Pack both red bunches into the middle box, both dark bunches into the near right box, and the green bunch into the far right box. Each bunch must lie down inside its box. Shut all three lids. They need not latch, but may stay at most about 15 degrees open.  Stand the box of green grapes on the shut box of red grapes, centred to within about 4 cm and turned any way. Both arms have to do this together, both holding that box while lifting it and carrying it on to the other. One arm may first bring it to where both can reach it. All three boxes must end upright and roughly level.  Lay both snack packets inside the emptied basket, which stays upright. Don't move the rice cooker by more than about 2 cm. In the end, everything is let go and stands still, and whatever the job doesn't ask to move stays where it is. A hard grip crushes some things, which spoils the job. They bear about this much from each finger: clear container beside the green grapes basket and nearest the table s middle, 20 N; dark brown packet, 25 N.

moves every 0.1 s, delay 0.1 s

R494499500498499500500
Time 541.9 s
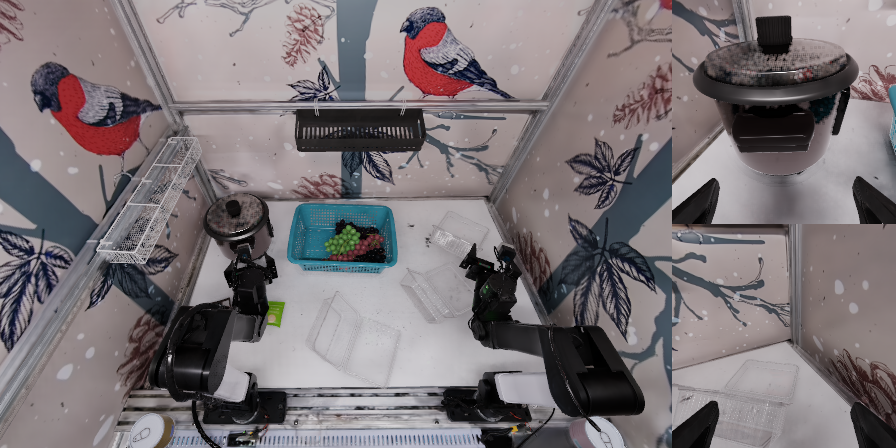C549 R612676374540502592592505460091 L433689378467521592594502534090

R489497500495498500500
R482494500492496501500
R475488502490495501500
R472490503488495501500
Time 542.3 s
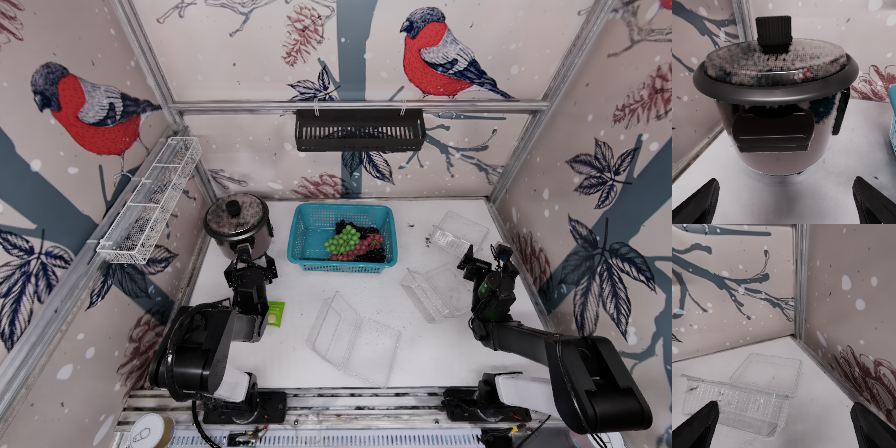C549 R608675374537507593593503463091 L433689378467521592594502534090

R473497501484496501500
R473504499482496501500
R474504498481496501500
R472501497481496501500
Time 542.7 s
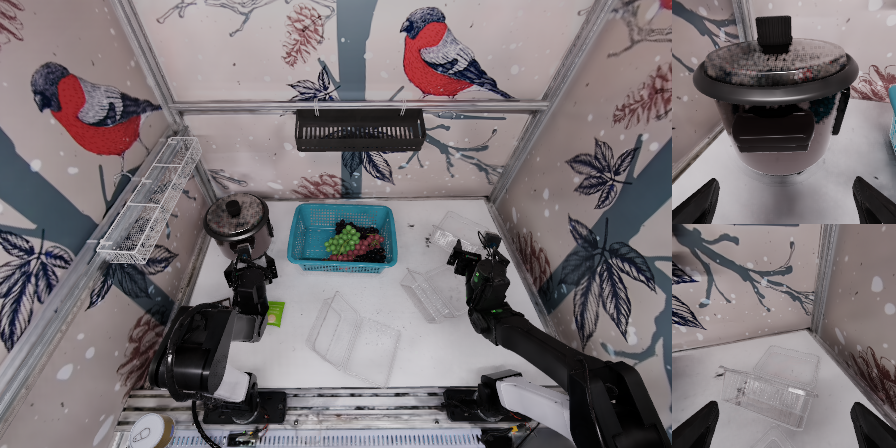C549 R598671376529518594596499471091 L433689378467521592594502534090

R472499497481496501500
R469497496481496501500
R469497495480496501500
R466499495479495501500
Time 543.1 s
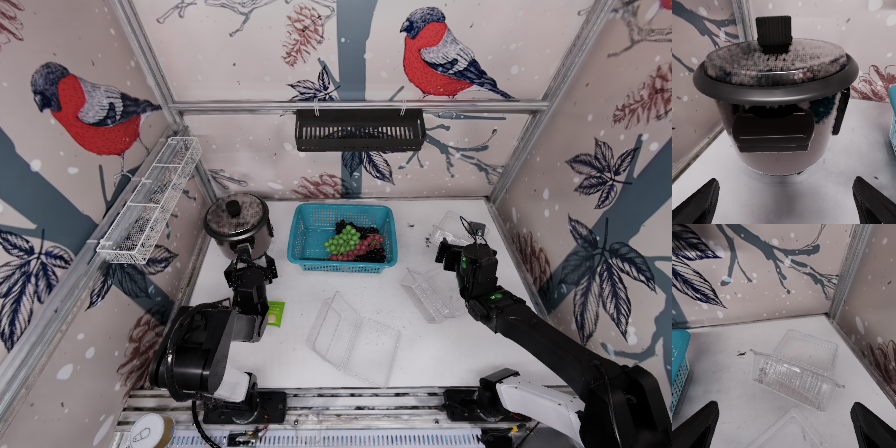C549 R587668377521533592598496479091 L433689378467521592594502534090

R466501494477495500500
R464501493476494500500
R462500493476493500500
R459500492475492501500
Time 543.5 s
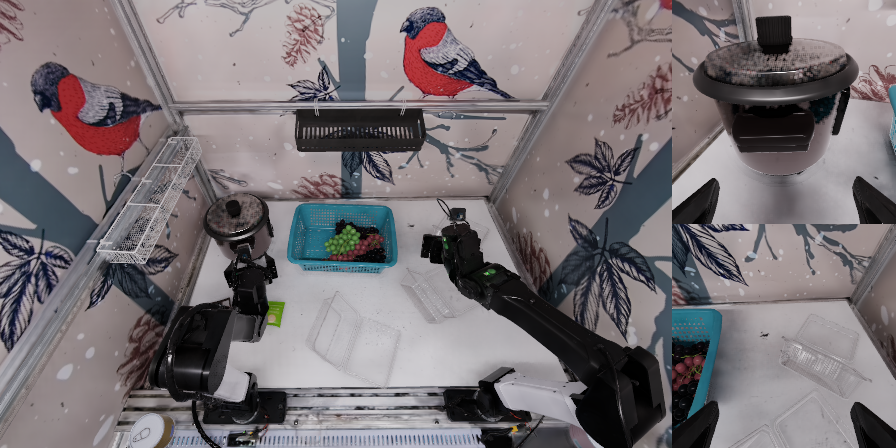C549 R574664378514550585599494488091 L433689378467521592594502534090

R458501491474492501500
R459501489474492501500
R460501488474492500500
R462501486475492500500
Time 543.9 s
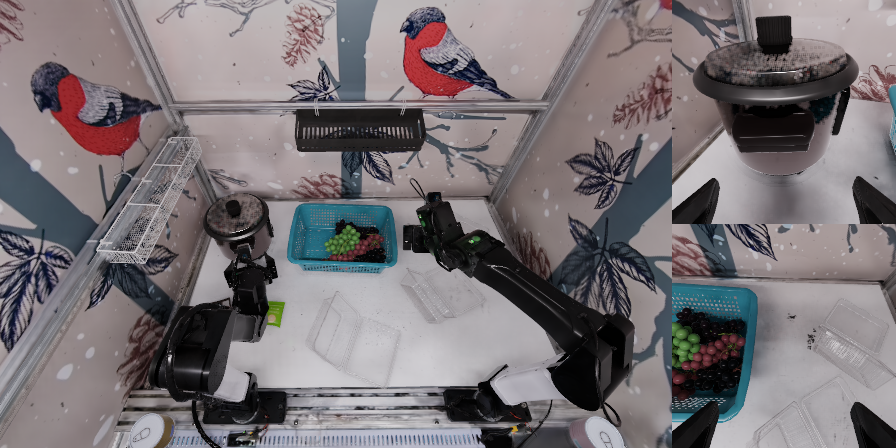C549 R560661379505567574600494499091 L433689378467521592594502534090

R464501486476492500500
R467502485477492500500
R469501485478492499500
R471501485479493499500
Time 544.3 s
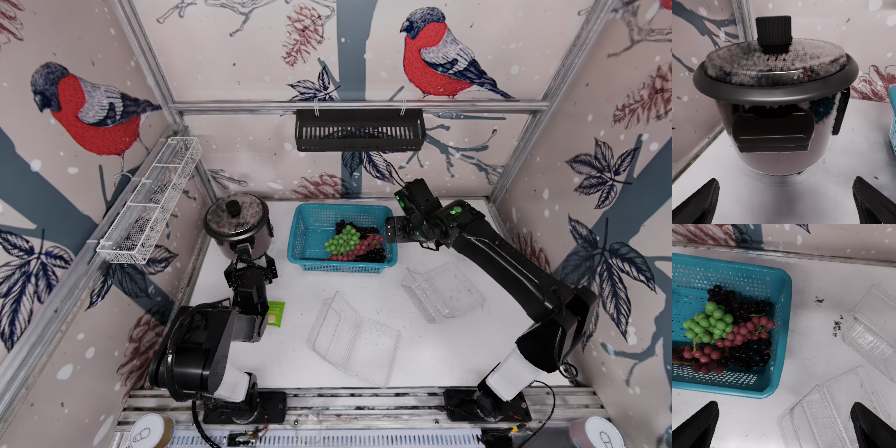C549 R547658380498580560600496509091 L433689378467521592594502534090

R473502485480493499500
R478504484481494498500
R483505483483495498500
R491506483487497498500
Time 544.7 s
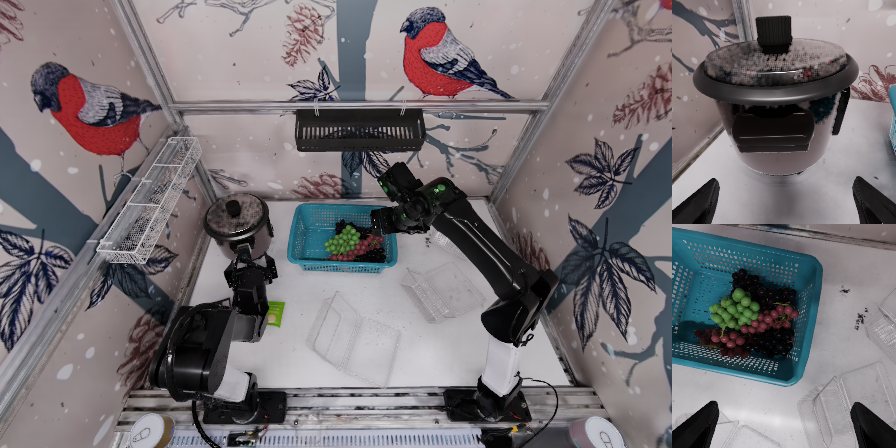C549 R537655380493588548599499516091 L433689378467521592594502534090

R497507484490498497500
R501507486493500497500
R500505491495500498500
R499505493496500499500
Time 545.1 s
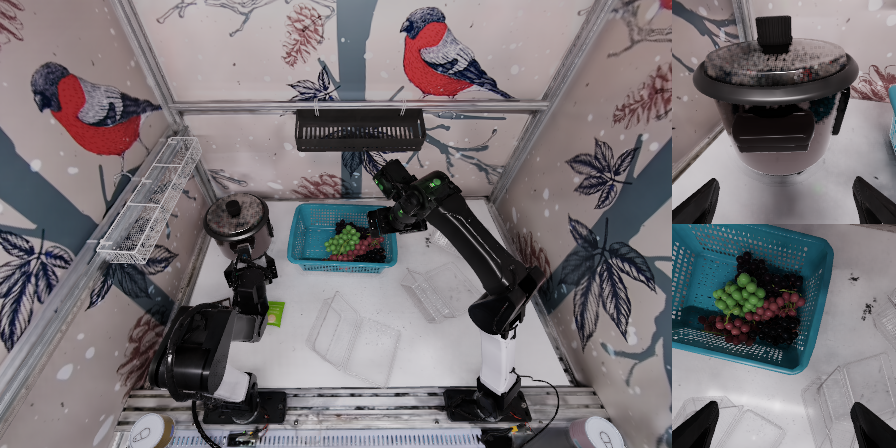C549 R536656377493591541598499518091 L433689378467521592594502534090

R498504495
R498503496
R498502498
hold
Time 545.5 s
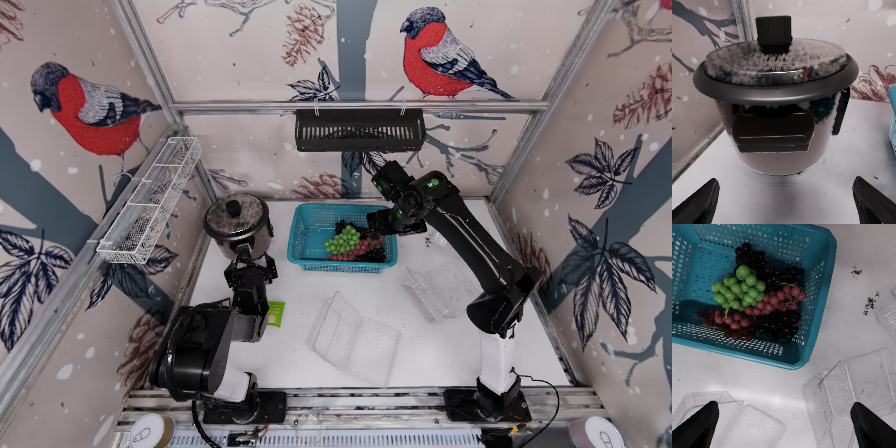C549 R536657376494592538598499518091 L433689378467521592594502534090

hold
hold
hold
R496504506504493498500
R492508512507485496500
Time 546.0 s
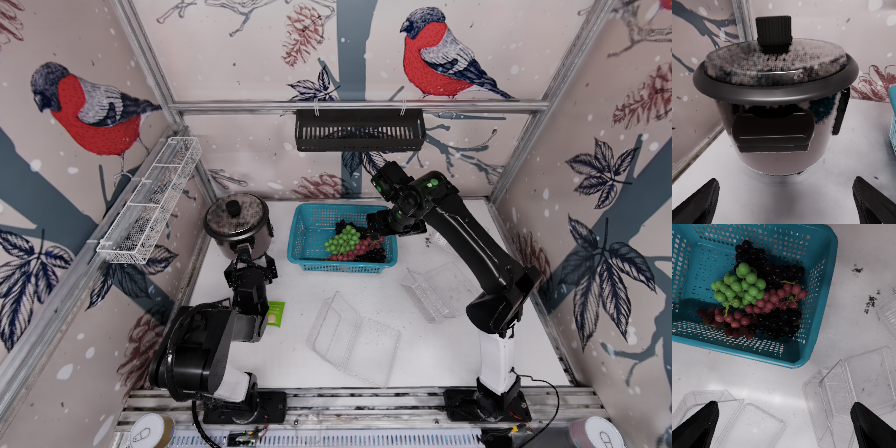C549 R536657376494592538598499519091 L433689378467521592594502534090

R486514521512473494500
R481511528517464493500
R476505535522456494500
R473499541526451495500
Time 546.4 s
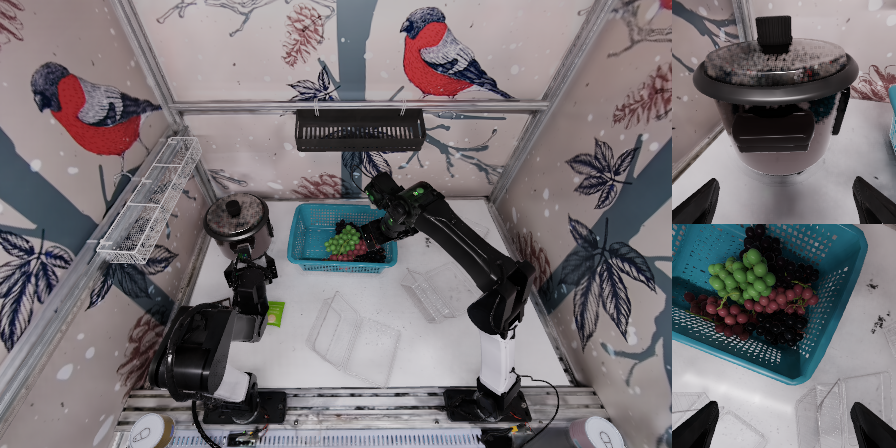C549 R533668380493592538591490540091 L433689378467521592594502534090

R471499546529446494500
R469500549530442493500
R468501552532439493500
R466505553532437492500
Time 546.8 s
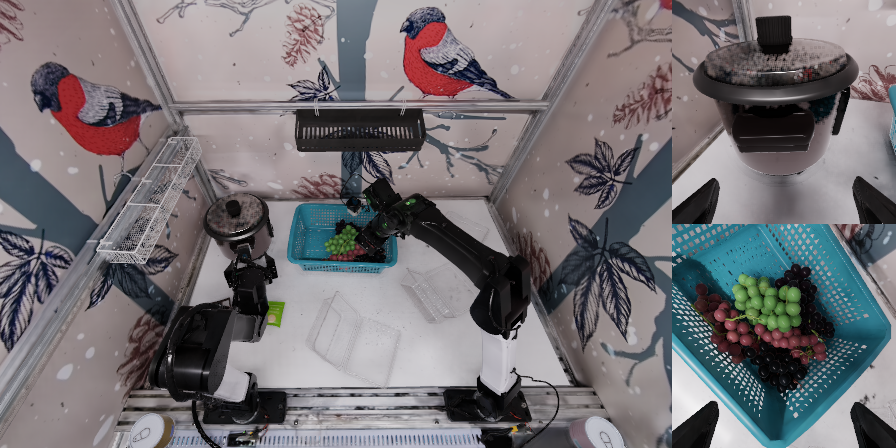C549 R525674390477586546559474576091 L433689378467521592594502534090

R463518551531436489500
R463527548529435487500
R465521543528438489500
R468509539528442492500
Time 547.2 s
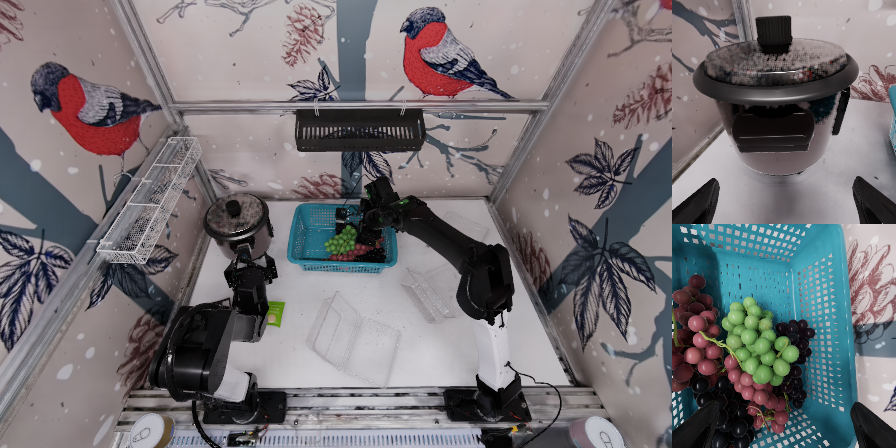C549 R516684404458579544505454588091 L433689378467521592594503534090

R475500529524453495500
R481498520519462496500
R490500507511474497500
R497502499506484498500
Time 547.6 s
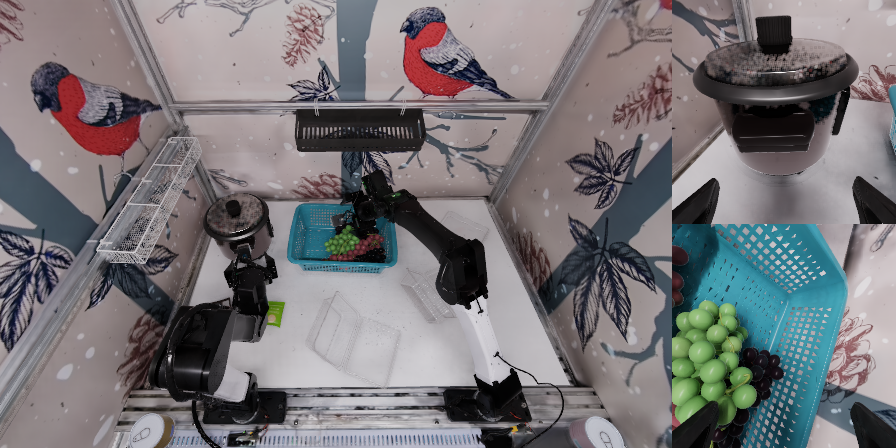C549 R507686416443572539465436568091 L433689378467521592594503534090

R502504496502491498500
R504503498501494499500
R504502499500496500500
R504502500
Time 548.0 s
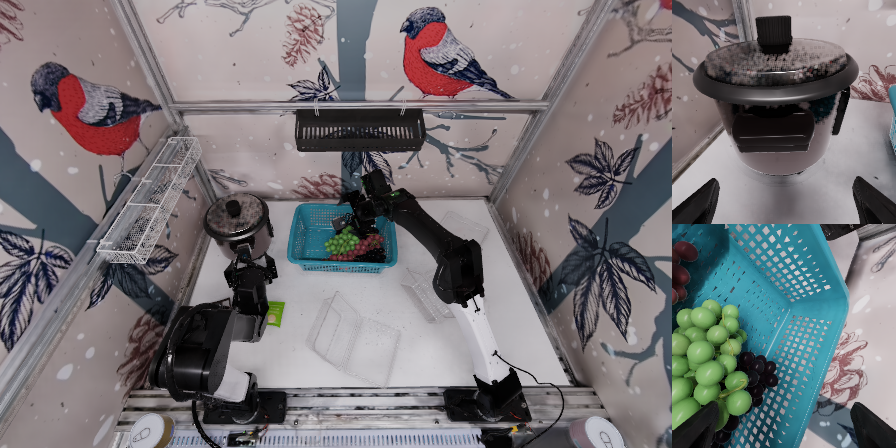C549 R506687415442573536460435565091 L433689378467521592594503534090

R504501501
R503501500
R501502499
R500502499
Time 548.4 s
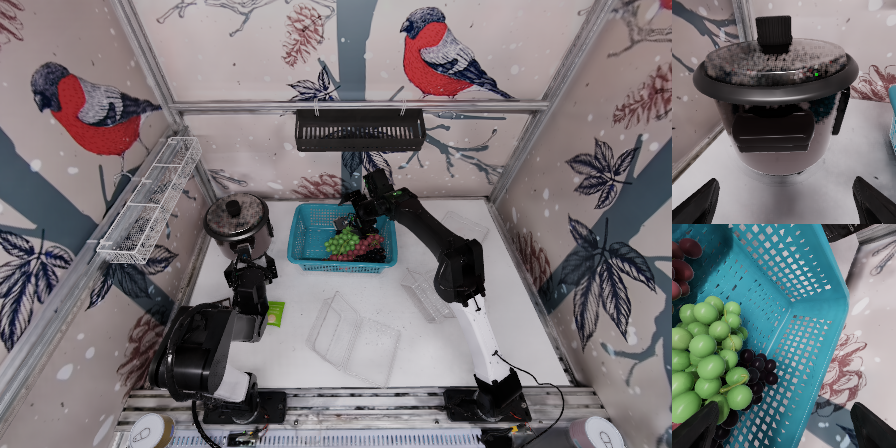C549 R507687415441572535459435564091 L433689378467521592594503534090

hold
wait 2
R498506495495503500500
R497513490489505501500
R495523484481509502500
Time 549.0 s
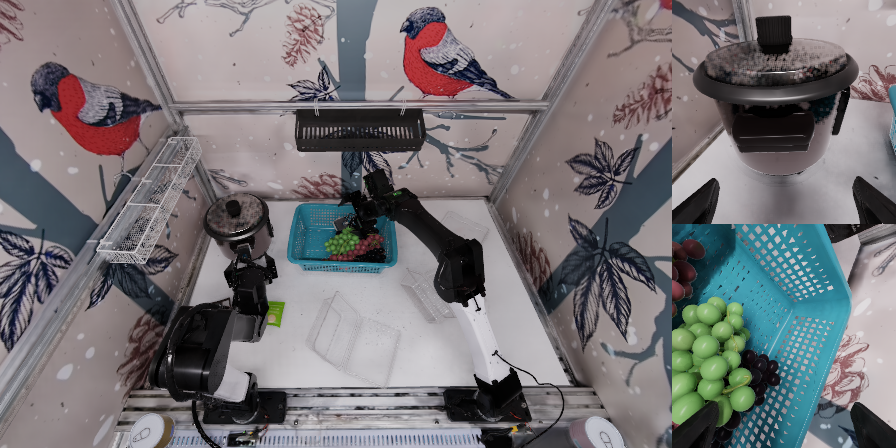C549 R508687414441573534459437566091 L433689378467521592594503534090

R495532480474512503500
R491540480475510502500
R487542481478508500500
R484540484484505499500
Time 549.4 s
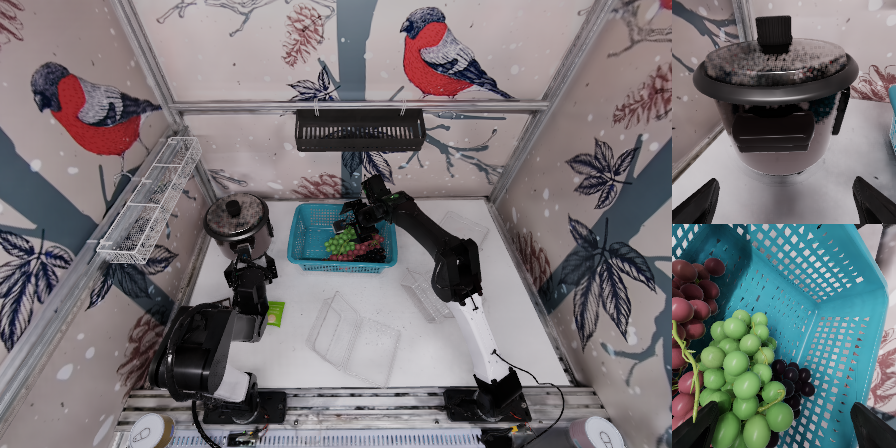C549 R508696411442578525466450580091 L433689378467521592594503534090

R482537487489503498500
R482535491492502498500
R483531496495502499500
R485523501498502500500
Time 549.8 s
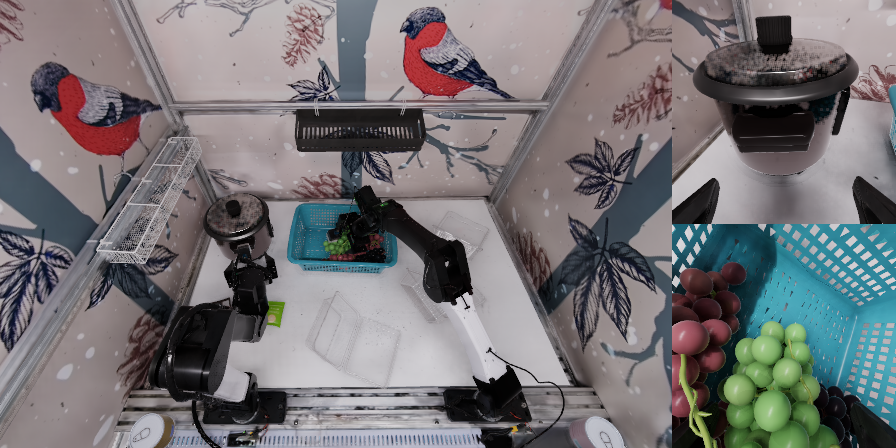C549 R504708407445582517467460586090 L433689378467521592594503534090

R487521502
R489518501
R491516499
R493514498
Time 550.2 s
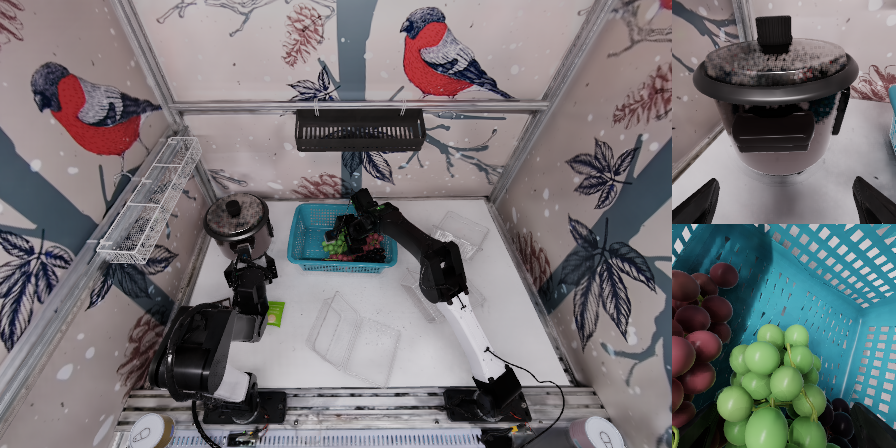C549 R502711408444581517469460586090 L433689378467521592594503534090

R494514498
R494514498
R494514498
R495513497
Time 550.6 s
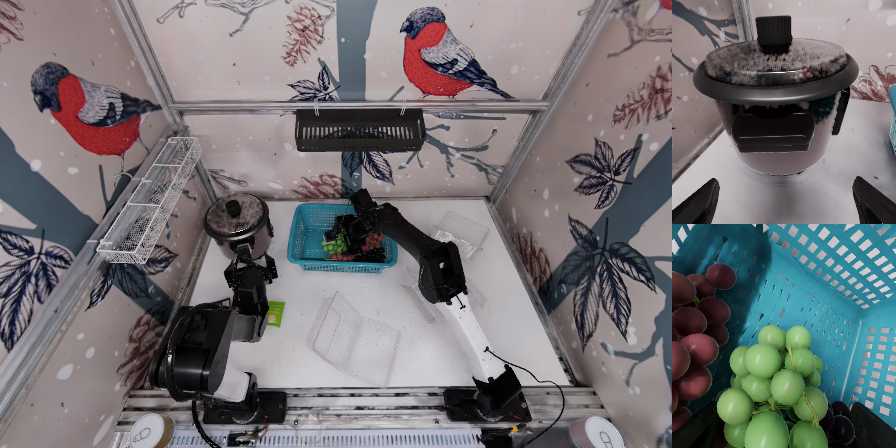C549 R501711408444581518469460586090 L433689378467521592594503534090

R498511497
R500510497498500497500
R501509497498500497500
R502508497498500497500
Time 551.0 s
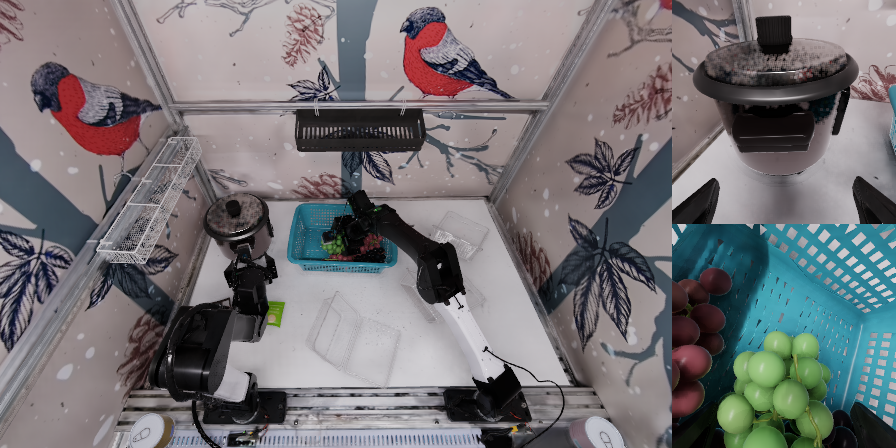C549 R500712409443580518469459586090 L433689378467521592594503534090

R504507496498500498500
R504506496498500498500
R504505496
R504504496
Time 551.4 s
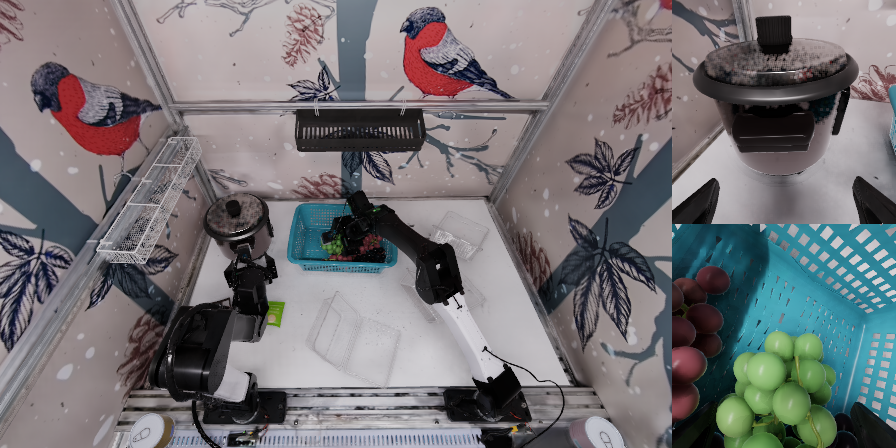C549 R500713409444581518469459586090 L433689378467521592594503534090

R503504496
R503503497
R503502497
R503502497
R503503497
R503502497
R503502497
R503502497
R503502497
R503502497
R503502497
R503502497
R503502497498500499491
R504503496498500499491
R504504497499500499482
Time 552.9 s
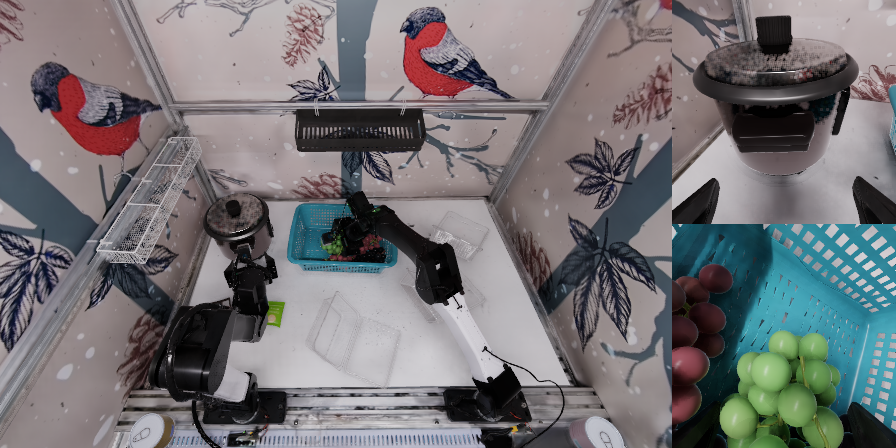C549 R500714408444581517469460586084 L433689378467521592594503534090

R504503498500500499482
R504502499500500500482
R503499501501500500482
R504499501502501500482
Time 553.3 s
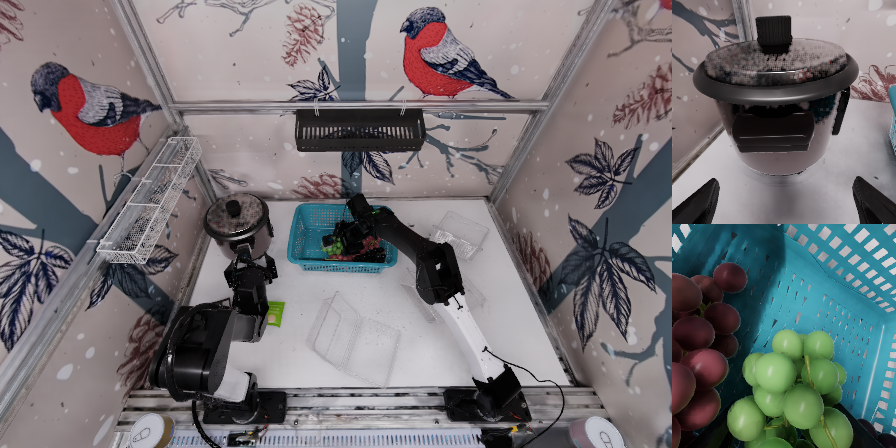C549 R500716406445582515468462587058 L433689378467521592594503534090

R505499501502501500482
R506499499501501499482
R506498499500501499482
R506496500500500499482
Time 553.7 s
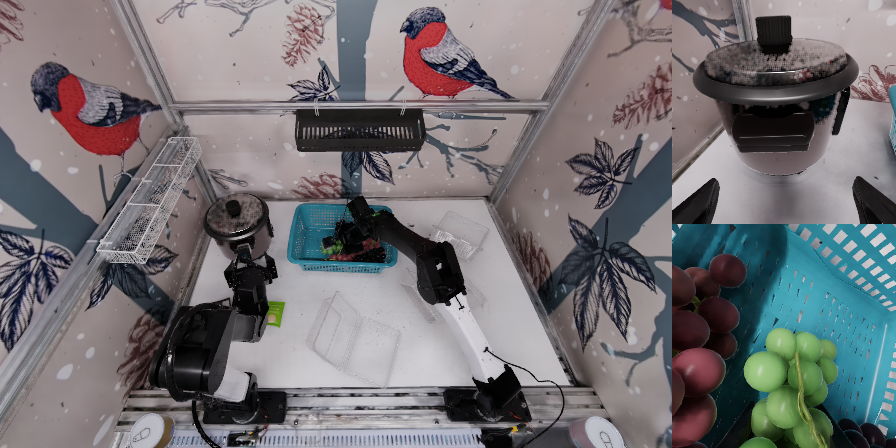C549 R500718407444581517469461586035 L433689378467521592594503534090

R505495500500500500482
R504485502501500500482
R504475503503501501482
R504460504504500502483
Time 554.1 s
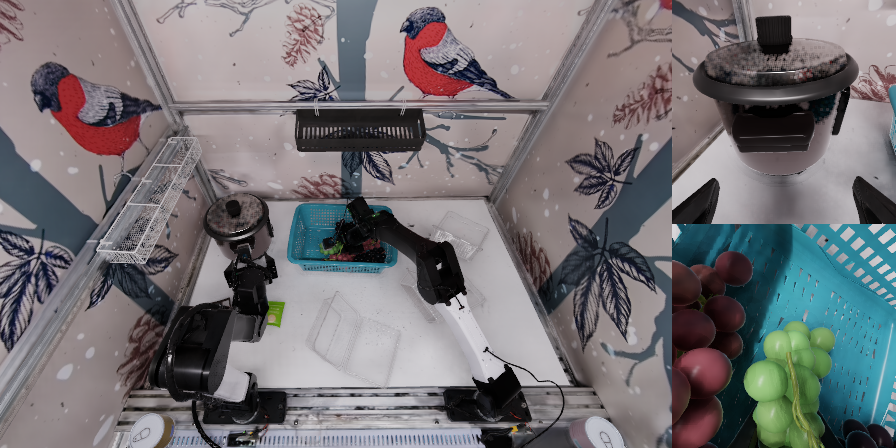C549 R501718406445582516468462587027 L433689378467521592594503534090

R503445504505501503491
R504428505507500505491
R502412508510500508491
R501392510515500512490
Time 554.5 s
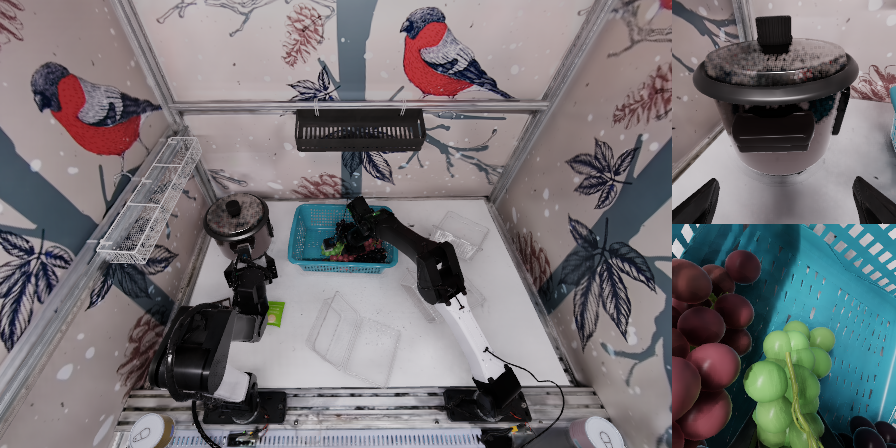C549 R502718404448584513467467588027 L433689378467521592594503534090

R500374514520500515490
R500368516523500517490
R500374516523500517490
R500400514519500515490
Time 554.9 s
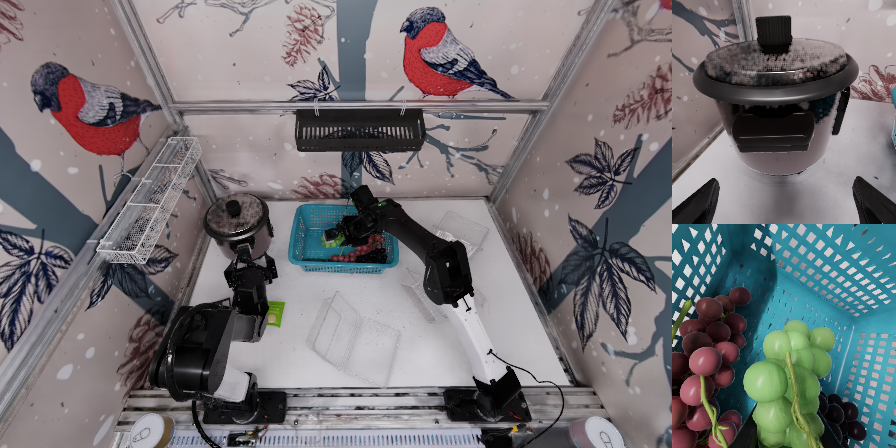C549 R502698404444581519469459586027 L433689378467521592594503534090

R499423513515499512490
R499436512513499511490
R498438512513499511490
R498441512513499511490
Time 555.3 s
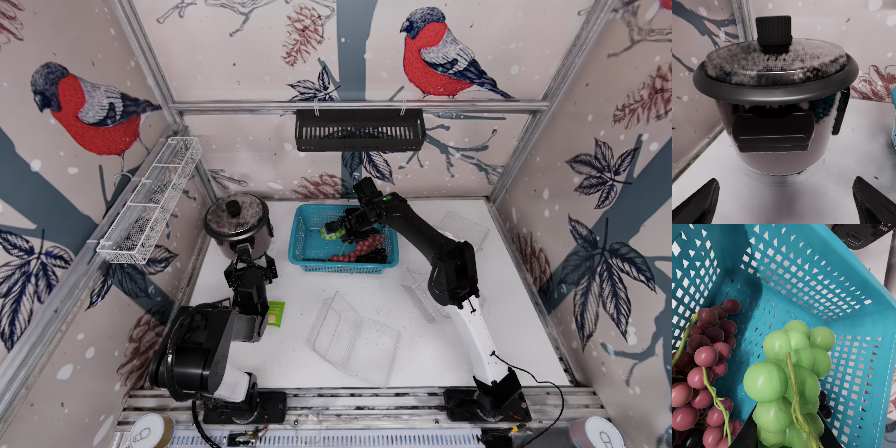C549 R503693404443579520470457585027 L433689378467521592594503534090

R498441512513499511490
R497442512513499511490
R497445511512499510490
R497458507510499508490
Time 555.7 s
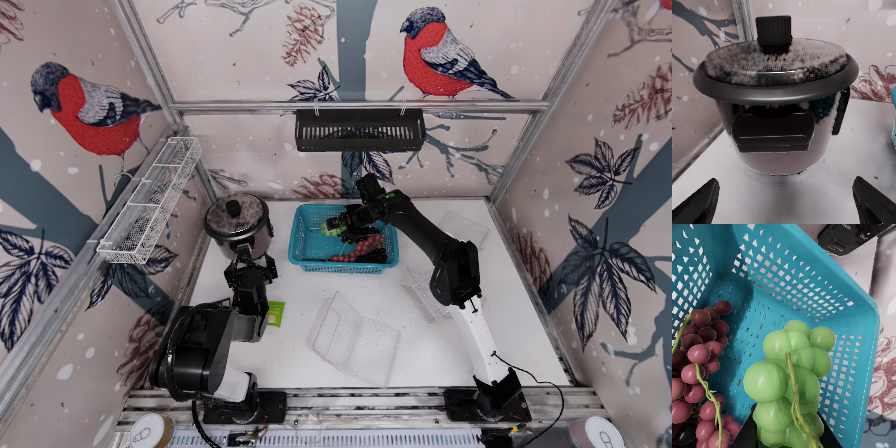C549 R503687406440576524472451583026 L433689378467521592594503534090

R497479503505499504490
R498501499
R499516499497500498490
R500519499497500497490
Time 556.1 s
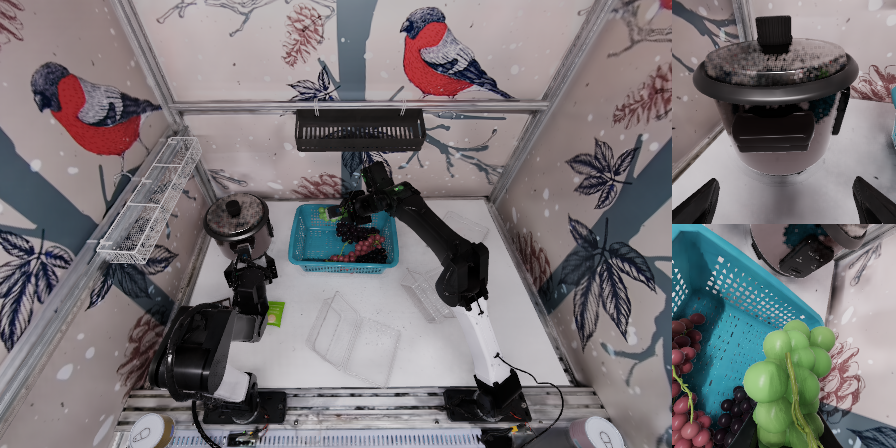C549 R502674407434568530475442577026 L433689378467521592594503534090

R500519499497500497490
R501518500497501497490
R501514501497501498490
R501512501
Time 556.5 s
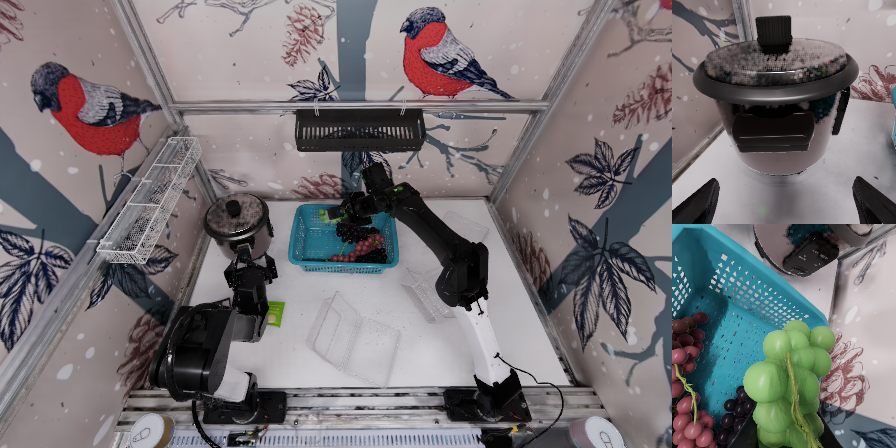C549 R502676407434569530475443578026 L433689378467521592594503534090

R501511501
R500508501
R501505501
R501502501
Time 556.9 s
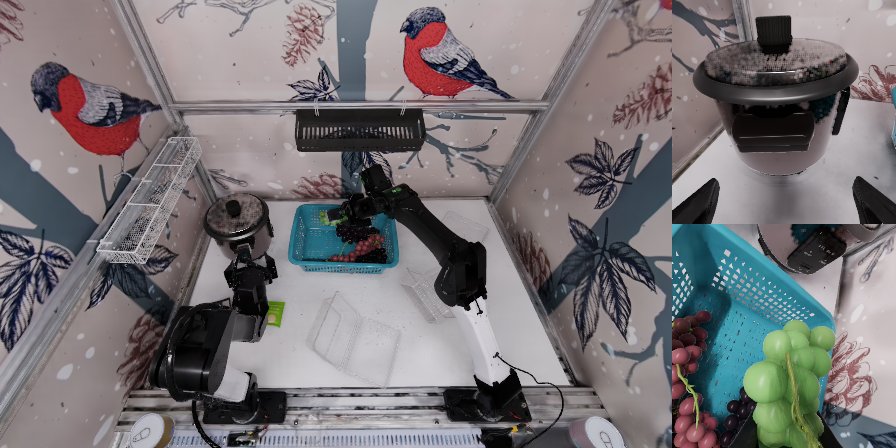C549 R502678407435570528474444579026 L433689378467521592594503534090

hold
R501498500
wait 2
R500498500
R500498500
R500498500
R500498500
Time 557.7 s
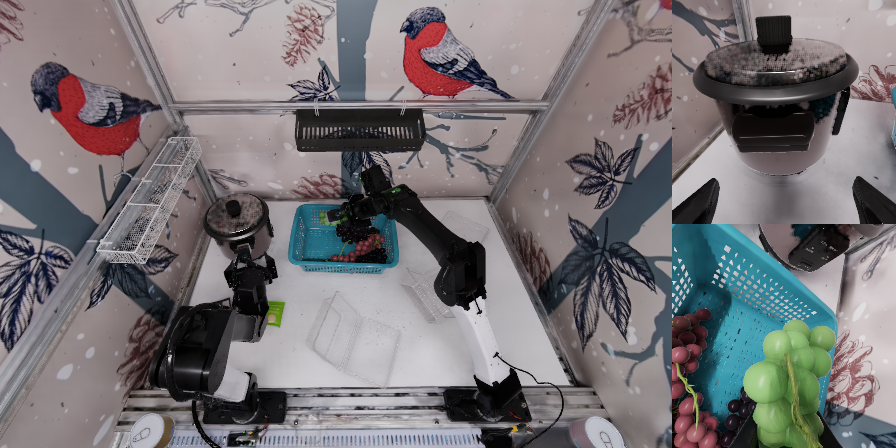C549 R502679407435571529474444579026 L433689378467521592594503534090

R500498499
R509485500501504501490
R518472502502508502490
R537461503502514503490
R554444506505520504490
R571443510506525505490
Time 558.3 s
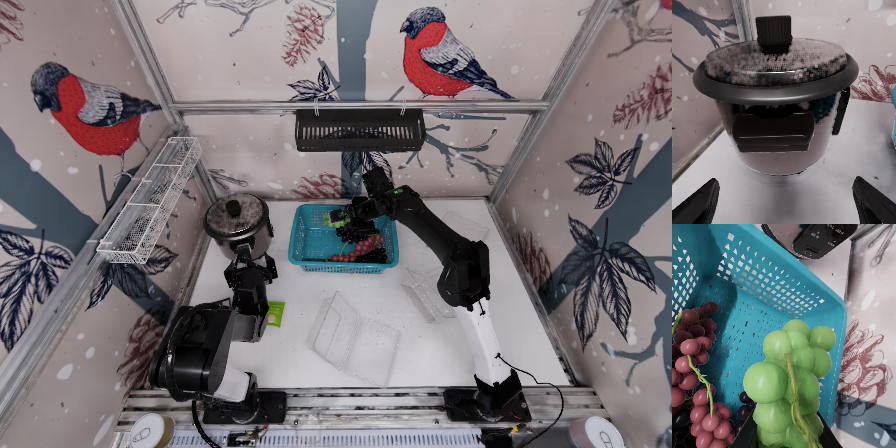C549 R508680406439574530479449583026 L433689378467521592594503534090

R579449513507527505490
R583465514506528505490
R583479514504527504490
R582485513503527503490
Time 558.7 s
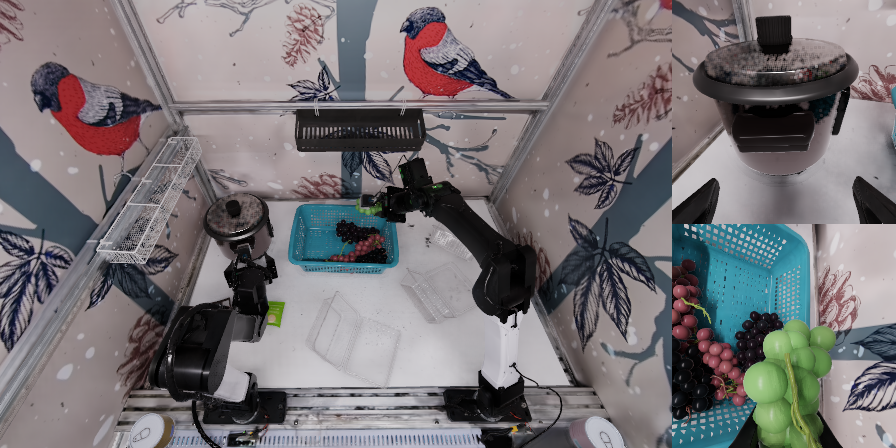C549 R534670409449572546503448585026 L433689378467521592594503534090

R581482513504527503490
R581478511505527503490
R581476510506526502490
R582477510506526502490
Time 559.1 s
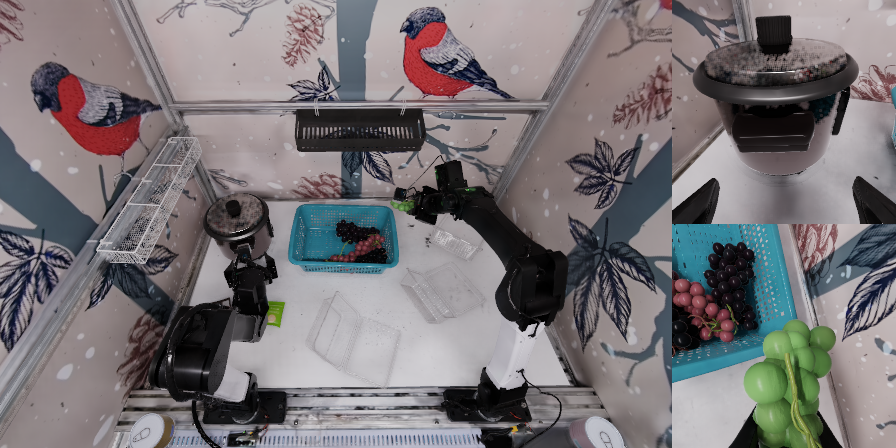C549 R565671413466574558531451581026 L433689378467521592594503534090

R582479509505526502490
R579486508504526501490
R576492506503526501490
R561513504504520501490
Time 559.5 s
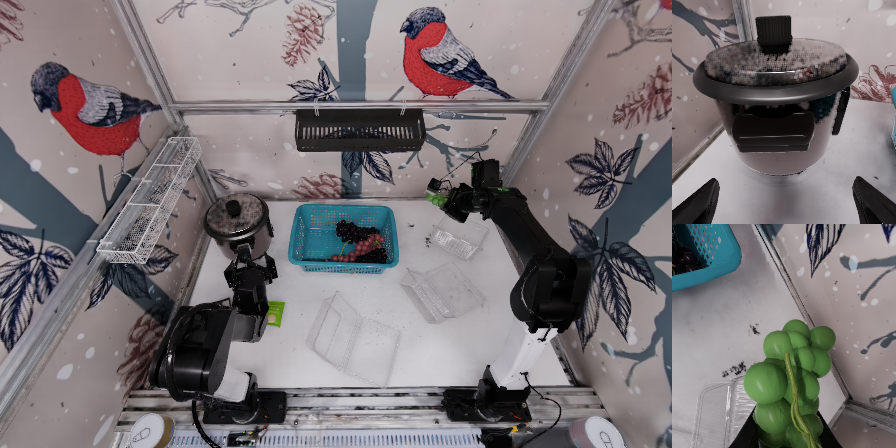C549 R589670415481574564551451571026 L433689378467521592594503534090

R547533504504514500490
R526545500505508500490
R512542500507505499490
R499532500509502499490
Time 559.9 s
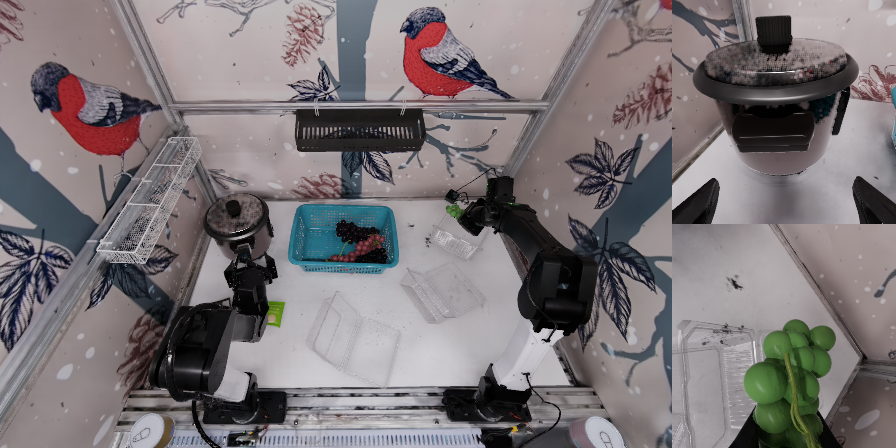C549 R604687412491577563562455564026 L433689378467521592594503534090

R493522500511501499490
R489512500512500499490
R486507499511500499490
R484503498511500499490
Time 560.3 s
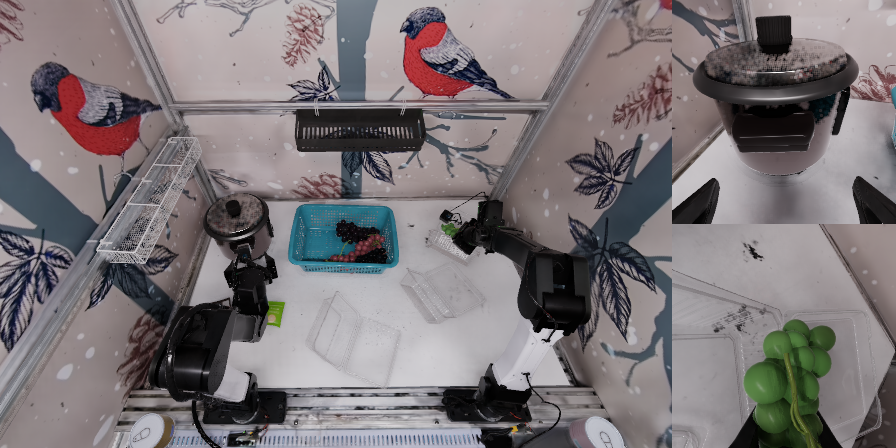C549 R603703407492578562563456564026 L433689378467521592594503534090

R485501497511500498490
R486502496511500498490
R486503495511500499490
R488503498506501502490
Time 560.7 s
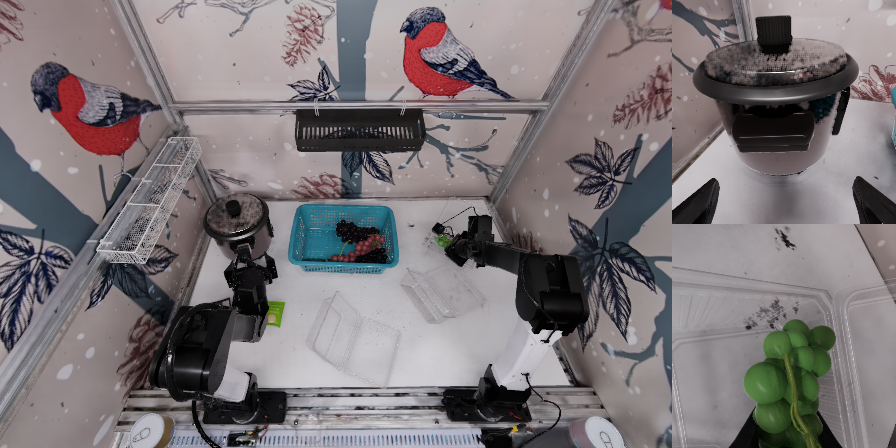C549 R598713402492577563563455564026 L433689378467521592594503534090

R489503499501501506490
R492507500494501509490
R493511500489500512490
R494510500490499510490
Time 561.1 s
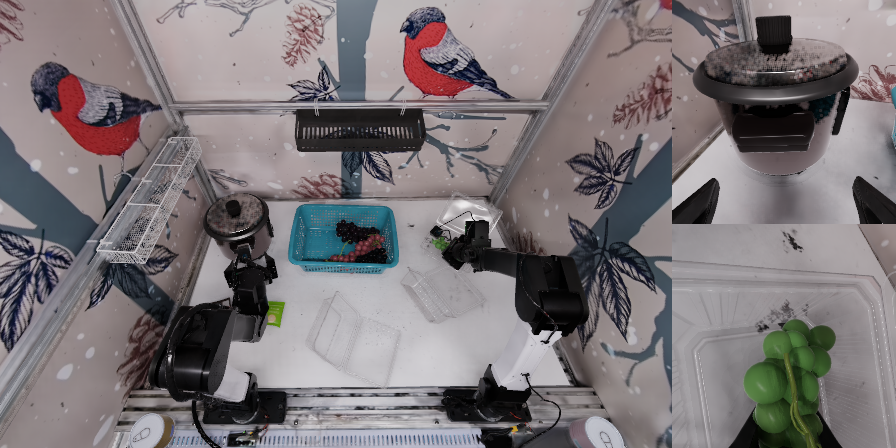C549 R596713402490577563565457563026 L433689378467521592594503534090

R494509497493498508490
R495508493495499505490
R496507494496499503490
R496506495497499502490
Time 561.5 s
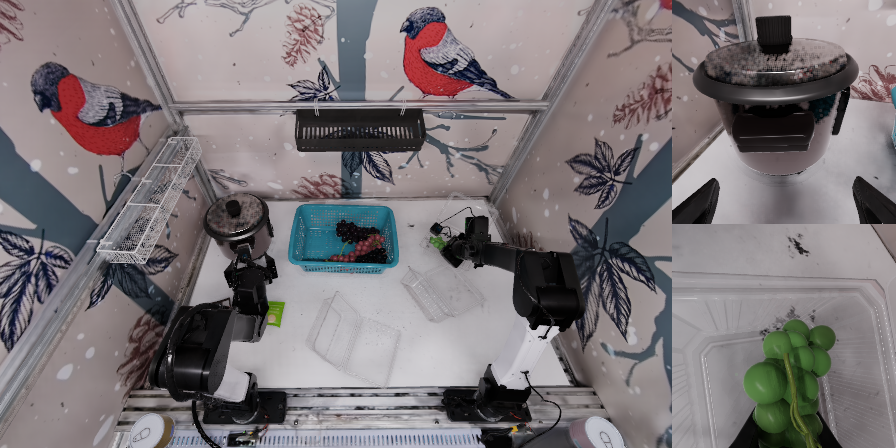C549 R595714403485579559568464565026 L433689378467521592594503534090

R496506495497499502490
R497506495497499502490
R498506496497499502490
R499505496
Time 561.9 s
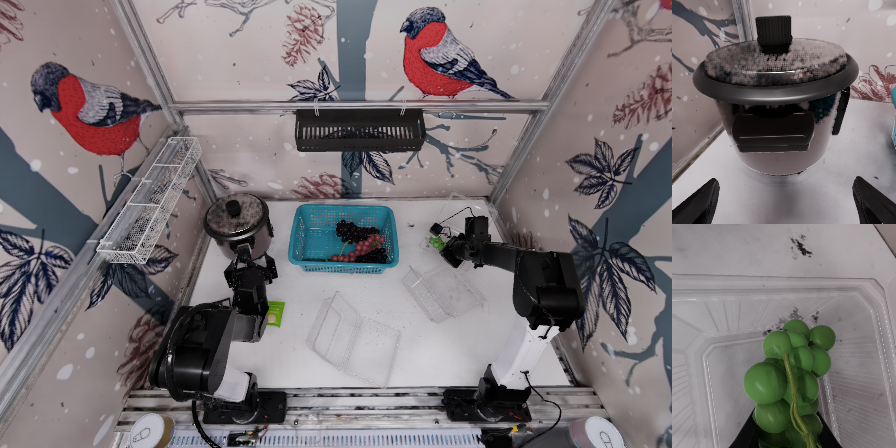C549 R594714402483579559568466565026 L433689378467521592594503534090

R500504497
R500504497
R501504498
R501504498
R501503498
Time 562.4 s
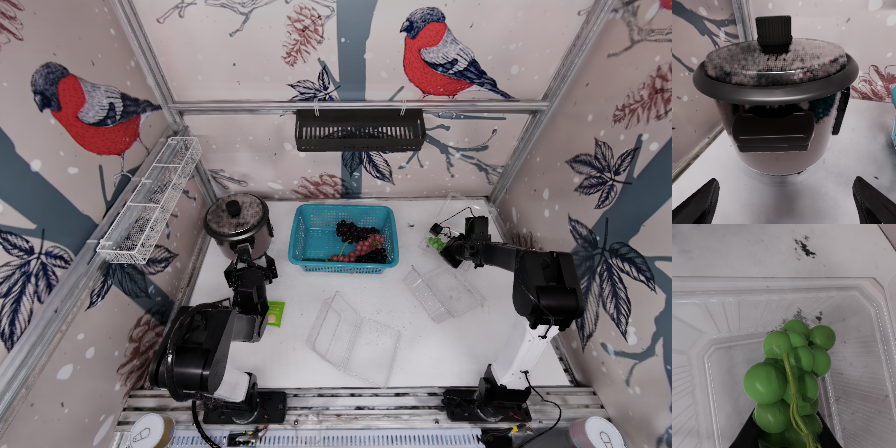C549 R594714402482580558568467566026 L433689378467521592594503534090

R501503498
R501503498
R501503498
R501503498
R501503498
R501503498
R501503498
R501503498
R500503498
R500502497499500499514 L504499496497502498500
R499501497499500499508 L509499493495504497500
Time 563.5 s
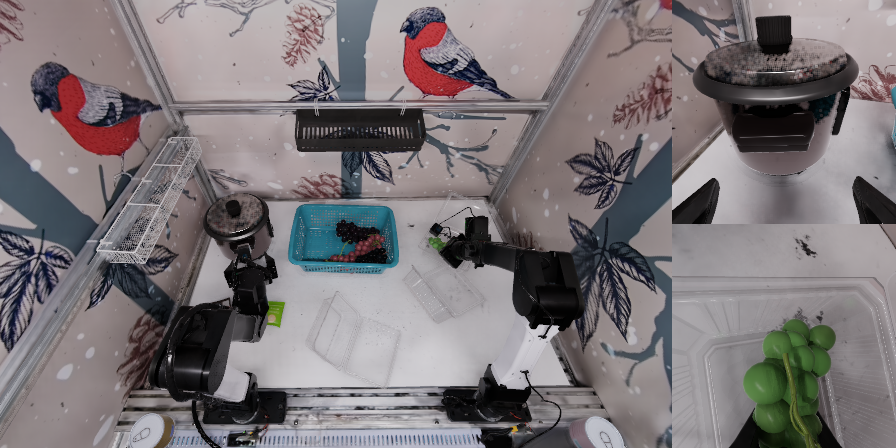C549 R594714402482580558568467566028 L433689377467522592594503534090

R498501496499500499519 L515497488492508495491
R497502493498500499512 L520497484489510493491
R498503492498500499509 L523503482485512491490
R495504491 L525507481482513491495
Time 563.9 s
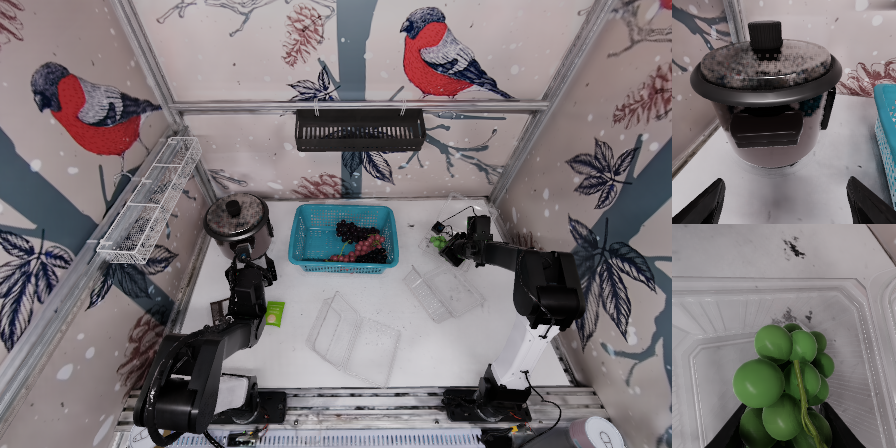C549 R595713403483578560568466564046 L436685374473526593596501528081

R495500491 L526509482481513491492
R495496491 L527509480480513491494
R495489491497499500509 L528508478479514490490
R495483491497499500509 L529506476479514489493
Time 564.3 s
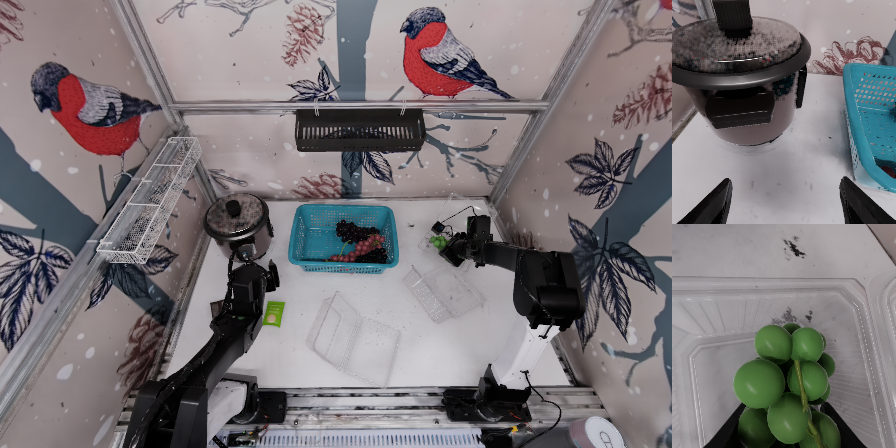C549 R595713403483579559568466564049 L443685369487540591599496516070

R495474492498499500519 L530504473478515488489
R495463495500499499514 L532504470478516488492
R498450498501499500508 L535503467476518487487
R500439501503498500500 L538501464475519486491
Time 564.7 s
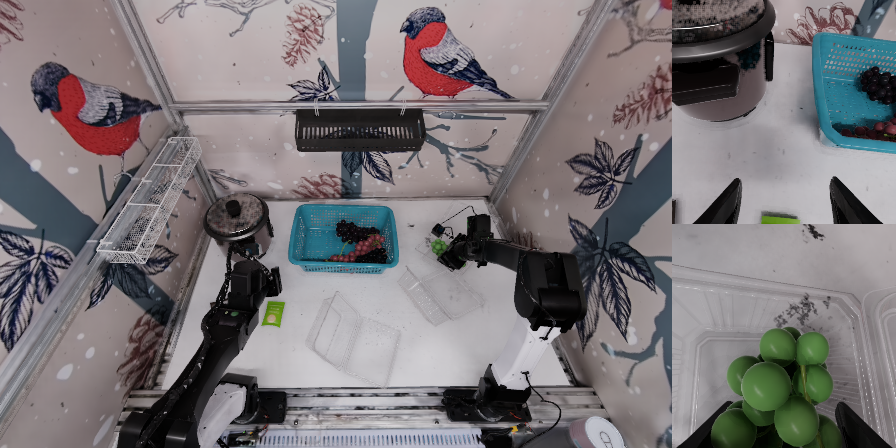C549 R595714398483584551569474568069 L451684363505556583599488503056

R504433502502497500500 L543499459473522484485
R506434498499495501500 L547497455471524483489
R508439493496494502500 L552497448467527481482
R508446488494493503500 L556496443463529480487
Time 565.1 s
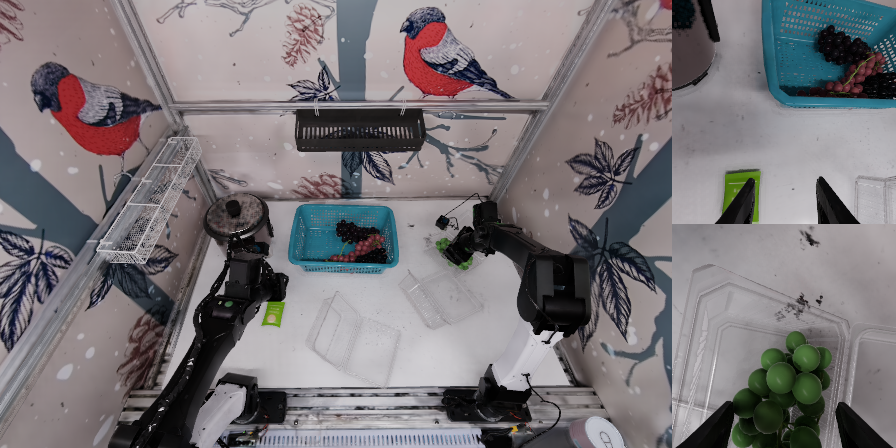C549 R597703397482588543568480570069 L463682354529571565595473487036

R506452484492493503500 L561494436460532478482
R504457482491492504500 L565490430458535476483
R504462482490492504500 L559489432461533477485
R505466481489492504500 L552486437464529479490
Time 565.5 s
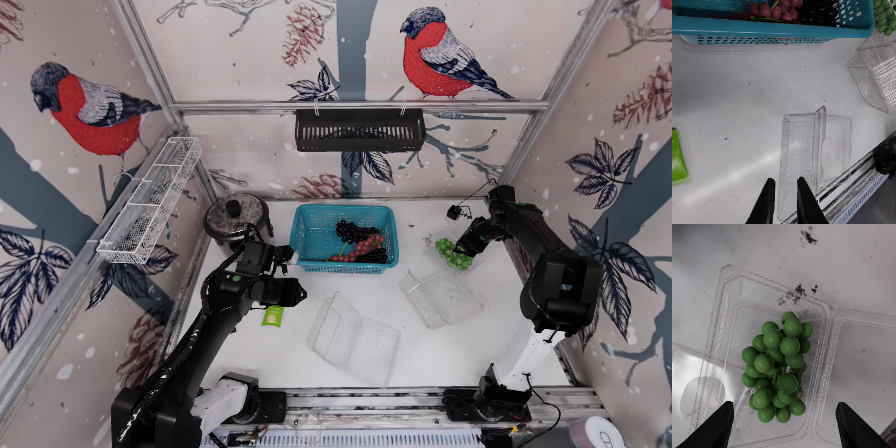C549 R601691393478592532566490574069 L481681340558578523581448474010

R503469482490493504500 L532487455476519485494
R501470484492493503500 L518487471486511489500
R498475488496494503500 L507488483493505493500
R496480493500495502500 L504489489496503495500
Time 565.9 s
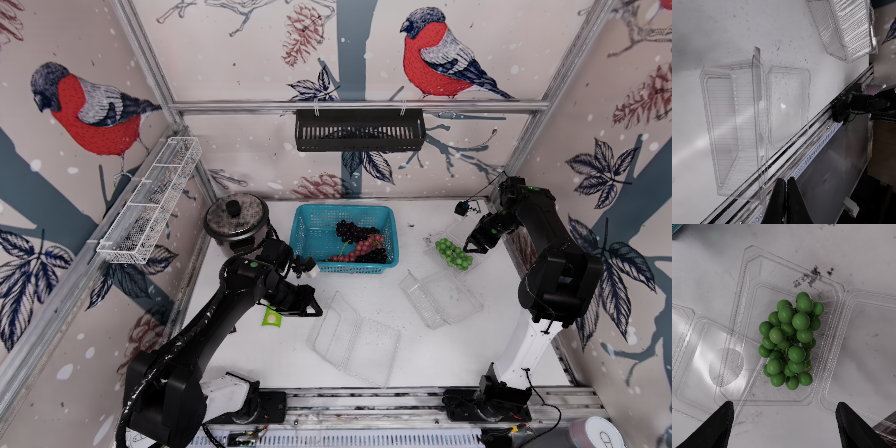C549 R604685388475595517563503578069 L491680329569572493568432474000

R495484497503497502500 L503491492497502497500
R496485503506497501500 L502491493497502497500
R496484506507498501500 L502493495498501498500
R497484507508498501500 L501496496
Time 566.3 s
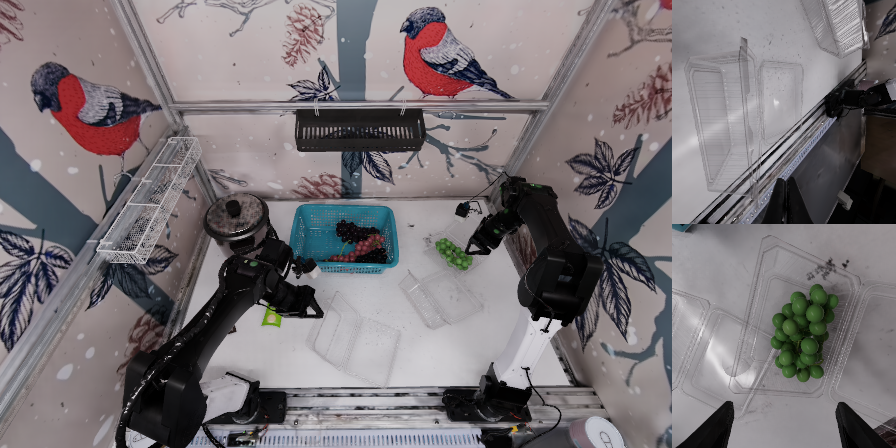C549 R604685386474596513562506578069 L491678327570570491567430474000

R497484507507498501500 L501498497
R498485507507499500500 L500499499
R499486506506499499500
R499489504505500499500
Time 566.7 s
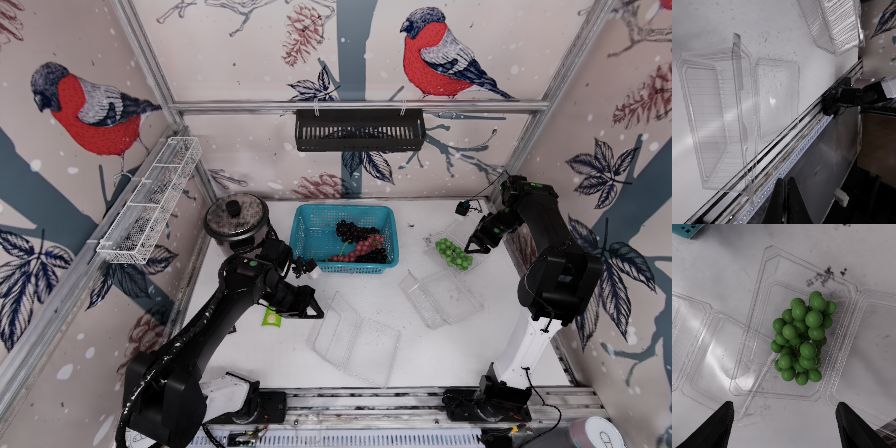C549 R603684387472595515561505579069 L492677327571570490566429475000

R500491502504500499500
R500494502
hold
hold
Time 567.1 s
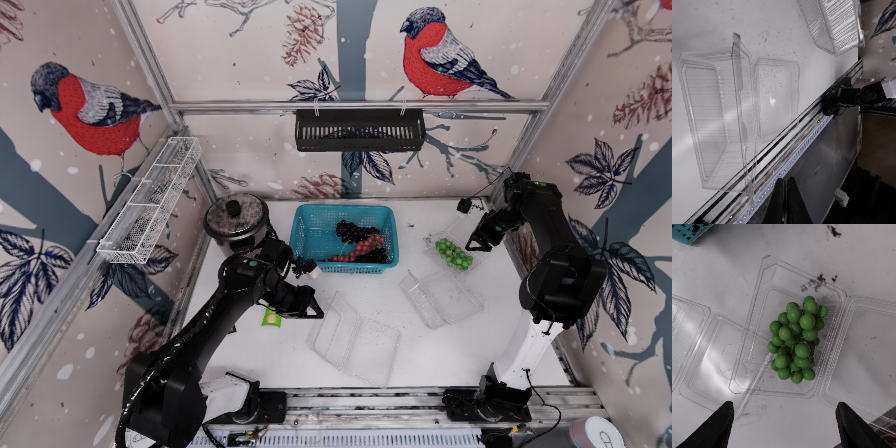C549 R603681387473594519561501580069 L492677327571570490566429475000

R500503500
R501503499
R501503499
R500503499
R500503499
R500503499
R501503499
R500503499
R490508500498505503491
R479513501497510505491
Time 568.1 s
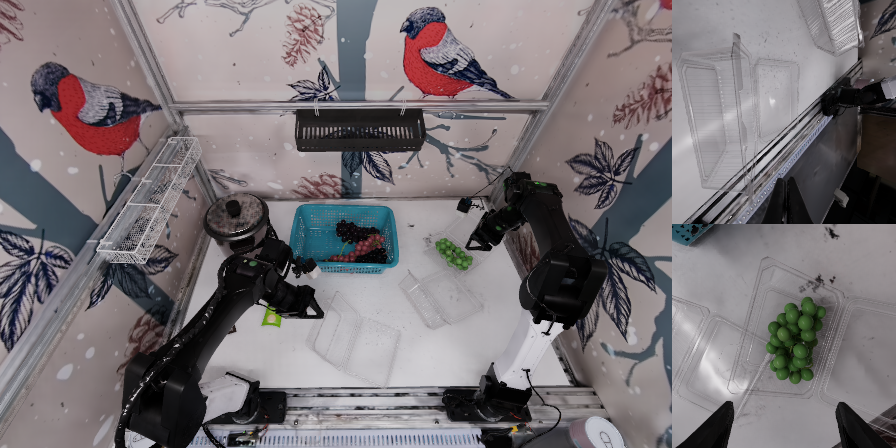C549 R603681387473594519561501579066 L492677327571570490566429475000

R465518502497517508482
R451517506499521511484
R454514508501521510483
R463513512503520509491
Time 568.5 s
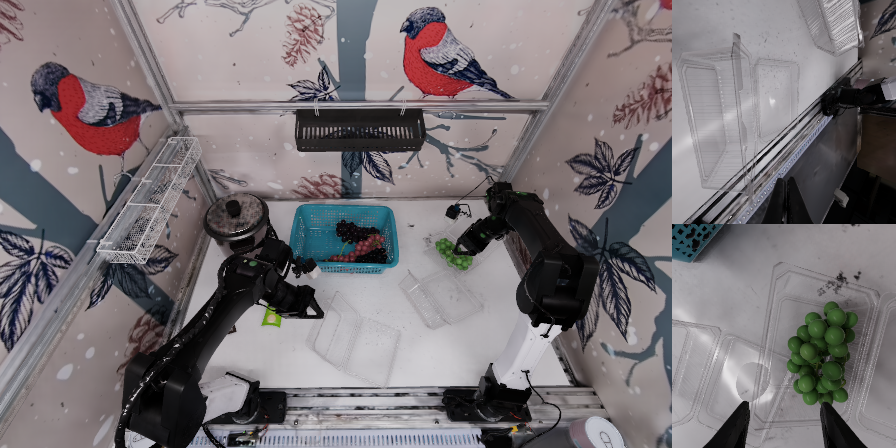C549 R591691385469594516572512569042 L492677327571570490566429475000

R479515513504515506500
R489518511504510504500
R493519509505506503500
R494520508505503502500
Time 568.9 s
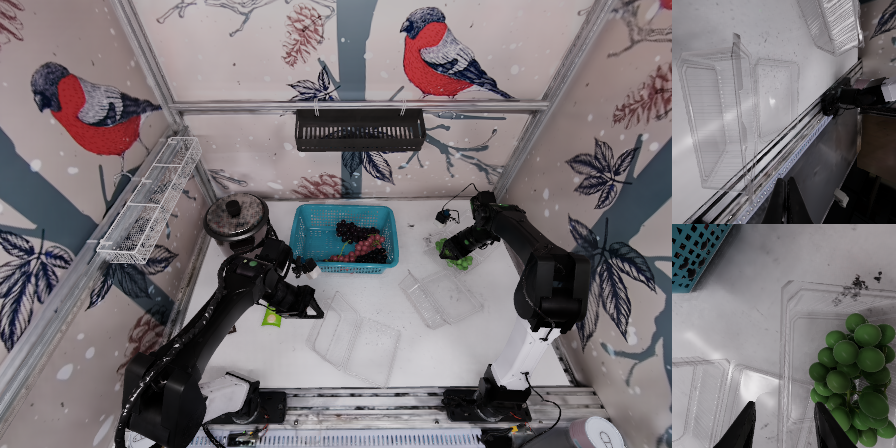C549 R587698386468593519579515560039 L492677327571570490566429475000

R494517507505502501500
R494513508505501501500
R494506508504500501500
R495501507504500501500
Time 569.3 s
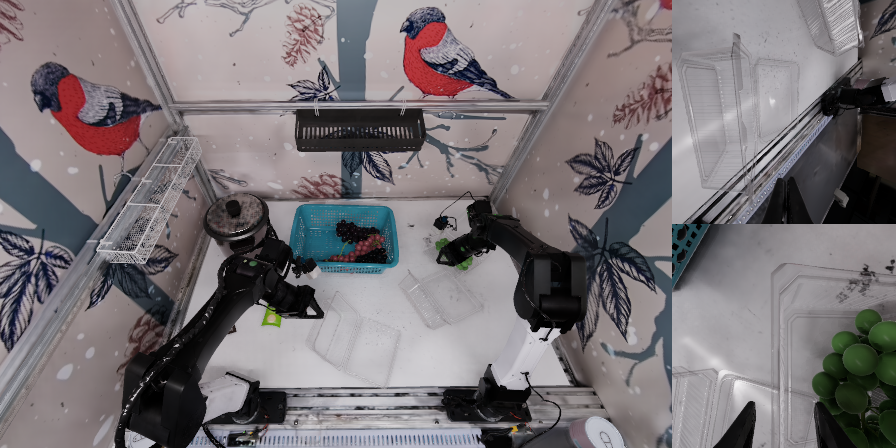C549 R587704386468592522580514558039 L492677327571570490566429475000

R495499506
R495500504
R495500502
R495500502
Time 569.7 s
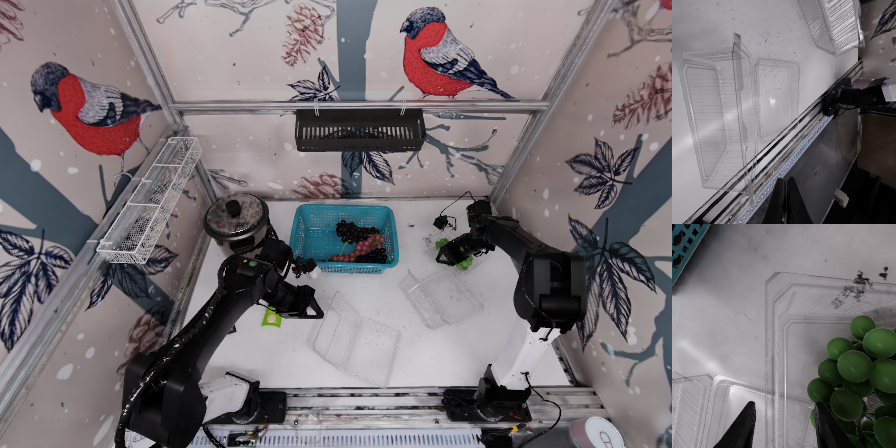C549 R587704387468592524580513559039 L492677327571570490566429475000

R495500501
R497500501
hold
hold
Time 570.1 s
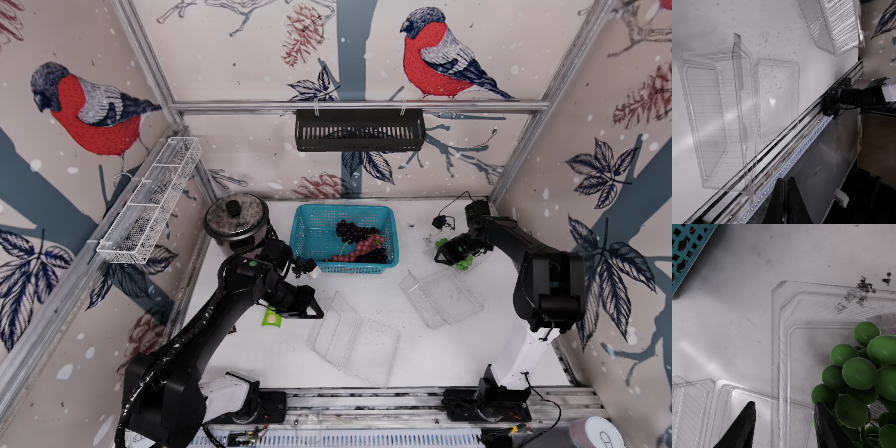C549 R585704387467591524580513559039 L492677327571570490566429475000

hold
R500500499499500500493
R499499499499500500493
R499499499499500500486
R498499498499500500486
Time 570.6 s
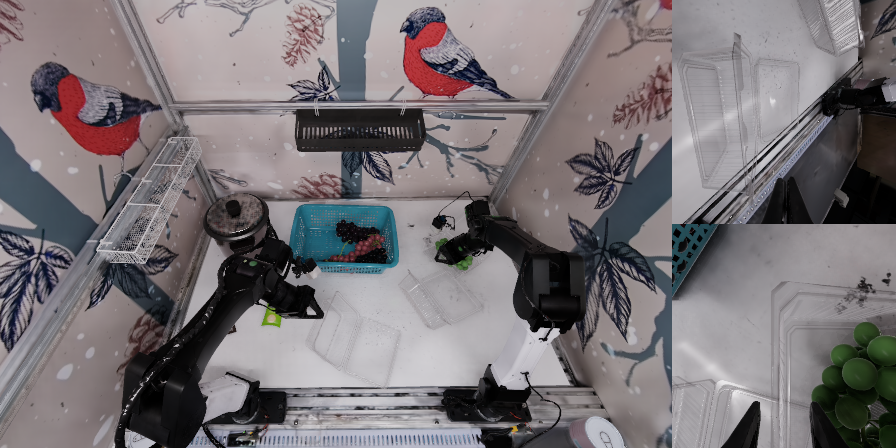C549 R585704387467591524580513559030 L492677327571570490566429475000

R498499498499500500486
R498498498500500499488
R498498497500500499490
R499499497500500499492
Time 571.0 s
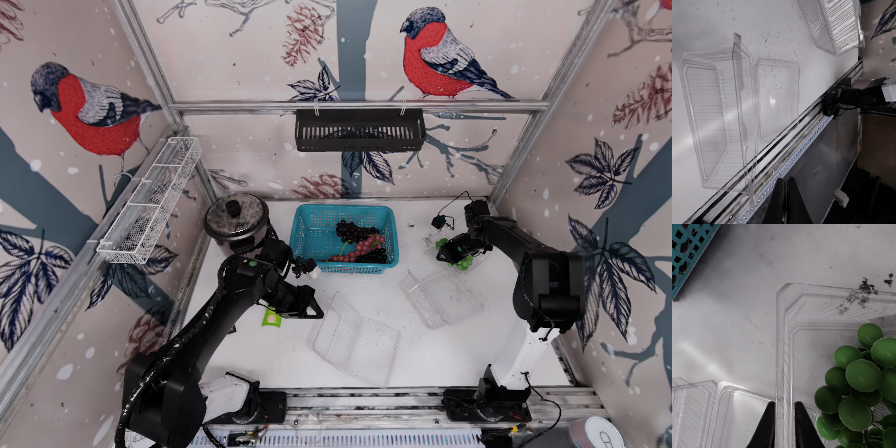C549 R585704387467591524580514559009 L492677327571570490566429475000

R500497498500500499495
R500497498500500499495
R500497498500500499495
R500497498500500499514
R500495498503500496495
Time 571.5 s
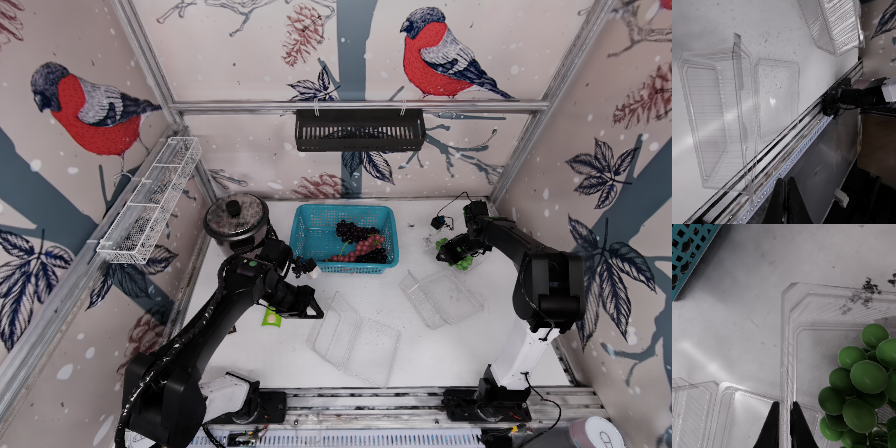C549 R584705387467591524580514559006 L492677327571570490566429475000

R501493498505500492494
R502490500510500486495
R505486506514501482495
R508484511517502479495
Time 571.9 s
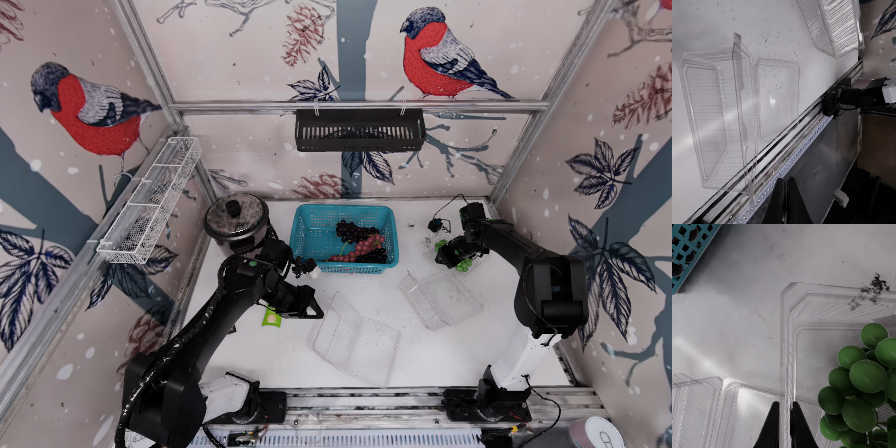C549 R582704384472593525579507561005 L492677327571570490566429475000

R510484517519503478514
R510490530515507483495
R510496542511510489494
R508502550507513494495
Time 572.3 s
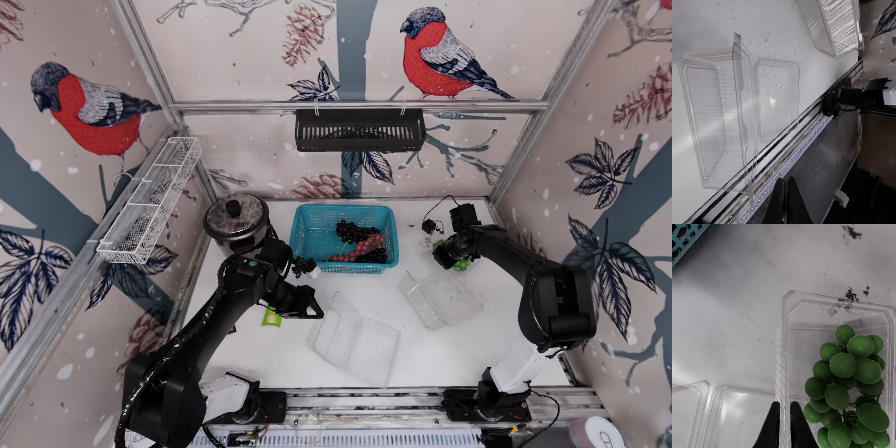C549 R582701386487592537579487560006 L492677327571570490566429475000

R506506557505514495495
R504509554505514496495
R503511549504514497514
R504515537502510497495
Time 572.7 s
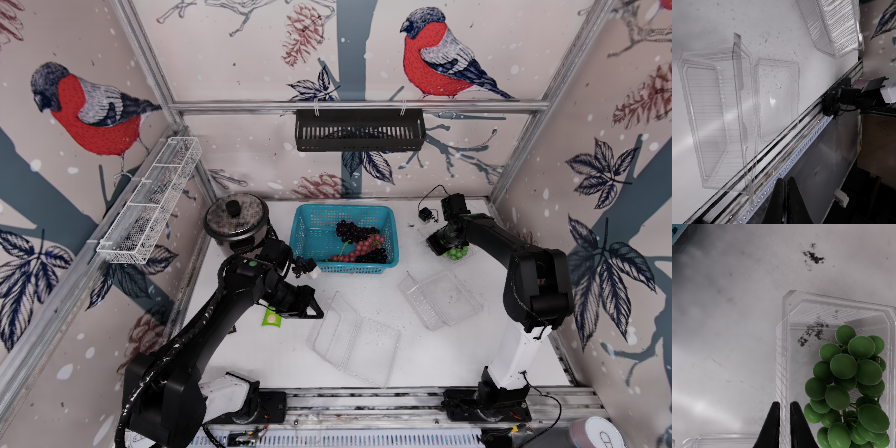C549 R582703400493591541584483551006 L492677327571570490566429475000

R505520530501507497494
R506523523501505497495
R505527520500503498495
R504529516500503498495
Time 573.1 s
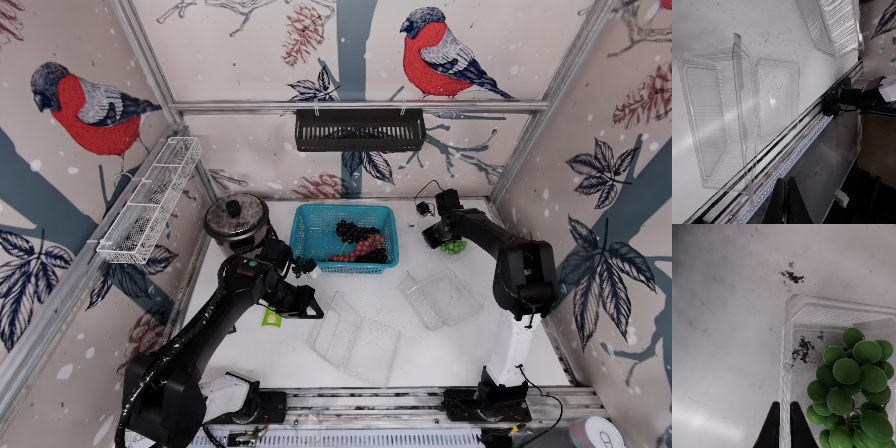C549 R582705407497590543587481546006 L492677327571570490566429475000

R503530514499502498514
R503526509498502498495
R504522506497502499494
R503512507499501499511
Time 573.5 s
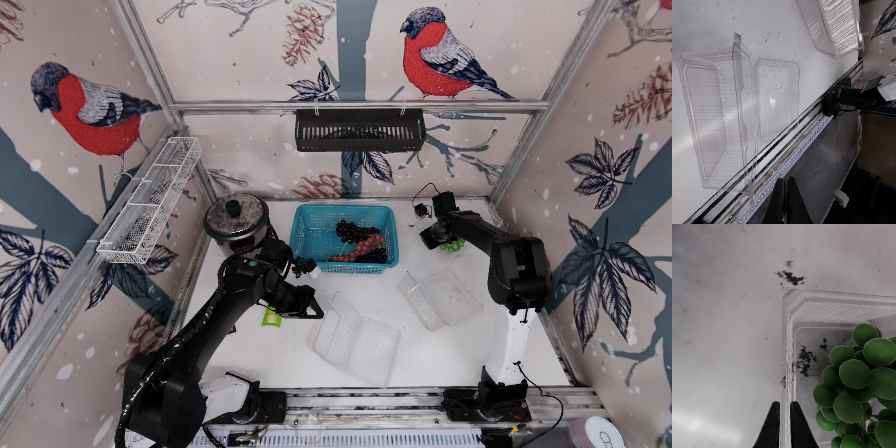C549 R582710410498590543587480545006 L492677327571570490566429475000

R503512506499501499511
R503511506499501499525
R503510507500501499517
R503507506500501499509
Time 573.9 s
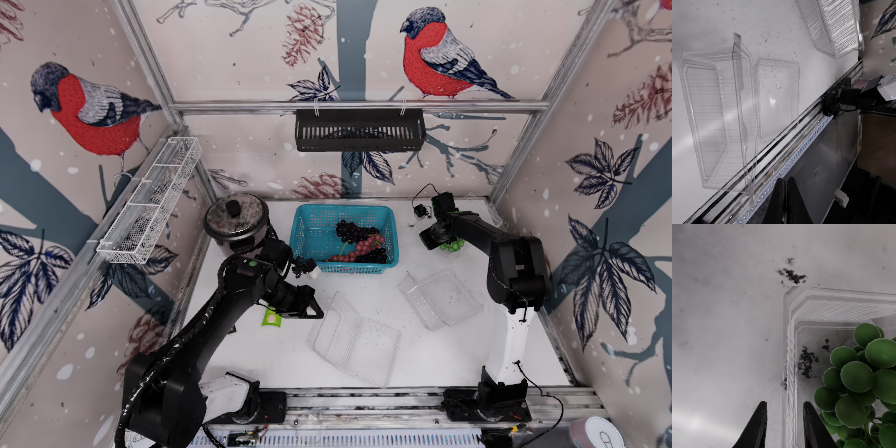C549 R582712410498591542587481545031 L492677327571570490566429475000

R503502505
R503487505
R503475504
R505459500
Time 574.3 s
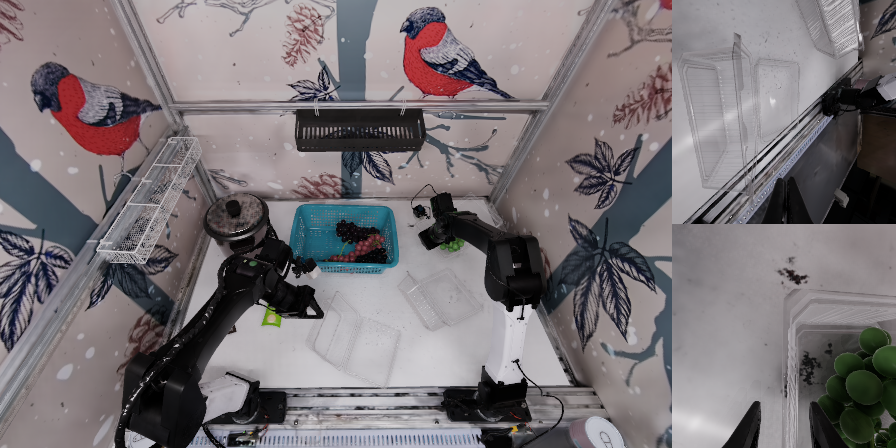C549 R582712412498591542587481545032 L492677327571570490566429475000

R508448493
R514436484496501500519
R519425478495501500519
R522426475495501500519
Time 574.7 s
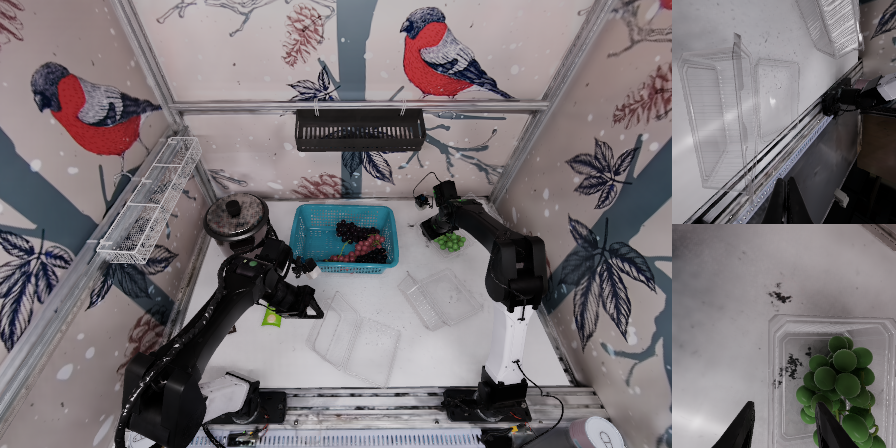C549 R583697414499590543588481544050 L492677327571570490566429475000

R521436471494500501510
R513463471493498500505
R505484474493497500500
R501495478494497500500
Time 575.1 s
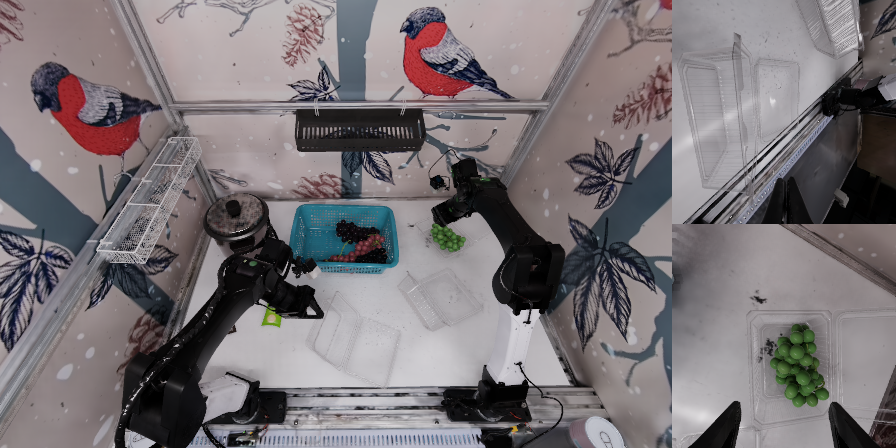C549 R588682412499591542589481541059 L492677327571570490566429475000

R500494484496497500500
R500493487498497500500
R500492489499497500500
R500491491
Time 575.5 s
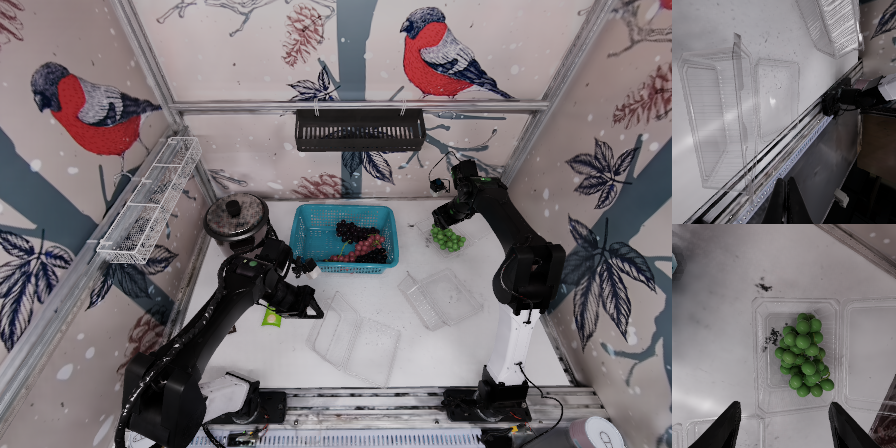C549 R588683409499592538588483543059 L492677327571570490566429475000

R501492493
R501496496
R501502498
R501505500
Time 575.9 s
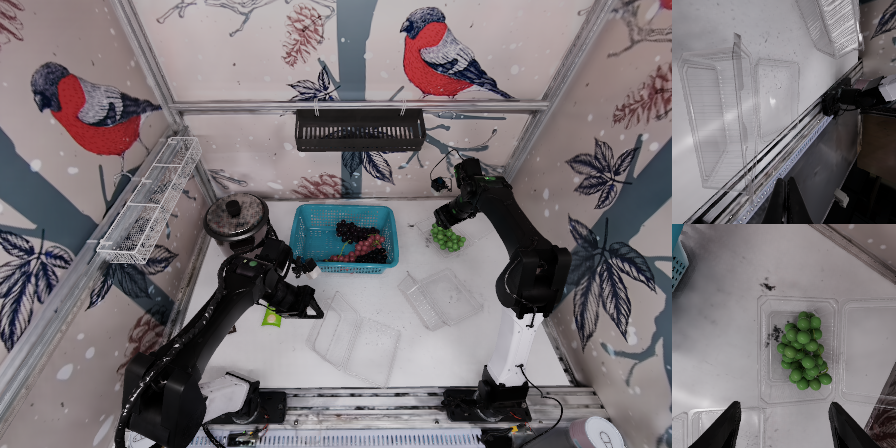C549 R588680407498592539588483545059 L492677327571570490566429475000

R501504500
R501502501
R501502501
R500502501
R500502501
R500502501
R500502501
R500502501
R485496505501495501500 L505507503
R470490508502490502500 L511514505
R447485513505480503500 L518524509500498500500
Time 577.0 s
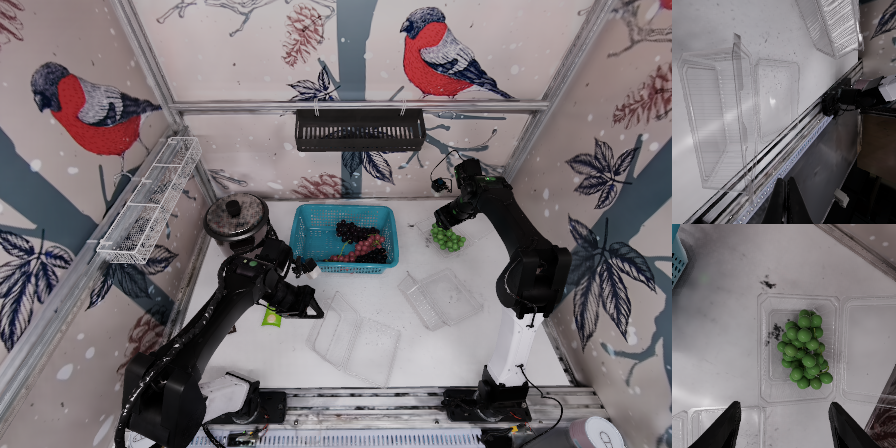C549 R588680407498592539588483545059 L492677327571570490566429474000

R427484517507472504500 L522535511499497500500
R414492516508463505506 L515538511498496501500
R412498516508458505506 L508535512500496500500
R417509517509456505506 L500530512501497500500
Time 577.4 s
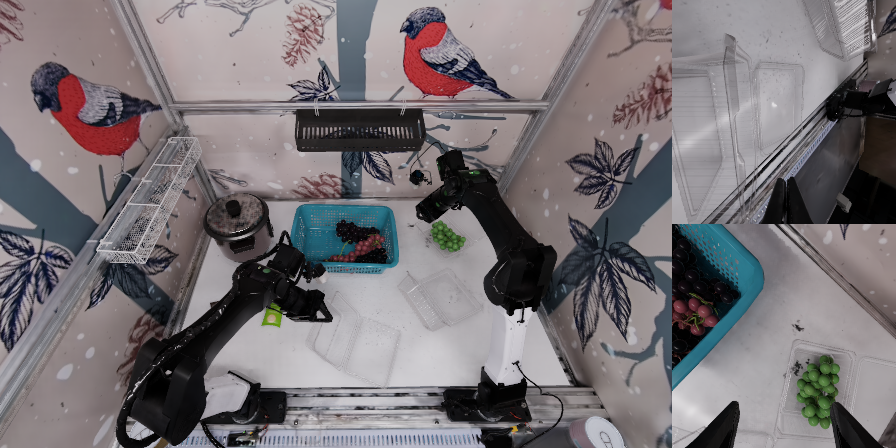C549 R565674412480588543570482569065 L497686328571570490566429476000

R419516519511456506500 L497529509
R424529516510462505500 L489527510
R426538516510468505500 L481525511
R436539515509475505500 L475523512
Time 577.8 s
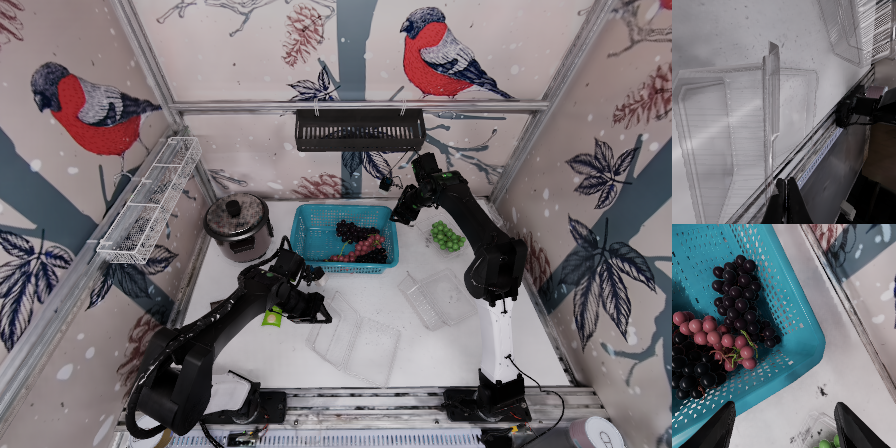C549 R546681416462584539544480587067 L496692330571570491567429477000

R445538514508480505500 L474522508
R464524511507487504500 L474523504500503499500
R478513508505492503500 L475524501499504498500
R487504505504495502500 L477525499498504498500
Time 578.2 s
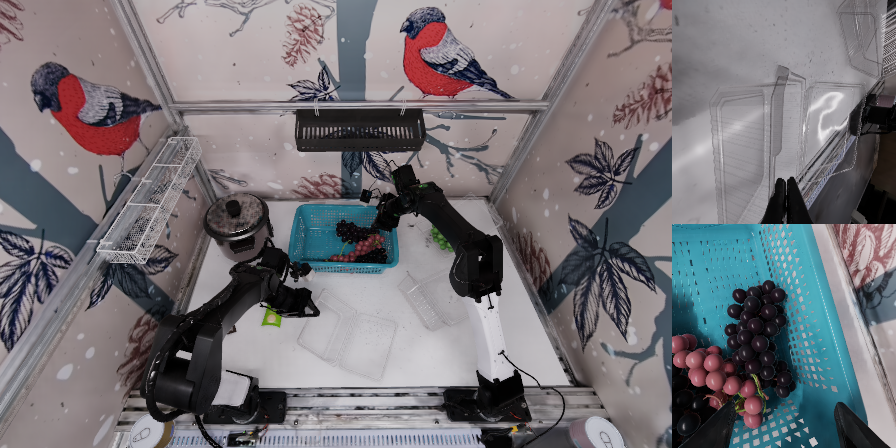C549 R533691419454581535529476593067 L487697337570571496569431477000

R489503503503496502500 L478527497498505498500
R490504502501497502500 L483525495498504497500
R490505501501497502500 L486523494498504497500
R491506500 L493516493498504497500
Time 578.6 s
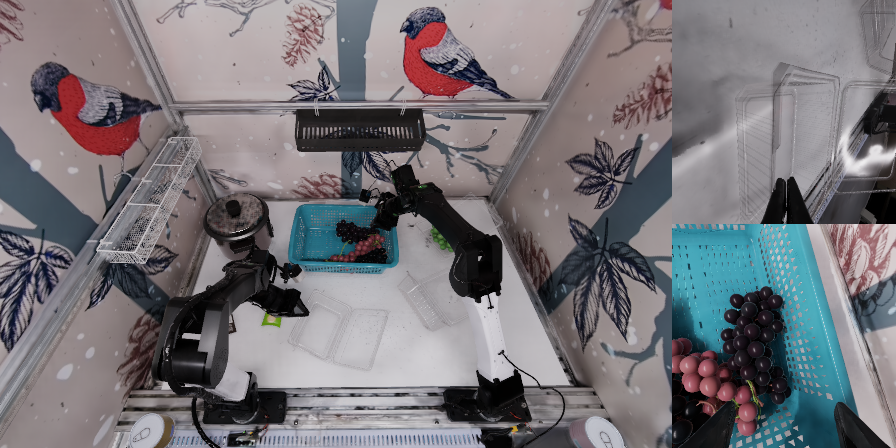C549 R532691420452580537528474593067 L479704339570572495569431476000

R493506500 L498510493498503497500
R495505499 L501502492498502497500
R498504499 L502497493498501497500
R501502499 L499487493497501497500
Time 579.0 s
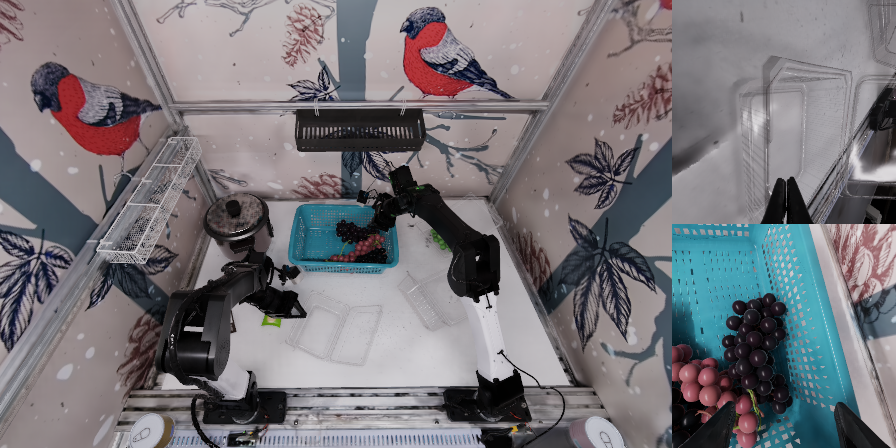C549 R530692420450579536526474593067 L478706339570571493568431474000

L497477494497500497500
L490464495498500497500
L485457495499500497500
R501498500 L471463489498495507517
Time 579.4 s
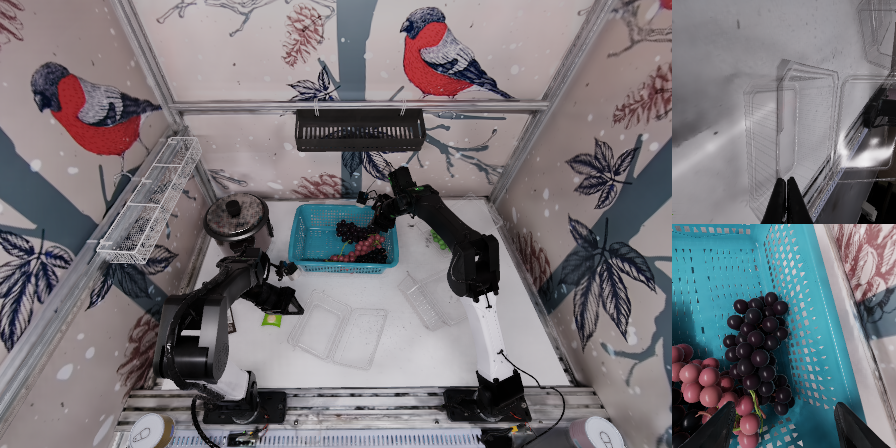C549 R530693420450579536526474593067 L475700340570571494568431474000

R501498500 L461471482496489516517
R501498500 L450481476495485525531
R501498500 L442487475495482530519
R501498500 L436492477494479532528
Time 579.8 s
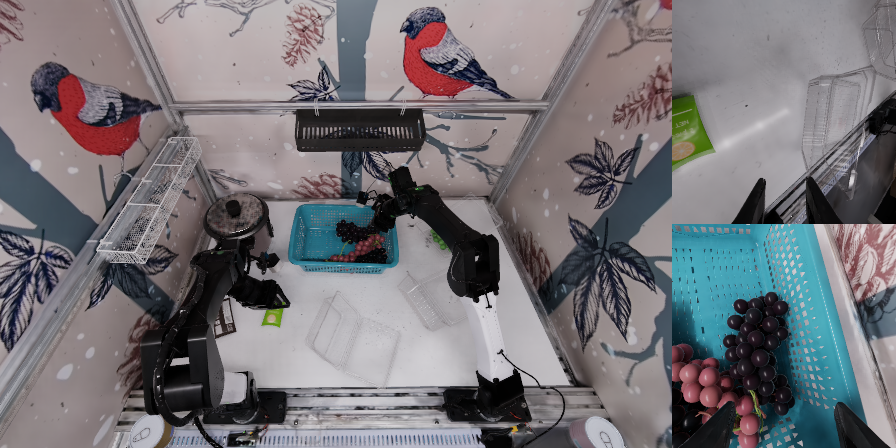C549 R530693420450579535526474593067 L463689339559581505580443479030

R501498500 L433494478493478533518
R501498500 L432494479493478534528
R501498500 L431492480494478535519
R501497501 L438493481495480531521
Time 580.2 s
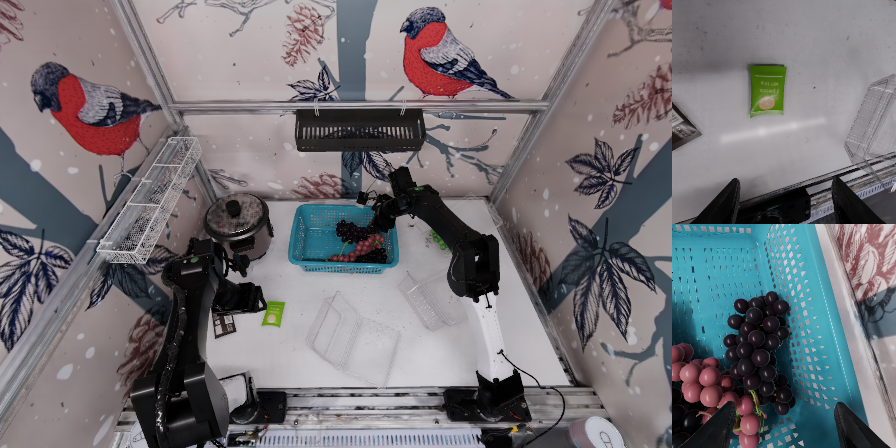C549 R530693420450579535526475593067 L444685334528595515596471499065

R501497501 L444494483496482528511
R501497501 L463497488496487519506
R501497501 L478499492497492511500
R501497501 L488500496498495506500
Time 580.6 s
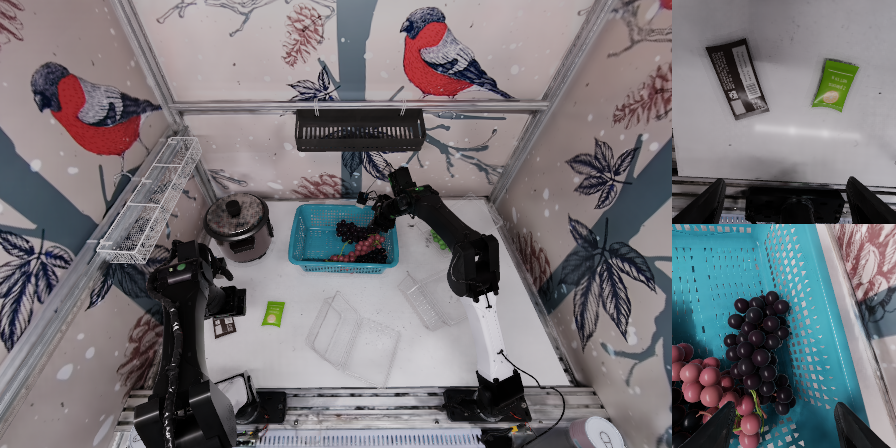C549 R530693420450579535526475593067 L430683330502599515599495514081

R501497501 L493500498498497503500
R501497501 L495500498499497502500
R501497501 L496500499499497502500
R500497501 L497501499
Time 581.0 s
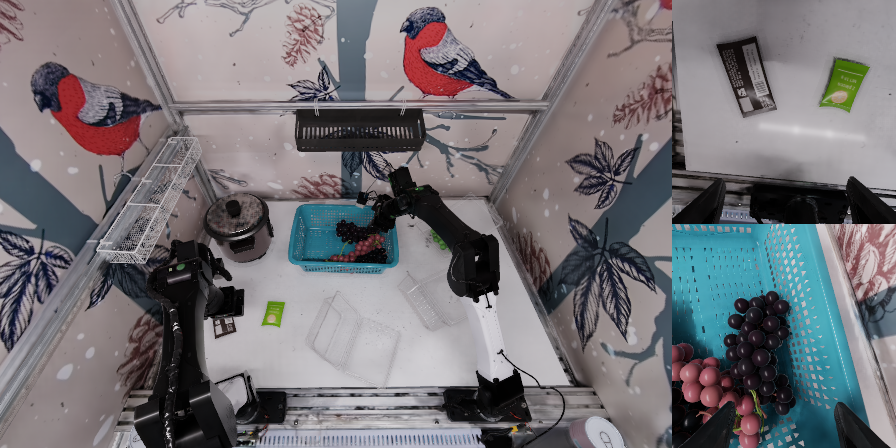C549 R530693420450579535526475593067 L429682330500599514599498516081

R500497500 L498501499
R500497500 L499500500
R500497500
R500497501
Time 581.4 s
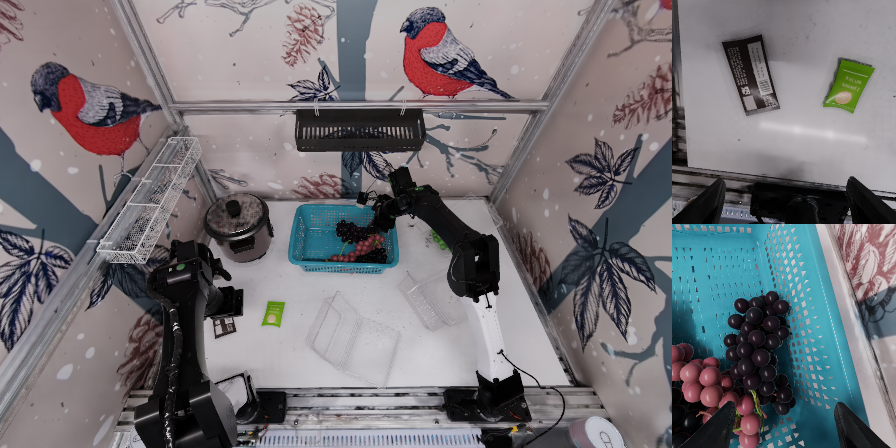C549 R530693420450579535526475593067 L428682329498599514598499518081

R500498501
R500498500
hold
hold
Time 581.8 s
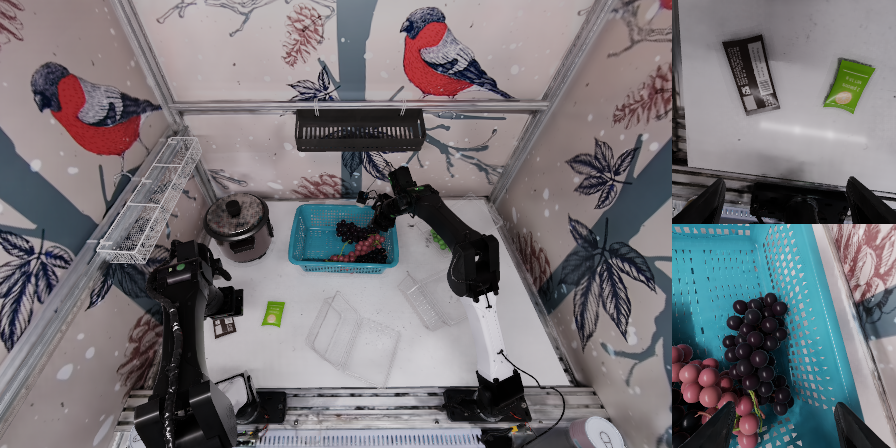C549 R530692420450579536526474593067 L428682329498599514598499518081

hold
R493506499499498499512 L515499500500504494491
R486511498499496499512 L530498499499508489491
R477521498499495499517 L553497498499513481482
R468538496498493499511 L570495497498516474484
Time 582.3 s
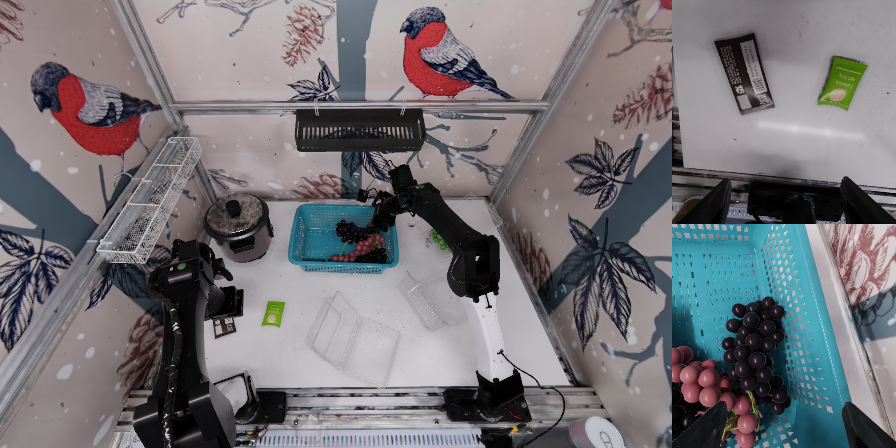C549 R529690421449578537525473593081 L432682329502599513599496514070

R468557496496494498506 L580494495498517470482
R471564499497496499500 L583492494497517468482
R477560503 L584492494497516467482
R481556505 L584492494496516466482
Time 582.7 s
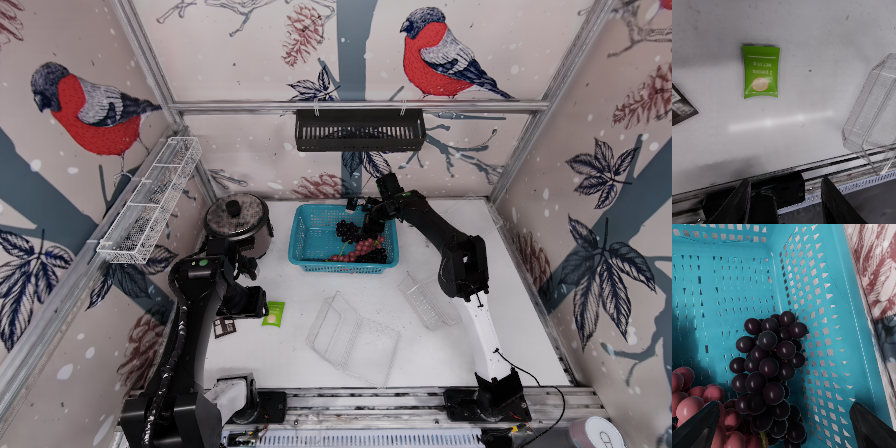C549 R521700419448579533520474594089 L454680329529595509596472494042

R483548506 L584492495496516466482
R485543503 L584492496496516466482
R489535500 L575494496496514469484
R493531498497500498500 L565493498497511472487
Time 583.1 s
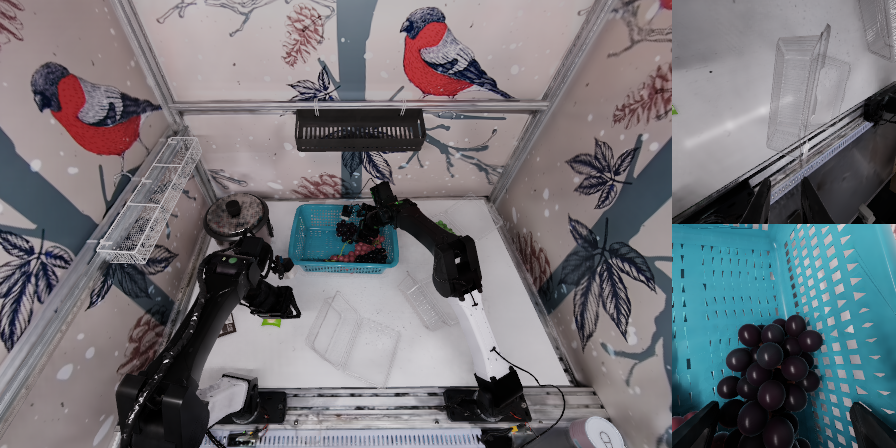C549 R517708421447578534519472594089 L478678327555583497581445478015

R495530496496501498500 L543494499498506480490
R496529496496501498500 L525496500498503486495
R496527496496501498500 L513498499498501491500
R496527496497501498500 L508501497498502494500
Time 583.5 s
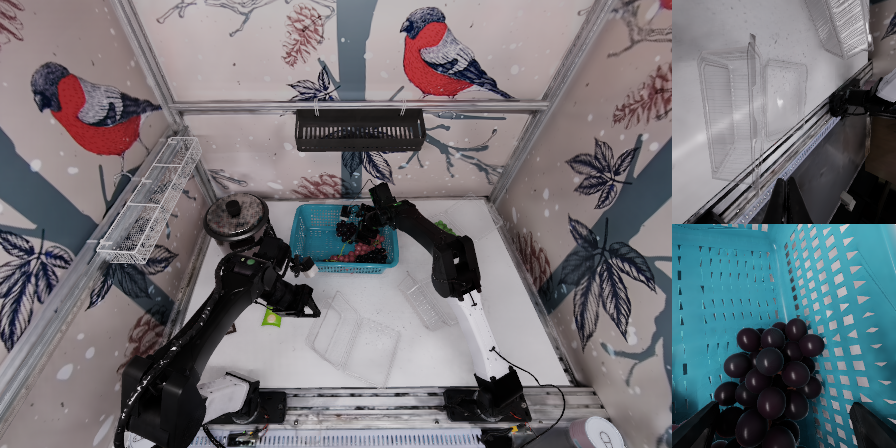C549 R516709422447577534520472594089 L490677327568573492569433474000

R498526496497500498500 L507502496498502495500
R500521496497500498500 L506503496498502496500
R501516497497501498500 L504503497498501497500
R502515497497501498500 L503501498
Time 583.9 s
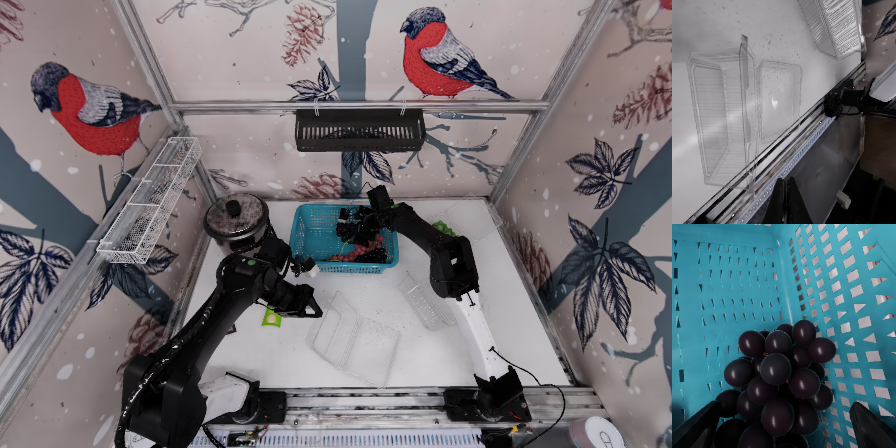C549 R515712421447577534520472594089 L491677327570571491567430475000

R503514497497501498500 L502500499
R503513496497500498500
R503512496497500498500
R503512496497500498500
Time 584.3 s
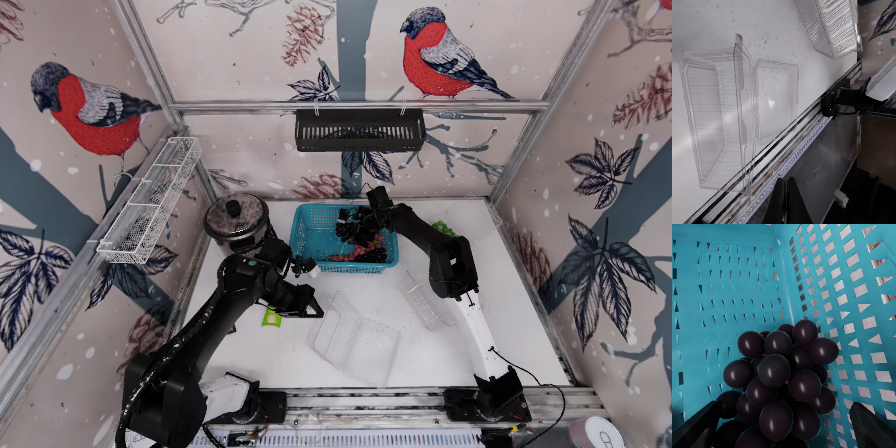C549 R515712421446577534520472594089 L492677327571569490566429475000

R504512496497500498500
R503511496497500498500
R503510496497500498500
R504509497498500498500
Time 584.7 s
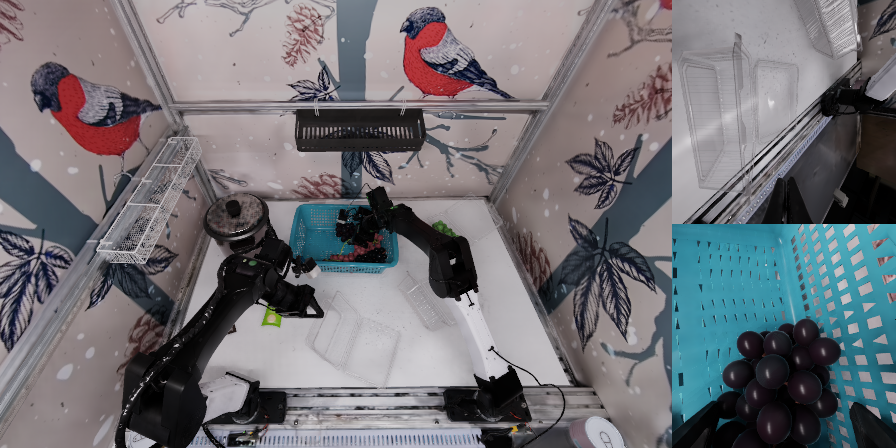C549 R514713421446577534520473594089 L492677327571569490566429475000

R504507497498500498500
R504506497498500498500
R504504497
R504504497
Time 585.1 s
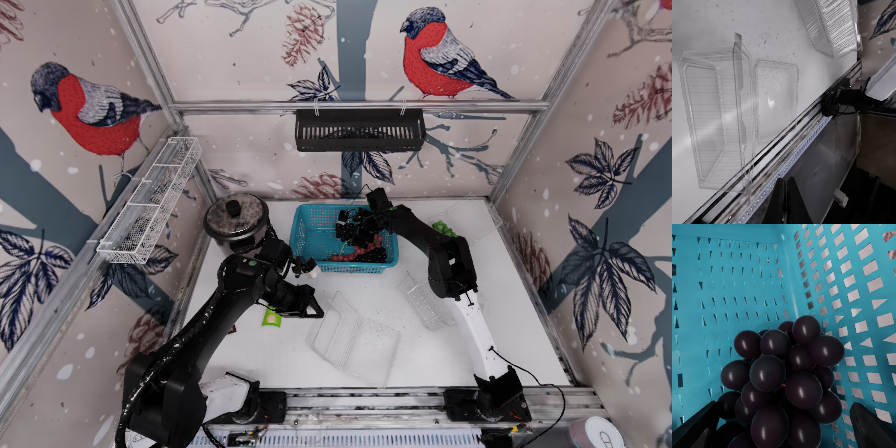C549 R514714421446578533520473594089 L492677327571569490566429475000

R504502498
R504502498
R504502498
R503501499
R503501499
R503501499
R502500499
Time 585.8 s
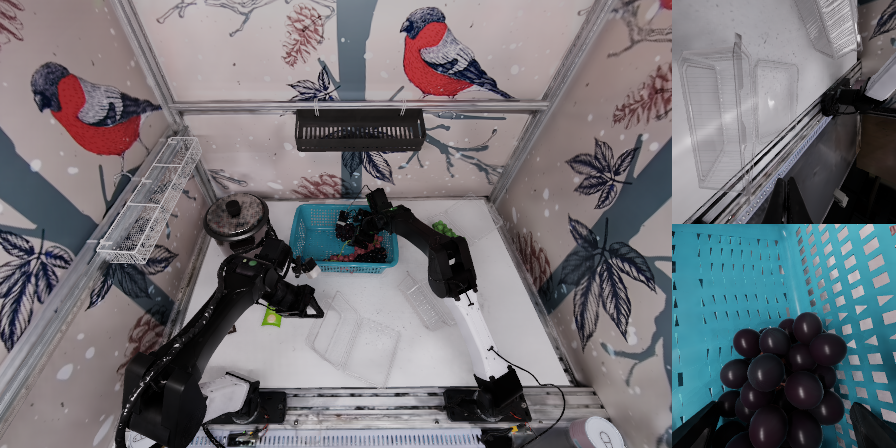C549 R514715421447578533520474594089 L492677327571569490566429475000

R502500499
hold
hold
hold
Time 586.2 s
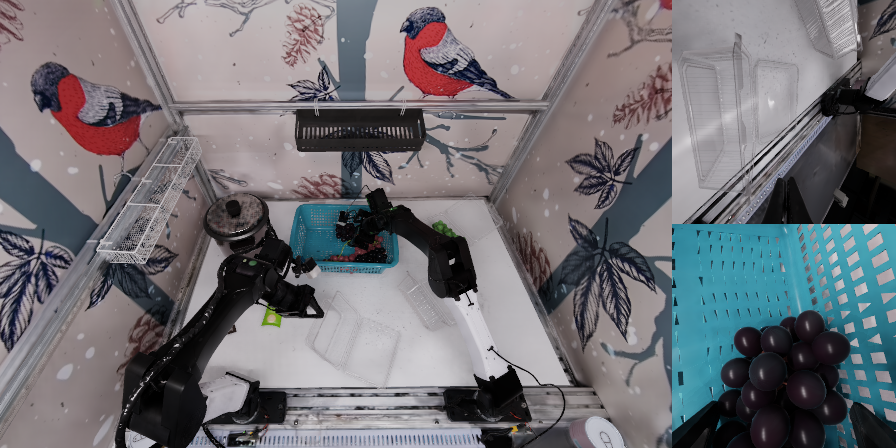C549 R515715421447579532520474595089 L492677327571569490566429475000

hold
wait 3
R499499501501500500491 L504507502
R499499502501500500491 L509514505
R498499505501500500482 L515524510
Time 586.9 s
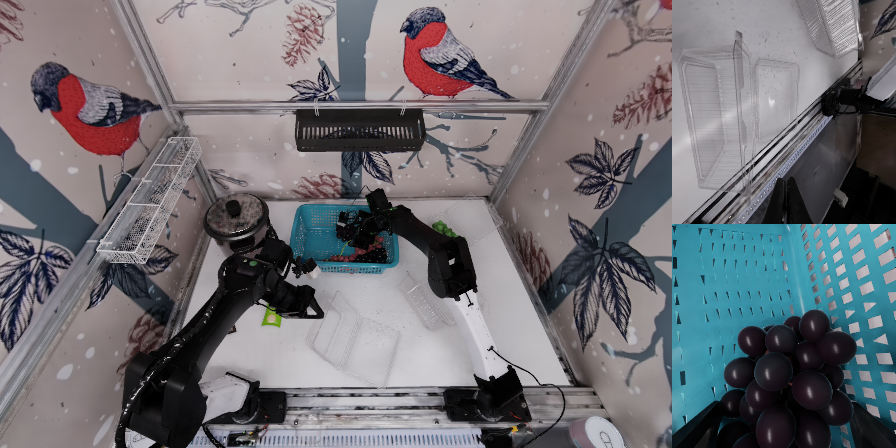C549 R515716420448579531519475595083 L492678326571570489566429476000

R497499506502500501482 L518528517
R496498509503500501482 L513527518504500499500
R497496512504500502482 L507523517506499498500
R497495515505501502482 L501519515506499498500
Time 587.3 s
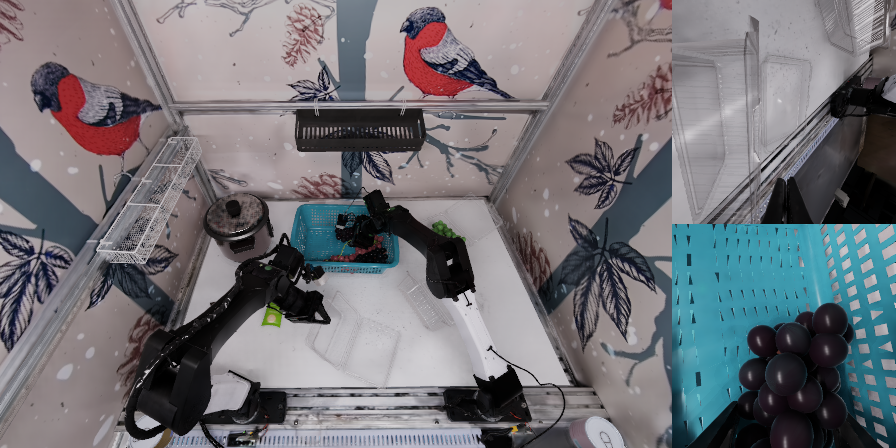C549 R514717418449581528518479596058 L496688327569570485567429478000

R497496516505501502482 L498518513506499498500
R497496514505501502482 L492517515505499498500
R497495513504501503482 L485517517506499498500
R497494510503501504482 L480517518506500498500
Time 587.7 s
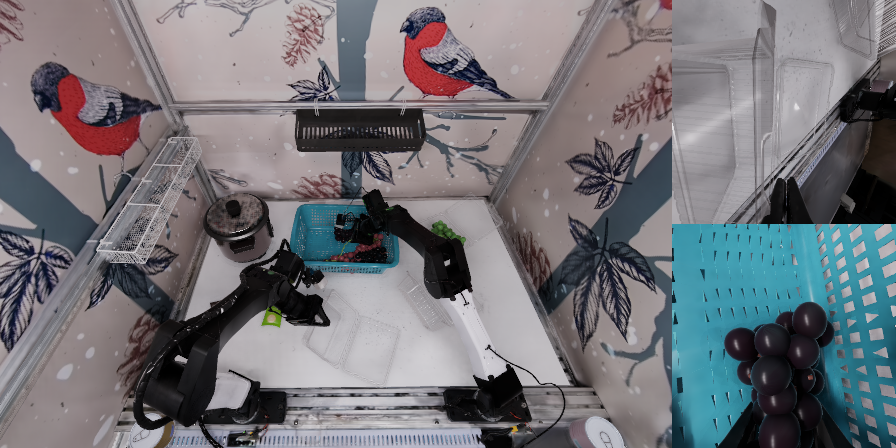C549 R514718420450581529517476596034 L494695329569571487568430478000

R497493509503501504482 L478516516506501497500
R497484508503501505482 L478515514505503497500
R497474508504502505491 L478515513505503497500
R497459507505502506491 L479515511505504496500
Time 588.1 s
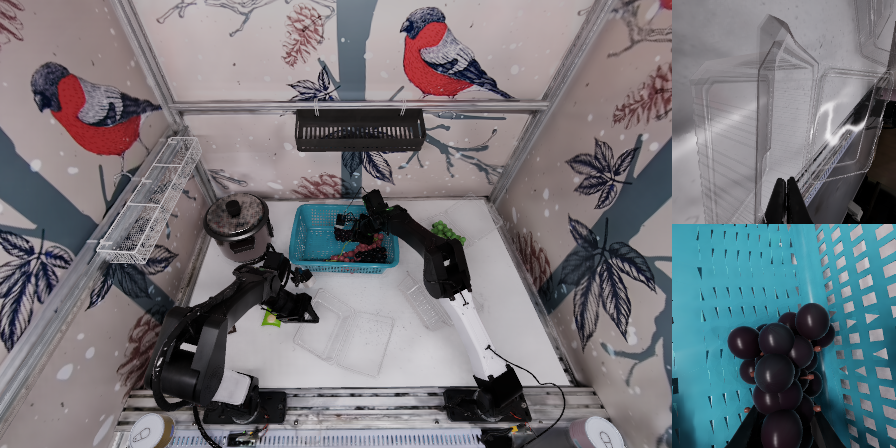C549 R514718420450581530517475595029 L486702334569572490569431480000

R497444507507502507491 L480516510505504496500
R498426505509502508490 L483514507504504496500
R500409504511502509490 L487513505503504496500
R502391503513501511490 L494506503504503496500
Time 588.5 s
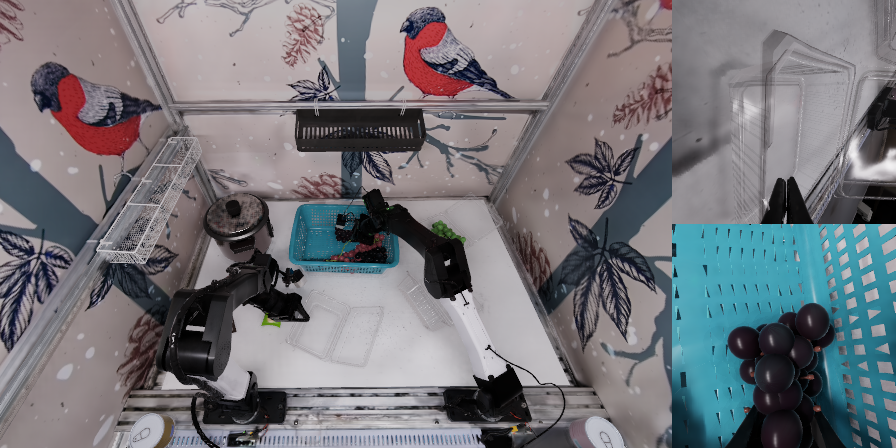C549 R515717418452583528517477596029 L479708337569572490569431478000

R501374506517501514490 L498501502503503496500
R499370509519500515490 L501497502504502497500
R497373509520500516490 L501496503503501497500
R493392511519500515490 L501496503502501497500
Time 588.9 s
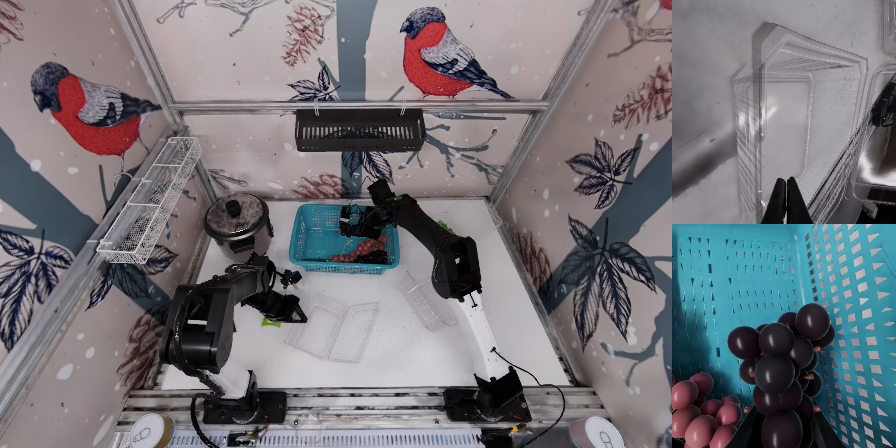C549 R519703416453584529518477596029 L478710337569571489568431476000

R490411510517499515490 L501496503502500497500
R488423511516499514490 L501496503502500497500
R487426512516499514490 L501497503
R487425513517499514490 L501498502
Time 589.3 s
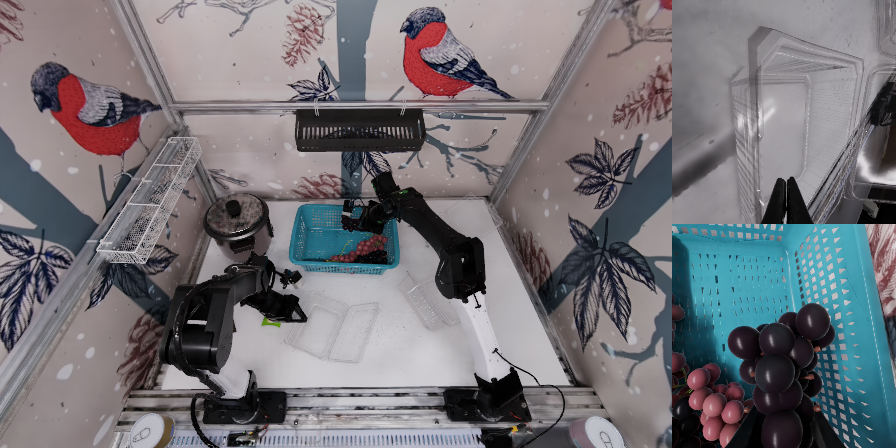C549 R520697415453583529518476595029 L478709337570570489567430475000

R486425515518499515490 L501499502
R487427514517499514490 L500499502
R488435513516499513490
R491451511512500510490
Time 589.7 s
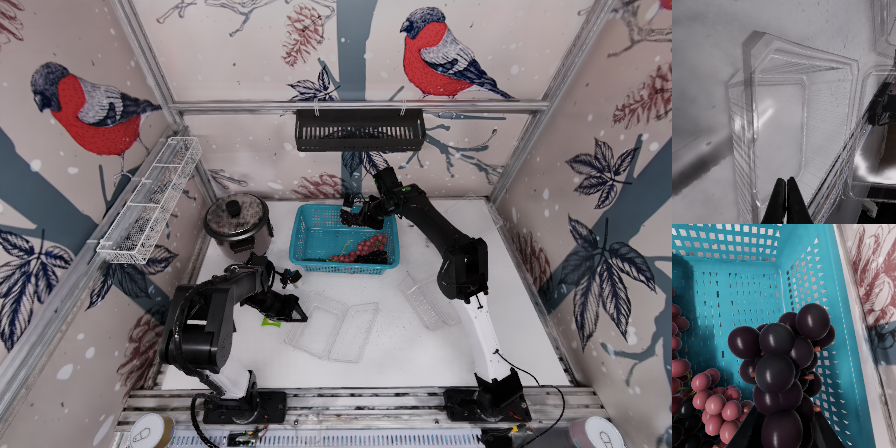C549 R519688416448578534518471594029 L478709337571569490566429474000

R495474508507501506490
R497495506503501502490
R499509504
R500512502
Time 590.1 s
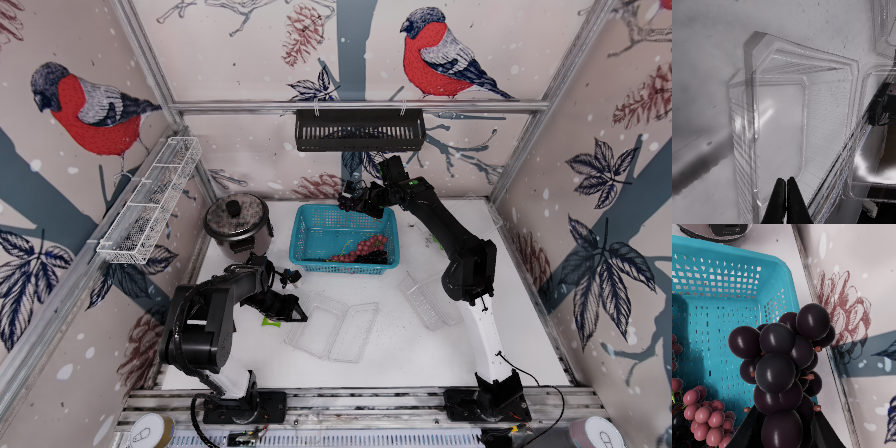C549 R517676419442570541521463591029 L478709337571569490566429475000

R501513501
R501513501
R501513500
R501511500
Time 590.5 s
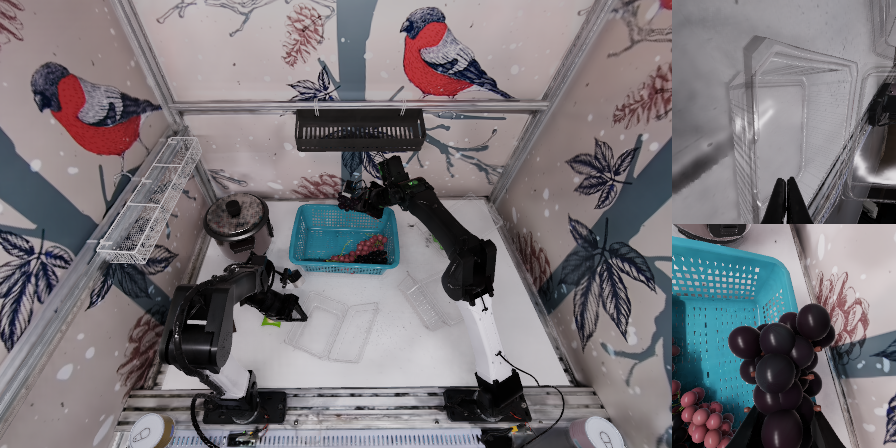C549 R516676419442570542521463591029 L478709338571569490566429474000

R501511500
R501510501
R501509501
R500508500
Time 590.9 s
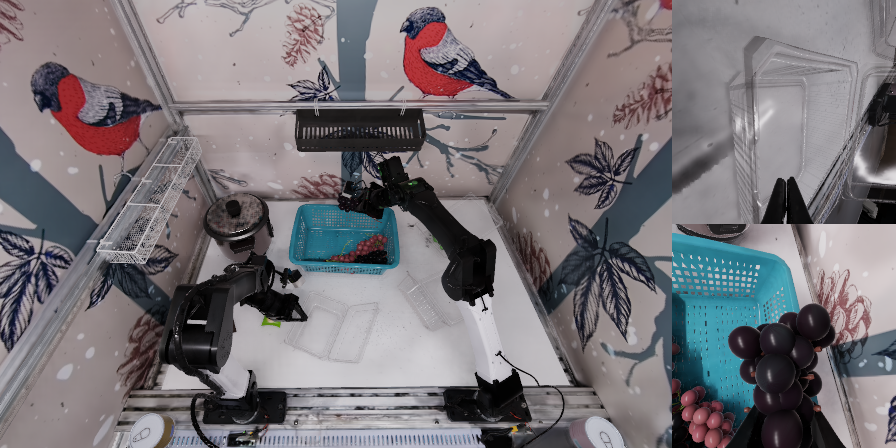C549 R517677419442570542521464591029 L478709338571569490566429474000

R500506500
R500503500
hold
hold
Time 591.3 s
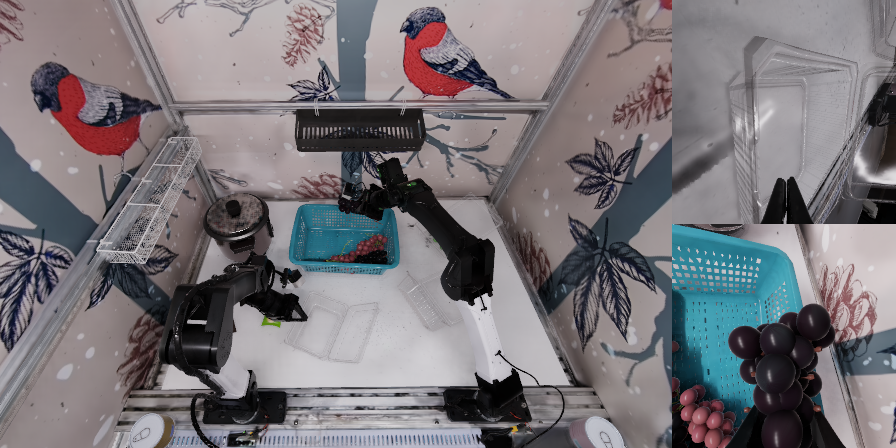C549 R517679419443571541521464591029 L478709338571569490566429474000

R500497500
R500497500
R500497499
R500497499
R500497500
R500497500
R500497500
R503482496502502501490 L500497500
R506468492504504502490 L500494500
R514453484507507503490 L498484500
R521438477510510504490 L495476498
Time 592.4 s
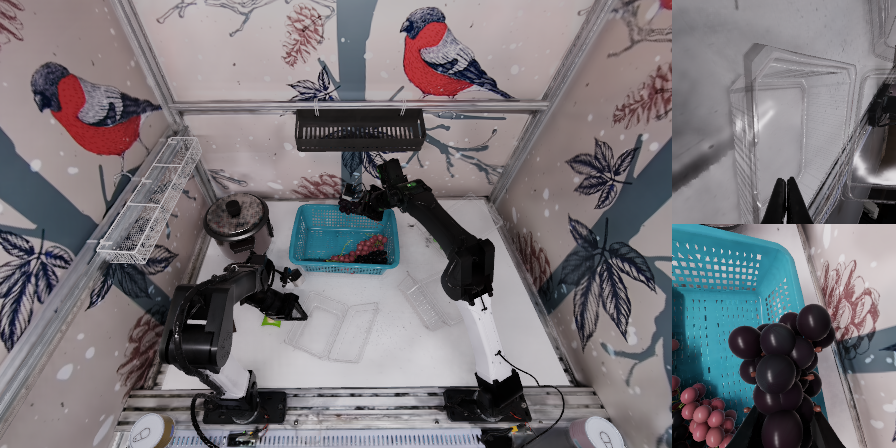C549 R518680418445573541522465591029 L478708338571569491566429474000

R529428470512516503490 L490464497
R534427468512522500490 L485455495
R540445461508526498490 L474456489499497507514
R542466455504528496490 L464461483498493514512
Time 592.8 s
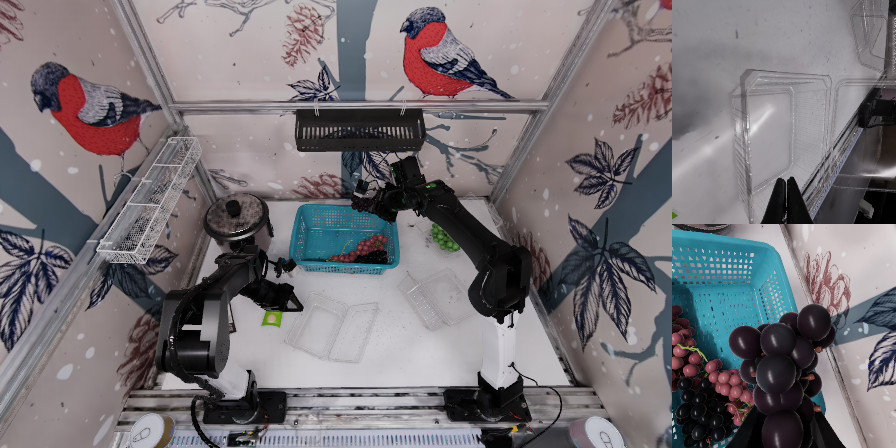C549 R529662406455571555536459583029 L474696342571570495567430474002

R547485448501529494490 L450473475497487524529
R552491446500531493490 L440481472496483530519
R557491443500532493490 L433487472495480535530
R561489440500533493490 L429490472494478537520
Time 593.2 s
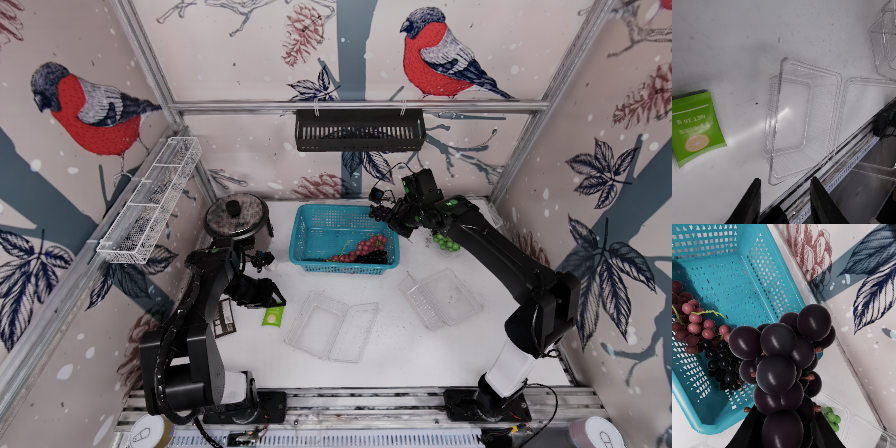C549 R541660391473574561551457575029 L460688339556582507582446482035

R563492439500534492490 L427491474494477538530
R563498438500534491490 L425491474495476538520
R559513443499533490490 L432491477496479535522
R556525447498532490490 L440491480497481531512
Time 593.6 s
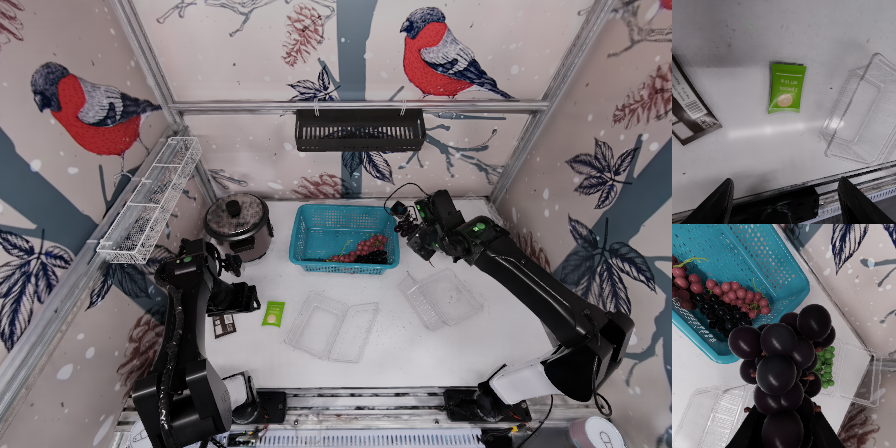C549 R556658372496576565566453558029 L439685334523596515597477504072

R549538457499526492490 L460493486497487522507
R542545465501519494490 L476496491498492514500
R532543475503514496490 L488497495499496508500
R520536486506510499490 L492497496500497506500
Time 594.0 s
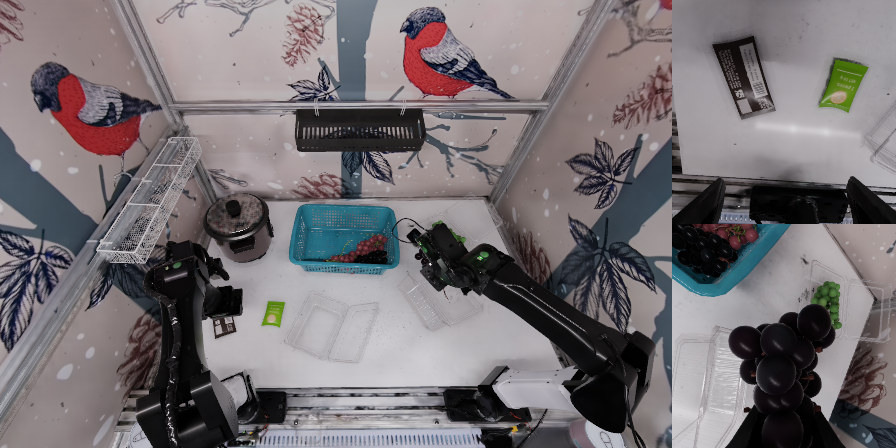C549 R570672357517579559573450547029 L428683330503599514599495515082

R508516498508507501490 L494497497500497504500
R503503503508505501490 L495497497500497504500
R501492505508503501490 L497497498500498503500
R502492504507503501490 L498497499
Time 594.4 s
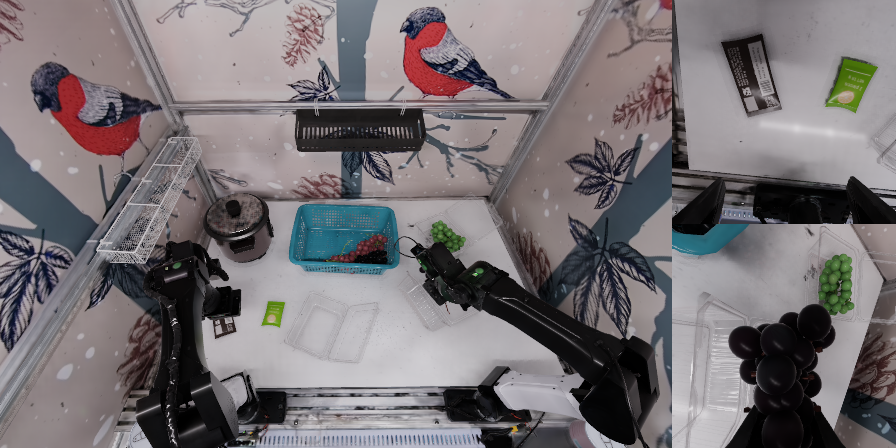C549 R573680355520578559575449542029 L426683330499599513598498517082

R504493502506502500490 L499498500
R504494501505502499490
R504496499504502499490
R503499499
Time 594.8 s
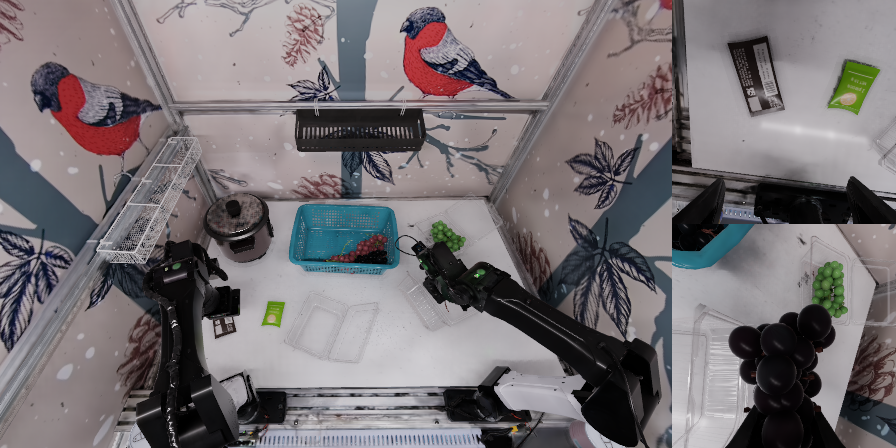C549 R573679356520576561576448540029 L426683330498599514598499518082

R503501499
R502501500
hold
hold
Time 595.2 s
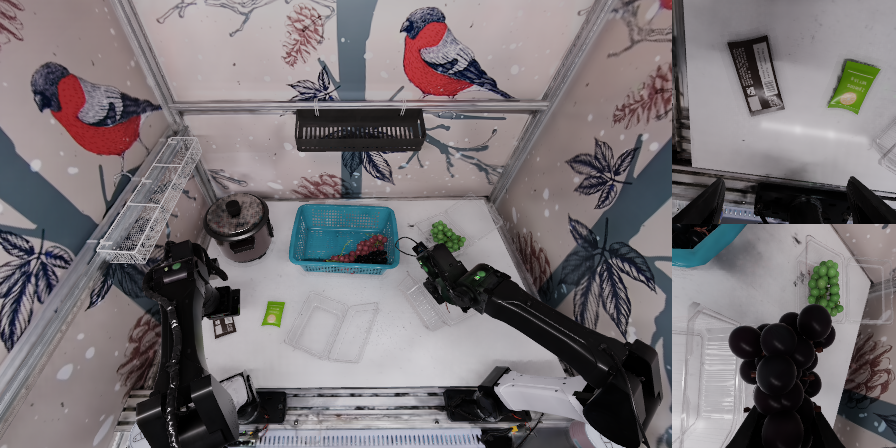C549 R573679355522575562575447538029 L426682329498599513598499518082

hold
R497510498
R493521496
R487533494
R482539494
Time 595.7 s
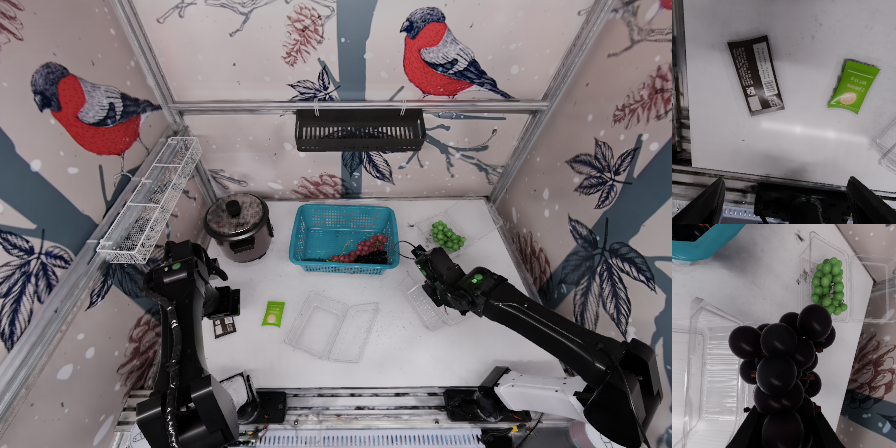C549 R573682354522575562575446538029 L426682329498599513598499518082

R479538495
R478537496
R478532496
R478531496502502502490
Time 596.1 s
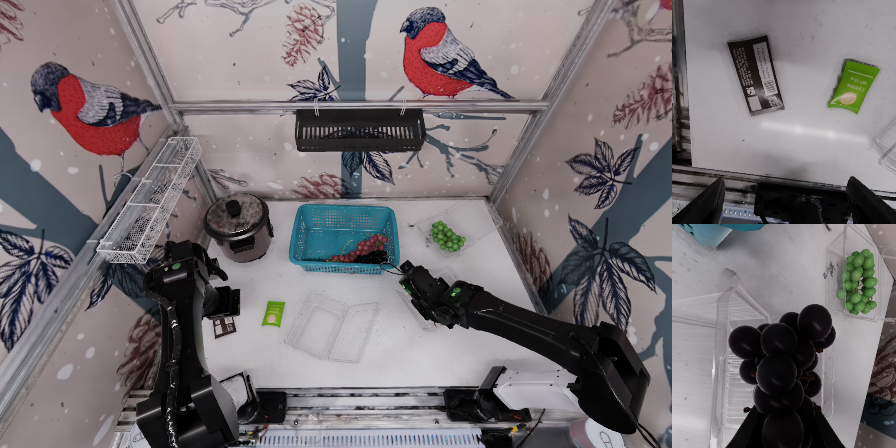C549 R566696351521576562574446540028 L426682329498599513598499518082

R479531495
R479531494
R480531494
R480532494
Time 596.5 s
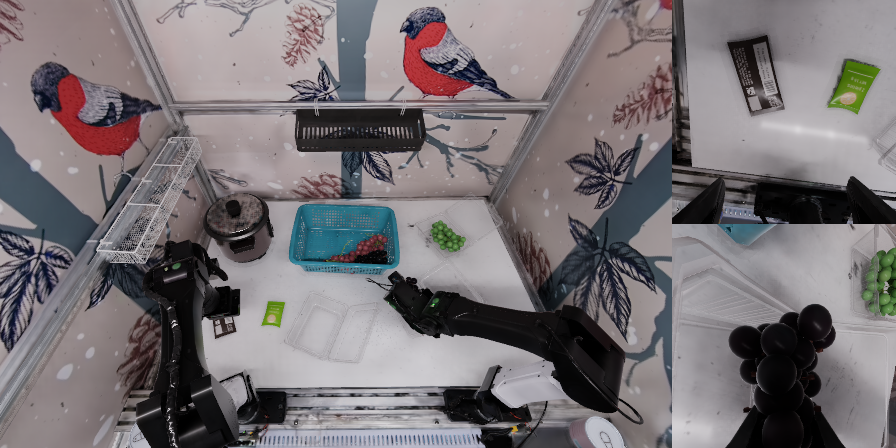C549 R560704349520576562575447540028 L426682329498599513598499518082

R484529495495503511490
R488527495490503523490
R490520495487502529490
R489515496486500532490
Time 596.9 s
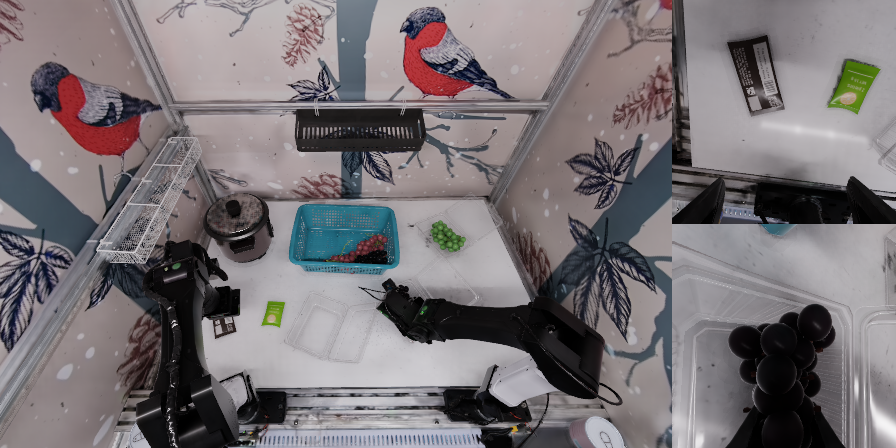C549 R556712347514579559581456540028 L426682329498599513598499518082

R485509495488498524514
R484508493491496515507
R485506492493495507519
R489505493494496504512
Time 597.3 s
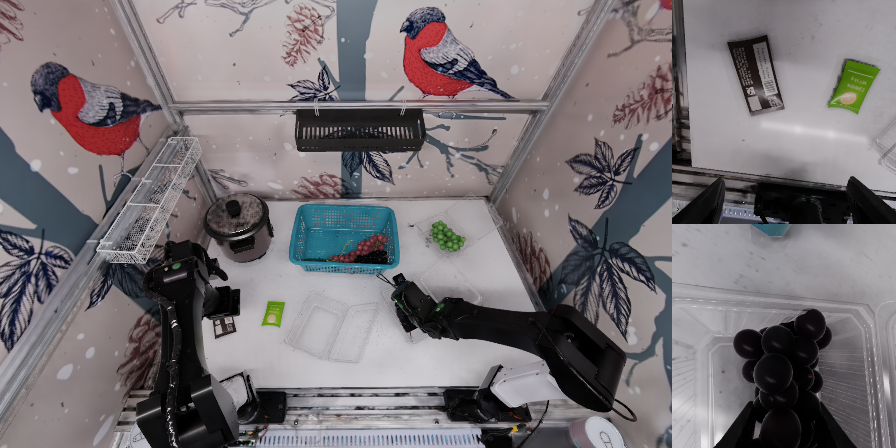C549 R555714347498584554589477539040 L426682329498599513598499518082

R492504494495496503508
R493504494496497502500
R493499494496497502500
R494495495496497502500
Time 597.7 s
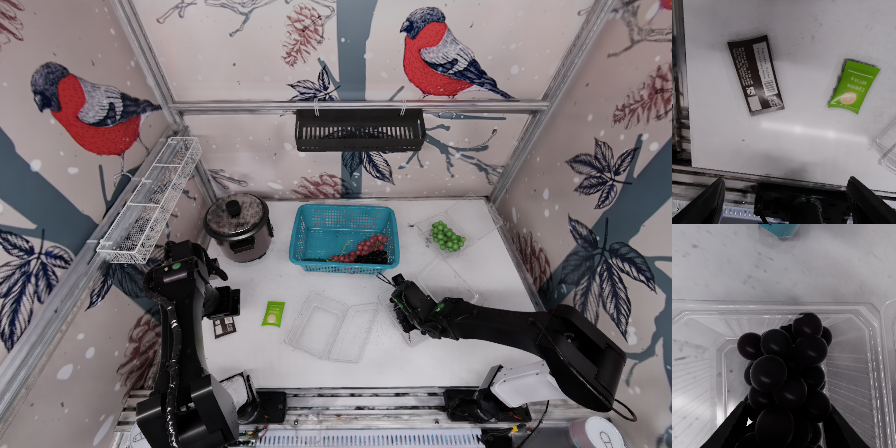C549 R554714347496585553589479540050 L426682329498599513598499518082

R494487495496497502512
R494479495496497501512
R494468495496497501515
R496462493496497500509
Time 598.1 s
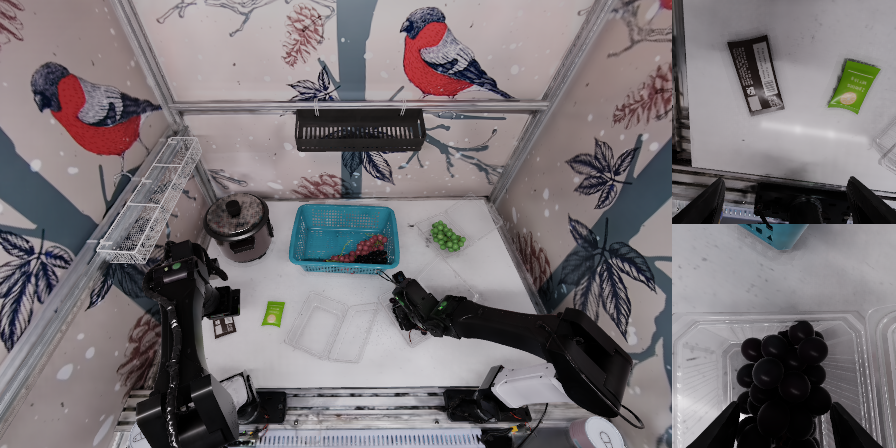C549 R553709347495584554590480540063 L426683329498599513598499518082

R502459481490498501505
R506459471485499502500
R511460461479500502500
R514463455476501502500
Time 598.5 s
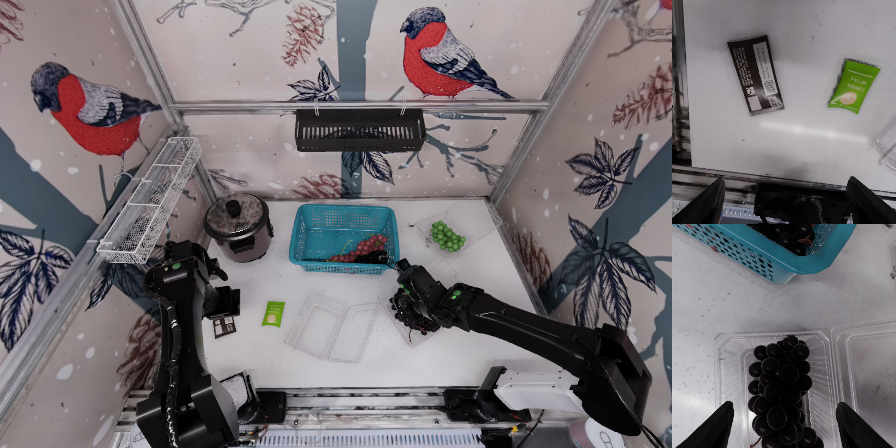C549 R552693346490584553591485540070 L426682329498599513598499518082

R515470454475501502500
R515476455476501501500
R513489464480500500500
R509499474485500499500
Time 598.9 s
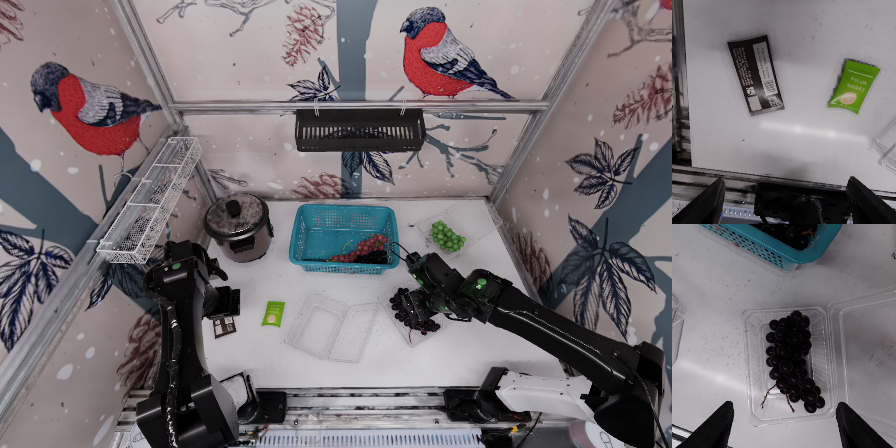C549 R554680338486590541592496540070 L426682329498599513598499518082

R506505482488500498500
R504504487491500499500
R502502490493499500500
R500501492494499500500
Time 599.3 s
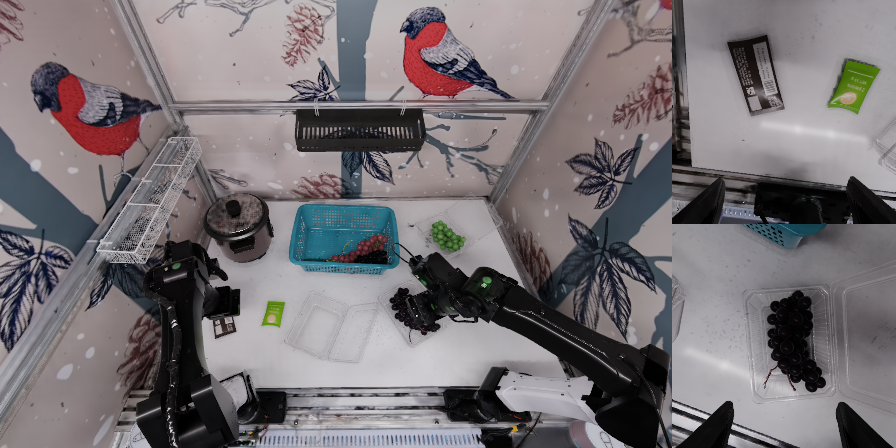C549 R556680334488593535592497540070 L426682329498599513598499518082

R500501494495499500500
R499500497497499500500
R500502499
hold
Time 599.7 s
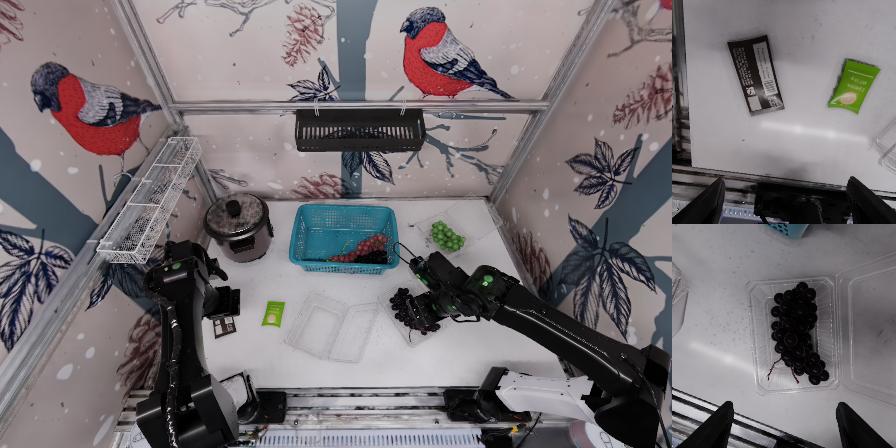C549 R556680332487594531592500540070 L426682329498599513598499518082

hold
hold
hold
R496490511503491499500
R491481522505481498500
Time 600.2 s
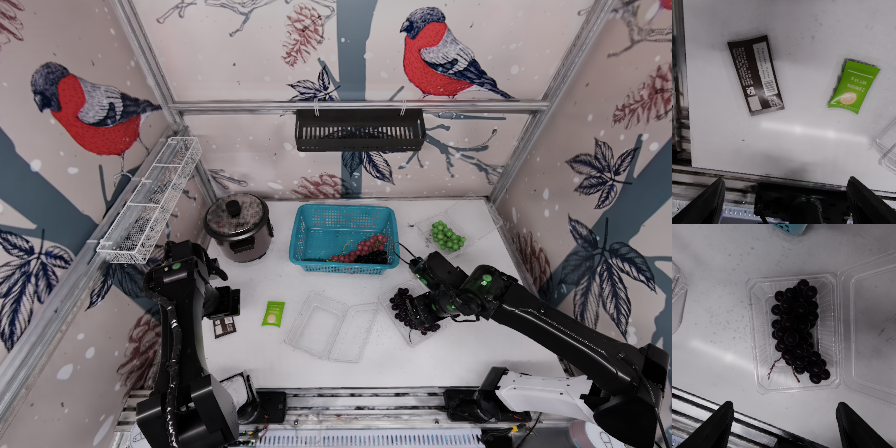C549 R556680332487595530591500541070 L426682329498599513598499518082

R481479543510468497505
R474483557513458496505
R468492567515450495506
R464495573517446495500
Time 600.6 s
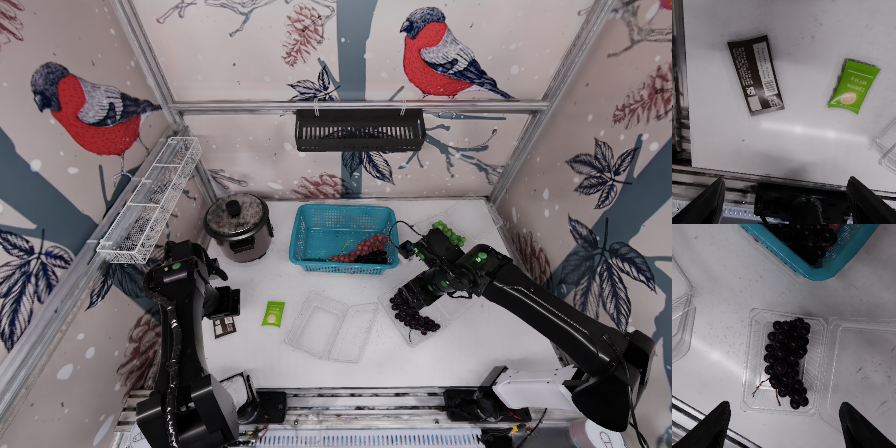C549 R552676346483593532579494561075 L426682329498599513598499518082

R460494574518444497506
R459493573519445498500
R461492567519447499505
R463493561518450499500
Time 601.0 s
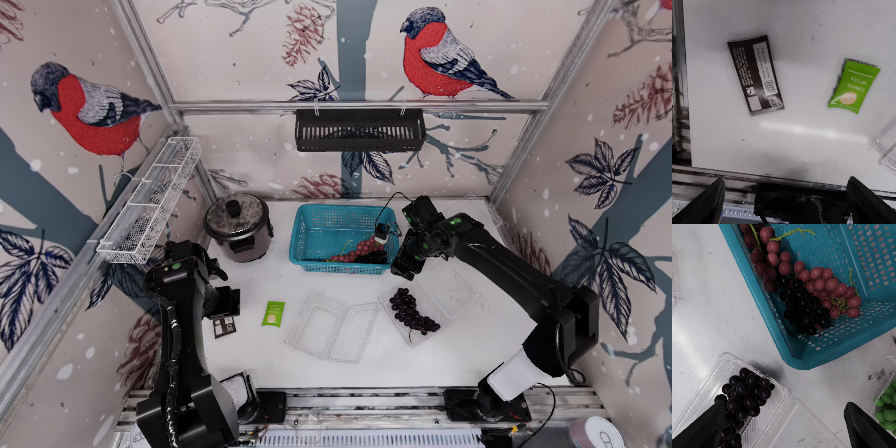C549 R543676370472591531542482589082 L426682329498599513598499518082

R467495554516453499500
R469498549514456499500
R473506542513457498505
R476515535511457497505
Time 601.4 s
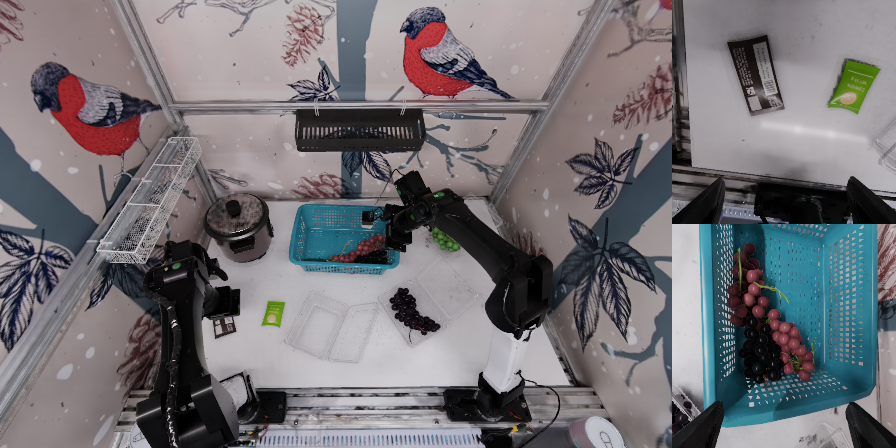C549 R534675391460586531502467594085 L426682329498599513598499518082

R479527527505464496500
R481535523500472496500
R485541513496480496500
R489544506494485496500
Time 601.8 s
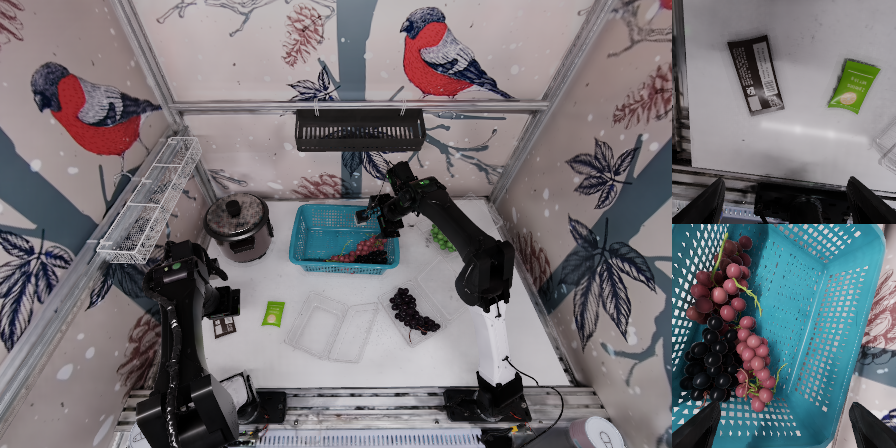C549 R528682404455586525472460587088 L426682329498599513598499518082

R494532497494489497500
R496517495496493499500
R497506494497495501500
R497501495498497502500
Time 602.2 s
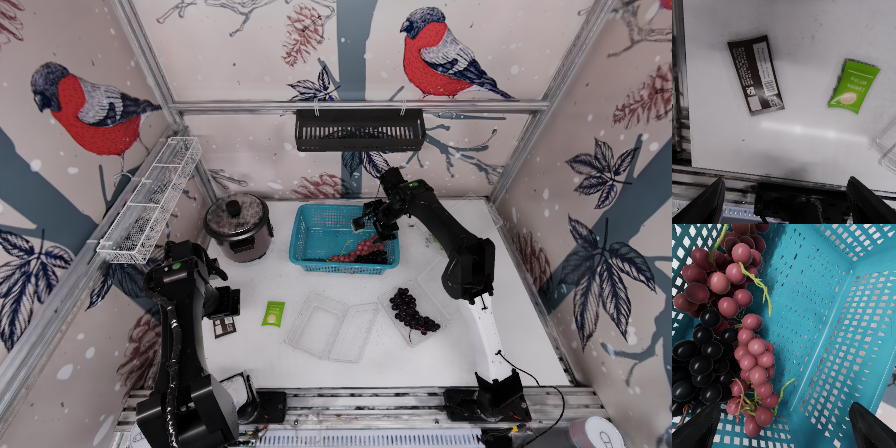C549 R527691406457588518463464586088 L426682329498599513598499518082

R497501495498498502500
R497503495498498501500
R498503496
R499503496
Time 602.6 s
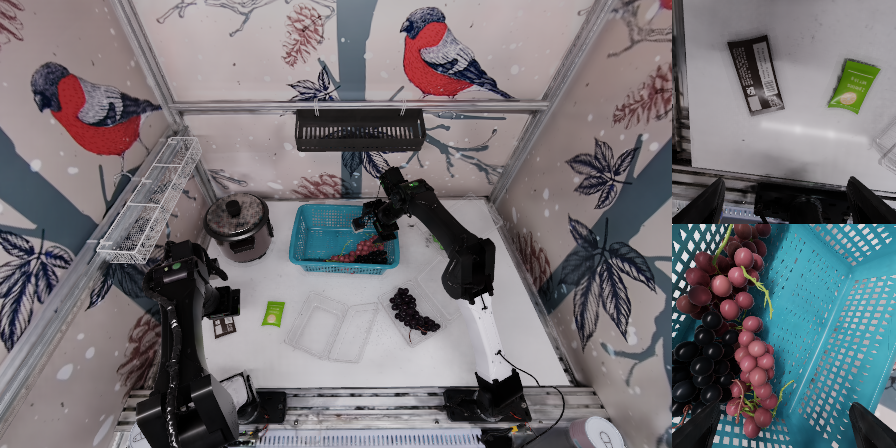C549 R526691405455588517462464585088 L426682329498599513598499518082

R499503497
R499503498
R500503499
R500503499
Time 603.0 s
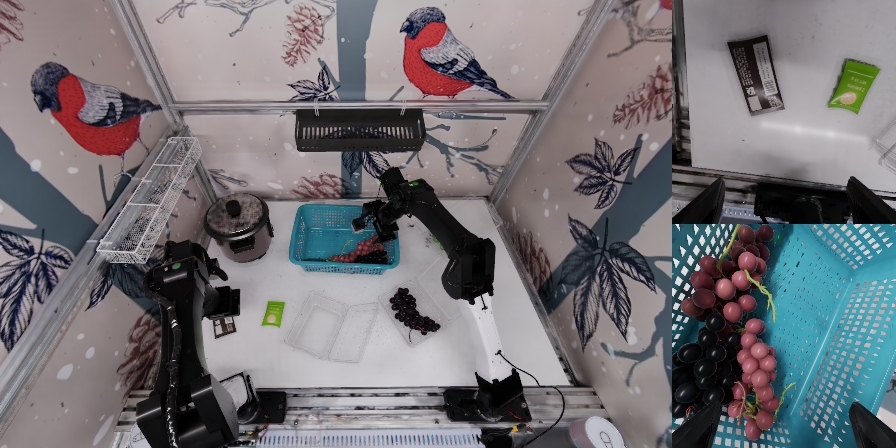C549 R526691405455588516461464585088 L426682329498599513598499518082

R500503499
R500503499
R500503500
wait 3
R501508506500509495491
R501516510500519491491
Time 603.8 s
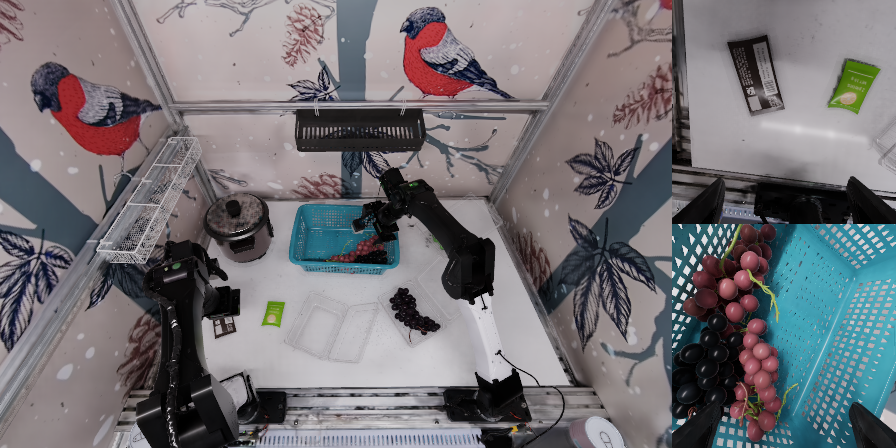C549 R526691404455588516462465586087 L426682329498599513598499518082

R503528515500526486485
R500536516500529484490
R497543511499522486494
R497542509499515490500
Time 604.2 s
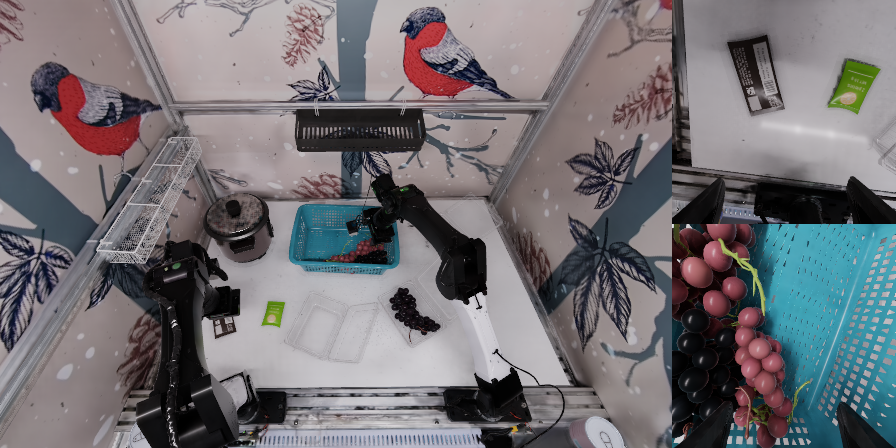C549 R527701406470593519474472593070 L426682329498599513598499518082

R499533511500510494500
R498526515502507496500
R496521516503505498500
R496517516503503498500
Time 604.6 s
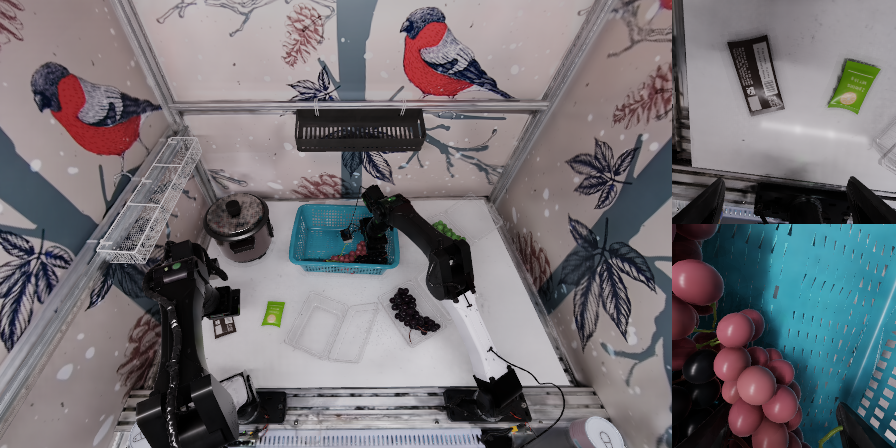C549 R526712408478596518480477595070 L426682329498599513598499518082

R497512512502503498500
R498508509502503499500
R500502504502503499500
R501499503502502499500
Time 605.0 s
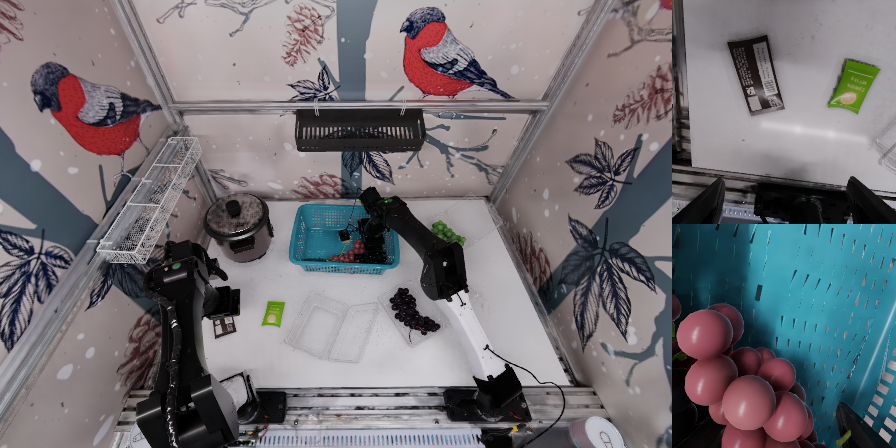C549 R525717411478596519481476595070 L426682329498599513598499518082

R501498503502502499500
R501496503502502499500
R500496503502502499500
R500496502
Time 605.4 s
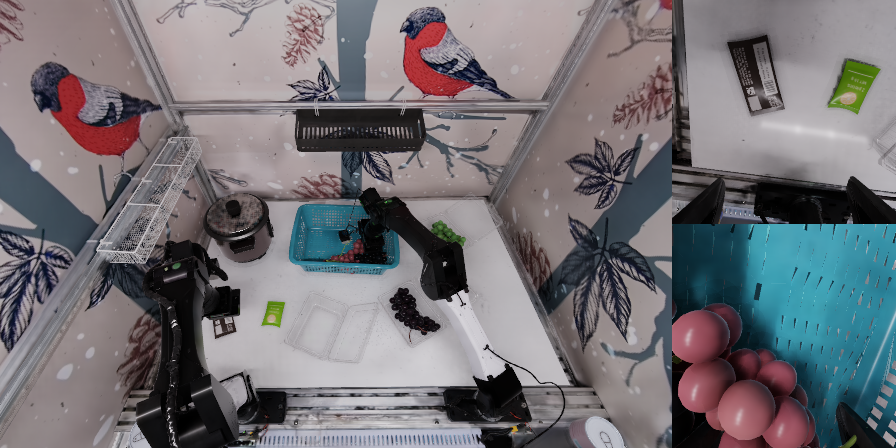C549 R525717411479596520481476595070 L426682329498599513598499518082

R500496502
R499496502
R499496501
R499496501
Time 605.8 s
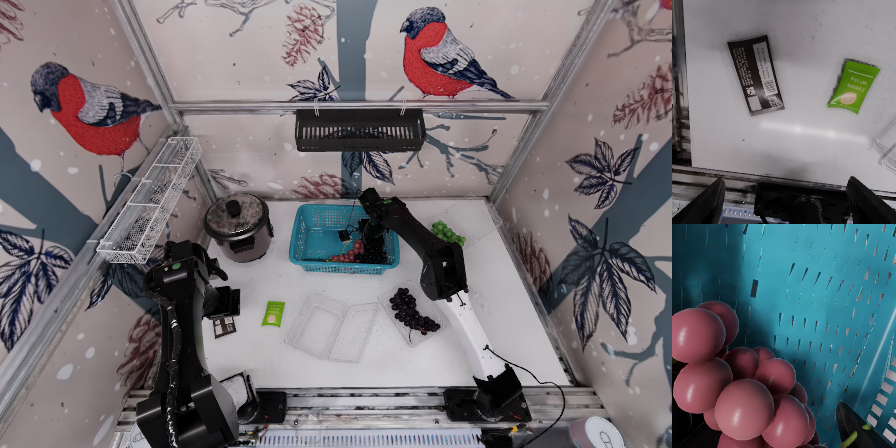C549 R526717411480596520482476595070 L426682329498599513598499518082

R499496501
R499496501
R498497499501500501491
R498497497501500501491
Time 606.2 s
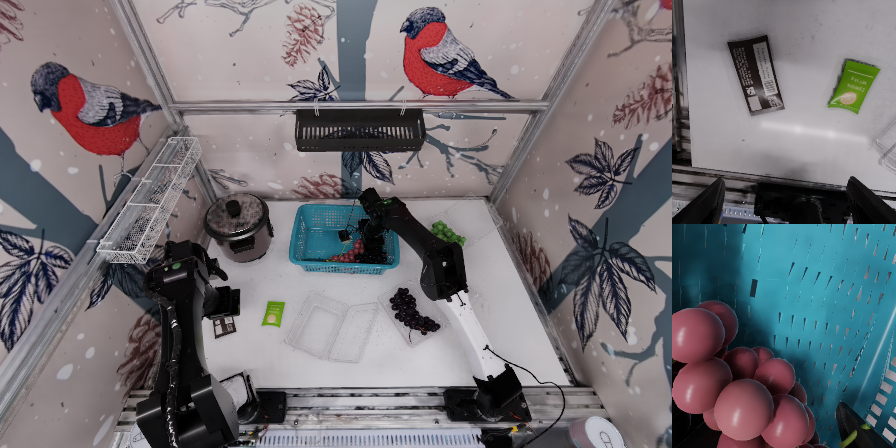C549 R526718411480596520482476595068 L426682329498599513598499518082

R498496495501500501482
R497496494501500501482
R495496494501500501482
R493495494501499502482
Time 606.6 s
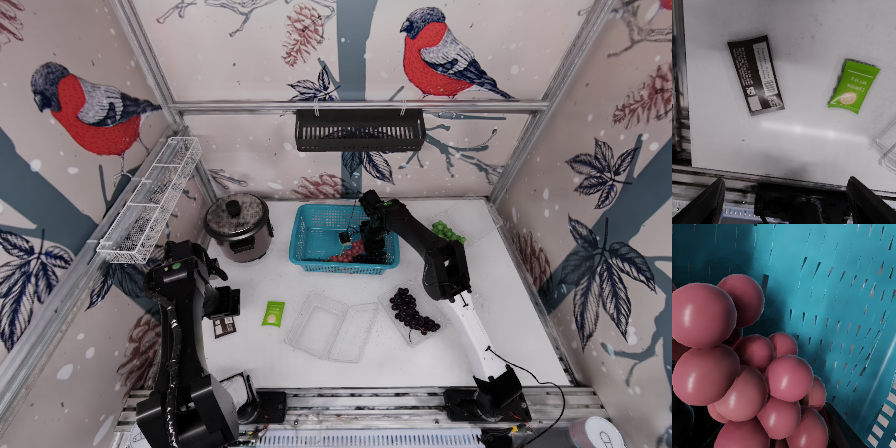C549 R526718409481596520482476596047 L426682329498599513598499518082

R493495493501499502482
R493494493501499502482
R492494493502499502482
R492494494502499502482
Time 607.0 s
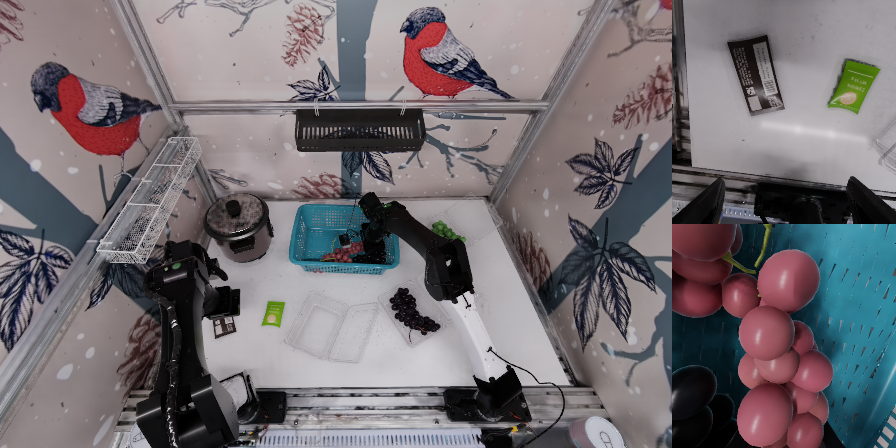C549 R526719407482596520482477596027 L426682329498599513598499518082

R492493497502500502484
R492493500502500503485
R493484501503500504491
R493475502504499504491
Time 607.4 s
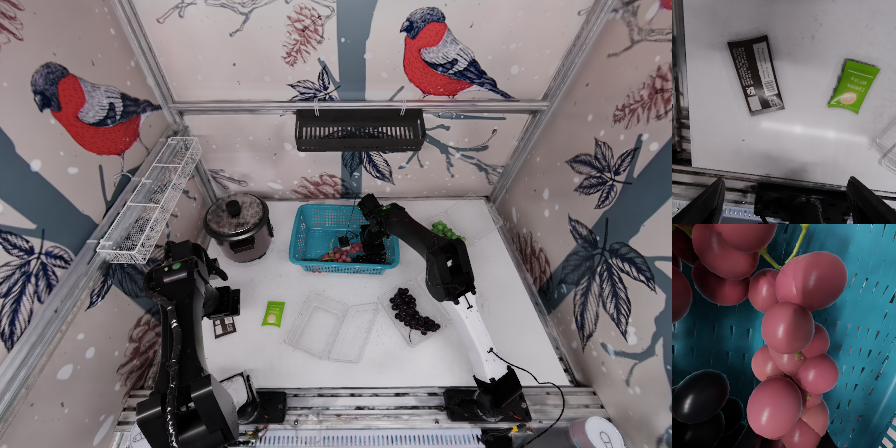C549 R526719406482596520482476595022 L426682329498599513598499518082

R493460505506499506491
R492445507508499507490
R493430509511499508490
R495419510513499510490
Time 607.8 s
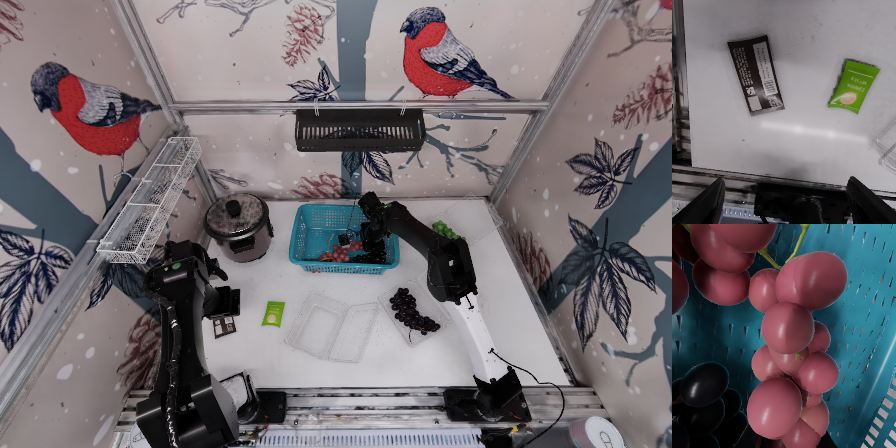C549 R526715407480595523482473595022 L426682329498599513598499518082

R499413508515499510490
R502413507515499510490
R504423506513499509490
R504433506512499508490
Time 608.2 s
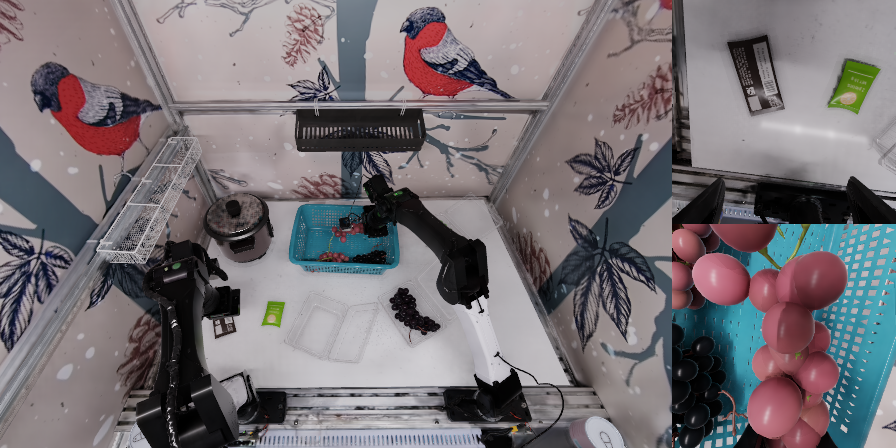C549 R524692410473589536485459590022 L426682329498599513598499518082

R503455503507498506490
R504472502504498504490
R504482501502498503490
R503485501502498503490
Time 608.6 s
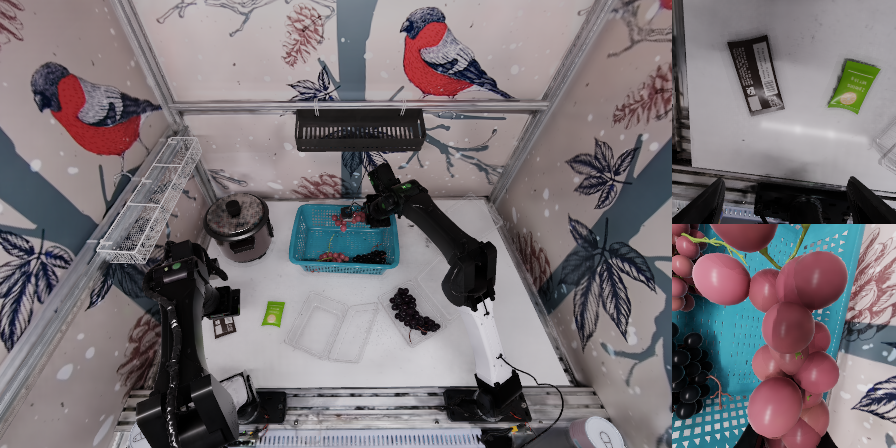C549 R524682411470586542487453587022 L426682329498599513598499518082

R501485501502498503490
R501485501502498503490
R501485501502498503490
R500486501502499502490
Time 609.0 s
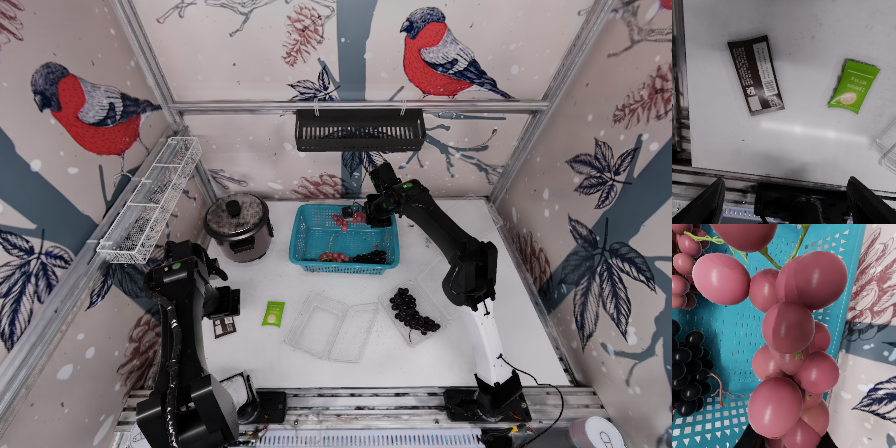C549 R525682411469586542487453587022 L426682329498599513598499518082

R500489500
R499494499
hold
R499503499
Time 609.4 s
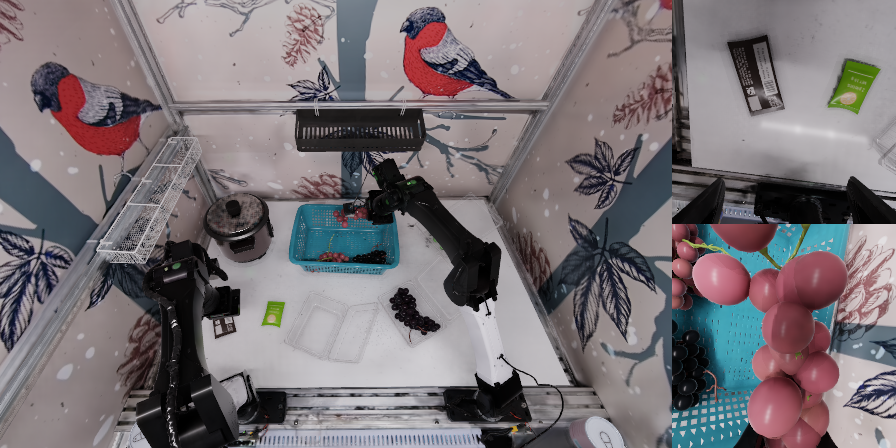C549 R525677411467584543487450586022 L426682329498599513598499518082

R499505499
R500505500
R500504500
R500504500
R500504500
R501504501
R501504501
R500504501
R493495487500498500490
R487486474500496499490
R477475453500493499490
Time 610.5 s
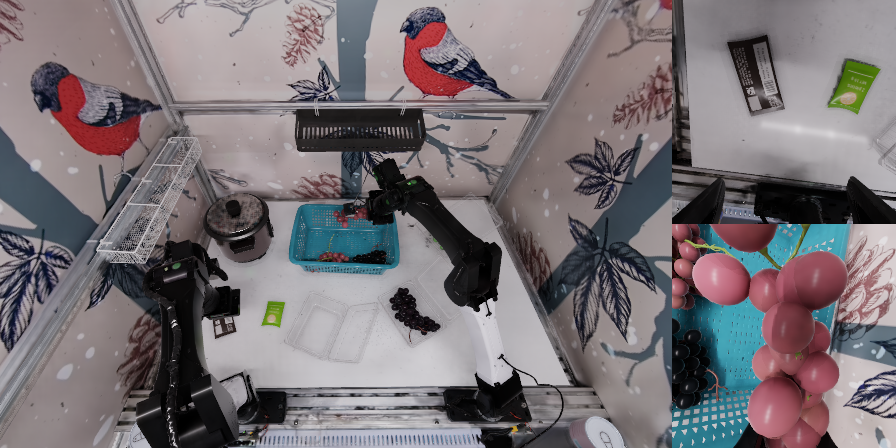C549 R525678410468585542487452587022 L426682329498599513598499518082

R465461438502490500490
R460460425499487499490
R461467423496485498490
R465484423492485496490
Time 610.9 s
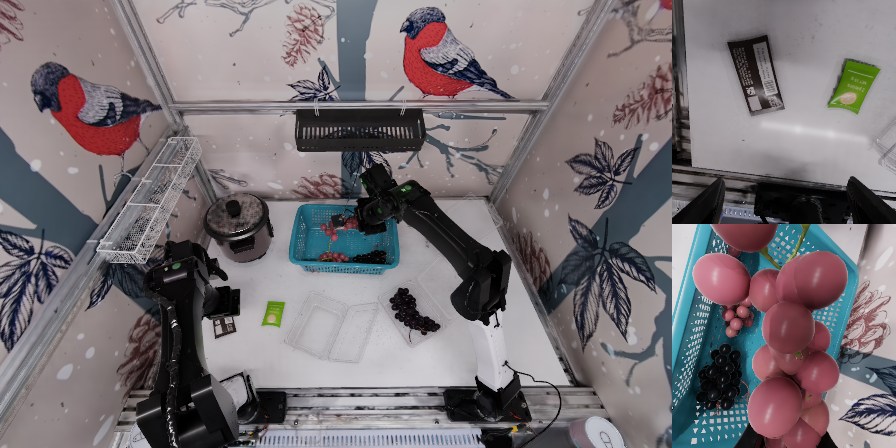C549 R514668391463585538474452584022 L426682329498599513598499518082

R468496422489485494490
R469506421488484493490
R468508421488484493490
R473515430486488490490
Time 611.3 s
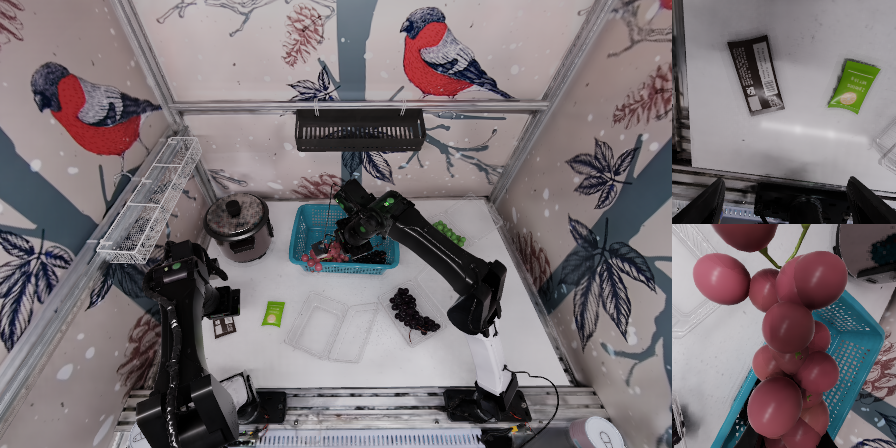C549 R501668368463590523455461581022 L426682329498599513598499518082

R478523440484492486490
R479544446482494483490
R482570444479494478490
R492578451479496476490
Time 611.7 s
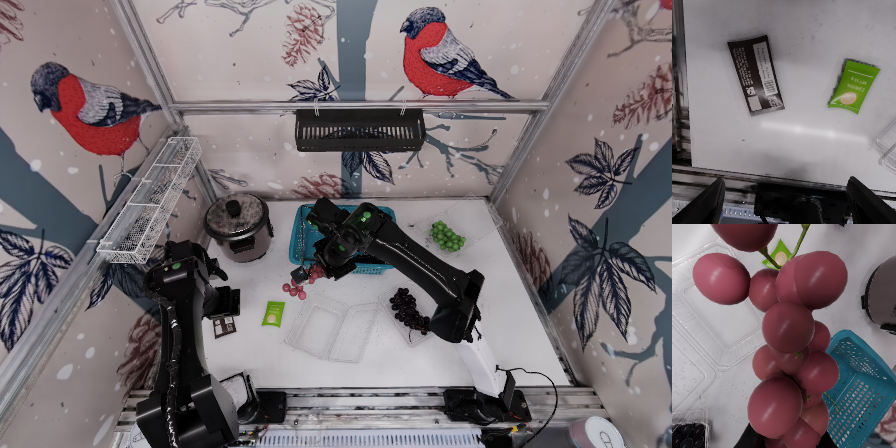C549 R491671350468594510443473577022 L426682329498599513598499518082

R495569462483498480490
R500542479489501487490
R503520489493502493490
R503510493495502496490
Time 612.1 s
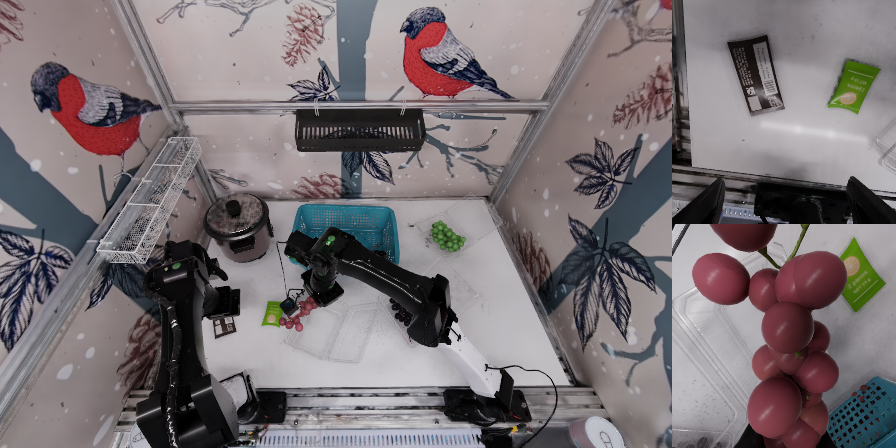C549 R488689341485599496437494577022 L426682329498599513598499518082

R502508493496501497490
R503510493496501496490
R503510493496501496490
R503510494496501496490
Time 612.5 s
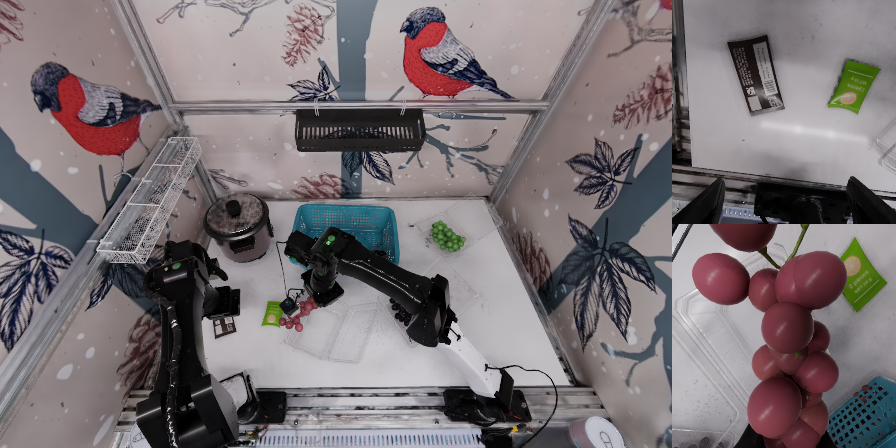C549 R488689340485599495437495578022 L426682329498599513598499518082

R501508495497501497490
R500505497
R500501498
R499499498
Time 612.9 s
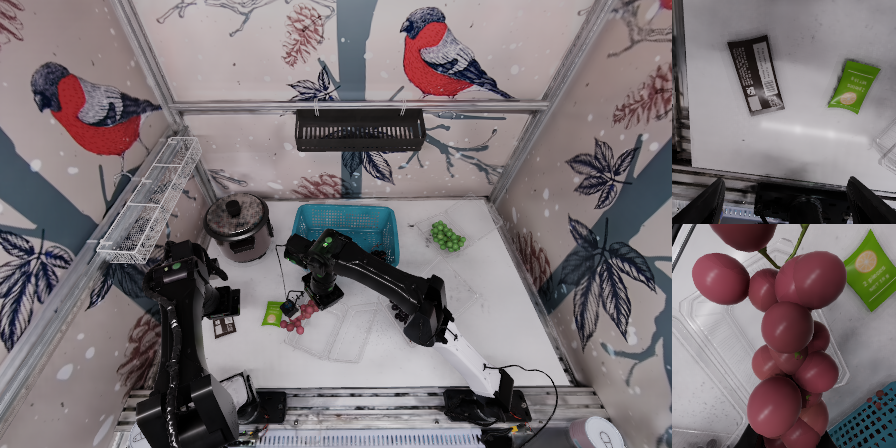C549 R489692339488599492438499579022 L426682329498599513598499518082

R499498499
hold
hold
hold
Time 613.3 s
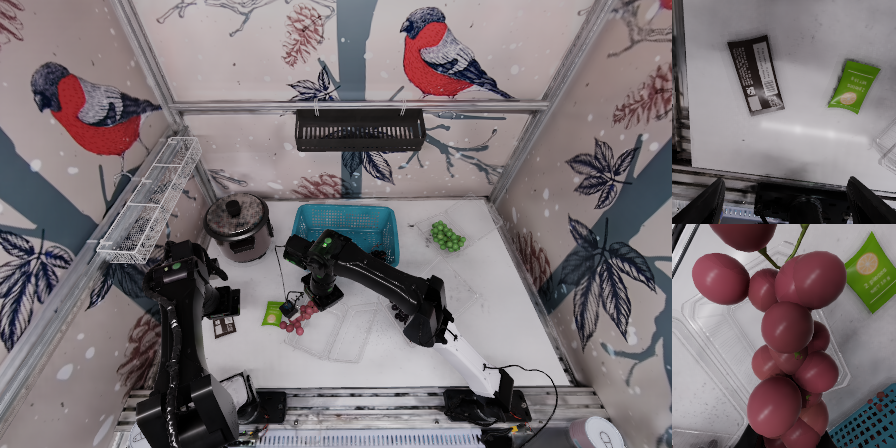C549 R489691339488599492438499578022 L426682329498599513598499518082

hold
R501507501
R501515501500499500490
R502529500499499499490
R499530502501499501490
R495527505502499504490
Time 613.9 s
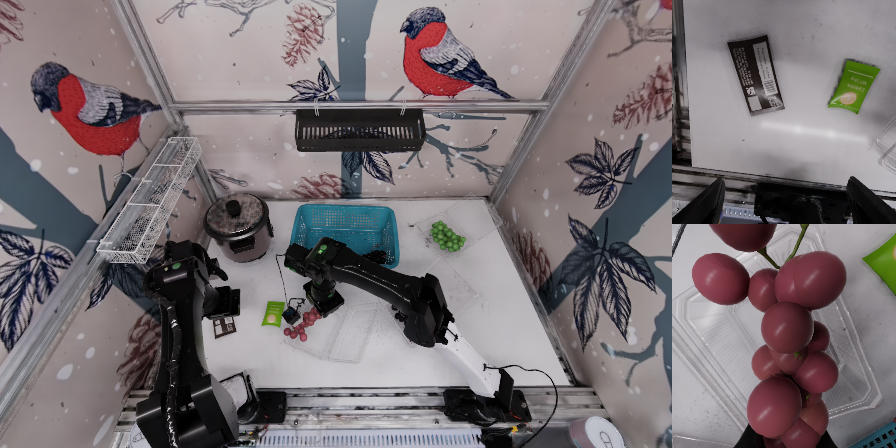C549 R491702337495599488438507578022 L426682329498599513598499518082

R493523506504500506490
R491516508504500507490
R491513507504500507490
R491507508504499508490
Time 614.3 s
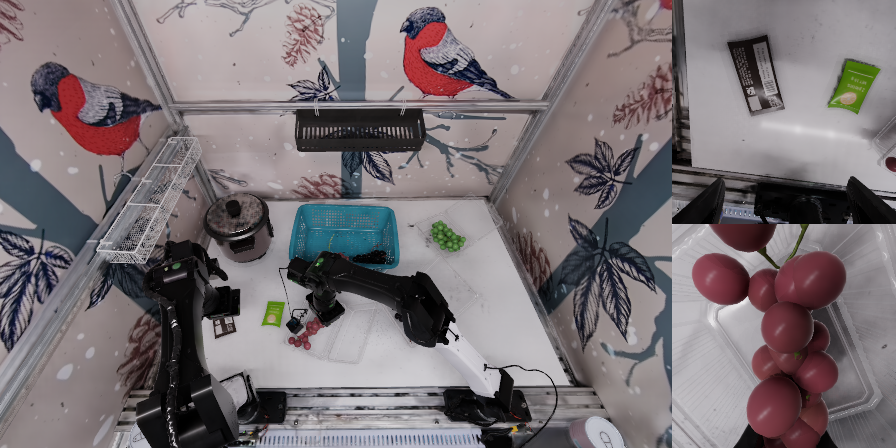C549 R492714337497599487438509578022 L426682329498599513598499518082

R493507506504499506490
R494499506503500506514
R494492507503500505508
R494489506503500504519
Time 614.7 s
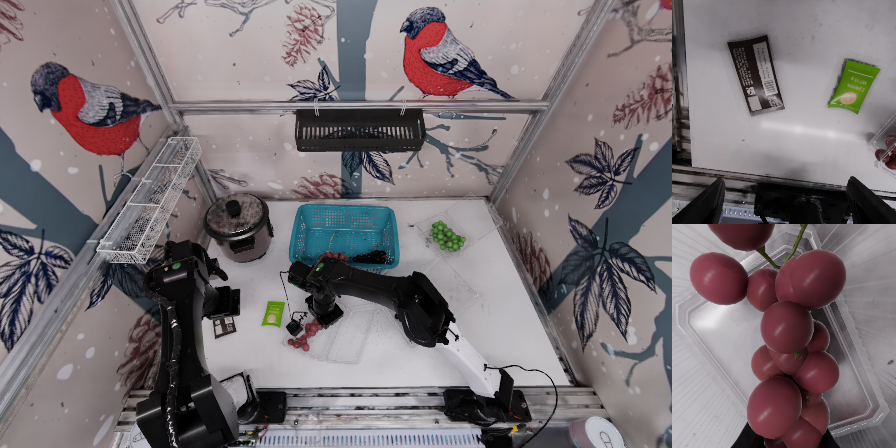C549 R491719337495599488438506578028 L426682329498599513598499518082

R495489506503500503511
R496489505503500503507
R498491504502500502500
R500489503
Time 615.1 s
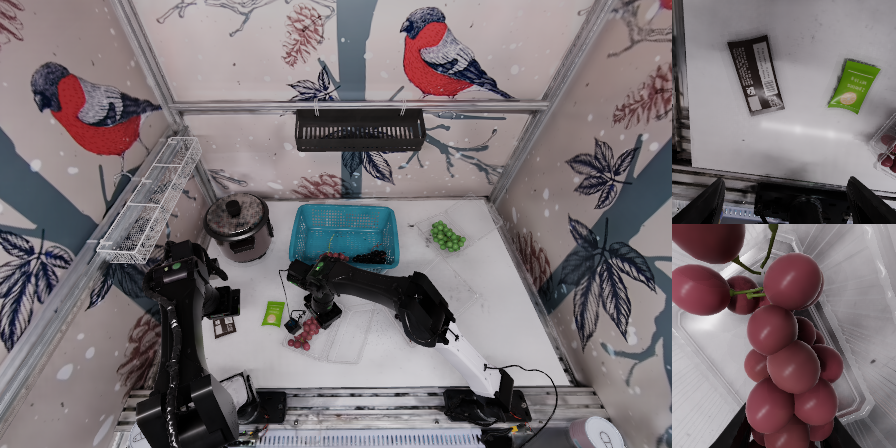C549 R489718338493599489438504578042 L426682329498599513598499518082

R500485503
R500479503502500502510
R501475503501500501510
R502472502501500501523
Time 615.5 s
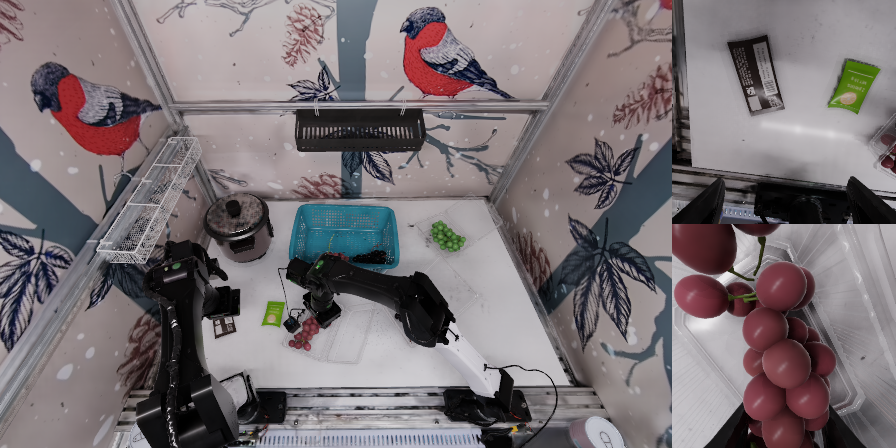C549 R489715338492599489438503578049 L426682329498599513598499518082

R502468502501499501518
R504460503501495503510
R506451504501490505500
R508441511503475515500
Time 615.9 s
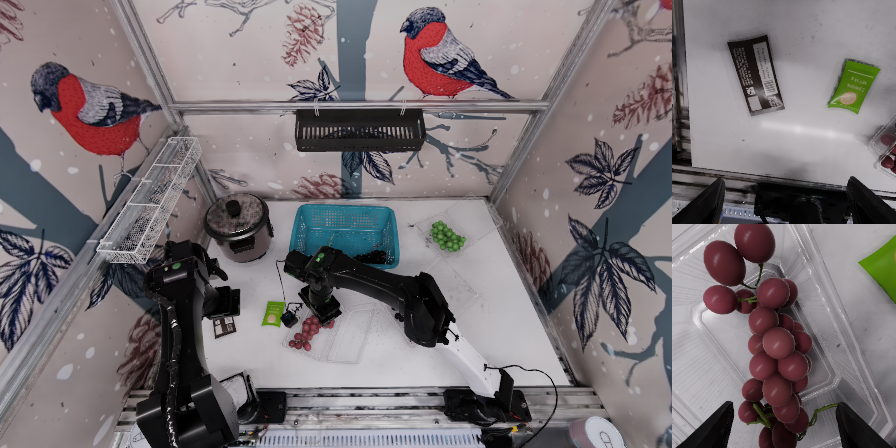C549 R487706339489599490436500577070 L426682329498599513598499518082

R509433517504462524500
R511434520504459527500
R509438521505460527500
R504458511505470519500
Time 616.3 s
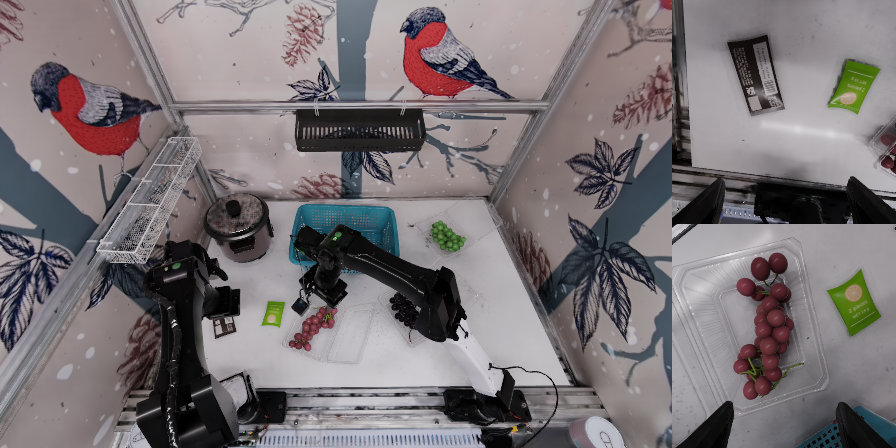C549 R488690344473595486419485556070 L426682329498599513598499518082

R502476501503480511500
R502489494501487505500
R503492495501492503500
R502493497501495503500
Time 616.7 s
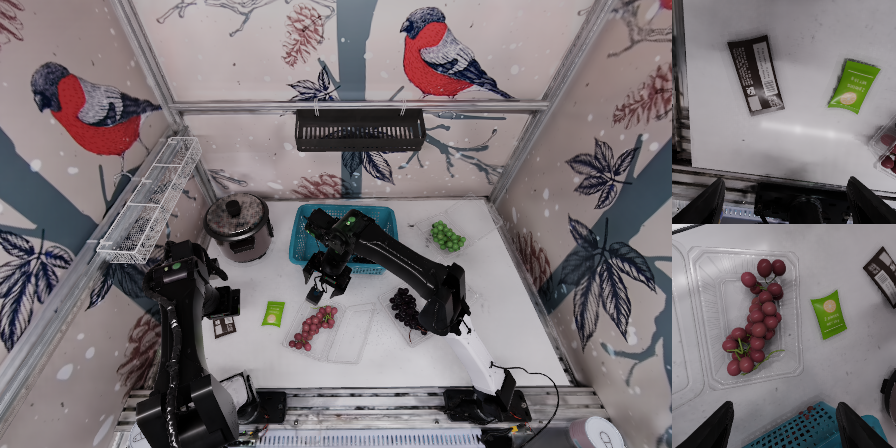C549 R488683347464592483412474541070 L426682329498599513598499518082

R502493499501497502500
R502494499
R502493500
R502493500
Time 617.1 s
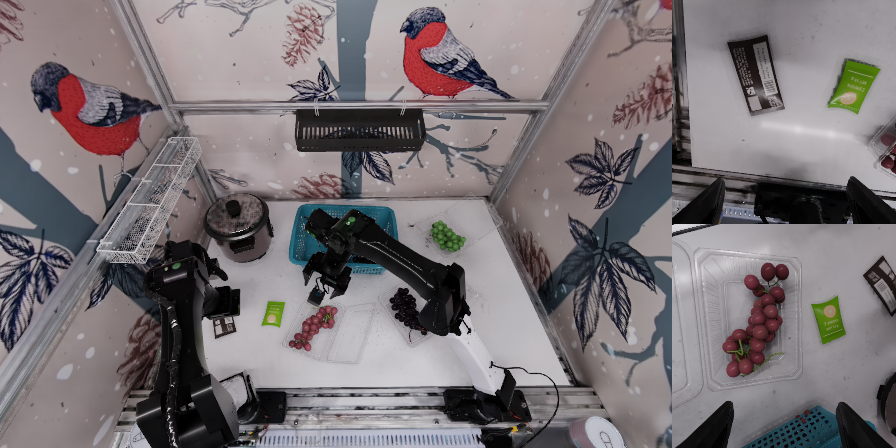C549 R488683346464591481411473537070 L426682329498599513598499518082

R502495500
R502498501
R501501501
R500503501
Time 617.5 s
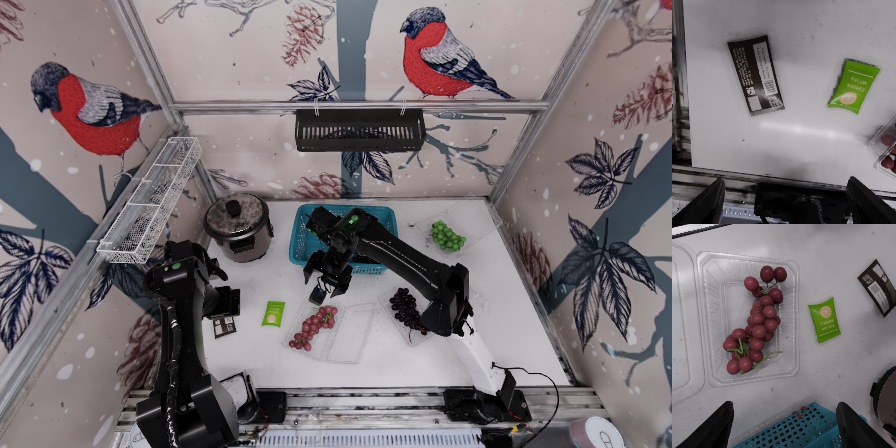C549 R489681346463591482412471537070 L426682329498599513598499518082

R500504501
R500503501
R500503501
R500503500
R500503501
R500503500
R500503500
R504490505501505503500
R508477511502509507500
R519464524502520509500
R526449539503530513500
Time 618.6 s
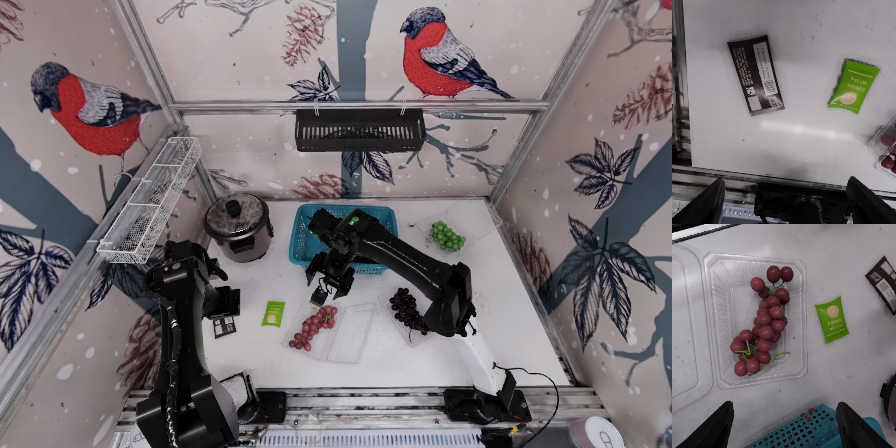C549 R491682346463591482413473540070 L426682329498599513598499518082

R538456553500540511500
R544470561496545508500
R548486565492547505506
R549495566491548503506
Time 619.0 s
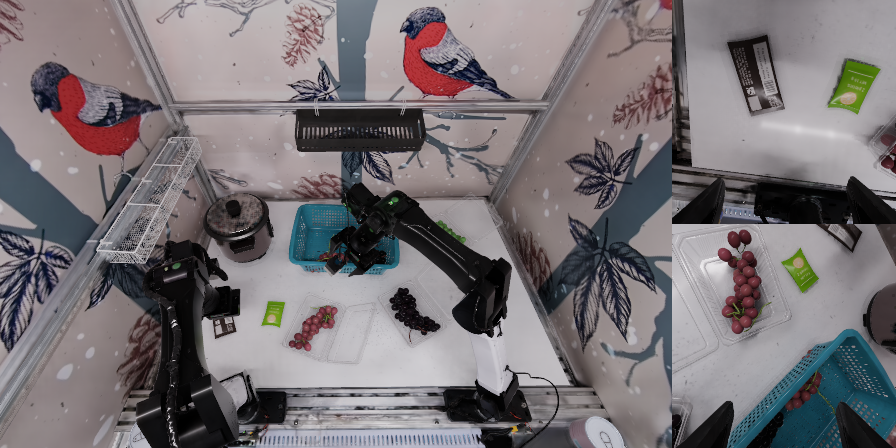C549 R505670362452588498436467570071 L426682329498599513598499518082

R549500563491549502506
R548501561491549502500
R542513554491545500500
R538524550489542498500
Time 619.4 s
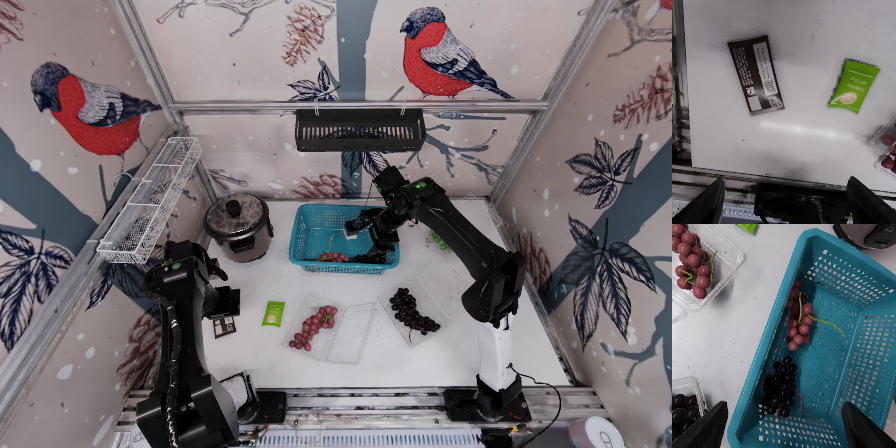C549 R522670380454588511477477595078 L426682329498599513598499518082

R528543542486531493500
R522559537483521490500
R515564525483513489500
R514562512483509488500
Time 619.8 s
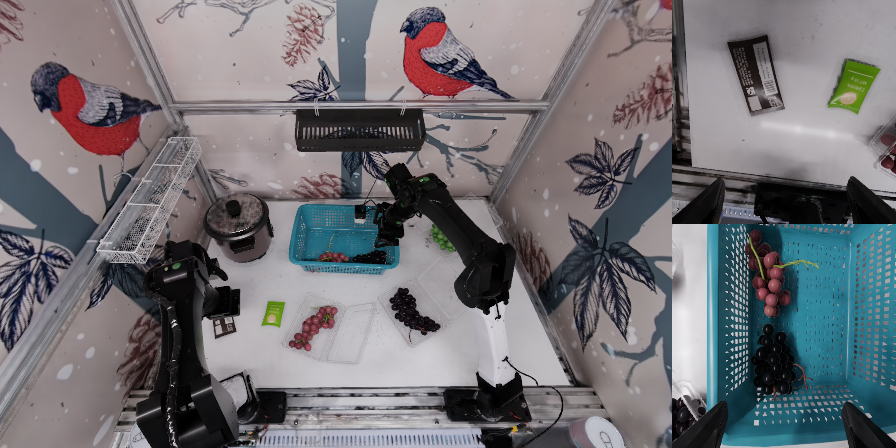C549 R531682392462592510505491599078 L426682329498599513598499518082

R511539504489506491500
R507517503495504495500
R505504502499503497500
R504500504501503498500
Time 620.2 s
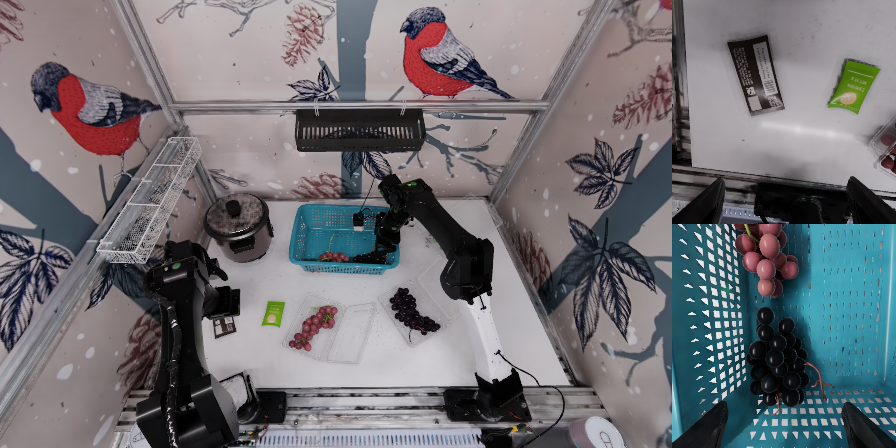C549 R533695393469595500509503600078 L426682329498599513598499518082

R504501505502502498500
R504501505502502498500
R503501505
R502500503
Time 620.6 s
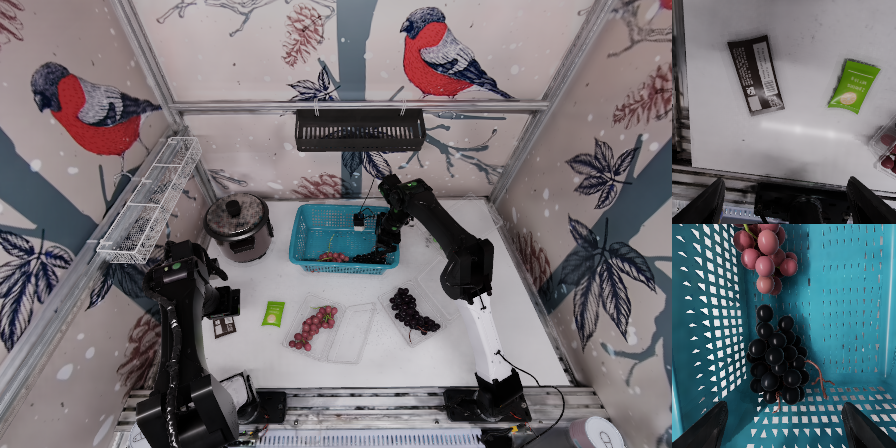C549 R534695393470595500510503599078 L426682329498599513598499518082

R501500503
R500500502
hold
hold
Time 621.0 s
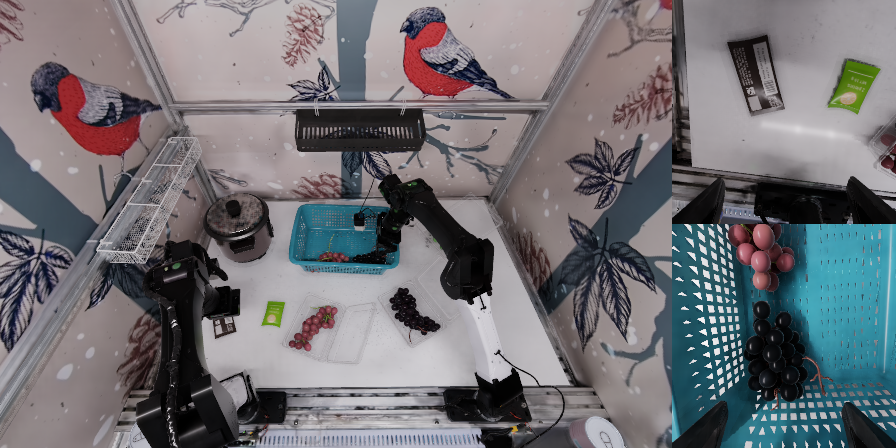C549 R534695394471596501511502599078 L426682329498599513598499518082

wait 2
R495506501501493502500
R491513501502485504500
R486525500502480505500
R483537498501478505500
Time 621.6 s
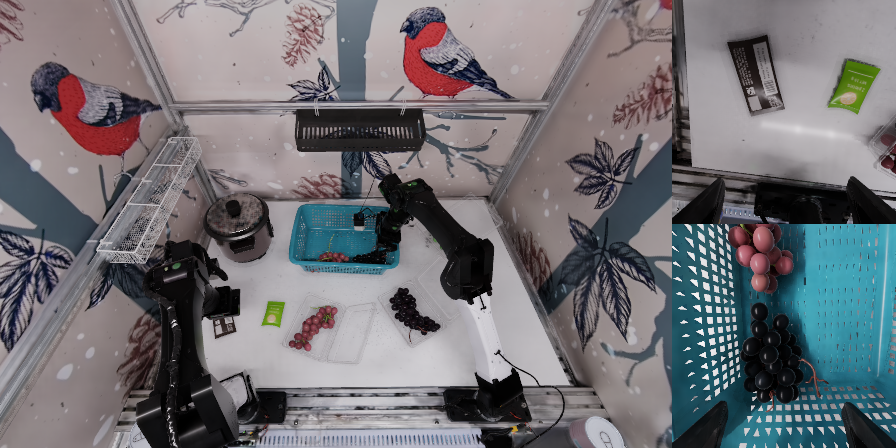C549 R533695395470595502506499600078 L426682329498599513598499518082

R483548495498483503500
R483552494496488502500
R485548496496493501500
R483543495497494502500
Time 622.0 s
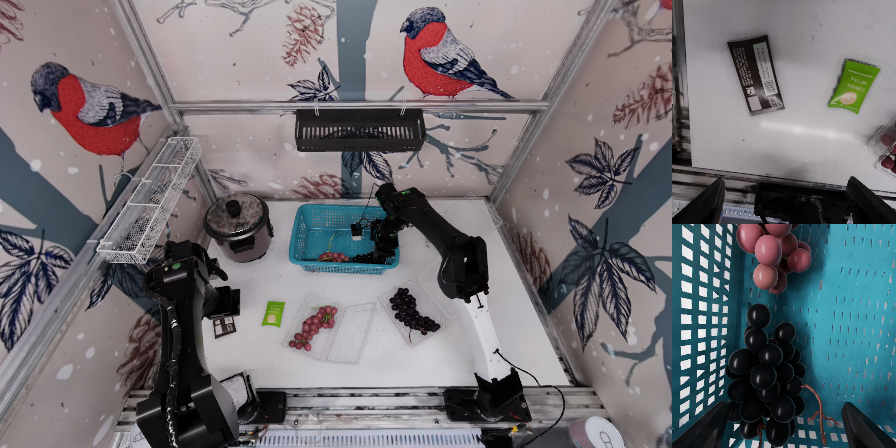C549 R532708396469595498494500600078 L426682329498599513598499518082

R483535494498495502500
R483533493498495502500
R484529494499495502500
R484526494499495502500
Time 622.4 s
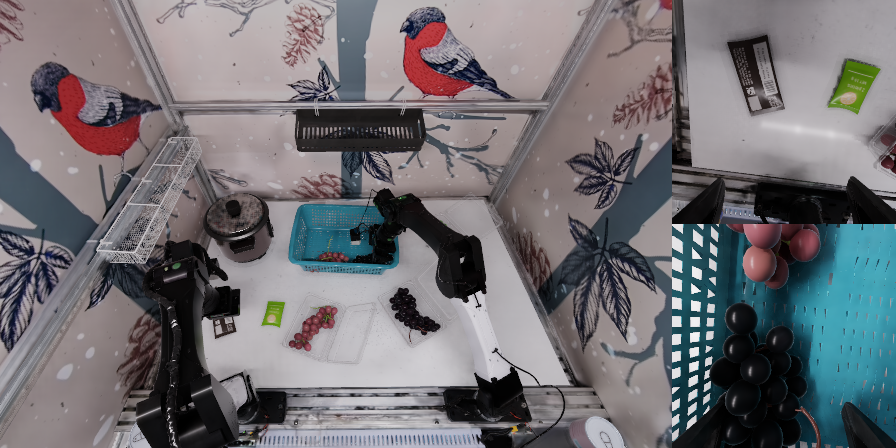C549 R531712395468595497494501600078 L426682329498599513598499518082

R485524495499495501500
R486521496499496501500
R487520497499496501500
R488520497499496501500
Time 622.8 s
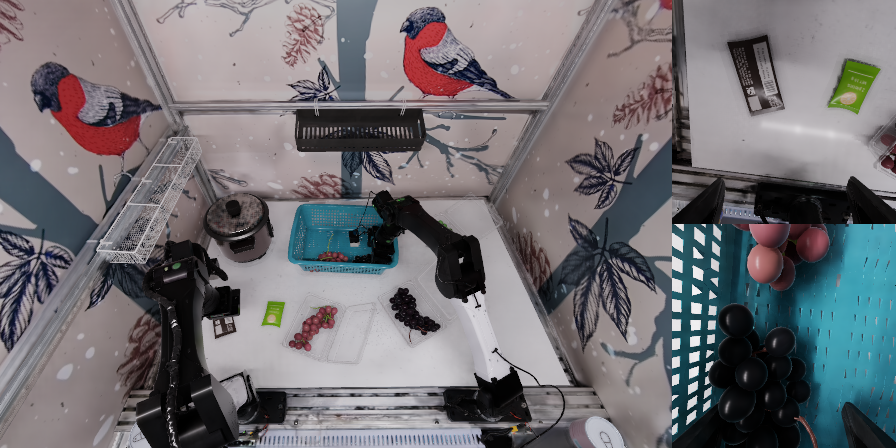C549 R530714395468595496493502600078 L426682329498599513598499518082

R489517497500496501500
R493511499
R497508500
R500507501
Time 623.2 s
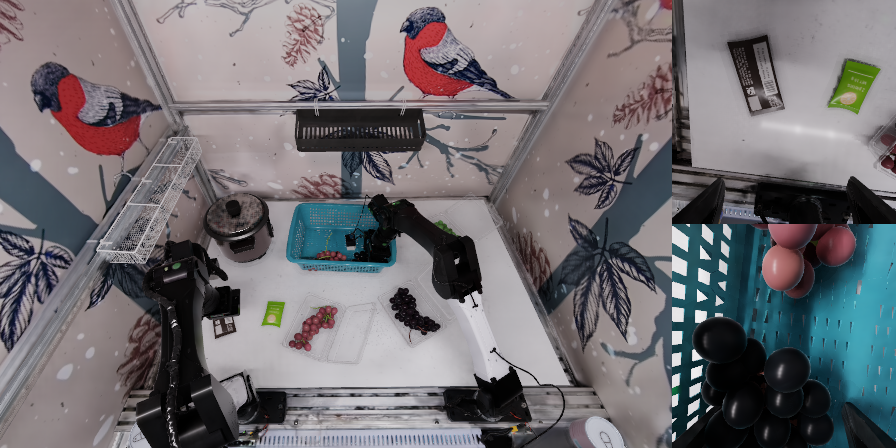C549 R527717394467594495490502600078 L426682329498599513598499518082

R504501500
R500500500500500500500
R500500500
hold
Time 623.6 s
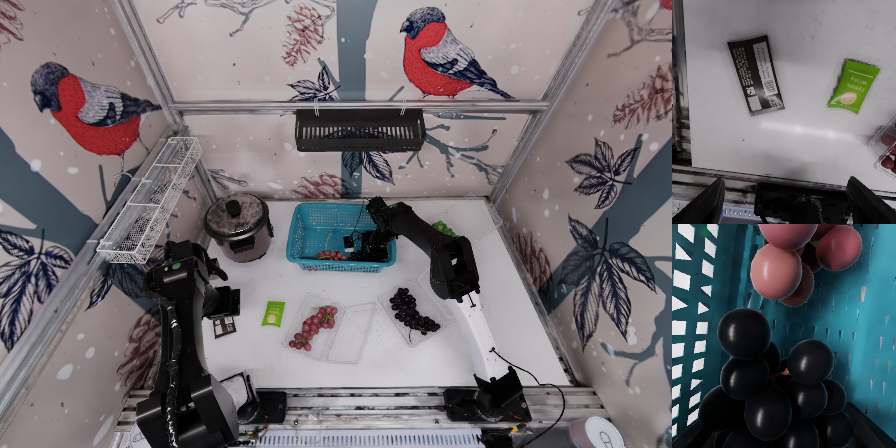C549 R525720395466594496489500599078 L426682329498599513598499518082

hold
hold
hold
hold
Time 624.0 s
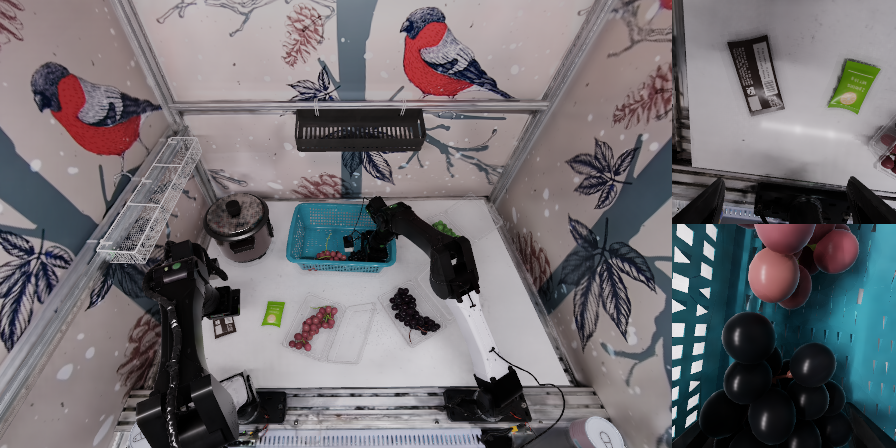C549 R525720395465594496489500599078 L426682329498599513598499518082

R502500499
R502500498
R502500499
R502500499
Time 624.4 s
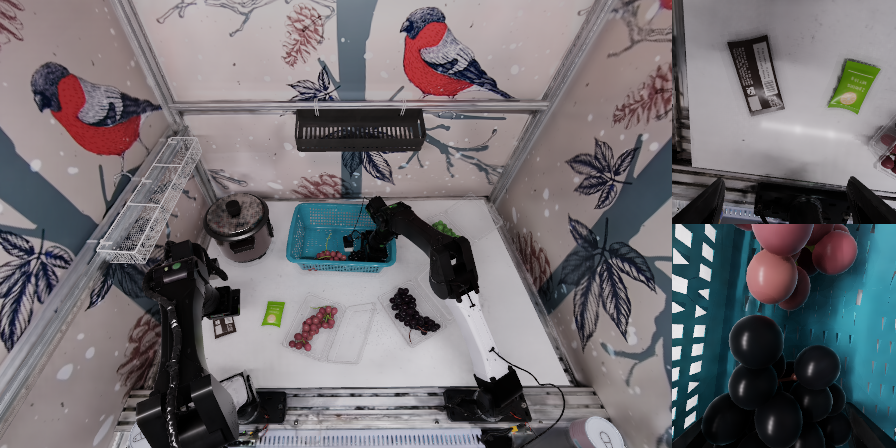C549 R525720395465594496489500599078 L426682329498599513598499518082

R502500499
R502499498500500499491
R502498498500500499491
R502497498500500499482
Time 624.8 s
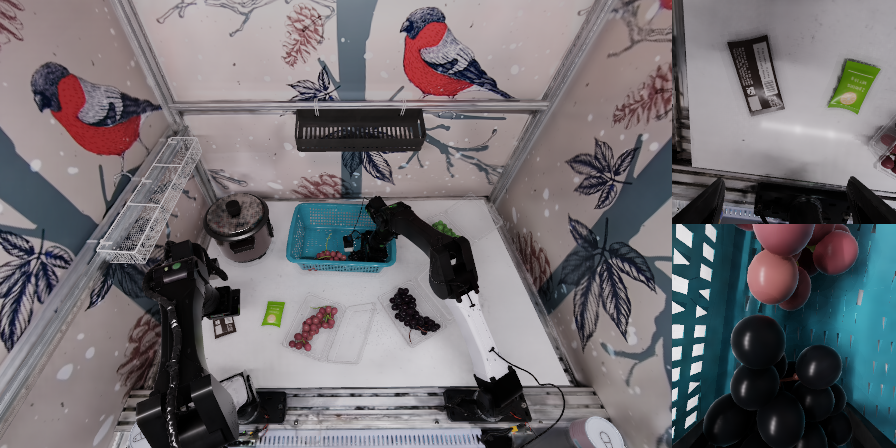C549 R525720395466594496489501599073 L426682329498599513598499518082

R502496497500500500482
R502496497500500500482
R502496497500500500482
R502496496500500499482
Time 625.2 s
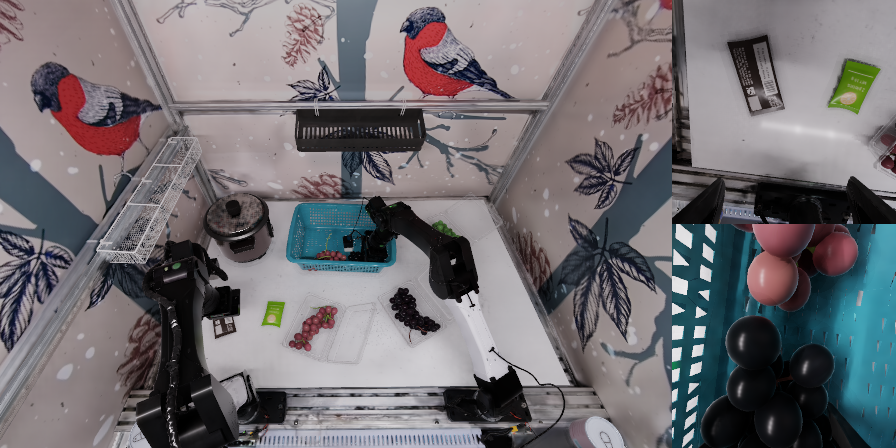C549 R525720395466594496489501599047 L426682329498599513598499518082

R503497496500500499482
R503497496500500499482
R503496497500501500482
R503496497500501500482
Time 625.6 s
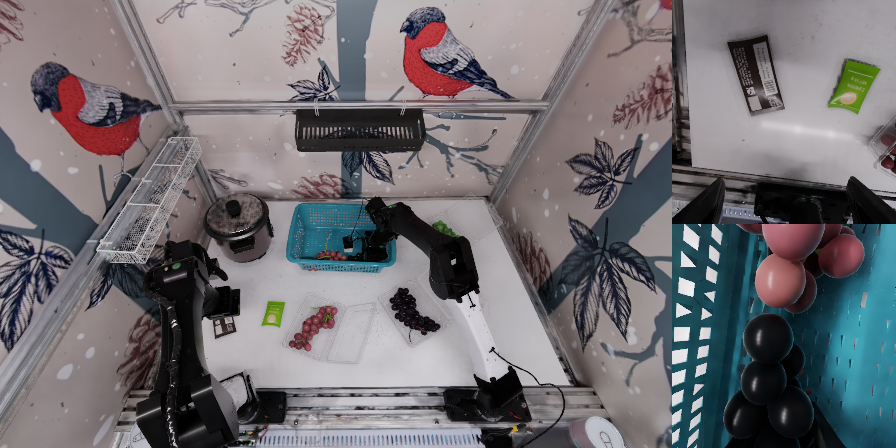C549 R525720394466594495489501599028 L426682329498599513598499518082

R503497498500501499483
R502487499501501500483
R502477499501501500491
R502462499502500501491
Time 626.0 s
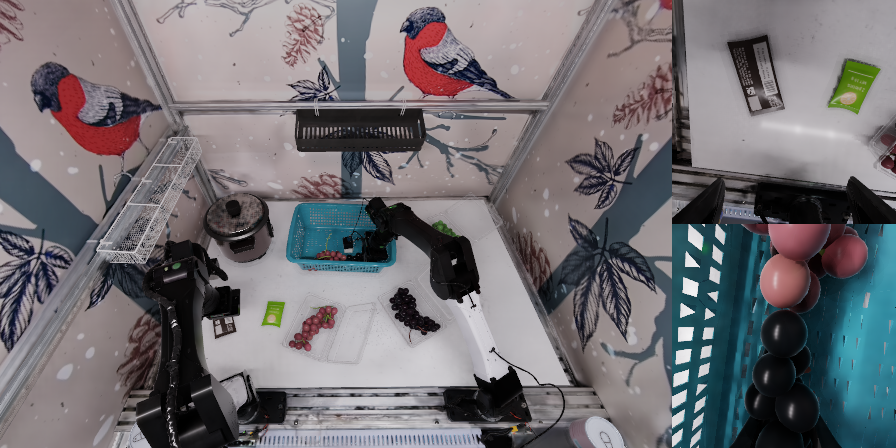C549 R525720394465594495488501599025 L426682329498599513598499518082

R501446501503500502491
R501428502507500505490
R499415504510500508490
R502407501513500510490
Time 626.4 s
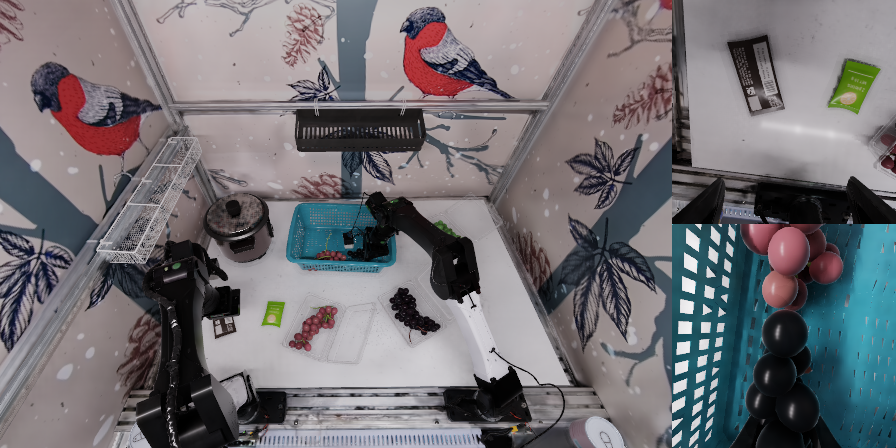C549 R525713395467594497489499599025 L426682329498599513598499518082

R502398503516500512490
R503401504517500513490
R502409504516499513490
R501433502511499510490
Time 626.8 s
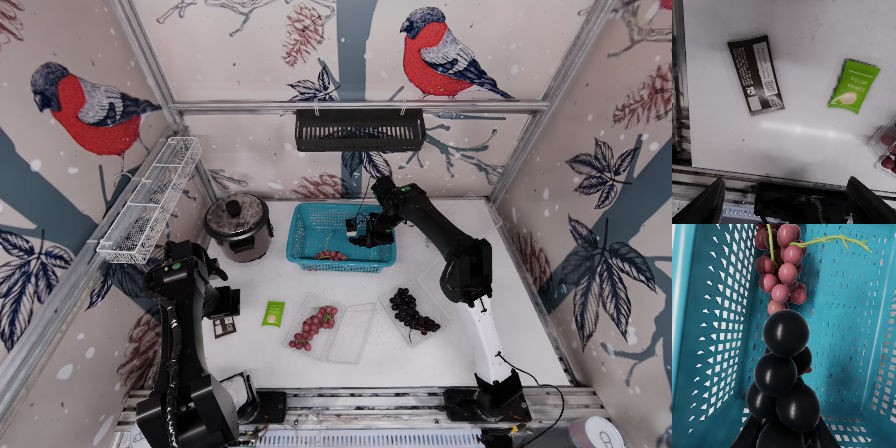C549 R525692395462592507489487599025 L426682329498599513598499518082

R501454501507499508490
R501467499504499507490
R501470498503499506490
R501470499503499507490
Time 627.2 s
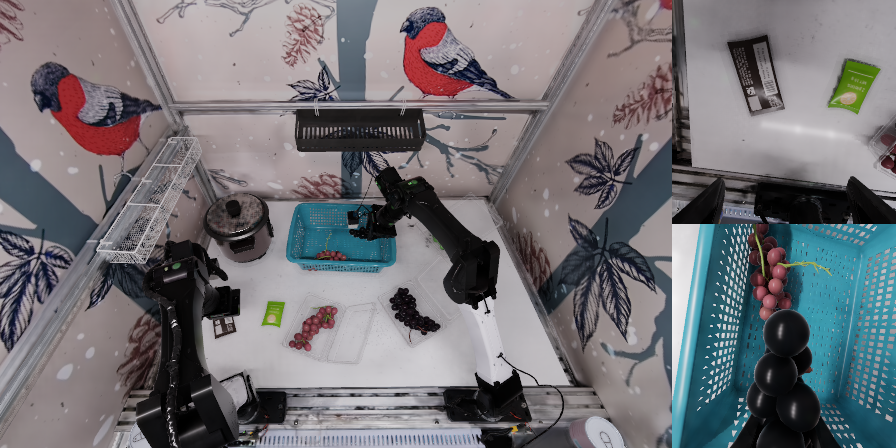C549 R525686396460591512489483598025 L426682329498599513598499518082

R500470499504500507490
R499473500504500506490
R499478499503499505490
R497485499502499504490
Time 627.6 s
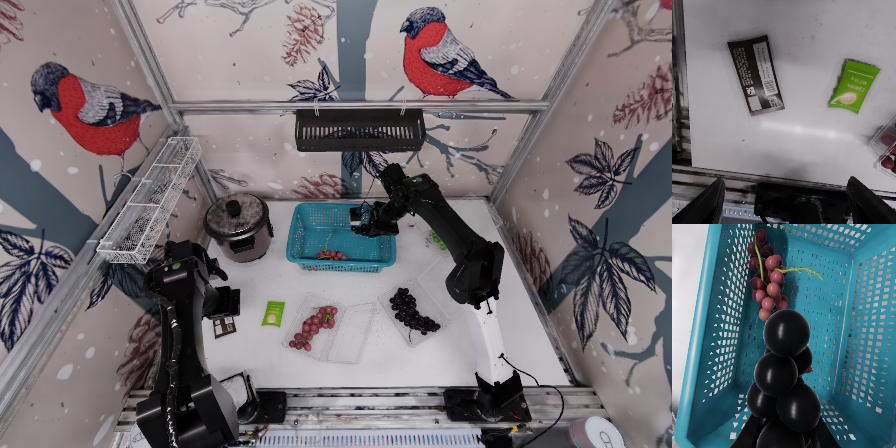C549 R526681396457589513490480598025 L426682329498599513598499518082

R498494500
hold
hold
hold
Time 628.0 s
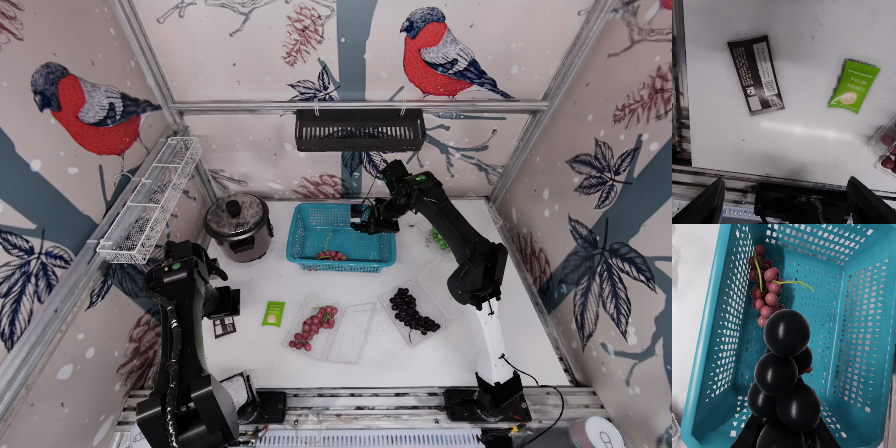C549 R525678395454588514489479597025 L426682329498599513598499518082

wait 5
R504494493499504499490
R507487485498508499490
R513477472497515500490
R517469464497520500490
R520469461497528500490
R517474461496533501490
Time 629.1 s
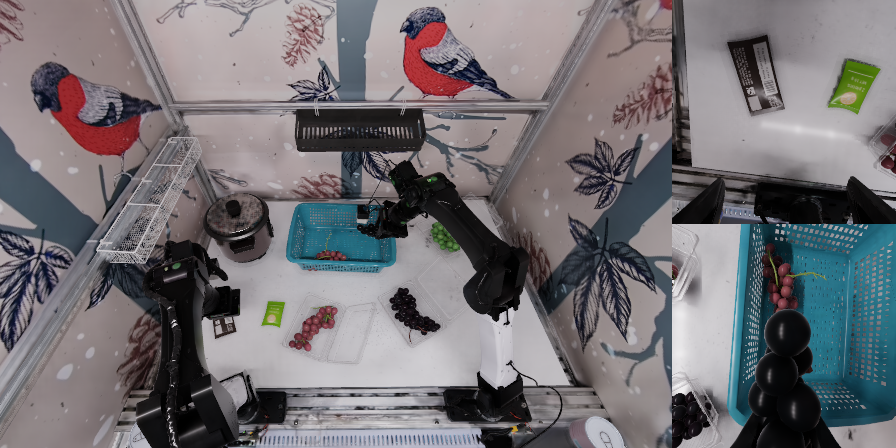C549 R531671386456589515502484599025 L426682329498599513598499518082

R517487457493541500490
R519497456491547500490
R522509455490555500490
R525515454490560501490
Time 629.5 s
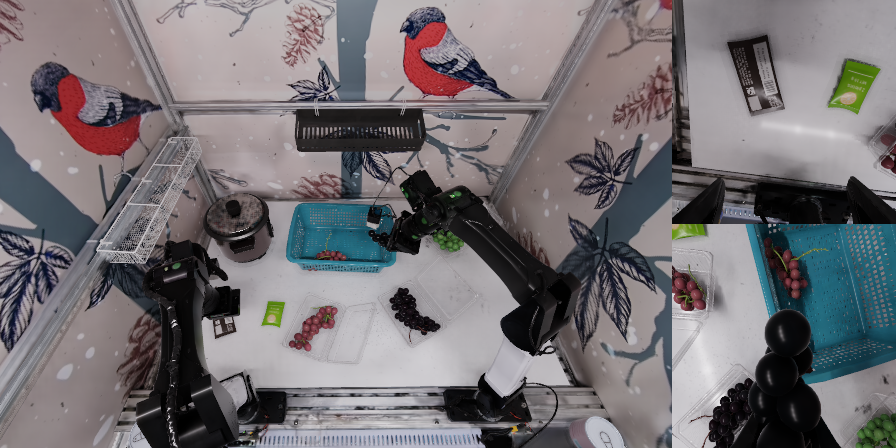C549 R537664368463590523535491593025 L426682329498599513598499518082

R524526461492553501490
R521533469495543501490
R518545478498534500490
R514551482500528500490
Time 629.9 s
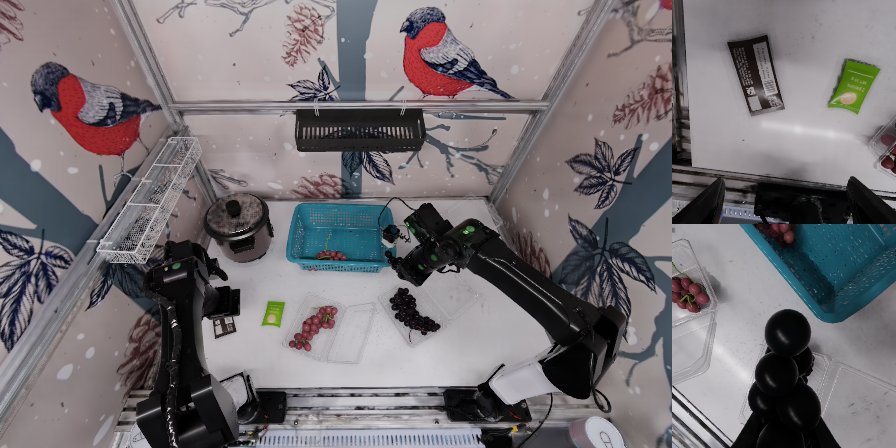C549 R545672351475593526572499570025 L426682329498599513598499518082

R510556487501524500490
R507557491503521501490
R502556500505516502490
R498555506506511502490
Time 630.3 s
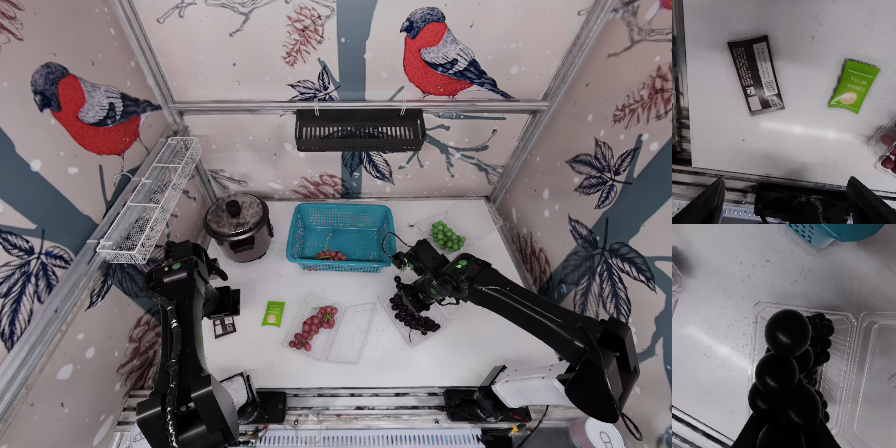C549 R551693340484596524585501553025 L426682329498599513598499518082

R494548513508507503490
R492544515508505502490
R492539514507504501490
R494536513506503500490
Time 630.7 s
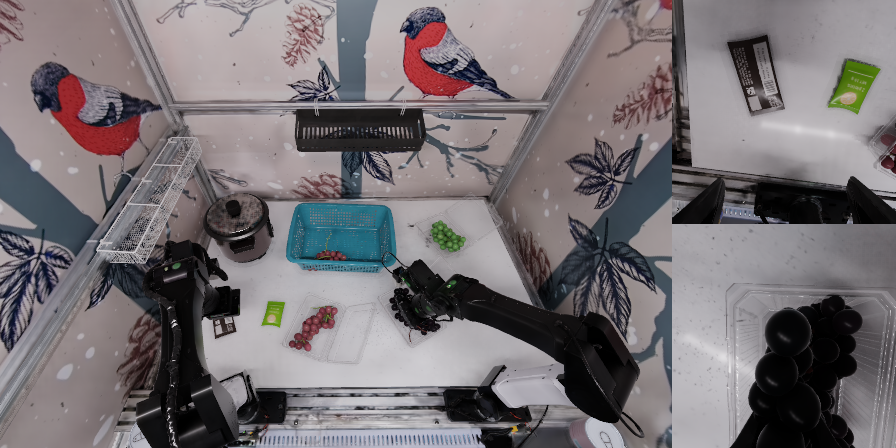C549 R551706341484595527587501549025 L426682329498599513598499518082

R494530510505502501490
R495528507504501501490
R497522504502501500514
R498519501501501499513
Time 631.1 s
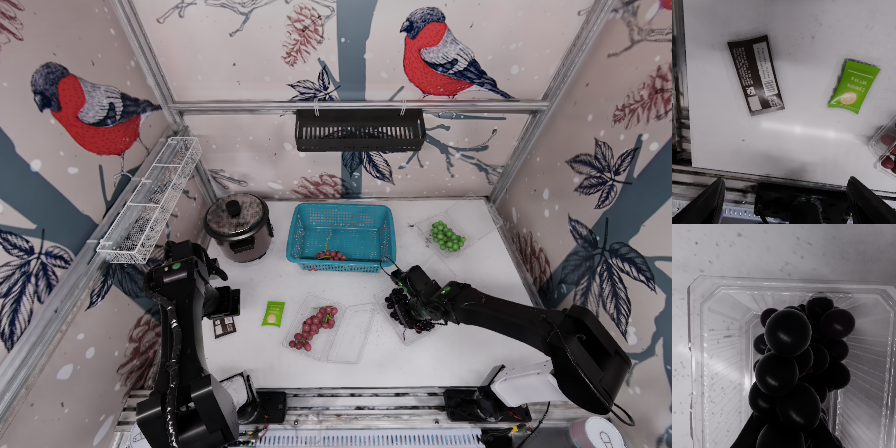C549 R550711344483593532588500548027 L426682329498599513598499518082

R500517499499501498510
R502516498499501497500
R502511498499501497500
R502507498499501497500
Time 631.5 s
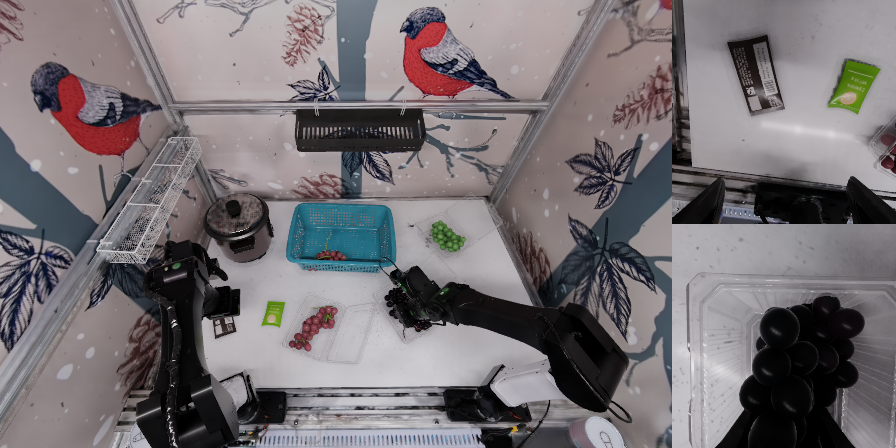C549 R550712344482593532588500548037 L426682329498599513598499518082

R502502498499501497508
R502496498499501497508
R502492498499501497522
R502489498500502497518
R502481499501502498517
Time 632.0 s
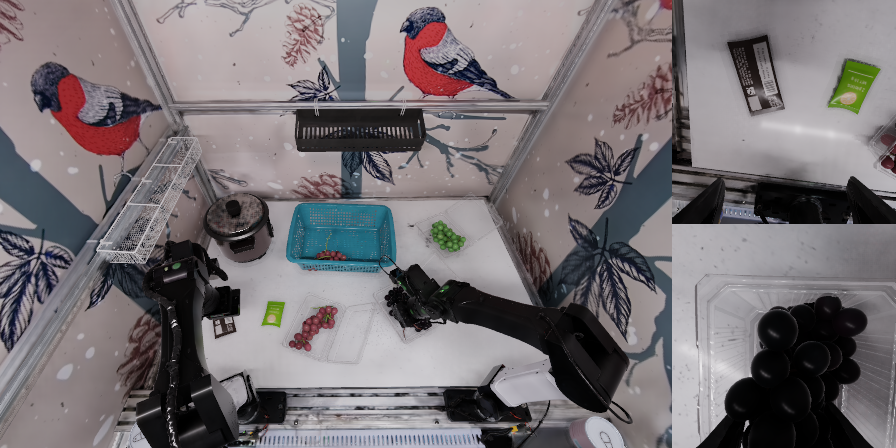C549 R550710344482593531587501549057 L426682329498599513598499518082

R502475498500502498508
R509465492500502497500
R517459484499502496500
R526456474497501495500
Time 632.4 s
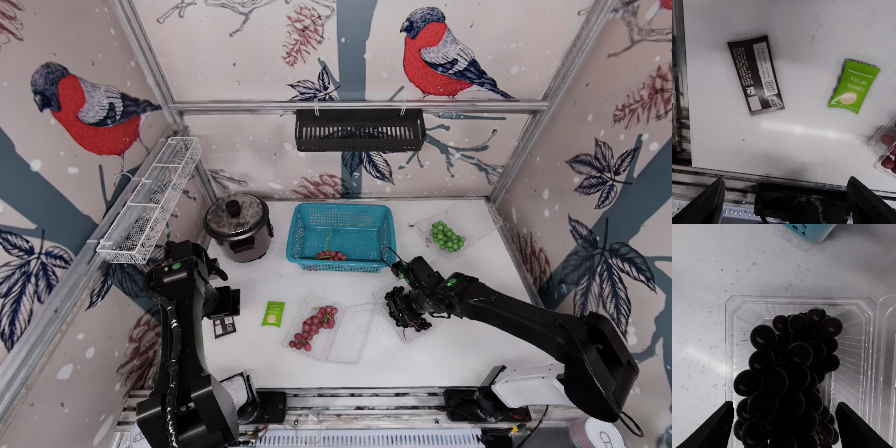C549 R549699344480592533588502548069 L426682329498599513598499518082

R532457469495502494500
R532465469494502493500
R530474472494501492500
R522490480494501492500
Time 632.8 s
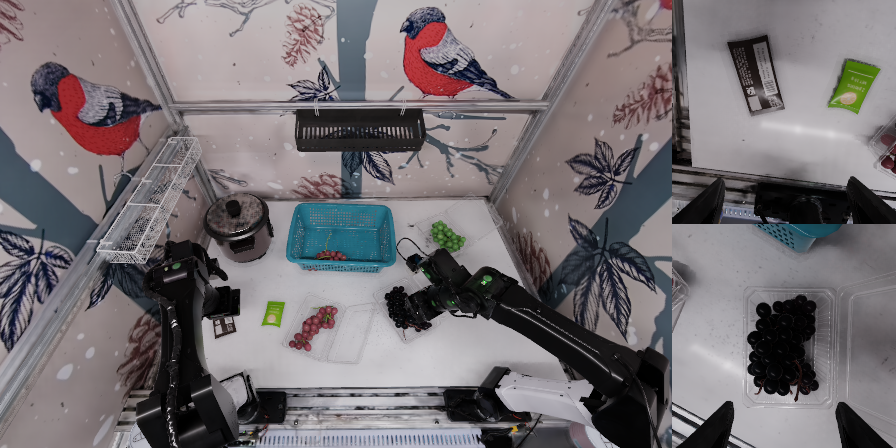C549 R555682337480592533588502548069 L426682329498599513598499518082

R515501487495501493500
R509507494496501494500
R506506498498501496500
R504505500499501497500
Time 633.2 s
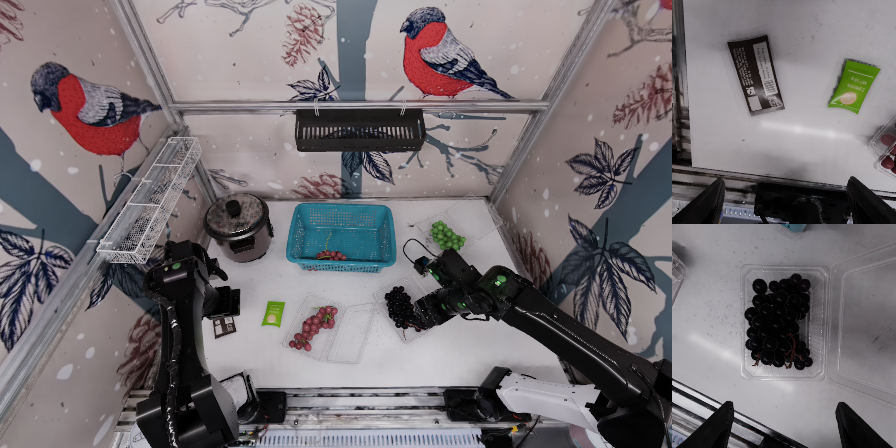C549 R559680332483594529588501548069 L426682329498599513598499518082

R503504502500501497500
R502504502
R502504502
R502504502
R502503501
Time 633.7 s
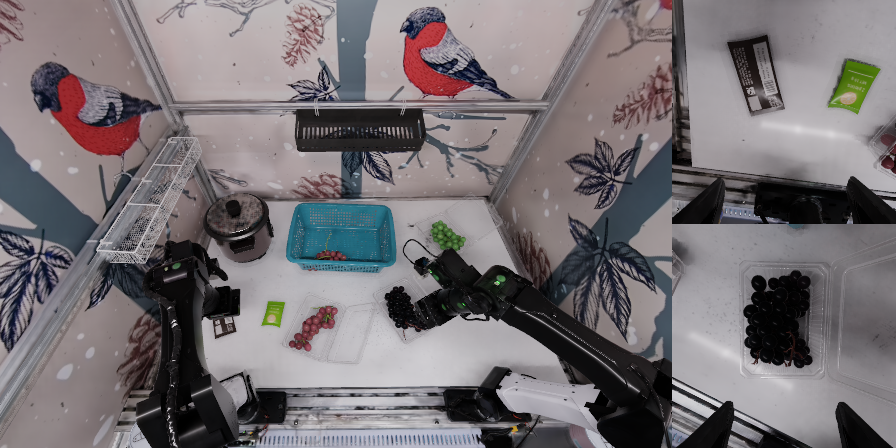C549 R560680332484594529588500548069 L426682329498599513598499518082

R501503501
R501502501
R501502500
hold
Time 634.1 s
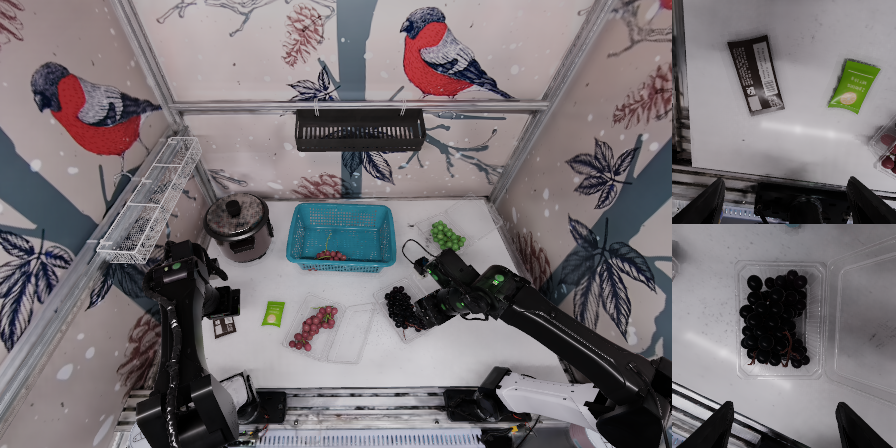C549 R560680333485595529588499548069 L426682329498599513598499518082

hold
hold
hold
hold
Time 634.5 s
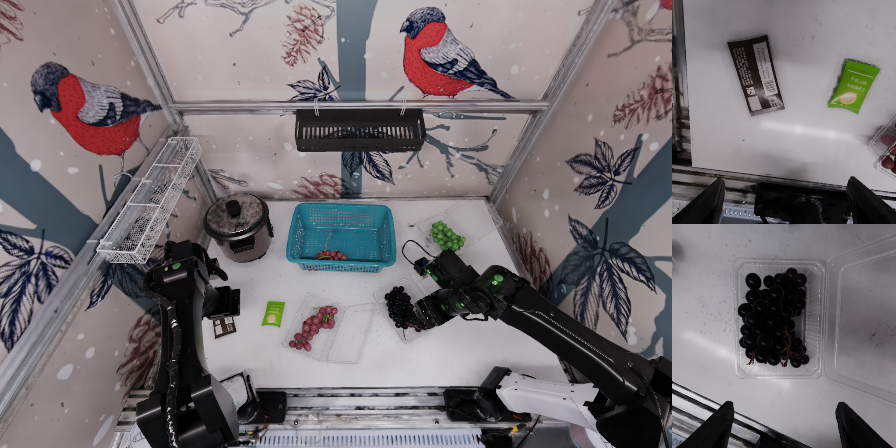C549 R560681333486595529588499548069 L426682329498599513598499518082

hold
R506497507497500502500
R513494514495500504500
R524489524491499507508
R528483529489495510508
R531479532487491513510
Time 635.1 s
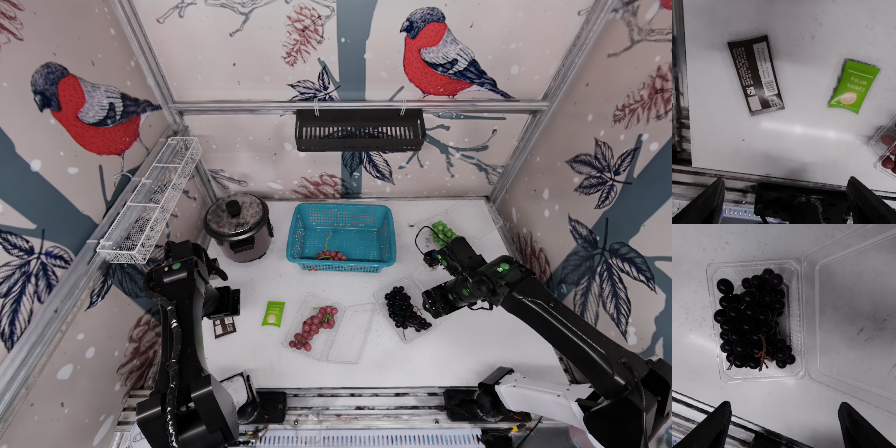C549 R570680341485596524592505539077 L426682329498599513598499518082

R531479531485488515506
R529480528484486517508
R526481525484486517506
R516496513487487516505
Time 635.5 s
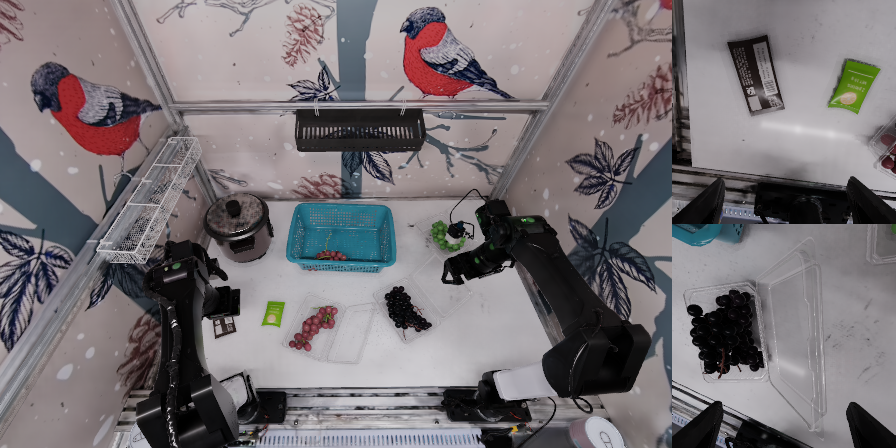C549 R583675355476596512591518537086 L426682329498599513598499518082

R506510504489488514500
R495531491492490511500
R489544490495492508500
R488548492498495507500
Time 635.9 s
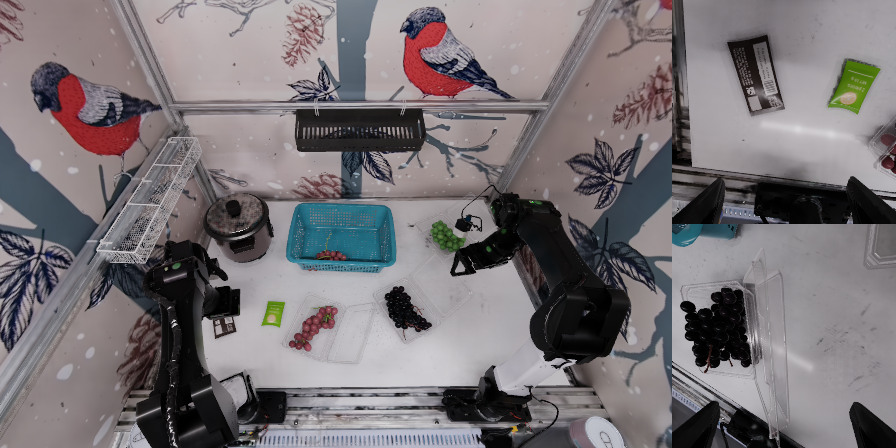C549 R589681358467594500587530540089 L426682329498599513598499518082

R490540500502496505500
R485518505505497505500
R479503503506497505500
R471489496504498505500
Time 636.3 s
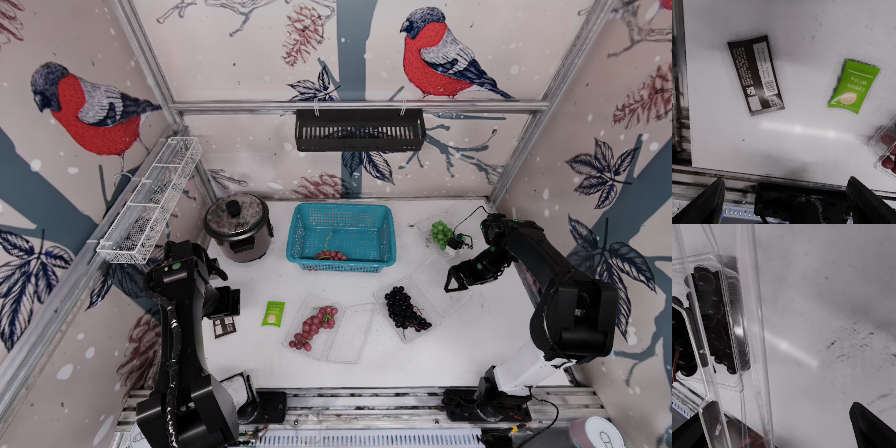C549 R587695355466594496586532540089 L426682329498599513598499518082

R466480489503499505500
R465469486502500505500
R465464483501501505500
R463464479498501505500
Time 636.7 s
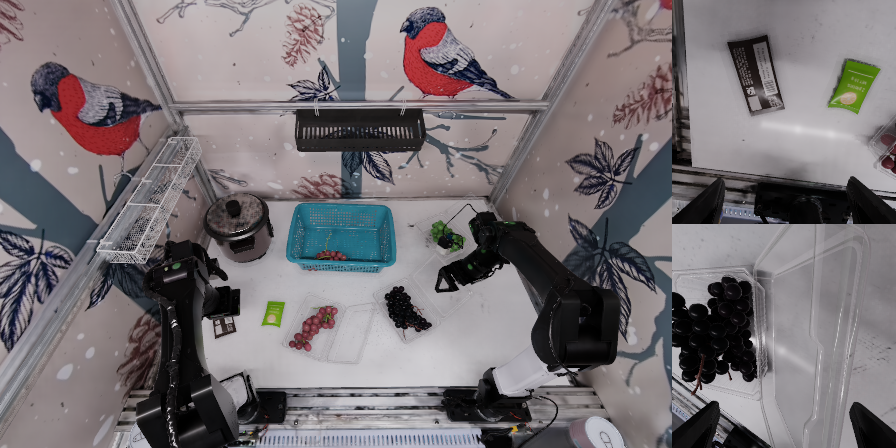C549 R579691354466594500584530545089 L426682329498599513598499518082

R459464477498502505500
R455469474498502504500
R453474471497502504500
R453483471497503504500
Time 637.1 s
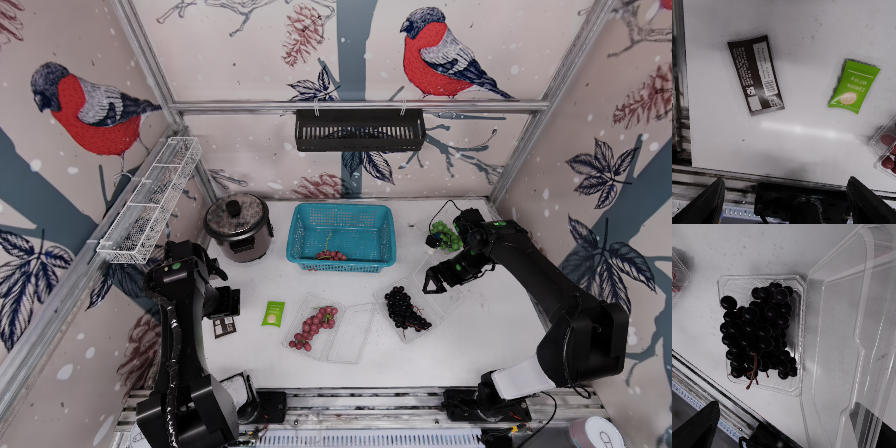C549 R567683348465594500583531546089 L426682329498599513598499518082

R455490472497504503500
R457501474498505502500
R459510476498505502500
R464520481499505502493
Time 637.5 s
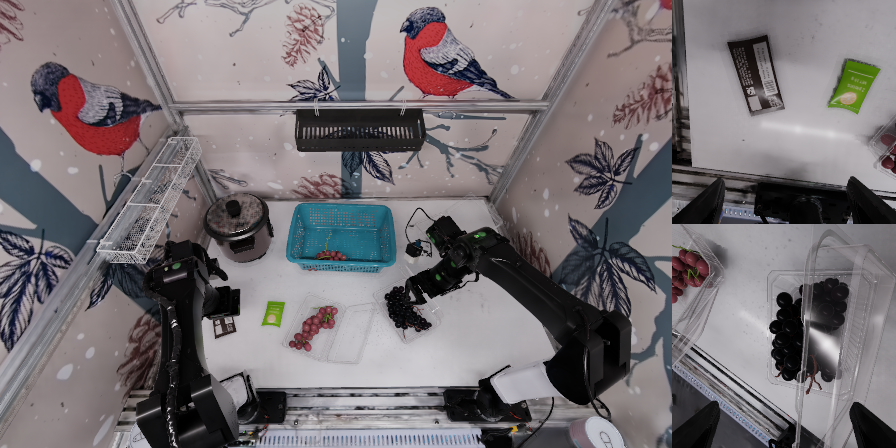C549 R552682339465594497582532547089 L426682329498599513598499518082

R466525486500505502493
R473528492502505503486
R477528496503504504490
R484525502503503504489
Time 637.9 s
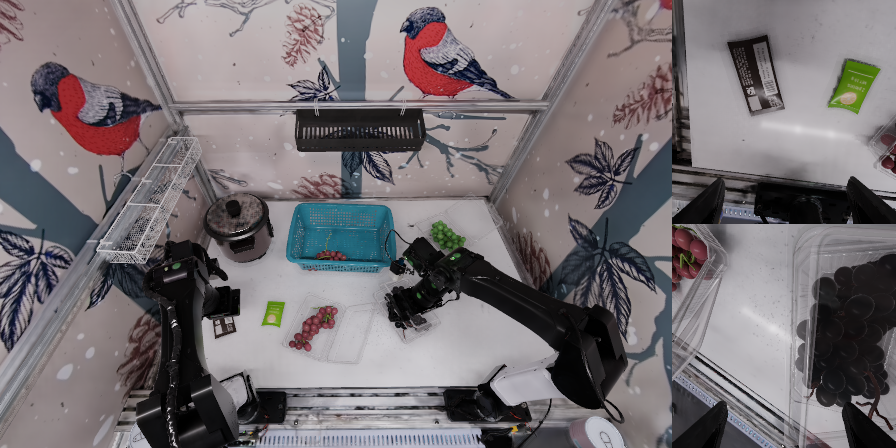C549 R544693332467594495584532544076 L426682329498599513598499518082

R488520505503502504494
R491515506503501504494
R492515504502500503500
R494511503
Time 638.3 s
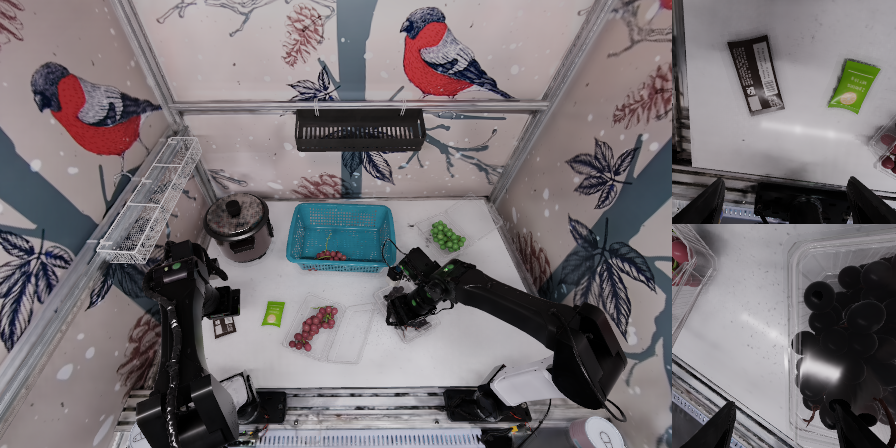C549 R543699333465594498585532542066 L426682329498599513598499518082

R494507502
R495505501
R496504500
R497503499
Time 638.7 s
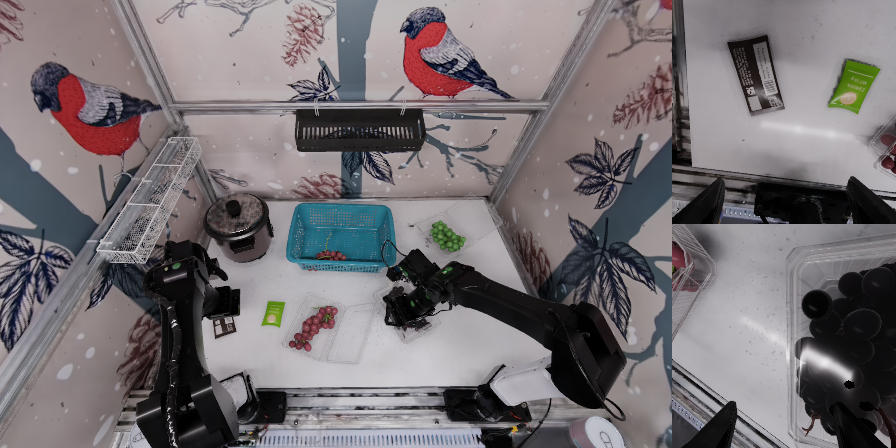C549 R542701334464593500584533542065 L426682329498599513598499518082

R497503499
R497503499
R497502498
R498502498
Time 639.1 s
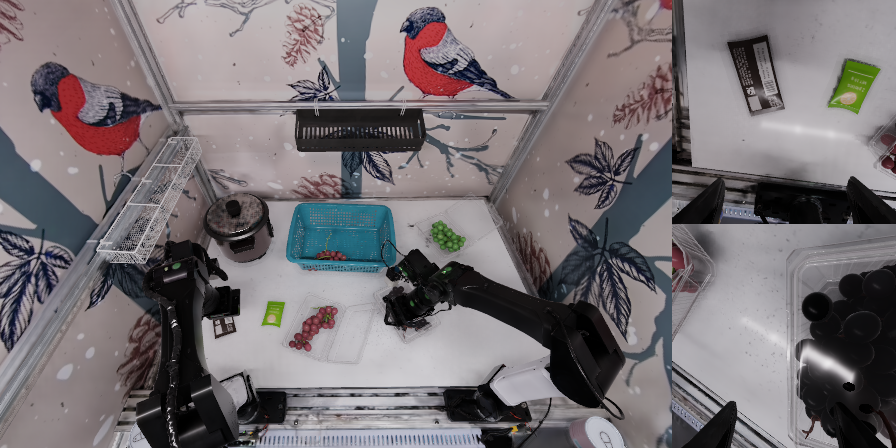C549 R542701334464593500584533542065 L426682329498599513598499518082

R498502498
R499502498
R499502498
R499502498
R499502498
R499502498
R499502498
R499502498
R499502498
R499490498
R499478498
R499457500499499500500
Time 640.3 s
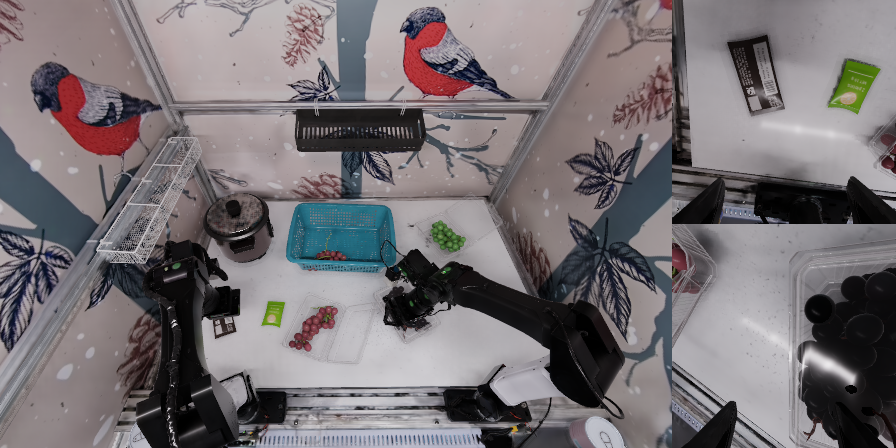C549 R541701334464593500584533543065 L426682329498599513598499518082

R499438502500498501500
R497425505503495502500
R499425504503492502500
R496438512506486503500
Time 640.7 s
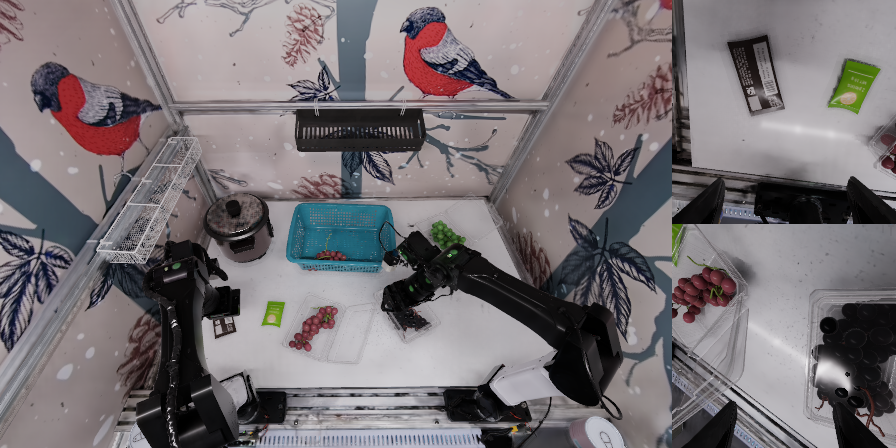C549 R537683338461592503582534546065 L426682329498599513598499518082

R492451521509482504500
R483471537516475506505
R476482552521471509505
R469487563526467512506
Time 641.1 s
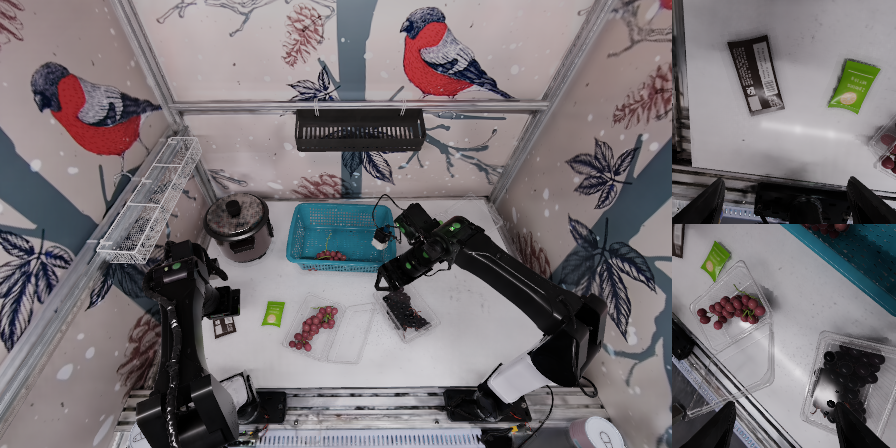C549 R531671347456590505571532563068 L426682329498599513598499518082

R462485571531465515500
R459481574534464517505
R457476574535464519500
R460480570535464519500
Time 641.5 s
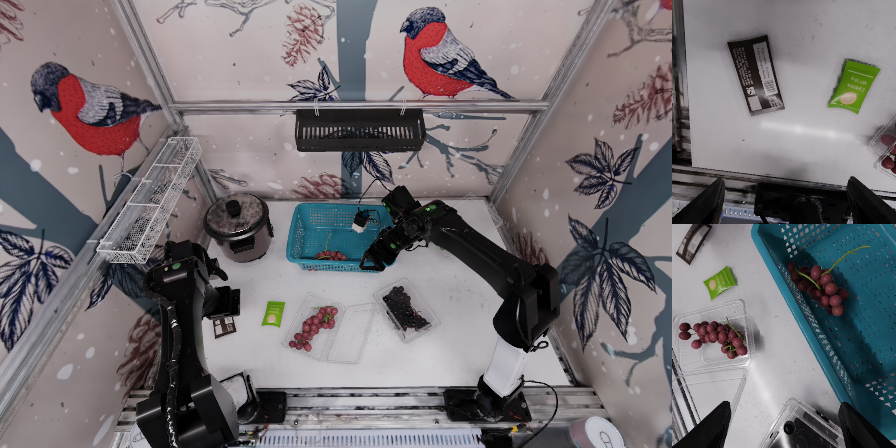C549 R520674369445583508545521587074 L426682329498599513598499518082

R463485566535464519500
R470497553528468515500
R474505544522473511500
R481516532512481506500
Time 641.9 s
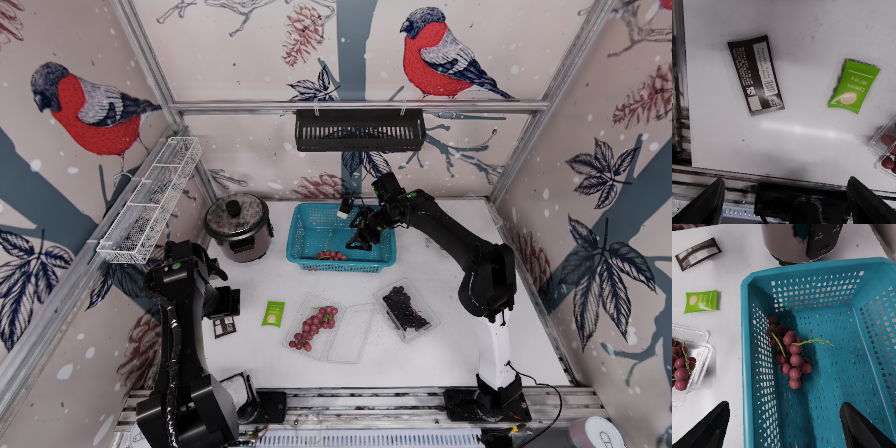C549 R508679389431572509514501599075 L426682329498599513598499518082

R487525524504486502500
R495531515499491499500
R500535509495493497500
R505520501495496498500
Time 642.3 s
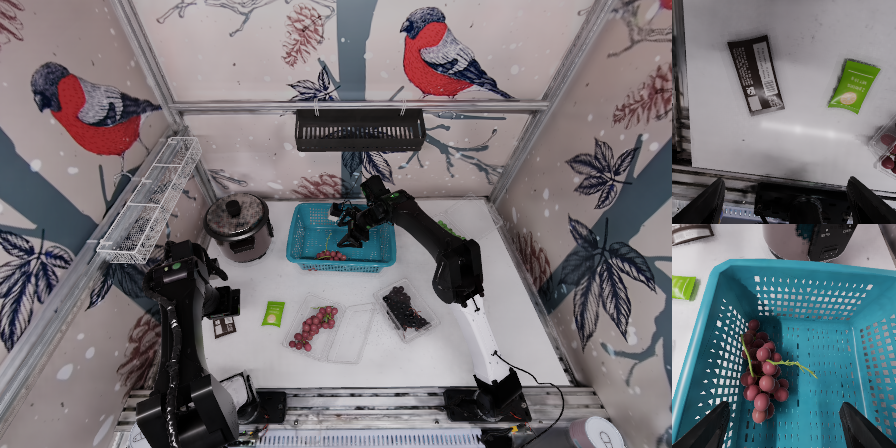C549 R502692398430571503501496600075 L426682329498599513598499518082

R506502500498497500500
R507488498
R506482500
R506482500
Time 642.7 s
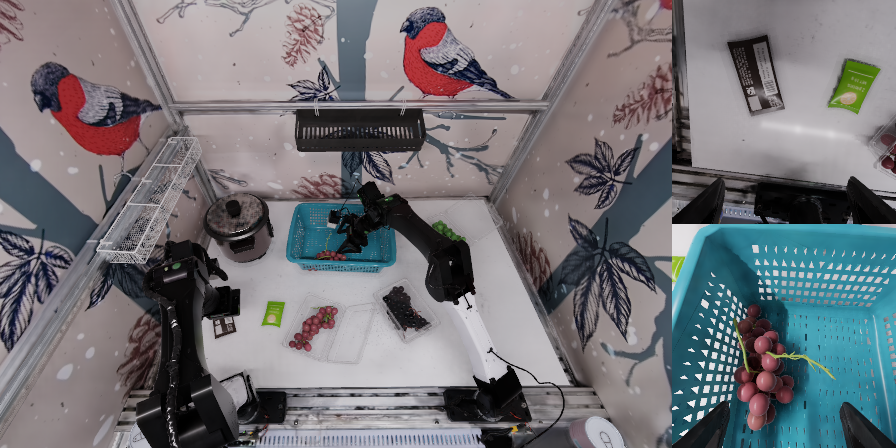C549 R502699398432573499498500600075 L426682329498599513598499518082

R506482500
R505483501500500503505
R504485501
R502487500
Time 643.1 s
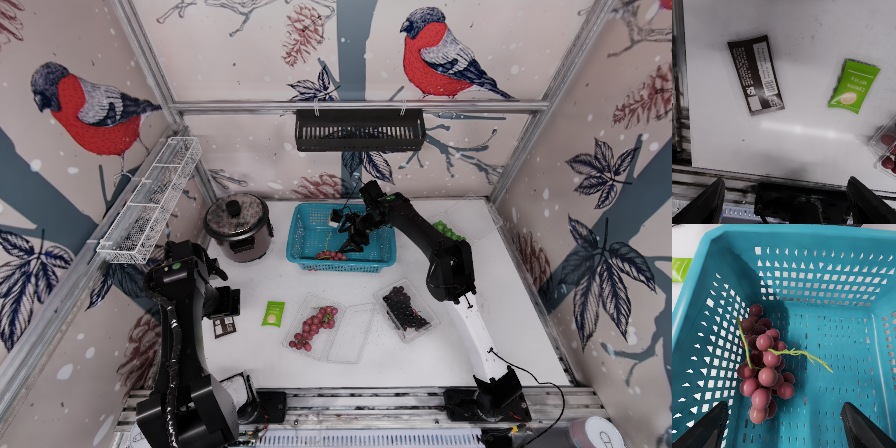C549 R503697398431572498498501600079 L426682329498599513598499518082

R499489499
R498490499
R498490500
R499491501
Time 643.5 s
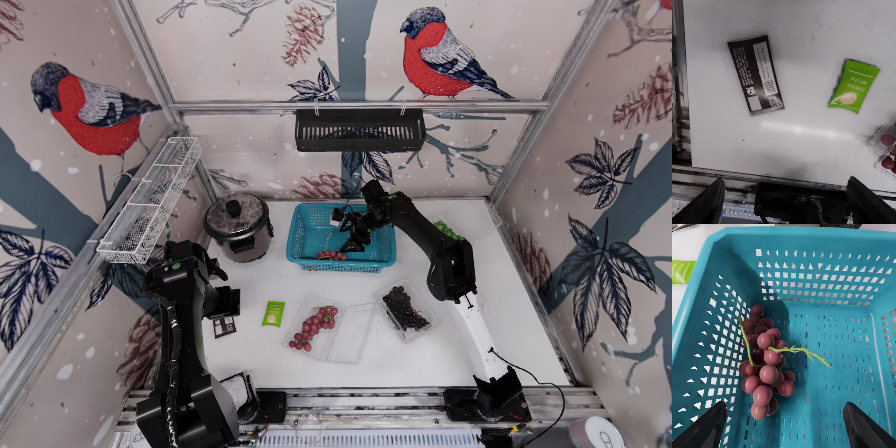C549 R504697398430572497498501600080 L426682329498599513598499518082

R499494501
hold
hold
R500503500
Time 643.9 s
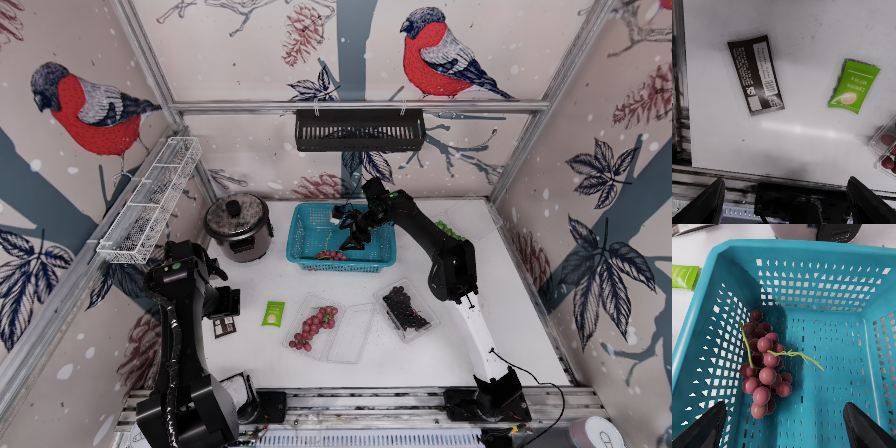C549 R504694398430571499498500600080 L426682329498599513598499518082

R501503500
R500502500
R500503500
R500503500
R501502500
R501503500
R500502500
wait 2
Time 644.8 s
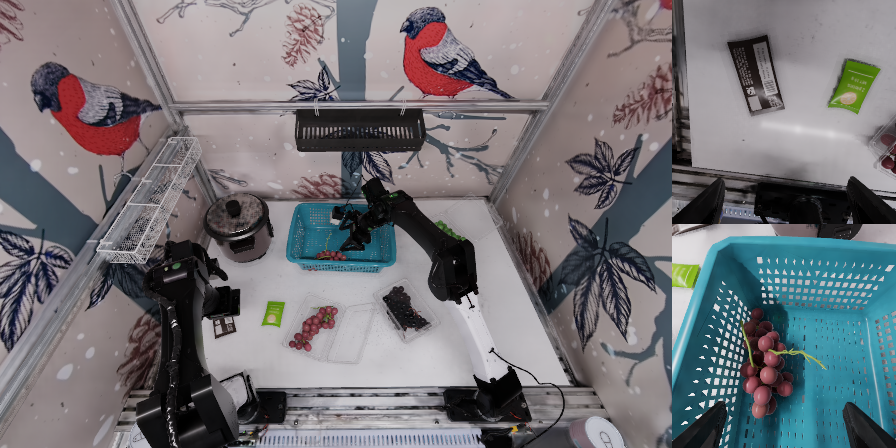C549 R504695398430571498498500600080 L426682329498599513598499518082

hold
R493504499501498501500
R486509498502497502500
R476517496502495505496
R465525491501493506500
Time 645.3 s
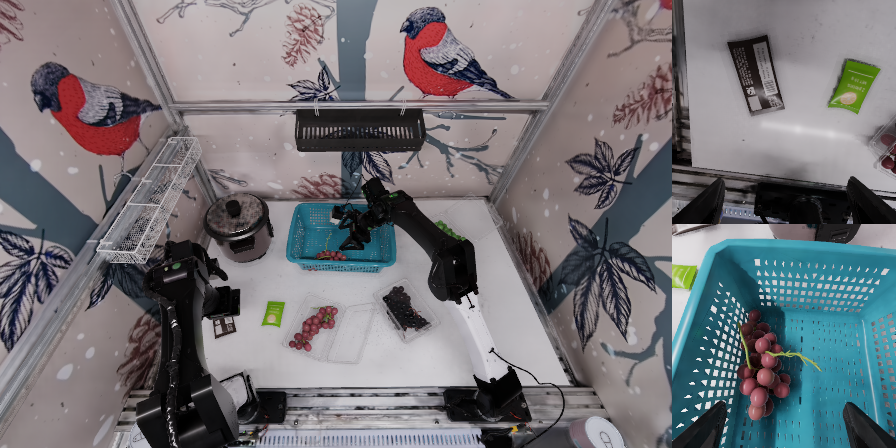C549 R502695399429570500497497600079 L426682329498599513598499518082

R463531488499492506495
R464537488498492505500
R476549491494495500500
R488556494491498496500
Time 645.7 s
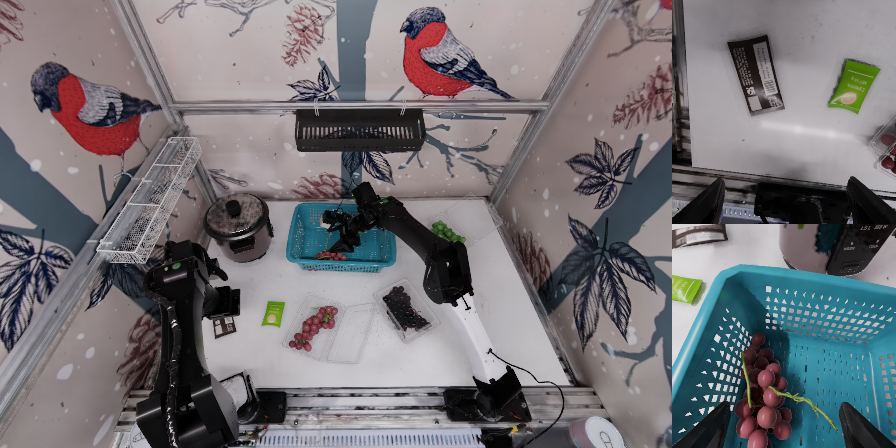C549 R493696396425566497490494599074 L426682329498599513598499518082

R494551496491499495500
R496542496493500496500
R497538495495500497500
R498538494495500498500
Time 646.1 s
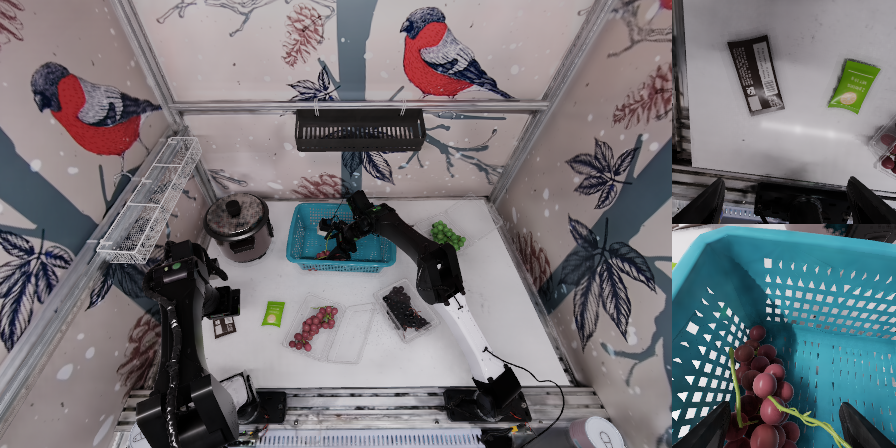C549 R492706397426567494489497599074 L426682329498599513598499518082

R498540494495500497500
R498535495496500498500
R498529496497500498500
R498529495496500497500
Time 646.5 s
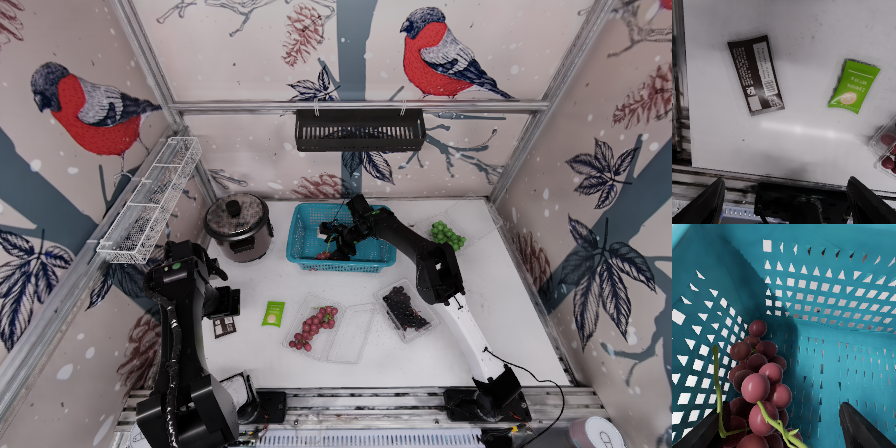C549 R492710396426567493489498599074 L426682329498599513598499518082

R499525495496500497500
R499524495496500497500
R499524495496500497500
R499524495496500497500
R499524495496500497500
R499523494496500497500
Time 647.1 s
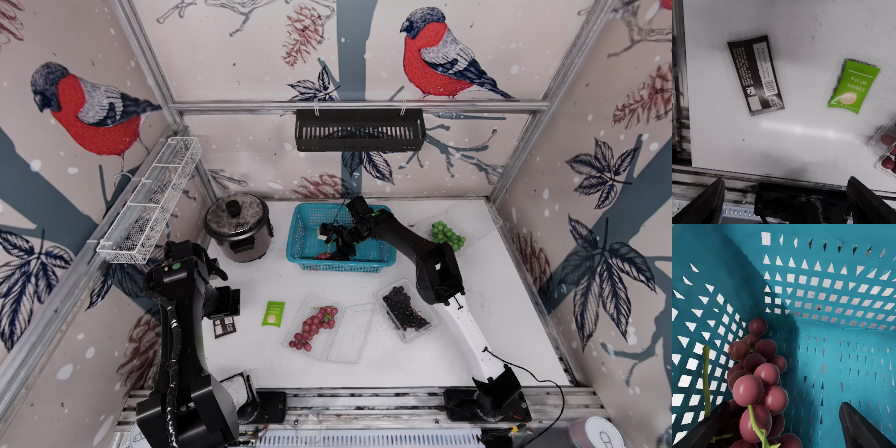C549 R492711396425566493489498599074 L426682329498599513598499518082

R500520495496500497500
R500517496498500497500
R501513498499500497500
R502507500
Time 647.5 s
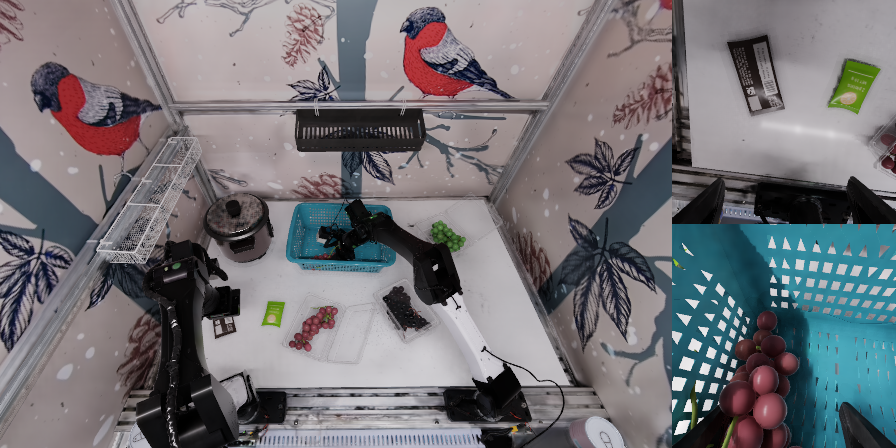C549 R491715394426567490489502599074 L426682329498599513598499518082

R504500503
R504495504
R502491503
R502490502
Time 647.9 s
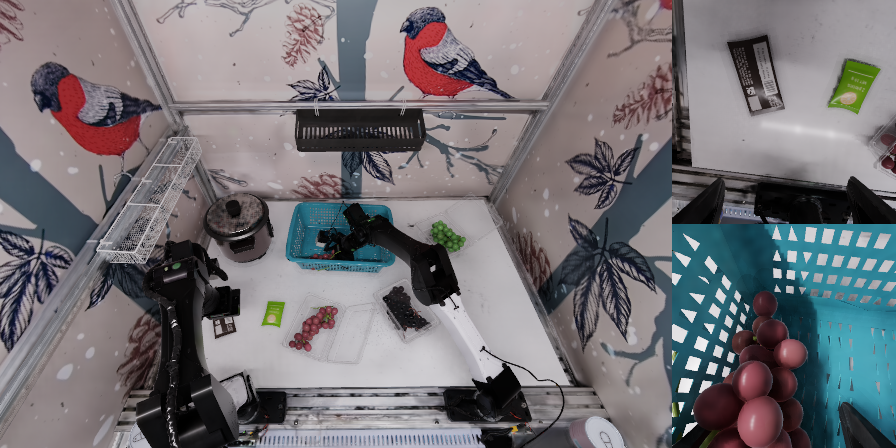C549 R491719394428569490489503599074 L426682329498599513598499518082

R501490502
R500490501
R500490501
R499490500
R499490500
R499490499501499502491
R499490498501499502491
R499491498501499502482
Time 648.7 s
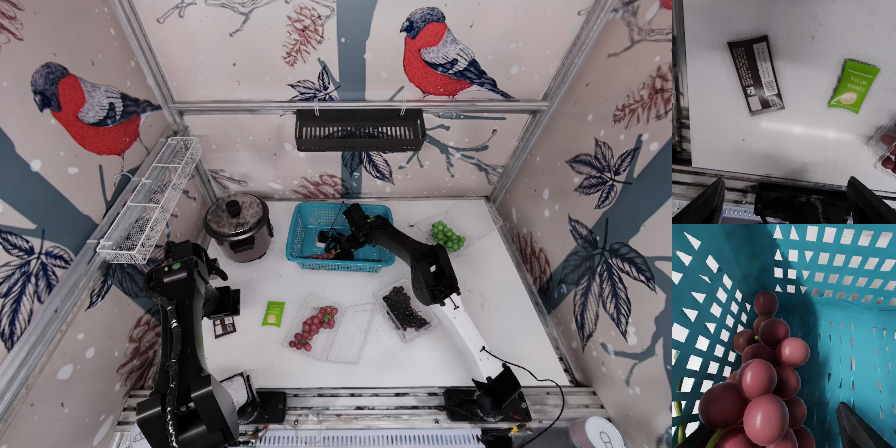C549 R491719394428569490489503599068 L426682329498599513598499518082

R499491498501499502482
R498491499502500502482
R498491499502500502482
R498491500502500502482
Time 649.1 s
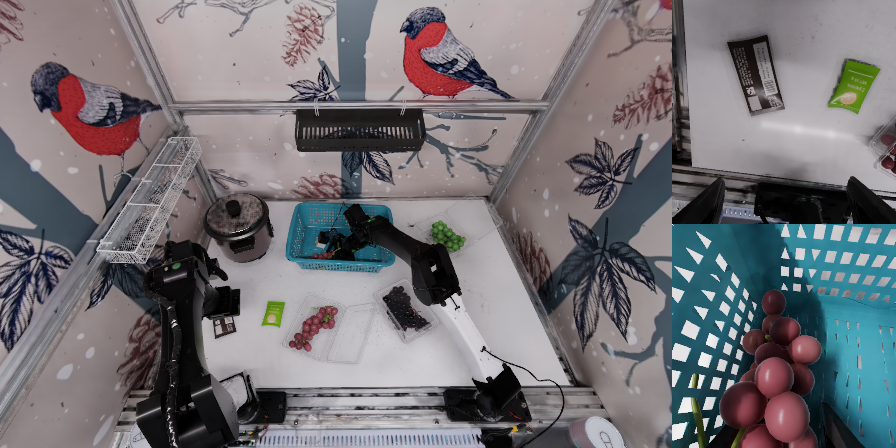C549 R492719392429569489489505599038 L426682329498599513598499518082

R497491502503500502482
R497492502503500502482
R498492501503500502482
R498491502503500502483
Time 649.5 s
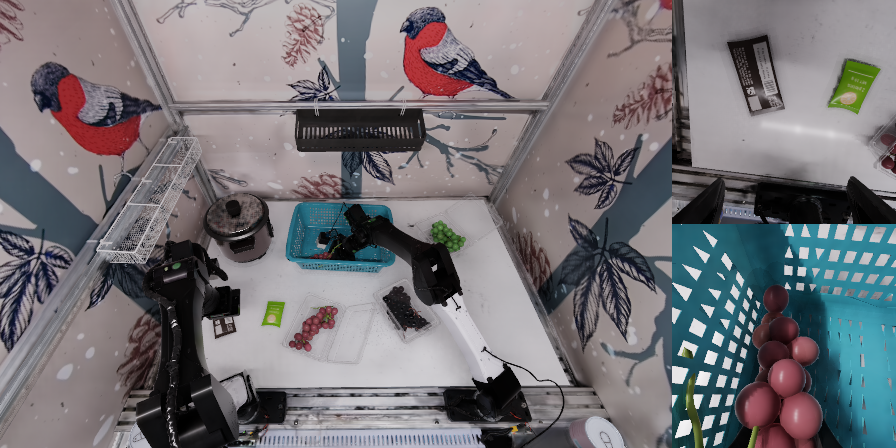C549 R492719392429569489489505599026 L426682329498599513598499518082

R498491503503500502484
R497481504503500502491
R497472505504500503491
R497457506504500503491
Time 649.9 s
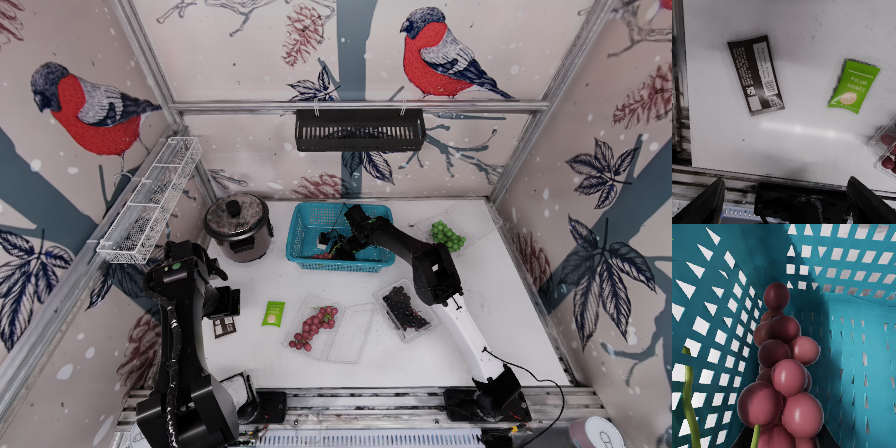C549 R492719392429569489489505599024 L426682329498599513598499518082

R497444507505500504490
R498432507508500506490
R502428505508500507490
R505425503509500509490
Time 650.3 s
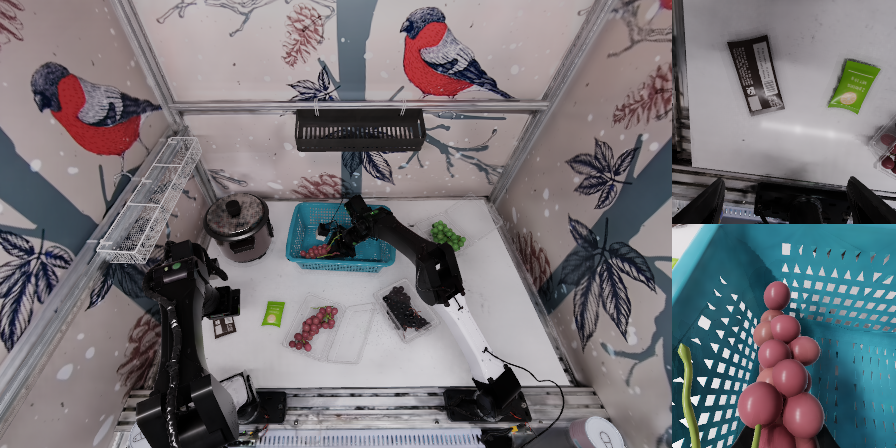C549 R491704393427567492489500599024 L426682329498599513598499518082

R506423505511500511490
R507430505510500511490
R507439504509499510490
R503463502505499507490
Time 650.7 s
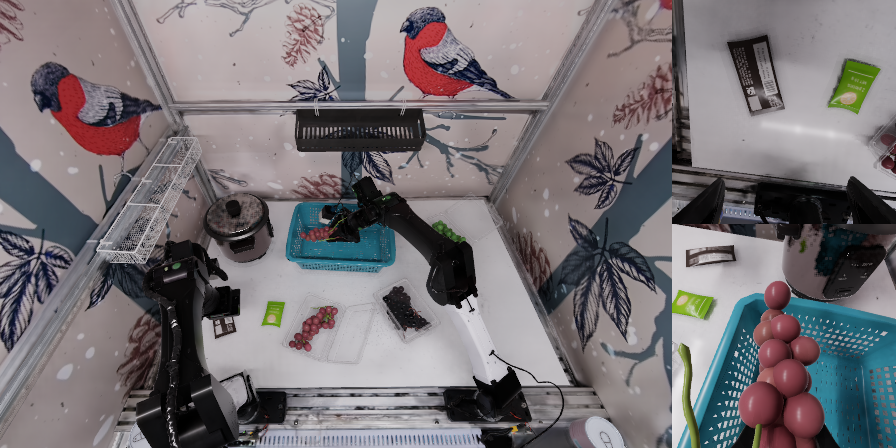C549 R493684395421562499490489599024 L426682329498599513598499518082

R500481501503498504490
R498491500501499503490
R498491500502499503490
R498492501502499503490
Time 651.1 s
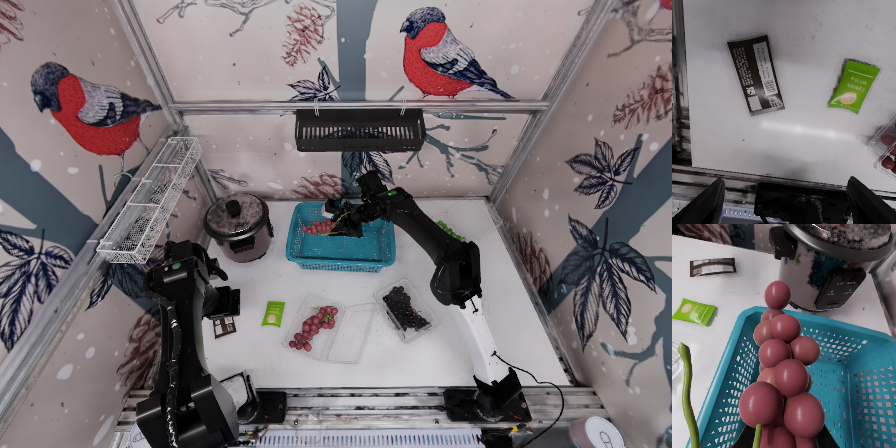C549 R494679395420560500490487599024 L426682329498599513598499518082

R498492501502499503490
R498492502502499503490
R498492502502499502490
R498493502
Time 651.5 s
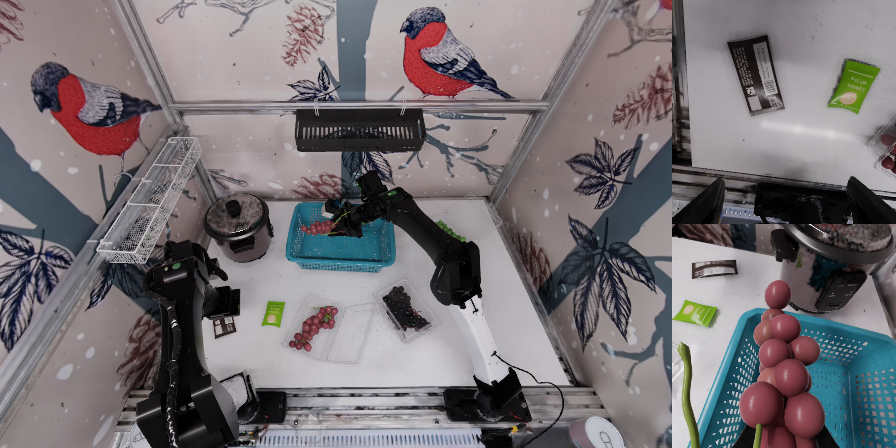C549 R494679395419559499490487599023 L426682329498599513598499518082

R499494503
hold
R501504501
R501506500
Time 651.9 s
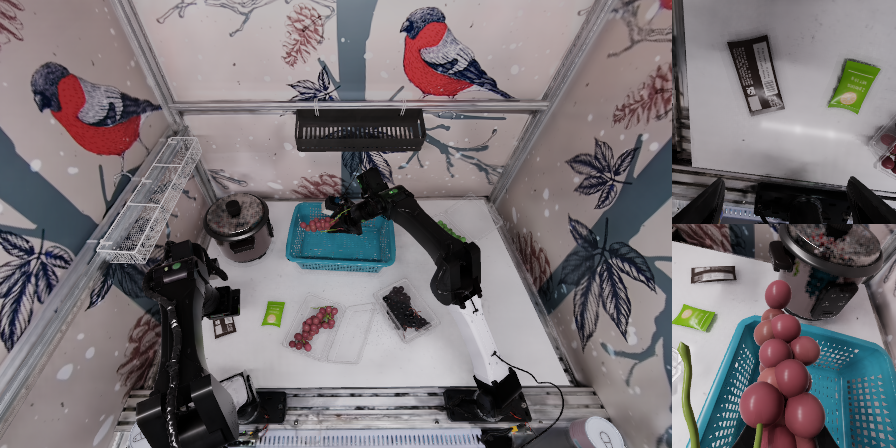C549 R493676395418557500489484598023 L426682329498599513598499518082

R501507500
R501507500
R500506500
R500506500
R500506500
R500507500
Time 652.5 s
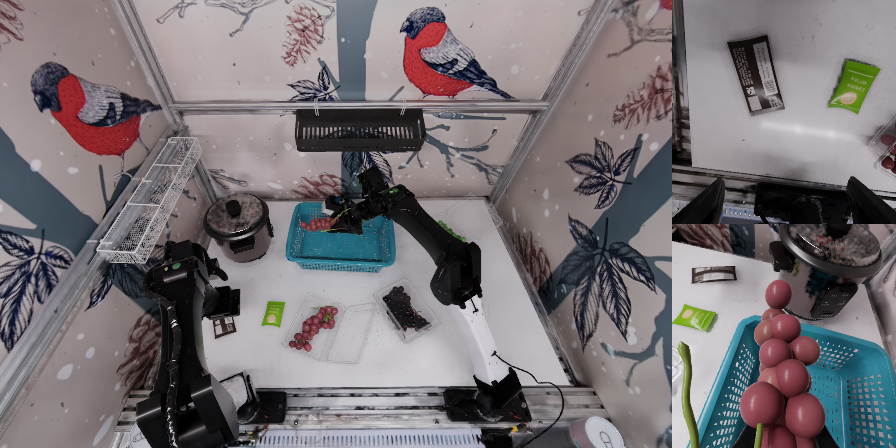C549 R494675395418557500489484598023 L426682329498599513598499518082

R500507500
R499505495498504499490
R498503490496507500490
R497497483495512500490
R494474483499517503490
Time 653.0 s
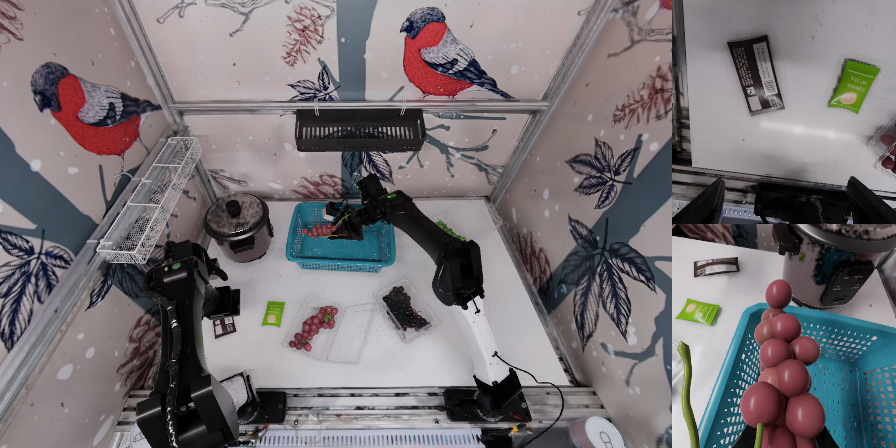C549 R495684393420561498492493599023 L426682329498599513598499518082

R488455478502522505490
R483448474503526506490
R483452468499534506490
R484460466495542505490
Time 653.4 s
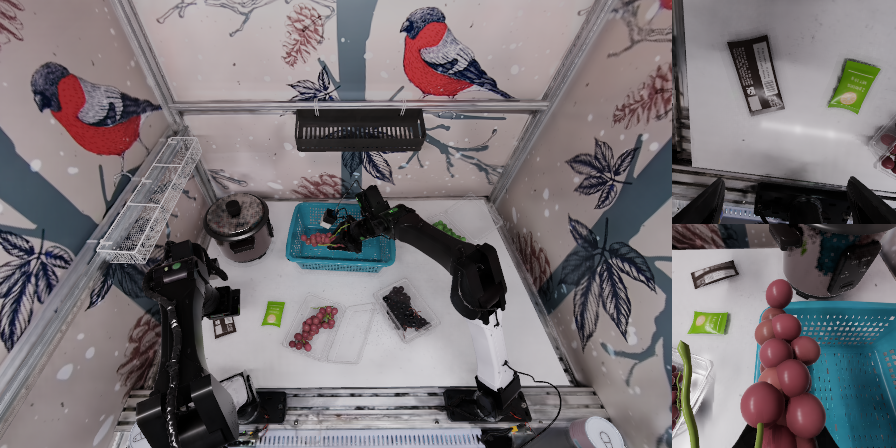C549 R494681382423563508509499600023 L426682329498599513598499518082

R487468466492549505490
R489470468490554506490
R493474471489559506490
R497477473489562507490
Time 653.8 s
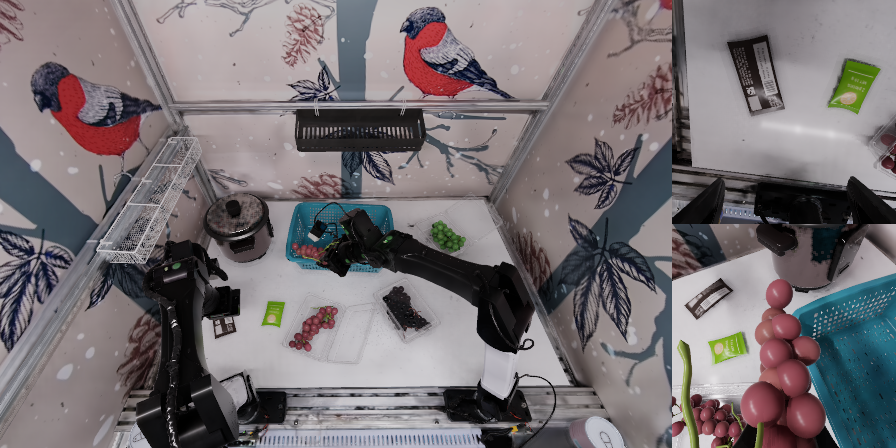C549 R488677365432567529545508589023 L426682329498599513598499518082

R502480474488563506490
R507483474488562505490
R509481478490558505490
R510491481491555503490
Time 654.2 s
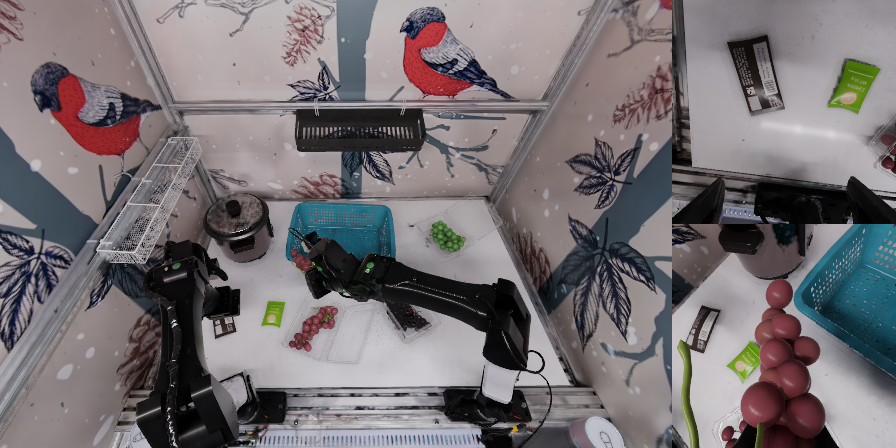C549 R483672350450572548581519555023 L426682329498599513598499518082

R514509479490550500490
R516518476490547498490
R516523469491544497490
R513524464493543497490
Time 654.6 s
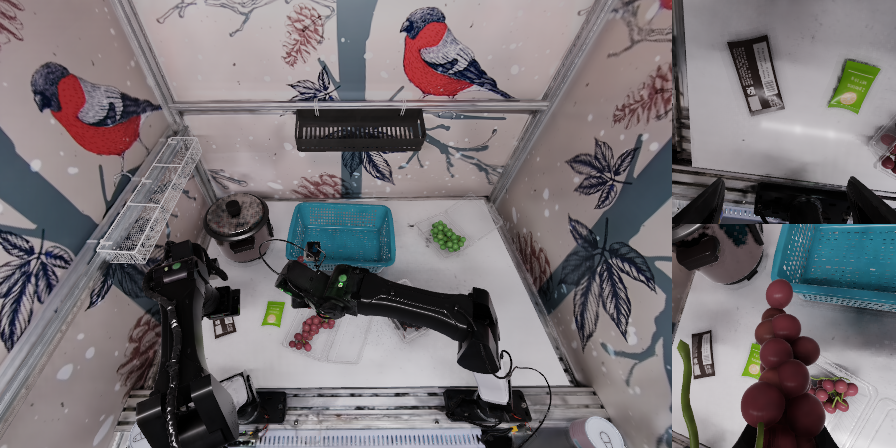C549 R480674341471579554596525514023 L426682329498599513598499518082

R514532462494541496490
R516540462494540494490
R523544475497531489490
R526543487500521486490
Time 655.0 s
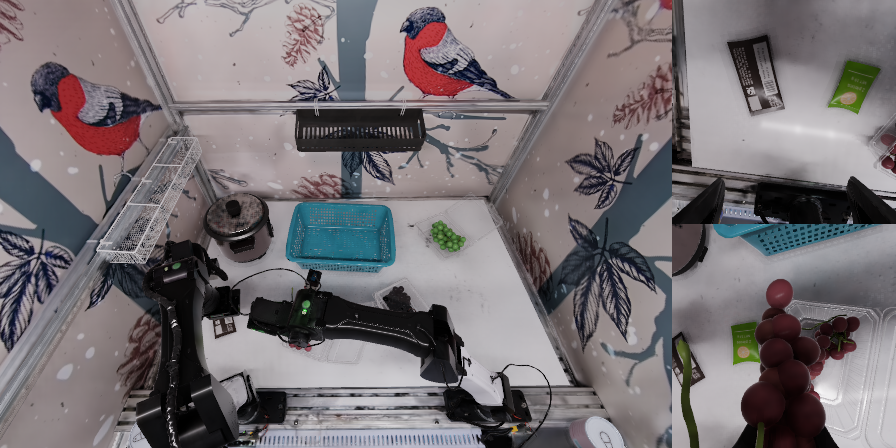C549 R478685327491586550595522479023 L426682329498599513598499518082

R525525497502512488490
R519509501504507492490
R513501502504504495490
R510500502505503495490
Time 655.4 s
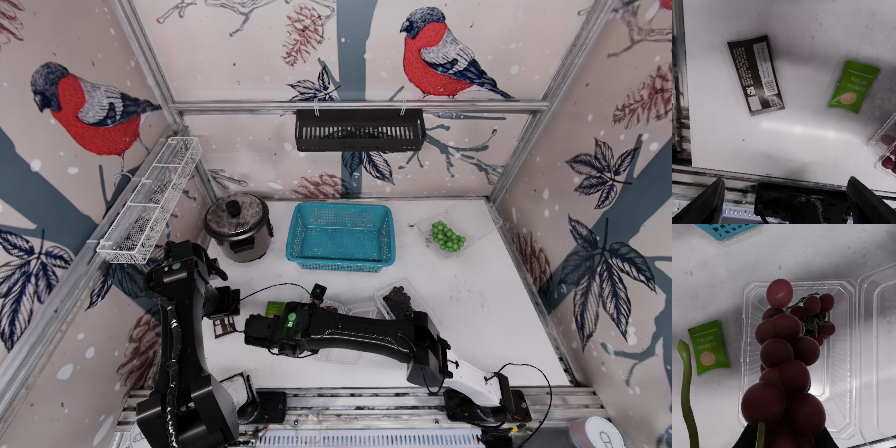C549 R482693325504588548593514466023 L426682329498599513598499518082

R510500502505502495490
R509500503505502495490
R507499503505501496490
R505499503504500497490
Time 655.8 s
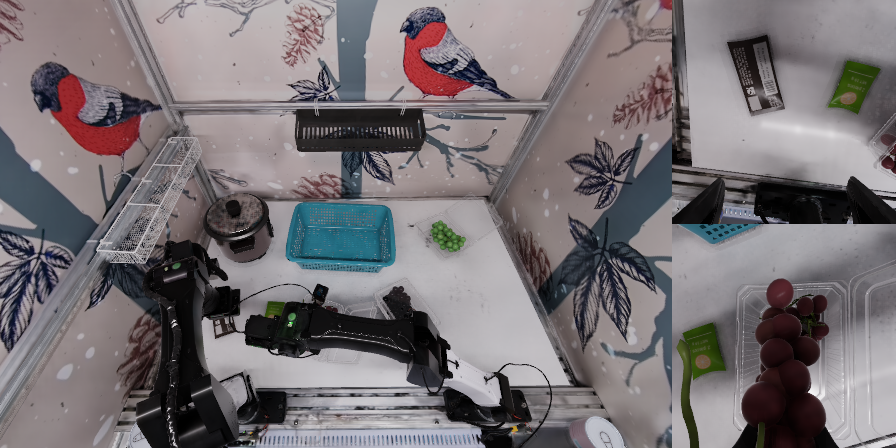C549 R483694325506587548593513464023 L426682329498599513598499518082

R503499502504500498490
hold
hold
hold
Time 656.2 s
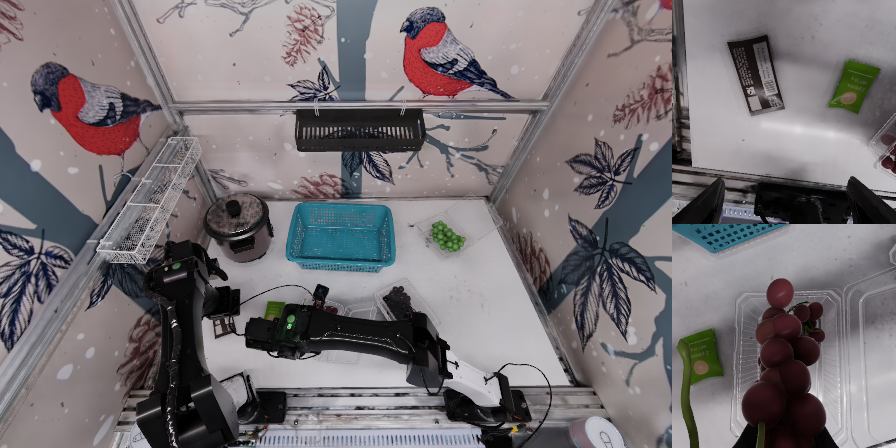C549 R484693325508586551593512465023 L426682329498599513598499518082

hold
hold
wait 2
R502509500498500498490
R504517499498500496490
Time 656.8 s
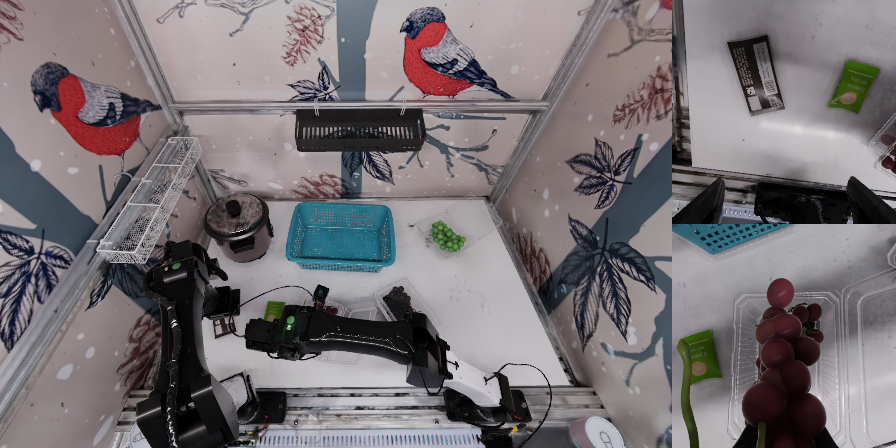C549 R485693325509585552593512465023 L426682329498599513598499518082

R506529499497499494490
R505537499496499494490
R501536500496500496490
R497530500497500500490
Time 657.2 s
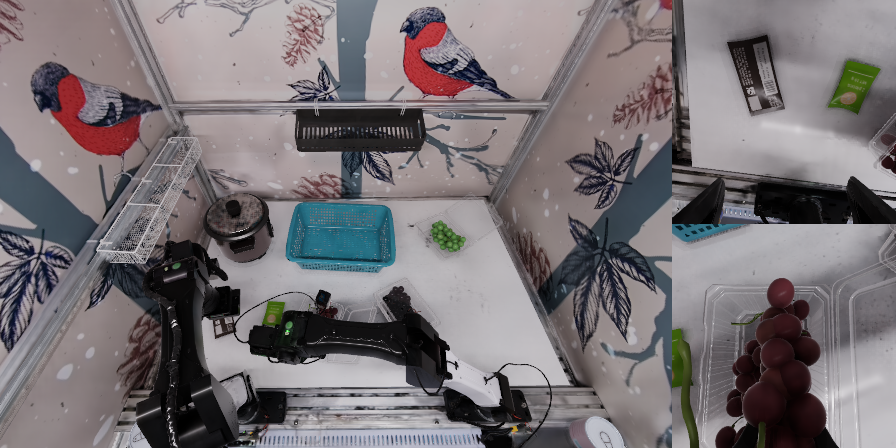C549 R488701325516585551594503465023 L426682329498599513598499518082

R495525500497500502490
R495523500497500503490
R493518501498500504490
R493516500498500504490
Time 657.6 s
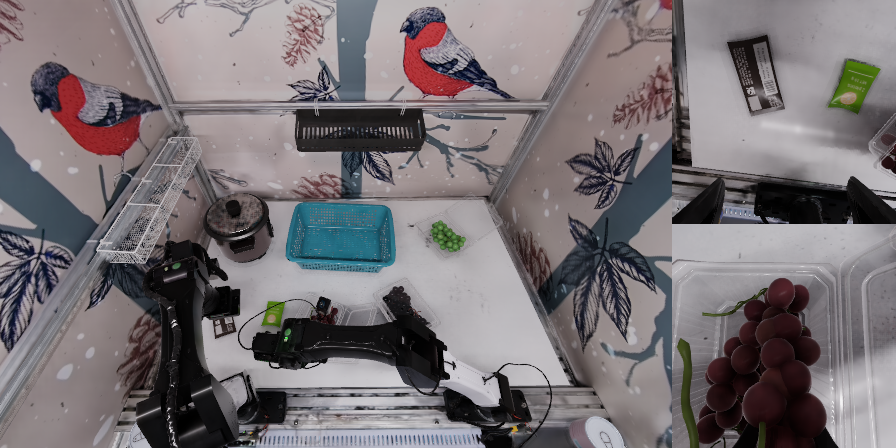C549 R489710325518584550594500465023 L426682329498599513598499518082

R493510500497500504514
R493506500497500504514
R493503499497500504510
R495503499496500503500
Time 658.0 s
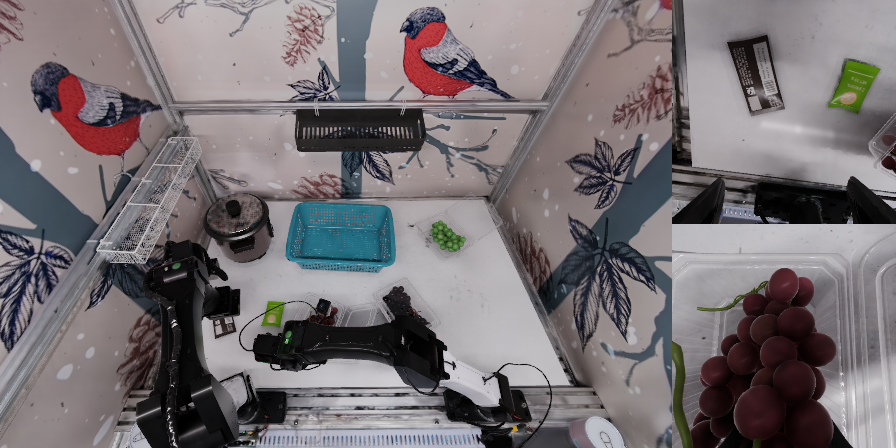C549 R489712325517584551594502465035 L426682329498599513598499518082

R496499499496500503500
R496494499496500502500
R496489499496500502510
R496483499496500502510
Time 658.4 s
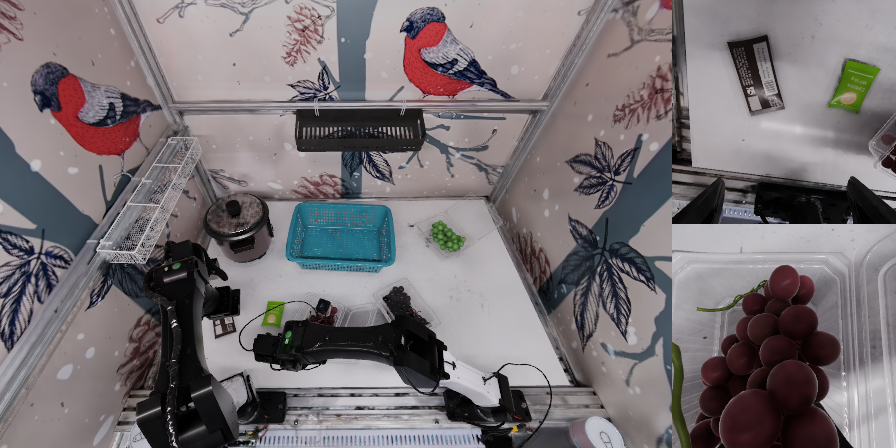C549 R488712325517584551594503465037 L426682329498599513598499518082

R497481499497500502524
R499482498496500501519
R500474498496500500516
R499463498496500501507
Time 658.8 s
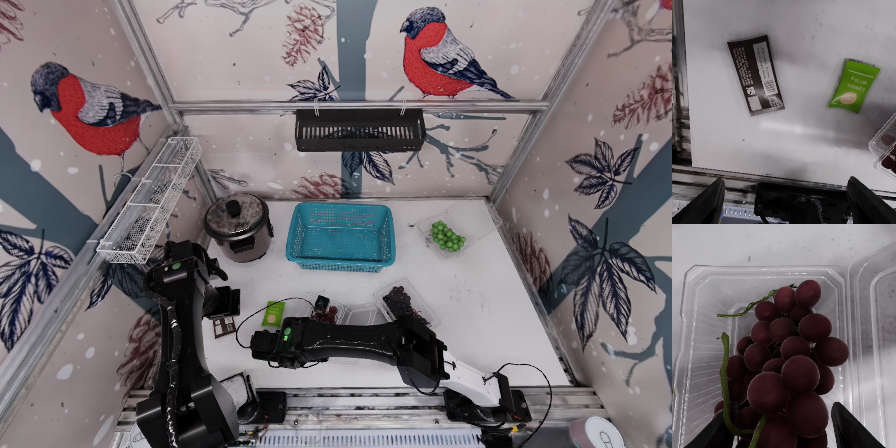C549 R487707325516584551594504465064 L426682329498599513598499518082

R490450495493499510500
R486445491489499518500
R484449489487498520500
R481443488487497524500
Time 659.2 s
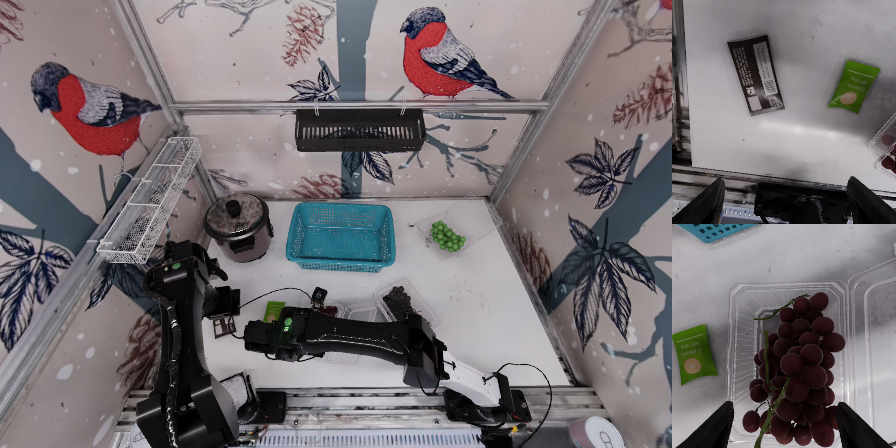C549 R483695324508587549593511465069 L426682329498599513598499518082

R484450491490497520500
R490463495493498515500
R493477497495498510500
R495484498496498507500
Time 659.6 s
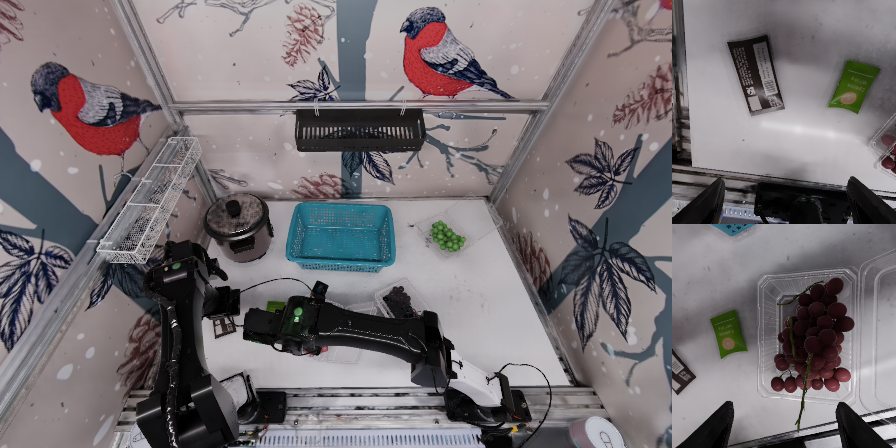C549 R480686322495590543591522464069 L426682329498599513598499518082

R495485499496498506500
R496484499496498506500
R496484500497499506500
R497486500499499505500
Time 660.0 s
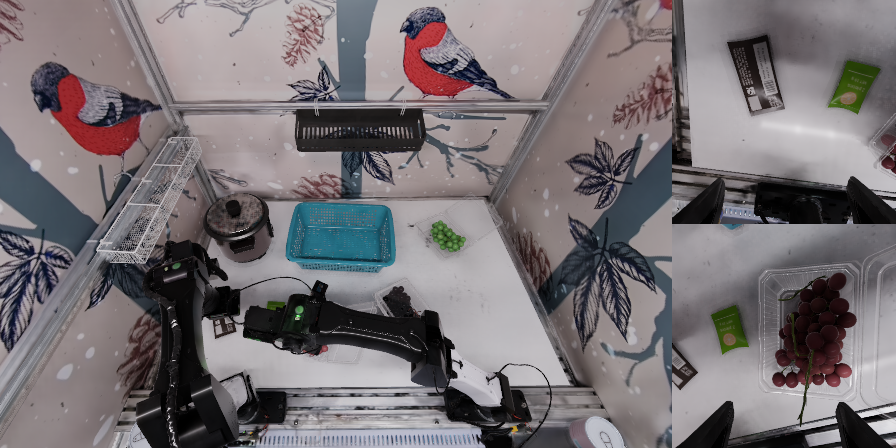C549 R479685321494591540591522465069 L426682329498599513598499518082

R498490500500499504500
R498495500
hold
R500506500
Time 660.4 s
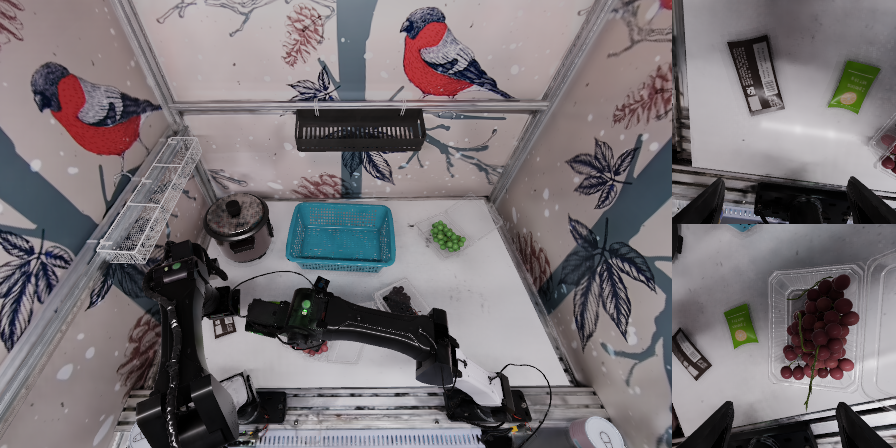C549 R479680321488591540590527465069 L426682329498599513598499518082

R500507500
R501507500
R500504500
R500504500
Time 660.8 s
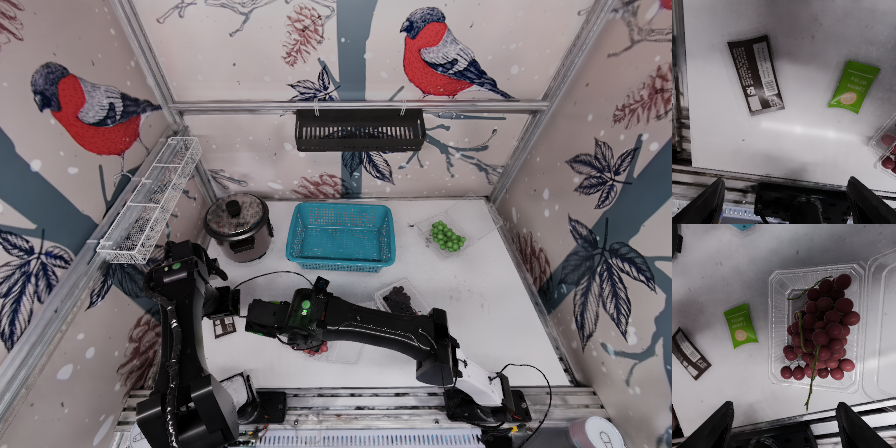C549 R479681321489591540590526465069 L426682329498599513598499518082

R500503500
R500503500
R500503500
R500502500
R506501500499500500500
R513499500
R522494499498500502500
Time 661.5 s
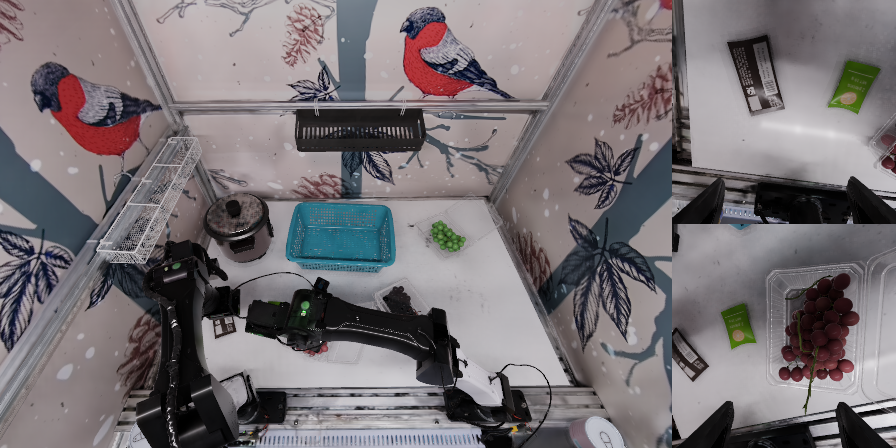C549 R480683321491592539591524465069 L426682329498599513598499518082

R525481499498499506500
R531471499497499510508
R535469499497498511508
R542472497496498511510
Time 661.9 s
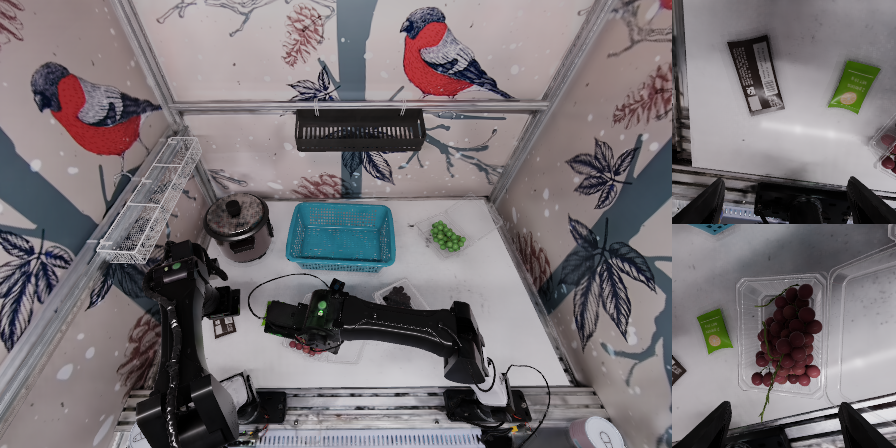C549 R491682320492593537591522465075 L426682329498599513598499518082

R546475497495497511506
R550476496495497510508
R552476495494496511505
R540493495495496509505
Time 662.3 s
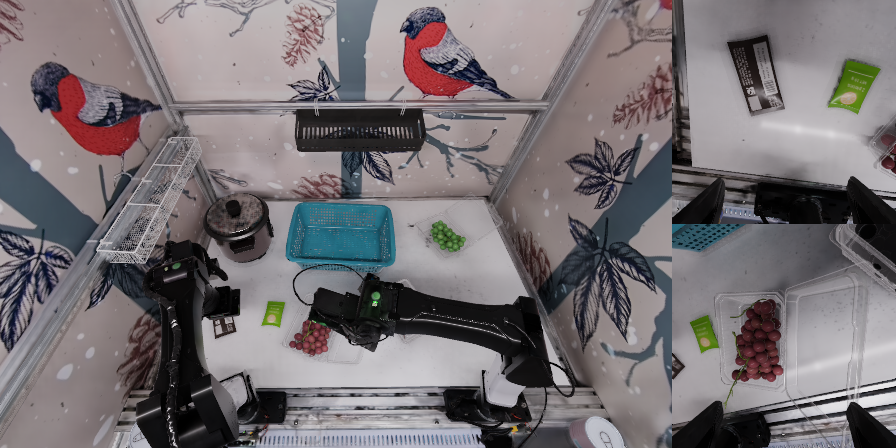C549 R509676320485593533589527464086 L426682329498599513598499518082

R529511495496496507500
R509535497497496505500
R495550499498497504500
R487547501499498505500
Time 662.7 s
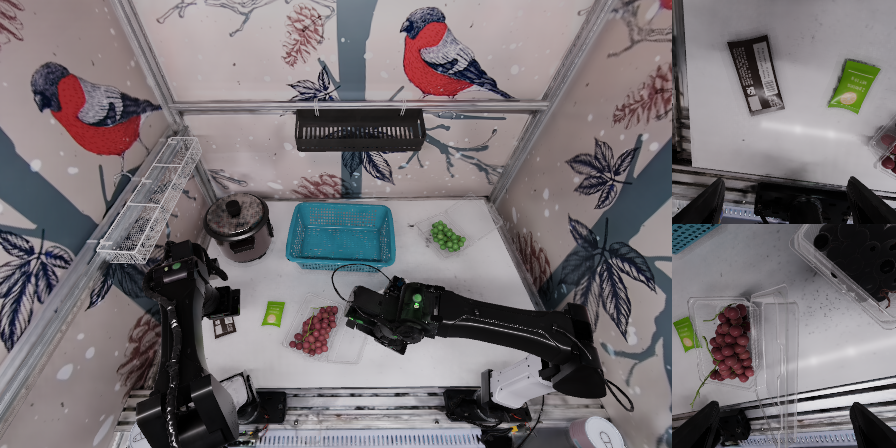C549 R522681319483594529589527465089 L426682329498599513598499518082

R483537503500499507500
R475518506501499508500
R472506509501499507500
R467493511500499505500
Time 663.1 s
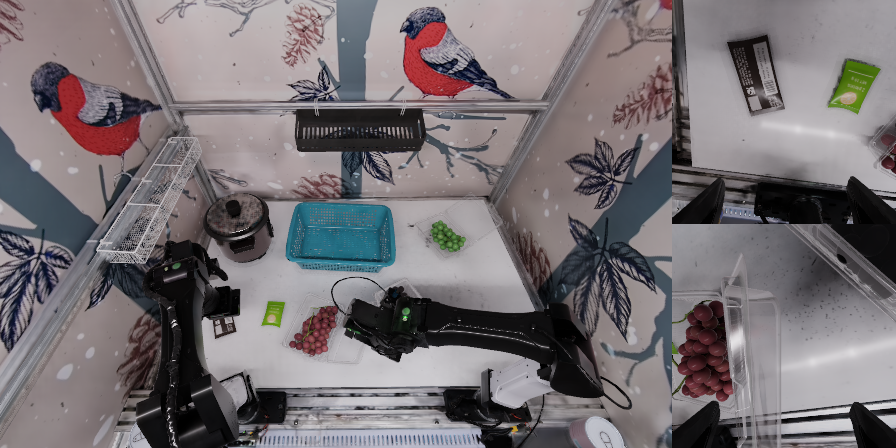C549 R520693319481594528589528465089 L426682329498599513598499518082

R463482513500499505500
R461472513500499504500
R467469511
R469473511
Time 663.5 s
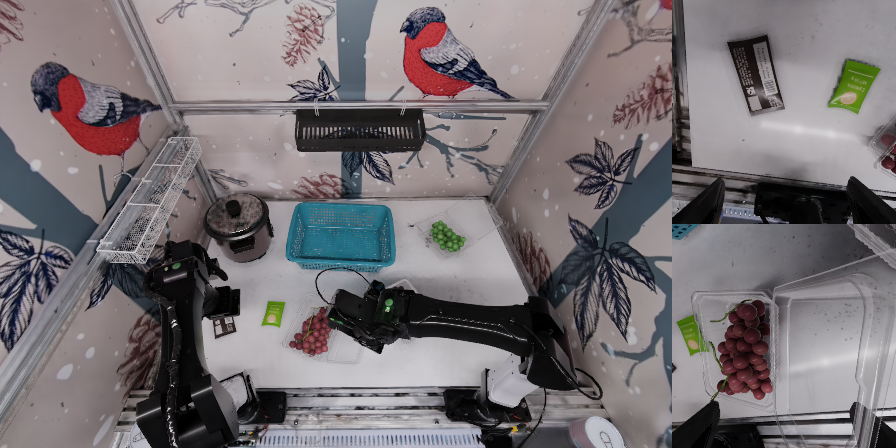C549 R508688323476592530588534466089 L426682329498599513598499518082

R468477512
R466485513498499497500
R465492514498499497500
R464500514497499497500
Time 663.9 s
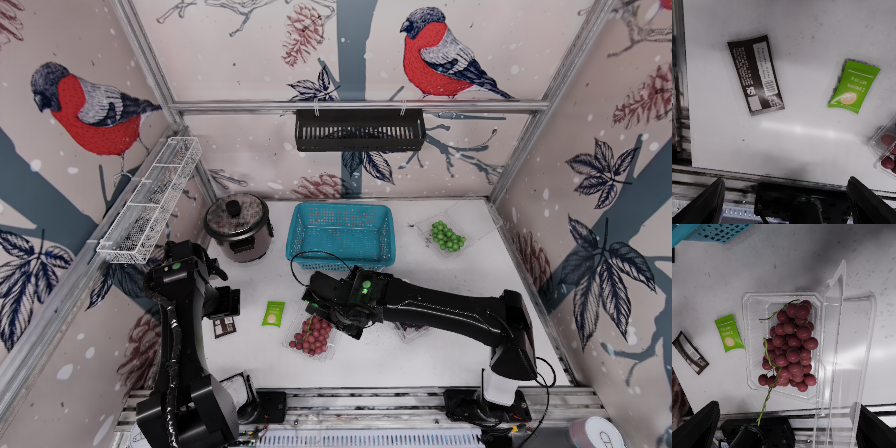C549 R495680328475592530587535466089 L426682329498599513598499518082

R463505515497499497500
R463513515498499497500
R463519514498499497500
R467529512498499497493
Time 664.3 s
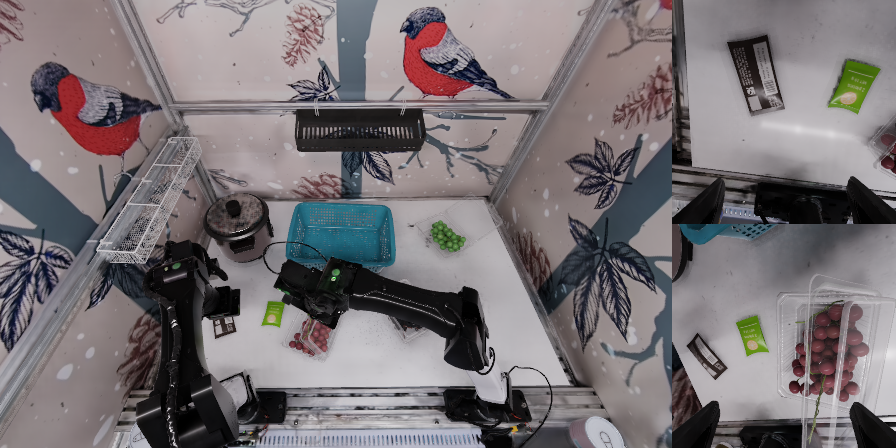C549 R481680334475592530587535466089 L426682329498599513598499518082

R470535511498499497493
R479540509498499497486
R483539507498500499490
R489534505498500500489
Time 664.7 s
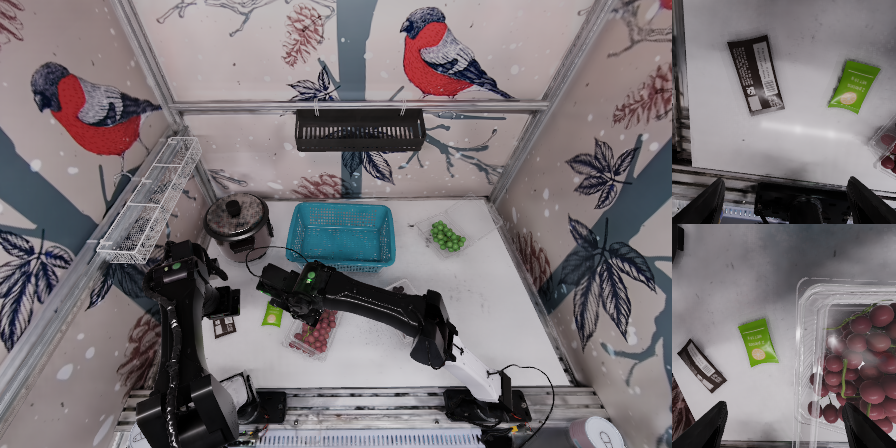C549 R472692337479593529589531466073 L426682329498599513598499518082

R491531504499500502494
R494529502499500501494
R495525501
R497514501
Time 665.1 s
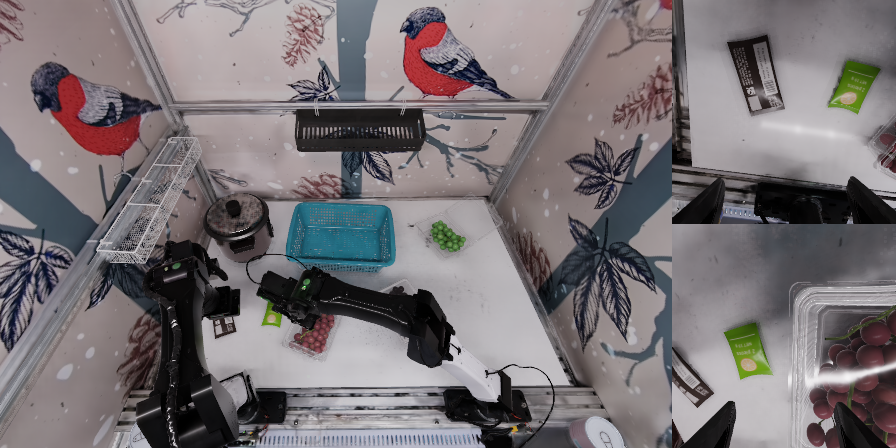C549 R472700337479593529589530466066 L426682329498599513598499518082

R495506501
R496504501
R496504501
R497505501
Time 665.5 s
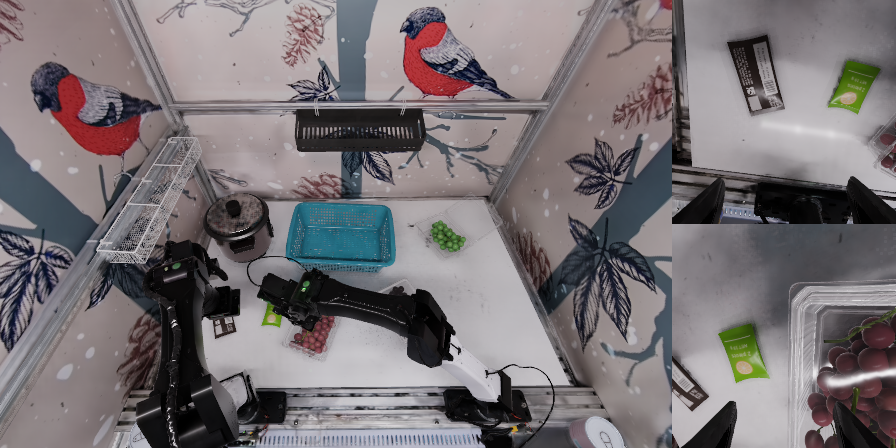C549 R471701337479593529589530466065 L426682329498599513598499518082

R497505501
R497504501
R497505501
R498505500
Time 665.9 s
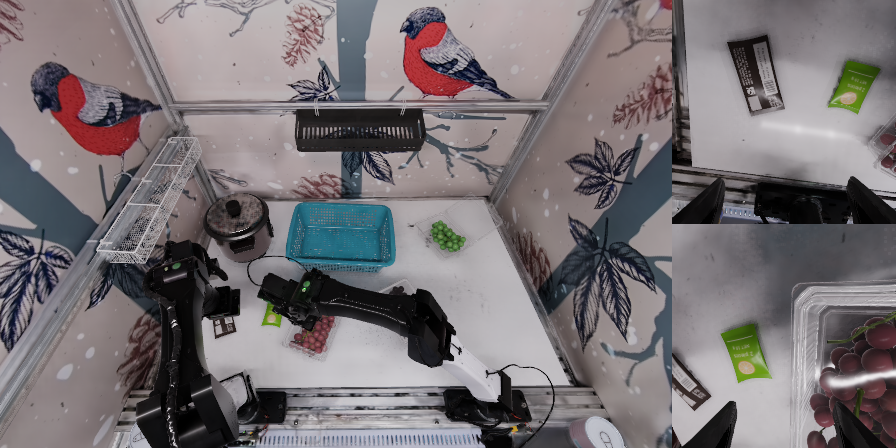C549 R471701338478593529588532466065 L426682329498599513598499518082

R500505499
R501505499
R501505499
R501505499
R501494499499499500500 L495507505502497501500
R501482499500499501500 L490514510504494501500
R507470498 L483525518507491502500
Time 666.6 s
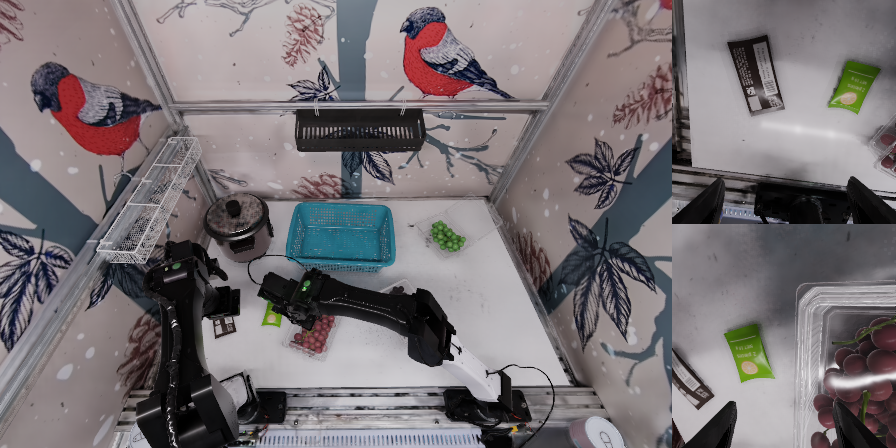C549 R470701338477593529588533465065 L426683330498599513598499518082

R513457498501500502500 L477531525509487503500
R533458497499506497500 L473533531512485504500
R552458496498511493500 L471532535513484505500
R572464495496516489500 L472526533514485505500
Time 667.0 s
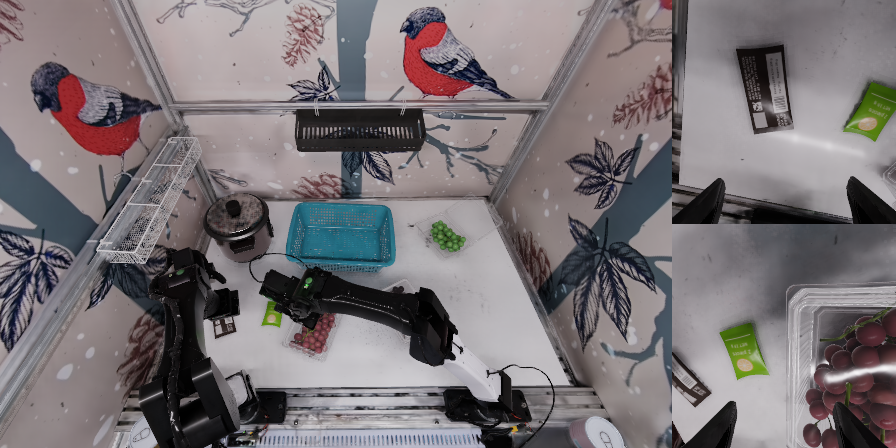C549 R474698337480594527588529464065 L421693334496598517596499529082

R584474494495519486500 L474521531513487505500
R589482494495521484500 L481511524510491504500
R588485494496521484500 L487504517508494503500
R587485493496521484500 L492500511505496502500
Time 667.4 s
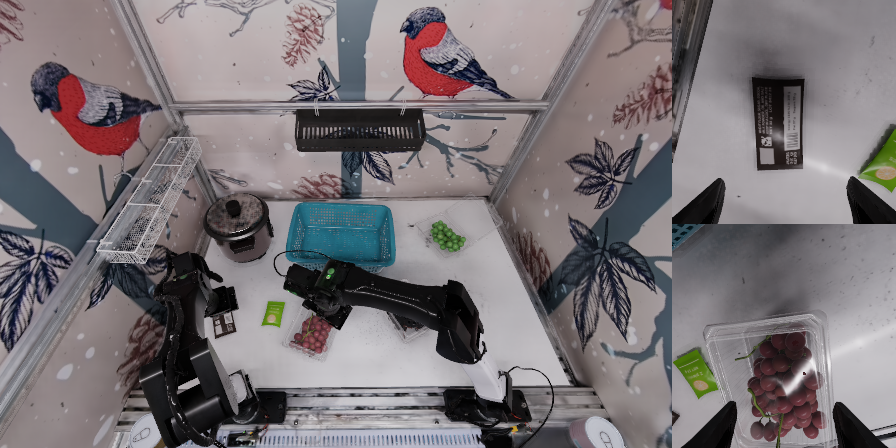C549 R500696335500598520583511446065 L416700341490596525592499539082

R587484493497520484500 L494501506504497501500
R578483494498518485495 L496502503502498501500
R569483495499515486495 L496502502
R545483497501510490500 L498501502
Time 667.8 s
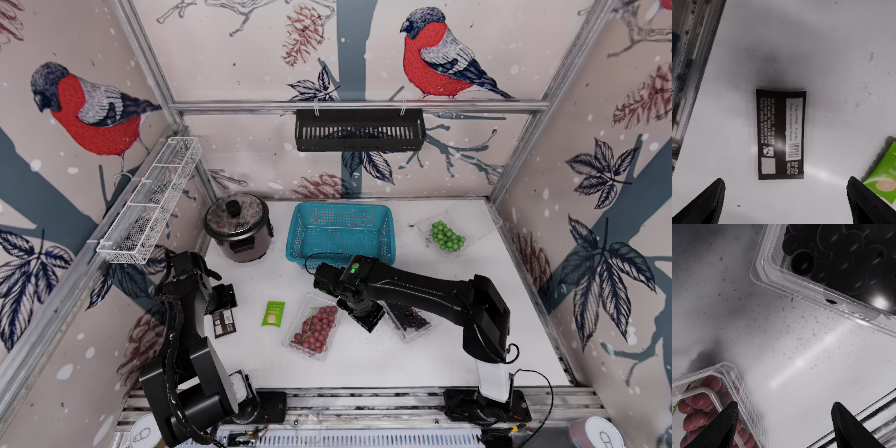C549 R520696334515598513574497433062 L415700342489596527592499540082

R529483497502506493500 L498501501
R516482498503503496500
R514482498503502497500
R513482498503501497500
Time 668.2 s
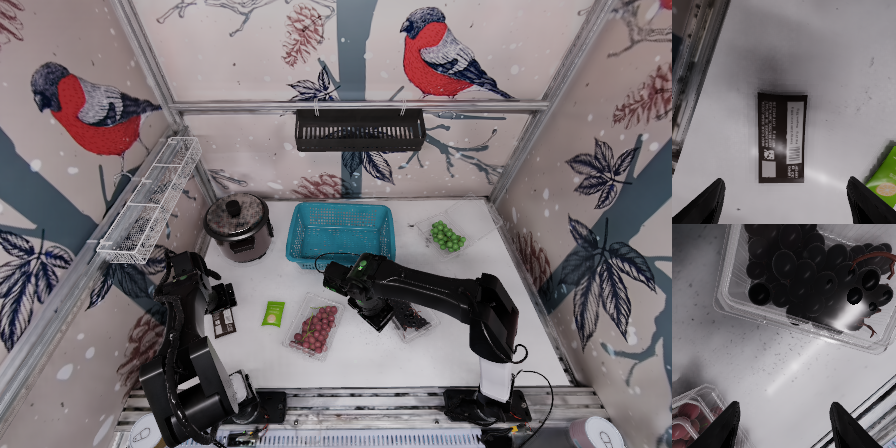C549 R526697334520598510569493428061 L414700342488595528591499541082

R513481498503501497500
R512483499503501497500
R509488499502501497500
R505494500
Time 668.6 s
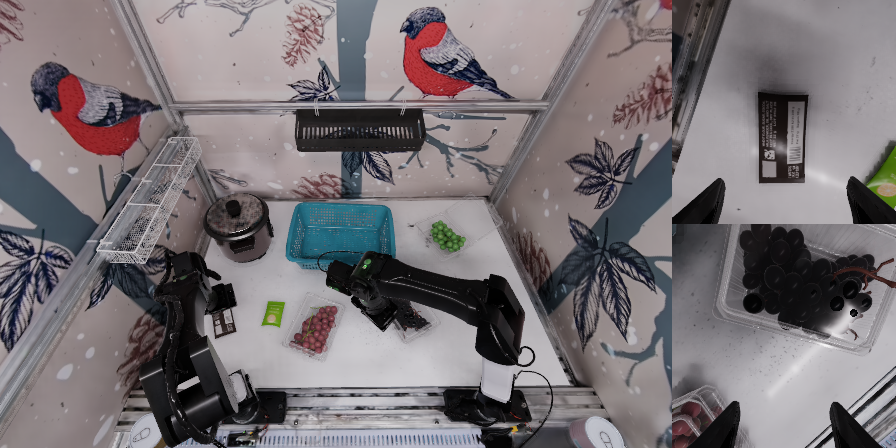C549 R529693333521597512569494427061 L414700342488595528591499541082

R501497501
R498499501
R497500501
R498501501
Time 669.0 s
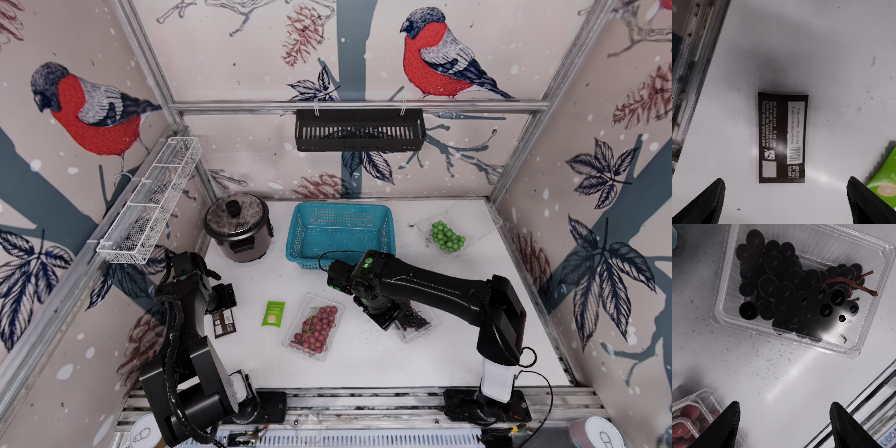C549 R530692333523596513568493427061 L414700342488595528591499541082

R499502500
R499502500
R499502500
R499502500
R499502500
R499502500
R499511500
R500520500
R502534500
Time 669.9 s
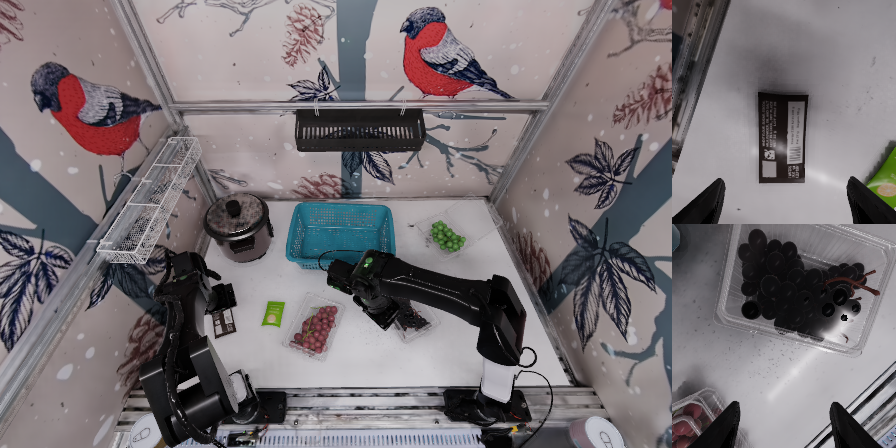C549 R530692334523597513568494427061 L414700342488595528591499541082

R503542500499501500500
R501546502
R498547503501502502500
R501542506501504502500
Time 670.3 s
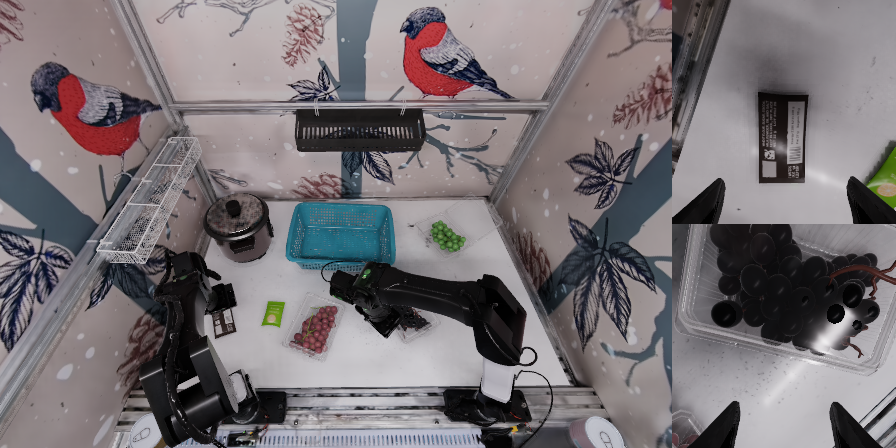C549 R532703332525596512568492427061 L414700342488595528591499541082

R505535508501506502500
R510523511501509502500
R515514512500510502500
R520508512500510501500
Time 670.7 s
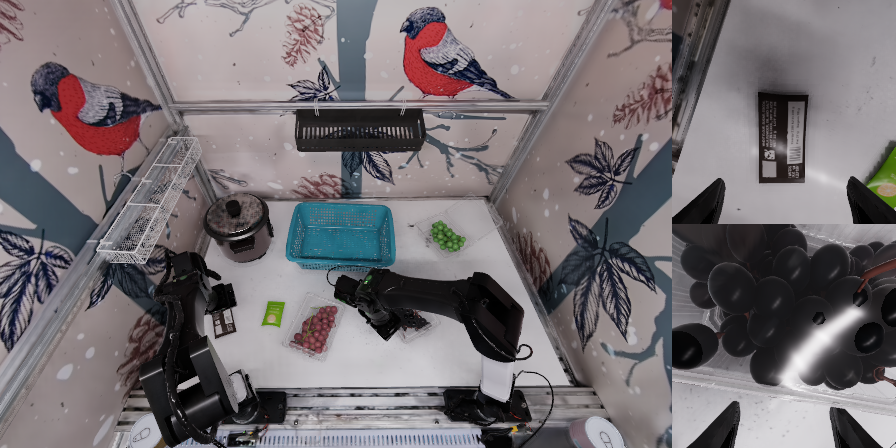C549 R535712335524596511564493423061 L414700342488595528591499541082

R525506510500510501500
R530503510500509501500
R533499510500508501500
R534497511500507501500
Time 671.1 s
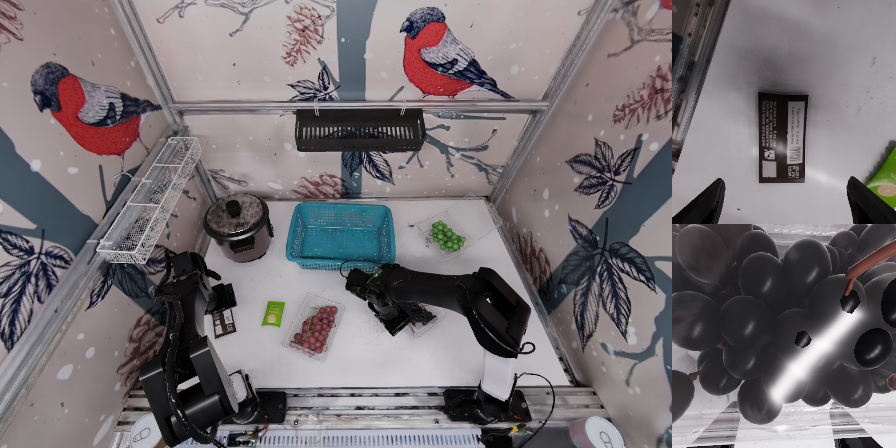C549 R544714339526596508553493416061 L414700342488595528591499541082

R534498510500506501500
R534499509500505501500
R535499509500504501500
R534499510500504500500
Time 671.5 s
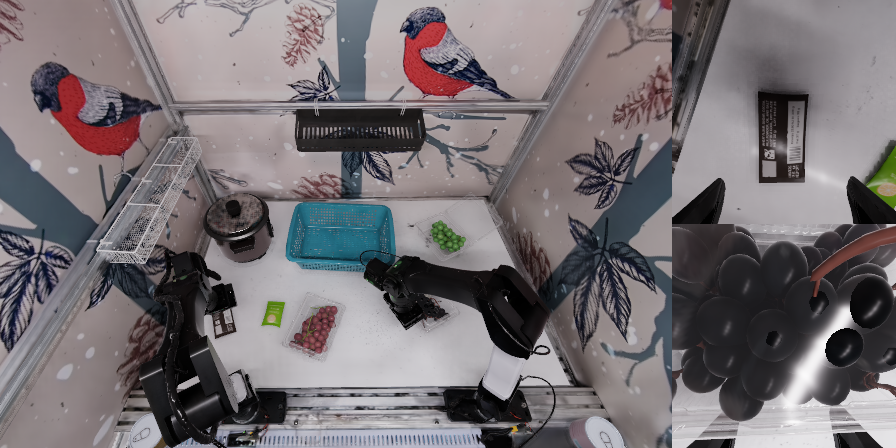C549 R555714343525597505545493411061 L414700342488595528591499541082

R534499510500504500500
R534500510500504500500
R535500510501503500500
R532499509501502500500
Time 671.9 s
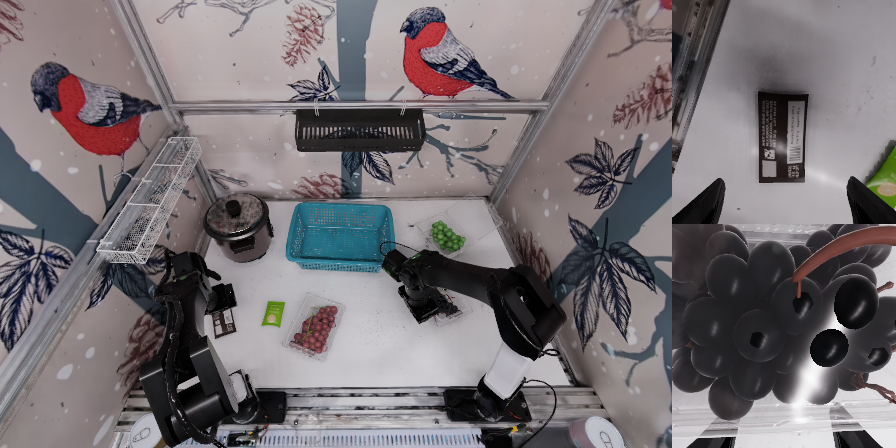C549 R564713346525597503539493408061 L414700342488595528591499541082

R527499507501501499500
R510490502
R496480497
R494469495
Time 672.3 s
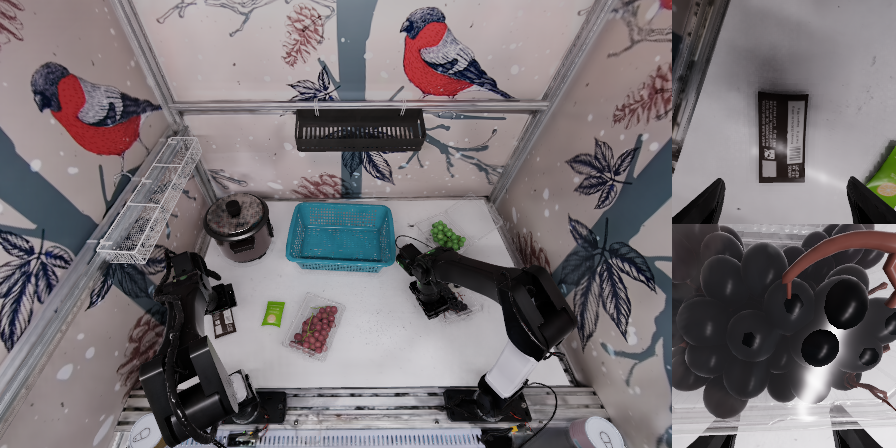C549 R570713348525597502535493407061 L414700342488595528591499541082

R495461496
R501454500
R506452502
R515458519499481496495
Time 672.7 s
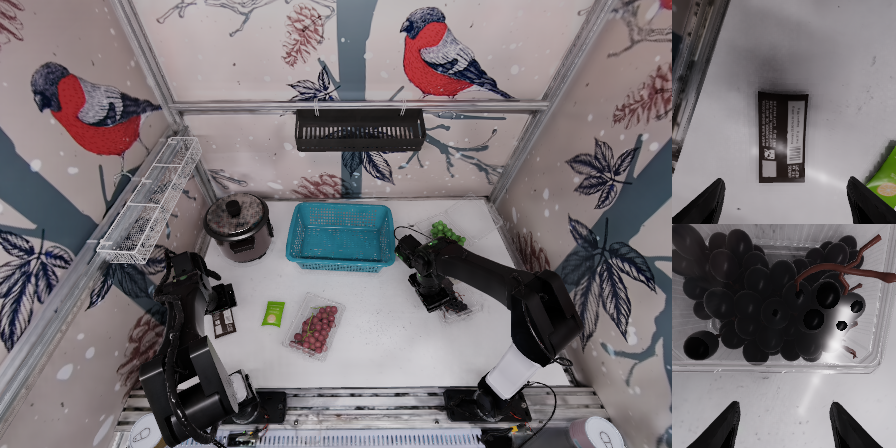C549 R568701350524597505537496407061 L414700342488595528591499541082

R523466532500463494495
R532476546501448492493
R533481556502440491495
R529482566504436492493
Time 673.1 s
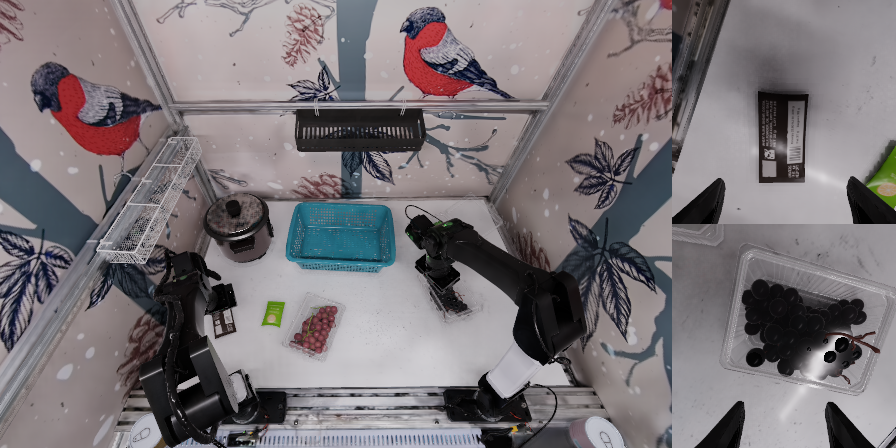C549 R574692359524596511561494421053 L414700342488595528591499541082

R525482573506433493495
R523484578506431493492
R521488580505429493495
R517490579505429494493
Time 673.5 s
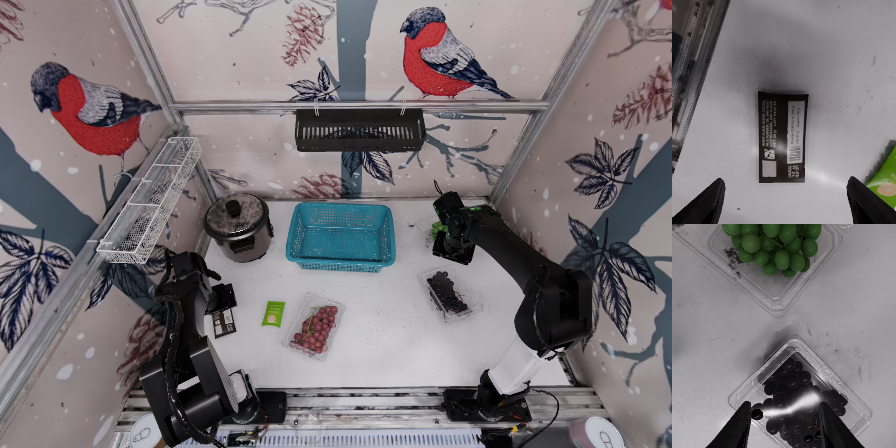C549 R586686379519595526593491465044 L414700342488595528591499541082

R514489576505429495495
R507490563505439497495
R502492550505448498500
R494498527503464500500
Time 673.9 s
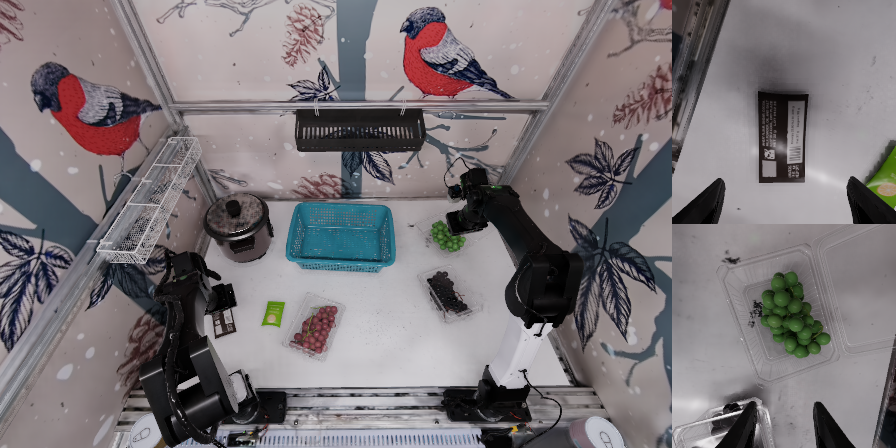C549 R596683401506593536597486520037 L414700342488595528591499541082

R490502513501476501500
R488504505500485502500
R489503505501490503500
R491503507501493503500
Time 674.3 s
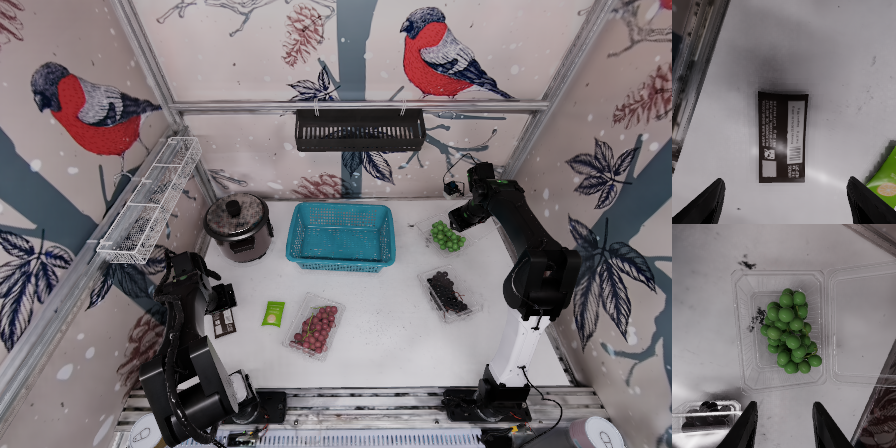C549 R597682404500593536591484540036 L414700342488595528591499541082

R491503508502495504500
R493502507502496503500
R495501506502498502500
R497499505
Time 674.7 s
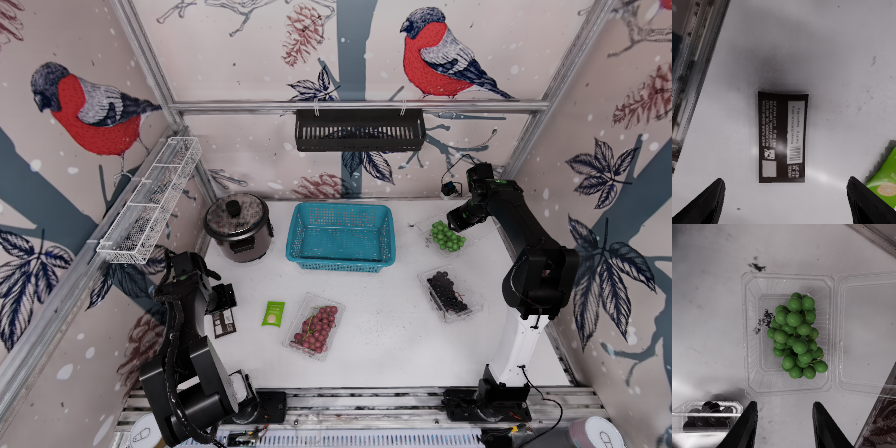C549 R595683405496593536589487544036 L414700342488595528591499541082

R499500504
R500500503
hold
hold
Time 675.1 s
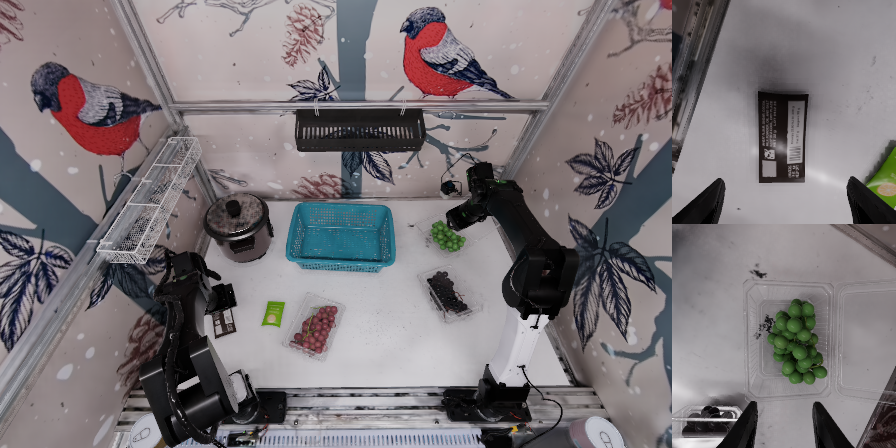C549 R595683406495593538589487544036 L414700342488595528591499541082

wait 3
L499509501
L497518503
L496527504
L494531507
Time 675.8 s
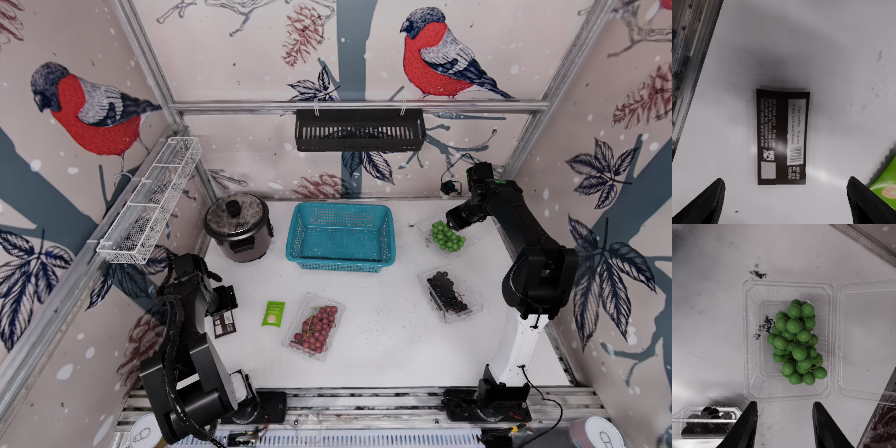C549 R595683406495593538589487544036 L414704342489596526591499541082

L493526510504500502500
L492522513505500502500
L492518514505500503500
L492517514505500503500
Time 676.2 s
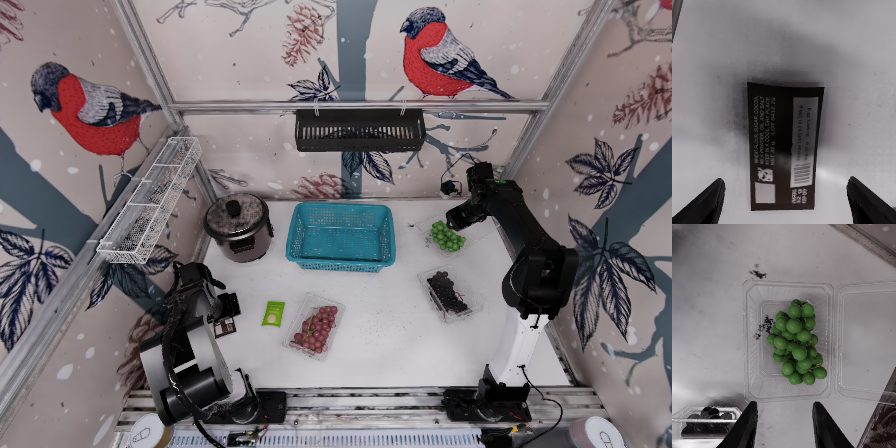C549 R595683406495593538589487544036 L414714341490597524591499541082

L494516512505500502500
L495513511504500502500
L495507510504500502500
L496502509504500502500
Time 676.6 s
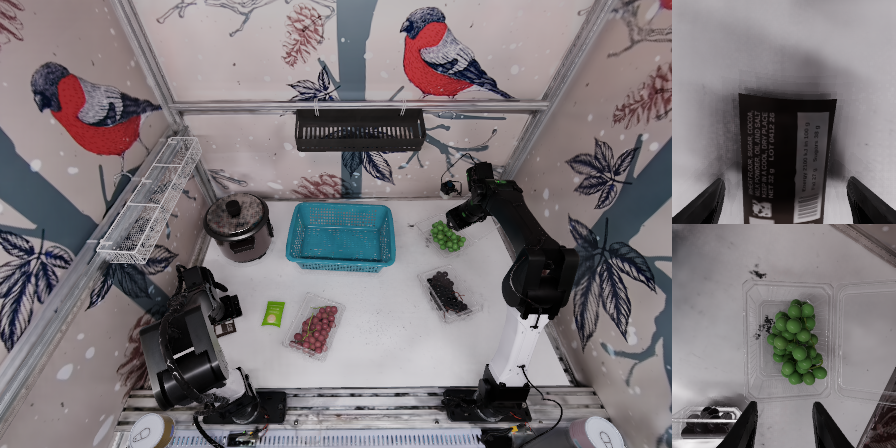C549 R595683406495593538589486544036 L413719343490596525591499541082

L497499507503500502500
L498499504
L499500503
L499500503
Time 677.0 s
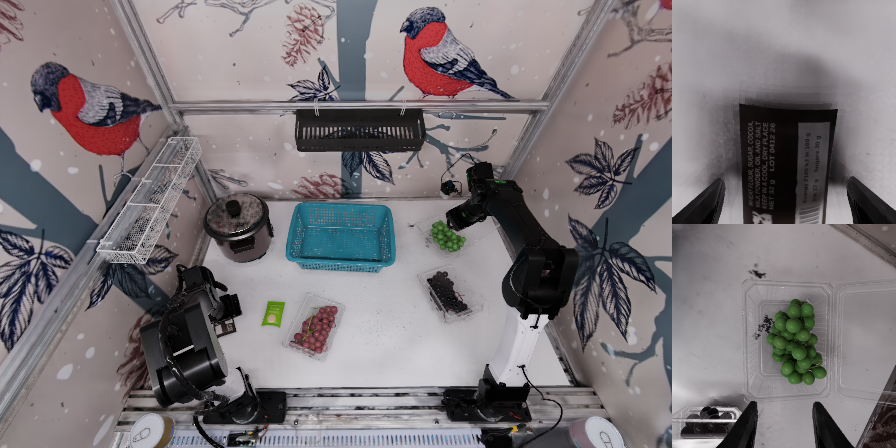C549 R595683406496593538589486544036 L412720344489596526591499541082

L499500503
hold
hold
hold
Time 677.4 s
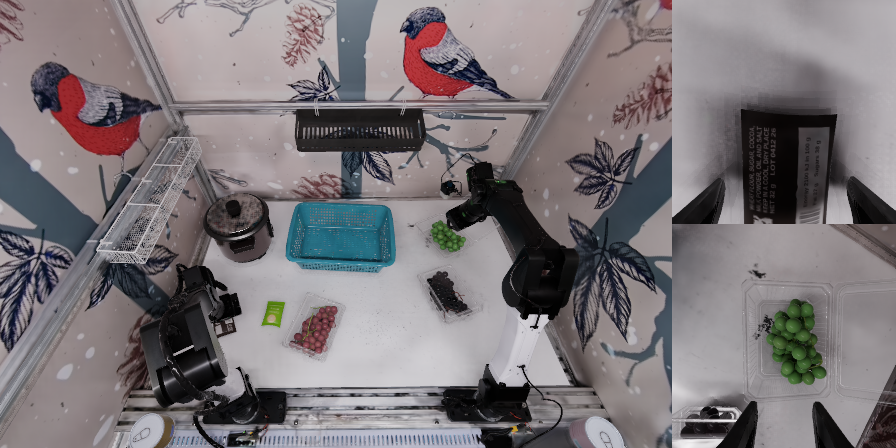C549 R595683406496593538589486544036 L412719345488595528591499541082

hold
hold
L501500499500500499495
L500500499500500499495
L501500499500500499494
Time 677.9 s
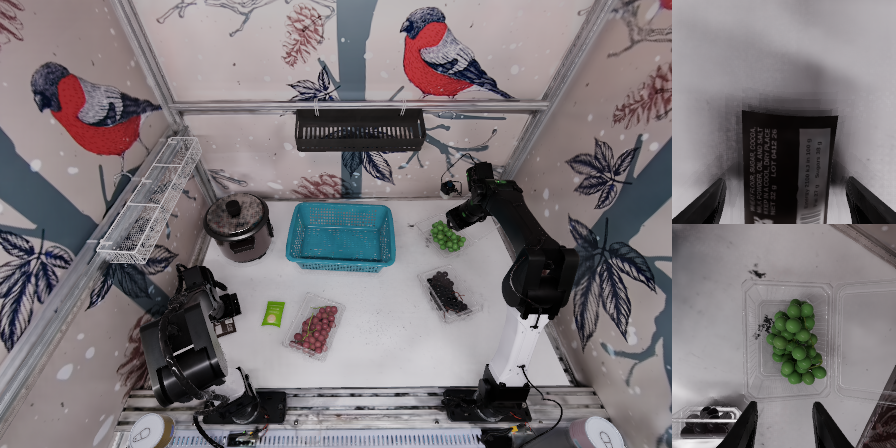C549 R595683406496593538589486544036 L412720345488595528591500541079

L501500500500501500494
L501500500500501500494
L501500499500500500494
L500500500500500500494
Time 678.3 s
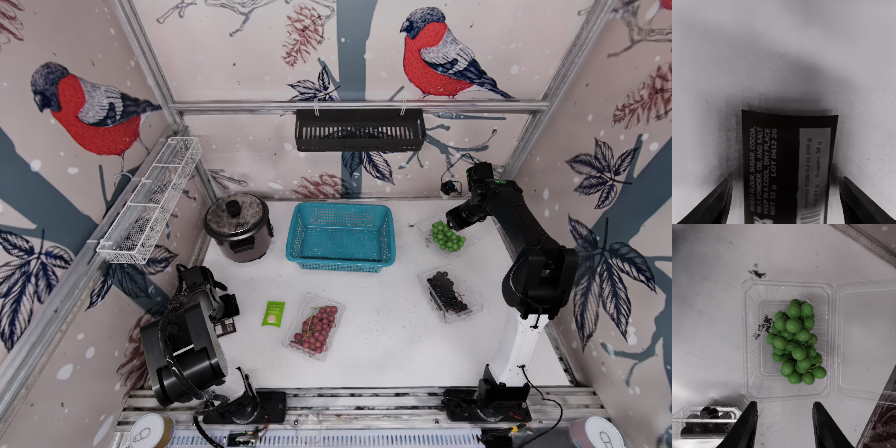C549 R595683406496593538589486544036 L412720345488595527591500541071

L500500500500500500494
L500499500500500500494
L500499501500500500494
L500499500500500500494
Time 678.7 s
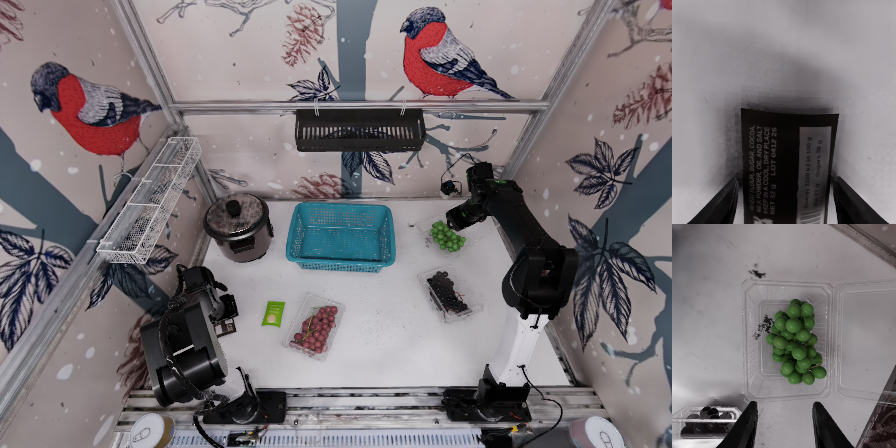C549 R595683406496593538589486544036 L412720345488595527591499541062

L500499500500500500494
L500499500500500500494
L500499500500500500495
hold
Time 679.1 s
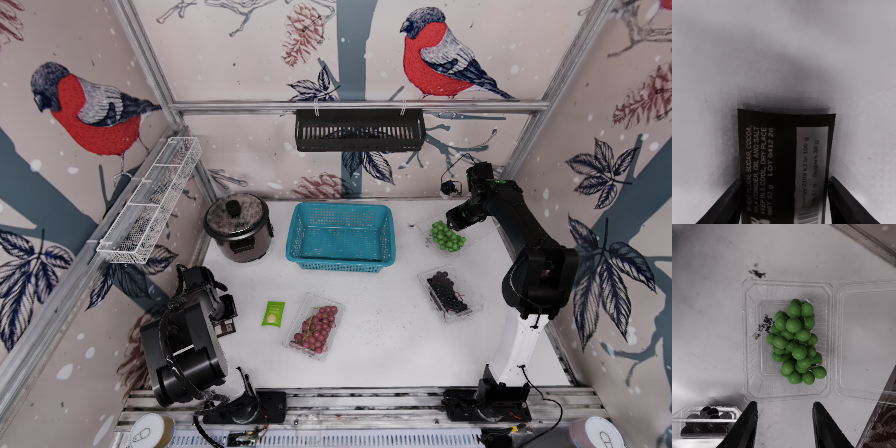C549 R595683406496593538589486544036 L412720345488595527591499541055

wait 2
L500491500
L501484499
L501470498
L500457500
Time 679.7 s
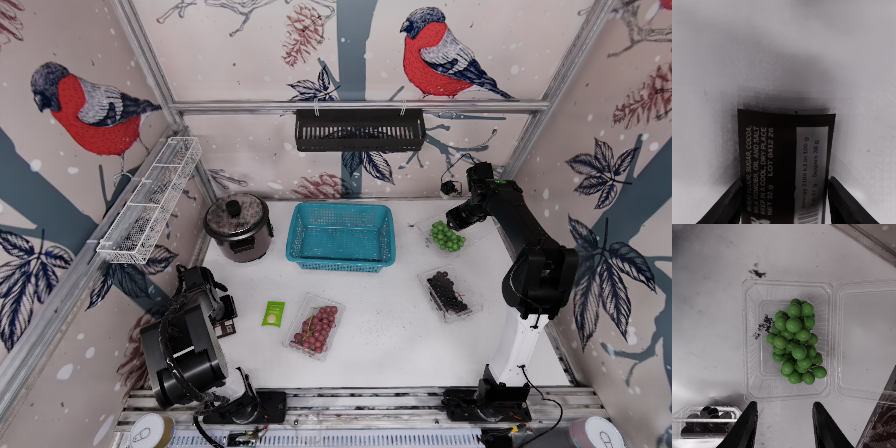C549 R595683406496593538589486544036 L413719343489596526591499542055

L499447501
L500445499
L502453495
L504460493
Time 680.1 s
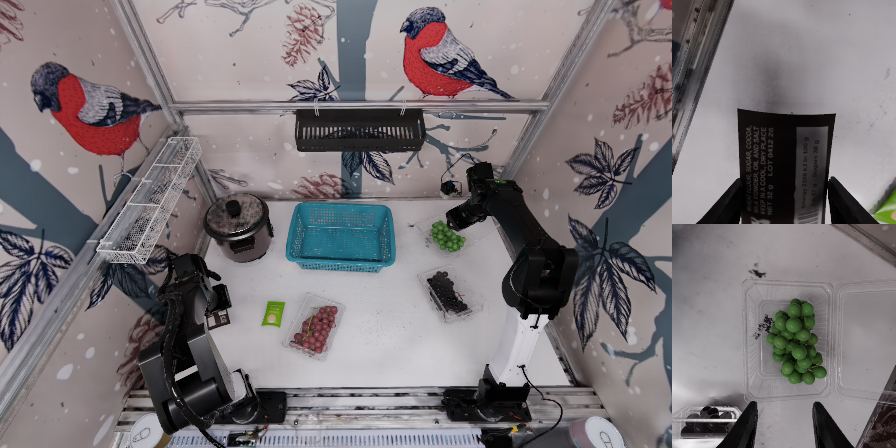C549 R595683406496593538589486544036 L412703345487595530591500542055

L504476492497501498500
L503487493
L502495495
L500495498
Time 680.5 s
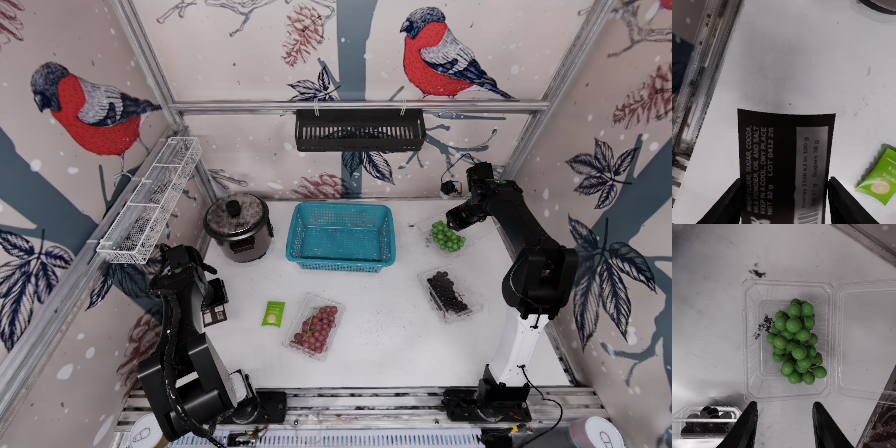C549 R595683406496593538589486544036 L413696343488596527591499542055

L499494501
L498494503
L498494504
L499496503
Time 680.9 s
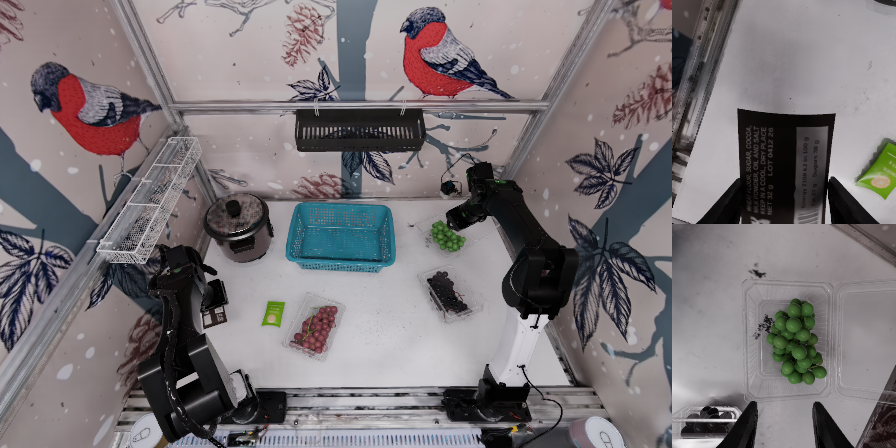C549 R595683406496593537589486544036 L413696343489596526591500541055

L499498502
hold
hold
hold
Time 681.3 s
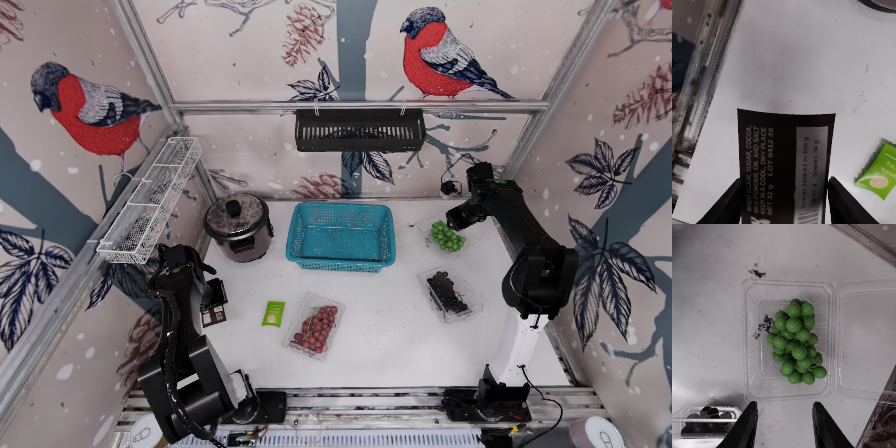C549 R595683406496593537589486544036 L413695343489596527591499541055

hold
L507485507500501501500
L514470513500503501500
L522451520500505501500
L529444520498505500500
L532447516495504498500
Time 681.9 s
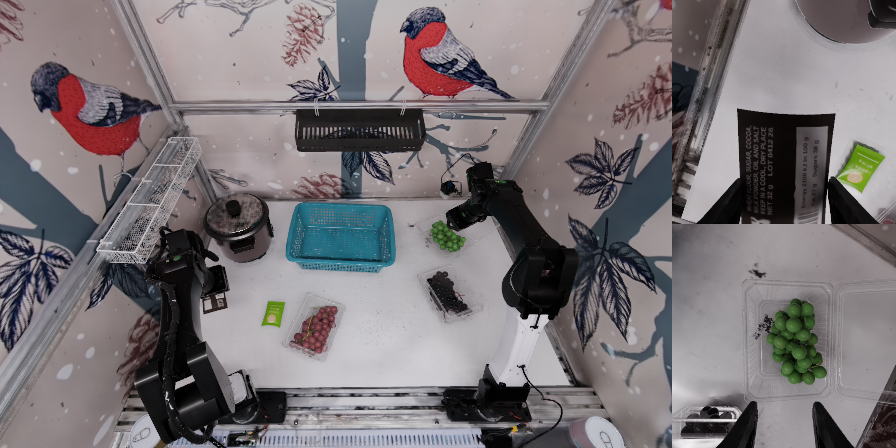C549 R595683406496593537589486544036 L416682350488593534594499535055

L532455512492503497500
L535464512490502498500
L538470515490503498500
L545479522490508499500
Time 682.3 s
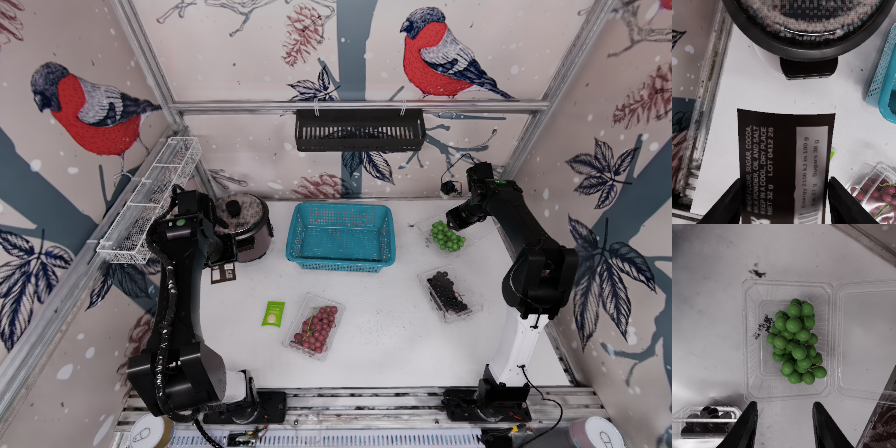C549 R595683406496593537589486544036 L428661360492593537597497526055

L549486528492513500500
L554498535493517501500
L558505540494519502500
L559513544495520502500
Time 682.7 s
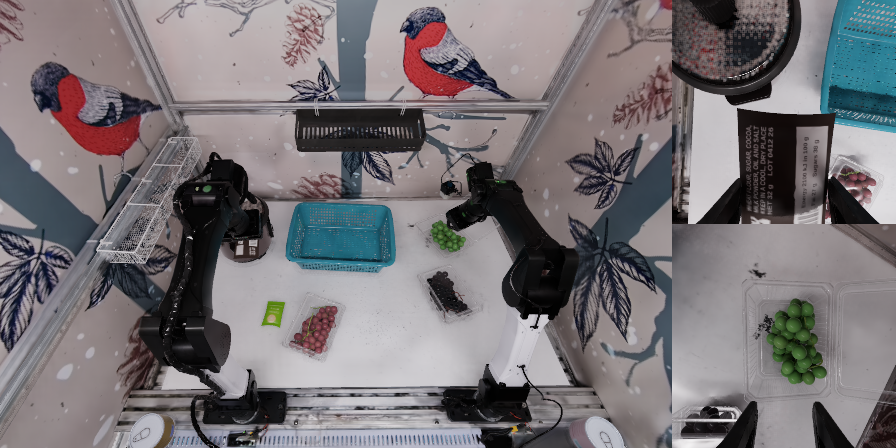C549 R595683406496593537589486544036 L445653372500593536600497508055

L560518546496521503500
L556530544496519503500
L554538542496518503500
L550552539495515503500
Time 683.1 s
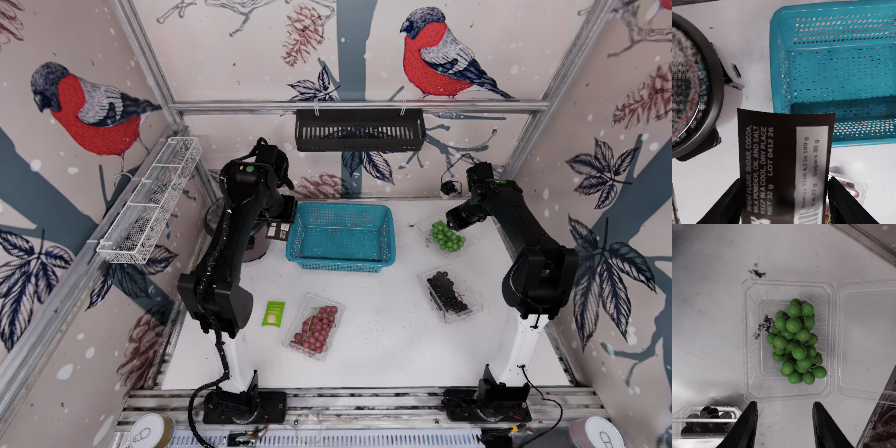C549 R595683406496593537589486544036 L464657388506594535599498487055

L548560541496513502500
L545567540497512502500
L544569539498511501500
L532567531500508501500
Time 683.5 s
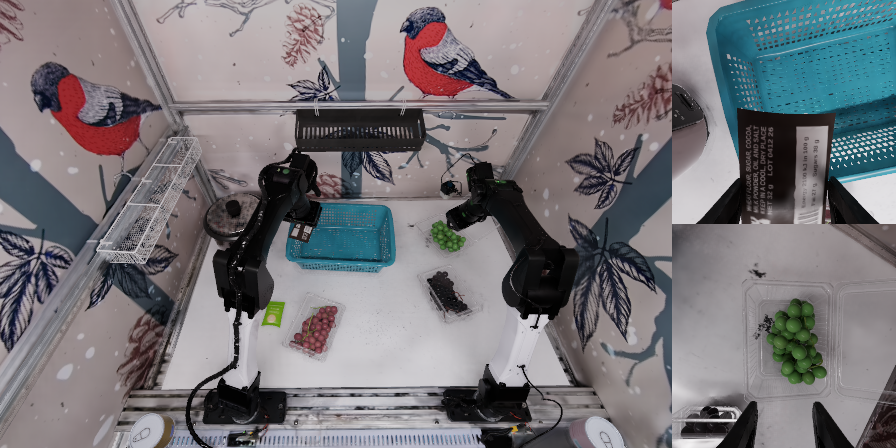C549 R595683406496593537589486544036 L480677400509596527596499472055

L522563523501505500500
L512562514
L509563511
L508560511
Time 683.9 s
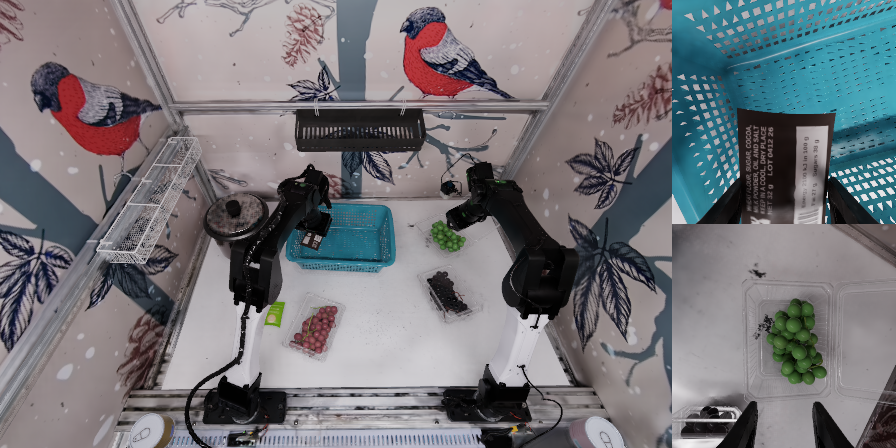C549 R595683406496593537589486544036 L484693404509596526595499469055

L508556511
L507552510
L506553505
L505548502
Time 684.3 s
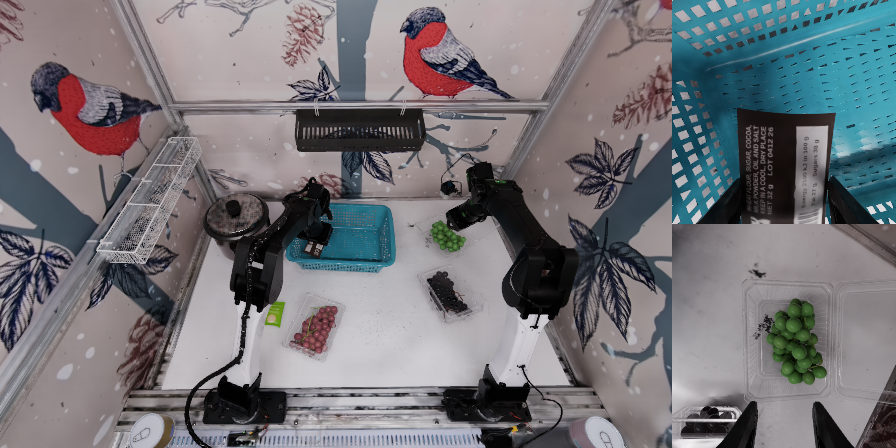C549 R595683406496593537589486544036 L484706406510595528595499468055

L504543500
L504532500
L504525498
L503521497498500501516
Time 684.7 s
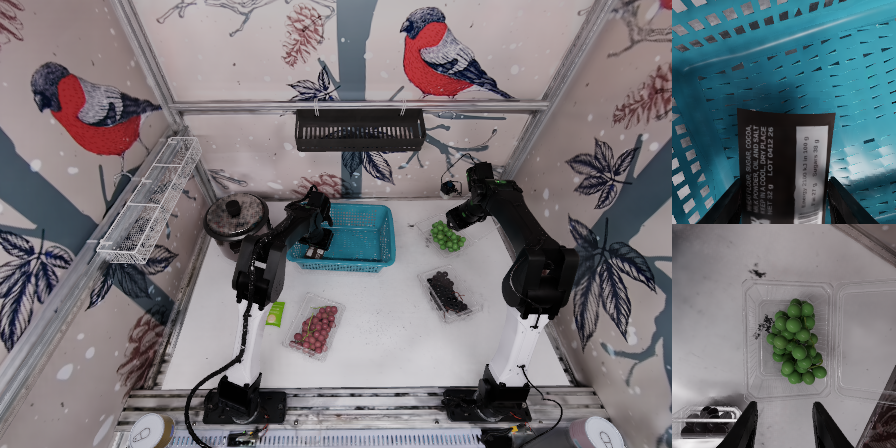C549 R595683406496593537589486544036 L485712408511595530595499468055

L503520495497500501516
L502521493496500501510
L502521492496500502500
L502508492496500502500
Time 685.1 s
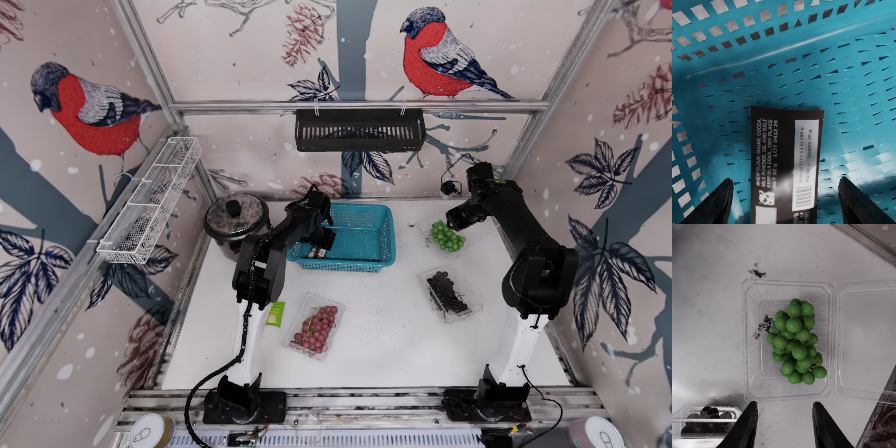C549 R595683406496593537589486544036 L485713408511594531595500468070

L501491493496500501500
L500464495
L498441498
L498426497
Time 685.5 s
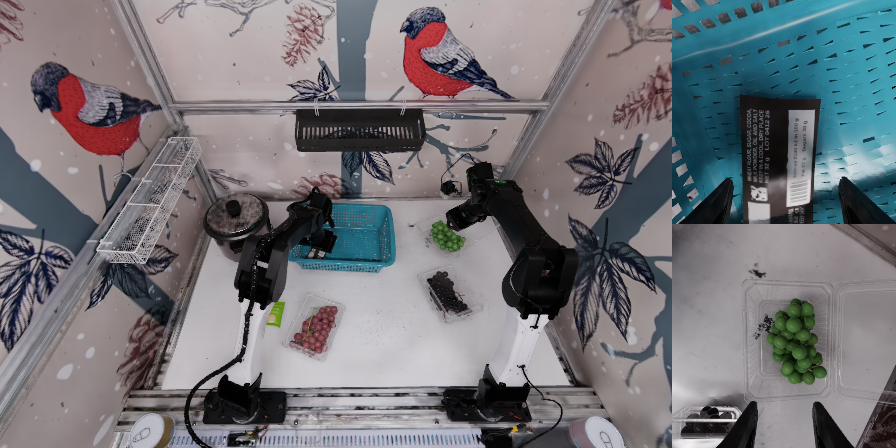C549 R595683406496593537589486544036 L486710407510596528595499467070

L496419491
L494429486
L493439483
L493463483496500502500
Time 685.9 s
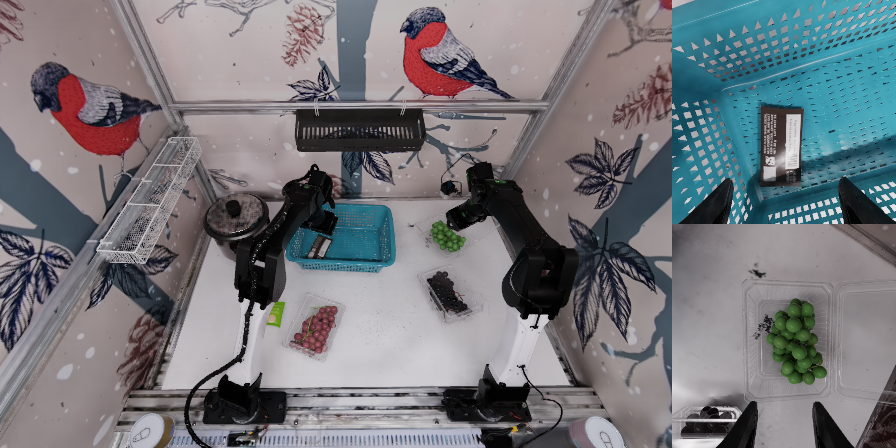C549 R595683406496593537589486544036 L487691409511594531595499468070

L493481484496500502500
L494494486496500502500
L495497490497500502500
L496495492
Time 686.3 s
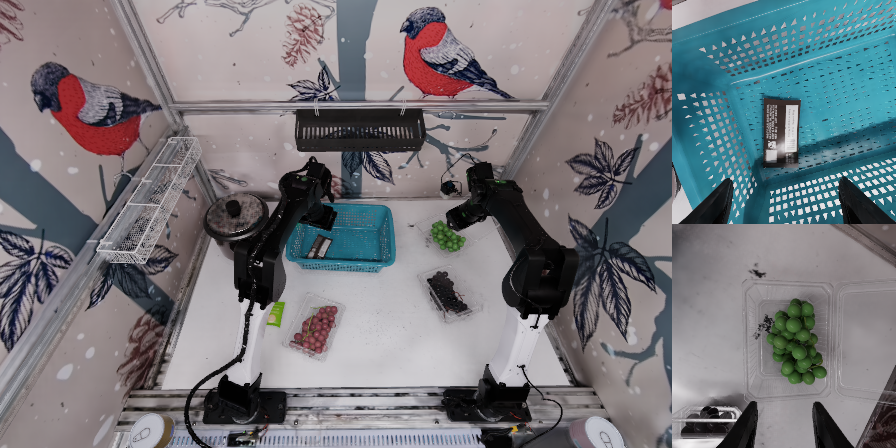C549 R595683406496593537589486544036 L486686407511595529595499468070

L497493494
L497493496
L498492497
L499492499
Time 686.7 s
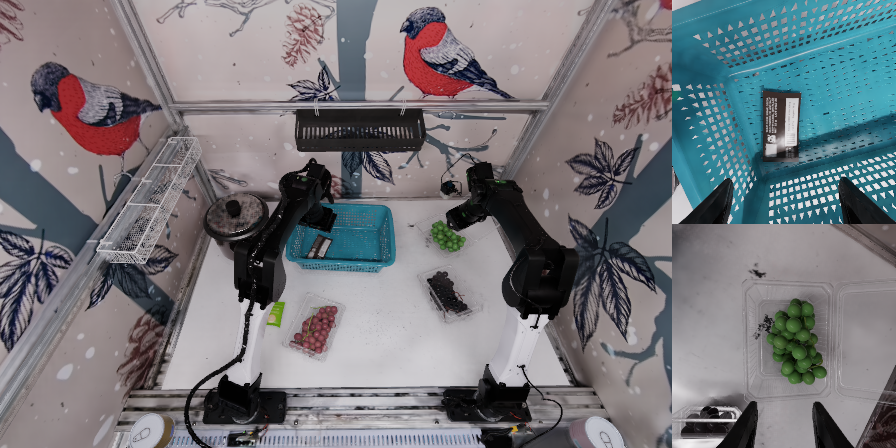C549 R595683406496593537589486544036 L485686405510596526595499468070

L500492500
L500492500
L500492501
L500493501
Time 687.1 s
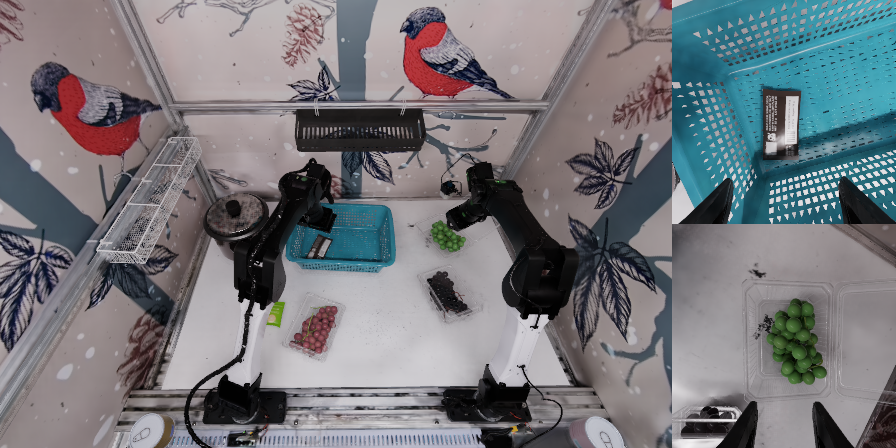C549 R595683406496593537589486544036 L485686405510596526595499468070

L500497501
hold
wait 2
L495497493499499500500
L490494485
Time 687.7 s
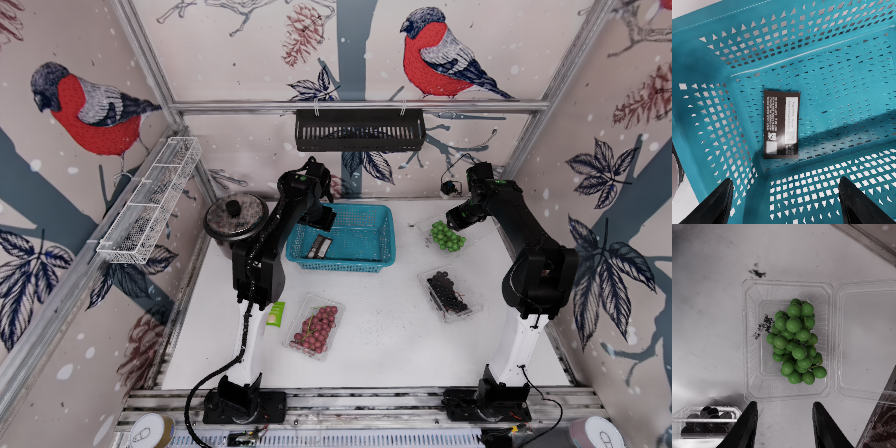C549 R595683406496593537589486544036 L485684405510596527595499468070

L482489471498497500500
L476485462499496500500
L471483455499494499500
L465486453499491500500
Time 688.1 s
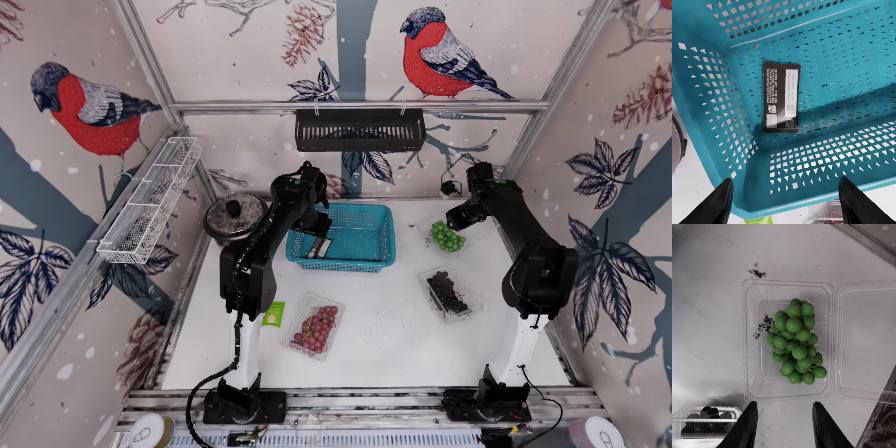C549 R595683406496593537589486544036 L481681393509597524595499468070

L461493449497489500507
L460500446496488500507
L461511446494488501506
L462518447494488501500
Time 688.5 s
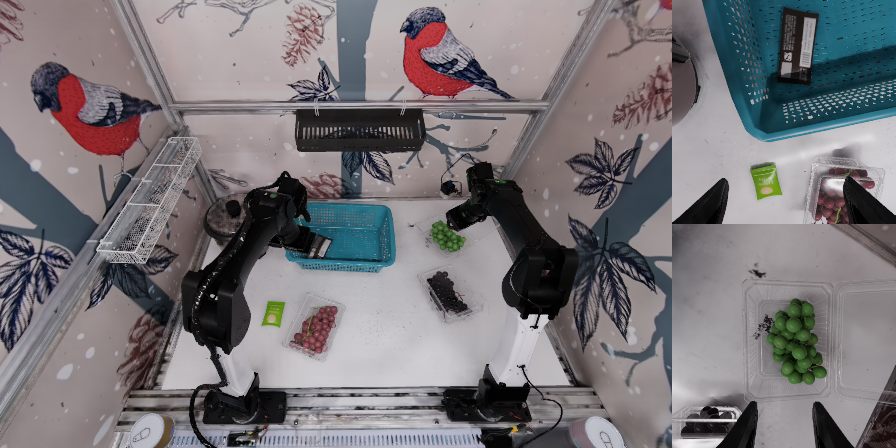C549 R595683406496593537589486544036 L469676374507597522597499475077

L467528454495489501500
L470536459496491500500
L474544467498493500500
L477549472499494500500
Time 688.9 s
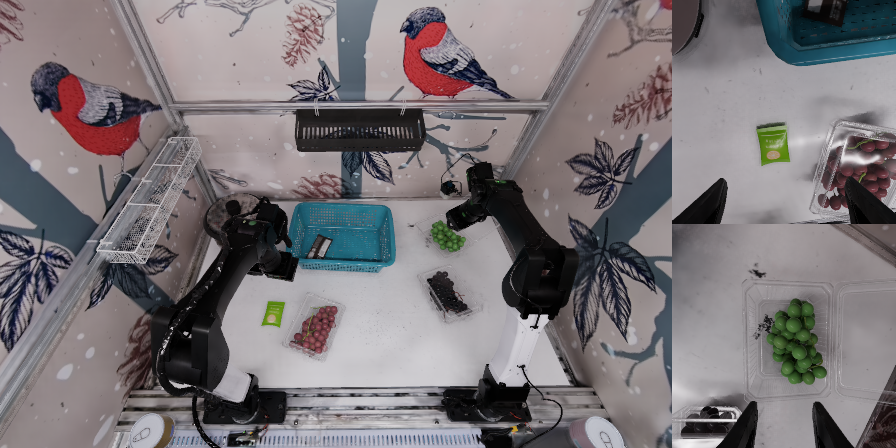C549 R595683406496593537589486544036 L457685355503599516599499485079

L482546480500495500500
L485541486501497500500
L491525497
L495513503
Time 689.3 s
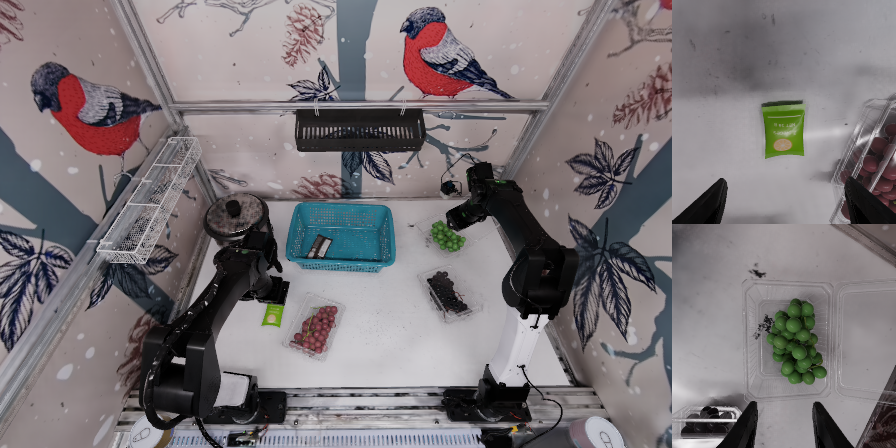C549 R595683406496593537589486544036 L452697347502599514599499489079

L499505506
L499504504
L498505501
L498505499
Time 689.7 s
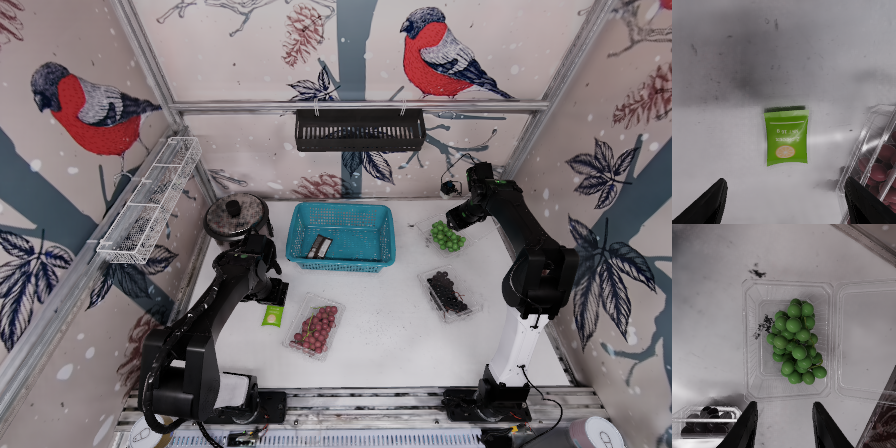C549 R595683406496593537589486544036 L451698348502598518599500489079

L498505499
L499505498
L500504498
L500504498
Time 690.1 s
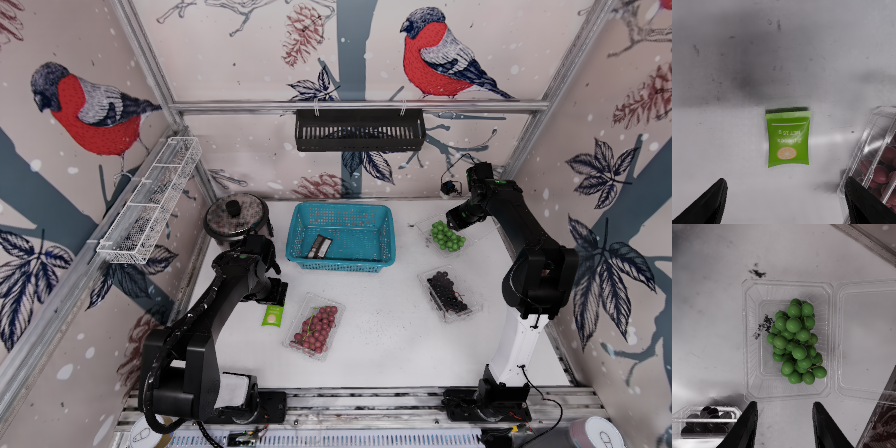C549 R595683406496593537589486544036 L451699348502598518599500490079

L500503499
L500502500
hold
hold
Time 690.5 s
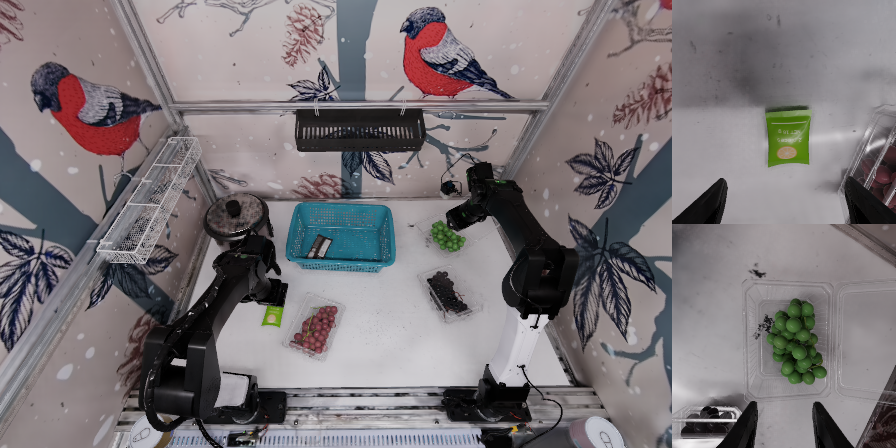C549 R595683406496593537589486544036 L451700348502599516599500490079

hold
hold
L501508499495499500500
L502517498490499501500
L502528498486499501500
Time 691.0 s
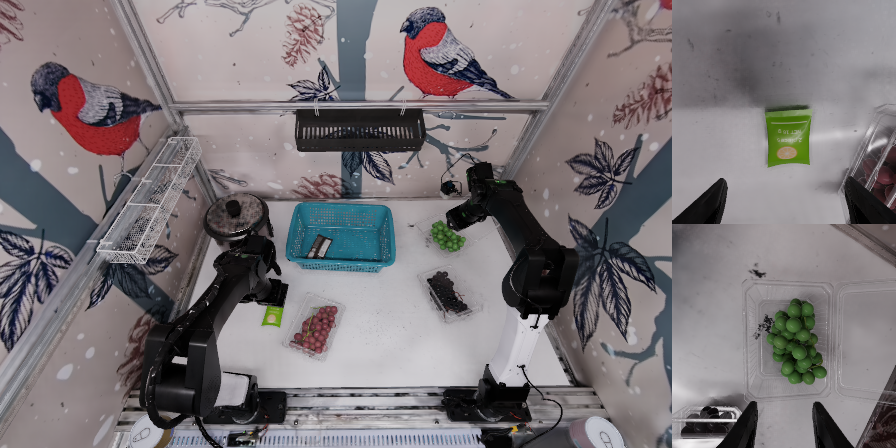C549 R595683406496593537589486544036 L451701347502599514599500490079

L503531498485498501500
L504526501492498500500
L504520505
L503517506
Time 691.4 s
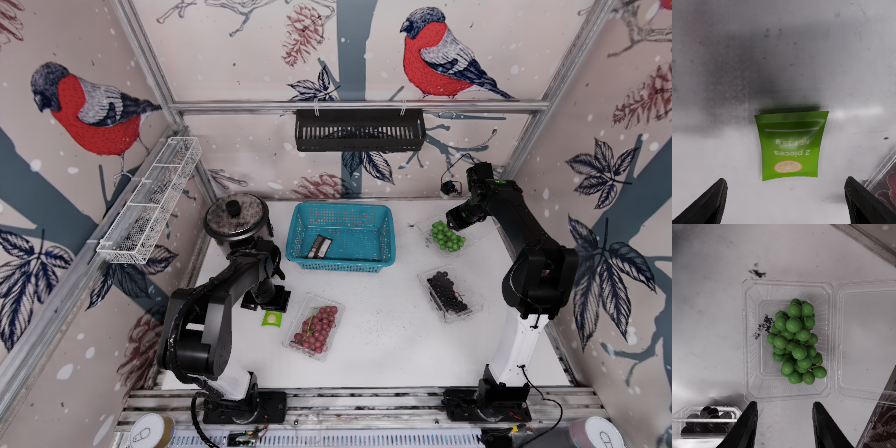C549 R595683406496593537589486544036 L451712346500600498600500490079

L503521502
L502521500
L503519501
L503511502
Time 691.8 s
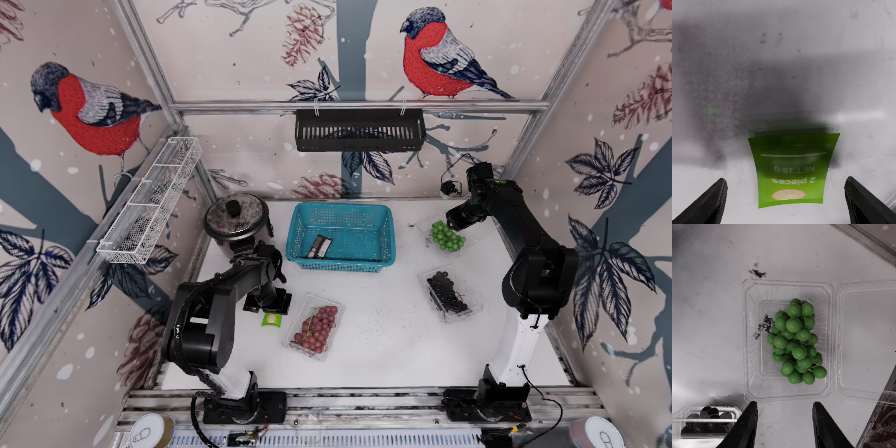C549 R595683406496593537589486544036 L451718347500600499600500491079

L503505502
L502502500
L502501499
L502501498
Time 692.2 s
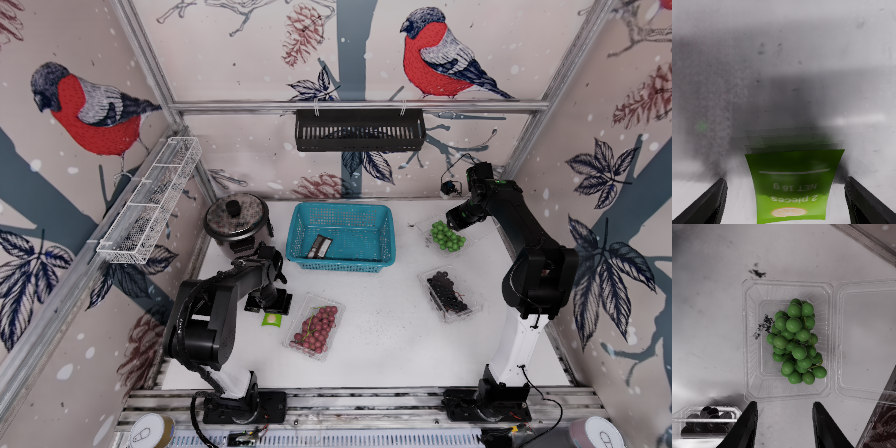C549 R595683406496593537589486544036 L451720348500600501600500491079

L502501497
L502501497
L501501497
L501501497
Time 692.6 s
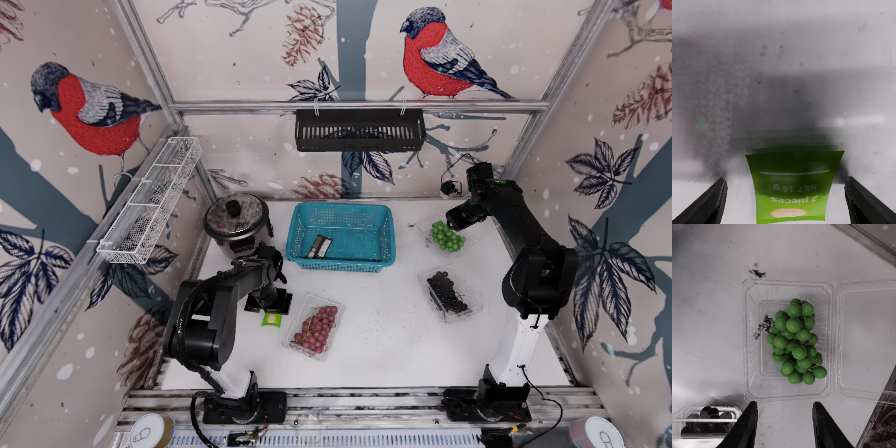C549 R595683406496593537589486544036 L451720348500600501600500492079

L501501497
L501501498
L501501498
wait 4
L500499500500500501495
L500499500499500500495
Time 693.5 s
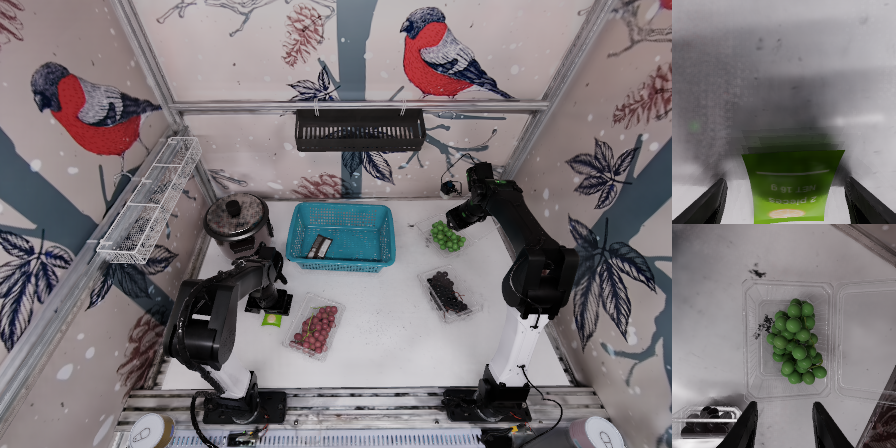C549 R595683406496593537589486544036 L451720347501600500600499492078

L500499500499500500494
L499499500500500500494
L499499502501500500494
L499499503501500500494
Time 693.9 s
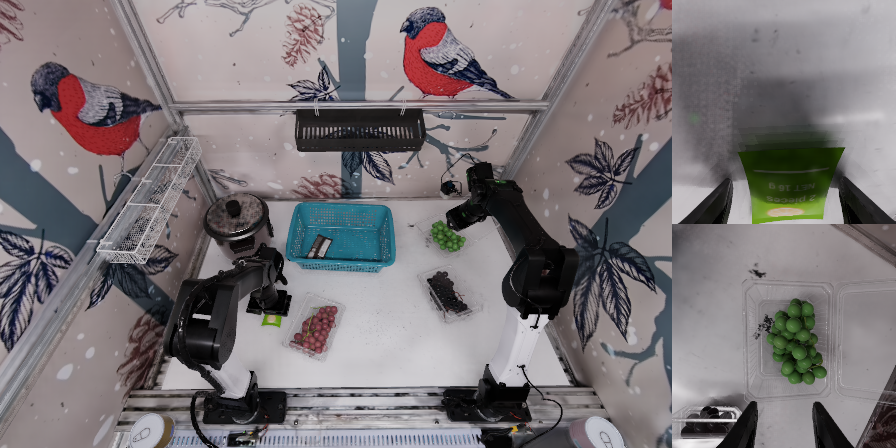C549 R595683406496593537589486544036 L451721346501600499600499492069

L499499503501500500494
L500499502501501500494
L500499502501501500494
L500499502501501500494
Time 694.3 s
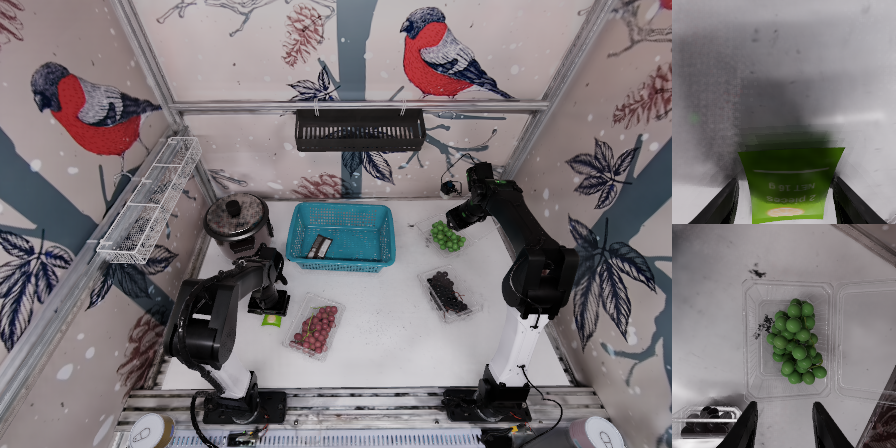C549 R595683406496593537589486544036 L451721346501600499600499492060

L500499502501500500494
L500499502501500500494
L500499502501500500494
L500499502501500500494
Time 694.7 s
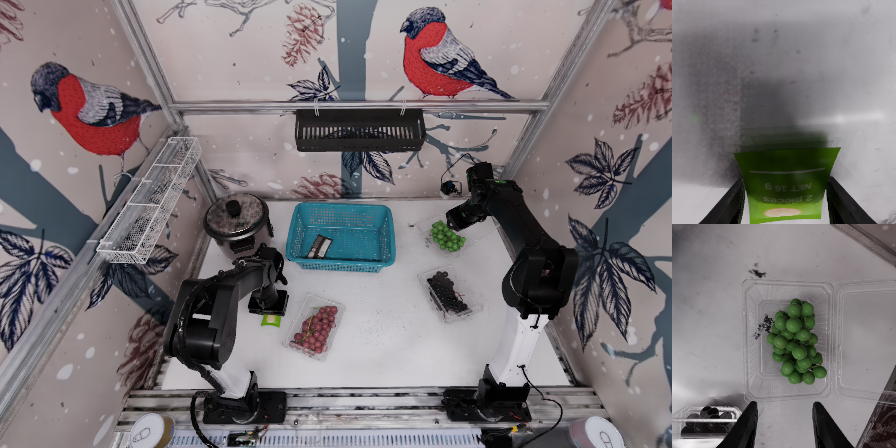C549 R595683406496593537589486544036 L451721346501600499600499492052

L500499502501500500495
L500499502
L500499502
L500499502
L500491502
L500483502
L500469501
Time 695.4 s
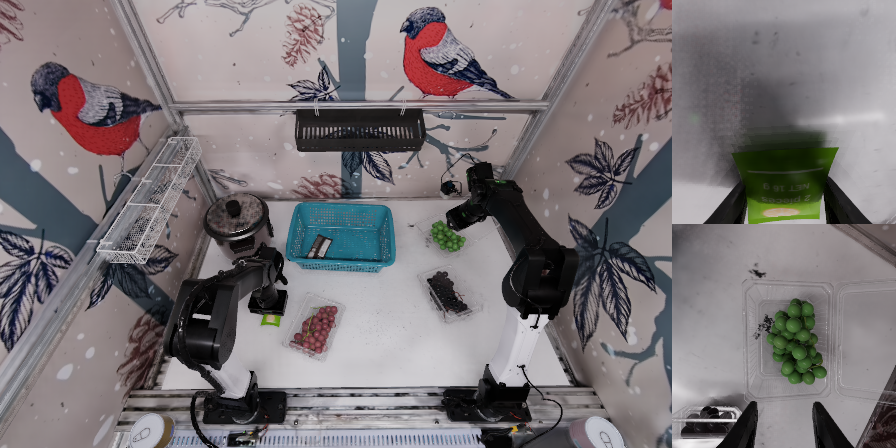C549 R595683406496593537589486544036 L451720347501600499600499492049

L500459499
L500451496
L499448492497500501500
L499453488495500501500
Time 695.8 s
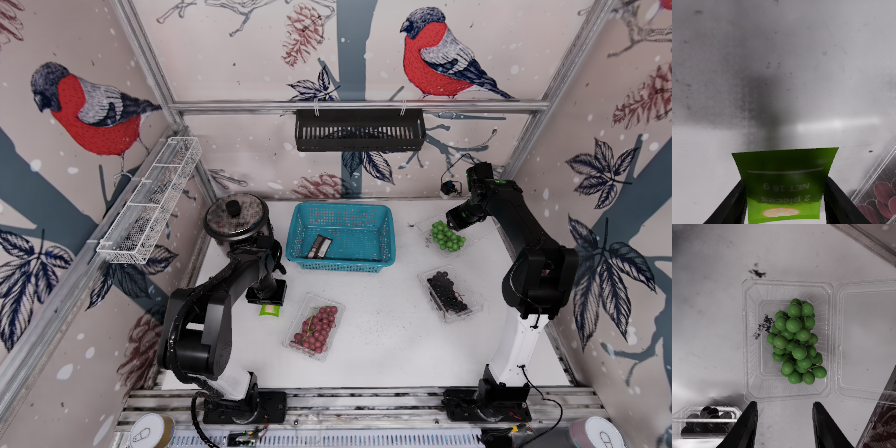C549 R595683406496593537589486544036 L452708350501600504600499492049

L498460485494500501500
L498476484494500501500
L497488485494500501500
L498496487495500501500
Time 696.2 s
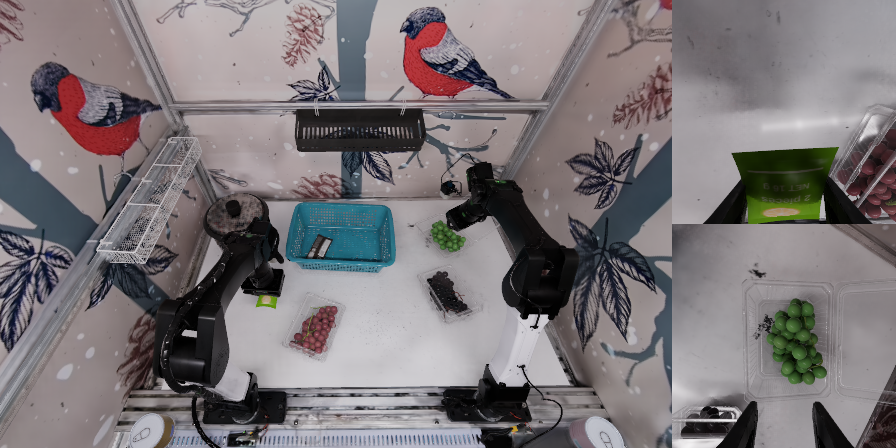C549 R595683406496593537589486544036 L452696350501600503600499492049

L498497491497500501500
L499497494
L499497496
L499497497
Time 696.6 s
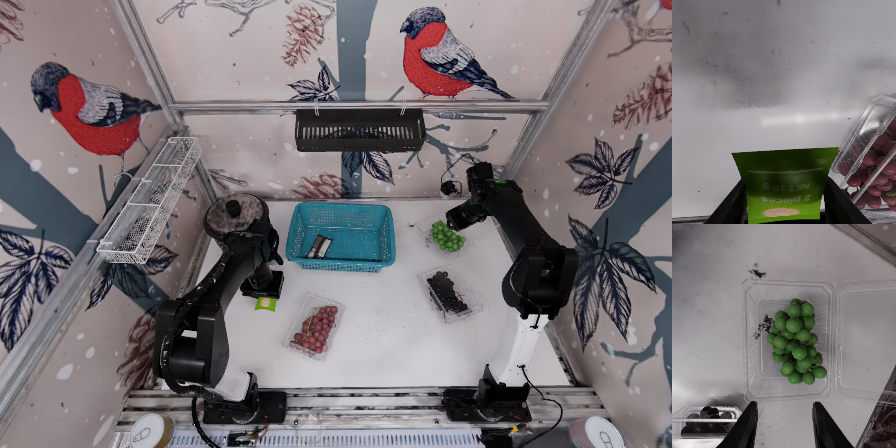C549 R595683406496593537589486544036 L451696348501600499600499492049

L499497498
L500498499
hold
hold
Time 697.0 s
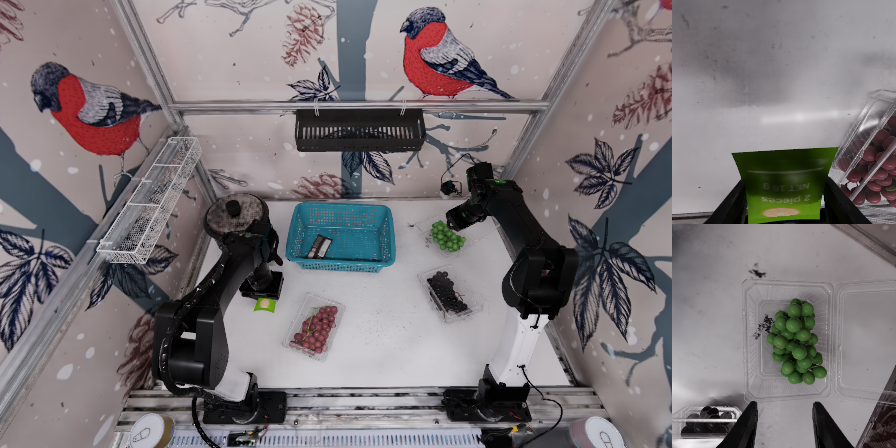C549 R595683406496593537589486544036 L451695347501600499600499492049

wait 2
L504486505501500499500
L507471509502501499500
L517459518503501498500
L524456521502501498500
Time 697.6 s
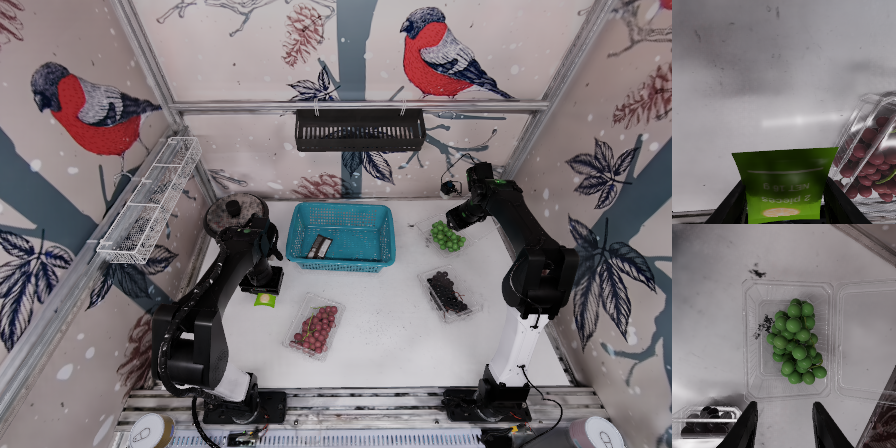C549 R595683406496593537589486544036 L453689350501600504600499491049

L533469526501500497500
L539482531501499496500
L546497539502498495500
L552504547504498495500
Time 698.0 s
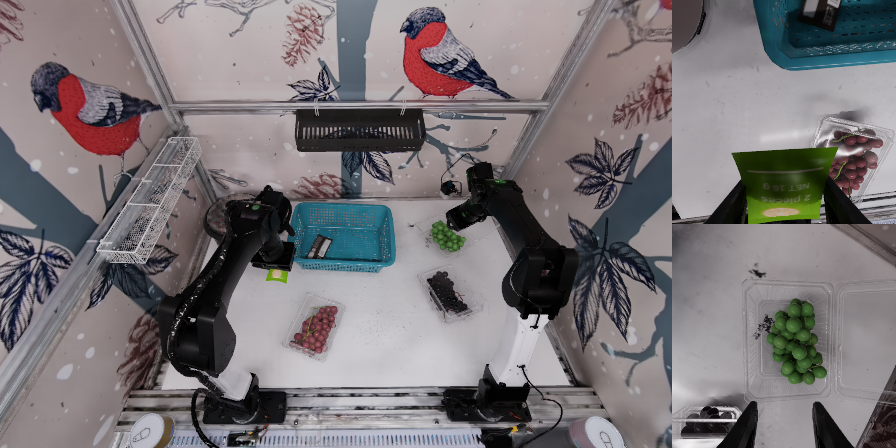C549 R595683406496593537589486544036 L463675361504599512599497487049

L556508554506497494500
L559509559508497494500
L558508562510497493500
L557508563510497493500
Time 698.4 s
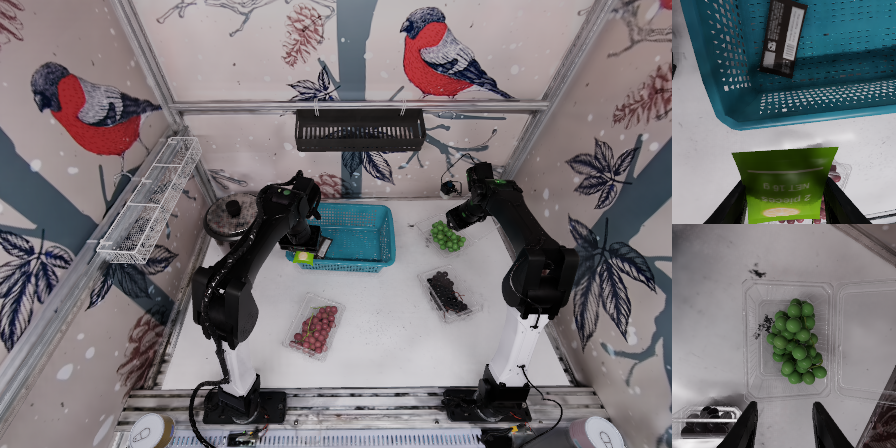C549 R595683406496593537589486544036 L480675376509598518599494485049

L553509559510497494500
L549510555509498494500
L541529545504498497500
L534545538499498499500
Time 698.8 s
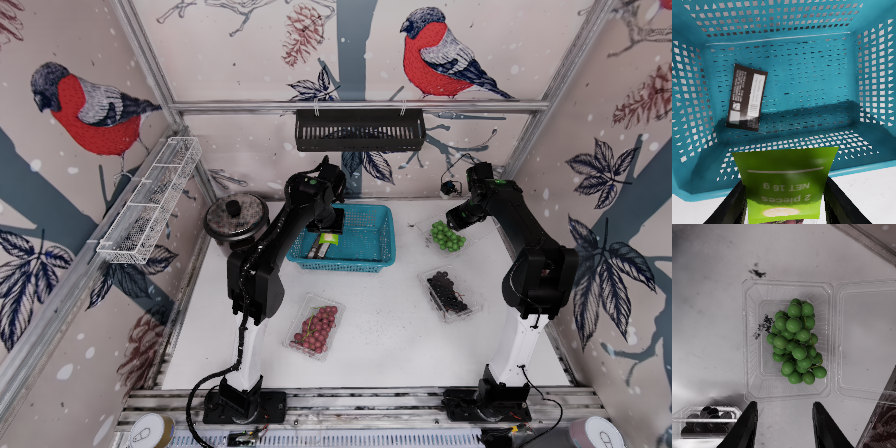C549 R595683406496593537589486544036 L497675393516595529598489484049

L520561524494498502500
L511568514491498505500
L504566506489498505500
L503564506490498505500
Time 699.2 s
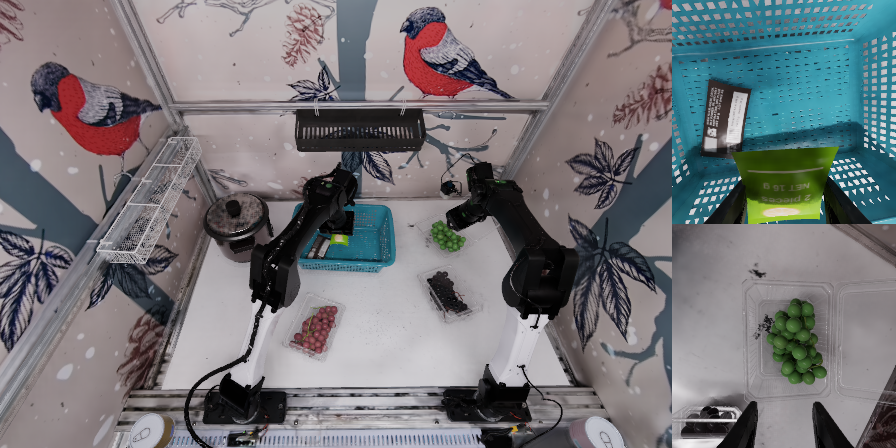C549 R595683406496593537589486544036 L503689400514596524598490485049

L504562506491498505500
L504558506493498504500
L503551506496499502500
L503546505
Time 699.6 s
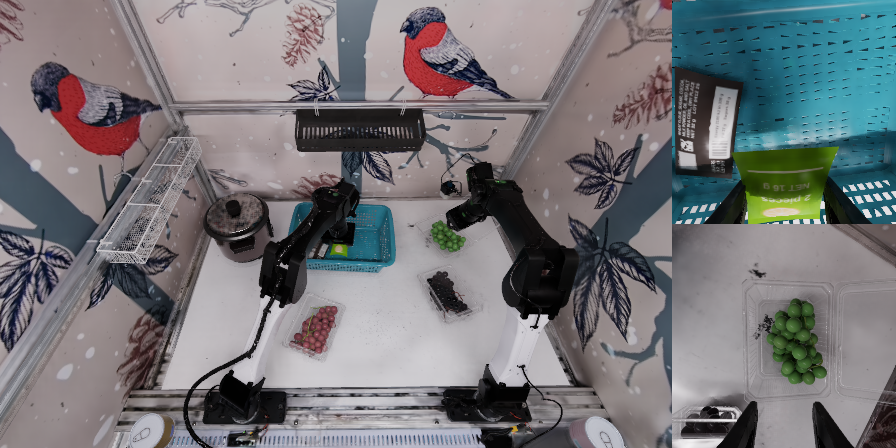C549 R595683406496593537589486544036 L504704400509599514599493486049

L503542504
L502539504
L503528505
L503522505
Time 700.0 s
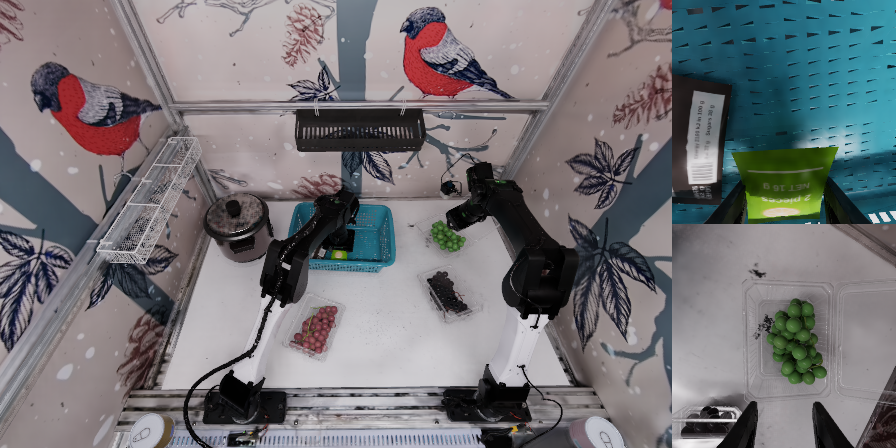C549 R595683406496593537589486544036 L504713401509599513599493486049

L502517503500499500516
L501516501500499501516
L501516500499499501510
L500516499
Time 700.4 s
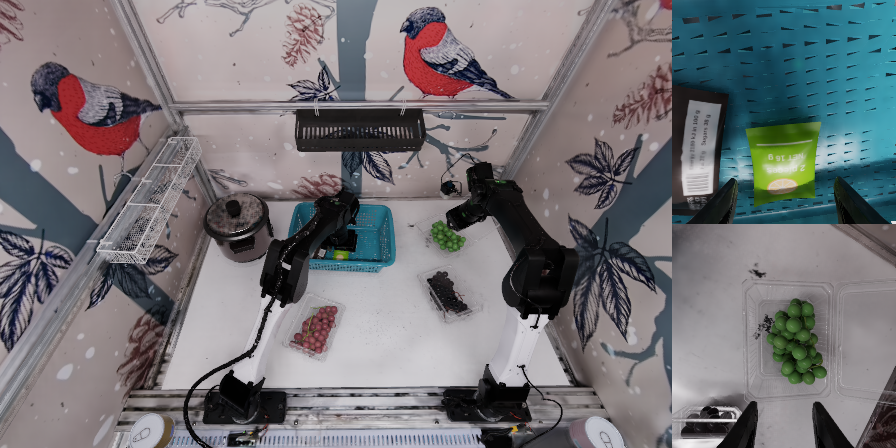C549 R595683406496593537589486544036 L504714401509598515599493486064

L500502499
L500490499
L499471498500499501500
L499454498
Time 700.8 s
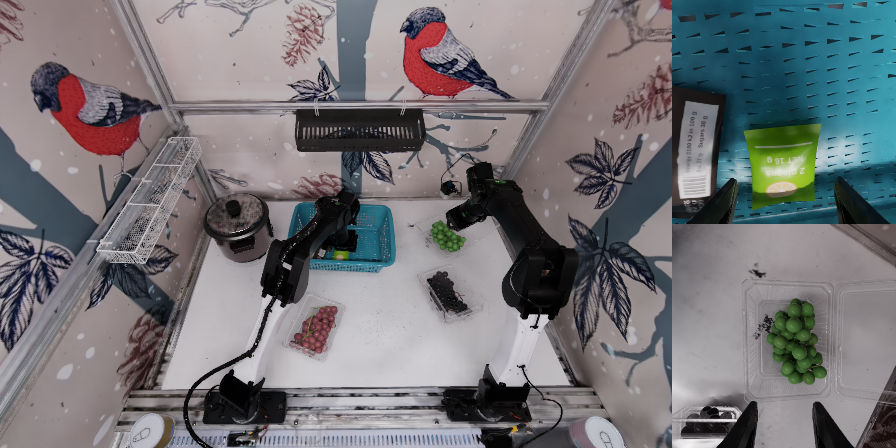C549 R595683406496593537589486544036 L505713402509598515599493487064

L497441495505499498500
L496432493509500496500
L494439489509500496500
L496434493511500495500
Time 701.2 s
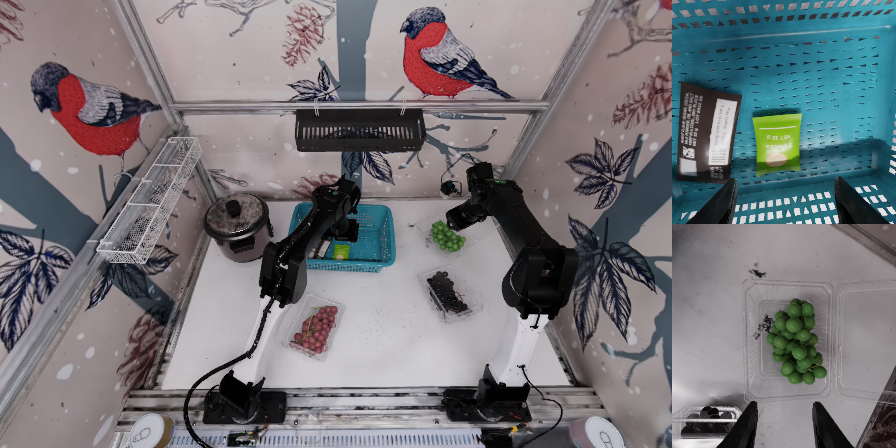C549 R595683406496593537589486544036 L505699402512597520599491487064

L498448498510500495500
L499467499506500497500
L499482499503500499500
L499489499
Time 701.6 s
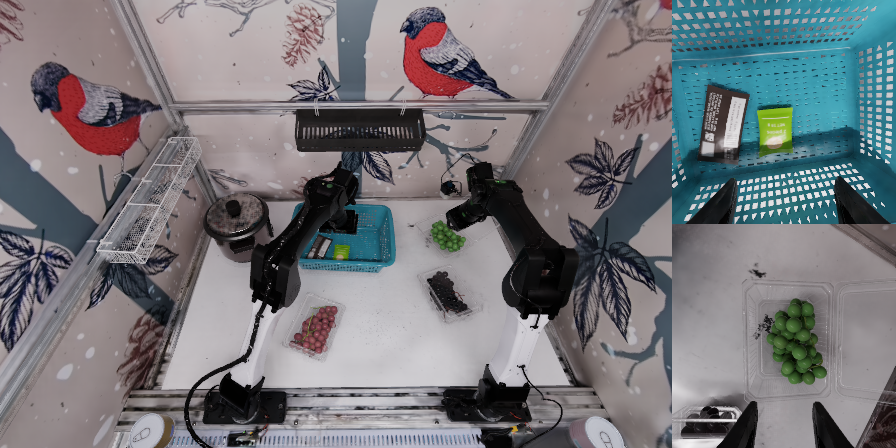C549 R595683406496593537589486544036 L504687401515595527598488486064

L499489500
L499488500
L499489500
L500490500
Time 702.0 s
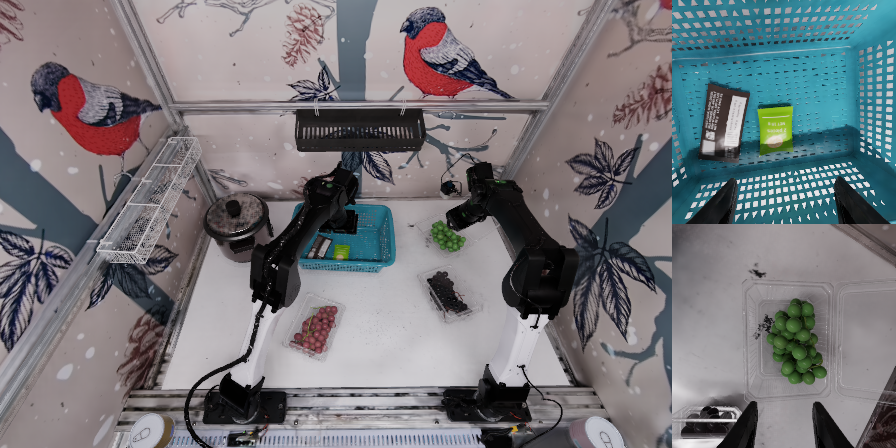C549 R595683406496593537589486544036 L504686401515595527598488486064

L499492500
L500492500
L500494500
L500495500
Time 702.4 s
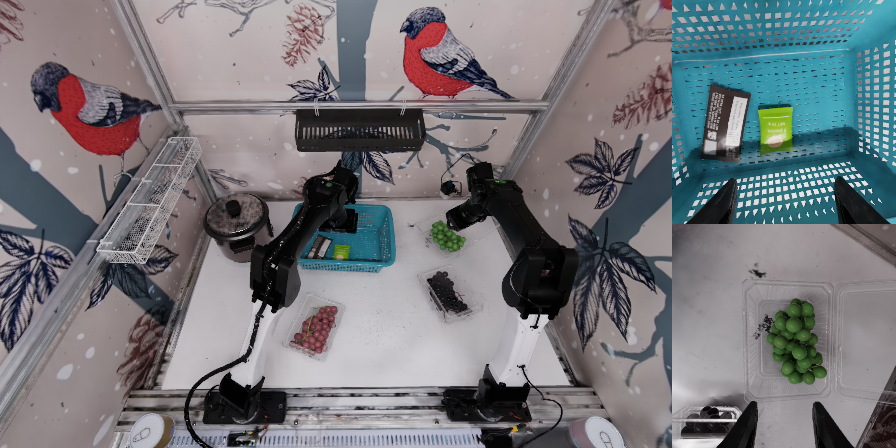C549 R595683406496593537589486544036 L504685401515595528598488486064

L500497500
hold
hold
hold
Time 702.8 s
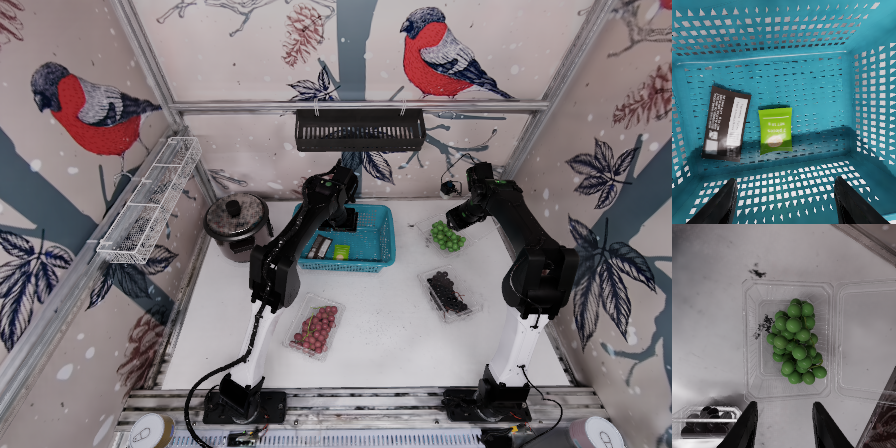C549 R595683406496593537589486544036 L504684401515595528598488486064

hold
R493509503
R487519505500500498500
R477534510500500496500
R471544514500500494500
R473548517501501494500
R478548518502503494500
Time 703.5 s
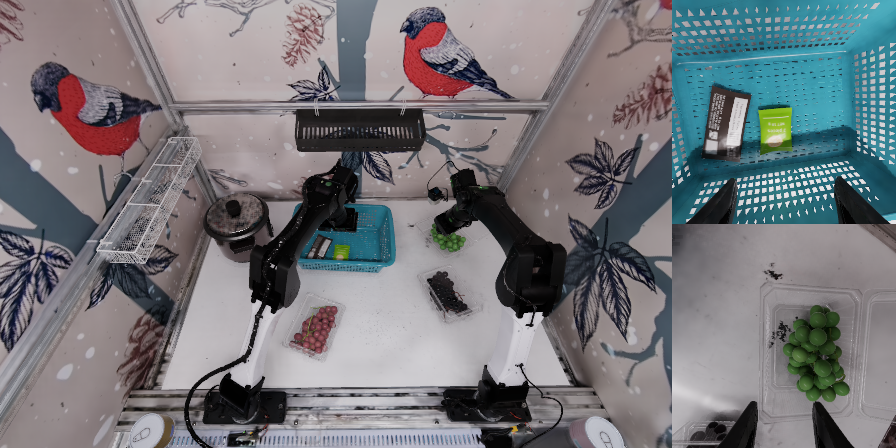C549 R586692407497593536587485547036 L504684401515595528598488486064

R491539515503504496500
R499532513504504497500
R504527510504504498500
R504527509503503499500
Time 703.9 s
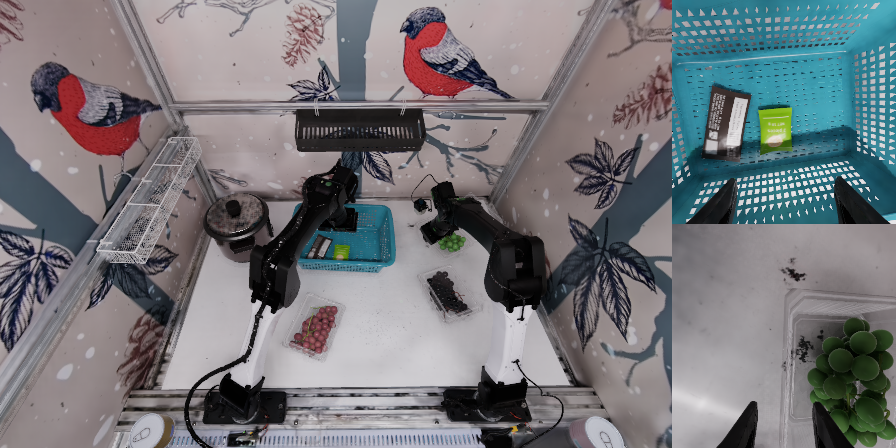C549 R582706409501594535586482547036 L504684401515595528598488486064

R503526508502502499500
R503524507
R503517505
R503510504
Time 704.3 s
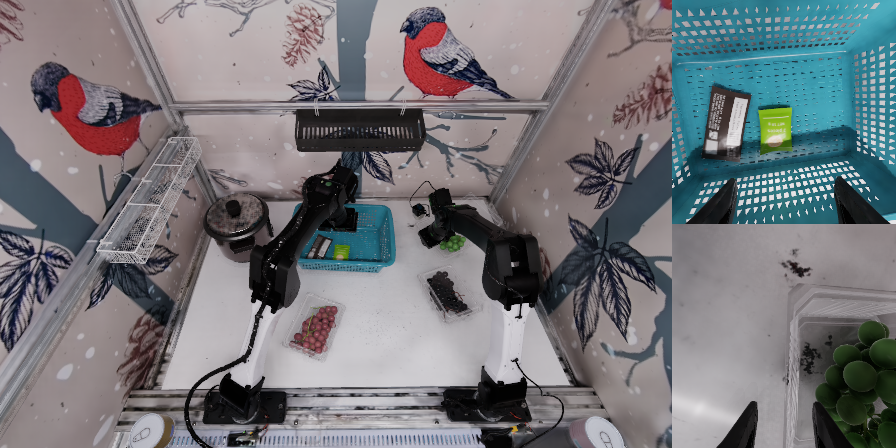C549 R582711410501593536587481546036 L504684401515595528598488486064

R503506504
R503505503
R504506502
R504506501
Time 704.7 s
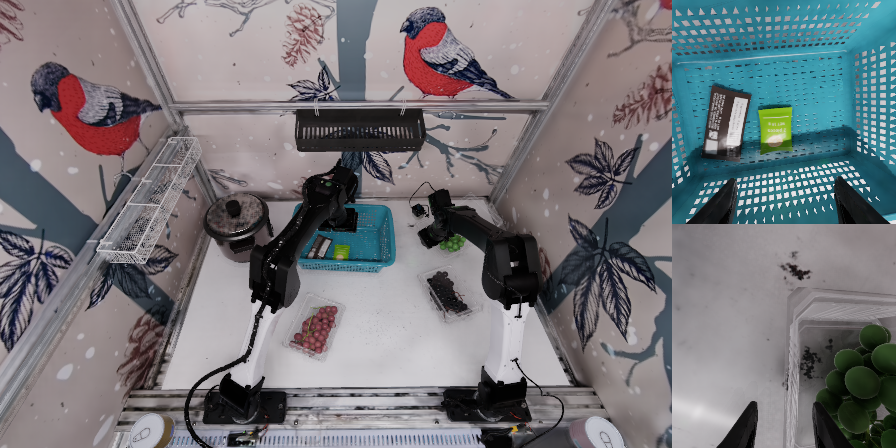C549 R581712410501593537587481546036 L504684401515595528598488486064

R503506501
R503506500
R502503500
R502501500
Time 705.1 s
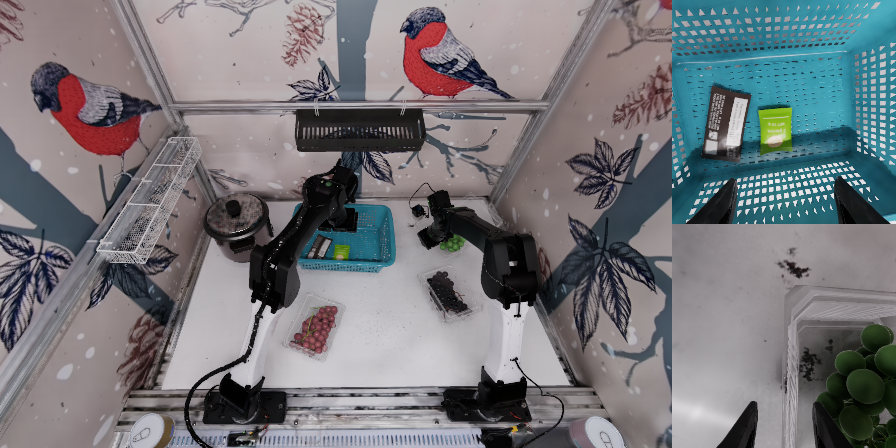C549 R582714410502593537587480545036 L504684401515595528598488486064

hold
hold
R500499500501500500494 L497498494500499499500
R500499500501500500494 L493496488
R500499500500500500488 L488492479500498497500
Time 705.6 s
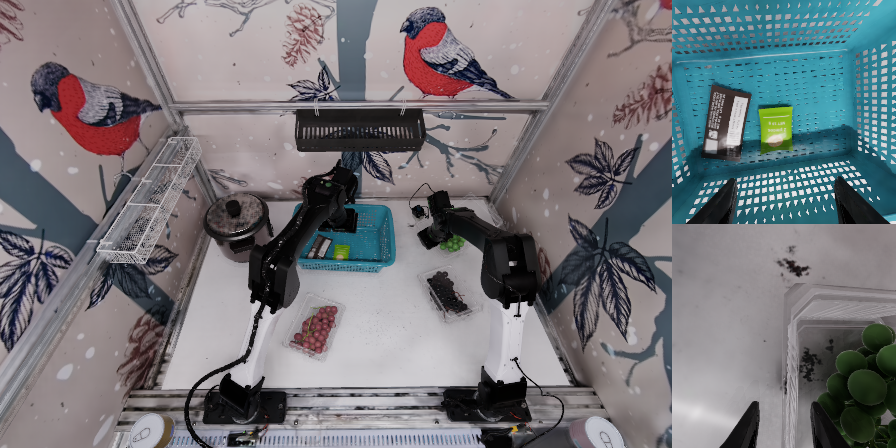C549 R582714410502593537587480545032 L503685400515595527598489486064

R500497501501500500488 L486486476501497495500
R500496501501500500488 L483483471501495494500
R500496501501500500489 L481483468501495493500
R500496501501500500490 L477485462500494493500
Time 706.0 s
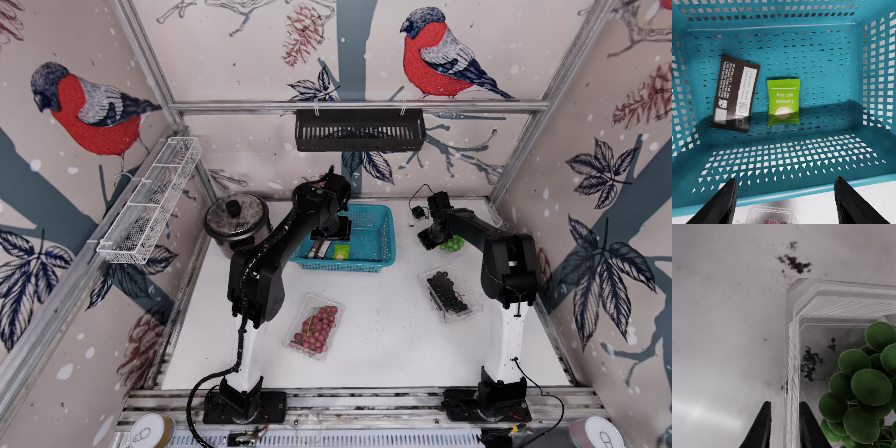C549 R582714410502593537587480545015 L498681389516595527598487488064

R500497501501500500493 L473487458499493492500
R500497501501500500495 L471489456499492492505
R499497501500500500495 L471491454498492491505
R499497501 L471496452498492491500
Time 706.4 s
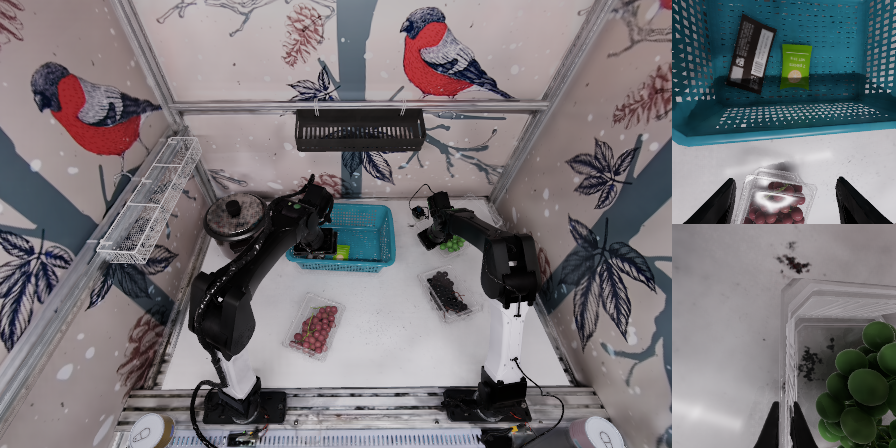C549 R582714410503593537587480545005 L488676372519594528598482493068

R500497501 L471500451497493492500
R500489500500500501504 L472505449496493492500
R500482500 L472508449496493492500
R499467497 L471511448495493492500
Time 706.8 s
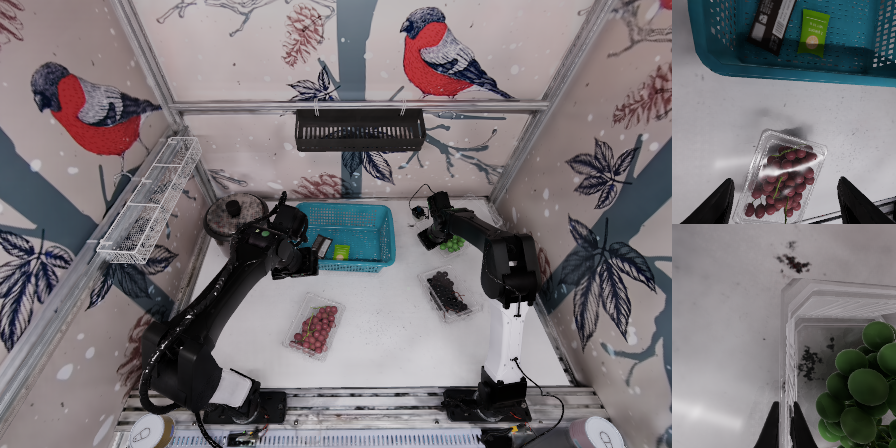C549 R582714410503593536587480545005 L477675355524593529597475500069

R499454496 L471513447495493492500
R500442491 L475512453494495493505
R500433486503500501500 L480512457493496494505
R500436484503500501500 L490510473493499496500
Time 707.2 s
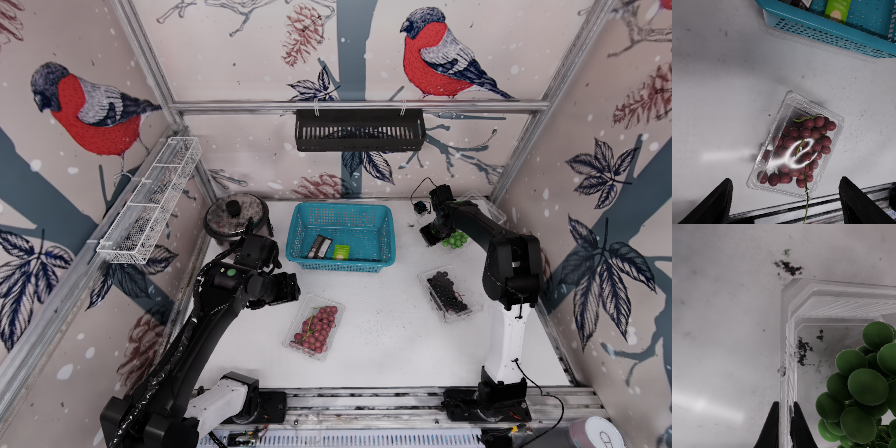C549 R583705409503594535587480545005 L467677339527591532594468509072

R501444483 L497509484494501497500
R501464487 L502507493494503498500
R500480490 L502506496495502499500
R500489494 L502505497495502499500
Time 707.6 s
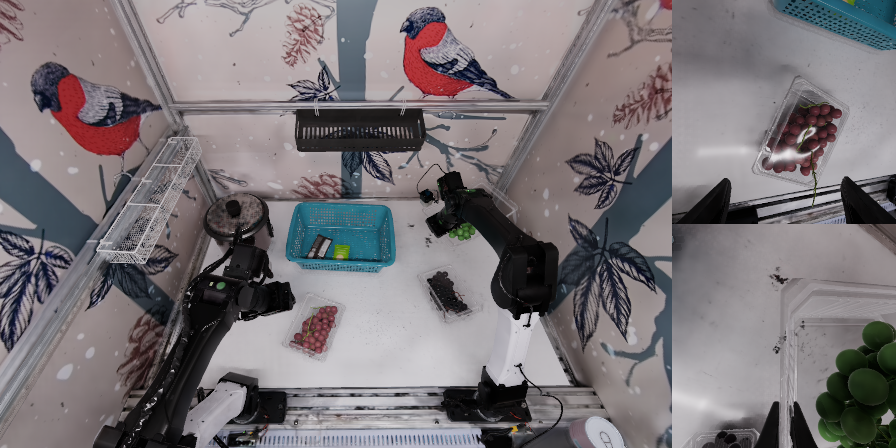C549 R583691406503593537587480544005 L465678334529590531593466510073

R499490497 L501506497495501499500
R499489500 L501505498496501499500
R499489502503499500500 L501503499497501499500
R499491502
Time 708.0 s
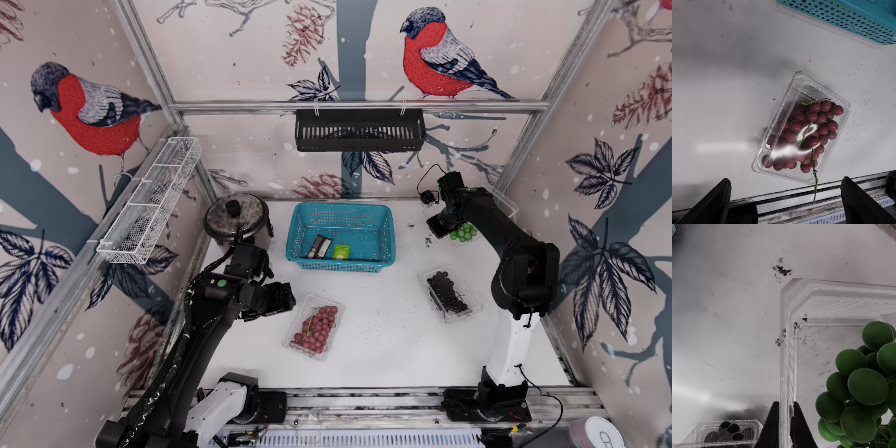C549 R583691404503594535587481545005 L465679334530591528593466511073

R499494502
R499498502
hold
hold
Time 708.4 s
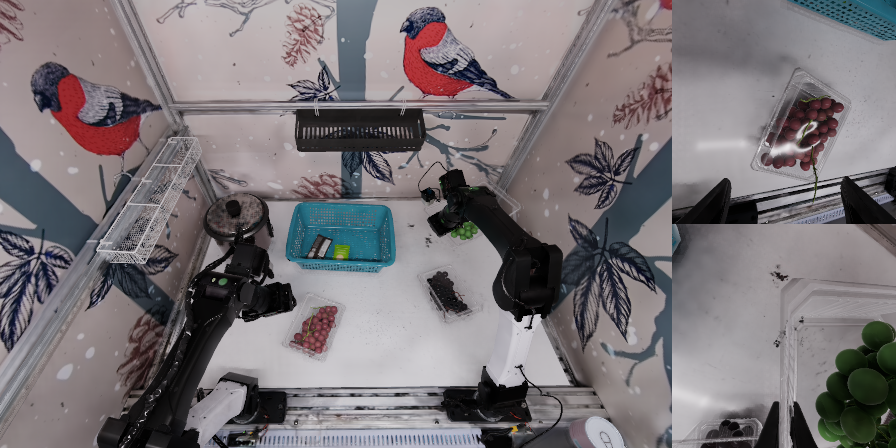C549 R583688405503593537587480544005 L465679333531591527593465510073

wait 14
R492496488499502500490
R485491477500503500496
R474482459499506500496
R470473446500508500496
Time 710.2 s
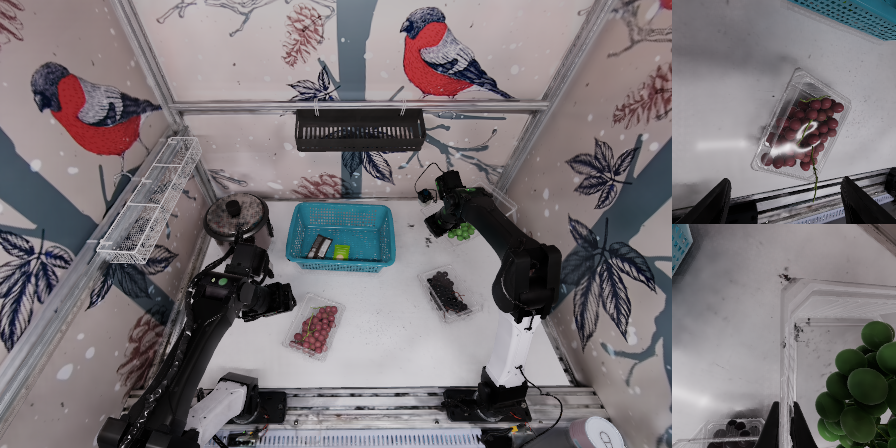C549 R579688402502593537587480546005 L465679333531591527593465510073

R470467441500511500496
R473469438499513499496
R476477437497515498496
R479484435496516497496
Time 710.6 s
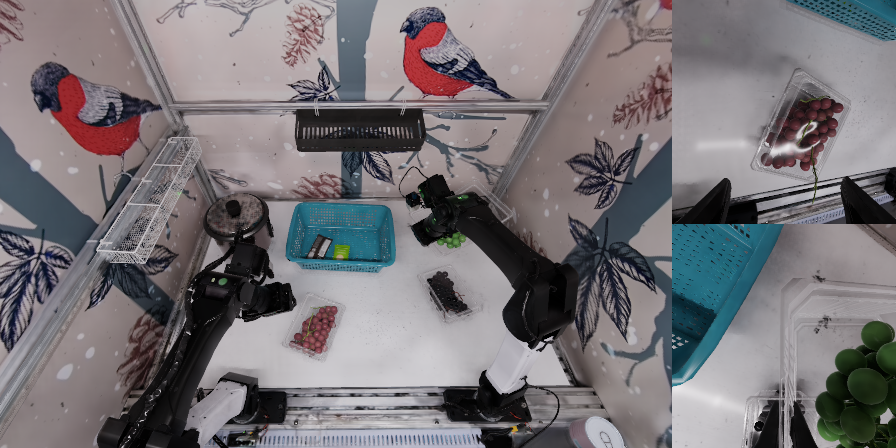C549 R564676386501591541588480543005 L465679333531591527593465510073

R481493434495517497496
R483498435496517496496
R484506437496518496496
R485511439497518495496
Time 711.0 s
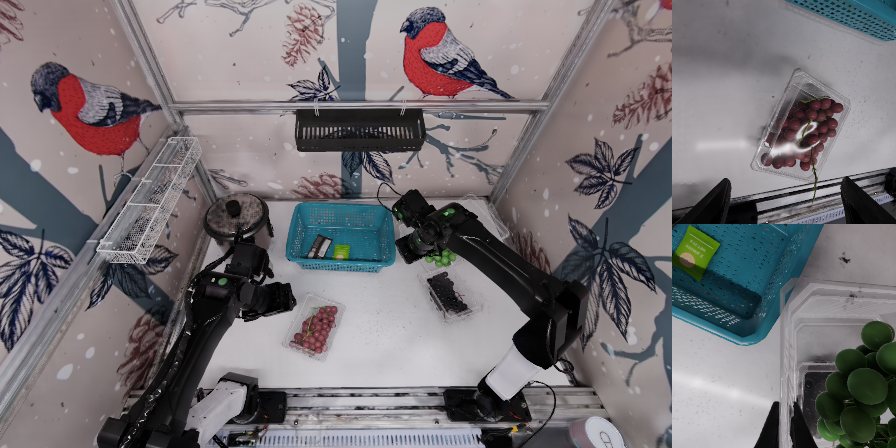C549 R551671368502592539591482537005 L465679333531591527593465510073

R485520440498518495496
R486525442499518495496
R486529443500518495496
R486529446501519496496
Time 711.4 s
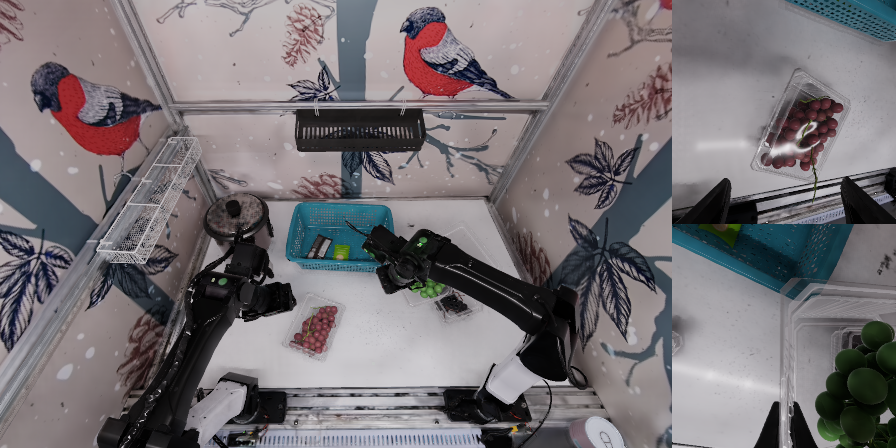C549 R537678345506593536593482531005 L465679333531591527593465510073

R485530449502519496496
R485534450501519494496
R492541460501517492496
R500545468501515492496
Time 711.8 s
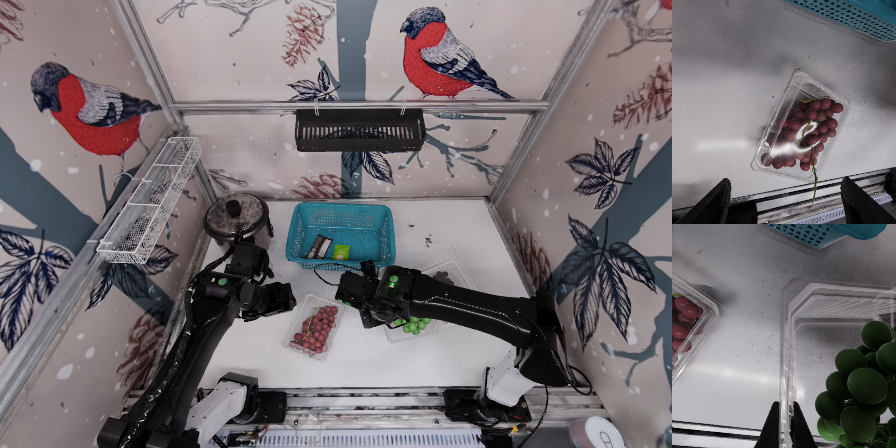C549 R526684329506593535596485523005 L465679333531591527593465510073

R512547483503513493496
R517547493503510494496
R518546499503508494496
R515544502503506494496
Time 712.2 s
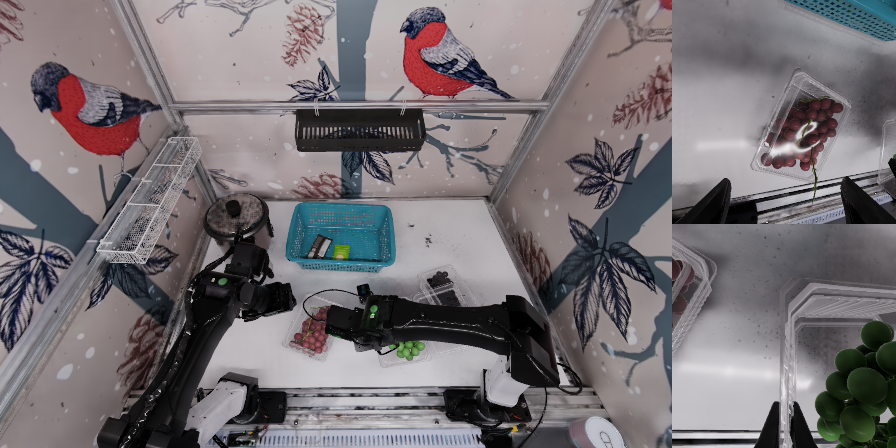C549 R526699321512594533597482515005 L465679333531591527593465510073

R512540503504504495496
R512537503504503495496
R512530503503503494496
R513525503503503494496
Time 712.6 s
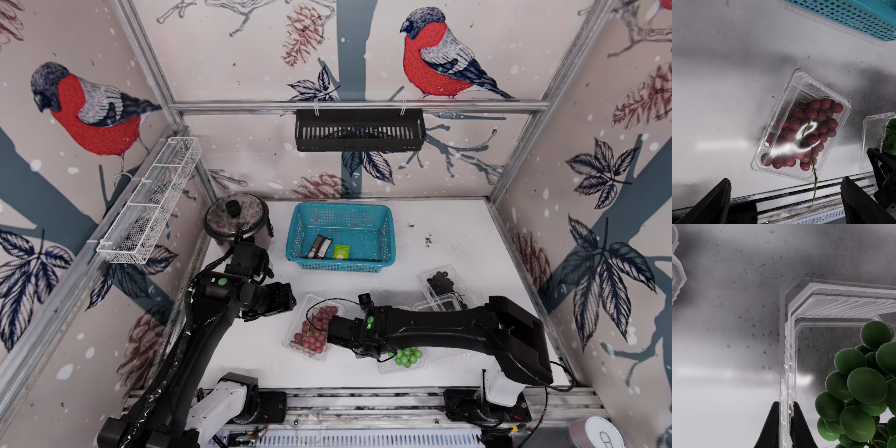C549 R526709321511594534598484514005 L465679333531591527593465510073

R514518503503502493496
R517513503503502493496
R518509502503502492514
R519508502502502491511
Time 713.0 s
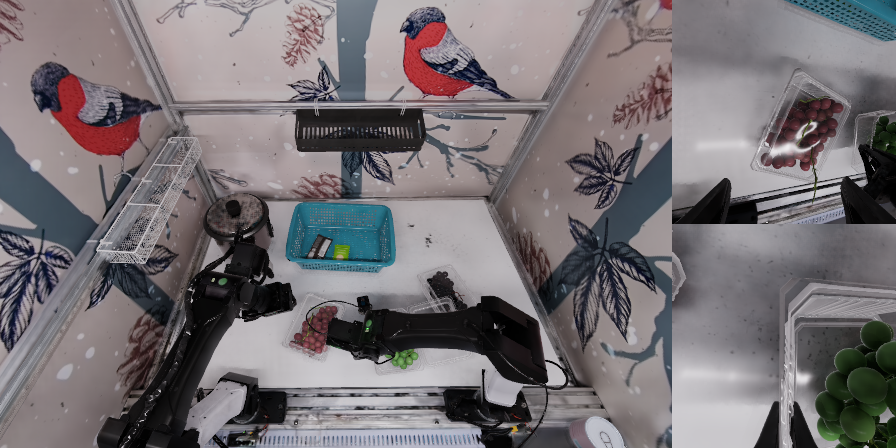C549 R525711322509594534598486513006 L465679333531591527593465510073

R520507502502502491523
R520507502502502491514
R519507501502502491508
R515506500501502493500
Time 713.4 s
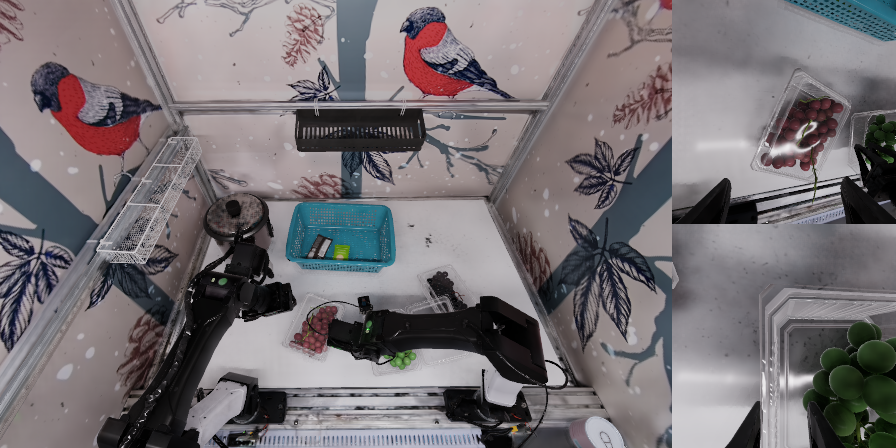C549 R526712322511593536598483513029 L465679333531591527593465510073

R510493499500502495500
R506481499500501497500
R506465497499500500500
R505451495500500504500
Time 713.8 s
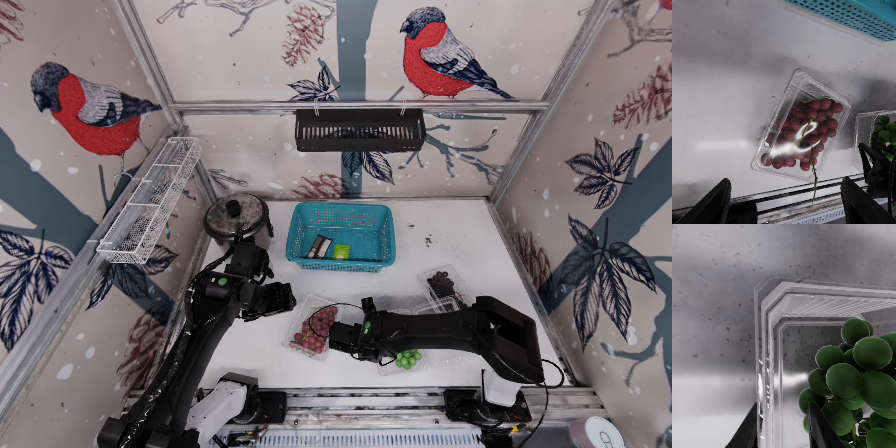C549 R530712322519591536596476511029 L465679333531591527593465510073

R512442489500500509518
R519438483499500513518
R526441478498500515523
R531448474496500514514
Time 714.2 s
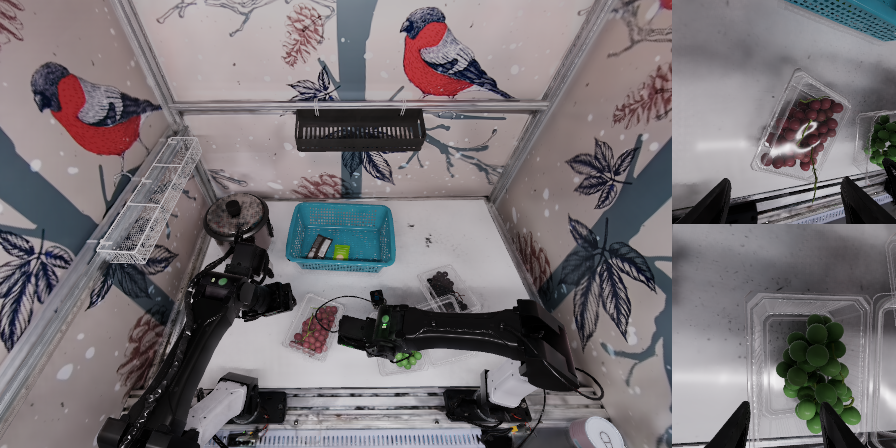C549 R535693319510592538598485511053 L465679333531591527593465510073

R530459473495500512517
R526466475495500510510
R516480481495500507505
R508490487495500504500
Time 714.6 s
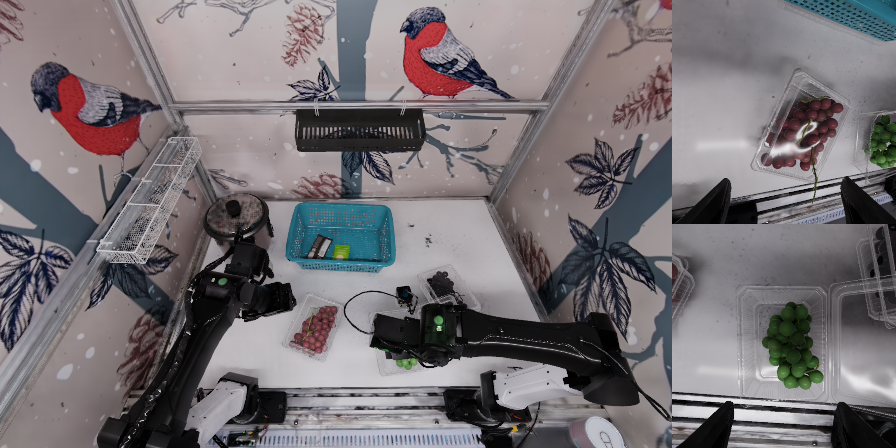C549 R543682314501593538599495511069 L465679333531591527593465510073

R502496492496500503500
R498498493496499503500
R496497494496499504500
R496497494496499504500
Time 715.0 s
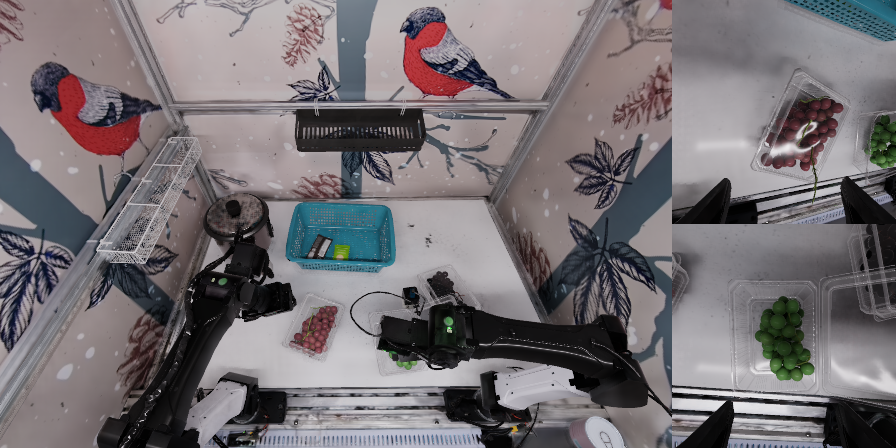C549 R545681312501593537599494510069 L465679333531591527593465510073

R496497495497499504500
R496496497499499504500
R497496499500499503500
R497497500
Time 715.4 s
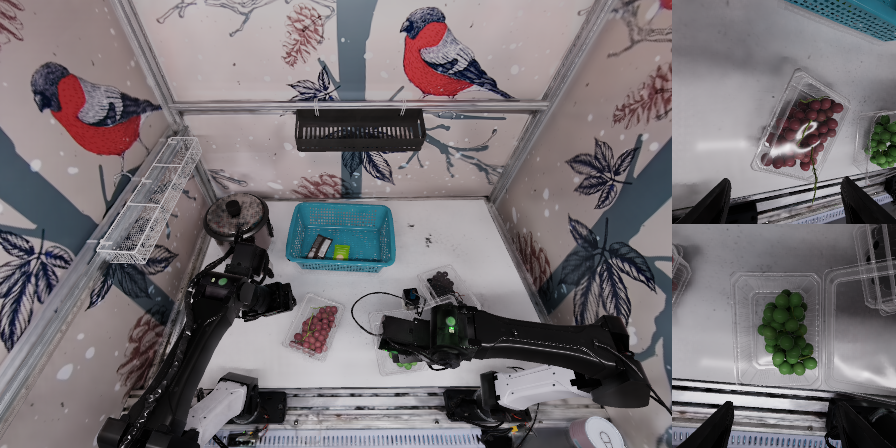C549 R545681311499594534599497511069 L465679333531591527593465510073

R497498501
R497499501
R498499501
R498499501
R498499501
R498499501
R498499501
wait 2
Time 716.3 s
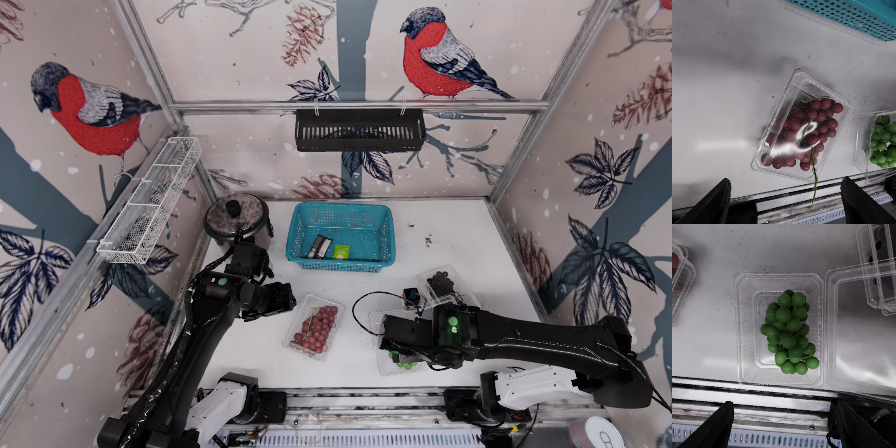C549 R544681311498594534599498511069 L465679333531591527593465510073

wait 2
R511500505498500502500
R521500509497499505500
R535499515494499508507
R546501517492498509507
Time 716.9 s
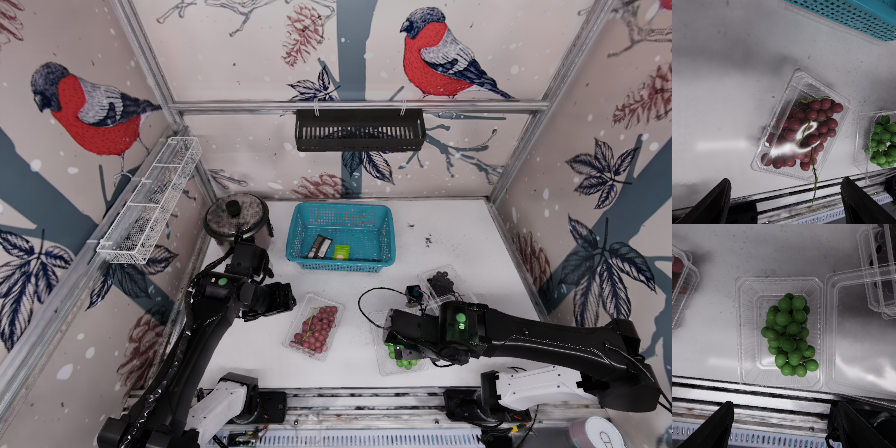C549 R547679313494594533599502511071 L465679333531591527593465510073

R544503515491495509507
R538505511491492509500
R531506508491489508505
R526506507491488509500
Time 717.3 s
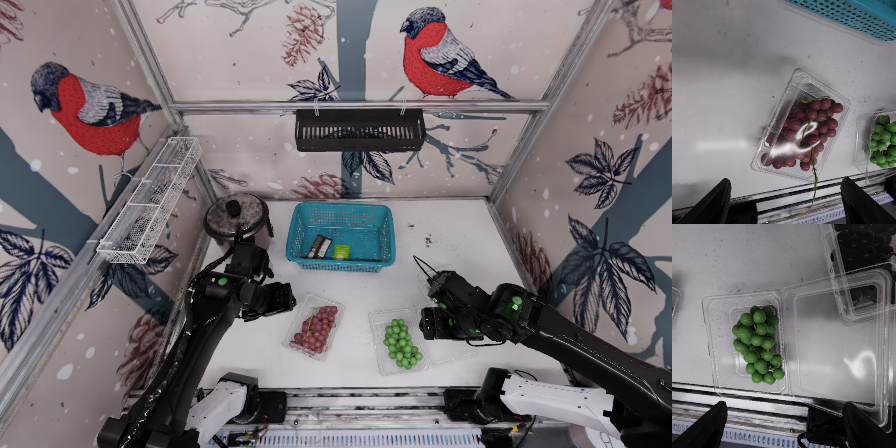C549 R563678321486595528599513505079 L465679333531591527593465510073

R524506505492487509505
R523506503492487510500
R523505502492487510505
R523504502491487512500
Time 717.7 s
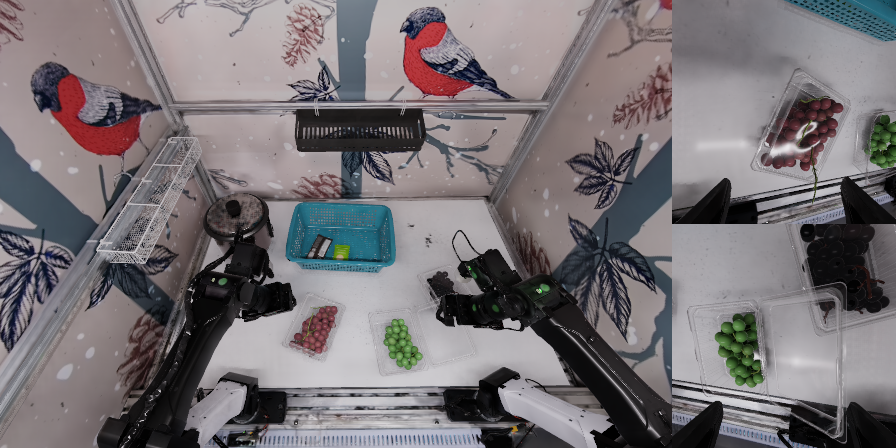C549 R575678326479595523598521504085 L465679333531591527593465510073

R517515501492487511500
R510524502494487511500
R498540498497488510500
R492552497499491508500
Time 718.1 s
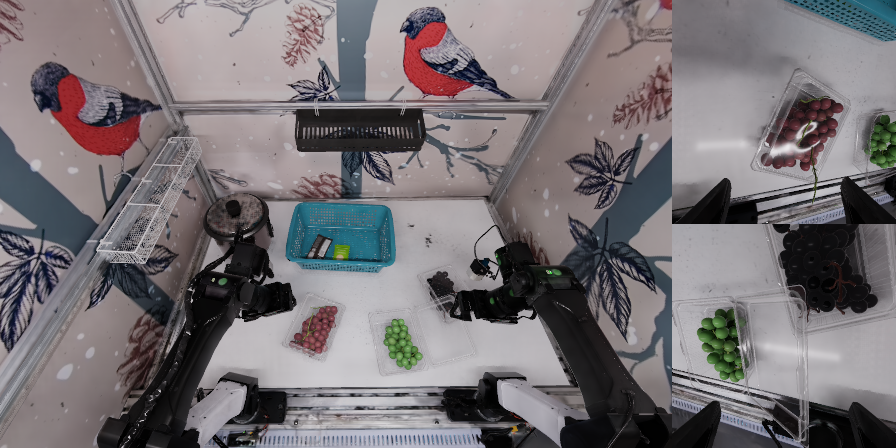C549 R583683328471595513596528507088 L465679333531591527593465510073

R490550499502495506500
R491542505504497505500
R486522508506499505500
R479508507505499505500
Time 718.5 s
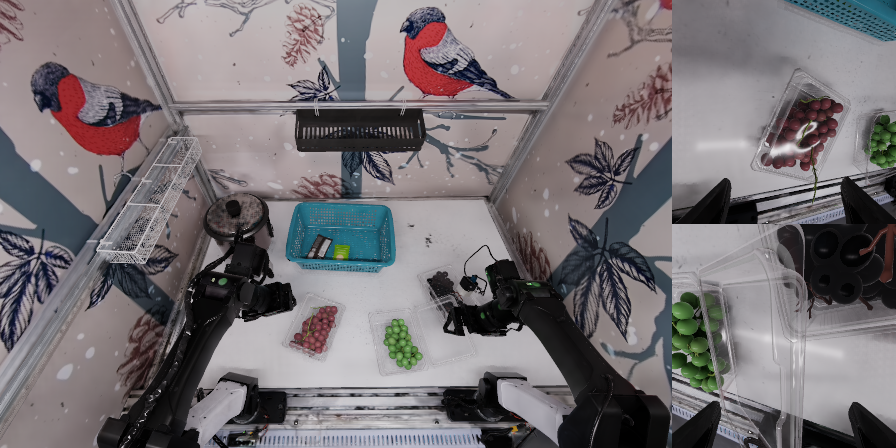C549 R583699325469595508595530511088 L465679333531591527593465510073

R471497503504500505500
R467493498501503505500
R471484496500505504500
R477475497499507503500
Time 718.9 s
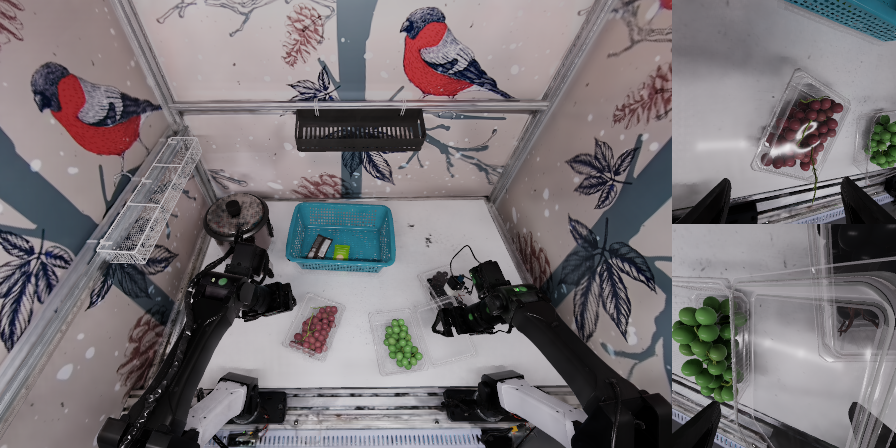C549 R574698326467594510593531518088 L465679333531591527593465510073

R480467499499508503500
R480465497498507502500
R477469493496506502500
R475473491495506501500
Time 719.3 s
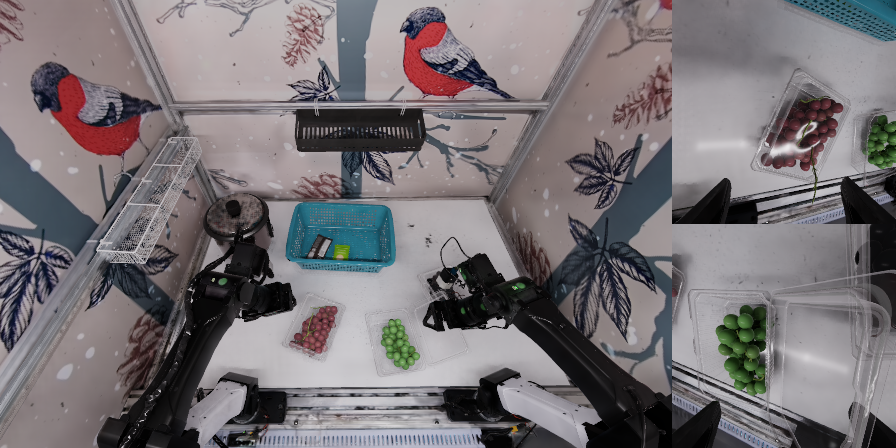C549 R565686327465593514593532519088 L465679333531591527593465510073

R470479490495506500500
R465483490495507500500
R461490491495508500500
R459494494496509500500
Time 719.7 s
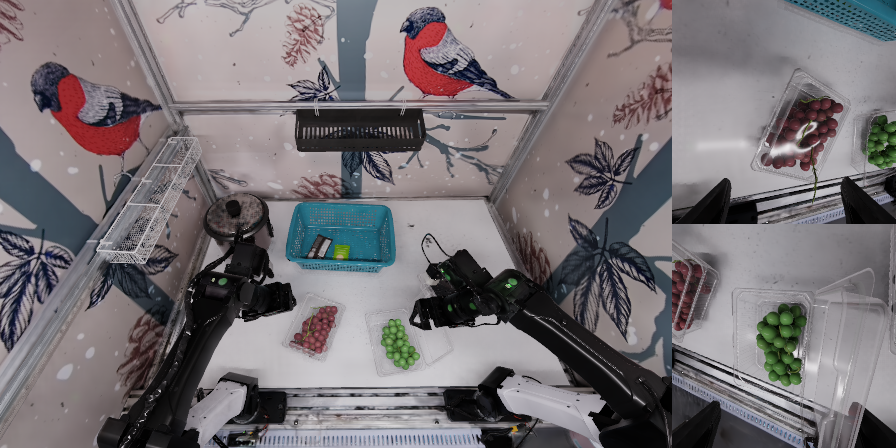C549 R555680324465593512592533521088 L465679333531591527593465510073

R457500496497509500500
R454502499498509501500
R453509501499509502500
R453514502500508503500
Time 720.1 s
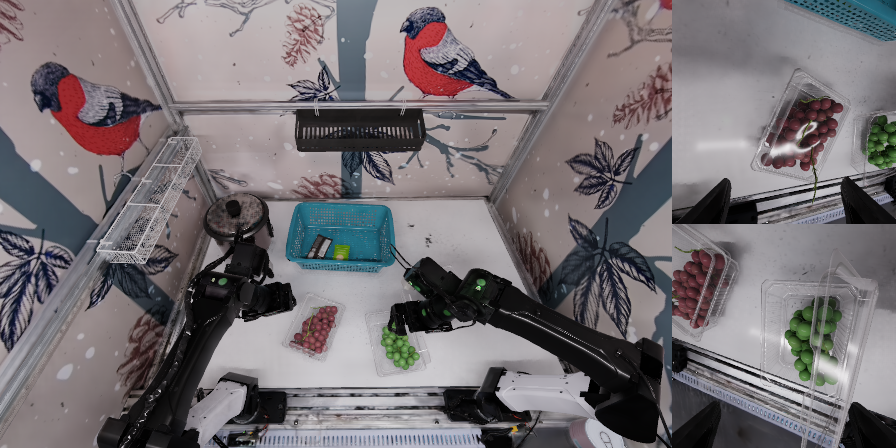C549 R541680320468594509593530519088 L465679333531591527593465510073

R457523503501508504494
R460528503501507504494
R469533504501507504487
R477538503500506503490
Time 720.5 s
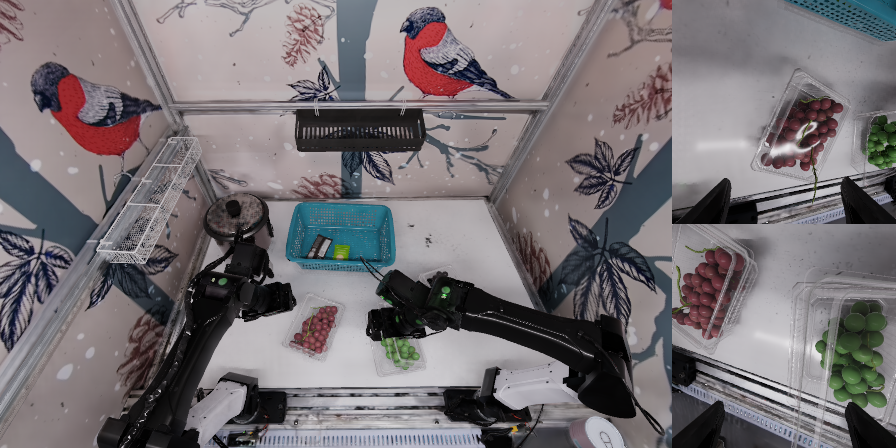C549 R529687319467594510594531517080 L465679333531591527593465510073

R486535504500505502489
R491531505501504503494
R494524505501503503495
R497520503501503502500
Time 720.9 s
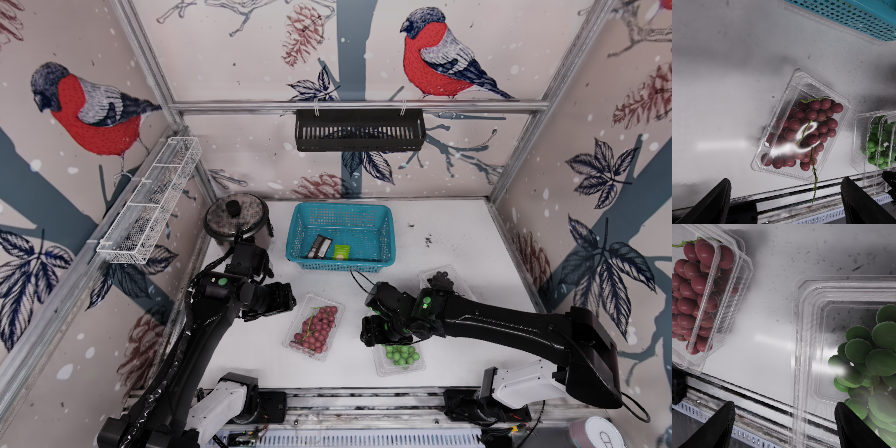C549 R525697319467594511594531515067 L465679333531591527593465510073

R498515503500503501500
R499512502
R500509501
R501509501
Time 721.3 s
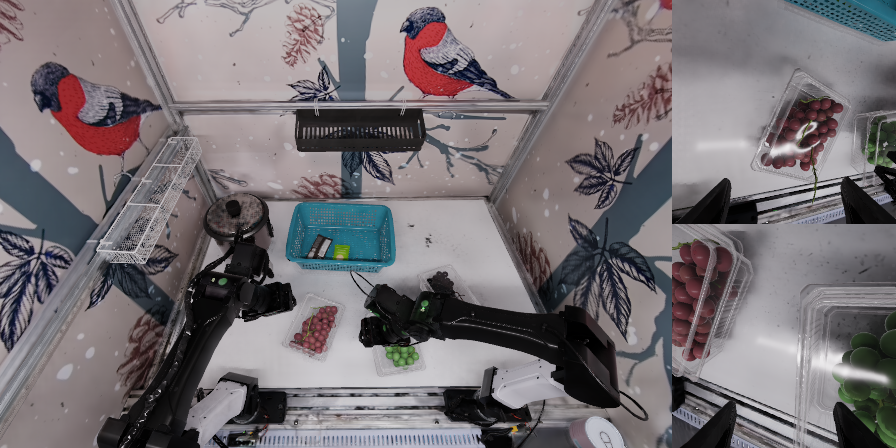C549 R524699320466593512593533515066 L465679333531591527593465510074

R502509500
R502509500
R503508500
R501504500
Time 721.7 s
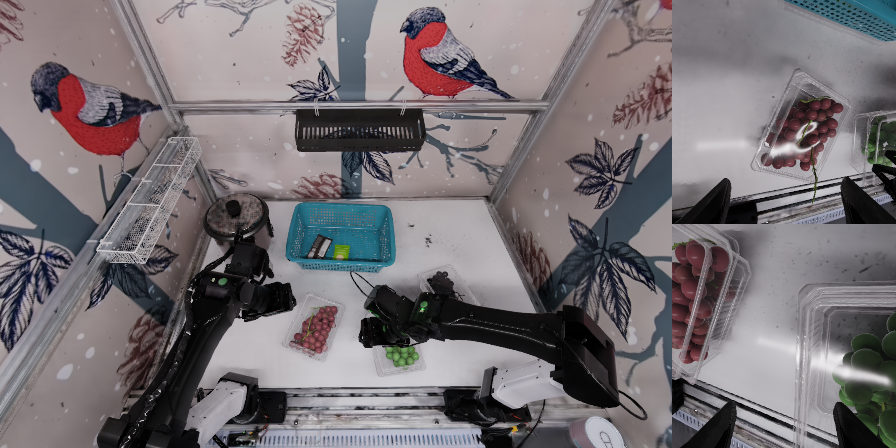C549 R524701320466593512594532514066 L465679333531591527593465510074

R501502501
R501502500
R501502500
R501502500
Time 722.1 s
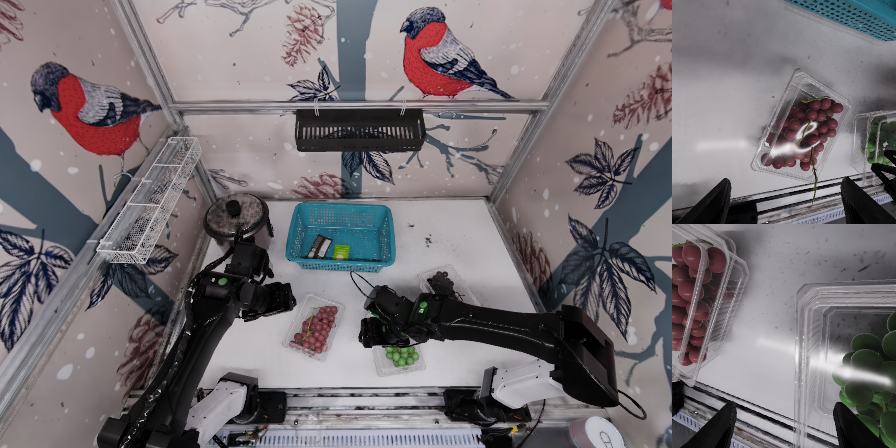C549 R524701320466593512594533513066 L465679333531591527593465510074

R501502500
R501502500
R501502500
R501502500
R501502500
R501502499
R501489499 L511502495
R501476499 L523504491501499498500
R511463499500500501500 L539506484501499496500
R519451500501500503500 L547510480501496494500
R534457498502500507500 L552512479500493494500
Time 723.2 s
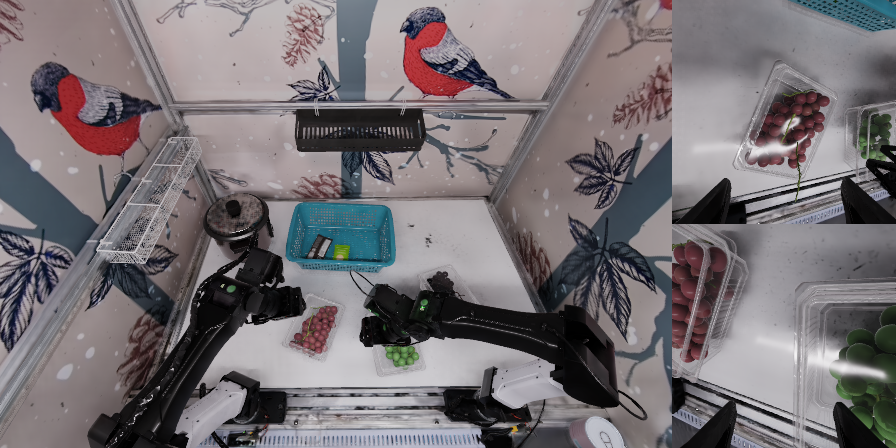C549 R526698320467594512594531512066 L474679330534590527593463506074

R546466496503500510500 L553513482500491493500
R555481492503499511505 L557512483501489493500
R558492489502498510505 L561513484502487492500
R555493489502496510505 L568514483502487491500
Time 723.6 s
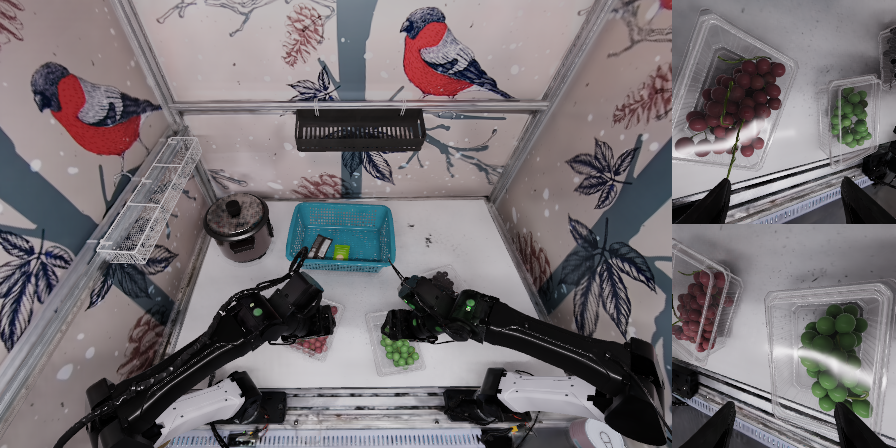C549 R540690321459589518591540508069 L493682320540588525591458503074

R551492489503495511500 L571514483503486490500
R540492488502493510500 L564512487503486490500
R531493486502491508500 L557507490504487490500
R513493485501488506500 L536498499504489491500
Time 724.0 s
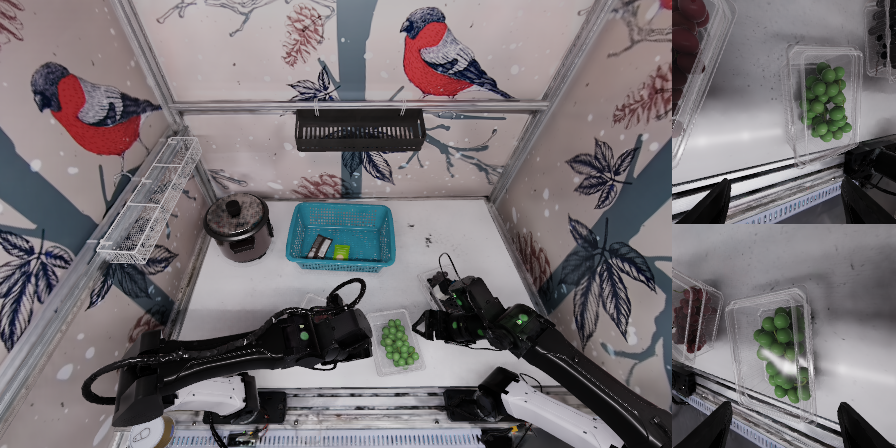C549 R558689321452584525587548503072 L514689311542586527589454506074

R502494485500488504500 L521491505504491492500
R495493486500489504500 L509491507503494494500
R495492490501492504500 L504494504502496497500
R496492492501494503500 L502496502502498498500
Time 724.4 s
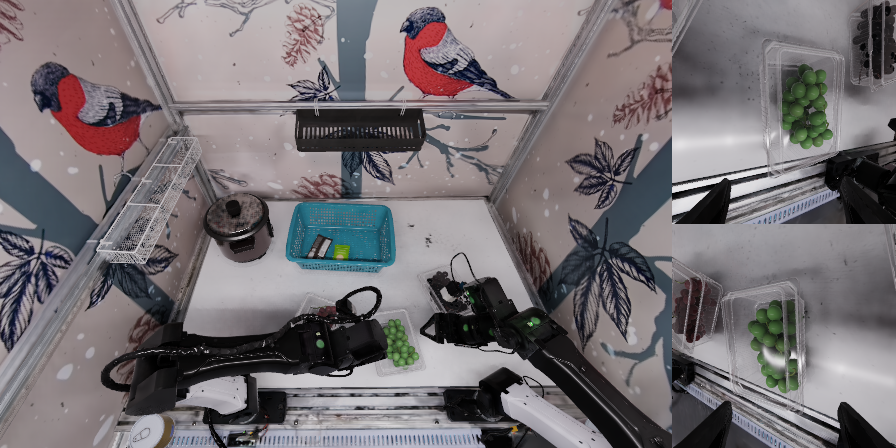C549 R561689319449583522586550508072 L521689312546583532585449512074

R496492493501495503500 L501497502
R497493495501497503500 L501497501
R498493497501498502500 L501498500
R499494500
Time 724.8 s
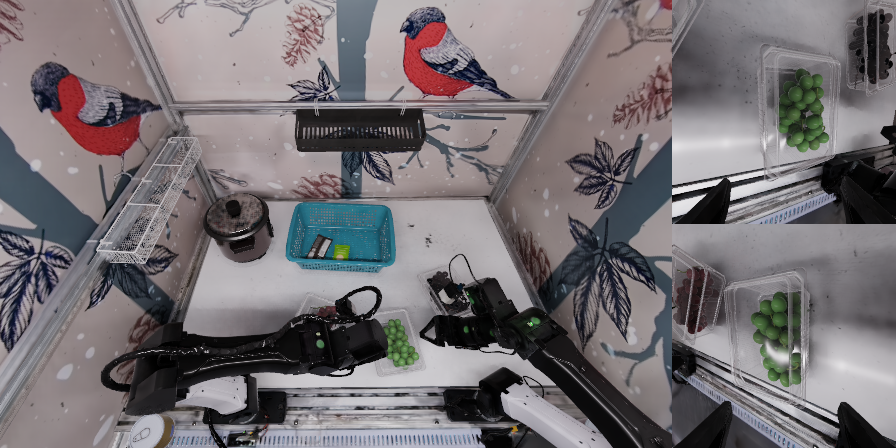C549 R561689318448583519585551510072 L521688312546582534584448513074

R499495501
R499495502
R499496502
R500498502
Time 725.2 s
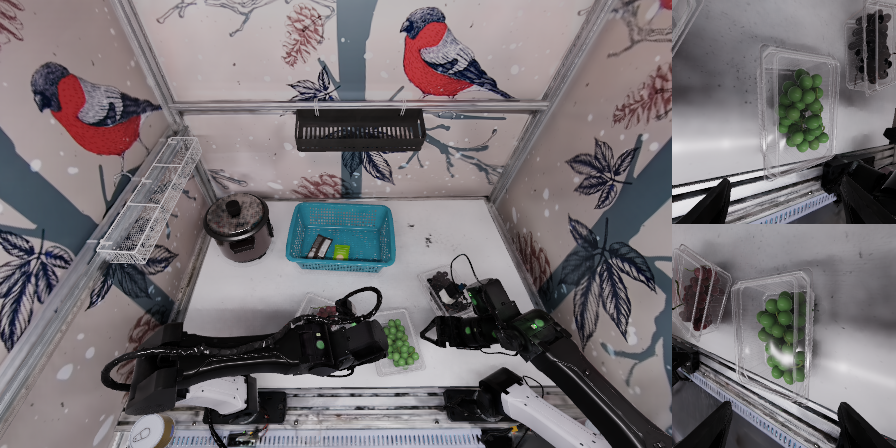C549 R561688317446582519584552512072 L521688312546582534584448513074

hold
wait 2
R498507504497499505500 L501504502499501496500
R497513507494496509500 L502508505498503492500
R494522510490493515500 L503517508496505486500
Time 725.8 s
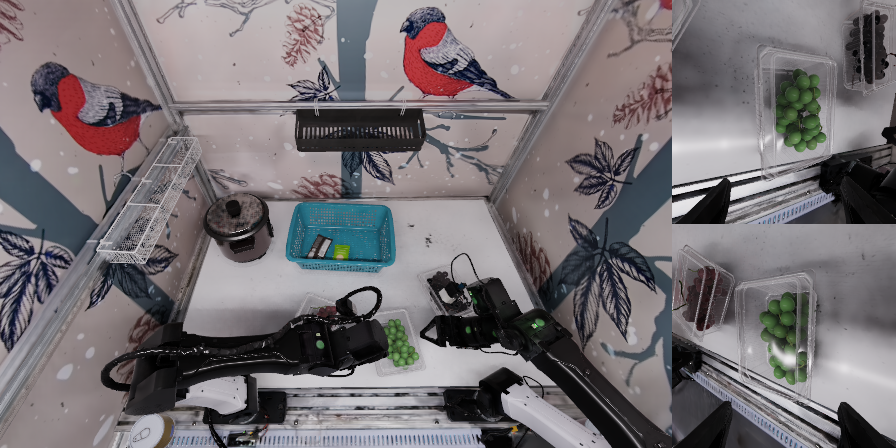C549 R561687318445581519583554511072 L522687312548581534583445512074

R490530508488488519500 L502525510494507484500
R486529506490485522500 L506527509494509481500
R484523506493485524500 L512521507494511478500
R483517505497487521500 L517517506496512477500
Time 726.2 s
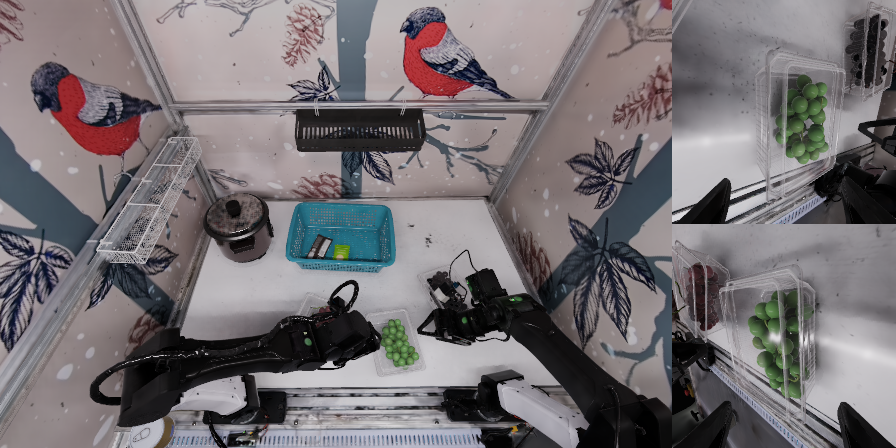C549 R560699322432573500573568503072 L521697317560575528574434516074

R483515503500490517500 L520514506497512478500
R483515499502493512500 L522516503498510484500
R483517496502496508500 L522517500499509489500
R484516495501498505500 L520514498501507493500
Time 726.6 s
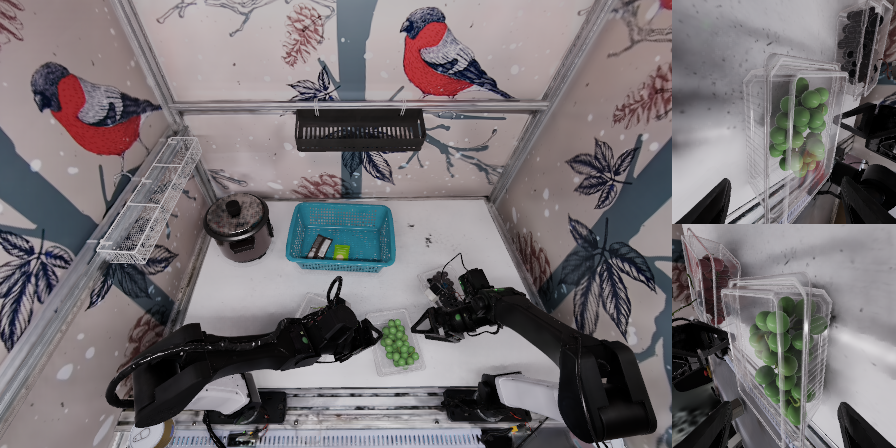C549 R556703324424565495565576507072 L524702320571566523565425515074

R486515496499499504500 L515513499501505495500
R491511497498500503500 L508510498501504497500
R495508497497501503500 L503508498500503498500
R496505494497501502500 L500506496500503499500
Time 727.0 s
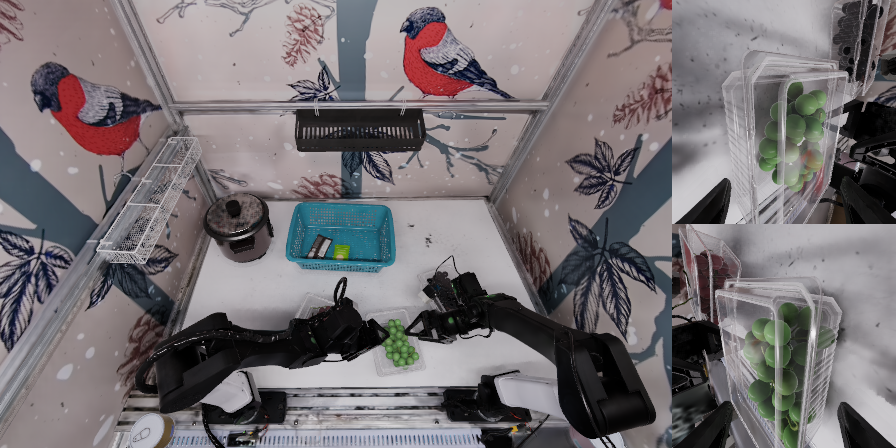C549 R553706325423564496563577511072 L529704322575562522561422513074

R497505492496500502500 L498508495499503500500
R498505491495500502500 L497510494499503501500
R498504491495500502500 L497510494499503501500
R499504491496500501500 L496510495499503502500
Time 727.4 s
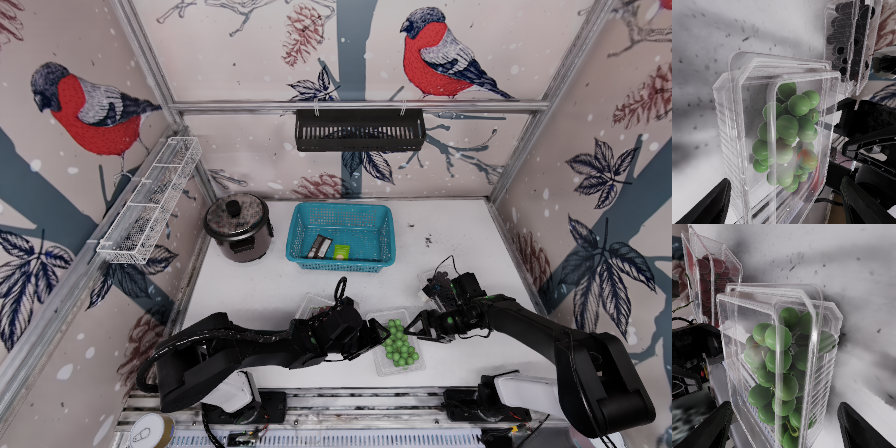C549 R553707325422563496562577511072 L530704322576561522560421512074

R499502494497500501500 L497507496
R499501497 L499503498
hold
hold
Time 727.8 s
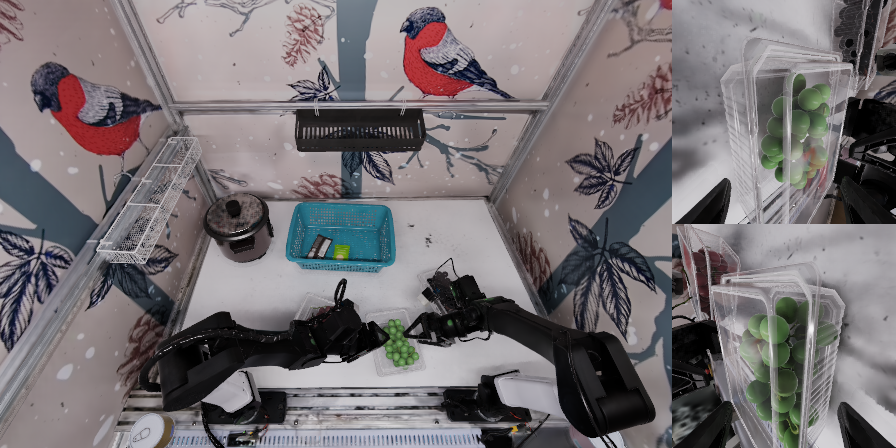C549 R552707323422562494562578508072 L529706320576562520561422511074

hold
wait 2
R500501500500499500494 L499500500500500500494
R500500500500499500494 L499500501500500500494
R500500500500499500488 L500500500500500500488
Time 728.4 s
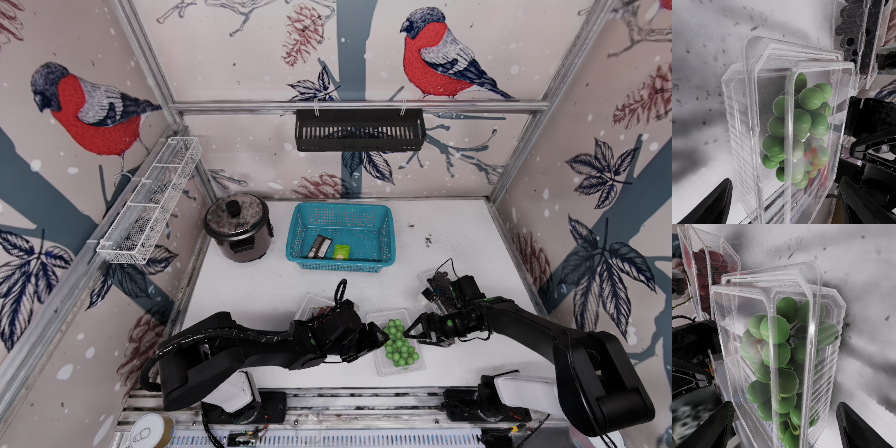C549 R552708323422562494561579508068 L529706320576562520561422511070

R500499501501500500488 L500500500500500500488
R500499501501500500488 L500500500500500500488
R500499501501500500488 L500500501500500500488
R500499501501499500488 L500500500500500500488
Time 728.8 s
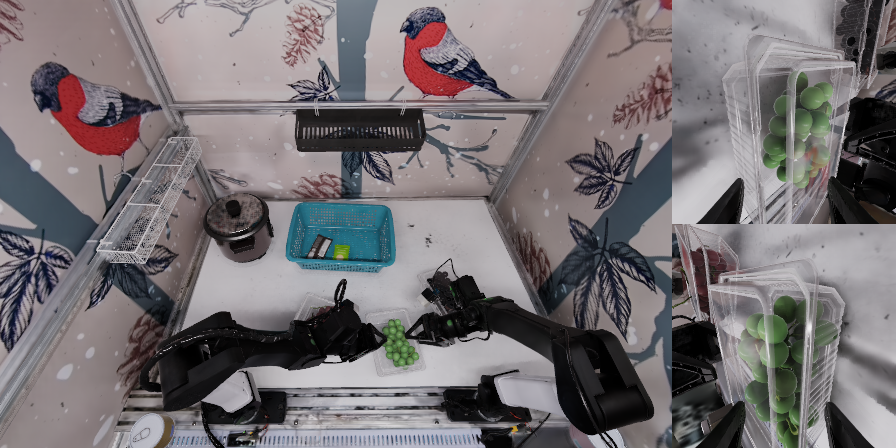C549 R552708323422562494561579507051 L529706320576562520562422511052

R500499501501500500488 L500500500500500500488
R500499501501500500488 L500500500500500500488
R500498500501500500488 L501499501500500499488
R500498500501500500488 L503497501500500498488
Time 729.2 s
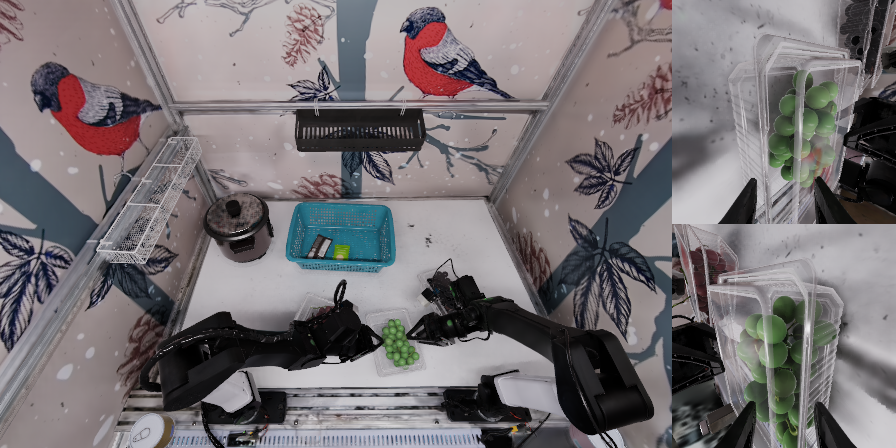C549 R552708323422562494562578508038 L528707320575563519563423511036

R500499500500500500488 L503496501500500498488
R499499500500500501488 L503496501501500498494
R499499500500499501488 L503496501501500498494
R499499500500499501494 L503496501501500498494
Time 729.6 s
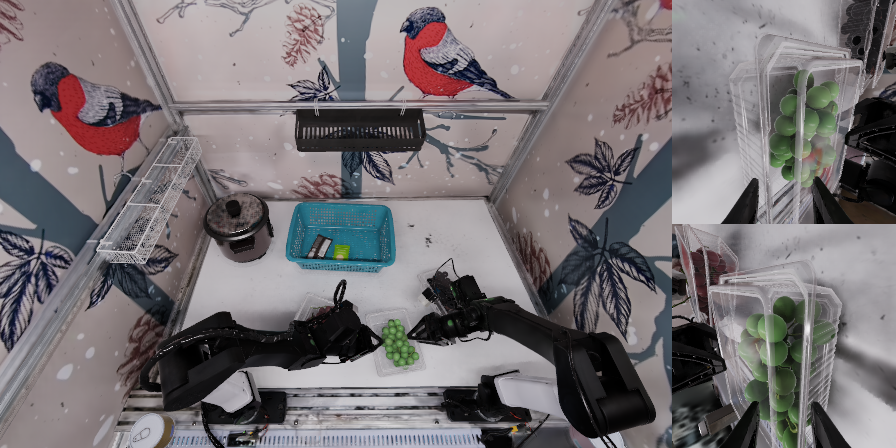C549 R553707323422563495562578508033 L528707320575563519563423511034

R498500500500499501494 L503496502501499498504
R498500500500499501494 L503496502
R498500500500499501504 L503496502
L502496503
L502496503
L503496503
L503496503
L503496503
L502496503
L502496503
L502496503
L503496503
L503496503
L503496503
R498494500500499501509 L503490503501499498509
R498488500 L502484503
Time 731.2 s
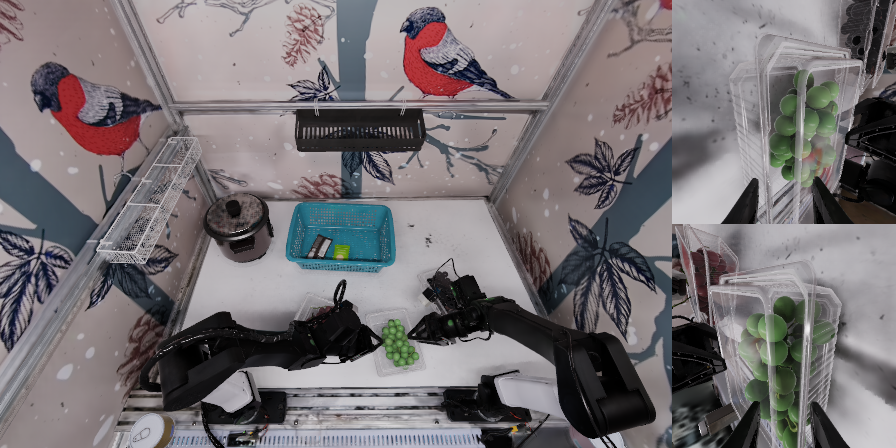C549 R553707323422563495562578508032 L528707320575563519563423511034

R498478500 L503474503
R498468500 L503464503
R498462500 L504455503
R499461498 L504452504
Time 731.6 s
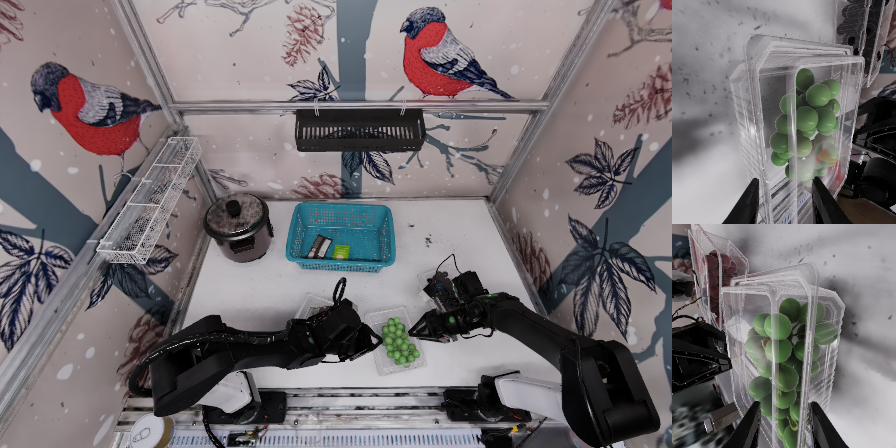C549 R552702324422563495562578509032 L528703319574564519563423512033

R499461496 L504451503
R498461495 L504451503
R492464496497499501500 L497453504
R485467497497499501500 L490456505501499497500
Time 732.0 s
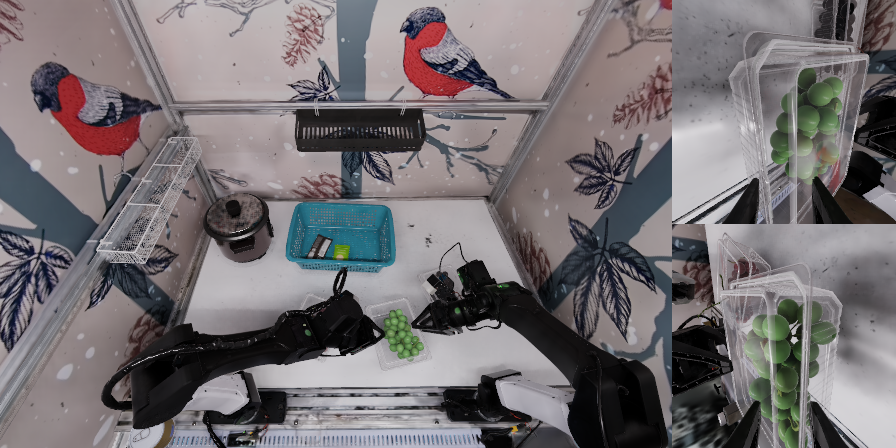C549 R552691325422563496562577510032 L528692320574564519563424512033

R477476498497499501500 L483465505501499497500
R473483501497500501500 L480472506501499497500
R469489505497501502500 L476479507502499496500
R466491511499502502500 L474481507503500496500
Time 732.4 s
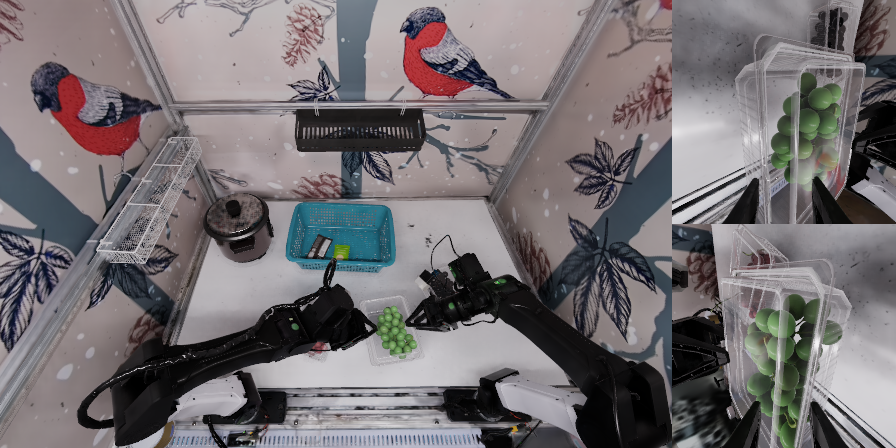C549 R545685323424564491563577511032 L520686321572566520564425515033

R460492516500502502500 L470483507503500495500
R457491519501502502500 L467486505502501496500
R455491522503503503500 L467488503502502496500
R456490524504503503500 L468489501502503496500
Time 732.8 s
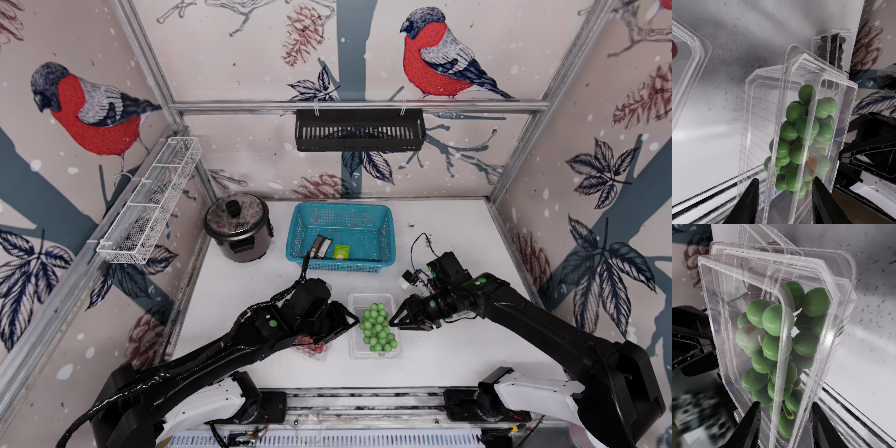C549 R535685323424564486563577510032 L510683325572565524563424517033

R458491523504504503500 L470491499501504496500
R459491523504504502500 L472492498501505496500
R462492522504504502500 L475493496501505497500
R463493521504503502500 L477493495501506497500
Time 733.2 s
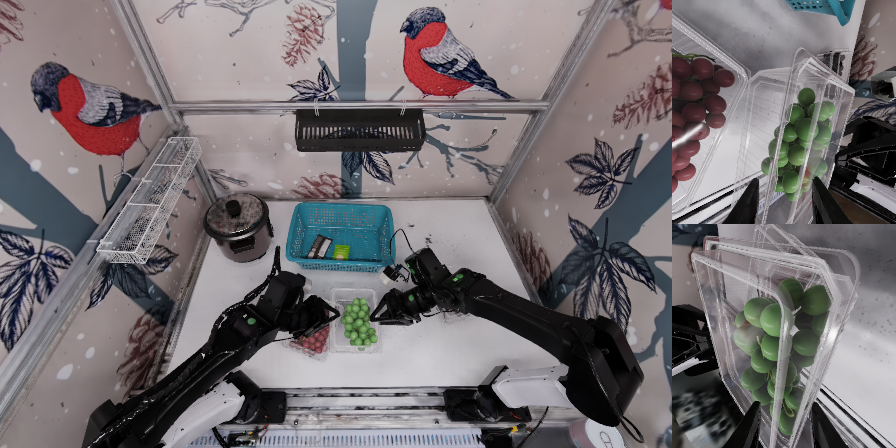C549 R524685326424564485563577511032 L498682328572564527562424518033

R465493520504503502500 L478493494501506497500
R465493520505503502500 L479493493500506496500
R467492519505503502500 L480492493500506496500
R467492519505503503500 L481491493501506496500
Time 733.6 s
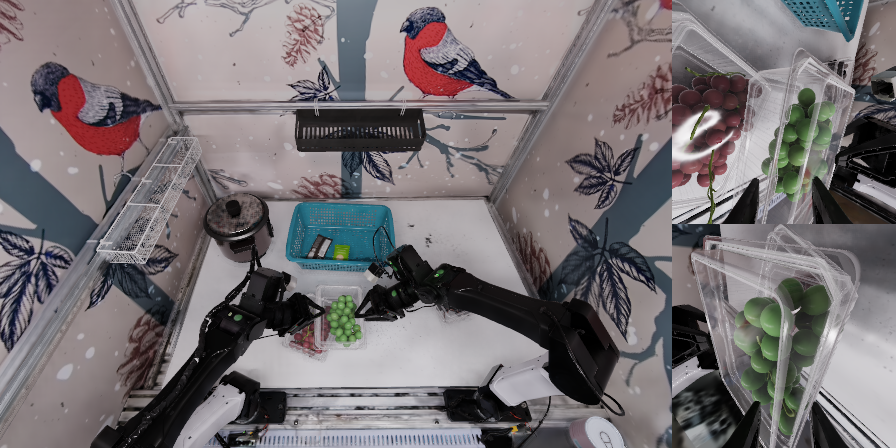C549 R514685329425564484563577511032 L487683330571564528561423519033

R469492519505503503500 L483489493501506497500
R470493519505504502500 L484488494501506497500
R471493519505504502500 L485488494501505497500
R472493518505504502500 L486489494501505497500
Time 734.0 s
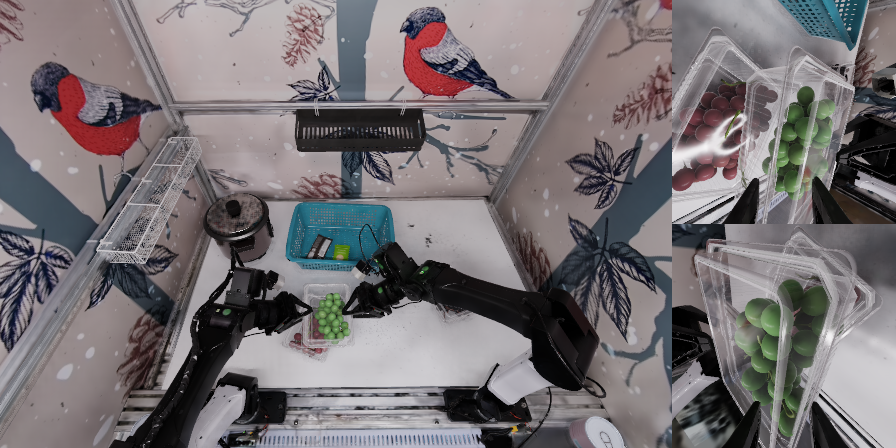C549 R507685330425564483562577512032 L481683331571564529561423519033

R473495518504503502500 L487491493501505497500
R473496517504503502500 L487492494500505497500
R477502517504503502500 L490497494500504496500
R481506515504504502500 L495500493500504496500
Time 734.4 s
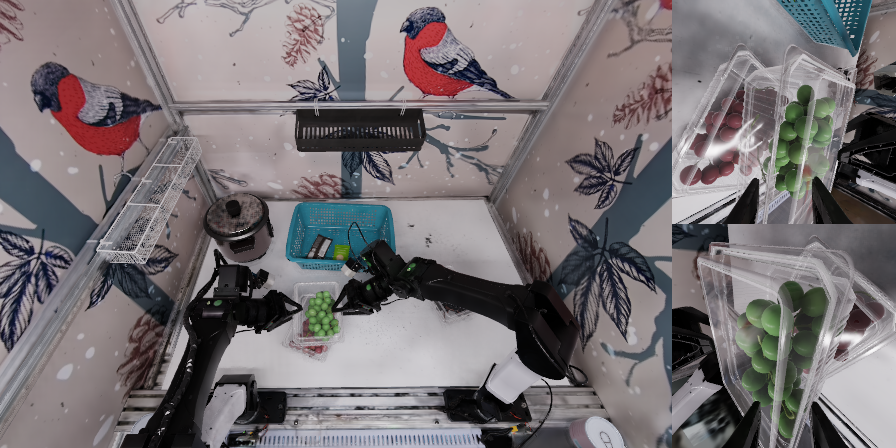C549 R500685332425564483562577513032 L474683332571564529561423519033

R485507514504504502500 L498502492501504496500
R487506514504504502500 L501502492500504496500
R489507512504504502500 L503504491498503495500
R491508511504504501500 L505505491498503495500
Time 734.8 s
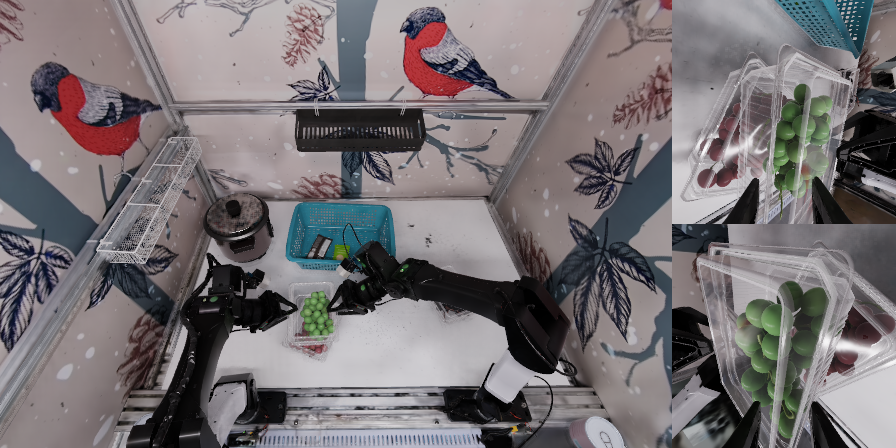C549 R498687333425563483562577513032 L472685332571564529562424516033

R492509510504503502500 L505505491498502495500
R493511509503503501500 L505505493498502495500
R494511508503503501500 L505503495499501495500
R494507508503503501500 L505500496499501495500
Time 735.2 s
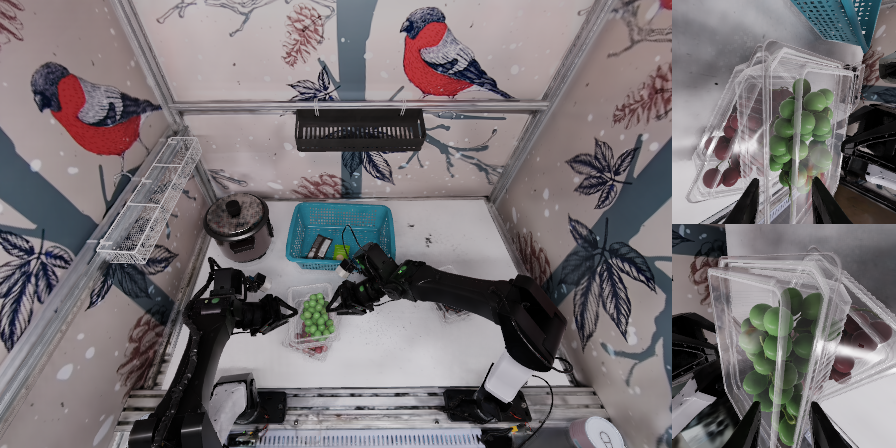C549 R497690334424564484562577513032 L472688331572564527563424516033

R494504508503503502500 L505497496500501495500
R494503508503503501500 L505495496499501495500
R494504507503503501500 L505495495499501495500
R494503507503503501500 L505495495499501495500
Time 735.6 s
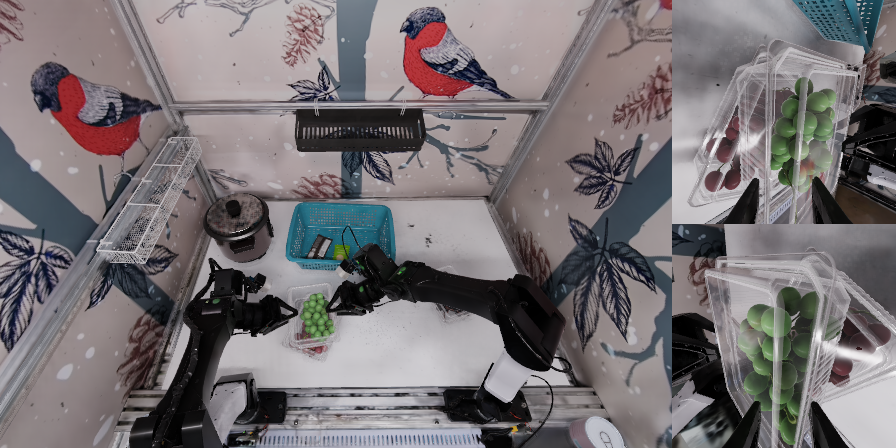C549 R497690334424563485562577513032 L472689331572564527562424516033

R495503506502502501500 L505496495499501496500
R496503504 L505496495499501496500
R497503503 L505496495499501496500
R498503502 L505495496499501496500
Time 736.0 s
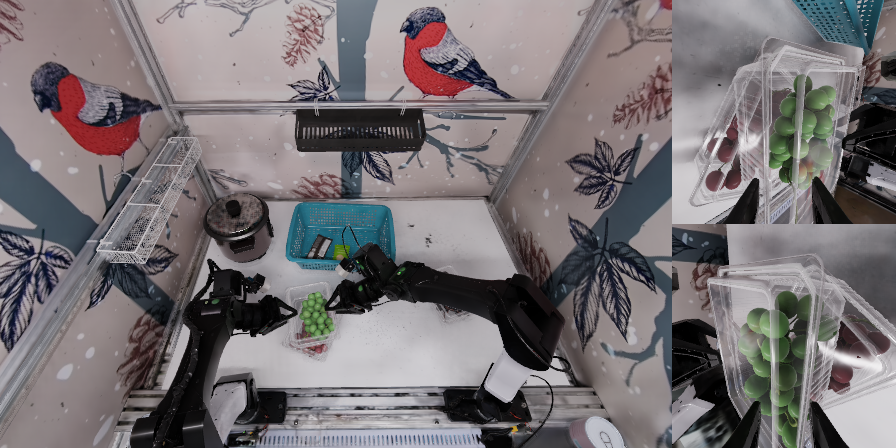C549 R496690335423563487561578514032 L471689331572564528562423517033

R498503501 L505496497499501496500
R499503500 L505496498500501496500
R499502500 L505495498500501497500
R499502499 L505495499500501497500
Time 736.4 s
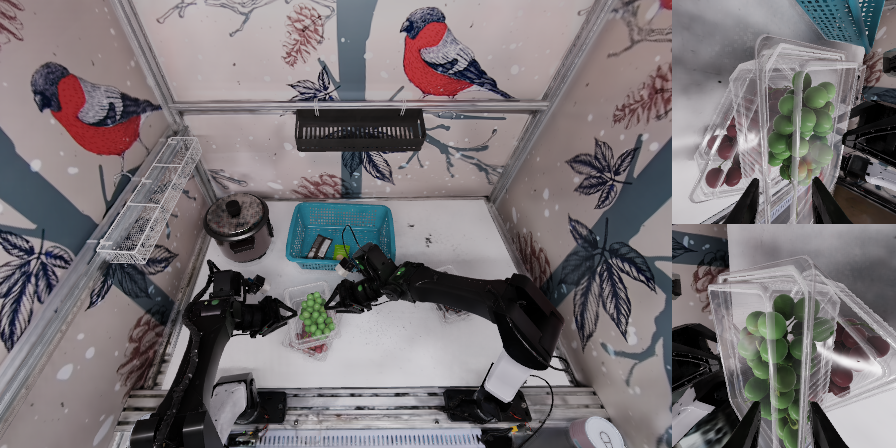C549 R496690336423563488561578514032 L471689331572564527562423518033

R499502499 L504496499500501497500
R499502498 L504496500500501497500
R499502498 L504496500500501497500
R499502498 L504496500501501497500
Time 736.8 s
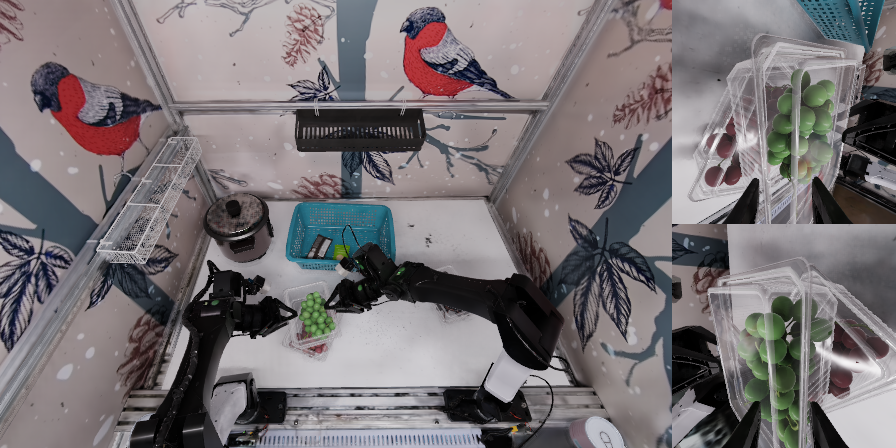C549 R496690336423563489562578513032 L472689330572564527562423518033

R499502498 L504496501
R499502497 L504496501
R499502497 L503496501
R500502497 L503496501
R500502497 L503496501
R500502496 L503496501
R500502496499498500490 L503496502501501498490
R500502496 L503496502
R499502496499498500508 L503495502
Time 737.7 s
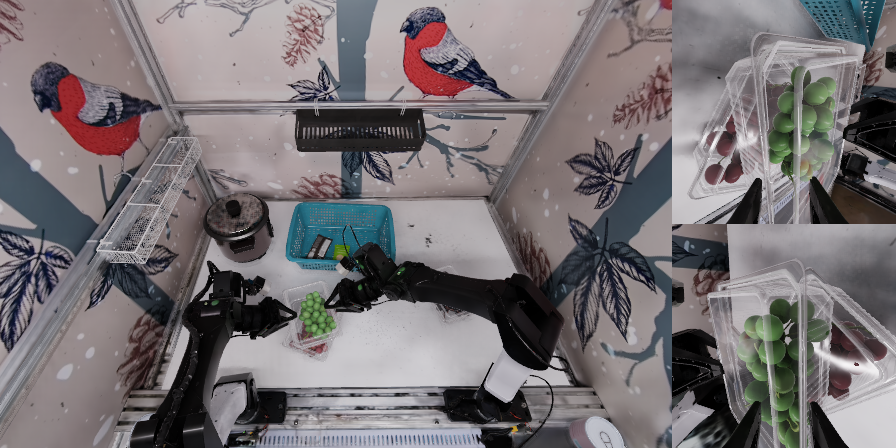C549 R496690337423563490562577514031 L472689330572564527561423519029

R499502495 L504495502502501498500
R499502495499498500516 L504495502502501498519
R499502495499498500516 L503495502502501498519
R500502494498498500528 L501497503502501499530
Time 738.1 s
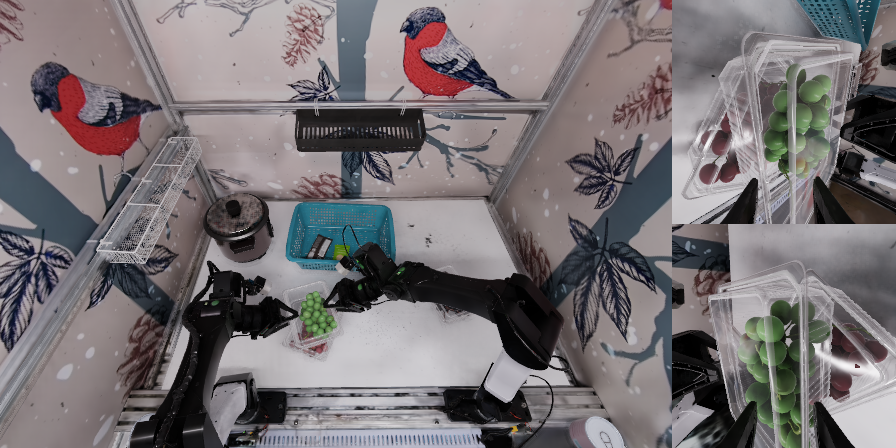C549 R495691337423563490561578514041 L473688329575561526559421518041

R502499495498499500519 L496502504501499503518
R503498497498499500521 L494505504500498505521
R504498500499500499512 L492507504500498507512
R504498502499501499506 L492507503499498507506
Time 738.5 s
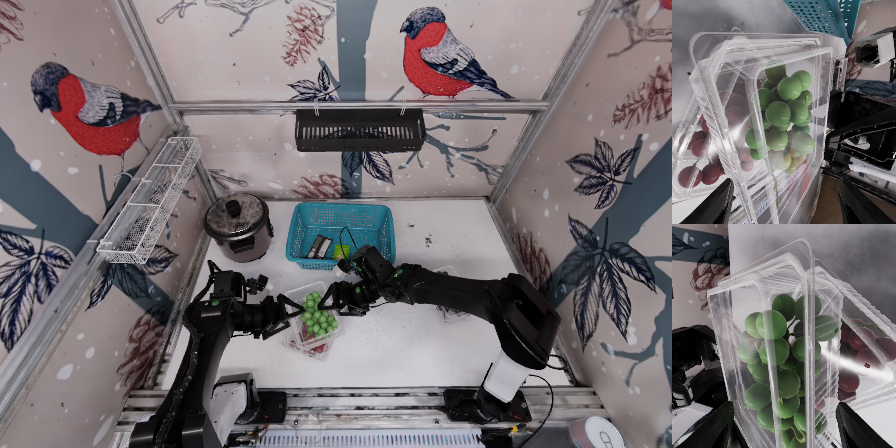C549 R494691335423562487561578515072 L475686329578557526555418515073

R505498502 L492507503499498507500
R509494503 L489502501499498506500
R513489503 L486495499500499504500
R520480504 L482487495
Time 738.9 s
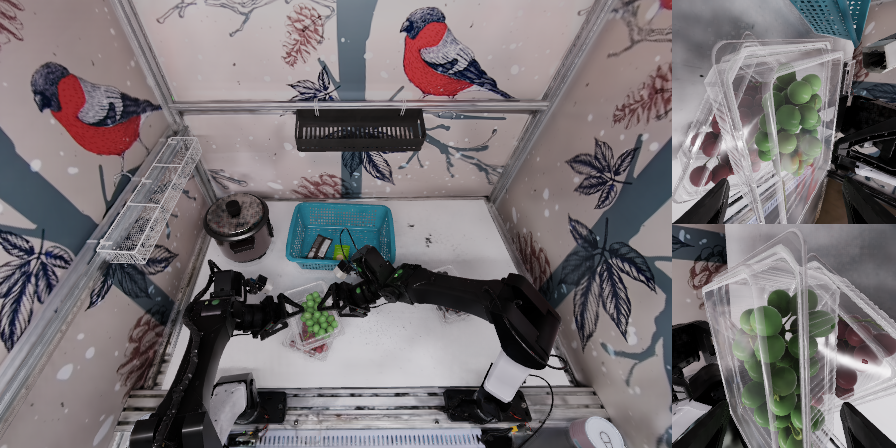C549 R495692335424563486562577514076 L473687330575560526558420516076

R525472505 L479484490
R524461505506501497500 L481476486500500506500
R522456504510503492500 L484469483500499510500
R516457504512504489500 L489467483500498514500
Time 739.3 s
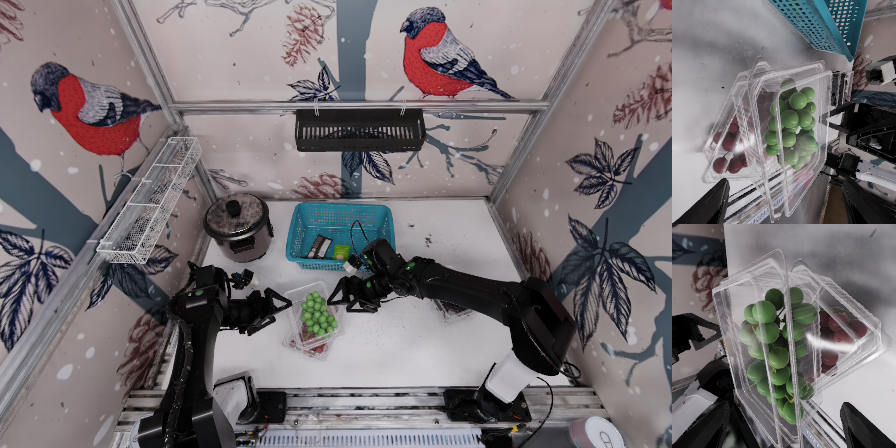C549 R503684337425566489565575512076 L465679331571564531562423515076

R516462505514506487500 L489469485499496516500
R513478501510504488500 L493484486496496511500
R511492499506503491500 L496497488493497506500
R509498501504502494500 L498505490492497502500
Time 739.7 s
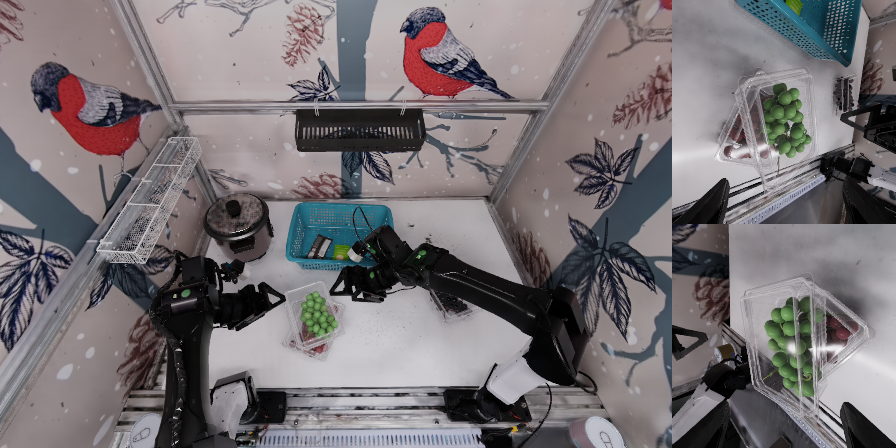C549 R504675338430571497570569516076 L462670329561570536571431513076

R506497501504501496500 L499505492494498501500
R503494502504501498500 L500503494496499500500
R502493502505500499500 L500502495496499500500
R500491502505500500500 L501502496497499500500
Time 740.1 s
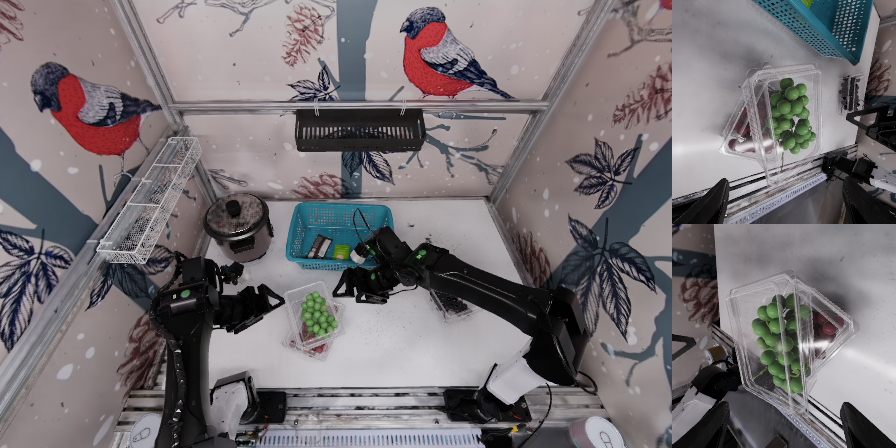C549 R506677338434575498574566514076 L462671328560573534572433517076

R499491501504500501500 L501501497
R499492501503500502500
R499496501
R499499501
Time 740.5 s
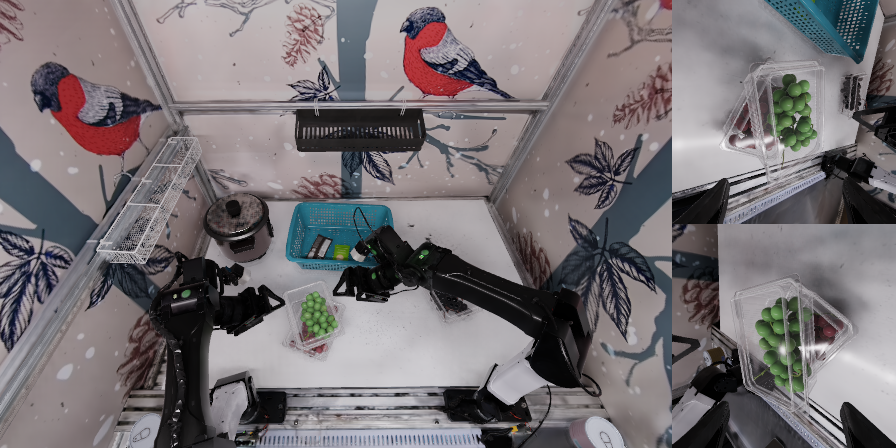C549 R506674338434575501574565517076 L462671327559573533572433520076

hold
hold
hold
hold
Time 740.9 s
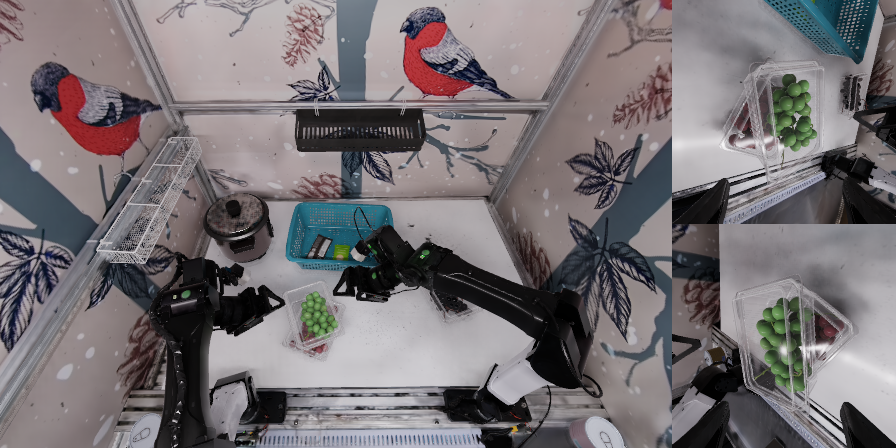C549 R507674338434575501574565517076 L462671327559573533572433519076

hold
hold
hold
R500502500
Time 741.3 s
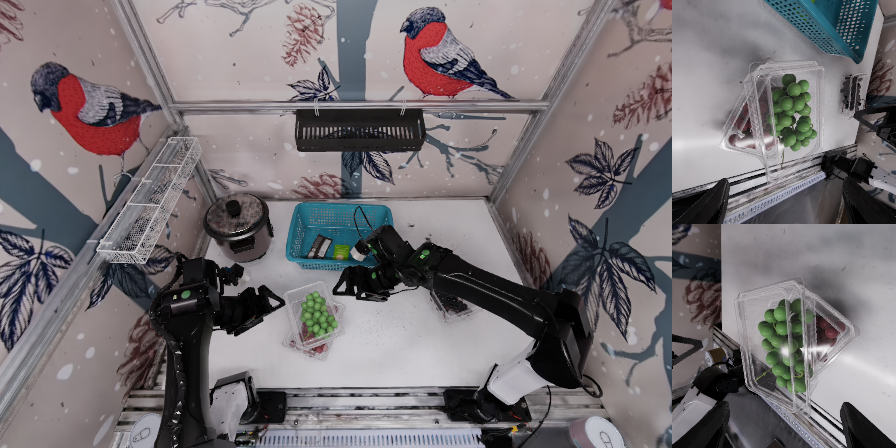C549 R506674338433574501573566518076 L462671327559573533572433519076

R501502499
R501502499
R501502499
R501502499
R501503499
R501502499
R501502499
R501502499
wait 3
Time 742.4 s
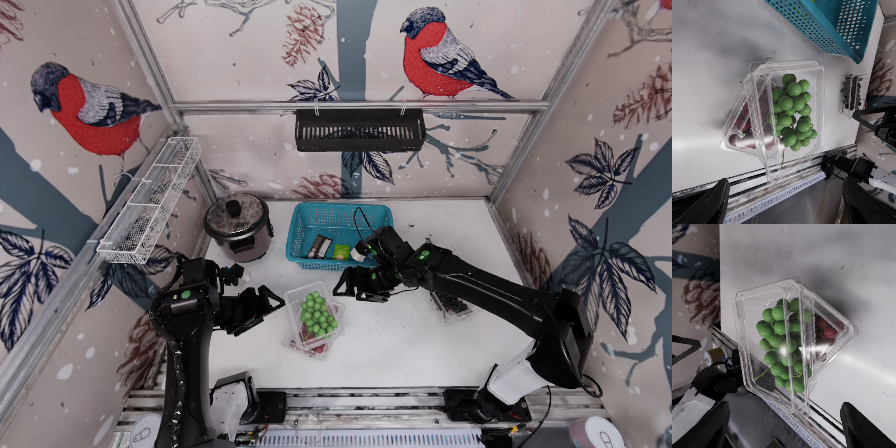C549 R506675338433575501573566517076 L462671327559573533572433519076

done
